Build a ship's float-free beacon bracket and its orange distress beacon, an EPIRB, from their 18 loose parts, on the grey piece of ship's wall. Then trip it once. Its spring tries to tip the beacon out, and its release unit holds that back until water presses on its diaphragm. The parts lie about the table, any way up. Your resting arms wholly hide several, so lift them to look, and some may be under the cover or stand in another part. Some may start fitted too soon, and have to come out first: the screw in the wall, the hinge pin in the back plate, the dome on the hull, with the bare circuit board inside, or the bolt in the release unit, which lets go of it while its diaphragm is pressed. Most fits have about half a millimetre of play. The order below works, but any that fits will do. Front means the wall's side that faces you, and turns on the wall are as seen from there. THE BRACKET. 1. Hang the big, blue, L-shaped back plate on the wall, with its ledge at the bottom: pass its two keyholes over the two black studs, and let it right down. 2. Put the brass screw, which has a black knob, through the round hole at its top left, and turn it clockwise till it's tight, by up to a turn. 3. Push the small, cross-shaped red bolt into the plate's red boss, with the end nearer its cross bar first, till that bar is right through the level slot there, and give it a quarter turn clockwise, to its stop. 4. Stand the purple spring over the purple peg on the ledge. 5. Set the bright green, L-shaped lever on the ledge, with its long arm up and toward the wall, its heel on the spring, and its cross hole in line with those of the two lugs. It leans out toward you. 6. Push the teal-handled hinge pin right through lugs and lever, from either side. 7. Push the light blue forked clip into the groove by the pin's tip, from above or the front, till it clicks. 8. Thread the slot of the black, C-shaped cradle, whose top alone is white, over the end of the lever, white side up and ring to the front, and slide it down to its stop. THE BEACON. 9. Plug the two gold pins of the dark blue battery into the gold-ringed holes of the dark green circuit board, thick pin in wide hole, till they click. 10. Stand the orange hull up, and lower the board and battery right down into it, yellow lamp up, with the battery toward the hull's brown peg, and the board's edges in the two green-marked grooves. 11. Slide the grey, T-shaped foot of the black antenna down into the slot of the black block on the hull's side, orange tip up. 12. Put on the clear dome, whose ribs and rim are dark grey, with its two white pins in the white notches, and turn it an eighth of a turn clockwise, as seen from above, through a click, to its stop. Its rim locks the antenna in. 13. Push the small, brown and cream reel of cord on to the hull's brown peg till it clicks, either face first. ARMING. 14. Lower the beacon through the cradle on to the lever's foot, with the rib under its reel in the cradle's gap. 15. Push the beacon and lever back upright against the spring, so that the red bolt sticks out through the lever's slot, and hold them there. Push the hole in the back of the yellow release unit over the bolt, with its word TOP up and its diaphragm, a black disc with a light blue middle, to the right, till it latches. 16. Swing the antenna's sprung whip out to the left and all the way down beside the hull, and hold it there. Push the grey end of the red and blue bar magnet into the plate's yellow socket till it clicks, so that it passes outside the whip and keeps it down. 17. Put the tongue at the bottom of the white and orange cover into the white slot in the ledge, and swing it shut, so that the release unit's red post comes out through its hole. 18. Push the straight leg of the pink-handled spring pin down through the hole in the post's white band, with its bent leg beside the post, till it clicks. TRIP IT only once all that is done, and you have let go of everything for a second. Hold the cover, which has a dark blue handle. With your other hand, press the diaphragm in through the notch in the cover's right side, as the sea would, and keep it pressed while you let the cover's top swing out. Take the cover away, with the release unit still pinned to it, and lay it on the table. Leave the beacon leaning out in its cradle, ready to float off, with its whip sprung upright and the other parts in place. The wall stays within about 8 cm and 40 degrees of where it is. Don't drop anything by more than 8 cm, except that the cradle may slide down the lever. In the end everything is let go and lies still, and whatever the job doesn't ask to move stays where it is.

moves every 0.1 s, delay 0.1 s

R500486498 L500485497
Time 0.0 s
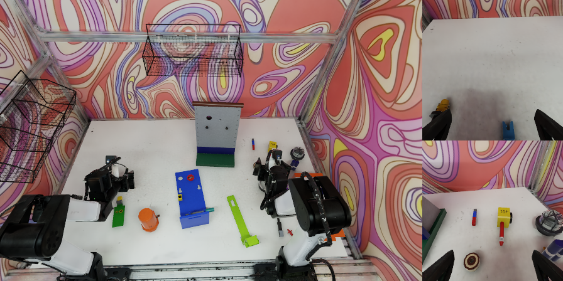C551 R568693382513527595599500486090 L413702372495548588600505503090

R499471495 L500471495
R499456493 L501453494
R500451493 L501444495
R500456492497500500500 L500447491
R499461490494500499500 L499454485495500500500
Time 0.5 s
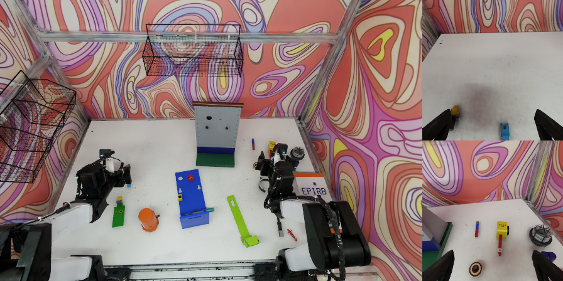C551 R568677380513522597599502486090 L414686371495544590600504503090

R499467486491499499500 L500462479491500500500
R498471484489499499500 L501465476489499500500
R496479481486499499500 L503471473486499500500
R495485479484498500500 L504476471484499500500
R494492476482498500500 L505481468482499499500
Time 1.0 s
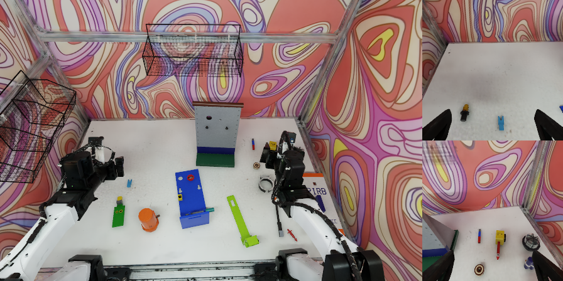C551 R568659375512525596599501487090 L415667365496548588600504503090

R494496474481497500500 L505484465480499499500
R492498472479497501500 L506484462479499499500
R492498470479497501500 L506483460479499499500
R492497468478496501500 L506482458478498499500
R492496465478496502500 L505483457477498499500
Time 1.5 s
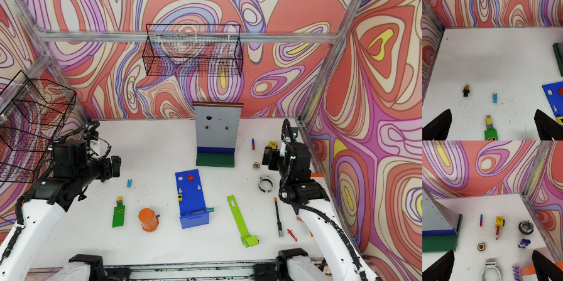C551 R566654368510541591599499489090 L418657356498562578600502501090

R492495463477496502500 L505484456476498499500
R490495462476496502500 L504485454475498500500
R490495460475496502500 L504485454475498500500
R490497459474496502500 L503485454476498500500
R493503467479497501500 L499493464482497501500
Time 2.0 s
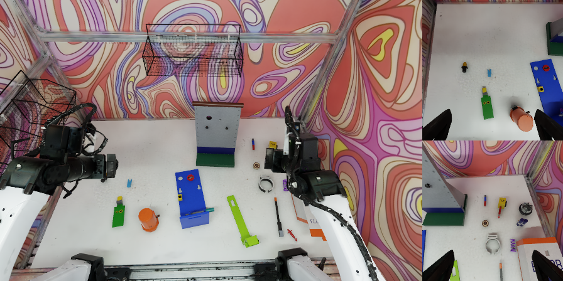C551 R564647356506563578600498495090 L423645343501580560600499500090

R494503467480497501500 L497501473487498501500
R495502468481497501500 L496505482492498501500
R494496470482497502500 L497503489495499501500
R495496476487498502500 L498500494
R495499478488498501500 L498498496
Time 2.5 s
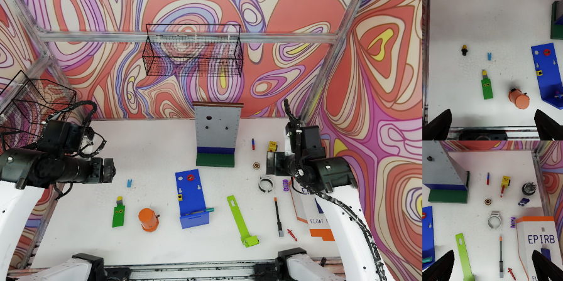C551 R562645347503577564600498498090 L423644336500587549600499501090

R495500479489498501500 L498497498
R496498482490498501500 L499497499
R496496484492498501500
R497496484492498501500
R496496485493499501500
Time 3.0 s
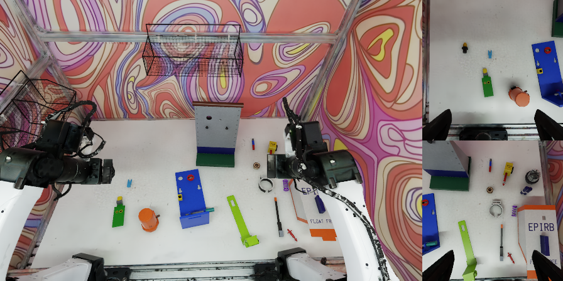C551 R561644342501584555600498500090 L422644335500588548600499502090

R496496485493499501500
R497497488494499501500
R498498491496499501500
R498499493497499501500
R499499494
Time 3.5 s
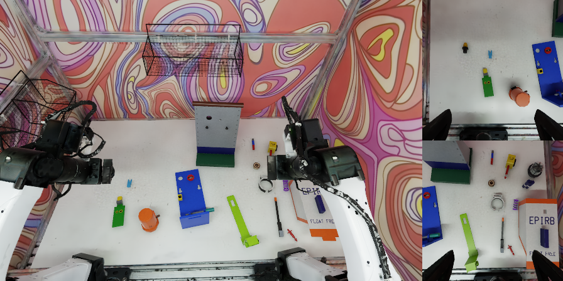C551 R560643339500587550600499502090 L422644335499588548600500502090

R499498495
R499498496
R500497497
R500498498
hold
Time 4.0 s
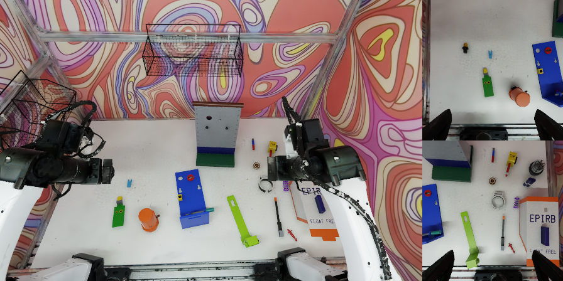C551 R560643338499587549600500502090 L422644335499588548600500502090

hold
hold
hold
hold
R500501505504496502500 L510511504498499500460
R500502509509491504500 L520521507495498499460
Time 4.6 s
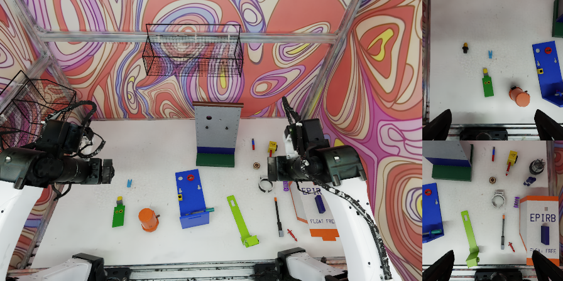C551 R560643337499588548600500502090 L422644335499588548600500502090

R500502509509491503500 L520522507494497499477
R497502510510488503500 L521529509492495499500
R495501514511486504500 L522531510492494499500
R495503515511485504500 L528535510491495499500
R495502512509488503500 L520528508494495499500
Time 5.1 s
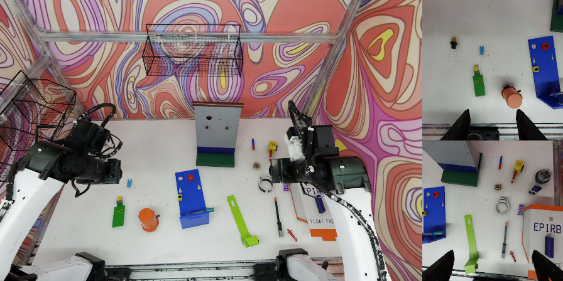C551 R561644339490583555599505511090 L432652337500591541600499503049

R493499512511487503500 L520528507494494500500
R494499513512487503500 L522529506494494500500
R496501513513486503500 L528535507491495500500
R495499511511488502500 L520530506492495500500
R494498512511487502500 L520530505492495500500
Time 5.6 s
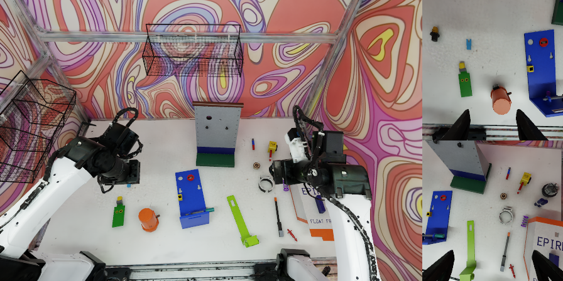C551 R561645342480577561597508522090 L442662341499595533600499507049

R494498512512486503500 L523530504492495499500
R496500513513486503500 L529536504490496499500
R495500510511488503500 L522531502491496499500
R493498510512487503500 L523530502492496499500
R493497510513486503500 L525530502491496498500
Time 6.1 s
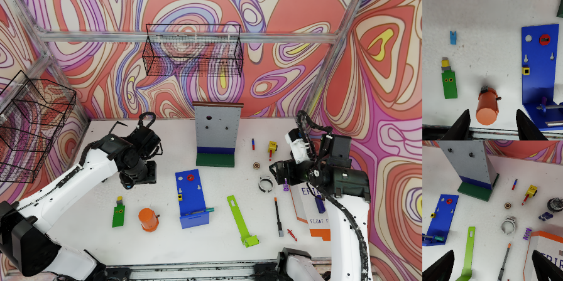C551 R562646344471571565594509532090 L450671344498597525599500511049

R495499511514486503500 L530536502489496499500
R494498509512488502500 L523529501491497499500
R494498509512487502500 L525525502492497498500
R494497509513486503500 L527524503492496497500
R496500509513486504500 L532530505491496497500
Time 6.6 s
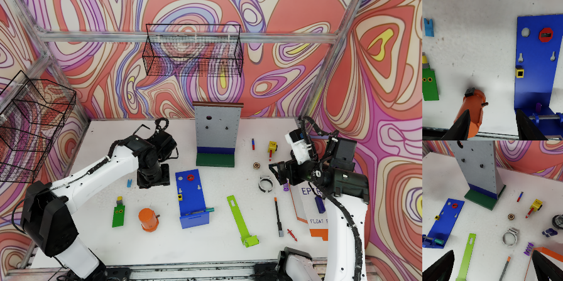C551 R561646347461562568590508544090 L459682346497599516599500515049

R495501507511488503500 L524527501491497499500
R494499507512487503500 L521526499491497499500
R495499507512487503500 L520523499492497499500
R496500506512488503500 L521524499492497499500
R496500505511489503500 L519525497492498499500
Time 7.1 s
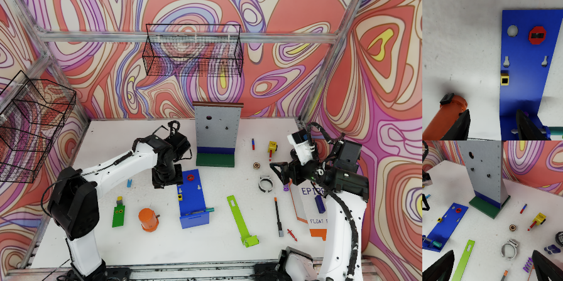C551 R562646350451552570584506554090 L469691349499600509598499518049

R495500503509491502500 L513519495493498500500
R495499503508491502500 L507516494494499500500
R496501503507492502500 L504514494495499500500
R497502503507492502500 L502516493495499500500
R497503502506493503500 L500518493495500501500
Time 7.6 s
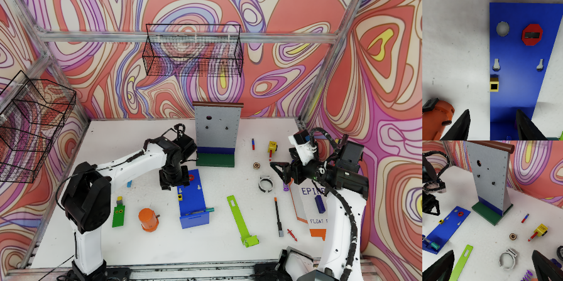C551 R562646351444545570578503562090 L474697351501600505598498520049

R496502502506493503500 L499519491495500502500
R496502501506494503500 L497521490494500503500
R497503501506494502500 L496522489494500503500
R497503501505495502500 L496520488494500503500
R497502500503495502500 L496517488494500503500
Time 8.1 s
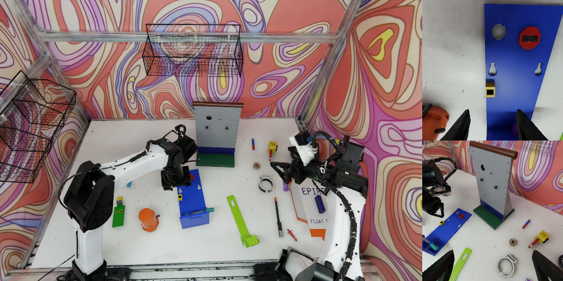C551 R561646352439540569575501566090 L475700352502600506598497521049

R497502500502496502500 L496514488494500503500
R498503499502497502500 L496513488494500503500
R497502498502498501500 L495512488494500503500
R498502498 L495512488494500503500
R498501499 L495511489495500502500
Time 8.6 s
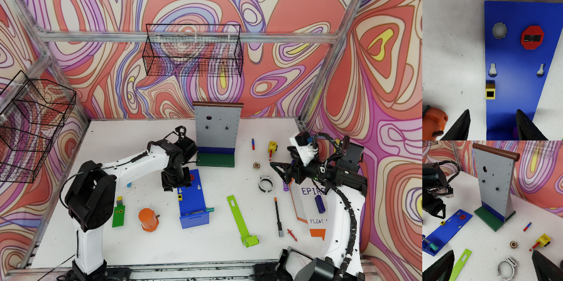C551 R561646353437538568574501568090 L475701352502600505598497521049

L497507492496500502500
L498502495
hold
hold
hold
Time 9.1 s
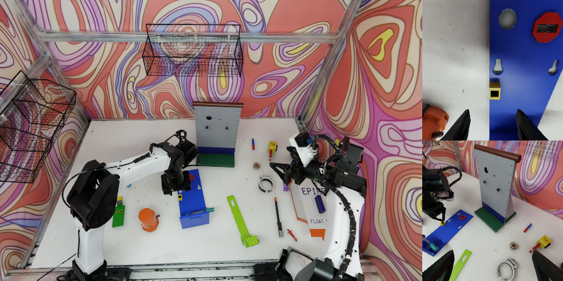C551 R561646353437537568573500568090 L475704349500600501598500521049

hold
L501498501
L501498502
L501498502
L501498502
L501499502
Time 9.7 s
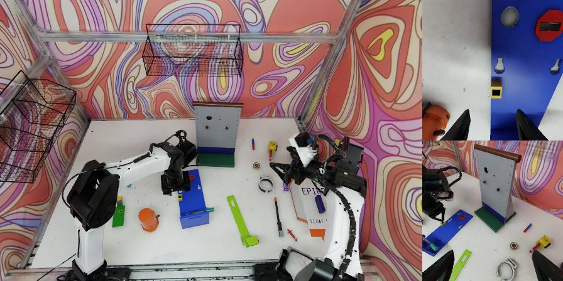C551 R561646353437537568573500568090 L474704349499600500598501521049

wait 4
L501507501
L501513500
L501519500
L501523499
L500521498
L500519498
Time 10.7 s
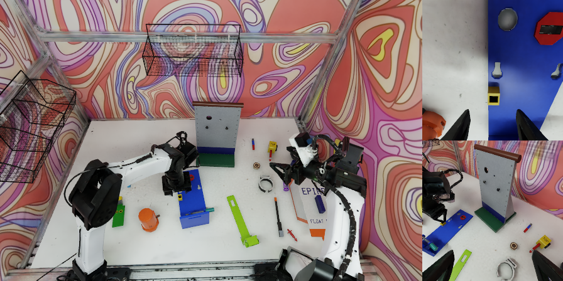C551 R561646353437537568573500568090 L475707349500600501598500521049

L500516498
L500515498
L500513497
L499514497
L499514496499501501500
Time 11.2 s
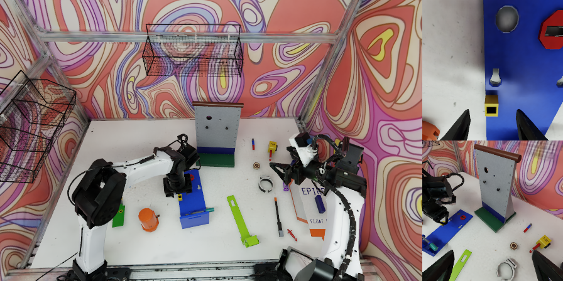C551 R561646353437537568573500568090 L475711350500600501598499521049

L498514496
L498513496
L498510496
L498508497
L498508496
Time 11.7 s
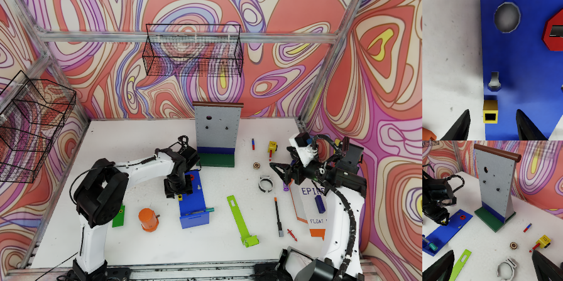C551 R561646353437537568573500568090 L476713350500600501598499521049

L497508496
L497508496
L498506496
L499504498
hold
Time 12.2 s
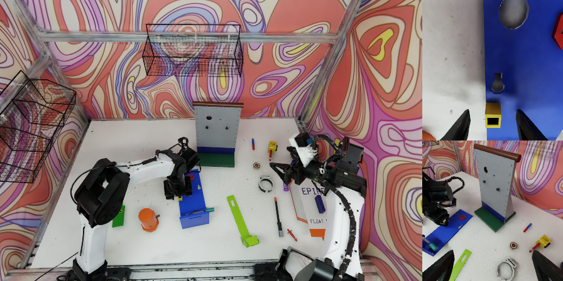C551 R561646353437537568573500568090 L475715349500600500598500521049

hold
hold
hold
L499500500500500501460
L499499500500500501460
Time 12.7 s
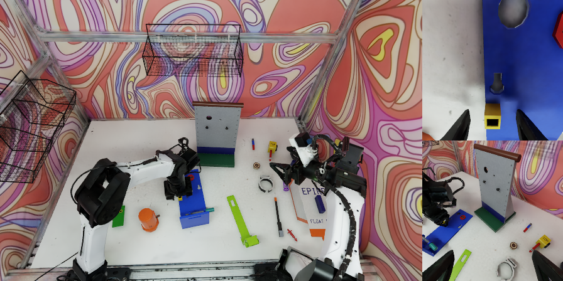C551 R561646353437537568573500568090 L475715349500600501598500521039

L499499500500500501478
L500499500500500500492
L500499500500500500492
L500499500500500500492
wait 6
L500492500
L500484500
L502471504504500501490
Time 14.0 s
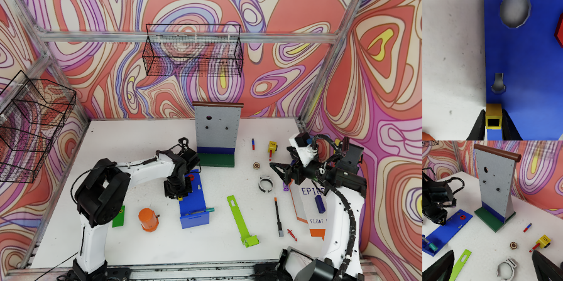C551 R561646353437537568573500568090 L475715349499600500598501521016

L506459509509501500490
L512443517517502499490
L514431522523502498490
L515428526528502497490
L514433528530501497490
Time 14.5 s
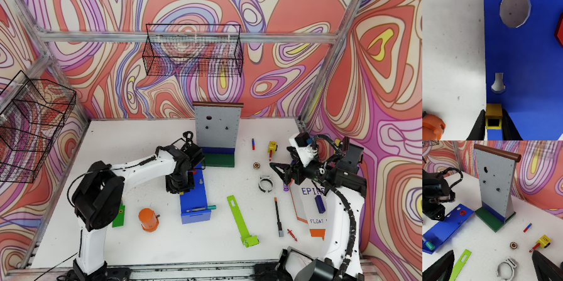C551 R561646353437537568573500568090 L477706351495599509599504517016

L513447528530501498490
L514457530531500498490
L516463534533501497490
L517466535534501496490
L517467536534501495490
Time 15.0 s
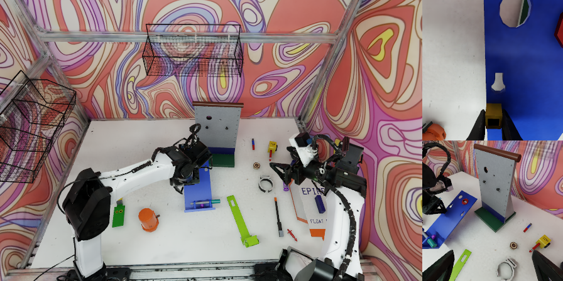C551 R561646353437537568573500568090 L482692358493591541599503511016

L519466538535501494490
L520463539536502493490
L521459539538502493490
L522455538538502492490
L523452538538502491490
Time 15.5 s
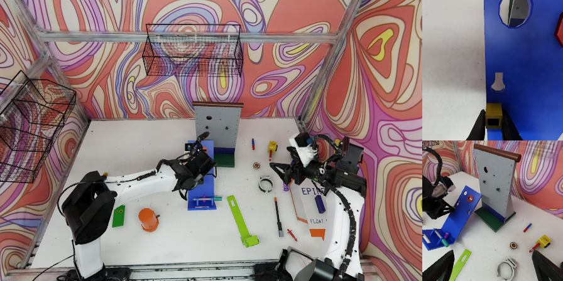C551 R561646353437537568573500568090 L486692366493575566600505505016

L522451536537501490490
L520452534535501490490
L519453532533500490490
L519456530532500491490
L518461528531500491490
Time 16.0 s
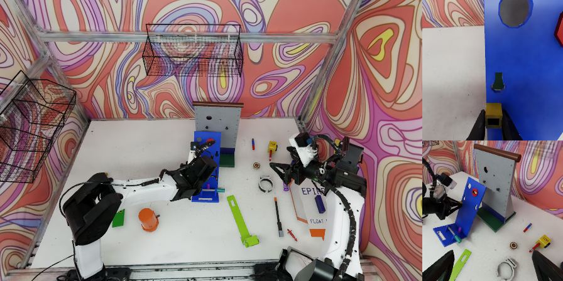C551 R561646353437537568573500568090 L491688375498553585600504500016

L516465526529500492490
L514464524528500492490
L513460523527500490490
L510458520526500489490
L507460517524500489490
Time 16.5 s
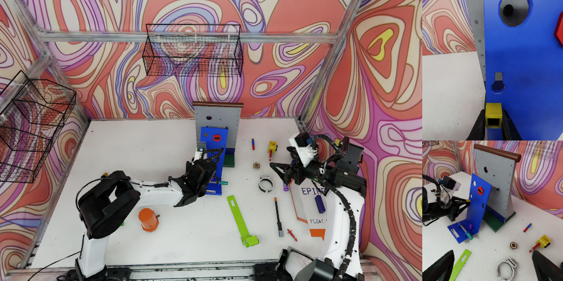C551 R561646353437537568573500568090 L497685383502530595600507496016

L505461515522500489490
L504462514522499490490
L503463517521499490490
L502463520521499489490
L501463522517499489490
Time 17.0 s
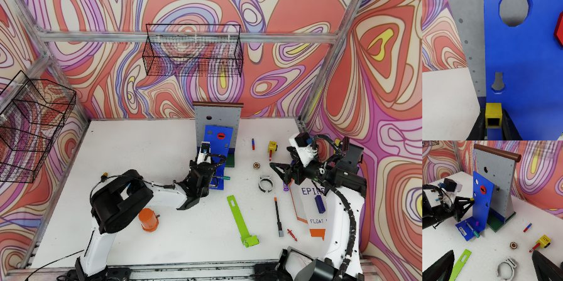C551 R561646353437537568573500568090 L500684386505514599599510494016

L501459522515500487490
L502460519513500488490
L504461516512501487490
L502462518511500486490
L501462521511500486490
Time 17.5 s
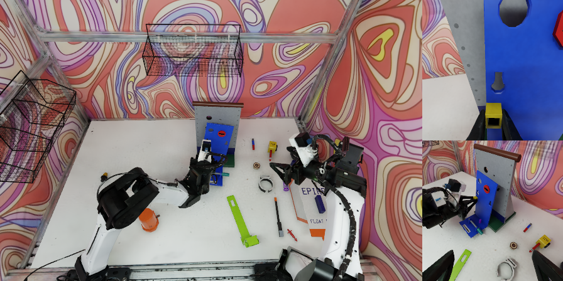C551 R561646353437537568573500568090 L500684390504510599599513494016

L500462522511500485490
L499462521511499485490
L498463518511499484490
L498463516511499484490
L497463515511499484490
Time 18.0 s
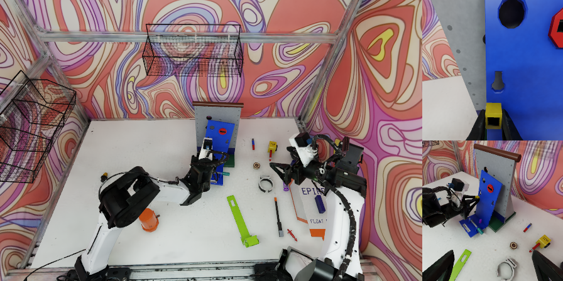C551 R561646353437537568573500568090 L501684392504510599599514494016

L497463514511499484490
L498462514511499484490
L497463514511499484490
L497462514511499484490
L497462514511499484490
L499468510510500486490
L500472506509500488490
L500477503507500490490
L500482500506500491490
L501487497505500493490
L501492494503500495490
L499486495505500492490
L498481494507500489490
L498476495509501487490
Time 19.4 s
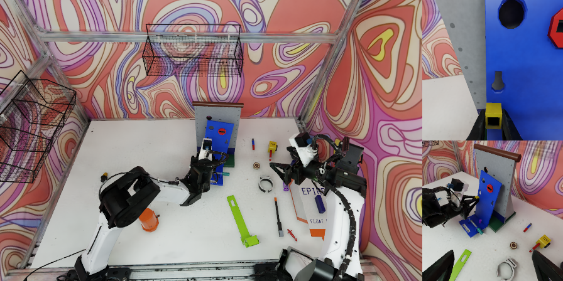C551 R561646353437537568573500568090 L500684392504510599599513495016

L499471495511501486490
L499467498510501487490
L500464502509500488490
L500461504509500488490
L500458506509500488490
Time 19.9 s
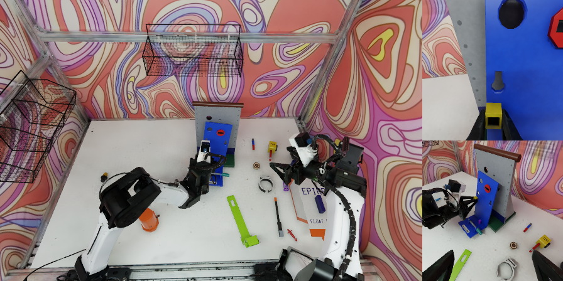C551 R561646353437537568573500568090 L499684391504508600599511495016

L500458505509500488490
L501458505509500488490
L502458504509501488490
L502458504509501488490
L502458504509501488490
L502458504509501488490
L502460503509501488490
L500464503508500489490
L499475502506500491490
L499488502504500495490
hold
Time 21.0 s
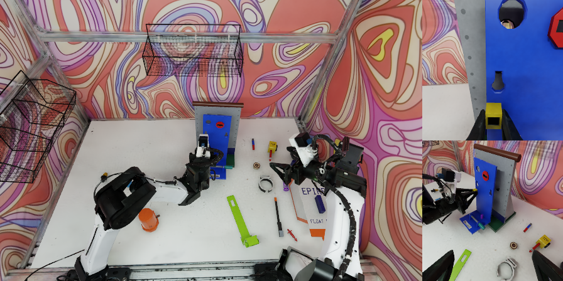C551 R561646353437537568573500568090 L500674392504501600600502496016

L501504500
L501506500
L501507500
L501507500
L501507500
L501507499
L501507500
L500507500
L501507500
L501507500
L500506500
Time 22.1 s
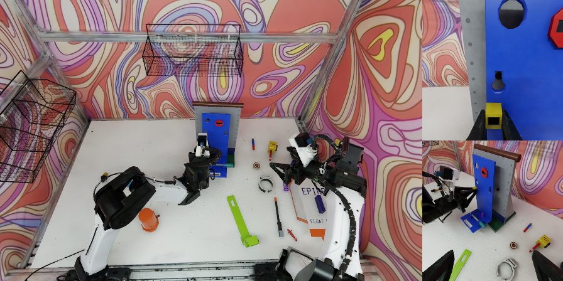C551 R561646353437537568573500568090 L500673392504499600600500496016

L500503499
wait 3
L500501503501500500490
L500501507503500500490
L500501509505500500490
L500499511506499499490
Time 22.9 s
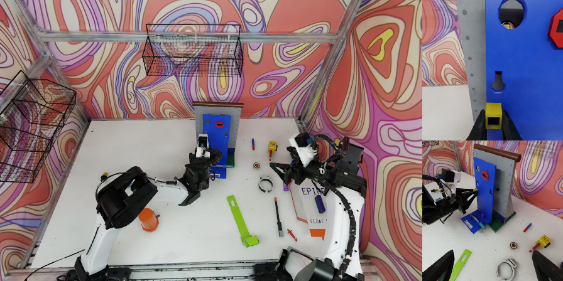C551 R561646353437537568573500568090 L500675393505499600600501495016

L500494510506499498490
L500488510507500497490
L501487510507500496490
L500488509507500497490
L500491507505500497490
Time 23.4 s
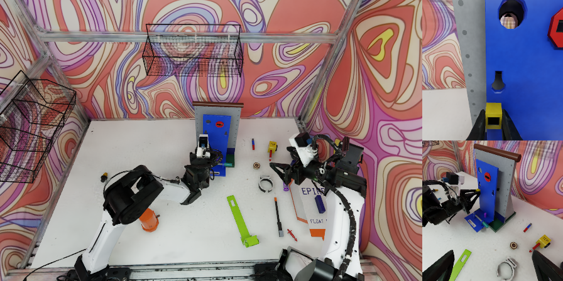C551 R561646353437537568573500568090 L500676396504494600600502496016

L500493503504500498490
L501492502503500498490
L501492502502500498490
L501493502
L501494502
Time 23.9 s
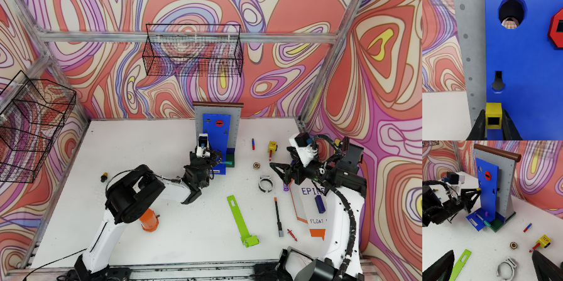C551 R561646353437537568573500568090 L500675397504492600600501496016

L500497502
L500498501
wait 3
L502500501
L505500502
L504501503
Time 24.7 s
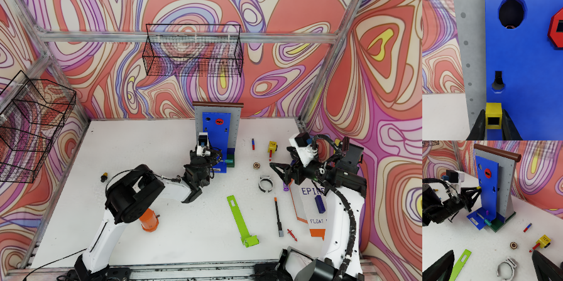C551 R561646353437537568573500568090 L500674397504490599600500496016

L502503503
L501506502
L500506502
L501506502
L501505501
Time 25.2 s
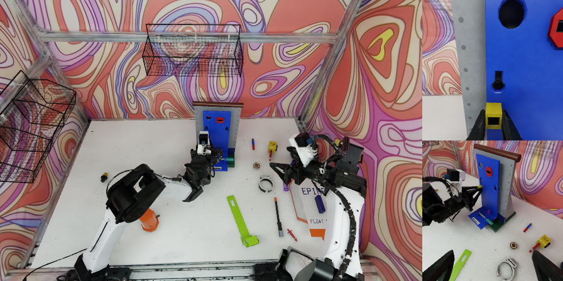C551 R561646353437537568573500568090 L501673398503489599600499496016

L501505501
L501505500
L501505500
L501505500
L500504500
L500503500
L500502500
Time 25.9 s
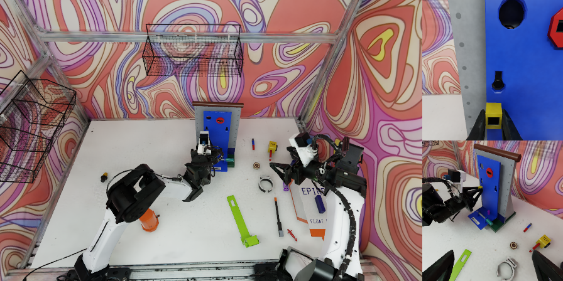C551 R561646353437537568573500568090 L501674399504490599600500496016

hold
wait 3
L500501501
hold
L500500502
L500499502
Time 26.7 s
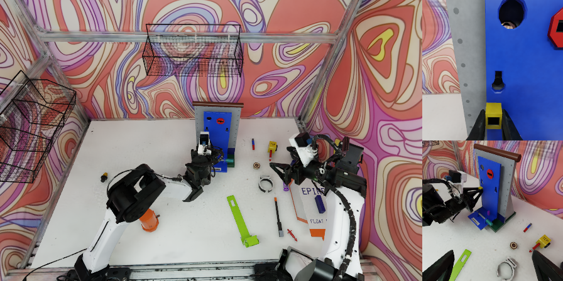C551 R561646353437537568573500568090 L501674399504491600600501496016

L500497503
L500497503
L501498503
L501498502
L501499502
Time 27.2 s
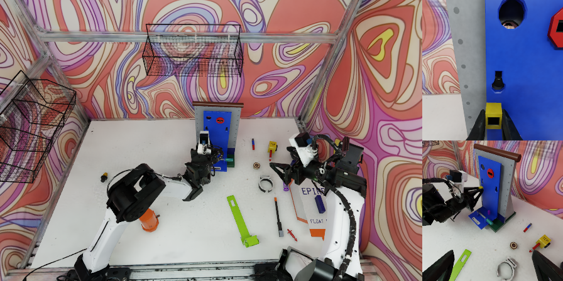C551 R561646353437537568573500568090 L501674399504491600600501496016

L501499502
L500498503
L500499503
L500499502
hold
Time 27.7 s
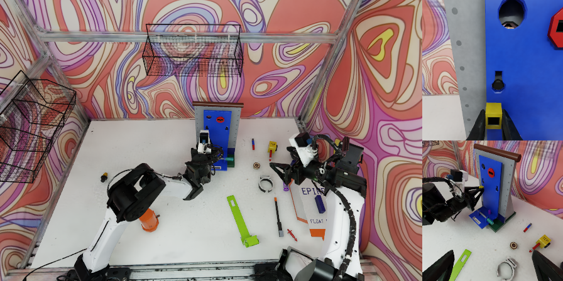C551 R561646353437537568573500568090 L501674400504491599600500496016

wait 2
L500500501
L500500501
L500500502
L500500502
L500500502
L500500502
L500500502
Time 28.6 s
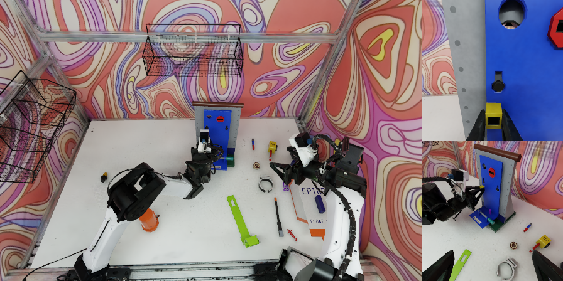C551 R561646353437537568573500568090 L501674401504491600600500496016

L500500502
L500500502
L501500502
L500499502
L501499503
L500499503
L500499503
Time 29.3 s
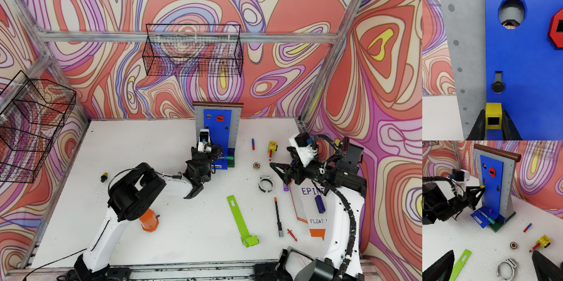C551 R561646353437537568573500568090 L501674402504491599600500496016

L500499502
L499500502
L499499502
L499499502
L499499502
L499499502
L500501501
L500502501
L500503500
L500505500
L500506499
L500507499
L500509498
L500510498
L499510497
L499510497
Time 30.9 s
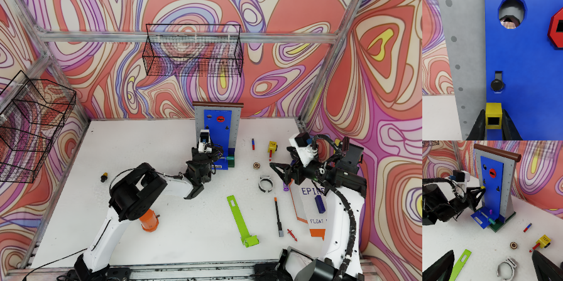C551 R561646353437537568573500568090 L501675402504490599600499496016

L499510497
L499512496
L499512496
L498511496
L499511496
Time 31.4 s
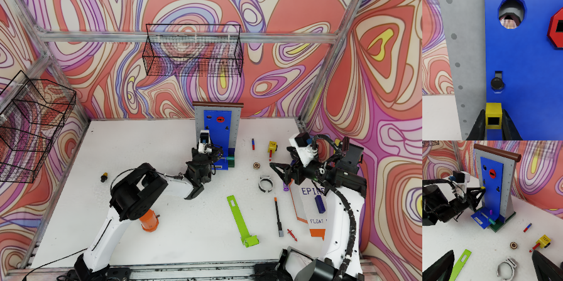C551 R561646353437537568573500568090 L501675402504490599600499496016

L499511496
L499511497
L499511496
L499511496
L499511497
L498511496
L499511495
L499511495
L499511495
L498511495
L498511495
L499510495
L499510495
L498510496
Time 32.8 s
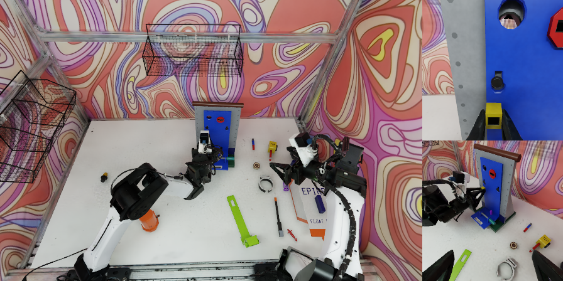C551 R561646353437537568573500568090 L501676402504489599600499496016

L497510497
L498509497
L498509497
L497510498
L497512499
L497513500
L497514500
L498515501
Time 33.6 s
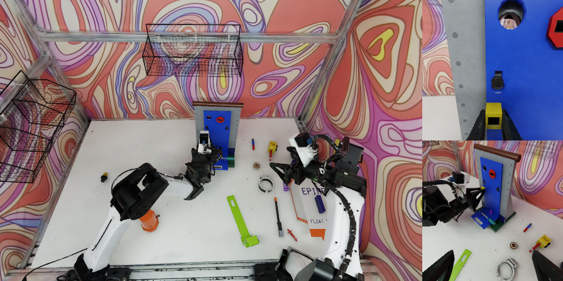C551 R561646353437537568573500568090 L501676402505488599600499495016

L499516501498499502490
L499515501498499502490
L500512500498499502490
L500509500497499502490
L500509500497499502490
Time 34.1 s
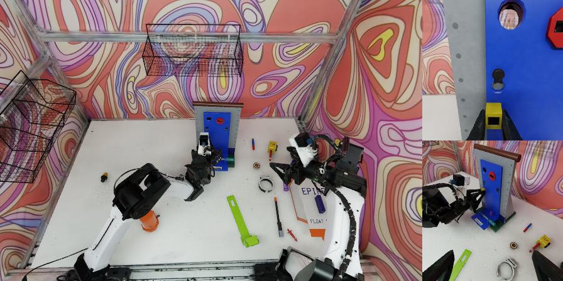C551 R561646353437537568573500568090 L501678402504488599600498495016

L499509501497499502490
L499509501497499502490
L499508501497499502490
L500508500498499502490
L500508501498499502490
L499508501498499502490
L499508501498499502490
L499508501498499502490
L499508501498499502490
L500505501499500501520
L500502500500500500520
L501500498500501500515
L504487495503502498500
L504478495505503496500
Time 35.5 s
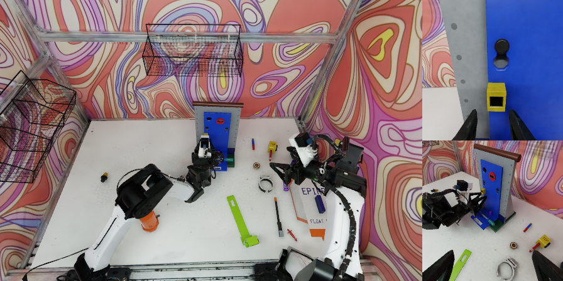C551 R561646353437537568573500568090 L500684402502493600600502498034

L503477496505503496500
L503476496505503496500
L504476496505503496500
L504475497506503495500
L504474497506503495500
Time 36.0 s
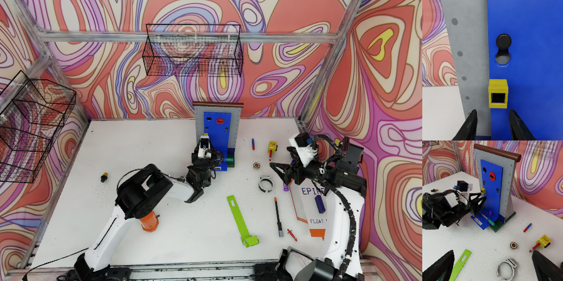C551 R561646353437537568573500568090 L500685402501494600600503499034

L504475497506503495500
L503476497505503496500
L503478497505502496500
L503481498504502497500
L502488500502501498500
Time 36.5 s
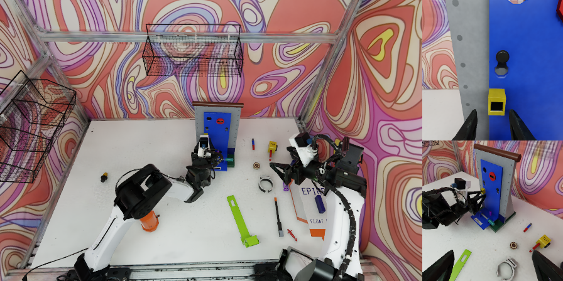C551 R561646353437537568573500568090 L500681401503490599600499497034

L501497501
hold
L500502501
L500502501
L500502501
L500502501
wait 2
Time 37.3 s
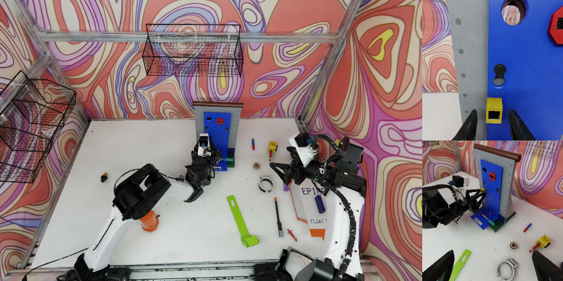C551 R561646353437537568573500568090 L501679401503488599600498496034

hold
hold
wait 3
L499500490
L499502479
L486495475499499500514
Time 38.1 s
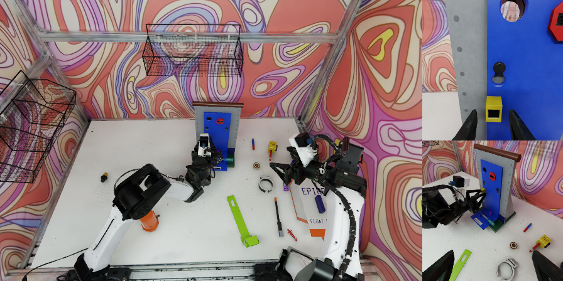C551 R561646353437537568573500568090 L501679400504490599600499496034

L473487475498499500514
L469481484498498499508
L464479489498497497500
L460488492496497499500
L455500491493497501500
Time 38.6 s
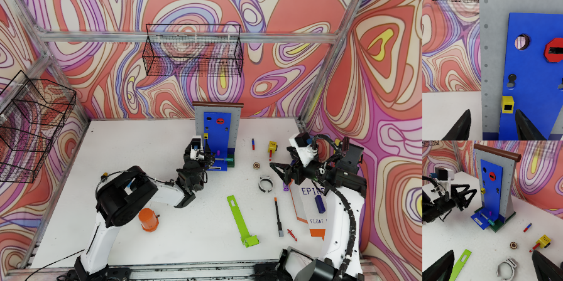C551 R561646353437537568573500568090 L493671392504491600600499496047

L454506495492498502500
L455509498493499503500
L455513500493500503500
L471515500494501503500
L473518502494501503500
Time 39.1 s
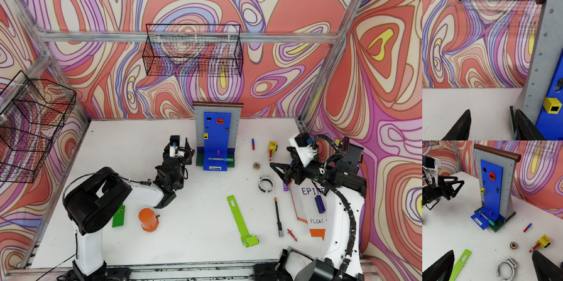C551 R561646353437537568573500568090 L474669390499497600600501501047

L471520504494501503500
L462523504493501504500
L469518504495500503500
L471517503495501502500
L471518502495502503500
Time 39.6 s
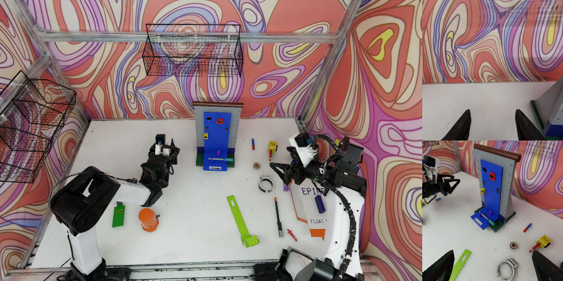C551 R561646353437537568573500568090 L460674393496503600600505503047

L464522501494502504500
L471518501495500503500
L473518498495501503500
L472519496494502503500
L464522495493502503500
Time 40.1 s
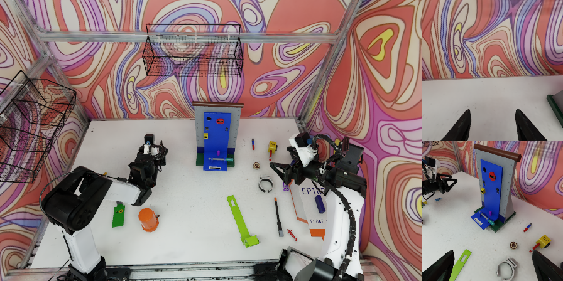C551 R561646353437537568573500568090 L448678394496508600600508503047

L470517497495500502500
L473518494495501502500
L473520491494502502500
L465522489493502503500
L471517492495500502500
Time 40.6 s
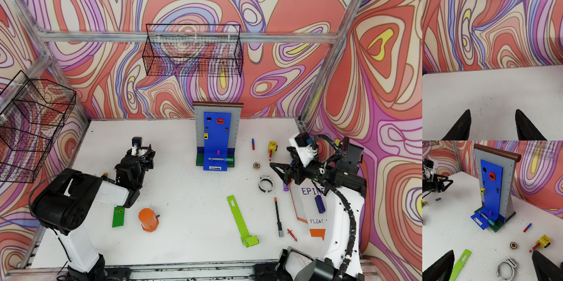C551 R561646353437537568573500568090 L437683393496514599599510503047

L474517489495501501500
L474519486494502501500
L466522482493502501500
L473517487495501501500
L478517484495502500500
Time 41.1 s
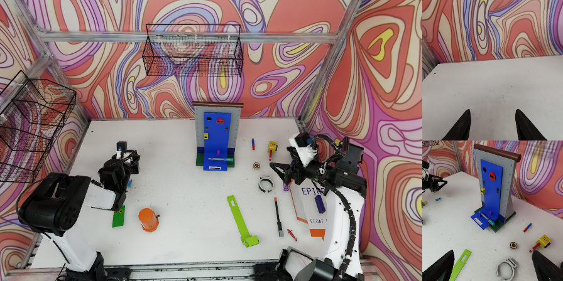C551 R561646353437537568573500568090 L420689388491521597599512506047

L478519481494502499500
L471522476493501499500
L477516482495500499500
L481517480495502499500
L481518476494502498500
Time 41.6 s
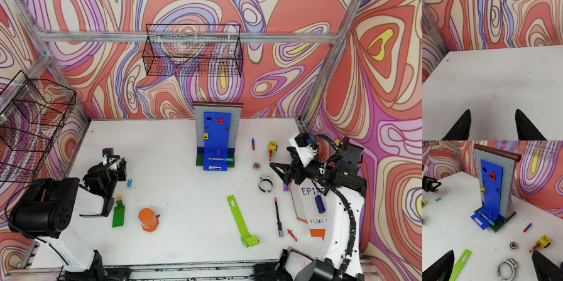C551 R561646353437537568573500568090 L409694383490527596599511508047

L474522470493501497500
L482517477495501498500
L486517476495502497500
L487517473495502496500
L485518470495502496500
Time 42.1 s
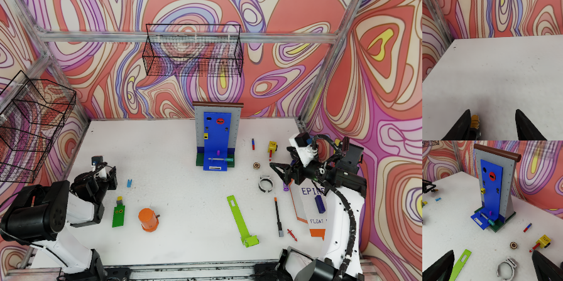C551 R561646353437537568573500568090 L400699374490533594599508508047

L487516471495501496500
L494515475496502496500
L498513478497502496500
L499512481497502497500
L499510484498502497500
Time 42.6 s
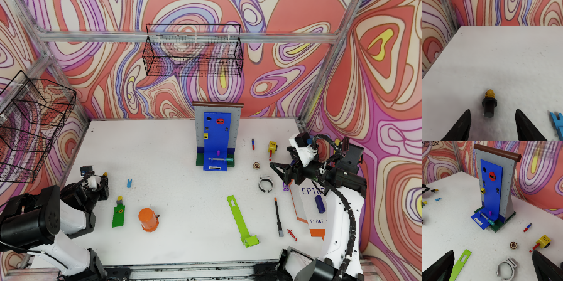C551 R561646353437537568573500568090 L394703365490537592600504509047

L499507486499502498500
L500507487
L501508490499501498500
L500508493
L499510495499501498500
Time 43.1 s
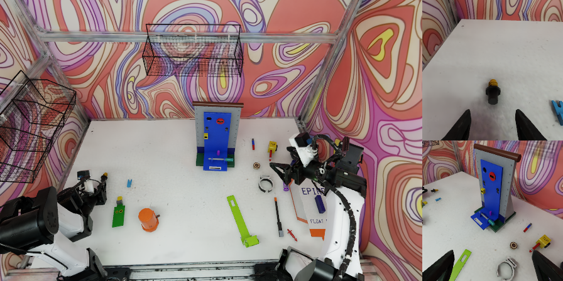C551 R561646353437537568573500568090 L392705361492539592600501509047

L499511495
L501509495
L502505497
L502504497
L501505497
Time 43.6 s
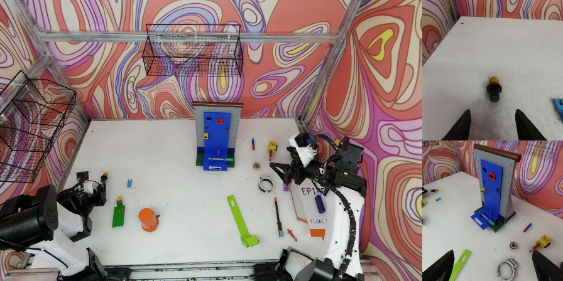C551 R561646353437537568573500568090 L392706360493540591600500508047

L501505497
L501505496
L501503496
L501502498
hold
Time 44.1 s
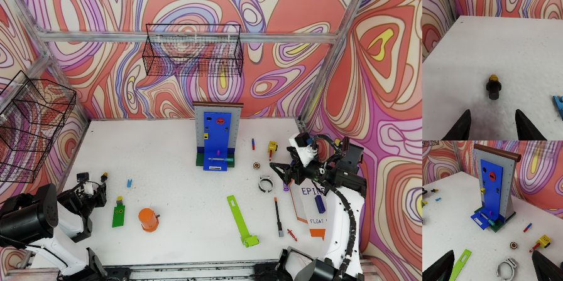C551 R561646353437537568573500568090 L392707360493540591600499508047

hold
hold
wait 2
L501505506
L501509512
L500511518
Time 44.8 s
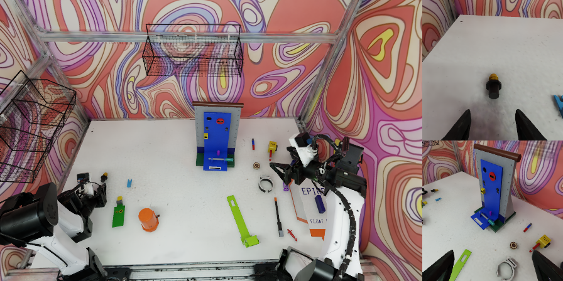C551 R561646353437537568573500568090 L392709360493541591600499508047

L497506522503498501500
L495499520505497502500
L495497517505497501500
L495496515504497501500
L495497515504498501500
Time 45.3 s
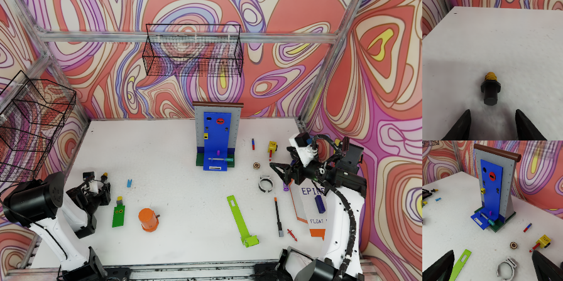C551 R561646353437537568573500568090 L392714365494542590600500507047

L496498512503498500500
L497499511
L498499511
L498499510
L498499509
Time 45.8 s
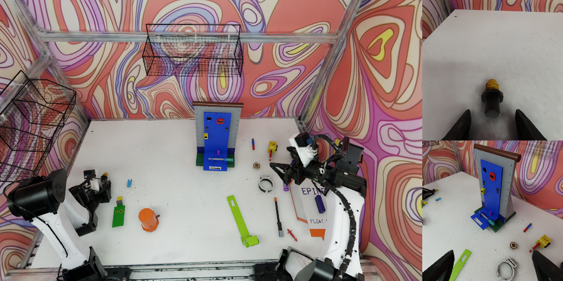C551 R561646353437537568573500568090 L392715368493541591600500507047

L497499507
L498498507
L498498506
L498497505
L498497505
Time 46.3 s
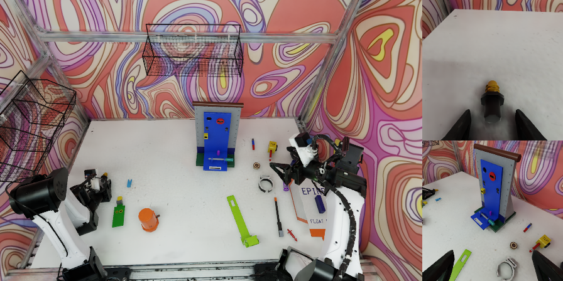C551 R561646353437537568573500568090 L392715369493540591600500508047

L498497505
L499498504
L499499502
hold
hold
hold
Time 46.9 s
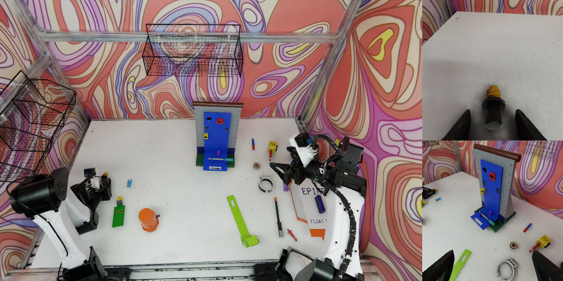C551 R561646353437537568573500568090 L391715370492539592600500509047

hold
L500500500500500500460
L500500500500500500460
L500500500500500500479
L500500500500500500492
L500500500500500500492
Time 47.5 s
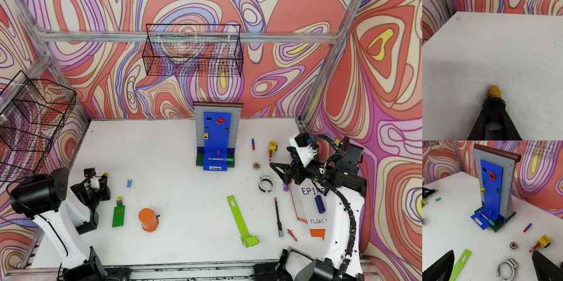C551 R561646353437537568573500568090 L391715370492539592600500509015

L500500500500500500492
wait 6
L500492500
L500484500
L515474502500500495490
L529467504502499489490
L540473503501499484490
L540484498498497481490
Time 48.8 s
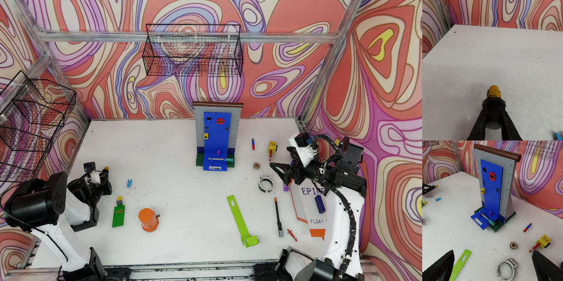C551 R561646353437537568573500568090 L397704373495534594600495507015

L536492495496496480490
L534491495496495480490
L534488497497495480490
L533487498498494480490
L533485500499494480490
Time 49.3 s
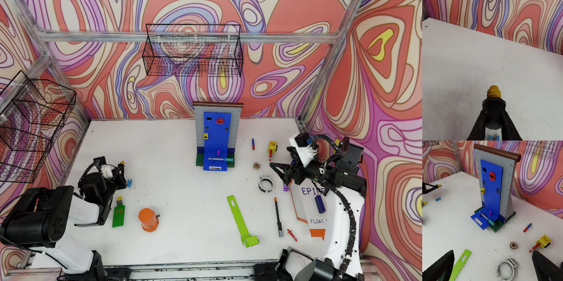C551 R561646353437537568573500568090 L415698374504534594596473506015

L532482502500494480490
L532478504501494481490
L532475505502494481490
L532475505502494481490
L531476505502494481490
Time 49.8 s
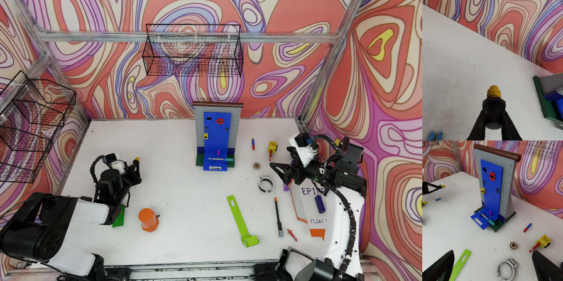C551 R561646353437537568573500568090 L430693375510532594588453507015

L531476505502494481490
L532475505502494481490
L531474505502494481490
L531474505502494481490
L531476505501494481490
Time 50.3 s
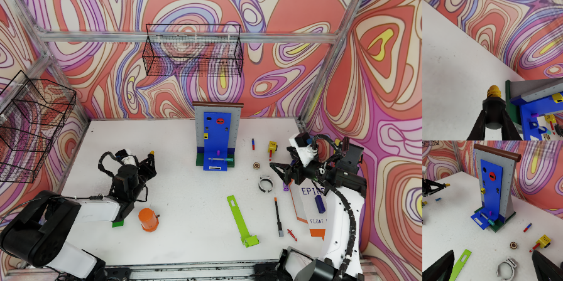C551 R561646353437537568573500568090 L449683377516525595573432506015

L531478505501494482490
L532481505500494482490
L532483505500494482490
L532482505500495482490
L532481506500495482490
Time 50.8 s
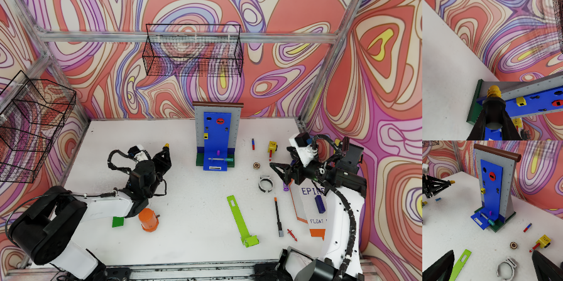C551 R561646353437537568573500568090 L465674379518518597555417505015

L532480506501495482490
L532480506501495483490
L533481505500495483490
L533480505501495482490
L533480505501496482490
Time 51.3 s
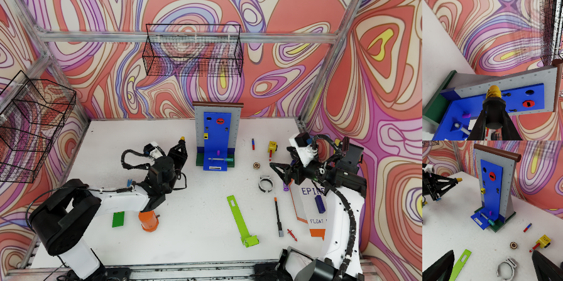C551 R561646353437537568573500568090 L481666382520510598534406503015

L533481505500496483490
L533480505501496483490
L533479505501496483490
L521488503500497488490
L516491506499497490490
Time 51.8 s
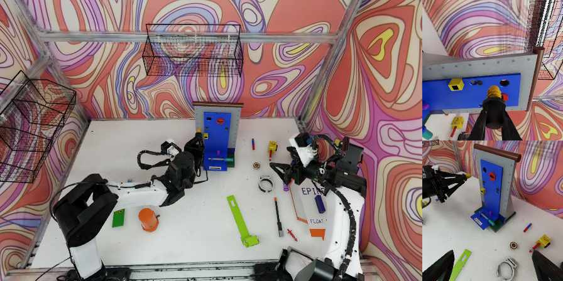C551 R561646353437537568573500568090 L497658384519503598512401500015

L513492509499497492490
L516490510500497492490
L515494507499499495490
L509499507
L503501510
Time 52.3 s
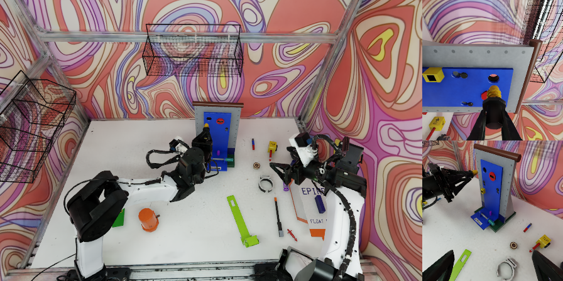C551 R561646353437537568573500568090 L504654387517499599500400499015

L500502511
L500502511
L498502513
L499502513
L500501512
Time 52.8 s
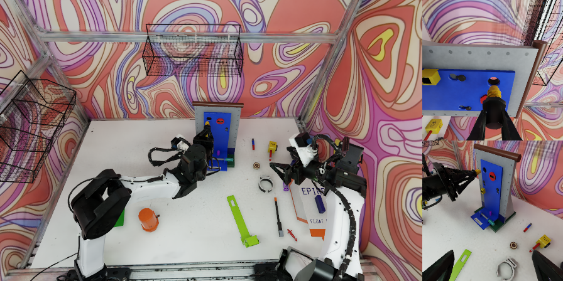C551 R561646353437537568573500568090 L504654389516499599499400500015

L501502508
L501502505
L501502504
L501501503
L501501503
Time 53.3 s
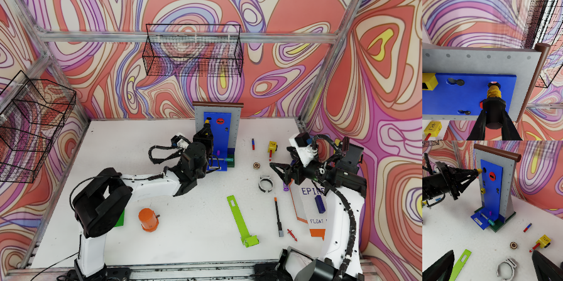C551 R561646353437537568573500568090 L504655392516500599499400500015

L501501503
L500501502
hold
hold
hold
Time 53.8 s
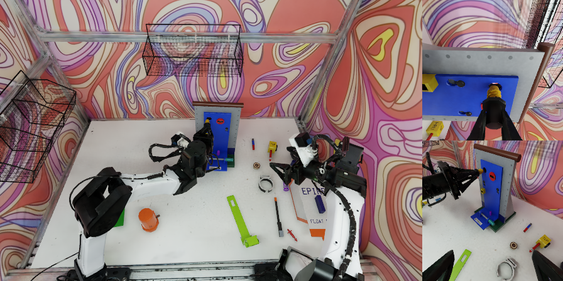C551 R561646353437537568573500568090 L504655392517501599500400501015

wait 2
L502499502501501500490
L505497503501503499490
L505497504501504499490
L503496502501503499490
L502496501
L502497500
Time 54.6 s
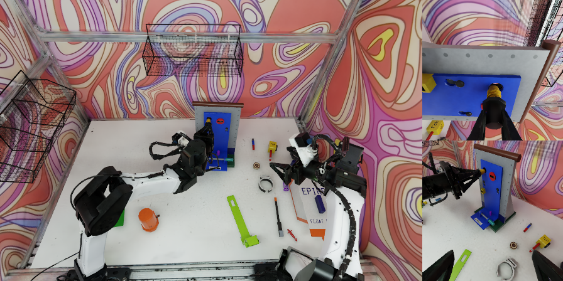C551 R561646353437537568573500568090 L505655394520501598500400501015

L501497499
L501497499
L500497499
L500498500
L500497500
L500498500
L500498500
L500498500
L500498500
L500498500
hold
L500498500
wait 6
L500500501
hold
L500500502
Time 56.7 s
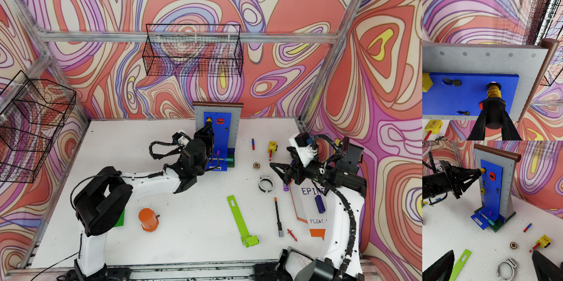C551 R561646353437537568573500568090 L506654394520500598500400500015

L500501502
L500502503
L500503502
L500504502
L500504502
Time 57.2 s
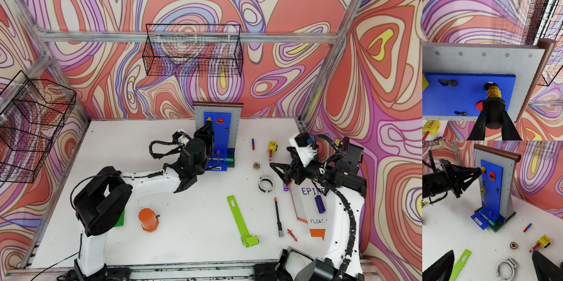C551 R561646353437537568573500568090 L506653394520500598499400500015

L500504502
L500504502
L500503501
L500503500
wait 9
L500501500500500504490
L500502501501500508490
L500502501501500511490
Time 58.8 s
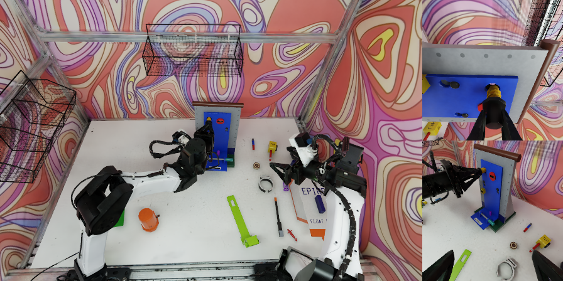C551 R561646353437537568573500568090 L506654395520500598500400500015

L500501502501500513490
L500501503501499514490
L499499503501499514490
L499497504501499514490
L499498504501499514490
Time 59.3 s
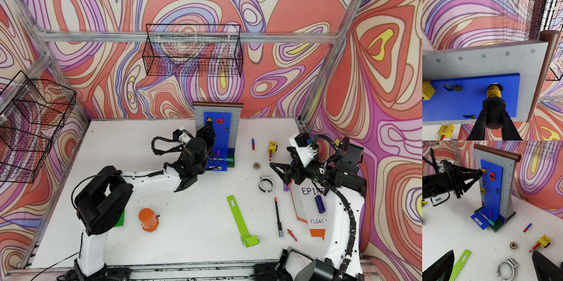C551 R561646353437537568573500568090 L506655395520502598513401499015

L499498503501499514490
L498498503501499514490
L498498503501499514490
L498499503501499514490
L498498503501499511490
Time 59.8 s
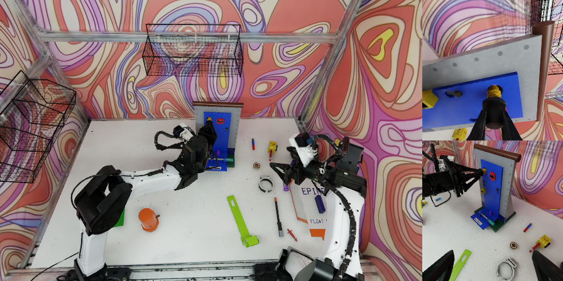C551 R561646353437537568573500568090 L506655396520505598529404499015

L498498502500499507490
L498498502500499504490
L498498501
L498498501
L498498501
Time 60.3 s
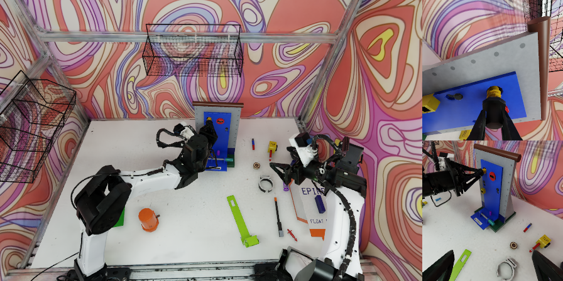C551 R561646353437537568573500568090 L506655396520506598535406498015

L499498501
L499498501
L499498501
L499498501
L499498501
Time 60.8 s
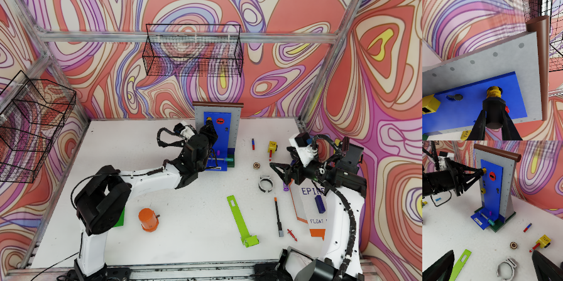C551 R561646353437537568573500568090 L506655396519506598537407499015

L499498501500500503490
L499498502501500507490
L499499502501499510490
L499499503501500512490
L498499503501500512490
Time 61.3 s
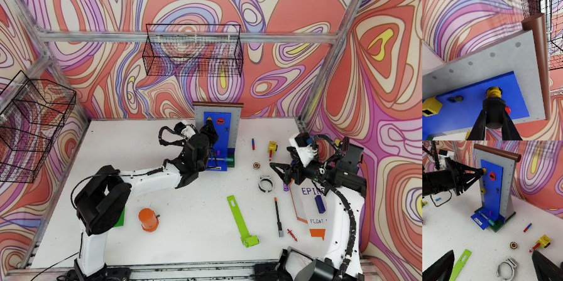C551 R561646353437537568573500568090 L506655396519507598542409499015

L499499504501500512490
L499499504501500512490
L500500503501500512490
L501501502501500512490
L501501502501500512490
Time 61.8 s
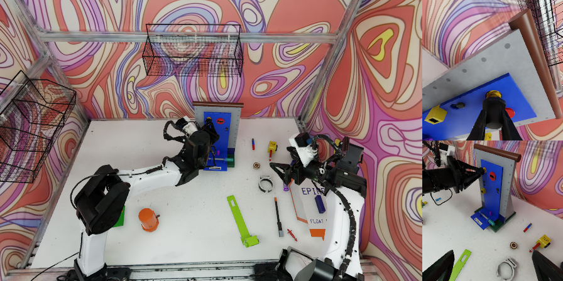C551 R561646353437537568573500568090 L505655397517510598556417498015

L500501502501500512490
L500500502502499512490
L500500502502499509490
L500500502501499505490
hold
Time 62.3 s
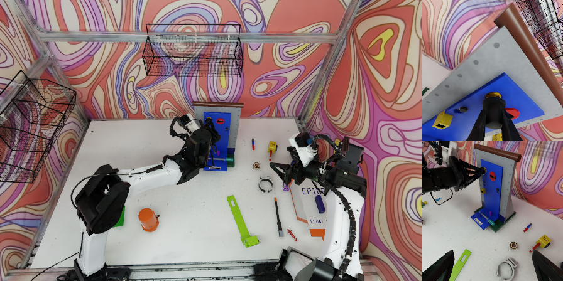C551 R561646353437537568573500568090 L505655398516512598568426498015

hold
hold
hold
L501500500502500508490
L502500499502500516490
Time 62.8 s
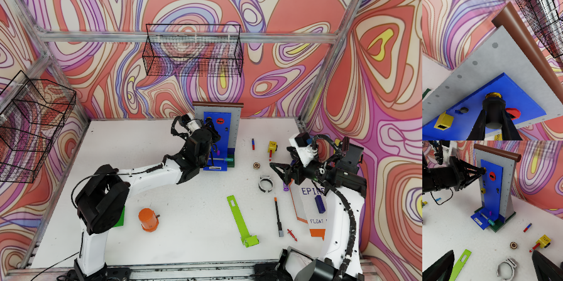C551 R561646353437537568573500568090 L505655398516512598569427498015

L501500499502500522490
L500500499502499525490
L499501499502499527490
L499501499502499528490
L499501499502499529490
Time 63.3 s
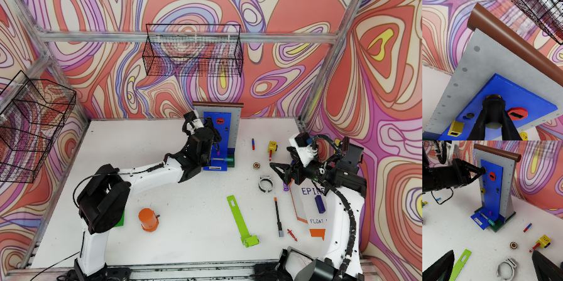C551 R561646353437537568573500568090 L505655399513514598586449496015

L499501499502499529490
L498501499502498529490
L498501499502498529490
L498501499502499529490
L498500499502499529490
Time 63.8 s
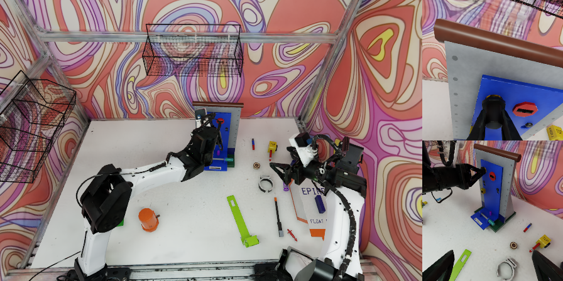C551 R561646353437537568573500568090 L504655399507516599598481496015

L498500499502499529490
L498500499502498529490
L498500499502498529490
L497500499502498529490
L497500499501498529490
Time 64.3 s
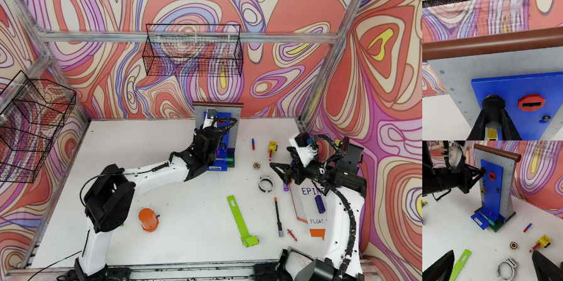C551 R561646353437537568573500568090 L504655399502515599599517496015

L497499499502498529490
L497499499502498529490
L497499499502498529490
L497499499502498528490
L497499499503497528490
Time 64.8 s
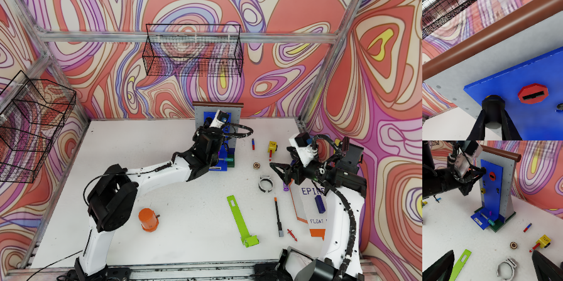C551 R561646353437537568573500568090 L503655399497514599586551495015

L497499499503497528490
L497499499503497528490
L497498499503497527490
L497498499503498527490
L497498499503498527490
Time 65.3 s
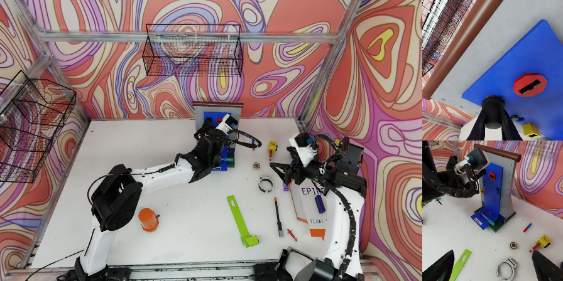C551 R561646353437537568573500568090 L503654399493510599563578497015

L497498499503498527490
L497498499503498527490
L498498498503498527490
L498498498503498526490
L499498498503499526490
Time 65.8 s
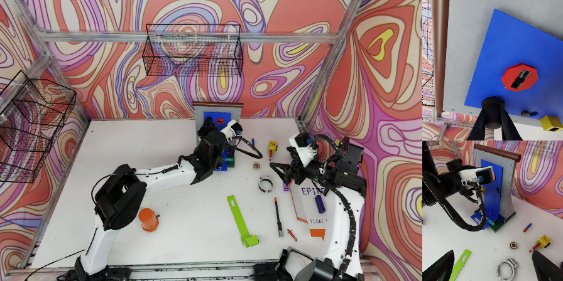C551 R561646353437537568573500568090 L503654400489506599534594498015

L499498498504499525490
L499498497504500526490
L499498497504500525490
L499497497504500526490
L499497498504500525490
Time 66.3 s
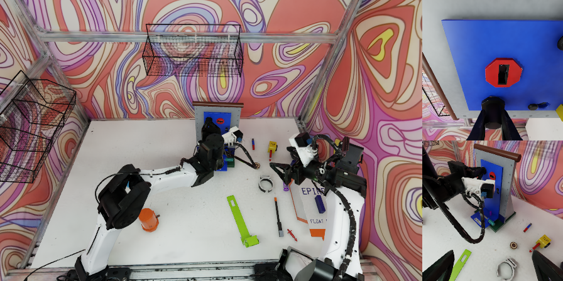C551 R561646353437537568573500568090 L503653400488500599495600499015

L498497498504500525490
L498497498503500517490
L499498498503500509490
L499498498502500503490
L498498498
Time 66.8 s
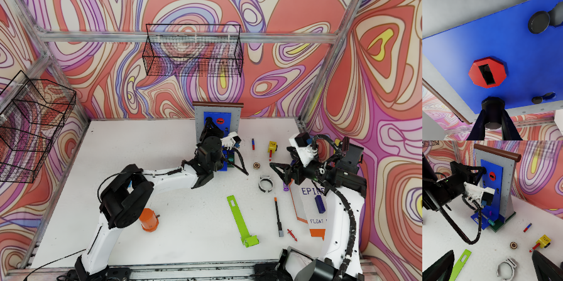C551 R561646353437537568573500568090 L504653400488496599469595500015

L498498498502501498490
L498498498502501497490
L498498498502500497490
L499498498502500497490
L499498498
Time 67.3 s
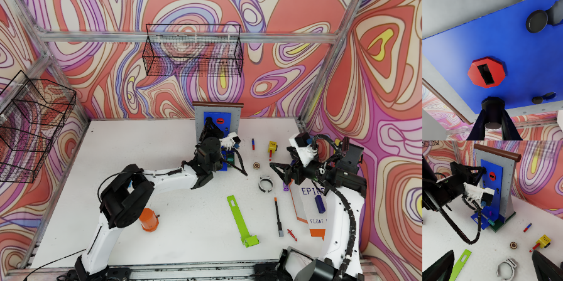C551 R561646353437537568573500568090 L504653400489495599468595502015

L499498498
L498498499
L497498499
L497498499
L498498499500498499530
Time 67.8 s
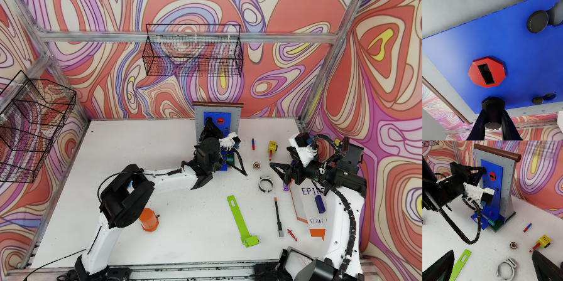C551 R561646353437537568573500568090 L504653400490494599469595502015

L497498499500498499530
L498498500500499499522
hold
L503501501
L503501500
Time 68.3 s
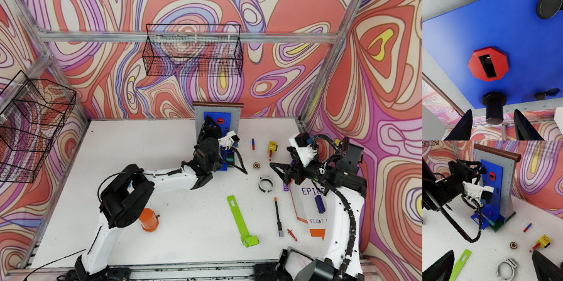C551 R561646353437537568573500568090 L502652399486493599471596502044

L505501501497507501500
L506502501496511502500
L507501501495515502500
L506496501495516501500
L503492502497513477500
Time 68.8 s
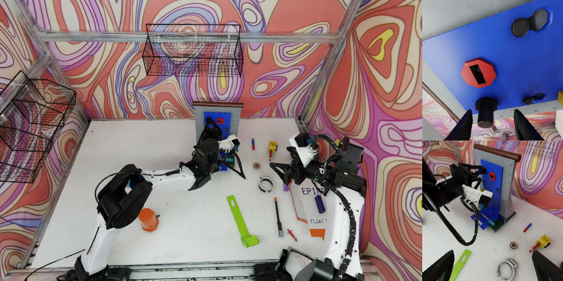C551 R561646353437537568573500568090 L504655399495498600470595501044

L503493501497510455500
L503496499496507437500
L502498499496505428500
L500496499495504423500
L499495499496503421500
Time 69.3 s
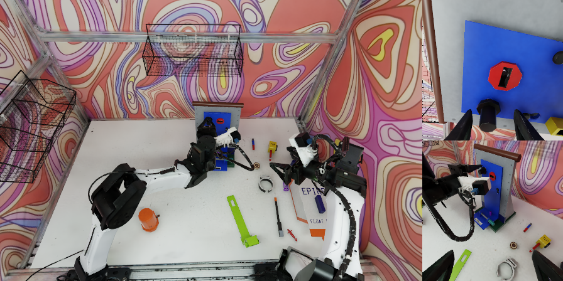C551 R561646353437537568573500568090 L504655400503500600527596500044

L499494499496503420500
L498494499496503419500
L498494499496503419500
L498494499496503418500
L498493499496503418500
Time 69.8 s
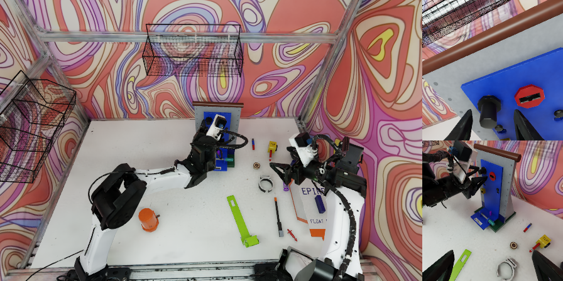C551 R561646353437537568573500568090 L504656400504499600591542497044

L498493499496503418500
L498493499496502419500
L498493499496502419500
L498493499496502419500
L498493499496502419500
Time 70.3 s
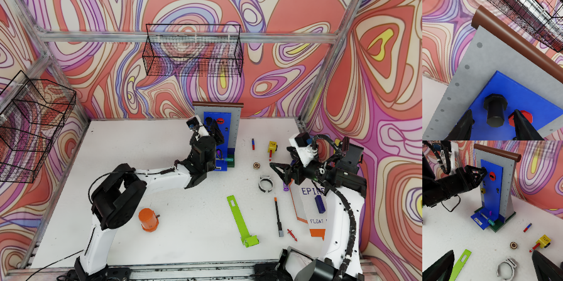C551 R561646353437537568573500568090 L505656400503499600579439497044

L498493499497502441500
L498493499498501464500
L498493499499501482500
L498493499500501492500
L498493499500501497500
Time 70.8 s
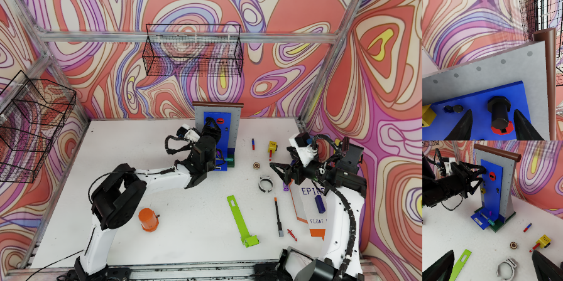C551 R561646353437537568573500568090 L505656400503499600531405499044

L498493499
L498494499
L498497500
hold
L500504501
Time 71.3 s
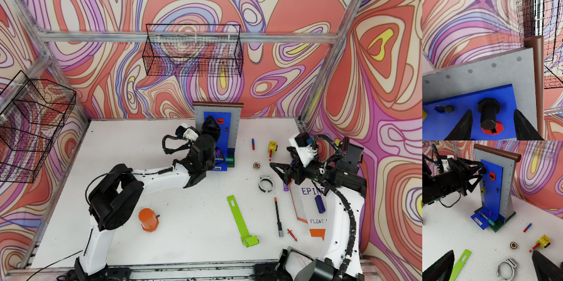C551 R561646353437537568573500568090 L505653400504498600527404497044

L500504501
L501503500
hold
hold
hold
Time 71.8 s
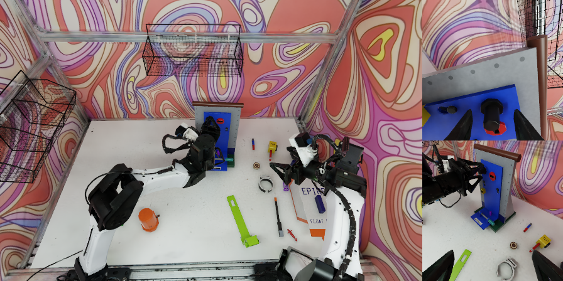C551 R561646353437537568573500568090 L505654400504499600529404498044

L500501500500499500463
L500501500500499500463
L500501500500499500481
L500500500501500500493
L500500500501500500493
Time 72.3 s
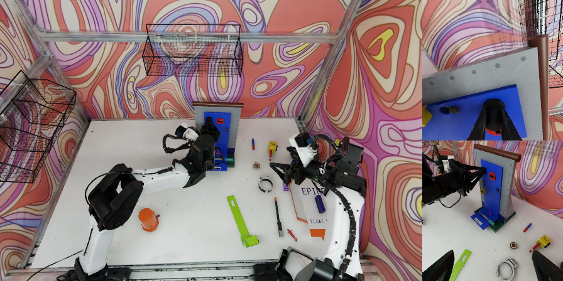C551 R561646353437537568573500568090 L505654400503500600530405499015

L501500500501500499493
hold
hold
L500500501501499507490
L500500501502499515490
L501500501502499522490
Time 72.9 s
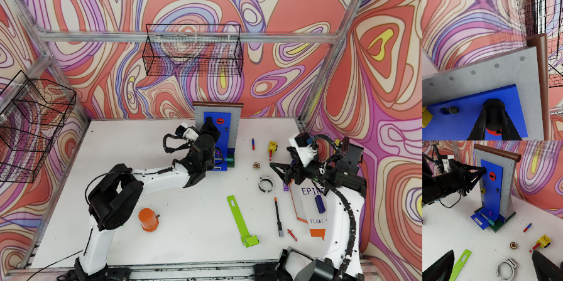C551 R561646353437537568573500568090 L504654400503500600534406498015

L501500501502500525490
L502500501502500527490
L502500501502500528490
L502500501502499529490
L501500501502499529490
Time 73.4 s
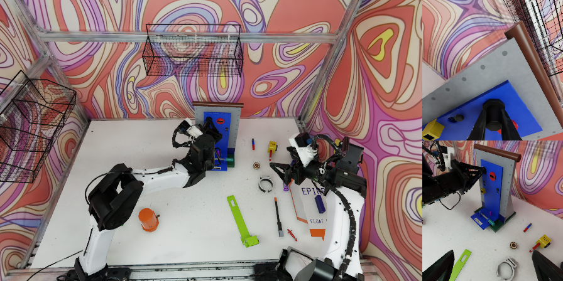C551 R561646353437537568573500568090 L504654400504499600560420497015

L501500501502499529490
L501500501502499529490
L501500501502499529490
L501501502502499530490
L501501502502499530490
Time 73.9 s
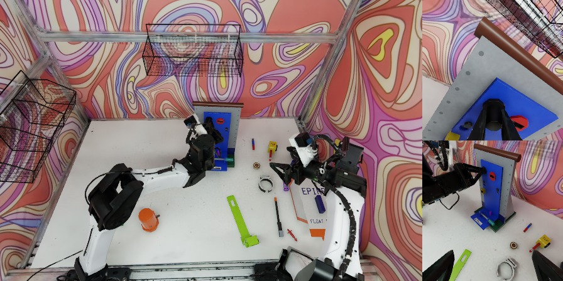C551 R561646353437537568573500568090 L504654400504499600584446496015

L501501502502499529490
L501501501502499529490
L501501502502499529490
L501501502502499529490
L501501502502499529490
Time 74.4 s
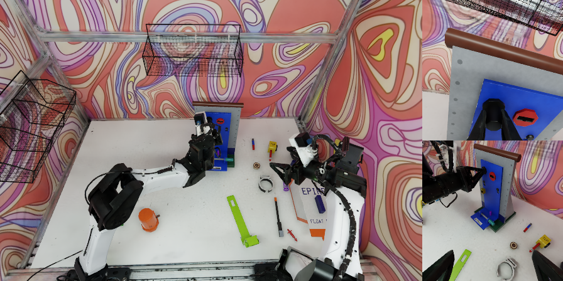C551 R561646353437537568573500568090 L504654400505499600597478495015

L501501501502498529490
L501501502502498530490
L500501502502498530490
L500500500500500500490
L500500500500500500490
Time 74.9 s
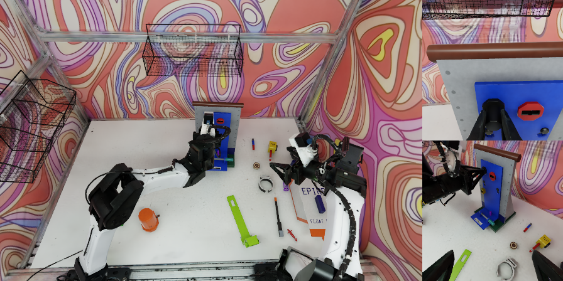C551 R561646353437537568573500568090 L504654400505499600600505495015

hold
hold
L500500500500500499520
L500500500500500499520
L501501498500500499515
L502501495
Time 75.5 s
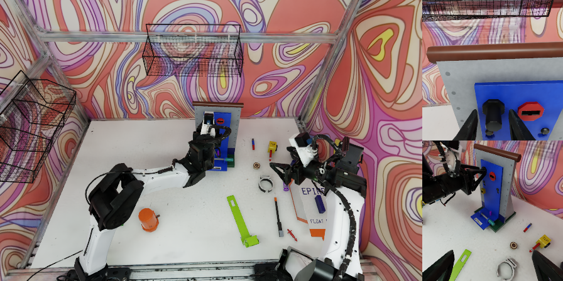C551 R561646353437537568573500568090 L504654400505498600600505495033

L501502496
L501502496
L501500497
L501499497
L501499498
L501499498
L501499498
hold
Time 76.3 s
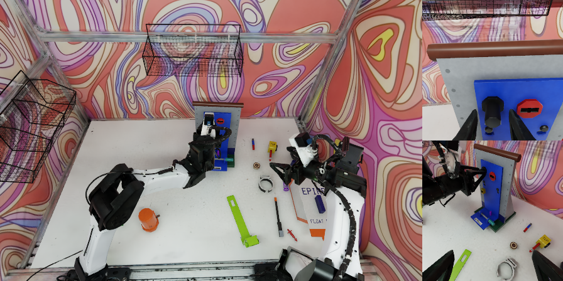C551 R561646353437537568573500568090 L504654400505498600600505495033

hold
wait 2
R510506497494504498500 L499500492
R519513493488508496500 L498500484
R527518491482512494460 L490497476499502500500
R530522488479514492460 L482488472500504499500
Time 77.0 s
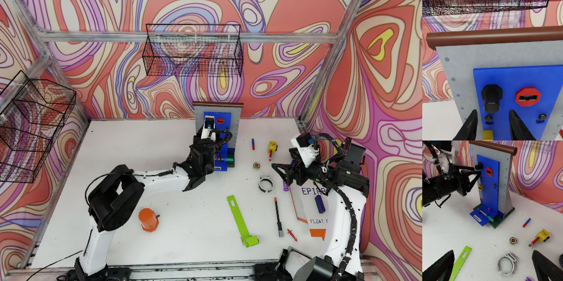C551 R563648352439540568575502566090 L504657397505500600600507495033

R526522487480512492475 L470481475499506498500
R524522486481511492495 L464478480499507497500
R522520487482510493500 L463482483498509497500
R516514490487507495500 L475492492498507499500
R516513490487507495500 L476499491496508501500
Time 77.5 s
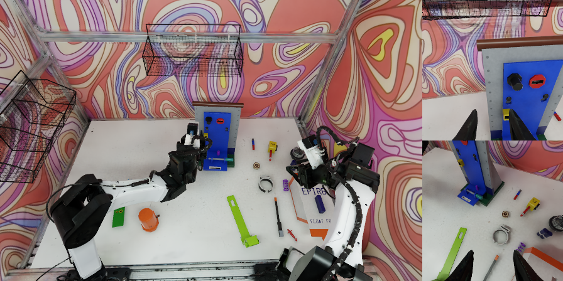C551 R573655349455561565585509551046 L491652385511503599599505489033

R517513489487507494500 L477504489494511503500
R520514489486508494500 L468505484493512504500
R516511491489507495500 L475498490495509502500
R517513490487507495500 L477497488496510501500
R520513489485509494500 L477503486494512502500
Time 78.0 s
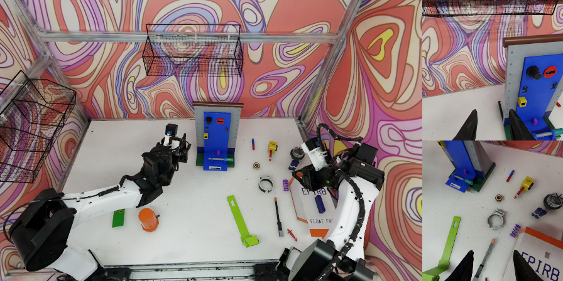C551 R579659346464572560590510542046 L478650380519507598598505481033

R522513489485509494500 L474509485493512504500
R525516486482512493500 L475504488494510503500
R528519484480514493500 L482503488494510502500
R532521482478515492500 L485507488494510503500
R534522481476516492500 L484509489494510504500
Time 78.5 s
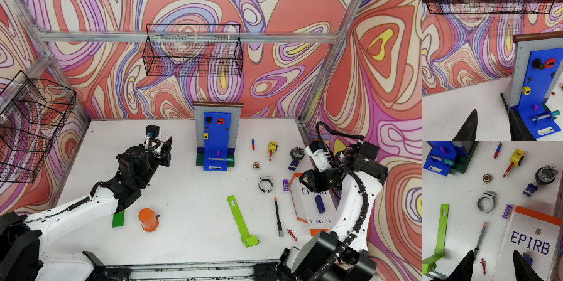C551 R587665343476584549595510530046 L466649375528513595596505472033

R534522480476517491500 L485508490494509504500
R534522480476517491500 L486507490495509504500
R535521479476517490500 L488507490495509503500
R536521479476517490500 L489507490495508503500
R527526484481513492500 L490507491496508504500
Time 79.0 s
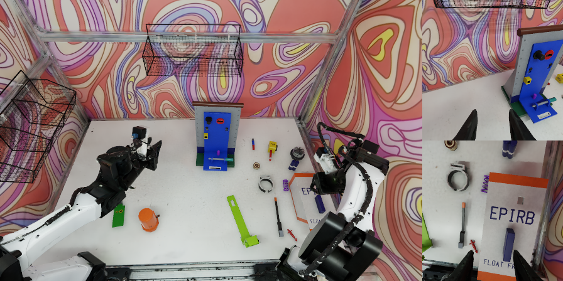C551 R599674339492596527599505511046 L458649371534517592594504465033

R518531489487509494500 L490506491496508504500
R510523492492506496500 L490507492496508504500
R506515495495504497500 L490506492496507503500
R506506498497503497500 L492506492496507503500
R504504498498502498500 L492506491497507503500
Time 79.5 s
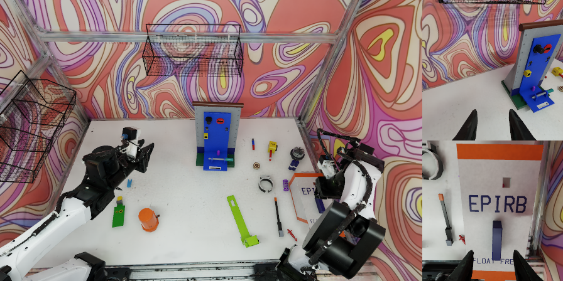C551 R604681336499599515600501501046 L453649369538521590592503460033

R503505496497501499500 L492506492497507503500
R501505496497501500500 L492505492497507503500
R500504496 L493505493497506503500
R500504497 L494504493497506503500
R500502498 L494503493498506502500
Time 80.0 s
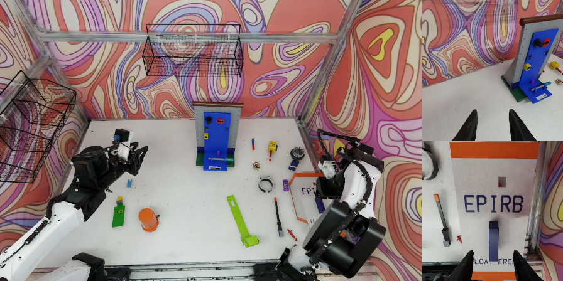C551 R605682336501599514600499500046 L448650366542524588590503456033

R499501498 L494502494498506502500
L494501494498506502500
L494502494498506502500
L494500494498506502500
L494498494499506502500
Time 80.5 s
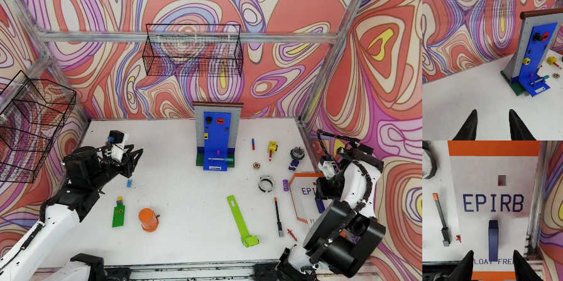C551 R605682335501599513600499500046 L444651364544527585588502453033

L495497494499506502500
L496495494500506502500
L496494495500506502500
L496492495501506501500
L495491496501505501500
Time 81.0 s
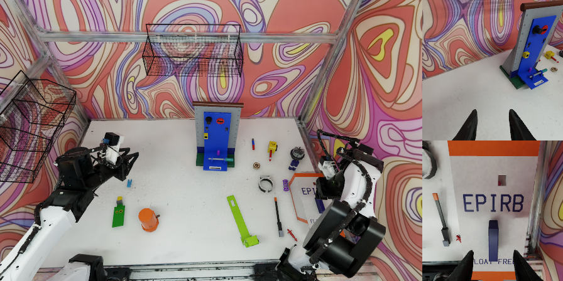C551 R605682335501599513600499500046 L441653362547531583587502451033

L495489496502505501500
L495488496502506502500
L495489496502506502500
L496489495501506501500
L496490495501506501500
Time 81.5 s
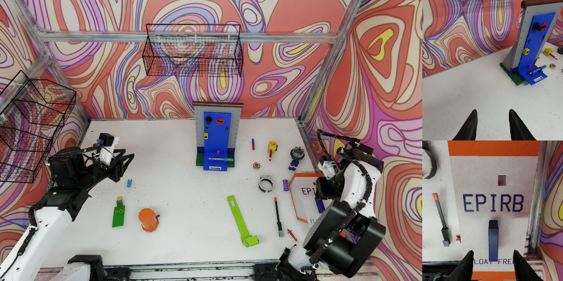C551 R605682335501599513600499500046 L438653361548532582586501449033

L496490495501506501500
L496490495501506501500
L496490495501506501500
L496490495501506502500
L496490495501506502500
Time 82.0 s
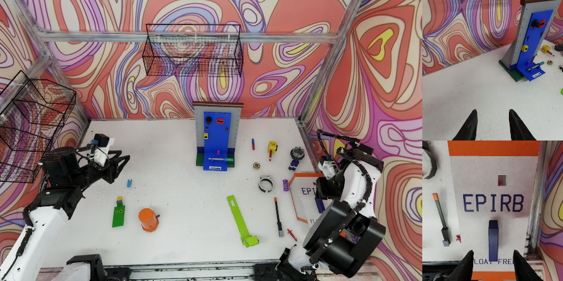C551 R605682335501599513600499500046 L434653359550534579584501446033

L496491494501506501500
L495492494501506501500
L495493494500506501500
L496491495501506501500
L496490495501506500500
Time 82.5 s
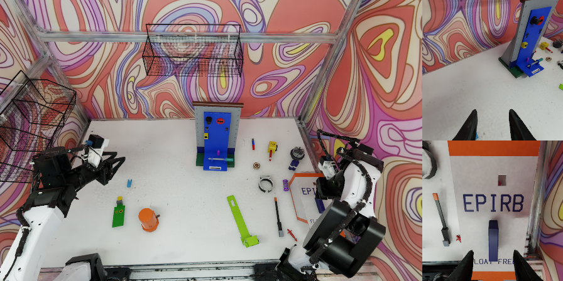C551 R605682335501599513600499500046 L431653357552536578583501445033

L496492495500506500500
L496492494500506500500
L497492494500506499500
L497492494500506499500
L496492494500506499500
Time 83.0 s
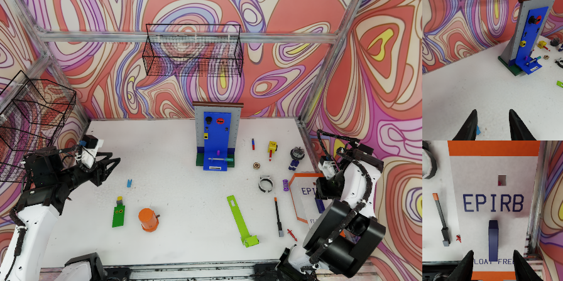C551 R605682335501599513600499500046 L428651355553536576582501443033

L496492494501507499500
L496492494501507499500
L497492494501507499500
L497492494500506499500
L496492494500506499500
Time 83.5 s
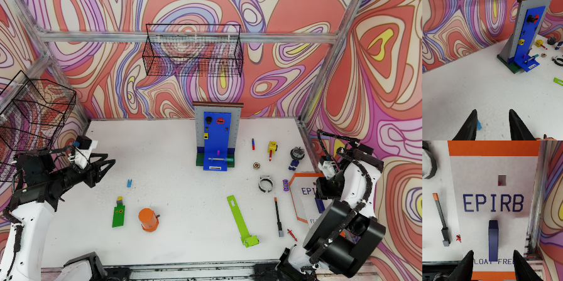C551 R605682335501599513600499500046 L425651353555537575580500440033

L498492495501506499500
L498493495501506499500
L498493495501506498500
L499492496501505498500
L499492496501505498500
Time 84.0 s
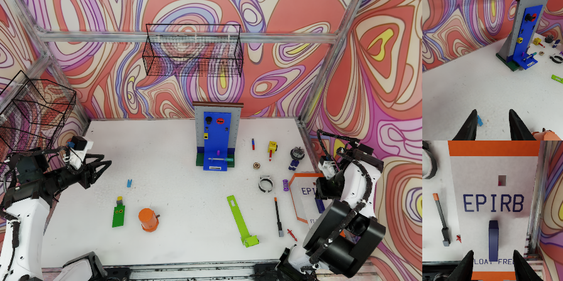C551 R605682335501599513600499500046 L422650352557538573579499439033

L498492495500506499500
L498492496501505499500
L500493497501505498500
L504494496501504498500
L503494498501504498500
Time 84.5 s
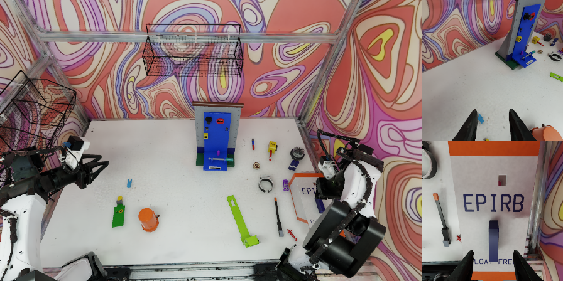C551 R605682335501599513600499500046 L421650351558539572578499437033

L502493499501503498500
L502493499501503498500
L502494499501502498500
L501496499
L501498499
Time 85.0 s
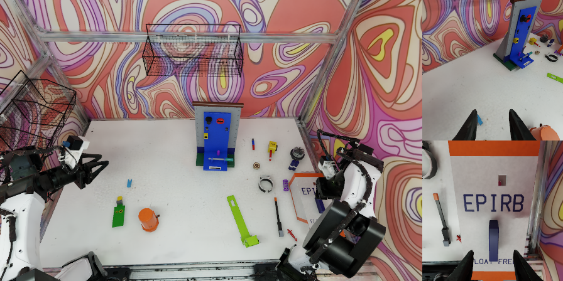C551 R605682335501599513600499500046 L421649351560537571576499436033

hold
hold
hold
hold
R501507501
R501514502
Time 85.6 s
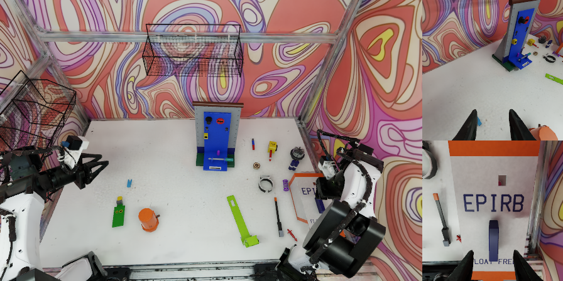C551 R605682335501599513600499500046 L422648351561537570576498435033

R501519504
R503518507
R505513509
R505511509
R505511509
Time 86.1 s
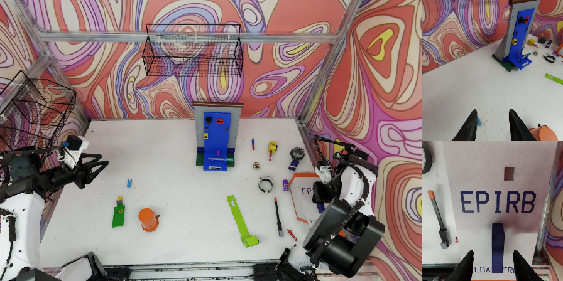C551 R604688334499599511600501500046 L422648351561537570576498435033

R504513508
R503510507
R503510507
R503511507
R502511507
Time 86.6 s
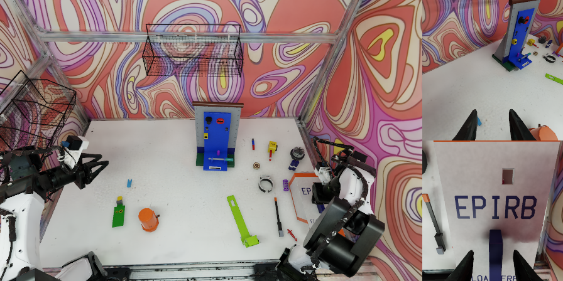C551 R604691335500599512600500500046 L422648351561537570576498435033

R502510507
R502507507
R502505506
R501505505
R501505505
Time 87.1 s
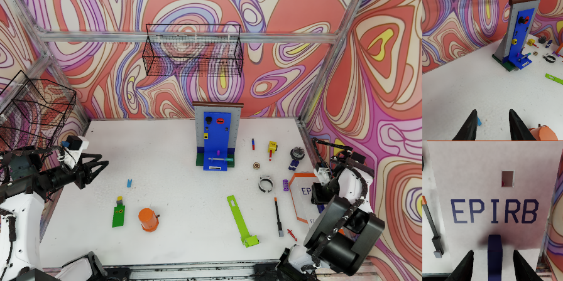C551 R604692335500599513600500500046 L422648351561537570576498435033

R501505505
R501504504
R501502502
hold
hold
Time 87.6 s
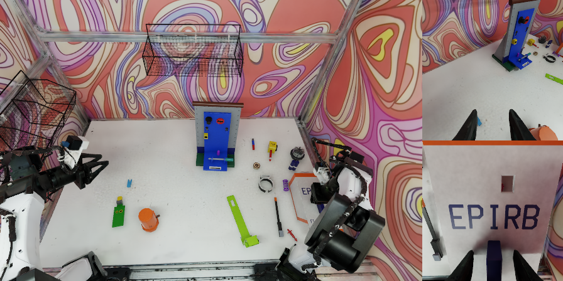C551 R605693337500599513600500500046 L422648351561537570576498435033

hold
hold
R500500500499500500460
R500500500499500500460
R500500500499500500480
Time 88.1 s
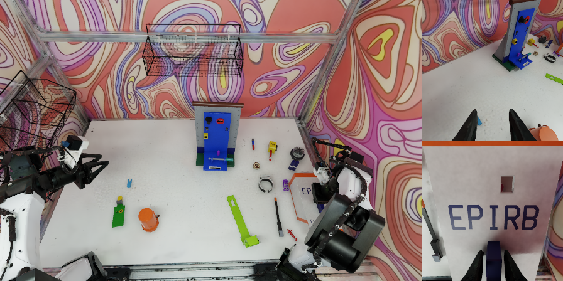C551 R605694337500599513600500500019 L422648351561537570576498435033

R500499500500500500493
R500499500500500500493
R501499500500500499493
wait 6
R501497500
R500495500
R501491500
R501487500
R501482498
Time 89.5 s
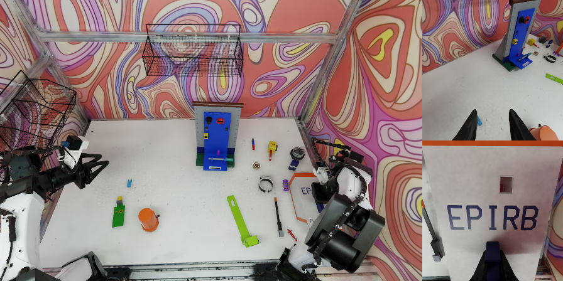C551 R605693337501599512600499500014 L421648351561537570576498435033

R502478497
R501479492
R501479487
R500483482
R502487480
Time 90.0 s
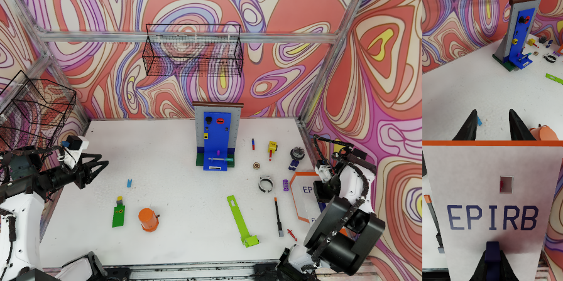C551 R604688335501599512600499499014 L421648351561537570576498435033

R501490483
R499495484
R497499485
R497501485
R498500487
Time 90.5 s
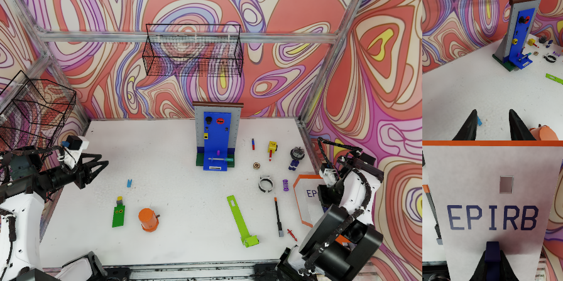C551 R605686330502599512600498499014 L421648351561537570576498435033

R498500488
R498501489
R498501491
R498500494
R498499497
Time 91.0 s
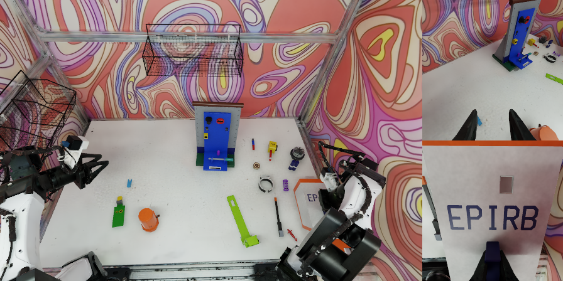C551 R605687327502599512600498499014 L421648351561537570576498435033

R498498497
R498498497
R498498497
R498499498
R498500499
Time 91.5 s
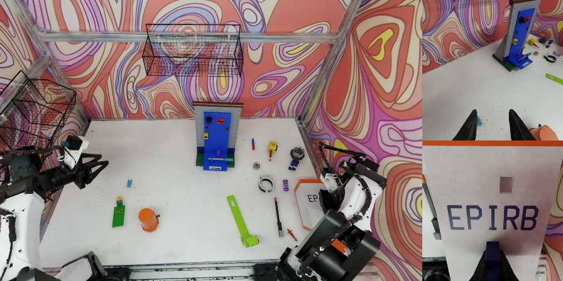C551 R605687326502599512600498499014 L421648351561537570576498435033

R498500500
hold
hold
hold
hold
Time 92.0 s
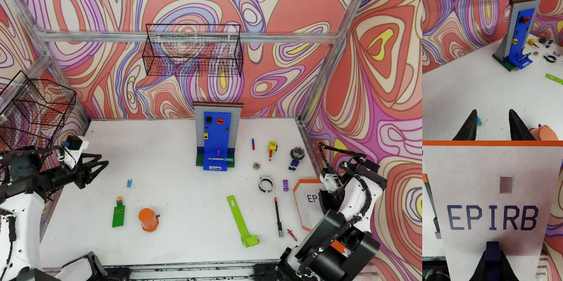C551 R605687326501599513600499500014 L421648351561537570576498435033

hold
R500503500
R500506500
R501507500
R502507502
R503507503
R503507504
R503507504
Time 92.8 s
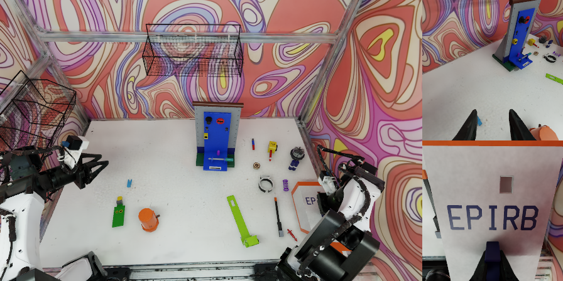C551 R604689325500599511600500500014 L421648351561537570576498435033

R504508504
R504508504
R503509504
R500500500500500500490
R500500500
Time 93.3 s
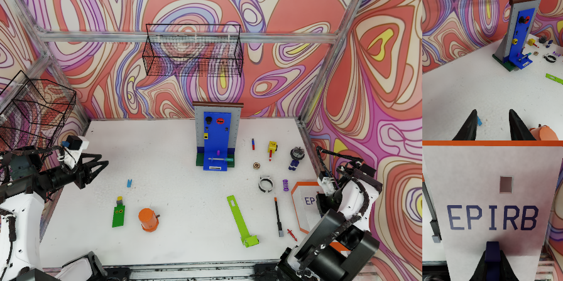C551 R604691325500599513600500500014 L421648351561537570576498435033

hold
hold
R501499500500500500520
R501499500500500500520
R501499500500500500516
hold
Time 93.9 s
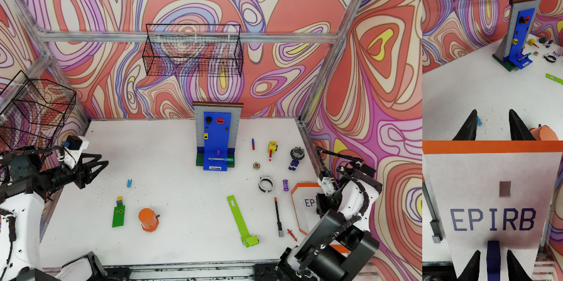C551 R604691325500599513600500500032 L421648351561537570576498435033

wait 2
R501498501
R501496501
R501496501
R500498500
hold
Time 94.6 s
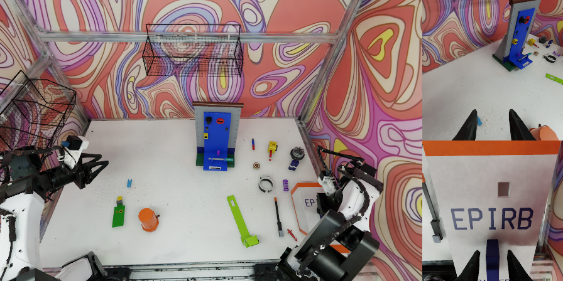C551 R604690326500599514600500500033 L421648351561537570576498435033

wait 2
R500493499
R500485498
R500475497500500500490
R499469497500500500490
R493461493498498500494
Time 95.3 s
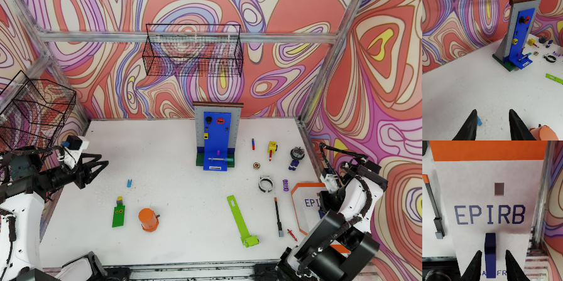C551 R605685326501599514600499500026 L421648351561537570576498435033

R487455490496496500500
R474474482492491498500
R464497475488487497500
R465512473486487497500
R470523472485488497500
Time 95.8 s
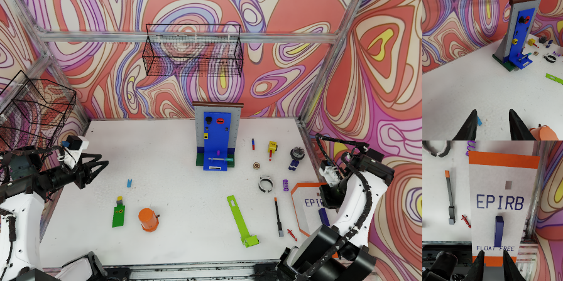C551 R599673323503599512599496509023 L421648351561537570576498435033

R476528474486489495500
R475531475486489494500
R476531477488489492500
R478530479489490491500
R481530480490491491500
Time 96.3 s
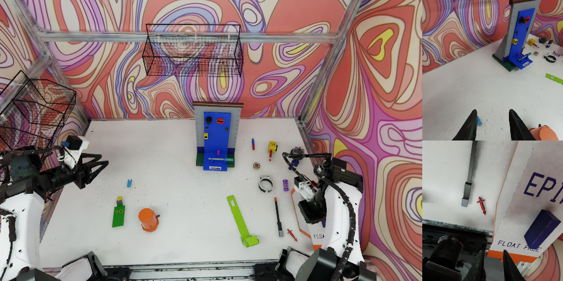C551 R586683314506600497595495531023 L421648351561537570576498435033

R482531482490491490500
R483532485490490490500
R488527488492493491500
R500522502495496491500
R509517513497499492500
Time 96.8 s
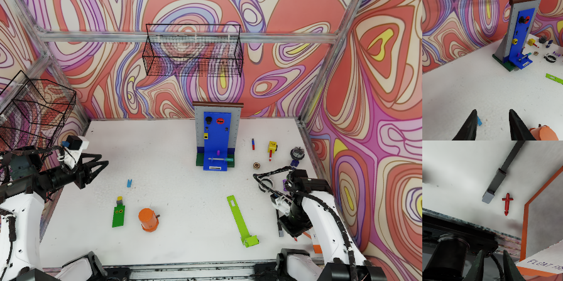C551 R576694307514598486587495549023 L421648351561537570576498435033

R511516519498499493500
R510513516498498494500
R509512511500498495500
R509510507502499496500
R508512503501499496500
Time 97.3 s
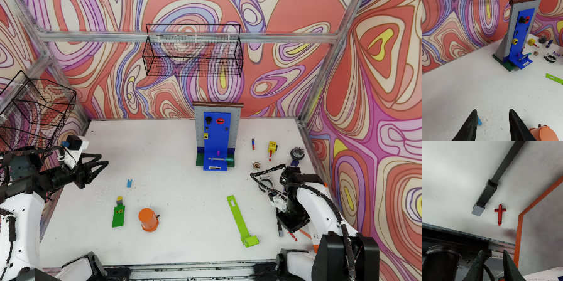C551 R578699312518597482586493550023 L421648351561537570576498435033

R508513499499499497500
R508514497498499497500
R508513497498499497500
R507513497498499497500
R506510497499499497500
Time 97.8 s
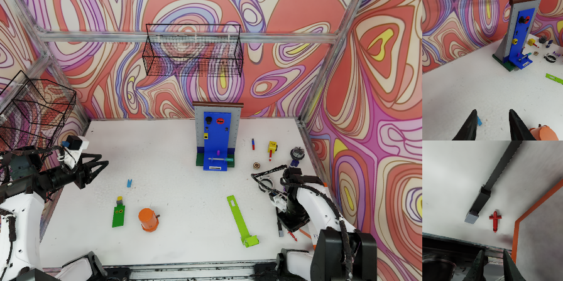C551 R579702314519597484586492550023 L421648351561537570576498435033

R505508496499499497500
R504506496498499497500
R504505495498499497500
R504504495498499497500
R504504495498499497500
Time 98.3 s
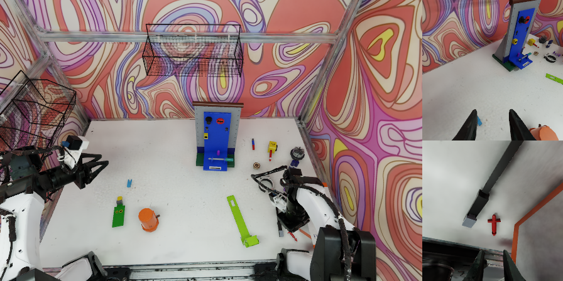C551 R580704314519597485586491550023 L421648351561537570576498435033

R503503495498499498500
R502502497
R501501499
hold
hold
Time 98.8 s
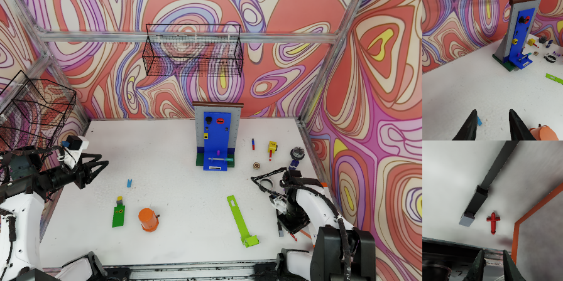C551 R581705313521596483585490551023 L421648351561537570576498435033

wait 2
R502507498
R503514497
R504519497
R505518500
R504513503
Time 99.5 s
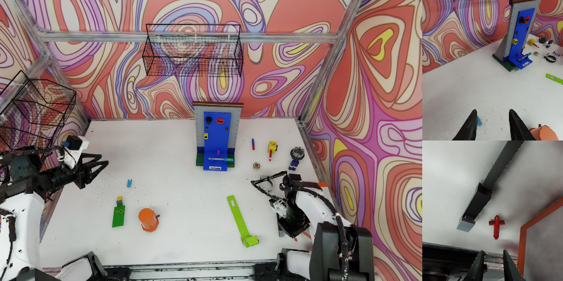C551 R581709311521596481585492551023 L421648351561537570576498435033

R504510504503499499500
R504509504
R504509502
R503507502
R502506503
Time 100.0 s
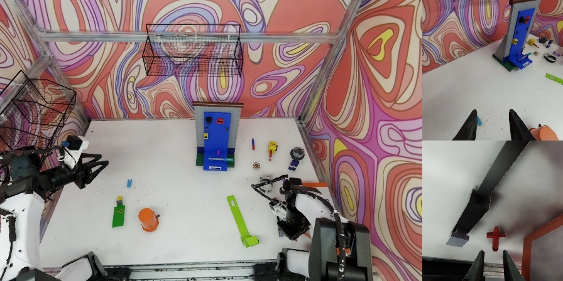C551 R582713310521596482585491552023 L421648351561537570576498435033

R502507502
R502505501
R502504501
R502503502
R502502502
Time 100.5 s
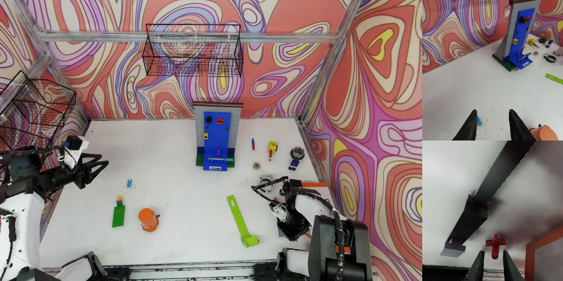C551 R583716310522596483585490552023 L421648351561537570576498435033

R501501501
hold
hold
hold
R500501501500500500477
R500501501500500500477
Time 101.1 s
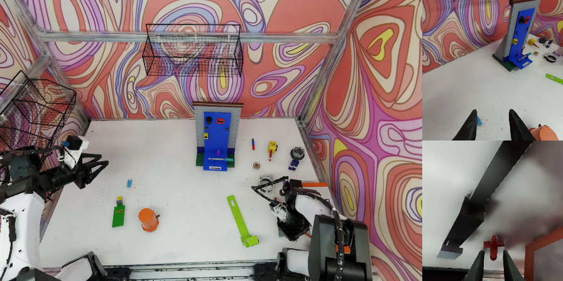C551 R583716311522596483585490552015 L421648351561537570576498435033

R500501500500500501493
R500501500500500501494
R499501500500500501494
R499501500500500501494
hold
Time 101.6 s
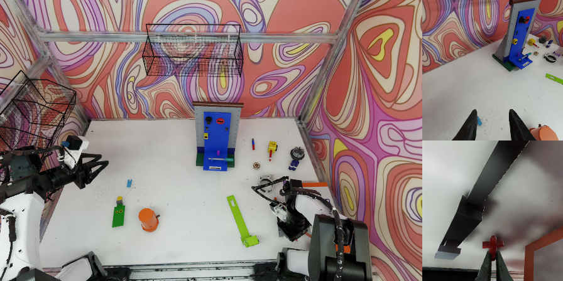C551 R584716311523596483585489552007 L421648351561537570576498435033

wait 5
R499493500
R499486500
R497481507500498501494
R495477515501497501494
R491478525501494501494
R487481529499492501494
R483485533498491500494
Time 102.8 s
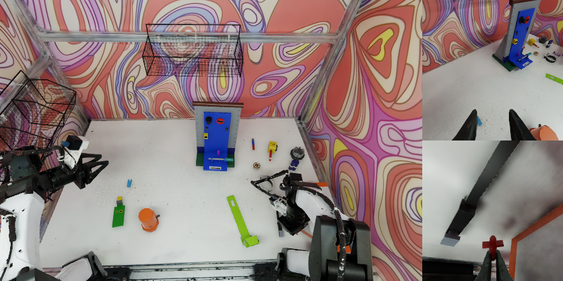C551 R583711316523596485582488556007 L421648351561537570576498435033

R480486536499491500494
R484489526500494500494
R481491526500494501494
R478492527499494501494
R477493528499494501494
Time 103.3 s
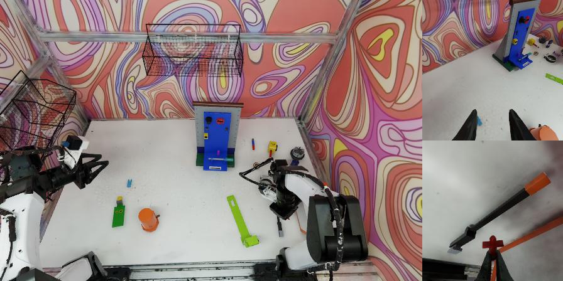C551 R577708327525596488575489566007 L421648351561537570576498435033

R473494529500494501494
R471495527500494501494
R472496524500494501494
R469497524500494501494
R467498524500494500494
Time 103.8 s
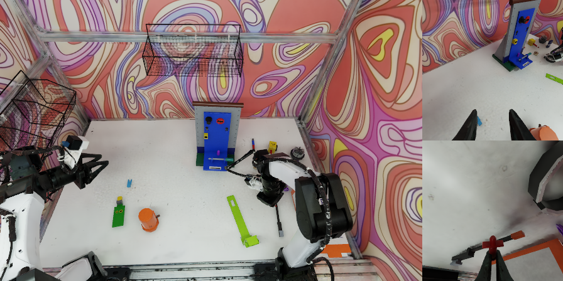C551 R568708339527596490566489575007 L421648351561537570576498435033

R467498523500494500494
R465500521499494500494
R465500518499494501494
R471500513499496501494
R473500509499497501494
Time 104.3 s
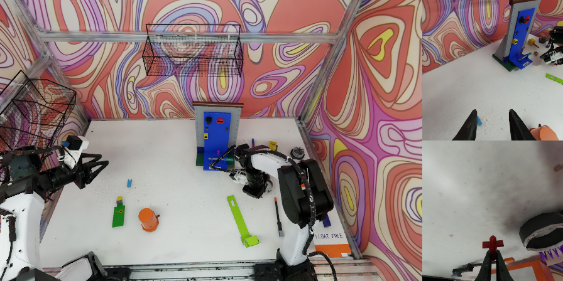C551 R554710350528596494556489582007 L421648351561537570576498435033

R476499507499498500494
R476500507499497500494
R480499505
R484499503499499500494
R486498502
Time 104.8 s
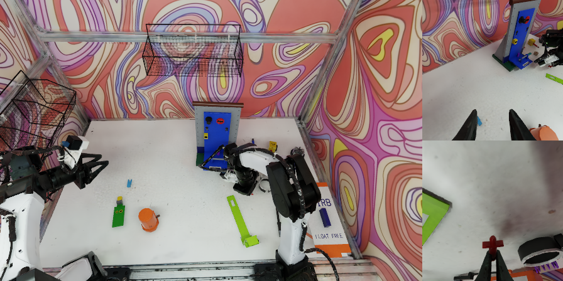C551 R546711353529596496551489585007 L421648351561537570576498435033

R485498502499499500494
R486498501
R486498501499499501494
R487498501
R487498501499500501494
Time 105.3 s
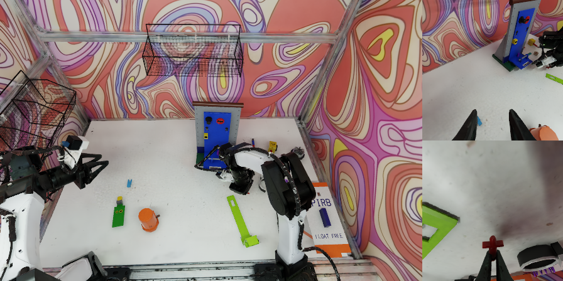C551 R543712354529596496549489587007 L421648351561537570576498435033

R489497500
R491497499
R494496498
R494496498
R494496498
R494496498
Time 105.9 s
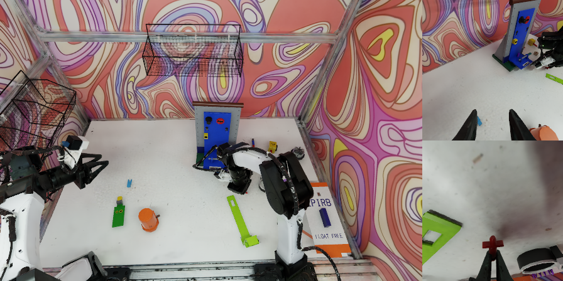C551 R541712355529596497548489587007 L421648351561537570576498435033

R495497498
R497499498
hold
hold
hold
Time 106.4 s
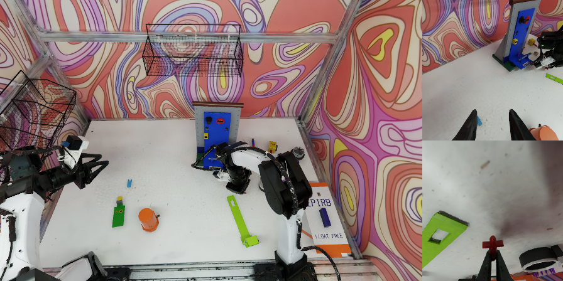C551 R540712354528596495549490587007 L421648351561537570576498435033

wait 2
R500503501502500499494
R500506501503500499494
R501509502504500499494
R501509501504500499494
R503509500
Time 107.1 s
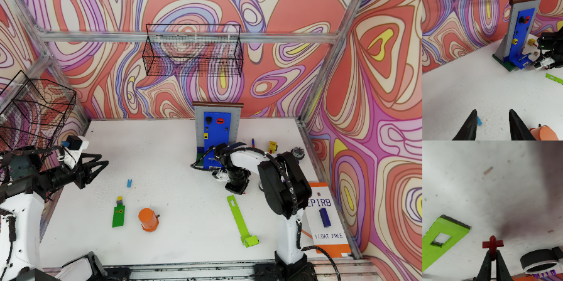C551 R539713354528596496549489586007 L421648351561537570576498435033

R502508501
R503507502
R503507502
R504508501
R504508500
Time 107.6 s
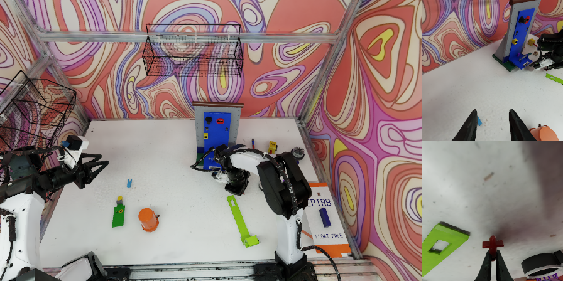C551 R538714355527596498549488586007 L421648351561537570576498435033

R505507499
R504506500
R504505500
R504505500
R504505500
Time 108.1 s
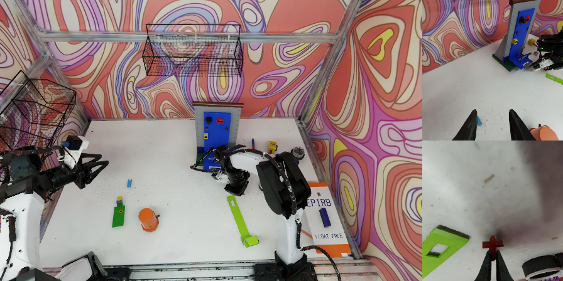C551 R539715355527596498549488586007 L421648351561537570576498435033

R504504500
R503502500
hold
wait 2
R501501500500500500520
R500501500500500500520
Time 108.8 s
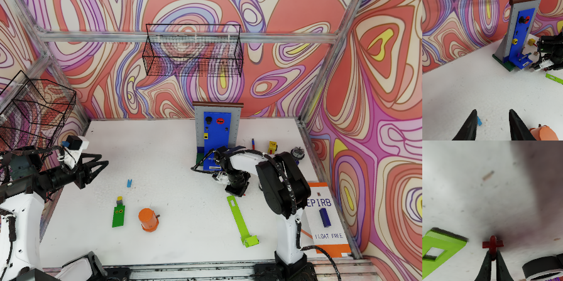C551 R539716354529596498549487586008 L421648351561537570576498435033

R500499500500500500515
R498498497
R497498497
R497498497
R497498496
R497498496
R497498496
R497498497
R498498497
R498498497
R498498498
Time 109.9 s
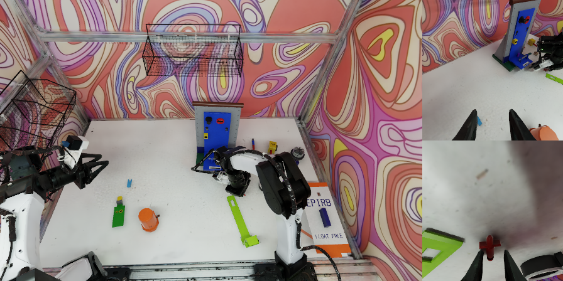C551 R540716355530595500549485586025 L421648351561537570576498435033

R499498501
R499498502
R500498503
R500498503
R500498503
R500498503
R499498503
R500499502
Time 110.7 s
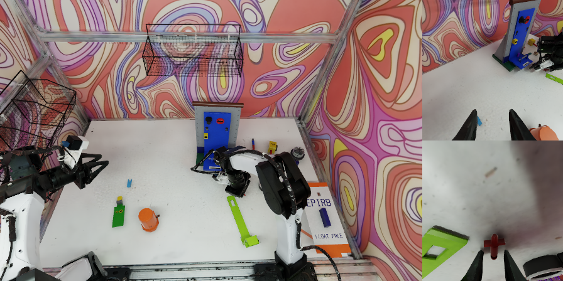C551 R539716354529596498549487586025 L421648351561537570576498435033

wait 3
R498492500
R495484500
R496478500502500506500
R498475498505500511500
R503480495507500517514
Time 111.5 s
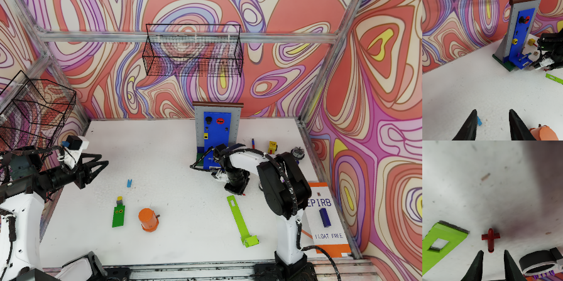C551 R538712355527596500549486586025 L421648351561537570576498435033

R506489493508499521514
R507498496509498523508
R503502499511496525500
R499501503513495526500
R498499505515494527500
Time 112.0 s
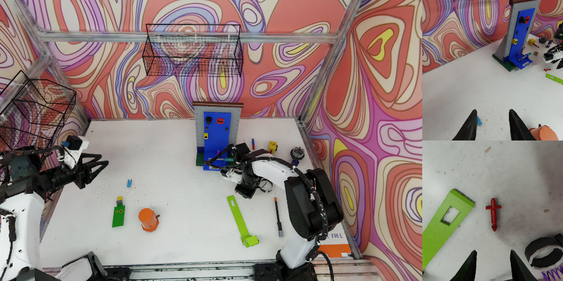C551 R543707350503600508554491584039 L421648351561537570576498435033

R497497507516494527500
R496497507516493527500
R495496507516493527500
R495495507516493527500
R495493506517492526500
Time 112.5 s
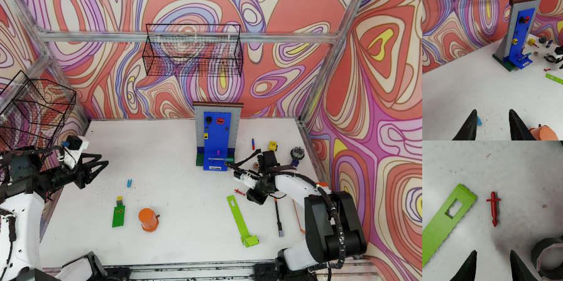C551 R547708348474594521556497583039 L421648351561537570576498435033

R495492505517492525500
R495491505517492524500
R495490504517492524500
R496490503517493523500
R496490502517493522500
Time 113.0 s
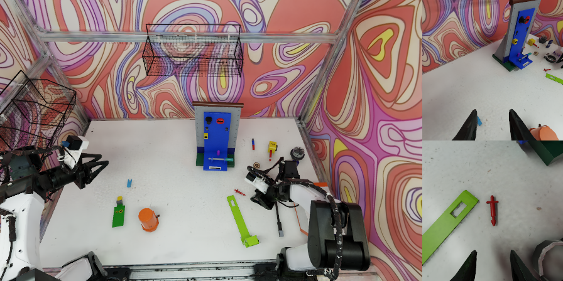C551 R550707348449580532555502583039 L421648351561537570576498435033

R495490502516493520500
R495491502515494519500
R495492501514494517500
R496493499513495516500
R492496501511495513500
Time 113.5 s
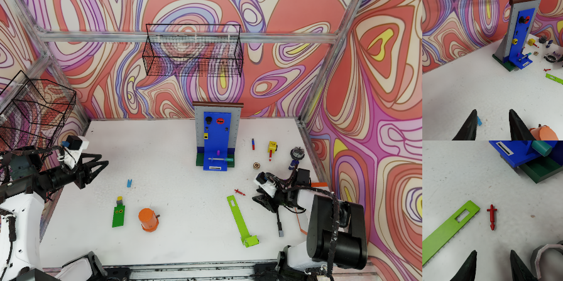C551 R551706348433562540553502585039 L421648351561537570576498435033

R489500502510495511500
R489501502508496508500
R491501503506497506500
R491501504505498504500
R489503503503498504500
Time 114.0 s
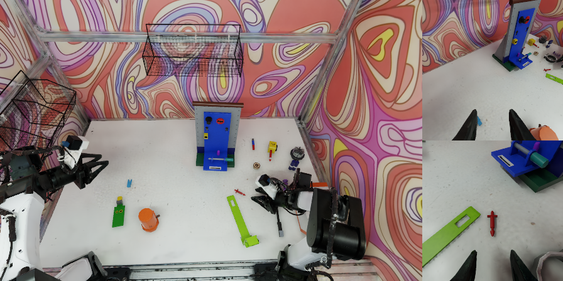C551 R550706349427554543551500586039 L421648351561537570576498435033

R489505502502499504500
R491504501502499504500
R494502500502499503500
R495501500502499503500
R495501498501499503500
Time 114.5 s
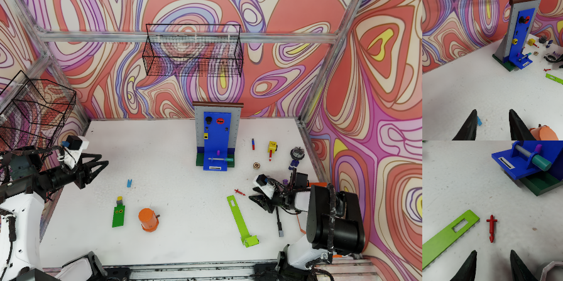C551 R548707350427552543551499586039 L421648351561537570576498435033

R495501497500499503500
R495501497500499503500
R496501497500499503500
R497500498
hold
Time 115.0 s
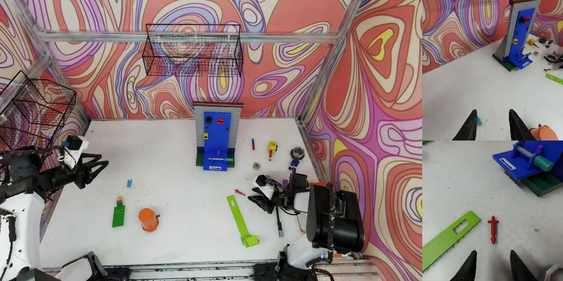C551 R547708350426551543550500586039 L421648351561537570576498435033

hold
hold
hold
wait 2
R496505503
R492510506
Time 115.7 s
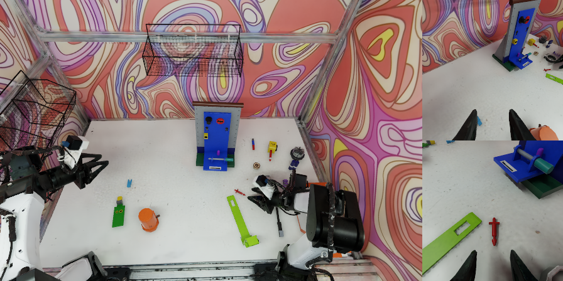C551 R546708350425550543550500587039 L421648351561537570576498435033

R489513508
R491513511
R495508513502502498500
R498507514503503497500
R499506513503503497500
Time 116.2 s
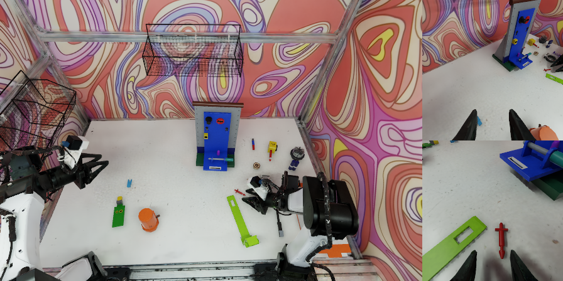C551 R541712350422549540547504588039 L421648351561537570576498435033

R499507511502503497500
R501506509502503497500
R501506509502503497500
R500507509502503497500
R500506508501502497500
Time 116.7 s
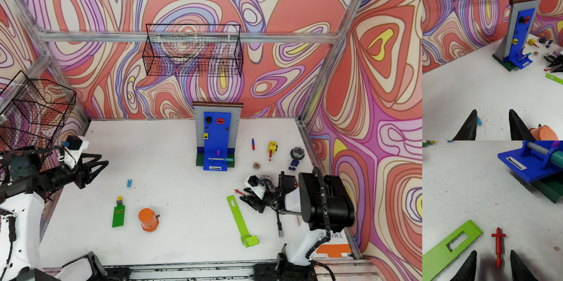C551 R539714353423548541548502588039 L421648351561537570576498435033

R501505507501502497500
R503504508501503497500
R503504507501503497500
R504503507501503497500
R504502506502502497500
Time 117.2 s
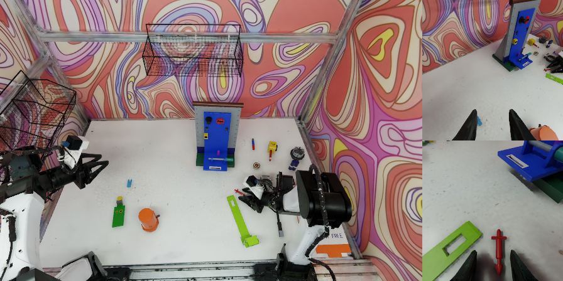C551 R538715353423548541548503588039 L421648351561537570576498435033

R504502505501502497500
R504503505501502497500
R503502504501502497500
R503501504
R501500503
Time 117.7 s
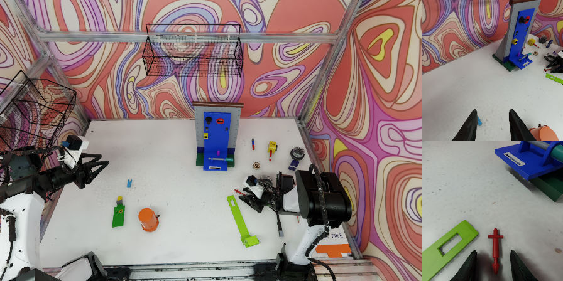C551 R539715354424550542549501587039 L421648351561537570576498435033

hold
hold
hold
hold
R500499500500500500460
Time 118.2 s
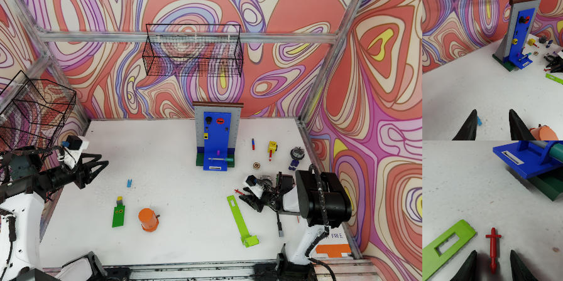C551 R539716354425550543550500587039 L421648351561537570576498435033

R500499500500500500460
R500499500500500500484
R500499500500500500494
R500499500500500500494
R500499500500500500494
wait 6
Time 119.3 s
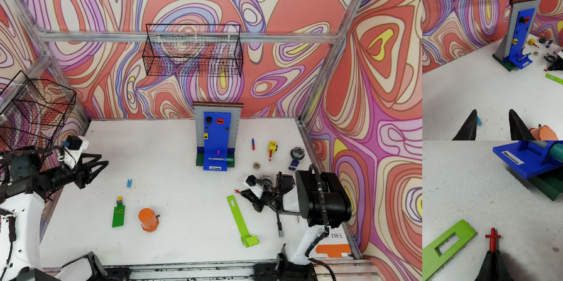C551 R539716354425550543550500587007 L421648351561537570576498435033

R500491501
R500483501
R495472507500505500494
R490467511499511499494
R485464515497518499494
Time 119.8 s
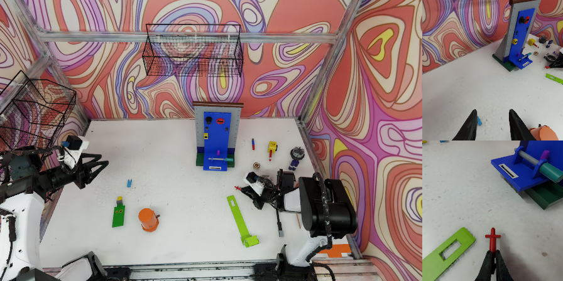C551 R538709356426550546551497586007 L421648351561537570576498435033

R486464519496525500494
R489465523495530501494
R492466527494533502494
R494463531495535502494
R496461532497536502494
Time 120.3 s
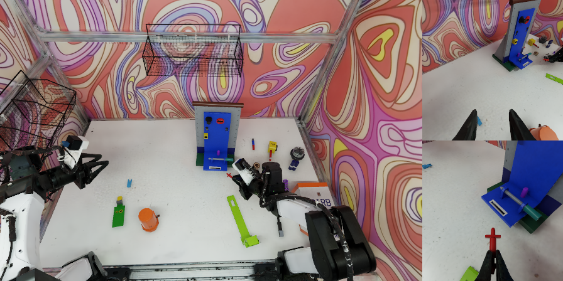C551 R528692361438550561569498572007 L421648351561537570576498435033

R498463529497534501494
R501467526497533501494
R503469525498532501494
R502470523499531500494
R503474521499528500494
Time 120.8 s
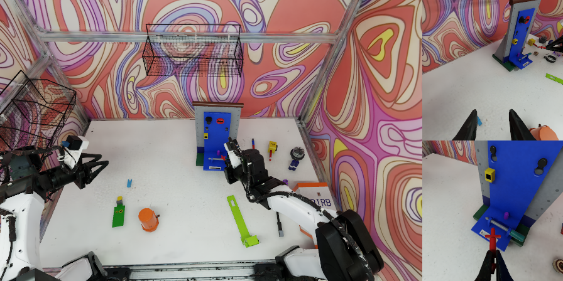C551 R520676370460550577589500547007 L421648351561537570576498435033

R504479519498525499494
R505484517498523499494
R504485516499521499494
R502485514499519499494
R502485514500518499494
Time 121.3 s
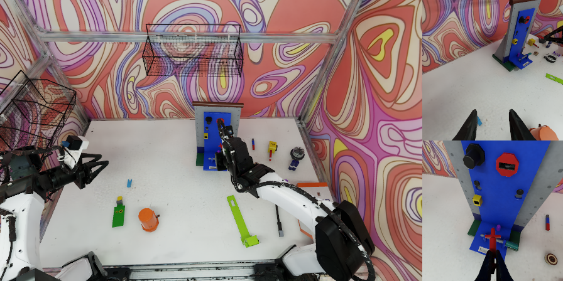C551 R517666375479551583597501524007 L421648351561537570576498435033

R502484513500517499494
R501485513501516498494
R501486512501516498494
R501487511501515498494
R502488514501514498494
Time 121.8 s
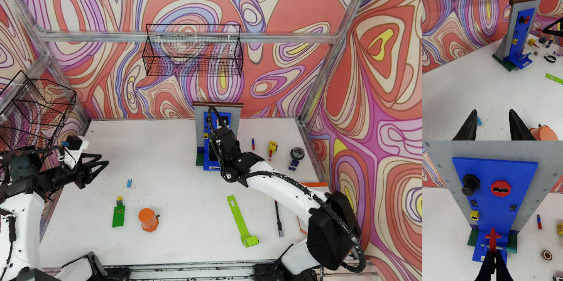C551 R514659378491552585599501510007 L421648351561537570576498435033

R503489516501513498494
R504494519501511498494
R505498518501508498494
R506502516501505498494
R507501516501504499494
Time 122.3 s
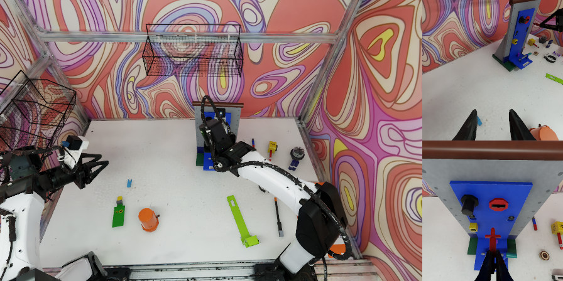C551 R512655383500552586600500499007 L421648351561537570576498435033

R506500516501504499494
R506498518502503499494
R504499517502503499494
R504500515
R502500513
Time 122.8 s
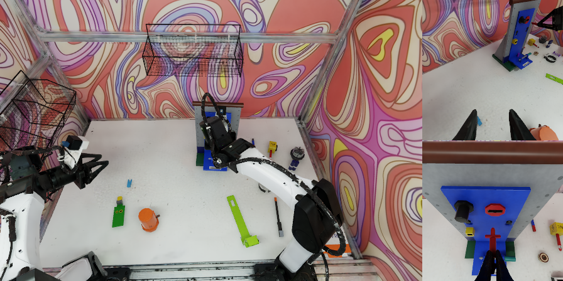C551 R514655386502552585600500497007 L421648351561537570576498435033

R502499510
R502498510
R501498510
R502498510
R501498508
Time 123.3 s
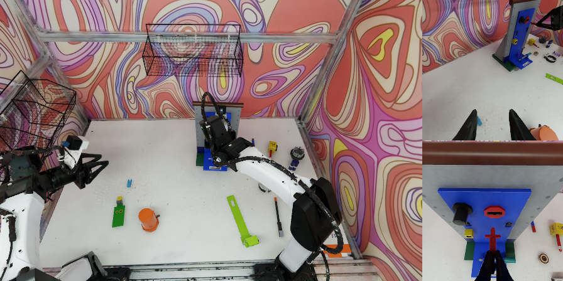C551 R514656387503552585600500496007 L421648351561537570576498435033

R501498505
R500497503
R500497502
R501498502
hold
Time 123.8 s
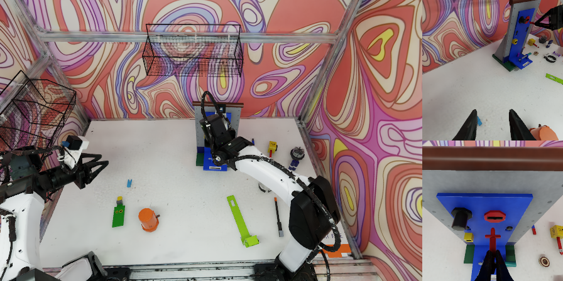C551 R514656389503551586600500496007 L421648351561537570576498435033

hold
hold
hold
hold
R501501502502500497494
R502501504504501495494
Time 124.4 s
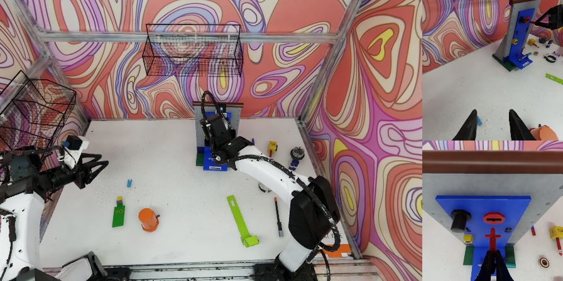C551 R514655389504550586600500496007 L421648351561537570576498435033

R501501503503500495494
R501504501501500496494
R500507499
R500508498
R500508498
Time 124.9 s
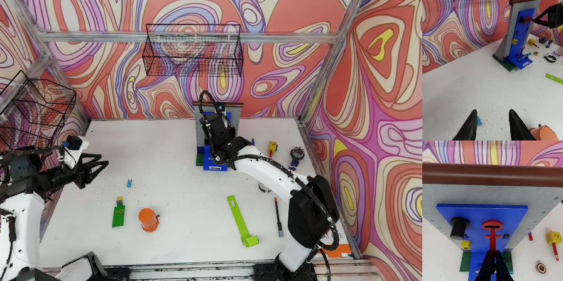C551 R514653391506546588600496495007 L421648351561537570576498435033

R500507497
R500507497
R500507498
R500504498
hold
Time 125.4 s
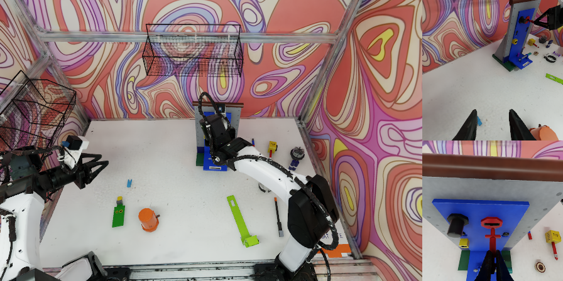C551 R515655391507547588600495495007 L421648351561537570576498435033

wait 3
R501500501
R502500502
R501500502
R500500502
R499500502
R499500503
R499500503
R499499503
R500499503
R500498502
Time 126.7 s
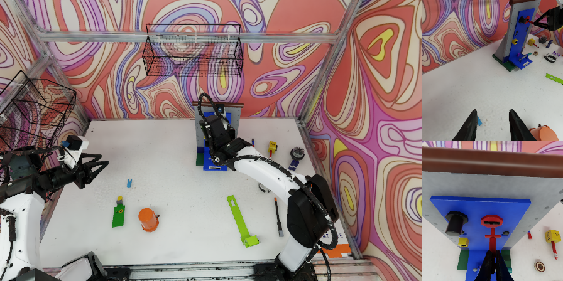C551 R515656391507548588600494495007 L421648351561537570576498435033

R499498502
R498498501
R498498501
R498497501
R498497501
R499497501
R499497501
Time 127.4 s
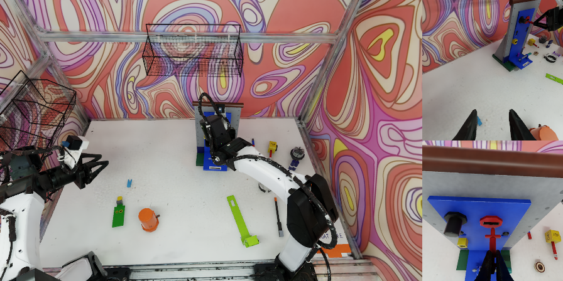C551 R515656391507548588600494495007 L421648351561537570576498435033

R499497501
R500498501
hold
hold
hold
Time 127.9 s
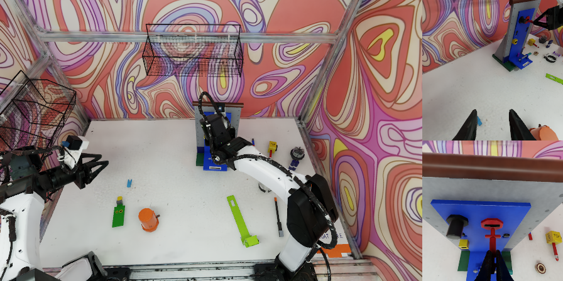C551 R515655392507547588600495495007 L421648351561537570576498435033

hold
R500500501
hold
R500500502
hold
R500499502
R500499502
R500499502
R500500502
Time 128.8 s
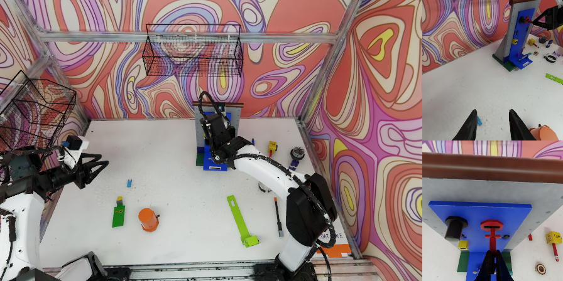C551 R515656392507548588600495495007 L421648351561537570576498435033

R500499502
R500499502
R500499503
R500500502
R500500502
hold
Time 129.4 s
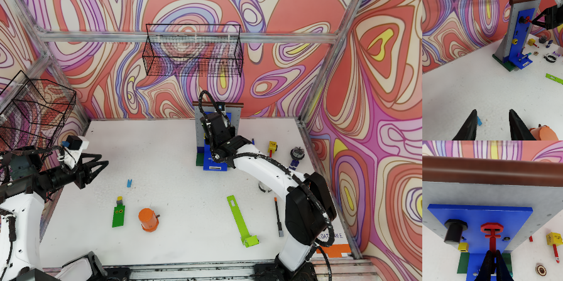C551 R515655393507547588600495495007 L421648351561537570576498435033

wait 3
R500500501
R500500502
hold
R500500501
R500500501
R500500501
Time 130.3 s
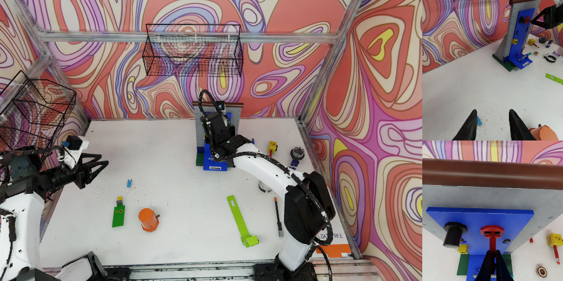C551 R515655394507547588600495495007 L421648351561537570576498435033

R500500502
hold
R500500502
hold
R500500501
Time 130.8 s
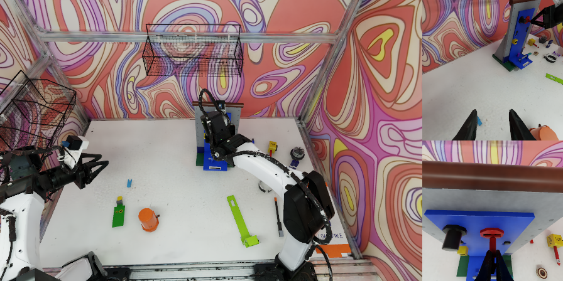C551 R515655395507547588600495495007 L421648351561537570576498435033

R500501501
R500500502
R501501502
R501501502
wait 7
R500501499
R499501497
R499501496
R499501495
R499501493
R499501492
R499501492
R499501492
R500501492
R501501493
R501501493
R501501493
R502501493
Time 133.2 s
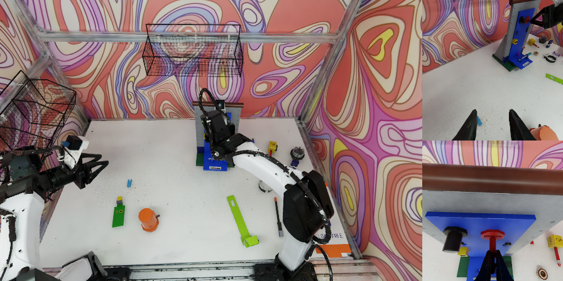C551 R515655395506547588600495495007 L421648351561537570576498435033

R502501493
R501501495
R501500496
R501500498
R501500498
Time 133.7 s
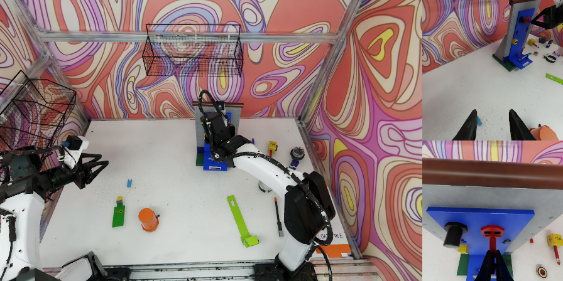C551 R515655394507547588600495495007 L421648351561537570576498435033

R501500499
hold
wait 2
R501501500501500500494
R500500500503499500494
R500500501
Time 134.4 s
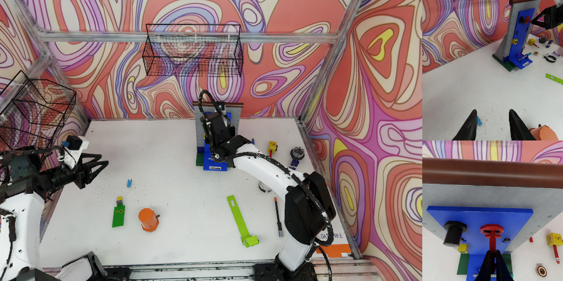C551 R515655393507547588600495495007 L421648351561537570576498435033

R500501503
R498500505
R499500506
R498500506
R498500506
R497500505
R497500505
R497500505
R497500505
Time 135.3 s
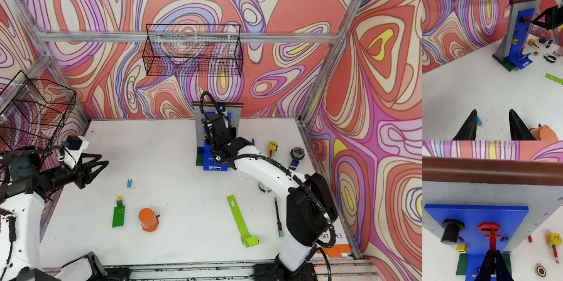C551 R516655393507546588600495494007 L421648351561537570576498435033

R496500505
R496500504
R497501504
R497501503
R498500503
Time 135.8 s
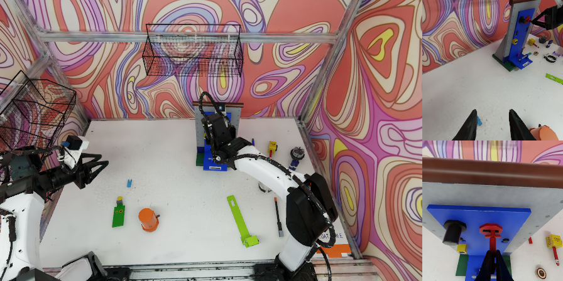C551 R515655393506545589600495496007 L421648351561537570576498435033

R499501502
hold
hold
hold
hold
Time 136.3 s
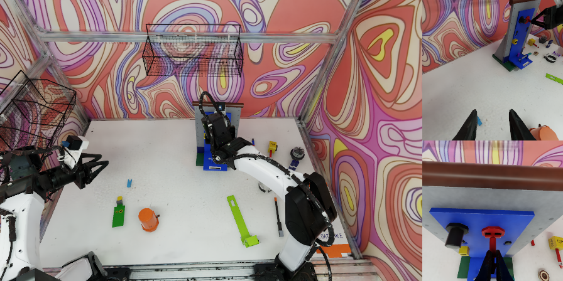C551 R514655394505544589600496496007 L421648351561537570576498435033

hold
R500501500
R501501501
R501500502
hold
R500499502
R500499502
R500499503
R500499503
R500499504
R500499504
R500499504
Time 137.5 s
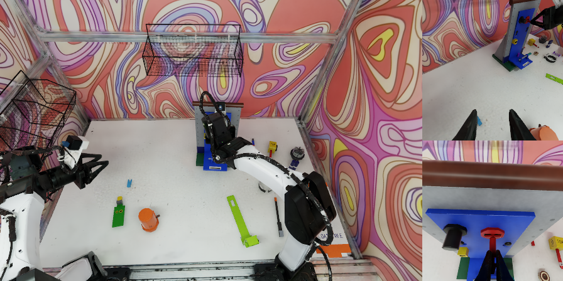C551 R515656395505545589600496496007 L421648351561537570576498435033

R500499504
R500499505
R500500504
R500500503
R500500503
R500500503
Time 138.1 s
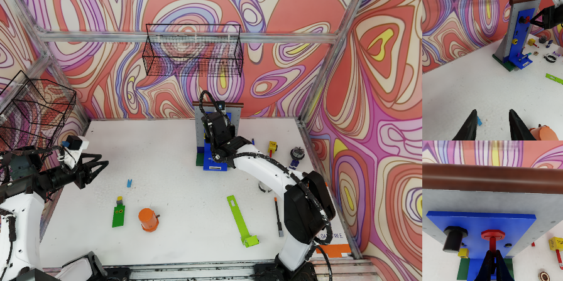C551 R515655395505545589600496496007 L421648351561537570576498435033

R500500503
R500500503
R500500503
R500500503
R499500501
R499501499
R499501497
R499502495
R499502494
R499503492
R499502492
R500503493
R502503493
R502503493
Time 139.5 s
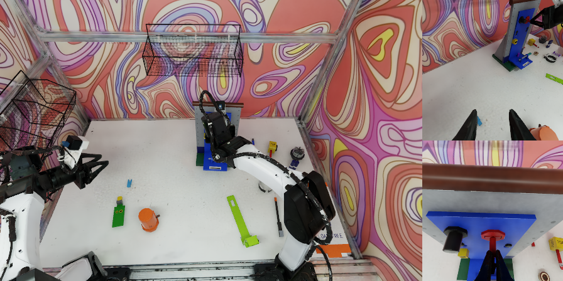C551 R515655395505545589600496496007 L421648351561537570576498435033

R501503493
R502502493
R501502493
R502502493
R501502495
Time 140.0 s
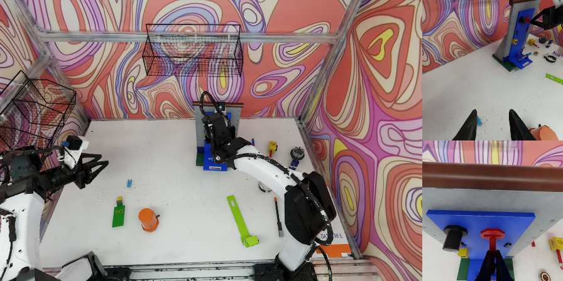C551 R515656395505544590600496496007 L421648351561537570576498435033

R501501496
R501501498
R501501498
hold
hold
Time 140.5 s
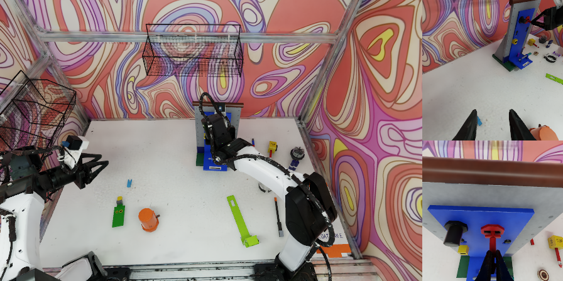C551 R515656394506544589600496496007 L421648351561537570576498435033

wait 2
R502501501
R503501503501500499494
R503501503
R502501504
R501501504
R501501504
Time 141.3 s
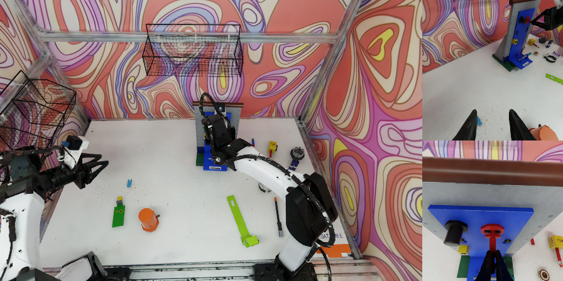C551 R515656394505544590600496496007 L421648351561537570576498435033

R501500504
R501500504
R500501504
R500501504
R500501504
R500500504
R500501504
R500501503
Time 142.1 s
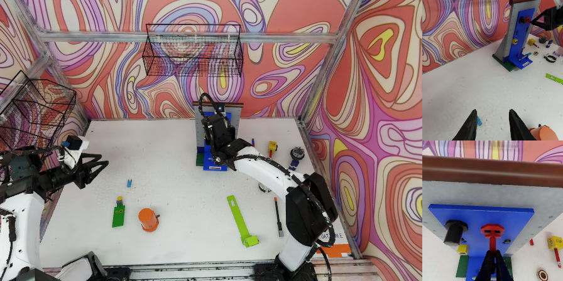C551 R515656394506544590600495496007 L421648351561537570576498435033

R500500503
R500501502
hold
hold
hold
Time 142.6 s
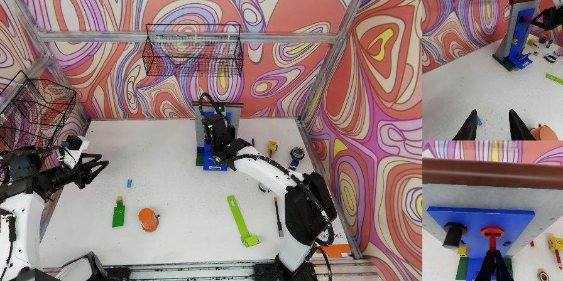C551 R515656394506543590600495496007 L421648351561537570576498435033

hold
R500501501
hold
R500500502
hold
R500500502
R500500502
R500500503
R500500504
R500500504
R500500505
R500500505
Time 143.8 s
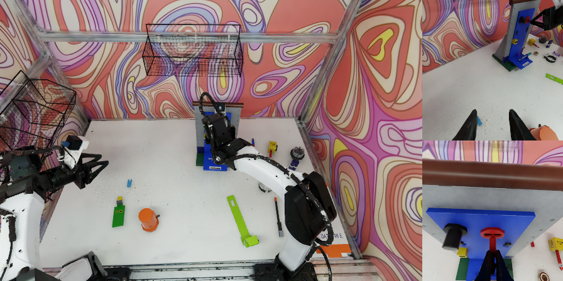C551 R515656395505544590600495496007 L421648351561537570576498435033

R500500506
R500500506
R500500507
R500500507
R500500507
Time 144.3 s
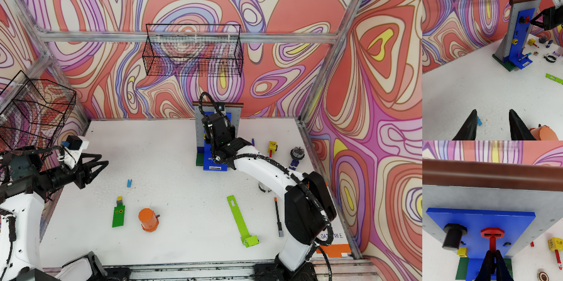C551 R515656395506544590600495496007 L421648351561537570576498435033

R500501507
R500501507
R500501507
R500501507
R500500507
R500501507
R499500504
R498499502
R498499501
R498499499
R498498497
R498498495
R497498494
R497497492
R498497492
R499498493
R500497493
R500497493
R500497493
R500497493
R500497494
R500497495
R500497496
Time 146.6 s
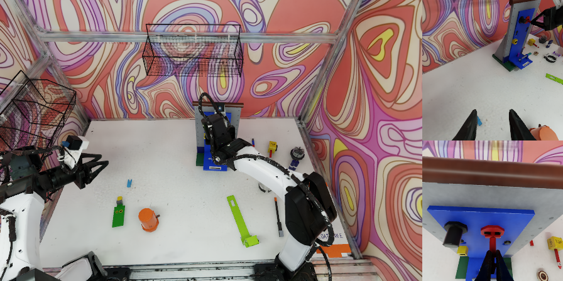C551 R515656394506544590600495496007 L421648351561537570576498435033

R500497498
R500497499
R500497500
R500497500
R500497500
R500497501
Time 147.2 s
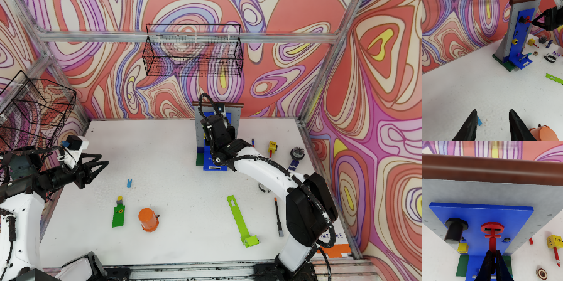C551 R515656393506545589600494496007 L421648351561537570576498435033

R500497501
R500497501
R500497501
R500497501
R500497501
R500497501
R500498501
R500498501
R499498501
R499498501
R499498501
R499498502500500502494
R499497502
R499497502
R498497503
R498497503
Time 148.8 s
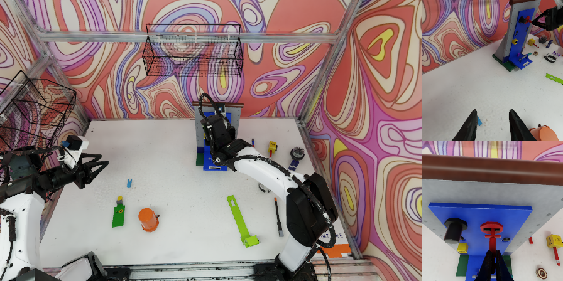C551 R515656393506544589600495495007 L421648351561537570576498435033

R498497504
R498497504
R497497504
R497497505
R497497505
R498498505
R497499505
R497499505
R498499505
R497499505
R497499505
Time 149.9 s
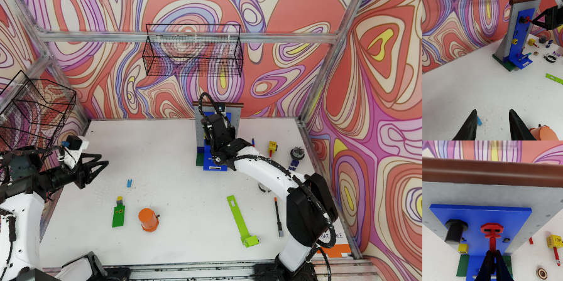C551 R515655393506545589600495496007 L421648351561537570576498435033

R498499505
R498499503
R498499502
R498499501
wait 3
R499499501
hold
R499499502
R499499503
R499499503
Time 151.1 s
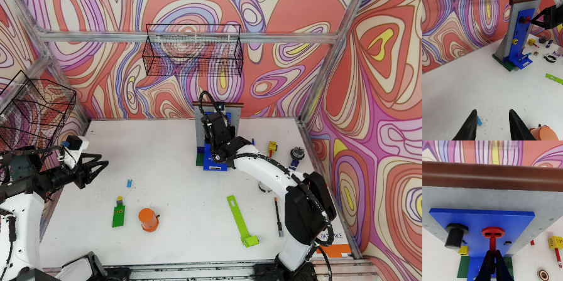C551 R514655394506545589600496496007 L421648351561537570576498435033

R499499503
R499499502
R499500502
R500499503
R500499503
R500499504
R500499504
R500499505
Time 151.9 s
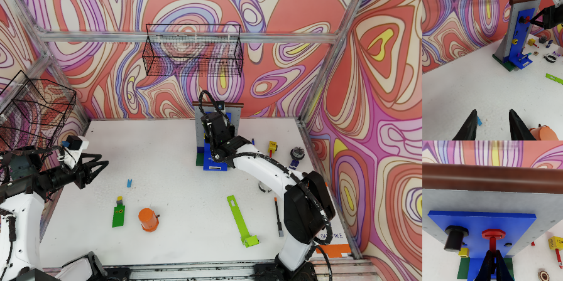C551 R514655395506545589600496496007 L421648351561537570576498435033

R500499505
R500499506
R500499506
R499498506
R499498507
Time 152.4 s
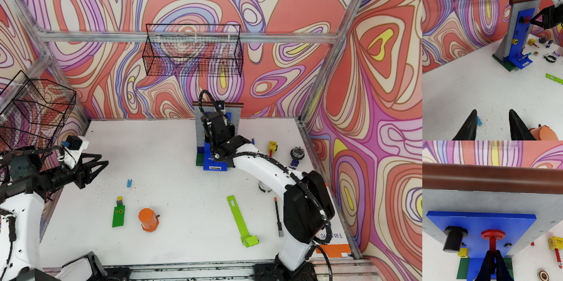C551 R514655395506545589600495496007 L421648351561537570576498435033

R499499507
R499499508
R499498508
R500498508
R500498508
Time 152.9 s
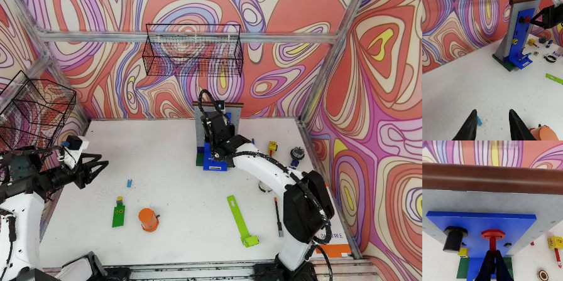C551 R514655395506546589600495496007 L421648351561537570576498435033

R500498508
R500498508
R500499508
R500498508
R500498508
R499498507
R499498506
R499498506
R498498505
R498498504
R498498504
R498498503
R498498502
R498498502
R498498501
R498498501
R499498500
R499498500
R499498500
R499498500
R499498500
R499498500
R499498500
R499498500
R499498500
R499498501
R499498501
R500498502
R500498503
R500498503
R500498503
R501498504
R501498504
R501498505
R501498505
R501497506
R501497506
R501497506
R501497506
R501497506
R501497506
R501497506
R501497506
R501497506
R501497506
R501497505
R500497504
R500497504
R499497503
R499497502
R499497502
R499498501
R499497500
R499497500
R499497499
R499497499
R499497498
R499497498
R499497497
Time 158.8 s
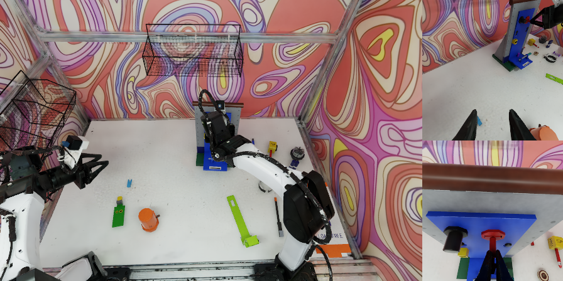C551 R514655395506546589600495495007 L421648351561537570576498435033

R500497497
R500497498
R501497498
R501497498
R501497498
R501497498
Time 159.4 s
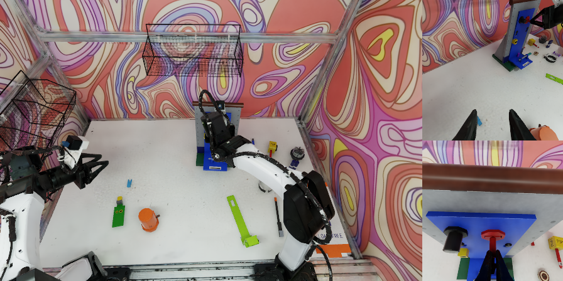C551 R514655395506545589600496495007 L421648351561537570576498435033

R501497498
R501497498
R501497498
R501497498
R501497498
R501498498
R501498498
R501498498
R501498499
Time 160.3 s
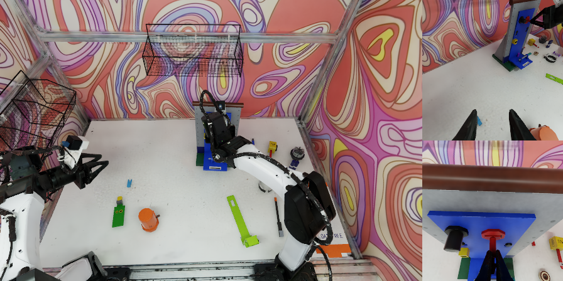C551 R514655395505545589600496496007 L421648351561537570576498435033

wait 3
R502499501
R503499501
R503499502
R503499502
R503499502
R504499503
R503499503
R503499503
R501499503
R501499503
R501499504
R501499504
R501499505
R501499505
R501499506
R501499506
R501499506
R501499507
R501499507
R501499508
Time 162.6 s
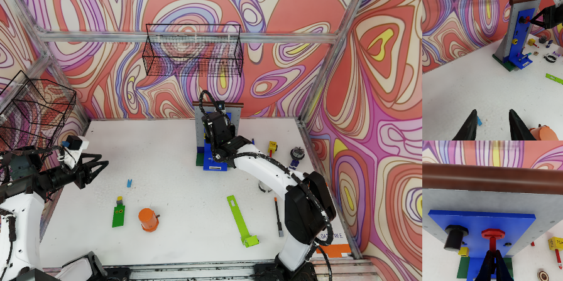C551 R515655395505545589600495497007 L421648351561537570576498435033

R501499508
R501499508
R501499508
R501499508
R501498508502502501494
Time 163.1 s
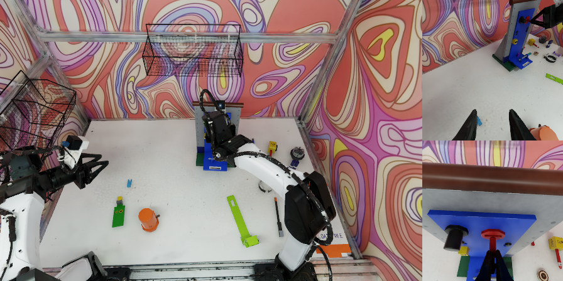C551 R515655395504547588600495498007 L421648351561537570576498435033

R500498507503502501494
R500498507503501501494
R500498507503501501494
R500498507503501501494
R500498507503501501494
R500498506503501503494
R500498506503501504494
R500498505503501505494
R500498505503501506494
R500499505503501507494
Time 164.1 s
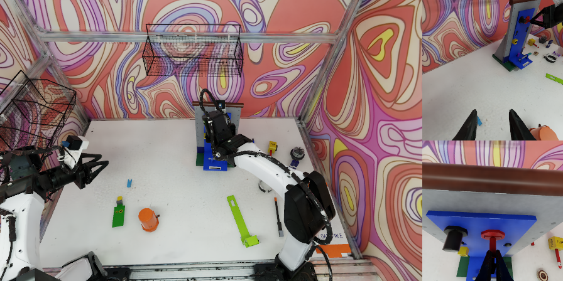C551 R515655395505547588600495497007 L421648351561537570576498435033

R500499504503501508494
R499499502503501508494
R499499500503502508494
R499499500503502506494
R499500500503502505494
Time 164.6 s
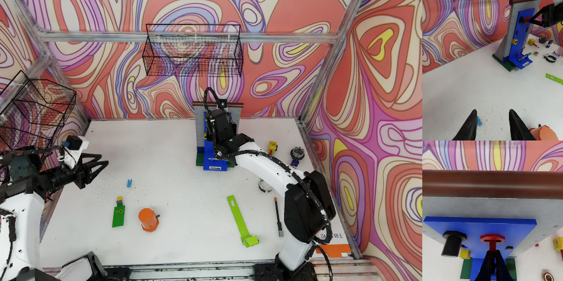C551 R515655397502547588600500498007 L421648351561537570576498435033

R499500500503502504494
R499499501503501504494
R499499501502501503494
R499499501502501503494
R499499501502501503494
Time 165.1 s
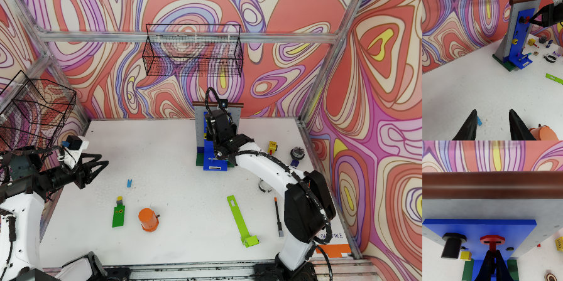C551 R515655397502546589600502497007 L421648351561537570576498435033

R499499502502501502494
R499499502
R499499503
R499499503
R500499502
R499499502
R499499502
R499499502
R500499502
R500499502
R499499502
R499500502502501503494
R499501501502501503494
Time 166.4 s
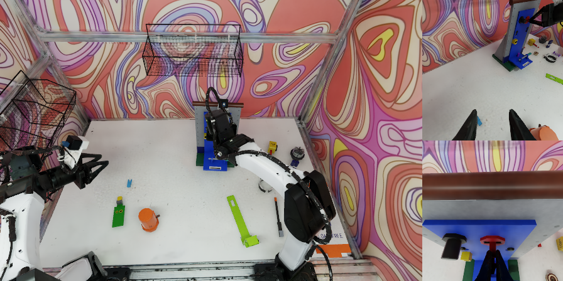C551 R515655397501546589600503497007 L421648351561537570576498435033

R499501501502500505494
R499500501502500506494
R499500501501500509494
R499501501501499511494
R499500501501499514494
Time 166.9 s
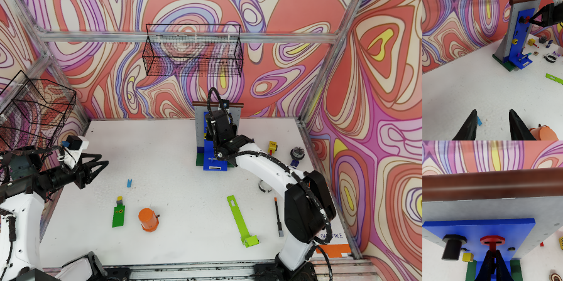C551 R515655397501545589600506495007 L421648351561537570576498435033

R499500501502499515494
R499500501502499517494
R499500501502499518494
R499500501501499519494
R499500501501499518494
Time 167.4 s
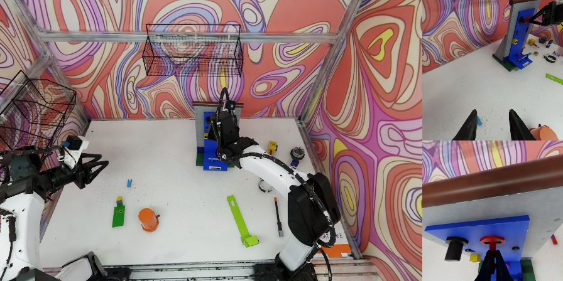C551 R515655397493544590597523496007 L421648351561537570576498435033

R498501501501499518494
R498501501502499518494
R498501501502499518494
R498500501502499519494
R498500501501499519494
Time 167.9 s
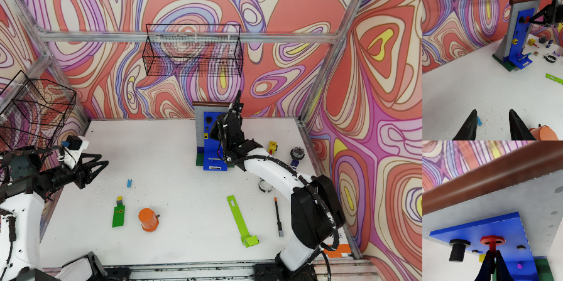C551 R515655397486541590592540496007 L421648351561537570576498435033

R498500501501499519494
R498500501501499518494
R498500501501499518494
R497500501501498518494
R497500501502498518494
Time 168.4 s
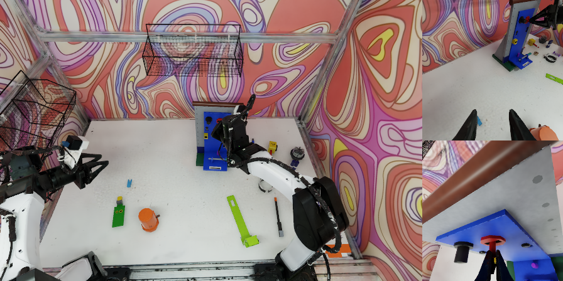C551 R515655397479537590582558496007 L421648351561537570576498435033

R497500501502498518494
R497500501502498518494
R497500501501498518494
R497500501501499518494
R497500501501499518494
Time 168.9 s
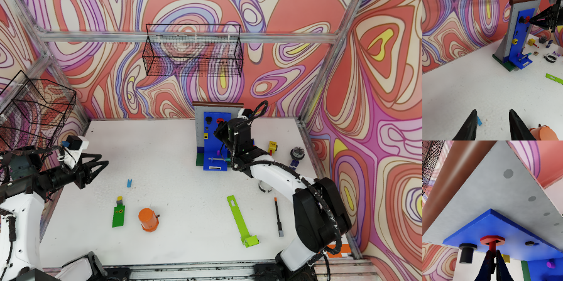C551 R515655397471530591567574497007 L421648351561537570576498435033

R497500501501499518494
R497500501501498518494
R497500501501498517494
R497500501502498517494
R496500501502498517494
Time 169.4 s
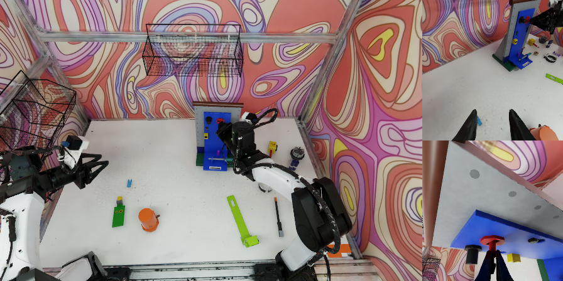C551 R515655397466524591552585497007 L421648351561537570576498435033

R496499501502498517494
R496499501501498517494
R496499501501498517494
R496499501502498517494
R496499501502498517494
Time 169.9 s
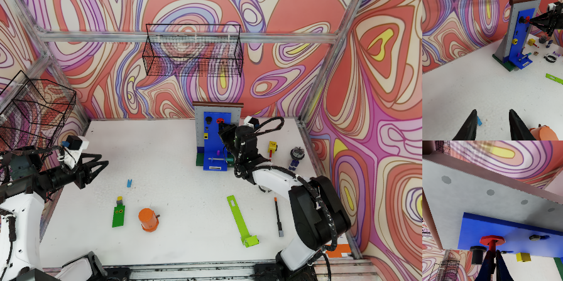C551 R516655397462515591533594498007 L421648351561537570576498435033

R496499501502498517494
R496499501501498515494
R496499501501498513494
R496499501501498512494
R496499501501498512494
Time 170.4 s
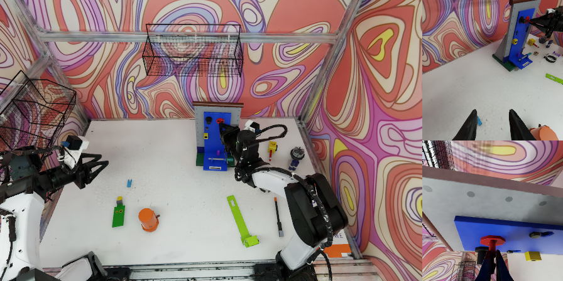C551 R516655397460508591516599499007 L421648351561537570576498435033

R496499501501498512494
R496498501501498511494
R496498501502498511494
R496498501502498511494
R495498501502498511494
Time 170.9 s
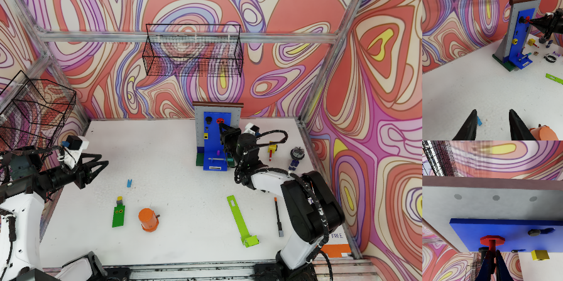C551 R516655397460502592503600499007 L421648351561537570576498435033

R495498501501498511494
R495498501501498511494
R500500500500500500494
R500500500500500500494
R500500499
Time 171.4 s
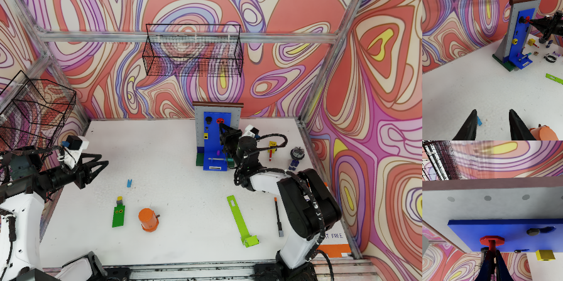C551 R516655397460497592496600501007 L421648351561537570576498435033

R500500498
R501500497
R501500496
R501500496
R501500496499500500520
R501500496500500500520
R500502496499500499515
R497509496496499498500
R497509496496498497500
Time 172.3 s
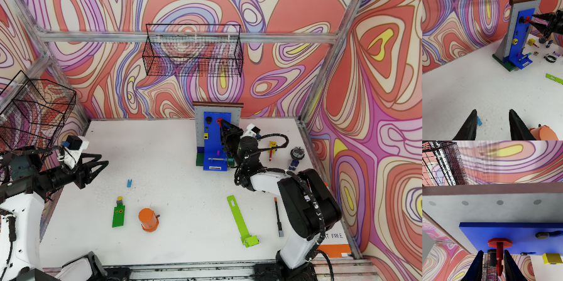C551 R517653397461494592494600504025 L421648351561537570576498435033

R497509496496498498500
R497509496496498498500
R497509495497498498500
R497509496497498498500
R497509498497498498500
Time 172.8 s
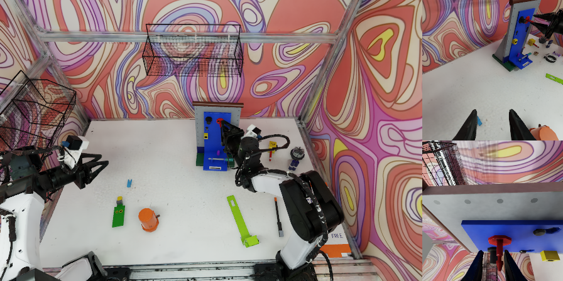C551 R518653396462495592494600503025 L421648351561537570576498435033

R497509499497498498500
R496509499497498498500
R496509499497498498500
R496509499497498498500
R497509500498499498500
R497509500498499498500
R498508500
R499508501
R499508501
R499507501
R499507500
R499506500
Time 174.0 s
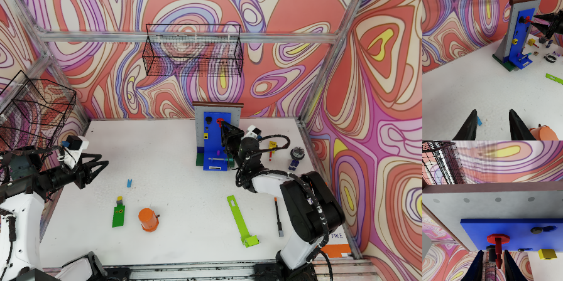C551 R518654396461496592495600503025 L421648351561537570576498435033

R499505501
R499503501
R499502501
R500502501
R500502501
hold
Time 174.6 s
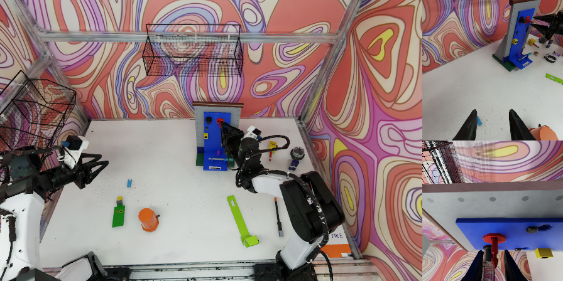C551 R518655396461497592496600502025 L421648351561537570576498435033

hold
hold
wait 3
R508500488499500499500
R516502475498499498500
R524507473494495493527
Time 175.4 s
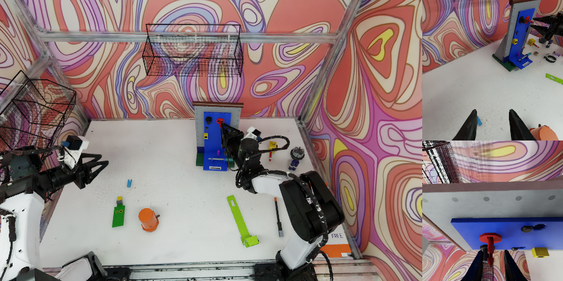C551 R518657394461499592497600499025 L421648351561537570576498435033

R528504479492491489527
R529507488489488486514
R524519487484484484500
R518524486482483483500
R515520486483482484500
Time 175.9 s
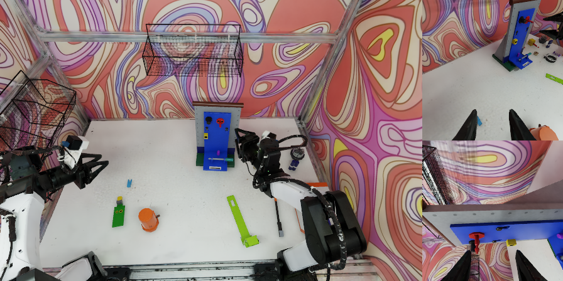C551 R532662389455517588512598487052 L421648351561537570576498435033

R512514486486482486500
R513511486487483487500
R512511486488484487500
R513510486488485488500
R514513486487486488500
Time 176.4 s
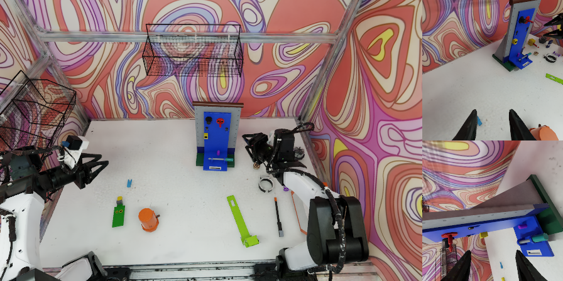C551 R540668387447539576530592474052 L421648351561537570576498435033

R516517486486486488500
R517519486485486487500
R518518485485486487500
R519517484485485487500
R520517483484485487500
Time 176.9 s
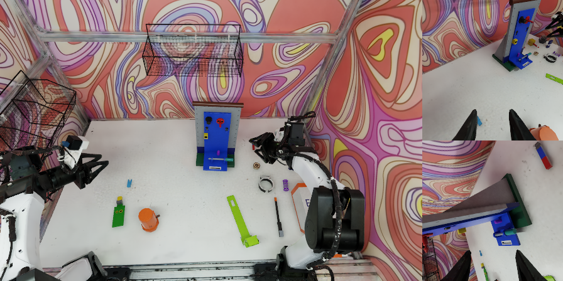C551 R548673385446558561548581466052 L421648351561537570576498435033

R521519481483485487500
R522520480482485486500
R525521478481484485500
R528521478481484483500
R530521476480484483500
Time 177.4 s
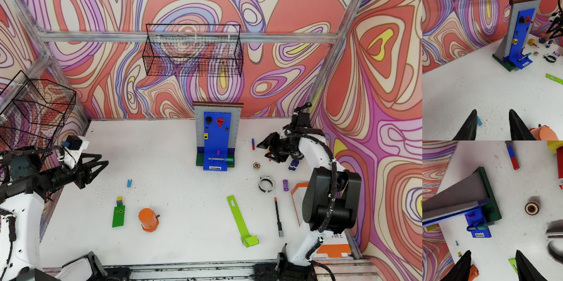C551 R557679384449576541567565463052 L421648351561537570576498435033

R530521474479484483500
R530520473479484483500
R531520473478484482500
R532519473478484482500
R533518473478485482500
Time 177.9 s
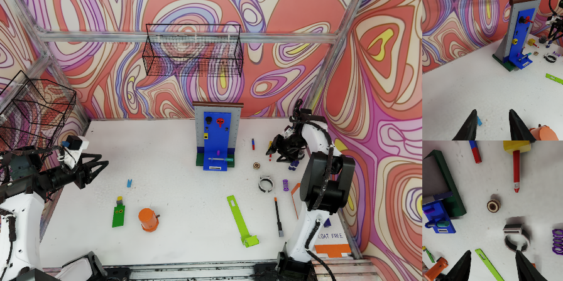C551 R570688382464592514586539468052 L421648351561537570576498435033

R534517472478485482500
R534516472477485482500
R533514473478486483500
R530512475480487485500
R526508475481489487500
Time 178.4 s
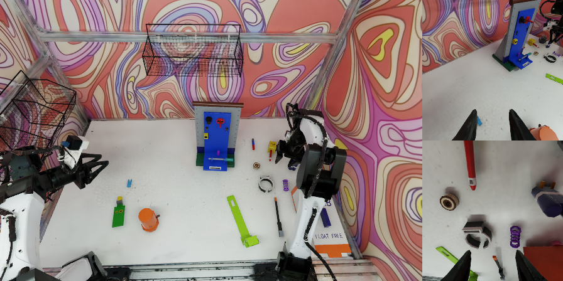C551 R581696378485598490597513479052 L421648351561537570576498435033

R518507478486493491500
R511506480489496494500
R507506481491498497500
R504508482492499498500
R503509484493499499500
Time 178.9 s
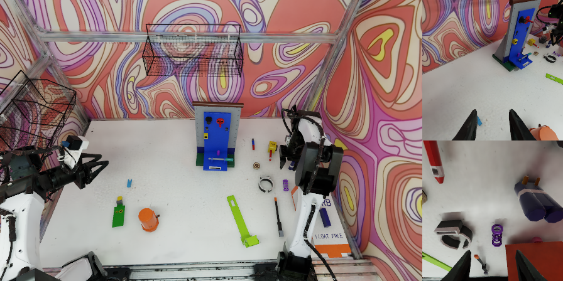C551 R586700375495598480599502486052 L421648351561537570576498435033

R503509486494500499500
R503508488495500499500
R503506489495500499500
R502503489495500499500
R502501489495501499500
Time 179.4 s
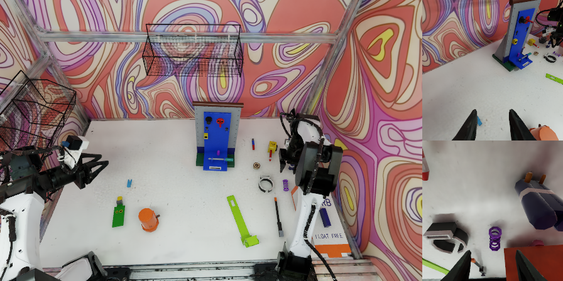C551 R587703374496598478599501488052 L421648351561537570576498435033

R501501489495501499500
R501500488495501500500
R501500489495501500500
R501499490495501500500
R500499491496501500500
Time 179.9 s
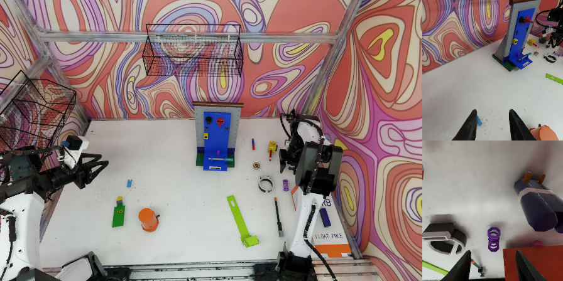C551 R587704373497597477599500488052 L421648351561537570576498435033

R499499493497501500500
R499499495
R499499497
hold
hold
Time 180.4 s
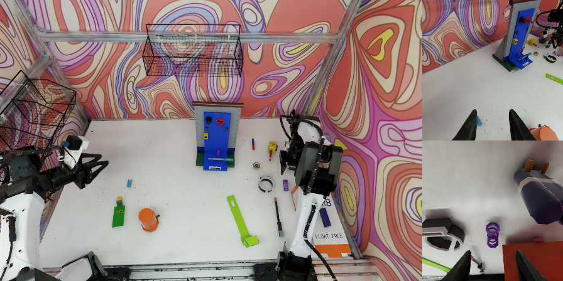C551 R587704371497597474599500487052 L421648351561537570576498435033

hold
hold
hold
R500506500
R500513499
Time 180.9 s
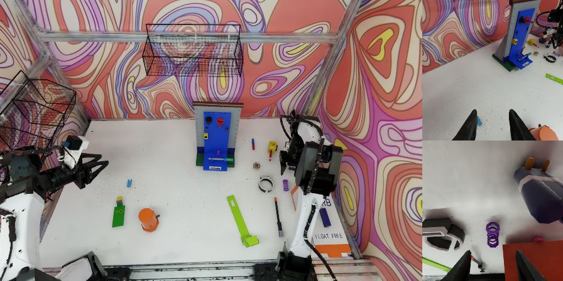C551 R587704371497596474599500487052 L421648351561537570576498435033

R500518499
R501518503503499499500
R502513507504499499500
R502511508505499499500
R502510508505499499500
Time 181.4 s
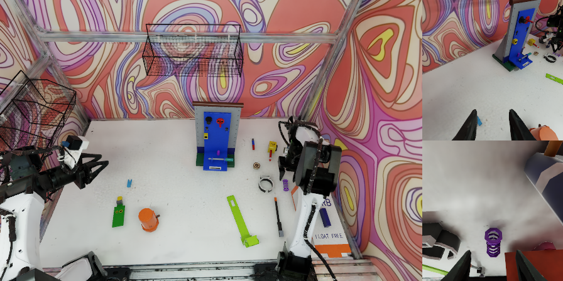C551 R587710368496596471599500487052 L421648351561537570576498435033

R501511506504499499500
R501507507504499499500
R502507508504499499500
R501508507504499499500
R501507506503499500500
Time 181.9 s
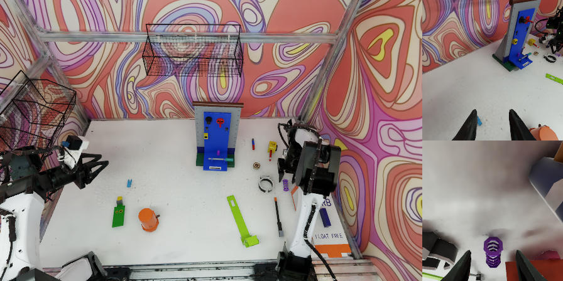C551 R587712367496596472599500487052 L421648351561537570576498435033

R501506506503499500500
R501505507503499500500
R501504506503499500500
R501504505
R501503505
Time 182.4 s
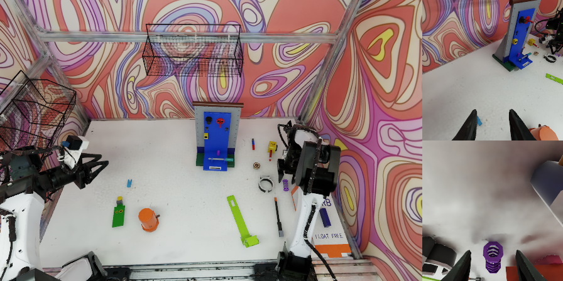C551 R587714367497596473599500487052 L421648351561537570576498435033

R501503506
R501502506
R501502505
R500502503
R500501502
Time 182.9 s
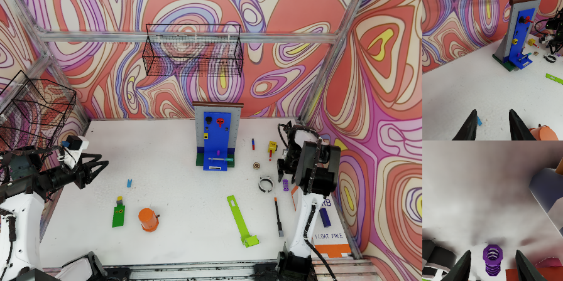C551 R587714368497597474599500487052 L421648351561537570576498435033

hold
hold
hold
R500501500500500500460
R500501500500500500460
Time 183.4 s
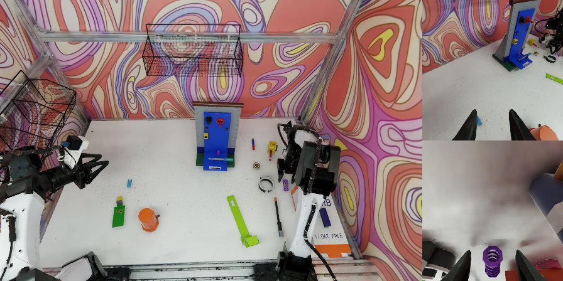C551 R587715369497597475599500488042 L421648351561537570576498435033

R500501500500500500476
R500501500500500500489
R500501499500500500489
R500501499500500500489
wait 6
R500493500
R500486499
R494480501503500499490
R488474502506500499490
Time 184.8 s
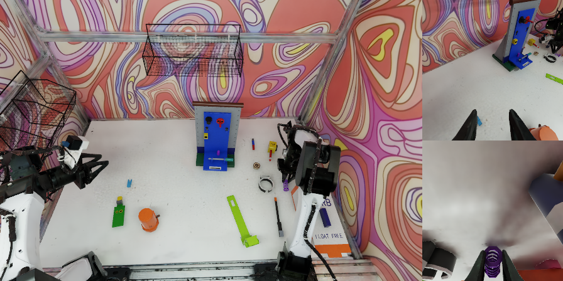C551 R587715369497597475599500488020 L421648351561537570576498435033

R477467505514500498490
R468461509521500497490
R461461514526499496490
R459464520530500497490
R460468521531501498490
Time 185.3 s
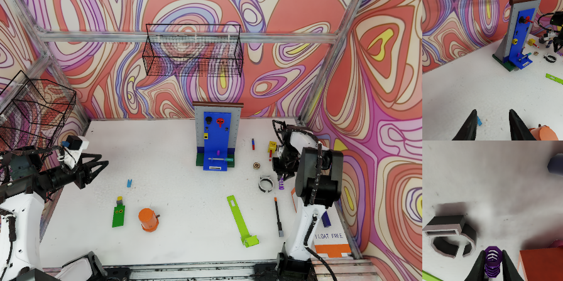C551 R578706367501599490600498491020 L421648351561537570576498435033

R460470522531502498490
R460468525533503499490
R460466526534503499490
R461464526534503499490
R462463527535504498490
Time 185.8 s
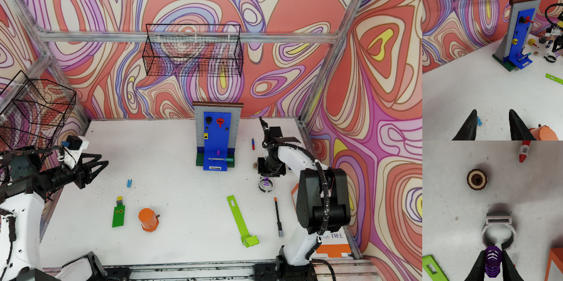C551 R563699367502598518600499494020 L421648351561537570576498435033

R462461527535504499490
R463460527535504499490
R463458527536504500490
R463456527537505501490
R463455527537505502490
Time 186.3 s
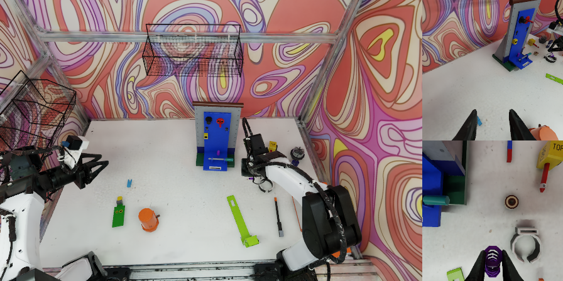C551 R547693370504587548600497498020 L421648351561537570576498435033

R463452528537505502490
R469454528534505503490
R474457526530505504490
R479461525527506505490
R480466523524505505490
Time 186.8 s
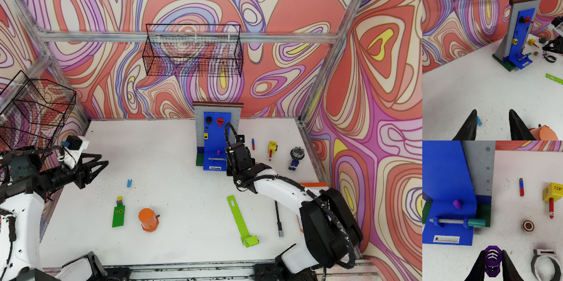C551 R533685375504566575600495499020 L421648351561537570576498435033

R481472522521504505490
R482476520519504505490
R482476520518503505490
R481477520518502504490
R482478520517502504490
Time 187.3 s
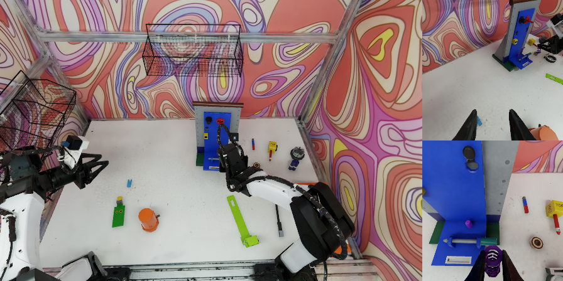C551 R527682381505554584600496496020 L421648351561537570576498435033

R483478520516502504490
R483478520516502504490
R483476520516501504490
R483475520516501504490
R483473519516501505490
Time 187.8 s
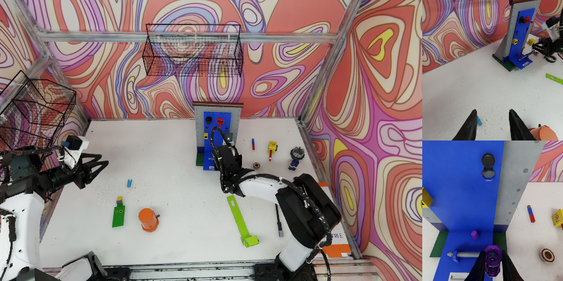C551 R523684385506547588600495496020 L421648351561537570576498435033

R483472519516501505490
R482471519516501505490
R482470519516501506490
R482469518515501506490
R483470517515501506490
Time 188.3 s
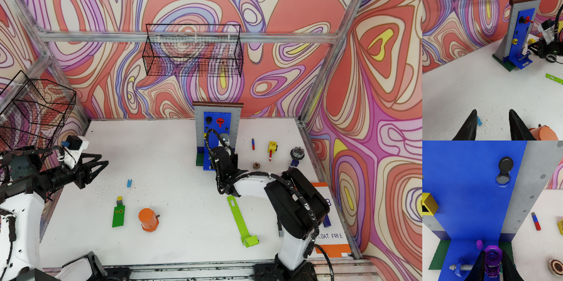C551 R520685389506539592600494496020 L421648351561537570576498435033

R484470517514500506490
R486474516513501506490
R487475516513501506490
R489478516512501506490
R491481515511501506490
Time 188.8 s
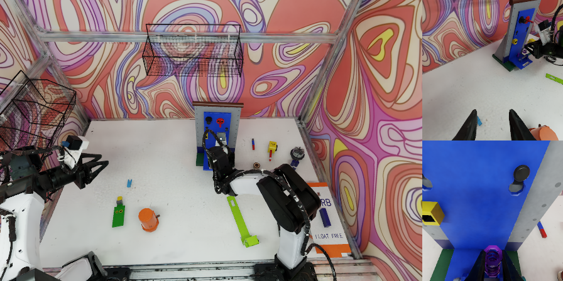C551 R517685392506535594600494496020 L421648351561537570576498435033

R493482515510501506490
R494482515510501506490
R493479513510501506490
R493479513509501506490
R494479514509501506490
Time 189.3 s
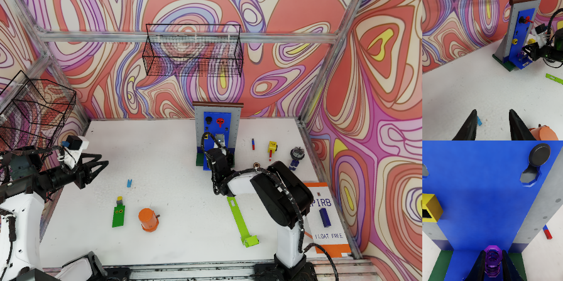C551 R516689394506533594600494496020 L421648351561537570576498435033

R495479514509501506490
R495482513509501506490
R494483513508500506490
R494482513508500506490
R493480512508500506490
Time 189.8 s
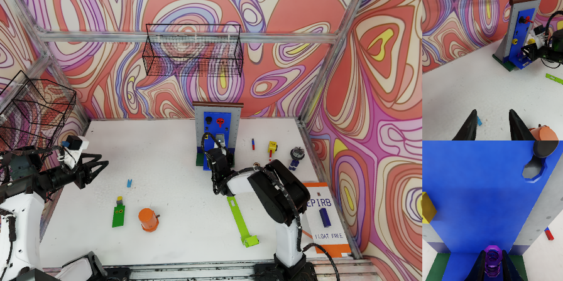C551 R517690396507532594600493495020 L421648351561537570576498435033

R492479511508499507490
R491477510508499507490
R491476510509499507490
R491476510509499507490
R491476510508500507490
R492476509508500507490
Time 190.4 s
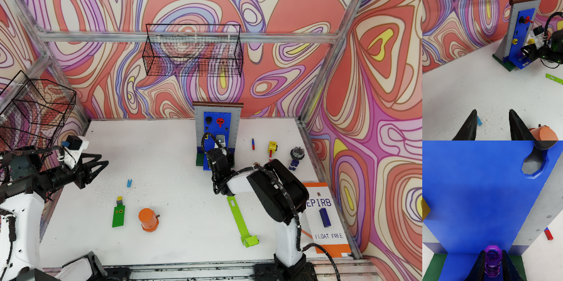C551 R517691396507532594600493495020 L421648351561537570576498435033

R492477509508499507490
R491477508508499507490
R491477508508499507490
R493479507508499507490
R494481506507499506490
R496483504506499505490
R497485503505499505490
R498487501505500504490
R500489500504500503490
R501492499503500503490
R503494497503500502490
R502491497504500503490
R500488497504499504490
R499486497505499504490
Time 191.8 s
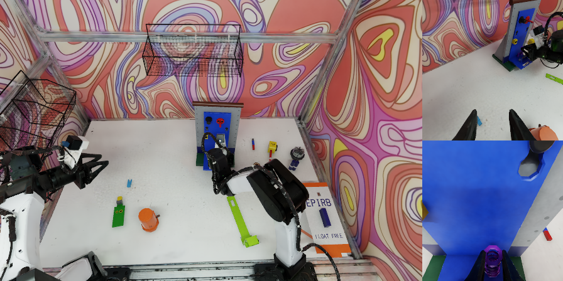C551 R518691396508531595600493494020 L421648351561537570576498435033

R498483496505499505490
R497481496506499506490
R497478497507499506490
R496478499506499506490
R496479501506499506490
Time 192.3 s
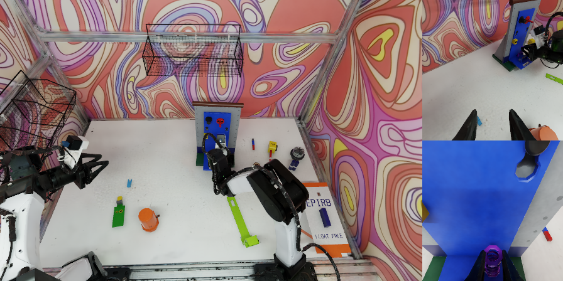C551 R518691396508530595600494494020 L421648351561537570576498435033

R495479503506499505490
R493478505506499505490
R491478507506499505490
R490478509506499506490
R491478509506499506490
R490478508506498506490
R490482506505498506490
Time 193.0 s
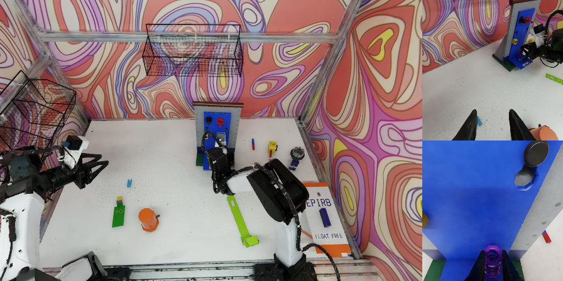C551 R518690397509530595600494493020 L421648351561537570576498435033

R496494500502499503490
R498496499
R498496499
R498496499
R498496499
R499496499
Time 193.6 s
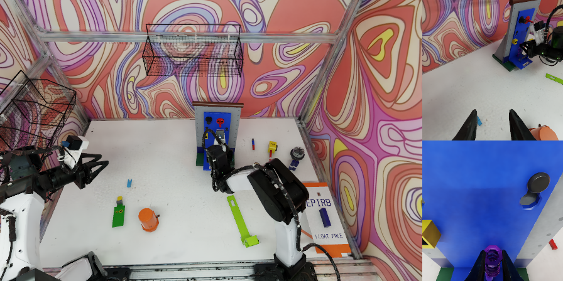C551 R516686399506527596600498494020 L421648351561537570576498435033

R499496499
R499497499
R499497499
R500498499
hold
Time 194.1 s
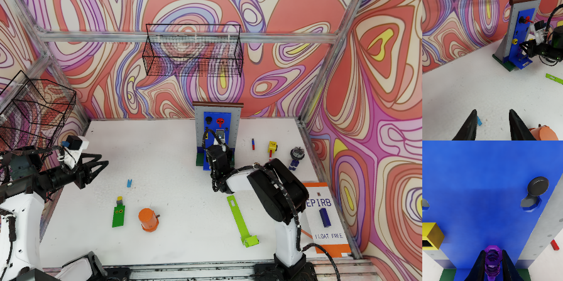C551 R515685399505526597600499495020 L421648351561537570576498435033

hold
hold
hold
hold
hold
hold
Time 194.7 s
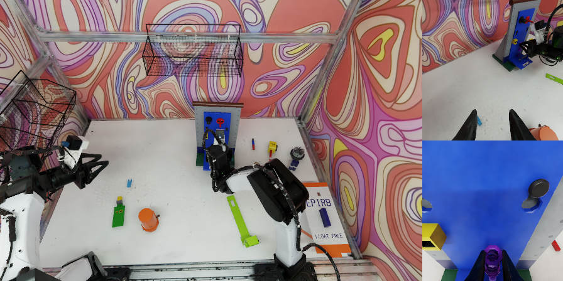C551 R515685399505525597600500495020 L421648351561537570576498435033

R501502499
R501503499
R501503499
R501503499
R501503499
R502506498
R502509497
R502508498
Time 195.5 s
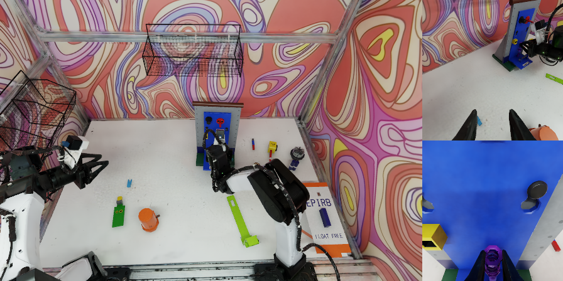C551 R515685399504525597600500495020 L421648351561537570576498435033

R500507498
R500508499500501499490
R500509499
R500509499
R500510500
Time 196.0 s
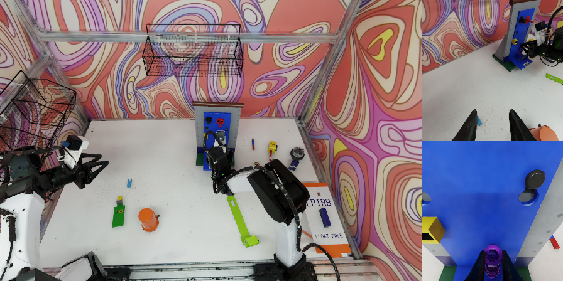C551 R515686398504525597600500496020 L421648351561537570576498435033

R500511500
R500511500
R500512500
R500512500
R501512500
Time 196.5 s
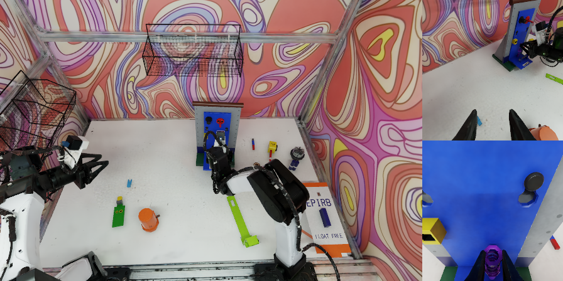C551 R515686398504525597600500495020 L421648351561537570576498435033

R501512500
R501509500
R500504500
hold
hold
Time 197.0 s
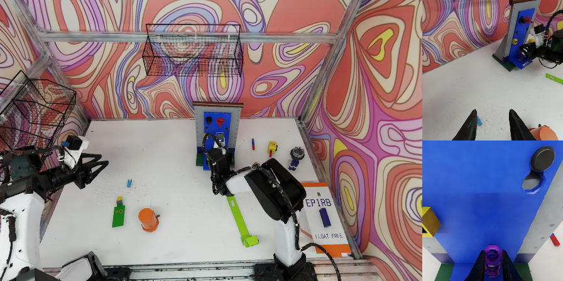C551 R515689398506526596600499495020 L421648351561537570576498435033

hold
hold
R500500500
R500499500
R500498501501499500490
R499498501
R499498501
R499499501
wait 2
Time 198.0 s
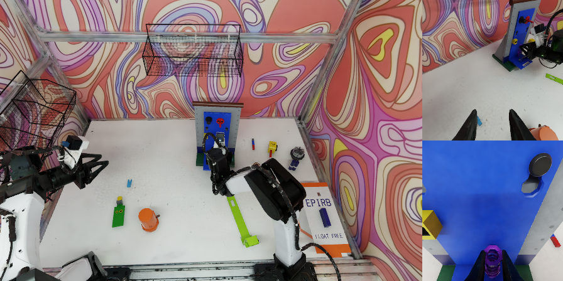C551 R515688398505525597600499495020 L421648351561537570576498435033

hold
hold
hold
R500501501
hold
R501501501
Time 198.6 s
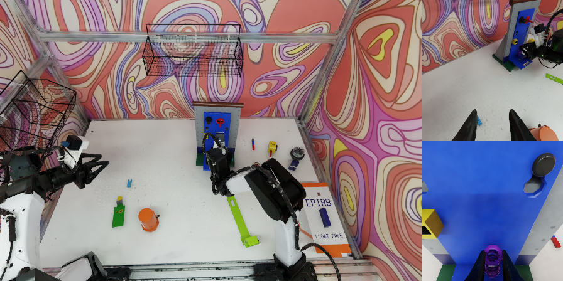C551 R515688398505525597600499495020 L421648351561537570576498435033

R501501501
R501501500
R501502500
R501502500
R501503500
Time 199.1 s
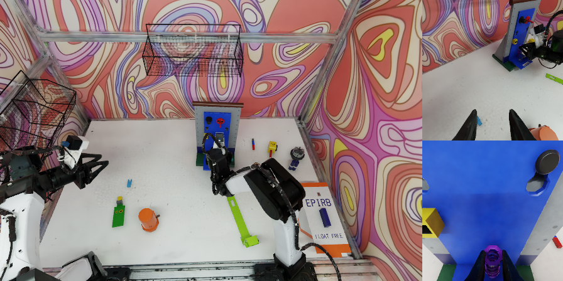C551 R515688398504525597600499496020 L421648351561537570576498435033

R501503500
R501503500
R501502500
R501502500
R501503500
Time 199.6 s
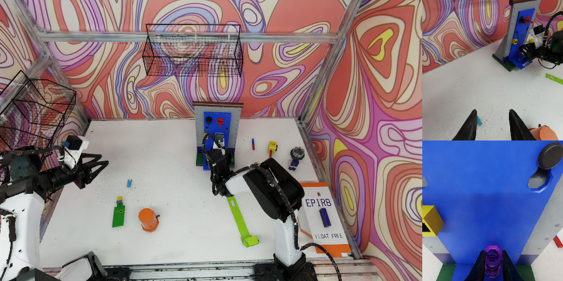C551 R514689398504525597600499496020 L421648351561537570576498435033

R501503499
R501503499
R501502499
R502502499
R502502499
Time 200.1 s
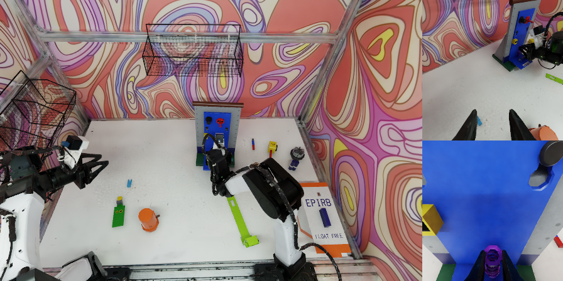C551 R514690398504525597600499496020 L421648351561537570576498435033

R501503499
R501502500
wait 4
R500502500
R500504500
R500506500
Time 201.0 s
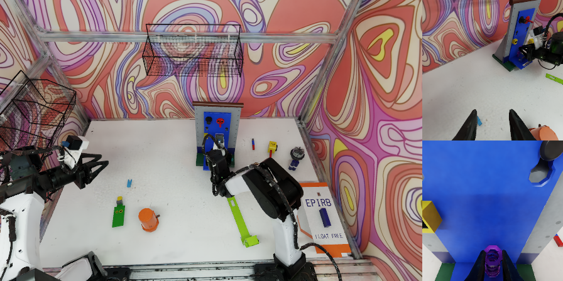C551 R515690398504525597600499496020 L421648351561537570576498435033

R500507500
R500508500
R500508500
R500507500
R500506500
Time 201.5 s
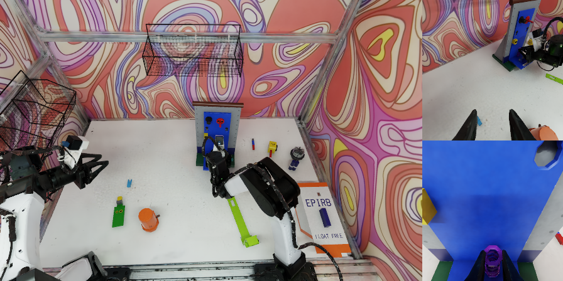C551 R515693398505525597600499496020 L421648351561537570576498435033

R500506500
R500506500
R500505500
R500503500
hold
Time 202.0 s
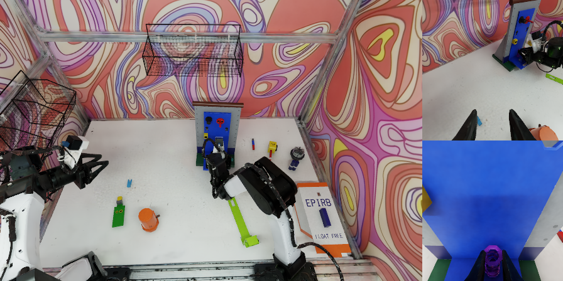C551 R515695398505525597600499496020 L421648351561537570576498435033

hold
hold
R500500500500500501514
R500500500500500501509
R500500500500500501506
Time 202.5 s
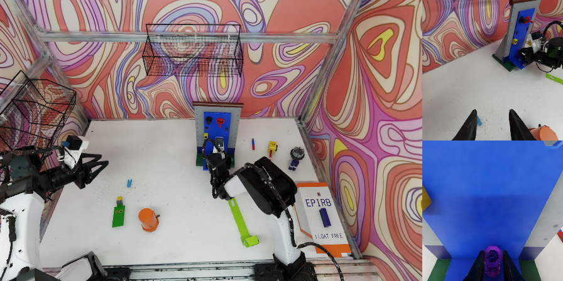C551 R515695398504525597600499496026 L421648351561537570576498435033

hold
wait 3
R500500498
R499499496
R499499497
R500497498
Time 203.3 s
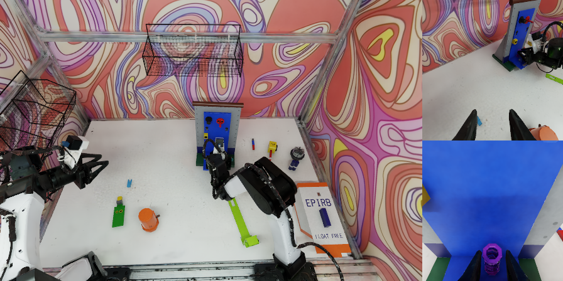C551 R515696398504525597600499496029 L421648351561537570576498435033

R500497499
R500497499
R499497499
R500497499
R500497499
R500497499
R500497499
R500497499
R500498499
R500498499
R500498499
R500498500
R500498500
R500498501
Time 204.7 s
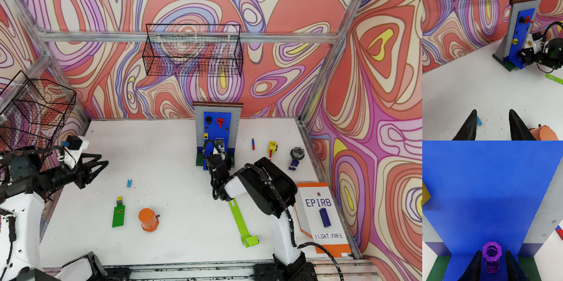C551 R515696397505525597600499496029 L421648351561537570576498435033

R500498501
R500498501
R500498501
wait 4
R499497493
R499495485
R500494474498500500540
R502494468495499500540
R508494464491499499525
R513495462487499499506
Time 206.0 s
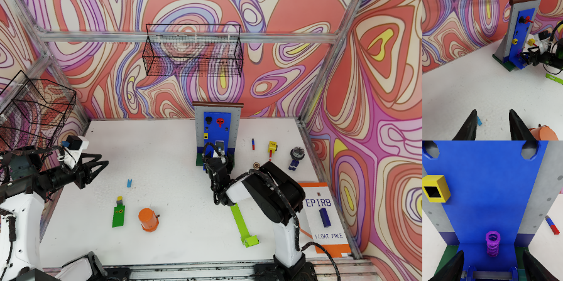C551 R514693391503526597600499497068 L421648351561537570576498435033

R516499460483499498500
R517505459481499496500
R516512459478498495500
R516518458477497494500
R515522459475496494500
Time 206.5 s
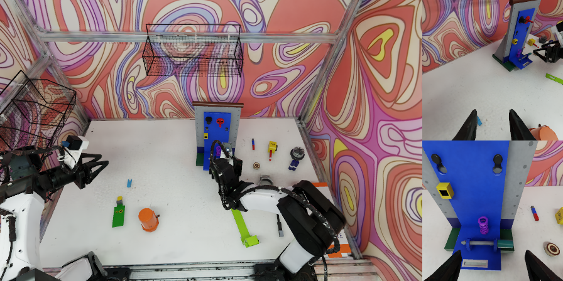C551 R520683376502539592600500498073 L421648351561537570576498435033

R514524460475496494500
R512525463474496494500
R510523465474496494500
R508519468474496495500
R507515468474496496500
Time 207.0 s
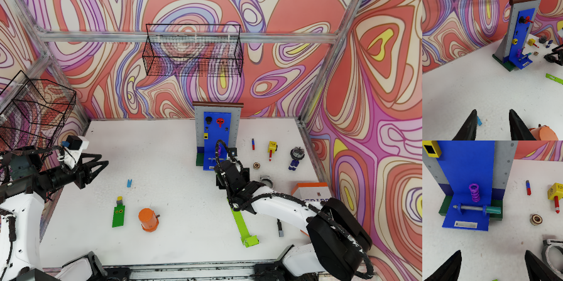C551 R526686363502561579600494502073 L421648351561537570576498435033

R508515467473496497500
R509516466471497497500
R509516464470497496500
R510516463469497496500
R511517461468497496500
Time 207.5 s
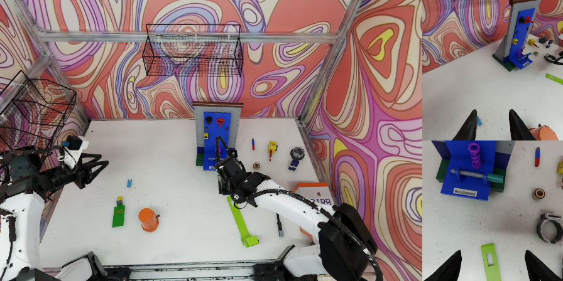C551 R527687353500580559599492510073 L421648351561537570576498435033

R512519460467497495500
R512519459466497495500
R511518458466496495500
R511516457466496495500
R511514457467495495500
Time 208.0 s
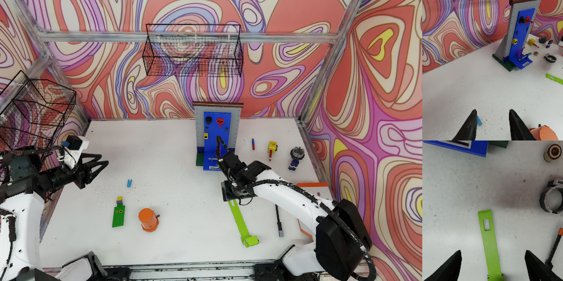C551 R531690343502594533599492514073 L421648351561537570576498435033

R511512457467495495500
R511511457466495496500
R511509457466495496500
R511508456466495496500
R510507456466495496500
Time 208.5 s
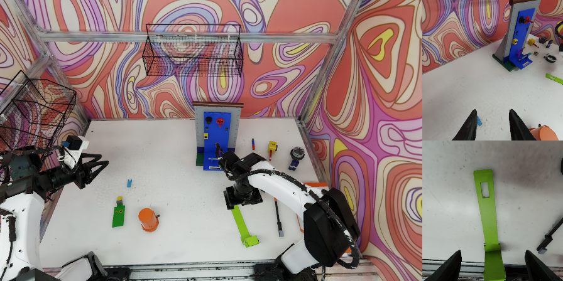C551 R534694331507600498597494522073 L421648351561537570576498435033

R510505455466495497500
R510504456466496497500
R510502459468496497500
R508500465473497498500
R507501471479498498500
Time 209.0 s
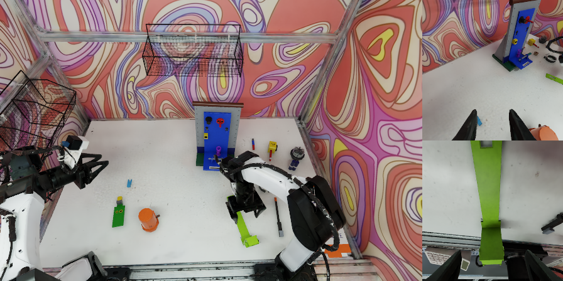C551 R537697320512594468596497528073 L421648351561537570576498435033

R506503475484499499500
R506505477486500498500
R507508477487500498500
R506508479488500498500
R505509481489500498500
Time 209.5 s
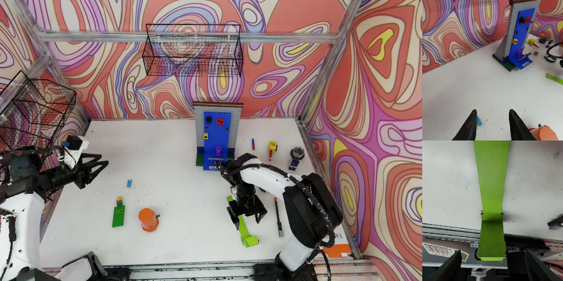C551 R538698315513591460596500530073 L421648351561537570576498435033

R504509482490500498500
R503507484491500498500
R503505486491500498500
R503502487491500499500
R503502487491500498500
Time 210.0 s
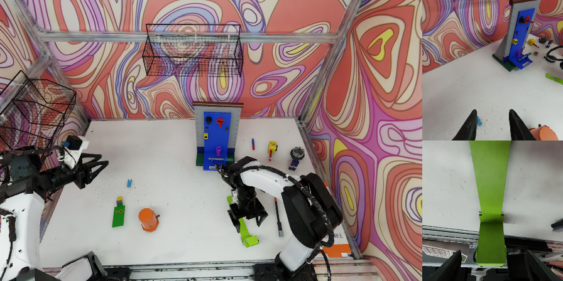C551 R539701314513591459596500530073 L421648351561537570576498435033

R503501486491500498500
R503501486491500498500
R504501487491500498500
R503499489493500498500
R503498492495500499500
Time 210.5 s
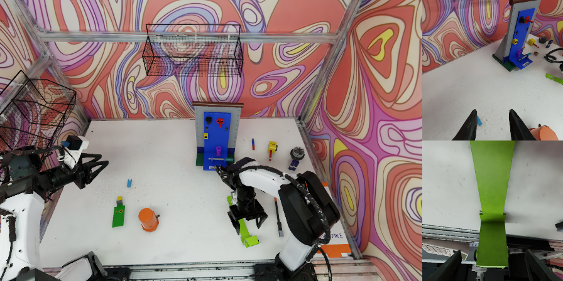C551 R539702312513588455596500529073 L421648351561537570576498435033

R502497495
R502498498
hold
hold
hold
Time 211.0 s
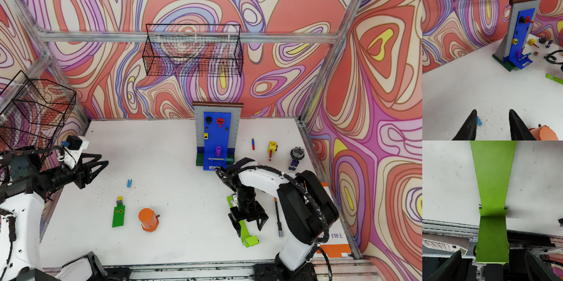C551 R539701310514586452596501530073 L421648351561537570576498435033

hold
R501506498
R501512495
R501517493502500500500
R499519497504500501500
R496516501505500501500
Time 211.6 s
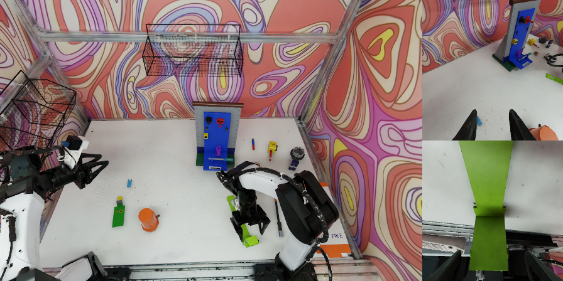C551 R541703308516585449595500530073 L421648351561537570576498435033

R495514503505501502500
R495512503505501502500
R496512502504501501500
R496509503504501501500
R496510503504501501500
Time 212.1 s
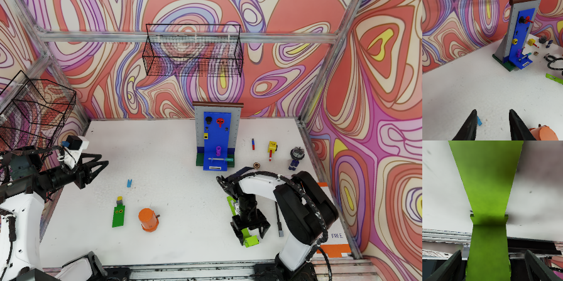C551 R542707306516585450595500531073 L421648351561537570576498435033

R496511502504502501500
R496510501503501501500
R496508502503501501500
R495506503503501501500
R496505503503501501500
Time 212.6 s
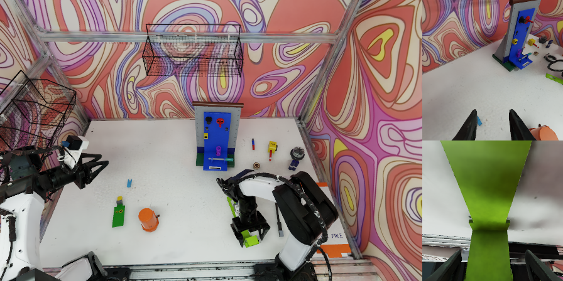C551 R542710305516586451595500531073 L421648351561537570576498435033

R496505503503501500500
R496504503503502500500
R496504504503502500500
R497503503
R498502502
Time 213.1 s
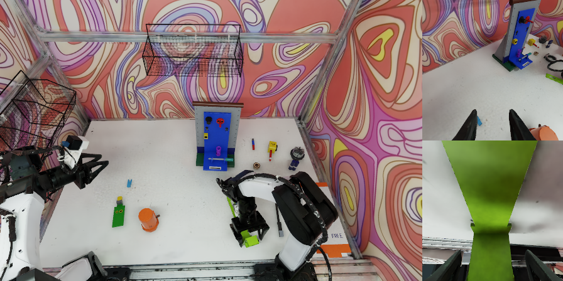C551 R541710305515587452595500530073 L421648351561537570576498435033

hold
hold
hold
hold
R500500500500499500460
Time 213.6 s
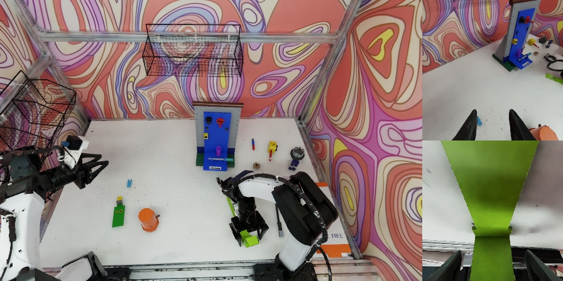C551 R541711306515587454596499529073 L421648351561537570576498435033

R500500500500499500460
R500500500500499500474
R501500500499500500488
R501500500499500500489
R501499500499500500489
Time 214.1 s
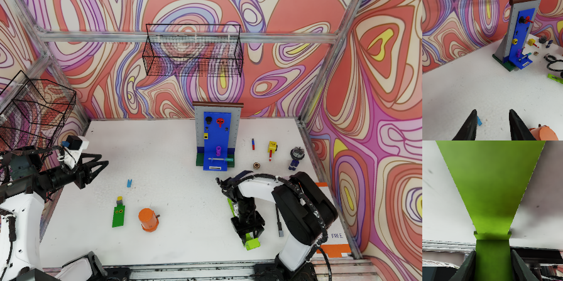C551 R541711306515587454596499530041 L421648351561537570576498435033

hold
hold
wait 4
R500491499
R500484499
R491472506505501501490
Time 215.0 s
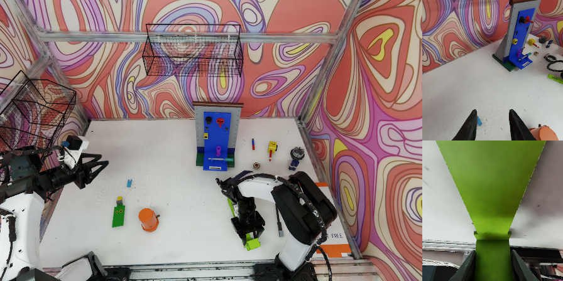C551 R541711305516587453595499530041 L421648351561537570576498435033

R483463514510502502490
R472458522517504503490
R466459525520505502490
R465471525522507501490
R466482527523508500490
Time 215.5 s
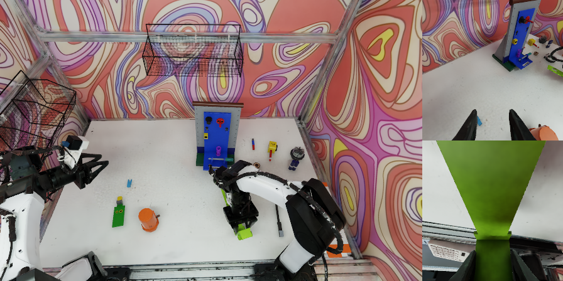C551 R531698312510594467596501530041 L421648351561537570576498435033

R476492523519508499490
R472499529521509502490
R466505534523509503490
R467506533522507504490
R462509536523507505490
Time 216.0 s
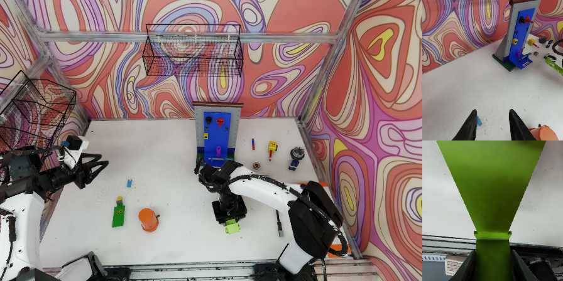C551 R521696318509598485597495524041 L421648351561537570576498435033

R460510539525508506490
R461508538524507506490
R458508540525507507490
R455506543527508508490
R458504540525507508490
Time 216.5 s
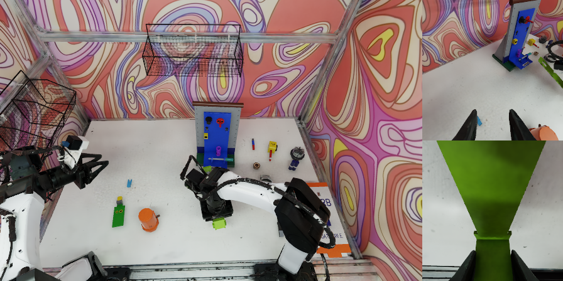C551 R511701325508600504598492519041 L421648351561537570576498435033

R457504540526507509490
R457503540526508509490
R458502539525508509490
R460500537524507509490
R464496534522507509490
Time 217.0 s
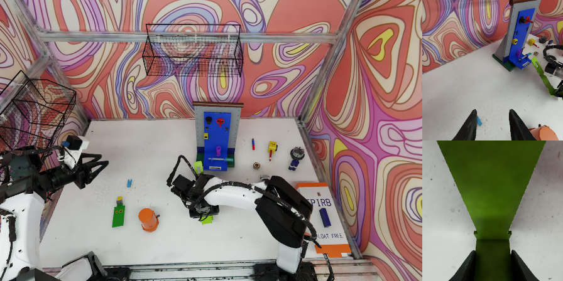C551 R500707333506597523599491514041 L421648351561537570576498435033

R467494532521506509490
R468494530520506509490
R469495529519506508490
R469495528519505508490
R469494527518505508490
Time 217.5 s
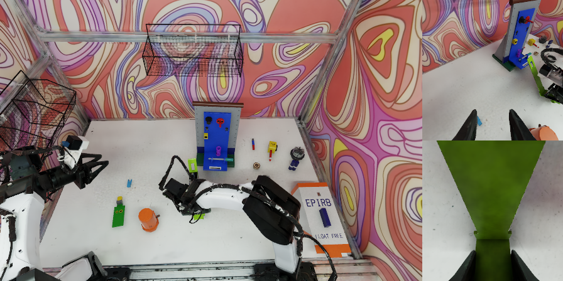C551 R493710339505593537599491509041 L421648351561537570576498435033

R471493525518505509490
R472492525518505509490
R476490521515505508490
R477490521514505508490
R477489520514504508490
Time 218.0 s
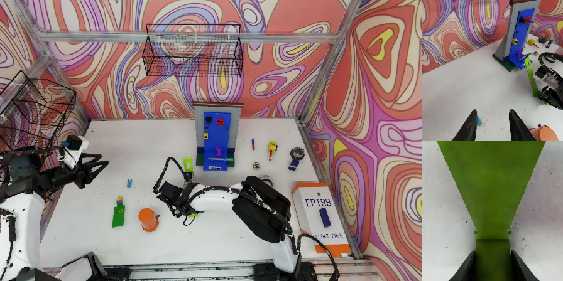C551 R488712343504589546599492507041 L421648351561537570576498435033

R478490520514504508490
R480491517512504507490
R480490517512504508490
R479491517512504508490
R479492517513504507490
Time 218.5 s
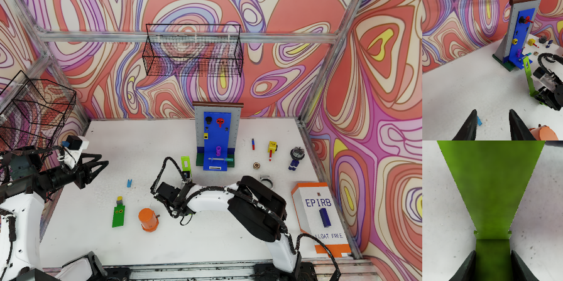C551 R485712345503586551600493505041 L421648351561537570576498435033

R480491515512504507490
R483491513510503507490
R486491512509503507490
R487491512508503507490
R487491511508503506490
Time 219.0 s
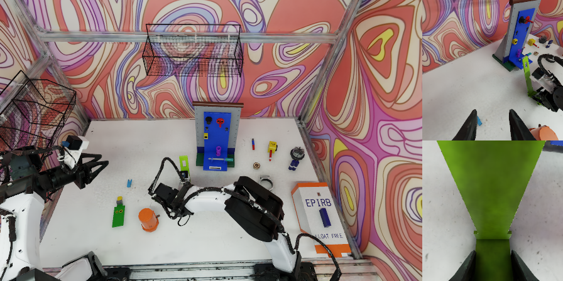C551 R483712346503584554600494505041 L421648351561537570576498435033

R488491511508503506490
R489492510507502506490
R490492508506502505490
R493494505504501503490
R496496502
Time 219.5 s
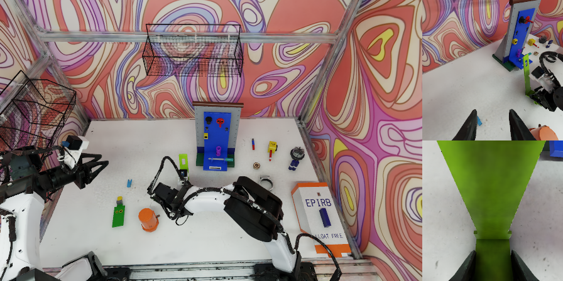C551 R481711348500581558600498502041 L421648351561537570576498435033

hold
hold
R501502499
R501502499
R501502499
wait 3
R501503500499500500490
R502507501498501500490
R502509501497501501490
R502508501497501501490
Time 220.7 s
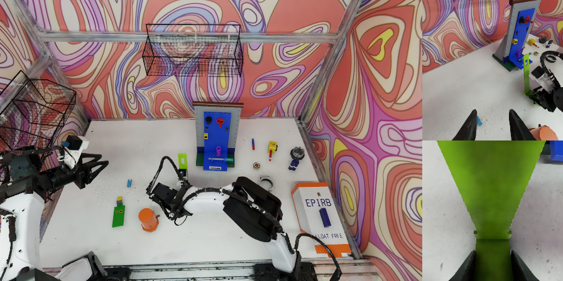C551 R480711349500580560600499502041 L421648351561537570576498435033

R501507501
R500506500
R500507500
R500508500
R501508500
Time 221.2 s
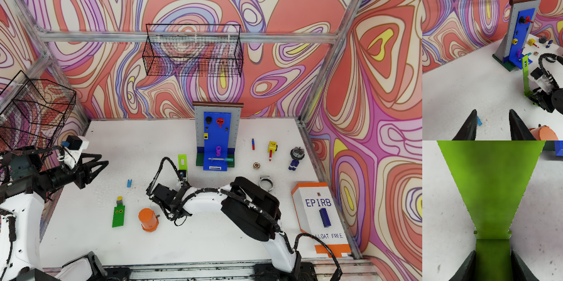C551 R480712349500580559600499502041 L421648351561537570576498435033

R501508500
R501507499
R502507499
R503507499
R503507499
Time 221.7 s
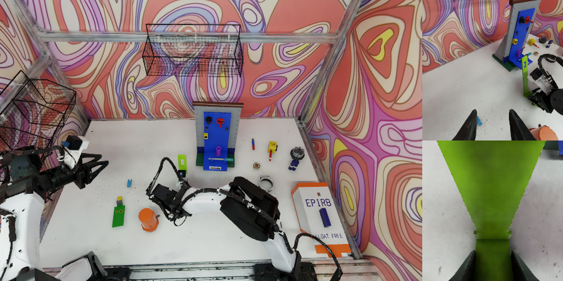C551 R479713349499580560600500502041 L421648351561537570576498435033

R503507498
R504507498
R504506498
R504506498
R500500500500500500490
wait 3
R500500500500500500520
R500500500500500500520
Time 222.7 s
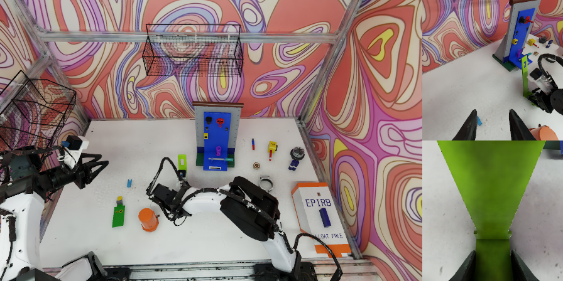C551 R479713349499580560600500502041 L421648351561537570576498435033

R500500500500500500514
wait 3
R501499498
R500497497
R500497497
R500497497
R501497498
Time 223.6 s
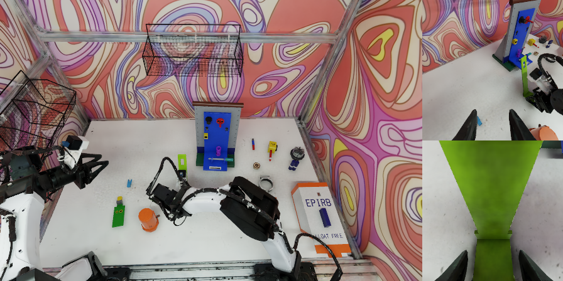C551 R479713349498580559600501501059 L421648351561537570576498435033

R501497498
R501497499
R501497498
R501497499
R501497499
R500497500
R499497500
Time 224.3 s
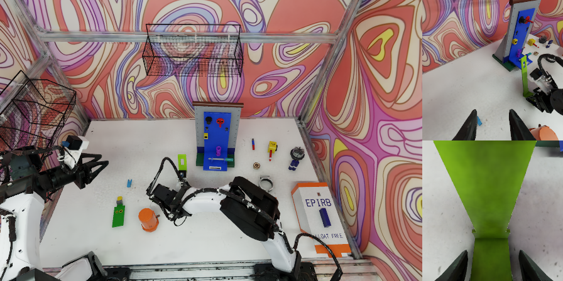C551 R479713349499581559600500501059 L421648351561537570576498435033

R499496500
R499496500
R499496501
R499496501
R499496501
R499496501
R498497501
R499497501
R499497501
R499497500
R499498500
hold
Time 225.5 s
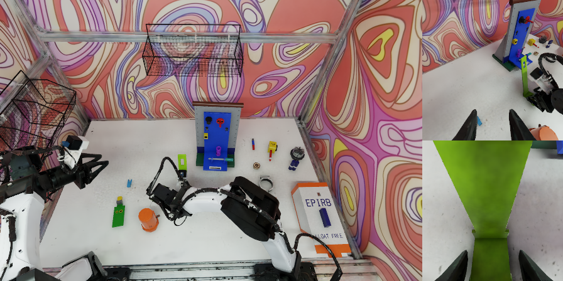C551 R480712349499581559600500501059 L421648351561537570576498435033

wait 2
R499496496
R499490492
R504484489500498498500
R508479489500496496500
R520481497500491492469
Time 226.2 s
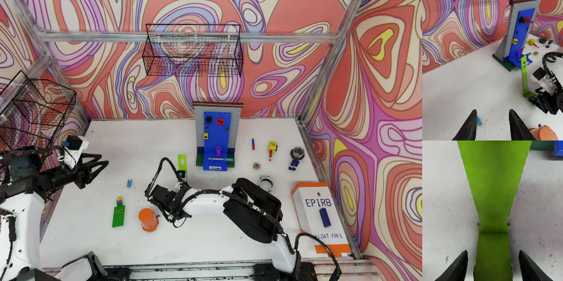C551 R479709347498580560600501503059 L421648351561537570576498435033

R531487503500487486469
R539494507500483482484
R539496511500481480500
R538496513500479480500
R533495513501477481500
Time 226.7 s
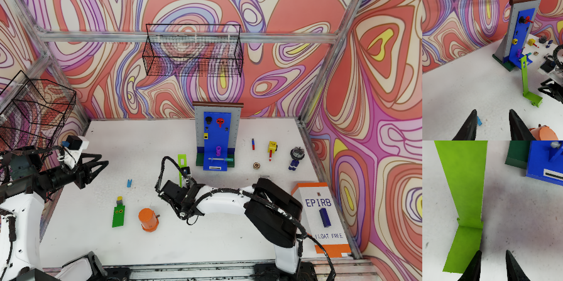C551 R490702347500580561597487518029 L421648351561537570576498435033

R530494513501476482500
R529495513500476482500
R527494514500476482500
R526495514500476482500
R523496515499476482500
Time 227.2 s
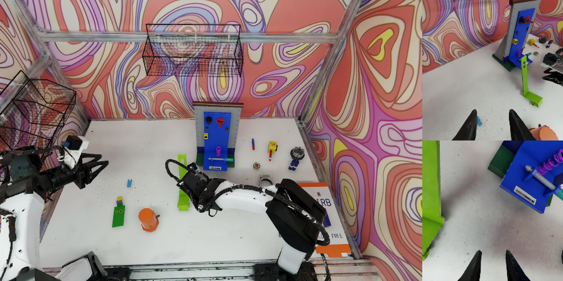C551 R504698353502578563585465540029 L421648351561537570576498435033

R521497516499476482500
R518497519499476482500
R517497520499476482500
R515497522499476482500
R514496522500476482500
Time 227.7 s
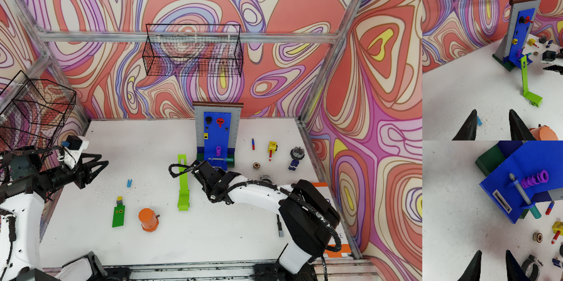C551 R514695360505576565563447557029 L421648351561537570576498435033

R514496523500476482500
R513495524500476482500
R514494525500476482500
R512494525500476483500
R510493526501476484500
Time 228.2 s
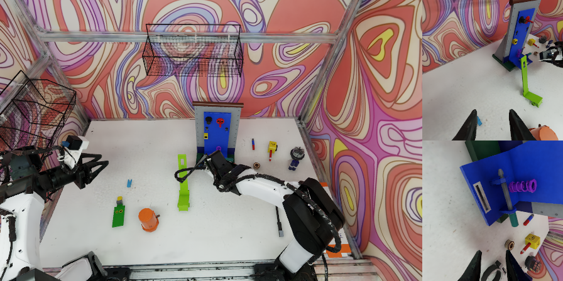C551 R523693368508574566533435569029 L421648351561537570576498435033

R507492525501478486500
R504492523502481489500
R498496520501485494500
R494500519501489498500
R492503517501492500500
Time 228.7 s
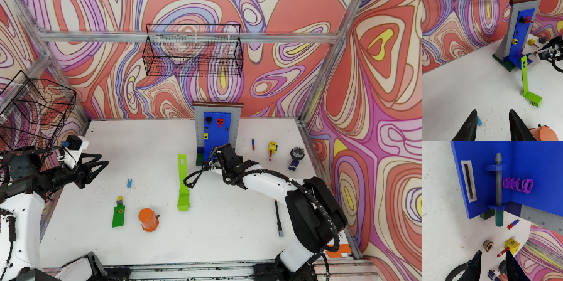C551 R529692374508573568508432572029 L421648351561537570576498435033

R492507516500494501500
R493510515500496501500
R494510516500496502500
R494509516500497503500
R494506514500497503500
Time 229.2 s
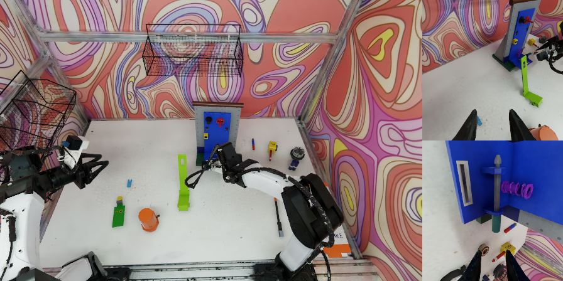C551 R528693377507572569503431572029 L421648351561537570576498435033

R493505511500497503500
R493503510500497503500
R493504509500497503500
R494504508499497503500
R494504508499498503500
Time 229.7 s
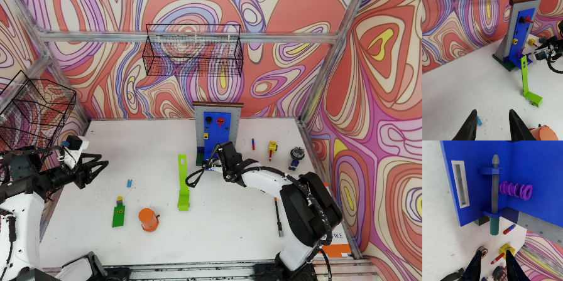C551 R528694379506572569503430572029 L421648351561537570576498435033

R495504507
R496502504
R498501502
hold
hold
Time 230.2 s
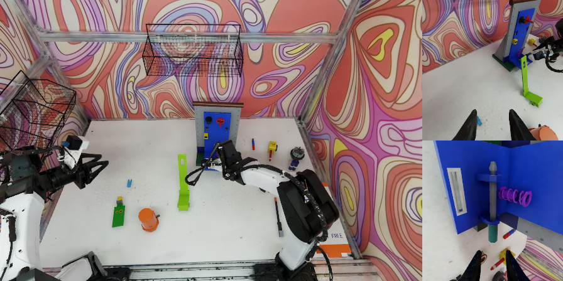C551 R527695381504572569503431572029 L421648351561537570576498435033

hold
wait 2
R501505504
R501510509
R501514512
R501514512501499500500
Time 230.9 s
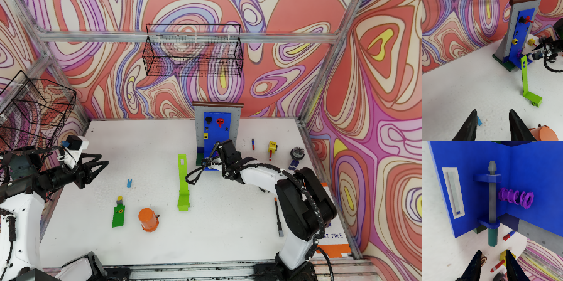C551 R527697383504573569504431573029 L421648351561537570576498435033

R499508510
R499505509
R498505507
R499506507
R499504505
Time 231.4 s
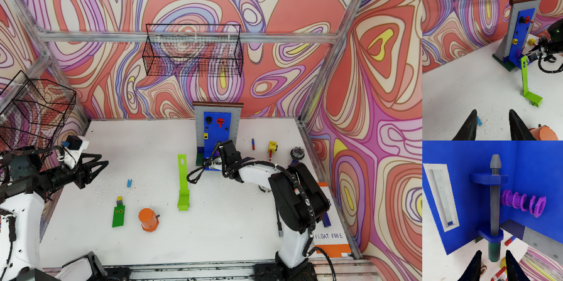C551 R528701386504572569503431572029 L421648351561537570576498435033

R499503505
R499503506
R499503505
R500503503
R499503502
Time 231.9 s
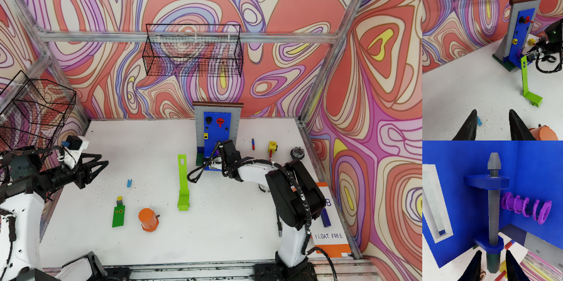C551 R528703388504572569503431572029 L421648351561537570576498435033

R499501501
hold
hold
hold
R500501500501500500476
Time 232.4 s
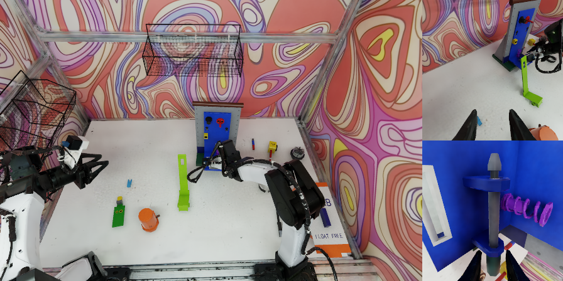C551 R528703388504572569503431572029 L421648351561537570576498435033

R500501500500500500476
R500501499500500500490
R500501499500500500493
R500501499500500500493
R501501499500500500493
R501501499
R500501499
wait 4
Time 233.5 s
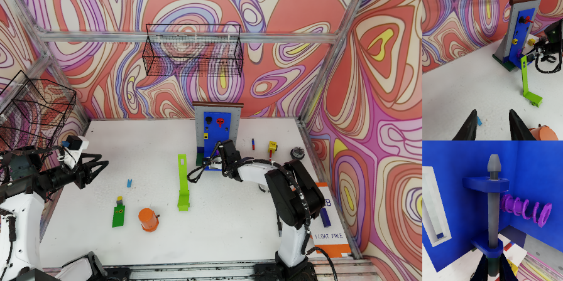C551 R527703389503572570503430572013 L421648351561537570576498435033

R501501499
R502501499
R502501499
R503501499
R503501499
R504501499
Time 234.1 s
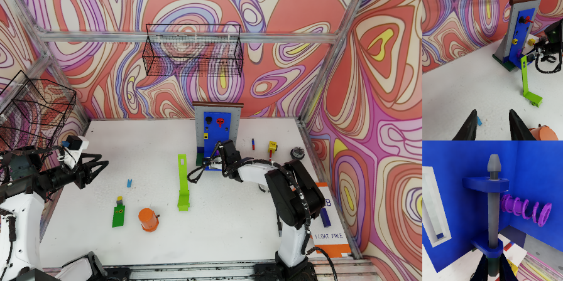C551 R527703389503571570503430571013 L421648351561537570576498435033

R504501499
R505501499
R505501499
R506501499
R506501499
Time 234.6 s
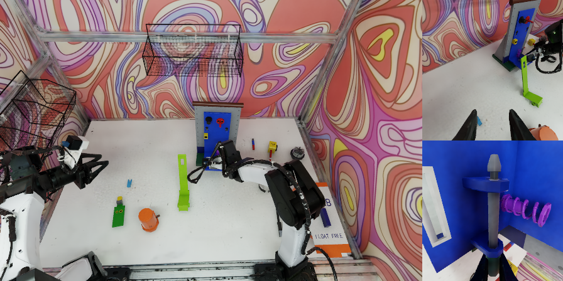C551 R527703389503571570503430571013 L421648351561537570576498435033

R507501499
R507501499
R508501499
R508501499
R509501498
R509501498
R509501498
R509501498
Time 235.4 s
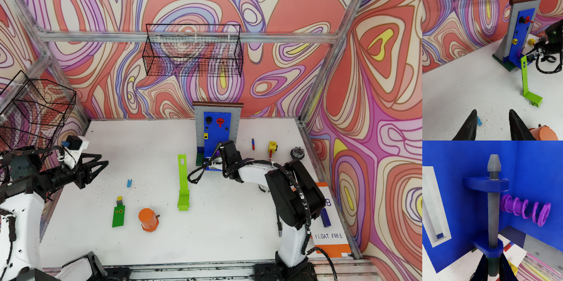C551 R527703389502571571503429571013 L421648351561537570576498435033

R509501498
R509501499
R509501498
R509501498
R509501498
R511501498
R513501498
R515501498
R517501498
R518501497498502498490
R520501497498502498490
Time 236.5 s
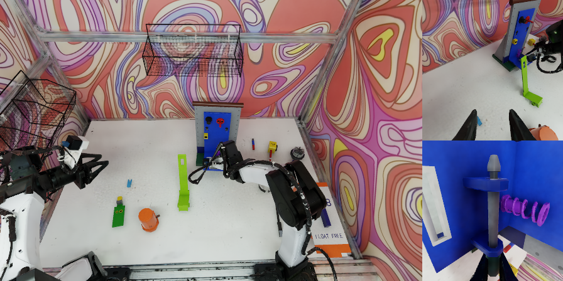C551 R527703389500570571503429570013 L421648351561537570576498435033

R522502497498503498490
R524502497498503497490
R526502497497504497490
R528501497497504496490
R530502496497505496490
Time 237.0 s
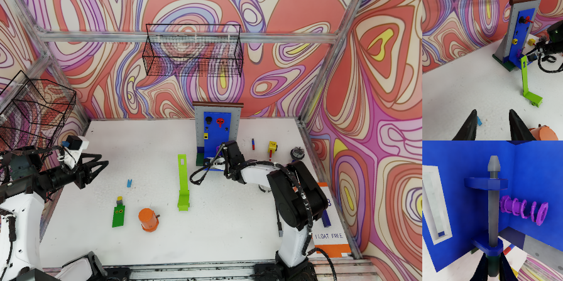C551 R527703389497570571503429570013 L421648351561537570576498435033

R532502496497505495490
R532502496497506494490
R532502496497507494490
R532502496497507493490
R532501496497507493490
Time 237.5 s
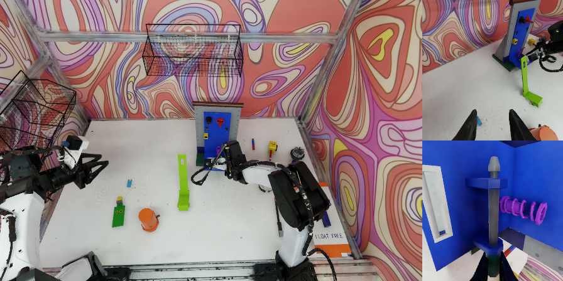C551 R527703389494570571503429570013 L421648351561537570576498435033

R532502496497507493490
R532502496497507493490
R532502496497507493490
R532502496497507493490
R528502496497507493490
R524502496497507493490
R521501496497507493490
R518502497497507493490
R515502497497507493490
R512501497497507493490
R509501498497507493490
R506502498497507494490
R505502498497506495490
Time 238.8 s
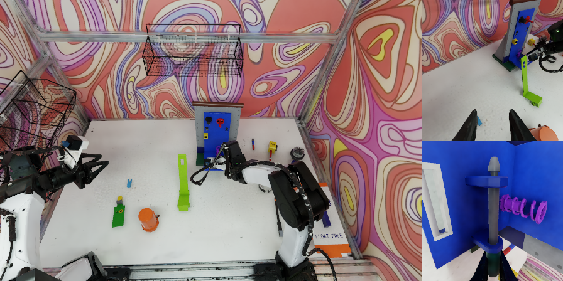C551 R528703388496570571502429570013 L421648351561537570576498435033

R505502500498506495490
R502502500498506495490
R501502500499506495490
R502502500499505496490
R502502500499504497490
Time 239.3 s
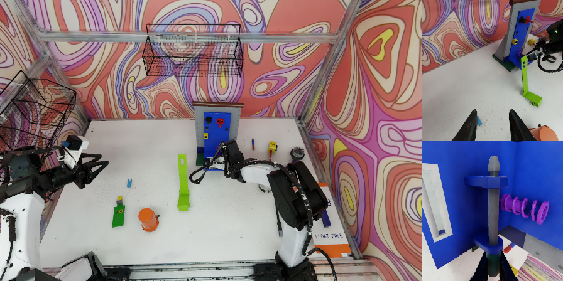C551 R528703388499571570503430571013 L421648351561537570576498435033

R502502500499503497490
R502502500499503497490
R502502500499503497490
R501502500499503497490
R501502500499502498490
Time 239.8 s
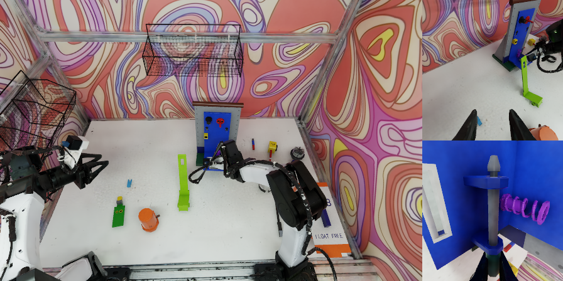C551 R528703388500571570503430571013 L421648351561537570576498435033

R501502500
R501502500
R501502500
R501502500499501499514
R501502500
hold
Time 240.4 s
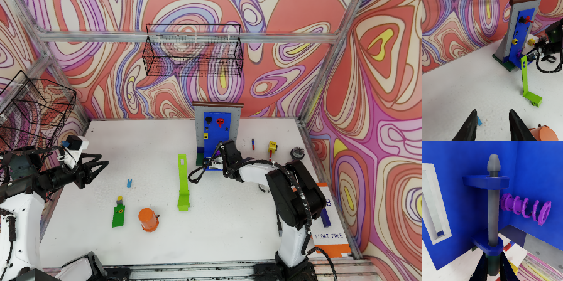C551 R528703389503571570503430571020 L421648351561537570576498435033

R499498499500500501489
R498495500501500501489
R498496500500499501494
R498498498
R498498498
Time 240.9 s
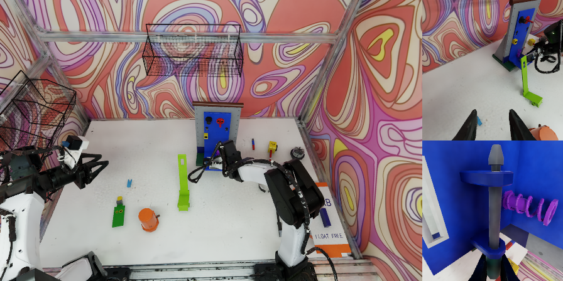C551 R529704389505571570503430571015 L421648351561537570576498435033

R498498498
R499498498
R499498499
R499498499
R499498499
hold
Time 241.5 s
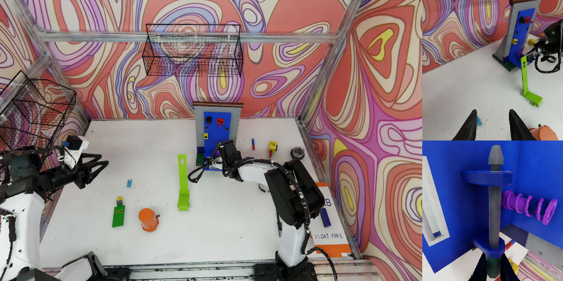C551 R529703389505572570503430572015 L421648351561537570576498435033

hold
hold
hold
R500500500501500500495
R500500500501500500495
R500501500500500500495
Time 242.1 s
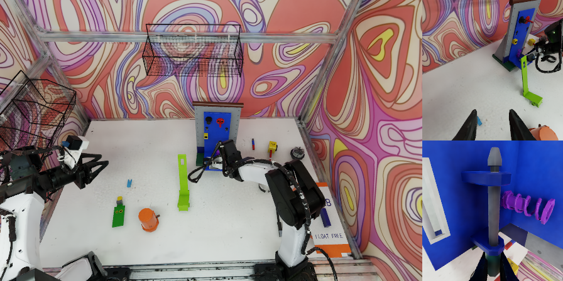C551 R528703389504572569503430572014 L421648351561537570576498435033

R500501500500500500495
R500500500501500500495
R500500500501500500508
hold
hold
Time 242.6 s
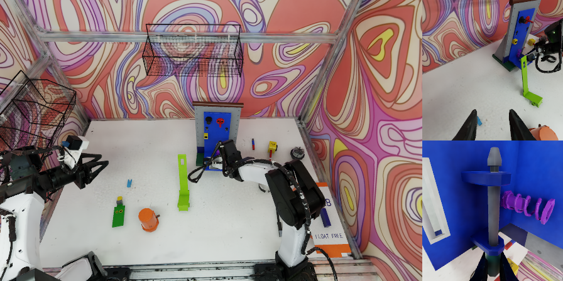C551 R528703389504572569503430572014 L421648351561537570576498435033

hold
hold
hold
hold
hold
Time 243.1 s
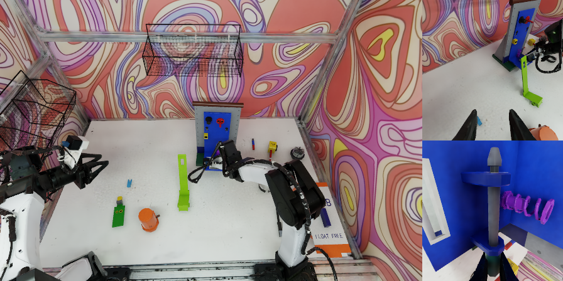C551 R528703389504571570503430571014 L421648351561537570576498435033

hold
R501500500
R503500500
R503500500
R504500500
R504500500
R505500500
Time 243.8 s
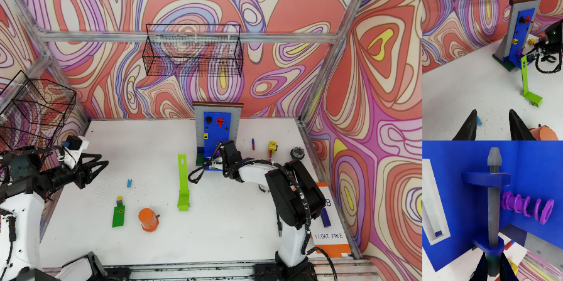C551 R528703389504571570503430571014 L421648351561537570576498435033

R505500500
R506500500
R506500500
R507500500
R507500500
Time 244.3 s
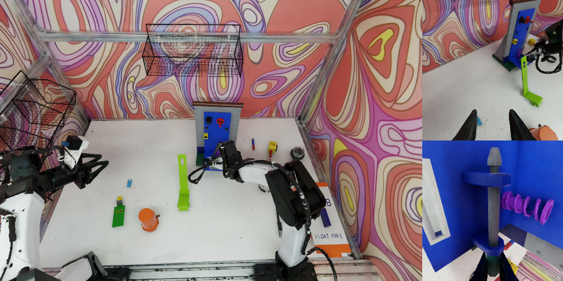C551 R528703389503571571503429571014 L421648351561537570576498435033

R507500499
R507500499
R507500499
R507500499
R508500499
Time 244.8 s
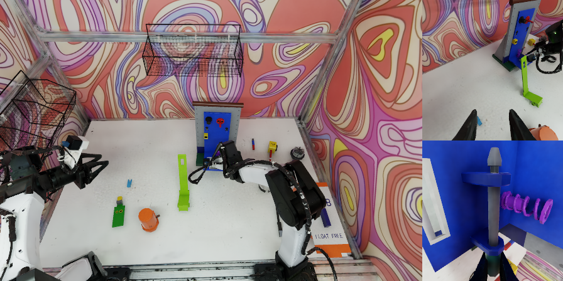C551 R528703389503570571503429570014 L421648351561537570576498435033

R508500499
R509500499
R509500499
R510500499
R510500499
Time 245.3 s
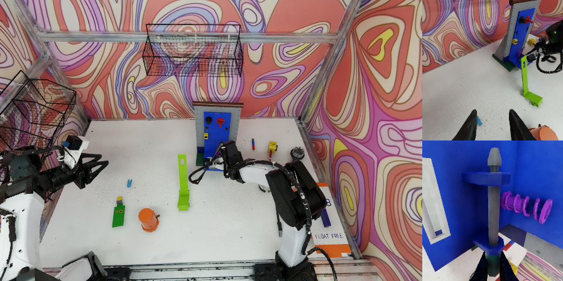C551 R528703389502570571503429570014 L421648351561537570576498435033

R511500498
R511500498
R511500498498502499500
R512500498498502499500
R512501498498502499500
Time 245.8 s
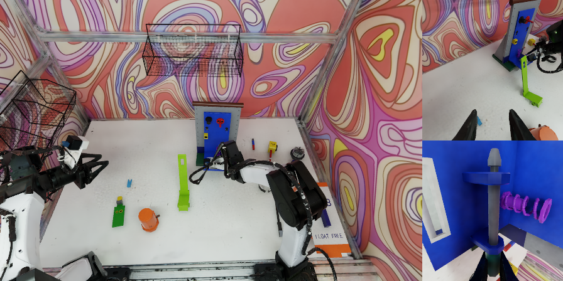C551 R528703389501570571503429570014 L421648351561537570576498435033

R513500498498502498500
R513501498498502498500
R512500498498502498500
R512501498498502498500
R511501498498502498500
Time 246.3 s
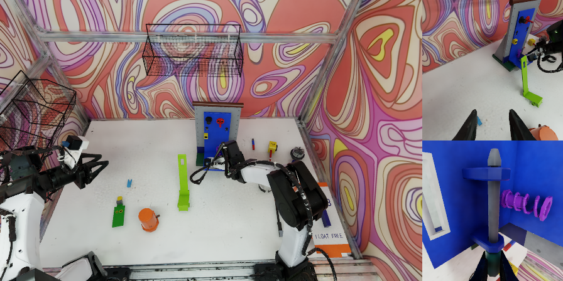C551 R529703389501571571503429571014 L421648351561537570576498435033

R511501498498502498500
R509501498498502499500
R506501499
R504501499
R504501499
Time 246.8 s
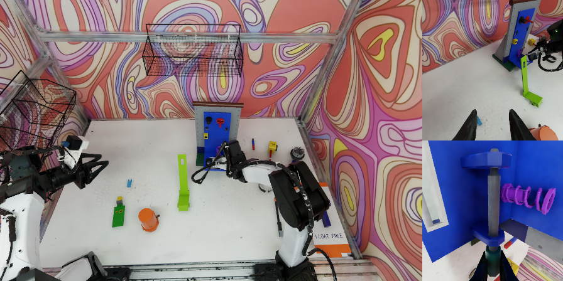C551 R531703388501571570503430571014 L421648351561537570576498435033

R503501499
R503501499
R503501499
R504501500499501499490
R505501500
R507501500500501499487
R508501501500501499487
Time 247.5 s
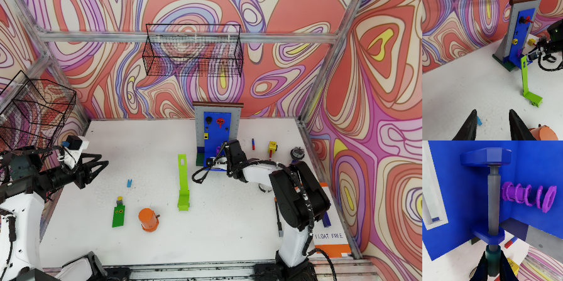C551 R531703388501572570503430572013 L421648351561537570576498435033

R509501501500501499487
R505501501
R501501502
R500501502
R500502503
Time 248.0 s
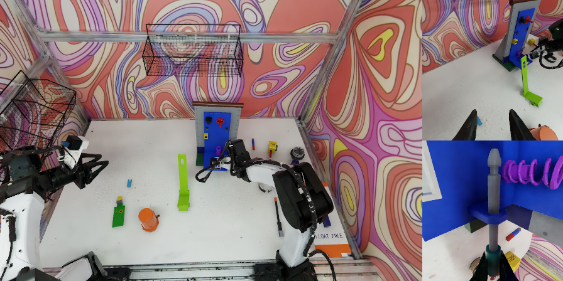C551 R536703388505573569504431573013 L421648351561537570576498435033

R499502503502498501490
R498502503502497501490
R498502503502497502490
R499502504501497502490
R498503504501497502490
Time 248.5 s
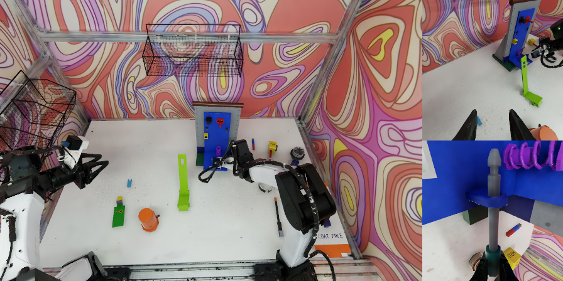C551 R539702387506572569504431572013 L421648351561537570576498435033

R498503504501497502490
R499502503502498502490
R500502503502498501490
R500502504502498501490
R497502504502497501490
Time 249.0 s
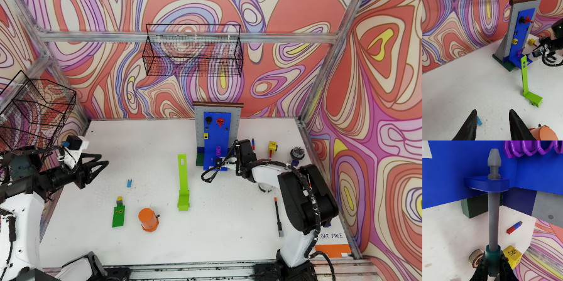C551 R542702387506573568504431573013 L421648351561537570576498435033

R495503504502497502490
R494503504502497502490
R493503505502497502490
R493502505502497502490
R493502505502497502490
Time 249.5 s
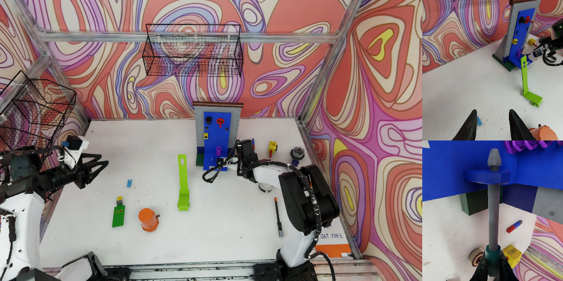C551 R542702387505573568504431573013 L421648351561537570576498435033

R493502504502498501490
R494502504
R494502504
R496502504
R497502503
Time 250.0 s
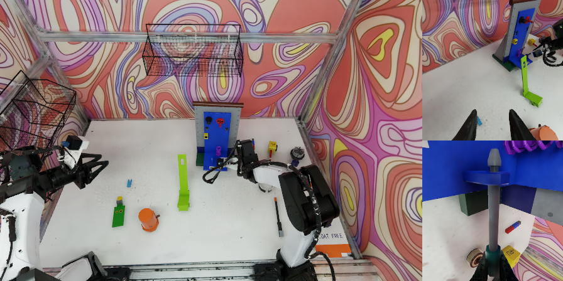C551 R542702387505572569502431572013 L421648351561537570576498435033

R497502503
R498502503
R498502503
R499501502
R499501502
R499501502
hold
R499500501
hold
R500500501
R501500500
hold
R501500500
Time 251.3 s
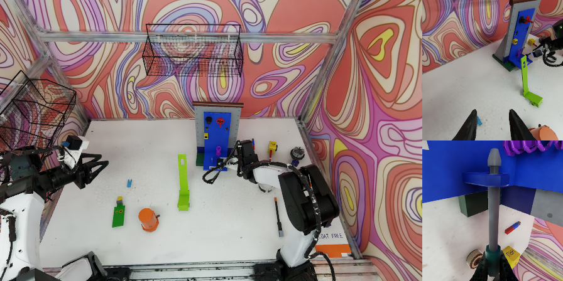C551 R542702388504571570502430571013 L421648351561537570576498435033

R501500500
R502500500
R503500500
R503500500
R504500499
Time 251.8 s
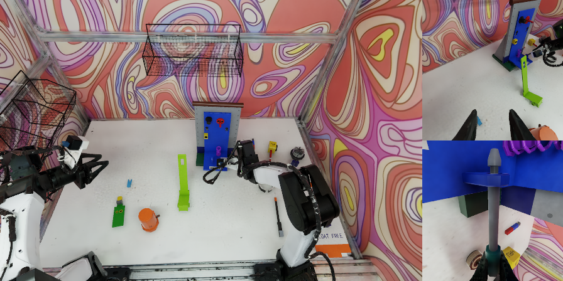C551 R542703388504571570503430571013 L421648351561537570576498435033

R504499499
R505499499
R506499499
R506499499
R507499499
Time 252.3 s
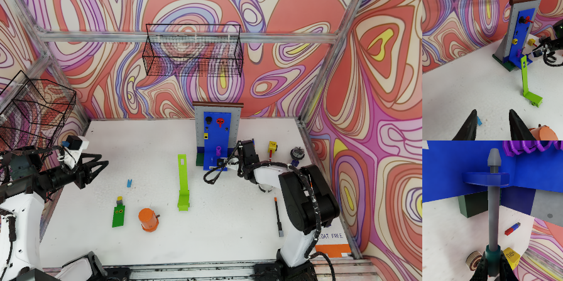C551 R542703388503571570503430571013 L421648351561537570576498435033

R507499498
R507499498
R507499498
R507499498
R508499498
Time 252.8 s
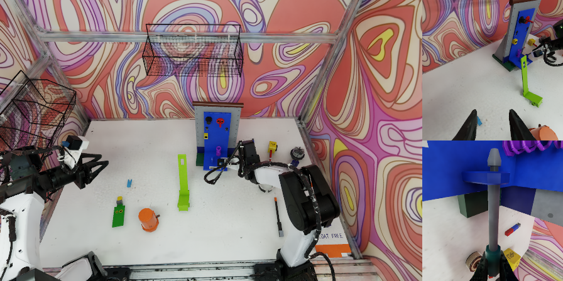C551 R542703388501571570503430571013 L421648351561537570576498435033

R508499498
R509498497
R509498497
R510498497
R510498497
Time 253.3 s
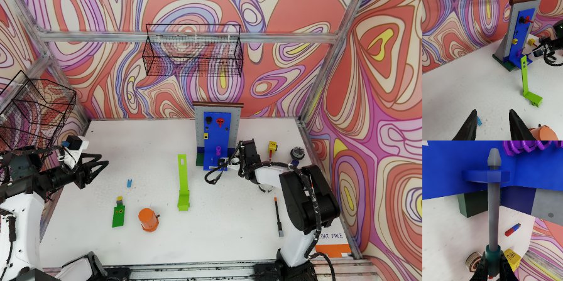C551 R543703388501571570503430571013 L421648351561537570576498435033

R510498497
R510498497499502498490
R510498497499502498490
R509498497499502498490
R508498497499502498490
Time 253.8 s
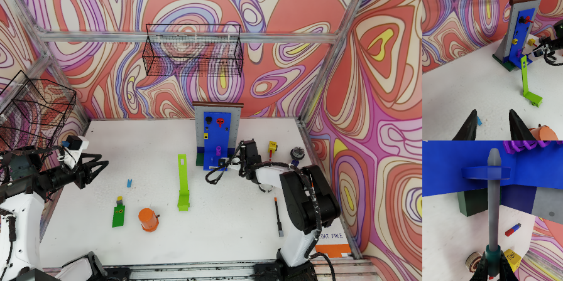C551 R543703388500571570503430571013 L421648351561537570576498435033

R506498497499502498490
R504498498
R501499499
hold
R498499500
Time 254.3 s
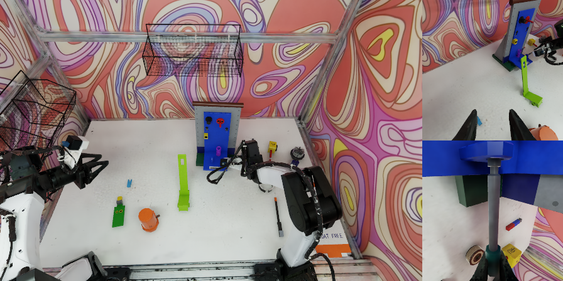C551 R546703388504572570503430572013 L421648351561537570576498435033

R497499500
R497499500
R497499500
R496499500
R497499500
R497499500
R497499500
R497499501
R498499501
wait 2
R501499501 L502502500
R502499501 L505504500
R505499501 L506505500499499501500
R507499500 L506506500499498501500
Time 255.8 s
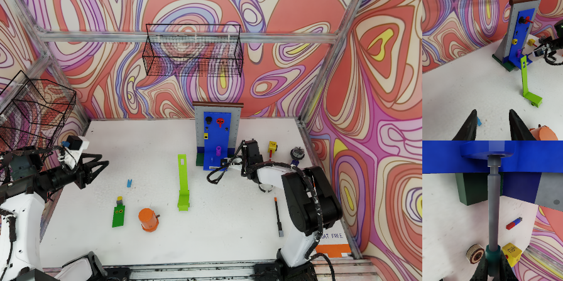C551 R546703387504572569503431572013 L422649351561537570576498435033

R512499500 L505506501499497501500
R514499499 L504507501499496501500
R520499498 L504507502499496501500
R524499497 L503506502499496502500
R529496498 L502506502500496502500
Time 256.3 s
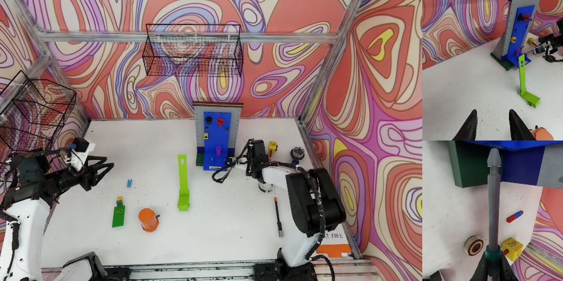C551 R552702387505572569504431572013 L425651350560538570577497436033

R530494498 L502506502499495502500
R528494499501497500490 L503507502499495502531
R525496498501496500490 L503507503499495502531
R520499497500496500490 L503508503499495502516
R516502496500496500490 L503508504499495502500
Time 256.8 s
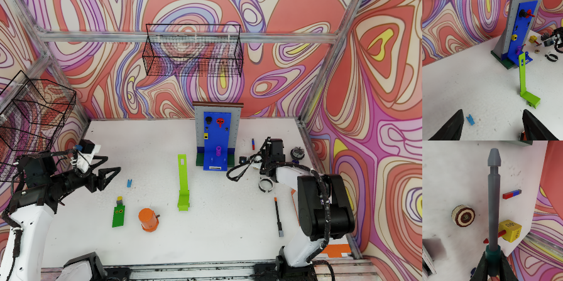C551 R566700387506571570505430571013 L428653350558540571578497438063

R507502497500496500490 L508511503499493502500
R501503498500496501490 L512515503499491503500
R497502499500497501490 L516519503498488502500
R498501500 L516519506498485502500
L512516509499484502500
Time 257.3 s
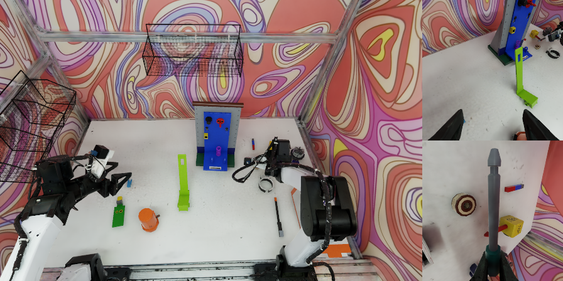C551 R569700387505572569504431572013 L436660348555545570580496440063

L506513511500483502500
L502509512501483501500
L503508511501484501500
L505508510501484501500
L506509509501485501500
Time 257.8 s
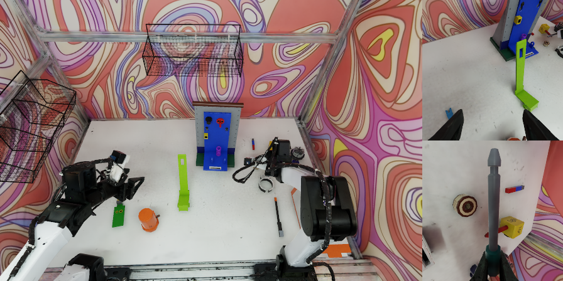C551 R569700386503572569503431572013 L444667348546550573586495449063

L507511509501484500500
L507513509500484500500
L511514508500483501500
L513515508500481501500
L517518508500479501500
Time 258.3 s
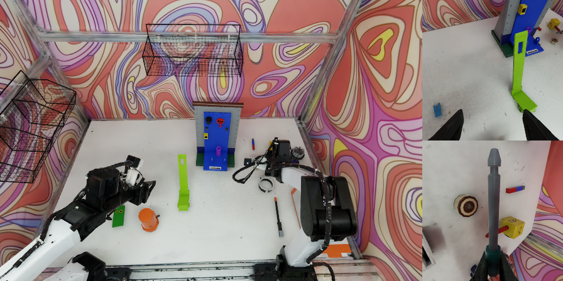C551 R569700386503572569503431572013 L452674347538555575590495457063

L518520508500477501500
L511515509502479500500
L512512509503478499500
L516510510503477498500
L513505510504481498500
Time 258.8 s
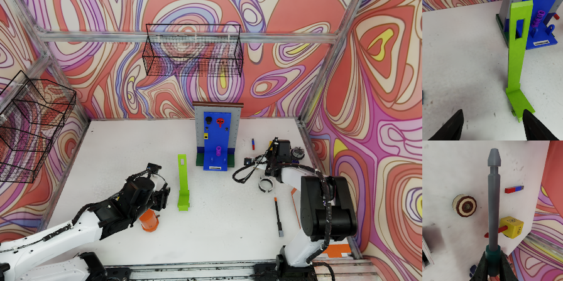C551 R569700387503572570503430572013 L462686345523562575596499472063

L517503510504481498500
L519503510505480497500
L516500509504484498500
L514507506503485499500
L510506506504485499500
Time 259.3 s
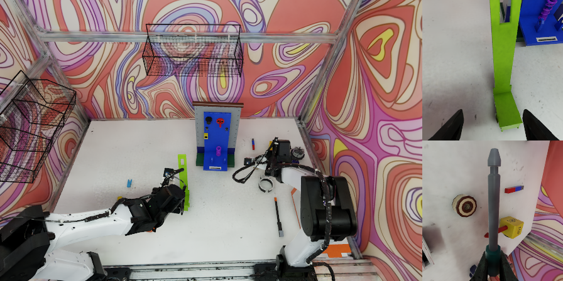C551 R569700387503572570503430572013 L472693345511564576599499486064

L513509506503485501500
L511510504502487502500
L503504504503489502500
L497503507504492502500
L494503509504494502500
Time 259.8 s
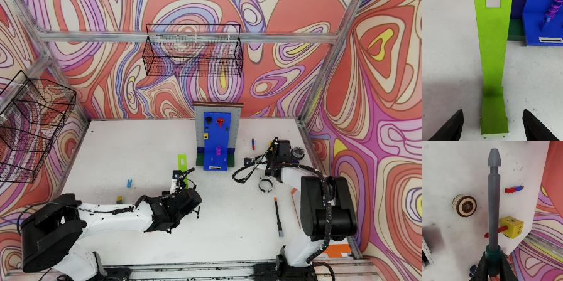C551 R569700387503572570503430572013 L479697346504565576600499496064

L494504511504495502500
L496504512504495502500
L496503513504495502500
L496504513504496502500
L497502513504496501500
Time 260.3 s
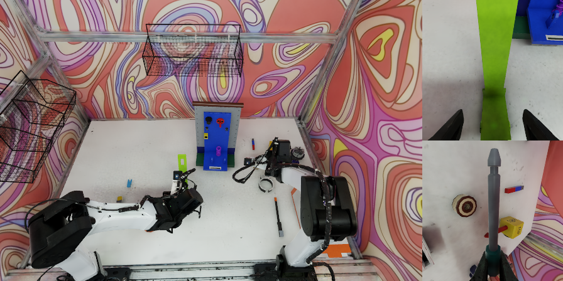C551 R569700387503572570503430572013 L478701348501565576600500499064

L497499512504497501500
L498498509504497501500
L498497507504498502500
L497498506503498502500
L497498505503498502500
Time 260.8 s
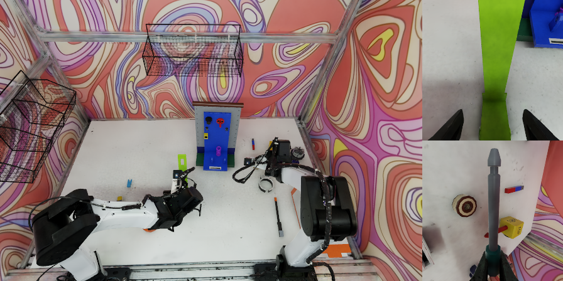C551 R569700387503572570503430572013 L478701349501564577600498500064

L497498505503498503500
L497498505503498503500
L497497504503498502500
L498496503
L499497502
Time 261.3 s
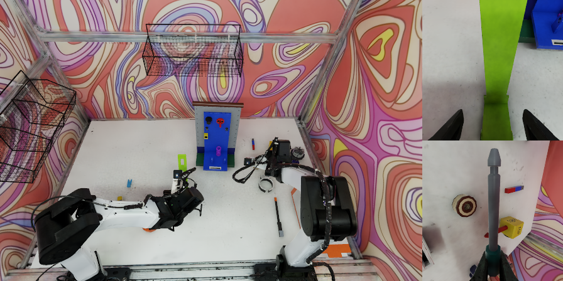C551 R569700387503572570503430572013 L478702350498563578600501502064

L500498501
hold
hold
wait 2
L501507505
L502512510
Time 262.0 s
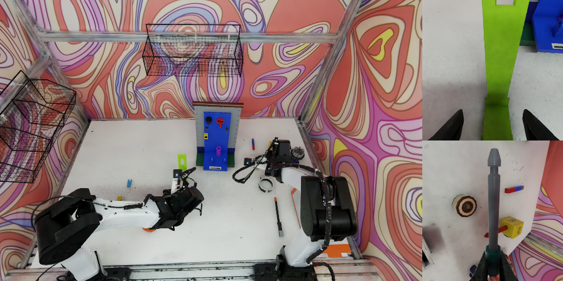C551 R569700387503572570503430572013 L477701351498562579600501502064

L503517514
L504517514
L507512511499502498500
L509509509500503497500
L509508507499503497500
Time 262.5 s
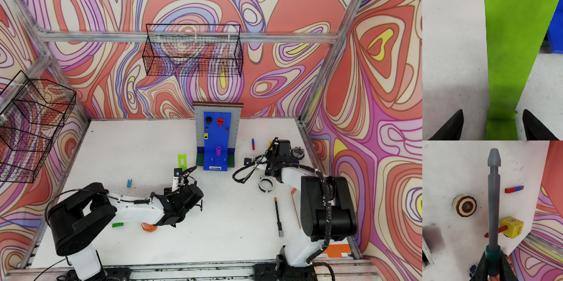C551 R569700387503572570503430572013 L476706356495561579600503505064

L508509506499503498500
L506508504499503498500
L506508504499503498500
L506508504499502498500
L505509502498502499500
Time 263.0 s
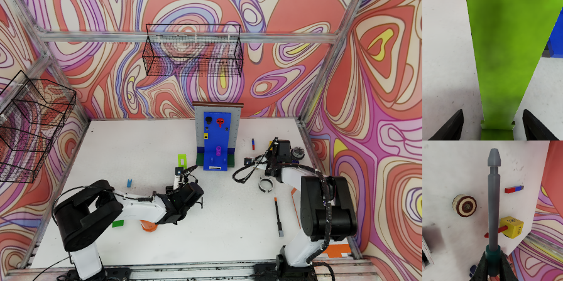C551 R569700387503572570503430572013 L477708359496560580600501504064

L505508501498502499500
L505506501498502498500
L505505501498502498500
L504505500498502499500
L504504499498502499500
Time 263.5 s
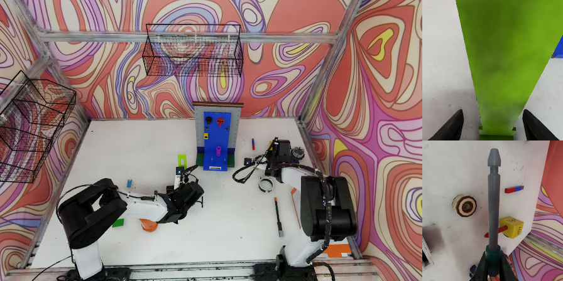C551 R569700387503572570503430572013 L478710360496561579600501504064

L504504498498502499500
L504504498498502499500
L504504498498502499500
L503504498
L502503499
L502501499
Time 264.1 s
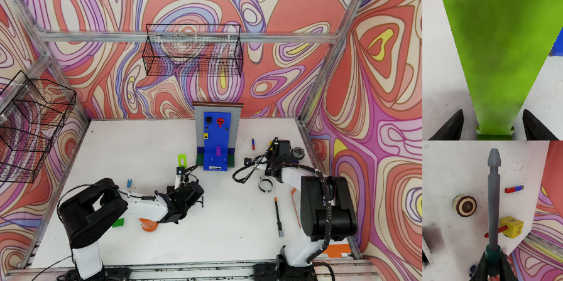C551 R569700387503572570503430572013 L478710360497562579600501503064

L501501500
hold
hold
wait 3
L500499500500500500460
L499500500500500500460
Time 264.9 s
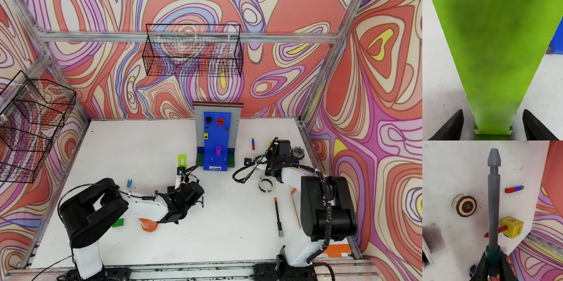C551 R569700387503572570503430572013 L479711359498562578600500502054

L499500500500500500474
L499500500500500500488
L499500500500500500489
L499499500500500500489
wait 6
L500492499
L500485499
L505471504504501500490
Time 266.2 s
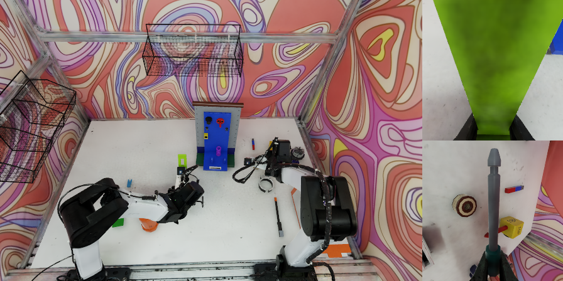C551 R569700387503572570503430572013 L479711359498562578600501502032

L512458510508501499490
L523445520515501498490
L529438527520501499490
L532441531525501500490
L536446533527501499490
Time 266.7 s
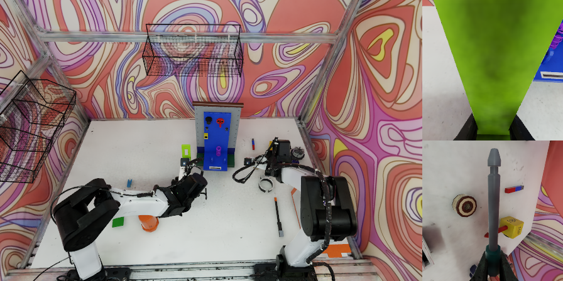C551 R569700387503572570503430572013 L485697366501553585600499500032

L536458533527500500490
L535466532526500500490
L524473521520500499490
L521472517518499497490
L520470517517499496490
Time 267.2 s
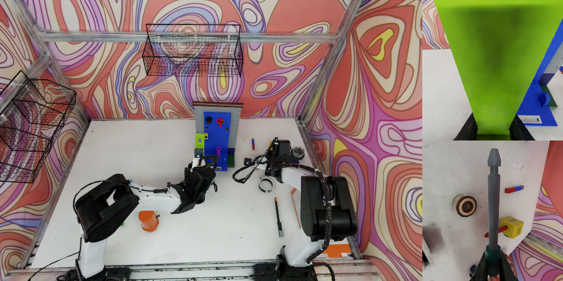C551 R569700387503572570503430572013 L496687377502529596600502497032

L521472518517499496490
L520477516515500497490
L517479514514500497490
L517479513514500497490
L518479512514500497490
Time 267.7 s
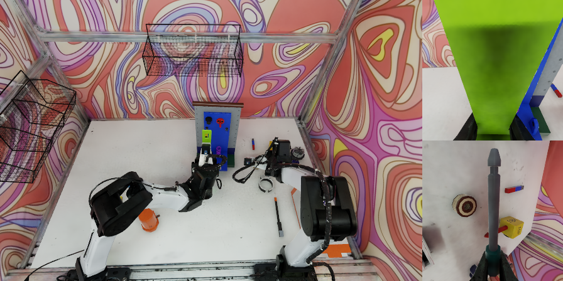C551 R569700387503572570503430572013 L503680384504513599600502496032

L517480512513500497490
L515481512512501497490
L514482512512501497490
L513483512512501497490
L514485511512501497490
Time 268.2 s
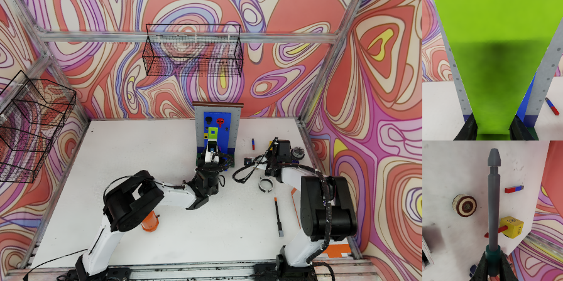C551 R569700387503572570503430572013 L507676388504501600600502496032

L514487510511501497490
L514487509511502497490
L513490509510502498490
L512494510509502498490
L510501509507502498490
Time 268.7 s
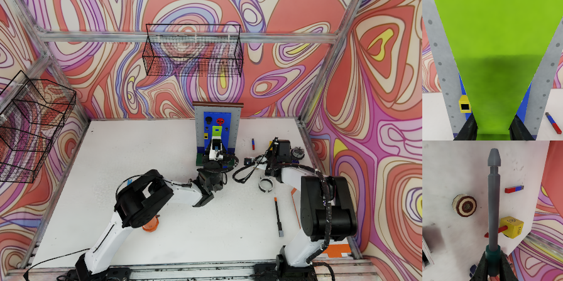C551 R569700387503572570503430572013 L511673393503489599600502498032

L508506508505503498490
L507507506503503499490
L507503504503503498490
L507501503503503498490
L508502503503503498490
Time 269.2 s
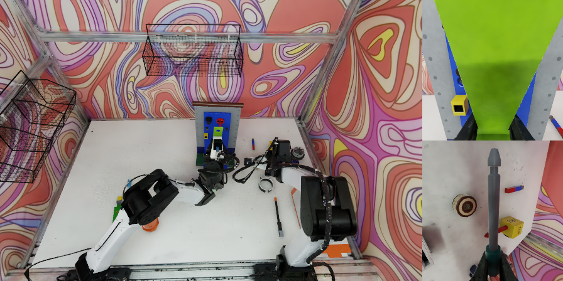C551 R569700387503572570503430572013 L512676396502487599600502498032

L507505503502503498490
L507507504502503498490
L507506504502503498490
L507503503502503498490
L507501501502503498490
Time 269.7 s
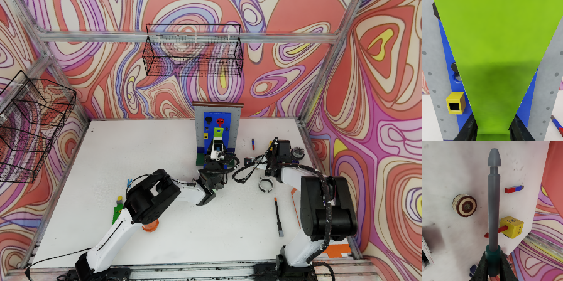C551 R569700387503572570503430572013 L512678397502486599600502498032

L506499500502503498490
L506499500502503498490
L506499500502503498490
L506499500502503498490
L505499500502503498490
L504500499
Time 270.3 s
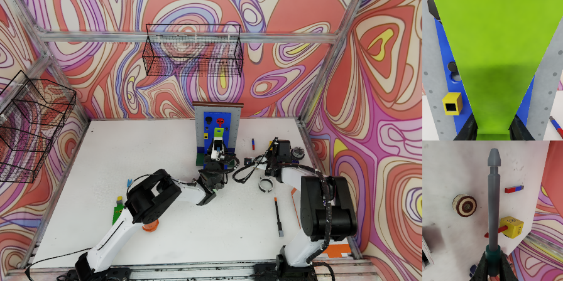C551 R569700387503572569503430572013 L513678398504485599600502497032

L502500499
hold
hold
hold
hold
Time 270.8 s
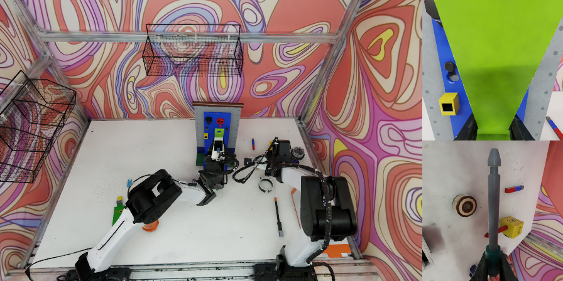C551 R569700387503572569503430572013 L514678398505484599600501495032

hold
L502501499
L505503498
L505503497
L502505498
L501504498
L501503498
L501503498
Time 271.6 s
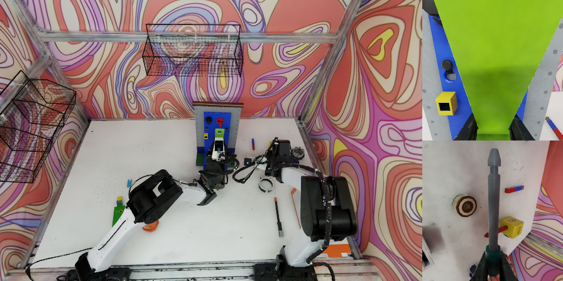C551 R569700387503572569503430572013 L514679398505484599600500495032

L501503498
L501502498
L500501498
L500501498
L500501498
L500501498
L500501498
L500501498
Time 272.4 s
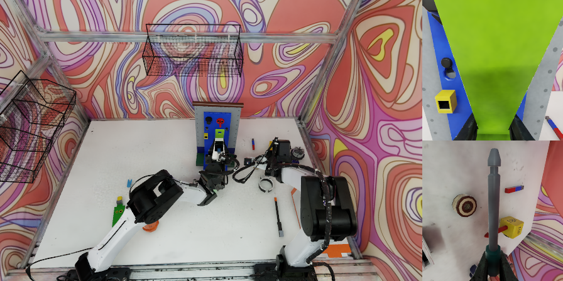C551 R569700387503572569503430572013 L515679398505484599600500495032

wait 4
L500501500
L500502500
L500502500
L500503500
L500504500
L500504500
L500504500
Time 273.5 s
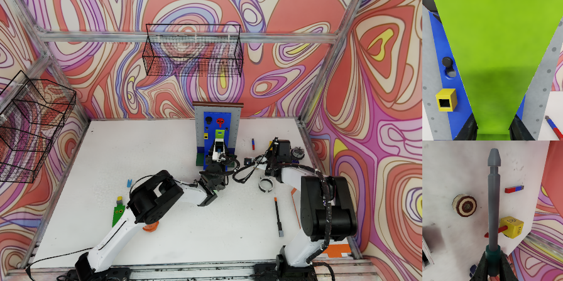C551 R569700387503572569503430572013 L515680397504484599600500496032

L500504500
L500504500
L500504500
L500504500
L500504500
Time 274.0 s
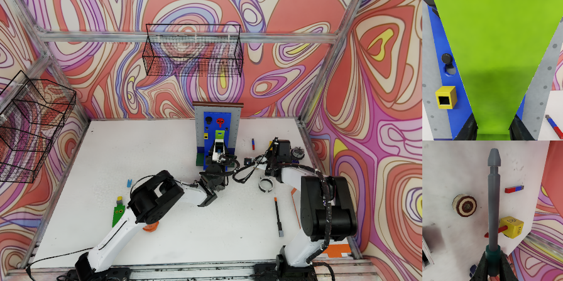C551 R569700387503572569503430572013 L515681397504484599600500496032

L500504500
L500504500
L500504500
L500504500
L500504501
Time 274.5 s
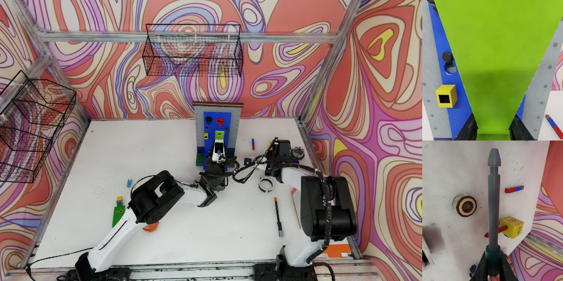C551 R569700387503572569503430572013 L515681397504484599600500496032

L500504501
L501504501
L500504501
L500504501
L501504501
L501504501
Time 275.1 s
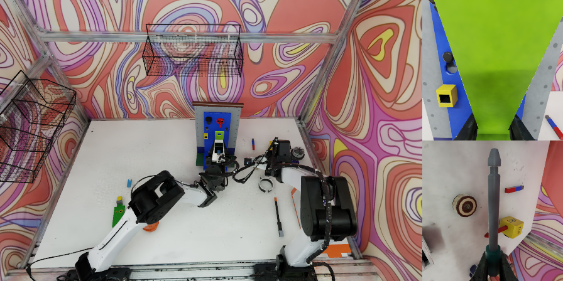C551 R569700387503572569503430572013 L515681397504483598600499496032

L501504501
L500503501
hold
L499497500
L499496500
L499496500
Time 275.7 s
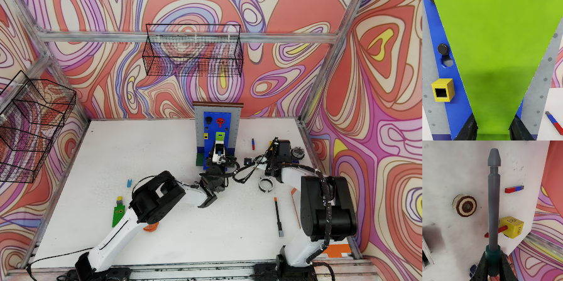C551 R569700387503572569503430572013 L515683397505484599600501495032

L499496500
L499496500
L499496500
L499496500
L500496500
L500496500
L500496500
L500496500
L500496500
L500496500
L500496500
L500496500
L500498500
L500500500
L500501500
L500502500
L500502500
L500502500
L500502500
L500502500
L500502500
L500502500
L500502500
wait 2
L500502500
L500503500
L500504500
L500504500
L500504500
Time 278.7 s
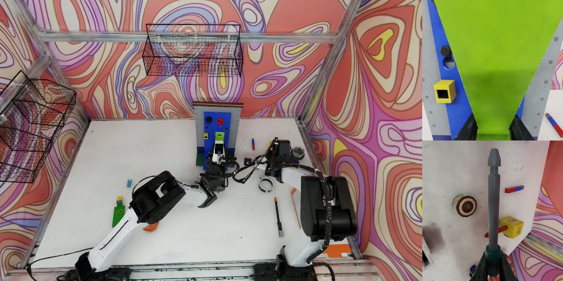C551 R569700387503572569503430572013 L515682397504483599600500496032

L501504500
L501504500
L500503500
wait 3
L500501500
L500502500
L500503500
L500503500
L500504500
L500504500
L500505500
L500505500
L500506500
L501506500
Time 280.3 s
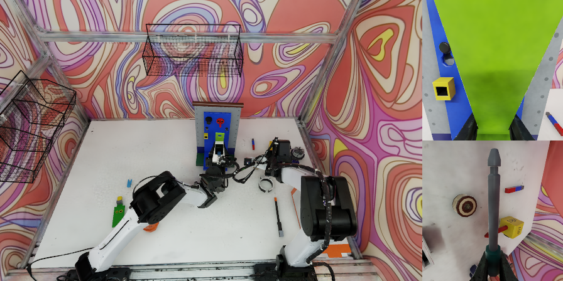C551 R569700387503572569503430572013 L515683397505484599600500495032

L500505500
L500505500
L500503500
L500503500
hold
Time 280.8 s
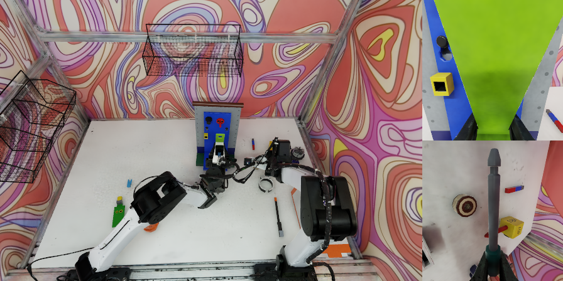C551 R569700387503572569503430572013 L515685397505484599600501495032

hold
hold
hold
L500501500501499499520
L500500500501499499520
L500500500500499499514
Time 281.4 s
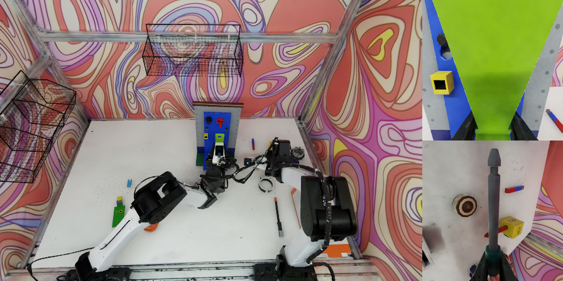C551 R569700387503572569503430572013 L515686397505484599600500495043

hold
L499498500
L500498500
L500498498
L501499496
L500499497
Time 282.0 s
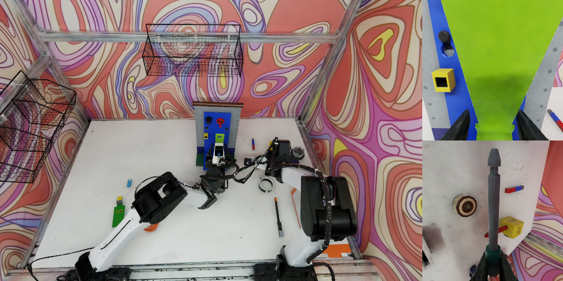C551 R569700387503572569503430572013 L514686397503484599600500496050

L501498497
L501498497
L501499497
L501499497
L501498497
L501499497
L501499497
L500499498
L499498499
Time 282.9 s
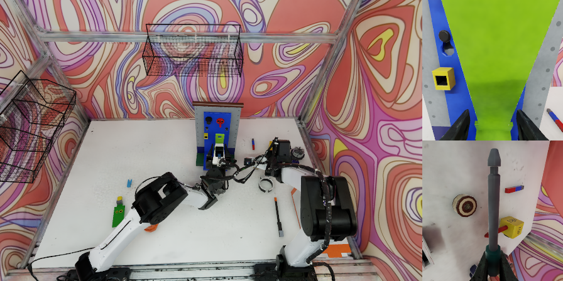C551 R569700387503572569503430572013 L515686397504484599600500496050

L499497500
L499496500
L499495501
L499495501
L500495500
L500496500
L500496501
L500496500
L500496500
L500497501
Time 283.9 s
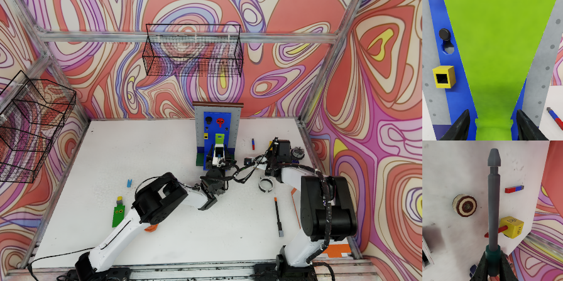C551 R569700387503572569503430572013 L515687396504484599600500496050

hold
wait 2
L499502492
L499504483
L492502473499501501500
L488498466499503501500
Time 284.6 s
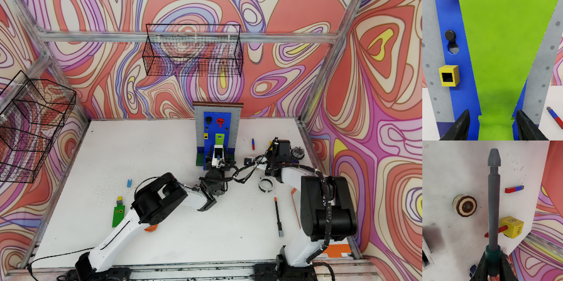C551 R569700387503572569503430572013 L514687394504485599600500496050

R488498502501499500490 L479490465498504501500
R477497504 L473483468499504499500
R475496505 L476484475499504498500
R471497506502500501490 L477486477498505498500
R473497506502501502490 L476491476497507500500
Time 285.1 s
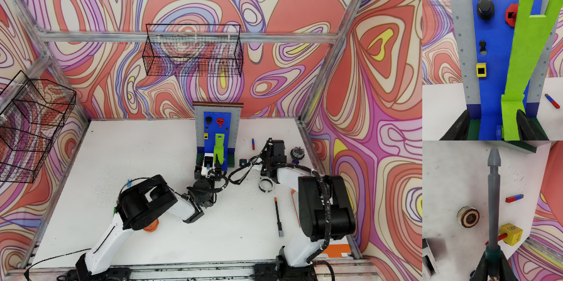C551 R563701386502572569500431572013 L504683381507489599600503493050

R473497507503502502490 L475494476496507501500
R475498507503503502490 L474491478496508501500
R478499507504503502490 L473489480496509501500
R481500507504503502490 L472492481494510502500
R488497508504504502490 L469493486493510503500
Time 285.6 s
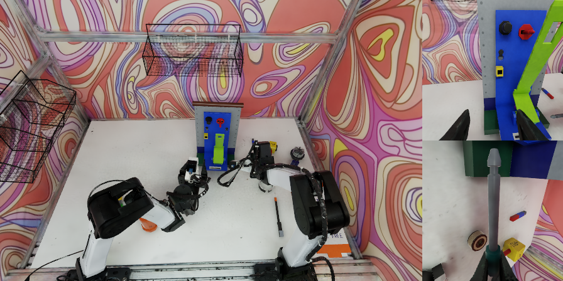C551 R554703386500573568499432573013 L493677372514492599599503486050

R494495508504503502490 L469495489492511505500
R497493508504503502490 L474500492492510506500
R498491508504503502490 L476503492491511506500
R498492507504502502490 L475505491489512507500
R497492507504502502490 L480510492489511508500
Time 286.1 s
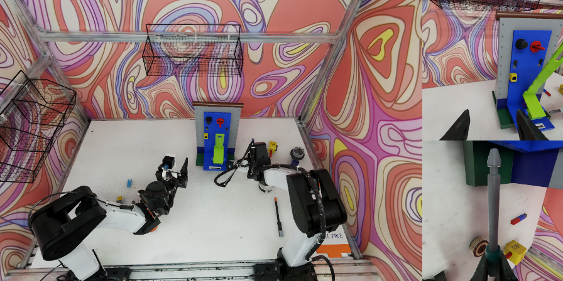C551 R551704386501573568500432573013 L478667367522496597598502478050

R497493506504501501490 L484510493490510507500
R497494505 L490516494490510508500
R498496503 L489521494489509508500
R499498502 L488518494490508507500
L490515494491508506500
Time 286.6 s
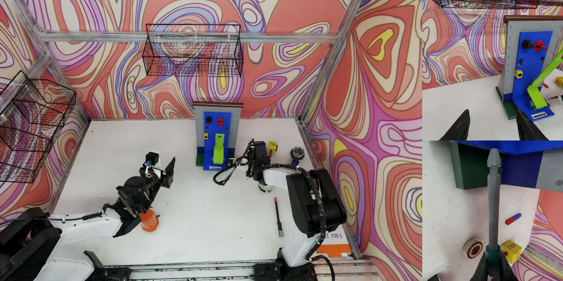C551 R551703388501570571503429570013 L467662364530503595595503469050

L490515494491508506500
L491516495491507506500
L492516495491507506500
L493516495491507505500
L493516495491506505500
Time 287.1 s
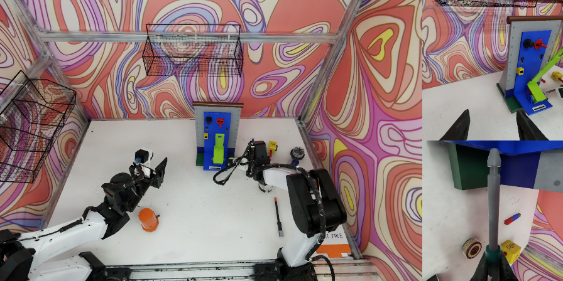C551 R551702388501570571503429570013 L461660363535507593593504464050

L493515495492506505500
L493514495493506505500
L493513496493506505500
L494512496493506505500
L495511496493506505500
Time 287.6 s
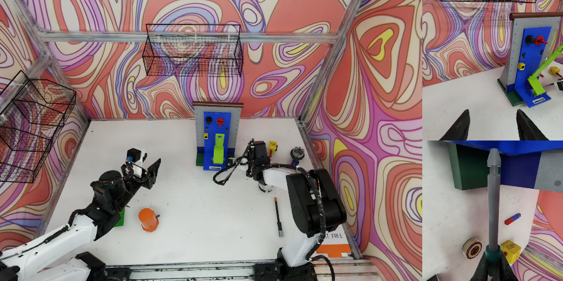C551 R551702388501570571503429570013 L456660361539512591592504461050

L496509497494506504500
L496507497495505504500
L496504498496505503500
L496501498496505503500
L495500499496505503500
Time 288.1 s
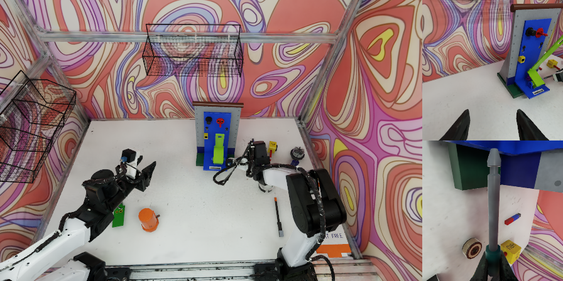C551 R551702388501570571503429570013 L452661359541517589590504457050

L496498499496505503500
L497498499497505503500
L497498499497505503500
L497499499497505502500
L497498499497505502500
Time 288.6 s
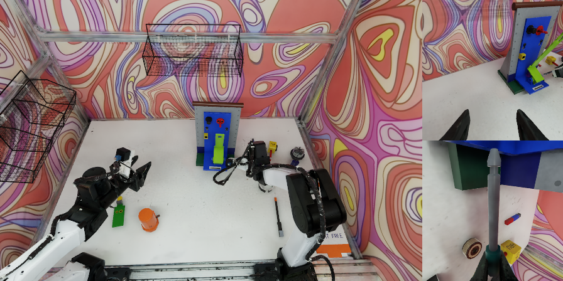C551 R551702388501570571503429570013 L448660359543520588589504455050

L497498499497505502500
L497497499497505502500
L497497499497505502500
L498497499498505502500
L498498499498505502500
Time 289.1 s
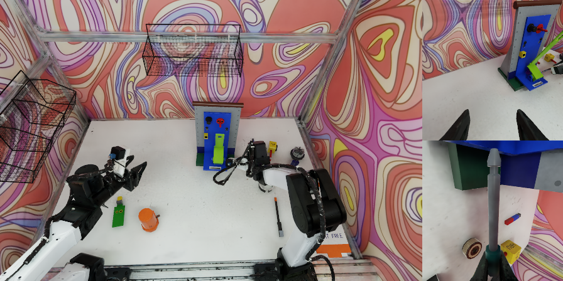C551 R551702388501570571503429570013 L445659358545523586588503453050

L498498499498505502500
L497497499498504502500
L497496499498504502500
L497496499498504501500
L497496499498505501500
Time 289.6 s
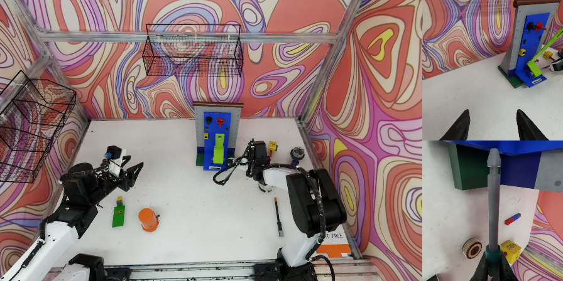C551 R551702388501570571502429570013 L443658357547524585587504451050

L498497499498505501500
L498496499498505502500
L498496498498505502500
L497495498498504502500
L497496498497504501500
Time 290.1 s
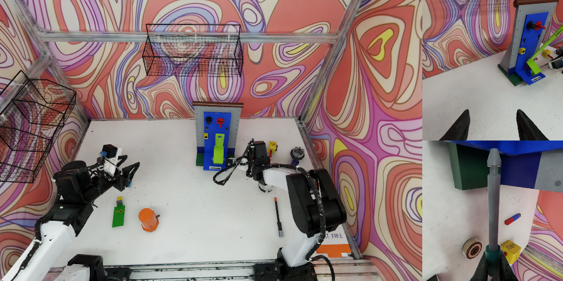C551 R551702388501570571502429570013 L440657356548526584586504449050

L497497498497505501500
L497497499497505501500
L497498499497505501500
L497498499497505501500
L497498499497505501500
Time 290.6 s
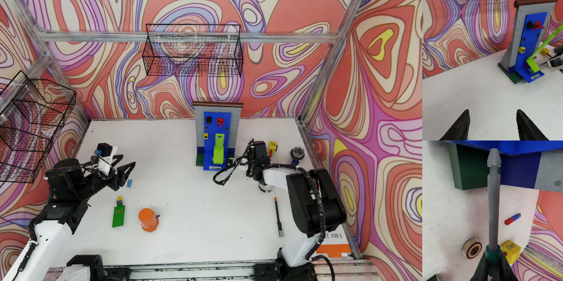C551 R551702388501570571502429570013 L437655355550528582585503447050

L497499499497505501500
L498499499497505501500
L497500499497505501500
L497499499497505501500
L497499499497505501500
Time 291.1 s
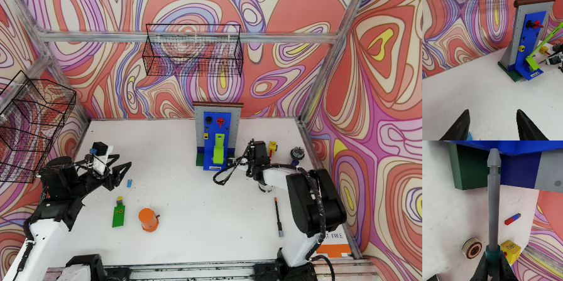C551 R551702388501570571502429570013 L435654355551529581584504446050

L498499499496505501500
L498499498496505501500
L497500498496505501500
L497500498497505500500
L497500499496505500500
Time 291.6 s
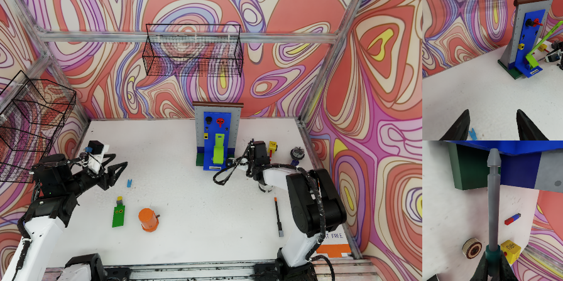C551 R551702388501570571502429570013 L432653354552532579583504444050

L497500499496505500500
L497499499497505500500
L498499498497505500500
L498499497497505499500
L497498498497505499500
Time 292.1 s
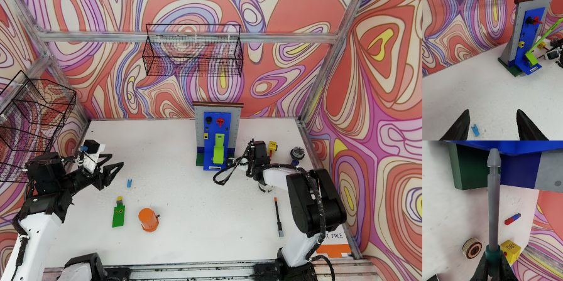C551 R551702388501570571502429570013 L430652353553534578582504443050

L496497498497505499500
L497497498497505499500
L498497497497505499500
L498498497497506498500
L497498497497506498500
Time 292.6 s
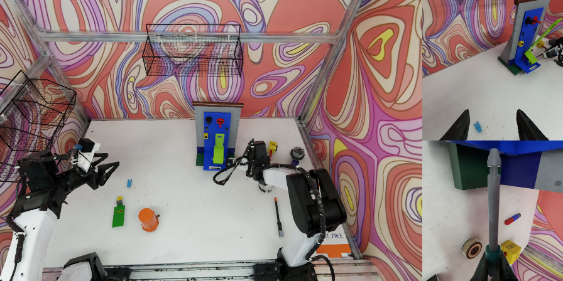C551 R551702388501570571502429570013 L427651353554535577581503442050

L497498497497505498500
L500499497497505498500
L502499498498505498500
L503500499498504498500
L502501500498503498500
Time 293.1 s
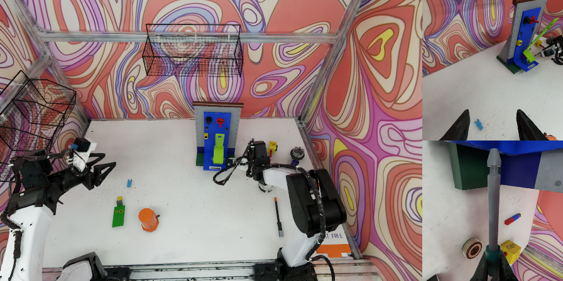C551 R551702388501570571502429570013 L425650351556535575580503440050

L502500501498503498500
L502500501498503498500
L502500501498502498500
hold
hold
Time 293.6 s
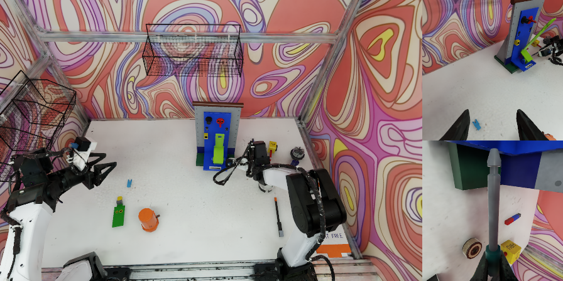C551 R551702388501570571502429570013 L426650352558536573578501438050

hold
hold
hold
L497499500
L495498499500501500500
L494497498
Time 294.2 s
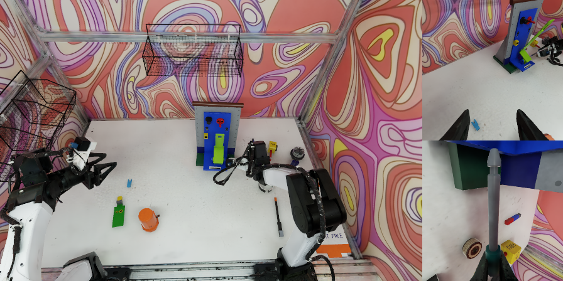C551 R551702388501570571502429570013 L425649352558536573578500438050

L495497497499502500500
L496498496
L496498496499503500500
L496499496499503501500
L496500496498503501500
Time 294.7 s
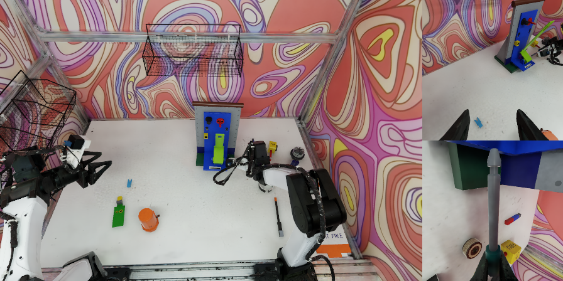C551 R551702388501570571502429570013 L423648351559536572578500437050

L499500496
L501502496
L502503496
L501502497
L501501498
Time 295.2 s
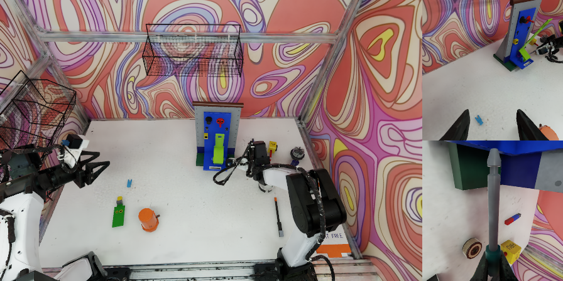C551 R551702388501570571502429570013 L422647351560538571576500435050

hold
hold
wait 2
R498500500
R496501500
R493501500
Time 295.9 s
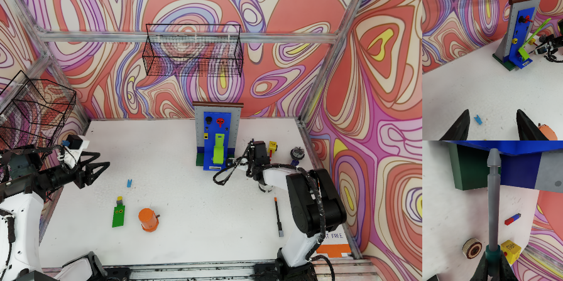C551 R550702388501570571502429570013 L422647350560538570576499435050

R493501501
R495500502
R497498502
R499497503
R499497503
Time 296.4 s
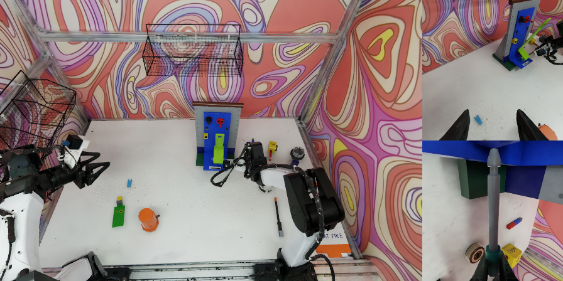C551 R548703387501571571500429571013 L422647350560538570576499435050

R499497503
R499497503
R500498502
R500498502
hold
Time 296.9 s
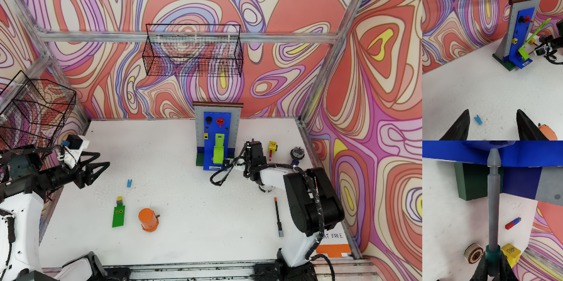C551 R548703388501571571501429571013 L422647350560538570576499435050

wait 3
R499500500
hold
R498500500
R498500500
R498500500
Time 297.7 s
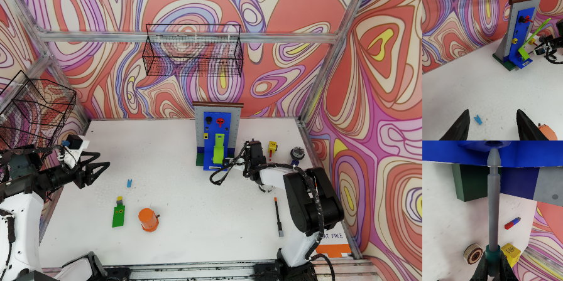C551 R547703388501570571502429570013 L422647350560538570576499435050

R498500500
hold
R498500500
R498500500
R498500500
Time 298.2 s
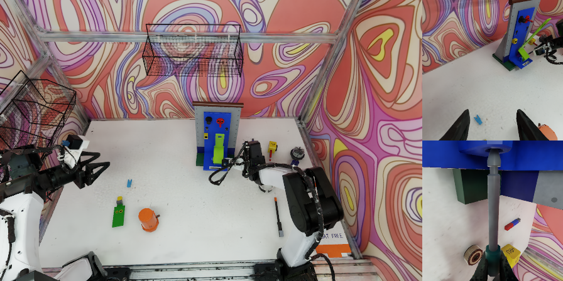C551 R547703388501570571502429570013 L422647350560538570576499435050

R498500500
R498500500
hold
hold
hold
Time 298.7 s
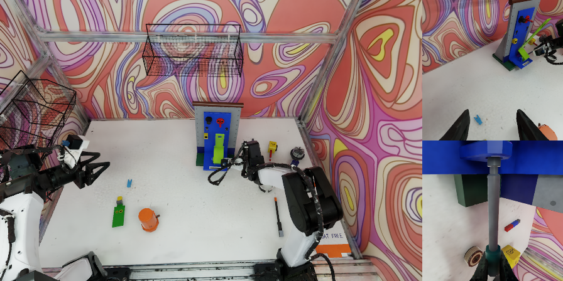C551 R546703388501570571502429570013 L422647350560538570576499435050

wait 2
R499500500
R498500500
R498500500
R498500500
R498500500
R498500500
R497500500
R498500500
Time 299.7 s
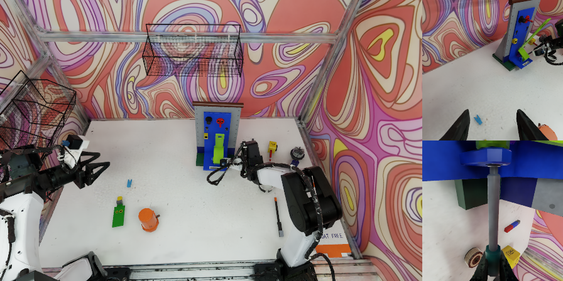C551 R545703388502570571502429570013 L422647350560538570576499435050

R498500500
R498500500
R498500500
hold
hold
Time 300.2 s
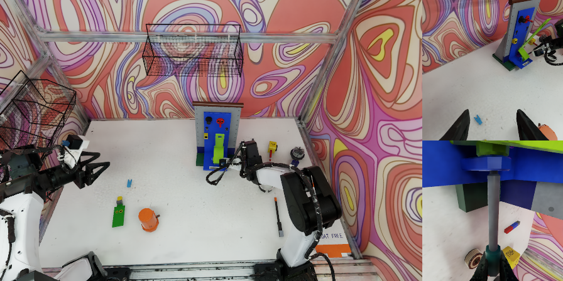C551 R544703388502570571502429570013 L422647350560538570576499435050

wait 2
R498500500
R496500500
R494500500
R493500500
R493500501
R493500500
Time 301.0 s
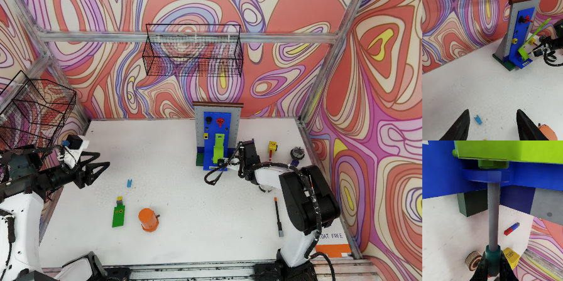C551 R542703388502570571502429570013 L422647350560538570576499435050

R494500500
R495500500
R494500500
R493500500
R495500500
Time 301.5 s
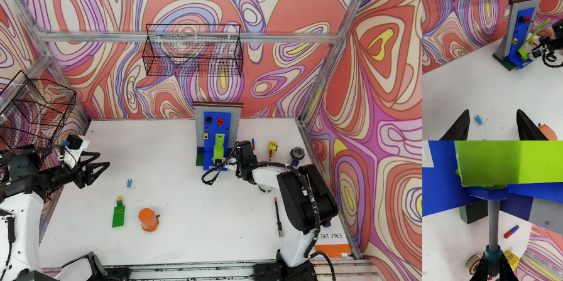C551 R540703388502570571502429570013 L422647350560538570576499435050

R498500500
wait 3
R498500500
R496500500
R494500500
R493500501
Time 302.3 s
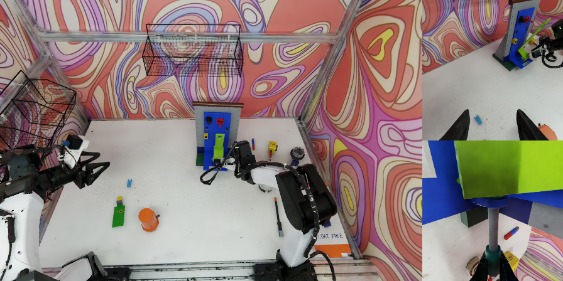C551 R538703388502570571502429570013 L422647350560538570576499435050

R493500500
R493500500
R494500500
R493499501
R493500500
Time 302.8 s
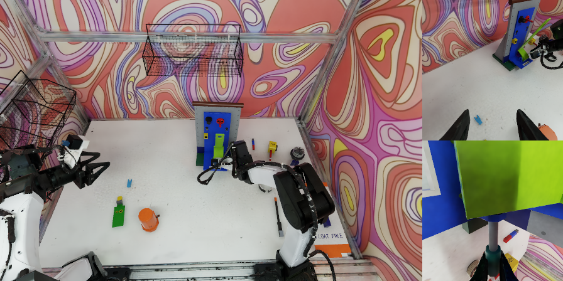C551 R536703388502570571502429570013 L422647350560538570576499435050

R493499500
R495500500
R497500500
R498500500
hold
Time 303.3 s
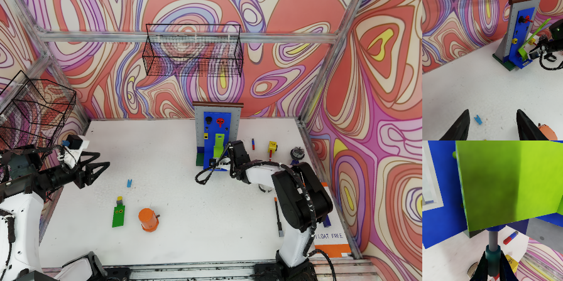C551 R534703388502570571502429570013 L422647350560538570576499435050

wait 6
R498500500
R497500500
R497500500
R497499501
R497500501
R496499501
R495499501
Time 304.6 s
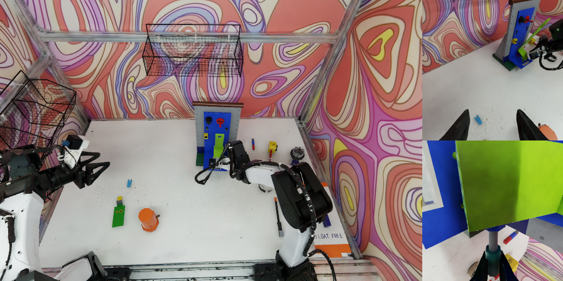C551 R534703388503570571502429570013 L422647350560538570576499435050

R495499501500499501490
R494499501
R494500501
R493499501
R492499502
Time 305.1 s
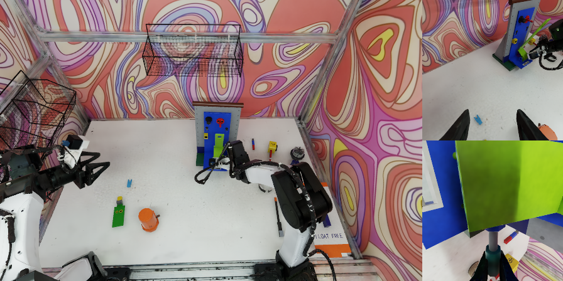C551 R534703388503571571503429571013 L422647350560538570576499435050

R492499502
R491499502
R491499502
R490499502
R489499502
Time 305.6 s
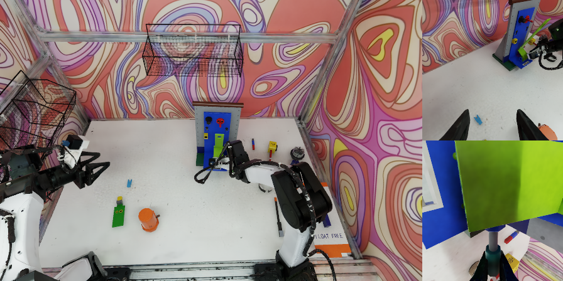C551 R534703388504571570503430571013 L422647350560538570576499435050

R489499502
R488499502
R487499502
R487499503502498501490
R486499503502497501490
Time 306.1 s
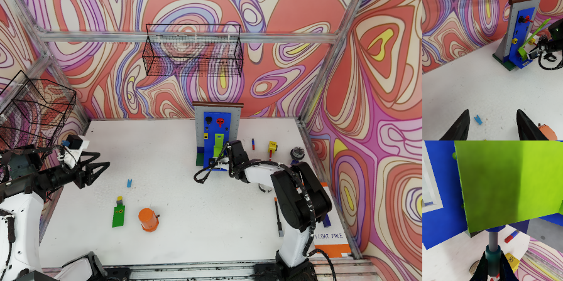C551 R534703388505571570504430571013 L422647350560538570576499435050

R486499503502497502490
R485499503501497502490
R484499503501497502490
R484499503501496502490
R483499503502496503490
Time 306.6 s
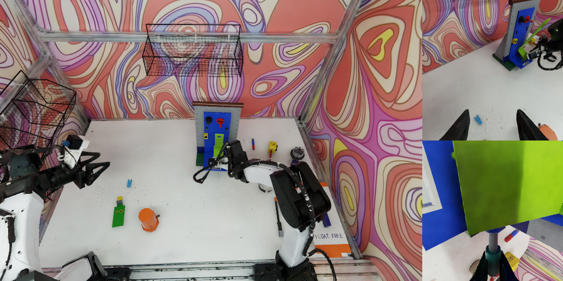C551 R534703388506571570504430571013 L422647350560538570576499435050

R482499503502496503490
R482499503502496503490
R481499503502496503490
R480499503502495503490
R480499503501495503490
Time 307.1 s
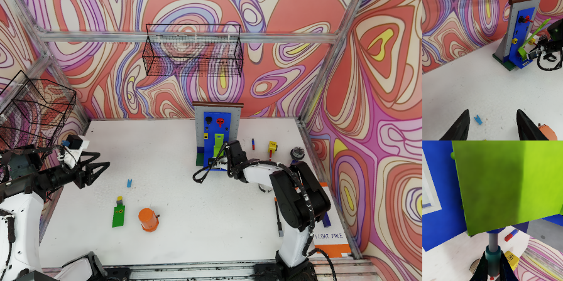C551 R534703388507571570504429571013 L422647350560538570576499435050

R479499503501495503490
R479499503501495504490
R478499503502494504490
R478499503502494504490
R479499503502495504490
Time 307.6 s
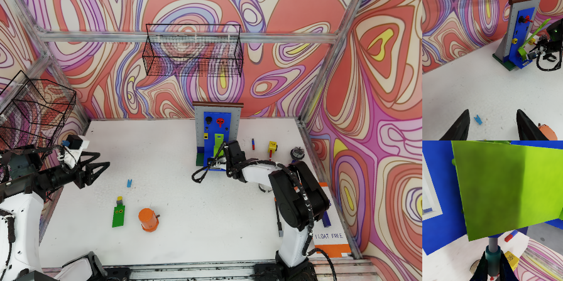C551 R532703388507571570504429571013 L422647350560538570576499435050

R486498502501496503490
R486498502501496503490
R485498502501496503490
R485498502501496503490
R485498502501496503490
R485498502501496503490
R485498502501496503490
R485498502501496503490
R485498502501496503490
R485498502501496503490
R485498502501496503490
R486498502501495504490
R486498502501495504490
R486498502501494505490
R486498502501494506490
R486498502501493506490
R486498502501493507490
R487498502502492507490
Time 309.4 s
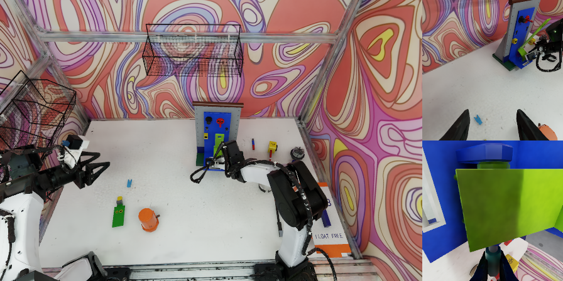C551 R531703388505571570503430571013 L422647350560538570576499435050

R490497501502493506490
R490497501502494506490
R490497501501494506490
R490497501501494506490
R490497501501494506490
R490497501501494506490
R490497501501494506490
R490497501501494506490
R490497501501494506490
R490497500501494506490
R489497500501494506490
R488496499501494506490
R488496499501493506490
R488496499501493506490
R488495498501493506490
R487495498501494506490
R487495498501494506490
R486495498501493506490
R486495498501493506490
R485495499501494506490
R485495498501494506490
R484495498501494506490
R484495499501494506490
R483495499501494506490
R483495499501494506490
R482495499501494506490
R482495499501494506490
R482495499501494506490
R482495499501494506490
R482495499501494506490
R482495499501494505490
R483495499501494505490
R483495499501494505490
R483495499501494505490
R483495499501494505490
R483495499501494505507
R483496499501495505500
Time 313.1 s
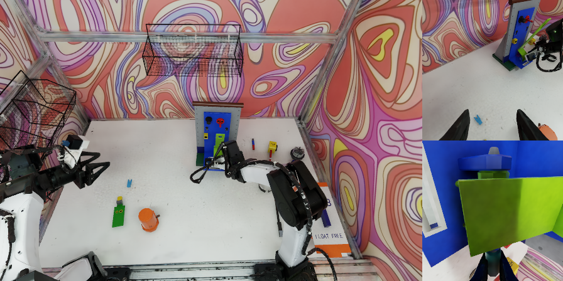C551 R530703389503571571503429571013 L422647350560538570576499435050

R484496499501495504500
R488496499501496503500
R493496500
R493497500501498501500
R493497500
R493497500501499501500
R493497500
R493497500501500500500
R493497500
R493497500
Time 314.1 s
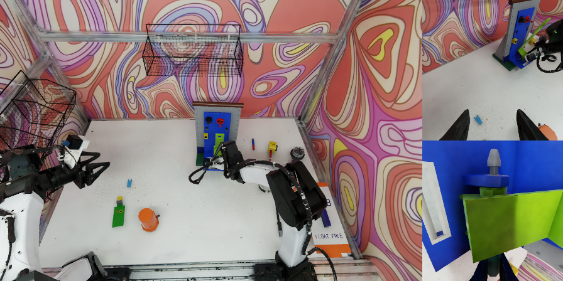C551 R528703389500570571503429570014 L422647350560538570576499435050

R493497500
R493497500
R493497500
R493497500
R493497500
R493497500
R496498500500499500514
R499499500501500500514
R505500501501502499509
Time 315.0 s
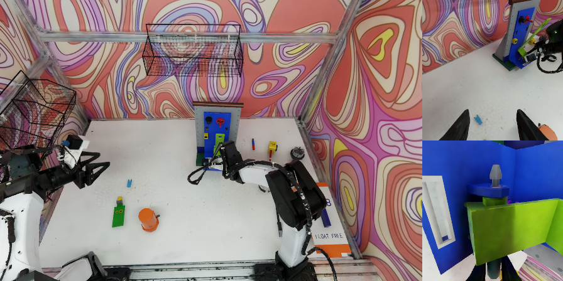C551 R526703388498570571503429570018 L422647350560538570576499435050

R511499501500503498500
R510498499500503498500
R510498499500503498500
R510498499500503498500
R510498499500503498500
R510498499500503498500
R510499499500503498500
R510499500500503498500
R510499500501503498500
R510500500501503498500
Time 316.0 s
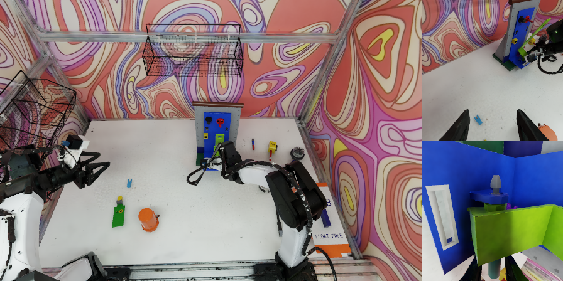C551 R525702388497570571502429570027 L422647350560538570576499435050

R510501501501503498500
R510502501500503497500
R509504501499503497500
R507504500499502498500
R506504500499502498500
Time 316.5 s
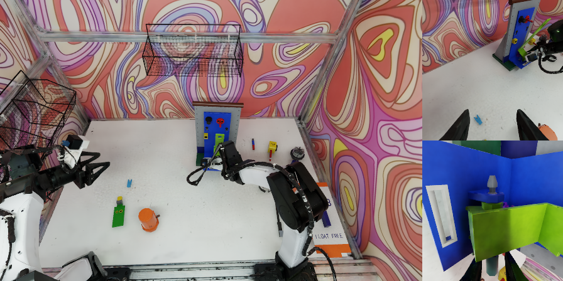C551 R525701387496570572503428570027 L422647350560538570576499435050

R505504499
R505504499
R503504499
R502504499
R501504499
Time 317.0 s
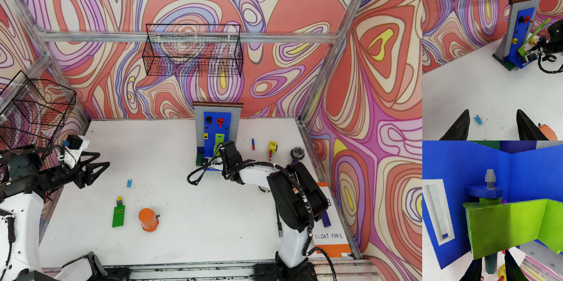C551 R526701388498569572503428569027 L422647350560538570576499435050

R501504499
R500503499
R500503499
R500502500
R499502500
R499502500
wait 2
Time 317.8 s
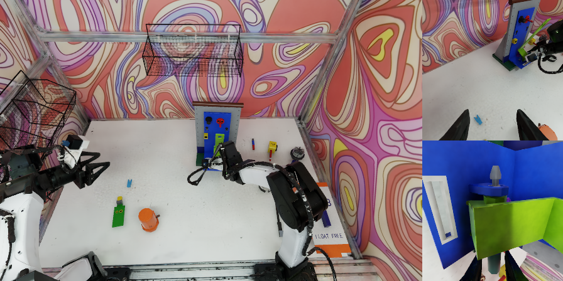C551 R526702387499570571503429570027 L422647350560538570576499435050

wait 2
R499494495 L501503501499499500500
R499489490 L501506501
R503480483500500503500 L501508501498497501500
R508470479501501506500 L500509501497496501500
R513462477500502514500 L500508502497496502500
R516459477499503520500 L499508502497496502500
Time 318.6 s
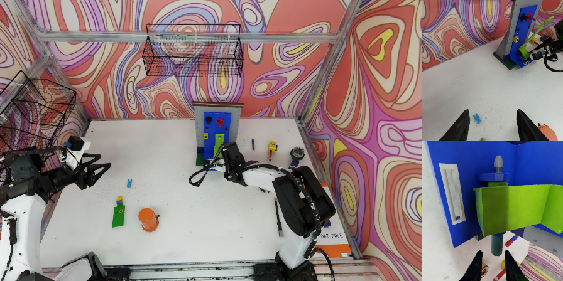C551 R528698383498571570505430571027 L422650350559539571577498437050

R513471483498502517500 L498507502497497502500
R512475481497501519500 L499508502497497502500
R511477478496500522500 L499508502497496502500
R514473473495500525500 L500510502497496502500
R516464474496501528500 L499510502497496502500
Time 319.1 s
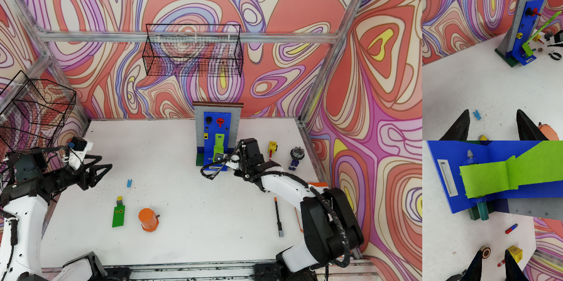C551 R537687377487570570525435571027 L422652351556542571579496439050

R512463474497500529500 L499509502497496502495
R510467471495499529500 L498509503497495502495
R509471470494498529500 L498509503497495502500
R509470469494497529500 L498509503497495502500
R508468469495497530500 L498509503497495502500
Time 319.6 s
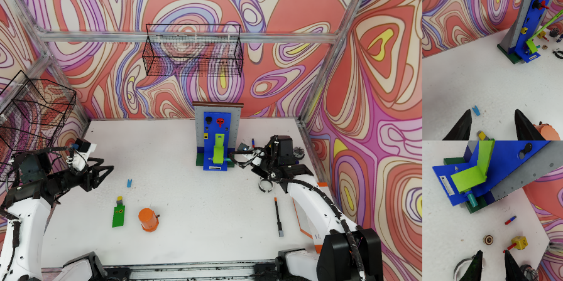C551 R547673370470565570551449570027 L422656351553546571582495443046

R507464470496497530500 L499510503497495502500
R505460471497497530500 L498510503497495503500
R505457471498496531500 L498509503497495503500
R505453471500496531500 L497509503497495503500
R504452471500496531500 L497509503497495503500
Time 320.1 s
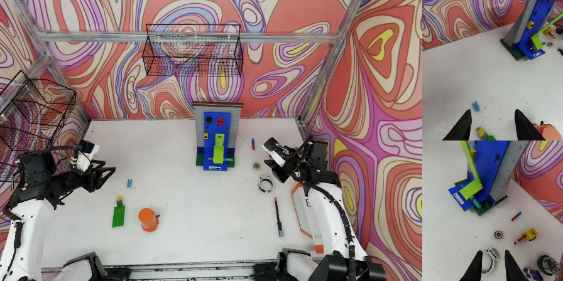C551 R558662361454556569569474568027 L422659351549550571584493446046

R501453471501496529500 L497509503497495502500
R500455472501495528500 L498509503498495502500
R494466478502494520500 L498509503498495502500
R489476485502493513500 L498508503498495503500
R486484490502493508500 L497507503498495503500
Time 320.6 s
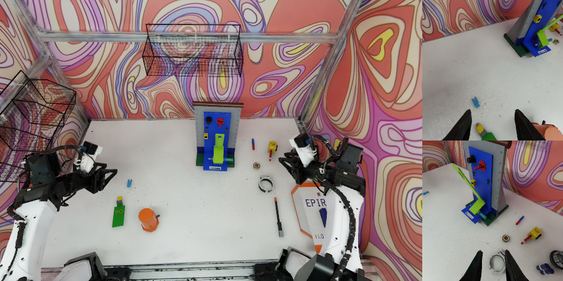C551 R565650355443542570577497564027 L422663351546554571586492450046

R488487493503494505500 L497507503498495503500
R491487495503496503500 L497508503498495502500
R493488496504496502500 L497509503498495502500
R494489496503497501500 L497509503498494503500
R495492497503498501500 L497509503497494503500
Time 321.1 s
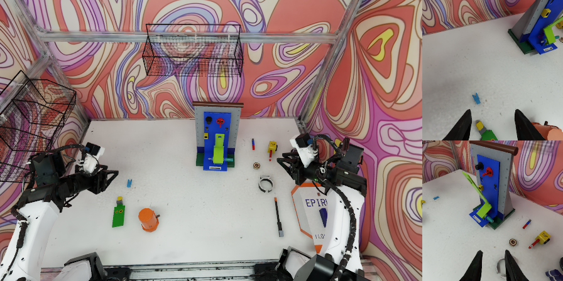C551 R563649353438539568574501567027 L422666352542557571588491454046

R497495498 L497513504496492503500
R498498499 L496518505495490504500
L495529506491487505500
R501502501 L493535507489483506500
R501502501 L491541509486480507500
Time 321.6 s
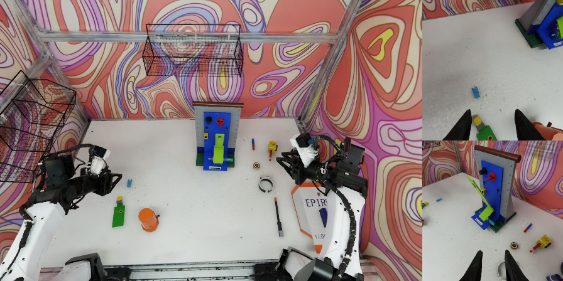C551 R561646352436536568573500568027 L423674352535564568592491462046

R501502501 L489545510485477508500
R501502501 L488545511485476508500
R501502501 L486544510486475509500
R501502501 L486529508492480507500
R501502501 L487525508494482508500
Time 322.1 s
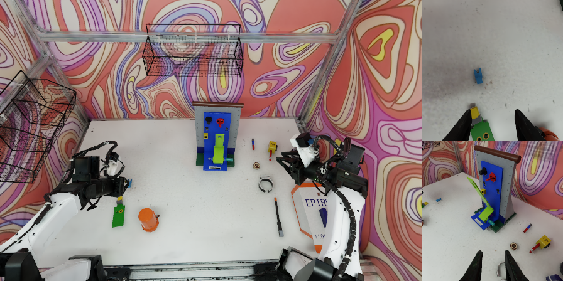C551 R561646352436536568573500568027 L423691353518579558598491482046

R500502500 L489523507495483507500
R500502500 L492525507494485507500
R500503500 L492522505495487506500
R500503500 L491516507498490505500
R500502500 L493512508500493504500
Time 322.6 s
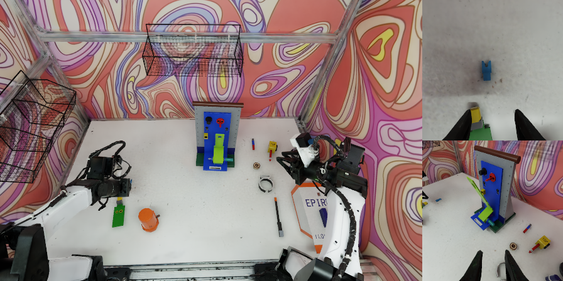C551 R561646352436536568573499568027 L421701354504586550600496499046

L494511508500495503500
L495511507500496503500
L496510506500497503500
L496510506500497503500
L496510505500498503500
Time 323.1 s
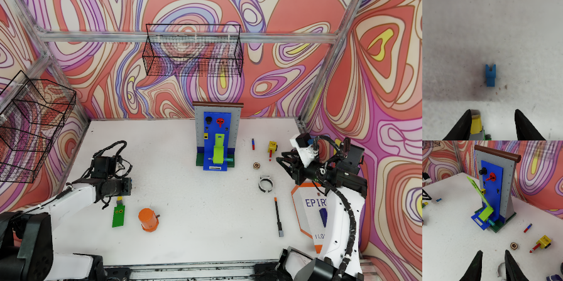C551 R561647352436536568573500568027 L420705356501587550600497503046

L497509504500498503500
L497506502500498503500
L497503502501498503500
L497503501500499503500
L497503500500499503500
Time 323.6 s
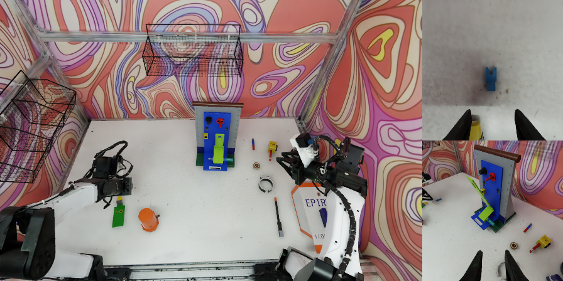C551 R561647352436536568573500568027 L420707357500587550600497504046

L497503500500499503500
L497503500
L497503500
L498501500
hold
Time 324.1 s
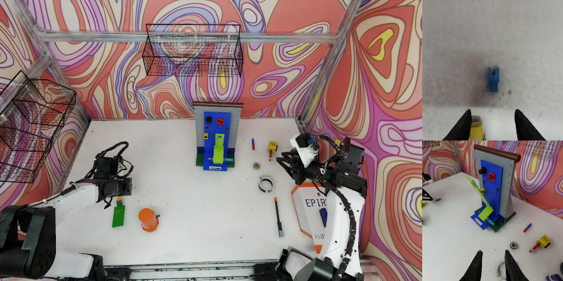C551 R561647352437537568573500568027 L419707358498587550600500505046

hold
hold
hold
L500506503
L500512507
L500517510
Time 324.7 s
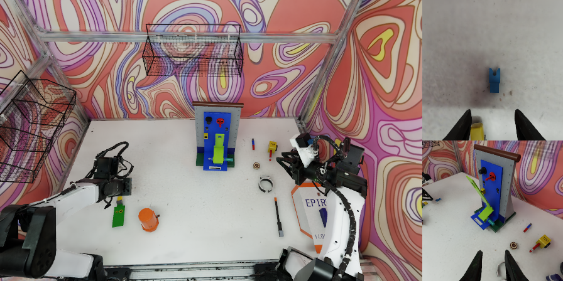C551 R561647352437537568573500568027 L419708358497587550600500505046

L500516511
L500510510
L501506510
L501505509
L501506508
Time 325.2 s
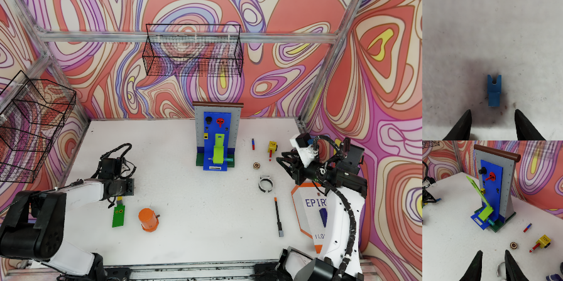C551 R561647352437537568573500568027 L419714360497587549600500505046

L500505506
L500504506
L500504507
L501504505
L501503505
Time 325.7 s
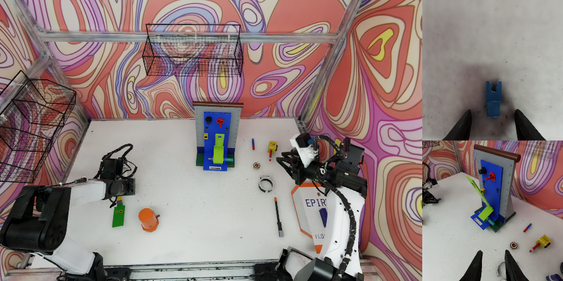C551 R561647352437537568573500568027 L419717362497587549600500505046

L501502504
L500502503
L500501502
hold
hold
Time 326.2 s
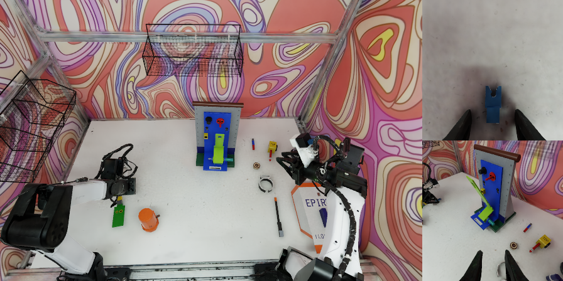C551 R561647352437537568573500568027 L419717363497586551600500505046

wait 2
L500501500499500499460
L500501500499500499460
L500502499498500499476
L501501499498501499490
L501501498498501500490
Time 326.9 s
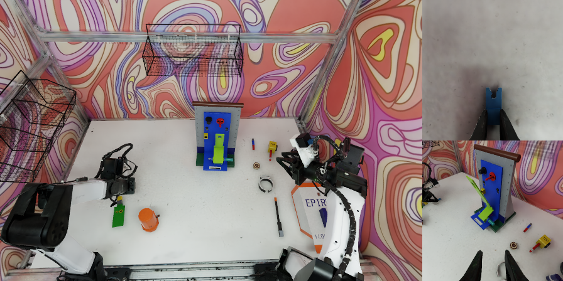C551 R561647352437537568573500568027 L419717364497586551600500505012

L501502497499500500490
L501502497
L501501497
L500501497
L500502497
L500501497
L500501497
L499502497
L499502498
L499501498
L500501498
L500501498
L500501498
L499501498
L500501498
L500501498
L500501498
L500501498
L500501498
L500501498
L500501498
L500501498
L500501498
hold
L500494499
L500486500
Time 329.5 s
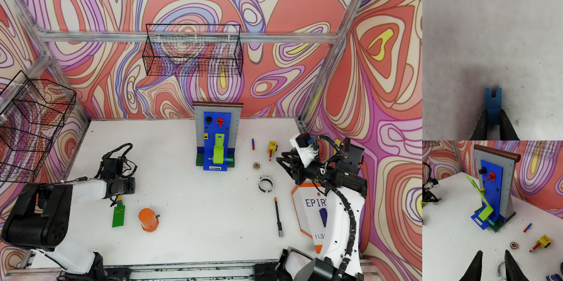C551 R561647352437537568573500568027 L419717364497586551600500506012

L509473502499500495490
L519462508500500490490
L534446518503499483490
L545435525506499478490
L550439524505498474490
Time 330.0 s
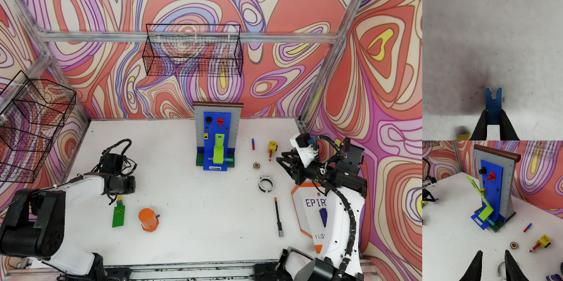C551 R561647352437537568573500568027 L424710360505590543599492507012

L552448520503497472490
L553461518502497471490
L554467519502496470490
L540473520505497477490
L541476524505497477490
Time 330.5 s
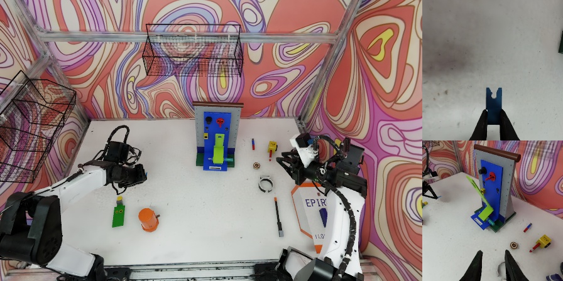C551 R561647352437537568573500568027 L440699362528587540593465512012

L545477528507497475490
L554478532508497471490
L557477533508497469490
L558477532508496468490
L558477530508496468490
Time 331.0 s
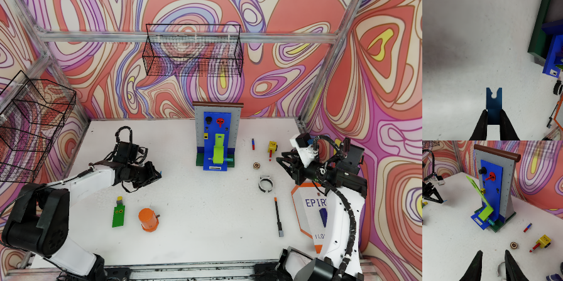C551 R561647352437537568573500568027 L457700364550578537578441521012

L558476529508497467490
L558473530508497466490
L543471528510497474490
L538468527511498477490
L535467526512498478490
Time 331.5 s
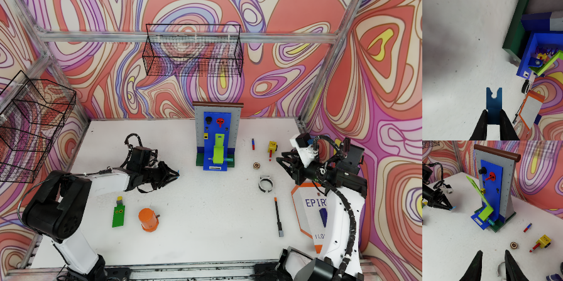C551 R561647352437537568573500568027 L474702367568563538555422529012

L534470524511499479490
L532474521510499481490
L530473519510499482490
L529471519511499482490
L528471518511500483490
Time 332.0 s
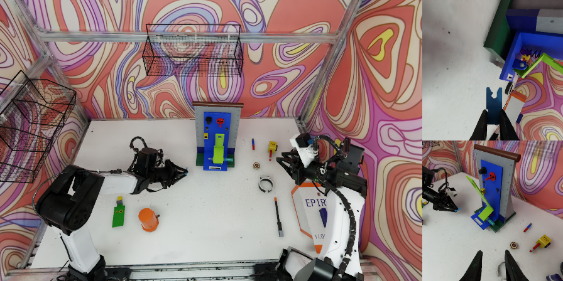C551 R561647352437537568573500568027 L482701370575552540542415532012

L527472518511500483490
L525472517511500484490
L525471516511500484490
L524469516512500484490
L524469516512500484490
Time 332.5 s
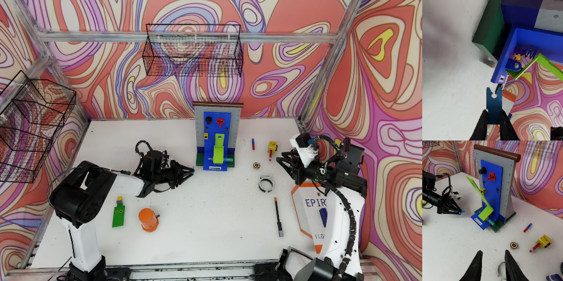C551 R561647352437537568573500568027 L489702372580543542530411534012

L523470515512500485490
L522469515512500485490
L521468515512500486490
L521467515513500486490
L521466516513500486490
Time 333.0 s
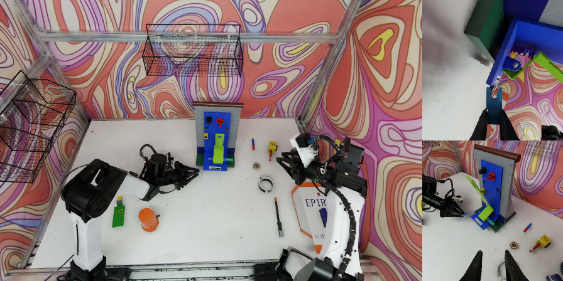C551 R561647352437537568573500568027 L495702372584535542520409536012

L520466516513500486490
L519466516513499486490
L518466516513499486490
L518467516513499487490
L518467516513499487490
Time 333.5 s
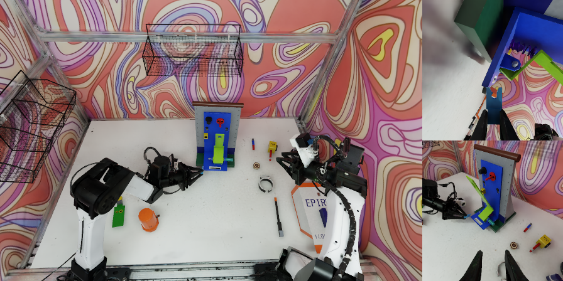C551 R561647352437537568573500568027 L499703372586529542513408538012

L517469516513499488490
L519470516514499488490
L520472516514500489490
L520473513514502490490
L521474510514503491490
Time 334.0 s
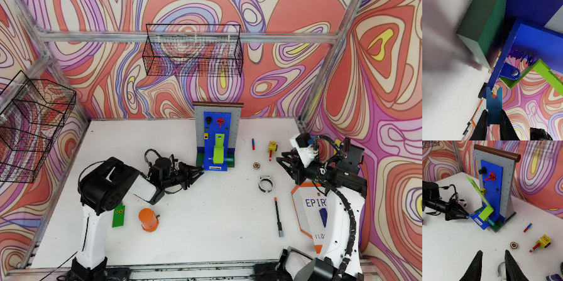C551 R561647352437537568573500568027 L499704375585526546507408539012

L522475509514504491490
L523476509514504491490
L523475507513505492490
L523475507513504493490
L523475507512504493490
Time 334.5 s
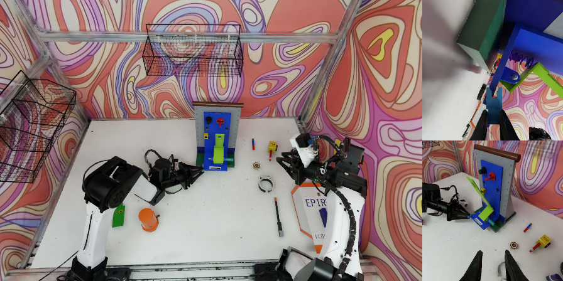C551 R561647352437537568573500568027 L499705376585523547505407537012

L523475507512503493490
L523475507512503494490
L523475507512503494490
L523475507512503494490
L523475507512504494490
L523475507512504494490
L516480506509502495490
L508485504507501496490
L502490502505501497490
L496494500504501498490
L491493498504501498490
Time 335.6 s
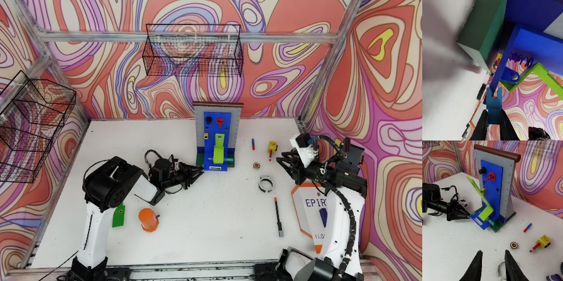C551 R561647352437537568573500568027 L499706376585523547505407538012

L489488499506501497490
L491476504511501495490
L495467507514502493490
L498463507515502493490
L501459508517502492490
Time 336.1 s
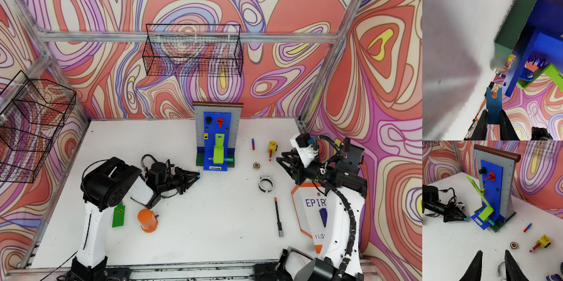C551 R561647352437537568573500568027 L495710372585527545507410542012

L505456509518503492490
L508452510519503492490
L510452511518502492490
L511451512518502492490
L513454513517502493490
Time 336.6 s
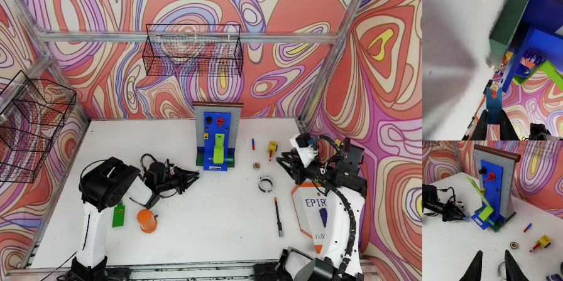C551 R561647352437537568573500568027 L494708372586526544506409541012

L515456514517501493490
L518458515516501493490
L519460514516501493490
L519464515515500494490
L518468515514500494490
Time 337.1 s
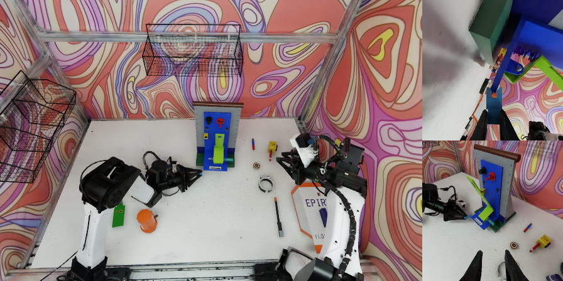C551 R561647352437537568573500568027 L498705373587523544505408538012

L514471513513500494490
L513474513512499495490
L516476512512500494490
L516476512512500494490
L517476511512501494490
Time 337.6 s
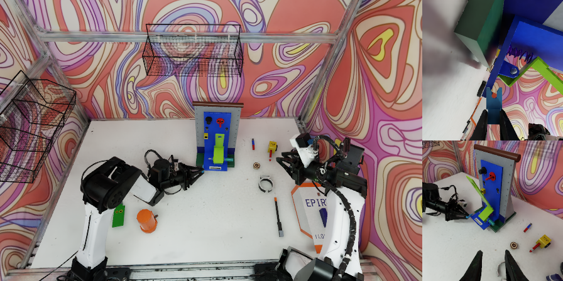C551 R561647352437537568573500568027 L499704375586522546505407536012

L519476509512502494490
L520476508512503494490
L521476508512503494490
L521475506512503494490
L521475506512504494490
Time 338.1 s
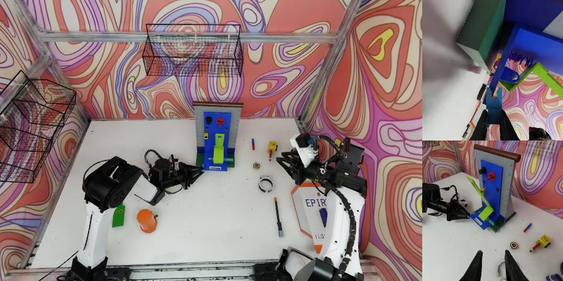C551 R561647352437537568573500568027 L499705376585523547505407536012

L521475506512504494490
L521474506512504494490
L521475506512504494490
L521475506512504494490
L521475506512504494490
L521475506512504494490
L517479506510503495490
L513483505508502496490
L509487504506501497490
L506491503504501498490
L503495502502500499490
L500499501500500500490
hold
L497496502
L496485507506500497490
L496480509508500495490
L494479510509500495490
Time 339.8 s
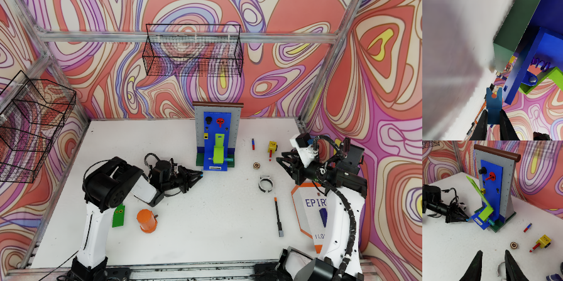C551 R561647352437537568573500568027 L498710374584530545508411544012

L493479510509500495490
L492479510509500496490
L495479509509500496490
L497479509508500496490
L500479508508500496490
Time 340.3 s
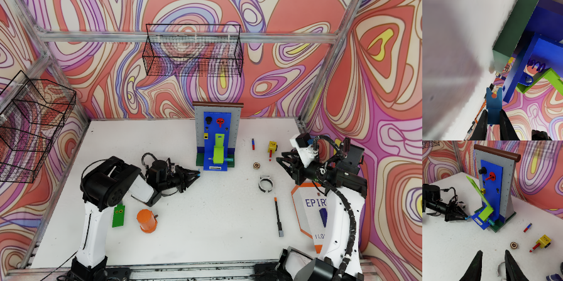C551 R561647352437537568573500568027 L495710374585529545508410543012

L500479508508500496490
L501479508508500496490
L501479509508500496490
L501480508508500496490
L503480507508500496490
L504481506508501496490
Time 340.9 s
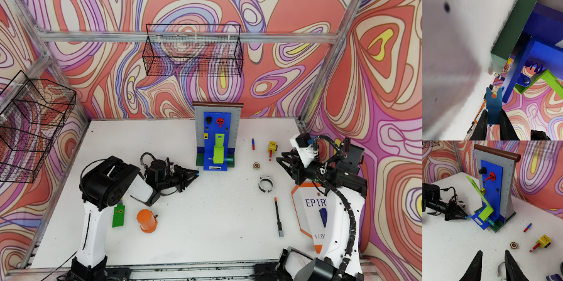C551 R561647352437537568573500568027 L494710375584528546507410543012

L504484504506501497490
L503489503504501498490
L502493503
L502497502
hold
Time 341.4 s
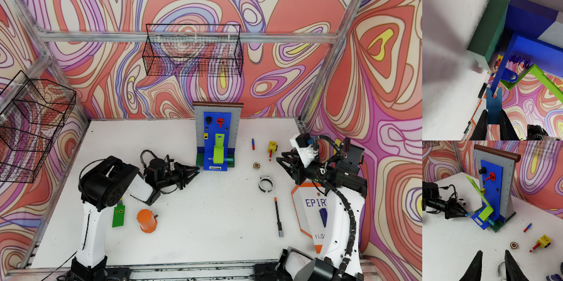C551 R561647352437537568573500568027 L495705376586523546504407537012

hold
L500502500
L500502500
hold
L500502500
L500502499
L500502500
L500502499
L500502499
L500502499
L500502499
L500502500
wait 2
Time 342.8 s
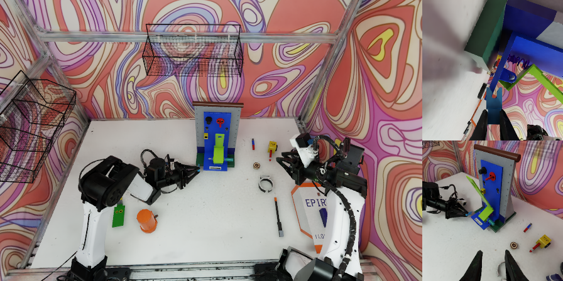C551 R561647352437537568573500568027 L495705377586523546505407537012

hold
L500495501502500499490
L501489501503500499490
L501483502504501498490
L502478503505501497490
L502476503506502497490
L502477503506502497490
L501483502504501498490
L500489502503501498490
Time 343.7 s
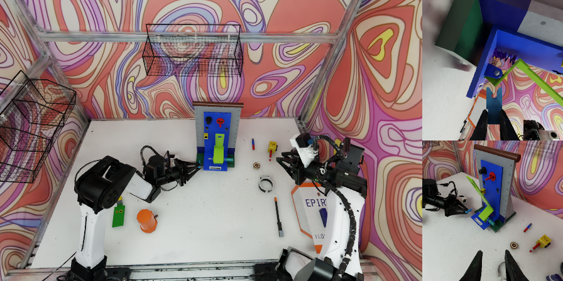C551 R561647352437537568573500568027 L496699377587518546503405532012

L499493501
L499495501
L499495501
L498496502
L499496502
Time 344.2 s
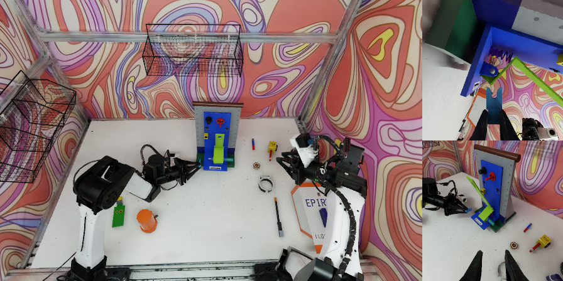C551 R561647352437537568573500568027 L496697377587517546503405531012

L499496502
L500496501
L501496500
L500497500
hold
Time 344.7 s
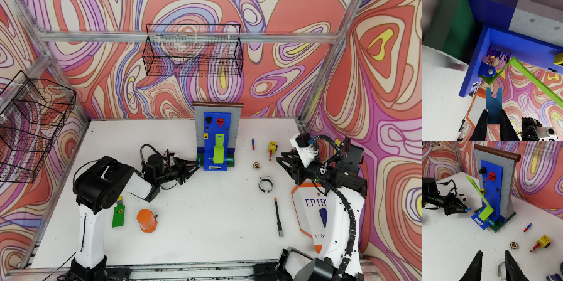C551 R561647352437537568573500568027 L496697378587516546502405530012

hold
hold
hold
L504501499
L508502499
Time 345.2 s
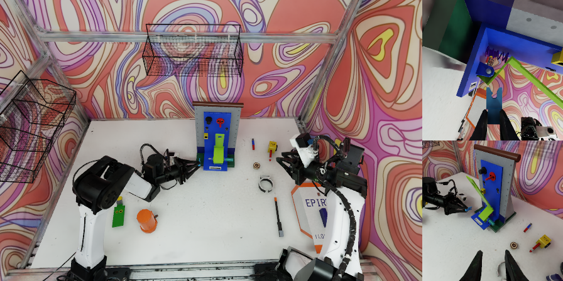C551 R561647352437537568573500568027 L496696378587516546502404530012

L510503499
L511504500500500500490
L512507500
L511510500499499500490
L511514500
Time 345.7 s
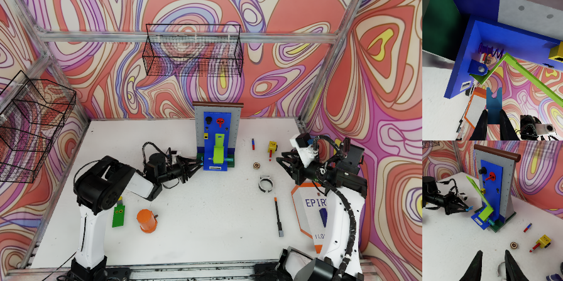C551 R561647352437537568573500568027 L499693378588513545501404527012

L511518500498499501490
L511521500497499502490
L510522500497499502490
L507520500497499502490
L507520500497499501490
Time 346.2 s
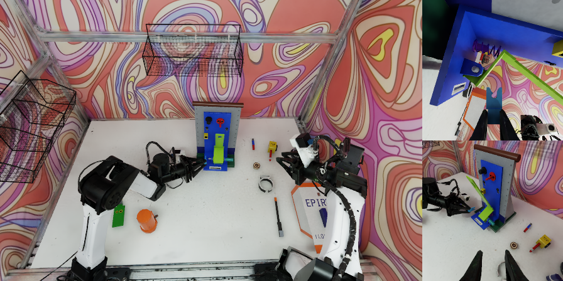C551 R561647352437537568573500568027 L502693378589511545500403524012

L508521500497498501490
L507521499497499502490
L506520499496499502490
L503518499496499502490
L502518500496498502490
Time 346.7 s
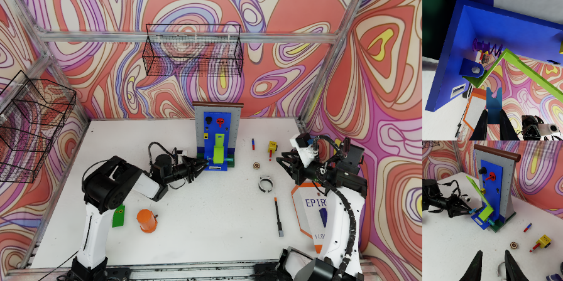C551 R561647352437537568573500568027 L504694378589510545500403523012

L502520499496498502490
L502520499496499502490
L501517499496499502490
L500510500497499501490
L500503500
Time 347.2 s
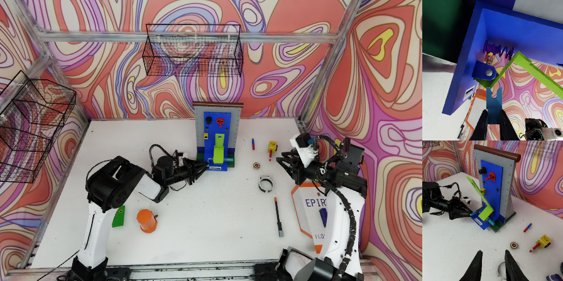C551 R561647352437537568573500568027 L505698378588513545501403526012

hold
L500502499
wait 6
L500502500
L501502500
L501502500
L502501500
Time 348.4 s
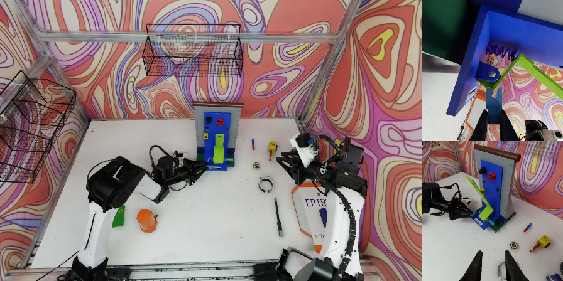C551 R561647352437537568573500568027 L505699378588513546501404527012

L502499500
L503499500
L503499501501500501490
L503499501
L502499501
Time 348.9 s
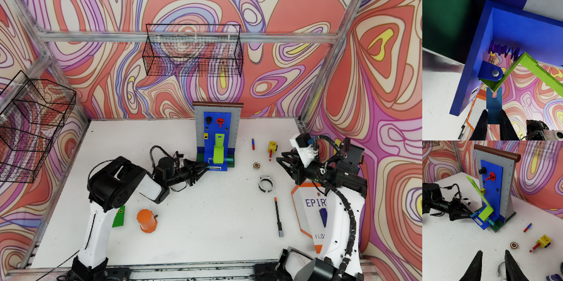C551 R561647352437537568573500568027 L505699378588514545501404527012

L502499501
L502500501
L503500501
L503500501
L502501501
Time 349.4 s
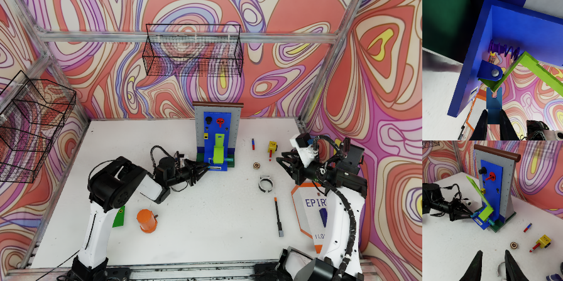C551 R561647352437537568573500568027 L506699378588514546501404527012

L502502501
L502502501
L502501502
L501500503
L500500504
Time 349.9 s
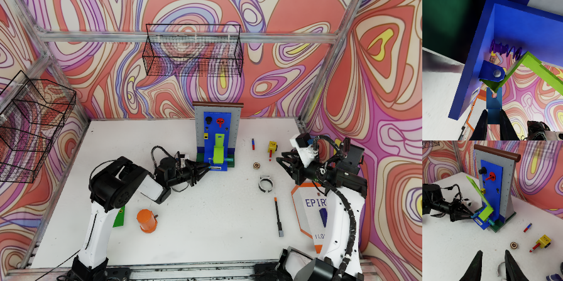C551 R561647352437537568573500568027 L506700378588514546501404527012

L500500504
L499501504502499501490
L499501504
L499501504
L499500503
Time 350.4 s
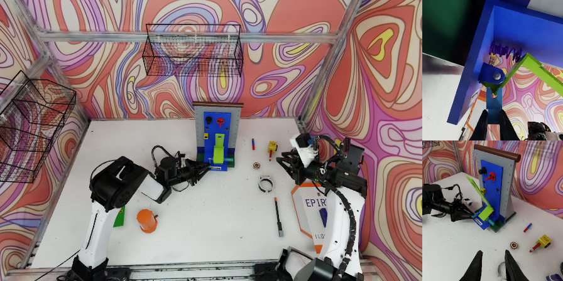C551 R561647352437537568573500568027 L507700378588514546501404527012

L499499503
L499499503
L499499503
L499499502
hold
hold
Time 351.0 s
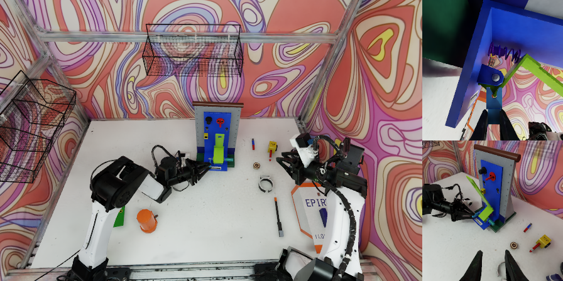C551 R561647352437537568573500568027 L507700379588514546502403525012

hold
L500500501
hold
L500500502
hold
L500502502
L500502502
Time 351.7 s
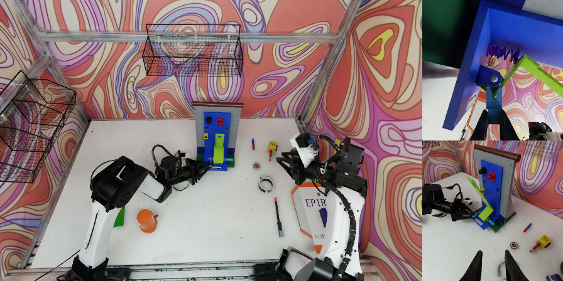C551 R561647352437537568573500568027 L507700379588513546502403525012

L500502502
L499502502
L499501502
L499501502
L499501503
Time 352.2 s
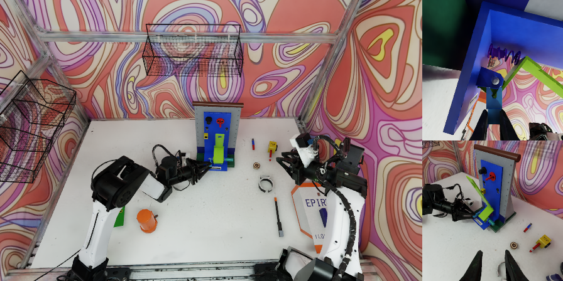C551 R561647352437537568573500568027 L507700380588514546502403525012

L499502503
L499502503
L499502502
hold
L499500502
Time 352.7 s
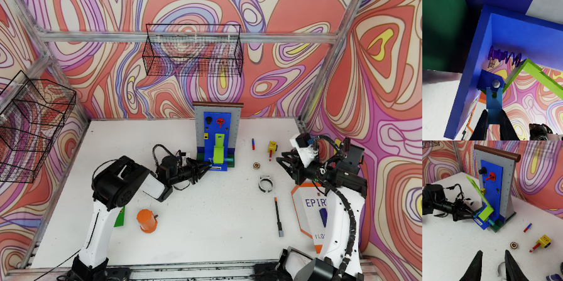C551 R561647352437537568573500568027 L507700380588514546502403525012

L500500502
hold
L501501501
L501502501
L501502501
L500501502
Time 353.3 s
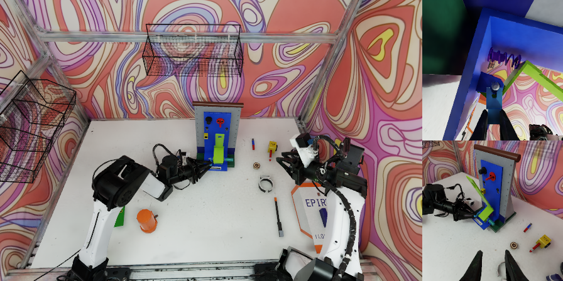C551 R561647352437537568573500568027 L508700381587514547502403525012

hold
L500501502
hold
L500501502
hold
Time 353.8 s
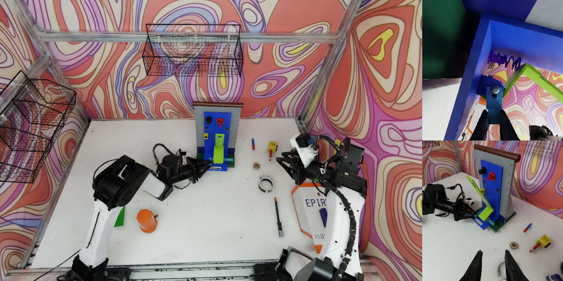C551 R561647352437537568573500568027 L508701382587514547502403525012

L500501502
hold
hold
hold
hold
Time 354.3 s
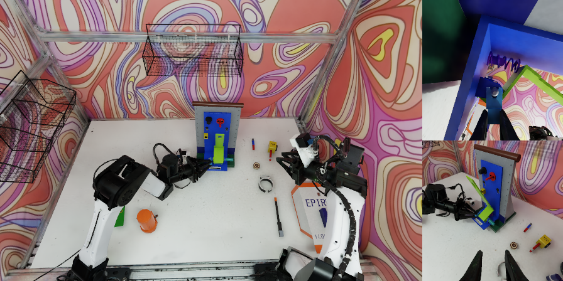C551 R561647352437537568573500568027 L508701383587514547502403525012

hold
L500501501
L500502502
L500502503
L500502503
L501502503
L501502503
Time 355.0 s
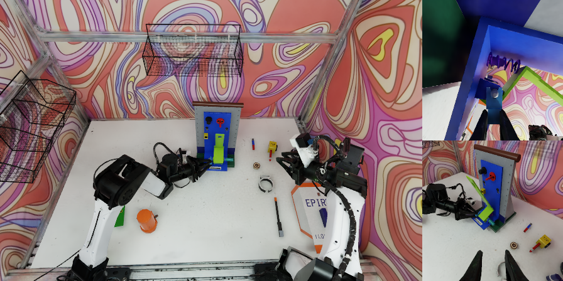C551 R561647352437537568573500568027 L508701383588513546502403525012

L501502504
L501502503
L501502503
L501502504
L501503504
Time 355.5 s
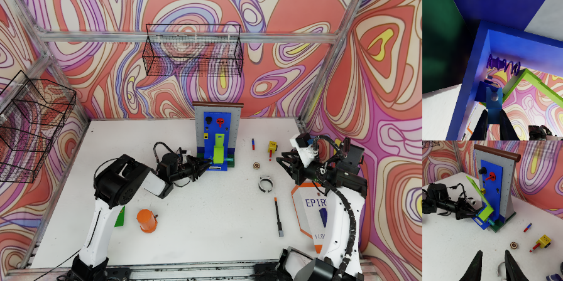C551 R561647352437537568573500568027 L508701384588513545502403525012

L501503505
L501503506
L501503506
L501503506
L502503506499497501490
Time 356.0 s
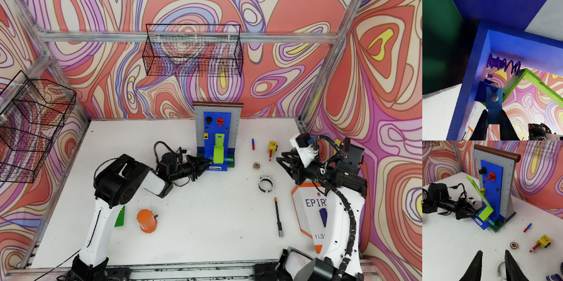C551 R561647352437537568573500568027 L508701384589513544502403525012

L502503506499497501490
L502503506499497501490
L501503506499497501490
L501503506499497501490
L502503506499497501490
L501502503499498501514
L500502501500500501514
L499502501500500501512
L498500500
L498499500
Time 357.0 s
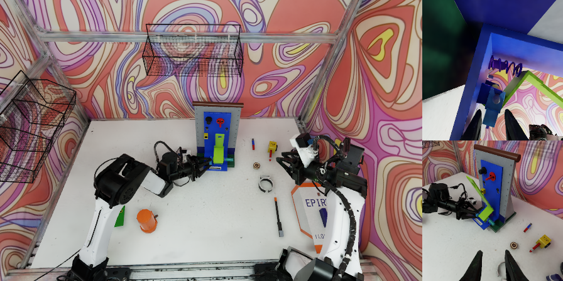C551 R561647352437537568573500568027 L507701384589514544502403525024

hold
L500498499
L500498498
L500498498
L500498498
L500498498
L500498498
L500498498
L500498499
L500498499
L500499499
L500498499
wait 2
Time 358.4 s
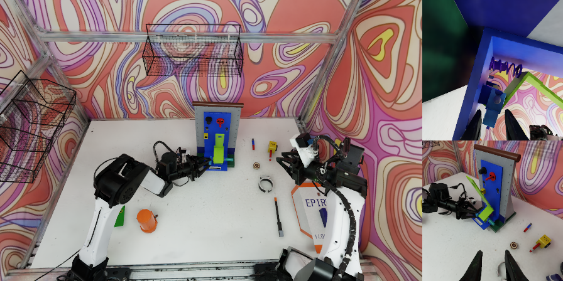C551 R561647352437537568573500568027 L507702384589514544503403525024

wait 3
R508507506497507498500 L495496496500502500500
R516513511494514495500 L490494493500504499500
R519519512492518494540 L485491494500503499500
R518523511491519495540 L483487499
R519527510490521495540 L484483498
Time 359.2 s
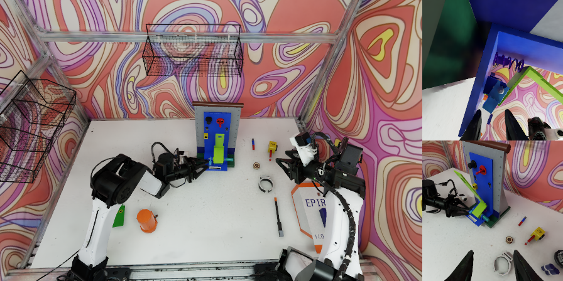C551 R564649354443541571578500562047 L504702382590515542503404527024

R521529510490523495523 L485480496502500499500
R522531509490525495513 L486488489501503502500
R522531508490527495500 L487496484499505505500
R522531507491527495500 L484505476498510510540
R522531507491527495500 L481512468496514514540
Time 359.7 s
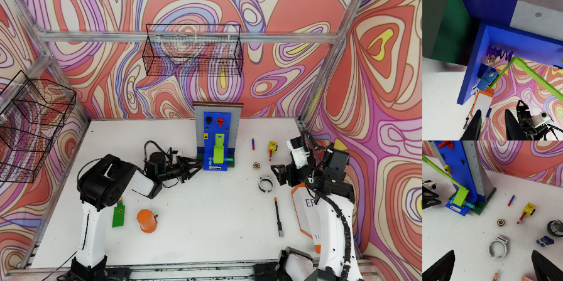C551 R568662356465556575591504540089 L497698378590517539506404527034

R522532506492528496500 L479511467497515514537
R521533506492529496500 L479509469498515514517
R520534505492529496500 L482508474499514513509
R519532506493529496500 L485508478499513512500
R518534507493528496500 L487506481499512511500
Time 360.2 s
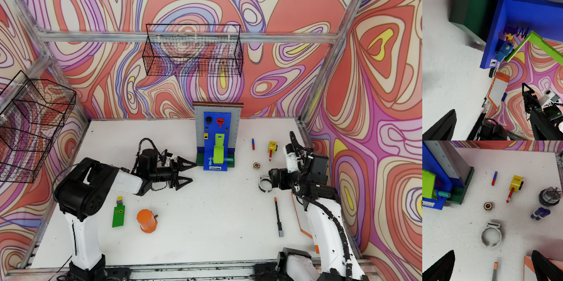C551 R570676357487569572599504514089 L489699368592531525525407526079

R517535507493528496500 L488504484500511511500
R506534508494519497500 L489499488502510510500
R495532510495510498500 L490496491502509509500
R493523509498505499500 L492496493502507506500
R491525511498501499500 L492497492501508506500
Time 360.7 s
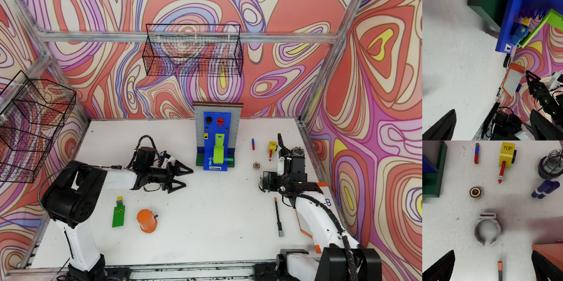C551 R568691358501579562600502497089 L485700362589543515539411521080

R489528512498499498500 L491496490501508507500
R492522510 L494494494501507505500
R499526502495501498500 L494492493502508505500
R507528496493503498500 L493492491502509506500
R508524496494503498500 L491492489501510507500
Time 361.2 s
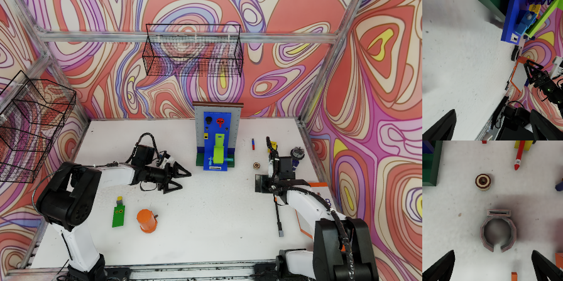C551 R564700360499583556600502500089 L482700359587549509547413516080

R507516497497503498500 L489491487502511508500
R505505500501503498500 L488492486502511509500
R505501502502503498500 L486494485501512510500
R506502501501503498500 L485495484501512512500
R507502500501503498500 L483495483501513513500
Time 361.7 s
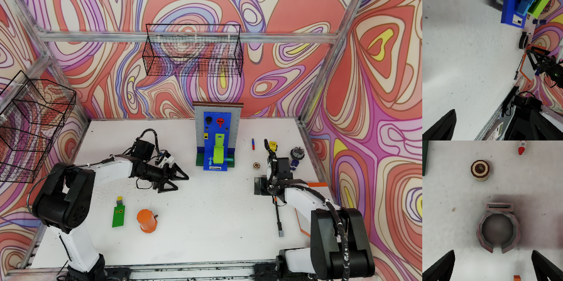C551 R564706359499586551600501500089 L479697355582557499557418505080

R506502500501502498500 L482496480501514514500
R504502500 L480495479501515515500
R502500500 L479494478501516516500
R502500501 L478494478501517517500
L476494477501518518500
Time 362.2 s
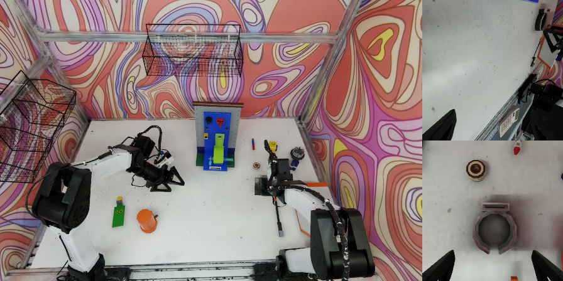C551 R565706359501586552600499498089 L474696350573567489567426493080

L474494476501519519500
L473494477501519520500
L473493477501520521500
L473492479502520521500
L473491480502520522500
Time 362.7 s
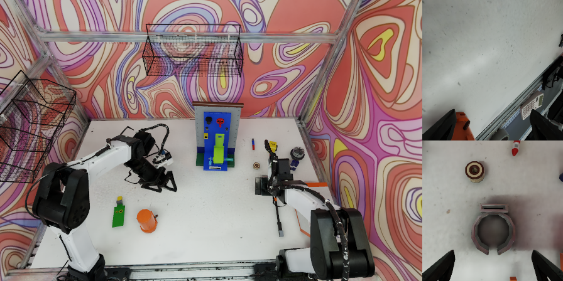C551 R565706359502585552600499498089 L466693345552583480577444471080

L473491481503519522500
L473490482503519522500
L473489483503519522500
L473488484503518522500
L474487484504518522500
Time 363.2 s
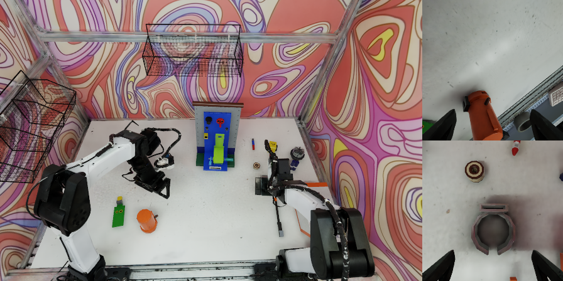C551 R565706359502585552600499498089 L460692341529593476579463451080

L474487484504517522500
L474486484504517522500
L474485485504517522500
L476486488505516522500
L478486491507515522500
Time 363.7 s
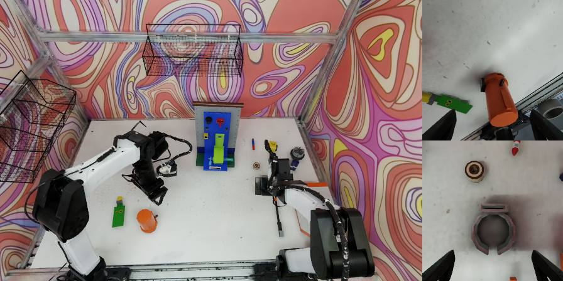C551 R565706359502585552600499498089 L453689337500598481571486431080

L486488487505514517500
L493490482503512512500
L497498479501511508500
L499506479501509505500
L498506486501506504500
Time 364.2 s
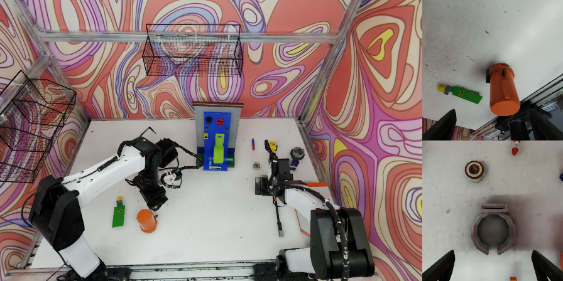C551 R565706359502585552600499498089 L453686333486599490559500419080

L494505490500503504500
L490503492499501504500
L487503489498500505500
L487502489497500506500
L488501490497500506500
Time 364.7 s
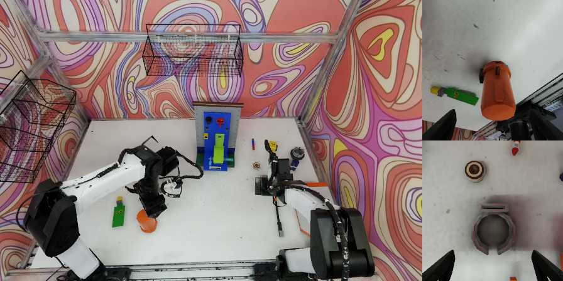C551 R565706359502585552600499498089 L453690328484598490555500416080

L488501490497500506500
L487501489497500506500
L487500489497500505500
L490499491498500505500
L491498494498500504500
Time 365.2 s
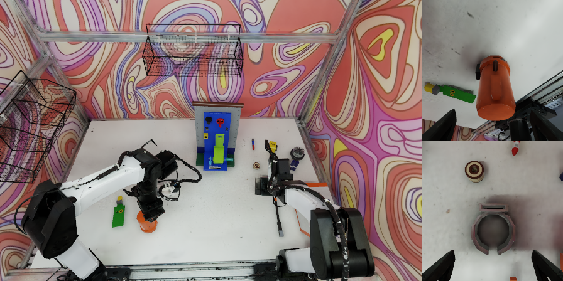C551 R565706359502585552600499498089 L451692325483598488555499416080

L493497495498500504500
L493497496498500504500
L493497495498500504500
L493497495498500504500
L493497495498500504500
L494497496499500504500
L496498497499500503500
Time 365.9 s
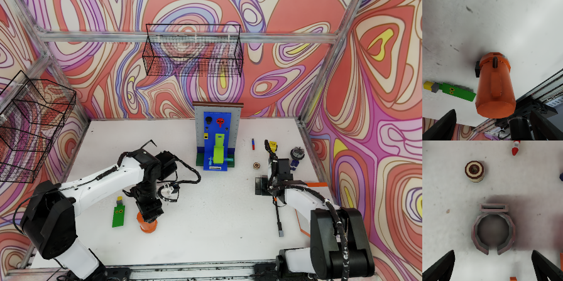C551 R565706359502585552600499498089 L450691325481597487555499416080

L498499498
hold
hold
hold
hold
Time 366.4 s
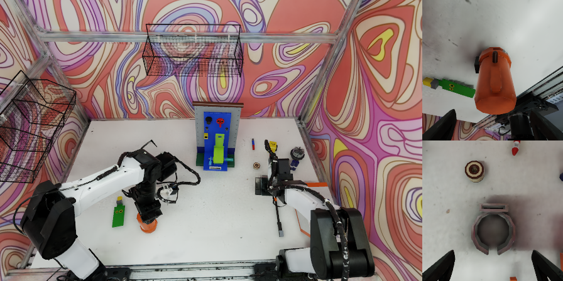C551 R565706359502585552600499498089 L448691324478597486554500416080

R500505503
R500510506499501500500
R500514510
R500511513
R500505514503501500500
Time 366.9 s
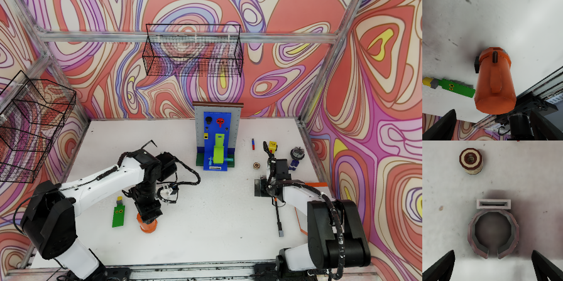C551 R565711359502588548600499498089 L448691324478597486555500416080

R500501515504502500500
R501500514504502500500
R501500515505502500500
R501499515505502500500
R501499515505502500500
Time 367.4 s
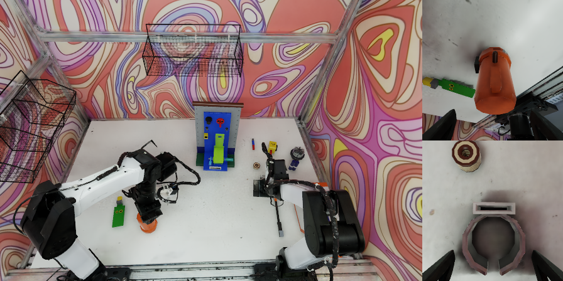C551 R565715360502588547600499497089 L448691324478597486555500416080

R501498514504502500500
R501497513504501500500
R501496511503501500500
R501496509
R501496508
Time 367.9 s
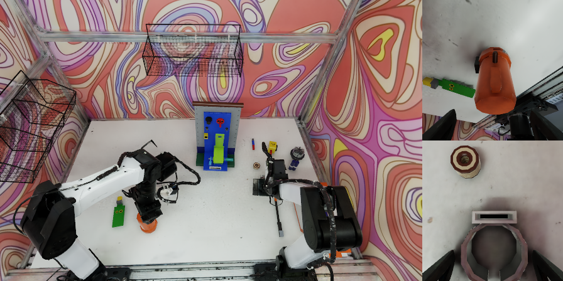C551 R565716362502587548600500496089 L448691324478597486555500416080

R501496507
R501496507
R501496506
R501497505
R501497504
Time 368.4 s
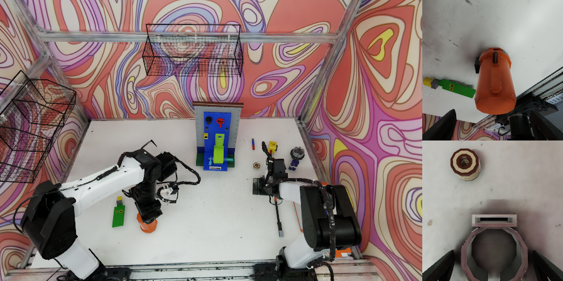C551 R565716363502587549600499496089 L449691324479597486555500416080

R501497504
R501497503
R500497503
R500498502
hold
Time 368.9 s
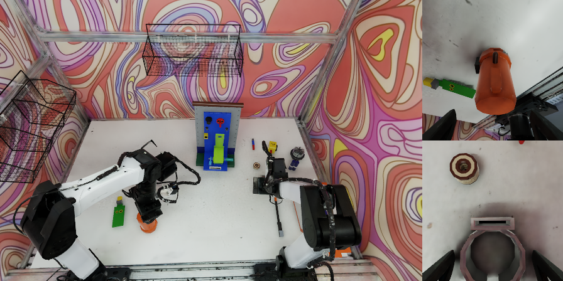C551 R565715364503587549600499496089 L449691324479597486555500416080

hold
hold
hold
R500500500501500500460
R500500500501500500460
R500500500500500500478
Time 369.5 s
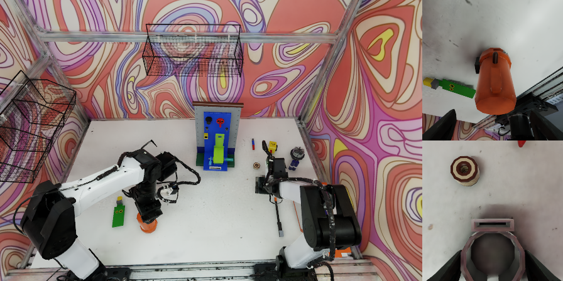C551 R565715364503587550600499496066 L449691324479597486555500416080

R500501498500500500488
R500501498500500500488
R500501498500500500488
R500501498
R500501498
R500501498
R500501498
R500501498
hold
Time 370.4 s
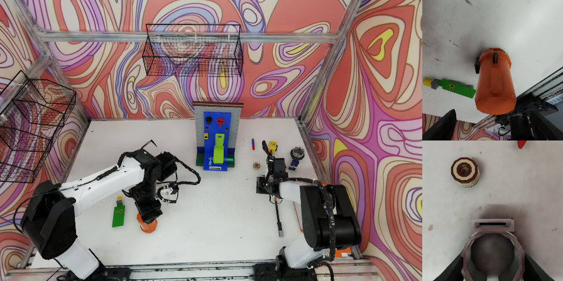C551 R565715364503586550600499496061 L449691324479597486555500416080

hold
hold
hold
R502501483491502499490
R504502468484504499490
R504502469484504499490
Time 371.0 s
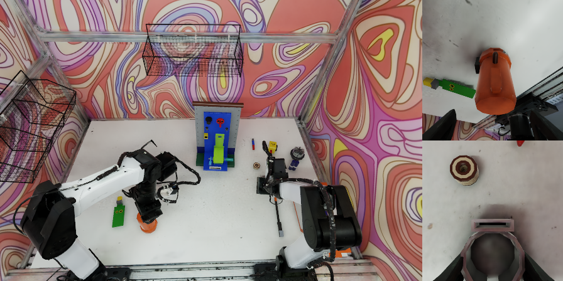C551 R566715363503587549600499495061 L449691324479597486555500416080

R502492469486506497490
R501483470488509495490
R497465469493511493490
R492450474498510492490
R488441480504509492490
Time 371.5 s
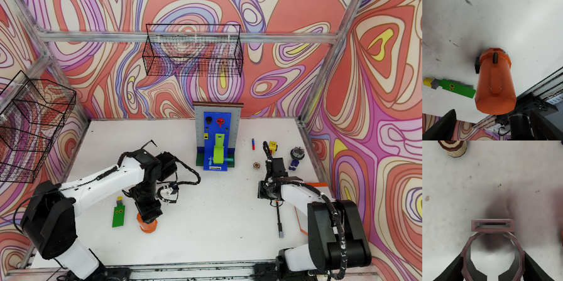C551 R565708353511591539599494487061 L449691324479597486555500416080

R487440484506508492490
R486441486508506493490
R485440490510505493490
R481439497513504494490
R477437504515503495490
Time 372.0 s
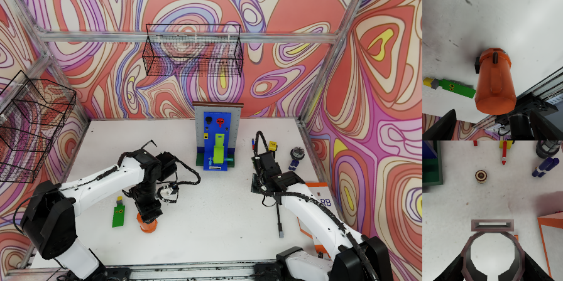C551 R556683350516583553598492483061 L449691324479597486555500416080

R473439511515502497490
R469441515515501498490
R466447519513500498490
R462453521512499497490
R461456521511498496490
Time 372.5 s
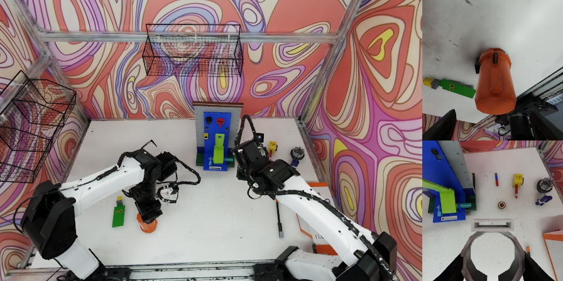C551 R540660355513571569599496485061 L449691324479597486555500416080

R460457521510497496490
R462462518508497498490
R465468515507497500490
R466473512506496501490
R477482508504497500490
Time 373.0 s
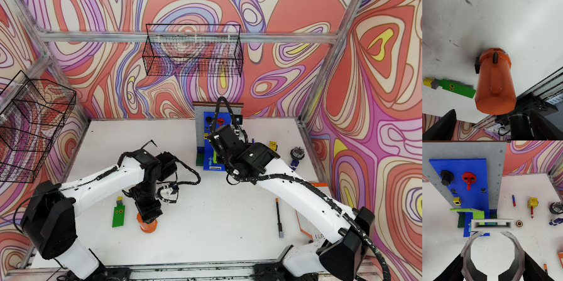C551 R523646363507562578600499492061 L449691324479597486555500416080

R476483512505498502490
R476484515507498503490
R471482518508498504490
R474483516508498504490
R485491512505499502490
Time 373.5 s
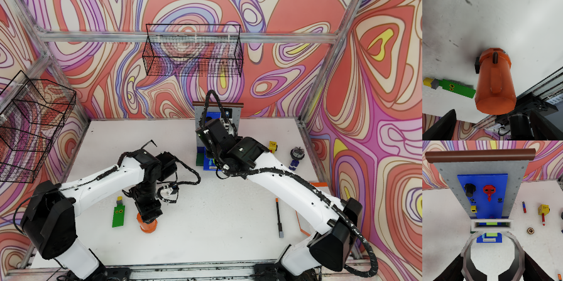C551 R515642366502559581600503495061 L449691324479597486555500416080

R494498507503500500490
R498504505501500498490
R500508504500500497490
R501510503499500496490
R501509503499500496490
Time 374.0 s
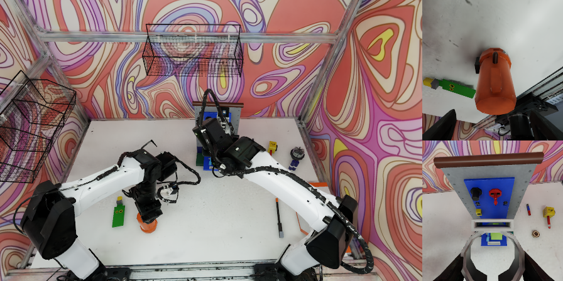C551 R513643368501558581600504495061 L449691324479597486555500416080

R501508503499500496490
R502510503499500496490
R502509503499500496490
R501506503499500497490
R499502503
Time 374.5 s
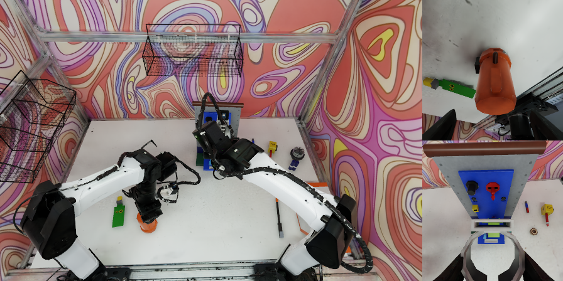C551 R514646367503560580600502495061 L449691324479597486555500416080

R499501503
R499501503
R499501503
R499501503
R499501503
R499499502
R499497502
R500496501
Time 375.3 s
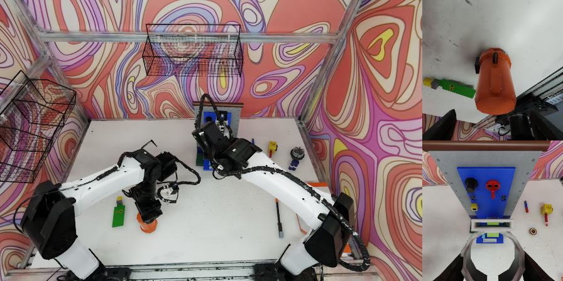C551 R513648368504560580600500495061 L449691324479597486555500416080

R500496501
R500496501
R500496501
R500497501
hold
hold
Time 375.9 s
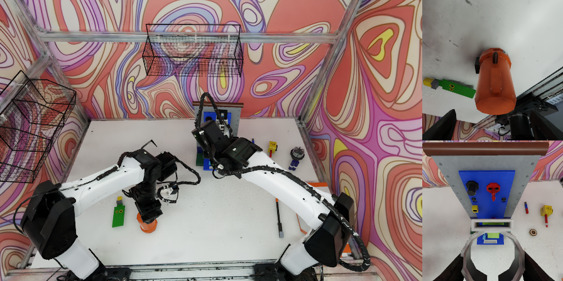C551 R513646368504560580600500495061 L449691324479597486555500416080

hold
R500504500501500499490
R500506501
R500509501
R501514500
R502513499
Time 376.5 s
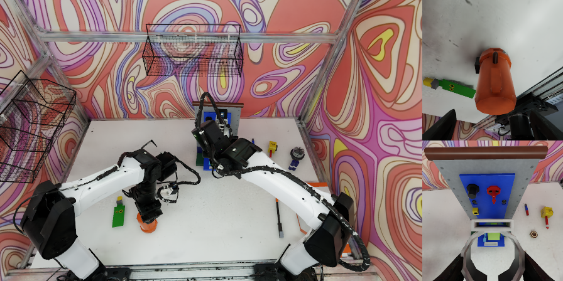C551 R513646369504558581600501495061 L449691324479597486555500416080

R502511499
R501508499
R501508498
R502508498
R502508498
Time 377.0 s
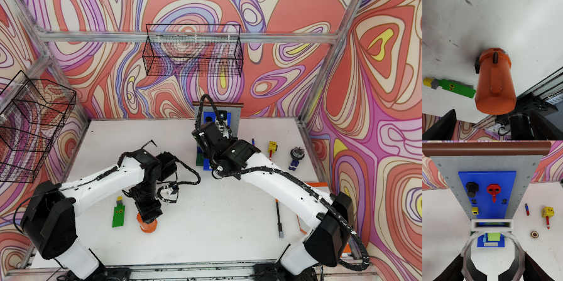C551 R513648370504558581600501495061 L449691324479597486555500416080

R502508497
R502508497
R502506497
R501502498
hold
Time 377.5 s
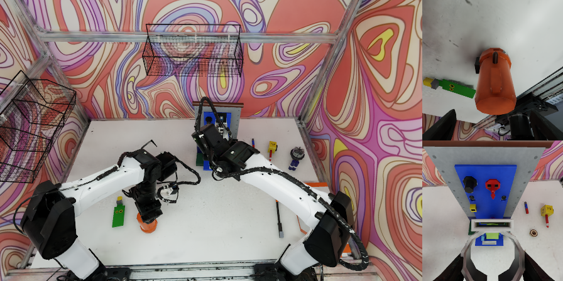C551 R513650369505559581600499495061 L449691324479597486555500416080

R500498499
R500498499
R500498499
R500498499
R500498499
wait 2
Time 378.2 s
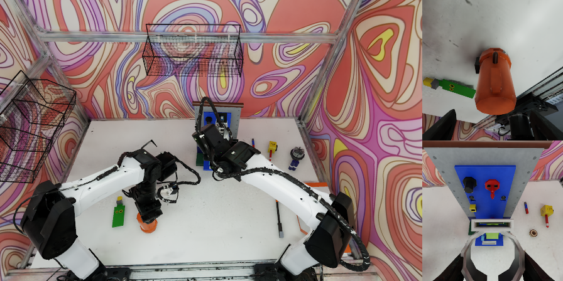C551 R514650369505559581600499495061 L449691324479597486555500416080

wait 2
R500501500
R500501501
R500502501
R499502501
R499503501
R500503501
R500503501
R500502501
R500501502
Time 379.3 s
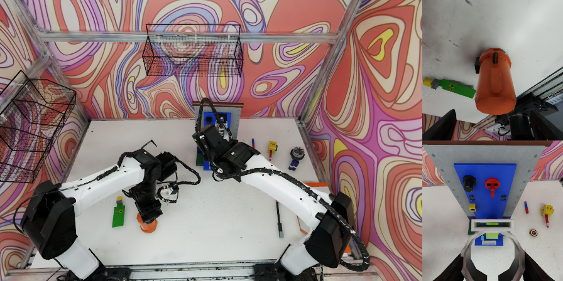C551 R514650369505559581600499495061 L449691324479597486555500416080

R500502502
R500503502
R499503501
R499503501
R499503501
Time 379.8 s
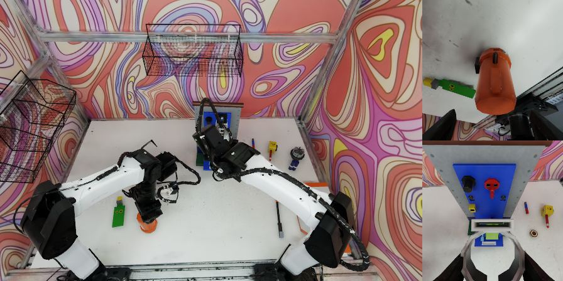C551 R514651369505559581600499495061 L449691324479597486555500416080

R499503501
R499503501
R499503501
R499503501
R499502501
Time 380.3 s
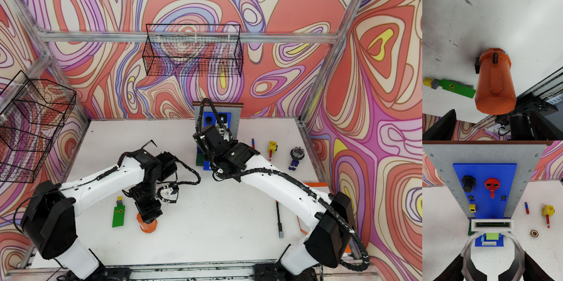C551 R514651370504559581600500495061 L449691324479597486555500416080

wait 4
R500504501
R500506503
R500508503
R500509504
R499507503
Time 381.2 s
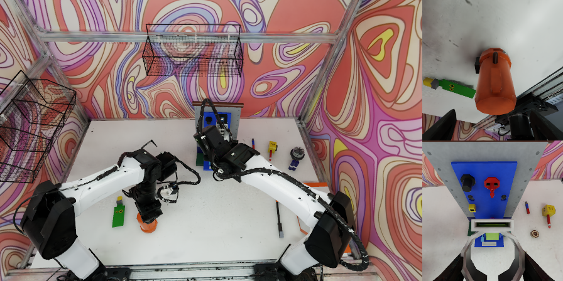C551 R514652370504559581600500495061 L449691324479597486555500416080

R499505502
R498503501
R499503501
R499503501
R499503501
R499503500
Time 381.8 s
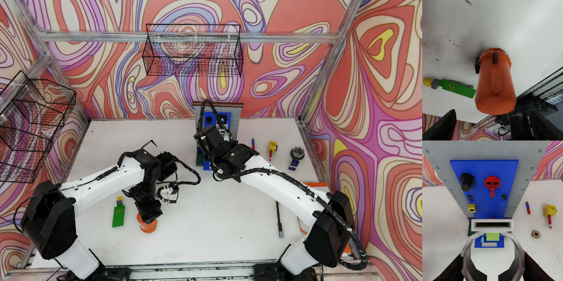C551 R514653371504559581600500495061 L449691324479597486555500416080

R500502500
hold
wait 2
R500506502
R501512505
R501517507
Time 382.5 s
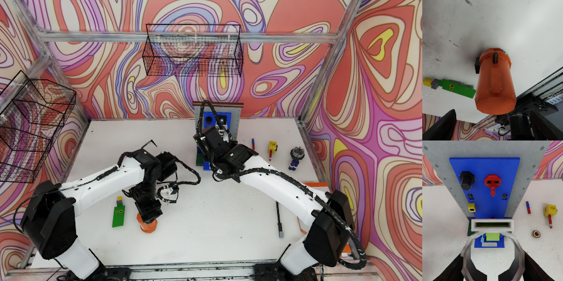C551 R514655371504559581600499495061 L449691324479597486555500416080

R500517509
R499516510
R498515510
R499514509
R498512508
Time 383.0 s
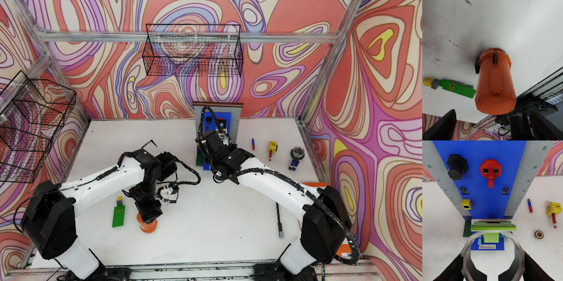C551 R514662374505559580600499495061 L449691324479597486555500416080

R498509507
R499505505
R499504504
R499505504
R499506505
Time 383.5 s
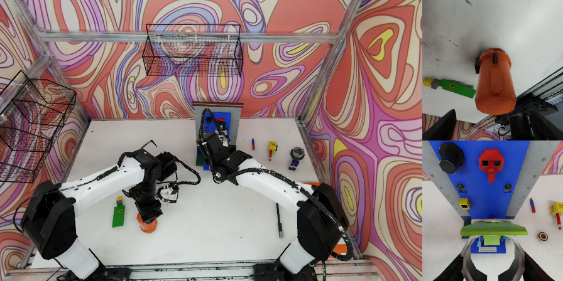C551 R514666376505559581600499495061 L449691324479597486555500416080

R500508505
R500506504
R500503502
hold
hold
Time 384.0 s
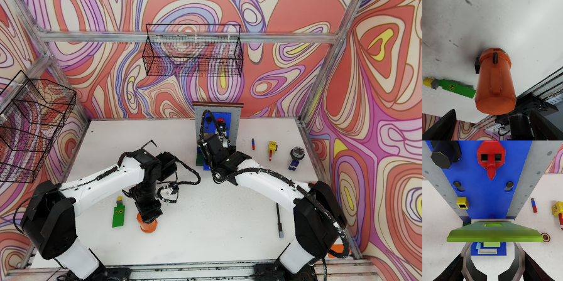C551 R514669377505559581600499495061 L449691324479597486555500416080

hold
R500500501500500499520
R500500501500500499520
R500500500500500499514
hold
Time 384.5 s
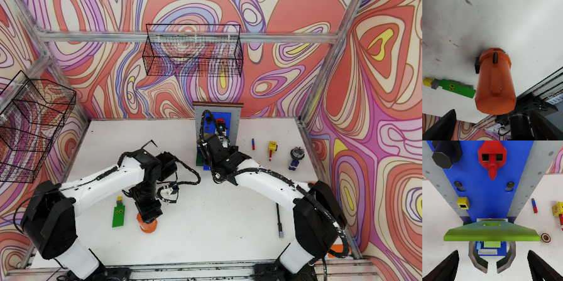C551 R514669377504559581600499495080 L449691324479597486555500416080

hold
hold
R499498499
R498497497
R499497497
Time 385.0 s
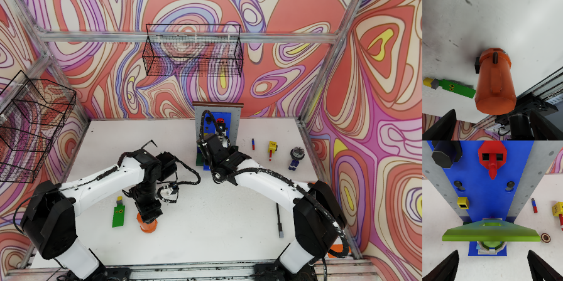C551 R514669377505559581600499495080 L449691324479597486555500416080

R500497498
R501497498
R501497498
R501497498
R501497498
R500497498
R500497498
R499497499
R498496500
R499496500
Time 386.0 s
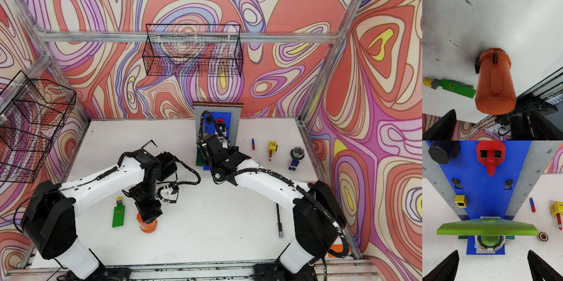C551 R515669377506559580600497495080 L449691324479597486555500416080

R499496500
R500498500
R500498500
R500498500
hold
R500498500
R500498500
R500498500
R500498500
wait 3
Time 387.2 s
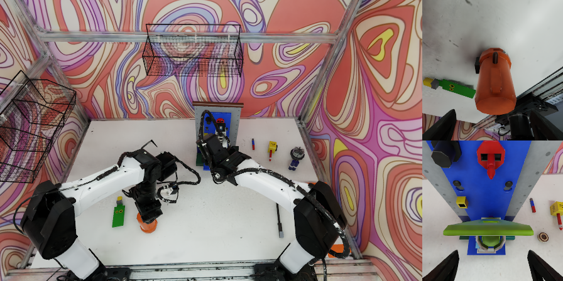C551 R514668377506559581600498495080 L449691324479597486555500416080

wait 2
L499506499
L497512498
L496518497
L495519497
L497515499
L498512500
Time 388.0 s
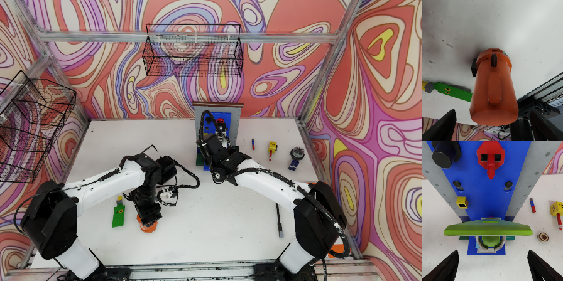C551 R514668377506559581600498495080 L448695323478596486555500416080

L498511500
L497511499
L497511499
L497511498
L497510499
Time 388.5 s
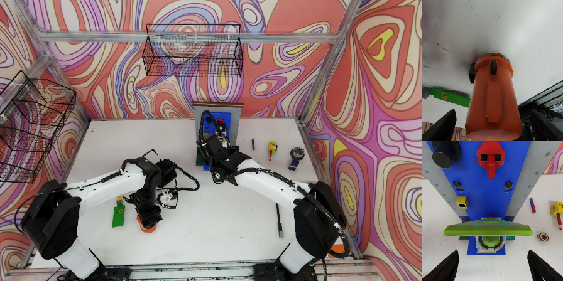C551 R514668377506559581600498495080 L447699322479597486555500416080

L497508499
L497505500
L497504499
L497503499
L497503499
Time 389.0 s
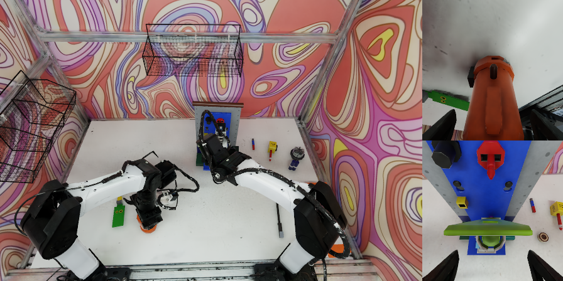C551 R514668377506559581600498495080 L447700322479597487555500416080

L497503499
L497502499
L498501499
L499500500
hold
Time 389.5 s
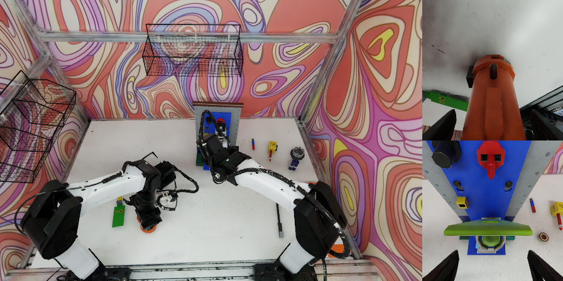C551 R514668377506559581600498495080 L447701322479597486554500416080

hold
L499500500500499500460
L499500500500499500460
L500500500500499500474
L500500500500500500485
L500500500500500500485
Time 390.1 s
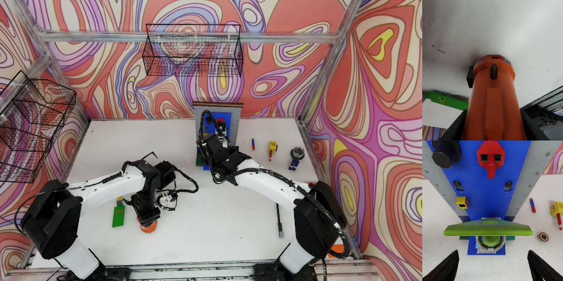C551 R514668377506559581600498495080 L447701322479597486554500416052

L500500500500500500485
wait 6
R502495489
R505491477498502499500
R507490468498502500509
R512494463497503500509
R511505464495501505505
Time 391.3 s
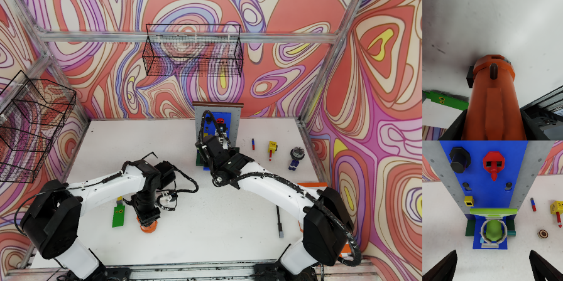C551 R513663371502558582600502496086 L447701322479597486554500416052

R508517463491499509500
R504526468487496512500
R498529472485494514500
R495529477484493516500
R494528480484493518500
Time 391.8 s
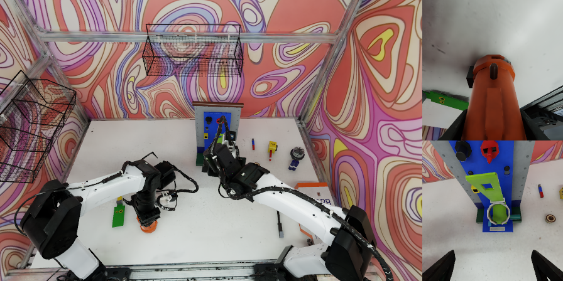C551 R514662360489562578598519499088 L447701322479597486554500416052

R494525484484493520500 L498491498499500501490
R492521486485493522500 L496483495498500502490
R491518488486493522500 L503473501502502499490
R491517488486493522500 L512465508507504494490
R491516489486493522500 L521461515513506490490
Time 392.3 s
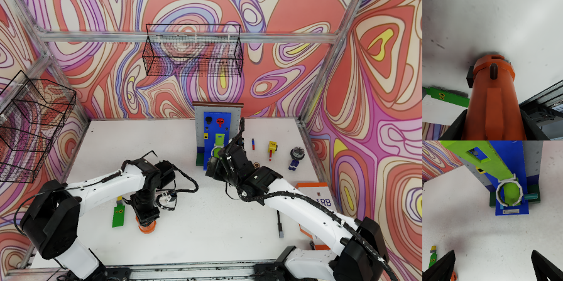C551 R514666356468567567590543500088 L447699322478597486554500416052

R492515489487493523500 L524461517516507488490
R493513489487493524500 L528465518517508486490
R493512488487492524500 L531469522518508485490
R493510488488492525500 L535472526520508483490
R493509488488491525500 L540472530522508481490
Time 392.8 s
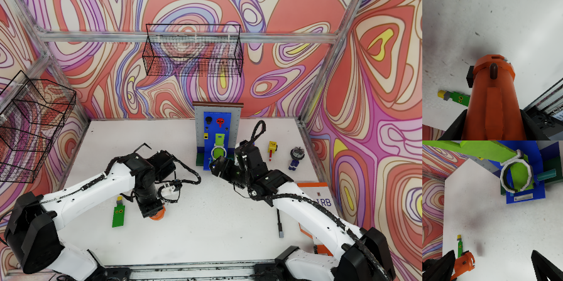C551 R514669354448564556575566495088 L455688328492600504549507413052

R495509488488491525500 L541474531524507480490
R496507490489491525500 L543475532524507479490
R497507490489492525500 L542479530524507480490
R498506490490492525500 L541483528524508480490
R500506490490492525500 L542483527524508480490
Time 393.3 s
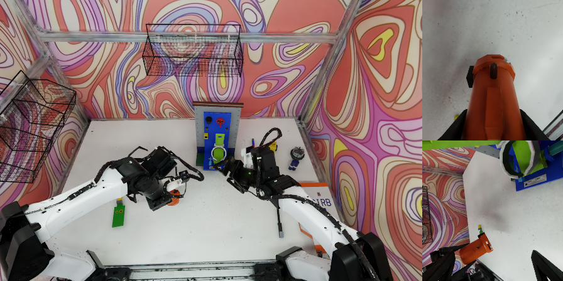C551 R516671353428553546554583488088 L466683336512596526545519412052

R501506491491492525500 L543479527525509479490
R502507492491491524500 L543476527526508478490
R502507492491491524500 L541475525526508478490
R503508492491491523500 L539475523525508479490
R505508491492492522500 L538473522524508479490
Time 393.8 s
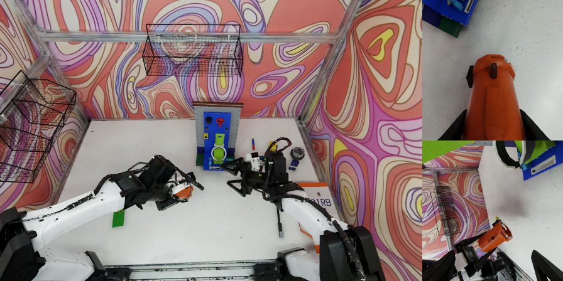C551 R519673353416537539532593480088 L474685341528586542541529413052

R509514496492496518500 L536474519523507480490
R512518501492501515500 L533475516521507481490
R513527500489503510500 L531476513519507482490
R512535496486504507500 L529476513518506483490
R501538489485500504500 L529474513518506483490
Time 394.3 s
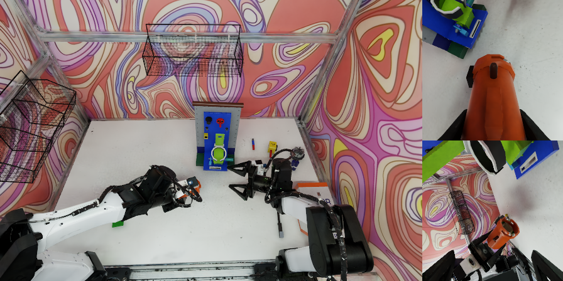C551 R523680354410524538512594469088 L480688344541575552538538416052

R491541483484497502500 L529473512518507483490
R490529484489496501500 L530472512518507483490
R493519487493497500500 L530473512517507483490
R498511491496498500500 L530474511516507483490
R499510492497499500500 L529476510516507484490
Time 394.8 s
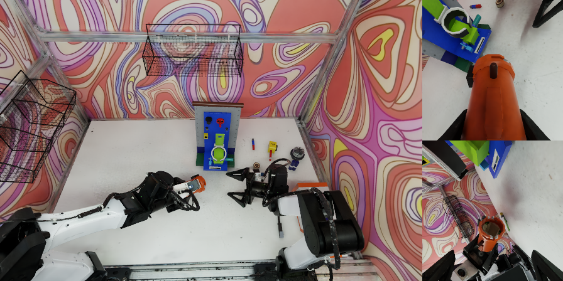C551 R523690352410527534510589456088 L485688346551562559538545420052

R499510492497499500500 L527478509515506485490
R499510492497499500500 L525479508514506485490
R499510492496499500500 L524480507513506486490
R500507494497499500500 L522480506513506487490
R500503497 L522479506512506487490
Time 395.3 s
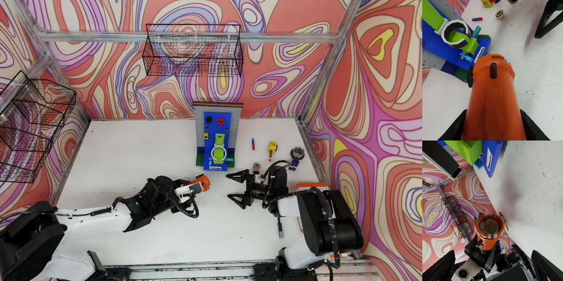C551 R523692351410528534510588454088 L489691348557554562538549422052

R500501498 L521479506512505487490
R500501498 L520479506512505487490
R500501498 L519479506512505488490
R500501498 L519477505512505488490
L519475506512505487490
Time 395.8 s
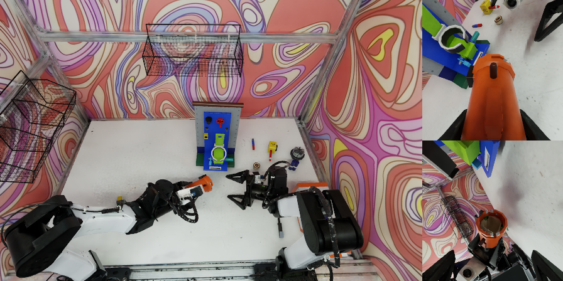C551 R523692351410528534510588454088 L491694348561548563537552423052

L517480505510504489490
L515485504508504491490
L513485503507504492490
L512486502506503492490
L512486502506503493490
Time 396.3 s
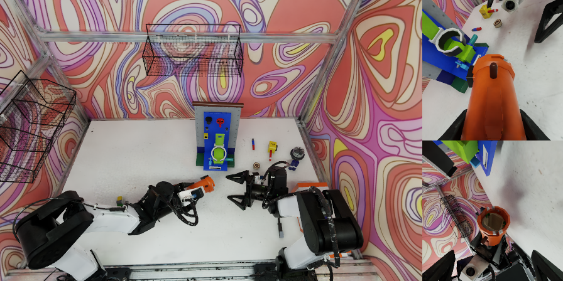C551 R523692350410528533510588453088 L493696349563546562537553424052

L511488502505503494490
L510489502505503494490
L510489502505503494490
L510490501505503494490
L511487502505502494490
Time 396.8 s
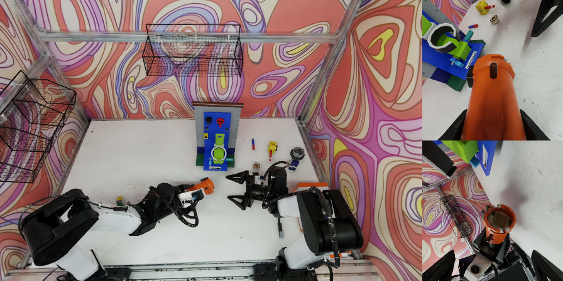C551 R523692350410528533511588453088 L492699348563547561535553423052

L511484502505502493490
L511481503506502493490
L511481504506502493490
L511481504506502493490
L511481504506502493490
L510482504505502493490
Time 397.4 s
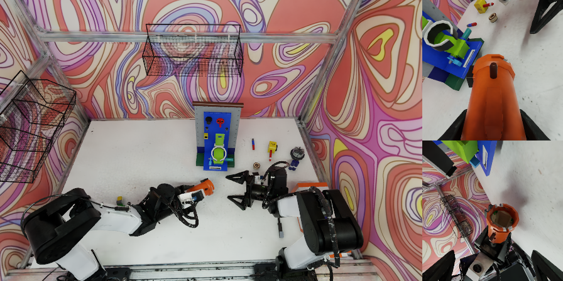C551 R523692350410528533511588453088 L492700348563548561535553423052

L509485503505502494490
L507488502503501496490
L505492502502501497490
L503495501
L503496501
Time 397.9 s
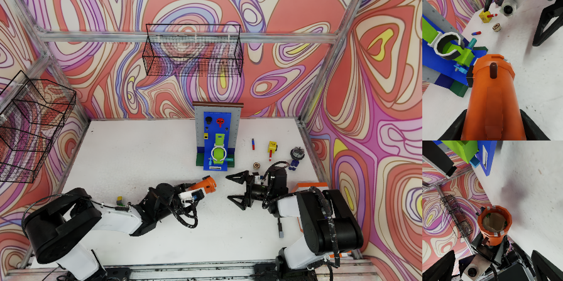C551 R523692350410528533511588453088 L494696349566542562537554424052

L502497501
L501498501
hold
hold
hold
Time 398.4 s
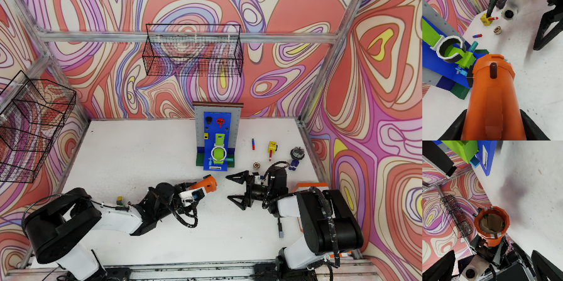C551 R523692350410528533511588453088 L495695349567541562537554425052

hold
R490502504
R480505508499499500500
R473506511
R474501517
R481494521504503501500
R484491522505504501500
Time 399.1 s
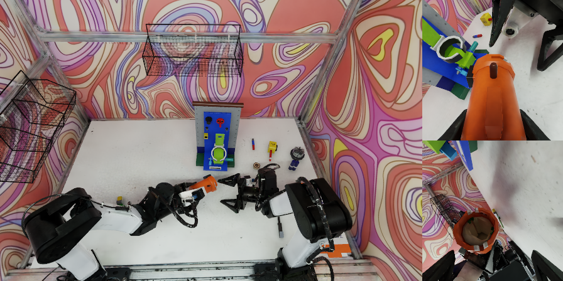C551 R515698349409531527514585449088 L495695349567541562537554425052

R486491520505503501500
R486492517504503501500
R489493515504503501500
R490493514503503501500
R491493514503502501500
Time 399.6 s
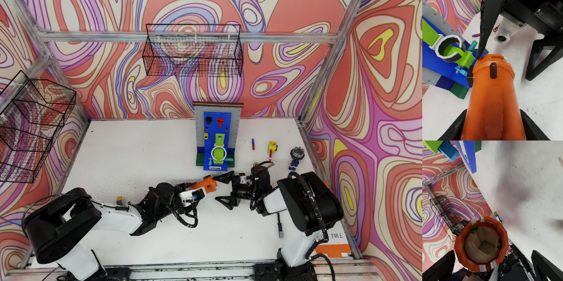C551 R510698352409531528514585450088 L495696349567541562537554424052

R490492515503502502500
R492492513504502502500
R492493511503502501500
R492492511503502501500
R493492511503502501500
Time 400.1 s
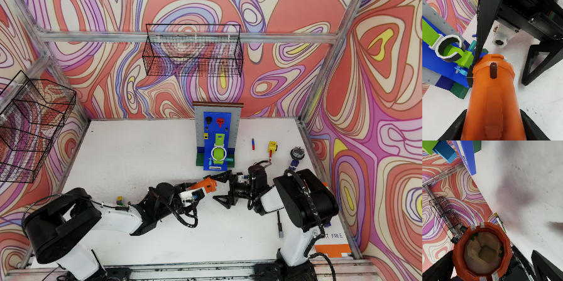C551 R508699354409531528513585450088 L495696349567541562537554424052

R495492511503502501500
R497493510503502501500
R497492509503502501500
R497492509503502501500
R497492509503502501500
R497493508503502501500
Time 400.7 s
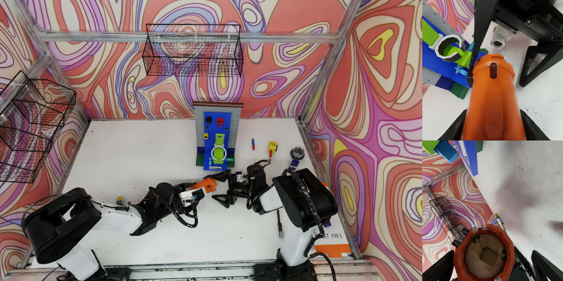C551 R507698355409531528513586450088 L495696349567541562537554424052

R498495505
R499498502
hold
hold
hold
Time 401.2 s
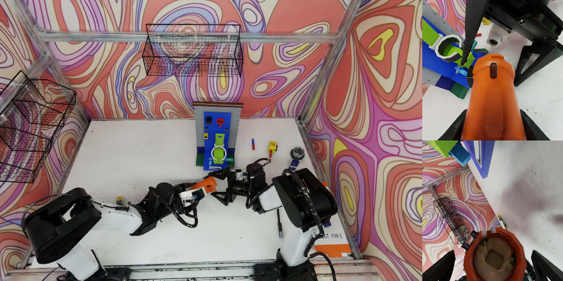C551 R507697356409529531512587452088 L495696349567541562537554424052

hold
R500501500500499500460
R500500500500499500460
R500500500500499500479
R500500499500500500487
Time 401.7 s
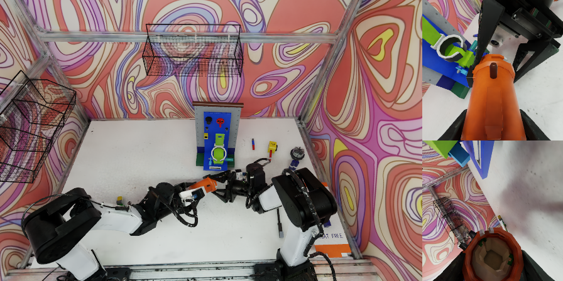C551 R506697356409529531512587452062 L495695349566541563538554425052

R500500499500500500487
R500499499500500500487
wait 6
L500501499500500501520
L500501499500500501520
L500501500500500500515
L499502501
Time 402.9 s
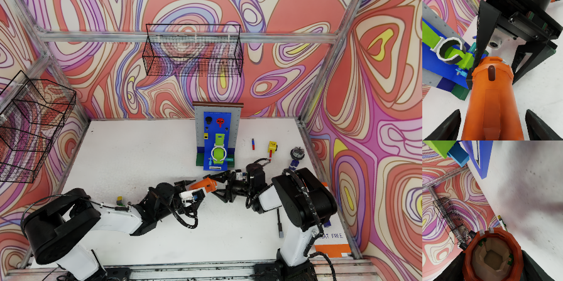C551 R506697356409529530512587451062 L495695349567541562536555425070

L498503502
L498503502
L497502501
L496501499
L496501499
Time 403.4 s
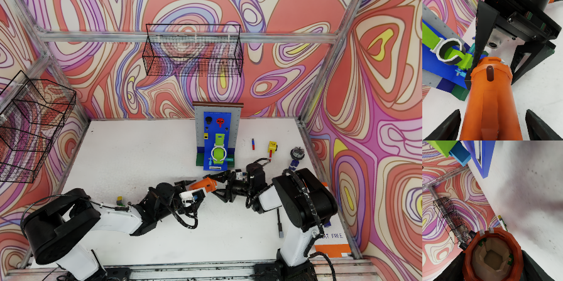C551 R506697356409529531512587452062 L495695349567540562536555425070

L496502499
L496502500
L496502499
L496502499
L496502499
L496503500
L496504499
L497504499
L498503499
hold
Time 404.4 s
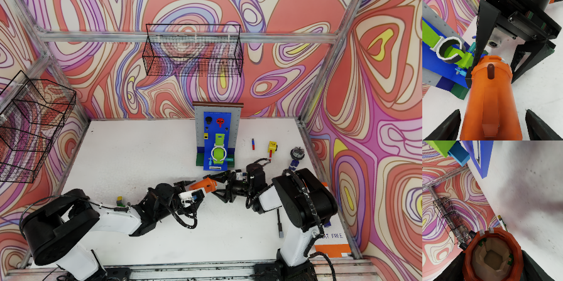C551 R507697356409529531512587452062 L495695348567541562537554424070

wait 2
L492499492499500502500
L484499484498500503500
L481492478497502501500
L483489476496503498500
L490489480491505492500
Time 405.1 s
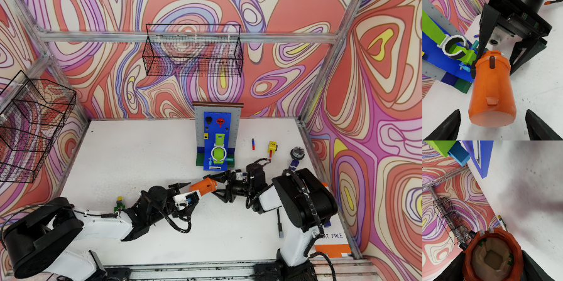C551 R507697356409529531512587452062 L490692344567540562538554425070

L495493483486507488500
R503502500503500495490 L497494492485506486500
R505505500507500490490 L497493497486505486500
R508507499511500484490 L498488500487505484500
R511511499513500480490 L499484501487505482500
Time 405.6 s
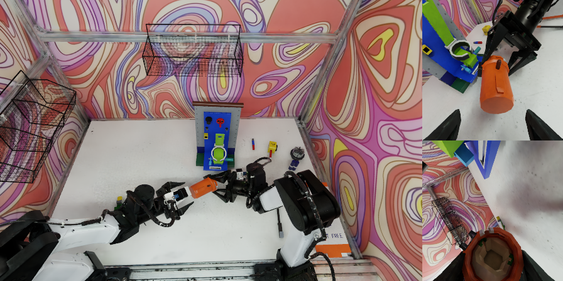C551 R507696356411532532515588455062 L486686342575535557544538419070

R513513498513500477490 L498479504487505479500
R515514498513500476490 L498476506487505478500
R514510499514499477490 L495475511487503477500
R512505500514499479490 L494476514487502478500
R512501502515499480490 L488484522490498483500
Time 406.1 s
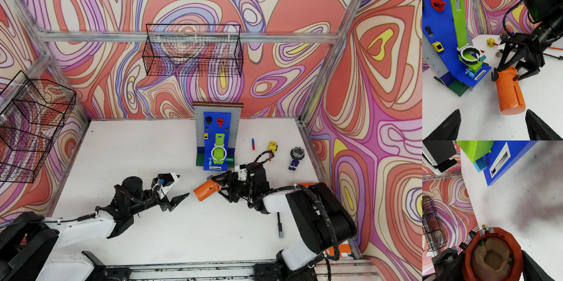C551 R511696356420545540536589472062 L482680347581524553552513415070

R511498503516499481490 L484491528493495489500
R512495504517499480490 L484495528496494494500
R512493505518499480490 L486496526498495497500
R512490505518499479490 L494496517
R512489506519500479490 L500496510
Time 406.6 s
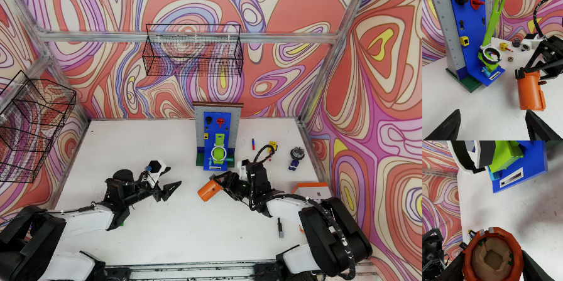C551 R514693356429551549554584491062 L474679356577521560561500421070

R511487507520500479490 L504496504
R511484508520500479490 L504495504
R511482509521500480490 L504495504
R511479510522500480490 L504495504
R510476511523500481490 L503496503
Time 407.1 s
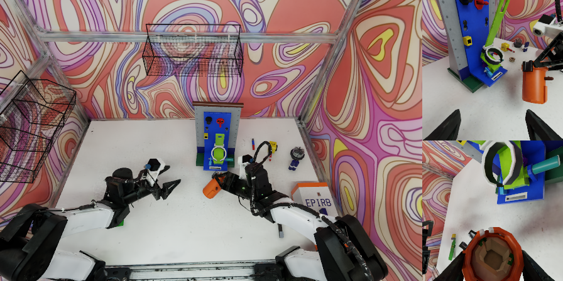C551 R517687356440551561571570511062 L474679357578521560561499421070

R509476510522501481490 L502498502
R509476509522501480490
R510477508522501479490
R511477507522501479490
R511478506521502479490
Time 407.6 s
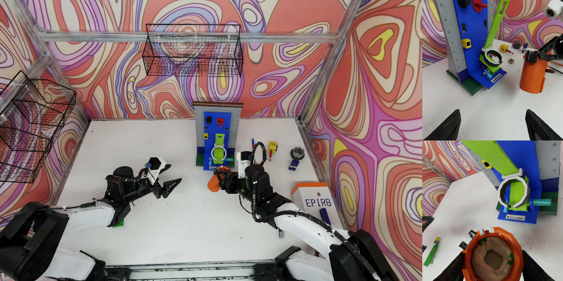C551 R519678357448544573582549529062 L474678357578520559560499420070

R509478505521502480490
R508477505521502481490
R507475506522502482490
R506471508524502483490
R503467511526502484490
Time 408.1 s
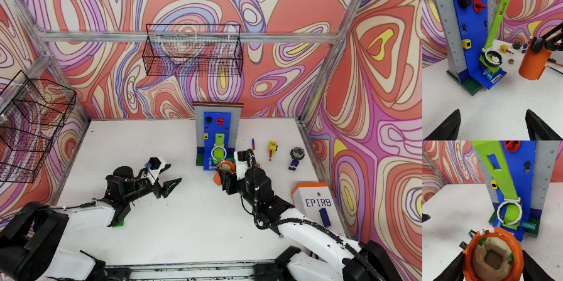C551 R520670357455535583589522539062 L474678357578520559560499420070

R501464513526502485490
R497464515525501487490
R495466516524501488490
R491471518521501489490
R489472518520500490490
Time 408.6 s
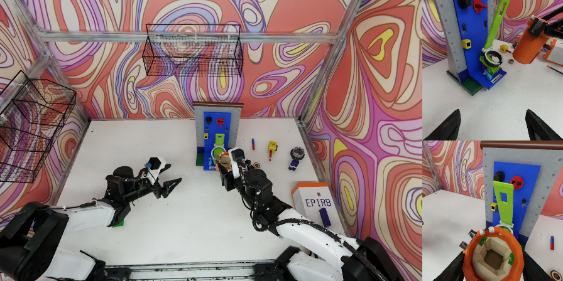C551 R519662360458519589590496543062 L474678357578520559560499420070

R488473518517500493490
R488472519515500496490
R488472518513500499490
R489475517511500502490
R491485517507500501490
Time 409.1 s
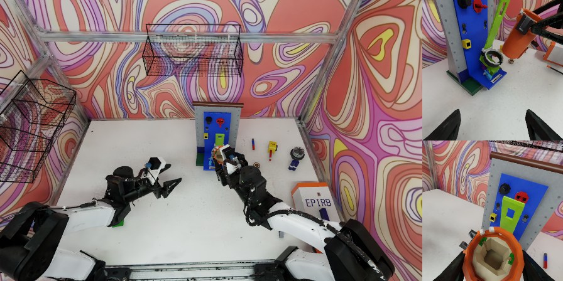C551 R515661365458513590588482543062 L474678357578520559560499420070

R493492517504500501490
R495496517503500500490
R497494514
R499492513503501501490
R501490513503501501490
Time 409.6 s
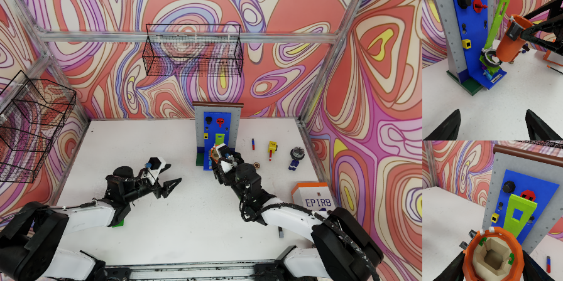C551 R513664368458514590588480544062 L474678357578520559560499420070

R501491514503502501490
R502493514
R501495514502502500490
R502494514
R501491512503501501490
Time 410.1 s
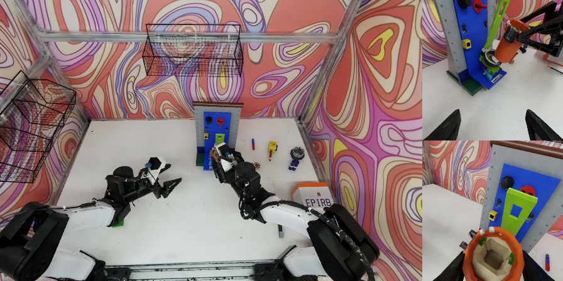C551 R514666370459516590588480543062 L474678357578520559560499420070

R500490511503501501490
R499488509504501501490
R498488509504501501490
R499489509503501501490
R499489509503501501490
R499489507503501501490
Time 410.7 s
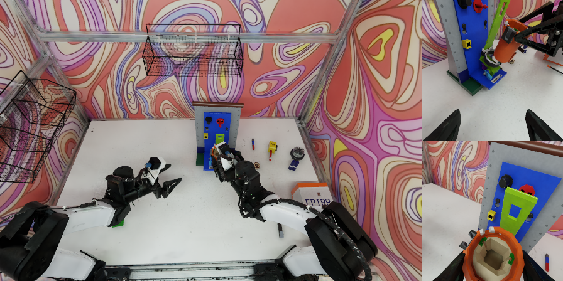C551 R514666371460516590588480543062 L474678358578520559560499420070

R500493504
R501497502
hold
hold
hold
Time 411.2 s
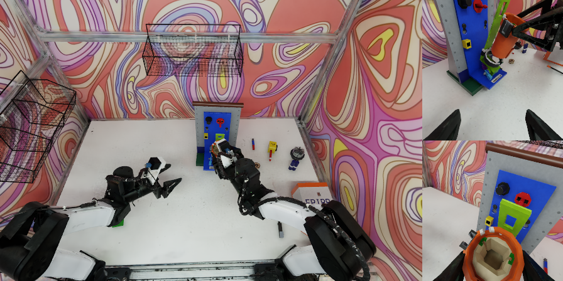C551 R514663373461514591589479542062 L474678358578520559560499420070

hold
R500502502
R499503504
R499505506500501499490
R499505506
R500503506501501498490
R500503506
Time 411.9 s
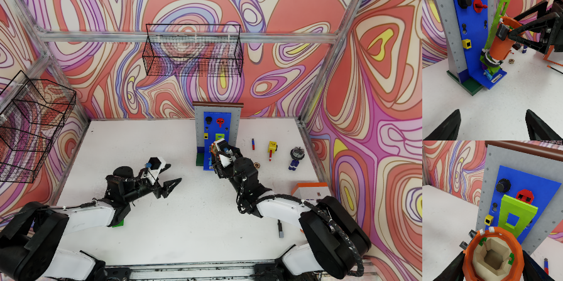C551 R513665374461515591589479541062 L474678358578520559560499420070

R501501505
R500501503
hold
R500500501
hold
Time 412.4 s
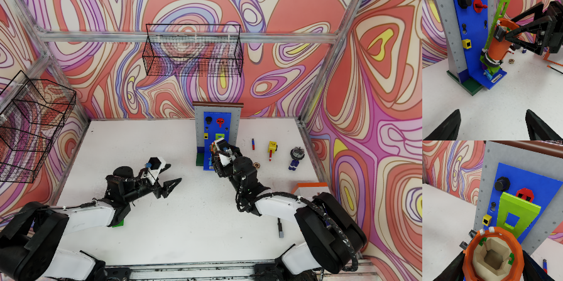C551 R513666376462514591589477540062 L474678358578520559560499420070

hold
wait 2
R499501500
R499502500
R500503500
R500502500
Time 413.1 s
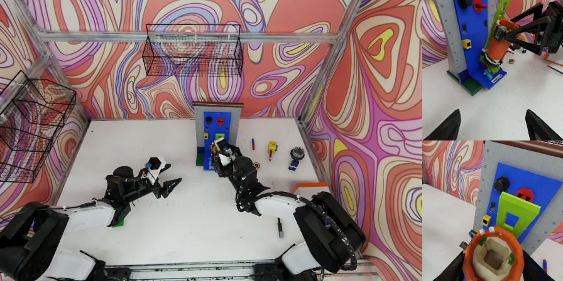C551 R514666376462514592589477540062 L474678358578520559560499420070

R500502500
R500503500
R500504500
R500504500
R500503500
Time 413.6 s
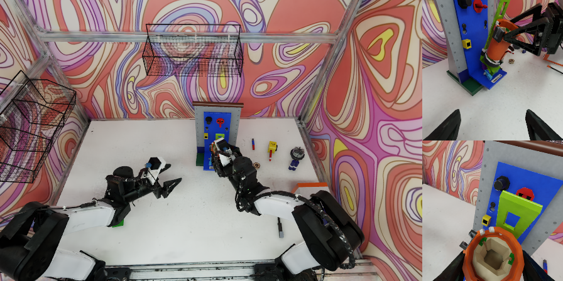C551 R513667377462514592589477540062 L474678358578520559560499420070

R500504500
R500504500
R500504500
R500503499
R500502499
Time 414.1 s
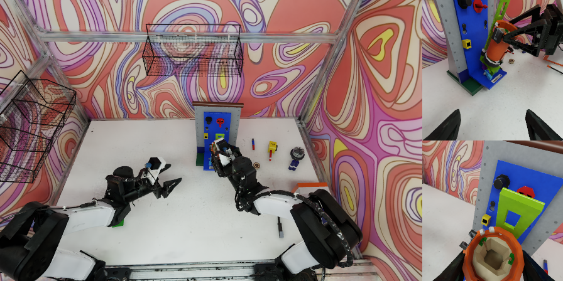C551 R513667377462514592589477540062 L474678358578520559560499420070

R500503499
R501502499
R501502499
R501502499
R501502499
R500503499
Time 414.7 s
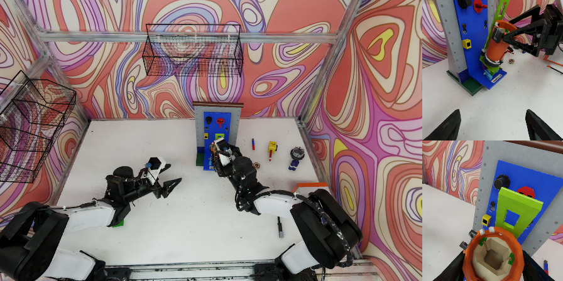C551 R513667377462514592589477540062 L474678358578520559560499420070

R500502499
R501503499
R500502499
R500502499
R500502499
R500502499
R500502499
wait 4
R501501500
hold
R500502500
R500502501
R500502501
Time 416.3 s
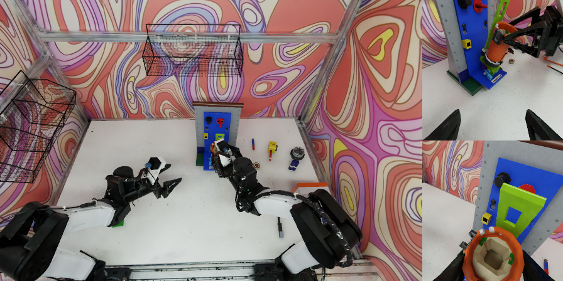C551 R514668377462514591589477540062 L474678358578520559560499420070

R500503501
R500503501
R500502502
R500503502
R500503502
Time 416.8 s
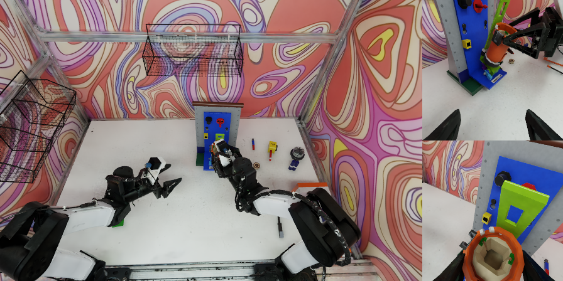C551 R514669377462514591589477540062 L474678358578520559560499420070

R501502502
R501502502
R501501501
R501501501
hold
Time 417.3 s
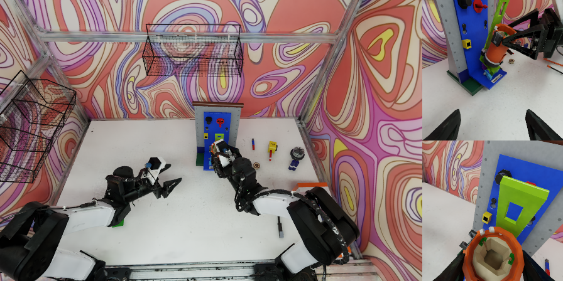C551 R513669377462514591589477540062 L474678358578520559560499420070

hold
hold
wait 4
R501503501
R501505502
R501506503
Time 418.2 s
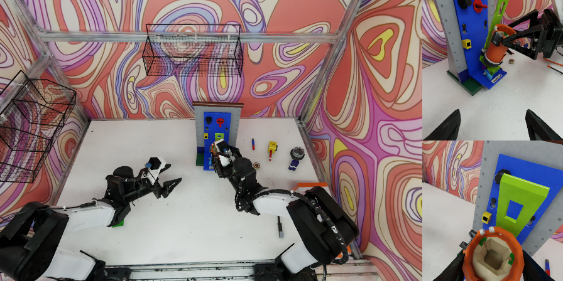C551 R514670378462514591589477540062 L474678358578520559560499420070

R500506503
R499504503
R499504503
R499504502
R500503502
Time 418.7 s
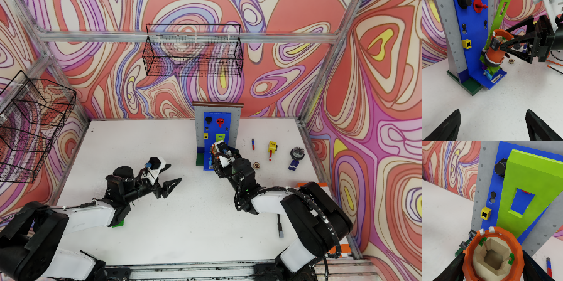C551 R514673379462515591589477540062 L474678358578520559560499420070

R500503502
R500504503
R499504503
R500504503
R500503502
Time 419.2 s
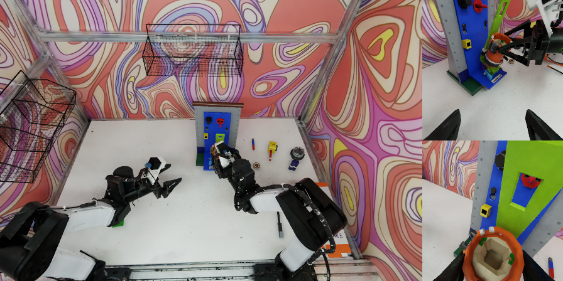C551 R514676380462515591589477540062 L474678358578520559560499420070

R500504502
R500502502
hold
hold
hold
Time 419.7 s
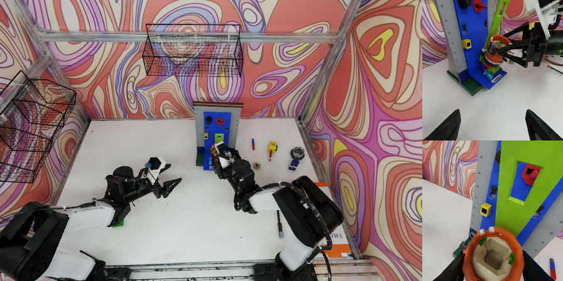C551 R514677381462514591589477540062 L474678358578520559560499420070

R500500501500500500520
R500500500500500500520
R500500498500500500514
R499502496
R499503495
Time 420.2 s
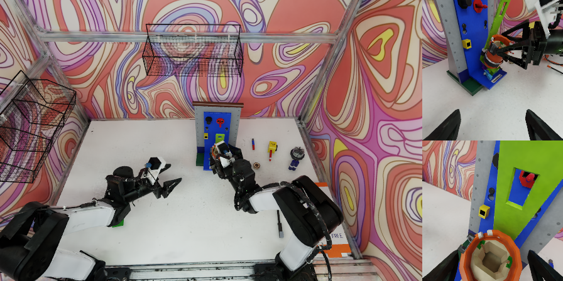C551 R514676381462512592589477540080 L474678358578520559560499420070

R499504496
R499503496
R499503497
R498503496
R499502497
R500502498
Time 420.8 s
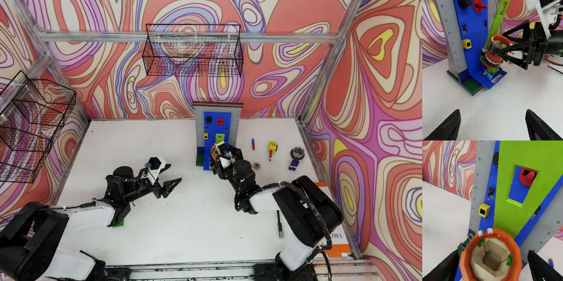C551 R515676381462513592589477540080 L474678358578520559560499420070

R499500498
hold
hold
hold
hold
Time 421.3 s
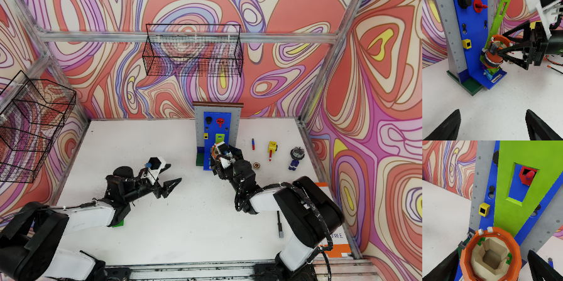C551 R515676380462513592589477540080 L474678358578520559560499420070

hold
hold
hold
hold
R503499494
R505499487
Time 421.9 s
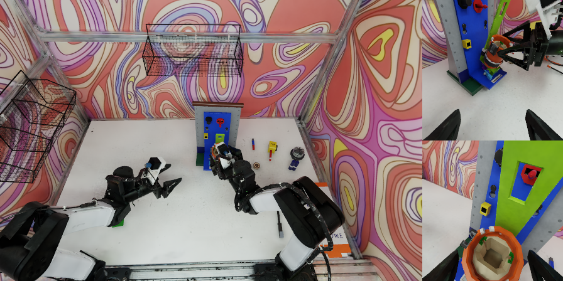C551 R514677380462514591589477540080 L474678358578520559560499420070

R508504483497500499500
R508508484495501498500
R512522484488503496465
R515535483481505494465
R513533487483504495482
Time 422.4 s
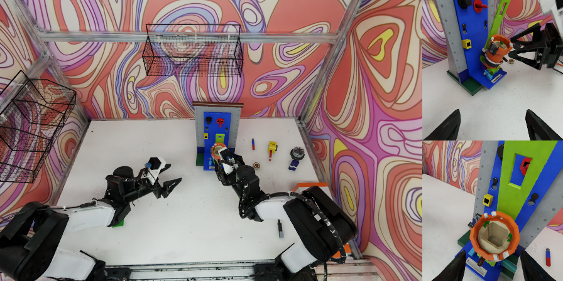C551 R517677374462517591588477542063 L474678358578520559560499420070

R515532486482505496500
R517531484481505496500
R520530480479506496500
R522528477479507497500
R524528476478508496500
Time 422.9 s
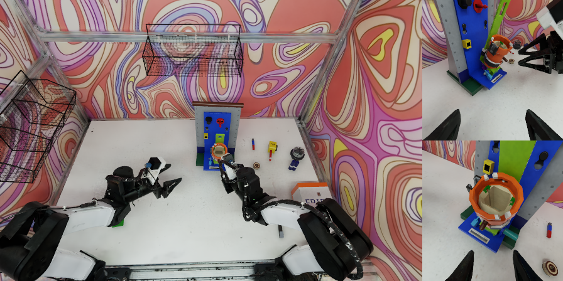C551 R521686368466537587588480543046 L474678358578520559560499420070

R526528475477508496500
R526525475478508496500
R525520476479508497500
R524516477480508497500
R523512478480508498500
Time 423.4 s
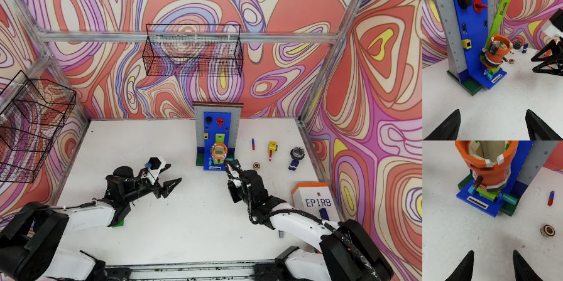C551 R529692358473557578590486541046 L474678358578520559560499420070

R521509478480508499500
R521508477480508499500
R521508474479507499500
R522507472478507499500
R522506469477506498500
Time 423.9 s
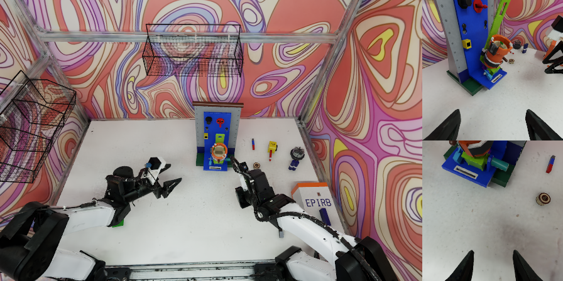C551 R538695349483575564593491536046 L474678358578520559560499420070

R522506467476506498500
R522506465475506498500
R523505463474507499500
R523503464474507499500
R524501464474508500500
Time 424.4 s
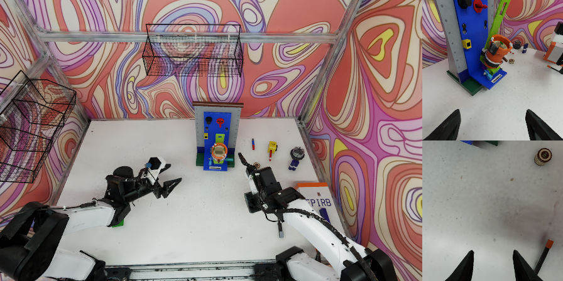C551 R546696339489589544595497530046 L474678358578520559560499420070

R525500467475508499500
R526501468475507497500
R525502470475506496500
R526501471475505496500
R525501475477505497500
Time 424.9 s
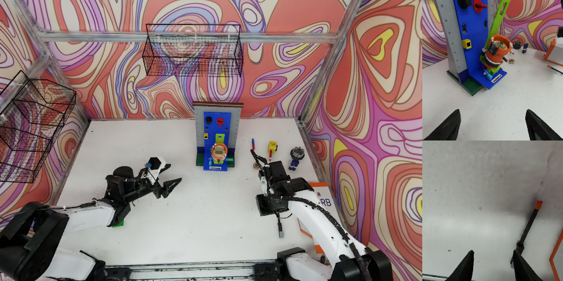C551 R556696331496597522598500519046 L474678358578520559560499420070

R524501479478505498500
R524503486481507499500
R525504492484508499500
R522507496487509500500
R518508498490508500500
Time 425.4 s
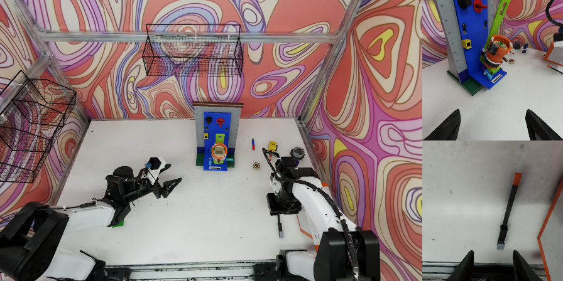C551 R566698327501600501600499508046 L474678358578520559560499420070

R514507498491506500500
R509507497493504500500
R505507497495502501500
R503507496496501501500
R502508493495500501500
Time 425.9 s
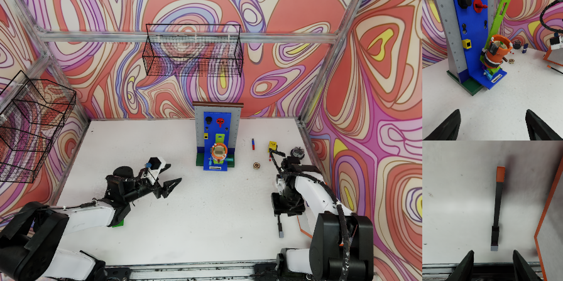C551 R571701327501600493600499499046 L474678358578520559560499420070

R501511490494500501500
R501512488493500501500
R501510489494501501500
R501507491494501500500
R502505492495501500500
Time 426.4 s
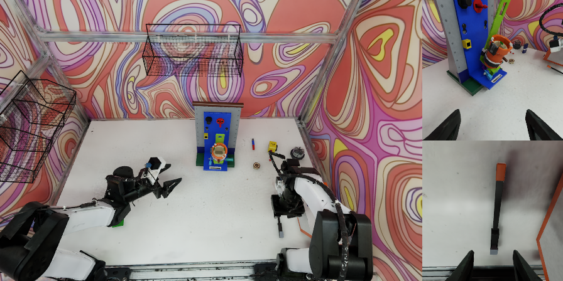C551 R571704326500600492600500499046 L474678358578520559560499420070

R502504493495501500500
R501503492495501501500
R501503492494501501500
R501503492494501501500
R501502492495500501500
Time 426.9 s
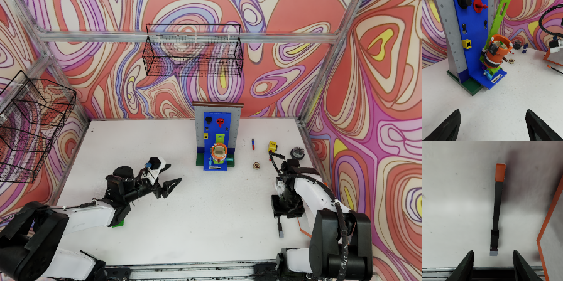C551 R571704326500600491600500499046 L474678358578520559560499420070

R500500493496500500500
R500499495
R500500497
R500500498
hold
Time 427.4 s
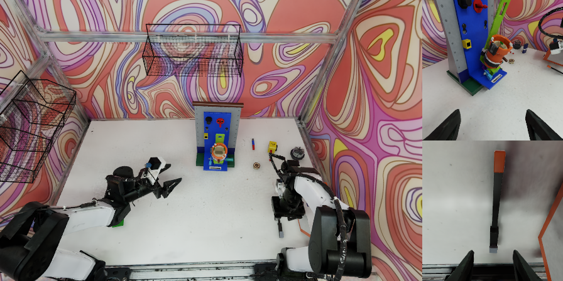C551 R571705324500599487600500499046 L474678358578520559560499420070

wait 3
R500506500
R500513498501501500500
R501519497
R501521498
R501516502503502500500
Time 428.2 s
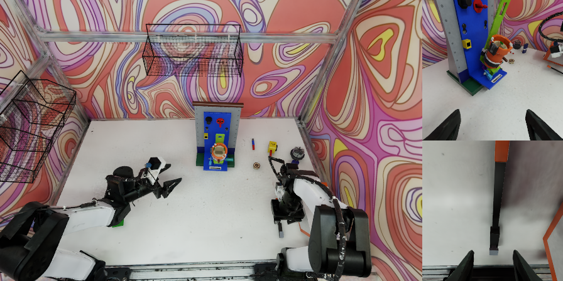C551 R571708322500599485600500498046 L474678358578520559560499420070

R502514504504502500500
R502512504503502500500
R502512503503502500500
R501509503
R501509503
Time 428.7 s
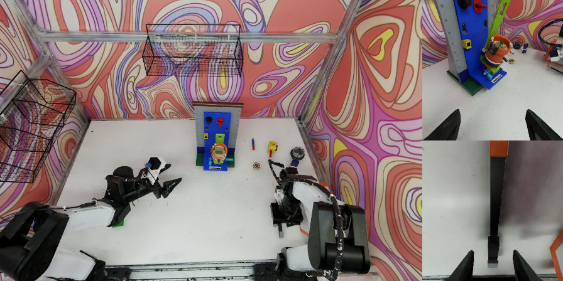C551 R572712321500599486600500497046 L474678358578520559560499420070

R501510503
R501509502
R501507502
R501506503
R500505502
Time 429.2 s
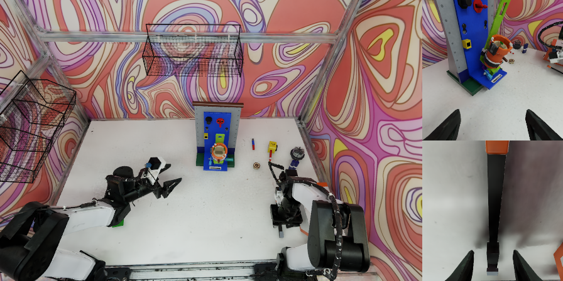C551 R572715321500599486600500497046 L474678358578520559560499420070

R500505501
R500503501
R500503502
R500503502
R500503502
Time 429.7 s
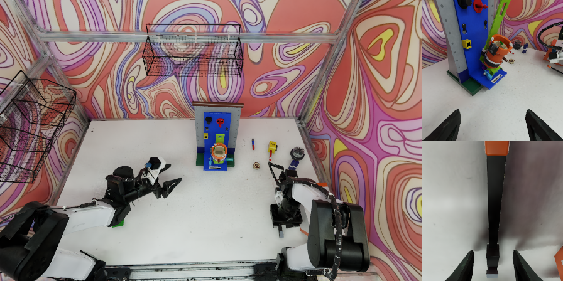C551 R572715321500599487600500497046 L474678358578520559560499420070

R500502501
hold
hold
hold
hold
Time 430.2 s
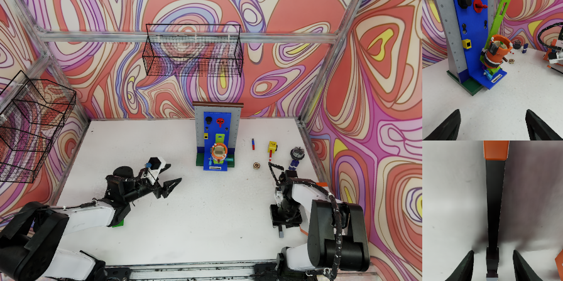C551 R572716321500599488600500497046 L474678358578520559560499420070

hold
R500500500500501500460
R500500500500501500460
R500500500500500500476
R500500500500500500489
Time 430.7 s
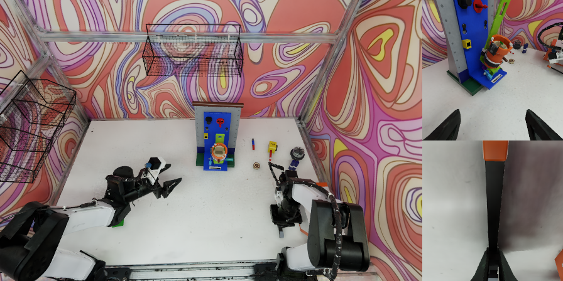C551 R572716321500599488600500497012 L474678358578520559560499420070

R500500500500500500489
R500500500500500500489
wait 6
R499492496498500500490
R497485491496499501490
R491475490497495505490
R485467494501490508490
R479462499506485511490
R474461500508481513490
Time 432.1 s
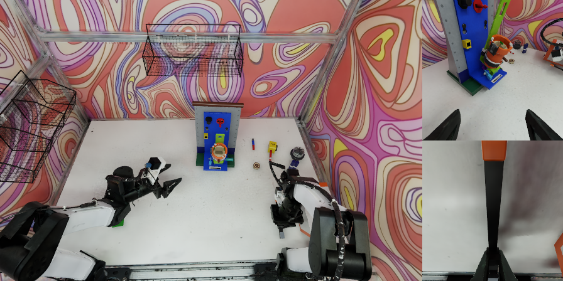C551 R570710319496599488600504499012 L474678358578520559560499420070

R473463502511479513490
R474464506513480512490
R475464508515480511490
R474462510516480511490
R474460512518479511490
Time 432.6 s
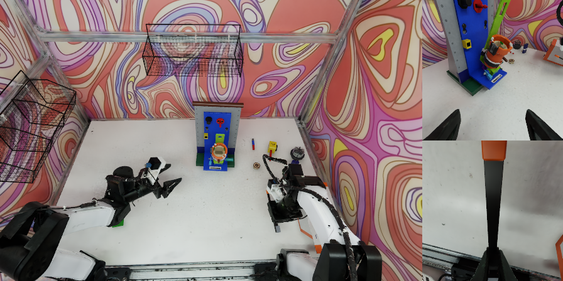C551 R562698321484599502597515521012 L474678358578520559560499420070

R474459514519480511490
R474459514520480510490
R473458514520480510490
R473457513521479510490
R473455512521479511490
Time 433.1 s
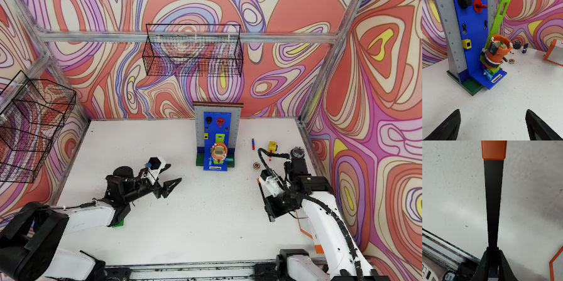C551 R555686325472594517589518542012 L474678358578520559560499420070

R473455512521480510490
R473455511521481510490
R474455514522481509490
R475455517523482509490
R475455522525483509490
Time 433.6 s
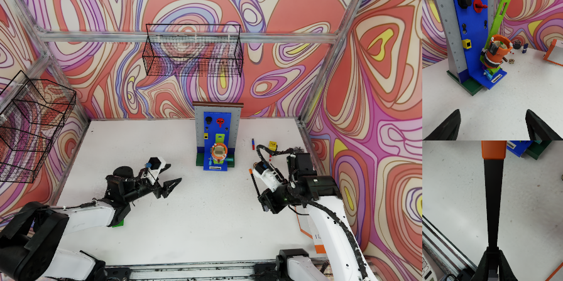C551 R547672329456585530575516564012 L474678358578520559560499420070

R474456525527483509490
R473457528529482509490
R472456530531482509490
R471457532532482509490
R470458533532481509490
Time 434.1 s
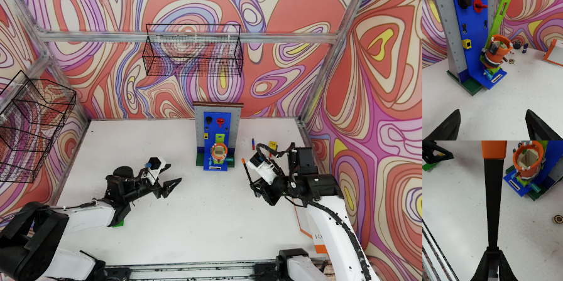C551 R539662336443571540562506578012 L474678358578520559560499420070

R469463532532480509490
R469468529531480509490
R468473526530479509490
R467474523529479509490
R467475522529479509490
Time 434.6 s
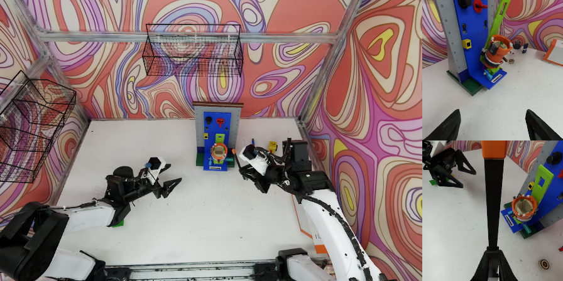C551 R530656346428553544546489588012 L474678358578520559560499420070

R468476520529479509490
R469477518529479509490
R469477517529478509490
R469479515528478509490
R469482514527478508490
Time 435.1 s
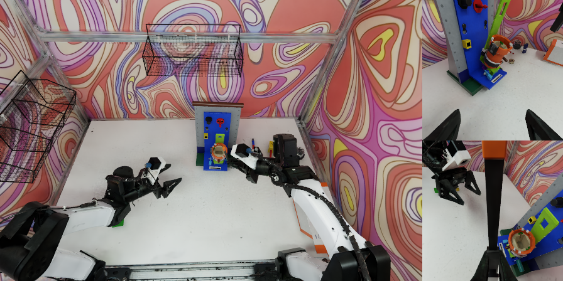C551 R520655353415536537528472592012 L474678358578520559560499420070

R472487512522481507490
R474491512519483506490
R477492511516486506490
R479491511515487506490
R481489511513489505490
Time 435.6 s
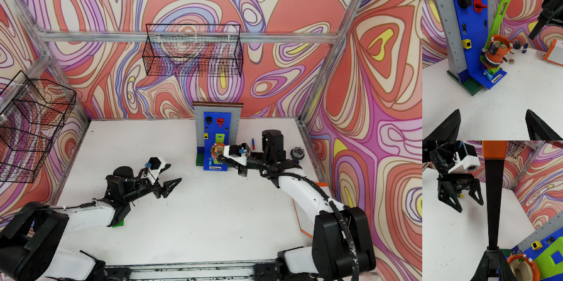C551 R512659359407527525514463592012 L474678358578520559560499420070

R482489512512490504490
R484491512509492503490
R485494512507493503490
R486495513506494502490
R487493514506495502490
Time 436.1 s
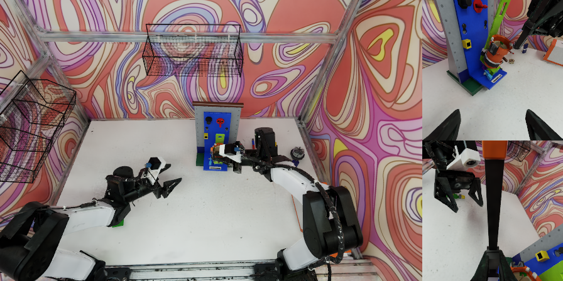C551 R508664363405525518508463592012 L474678358578520559560499420070

R489488511507496502490
R490486510508496502490
R490485510508496503490
R490486511507496502490
R491487508507497502490
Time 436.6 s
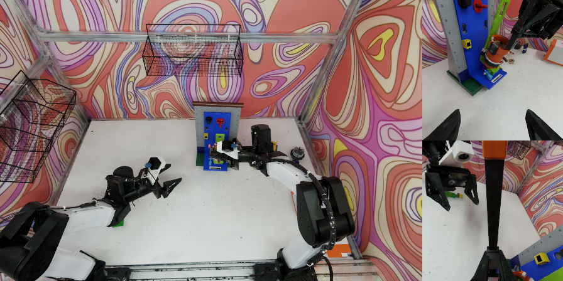C551 R506665367405525517507463593012 L474678358578520559560499420070

R491487507507497502490
R491488507506497502490
R491488510506497502490
R492487508507497502490
R492486505507497502490
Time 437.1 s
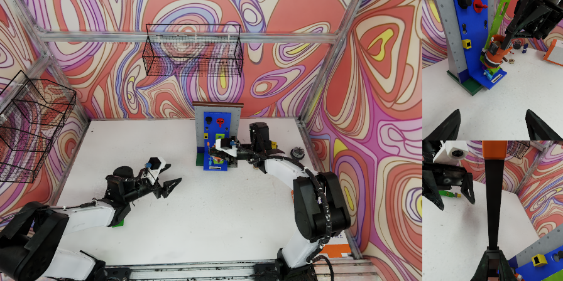C551 R505665370405525517507463593012 L474678358578520559560499420070

R493486503507497502490
R493486503507497502490
R493486503507497502490
R493487503507497502490
R494489502506497502490
R496493500504498501490
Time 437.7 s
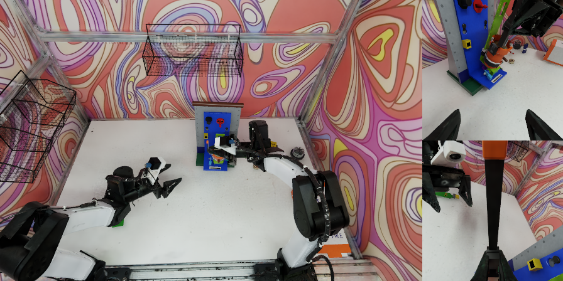C551 R504664371404524517506461592012 L474678358578520559560499420070

R498497500
hold
hold
hold
hold
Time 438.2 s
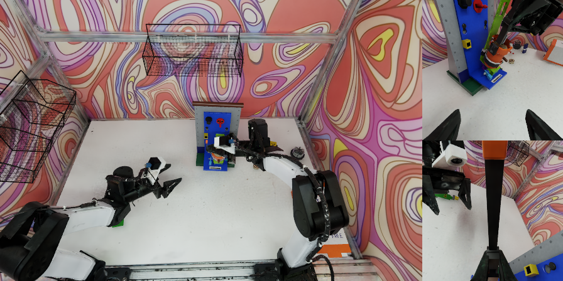C551 R503662371404523516505457590012 L474678358578520559560499420070

hold
R501501503
R501502506
R502503506
R502504507
R503504507
R503502507
R503502504
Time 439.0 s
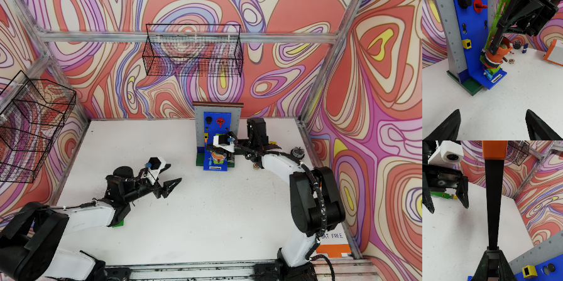C551 R503663374404523515504457590012 L474678358578520559560499420070

R503502502
R503503502
R503503502
R504503502
R504501502
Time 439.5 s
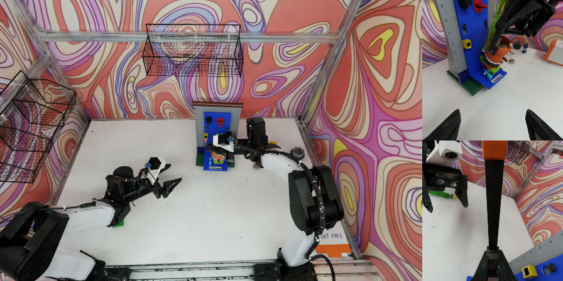C551 R503663374404523515504457590012 L474678358578520559560499420070

R503501501
R503501501
R503501501
R503501501
R503501501
R502501501
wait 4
R500502500
R500502500
R500503500
R500503501
R500503501
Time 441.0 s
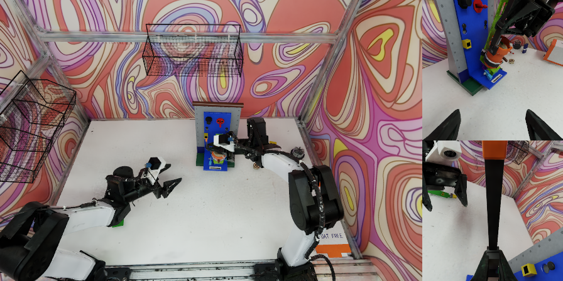C551 R503664375404523515504457590012 L474678358578520559560499420070

R500503501
R501502500
R501502500
R500502500
R500503500
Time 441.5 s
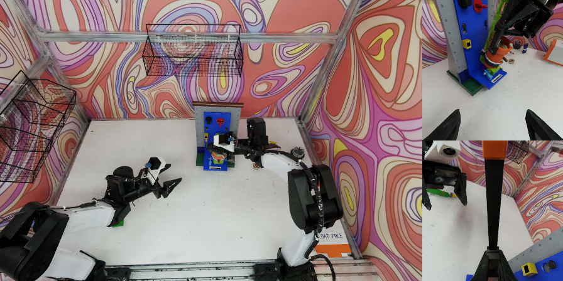C551 R503664375404523515504458590012 L474678358578520559560499420070

R500503500
R500503500
R500503500
R500503500
R500504500
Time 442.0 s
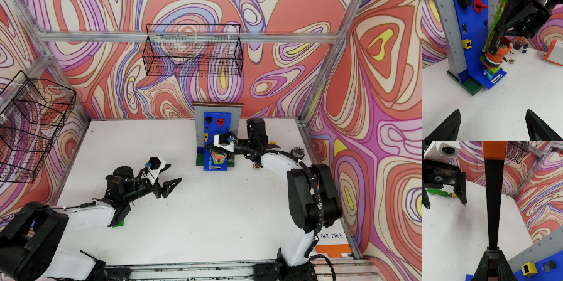C551 R503665375404523516505457590012 L474678358578520559560499420070

R500503500
R501503500
R501503500
R501503499
R500503499
R500502499
R500502499
R500502499
hold
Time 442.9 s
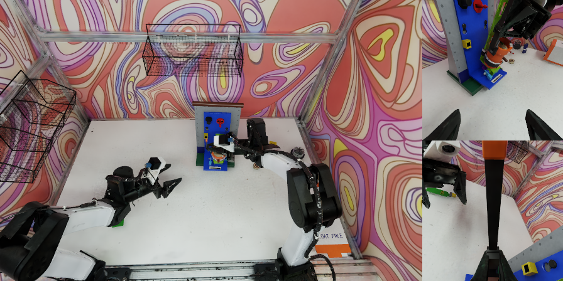C551 R503665376404523515504457590012 L474678358578520559560499420070

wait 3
R500502501
R500504502
R500506503
R500507504
R500507504
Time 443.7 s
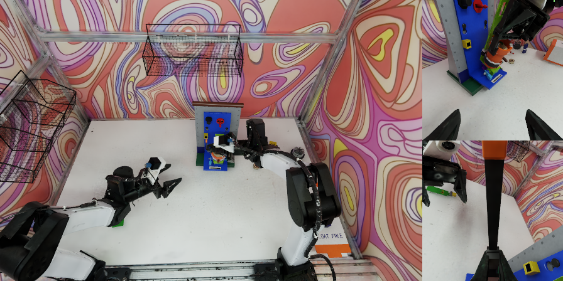C551 R503667376404523515504458591012 L474678358578520559560499420070

R501506504
R501505504
R501505504
R500503502
hold
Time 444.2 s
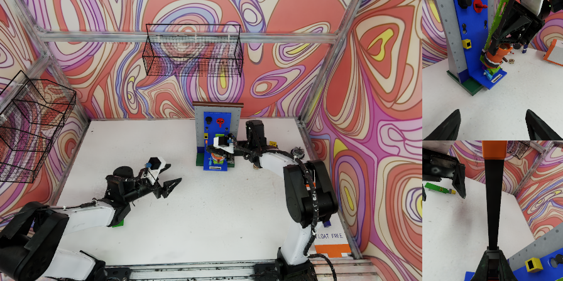C551 R503670377404523515504458591012 L474678358578520559560499420070

hold
hold
hold
R500499500500500501514
R500500500500500501510
R500500500500500501508
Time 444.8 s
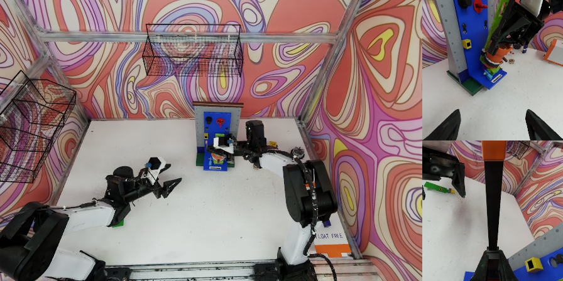C551 R503670377404523516505458590013 L474678358578520559560499420070

hold
hold
hold
R501501500
R502501500
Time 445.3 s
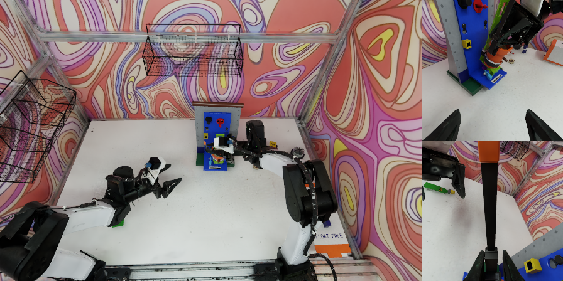C551 R503670377404522516505457590022 L474678358578520559560499420070

R502500500
hold
hold
hold
R506500496499499499500
R511500494498498499500
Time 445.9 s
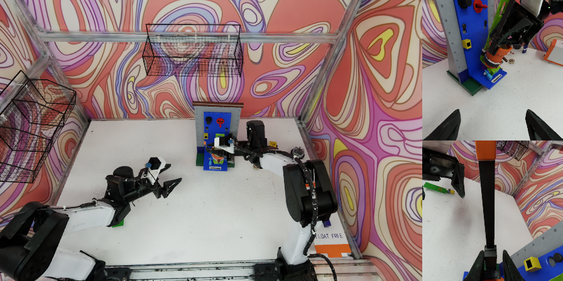C551 R504670378404522516505457590022 L474678358578520559560499420070

R513499492
R513496491
R510492491
R509490490503498500500
R508487489503498500500
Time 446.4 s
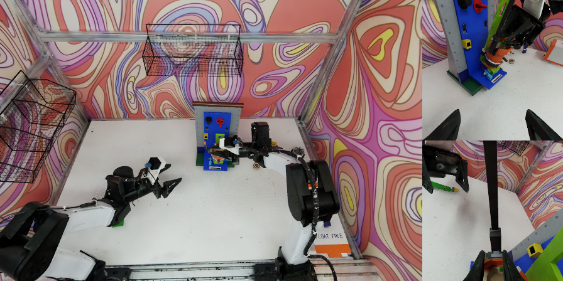C551 R509672377404523514505462592022 L474678358578520559560499420070

R507487488504499500500
R506487487503499500500
R506488486
R507489488501500500500
R507489488501501499500
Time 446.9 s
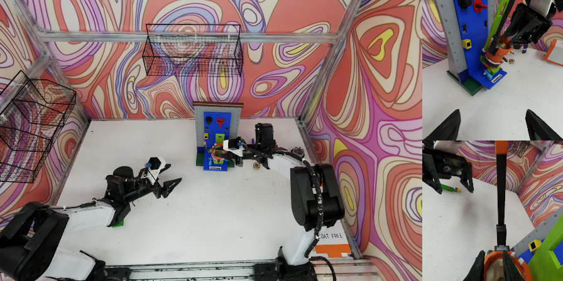C551 R512671374404523515505462592022 L474678358578520559560499420070

R513492488497506498540
R518495487493510497540
R527499484489516496522
R532502483487519495500
R535506483486521495500
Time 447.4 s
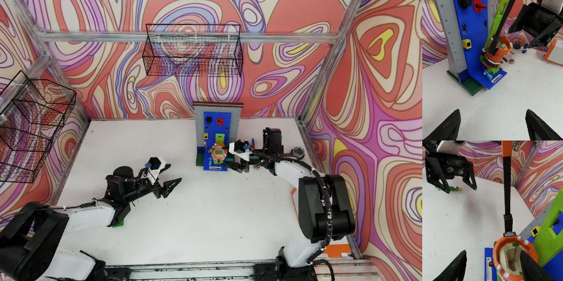C551 R518671368406527522513469594062 L474678358578520559560499420070

R535508485485522495500
R534512488484523495500
R534514489483523494500
R535514493484524494500
R537514495484524494500
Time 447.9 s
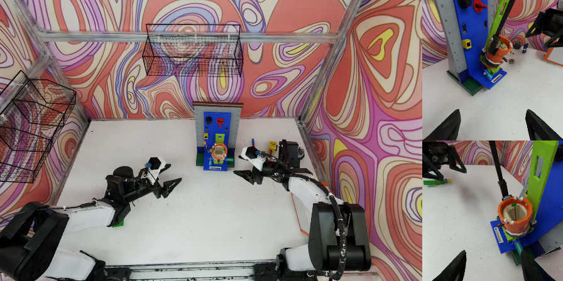C551 R532674362416537540537485592063 L474678358578520559560499420070

R537514499485525494500
R537513502485525494500
R537512505486525494500
R538511506486525494500
R538511507486525494500
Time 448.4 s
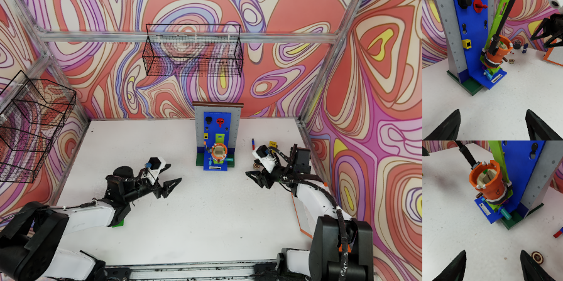C551 R544679363431549553560497580063 L474678358578520559560499420070

R538509507486524494500
R539505508487524493500
R540502510488524493500
R539502510488524493500
R539504509488524493500
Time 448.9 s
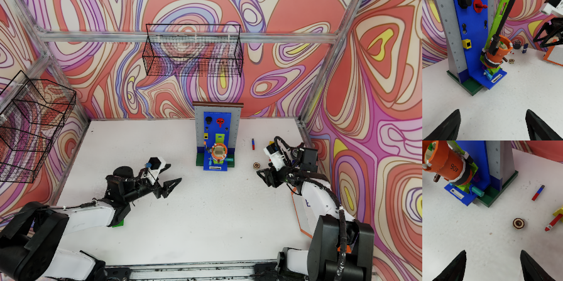C551 R558684365453564561582507556063 L474678358578520559560499420070

R539505508488524494500
R539503508488524494500
R539503507488524493500
R539501507487524493500
R539501506487524493500
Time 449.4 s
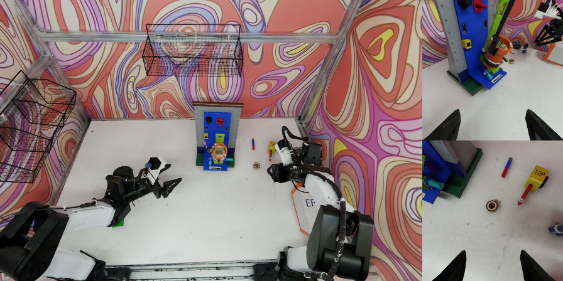C551 R570688368473576559595510530063 L474678358578520559560499420070

R539501505487524493500
R538502502487524493500
R538503501486524493500
R538502500486524493500
R539502500485525493500
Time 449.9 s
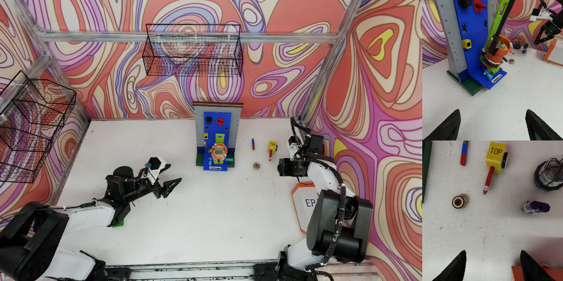C551 R581691370491586550600508504063 L474678358578520559560499420070

R536498508489521493500
R533495516493517494500
R523494513496511495500
R519494514498507496500
R516494514499504496500
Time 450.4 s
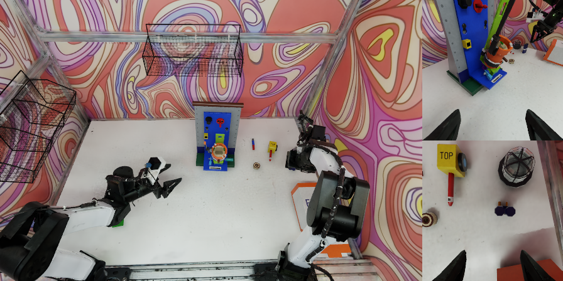C551 R593694376505592538598503480063 L474678358578520559560499420070

R516494518500503496500
R514494515501502496500
R510496511501501496500
R508498508501501496500
R508499508501501496500
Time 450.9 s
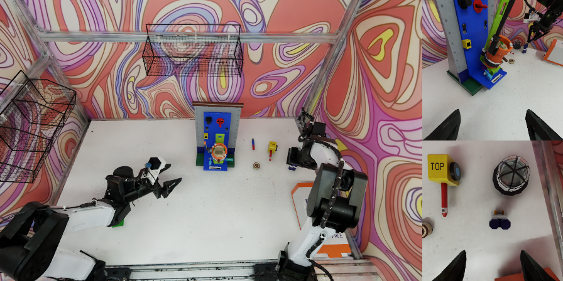C551 R595695380505593537597504478063 L474678358578520559560499420070

R508499510501501496500
R508499510502501496500
R508499511502500496500
R508496510503500495500
R508494509503500495500
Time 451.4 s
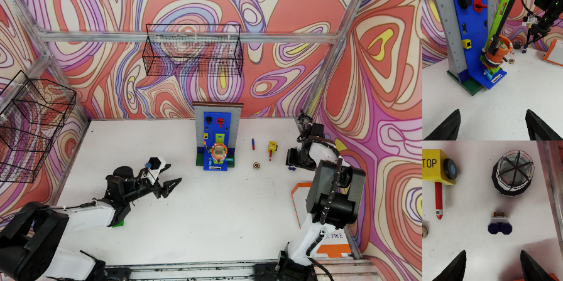C551 R595699381505593536597504477063 L474678358578520559560499420070

R507492508502500495500
R507493506502500496500
R507493506502500496500
R506493506502500496500
R506493506502500496500
R505494505501500497500
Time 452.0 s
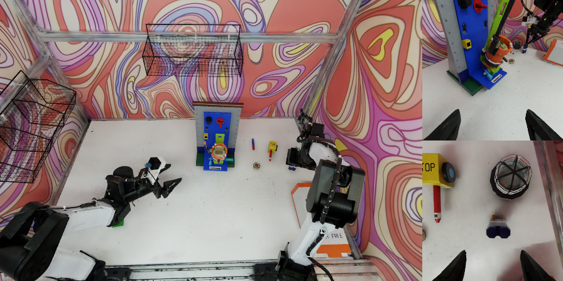C551 R596698382506593537597502477063 L474678358578520559560499420070

R503496503
hold
hold
R498502498
R498501498
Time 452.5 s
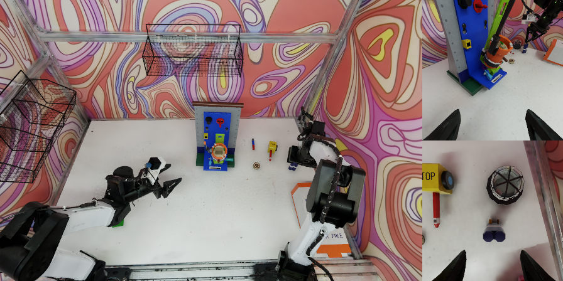C551 R598697383509592538597500477063 L474678358578520559560499420070

R499501498
R499501498
R499501498
R499501498
R499501498
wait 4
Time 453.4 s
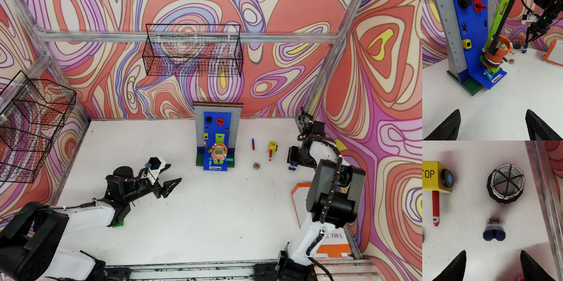C551 R598697383509592537597500477063 L474678358578520559560499420070

R501507502
R501514505
R502519507
R502520508
R502515507
R502513507502501499500
R502512506
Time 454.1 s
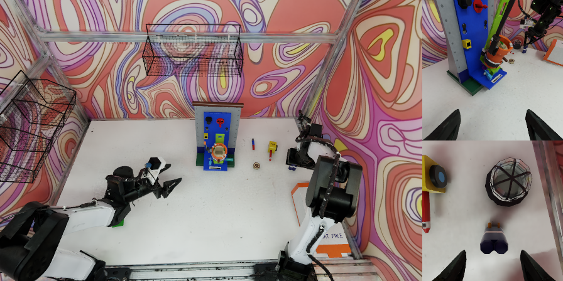C551 R598702384508593536597500477063 L474678358578520559560499420070

R502512505
R502510503
R502510504
R502510504
R501509503
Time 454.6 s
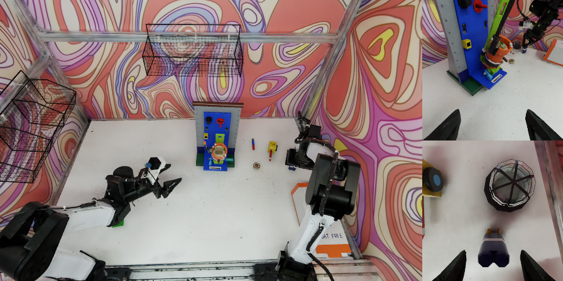C551 R599705386509593537597500477063 L474678358578520559560499420070

R501508502
R501507502
R501506501
R501506500
R501505500
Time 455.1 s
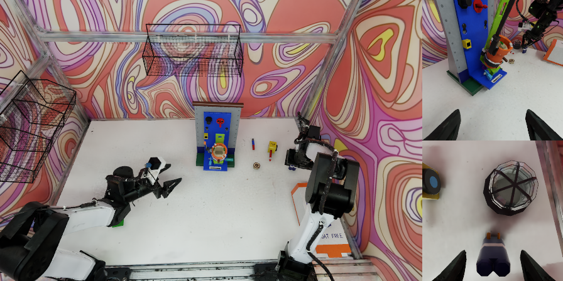C551 R599707387509592537597500477063 L474678358578520559560499420070

R501505500
R500505500
R500505499
R500503500
hold
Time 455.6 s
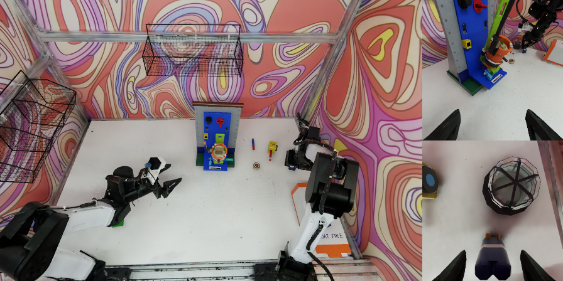C551 R599708387509592537597500477063 L474678358578520559560499420070

hold
hold
hold
hold
R500499500500500499460
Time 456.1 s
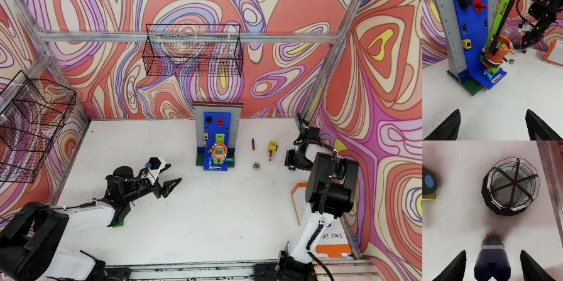C551 R599708387509592537597500476063 L474678358578520559560499420070

R500499500500500499460
R500500500500500500475
R499500500500500500488
R499500500500500500488
R499499500500500500488
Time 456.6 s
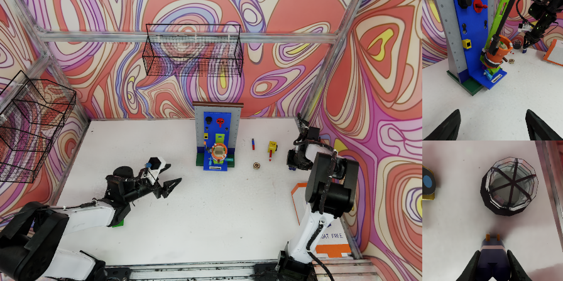C551 R599708387510592537597499476031 L474678358578520559560499420070

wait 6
R499494497499500500490
R498488494497500501490
R497481497500501502490
R496474500502503503490
R490467506510506505490
R485461512517509507490
R479462507519510508490
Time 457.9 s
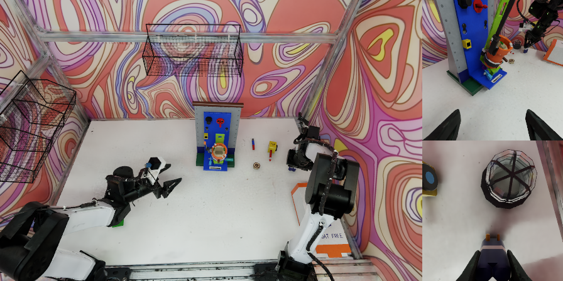C551 R598705385509593536596502472031 L474678358578520559560499420070

R475469499518510509490
R473473494516511510490
R472473493517513511490
R469470492518514512490
R467469490518515513490
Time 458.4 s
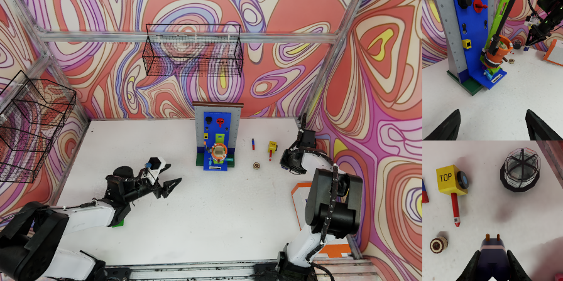C551 R587698380506587549590516460031 L474678358578520559560499420070

R473472493516513511490
R476474489515514510490 L500500499496498497500
R477476484514516508490 L501501499492497494500
R482480485512514506490 L500501499491497494500
R483477484513515505490 L500501499488495492500
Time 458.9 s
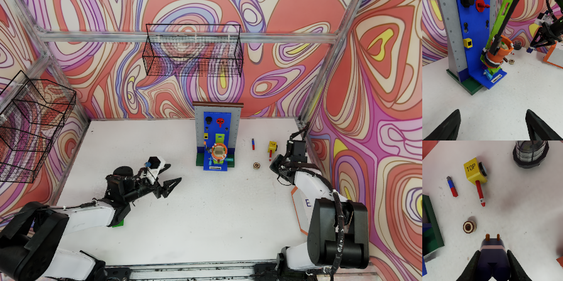C551 R574692372503580560581533451031 L474678358578520559561495421070

R484477484514517504490 L500502498485494491500
R486481485512515503490 L500502497486495492500
R484478486514514504490 L499502497484494490500
R483477486515514504490 L499502497483493489500
R486481489513511504490 L500502497485494491500
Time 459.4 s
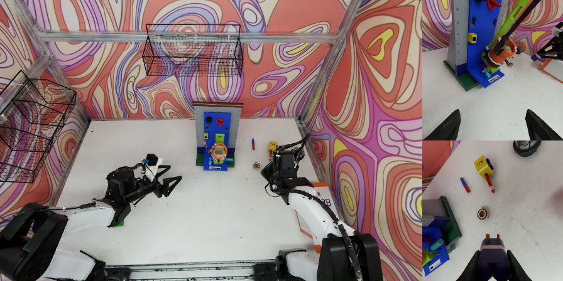C551 R565688364507574567573542446031 L474678358577521561564479426070

R482478492515509506490 L500502496486495492500
R479478495515508509490 L500501496487495492500
R479481495514506508490 L500501496489496493500
R475478498515503512490 L500501495488496492500
R473478501515502514490 L500501495487495492500
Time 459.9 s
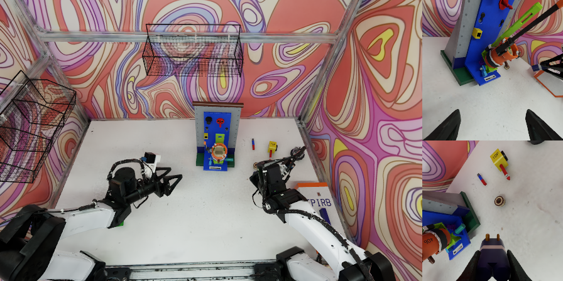C551 R552683358503565576566556450031 L475678357575522562565460435070

R474479502514501514490 L500501495488495492500
R469478503514499516490 L500501495486494491500
R467478504514497518490 L499502495483493489500
R473480504512498515490 L499503495486495491500
R473479506512498518490 L499500495485494489500
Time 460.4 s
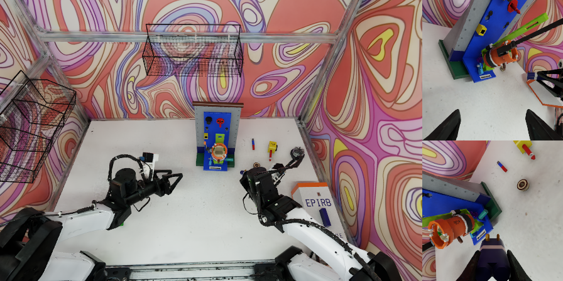C551 R540680356490556582558571459031 L475678356574523563563444446070

R469478508512497521490 L500498496484493487500
R466479508512497523490 L501496495482492485500
R465479508512497525490 L501496495481491483500
R466476508513498527490 L501497495480491482500
R467473508514499529490 L500498495480491481500
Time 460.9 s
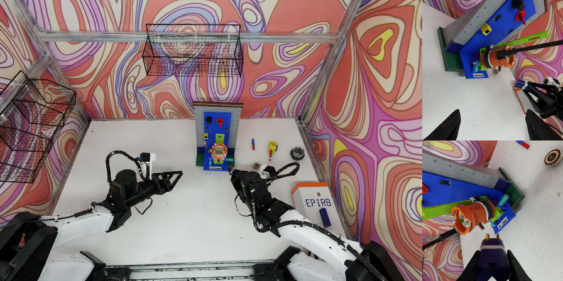C551 R528678356476545586542585467031 L476676355573522565555425463070

R467473507513499529490 L500497496481491480500
R468472506513499529490 L500496496483492479500
R471474504512500528490 L501496497484492479500
R473475503512500527490 L502497497484492478500
R477477503511501525490 L502501497483492479500
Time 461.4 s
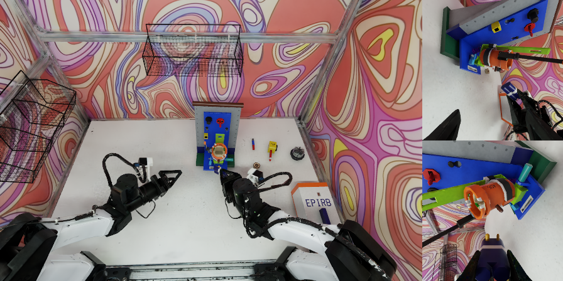C551 R516677356462530587517595474031 L477677353572520567538408487070

R479477503511501524490 L501506496482492480500
R480477503510501524490 L500508496481492480500
R481478502510501524490 L500508496481492480500
R481478501509501524490 L500508495484493483500
R482479500509501524490 L500508495487494487500
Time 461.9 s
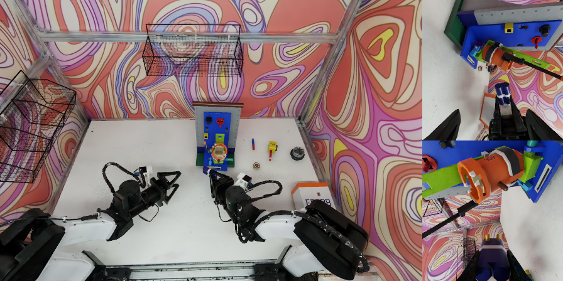C551 R506678356456518588496598478031 L478680350570520568517402511070

R483490499506500518490 L500509493492496492490
R485500499504500511490 L501510493495498496490
R489502499503500507490 L501510493497499498494
R491502500502500504490 L502508497498500499500
R492500501502500503490 L504507500498500500500
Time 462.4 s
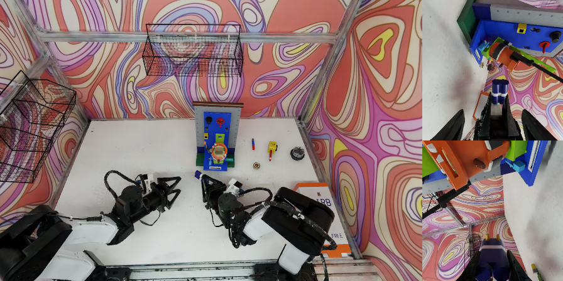C551 R500684354452514587487597477031 L479684348570522568509403522061

R493500501501500502490 L504506501
R492499502502500501490 L505504502
R493497502502500502490 L505501503500500500500
R493496503502500502490 L506499503
R494495503502500502490 L506496504
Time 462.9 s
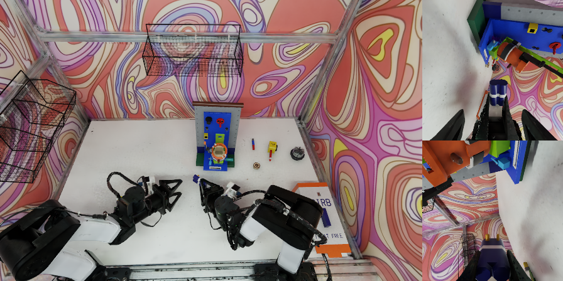C551 R498689353452518586490596474031 L479689347570526567511404525061

R493495504502500502490 L506498504500500499500
R493496503502500501490 L505498505
R493496503 L505497504
R494493503503500502490 L504496503
R496491504503500502490 L503495503
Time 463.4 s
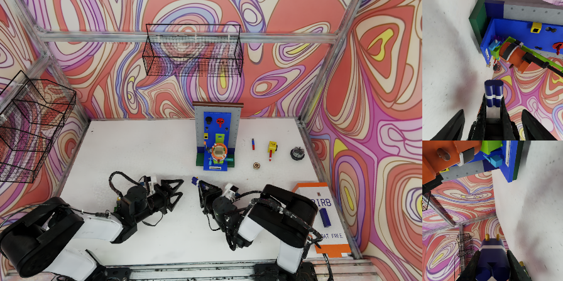C551 R497692352451520585492596473031 L481690348570527566512404526061

R497489505503501503490 L503494503
R497489505504501503490 L503494503
R496488505504500503490 L503495502
R497490504503500502490 L502497501
R499493503
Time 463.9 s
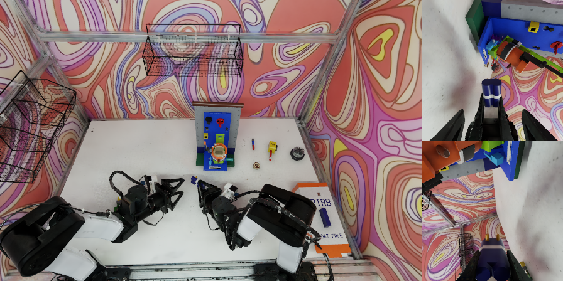C551 R496691353451519585490596474031 L481688348571525566511404525061

R500496502
R501497501
R500497501
R500497500
R500498500
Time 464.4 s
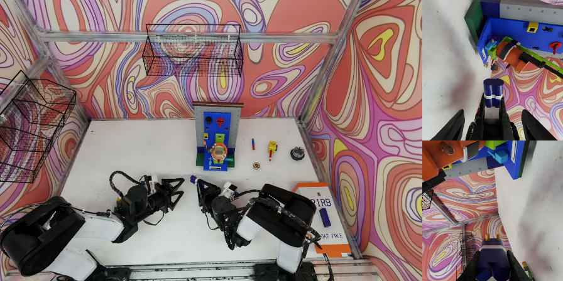C551 R495690353451518585490596475031 L481688348570525567510404525061

R500498500
R500498500
R499498499
hold
hold
hold
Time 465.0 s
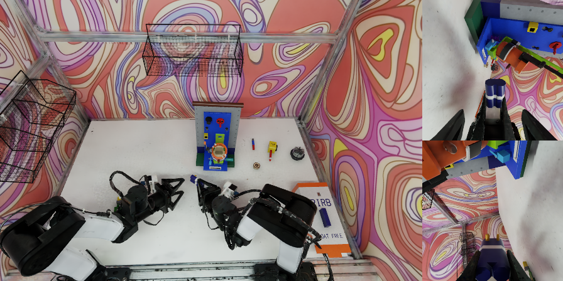C551 R495689353451517585490596475031 L481688348570525567510404525061

hold
L506501505
L513503510
L517504513
L516503513
L511500510
L509499508
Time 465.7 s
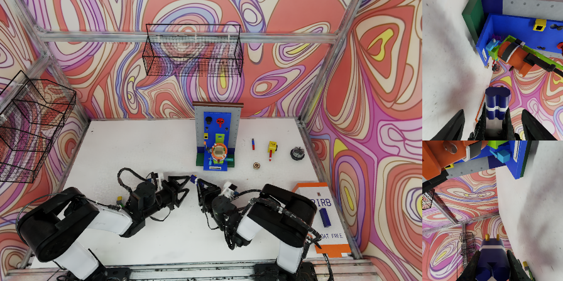C551 R495689353451517585490596475031 L487690352571526566511404526061

L507499507
L507501506
L505502505
L504502504
L504502505501499500500
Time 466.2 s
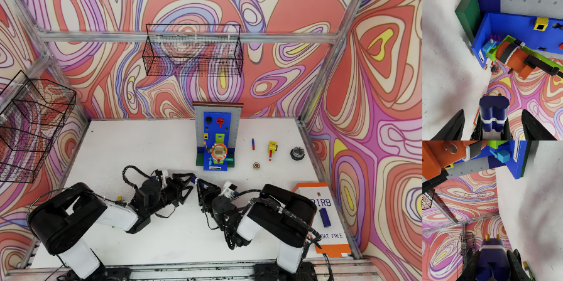C551 R495689353451517585490596475031 L490690355571525566511404525061

L504501504
L504500503
L503500503
L501500502
hold
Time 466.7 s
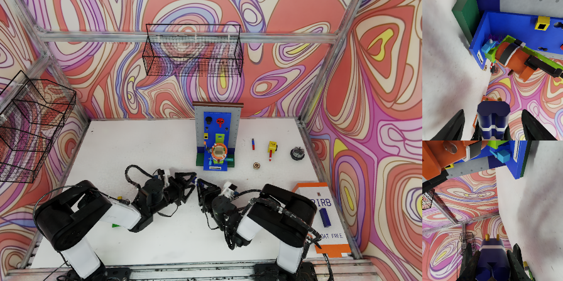C551 R495689353451517585490596475031 L492691356570525567510404524061

hold
hold
L499501500500499501460
L499501500500499501460
L500501500500500500478
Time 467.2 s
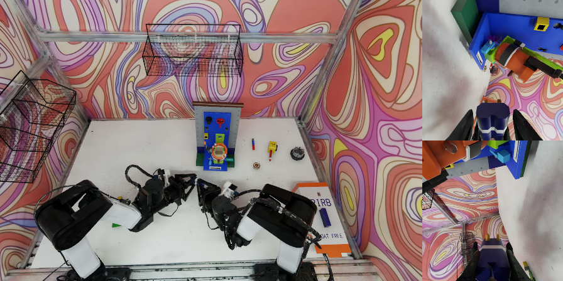C551 R495689353451517585490596475031 L492691357570524567510404524042

L500500500500500500489
L500500500500500500489
L500500500500500500489
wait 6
R500500500500500500520
R500500501500500500520
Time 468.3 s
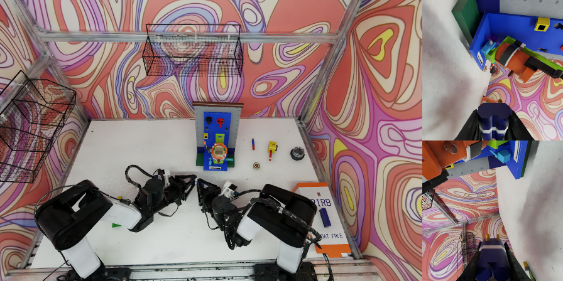C551 R495689353451517585490596475031 L492691357570524567510404524031

R501500499500500500514
R501500497
R501499497
R502500498
R502501498
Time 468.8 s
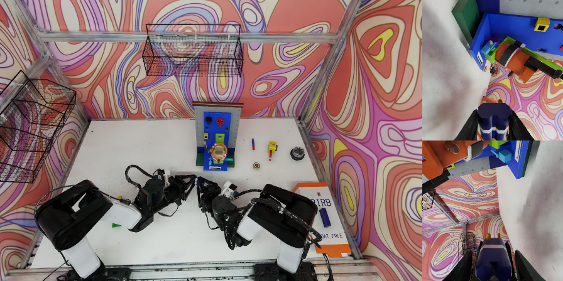C551 R495689353451517585490596475049 L492691357570525567510404524031

R502503498
R502503498
R502503498
R502503498
R502503498
R502502498
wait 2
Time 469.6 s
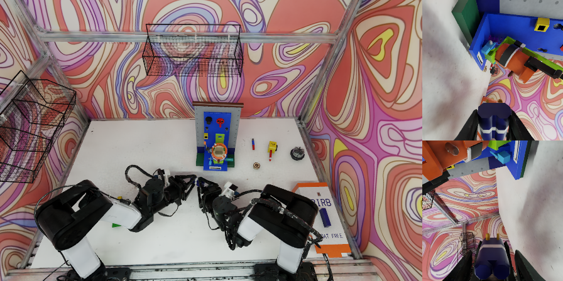C551 R496689353451517585490596475049 L492691357570525567510404524031

hold
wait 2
R507498492500502500500
R514497484500503500500
R516499476499501499500
R514502475498500497500
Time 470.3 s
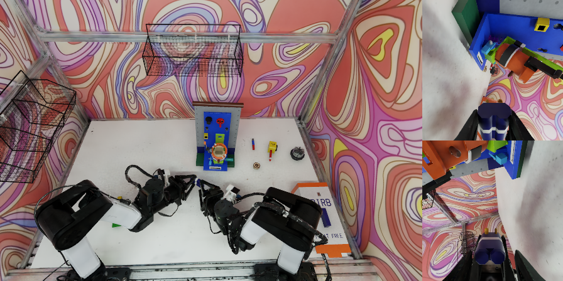C551 R497689350451517585491596475049 L492691357570525567510404524031

R507508477496493494500 L493510495496504507490
R500513479494486491500 L486519489492507513490
R501512485495484490500 L480526483489510518490
R501511488496484488500 L476527479488512519490
R505516494498485482500 L475533472486514521490
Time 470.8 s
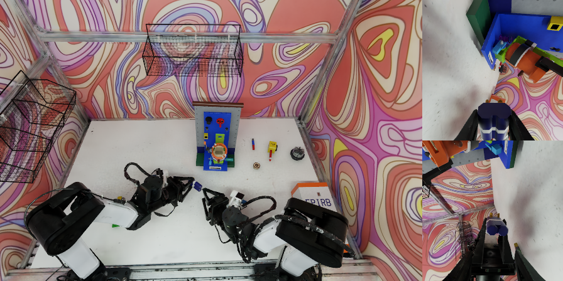C551 R500688341444520580495596472049 L490694355570533563518406528031

R507521497499485477500 L474539466483516522490
R511527500499484473500 L473534466484515520490
R513530501498483471500 L472525469486514517490
R516528504498483470520 L472515472488512515490
R517526506499482470520 L472510474489512514490
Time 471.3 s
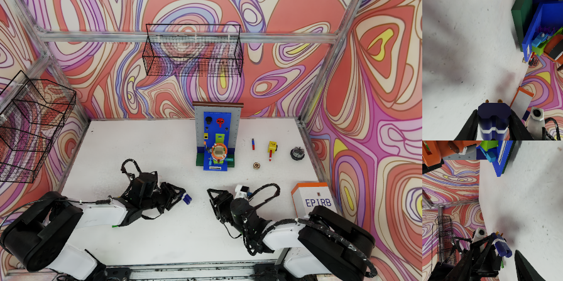C551 R507692342440535572521594472054 L479703346568558545544419538031

R520522507499481471510 L472505476490512513490
R522523506498480471500 L471504477491512512490
R525520503496479474500 L470504477491511513490
R527517501495479477500 L469503477492511514490
R529511499494479482500 L469502477492511514490
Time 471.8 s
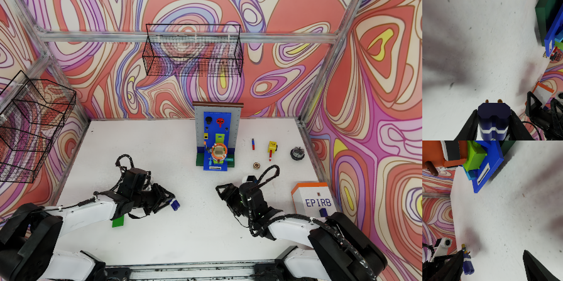C551 R518699348445555563554581476069 L468704342562571533559430540031

R529506496494479486500 L468501477491511514490
R529500493494480490500 L468500475490512513490
R528496490495480493500 L468499473490513513490
R528491488496481496500 L467498472490514513490
R527488487497482498500 L465497471490514514490
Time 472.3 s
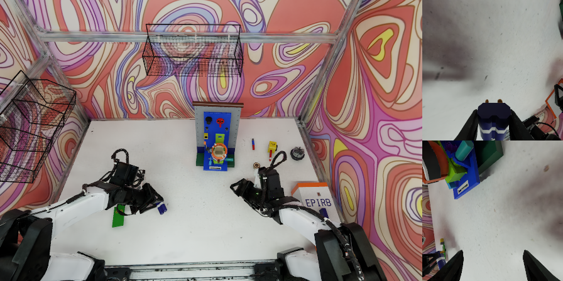C551 R533700350447567552569570480069 L457704338553582522574443537031

R530487489499486496500 L465497473490514515490
R532488491500489494500 L464499473490513516490
R527490493501491493500 L468500475490511515490
R527487499503492493500 L466502474488511516490
R528483506505492492500 L463502475488511517490
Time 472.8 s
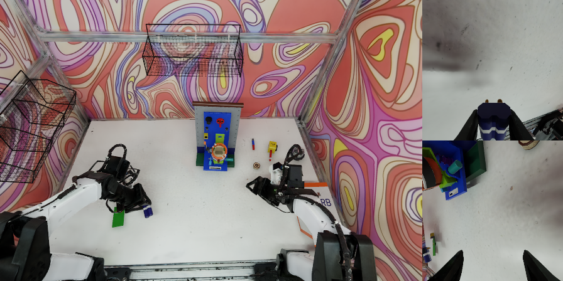C551 R547697350449571548575564484069 L447702335543590512585456529031

R528481511506494493500 L464501477488511516490
R527482517506494492500 L464500479489510517490
R526486519505495491500 L464499481489510517490
R529486523505497490500 L462499482490510517490
R522489518504497492500 L470499483491507513490
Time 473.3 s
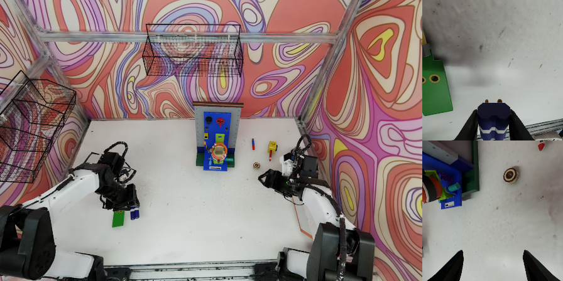C551 R560691357457573553583555492069 L434702333525597502595475521031

R524492520503498490500 L468499488493506515490
R527494523502498487500 L465498495494506516490
R529495524501499487500 L464498499495505516490
R533496525500496484500 L467499499495502513490
R536499525499494482500 L472500497493499510490
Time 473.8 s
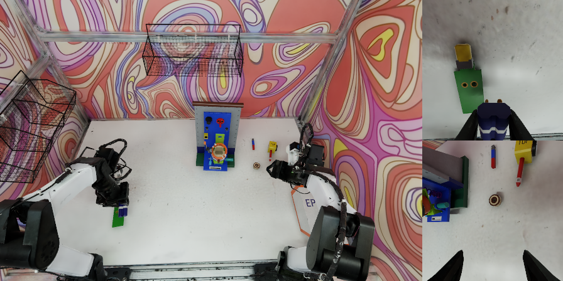C551 R570688366468576556590542495069 L424702336509600500598491515031

R539502525497491480500 L478504499495497507490
R541504524496489479500 L483509501496497504490
R531504516496490483500 L489508498497498503490
R532506514495489483500 L492513487493499502490
R533508514493489483500 L495519475489500502490
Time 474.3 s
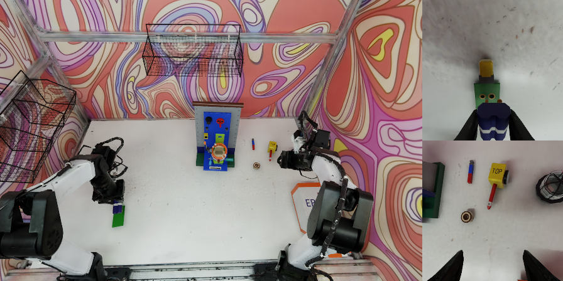C551 R583688377482582554598520503069 L418704340503600500598497518031

R530507513494490486500 L495519471487500501490
R530506518495492488500 L495514473488499501490
R529506520497493491500 L495506480491499501490
R529505525498494492500 L496502483493499501490
R530507526499496495500 L496502482493500501490
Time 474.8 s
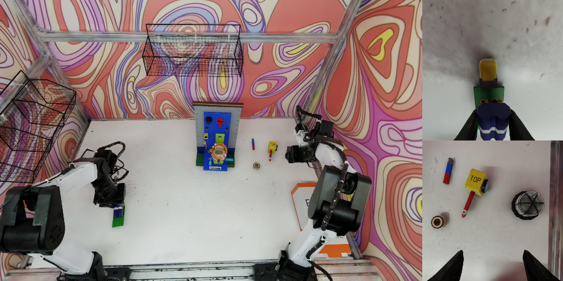C551 R594689386492586550599502512069 L417708337503600496598498518031

R527507524499498498500 L496502482493500501490
R523506520 L496502482493499501490
R519509515499500501500 L497501483493499501490
R515511511499500501500 L498500486494500501490
R513512510 L499499491496500501490
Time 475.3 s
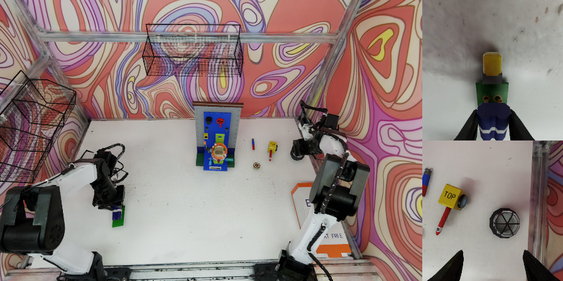C551 R603691395496586551599498512069 L417709335503600492598499519031

R512510509500500501500 L499499495
R511508508500501501500 L500500498
R510508506
R510509506
R511510506499501502500
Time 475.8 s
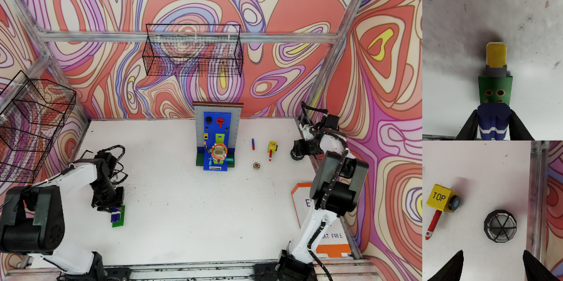C551 R605694397496586550599498511069 L416709333502599489598500519031

R511510506
R510509506
R507507503
R506505503
R505504503
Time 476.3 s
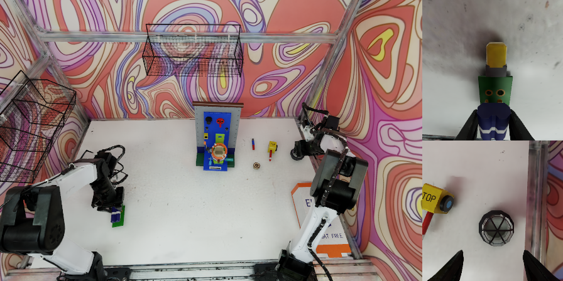C551 R607697398496587549599499510069 L416709333502599489598500519031

R505504503
R505503503
R505504503
R504503502
R501502501
R498500501
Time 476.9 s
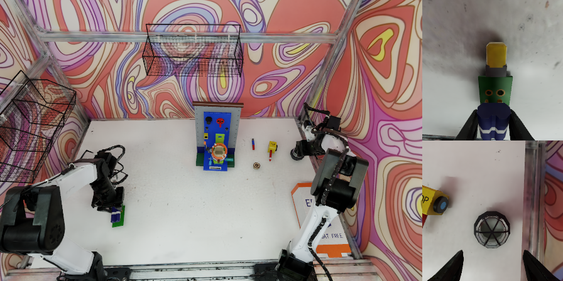C551 R609698398497587549600499510069 L416709333502599489598500519031

R497499501
R497500500
R498501499
R498502498
R499502498
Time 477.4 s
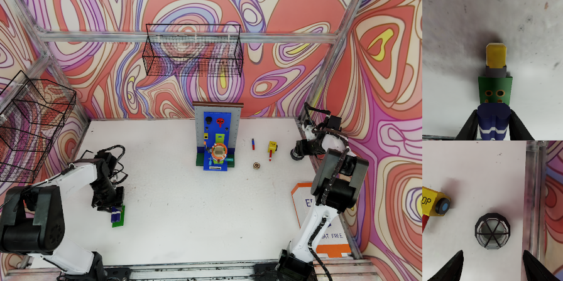C551 R608697399495586550599500511069 L416709333502599490598500519031

R499502498
R499502499
R499502499
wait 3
L501501499500500498490
L502503498500499497490
L502503498
L501502498
hold
hold
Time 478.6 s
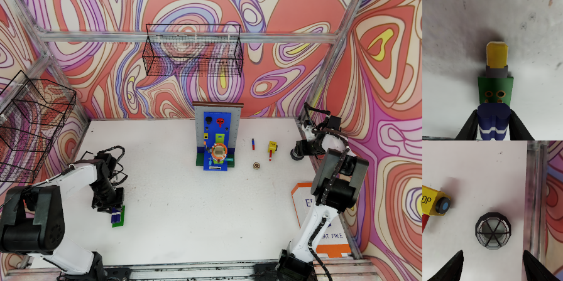C551 R608698399495587550599500511069 L416710332503599489598500519031

hold
hold
hold
hold
L501500501
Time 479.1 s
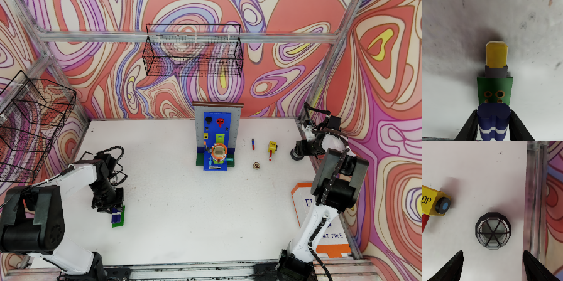C551 R608698399495587550599500511069 L417710332504599489598498520031

L501500501500501498490
L501501501
hold
L501502501
L501503500
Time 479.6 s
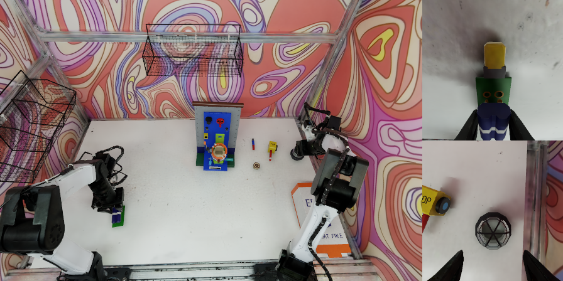C551 R608698399495587550599500511069 L417710332506599490598497519031

L501502500
L500502499
hold
hold
hold
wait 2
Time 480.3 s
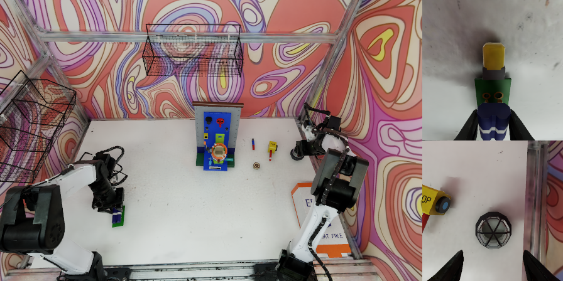C551 R608698399495587549599500511069 L417710332506599490598496519031

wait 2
L500501500
hold
L500502500
hold
L500502501
hold
L500502501
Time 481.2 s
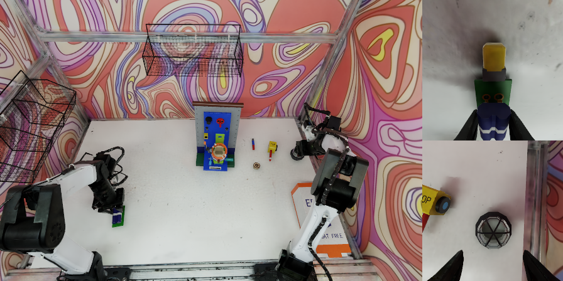C551 R608698399495587549599500511069 L417711332506599489598496519031

L500502500
hold
L501502500
hold
L501502501
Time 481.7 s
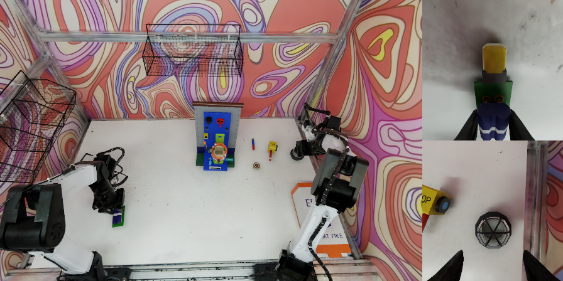C551 R608698399495587549599500511069 L417712332506599489598496519031

hold
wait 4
L500501500
hold
L500502500
hold
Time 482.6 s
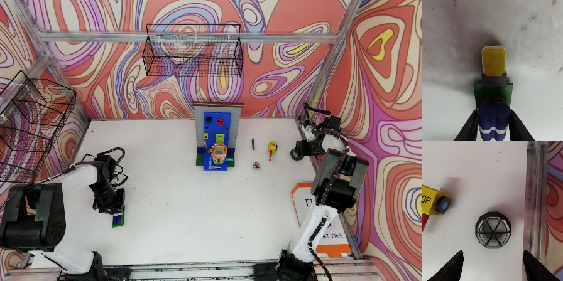C551 R608698399495587549599500511069 L417712332506599489598496519031

L500502500
hold
L500502500
hold
L500502500
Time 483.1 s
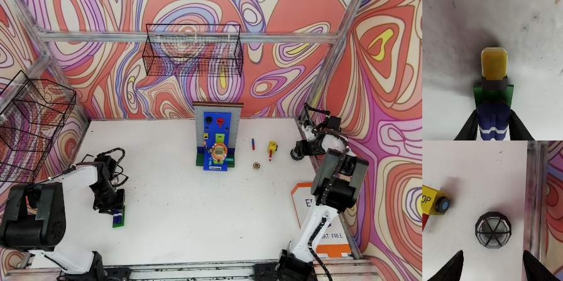C551 R608698399495587549599500511069 L417713332506599489598496519031

L500502501
L500502501
L500502501
L500502501
hold
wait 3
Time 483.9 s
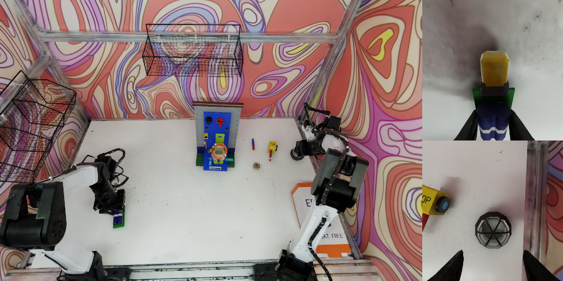C551 R608698399495587549599500511069 L417714332506599489598496519031

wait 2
L500501499
L500503499
L500504499
L500506499
L500507499
L501509499
L501509498
L500509498
L500509498
L500509498
L500509498
L500509498
L500509498
L500509498
L500510498
L500512498
L500514498
L500515498
L500515498
L500515498
L500515498
L500515498
L500515498
L500515498
L500515498
L500515498
L501509499500500500520
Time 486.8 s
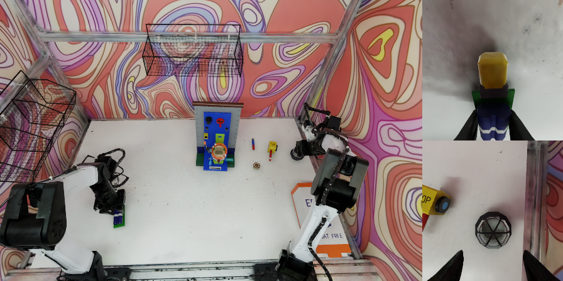C551 R608698399495587549599500511069 L417714333506599490598496519031

L501503499500500499520
L500499500500500499514
L500494501
L500494501
L500494501
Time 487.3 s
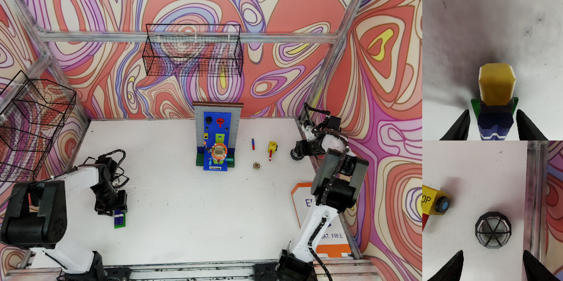C551 R608698399495587549599500511069 L417716333506599490598496519049

L500494501
L500494502
L500494502
L500494503
L500495502
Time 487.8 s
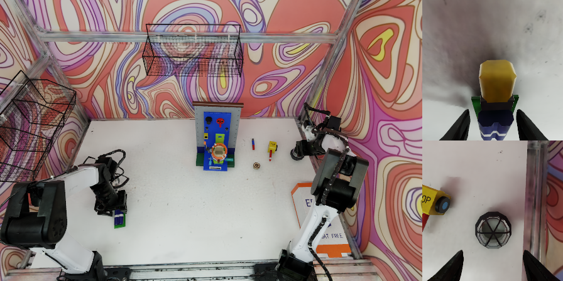C551 R608698399495587549599500511069 L417715332507599489598496520049

L500497501
L500498501
hold
hold
hold
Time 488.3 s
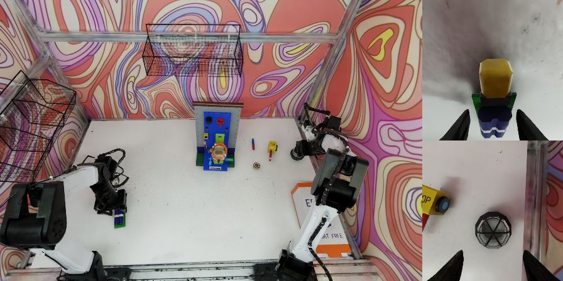C551 R608698399495587549599500511069 L417714333507599490598495519049

L500492496498500500500
L499484492496500500500
L499475485491501500500
L498470478486501500500
L497465477480501499500
L496462476475500499500
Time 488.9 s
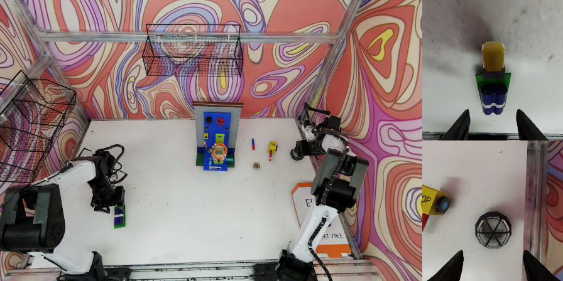C551 R608698399495587549599500511069 L417707332507599486598496519049

L496470493479500499500
L497480507483500499500
L498491506488500499500
L497498514493499500500
L497503520495499500500
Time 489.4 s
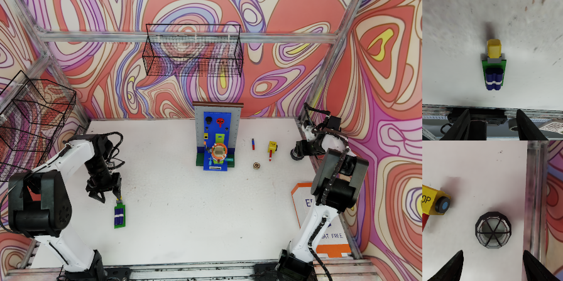C551 R608698399495587549599500511069 L416695337508596472598497519049

L496506530497499500500
L496513529
L497517521497499500500
L498519515496499500500
L498518514497499500500
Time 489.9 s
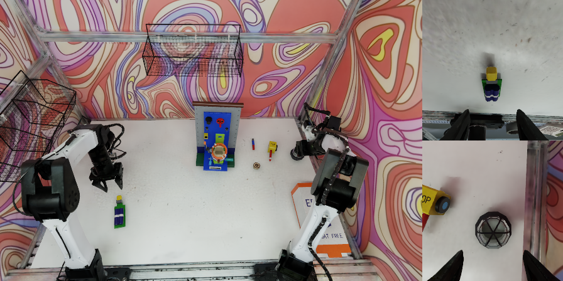C551 R608698399495587549599500511069 L415696348508596473598497519049

L498516513
L499515506
L499515499497499500500
L500516495496499500500
L500518492495499500500
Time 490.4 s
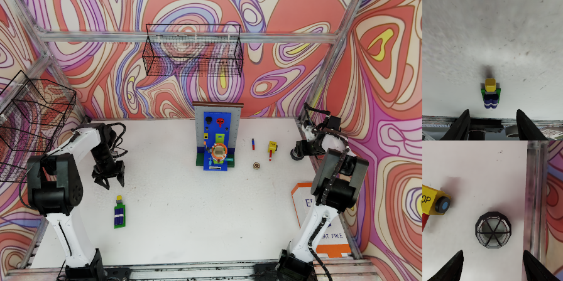C551 R608698399495587549599500511069 L414699352508596473598497520049

L500519489494499500500
L501519489494499500500
L501516492495499500500
L500514494496499500500
L500513495496499500500
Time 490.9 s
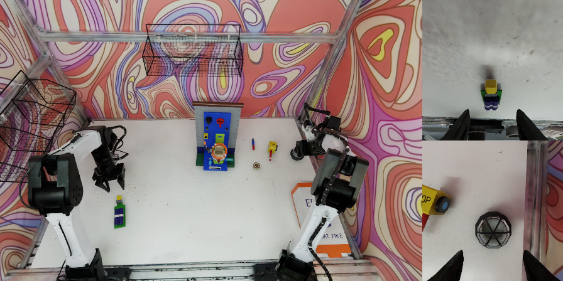C551 R608698399495587549599500511069 L414701350508595471598498520049

L500512494496499500500
L500512494495499500500
L500512494495499500500
L500511495496499500500
L500507496
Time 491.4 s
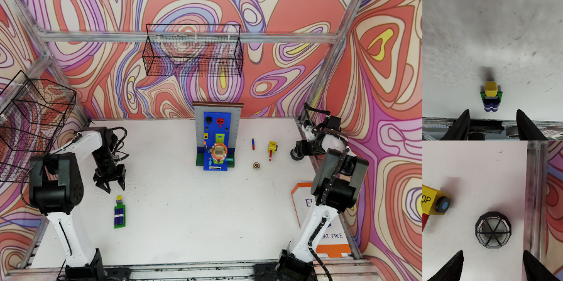C551 R608698399495587549599500511069 L415703349508595469598498520049

L500502498
hold
hold
L500506498
L501512495
L501517493
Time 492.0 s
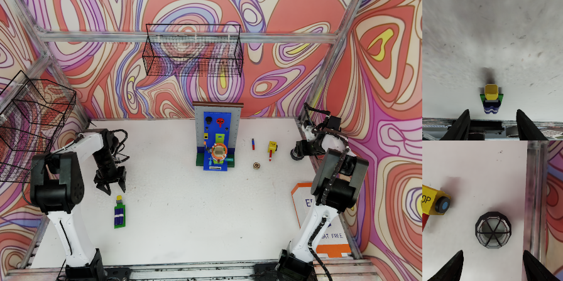C551 R608698399495587549599500511069 L415705348509594468598498520049

L501516495
L501512499
L501510501504500500500
L502508500503500500500
L502507500
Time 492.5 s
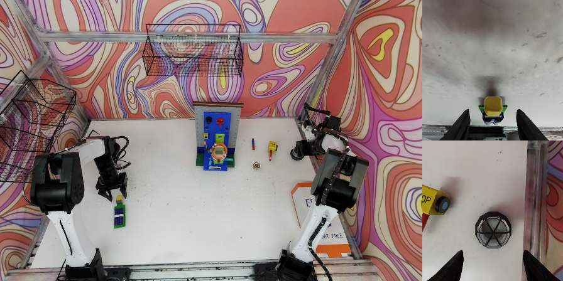C551 R608698399495587549599500511069 L415711345509594467598498521049

L501503502503500500500
L501503501503500500500
L501504500
L501503500
L501502501
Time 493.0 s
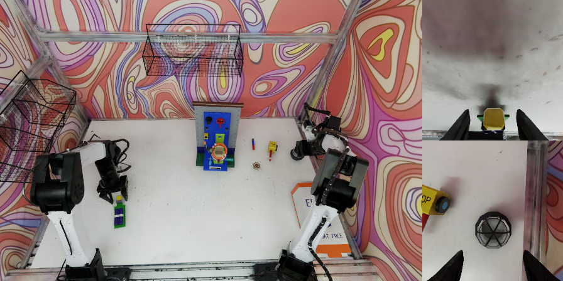C551 R608698399495587549599500511069 L415714344509594467598498521049

L501500502
L501498501
L501497501
L501497501
L501497501
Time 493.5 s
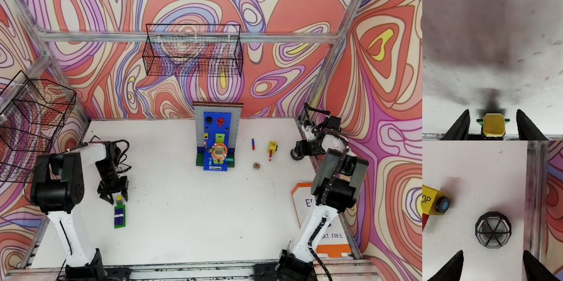C551 R608698399495587549599500511069 L415715344509594468598498521049

L501497501
L501497501
L501497501
L500497501
L500497501
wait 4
L500500500500500500460
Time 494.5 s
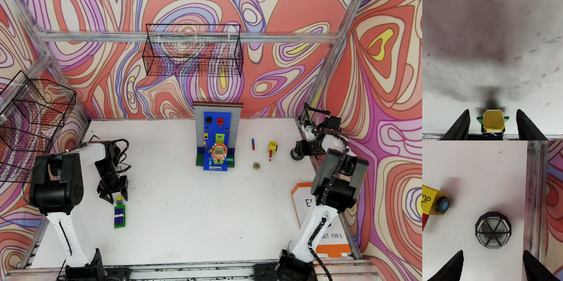C551 R608698399495587549599500511069 L415714344509595469598498521049

L500500500500500500460
L500500500500500500477
L500500500500500500489
L500500500500500500489
L500500500500500500489
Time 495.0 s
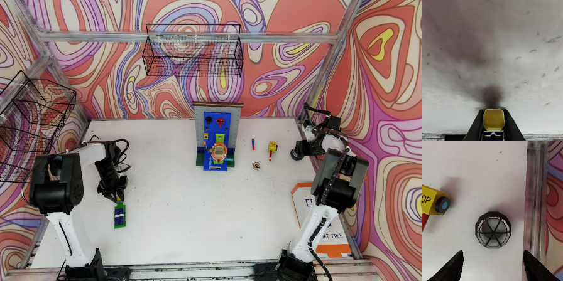C551 R608698399495587549599500511069 L415714344509595469598498521019

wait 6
L500491495498500500490
L500482491496500500490
L501465484496499501490
L502451479496499501490
L505439472502498502490
L508434466507498503490
L510439459509498503490
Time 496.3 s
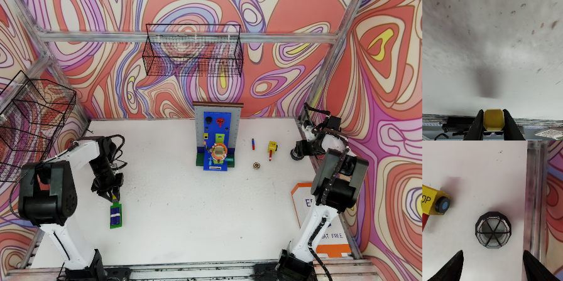C551 R608698399495587549599500511069 L416703340509595470597498523019

L509448455507499504490
L506460465508497504490
L505466476510496505490
L504469486513494506490
L505469491516492507490
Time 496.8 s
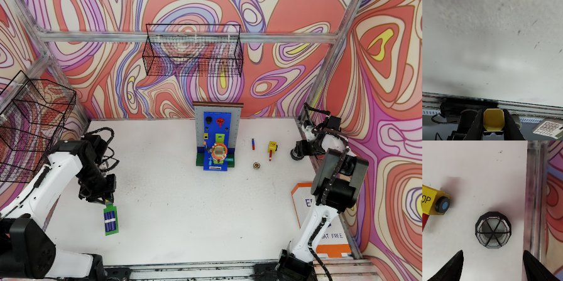C551 R608698399495587549599500511069 L421679328506600493597496524019

L508471500519492507490
L511473508521491507490
L515475520524492505490
L519476529526492504490
L523475537529492503490
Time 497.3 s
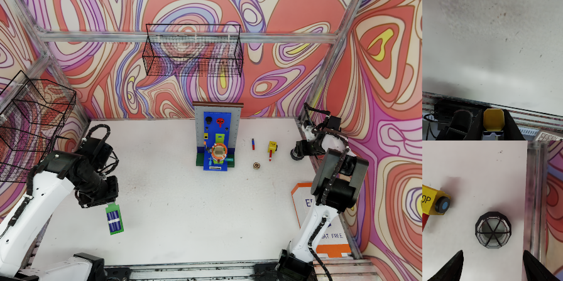C551 R608698399495587549599500511069 L426670325500599514596496527019

L526474540530493502490
L528472541531492501490
L530470542533492501490
L520475535526492500490
L522474533526495500490
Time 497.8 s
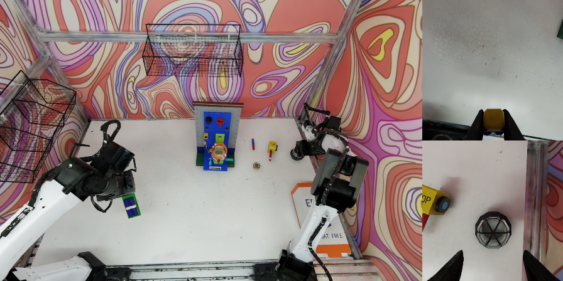C551 R608698399495587549599500511069 L439663334497590544596491525019

L526473531526497502490
L525476527523499502490
L529475527524499502490
L530473529525499502490
L528476526523499502490
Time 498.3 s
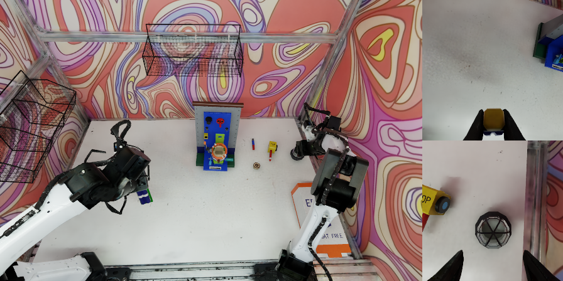C551 R608698399495587549599500511069 L447658339496579561597488521019

L531474526524498501490
L533471525526497499490
L534472523525497499490
L537471522525496497490
L537470522525496497490
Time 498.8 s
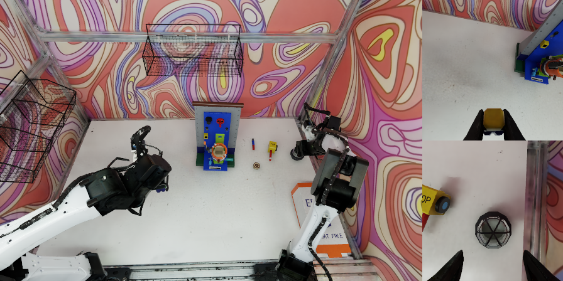C551 R608698399495587549599500511069 L462652344498561579598487512019

L535471520523496496490
L538470518523497497490
L541470517524498498490
L536472515521499499490
L536474514520499499490
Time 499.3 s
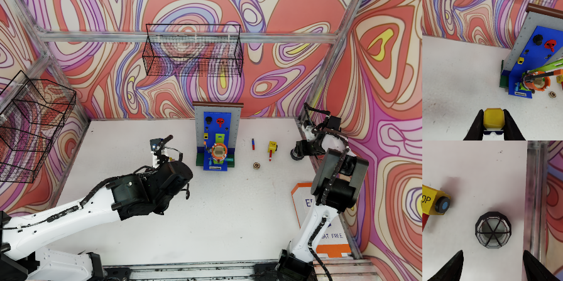C551 R608698399495587549599500511069 L474648348500545589599486507019

L537475513519500499490
L539478511519500500490
L539480510518501500490
L534481510517500499490
L530481510516499499490
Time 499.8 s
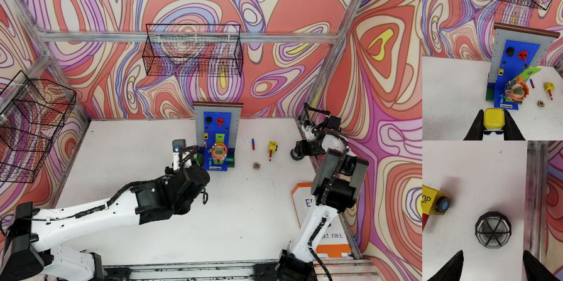C551 R608698399495587549599500511069 L489644351504529595599488499019

L527482510516498498490
L525483509515498498490
L523483508515498498490
L522483507514498498490
L521483506514498497490
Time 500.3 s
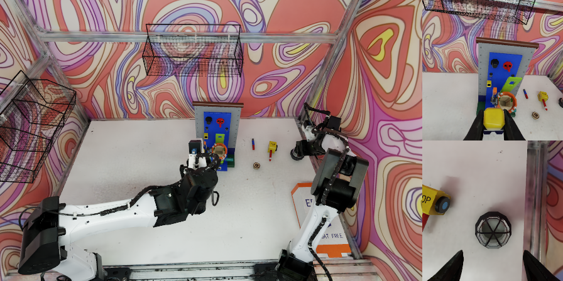C551 R608698399495587549599500511069 L500642355507514599600492494019

L519484506513498497490
L517488506512498497490
L516492506510498498490
L514496505509498499490
L512499505507498500490
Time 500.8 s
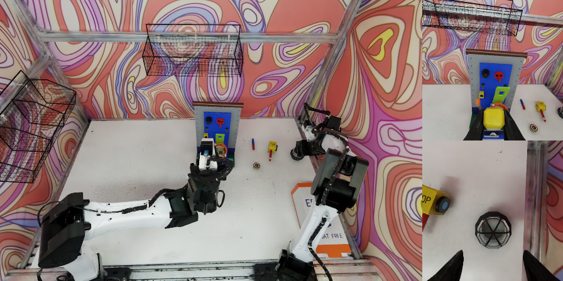C551 R608698399495587549599500511069 L507640357507503600600495493019

L512504505505499500490
L513508506503500501490
L515509510502501500490
L517508514502502500490
L515501512503503498490
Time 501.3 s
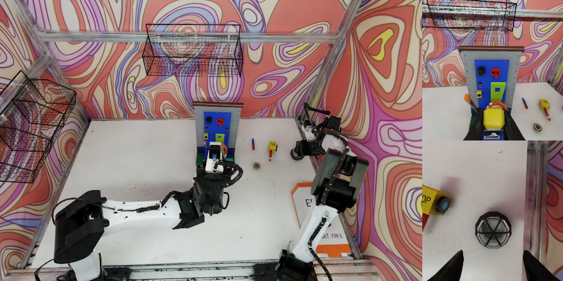C551 R608698399495587549599500511069 L510646359508502600600501492019

L510494515503501496490
L505489516503499495490
L504489517503498495490
L504492515503499496490
L504495513503499496490
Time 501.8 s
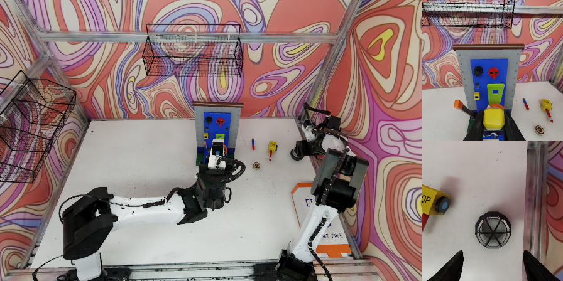C551 R608698399495587549599500511069 L512647363508502600600502492019

L504494512503499496490
L504492513503498496490
L503490514503498495490
L503490511503498495490
L504492508503499496490
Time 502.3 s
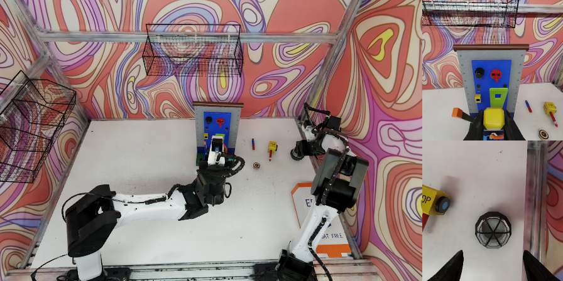C551 R608698399495587549599500511069 L511647366506502600600502494019

L505494506503499496490
L506494505503499496490
L506493505503499496490
L505491505503499496490
L503492504502499496490
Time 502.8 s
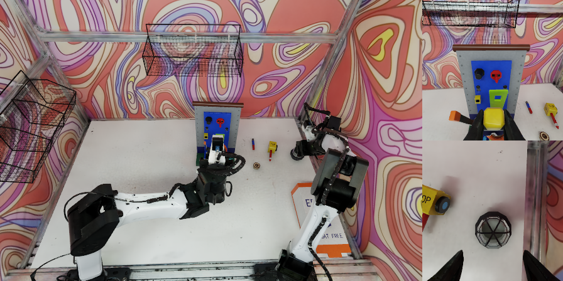C551 R608698399495587549599500511069 L512647367506501600600501494019

L500494502502500497490
L499497502
hold
hold
L501503499
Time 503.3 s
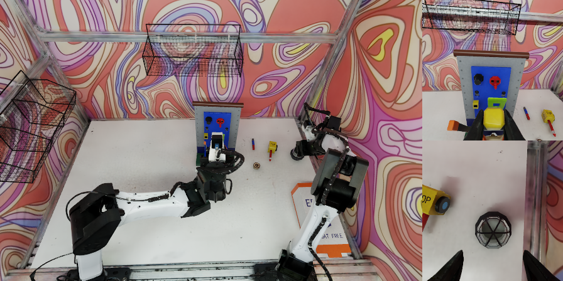C551 R608698399495587549599500511069 L512645368505499600600498495019

L501503499
L501503499
L501503499
L501503499
L501503499
L501503499
L500503499
L500503500
L500503500
L500503500
L500503500
L500502500
hold
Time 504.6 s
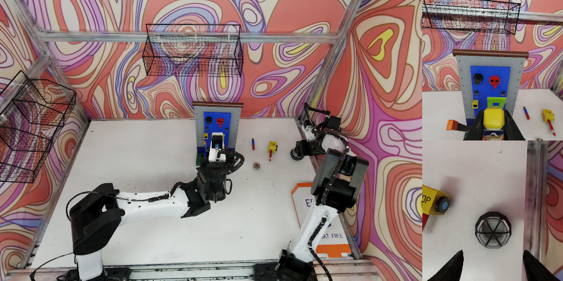C551 R608698399495587549599500510069 L512645368505499600600498495019

hold
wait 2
L501503501
L501505502500499501490
L502507504
L502507504
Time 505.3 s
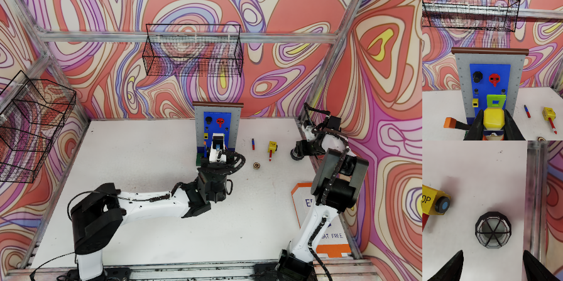C551 R608698399495587549599500510069 L512647369505500600600500495019

L501505505
L501502505501499499490
L500501506
L500500506502499498490
L500497505502499497490
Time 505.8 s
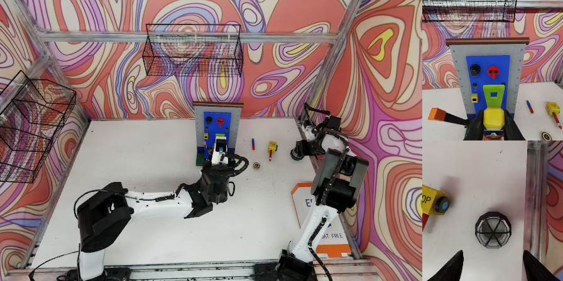C551 R608698399495587549599500510069 L513652370505501600600503495019

L500497505502499497490
L501497505502499497490
L500496505502499497490
L500494504502499497490
L499491504502499496490
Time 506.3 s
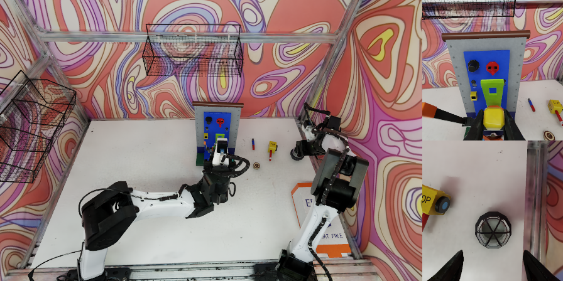C551 R608698399495587549599500510069 L514655371505502600600505495019

L499490503503499496490
L499491504503499495490
L499491504502499496490
L499491503502499496490
L499491503502499496490
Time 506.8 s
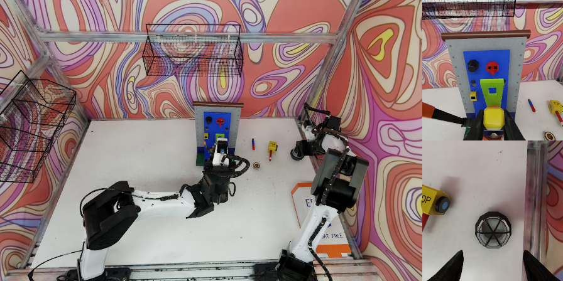C551 R608698399495587549599500510069 L514655371505501600600505495019

L499490503502499496490
L499491502502499496490
L500492502501499497490
L500494501
L500496500
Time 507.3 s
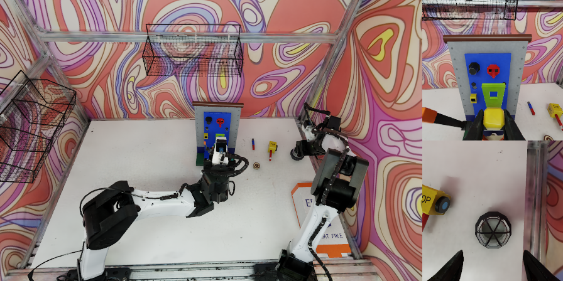C551 R608698399495587549599500510069 L514653372504500600600502496019

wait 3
L500501500
hold
L500502501
L500502501
L500503501
L500503501
L500504502
L500504502
L500504502
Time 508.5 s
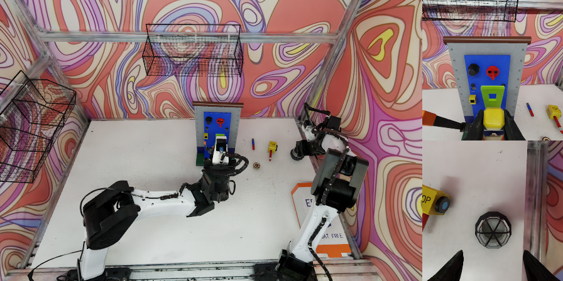C551 R608698399495587549599500510069 L514653372504500600600502496019

L500503502
L500503502
L500503502
L500502501
hold
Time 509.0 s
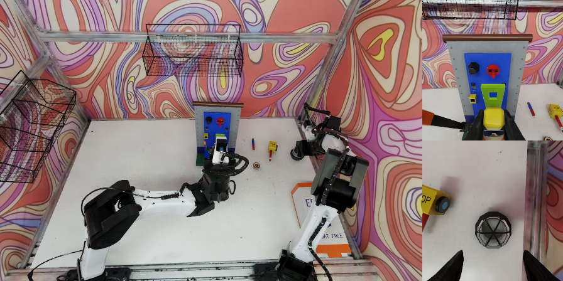C551 R608698399495587549599500510069 L514654372504500600600502496019

hold
hold
L500502501
L500502501
L500503501
L500503501
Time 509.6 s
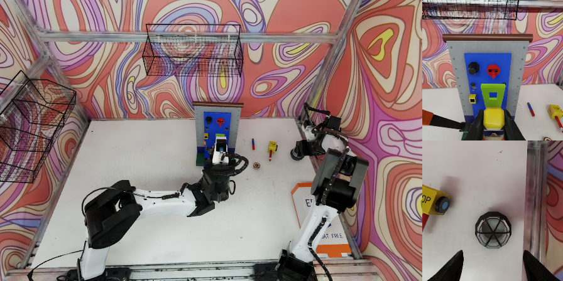C551 R608698399495587549599500510069 L514654372504500600600502496019

L499503501
L499503501
L499503501
L500504501
L500505501
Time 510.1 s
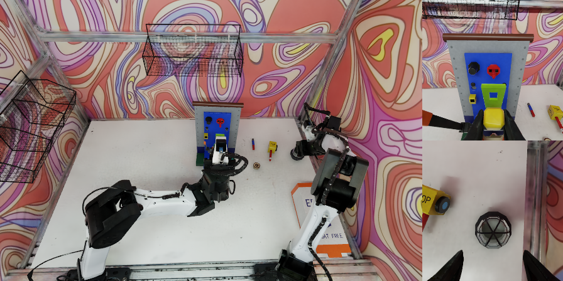C551 R608698399495587549599500510069 L514655373504499600600501496019

L500505501
L500505502
L500505502
L500505501
L500505501
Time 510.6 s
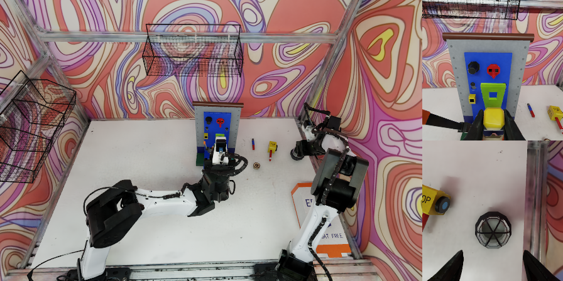C551 R608698399495587549599500510069 L514655373503499600600500497019

L500505501
L500504501
L500504500
L500503500
L500502499
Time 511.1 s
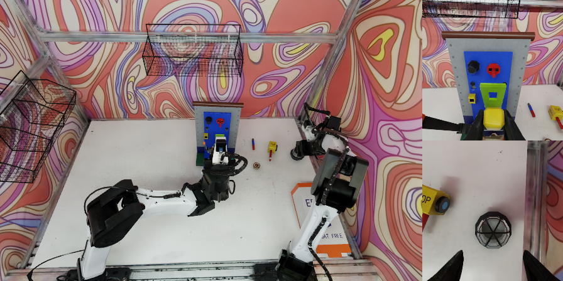C551 R608698399495587549599500510069 L514656373504499600600501496019

L500502499
L500502499
L499502499
L499502499
L499502499
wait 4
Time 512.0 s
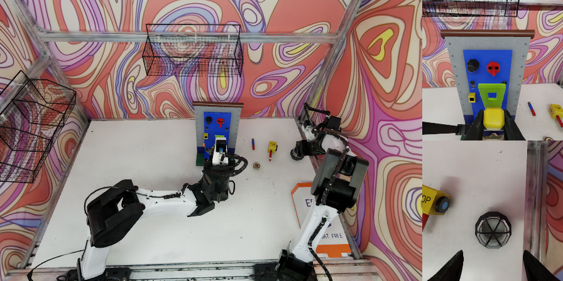C551 R608698399495587549599500510069 L514656373504500600600502496019

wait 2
L500501501
L500503502
L500505503
L500507504
L500508504
L500510505
L500511506
L500511506
L500511506
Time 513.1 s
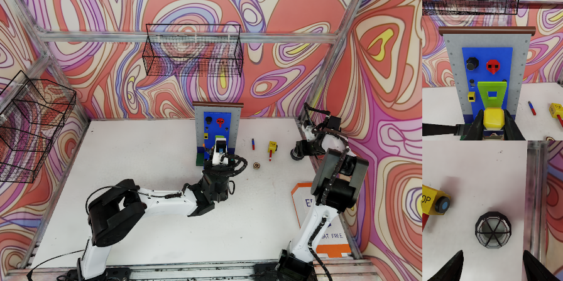C551 R608698399495587549599500510069 L514658374504500600600502496019

L500511505
L500510504
L500508503
L500507503
L500507503
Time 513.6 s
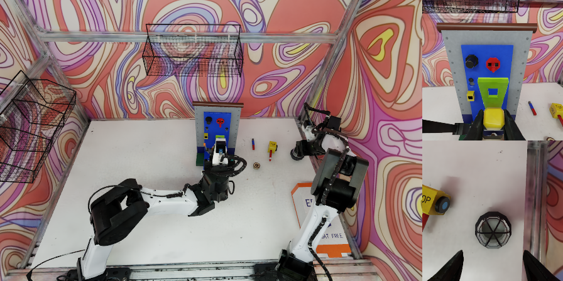C551 R608698399495587549599500510069 L514659375504500600600501496019

L500507503
L500507503
L500506503
L500504502
hold
hold
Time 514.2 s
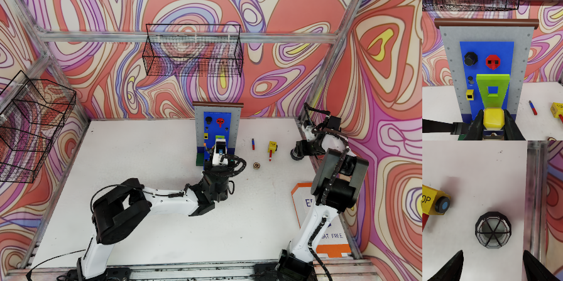C551 R608698399495587549599500510069 L514661376504500600600501496019

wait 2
L500502500
L500504501
L500506502
L500507503
L500507503
L500507503
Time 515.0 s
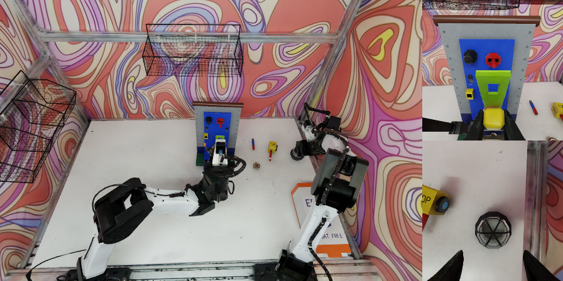C551 R608698399495587549599500510069 L514662376504500600600501496019

L500507503
L500507503
L500507503
L500507503
L500505502
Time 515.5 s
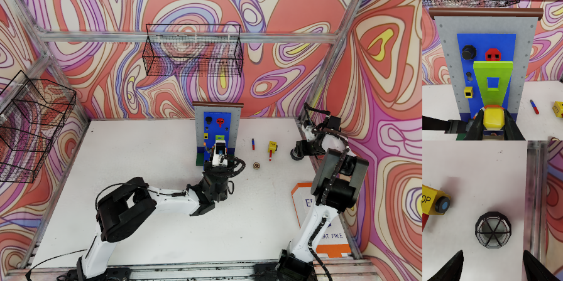C551 R608698399495587549599500510069 L514665378504500600600501496019

L500504501
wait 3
L500503501
L500505502
L500506503
L501507503
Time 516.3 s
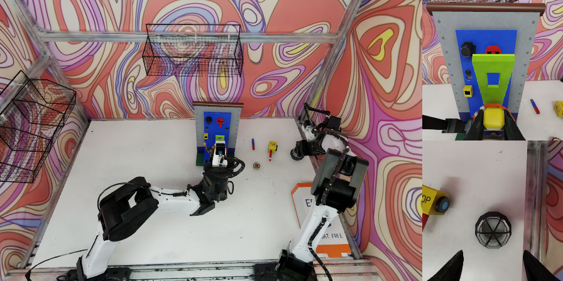C551 R608698399495587549599500510069 L514667378504500600600501496019

L500507503
L500507503
L501507503
L501507503
L501507503
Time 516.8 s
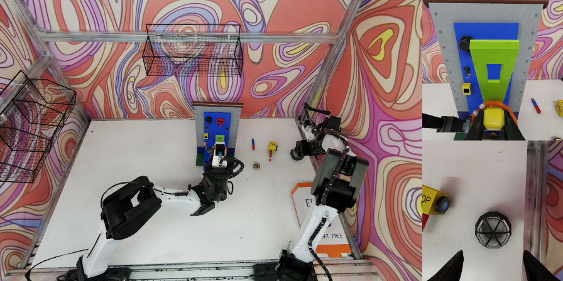C551 R608698399495587549599500510069 L514669379504499600600501496019

L501507503
L501505502
L501503501
hold
hold
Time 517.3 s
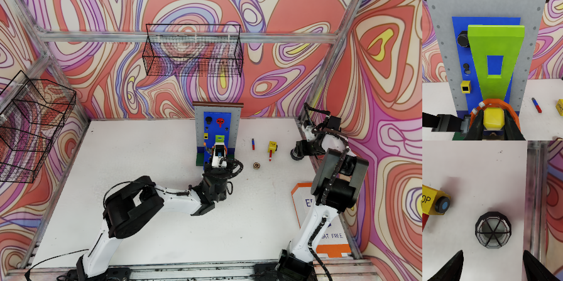C551 R608698399495587549599500510069 L514671380505499600600500495019

hold
L501501500500500501520
L501501500500500501520
L501500500500500501515
L500495500
L500493500
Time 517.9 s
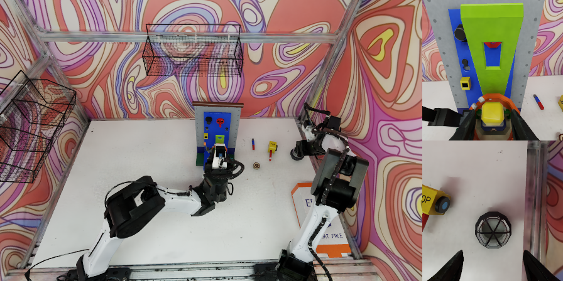C551 R608698399495587549599500510069 L514673380504501600600503496037

L500492500
L501493498
L502493495
L501493495
L500493497
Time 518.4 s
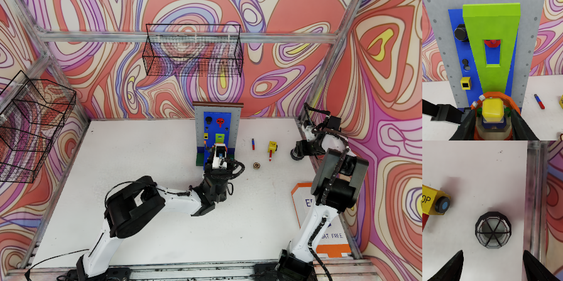C551 R608698399495587549599500510069 L514673380504501600600504496037

L501493497502500497500
L501493497502501497500
L501493497502501497500
L501494497
L501495497
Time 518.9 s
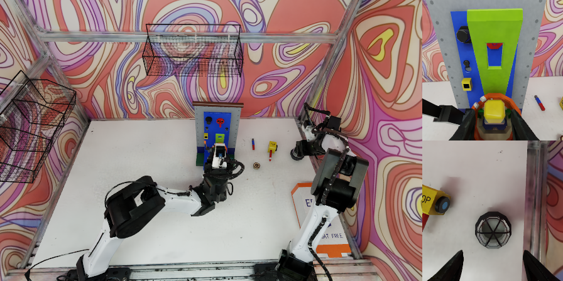C551 R608698399495587549599500510069 L514672380504500600600503496037

L501496497
L500498498
hold
hold
hold
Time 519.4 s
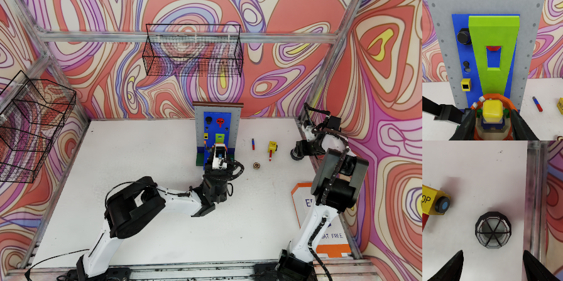C551 R608698399495587549599500510069 L514672380504499600600501496037

L499497500
L499497500
L500497500
L500497500
L500497501
L500498500
hold
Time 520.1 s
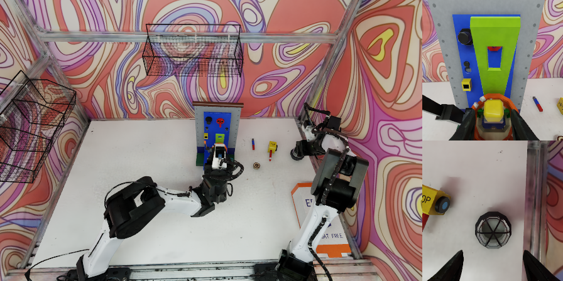C551 R608698399495587549599500510069 L514672379504499600600501496037

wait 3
R499505504
R498510507
R499515510
R499518512
R499515511
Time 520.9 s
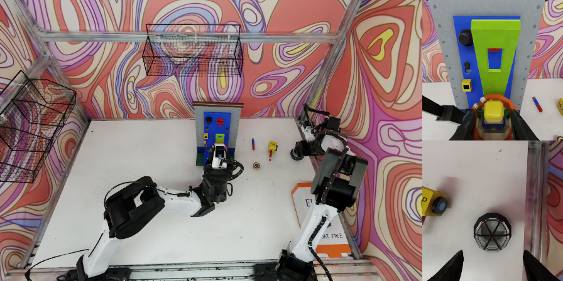C551 R609699399495587549599500510069 L514671379504499600600501496037

R498510512
R500506512
R500506512
R500504510
R500505510
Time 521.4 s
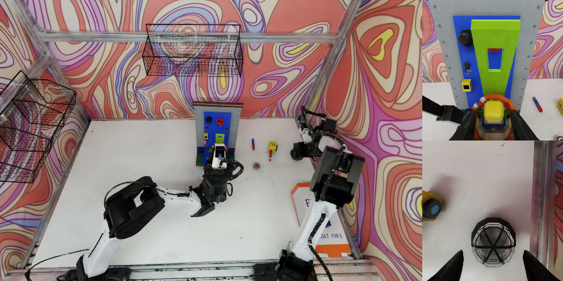C551 R608705401494587548599501511069 L514671379504499600600501496037

R500505511
R501505511501500499500
R500504509
R500502507
R500500507
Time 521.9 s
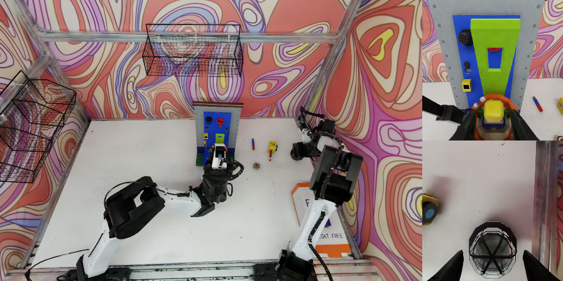C551 R608707403494587549599501511069 L514671379504499600600501496037

R500500506
R499500506
R499501505
R500501503
hold
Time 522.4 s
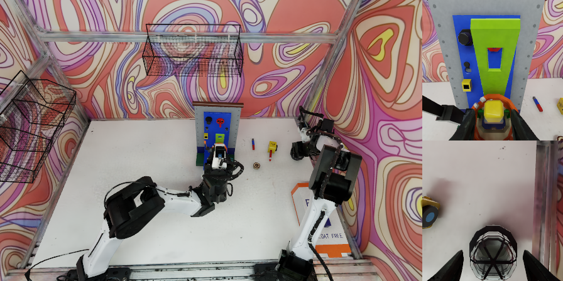C551 R608707404495587549599500511069 L514671379504499600600501496037

hold
hold
hold
R500500500500500500463
R500500500500500500463
R500500500500500500481
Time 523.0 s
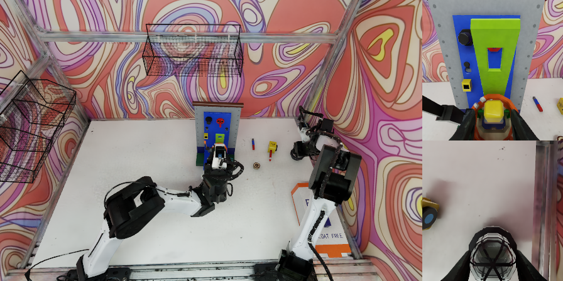C551 R608707404495587549599500511050 L514671379504499600600501496037

R500500500500499500486
R500500500500499500486
R500500500500499500486
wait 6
R497494496499500501490 L498499493500499500500
R494489493497500501490 L496499486500498499500
R489476493499500501490 L495498479
R485463494501499500490 L492498475500497498500
R477453495506496498490 L493497476501499497500
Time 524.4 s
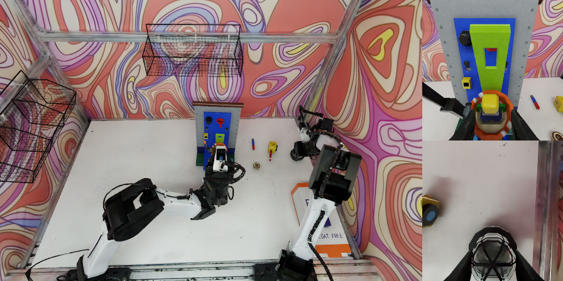C551 R607706403494588547599501511048 L515671375504499600600501496037

R471444495511494495490 L496496479502501495500
R471447494513494495490 L498497483502503495500
R469459487511494496490 L499497484503507495500
R469469483508494497490 L499497484503512495500
R467475479506494498490 L500496484503515496500
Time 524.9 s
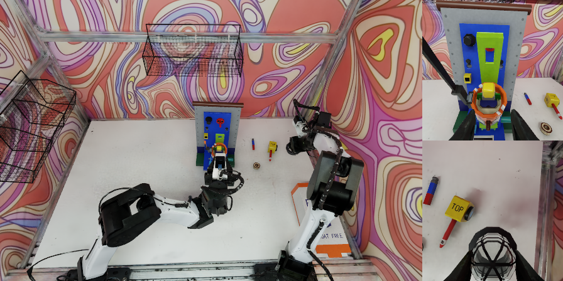C551 R597692400493584554598496518048 L515669368508497600600498492037

R466474476506494497490 L500495485503517496500
R466473475506494497490 L499495486503517496500
R468474475505495497490 L497498486503517497500
R469475474505496497490 L496499486503518497500
R469478471504496497490 L495499485503519497500
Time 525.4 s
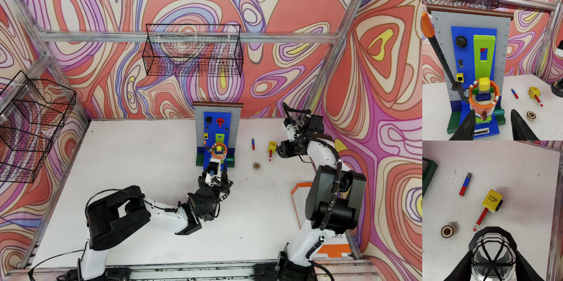C551 R583684391489582557596494526048 L514669362526495596596497474037

R469481469502497497490 L493498486503519497500
R470480468502498497490 L490497484503520497500
R470481468502499497490 L488498482503521497500
R472484467501499497490 L487500481503521498500
R473484467502500496490 L485502482502520498500
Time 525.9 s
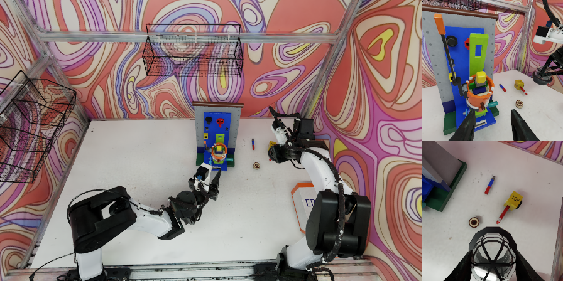C551 R570676380488580559593489534048 L510669357546494588588498453037

R473484467502500496490 L484504482502520499500
R476485469502501496490 L484505483501518499500
R477481473504501497490 L484506484501517500500
R477479476506501497490 L484506485500517500500
R480481479506501497490 L486506486500515500500
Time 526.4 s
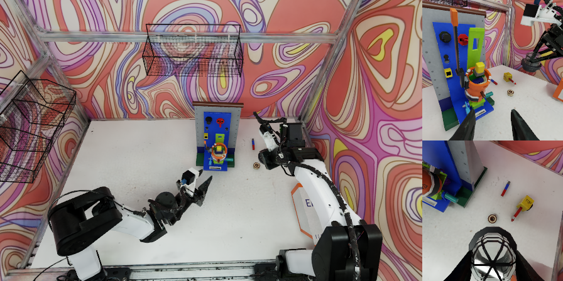C551 R558669371487578562591484539048 L503671352561495579579500438037

R478480482508500497490 L487507487500515500500
R477479484509500496490 L488508487500515500500
R478481485509499496490 L488508488500514500500
R475481490509498498490 L489506490499513500500
R474480495510497500490 L491504490500513499500
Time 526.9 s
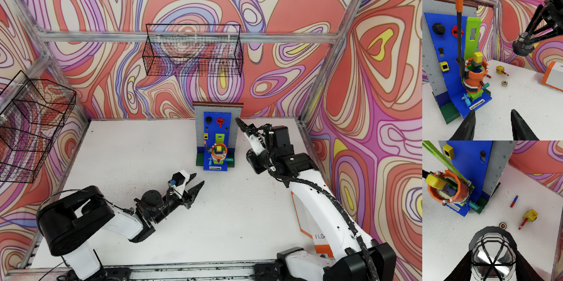C551 R545660365484572568586476545048 L497675350572498569569502428037

R468478498511495501490 L491505491499513499500
R476478501511497502490 L493506491499511500500
R473476505512496504490 L494508492499511500500
R470475508512496505490 L493509493498512500500
R464475509512494506490 L491510494498511501500
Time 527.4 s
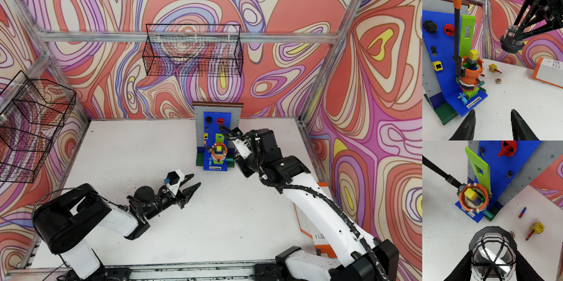C551 R532657362477568570579472554048 L494676350581499559559502419037

R460479509510493506490 L489514495497513501500
R461482509509494505490 L489517493497516502500
R467487512507496504490 L487518494497518502500
R476491515505498502490 L488517493497519502500
R487493520504501502490 L486515500497514501500
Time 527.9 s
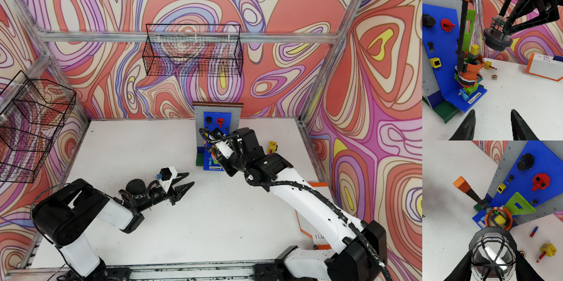C551 R518657362467565568572471563048 L489678351587500550550502413037

R493493521503503502490 L486512507498509500500
R496491518504503502490 L488511508498506500500
R498488513505503503490 L489509508499503500500
R500486508506502503490 L491506508499501500500
R501487506505502503490 L491506509499499500500
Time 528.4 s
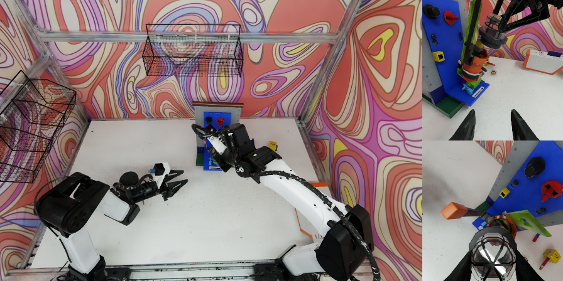C551 R513659367468567566571471564048 L483681356591502542542500409037

R501487506505502503490 L492507509
R501487506505503503490 L492510507498498500500
R501487506505503503490 L493511507
R501487506505502503490 L493510506498498500500
R501489504504502503490 L493508507
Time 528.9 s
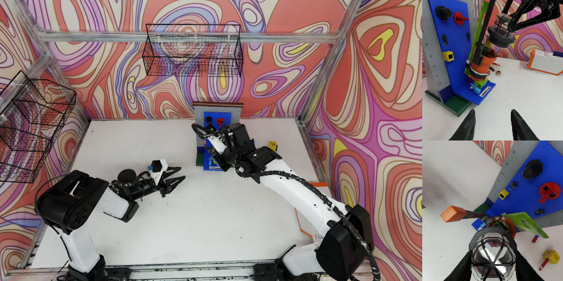C551 R513658368468566568572471563048 L480681359589502545545500411037

R502491503503502502490 L493506507499498500500
R502494501 L494506505
R501495499 L496507502
R501496499 L497508500
R501498499 L498508499
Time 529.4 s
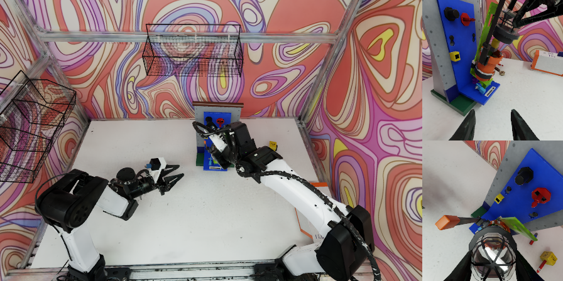C551 R513656369468564570573470561048 L479681362589501546546501411037

L498508499
L498508500
L498507499
L498505499
L499502498
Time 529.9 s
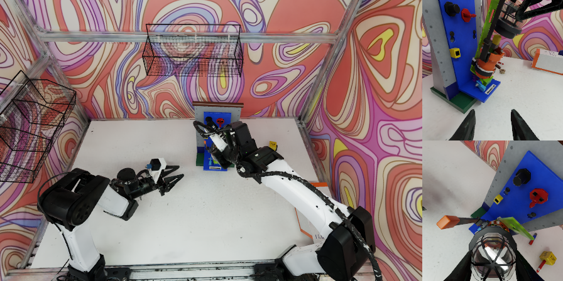C551 R513656369467563570574470561048 L479683362588502547547500412037

L499501498
L499502498
L499502498
L500502499
hold
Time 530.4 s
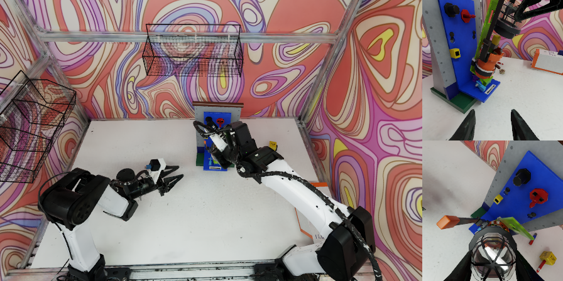C551 R513656369467563570574470561048 L478683361589502546546500411037

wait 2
R500503500
R500504501
R500504501
R500504501
R499504500
R499504500
R499504500
R499504500
R499505500
R500505499
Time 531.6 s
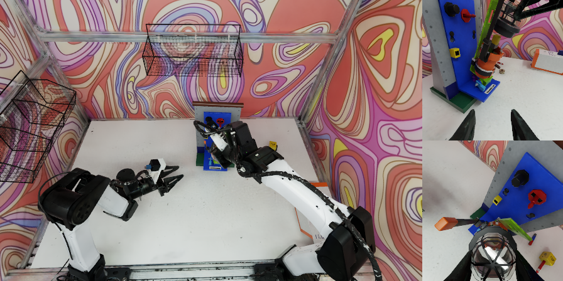C551 R513655369467563571574470560048 L478683361589502546546500411037

R500505499
R500503500
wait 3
R500503501
R500505503
R500506504
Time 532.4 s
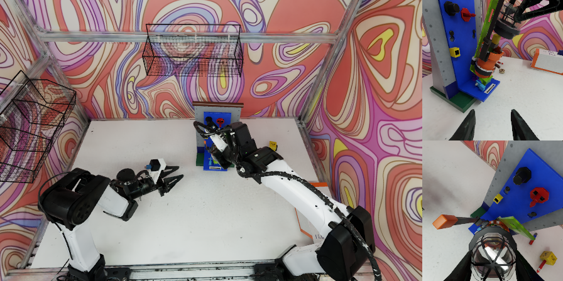C551 R514657369468563570574470561048 L478683361589502546546499411037

R501507504
R501507504
R500506504
R499506505
R499506505
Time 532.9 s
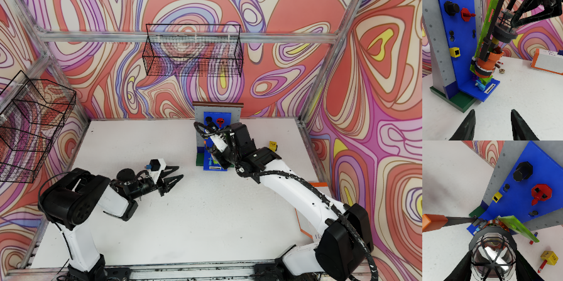C551 R514659371469564571574470560048 L478683361589502546546499411037

R499507505500498500490
R499506504
R499506504
R499507504
R499507504
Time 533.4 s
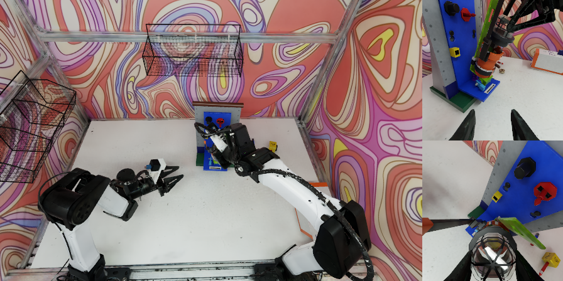C551 R514661372468564570574470560048 L478683361589502546546499411037

R499507504
R499506504
R499506504
R499504503
R499503502
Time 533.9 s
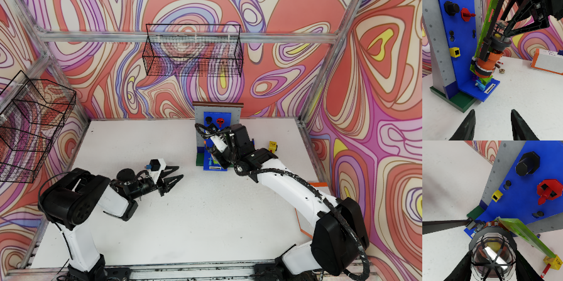C551 R514664374468564570574470560048 L478683361589502546546499411037

R499502501
hold
hold
hold
hold
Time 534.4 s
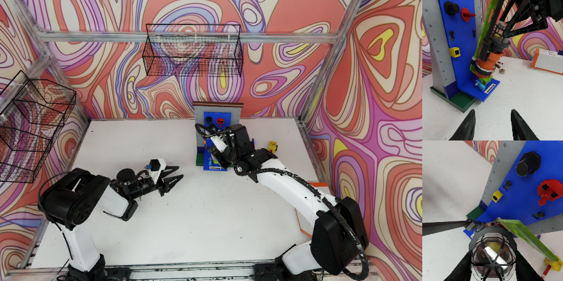C551 R514664374468563570574470560048 L478683361589502546546499411037

hold
hold
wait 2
R499499501498500500490
R499499503496501500490
R499499503497501500490
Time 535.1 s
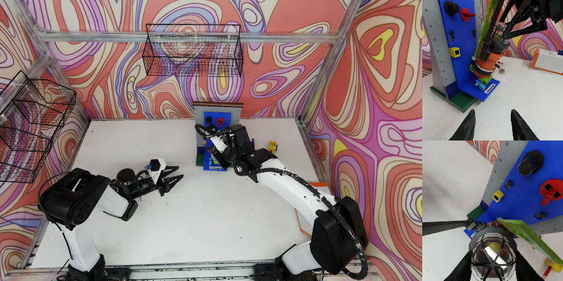C551 R514665374467564569573471561048 L478683361589502546546499411037

R499495502
R500496500
R500496500
R500496500
R500496500
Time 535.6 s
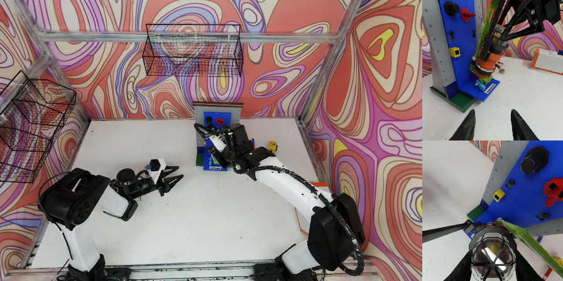C551 R514666375468565569573471562048 L478683361589502546546499411037

R500495500
R500495500
R500495500
R500495501
R500497500
hold
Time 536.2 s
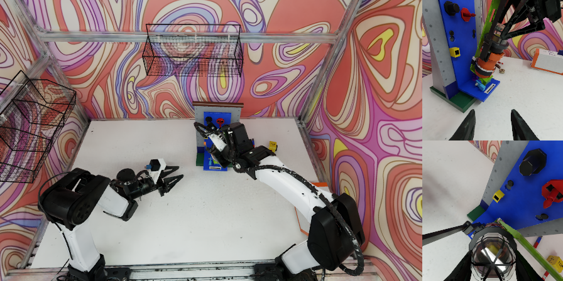C551 R514665375468565568573471562048 L478683361589502546546499411037

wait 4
R500500501
hold
R500501501
R500502501
R500502502
R500503502
R500503502
R500503502
R500503502
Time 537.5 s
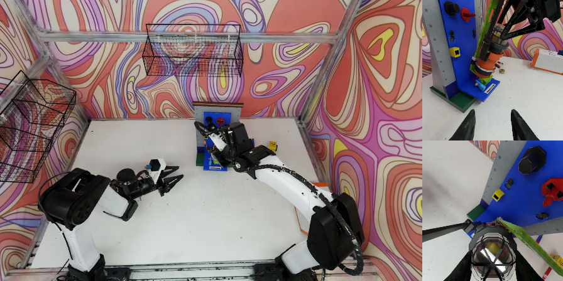C551 R514665375468566568574472562048 L478683361589502546546499411037

R500504502
R499504502
R499504502
R499504502
R499504502
R499504502
R500504501
R501504500
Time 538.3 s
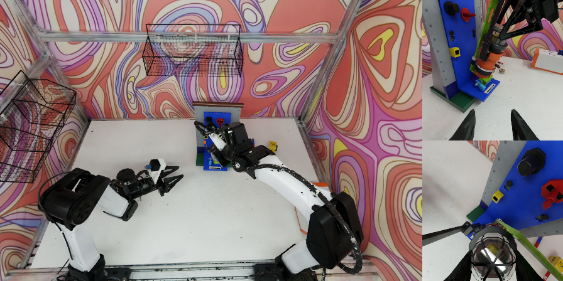C551 R513665376468565569574472561048 L478683361589502546546499411037

R501504500
R500503499
R500502499
R500502499
hold
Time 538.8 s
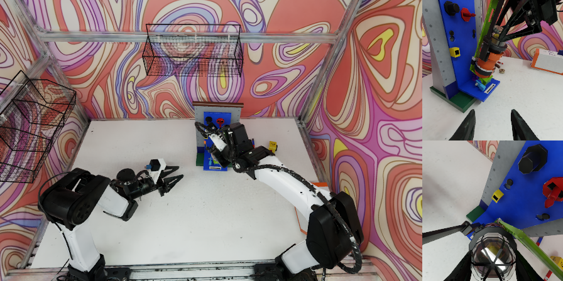C551 R514666376468565569574472561048 L478683361589502546546499411037

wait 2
R500502500
R500502500
R500502500
R500502501
hold
R500502501
R500501502
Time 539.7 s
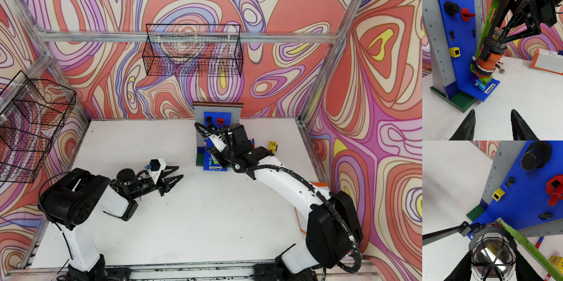C551 R514667376468566568574472561048 L478683361589502546546499411037

R500501502
R500501502
hold
R501501502
hold
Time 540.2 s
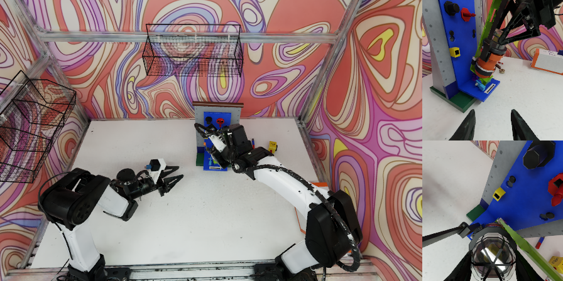C551 R514668376468566568574472561048 L478683361589502546546499411037

hold
hold
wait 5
R500502501
R500505502
R500504501
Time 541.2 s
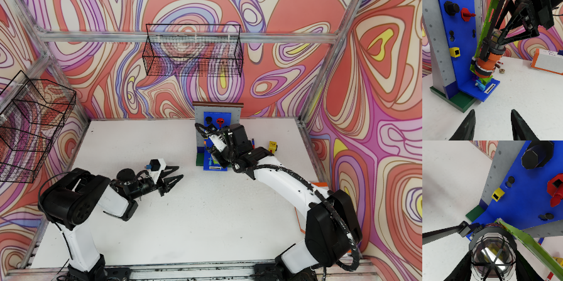C551 R514668377468565569574472561048 L478683361589502546546499411037

R500503501
R500503500
R500503499
R500502500
R500502500
R500503499
R500502500
R500502499
R500502499
R500502499
R500502499
R500502499
R501502500499504502490
R501501501500508504490
R502501501500512505490
R504501502500515506490
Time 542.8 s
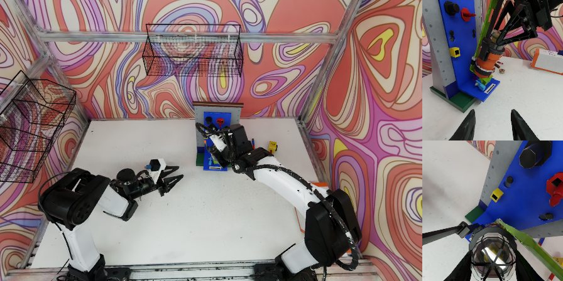C551 R514668378468564570576473559048 L478683361589502546546499411037

R505500502500516506490
R506500502500516507490
R506501502500516507490
R506501502500516507490
R505501502500516507490
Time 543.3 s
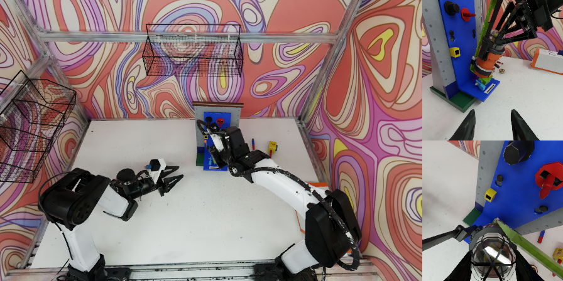C551 R514668378474563574584477549048 L478683361589502546546499411037

R505501501500516506490
R506502501500516506490
R506502501500515506490
R506502501500515506490
R505502501500515505490
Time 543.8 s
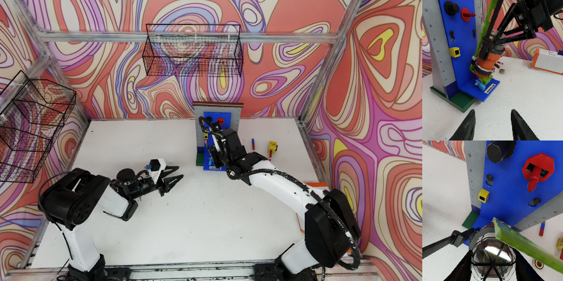C551 R514668378480561577591483537048 L478683361589502546546499411037

R505502501500515505490
R505502500500515505490
R506502500499515505490
R506503500499515505490
R506503500499514505490
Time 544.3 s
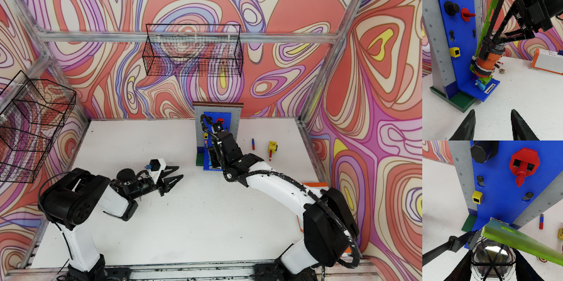C551 R514668378486559579596489525048 L478683361589502546546499411037

R506503500499514505490
R506503500498515504490
R505503500498515504490
R506503500498515505490
R506504499498515505490
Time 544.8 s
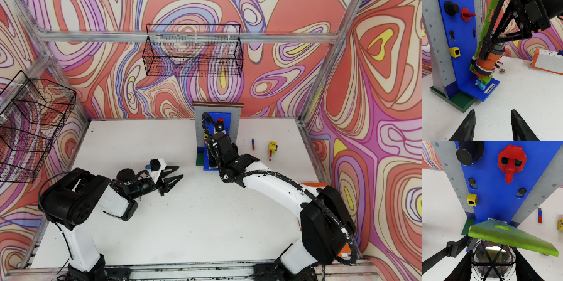C551 R514668378492559581599493515048 L478683361589502546546499411037

R506504499498515505490
R506504499498515505490
R506504498498515505490
R506504498498515505490
R506504498498515504490
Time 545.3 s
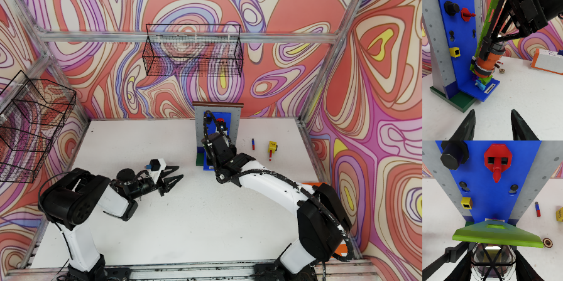C551 R514668378499558581600499502048 L478683361589502546546499411037

R506505498498515504490
R506505497498515504490
R506505497498514504490
R504504498498511503490
R501503499498509503490
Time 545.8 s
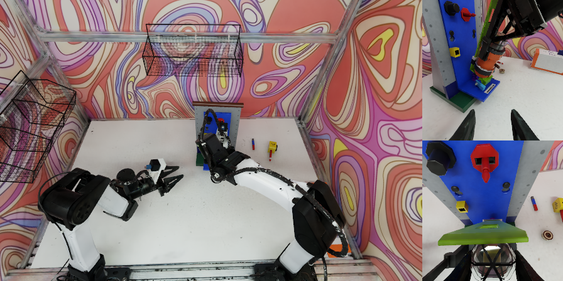C551 R514668378506558581599504489048 L478683361589502546546499411037

R500503500499508503490
R501503500499507504490
R501503500499507504490
R501503499499507505490
R501503499499507505490
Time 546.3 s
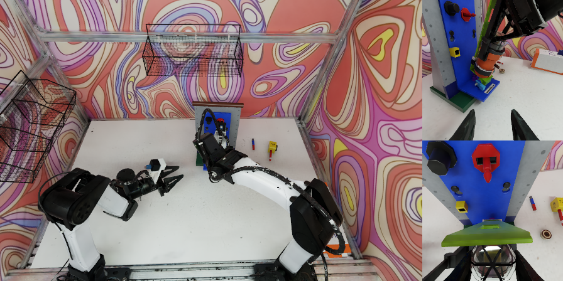C551 R514668378508559581599502488048 L478683361589502546546499411037

R502503499499507505490
R502503500500507505490
R502503500500507505490
R502503500500507505490
R501502500499502502514
R501502500499497499511
R500501498499497498508
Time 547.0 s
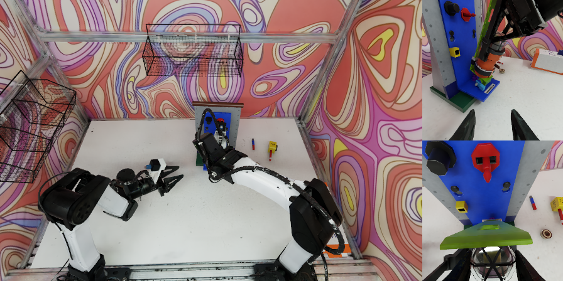C551 R513668378509559581599503487050 L478683361589502546546499411037

R499496497500497498500
R500492498
R500491498
R501491499
R501491499
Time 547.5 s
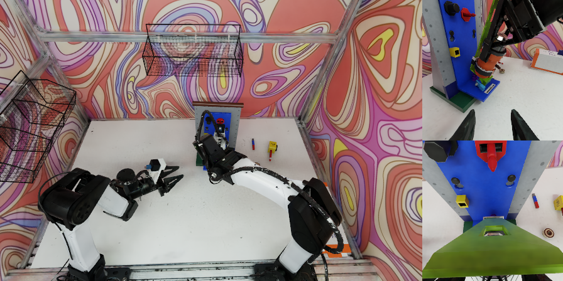C551 R513671377507560579600502490058 L478683361589502546546499411037

R502491499
R502491499
R502491499
R502491499
R502492499
R502493499
R502495500
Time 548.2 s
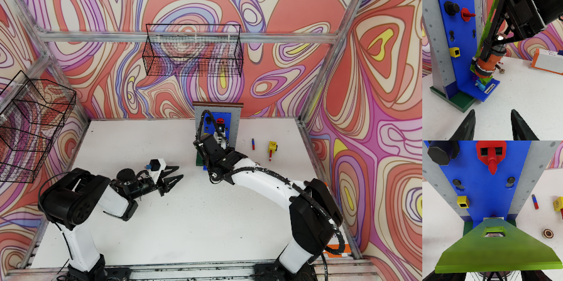C551 R513670377506560580600502491058 L478683361589502546546499411037

R502498500
hold
hold
hold
R500498501
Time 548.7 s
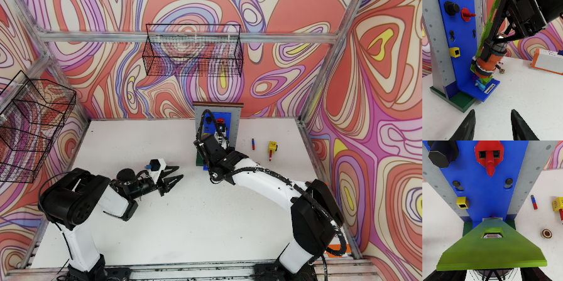C551 R513669377507560580600501491058 L478683361589502546546499411037

R499498501
R499498501
hold
hold
hold
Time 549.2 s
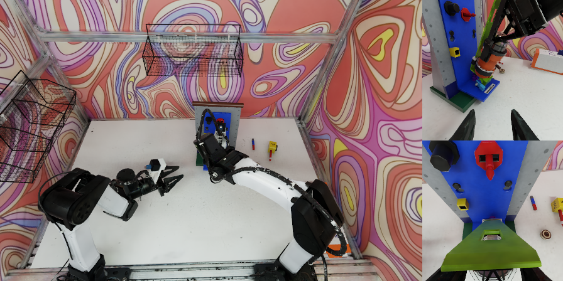C551 R513668377507559580600501490058 L478683361589502546546499411037

R500498494499497498500
R500495487499495496500
R502493480498493494500
R503493475497491493500
R512497473495492492484
R519501472494494492484
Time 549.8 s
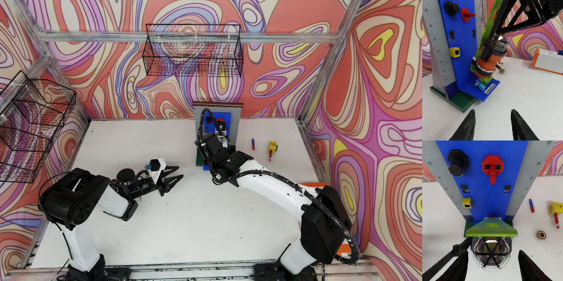C551 R514663373504558581600499496054 L478683361589502546546499411037

R524498473496494494491
R526492476498494498500
R528487488504494503500
R527485501509494507500
R525494516513495508500
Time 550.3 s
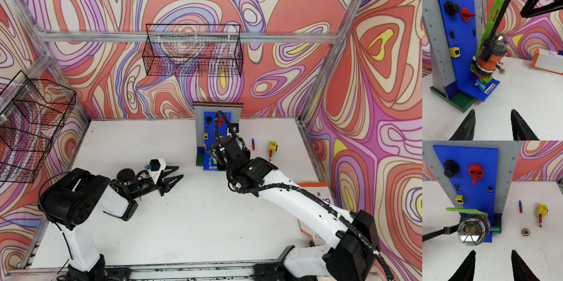C551 R525655365501555583600498500042 L478683361589502546546499411037

R517500528515495508500
R514509533514496506500
R513514534513496505500
R506510525510496504500
R507513523509496503500
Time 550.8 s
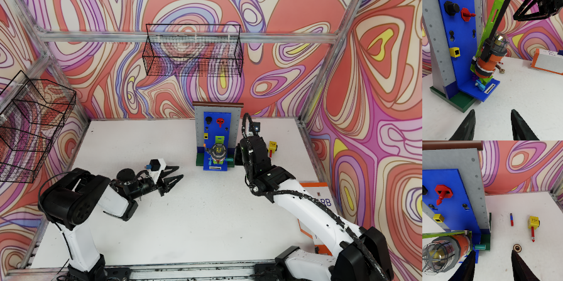C551 R539657374501544590600504497042 L478683361589502546546499411037

R511516523508497502500
R511519521506497502500
R516523521505499501500
R515523521506498501500
R514522519505498501500
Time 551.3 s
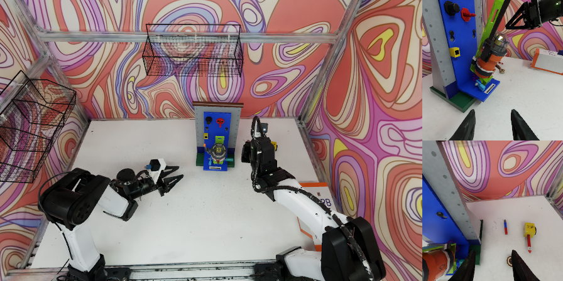C551 R547663382504538592600505494042 L478683361589502546546499411037

R516525518504499500500
R516525517504499500500
R516525516503499500500
R518530514502500500500
R519531514501500500500
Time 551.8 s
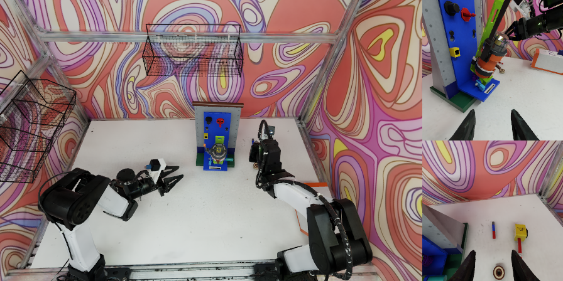C551 R557673389510537593599503488042 L478683361589502546546499411037

R515529511501500501500
R516531511500500501500
R517532510499500501500
R513527508
R513532504497500500500
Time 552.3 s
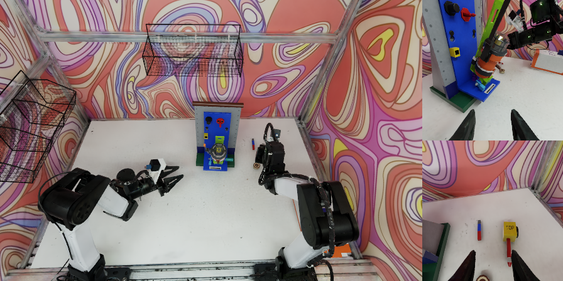C551 R566684393516539591598502482042 L478683361589502546546499411037

R511532502496500500500
R511535501495500500500
R510535501494500501500
R507529502495499501500
R504523503496499501500
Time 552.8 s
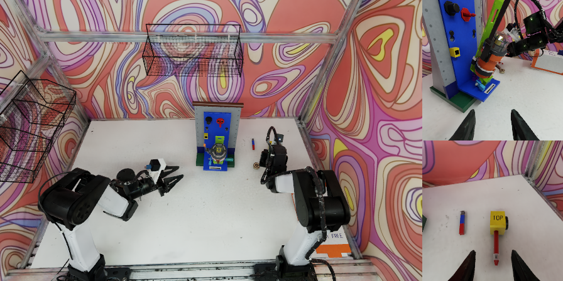C551 R573696394521546587597500477042 L478683361589502546546499411037

R502518504498499501500
R500512505
R499511505500498502500
R499511506500498502500
R499510507500498502500
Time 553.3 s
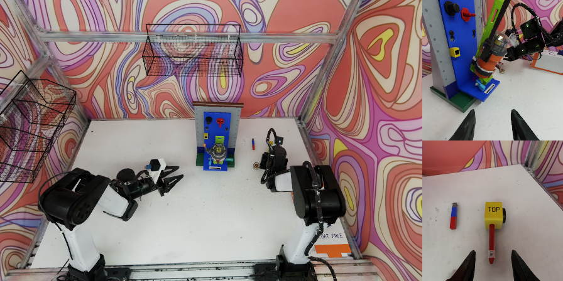C551 R575701395522550584597498476042 L478683361589502546546499411037

R498512506499498502500
R498512506499498502500
R498511504499498502500
R498510503499497502500
R497509501500497502500
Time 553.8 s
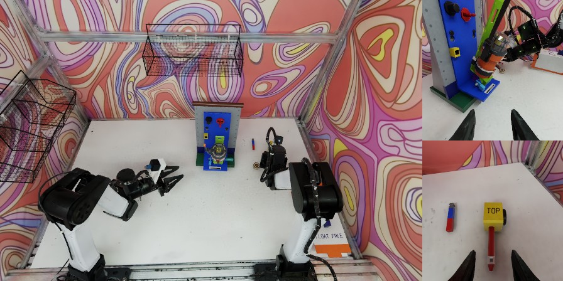C551 R575703397522550583597498475042 L478683361589502546546499411037

R497508501500497502500
R496508501500497502500
R496507501
R497506500
R498504500
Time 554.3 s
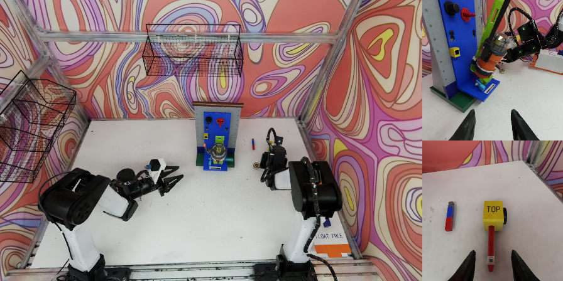C551 R575705397521551583597499476042 L478683361589502546546499411037

R499502499
R500502498
R500503498
R501504497
R501504497
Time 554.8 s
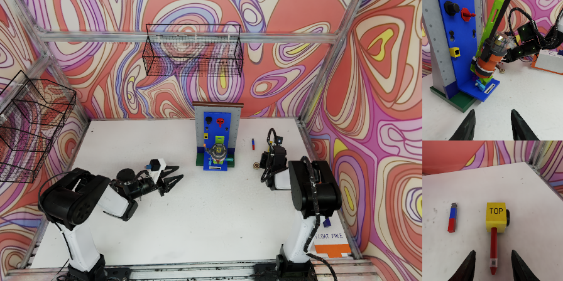C551 R575704398519550585597500478042 L478683361589502546546499411037

R500503497
R500502498
hold
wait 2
R501505506
R502510511499501499500
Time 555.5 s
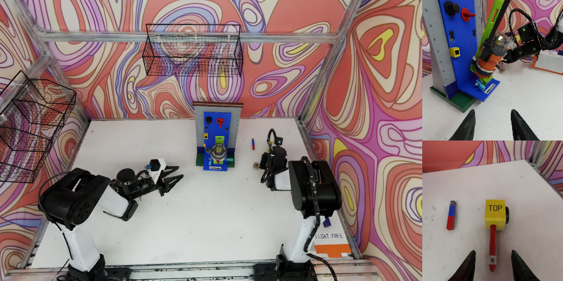C551 R575705397519551584597500478042 L478683361589502546546499411038

R504513517
R505506521
R505498520504501500500
R504495518505501500500
R503495516505501500500
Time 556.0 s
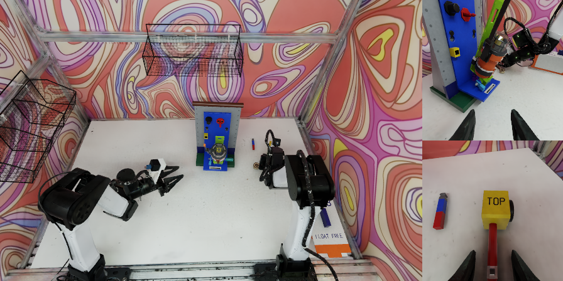C551 R576713400520554582597499477042 L478683361589502546546499411038

R502496516504501500500
R502495514504501500500
R503494514504501500500
R504495514504501500500
R504495513503501500500
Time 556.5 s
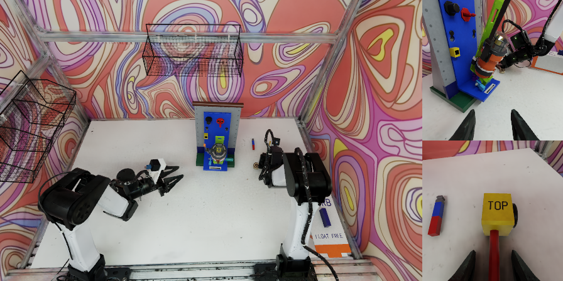C551 R576714403520553582597499477042 L478683361589502546546499411038

R503494512503501500500
R502495510
R501495509
R501494508
R501494507
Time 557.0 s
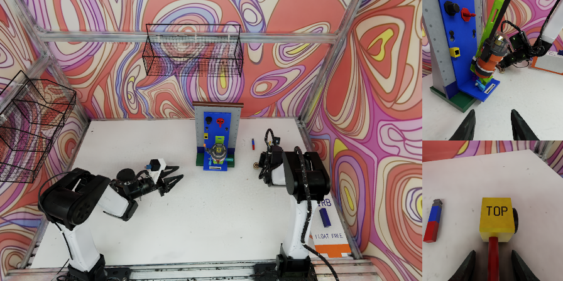C551 R577715405521552583597499476042 L478683361589502546546499411038

R501494507
R501494507
R501495506
R501497503
hold
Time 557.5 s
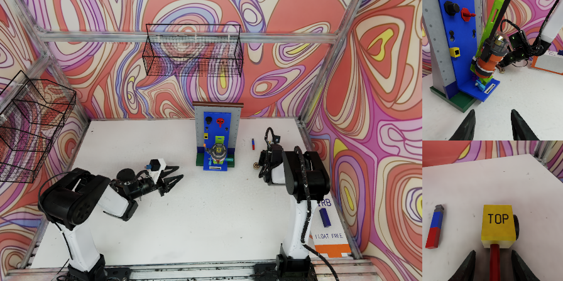C551 R576713406521551584597499476042 L478683361589502546546499411038

hold
hold
R501501500500500500460
R501501500500500500460
R501500500500500500481
R500500500500500500491
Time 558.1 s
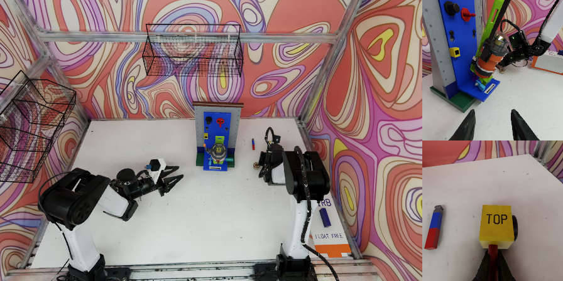C551 R577713406521551584597499476010 L478683361589502546546499411038

R500500500500500500491
R500500500500500500491
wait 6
R500496498498500500491
R501492495496501500491
R495486483493502500491
R489480470491503500491
R490482473493502499491
R487484467492502499491
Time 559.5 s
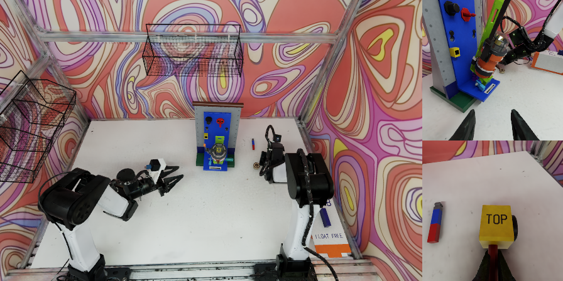C551 R577710403522555580597497475010 L478683361589502546546499411038

R487490461490503499491
R485491451488504499491
R489490463492504499491
R489487465494503498491
R489487462494503498491
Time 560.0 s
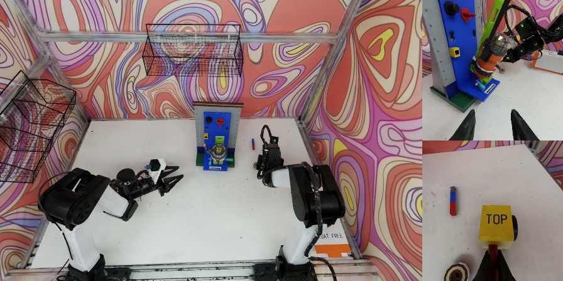C551 R571704392524561575596494474010 L478683361589502546546499411038

R485484455493503497491
R480473452495502497491
R479468448496502496491
R479467446496502496491
R482469447496503495491
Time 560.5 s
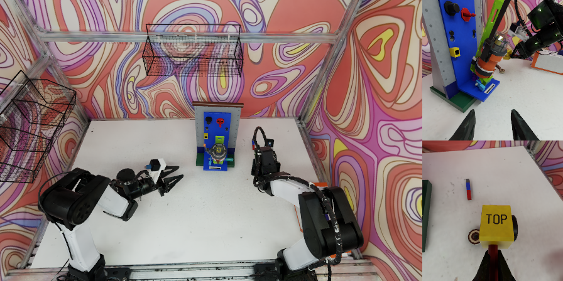C551 R562693378525563574597491476010 L478683361589502546546499411038

R485471450497504495491
R487471452498504495491
R486464458501503496491
R485458464504503497491
R484457470506502499491
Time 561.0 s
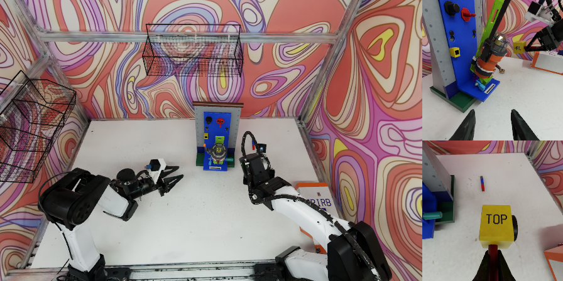C551 R551679362524561575597488479010 L478683361589502546546499411038

R484460473506502500491
R484463478507502501491
R482462482508502503491
R478466488507500504491
R475469492507498504491
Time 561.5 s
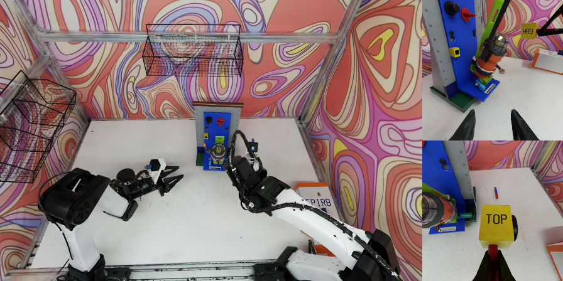C551 R539664355517556581598494483010 L478683361589502546546499411038

R472473495506496504491
R481482495504497502491
R478484497503497501491
R473484498502496500491
R472485499502495500491
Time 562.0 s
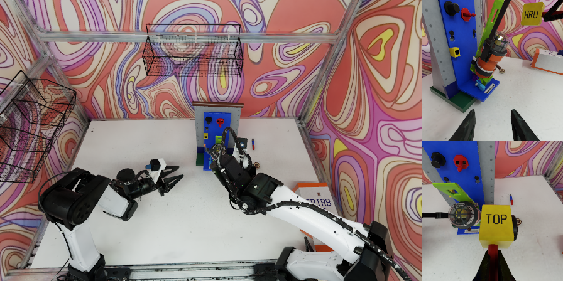C551 R526657354508552585600500491010 L478683361589502546546499411038

R471486503503496501491
R471486507504497503491
R477487507504498503491
R487494509503500501491
R496499512501502499491
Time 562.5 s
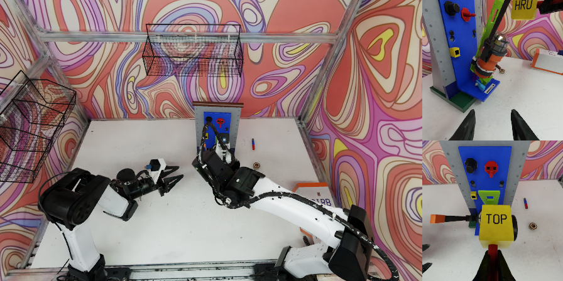C551 R514655357503552585600501497010 L478683361589502546546499411038

R497499516501501499491
R496496518502499500491
R498493516503498501491
R498490516503497502491
R498492516502498501491
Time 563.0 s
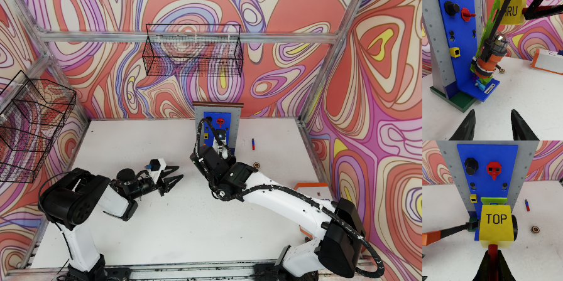C551 R513657362504552585600499496010 L478683361589502546546499411038

R498493516
R498493516
R498493515502498501491
R499492516503499502491
R499491517503499502491
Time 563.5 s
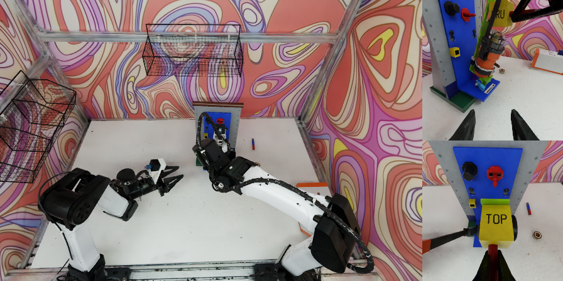C551 R513658368504553585600498497010 L478683361589502546546499411038

R499491517503499502491
R499490516504499502491
R499490514504499502491
R500491513503500502491
R501492512
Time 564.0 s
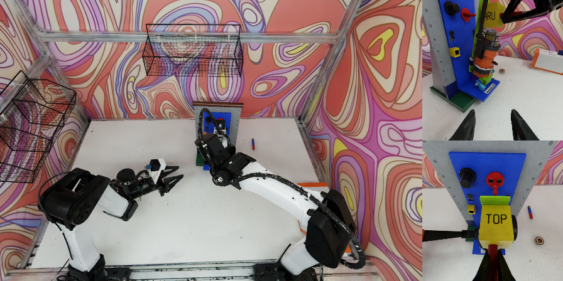C551 R513658373504553585600498497010 L478683361589502546546499411038

R501493512
R502494510502501501491
R502494507
R501494505
R501494503
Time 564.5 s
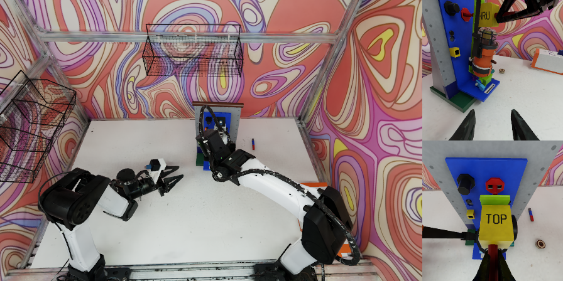C551 R513658376504553585600499496010 L478683361589502546546499411038

R502494503
R502494503
R502494503
R501494502
R501494502
R501494502
R501495502
R501495502
R501495501
R501495501
R500495501
R500495501
R500496501
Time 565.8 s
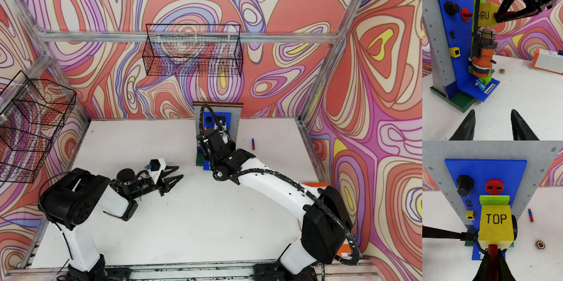C551 R513658377504553585600499497010 L478683361589502546546499411038

R501497501
R500497500
R500497500
R500497500
R500497500
R500498500
R500498500
hold
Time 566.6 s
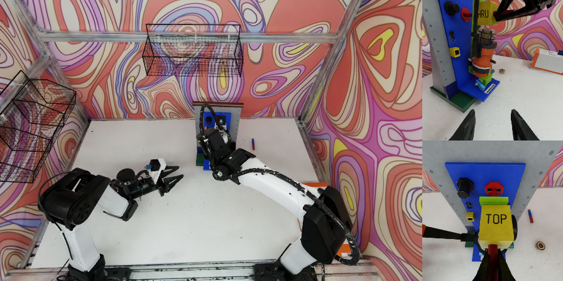C551 R514658377504552585600499496010 L478683361589502546546499411038

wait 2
R501500500501500500491
R502501501502500500491
R502501501
R502503500
R502505499
R503507498
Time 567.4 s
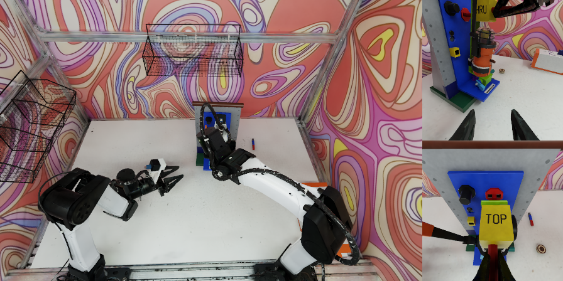C551 R513656378504549587600500495010 L478683361589502546546499411038

R503508497
R503509497
R502509497
R502509498
R502509498497500499491
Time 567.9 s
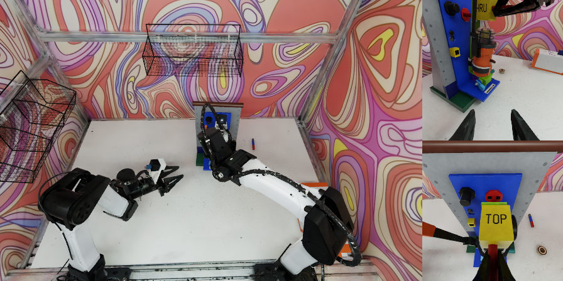C551 R513655378503548588600501495010 L478683361589502546546499411038

R501508498
R500507498
R500506498
R500506498
R500506498
R499505498
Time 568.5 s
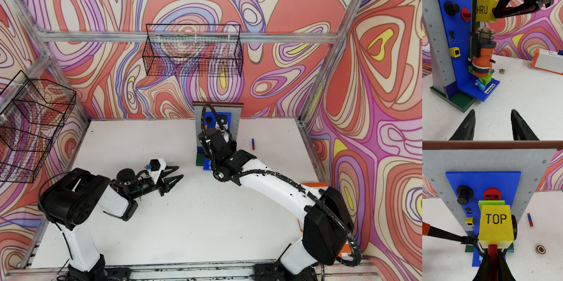C551 R514656378504549587600500495010 L478683361589502546546499411038

R499504499
R498502500
hold
hold
hold
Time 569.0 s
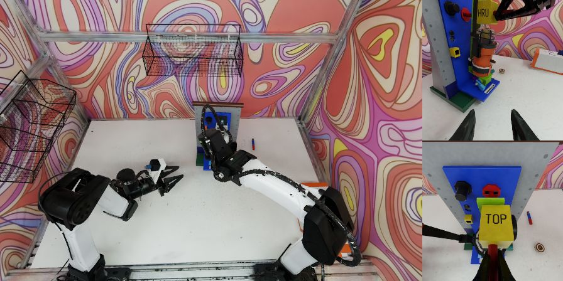C551 R514657378504550587600500495010 L478683361589502546546499411038

R498501501
R497502502
R497502503
R497502503
R497501504
R498499504
R498498504
R498498504
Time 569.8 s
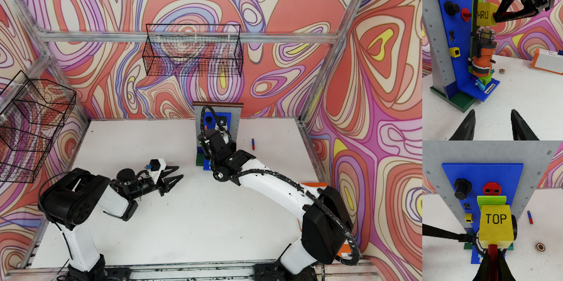C551 R514658378504551586600499495010 L478683361589502546546499411038

R498498504
R498498503
R498497503
R498497503
R498496503
R498496503
R499496502
R499496501
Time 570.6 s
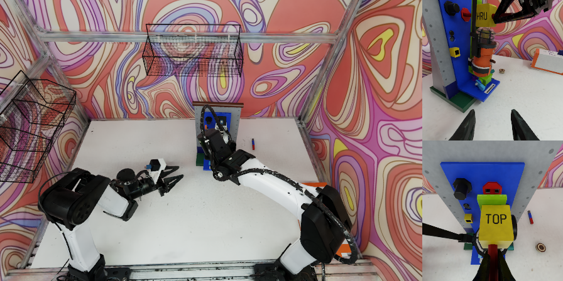C551 R514659378505551586600499495010 L478683361589502546546499411038

R499496501
R499496501
R499496501
R499496501
R499496501
R499496501
R499497500
R500497500
R500498500
R500498500
R500498500
R500498500
R500498500
R500498500
R500498500
R501497501501500499491
R502495502
R502496502
R502496503
R502498503
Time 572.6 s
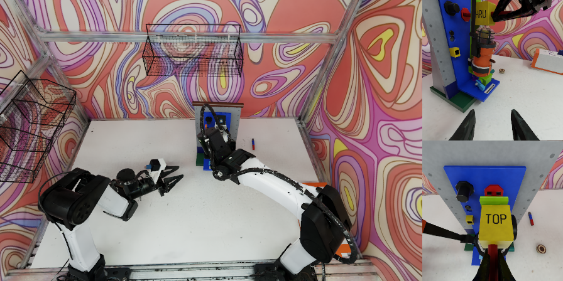C551 R514658379504550586600499496010 L478683361589502546546499411038

R502498503
R503499503
R503500504
R503500504
R502500504
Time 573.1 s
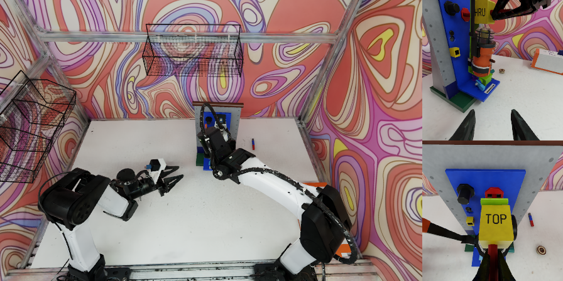C551 R514657379504550587600499496010 L478683361589502546546499411038

R502501504
R502503504
R502504504
R502504503
R502504503
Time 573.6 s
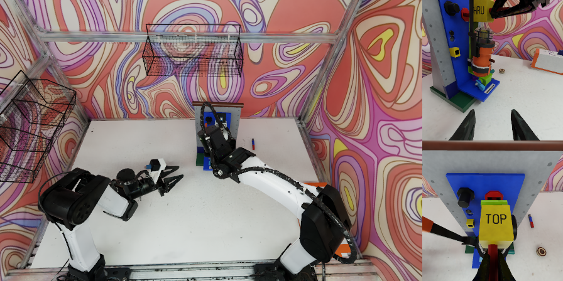C551 R514656380504549587600500496010 L478683361589502546546499411038

R502504502
R502504502
R502504502
R502504502
R502504501
R502504502
R502504503
R502503503
R502504504
R502504504
R502504505
R502504506
R502504506
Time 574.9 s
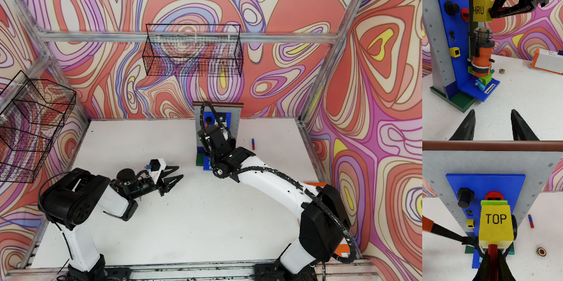C551 R514656380504549587600499496010 L478683361589502546546499411038

R502504507
R502504507
R502504508
R503504509
R503504508
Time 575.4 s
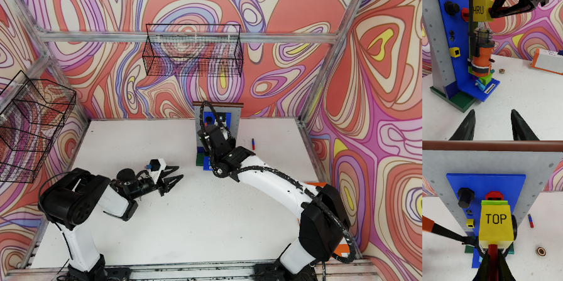C551 R513656380504550587600499496010 L478683361589502546546499411038

R503504508
R503504508
R503504508
R503504508
R503504508
R503504508
R503504508
R502504506
R501504504
R501504502
R501504500
R501505498
R501505496
R501505495
R501505493
R501505493
R501505493
R502505493
R502505493
R503505494
R503504494
R503503495
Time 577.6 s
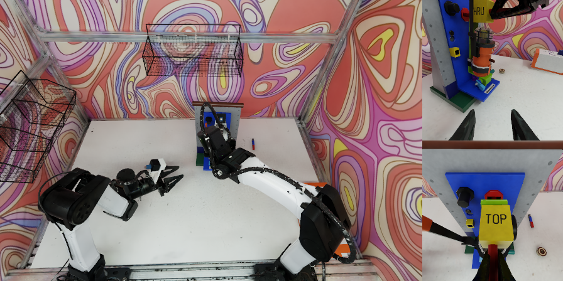C551 R514657380504549587600500495010 L478683361589502546546499411038

R502502496
R502502497
R502502498
R502502499
R502502499
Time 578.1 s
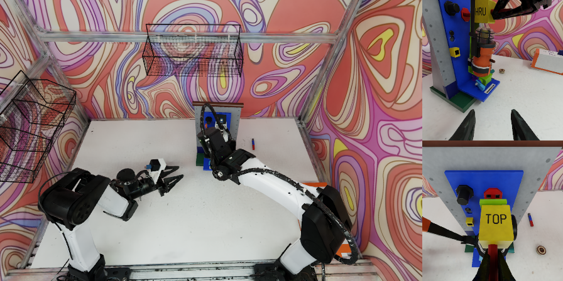C551 R514657379504549587600500495010 L478683361589502546546499411038

hold
hold
hold
hold
hold
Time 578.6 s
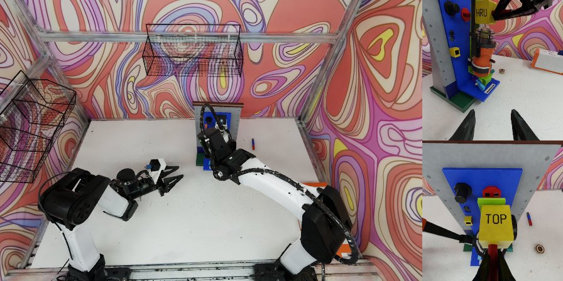C551 R514657379505550587600499495010 L478683361589502546546499411038

R500501501
R500501502
R500501502
R499502502
R499502502
R499502503
R499503503
R499503503
R498504504
R498503504
R498503504
R499503504
R498503504
R498503503
R498503503
R498503503
R498503502
R499503501
R499502500
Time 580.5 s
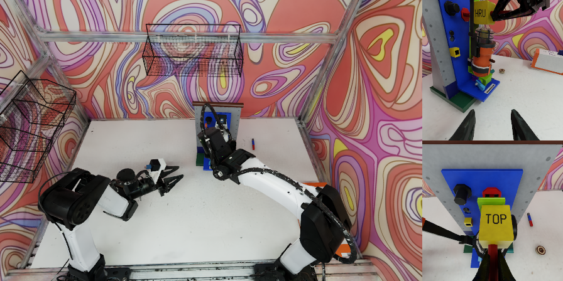C551 R514657380505549587600500495010 L478683361589502546546499411038

R499502500
R499502499
R499502499
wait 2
R499501500
hold
R499501501
hold
R500499502
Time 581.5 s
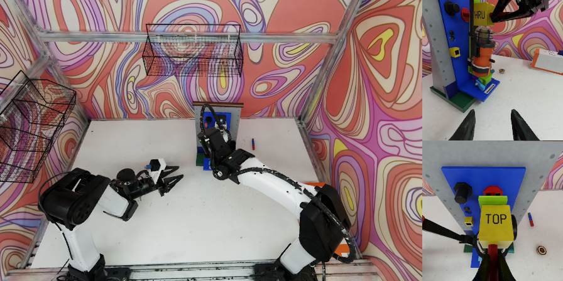C551 R514658380504550587600499495010 L478683361589502546546499411038

R500498502
R501498503
R501497503
R501497503
R501497504
R501497504
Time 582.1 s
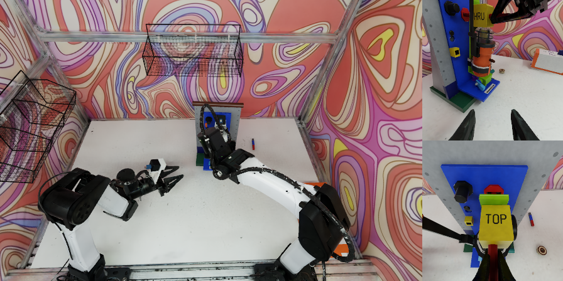C551 R514659380504550586600499496010 L478683361589502546546499411038

R501497504
R500497504
R500497504
R501497504
R501497505
R500497505
R500497505
R500497505
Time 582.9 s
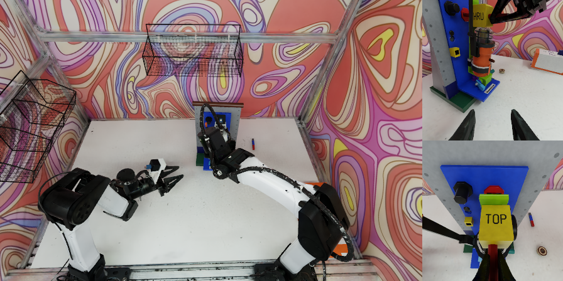C551 R514659380504550586600499496010 L478683361589502546546499411038

R500497505
R500497505
R500497505
R500497505
R500497505
R500497504
R500496504
R500496503
R500496503
R500496503
R499495502
R499495502
R500495502
R500494501
R500494501
R500494501
R500494501
R499494501
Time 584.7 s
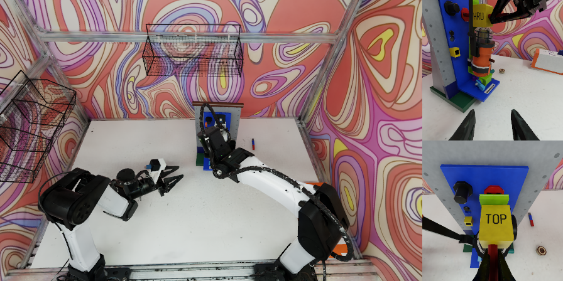C551 R514659380504551586600498496010 L478683361589502546546499411038

R500494501
R500494501
R500495501
R500494501
R500495501
R499495501
R500495501
R500496501
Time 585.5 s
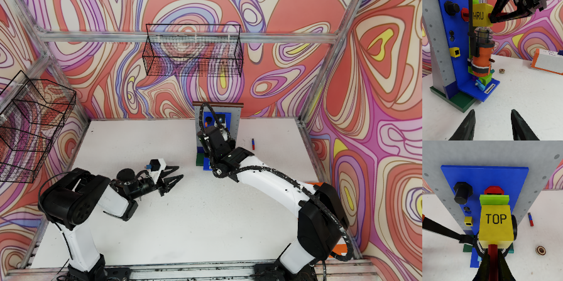C551 R514658380504551586600498496010 L478683361589502546546499411038

R500497500
R500497500
R500497500
R500497500
R500497500
R500497500
R500497500
R500498500
R500498500
R500498500
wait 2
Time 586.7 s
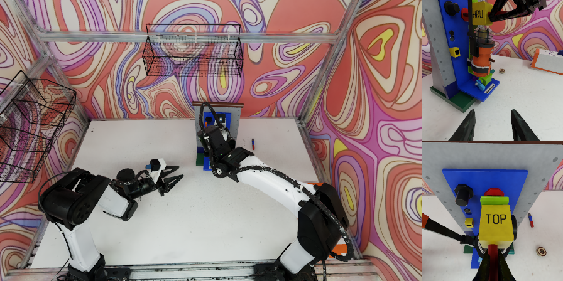C551 R514658381504550586600499496010 L478683361589502546546499411038

hold
R501499501
R502499503
R502499504
R502499505
R502499506
R502500507
R502501507
R502501509
R502501510
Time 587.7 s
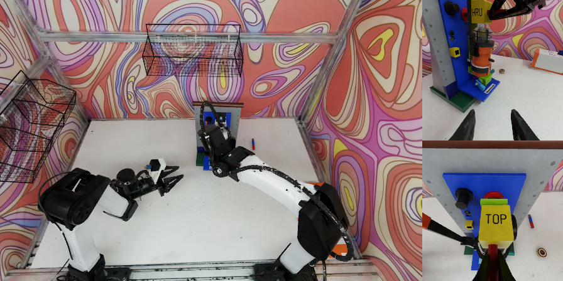C551 R514657381504550587600499495010 L478683361589502546546499411038

R502501511
R501501510
R501500508
R501500507
R501500507
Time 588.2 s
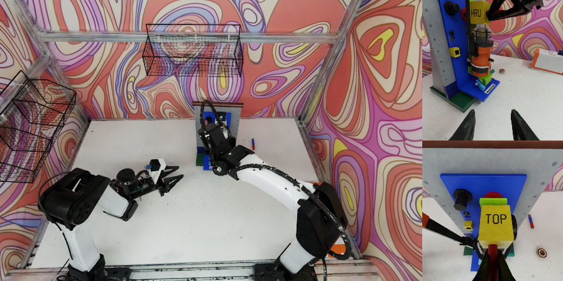C551 R514657382505550586600499495010 L478683361589502546546499411038

R501500507
R501500507
R500500504
hold
hold
hold
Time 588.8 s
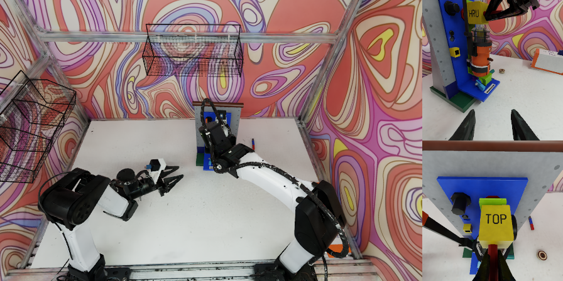C551 R514657384504550586600499496010 L478683361589502546546499411038

R500500502
R500500504
R500500506
R499500507
R499500507
R500499508
R500499507
R500499507
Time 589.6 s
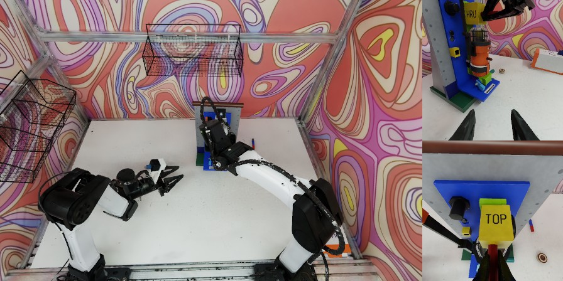C551 R514657386505550586600498495010 L478683361589502546546499411038

R499499507
R499499508
R499499507
R500499507
R499499507
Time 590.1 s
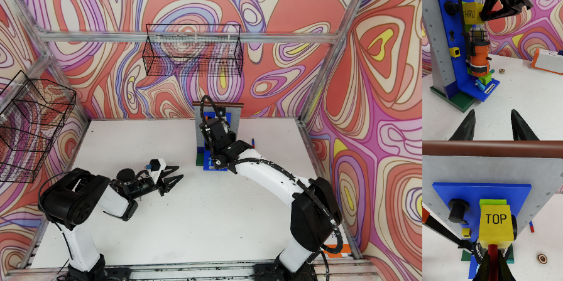C551 R514657387505551586600498496010 L478683361589502546546499411038

R499500507
R499499507
R499499507
R499499507
R499500507
R498499504
R498500501
R498500501
R498500498
R497500496
R497500493
R497500491
R498500491
R499500492
R500500492
R500501492
R500501492
R500500492
R500500492
R500500493
R501500494
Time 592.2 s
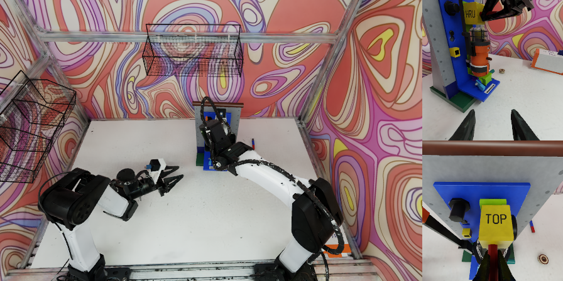C551 R514658387505549587600499495010 L478683361589502546546499411038

R501500494
R501500494
R501499494
R501499497500500499520
R502498500500500499520
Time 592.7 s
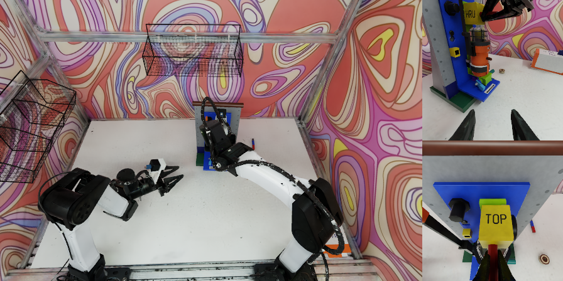C551 R514657387505549587600500495011 L478683361589502546546499411038

R500498498500499499516
R499509497496498498500
R497519497493498496500
R496522498492497496500
R497522498492497495500
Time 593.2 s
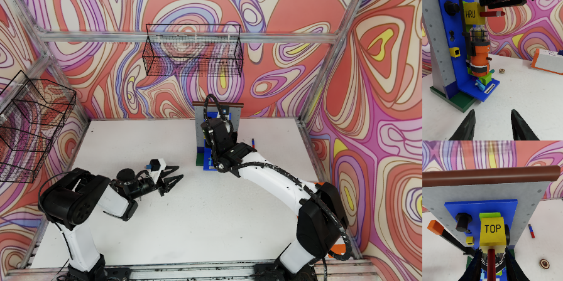C551 R515651386505543590600504493028 L478683361589502546546499411038

R498522499492497495500
R498522499492497495500
R498522499492497495500
R497522498492497495500
R497520499493497496500
R497517500495498497500
R498510501497498498500
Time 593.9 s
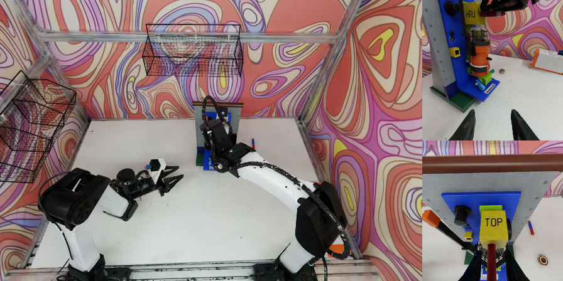C551 R514654385505547588600501494028 L478683361589502546546499411038

R500504501
R501501501
hold
hold
hold
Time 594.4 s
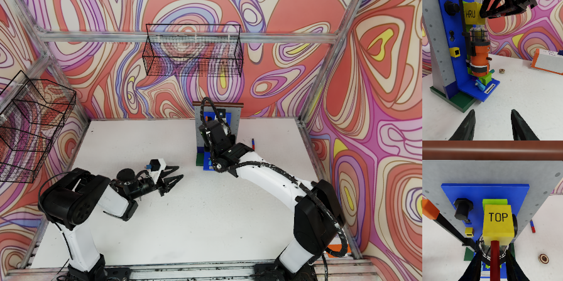C551 R514656385504549587600500496028 L478683361589502546546499411038

R504495489498502499500
R507489478496503497500
R510485465494504496533
R509475456494503497533
R509474465497504499517
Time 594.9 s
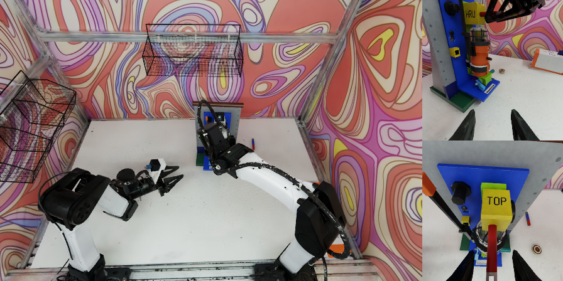C551 R514657379506554584600494497053 L478683361589502546546499411038

R516484465492501499500
R521499463486499497500
R518503468486498497500
R514501468485496502500
R511499469484495506500
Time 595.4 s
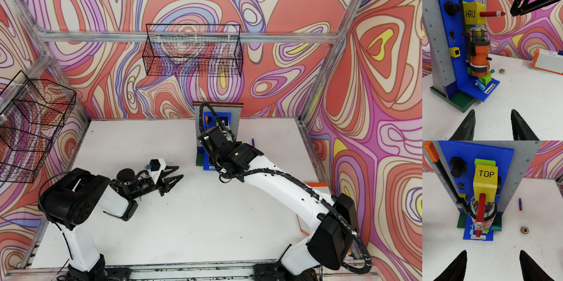C551 R518655367507564576599489500061 L478683361589502546546499411038

R512501473482492509500
R513503477481490511500
R515509491481490510500
R513514500482488508500
R514520508483490505500
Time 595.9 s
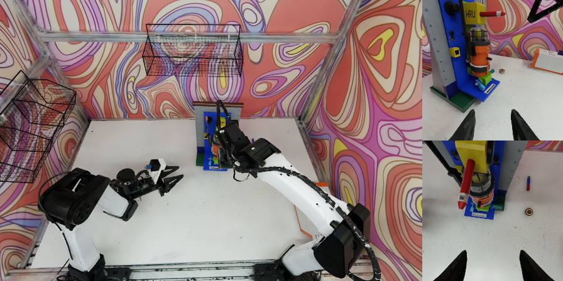C551 R525659362495580560600499509061 L478683361589502546546499411038

R514525513484491503500
R512525513485492502500
R516524511485495500500
R519522511486497499500
R522522510486498499500
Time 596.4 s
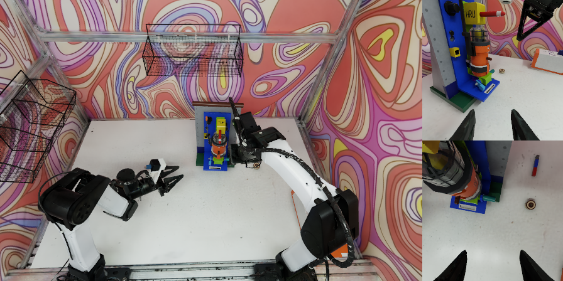C551 R533670368492590542599503513061 L478683361589502546546499411038

R525525508484499498500
R527527507482500498500
R521521504484499498500
R522522502482499497500
R524523501481499497500
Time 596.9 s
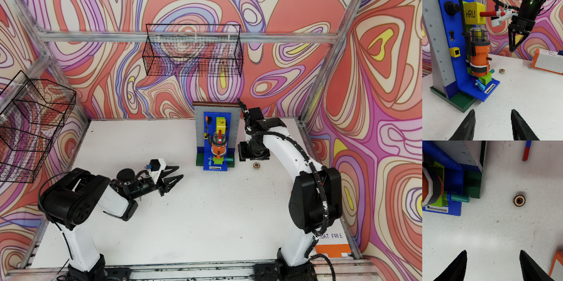C551 R544680374496597525600501510061 L478683361589502546546499411038

R522520500482499497500
R522521506486502498500
R519519512490503499500
R518519520493505500500
R514515516494504501500
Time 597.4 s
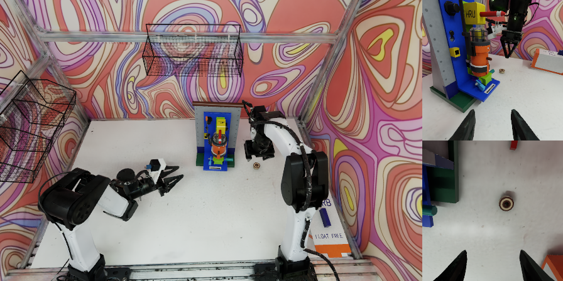C551 R553691381501600509600499507061 L478683361589502546546499411038

R511515513495504501500
R508513510496502501500
R507512510496502501500
R507512509496502501500
R506509506497502501500
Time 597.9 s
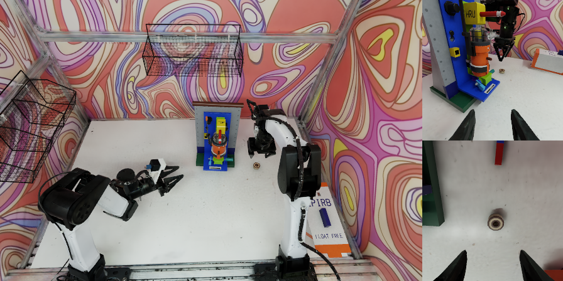C551 R557697389501600506600499503061 L478683361589502546546499411038

R503508500497501501500
R501508497497501501500
R500509497497500501500
R500512495496501501500
R500514494495501501500
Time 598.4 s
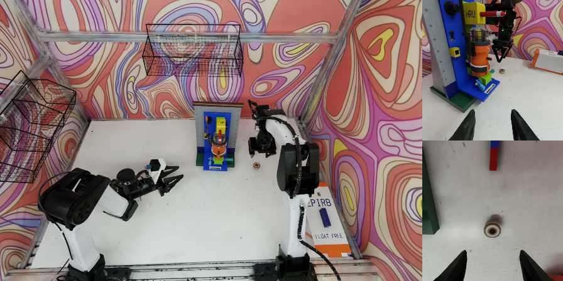C551 R558699391501600506600499501061 L478683361589502546546499411038

R500516493495501501500
R500514493495501501500
R500511492496501501500
R500508493496501501500
R501506493496501501500
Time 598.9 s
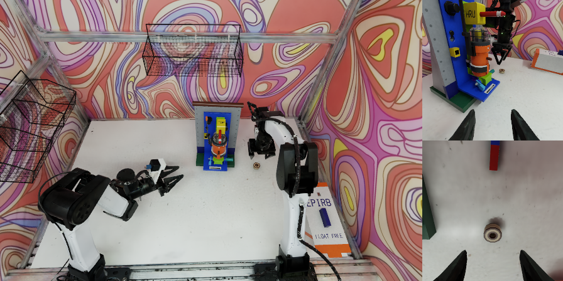C551 R558702391501600505600499501061 L478683361589502546546499411038

R501505494496501501500
R501505494496501501500
R500504495497501500500
R500503495
R500501496
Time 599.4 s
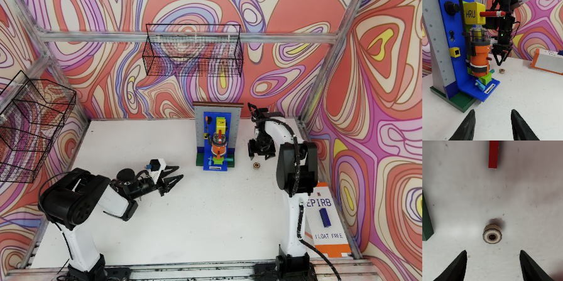C551 R559703391501600504600499501061 L478683361589502546546499411038

R500500496
R500500497
R500500498
hold
hold
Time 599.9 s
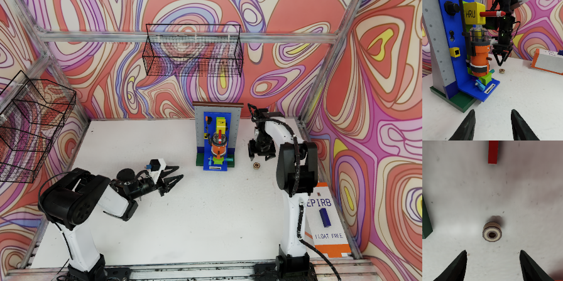C551 R559704390501600502600499501061 L478683361589502546546499411038

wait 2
R499507500
R499514499
R500520499
R500520502501500501500
R500515506
R499513507
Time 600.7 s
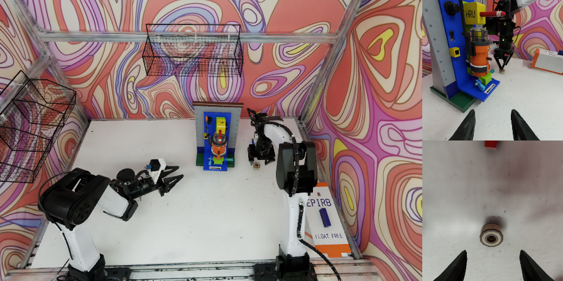C551 R559709387501600499600499501061 L478683361589502546546499411038

R498511506
R498511505
R499508505
R499508505
R499509504
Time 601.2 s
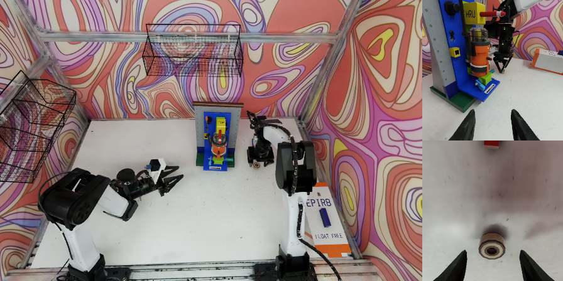C551 R559712388501600500600499501061 L478683361589502546546499411038

R499507504
R499507503
R499505504
R499504504
R499503504
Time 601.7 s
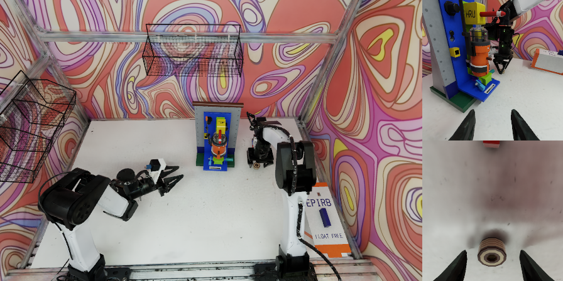C551 R559715388501600500600499501061 L478683361589502546546499411038

R499503503
R499502503
R499502503
R499502502
R499501501
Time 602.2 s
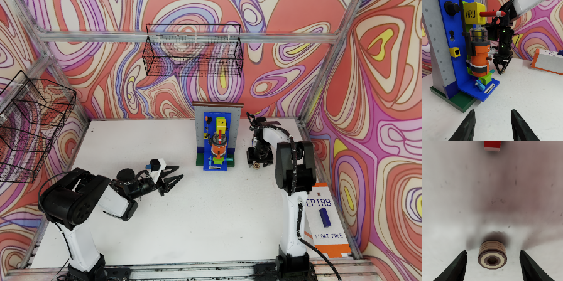C551 R558715389500600501600500501061 L478683361589502546546499411038

hold
hold
hold
R500500500499500500460
R500500500499500500460
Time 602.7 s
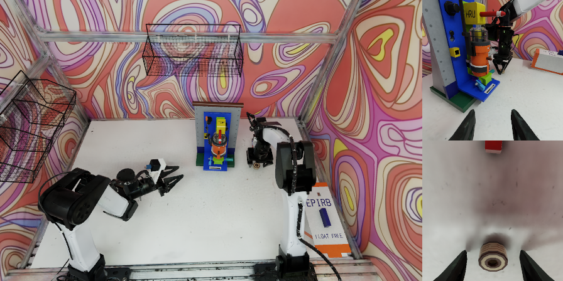C551 R558715389500600502600500501052 L478683361589502546546499411038

R500500500499500500475
R500499500499500500488
R500499500499500500489
R500499500500500500489
hold
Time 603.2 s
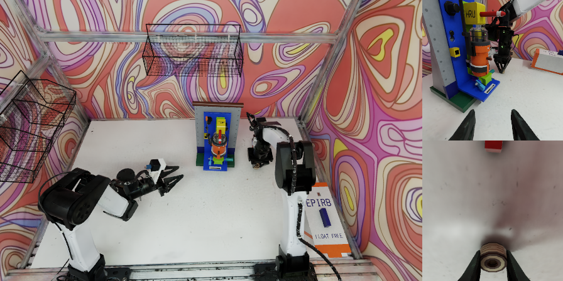C551 R558715389500600501600500501029 L478683361589502546546499411038

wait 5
R500494500
R500488500
R497482504503501500490
R495476508507502500490
R492469518515505501490
R490462525523507502490
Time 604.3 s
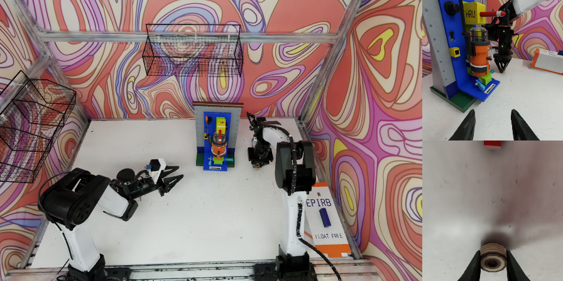C551 R558715388500600500600500500029 L478683361589502546546499411038

R487456524526506502490
R485456521526505502490
R484457520526506502490
R484458519527507503490
R484457518529507503490
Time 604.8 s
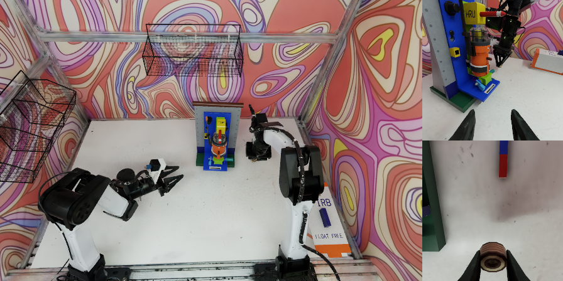C551 R553704391497597522600504494029 L478683361589502546546499411038

R484454518531508503490
R484452517532508503490
R484451517533509503490
R485453515534509504490
R487453514535510504490
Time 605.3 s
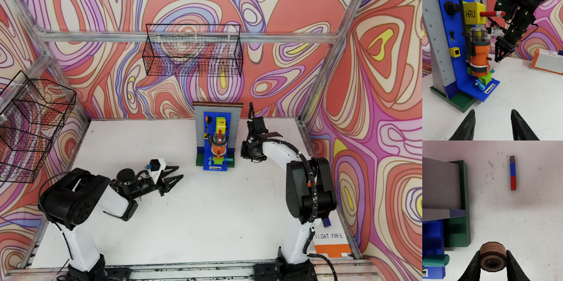C551 R547695391496588547599510489029 L478683361589502546546499411038

R487453512536511505490
R487450511537512505490
R486449508537512505490
R487448505537512506490
R488449502536512506490
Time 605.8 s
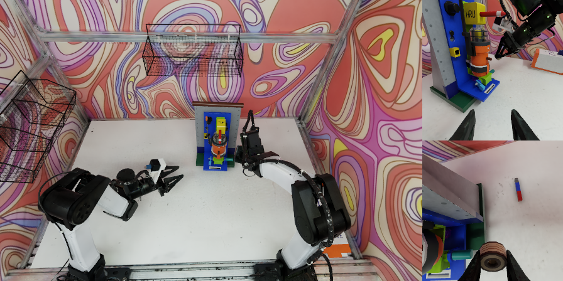C551 R541690388498572569598516486029 L478683361589502546546499411038

R489450499535511506490
R489451498534511506490
R489452496534510506490
R490453494532510507490
R491454492531510508490
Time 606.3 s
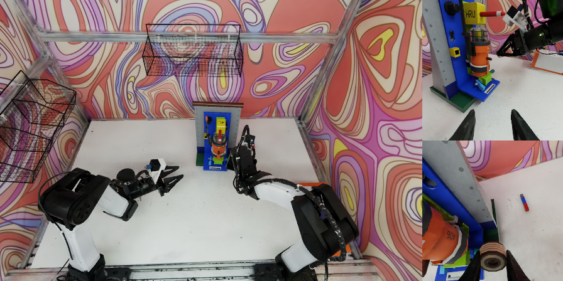C551 R533684382502548588597522486029 L478683361589502546546499411038

R491454492530510510490
R491456491529509511490
R492459490528508511490
R493465490525508510490
R494470490523507508490
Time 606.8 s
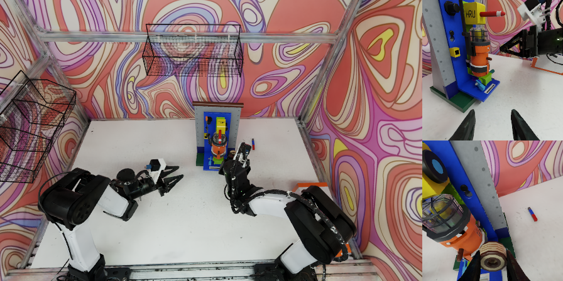C551 R527677377503525597595530489029 L478683361589502546546499411038

R494471489521507507490
R495472488521506507490
R495473488520506507490
R495474488519505507490
R495474488518504507490
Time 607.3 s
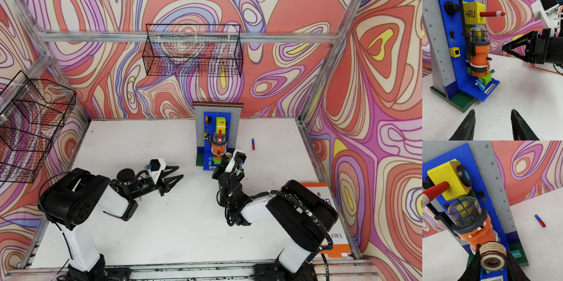C551 R522675373505508600594534492029 L478683361589502546546499411038

R492485489513502504490
R489498489509500501490
R493499491506500501490
R494503496504500500490
R496501500503500501490
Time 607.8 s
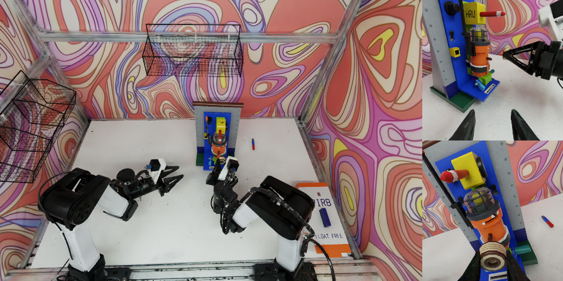C551 R516678371503501600594533497029 L478683361589502546546499411038

R495505502502500500490
R493503502502500500490
R494494502503500502490
R495489505505500504490
R496487507505501505490
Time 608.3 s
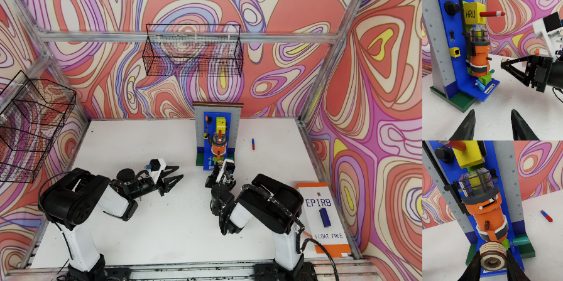C551 R515684371503504600596528496029 L478683361589502546546499411038

R497489509505501504490
R499489509505502504490
R500490509504502504490
R502489510505502504490
R501489509505502504490
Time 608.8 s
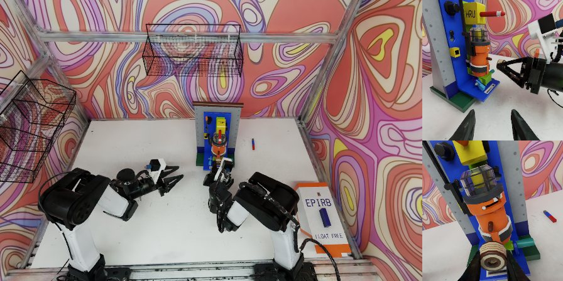C551 R514685374504504600596528496029 L478683361589502546546499411038

R501490506504501504490
R500487503504501504490
R501486502505501504490
R501486502505501504490
R501486502505501504490
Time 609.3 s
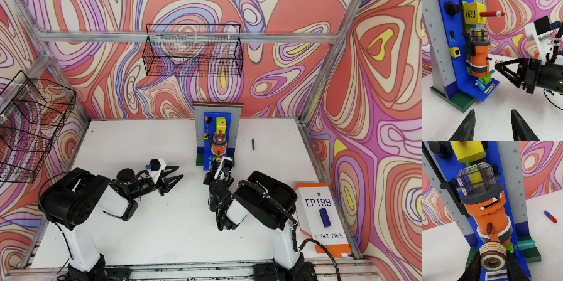C551 R514686375504504600596528495029 L478683361589502546546499411038

R501487502504501504490
R501490501503501503490
R501493500
R501494500
R500495500
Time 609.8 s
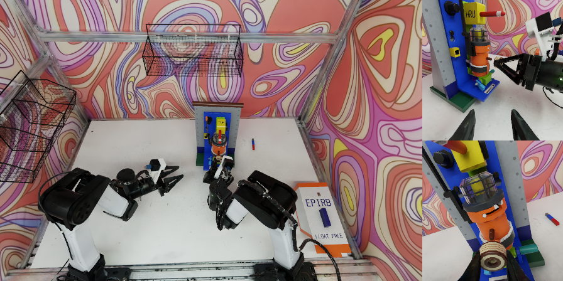C551 R514684376504501600595531496029 L478683361589502546546499411038

R500496500
R500497500
R500497500
hold
hold
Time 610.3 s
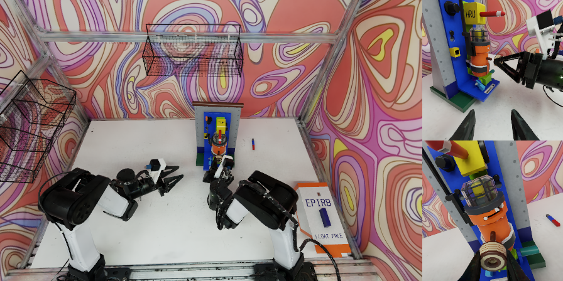C551 R514682376504500600595532496029 L478683361589502546546499411038

hold
hold
hold
R500502500
R500502500
hold
R500502500
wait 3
R500502502
R501503503500501499490
R501503505500501498490
R501505506499502497490
R501507504
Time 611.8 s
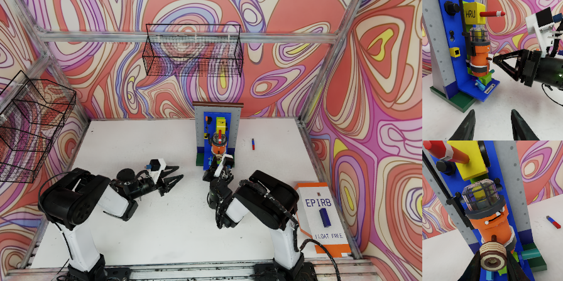C551 R514681376505500600595532496029 L478683361589502546546499411038

R501509502
R501511500498500498490
R501511500498500498490
R501511500498500498490
R501511500
R501509500
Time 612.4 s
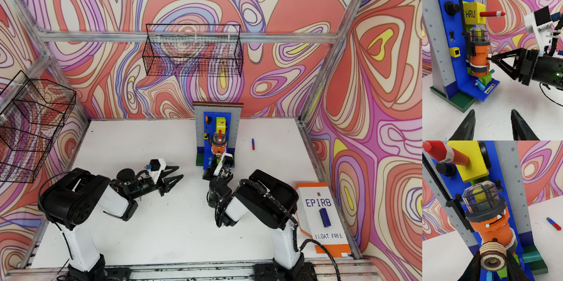C551 R513681377506499600595531495029 L478683361589502546546499411038

R501505500
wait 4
R501500499
R501499500
hold
R501498501
R500498501
R500498502
R500498501
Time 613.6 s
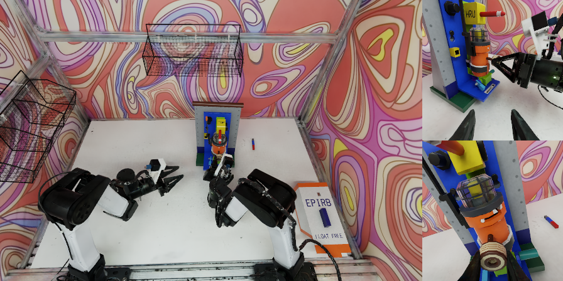C551 R514683378506501600595530494029 L478683361589502546546499411038

R499498501
R499498501
R498498501
R498498501
R499498501
R499498501
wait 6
R499498501501501501490
R498498502
R499499502
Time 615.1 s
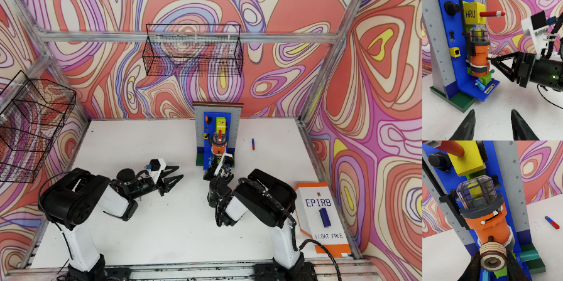C551 R514683378506500600595531494029 L478683361589502546546499411038

R500501502
R501503501
R501503502
R501503502
R501504502
R501504502
R501504503
R501504503
R501504503
R501505504
R501505504
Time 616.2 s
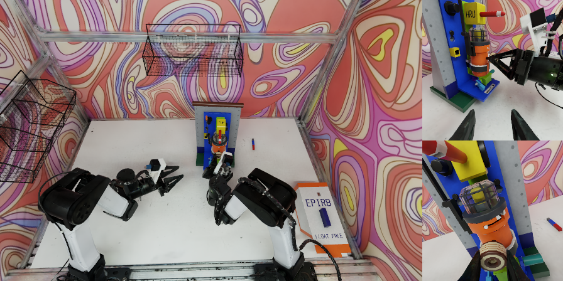C551 R514681379506499600595532494029 L478683361589502546546499411038

R501505505
R501505504
R501505504
R501505504
R501505504
R501505504
R501505504
R501505504
R501505504
R501505504
R500505502
R500505500
R500505498
R499505496
R499505494
R499505493
R500505493
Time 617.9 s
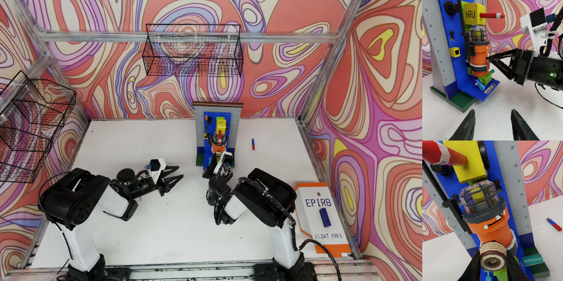C551 R514681379507499600595532494029 L478683361589502546546499411038

R501505494
R501505494
R501505494
R500505494
R501504495
R500503496
R500501497
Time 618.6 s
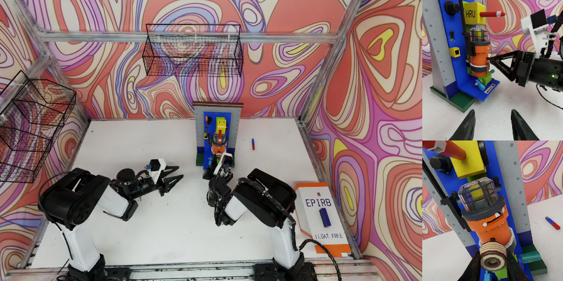C551 R514682379507500600595531494029 L478683361589502546546499411038

hold
hold
hold
hold
hold
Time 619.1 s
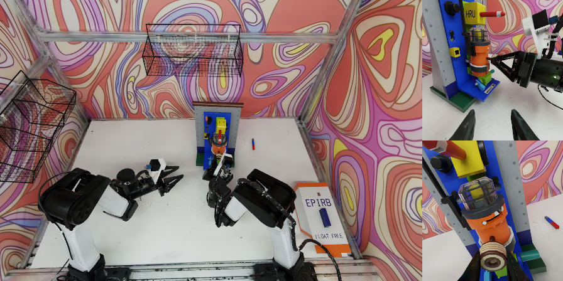C551 R514682378507500600595531493029 L478683361589502546546499411038

hold
R500501501
R501501502
R501502502
R501501503
R501501503
R501500504
R501500504
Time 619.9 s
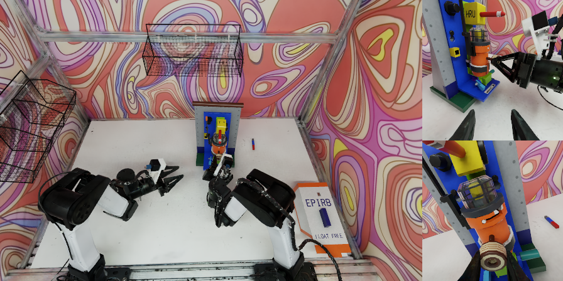C551 R514683378507500600595531493029 L478683361589502546546499411038

R501500505
R500500504
R500499504
R500498504
R500497504
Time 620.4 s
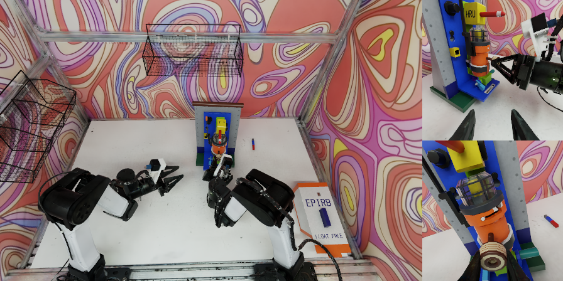C551 R514684378507500600595530493029 L478683361589502546546499411038

R500497503
R499497503
R499497502
R499498502
hold
hold
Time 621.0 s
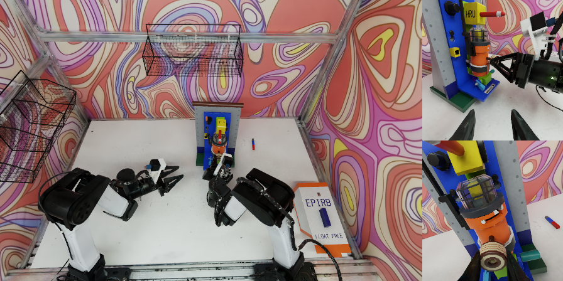C551 R514683379507500600595531493029 L478683361589502546546499411038

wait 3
R500500501
R500500502
R500500502
R500501502
R500502502
R500503502
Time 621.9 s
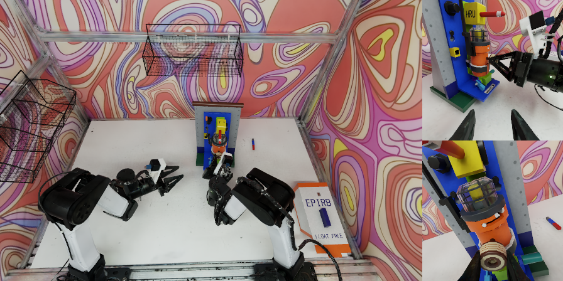C551 R514683379507499600595532494029 L478683361589502546546499411038

R499503502
R499502501
R499502501
R500502501
R500502501
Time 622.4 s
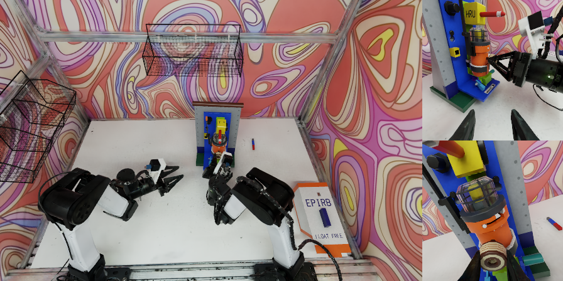C551 R514683380507499600595532494029 L478683361589502546546499411038

R500502501
R500502501
R500502500
R500502500
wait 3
R500501500
R500501501
R500502502
R500502503
R500502503
R500502503
R500502502
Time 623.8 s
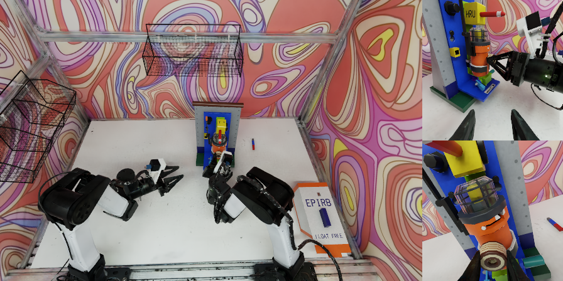C551 R514683381507499600595532493029 L478683361589502546546499411038

R500502503
R500502503
R500502504
R500502503
R500502503
R500502502
R500502501
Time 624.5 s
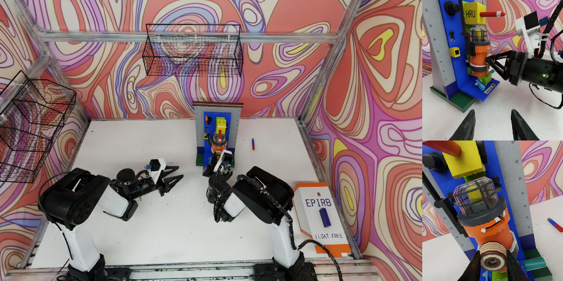C551 R514683382507499600595532493029 L478683361589502546546499411038

R500502501
R500502500
R499502500
R500502500
R500502500
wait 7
R500501501
R500501502
R500501503
R500501503
R500501503
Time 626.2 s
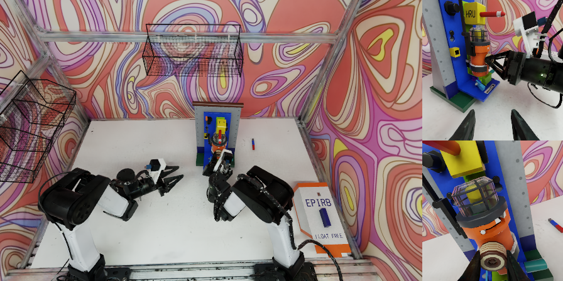C551 R514683383507499600595532494029 L478683361589502546546499411038

R500501502
R500502502
R500502503
R500502503
R500502503
R500501503
R500502503
R500502503
R500502503
R500502503
R500501503
R500501503
R501502504
R501502505
R501502505
R501502506
R501502507
R501502508
R501502507
R501502507
R501502507
R501502507
R501502507
R501502507
R501502507
R501502507
R501502508
R501502509
R501502510
R501502511
R501502512
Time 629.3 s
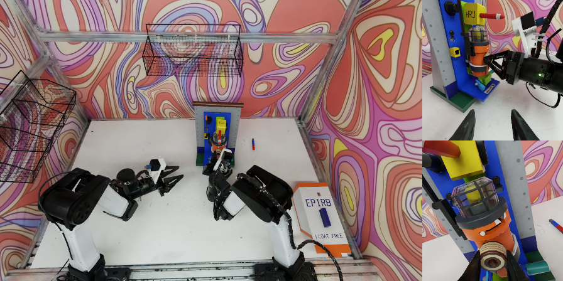C551 R514683384507499600595532494029 L478683361589502546546499411038

R501502513
R501502513
R501502513
R501502513
R501502513
R501502513
R501502513
R501502513
R501502513
R501501510499500500520
R500501507500500500520
R500500502500500501514
R499497496
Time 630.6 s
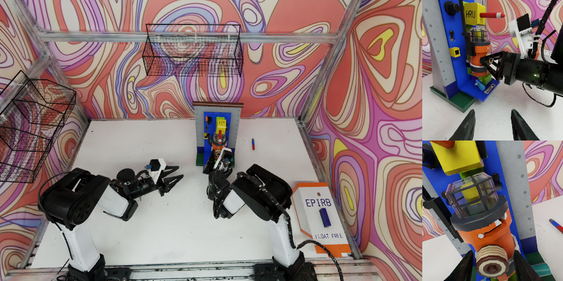C551 R514684385508500600595531493047 L478683361589502546546499411038

R499497494
R500497493
R501497494
R501497494
R500494495502500502500
R500492495503500503500
R500492495503500503500
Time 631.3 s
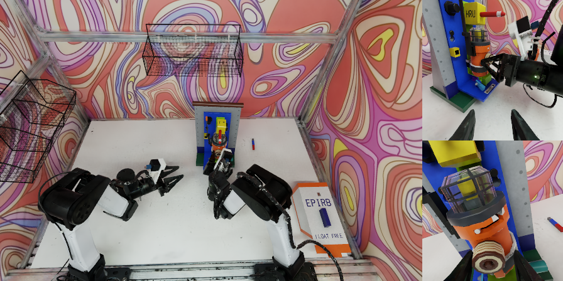C551 R514685385508501600595530492048 L478683361589502546546499411038

R500492495503500503500
R500491496503500503500
R500490498504500503500
R501490499503501503500
R501491500503501502500
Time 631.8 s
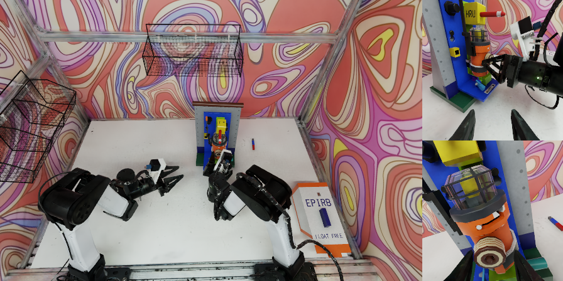C551 R514685384507501600595530493048 L478683361589502546546499411038

R500494500
R500495500
R500497500
R501498500
R501498500
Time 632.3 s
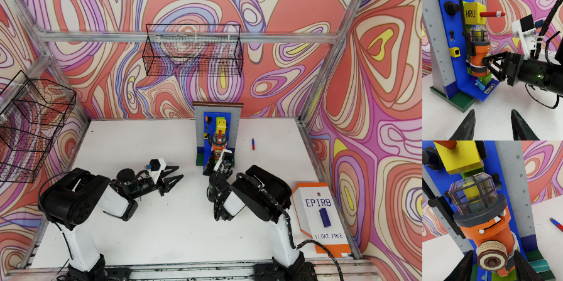C551 R514684384507499600594532494048 L478683361589502546546499411038

hold
hold
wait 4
R501499493
R502499486500502501500
R504502479498503499494
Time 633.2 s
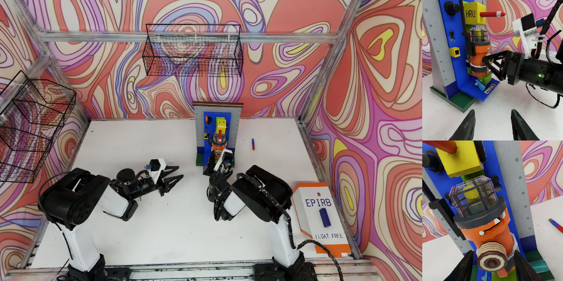C551 R514683383507499600594532494048 L478683361589502546546499411038

R505505477496504497494
R505506475492502492500
R504507473488499487500
R505504473486494487500
R506503473486489487500
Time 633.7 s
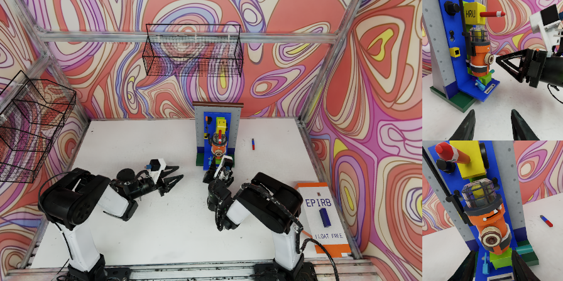C551 R514681374508502600596529492042 L478683361589502546546499411038

R509512485486484490500
R508521495485479493500
R513532508486480492500
R521536516487482492500
R522537517488486491500
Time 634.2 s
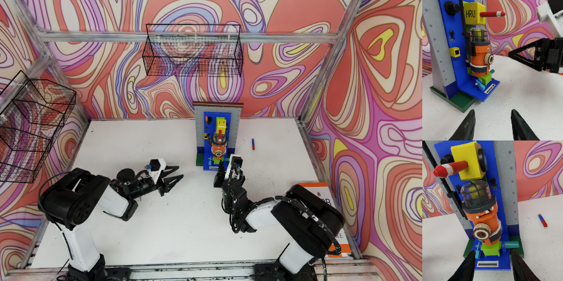C551 R520678369494512599598521504042 L478683361589502546546499411038

R522536515489488490500
R517533511490490490500
R520536511489492490500
R524536513489494490500
R525535513489496491500
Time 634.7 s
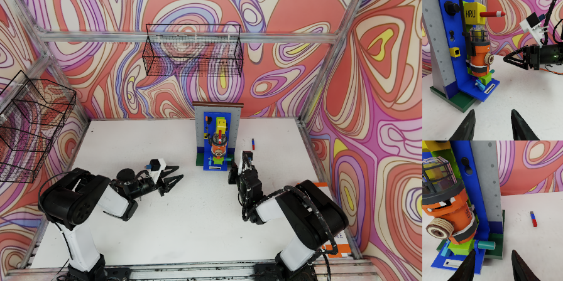C551 R532686376487522597599513510042 L478683361589502546546499411038

R525534516490499492500
R524531519491501493500
R527529523492503494500
R521523518494502496500
R518524521494502497500
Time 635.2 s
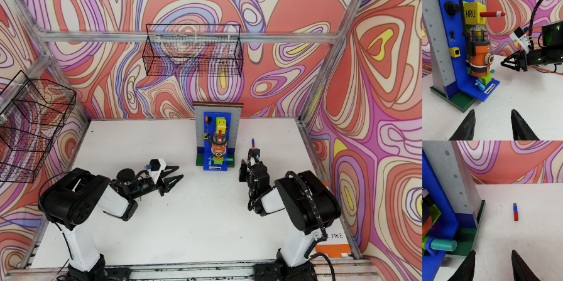C551 R546697384494532594600503505042 L478683361589502546546499411038

R517526526493503498500
R518529531493504498500
R515524521493504499500
R512522517494503499500
R511520516495502500500
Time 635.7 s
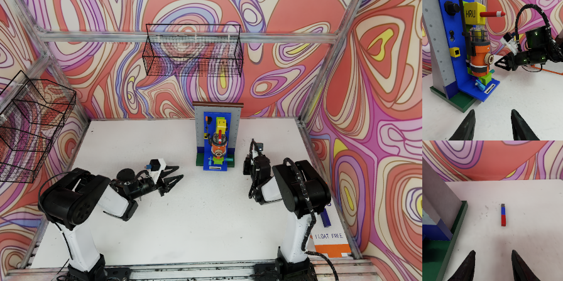C551 R552702394501536593600501499042 L478683361589502546546499411038

R512521519495503500500
R512521517495503500500
R508518510495502500500
R506516508496501500500
R507516508496501500500
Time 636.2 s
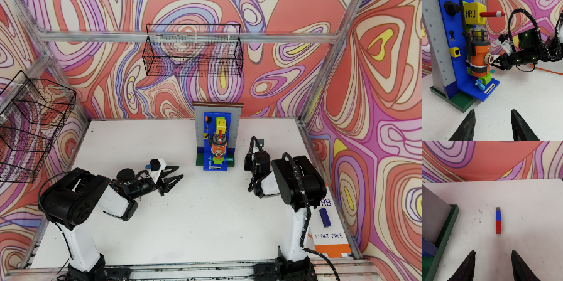C551 R555704400504537593600500496042 L478683361589502546546499411038

R508516509497501500500
R508516509497501500500
R507516509497501501500
R507514510
R505513508
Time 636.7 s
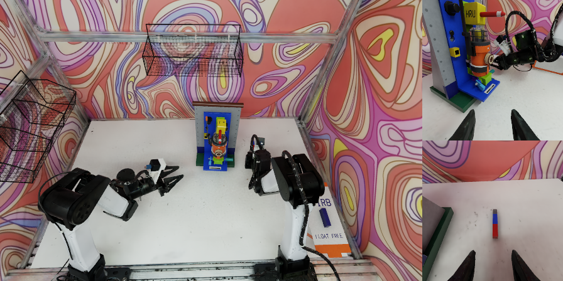C551 R557705403505537593600500494042 L478683361589502546546499411038

R504513504
R503515501497500501500
R503515501496500501500
R503515500496500501500
R503514501497500501500
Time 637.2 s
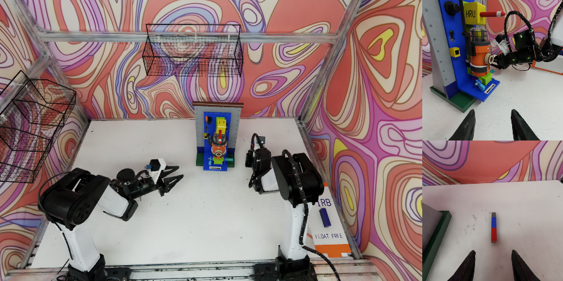C551 R557705404506536593600500494042 L478683361589502546546499411038

R502513500497500500500
R501508500
R500502501
hold
hold
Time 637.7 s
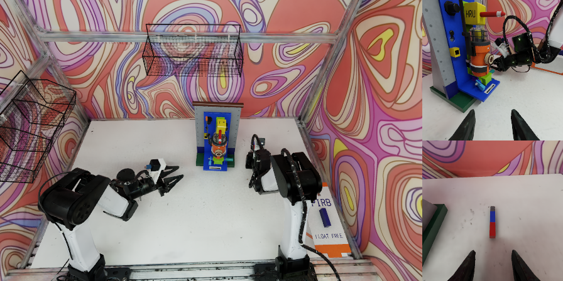C551 R558709404506539592600500494042 L478683361589502546546499411038

hold
hold
R501505506
R501509512
R501511517
R501511516
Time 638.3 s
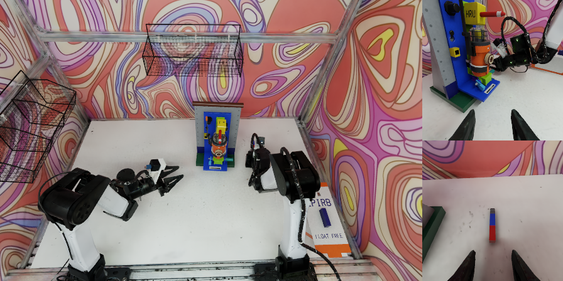C551 R558710407506539592600500494042 L478683361589502546546499411038

R500507512
R500506510
R500506508
R500506508
R501505505
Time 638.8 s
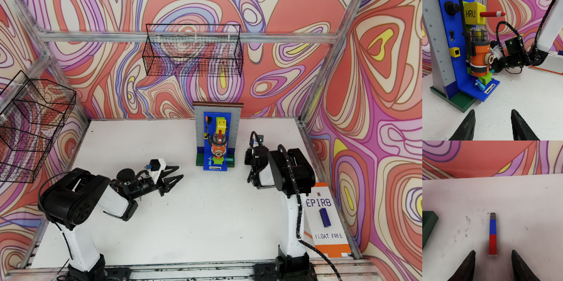C551 R558713412506538592600500494042 L478683361589502546546499411038

R500505505500501500500
R500505506
R500505505
R500504504
R500503503
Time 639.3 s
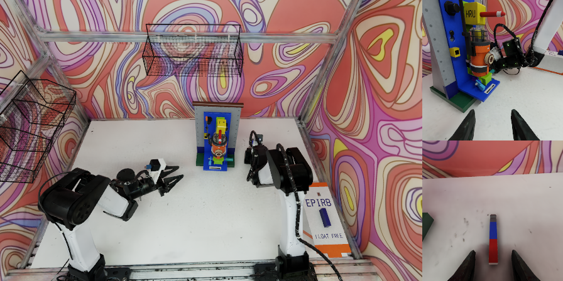C551 R558715415506539592600500494042 L478683361589502546546499411038

R500502502
hold
hold
hold
R500501500499500500460
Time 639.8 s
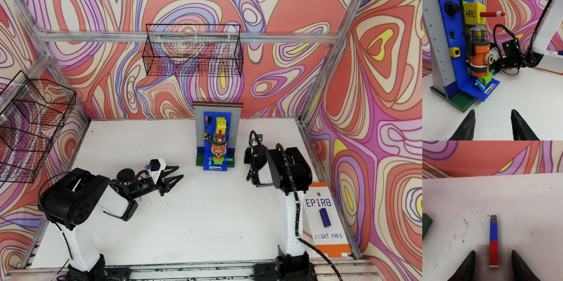C551 R558715415506538592600500494042 L478683361589502546546499411038

R500501500499500500460
R500500500500500500481
R500500500500500500492
R500500500500500500492
R500500500500500500492
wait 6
R501496497499500500492
R501492494497500500492
R500487485494502499492
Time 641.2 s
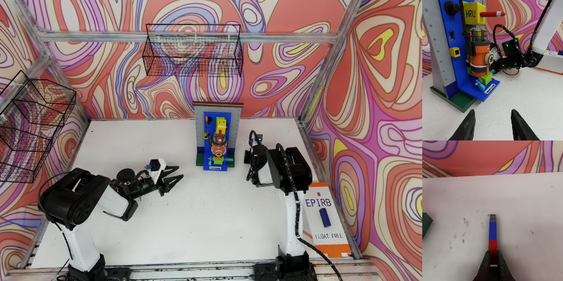C551 R558715415506539592600500494009 L478683361589502546546499411038

R500482475491503499492
R499478464490504498492
R499476458490505498492
R497479457489505497492
R495475451489505497492
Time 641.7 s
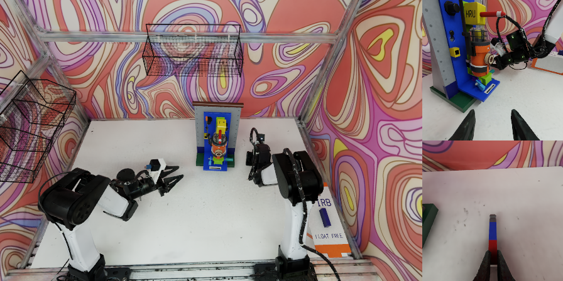C551 R559710407509547588600498491009 L478683361589502546546499411038

R494471444489505496492
R493464440491504496492
R493461441492504496492
R496462446494504496492
R497466448494504495492
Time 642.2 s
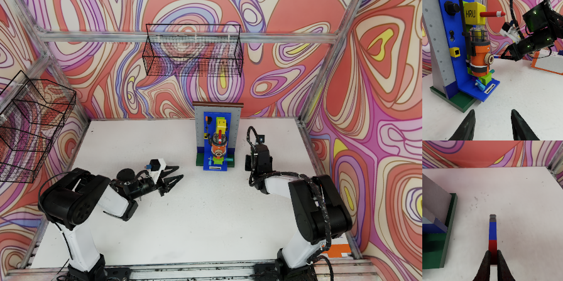C551 R555694389512554583599494489009 L478683361589502546546499411038

R499469450495504495492
R499470452495504495492
R502468455497506495492
R504464458499507496492
R501454466504509497492
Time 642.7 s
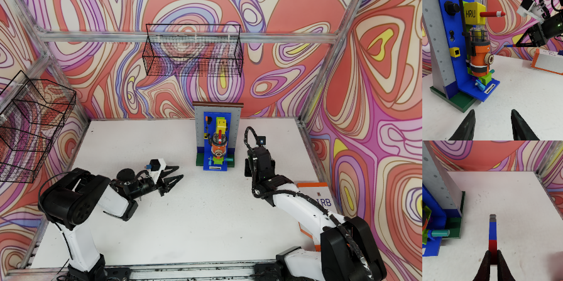C551 R551678373515555582599490489009 L478683361589502546546499411038

R499446472509511499492
R485443482512510502492
R474443489514508504492
R469455496512505504492
R469468500509504504492
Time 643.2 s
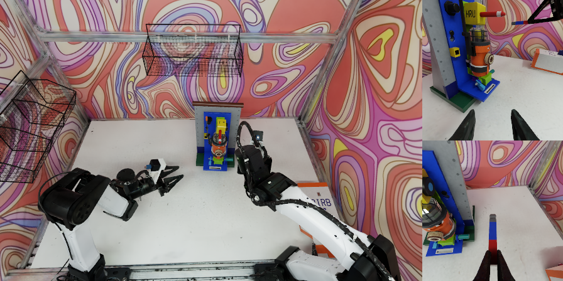C551 R541656364517545588599494484009 L478683361589502546546499411038

R471479502506503503492
R482485501505503502492
R479484501504500502492
R475484501503498502492
R468483501503496502492
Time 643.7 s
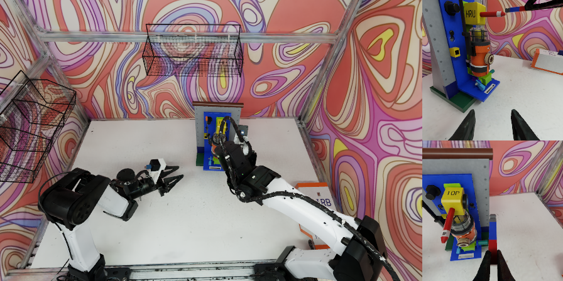C551 R529651366514541590599497486009 L478683361589502546546499411038

R464484501503495502492
R464485501502495501492
R463483502503495501492
R474486500503497501492
R480487503503498502492
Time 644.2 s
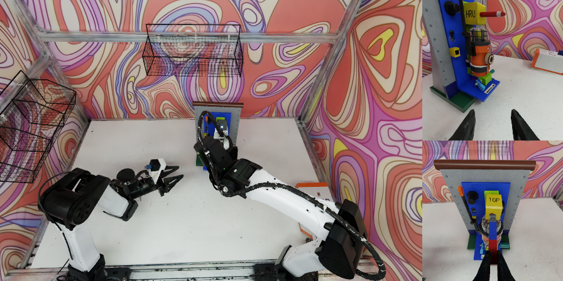C551 R512647368505541591600499495009 L478683361589502546546499411038

R484487507504499503492
R483486510505499504492
R484487508505499504492
R490490507504500503492
R495491507503500502492
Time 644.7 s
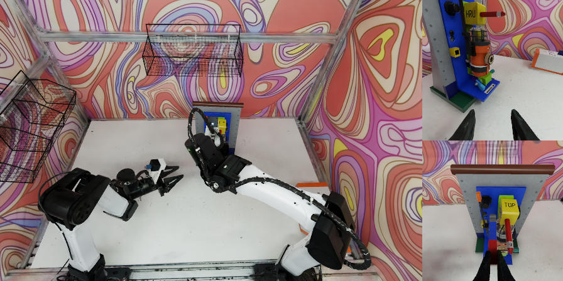C551 R506646371503540592600500497009 L478683361589502546546499411038

R498493507502501501492
R500494507
R501495507501501500492
R503496507
R502495506
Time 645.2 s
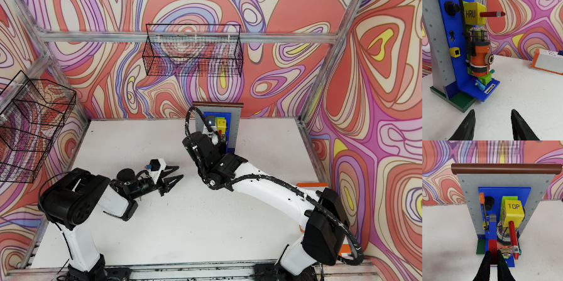C551 R505648373504540592600500496009 L478683361589502546546499411038

R500494504
R499493502
R499492501
R499491501
R499491501
R500491501
R500492501
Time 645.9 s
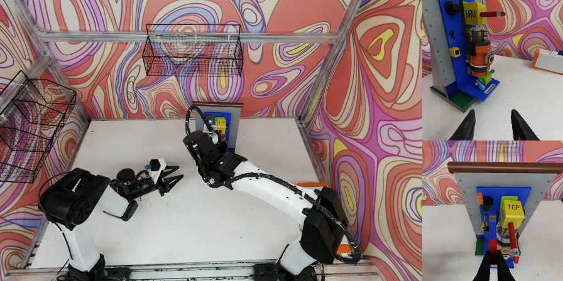C551 R506648374504540591600499496009 L478683361589502546546499411038

R500493500
R501494500
R501495500
R501496499
R501497499
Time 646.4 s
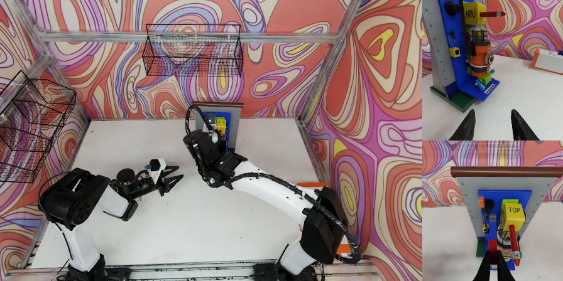C551 R505647375504539592600500496009 L478683361589502546546499411038

R502497499
R502498499
R501498499
R501498499
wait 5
R501501503
R500501506
R500502510
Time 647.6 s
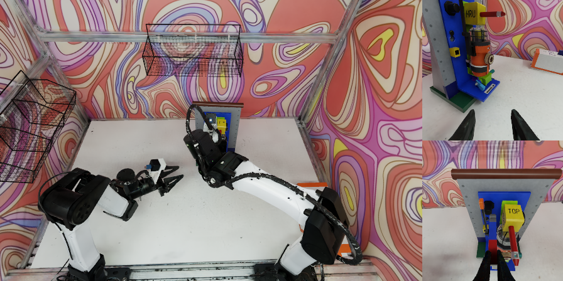C551 R505646375503539592600501496009 L478683361589502546546499411038

R499502513
R499506514
R498511515498499498492
R496515512497500497492
R495515511497500497492
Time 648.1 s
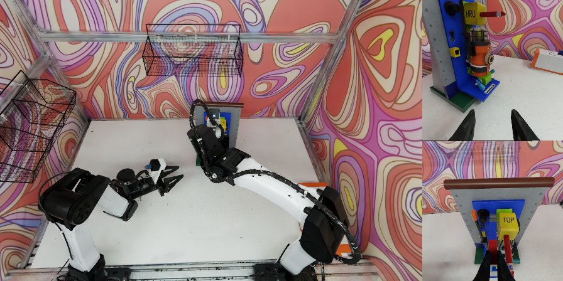C551 R508644378506537593600502493009 L478683361589502546546499411038

R485512508
R479510506498500499492
R471510506499499500492
R468514504499499500492
R468521503
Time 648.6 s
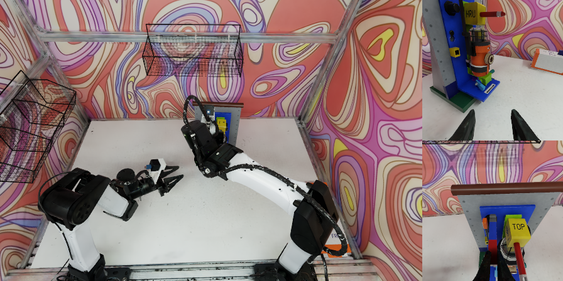C551 R502644381505536593600502493009 L478683361589502546546499411038

R470525503
R475529503499500500492
R477530503
R481531503
R484534502
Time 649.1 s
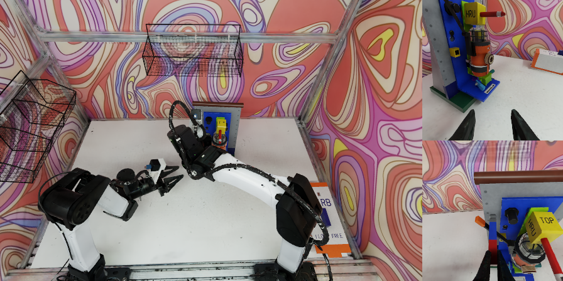C551 R493649382504536593600503494009 L478683361589502546546499411038

R488538501
R493542500
R494543499498499498492
R494542499498499498492
R495540500
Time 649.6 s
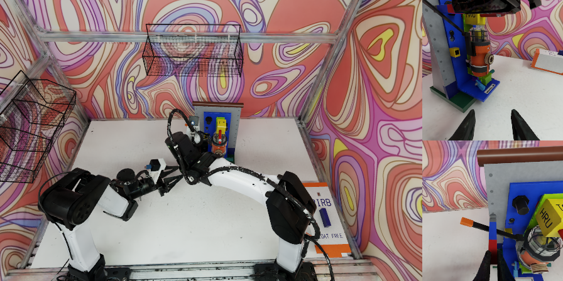C551 R491657383504535593600504494009 L478683361589502546546499411038

R497539501
R500539500498499498492
R503539499497499497492
R506538499497498497492
R508537499497498496492
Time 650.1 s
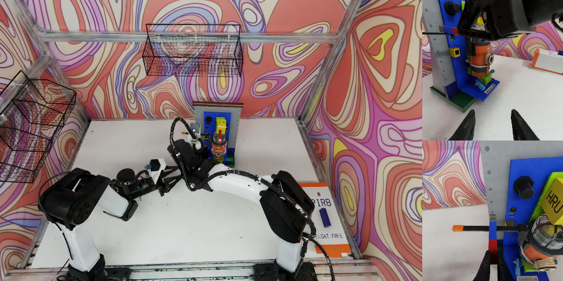C551 R492664382504535594600505494009 L478683361589502546546499411038

R510535498496498496492
R512530499496498497492
R510524499497498497492
R509520498497498497492
R508515497497498498492
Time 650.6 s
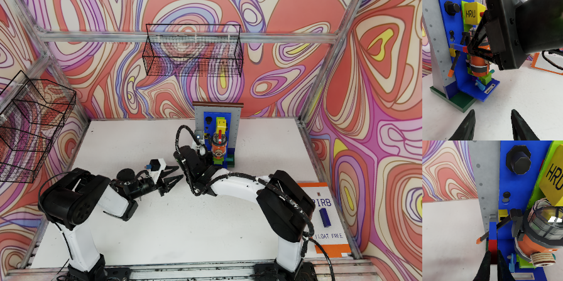C551 R496672382504536593600502494009 L478683361589502546546499411038

R509513497497499498492
R511513497497499498492
R511513496497499498492
R511513496497499497492
R507511497498499498492
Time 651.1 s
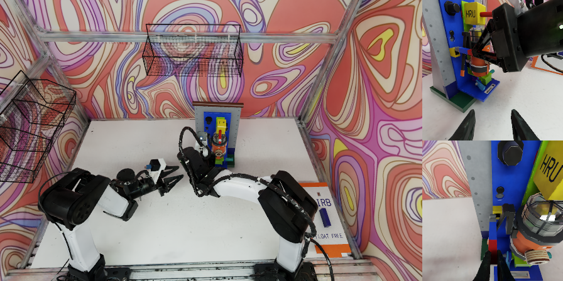C551 R498674382505537593600502494009 L478683361589502546546499411038

R505511497498499498492
R504511498498499498492
R504510498498499498492
R504510498498499498492
R504510497498499498492
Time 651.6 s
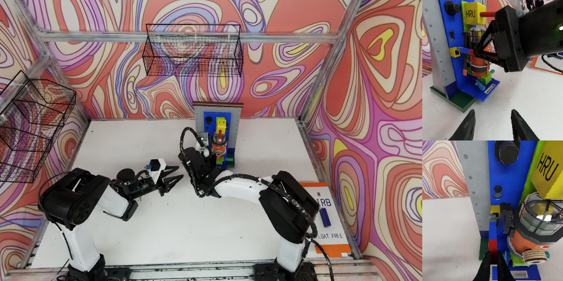C551 R499674382505537593600501494009 L478683361589502546546499411038

R503509498498499498492
R501505499
hold
hold
hold
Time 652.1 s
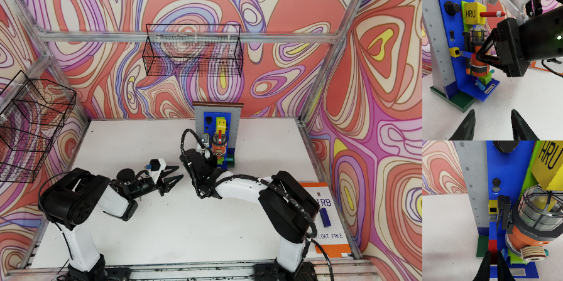C551 R500676381505539592600499495009 L478683361589502546546499411038

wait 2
R501501501
hold
R501500502
hold
R500500502
R499500503
R499500503
R499500503
R499500503
R499500504
R499500504
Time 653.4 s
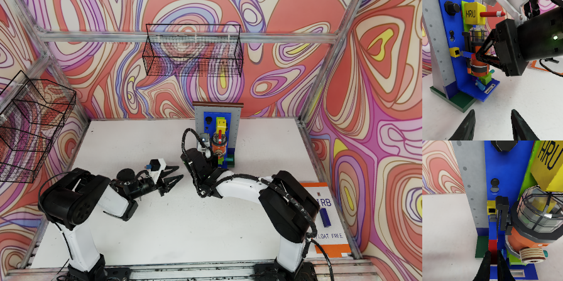C551 R500677382504539592600499495009 L478683361589502546546499411038

R498500504
R498500504
R498500504
R498501504
R498501504
R497501503
R497501503
R497501503
R497501503
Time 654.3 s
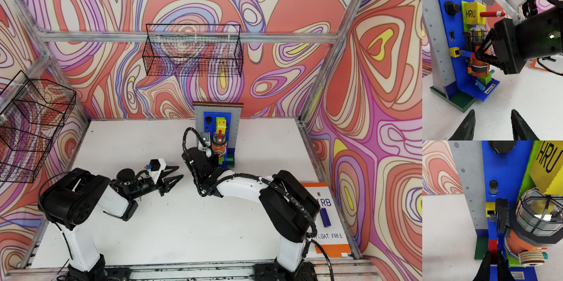C551 R501676383504539592600499496009 L478683361589502546546499411038

R498501502
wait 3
R500500501
hold
R500500502
hold
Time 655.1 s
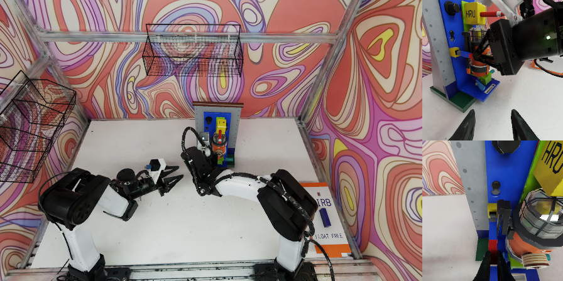C551 R500677383504539592600500495009 L478683361589502546546499411038

R500500502
hold
R500500502
hold
R500500502
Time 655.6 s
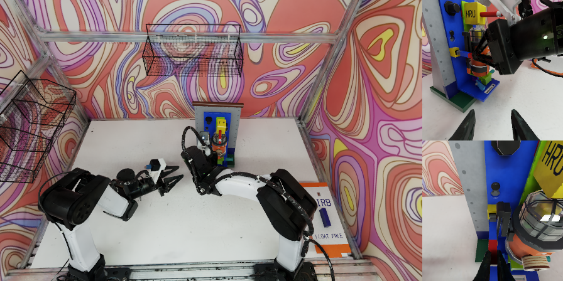C551 R500677384505539592600499495009 L478683361589502546546499411038

R499501502
R499500502
R499500502
hold
hold
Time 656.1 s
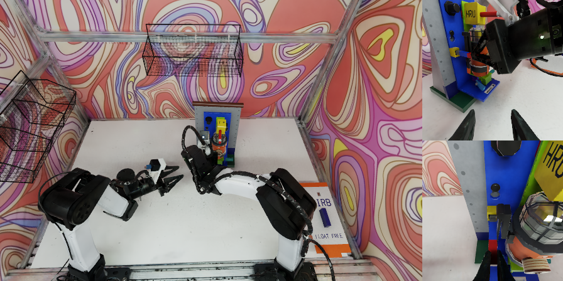C551 R500677385505539592600499495009 L478683361589502546546499411038

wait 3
R500500501
R500500502
R500500502
R500500502
R500500502
hold
R500500502
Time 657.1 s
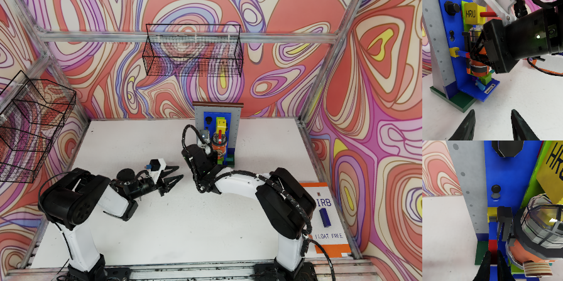C551 R500677386504539592600499495009 L478683361589502546546499411038

hold
R500500502
R500500502
R500500502
hold
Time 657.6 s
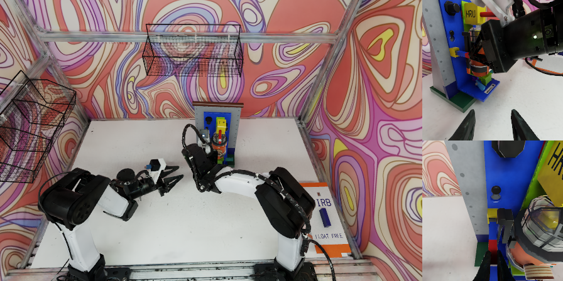C551 R500677387505539592600499495009 L478683361589502546546499411038

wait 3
R499499502
R500499503
R500499503
R500499503
R500499503
R500499503
R500499503
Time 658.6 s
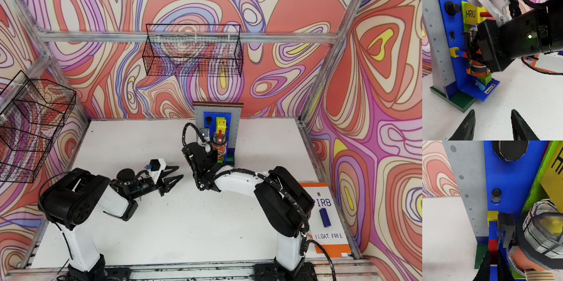C551 R500677388505539592600499495009 L478683361589502546546499411038

R500500502
R500500503
R500500504
R500500504
R500499504
R500499504
R499500504
R499499504
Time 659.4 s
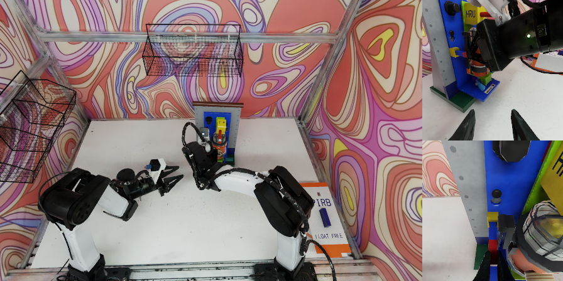C551 R500677388505539592600499495009 L478683361589502546546499411038

R500500504
R500500504
R499500504
R500500505
R500499506
R500499507
R500499508
R500500508
R500499509
R500499509
R500499509
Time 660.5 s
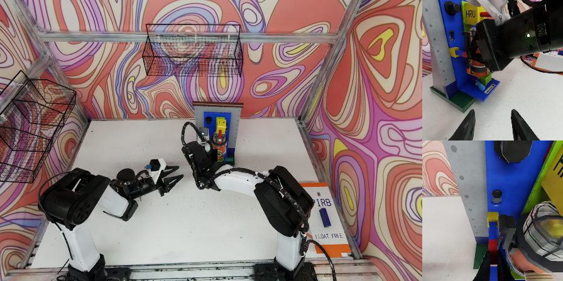C551 R500677388505539592600498495009 L478683361589502546546499411038

R500499509
R500499509
R500499509
R500499509
R500499509
R500499509
R499500506501500502514
R499500503500500501509
R499500500500500500506
R498500494
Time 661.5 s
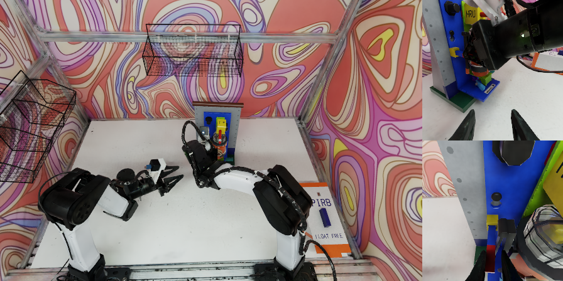C551 R500677390505539592600498495018 L478683361589502546546499411038

R498499492
R499499493
R500499494
R500499494
R500499494
R500499493
R500499494
R500499494
R501499494
R502499495
R503499496
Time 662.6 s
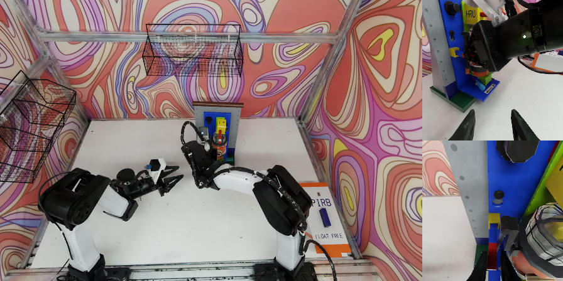C551 R500677389505540592600497495017 L478683361589502546546499411038

R503499498
R502500499
hold
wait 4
R500500493500501500500
R501499486499502500500
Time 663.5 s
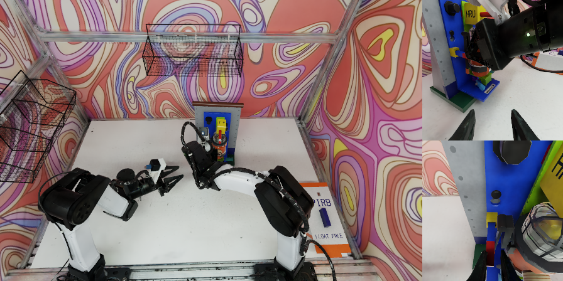C551 R501676388506540592600497495017 L478683361589502546546499411038

R502500478498503500528
R504500475498504499528
R508506468494503497515
R510512463490501495500
R510513468490500496500
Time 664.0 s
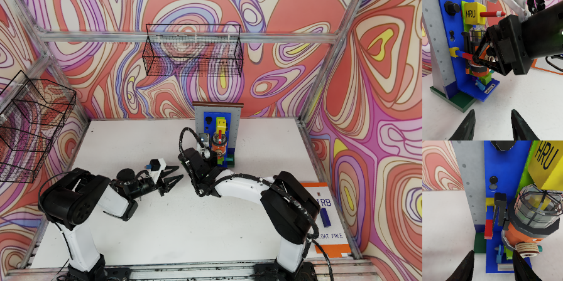C551 R501676378507543590600496494045 L478683361589502546546499411038

R515514471486497496500
R521517473481495496500
R526517471478494496500
R528516470478494496500
R533518468476495497500
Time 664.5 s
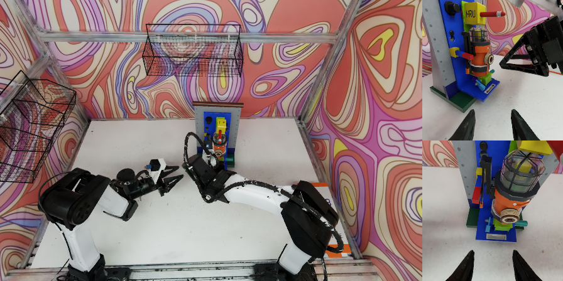C551 R507678367505557582600491500045 L478683361589502546546499411038

R535521466474495498500
R525519473478496499500
R525518472478495499500
R527517470477494499500
R527515472478494498500
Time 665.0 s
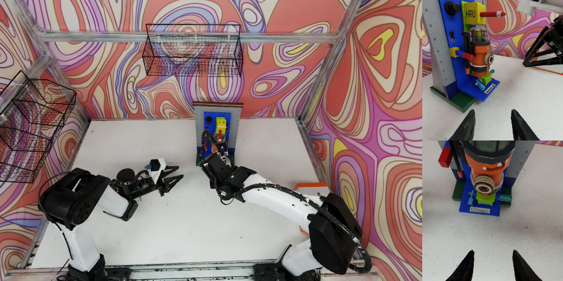C551 R518680359503572569599491505045 L478683361589502546546499411038

R529511470478493499500
R528511467477490499500
R526510468478490499500
R528508466477489499500
R529507464476488500500
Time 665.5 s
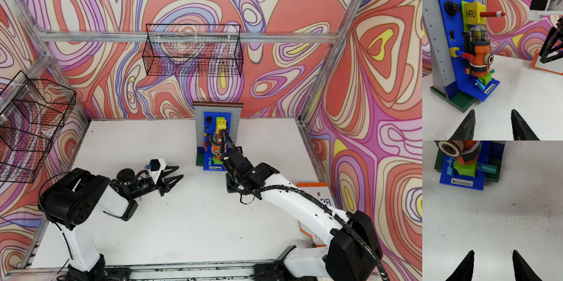C551 R531681350501585552599493510045 L478683361589502546546499411038

R527506467478489500500
R528502468479488501500
R528499468479487502500
R526496472482488503500
R527493476484489501500
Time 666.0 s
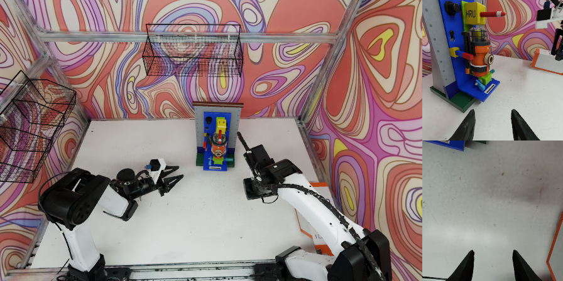C551 R545682340498595531598496518045 L478683361589502546546499411038

R529491479486490499500
R534491481486491498500
R524493485489492499500
R524494484487491500500
R526494482486491500500
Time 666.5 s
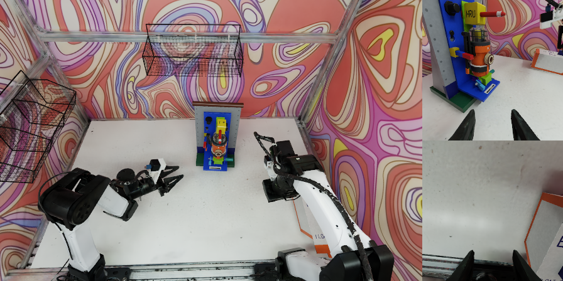C551 R561679334501599517598495522045 L478683361589502546546499411038

R532493482484493500500
R534493481483494502500
R535493480481495504500
R529494482483495505500
R529495486486496504500
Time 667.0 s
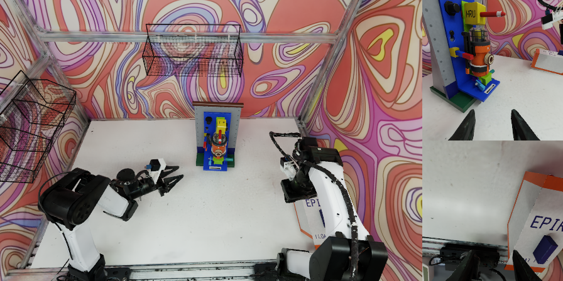C551 R577677330504600502598496521045 L478683361589502546546499411038

R531496489487497501500
R537496493488499499500
R526497495491499500500
R527499495492503500500
R530500495492507501500
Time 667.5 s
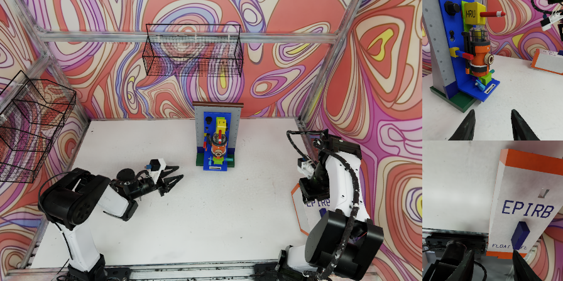C551 R590676328506599491598495518045 L478683361589502546546499411038

R533500497492509501500
R531504499493509502500
R523506501495507503500
R518506502497505503500
R514505503498504503500
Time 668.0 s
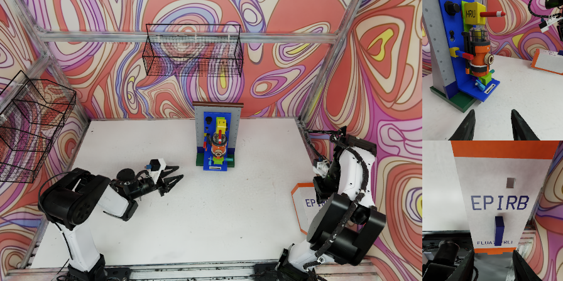C551 R602677328506599484600494505045 L478683361589502546546499411038

R507507501498502504500
R502508499498501504500
R499509497497500505500
R496511495496500505500
R495513493496500506500
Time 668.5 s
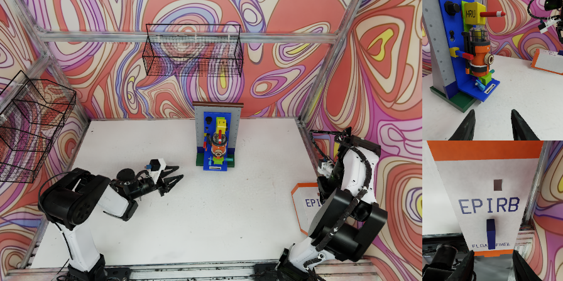C551 R605678328506599484600494501045 L478683361589502546547499411038

R495513492495500506500
R496511493496500505500
R497507495497500505500
R497505496497499505500
R497504497498499504500
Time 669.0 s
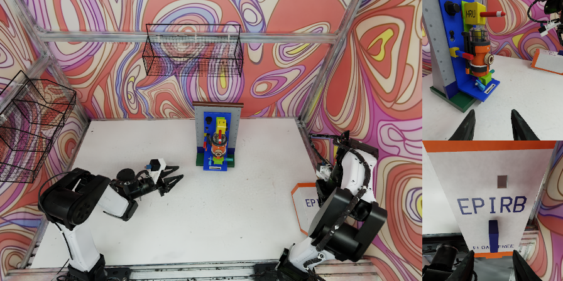C551 R605681327505598482600495501045 L478683361589502546547499411038

R497504497498499504500
R497504497497499505500
R497503497498500504500
R497503498498500504500
R496501498498500503500
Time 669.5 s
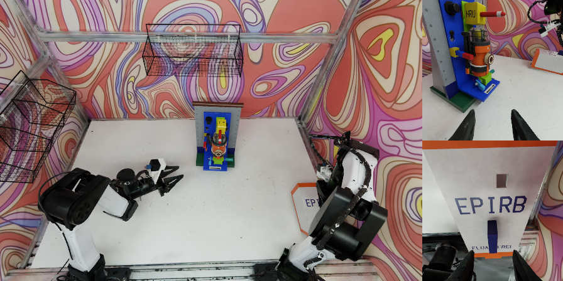C551 R605682326504598481600496501045 L478683361589502546547499411038

R496501498
R497500499
hold
hold
hold
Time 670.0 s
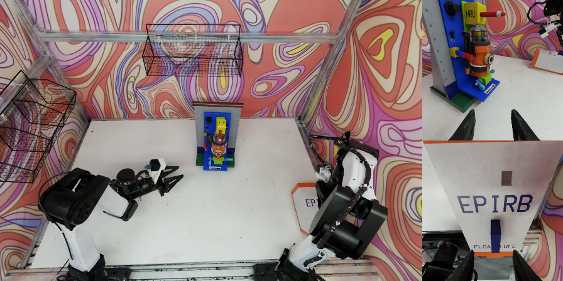C551 R604682326501598479600499501045 L478683361589502546547499411038

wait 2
R502506500
R502512499501499499500
R503518498
R504520498502498499500
R506515500503499498500
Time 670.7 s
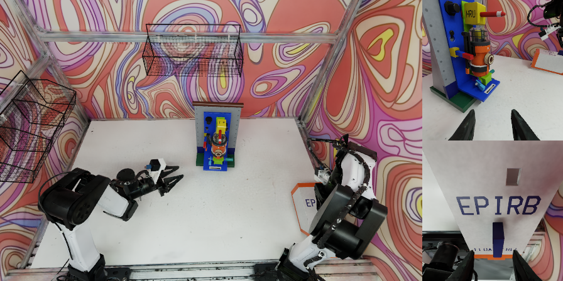C551 R604685324500597478600500502045 L478683361589502546547499411038

R506513502504499498500
R505511502504499498500
R504511501503499498500
R504508501503499498500
R504507502503499498500
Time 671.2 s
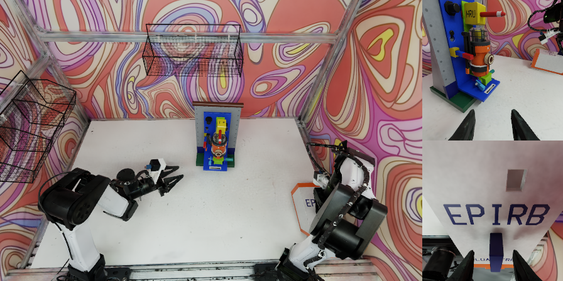C551 R604690324500598478600501502045 L478683361589502546547499411038

R504508501503499498500
R503508500503499498500
R503507500
R503504501502500498500
R503501502503500498500
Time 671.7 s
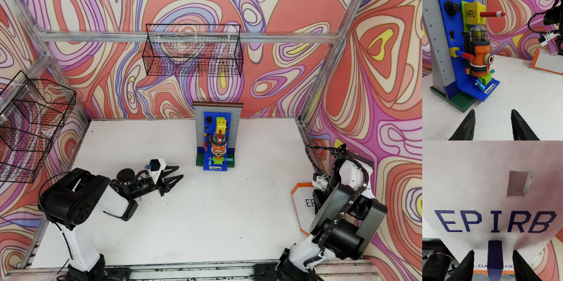C551 R605693323500598479600500503045 L478683361589502546547499411038

R502501501
R502501501
R502501501
hold
hold
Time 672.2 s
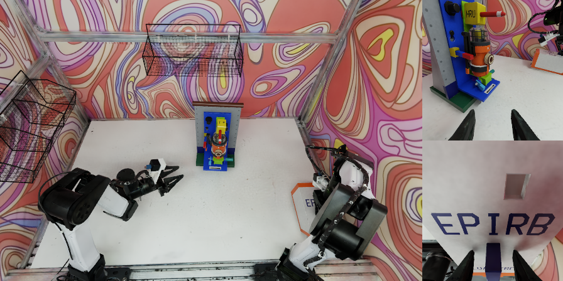C551 R605693324501598480600500503045 L478683361589502546547499411038

hold
hold
hold
R499500500499500500460
R499500500499500500460
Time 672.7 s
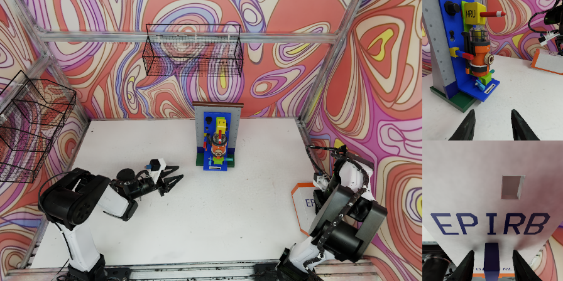C551 R606693324502598482600499503045 L478683361589502546547499411038

R500500500499500500482
R500500499499500500493
R500500499499500500493
R500500500499500500493
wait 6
R496492497498500501490
R492484495497501503490
R491477501501503502490
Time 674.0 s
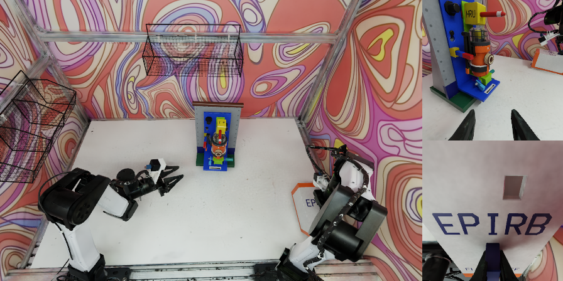C551 R605692324501598481600499503014 L478683361589502546547499411038

R491474510505505500490
R485475520512508498490
R479475527518510497490
R476475529522509496490
R478475531524508496490
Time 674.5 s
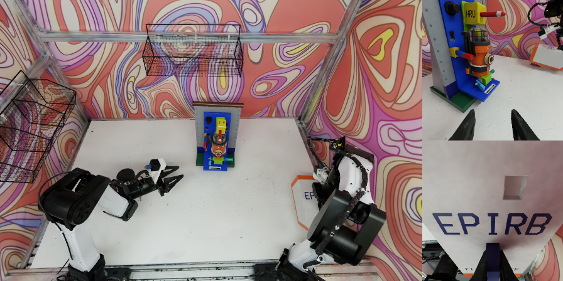C551 R601685328502599488600498497014 L478683361589502546547499411038

R480477533526508495490
R480478534527508495490
R476478534528507496490
R474476534529507496490
R473475534530506498490
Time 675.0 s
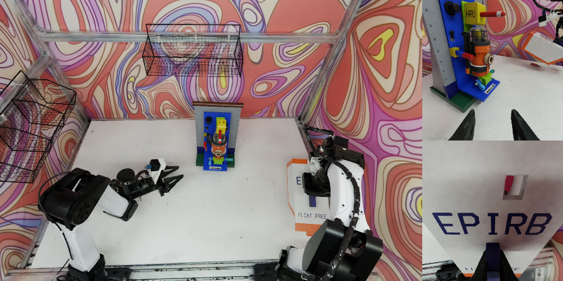C551 R591676336508599514599493491014 L478683361589502546547499411038

R473474533531505499490
R475473533532505499490
R476471533532504498490
R479468534533505498490
R481466534534506498490
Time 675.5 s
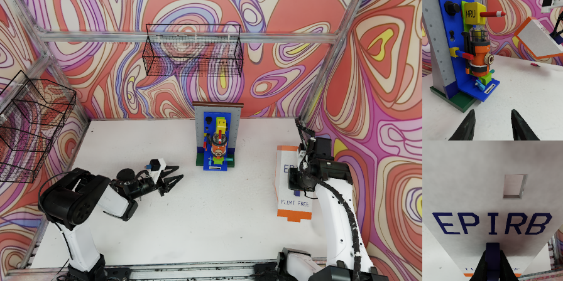C551 R579669343509590542599495488014 L478683361589502546547499411038

R483465533535507498490
R484463533535507498490
R485461532535508498490
R487458531536508498490
R487455529537509498490
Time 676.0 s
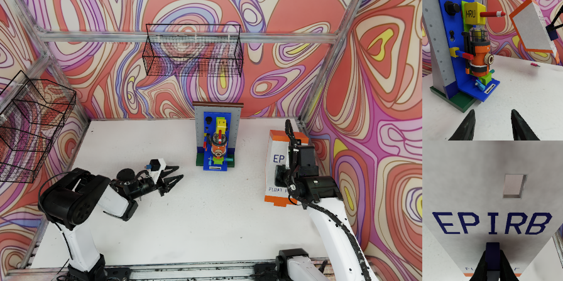C551 R569663349512574566599496486014 L478683361589502546547499411038

R488452527538509498490
R489448524539510498490
R490446520539510499490
R489443514539511501490
R488441508540512503490
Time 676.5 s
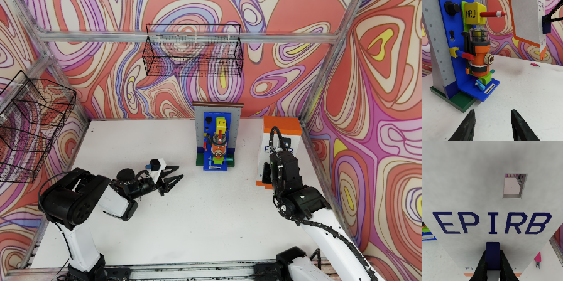C551 R560656355517549585598494484014 L478683361589502546547499411038

R485440500539512506490
R484441494538511507490
R482444488534509509490
R481448484531507510490
R478455483526504511490
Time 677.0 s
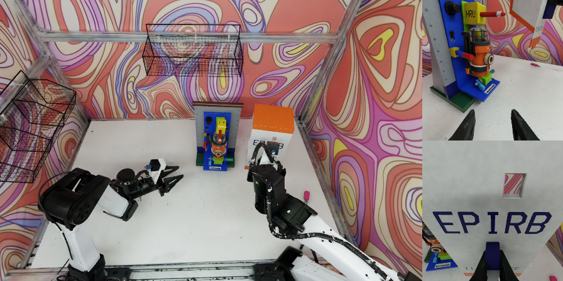C551 R549645354519521596598498481014 L478683361589502546547499411038

R476462484522502512490
R473470487518499513490
R469477490515496514490
R480482494512497512490
R479486496511497514490
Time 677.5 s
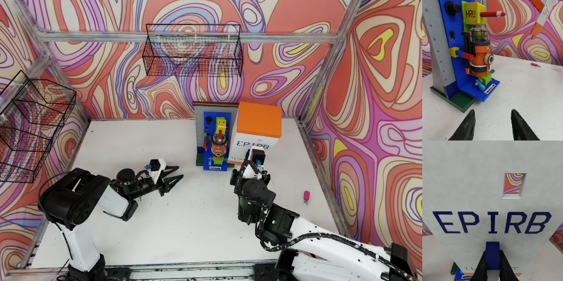C551 R533637349511502599599506489014 L478683361589502546547499411038

R476490497510496515490
R469496498509495516490
R468502500509495515490
R473508503508497514490
R476511504507498514490
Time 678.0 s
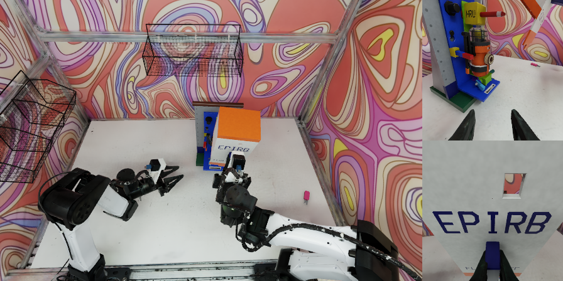C551 R520643349504498600599511496014 L478683361589502546547499411038

R481514506506499512490
R484517507505499510490
R490512505504499509490
R495514505503500506490
R498514504502500505490
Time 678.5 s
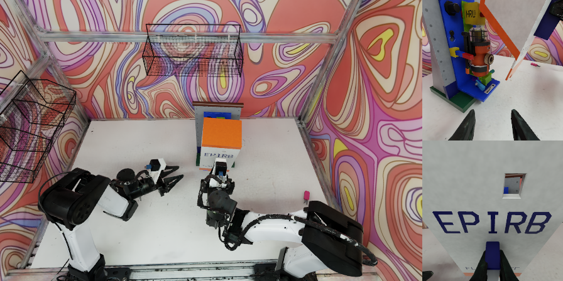C551 R511656353504499600600507497014 L478683361589502546547499411038

R497517504500500502490
R498515504500500502490
R500506503501500504490
R501504503502500504490
R502503502502500504490
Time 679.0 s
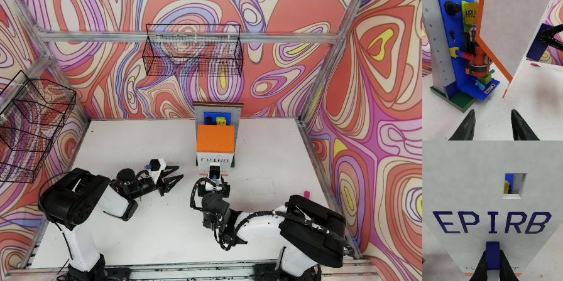C551 R509665354504503600600500496014 L478683361589502546547499411038

R502504502502500504490
R502502502502500504490
R502500502502500505490
R502499502502500505490
R502500501502500505490
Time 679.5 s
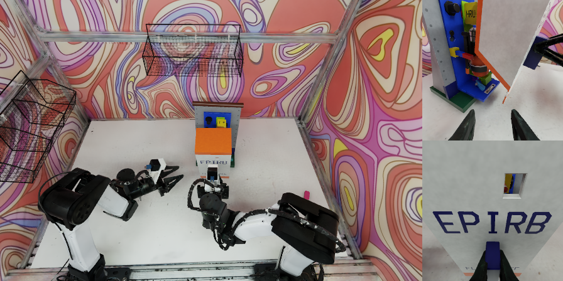C551 R509670355504505600600495496014 L478683361589502546547499411038

R502500501502500505490
R503498501502500505490
R503495501503500506490
R503493500503500507490
R502493500503500507490
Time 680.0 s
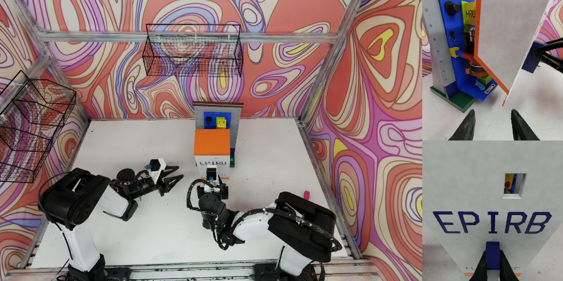C551 R508672355504506600600493496014 L478683361589502546547499411038

R502493500503500507490
R502493500503500507490
R502492500503500506490
R501492500503500506490
R501493500502500505490
R501495500502500503490
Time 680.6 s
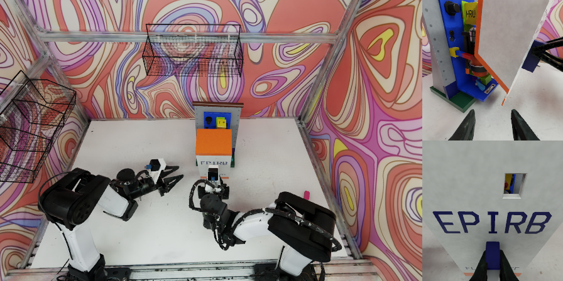C551 R509671355504505600600497496014 L478683361589502546547499411038

R501497500
R500498500
hold
hold
hold
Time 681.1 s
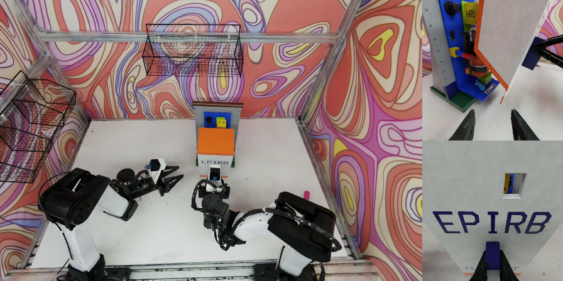C551 R509670355504503600600501496014 L478683361589502546547499411038

hold
R499501502
R498501505
R498502508499500498490
R496502510
R494502510
R493501510
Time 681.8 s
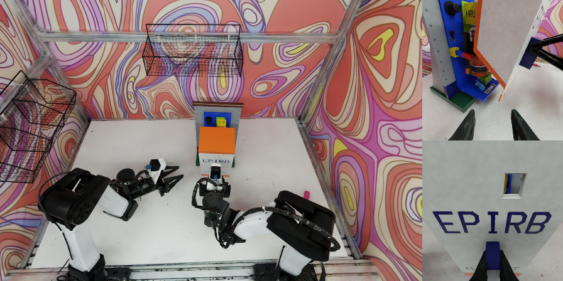C551 R510670357505503600600500495014 L478683361589502546547499411038

R494501510
R494501510
R494502511499498498490
R493503510498498498490
R494502511498498498490
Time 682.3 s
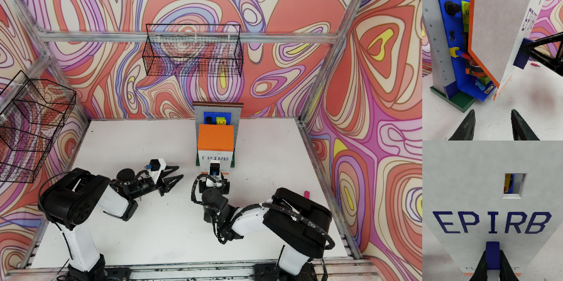C551 R510671360505504600600499495014 L478683361589502546547499411038

R494502511498499498490
R494502511
R495503511498499498490
R495503510498499498490
R496502511
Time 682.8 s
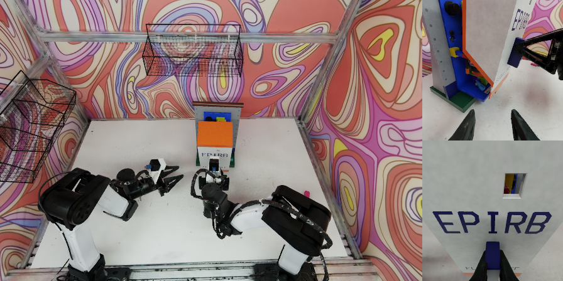C551 R509671364505505600600498495014 L478683361589502546547499411038

R495502511
R495502511
R495502511498499498490
R495501511
R496502511
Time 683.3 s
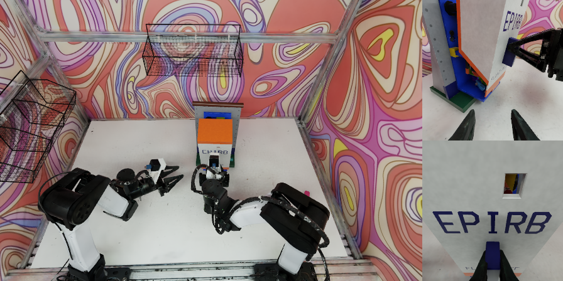C551 R510671367505506600600497495014 L478683361589502546547499411038

R497503511
R498505510
R499503510498500498490
R498502508
R497501506
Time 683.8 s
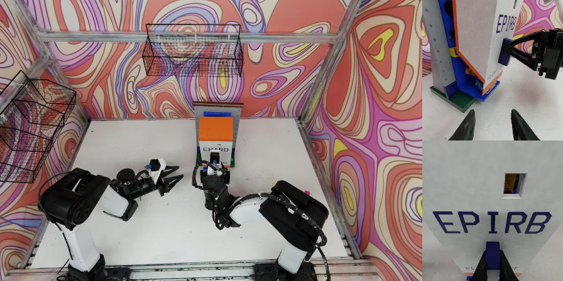C551 R511672370505507600600496495014 L478683361589502546547499411038

R496501504
R496501503
R496501503
R497501503
R498501502
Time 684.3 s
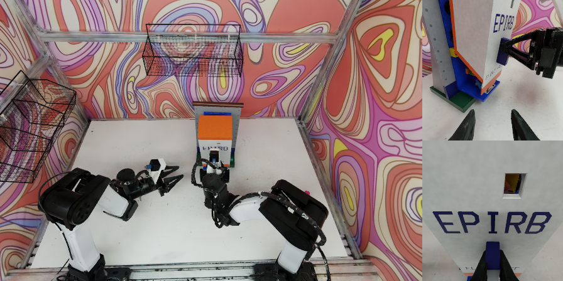C551 R510672371505507600600495495014 L478683361589502546547499411038

R500501501
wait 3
R500500500
R499500500
R499501500
hold
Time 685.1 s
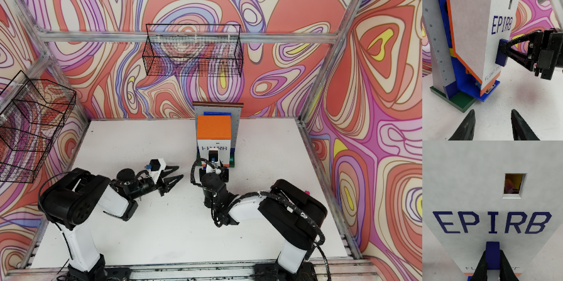C551 R510672372504508600600495496014 L478683361589502546547499411038

R499500500
R499499501
R499499501
R499499501
hold
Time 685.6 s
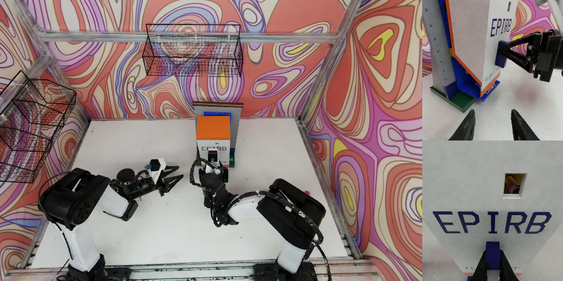C551 R509673372504509600600494496014 L478683361589502546547499411038

hold
R500498500
R500498500
hold
hold
hold
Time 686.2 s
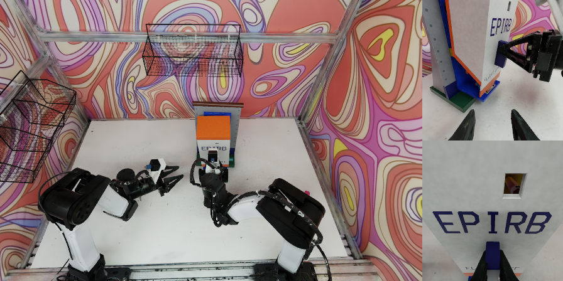C551 R509673372504508600600495496014 L478683361589502546547499411038

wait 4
R500502500
R500502500
R500502500
R500502499
hold
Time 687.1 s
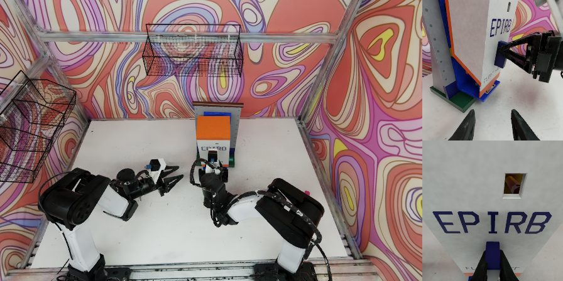C551 R509673372504508600600495496014 L478683361589502546547499411038

R500502499
R500502499
R500503499
R500503499
R500503499
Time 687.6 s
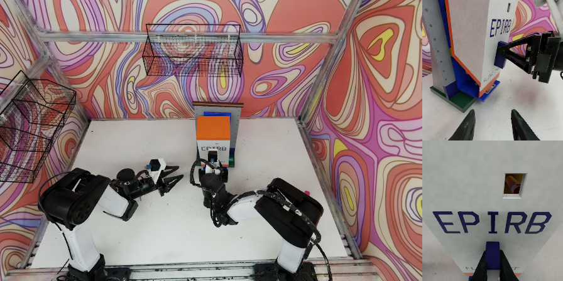C551 R509674372505508600600495496014 L478683361589502546547499411038

R500503499
R501504499
R501504499
R500505499
R500505499
R500505499
R500505499
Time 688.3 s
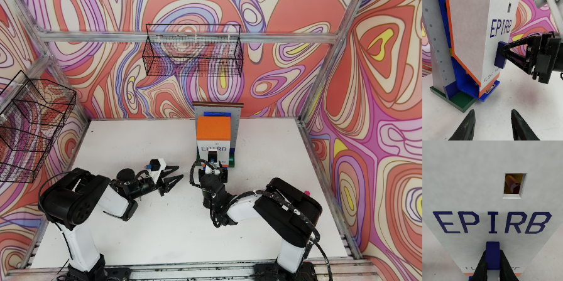C551 R509674372505507600600495495014 L478683361589502546547499411038

R500505499
R500505500
R500505500
R500505500
R500505500
R500505500
R501504499
R502503499
R502502499
R502501499
R503501499
R503500499
R503500499
R503500499
R503500499
R503500499
R503500499
R503500499
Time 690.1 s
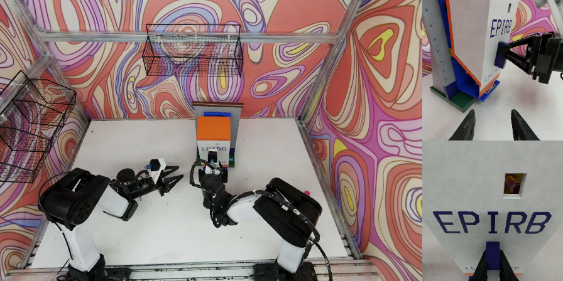C551 R509674372505507600600495495014 L478683361589502546547499411038

R502500498
hold
hold
hold
hold
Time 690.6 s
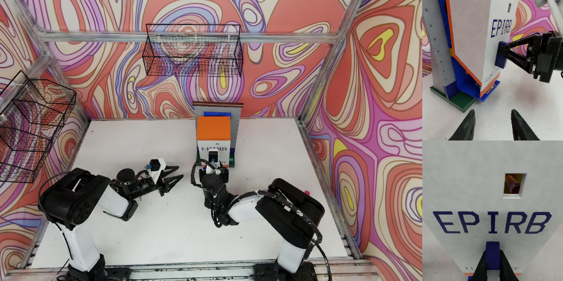C551 R509674372504508600600495497014 L478683361589502546547499411038

R501501499
hold
R502502500
R502502500
R502502500
R502503500
R501503500
R501503500
R501503500
R501504500
R501504500
R501504501
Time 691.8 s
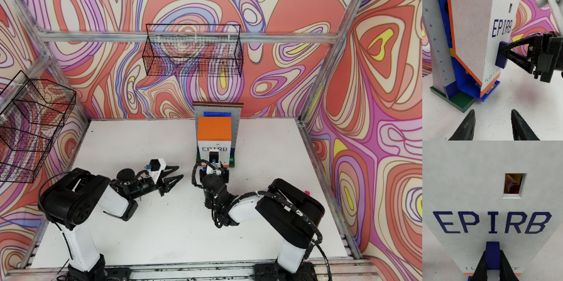C551 R510674372504508600600496497014 L478683361589502546547499411038

R500504501
R500503500
R500503500
R501502500
R501502500
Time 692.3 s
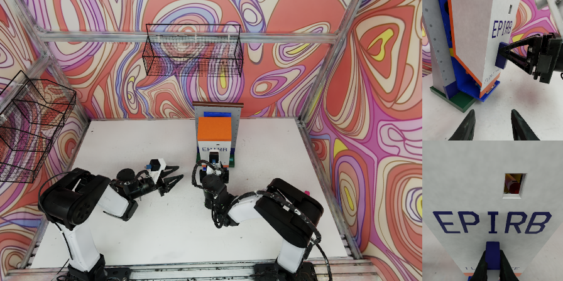C551 R510674372504507600600496496014 L478683361589502546547499411038

R500502500
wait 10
R499500500
hold
R499500500
R499500501
R498500500
R498499501
R498499500
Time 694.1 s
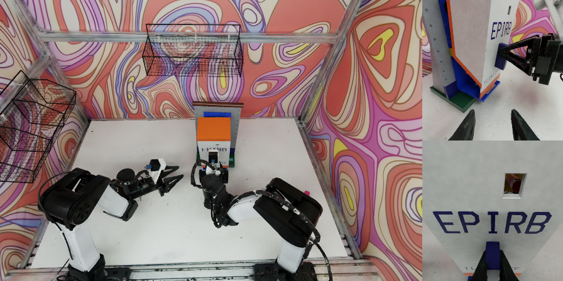C551 R509675372504508600600495496014 L478683361589502546547499411038

R499499501
hold
R500499501
R500499500
R500500500
hold
R501501501
hold
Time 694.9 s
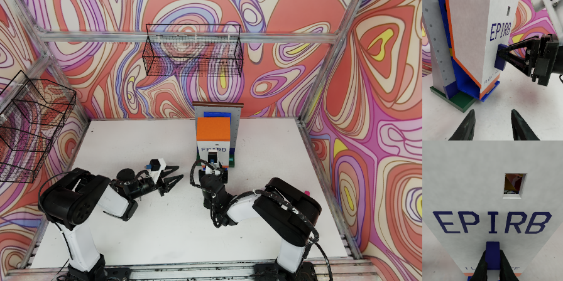C551 R509675372505508600600495496014 L478683361589502546547499411038

hold
R500501500
hold
R500501500
hold
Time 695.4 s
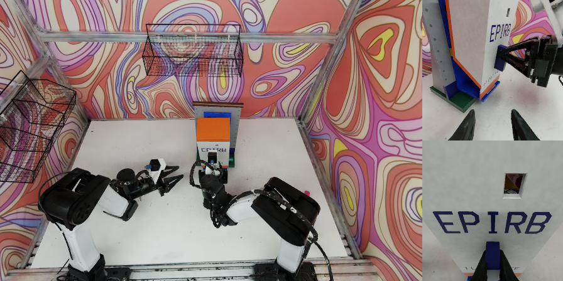C551 R509676372505508600600495495014 L478683361589502546547499411038

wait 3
R501500500
R502500500501499502490
R502500501501499503490
R503501501500499503490
R503501502500499503490
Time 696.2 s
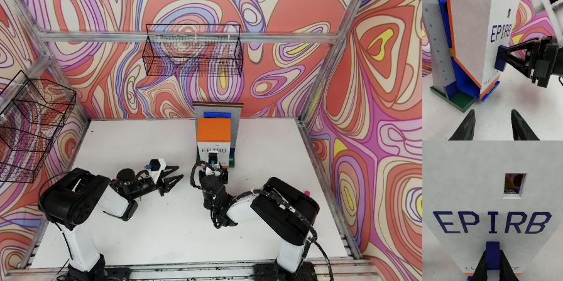C551 R509676372505508600600495495014 L478683361589502546547499411038

R503501502500499503490
R503501503500499504490
R504501503499499504490
R504501503499499504490
R504501503500499504490
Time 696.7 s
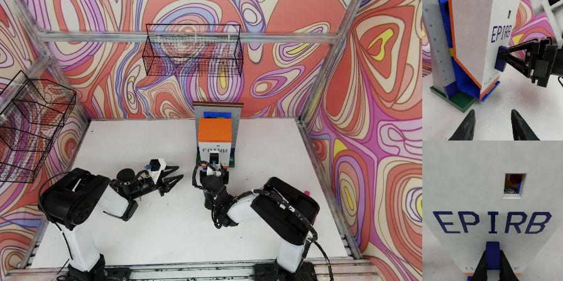C551 R510676372504508600600497496014 L478683361589502546547499411038

R503501502500499503490
R502500502500499503490
R502500502
R502500502
R502500502
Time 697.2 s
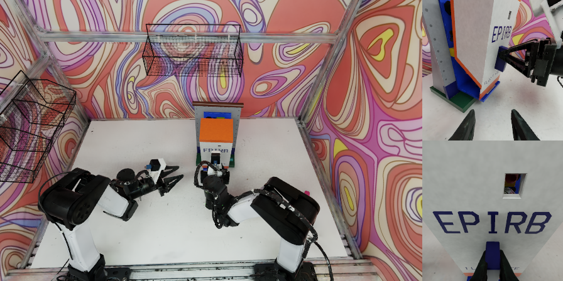C551 R510676372504508600600499496014 L478683361589502546547499411038

R500499502
R500499502
R500499502
R500500502498499501490
R500501502
R500502502497499500490
R500502502496499500490
R500503503496499500490
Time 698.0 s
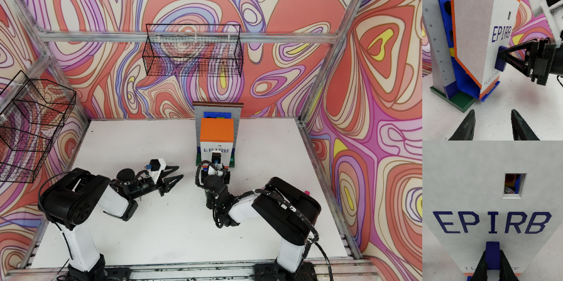C551 R511676373504508600600500496014 L478683361589502546547499411038

R500503503496499500490
R499503503496500499490
R499503503496500499490
R499503503496500499490
R500503503496500500490
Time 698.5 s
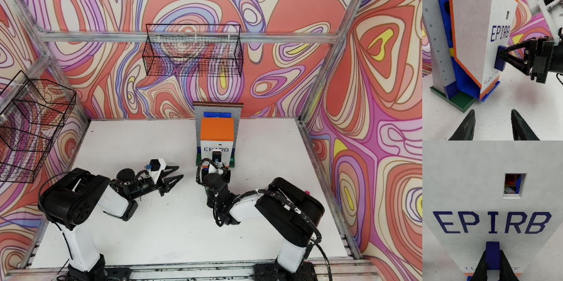C551 R511676373503510599600500497014 L478683361589502546547499411038

R500503503495500500490
R500503503496500500490
R500503503496500500490
R500503502496500500490
R499503502496500500490
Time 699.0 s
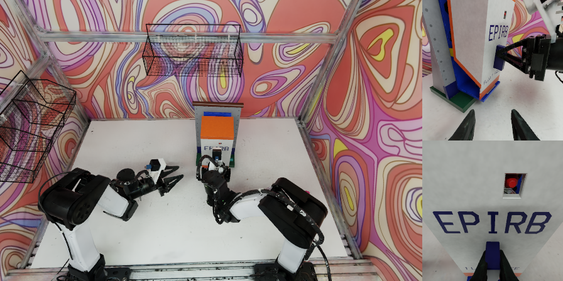C551 R511676374503513599600500497014 L478683361589502546547499411038

R499503502496500500490
R499503502496500500490
R500503502497500500490
R500501502
R500499502
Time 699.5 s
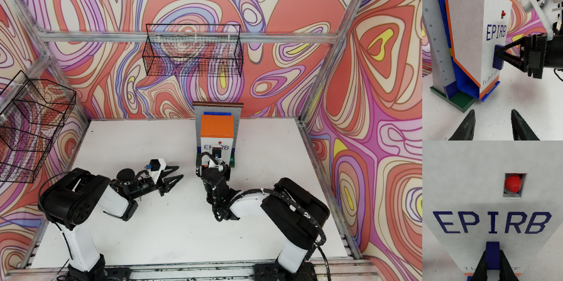C551 R511676375503516599600500496014 L478683361589502546547499411038

R500499502
hold
hold
hold
hold
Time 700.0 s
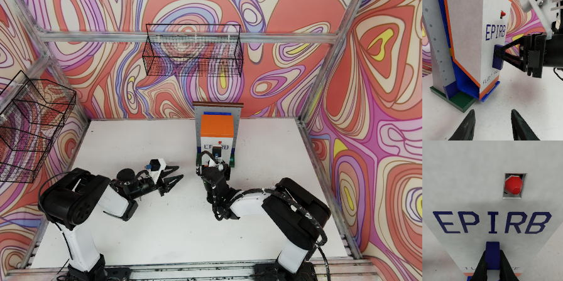C551 R511676375503517599600500497014 L478683361589502546547499411038

R500500501
R500501501498500500490
R500502502
R500503502497500500490
R500503502497500500490
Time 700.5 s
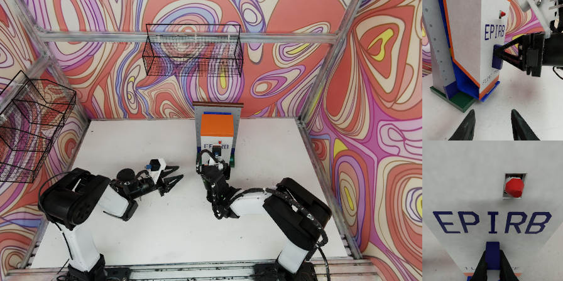C551 R511676376503518598600500497014 L478683361589502546547499411038

R500503502496499500490
R500503501497499500490
R500503501497499500490
R500503501
R500503501497500500490
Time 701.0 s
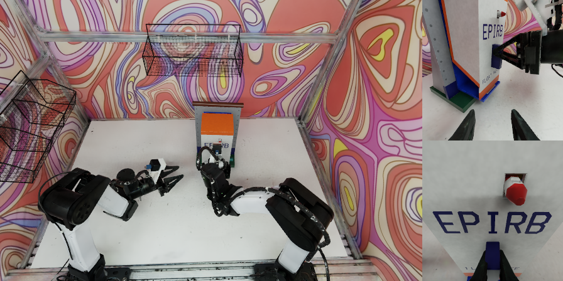C551 R511676376503521598600500497014 L478683361589502546547499411038

R500503501497500500490
R500503501497500500490
R500503501497500500490
R500503501497500500490
R500503501497500500490
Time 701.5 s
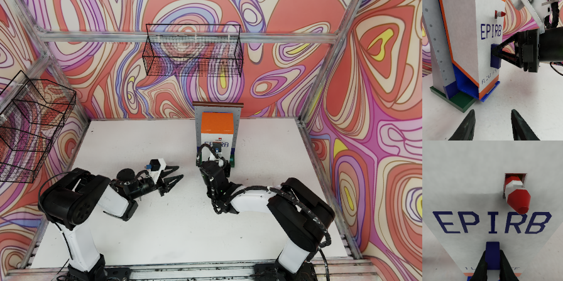C551 R511676377503524597600500497014 L478683361589502546547499411038

R500503501497499500490
R500503501497499500490
R500503501
R500503501497500500490
R500503501
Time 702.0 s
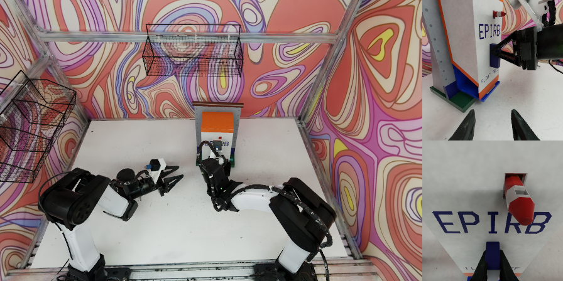C551 R511675378503526596600500497014 L478683361589502546547499411038

R500501502
R500499502
R499499502
hold
R499499502
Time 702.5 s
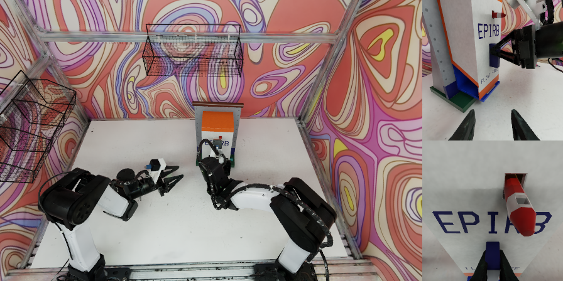C551 R511675379504528596600500496014 L478683361589502546547499411038

R499499502
hold
R499499502
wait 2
R499499501500499500520
R499499500501500500520
R498498499501499500515
R492493495503498502500
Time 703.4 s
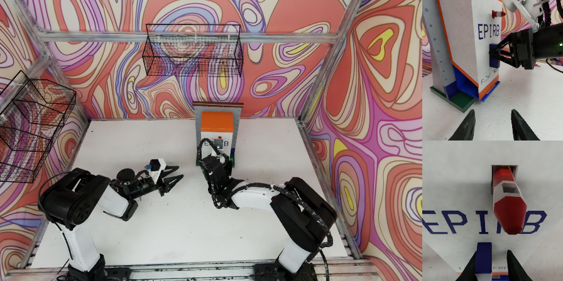C551 R513677379506530595600498495032 L478683361589502546547499411038

R491492495503498502500
R492492496503498502500
R493492497503498502500
R493491497504498503500
R493491497504499503500
R493491497504499503500
R493491497504499503500
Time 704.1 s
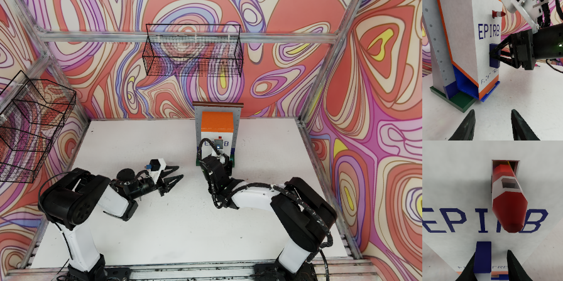C551 R513677379506530595600497495032 L478683361589502546547499411038

R494491498504499503500
R496492499503499503500
R498492500503500502500
R499494500
R500497500
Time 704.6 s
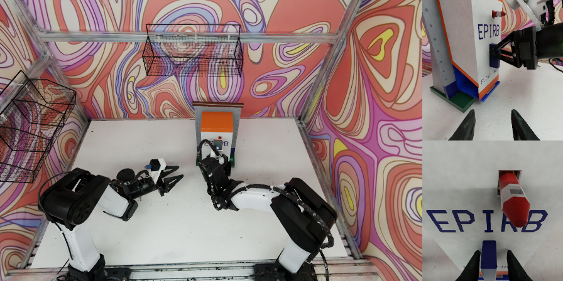C551 R512676378504528596600500496032 L478683361589502546547499411038

hold
hold
hold
R502501490499501499500
R504502479499503499500
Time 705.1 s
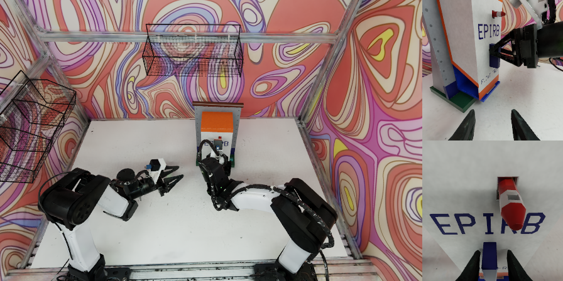C551 R512675378504527596600501495032 L478683361589502547547499411038

R504508468496502498520
R504515463493501498520
R511526468486500497510
R518535473480500496500
R523535480478500496500
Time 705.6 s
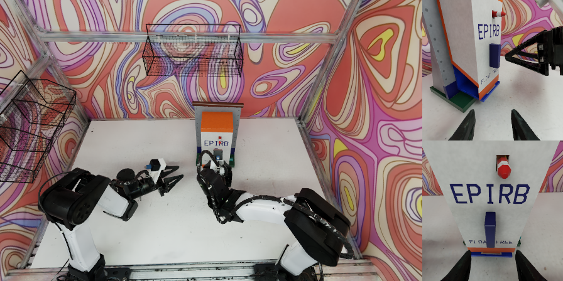C551 R512676366503532595600500497051 L478683361589502547547499411038

R524534482477499497500
R527534481476498497500
R529534479474498497500
R531534476471497498500
R531534474469497499500
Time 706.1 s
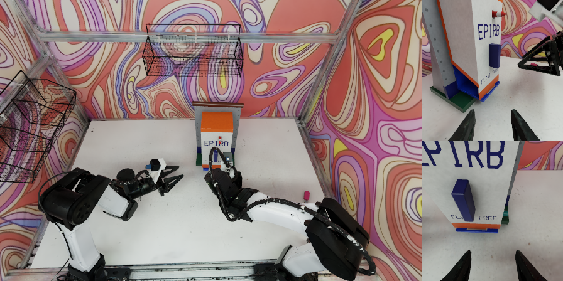C551 R521683361503552586600497499051 L478683361589502547547499411038

R533531473468497502500
R532528472468498505500
R532523473469498506500
R530518473470496506500
R531513475470495506500
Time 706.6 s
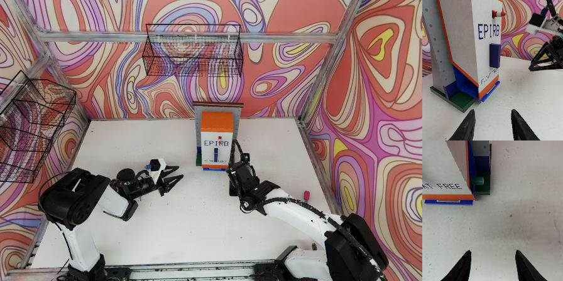C551 R536690354501576565600501497051 L478683361589502547547499411038

R532509477471494507500
R534506479472495506500
R534506478473496506500
R521506480478495505500
R523507481479496503500
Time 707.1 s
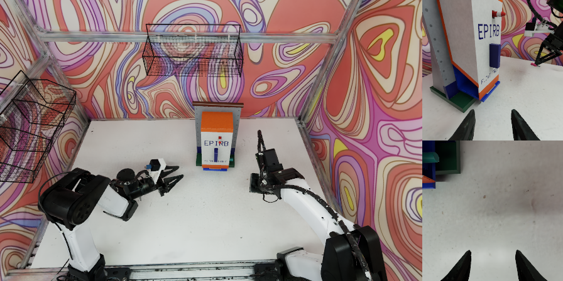C551 R552691351498590544600506493051 L478683361589502547547499411038

R527507483480498501500
R533505486480500500500
R537504486479502500500
R537504484477502501500
R532504483479502502500
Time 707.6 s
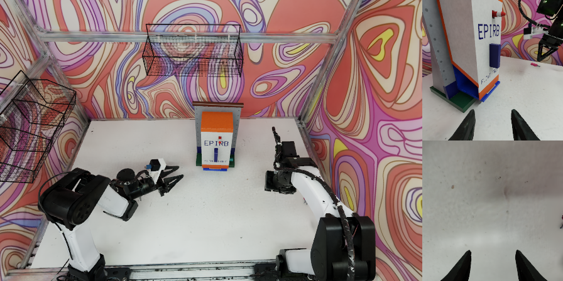C551 R568693350501597524599502487051 L478683361589502547547499411038

R532504483478503504500
R533503483477504506500
R526502486480504506500
R525503490482504507500
R526504492483504507500
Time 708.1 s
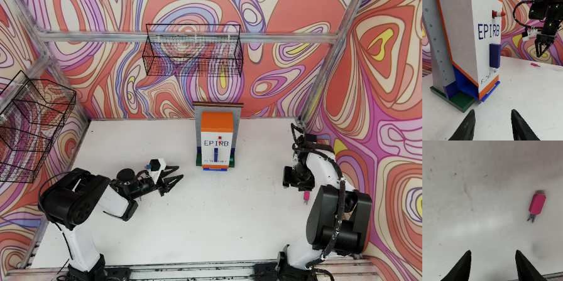C551 R584693350503600506598499478051 L478683361589502547547499411038

R519504494485503507500
R523506498489505505500
R523507501491505504500
R527507506492507504500
R521507503493506504500
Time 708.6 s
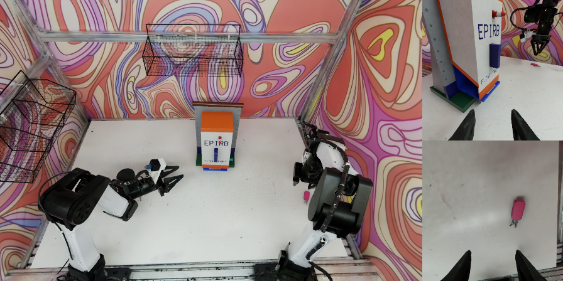C551 R595695354501600498596499472051 L478683361589502547547499411038

R516510499493505504500
R511511497493504505500
R511513499493504505500
R511513500493504505500
R507510498494503504500
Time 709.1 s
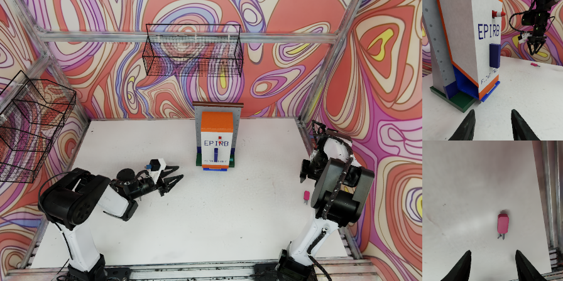C551 R603698357500600496594498465051 L478683361589502547547499411038

R503510496495502504500
R501511493495501504500
R500513492494502505500
R500516491493502505500
R499517490492502506500
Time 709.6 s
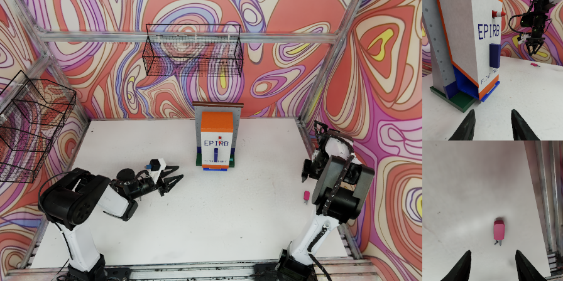C551 R605700359500600496593498464051 L478683361589502547547499411038

R498516490493501506500
R497513489493501505500
R497510490494501505500
R496509489494501505500
R495509489493501505500
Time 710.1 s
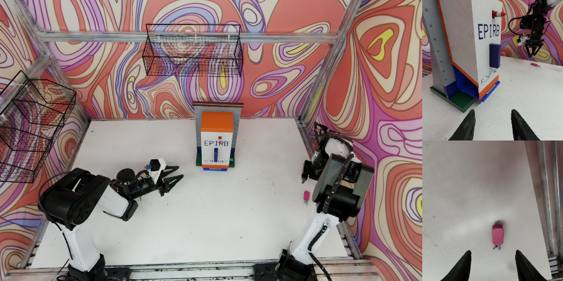C551 R606702359500600494593498463051 L478683361589502547547499411038

R495509488493501505500
R495509488493501505500
R495507488494501505500
R496504491495501504500
R497501494497500503500
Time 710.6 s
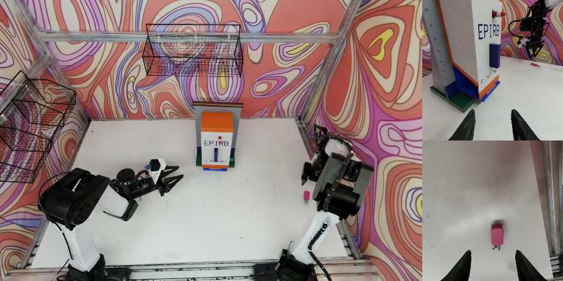C551 R606704358498600491593499463051 L478683361589502547547499411038

R497500497
hold
R499499501
R500499502
R500499502
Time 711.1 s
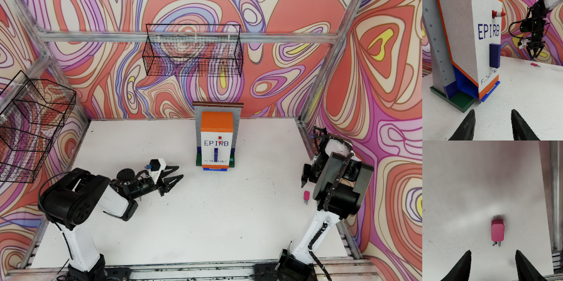C551 R605705355496599487593499463051 L478683361589502547547499411038

R501499502
R501499502
R501499502
R501499502
R501499502
R501499502
R501499502
R501499502
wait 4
R502506499
R504512498501499499500
R505518497501498499500
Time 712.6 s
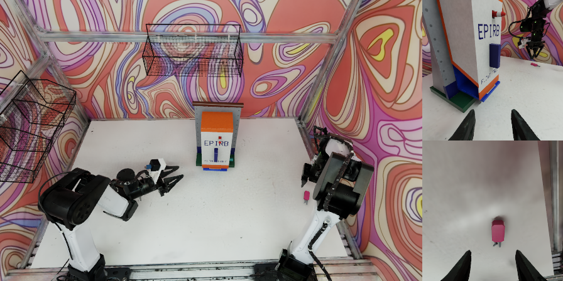C551 R606705356496599489593500463051 L478683361589502547547499411038

R505523495500497499500
R503519495
R502518496
R501516496
R500517495
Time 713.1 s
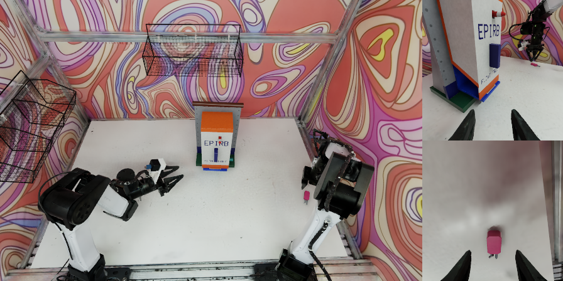C551 R607709356497600491594500465051 L478683361589502547547499411038

R500514494
R499514494
R500514494
R499514494
R499514493
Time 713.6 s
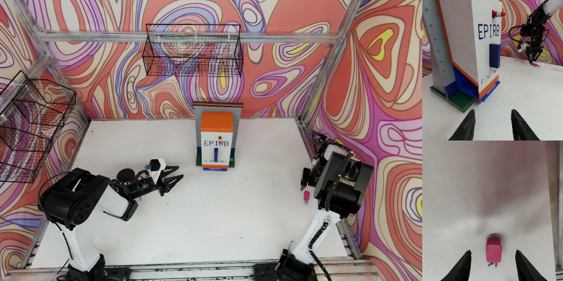C551 R607712356497600491594500465051 L478683361589502547547499411038

R499513493
R499511493
R499509493
R499508493
R499508493
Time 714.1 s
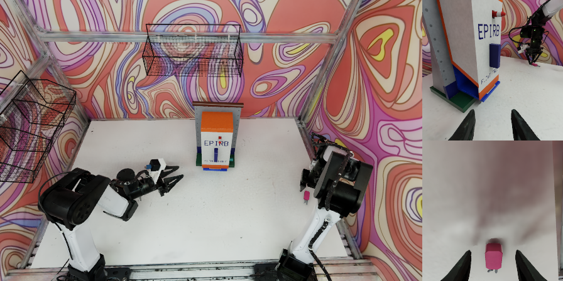C551 R607714356497600491594500465051 L478683361589502547547499411038

R499506494
R500504497
R500501499
hold
hold
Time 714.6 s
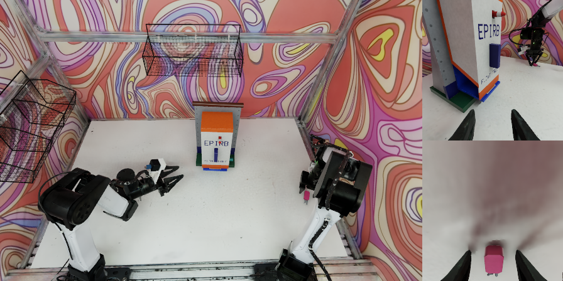C551 R607716355496599490594500465051 L478683361589502547547499411038

R500500499499500500460
R500500499500500500460
R500500499500500500476
R500500499500500500490
R500499500500500500490
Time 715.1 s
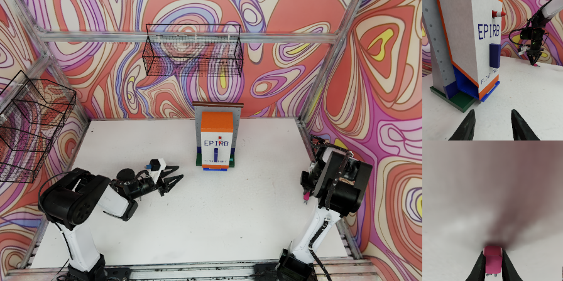C551 R607716355497599490594500465019 L478683361589502547547499411038

R500500500500500500490
R500500500
hold
R500500500
R499500500
R499500500
hold
R499493500
R498486500
R492478507506502499490
R486471516513503498490
R480461523521504495490
R474456529526504493490
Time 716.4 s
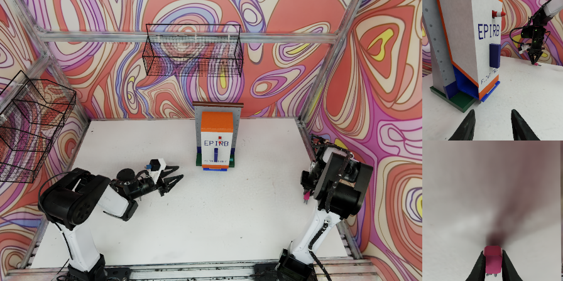C551 R605713354498600493593499464019 L478683361589502547547499411038

R469456529527504493490
R468458528527505494490
R466457524527506495490
R464455522528506494490
R463450521529506493490
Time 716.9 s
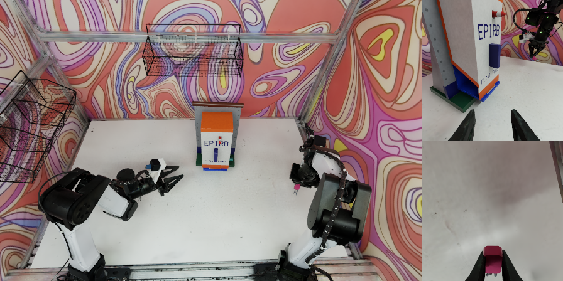C551 R592699359506598520593502464019 L478683361589502547547499411038

R464448519530506491490
R467447518530506490490
R469448517530506490490
R471447517530505491490
R472447517531505491490
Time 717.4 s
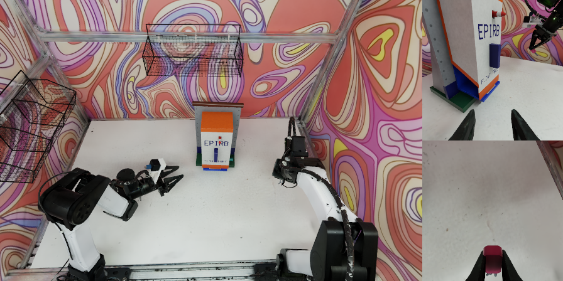C551 R575684361515586549594503467019 L478683361589502547547499411038

R472445517531504491490
R471443517531503491490
R471440518532502492490
R470438517533502493490
R469436515534504496490
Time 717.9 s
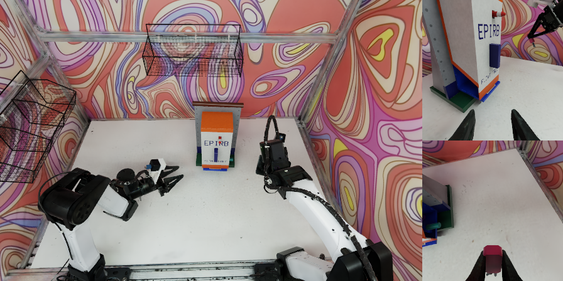C551 R559669364520566572596499473019 L478683361589502547547499411038

R466433514536504499490
R464429512537504501490
R462426510537503502490
R458426507535500502490
R454429505533498502490
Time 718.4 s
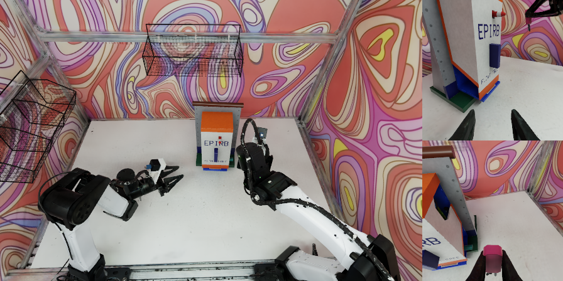C551 R544654367519540590598501479019 L478683361589502547547499411038

R455439504528495502490
R458445502524494503490
R469453501519495505490
R471461500516495505490
R471466501514495505490
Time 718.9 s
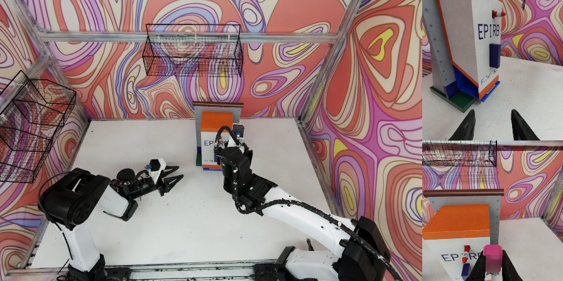C551 R524641368509515598600500491019 L478683361589502547547499411038

R472473501511495505490
R476478500509496506490
R482479502507497507490
R485480505506498507490
R488481508505498506490
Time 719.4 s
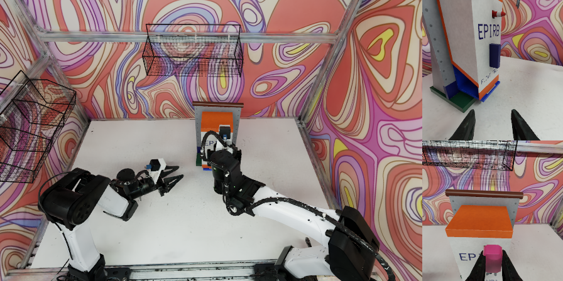C551 R516642368504511599600497497019 L478683361589502547547499411038

R490482510504497506490
R492481511505497507490
R493479512506498507490
R494477510506498507490
R495476509506499508490
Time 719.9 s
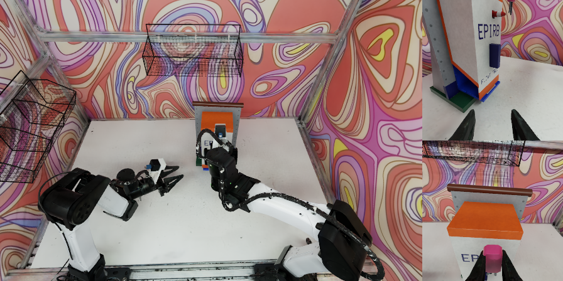C551 R513645372502514599600494498019 L478683361589502547547499411038

R496474509506500508490
R497476509506500508490
R497478510506501507490
R498480509506501507490
R497479509506501507490
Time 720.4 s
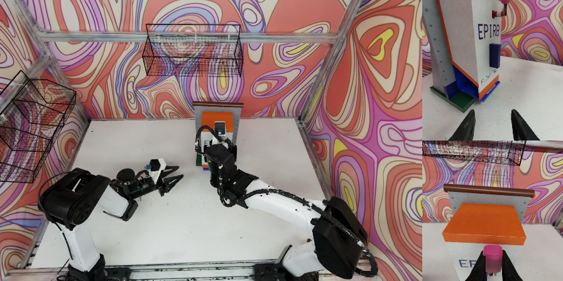C551 R513645374503514599600494497019 L478683361589502547547499411038

R498477507506500508490
R499474506507500508490
R499475506507500508490
R499474506507501508490
R499474506507501508490
R499474506507500508490
R499477505506500508490
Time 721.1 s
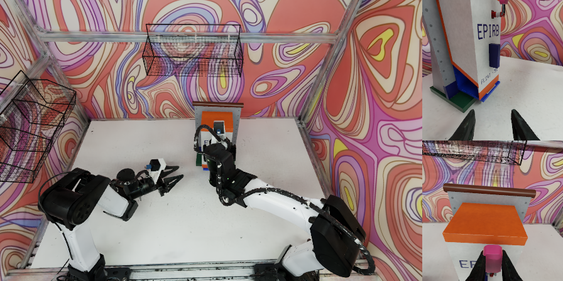C551 R513645375504514599600493497019 L478683361589502547547499411038

R499481504506500507490
R496486500504499505490
R496493499502499503490
R497497499
R499499499
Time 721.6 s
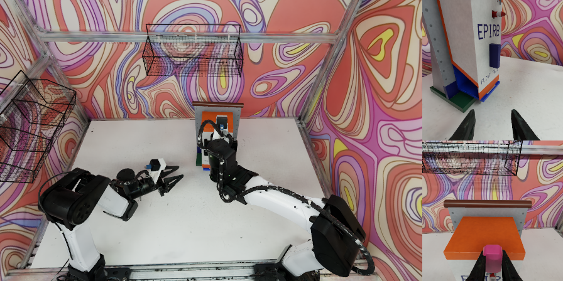C551 R514640377504509599600500496019 L478683361589502547547499411038

hold
R500502499
hold
hold
R500502499
hold
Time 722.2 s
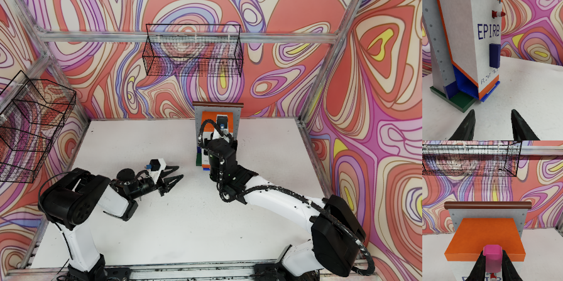C551 R514639377504509600600501496019 L478683361589502547547499411038

R500502499
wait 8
R499501499
R499501499
R499502499
R499502499
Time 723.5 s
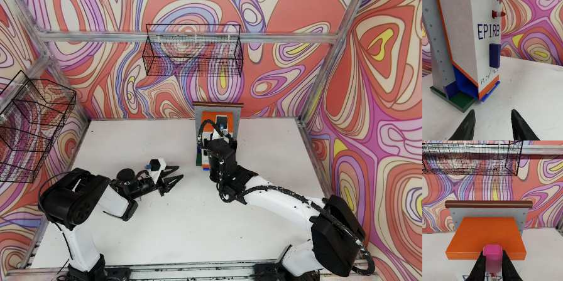C551 R513640377504509599600500496019 L478683361589502547547499411038

R499503499
R499503499
R499504500
R500504500
R500505500
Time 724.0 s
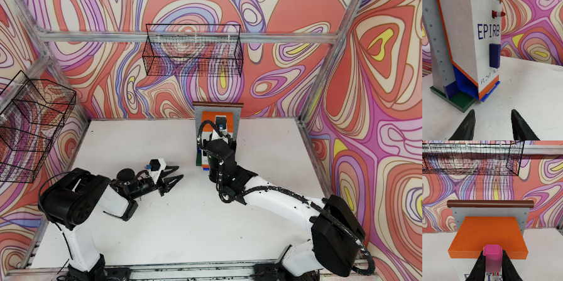C551 R513640376503509599600500497019 L478683361589502547547499411038

R500505500
R500504500
R500504500
R500504500
R500504500
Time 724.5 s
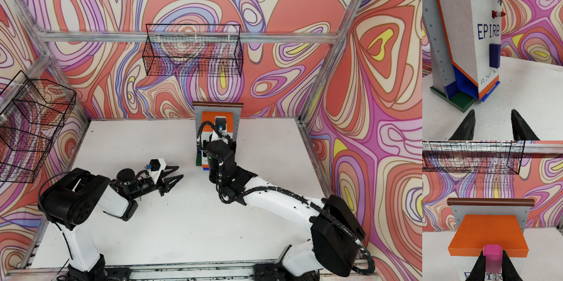C551 R512640376503510599600500497019 L478683361589502547547499411038

R500502501
hold
hold
hold
hold
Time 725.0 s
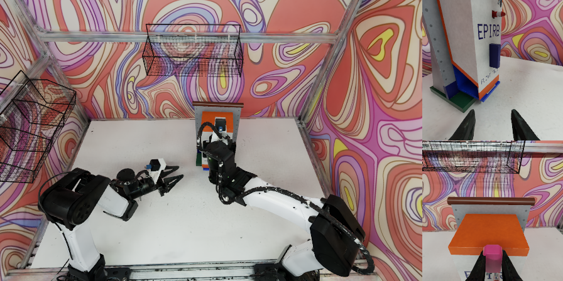C551 R512641376503510599600500497019 L478683361589502547547499411038

hold
hold
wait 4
R500502500
R500502500
R500502500
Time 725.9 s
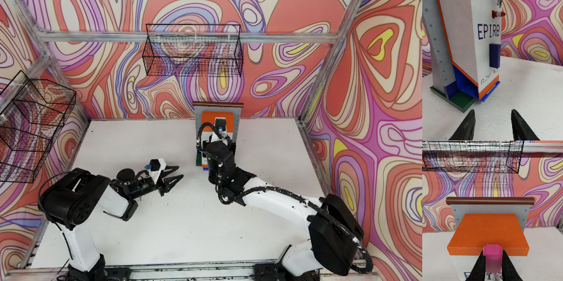C551 R512641376504509599600500496019 L478683361589502547547499411038

R500501500
R501501501
R501502501
R501502501
R501502501
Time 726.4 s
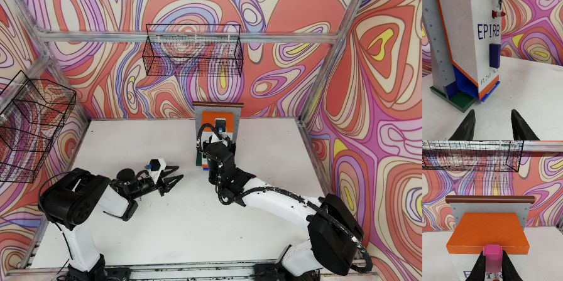C551 R513642376504510599600500496019 L478683361589502547547499411038

R501501501
R501501501
R501501501
R501502502
R501502502
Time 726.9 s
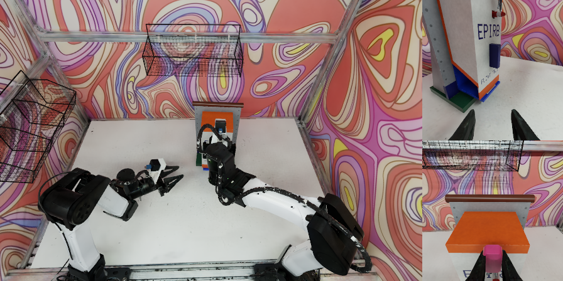C551 R513643376504509599600500496019 L478683361589502547547499411038

R501502501
R500502501
R500502501
R500503501
R499503500
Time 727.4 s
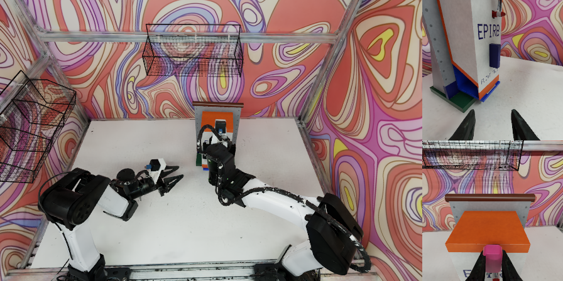C551 R513643376504509600600501496019 L478683361589502547547499411038

R499503500
R500502501
R500502501
R500502501
R500502501
R500502500
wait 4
R500502500
R500503500
R500504500
R500504500
R500504500
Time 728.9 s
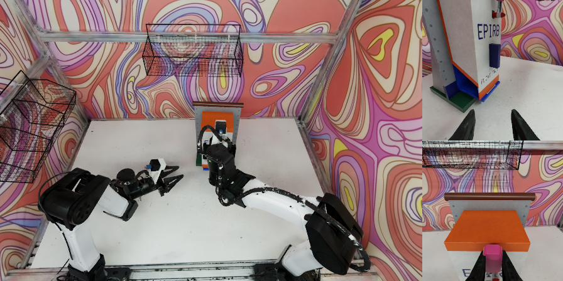C551 R513644376504509600600501496019 L478683361589502547547499411038

R500505500
R499505500
R500505500
R499505500
R500505500
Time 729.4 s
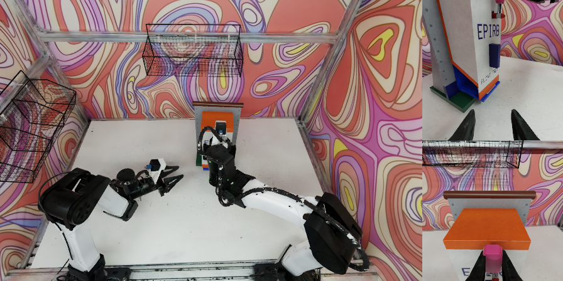C551 R513645376504509600600501496019 L478683361589502547547499411038

R499504500
R500502500
R499502499
hold
hold
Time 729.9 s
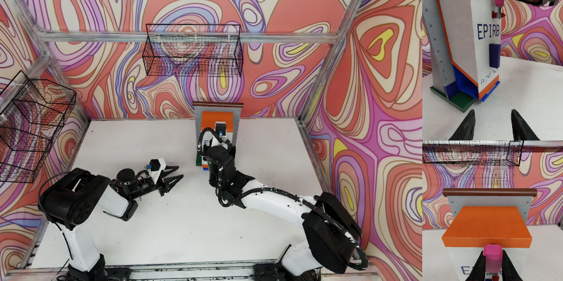C551 R513646376503509599600500497019 L478683361589502547547499411038

hold
R500502500
R500503500
R500504500
R499504500
R499504500
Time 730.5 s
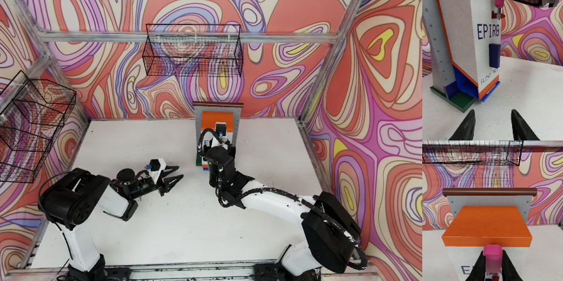C551 R513647376503509600600501497019 L478683361589502547547499411038

R499505500
R500506500
R500507500
R500507501
R500505501
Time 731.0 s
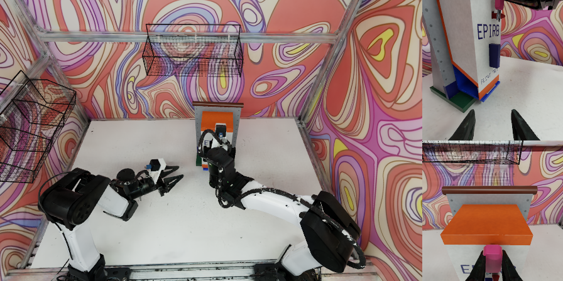C551 R513648377503509600600501497019 L478683361589502547547499411038

R500503500
R500502500
hold
hold
hold
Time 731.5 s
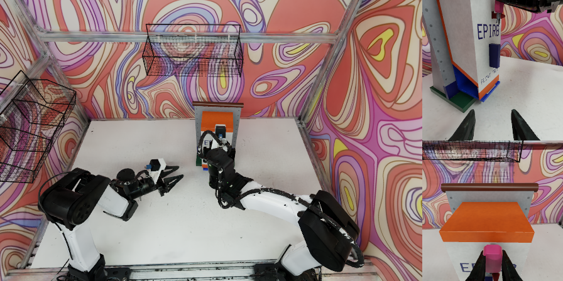C551 R513649377503509600600501497019 L478683361589502547547499411038

hold
R499502500
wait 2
R500502500
R500503500
R500504500
R500505500
R500506500
R500507500
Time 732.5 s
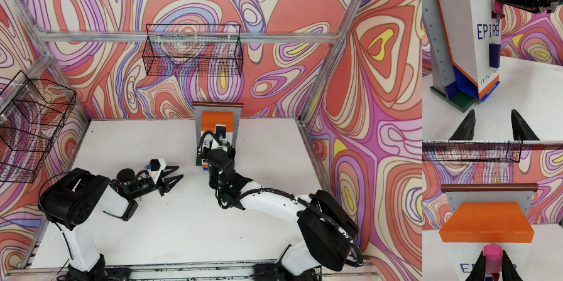C551 R513649377504508600600502496019 L478683361589502547547499411038

R500508500
R500509500
R500509500
R500510500498500497490
R500511500498500497490
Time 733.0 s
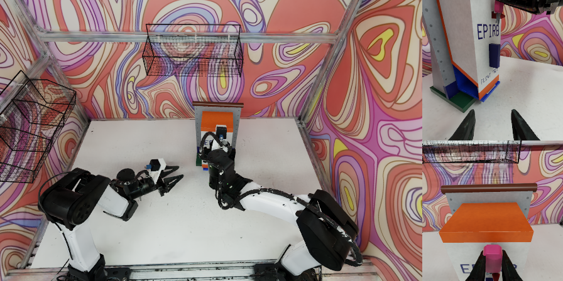C551 R513649377504507600600503496019 L478683361589502547547499411038

R500512500498500497490
R499512500497500497490
R499512500497500496490
R500512500496500496490
R500512500496500496490
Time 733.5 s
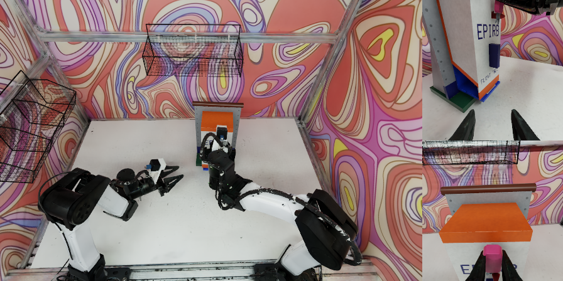C551 R513649377504506600600504496019 L478683361588502547547499411038

R500512500496500496490
R500512500496500496490
R500512500496500496490
R500512500496500496490
R500513500496500496490
R500514500496500496490
R500515500496500496490
R500516500496500496490
R500517499496500496490
R500517499496500495490
R500517500496500495490
R501517500495500495490
R500517500495500495490
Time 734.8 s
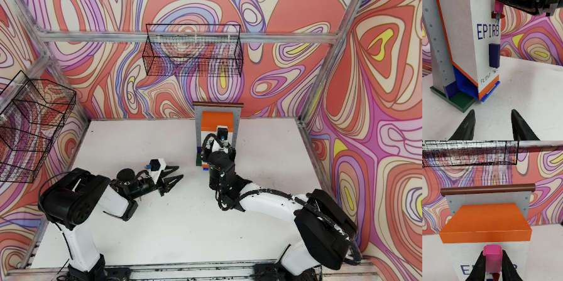C551 R513649377504505600600505496019 L478683361588502547547499411038

R500517500495500495490
R500517500495500494490
R500517500495500494490
R500517500495500494490
R500518500495500495490
R500518499495500495490
R500519499495500495490
R500520499495500494490
R500521500495500494490
R500522500494500494490
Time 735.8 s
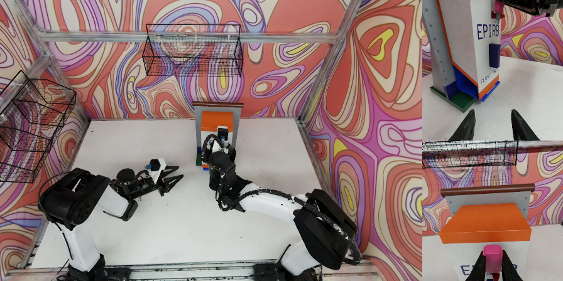C551 R513649376504504600600506496019 L478683361588502547547499411038

R500523499494500493490
R500523499494499493490
R500523499494500493490
R500523500493500493490
R499523500493500492490
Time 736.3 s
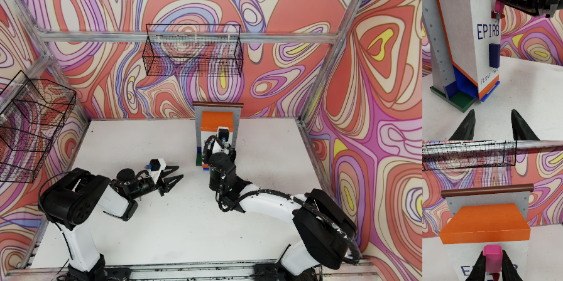C551 R513649376504503600600508496019 L478683361588502547547499411038

R500523500493500492490
R500523500493500492490
R500523500493500492490
R500523500493500492490
R500524500493500492490
R500525500493500492490
R500526499493499492490
R500526499492499492490
R500527499492499492490
R500527499492499492490
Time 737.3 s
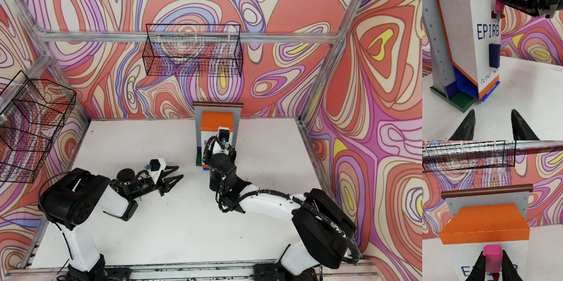C551 R513649376504502600600509496019 L478683361588502547547499411038

R500527499492499491490
R499527499492499491490
R499527499492499491490
R499527499492499491490
R499527500492499491490
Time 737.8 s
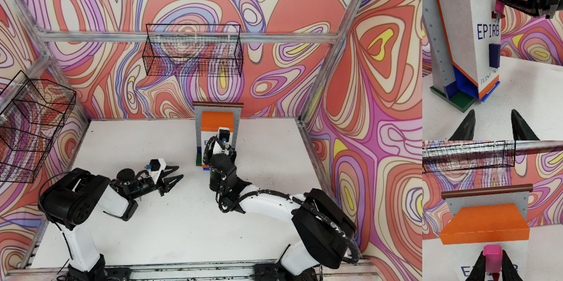C551 R513649376504502600599509496019 L478683361588502547547499411038

R499527500492499491490
R499527500491499491490
R499527499491499491490
R499517500495500494520
R499506500499500498520
R499505498499500498514
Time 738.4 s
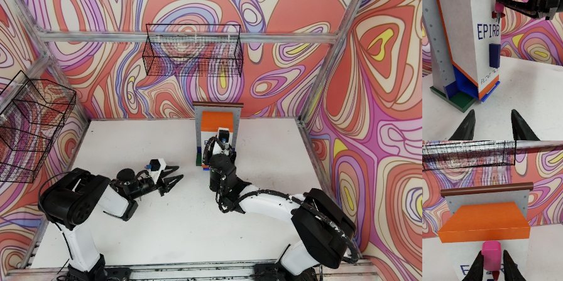C551 R513652376504504600600507496030 L478683361588502547547499411038

R500491496
R500487496503500503500
R500487497503500503500
R500486497503500503500
R500486497503500503500
R500486497503500503500
R500486497503500503500
R500486497503500503500
R501487498503500503500
R501490499
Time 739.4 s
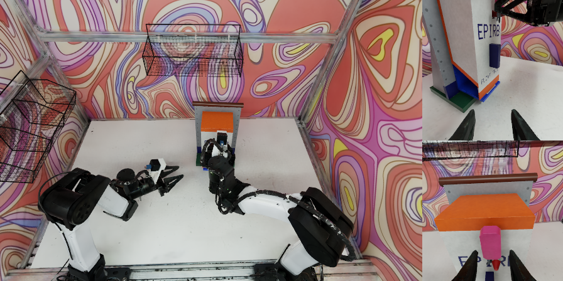C551 R513653376503505600600505496037 L478683361588502547547499411038

R501494500
R500496500
R500496500
R500497501
R500497500
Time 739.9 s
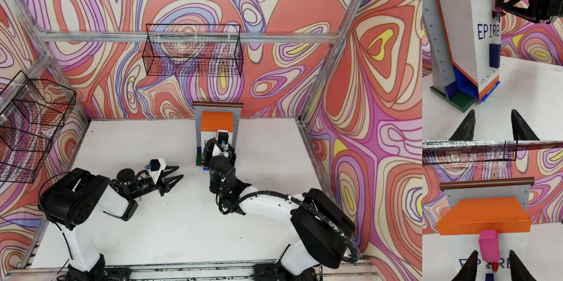C551 R513652375504504600600506496037 L478683361588502547547499411038

R499498500
R499498500
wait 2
R501499493500501499500
R503499486500502499500
R501500480499501499500
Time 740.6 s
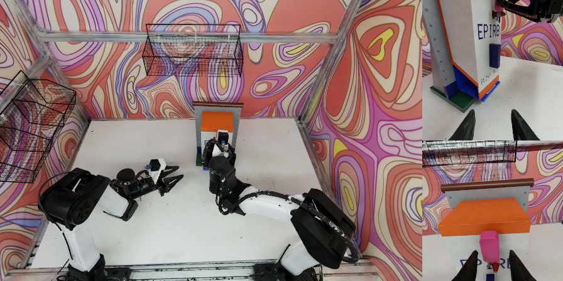C551 R513651375504503600600507496037 L478683361588502547547499411038

R500504478498500498500
R496511480497492496500 L501500505498493501500
R492516483497484494500 L502500510497485501500
R493518488497480494500 L501501514496479502500
R490516492498477494500 L498501517495475503500
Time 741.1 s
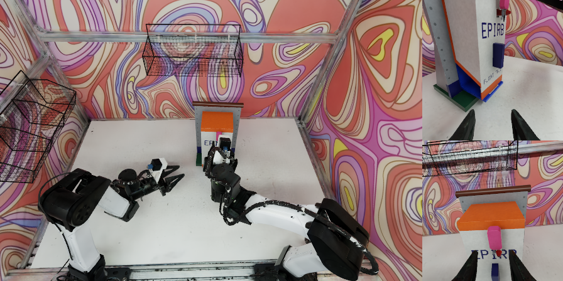C551 R512647366496500600599510504037 L479683363585503552552499415038

R489516495498476494462 L492503520494472503500
R490516496498476494462 L489505520494471504500
R490517495499475495485 L490505515494473504500
R491517493499473495500 L492504510495476504500
R494518493499474495500 L493501508496477503500
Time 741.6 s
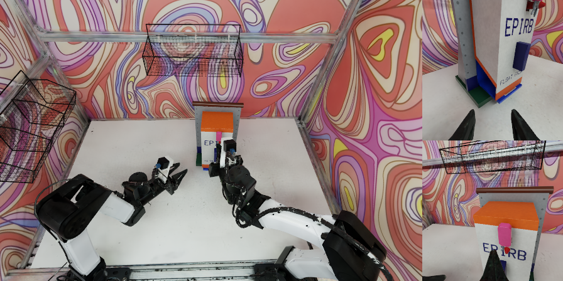C551 R511648365471499596596508529000 L480684367568510573574498432038

R497515493499476496500 L494499507496477503500
R499513493499477496500 L495497506497477503500
R500514493499478496500 L497493506498478503500
R501516493499479496500 L499489506499478502500
R501517492499479496500 L499489505499479502500
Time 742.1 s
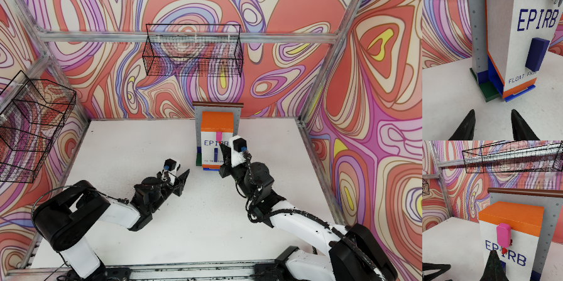C551 R515648365451497587587505549000 L481684367549516586587501451038

R502516491499480497500 L500489503499479502508
R503512491500480497500 L500489502499479503508
R504510490501480498500 L501489501499478503505
R504510490501480498500 L500489500499478503500
R505512490501479497500 L500490499498477504500
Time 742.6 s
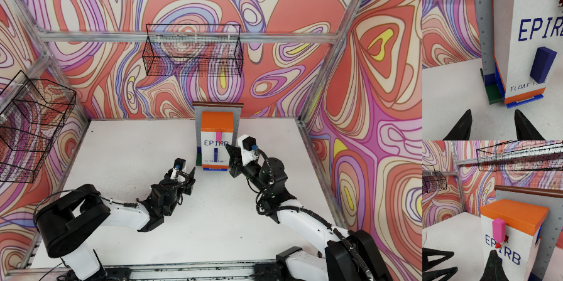C551 R519648365436496577577502564000 L486680366529517594595504469045

R505514491500479497500 L500494498498476505500
R505516492499479496500 L500496497498476506500
R505514492499479497500 L500500496498476508500
R505511492500480497500 L509498496498483505500
R505507493501482498500 L519493497499490501500
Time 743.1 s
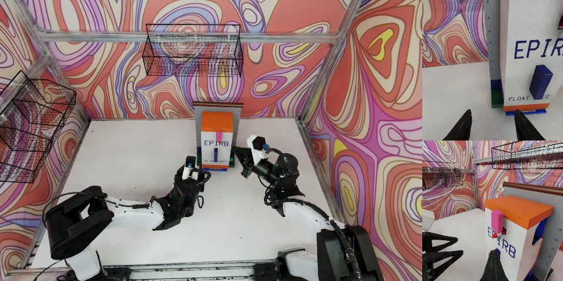C551 R525651364423497563563500577000 L491675365506517598599507492045

R505506493501483498500 L528489498500496498500
R502505494500487498500 L520494499
R505508498498487498500 L524495502501499498500
R508510502497487498500 L529496505501500497500
R510513505495489499500 L530495506501500497500
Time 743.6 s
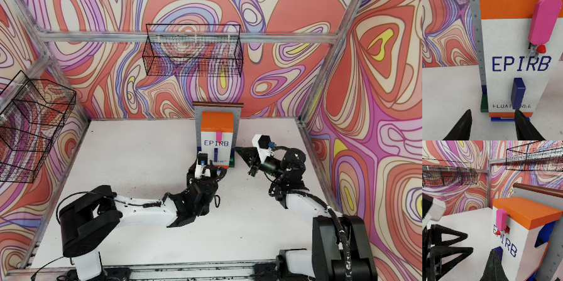C551 R527651364414497551551496586000 L501670365504515599600503496045

R510514512495489499500 L524503509
R510512518496488499500 L516511513
R513511530496491499500 L509513511
R513513535495495500500 L505510507
R512514535495497500500 L502502504
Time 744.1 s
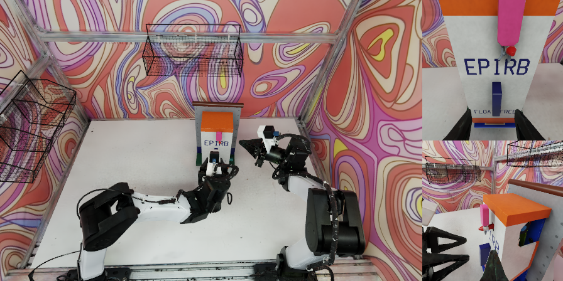C551 R532652373409499542542497591000 L509672368505515599600502495045

R509515526494498500500 L502499504
R506513525495498500500 L502499503
R502513523495498501500 L502499503
R501514524494498501500 L502500503
R501516521493498501500 L501501502
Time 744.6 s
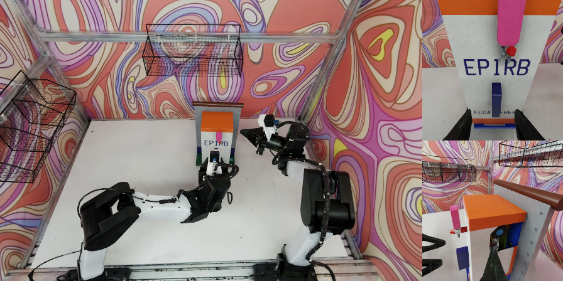C551 R534652384409499541541495591000 L509671368505515599600501495045

R501514515494498501500 L501502501
R498513510494498501500
R495514507493498501500
R493514507493498501500
R492513507493498501500
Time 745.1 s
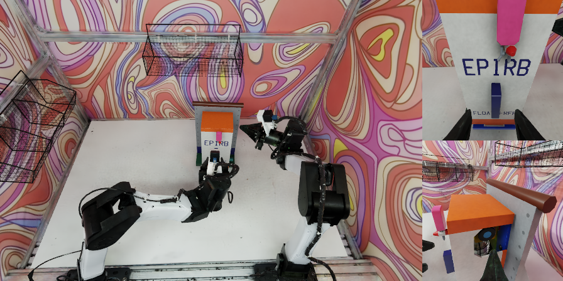C551 R533653390408499540540494591000 L510672369505515599600501495045

R492514508493499501500
R493515508493500501500
R495516508492500501500
R498516507492500501500
R501516506492500501500
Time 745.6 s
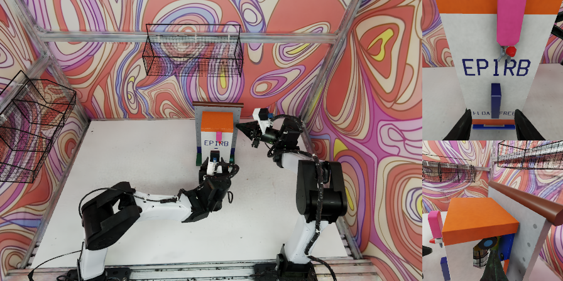C551 R530652392408498538538493592000 L510672369505515599600501495045

R501517504492501501500
R501517504492501501500
R501517504492500501500
R501516503492500501500
R501511502494500500500
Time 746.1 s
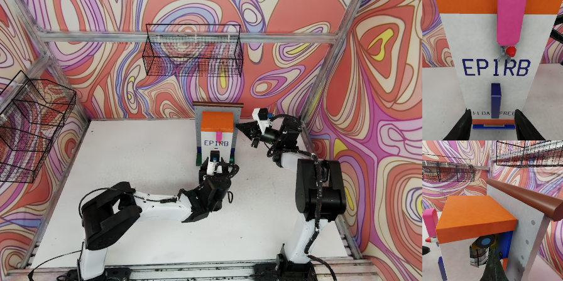C551 R530653392408498539539494592000 L510672369505515599600501495045

R501505500496500500500
hold
hold
R500498499
R500498499
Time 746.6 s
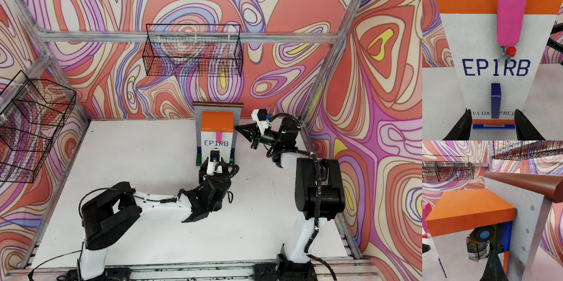C551 R530656393408501539539501592000 L510672369505515599600501495045

R500498499
R500498499
R500498499
R500498499
R500498499
R500498499
R500498499
R500498499
R500498499
R500498499
R500498499
R500498499
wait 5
L500503507
L501506513
L502509519
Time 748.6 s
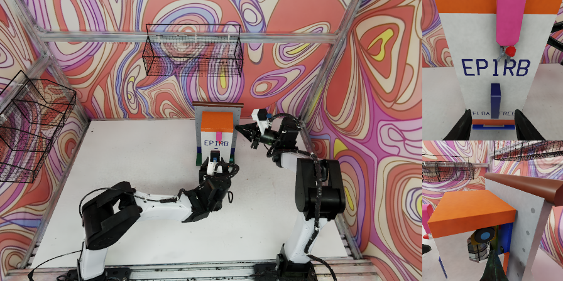C551 R530656393408501539539500592000 L510672369505515599600501495045

L502508520
L502504515
L503500512
L503498510
L503499510
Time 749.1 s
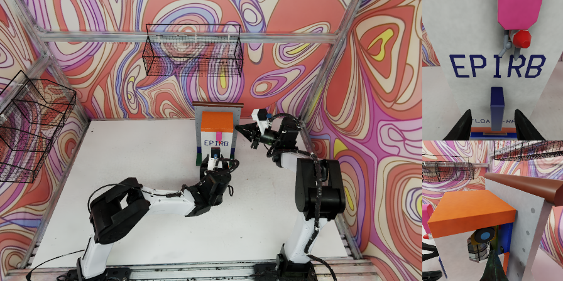C551 R530656393408501539539500592000 L510676375504516599600502496045

L502499508
L502500508
L502499508
L501498508
L500498507
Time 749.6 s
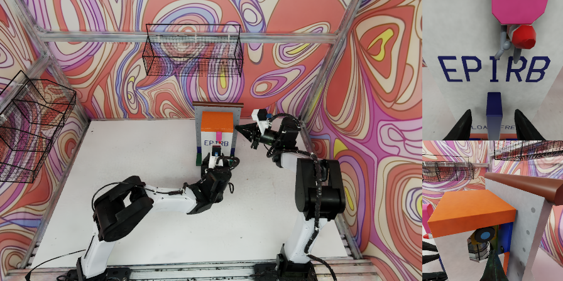C551 R530656393408501539539500592000 L511677378504516599600502496045

L500498506
L501497504
L501497503
L501497502
L500497502
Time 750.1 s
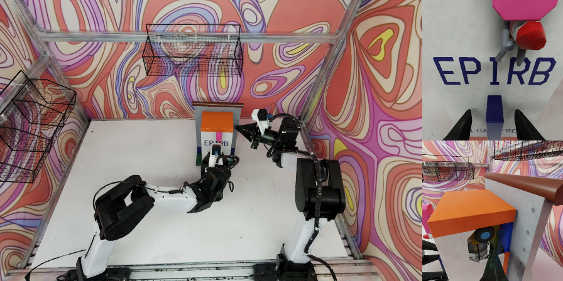C551 R530656393408501539539500592000 L511678379504516599600502495045

L500497502
L500497502
L500498502
hold
hold
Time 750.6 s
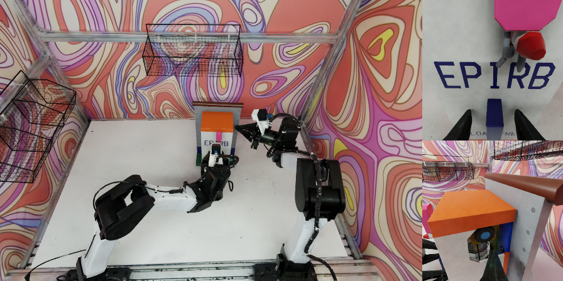C551 R530656393408501539539500592000 L511677380504515599600501495045

hold
hold
L500500500500499500460
L500500500500499500460
L499500500500499500481
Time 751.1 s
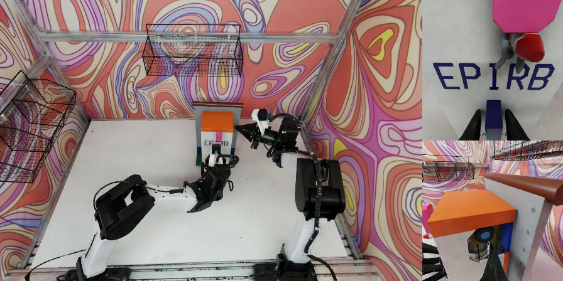C551 R530656393408501539539500592000 L511677380505515599600501495025

L499501499500499500493
L499501499500499500493
L499501499500499500493
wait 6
R497501501
R494503502500501500500
R490503503
R487503503
R486503503
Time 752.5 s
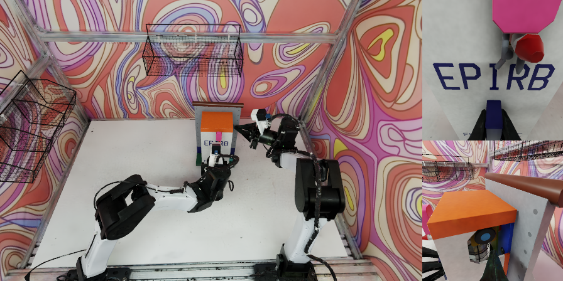C551 R529656393408500539539500592000 L511677380504515599600500496014

R487503503
R488503503
R489503503
R489503503
R490503503
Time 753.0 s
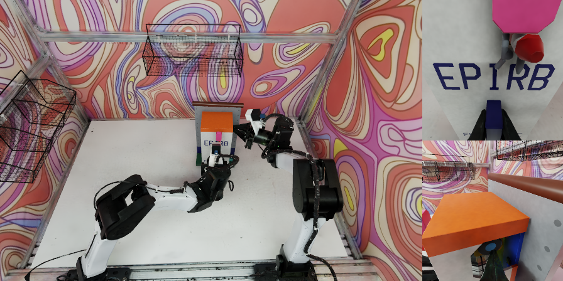C551 R524656393408500539539500592000 L511677380504515599600500496014

R491503503
R491503503
R492503503
R492503503
R492503502
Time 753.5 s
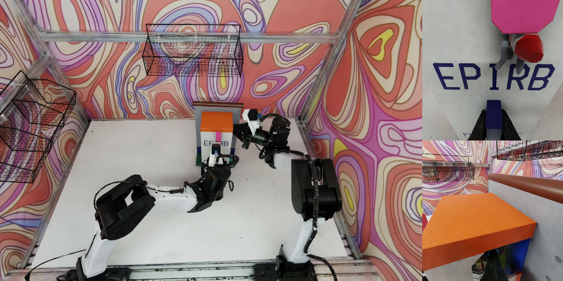C551 R522656393408500539539500592000 L511677380504515599600500496014

R491503501500499500500
R492503501
R492503501
R492503501
R492503501
R493503500
R495503501
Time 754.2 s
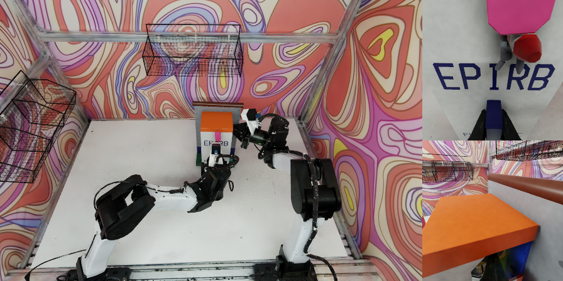C551 R521656393408500540540499592000 L511677380504515599600500496014

R496503501
R497503501
R496503501
R496503500 L500500499
R496503500 L501499497501500500490
R496503499 L500498497502500500490
R496503499 L499496497503499499490
R496503498 L499496497504499499490
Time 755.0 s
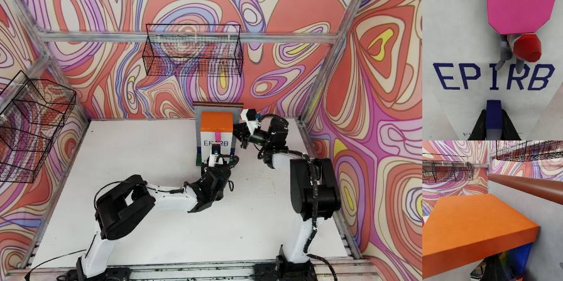C551 R521656393408500540540499592000 L511677380503514599600500496014

R496503497 L499495497504499499490
R496503497 L499495496505500499490
R496503496 L499495496505500499490
R497503495 L500495496504500499490
R497503494 L500495496504500500490
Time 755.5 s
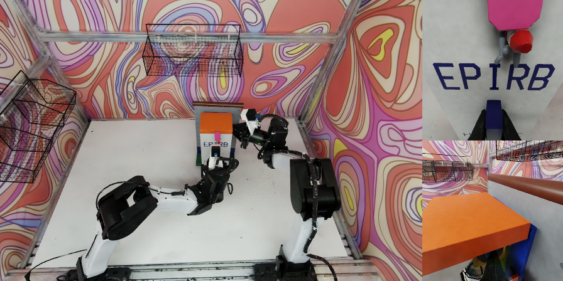C551 R521656394409500540540499591000 L511677379503511599600500497014

R497503493 L500495496504500500490
R497503492 L500495496504501500490
R497503491 L500495496504501500490
R497503491 L500495496504501500490
R497501490 L500495496505501500490
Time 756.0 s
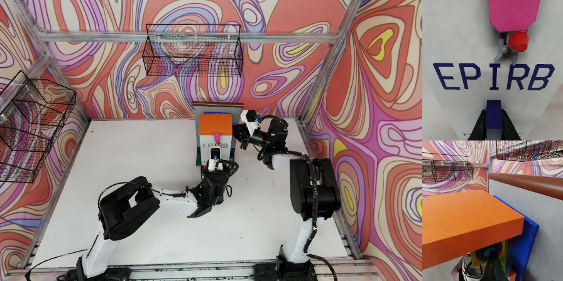C551 R521657393409500541541498591000 L510677378502508600600499498014

R497499490 L501495496505501500490
R497499490 L500495496505501500490
R497499490 L500495496504501500490
R497499489 L500495495504501500490
R498498489 L500496495504501500490
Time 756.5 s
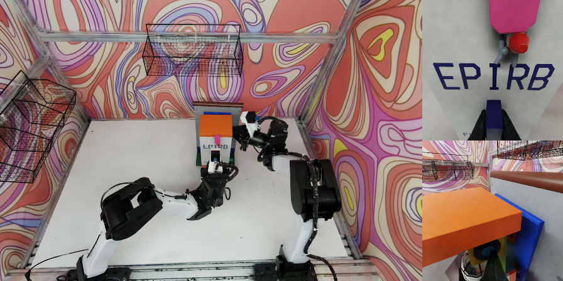C551 R521657392409500541541499591000 L510677377503504600600499497014

R497498489 L501498495503501501490
R498498490 L501501495502501502490
R498498491 L501501496
R498498491 L501501496
R497498492 L501501497
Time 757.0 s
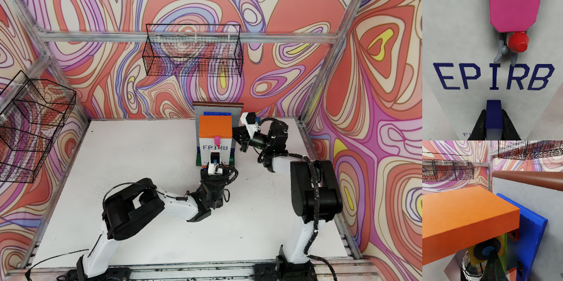C551 R521657391409500541541499591000 L510677376503502600600499498014

R497498492 L501501497
R498497493 L501501497
R498497495 L501501498
R498498496 L502501498
L501500499
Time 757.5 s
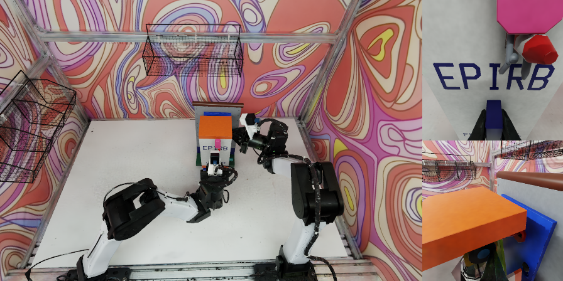C551 R520657389408500539539499592000 L510677376503501600600499497014

R503502502 L501500500
R504503502
R504503502
R503502502
R503502502
R503502502
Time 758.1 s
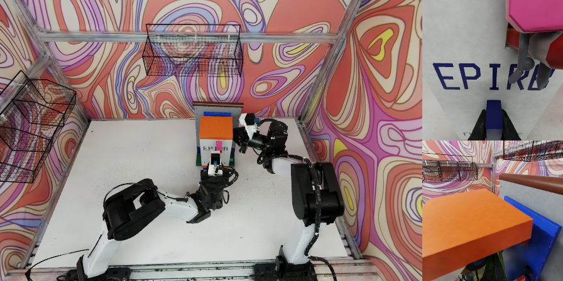C551 R519656388408500539539499592000 L511677375503501600600500497014

R503502502
R502502502
R501502502
hold
hold
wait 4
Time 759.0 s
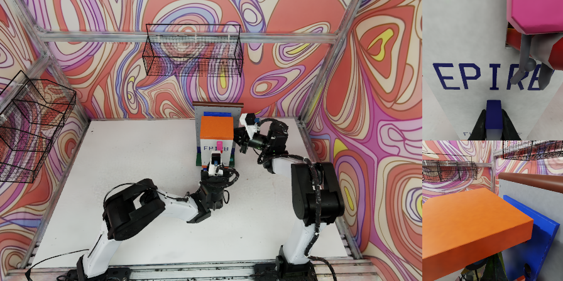C551 R520656388408500539539499592000 L511677375504501600600501496014

R504501501
R509501500 L499498499501500499490
R513501498 L499497499502500498490
R518501497 L499496499503499498490
R521501495 L498495498504499498490
R522500492 L498494497505499498490
R523498491 L498494496506499497490
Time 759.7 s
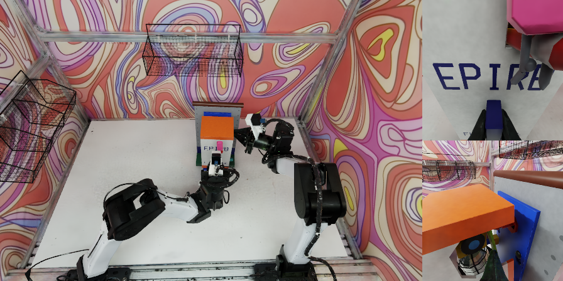C551 R526658388408501540540501592000 L511677375504501600600501496014

R524495489 L498494495506499497490
R525493489 L497494495507499497490
R525491488503498500500 L497494495507499496490
R516489489503498500500 L497494496506499496490
R513488488504498500500 L497494496506499496490
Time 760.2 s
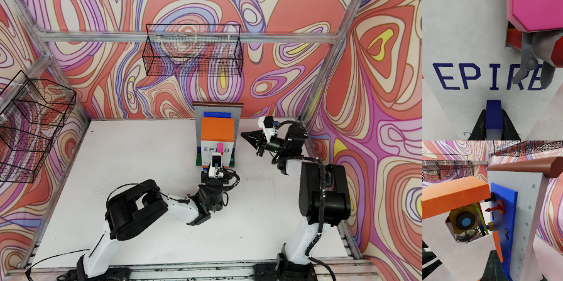C551 R537660387409502541541503591000 L511677374504498600600502496014

R511489489504498500500 L497494496506499496490
R512489490504499500500 L496494496506499496490
R512489492504499499500 L496494496506499496490
R510489492503499499500 L496494496506499496490
R508489492503499500500 L496494496506499496490
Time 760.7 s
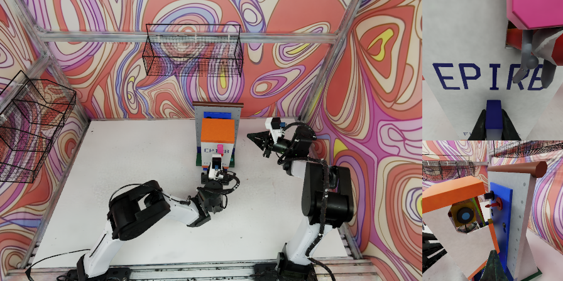C551 R542659386408501540540503592000 L511677373505495600600502496014

R506489493503499500500 L496494496505499496490
R505490494503499500500 L497495496505499496490
R504491494503499499500 L497497495505499497490
R503491495503500499500 L497499495505499497490
R502491495 L497501495504499497490
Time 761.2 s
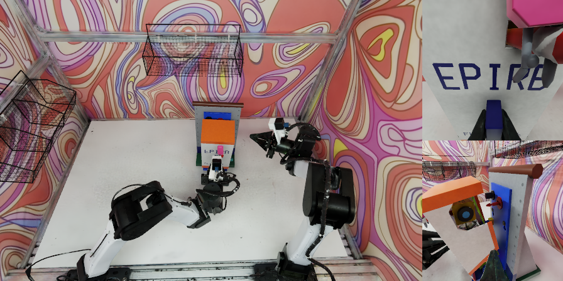C551 R544659385408501539539503592000 L511677373504493600600502496014

R501490496503500500500 L497501496504499497490
R501490496503500500500 L497500497503499498490
R501491496503500499500 L497500497503500498490
R501492496503500499500 L497500497503500498490
R501493497 L497500497503500498490
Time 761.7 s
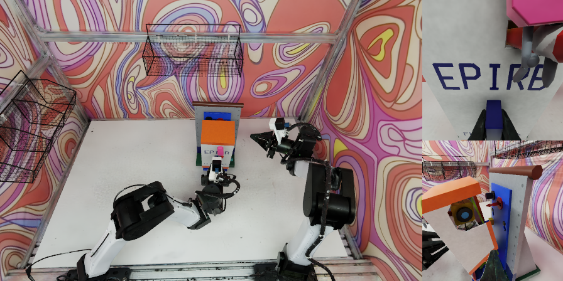C551 R544658384408501539539502592000 L511677372504492600600502496014

R500496498 L498500497502500498490
L498500498502499498490
L498500498
L498500499
L498500499
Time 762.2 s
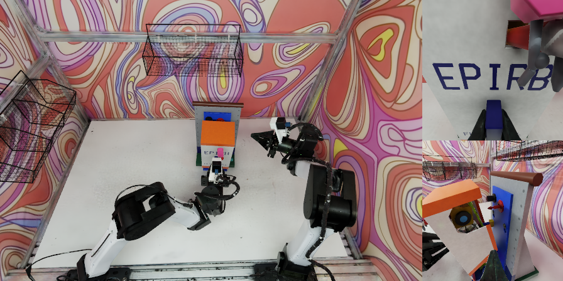C551 R544657384408501539539500592000 L511677372504490599600502496014

L498499500
L498499500
L498499500
hold
L500498500501500498490
L501497500502500498490
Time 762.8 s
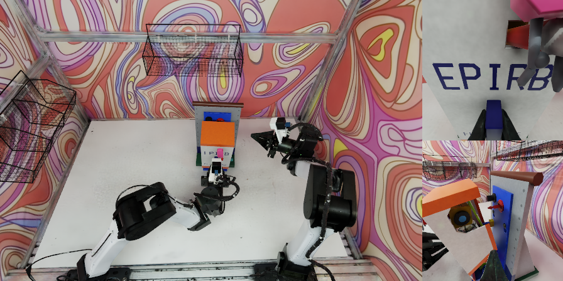C551 R544657384408501539539500592000 L511677372504490599600502496014

L501495500
L502493500
L502491501
L502489501
L502487501
L502486501
L502484501
L502482501
L502481501
L502481501
L502480501
L502480501
L502480501
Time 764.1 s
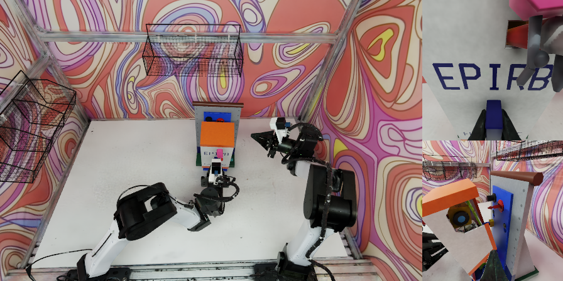C551 R544657384408501539539500592000 L511677371504489599600502496014

L502480501
L501480501
L501481501
L501481501502500498490
L500481501502500497490
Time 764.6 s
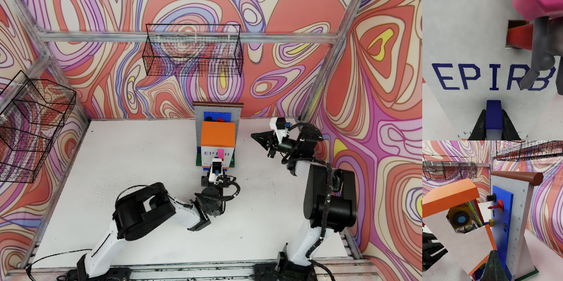C551 R544657384408501539539500592000 L511677372504490599600503496013

L500481501503500497490
L500481501503500497490
L500481500503500497490
L500481500503500497490
L500482501503499497490
L499481502503499496490
L499481503504499496490
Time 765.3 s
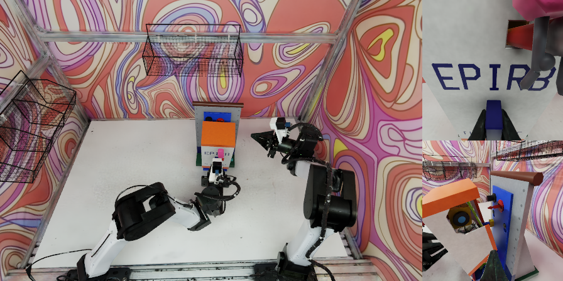C551 R544657384408501539539500592000 L511677372504491599600503496013

L498482503504499495490
L497482504504499494490
L497482504504499493490
L497482504505500492490
L498482504505500492490
L498482503505500492490
L498482503505500492490
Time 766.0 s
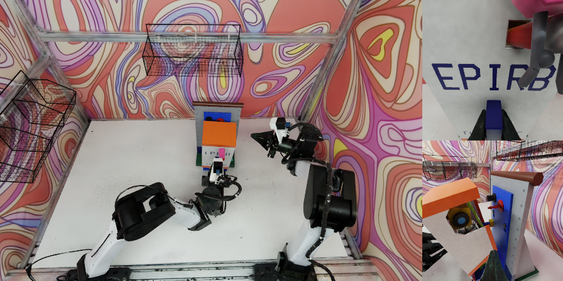C551 R544657384408501539539500592000 L512677371504491599600504496013

L498482504505500492490
L498483504504500492490
L499486505504501492490
L499488504503501493490
L499488504503501493490
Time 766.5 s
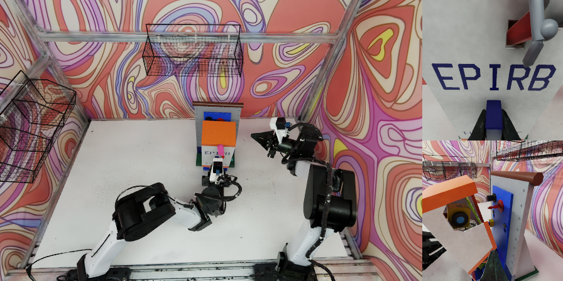C551 R544657384408501539539500592000 L512676371503489599600503497013

L499488504503501494490
L499488504503501494490
L499489504503501494490
L500489503503501494490
L500489502502501494490
L500490501502501494490
L501492500501502495490
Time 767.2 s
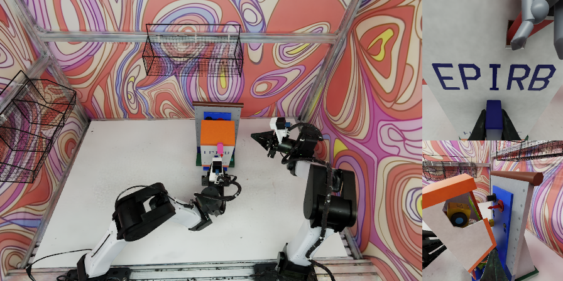C551 R544657384408501539539500592000 L511674371502488599600501498014

L502495499500503496490
L502495498500503497490
L502496498499503497490
L502499498499503498490
L503501498499503498490
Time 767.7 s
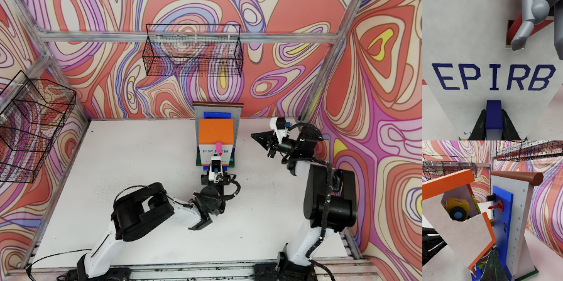C551 R544657384408501539539500592000 L510672371501487599600499499014

L503502498499504498490
L503503498499504499490
L503503499499504499490
L504503499499504499490
L505504499499503500490
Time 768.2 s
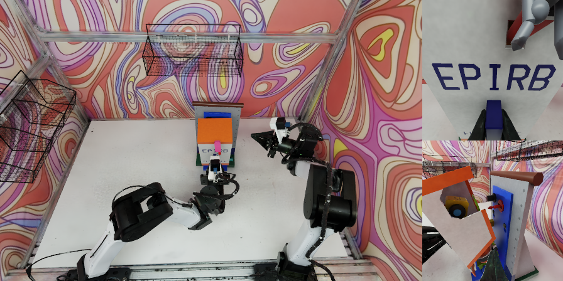C551 R544657384408501539539500592000 L510672371500487599600497499014

L505505499499503501490
L505505499499503502490
L505505499500503502490
L504505499500502502490
L503505500
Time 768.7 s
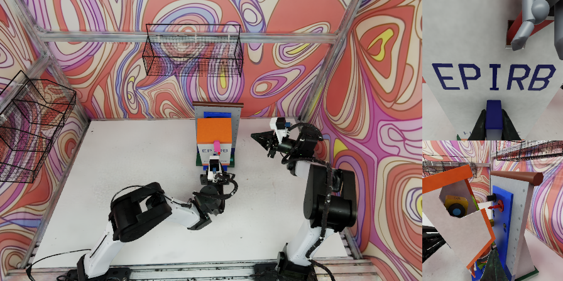C551 R544657384408501539539500592000 L510671371501488599600496498014

L503505500
L502505500
L502505500
L501505500
L501505500
L501504500
L501504500
L501504500
L501504500
L501504500
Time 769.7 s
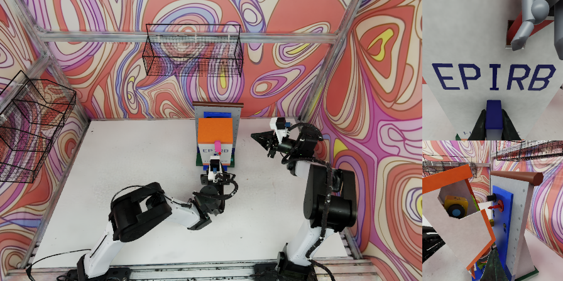C551 R544657384408501539539500592000 L511671371503487599600496497014

L501504500
L500503500
L500502500
hold
hold
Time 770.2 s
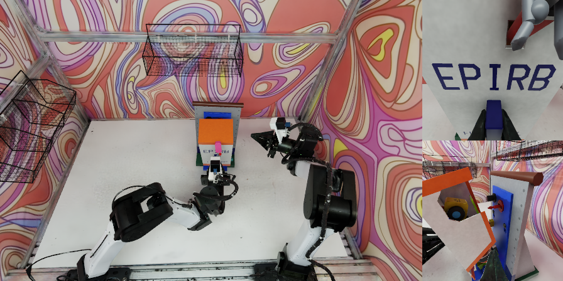C551 R544657384408501539539500592000 L511672371503487599600496496014

hold
L498500498
L497500495499499500490
L494501492498499500490
L492501488497498500490
L490500485497497500490
L489495483497496499490
L488493480497496499490
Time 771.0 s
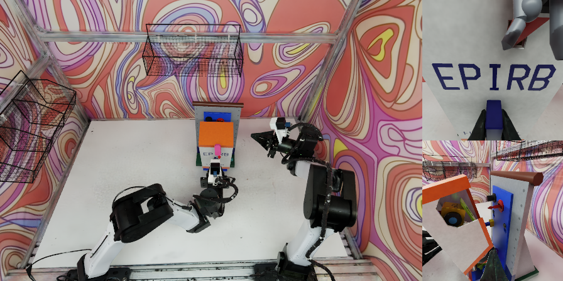C551 R544657384408501539539500592000 L511675369504489599600498496014

L489492476496496499490
L491491475496496499490
L490490475497496498490
L490491475497496498490
L489493474496496499490
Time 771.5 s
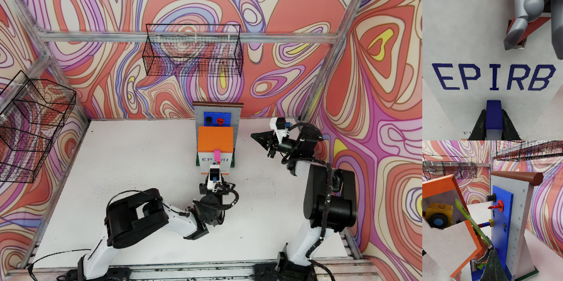C551 R544657384408501539539500592000 L510674361503492600600499497014

L489493473496496499490
L489493473496496499490
L489493472496496499490
L489494472496496500490
L488495473496496500490
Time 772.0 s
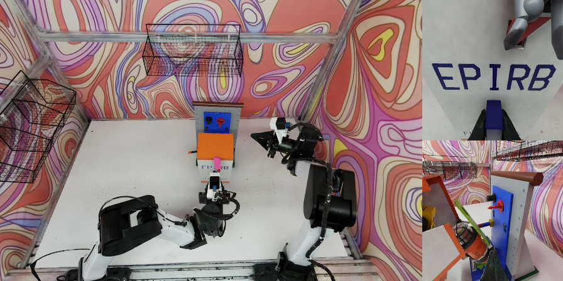C551 R544657384408501539539500592000 L510674352503496600600499497014

L487495474497496500490
L486495476497496500490
L487495478497496500490
L488494483498495500490
L488493485498496500490
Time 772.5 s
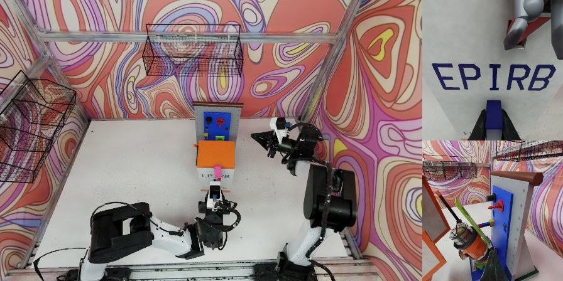C551 R544657384408501539539500592000 L510673344505499600600499495014

L488494486498496500490
L488493486499496500490
L488493488499496499490
L488494489499496499490
L488492489499497499490
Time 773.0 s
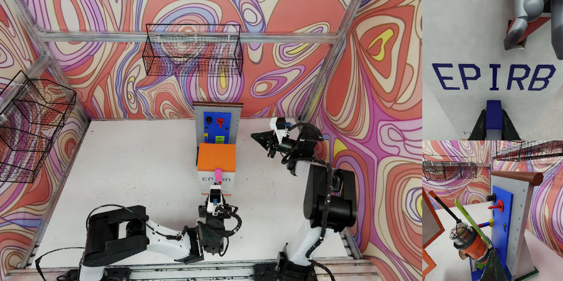C551 R544657384408501539539500592000 L511673340505500600600498495014

L489491489500497499490
L489492491500497499490
L488494493500496500490
L488494495500496500490
L488494495500496500490
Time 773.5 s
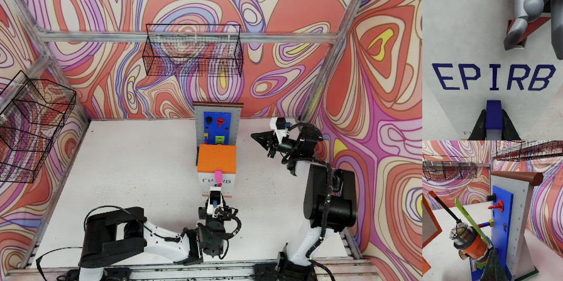C551 R544657384408501539539500592000 L511672339506501600600498494014

L488494495500496500490
L490494496500496500490
L493495498
L496498499
hold
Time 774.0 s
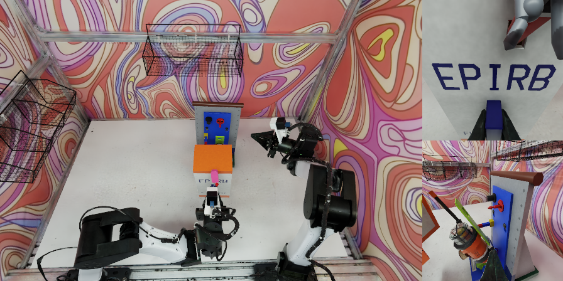C551 R544657384408501539539500592000 L508670338503500600600496497014

hold
hold
L501501500
hold
hold
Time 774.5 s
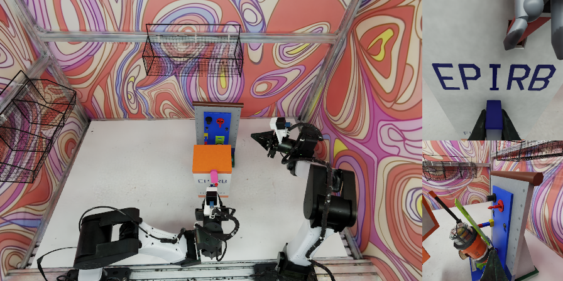C551 R544657384408501539539500592000 L508670337502500600600497498014

hold
hold
hold
L492502501498500499490
L483503501496499498490
L476505501493499498490
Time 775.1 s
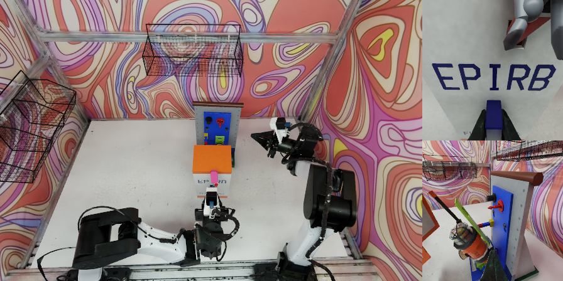C551 R544657384408501539539500592000 L506671337502501600600499498014

L474507501492499497490
L473514501490500498490
L471521502489500499490
L472521502488501499490
L474518502488501498490
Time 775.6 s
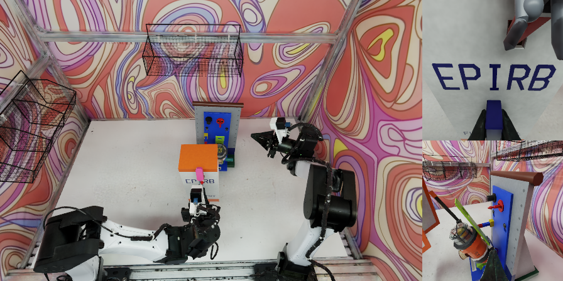C551 R544657384408501539539500592000 L498670336504510599600494497014

L476514501488501497490
L477513501487500496490
L478515500485500496490
L479516499483500496490
L480516498481500496490
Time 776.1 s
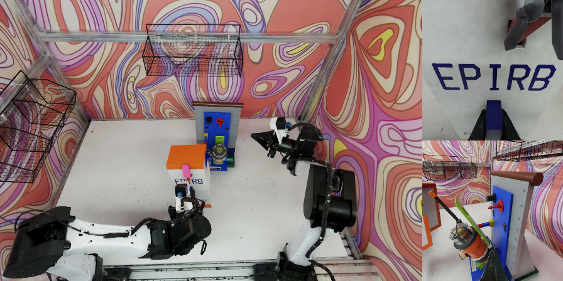C551 R544657384408501539539500592000 L489673336509527596599487495014

L482515497480499496490
L486513496480499496490
L490509496479499495490
L493506495478499495490
L494504494477499495490
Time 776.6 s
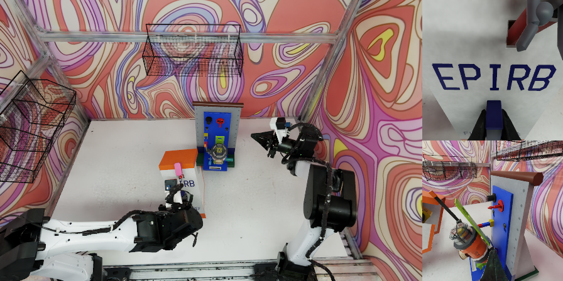C551 R544657384408501539539500592000 L483679334512550586598481497014

L496503491476499495490
L497503489475499496490
L497502488474500498490
L497501487473501500490
L495500487473501501490
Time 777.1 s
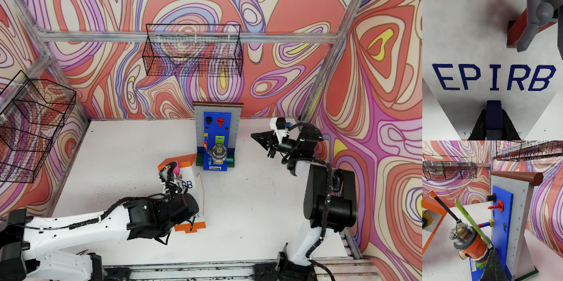C551 R544657384408501539539500592000 L482679330517572567597475503014

L495500486472500502490
L495502487472499503490
L495503488471498504490
L495505492472498505490
L495505494474497505490
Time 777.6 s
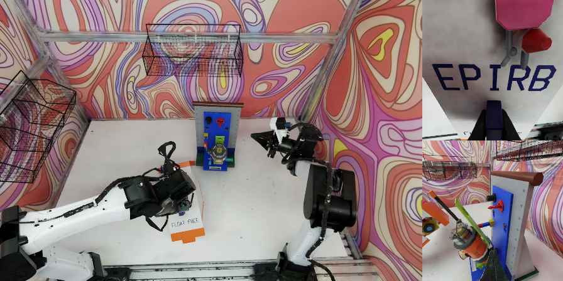C551 R544657384408501539539500592000 L481677327518590540596475512014

L496508497475497505490
L497511497476498506490
L497514498476497506490
L497516498476497506490
L497518499477496506490
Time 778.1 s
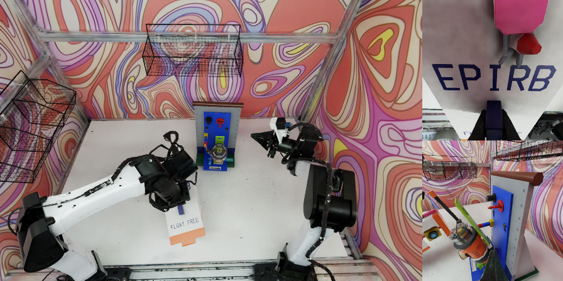C551 R544657384408501539539500592000 L480679327514598513596483523014

L497520500478495506490
L498519504483495506490
L498517507488495506490
L497513508492496505490
L497510507494497505490
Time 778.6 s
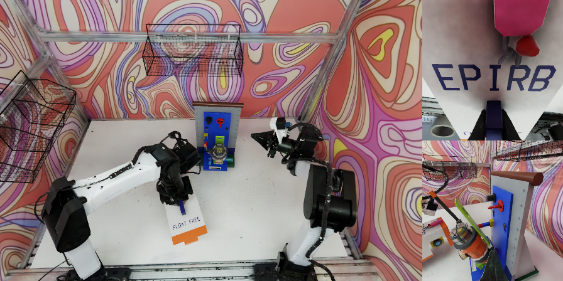C551 R544657384408501539539500592000 L481685329510599494595492531014

L496509507495497505490
L496510507495497505490
L496511506495497505490
L495511506495497505490
L496511506495498505490
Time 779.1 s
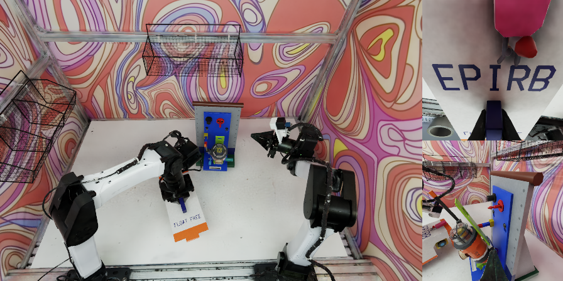C551 R544657384408501539539500592000 L481688332509599492594494534014

L496509504496498505490
L496507503496499504490
L495505501496499504490
L496504501497499504490
L496505501497499504490
L495505500497499504490
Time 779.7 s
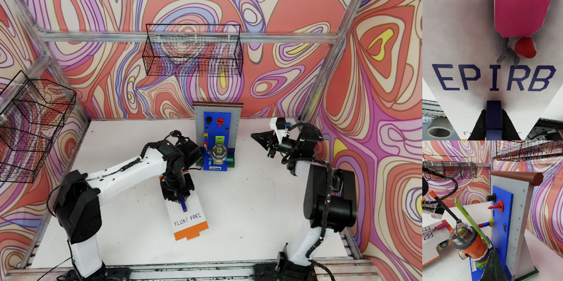C551 R544657384408501539539500592000 L481689333508599491594496535014

L495505500497499504490
L495503500498499503490
L497501500
hold
hold
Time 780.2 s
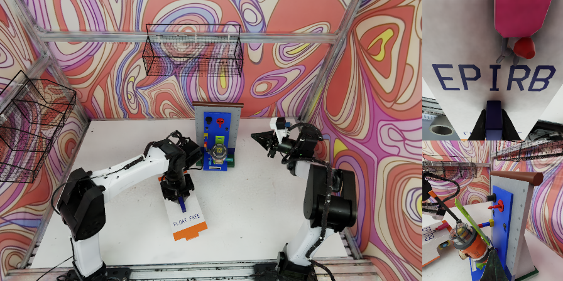C551 R544657384408501539539500592000 L480690333505599488593499536014

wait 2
L500502500
L499504500501498501490
L499507500
L500509500
L500511500
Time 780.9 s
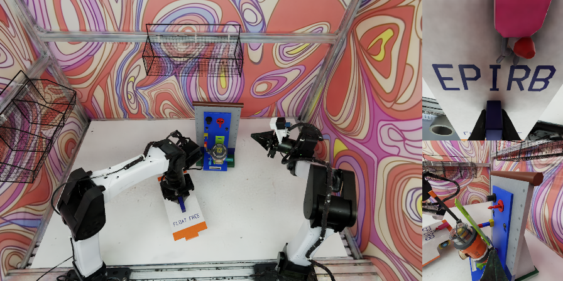C551 R544657384408501539539500592000 L480690333505599488593500536014

L499512499
L499512498
L499512498
L500511499
L500510499
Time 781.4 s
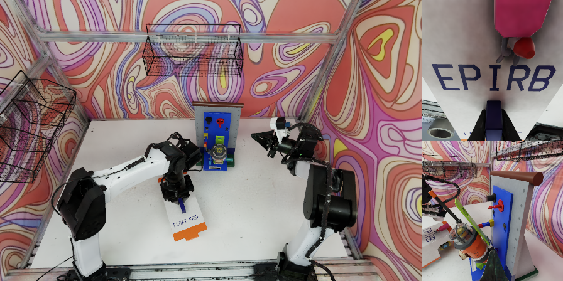C551 R544657384408501539539500592000 L479692333505599488593500536014

L500510499
L499511499
L499510498
L499509498
L499507498
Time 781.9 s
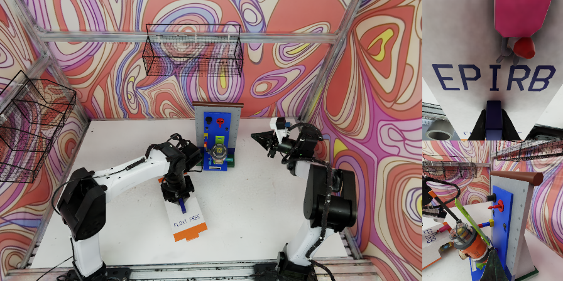C551 R544657384408501539539500592000 L480694334505599489593499536014

L499507498
L499507498
L499506498
L500504499
L500503499
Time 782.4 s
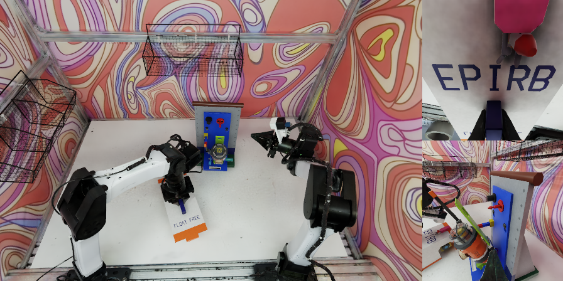C551 R544657384408501539539500592000 L479695333505599489593500537014

L500500500
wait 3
L500500500500500500520
L500500500500500500520
L500500500500500500516
hold
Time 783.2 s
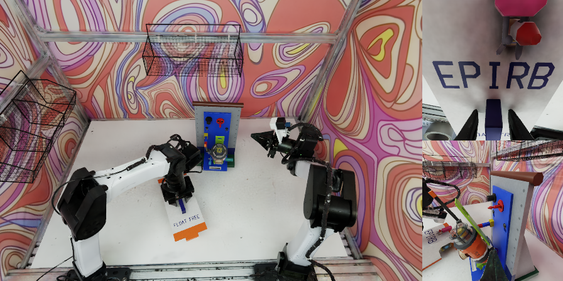C551 R544657384408501539539500592000 L479695334505599489593500537031

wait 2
L500498499
L500496499
L499496500
L499496500
L500496500
L500496500
L501496500
L501496500
L501496500
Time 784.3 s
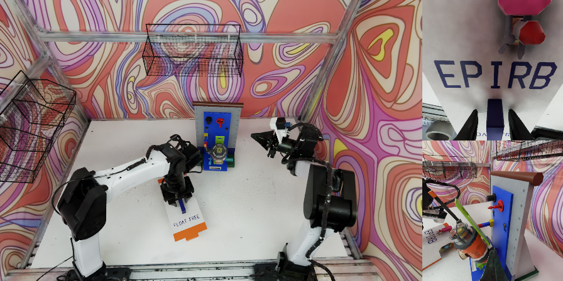C551 R544657384408501539539500592000 L479695333504599489593500537032

L501497501
L501498501
hold
hold
hold
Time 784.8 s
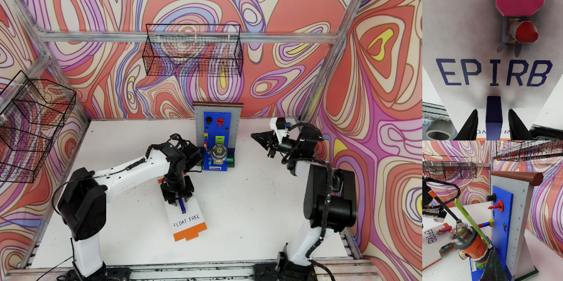C551 R544657384408501539539500592000 L479694334504599489593500537032

hold
L500485499
L500470499
L490465497
L477468494
L465472489
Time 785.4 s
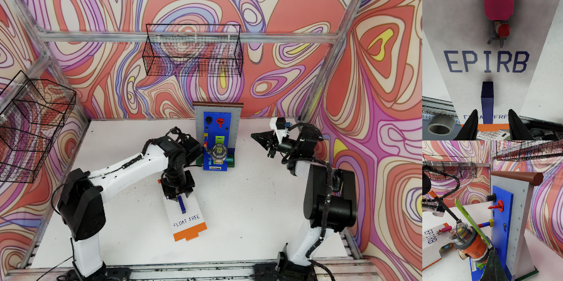C551 R544657384408501539539500592000 L480687335505599490593499537032

L462469489
L462468488
L463471487
L473482489
L483491491
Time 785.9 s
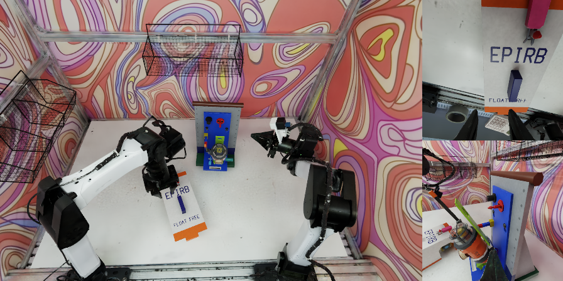C551 R544657384408501539539500592000 L468675333506599490592499539032

L491496493
L494498495
L495498496
L496498497
L496498498
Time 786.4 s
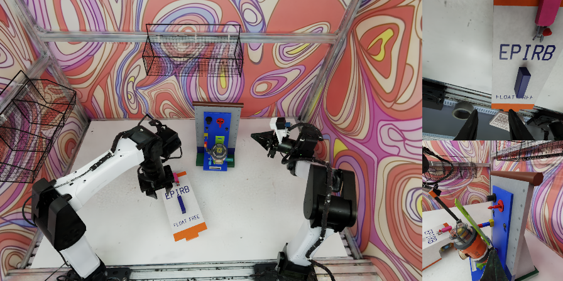C551 R544657384408501539539500592000 L465674331505599488593500538032

L497498499
L498499499
hold
hold
hold
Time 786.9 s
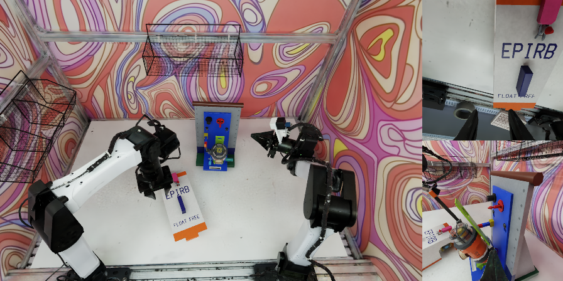C551 R544657384408501539539500592000 L465674331505599489593500537032

hold
hold
hold
hold
hold
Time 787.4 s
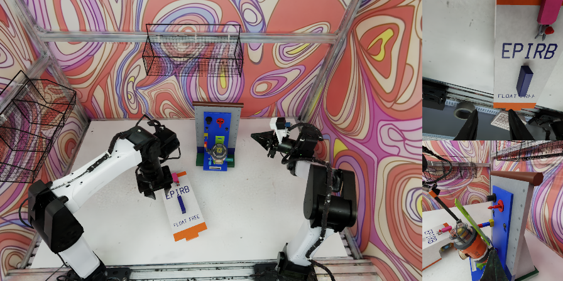C551 R544657384408501539539500592000 L465674331505599489593500537032

hold
hold
hold
hold
hold
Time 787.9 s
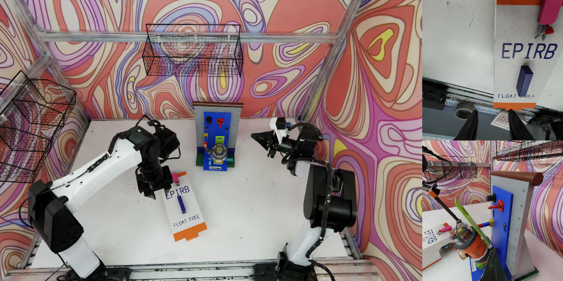C551 R544657384408501539539500592000 L465674331505599489593500537032

done
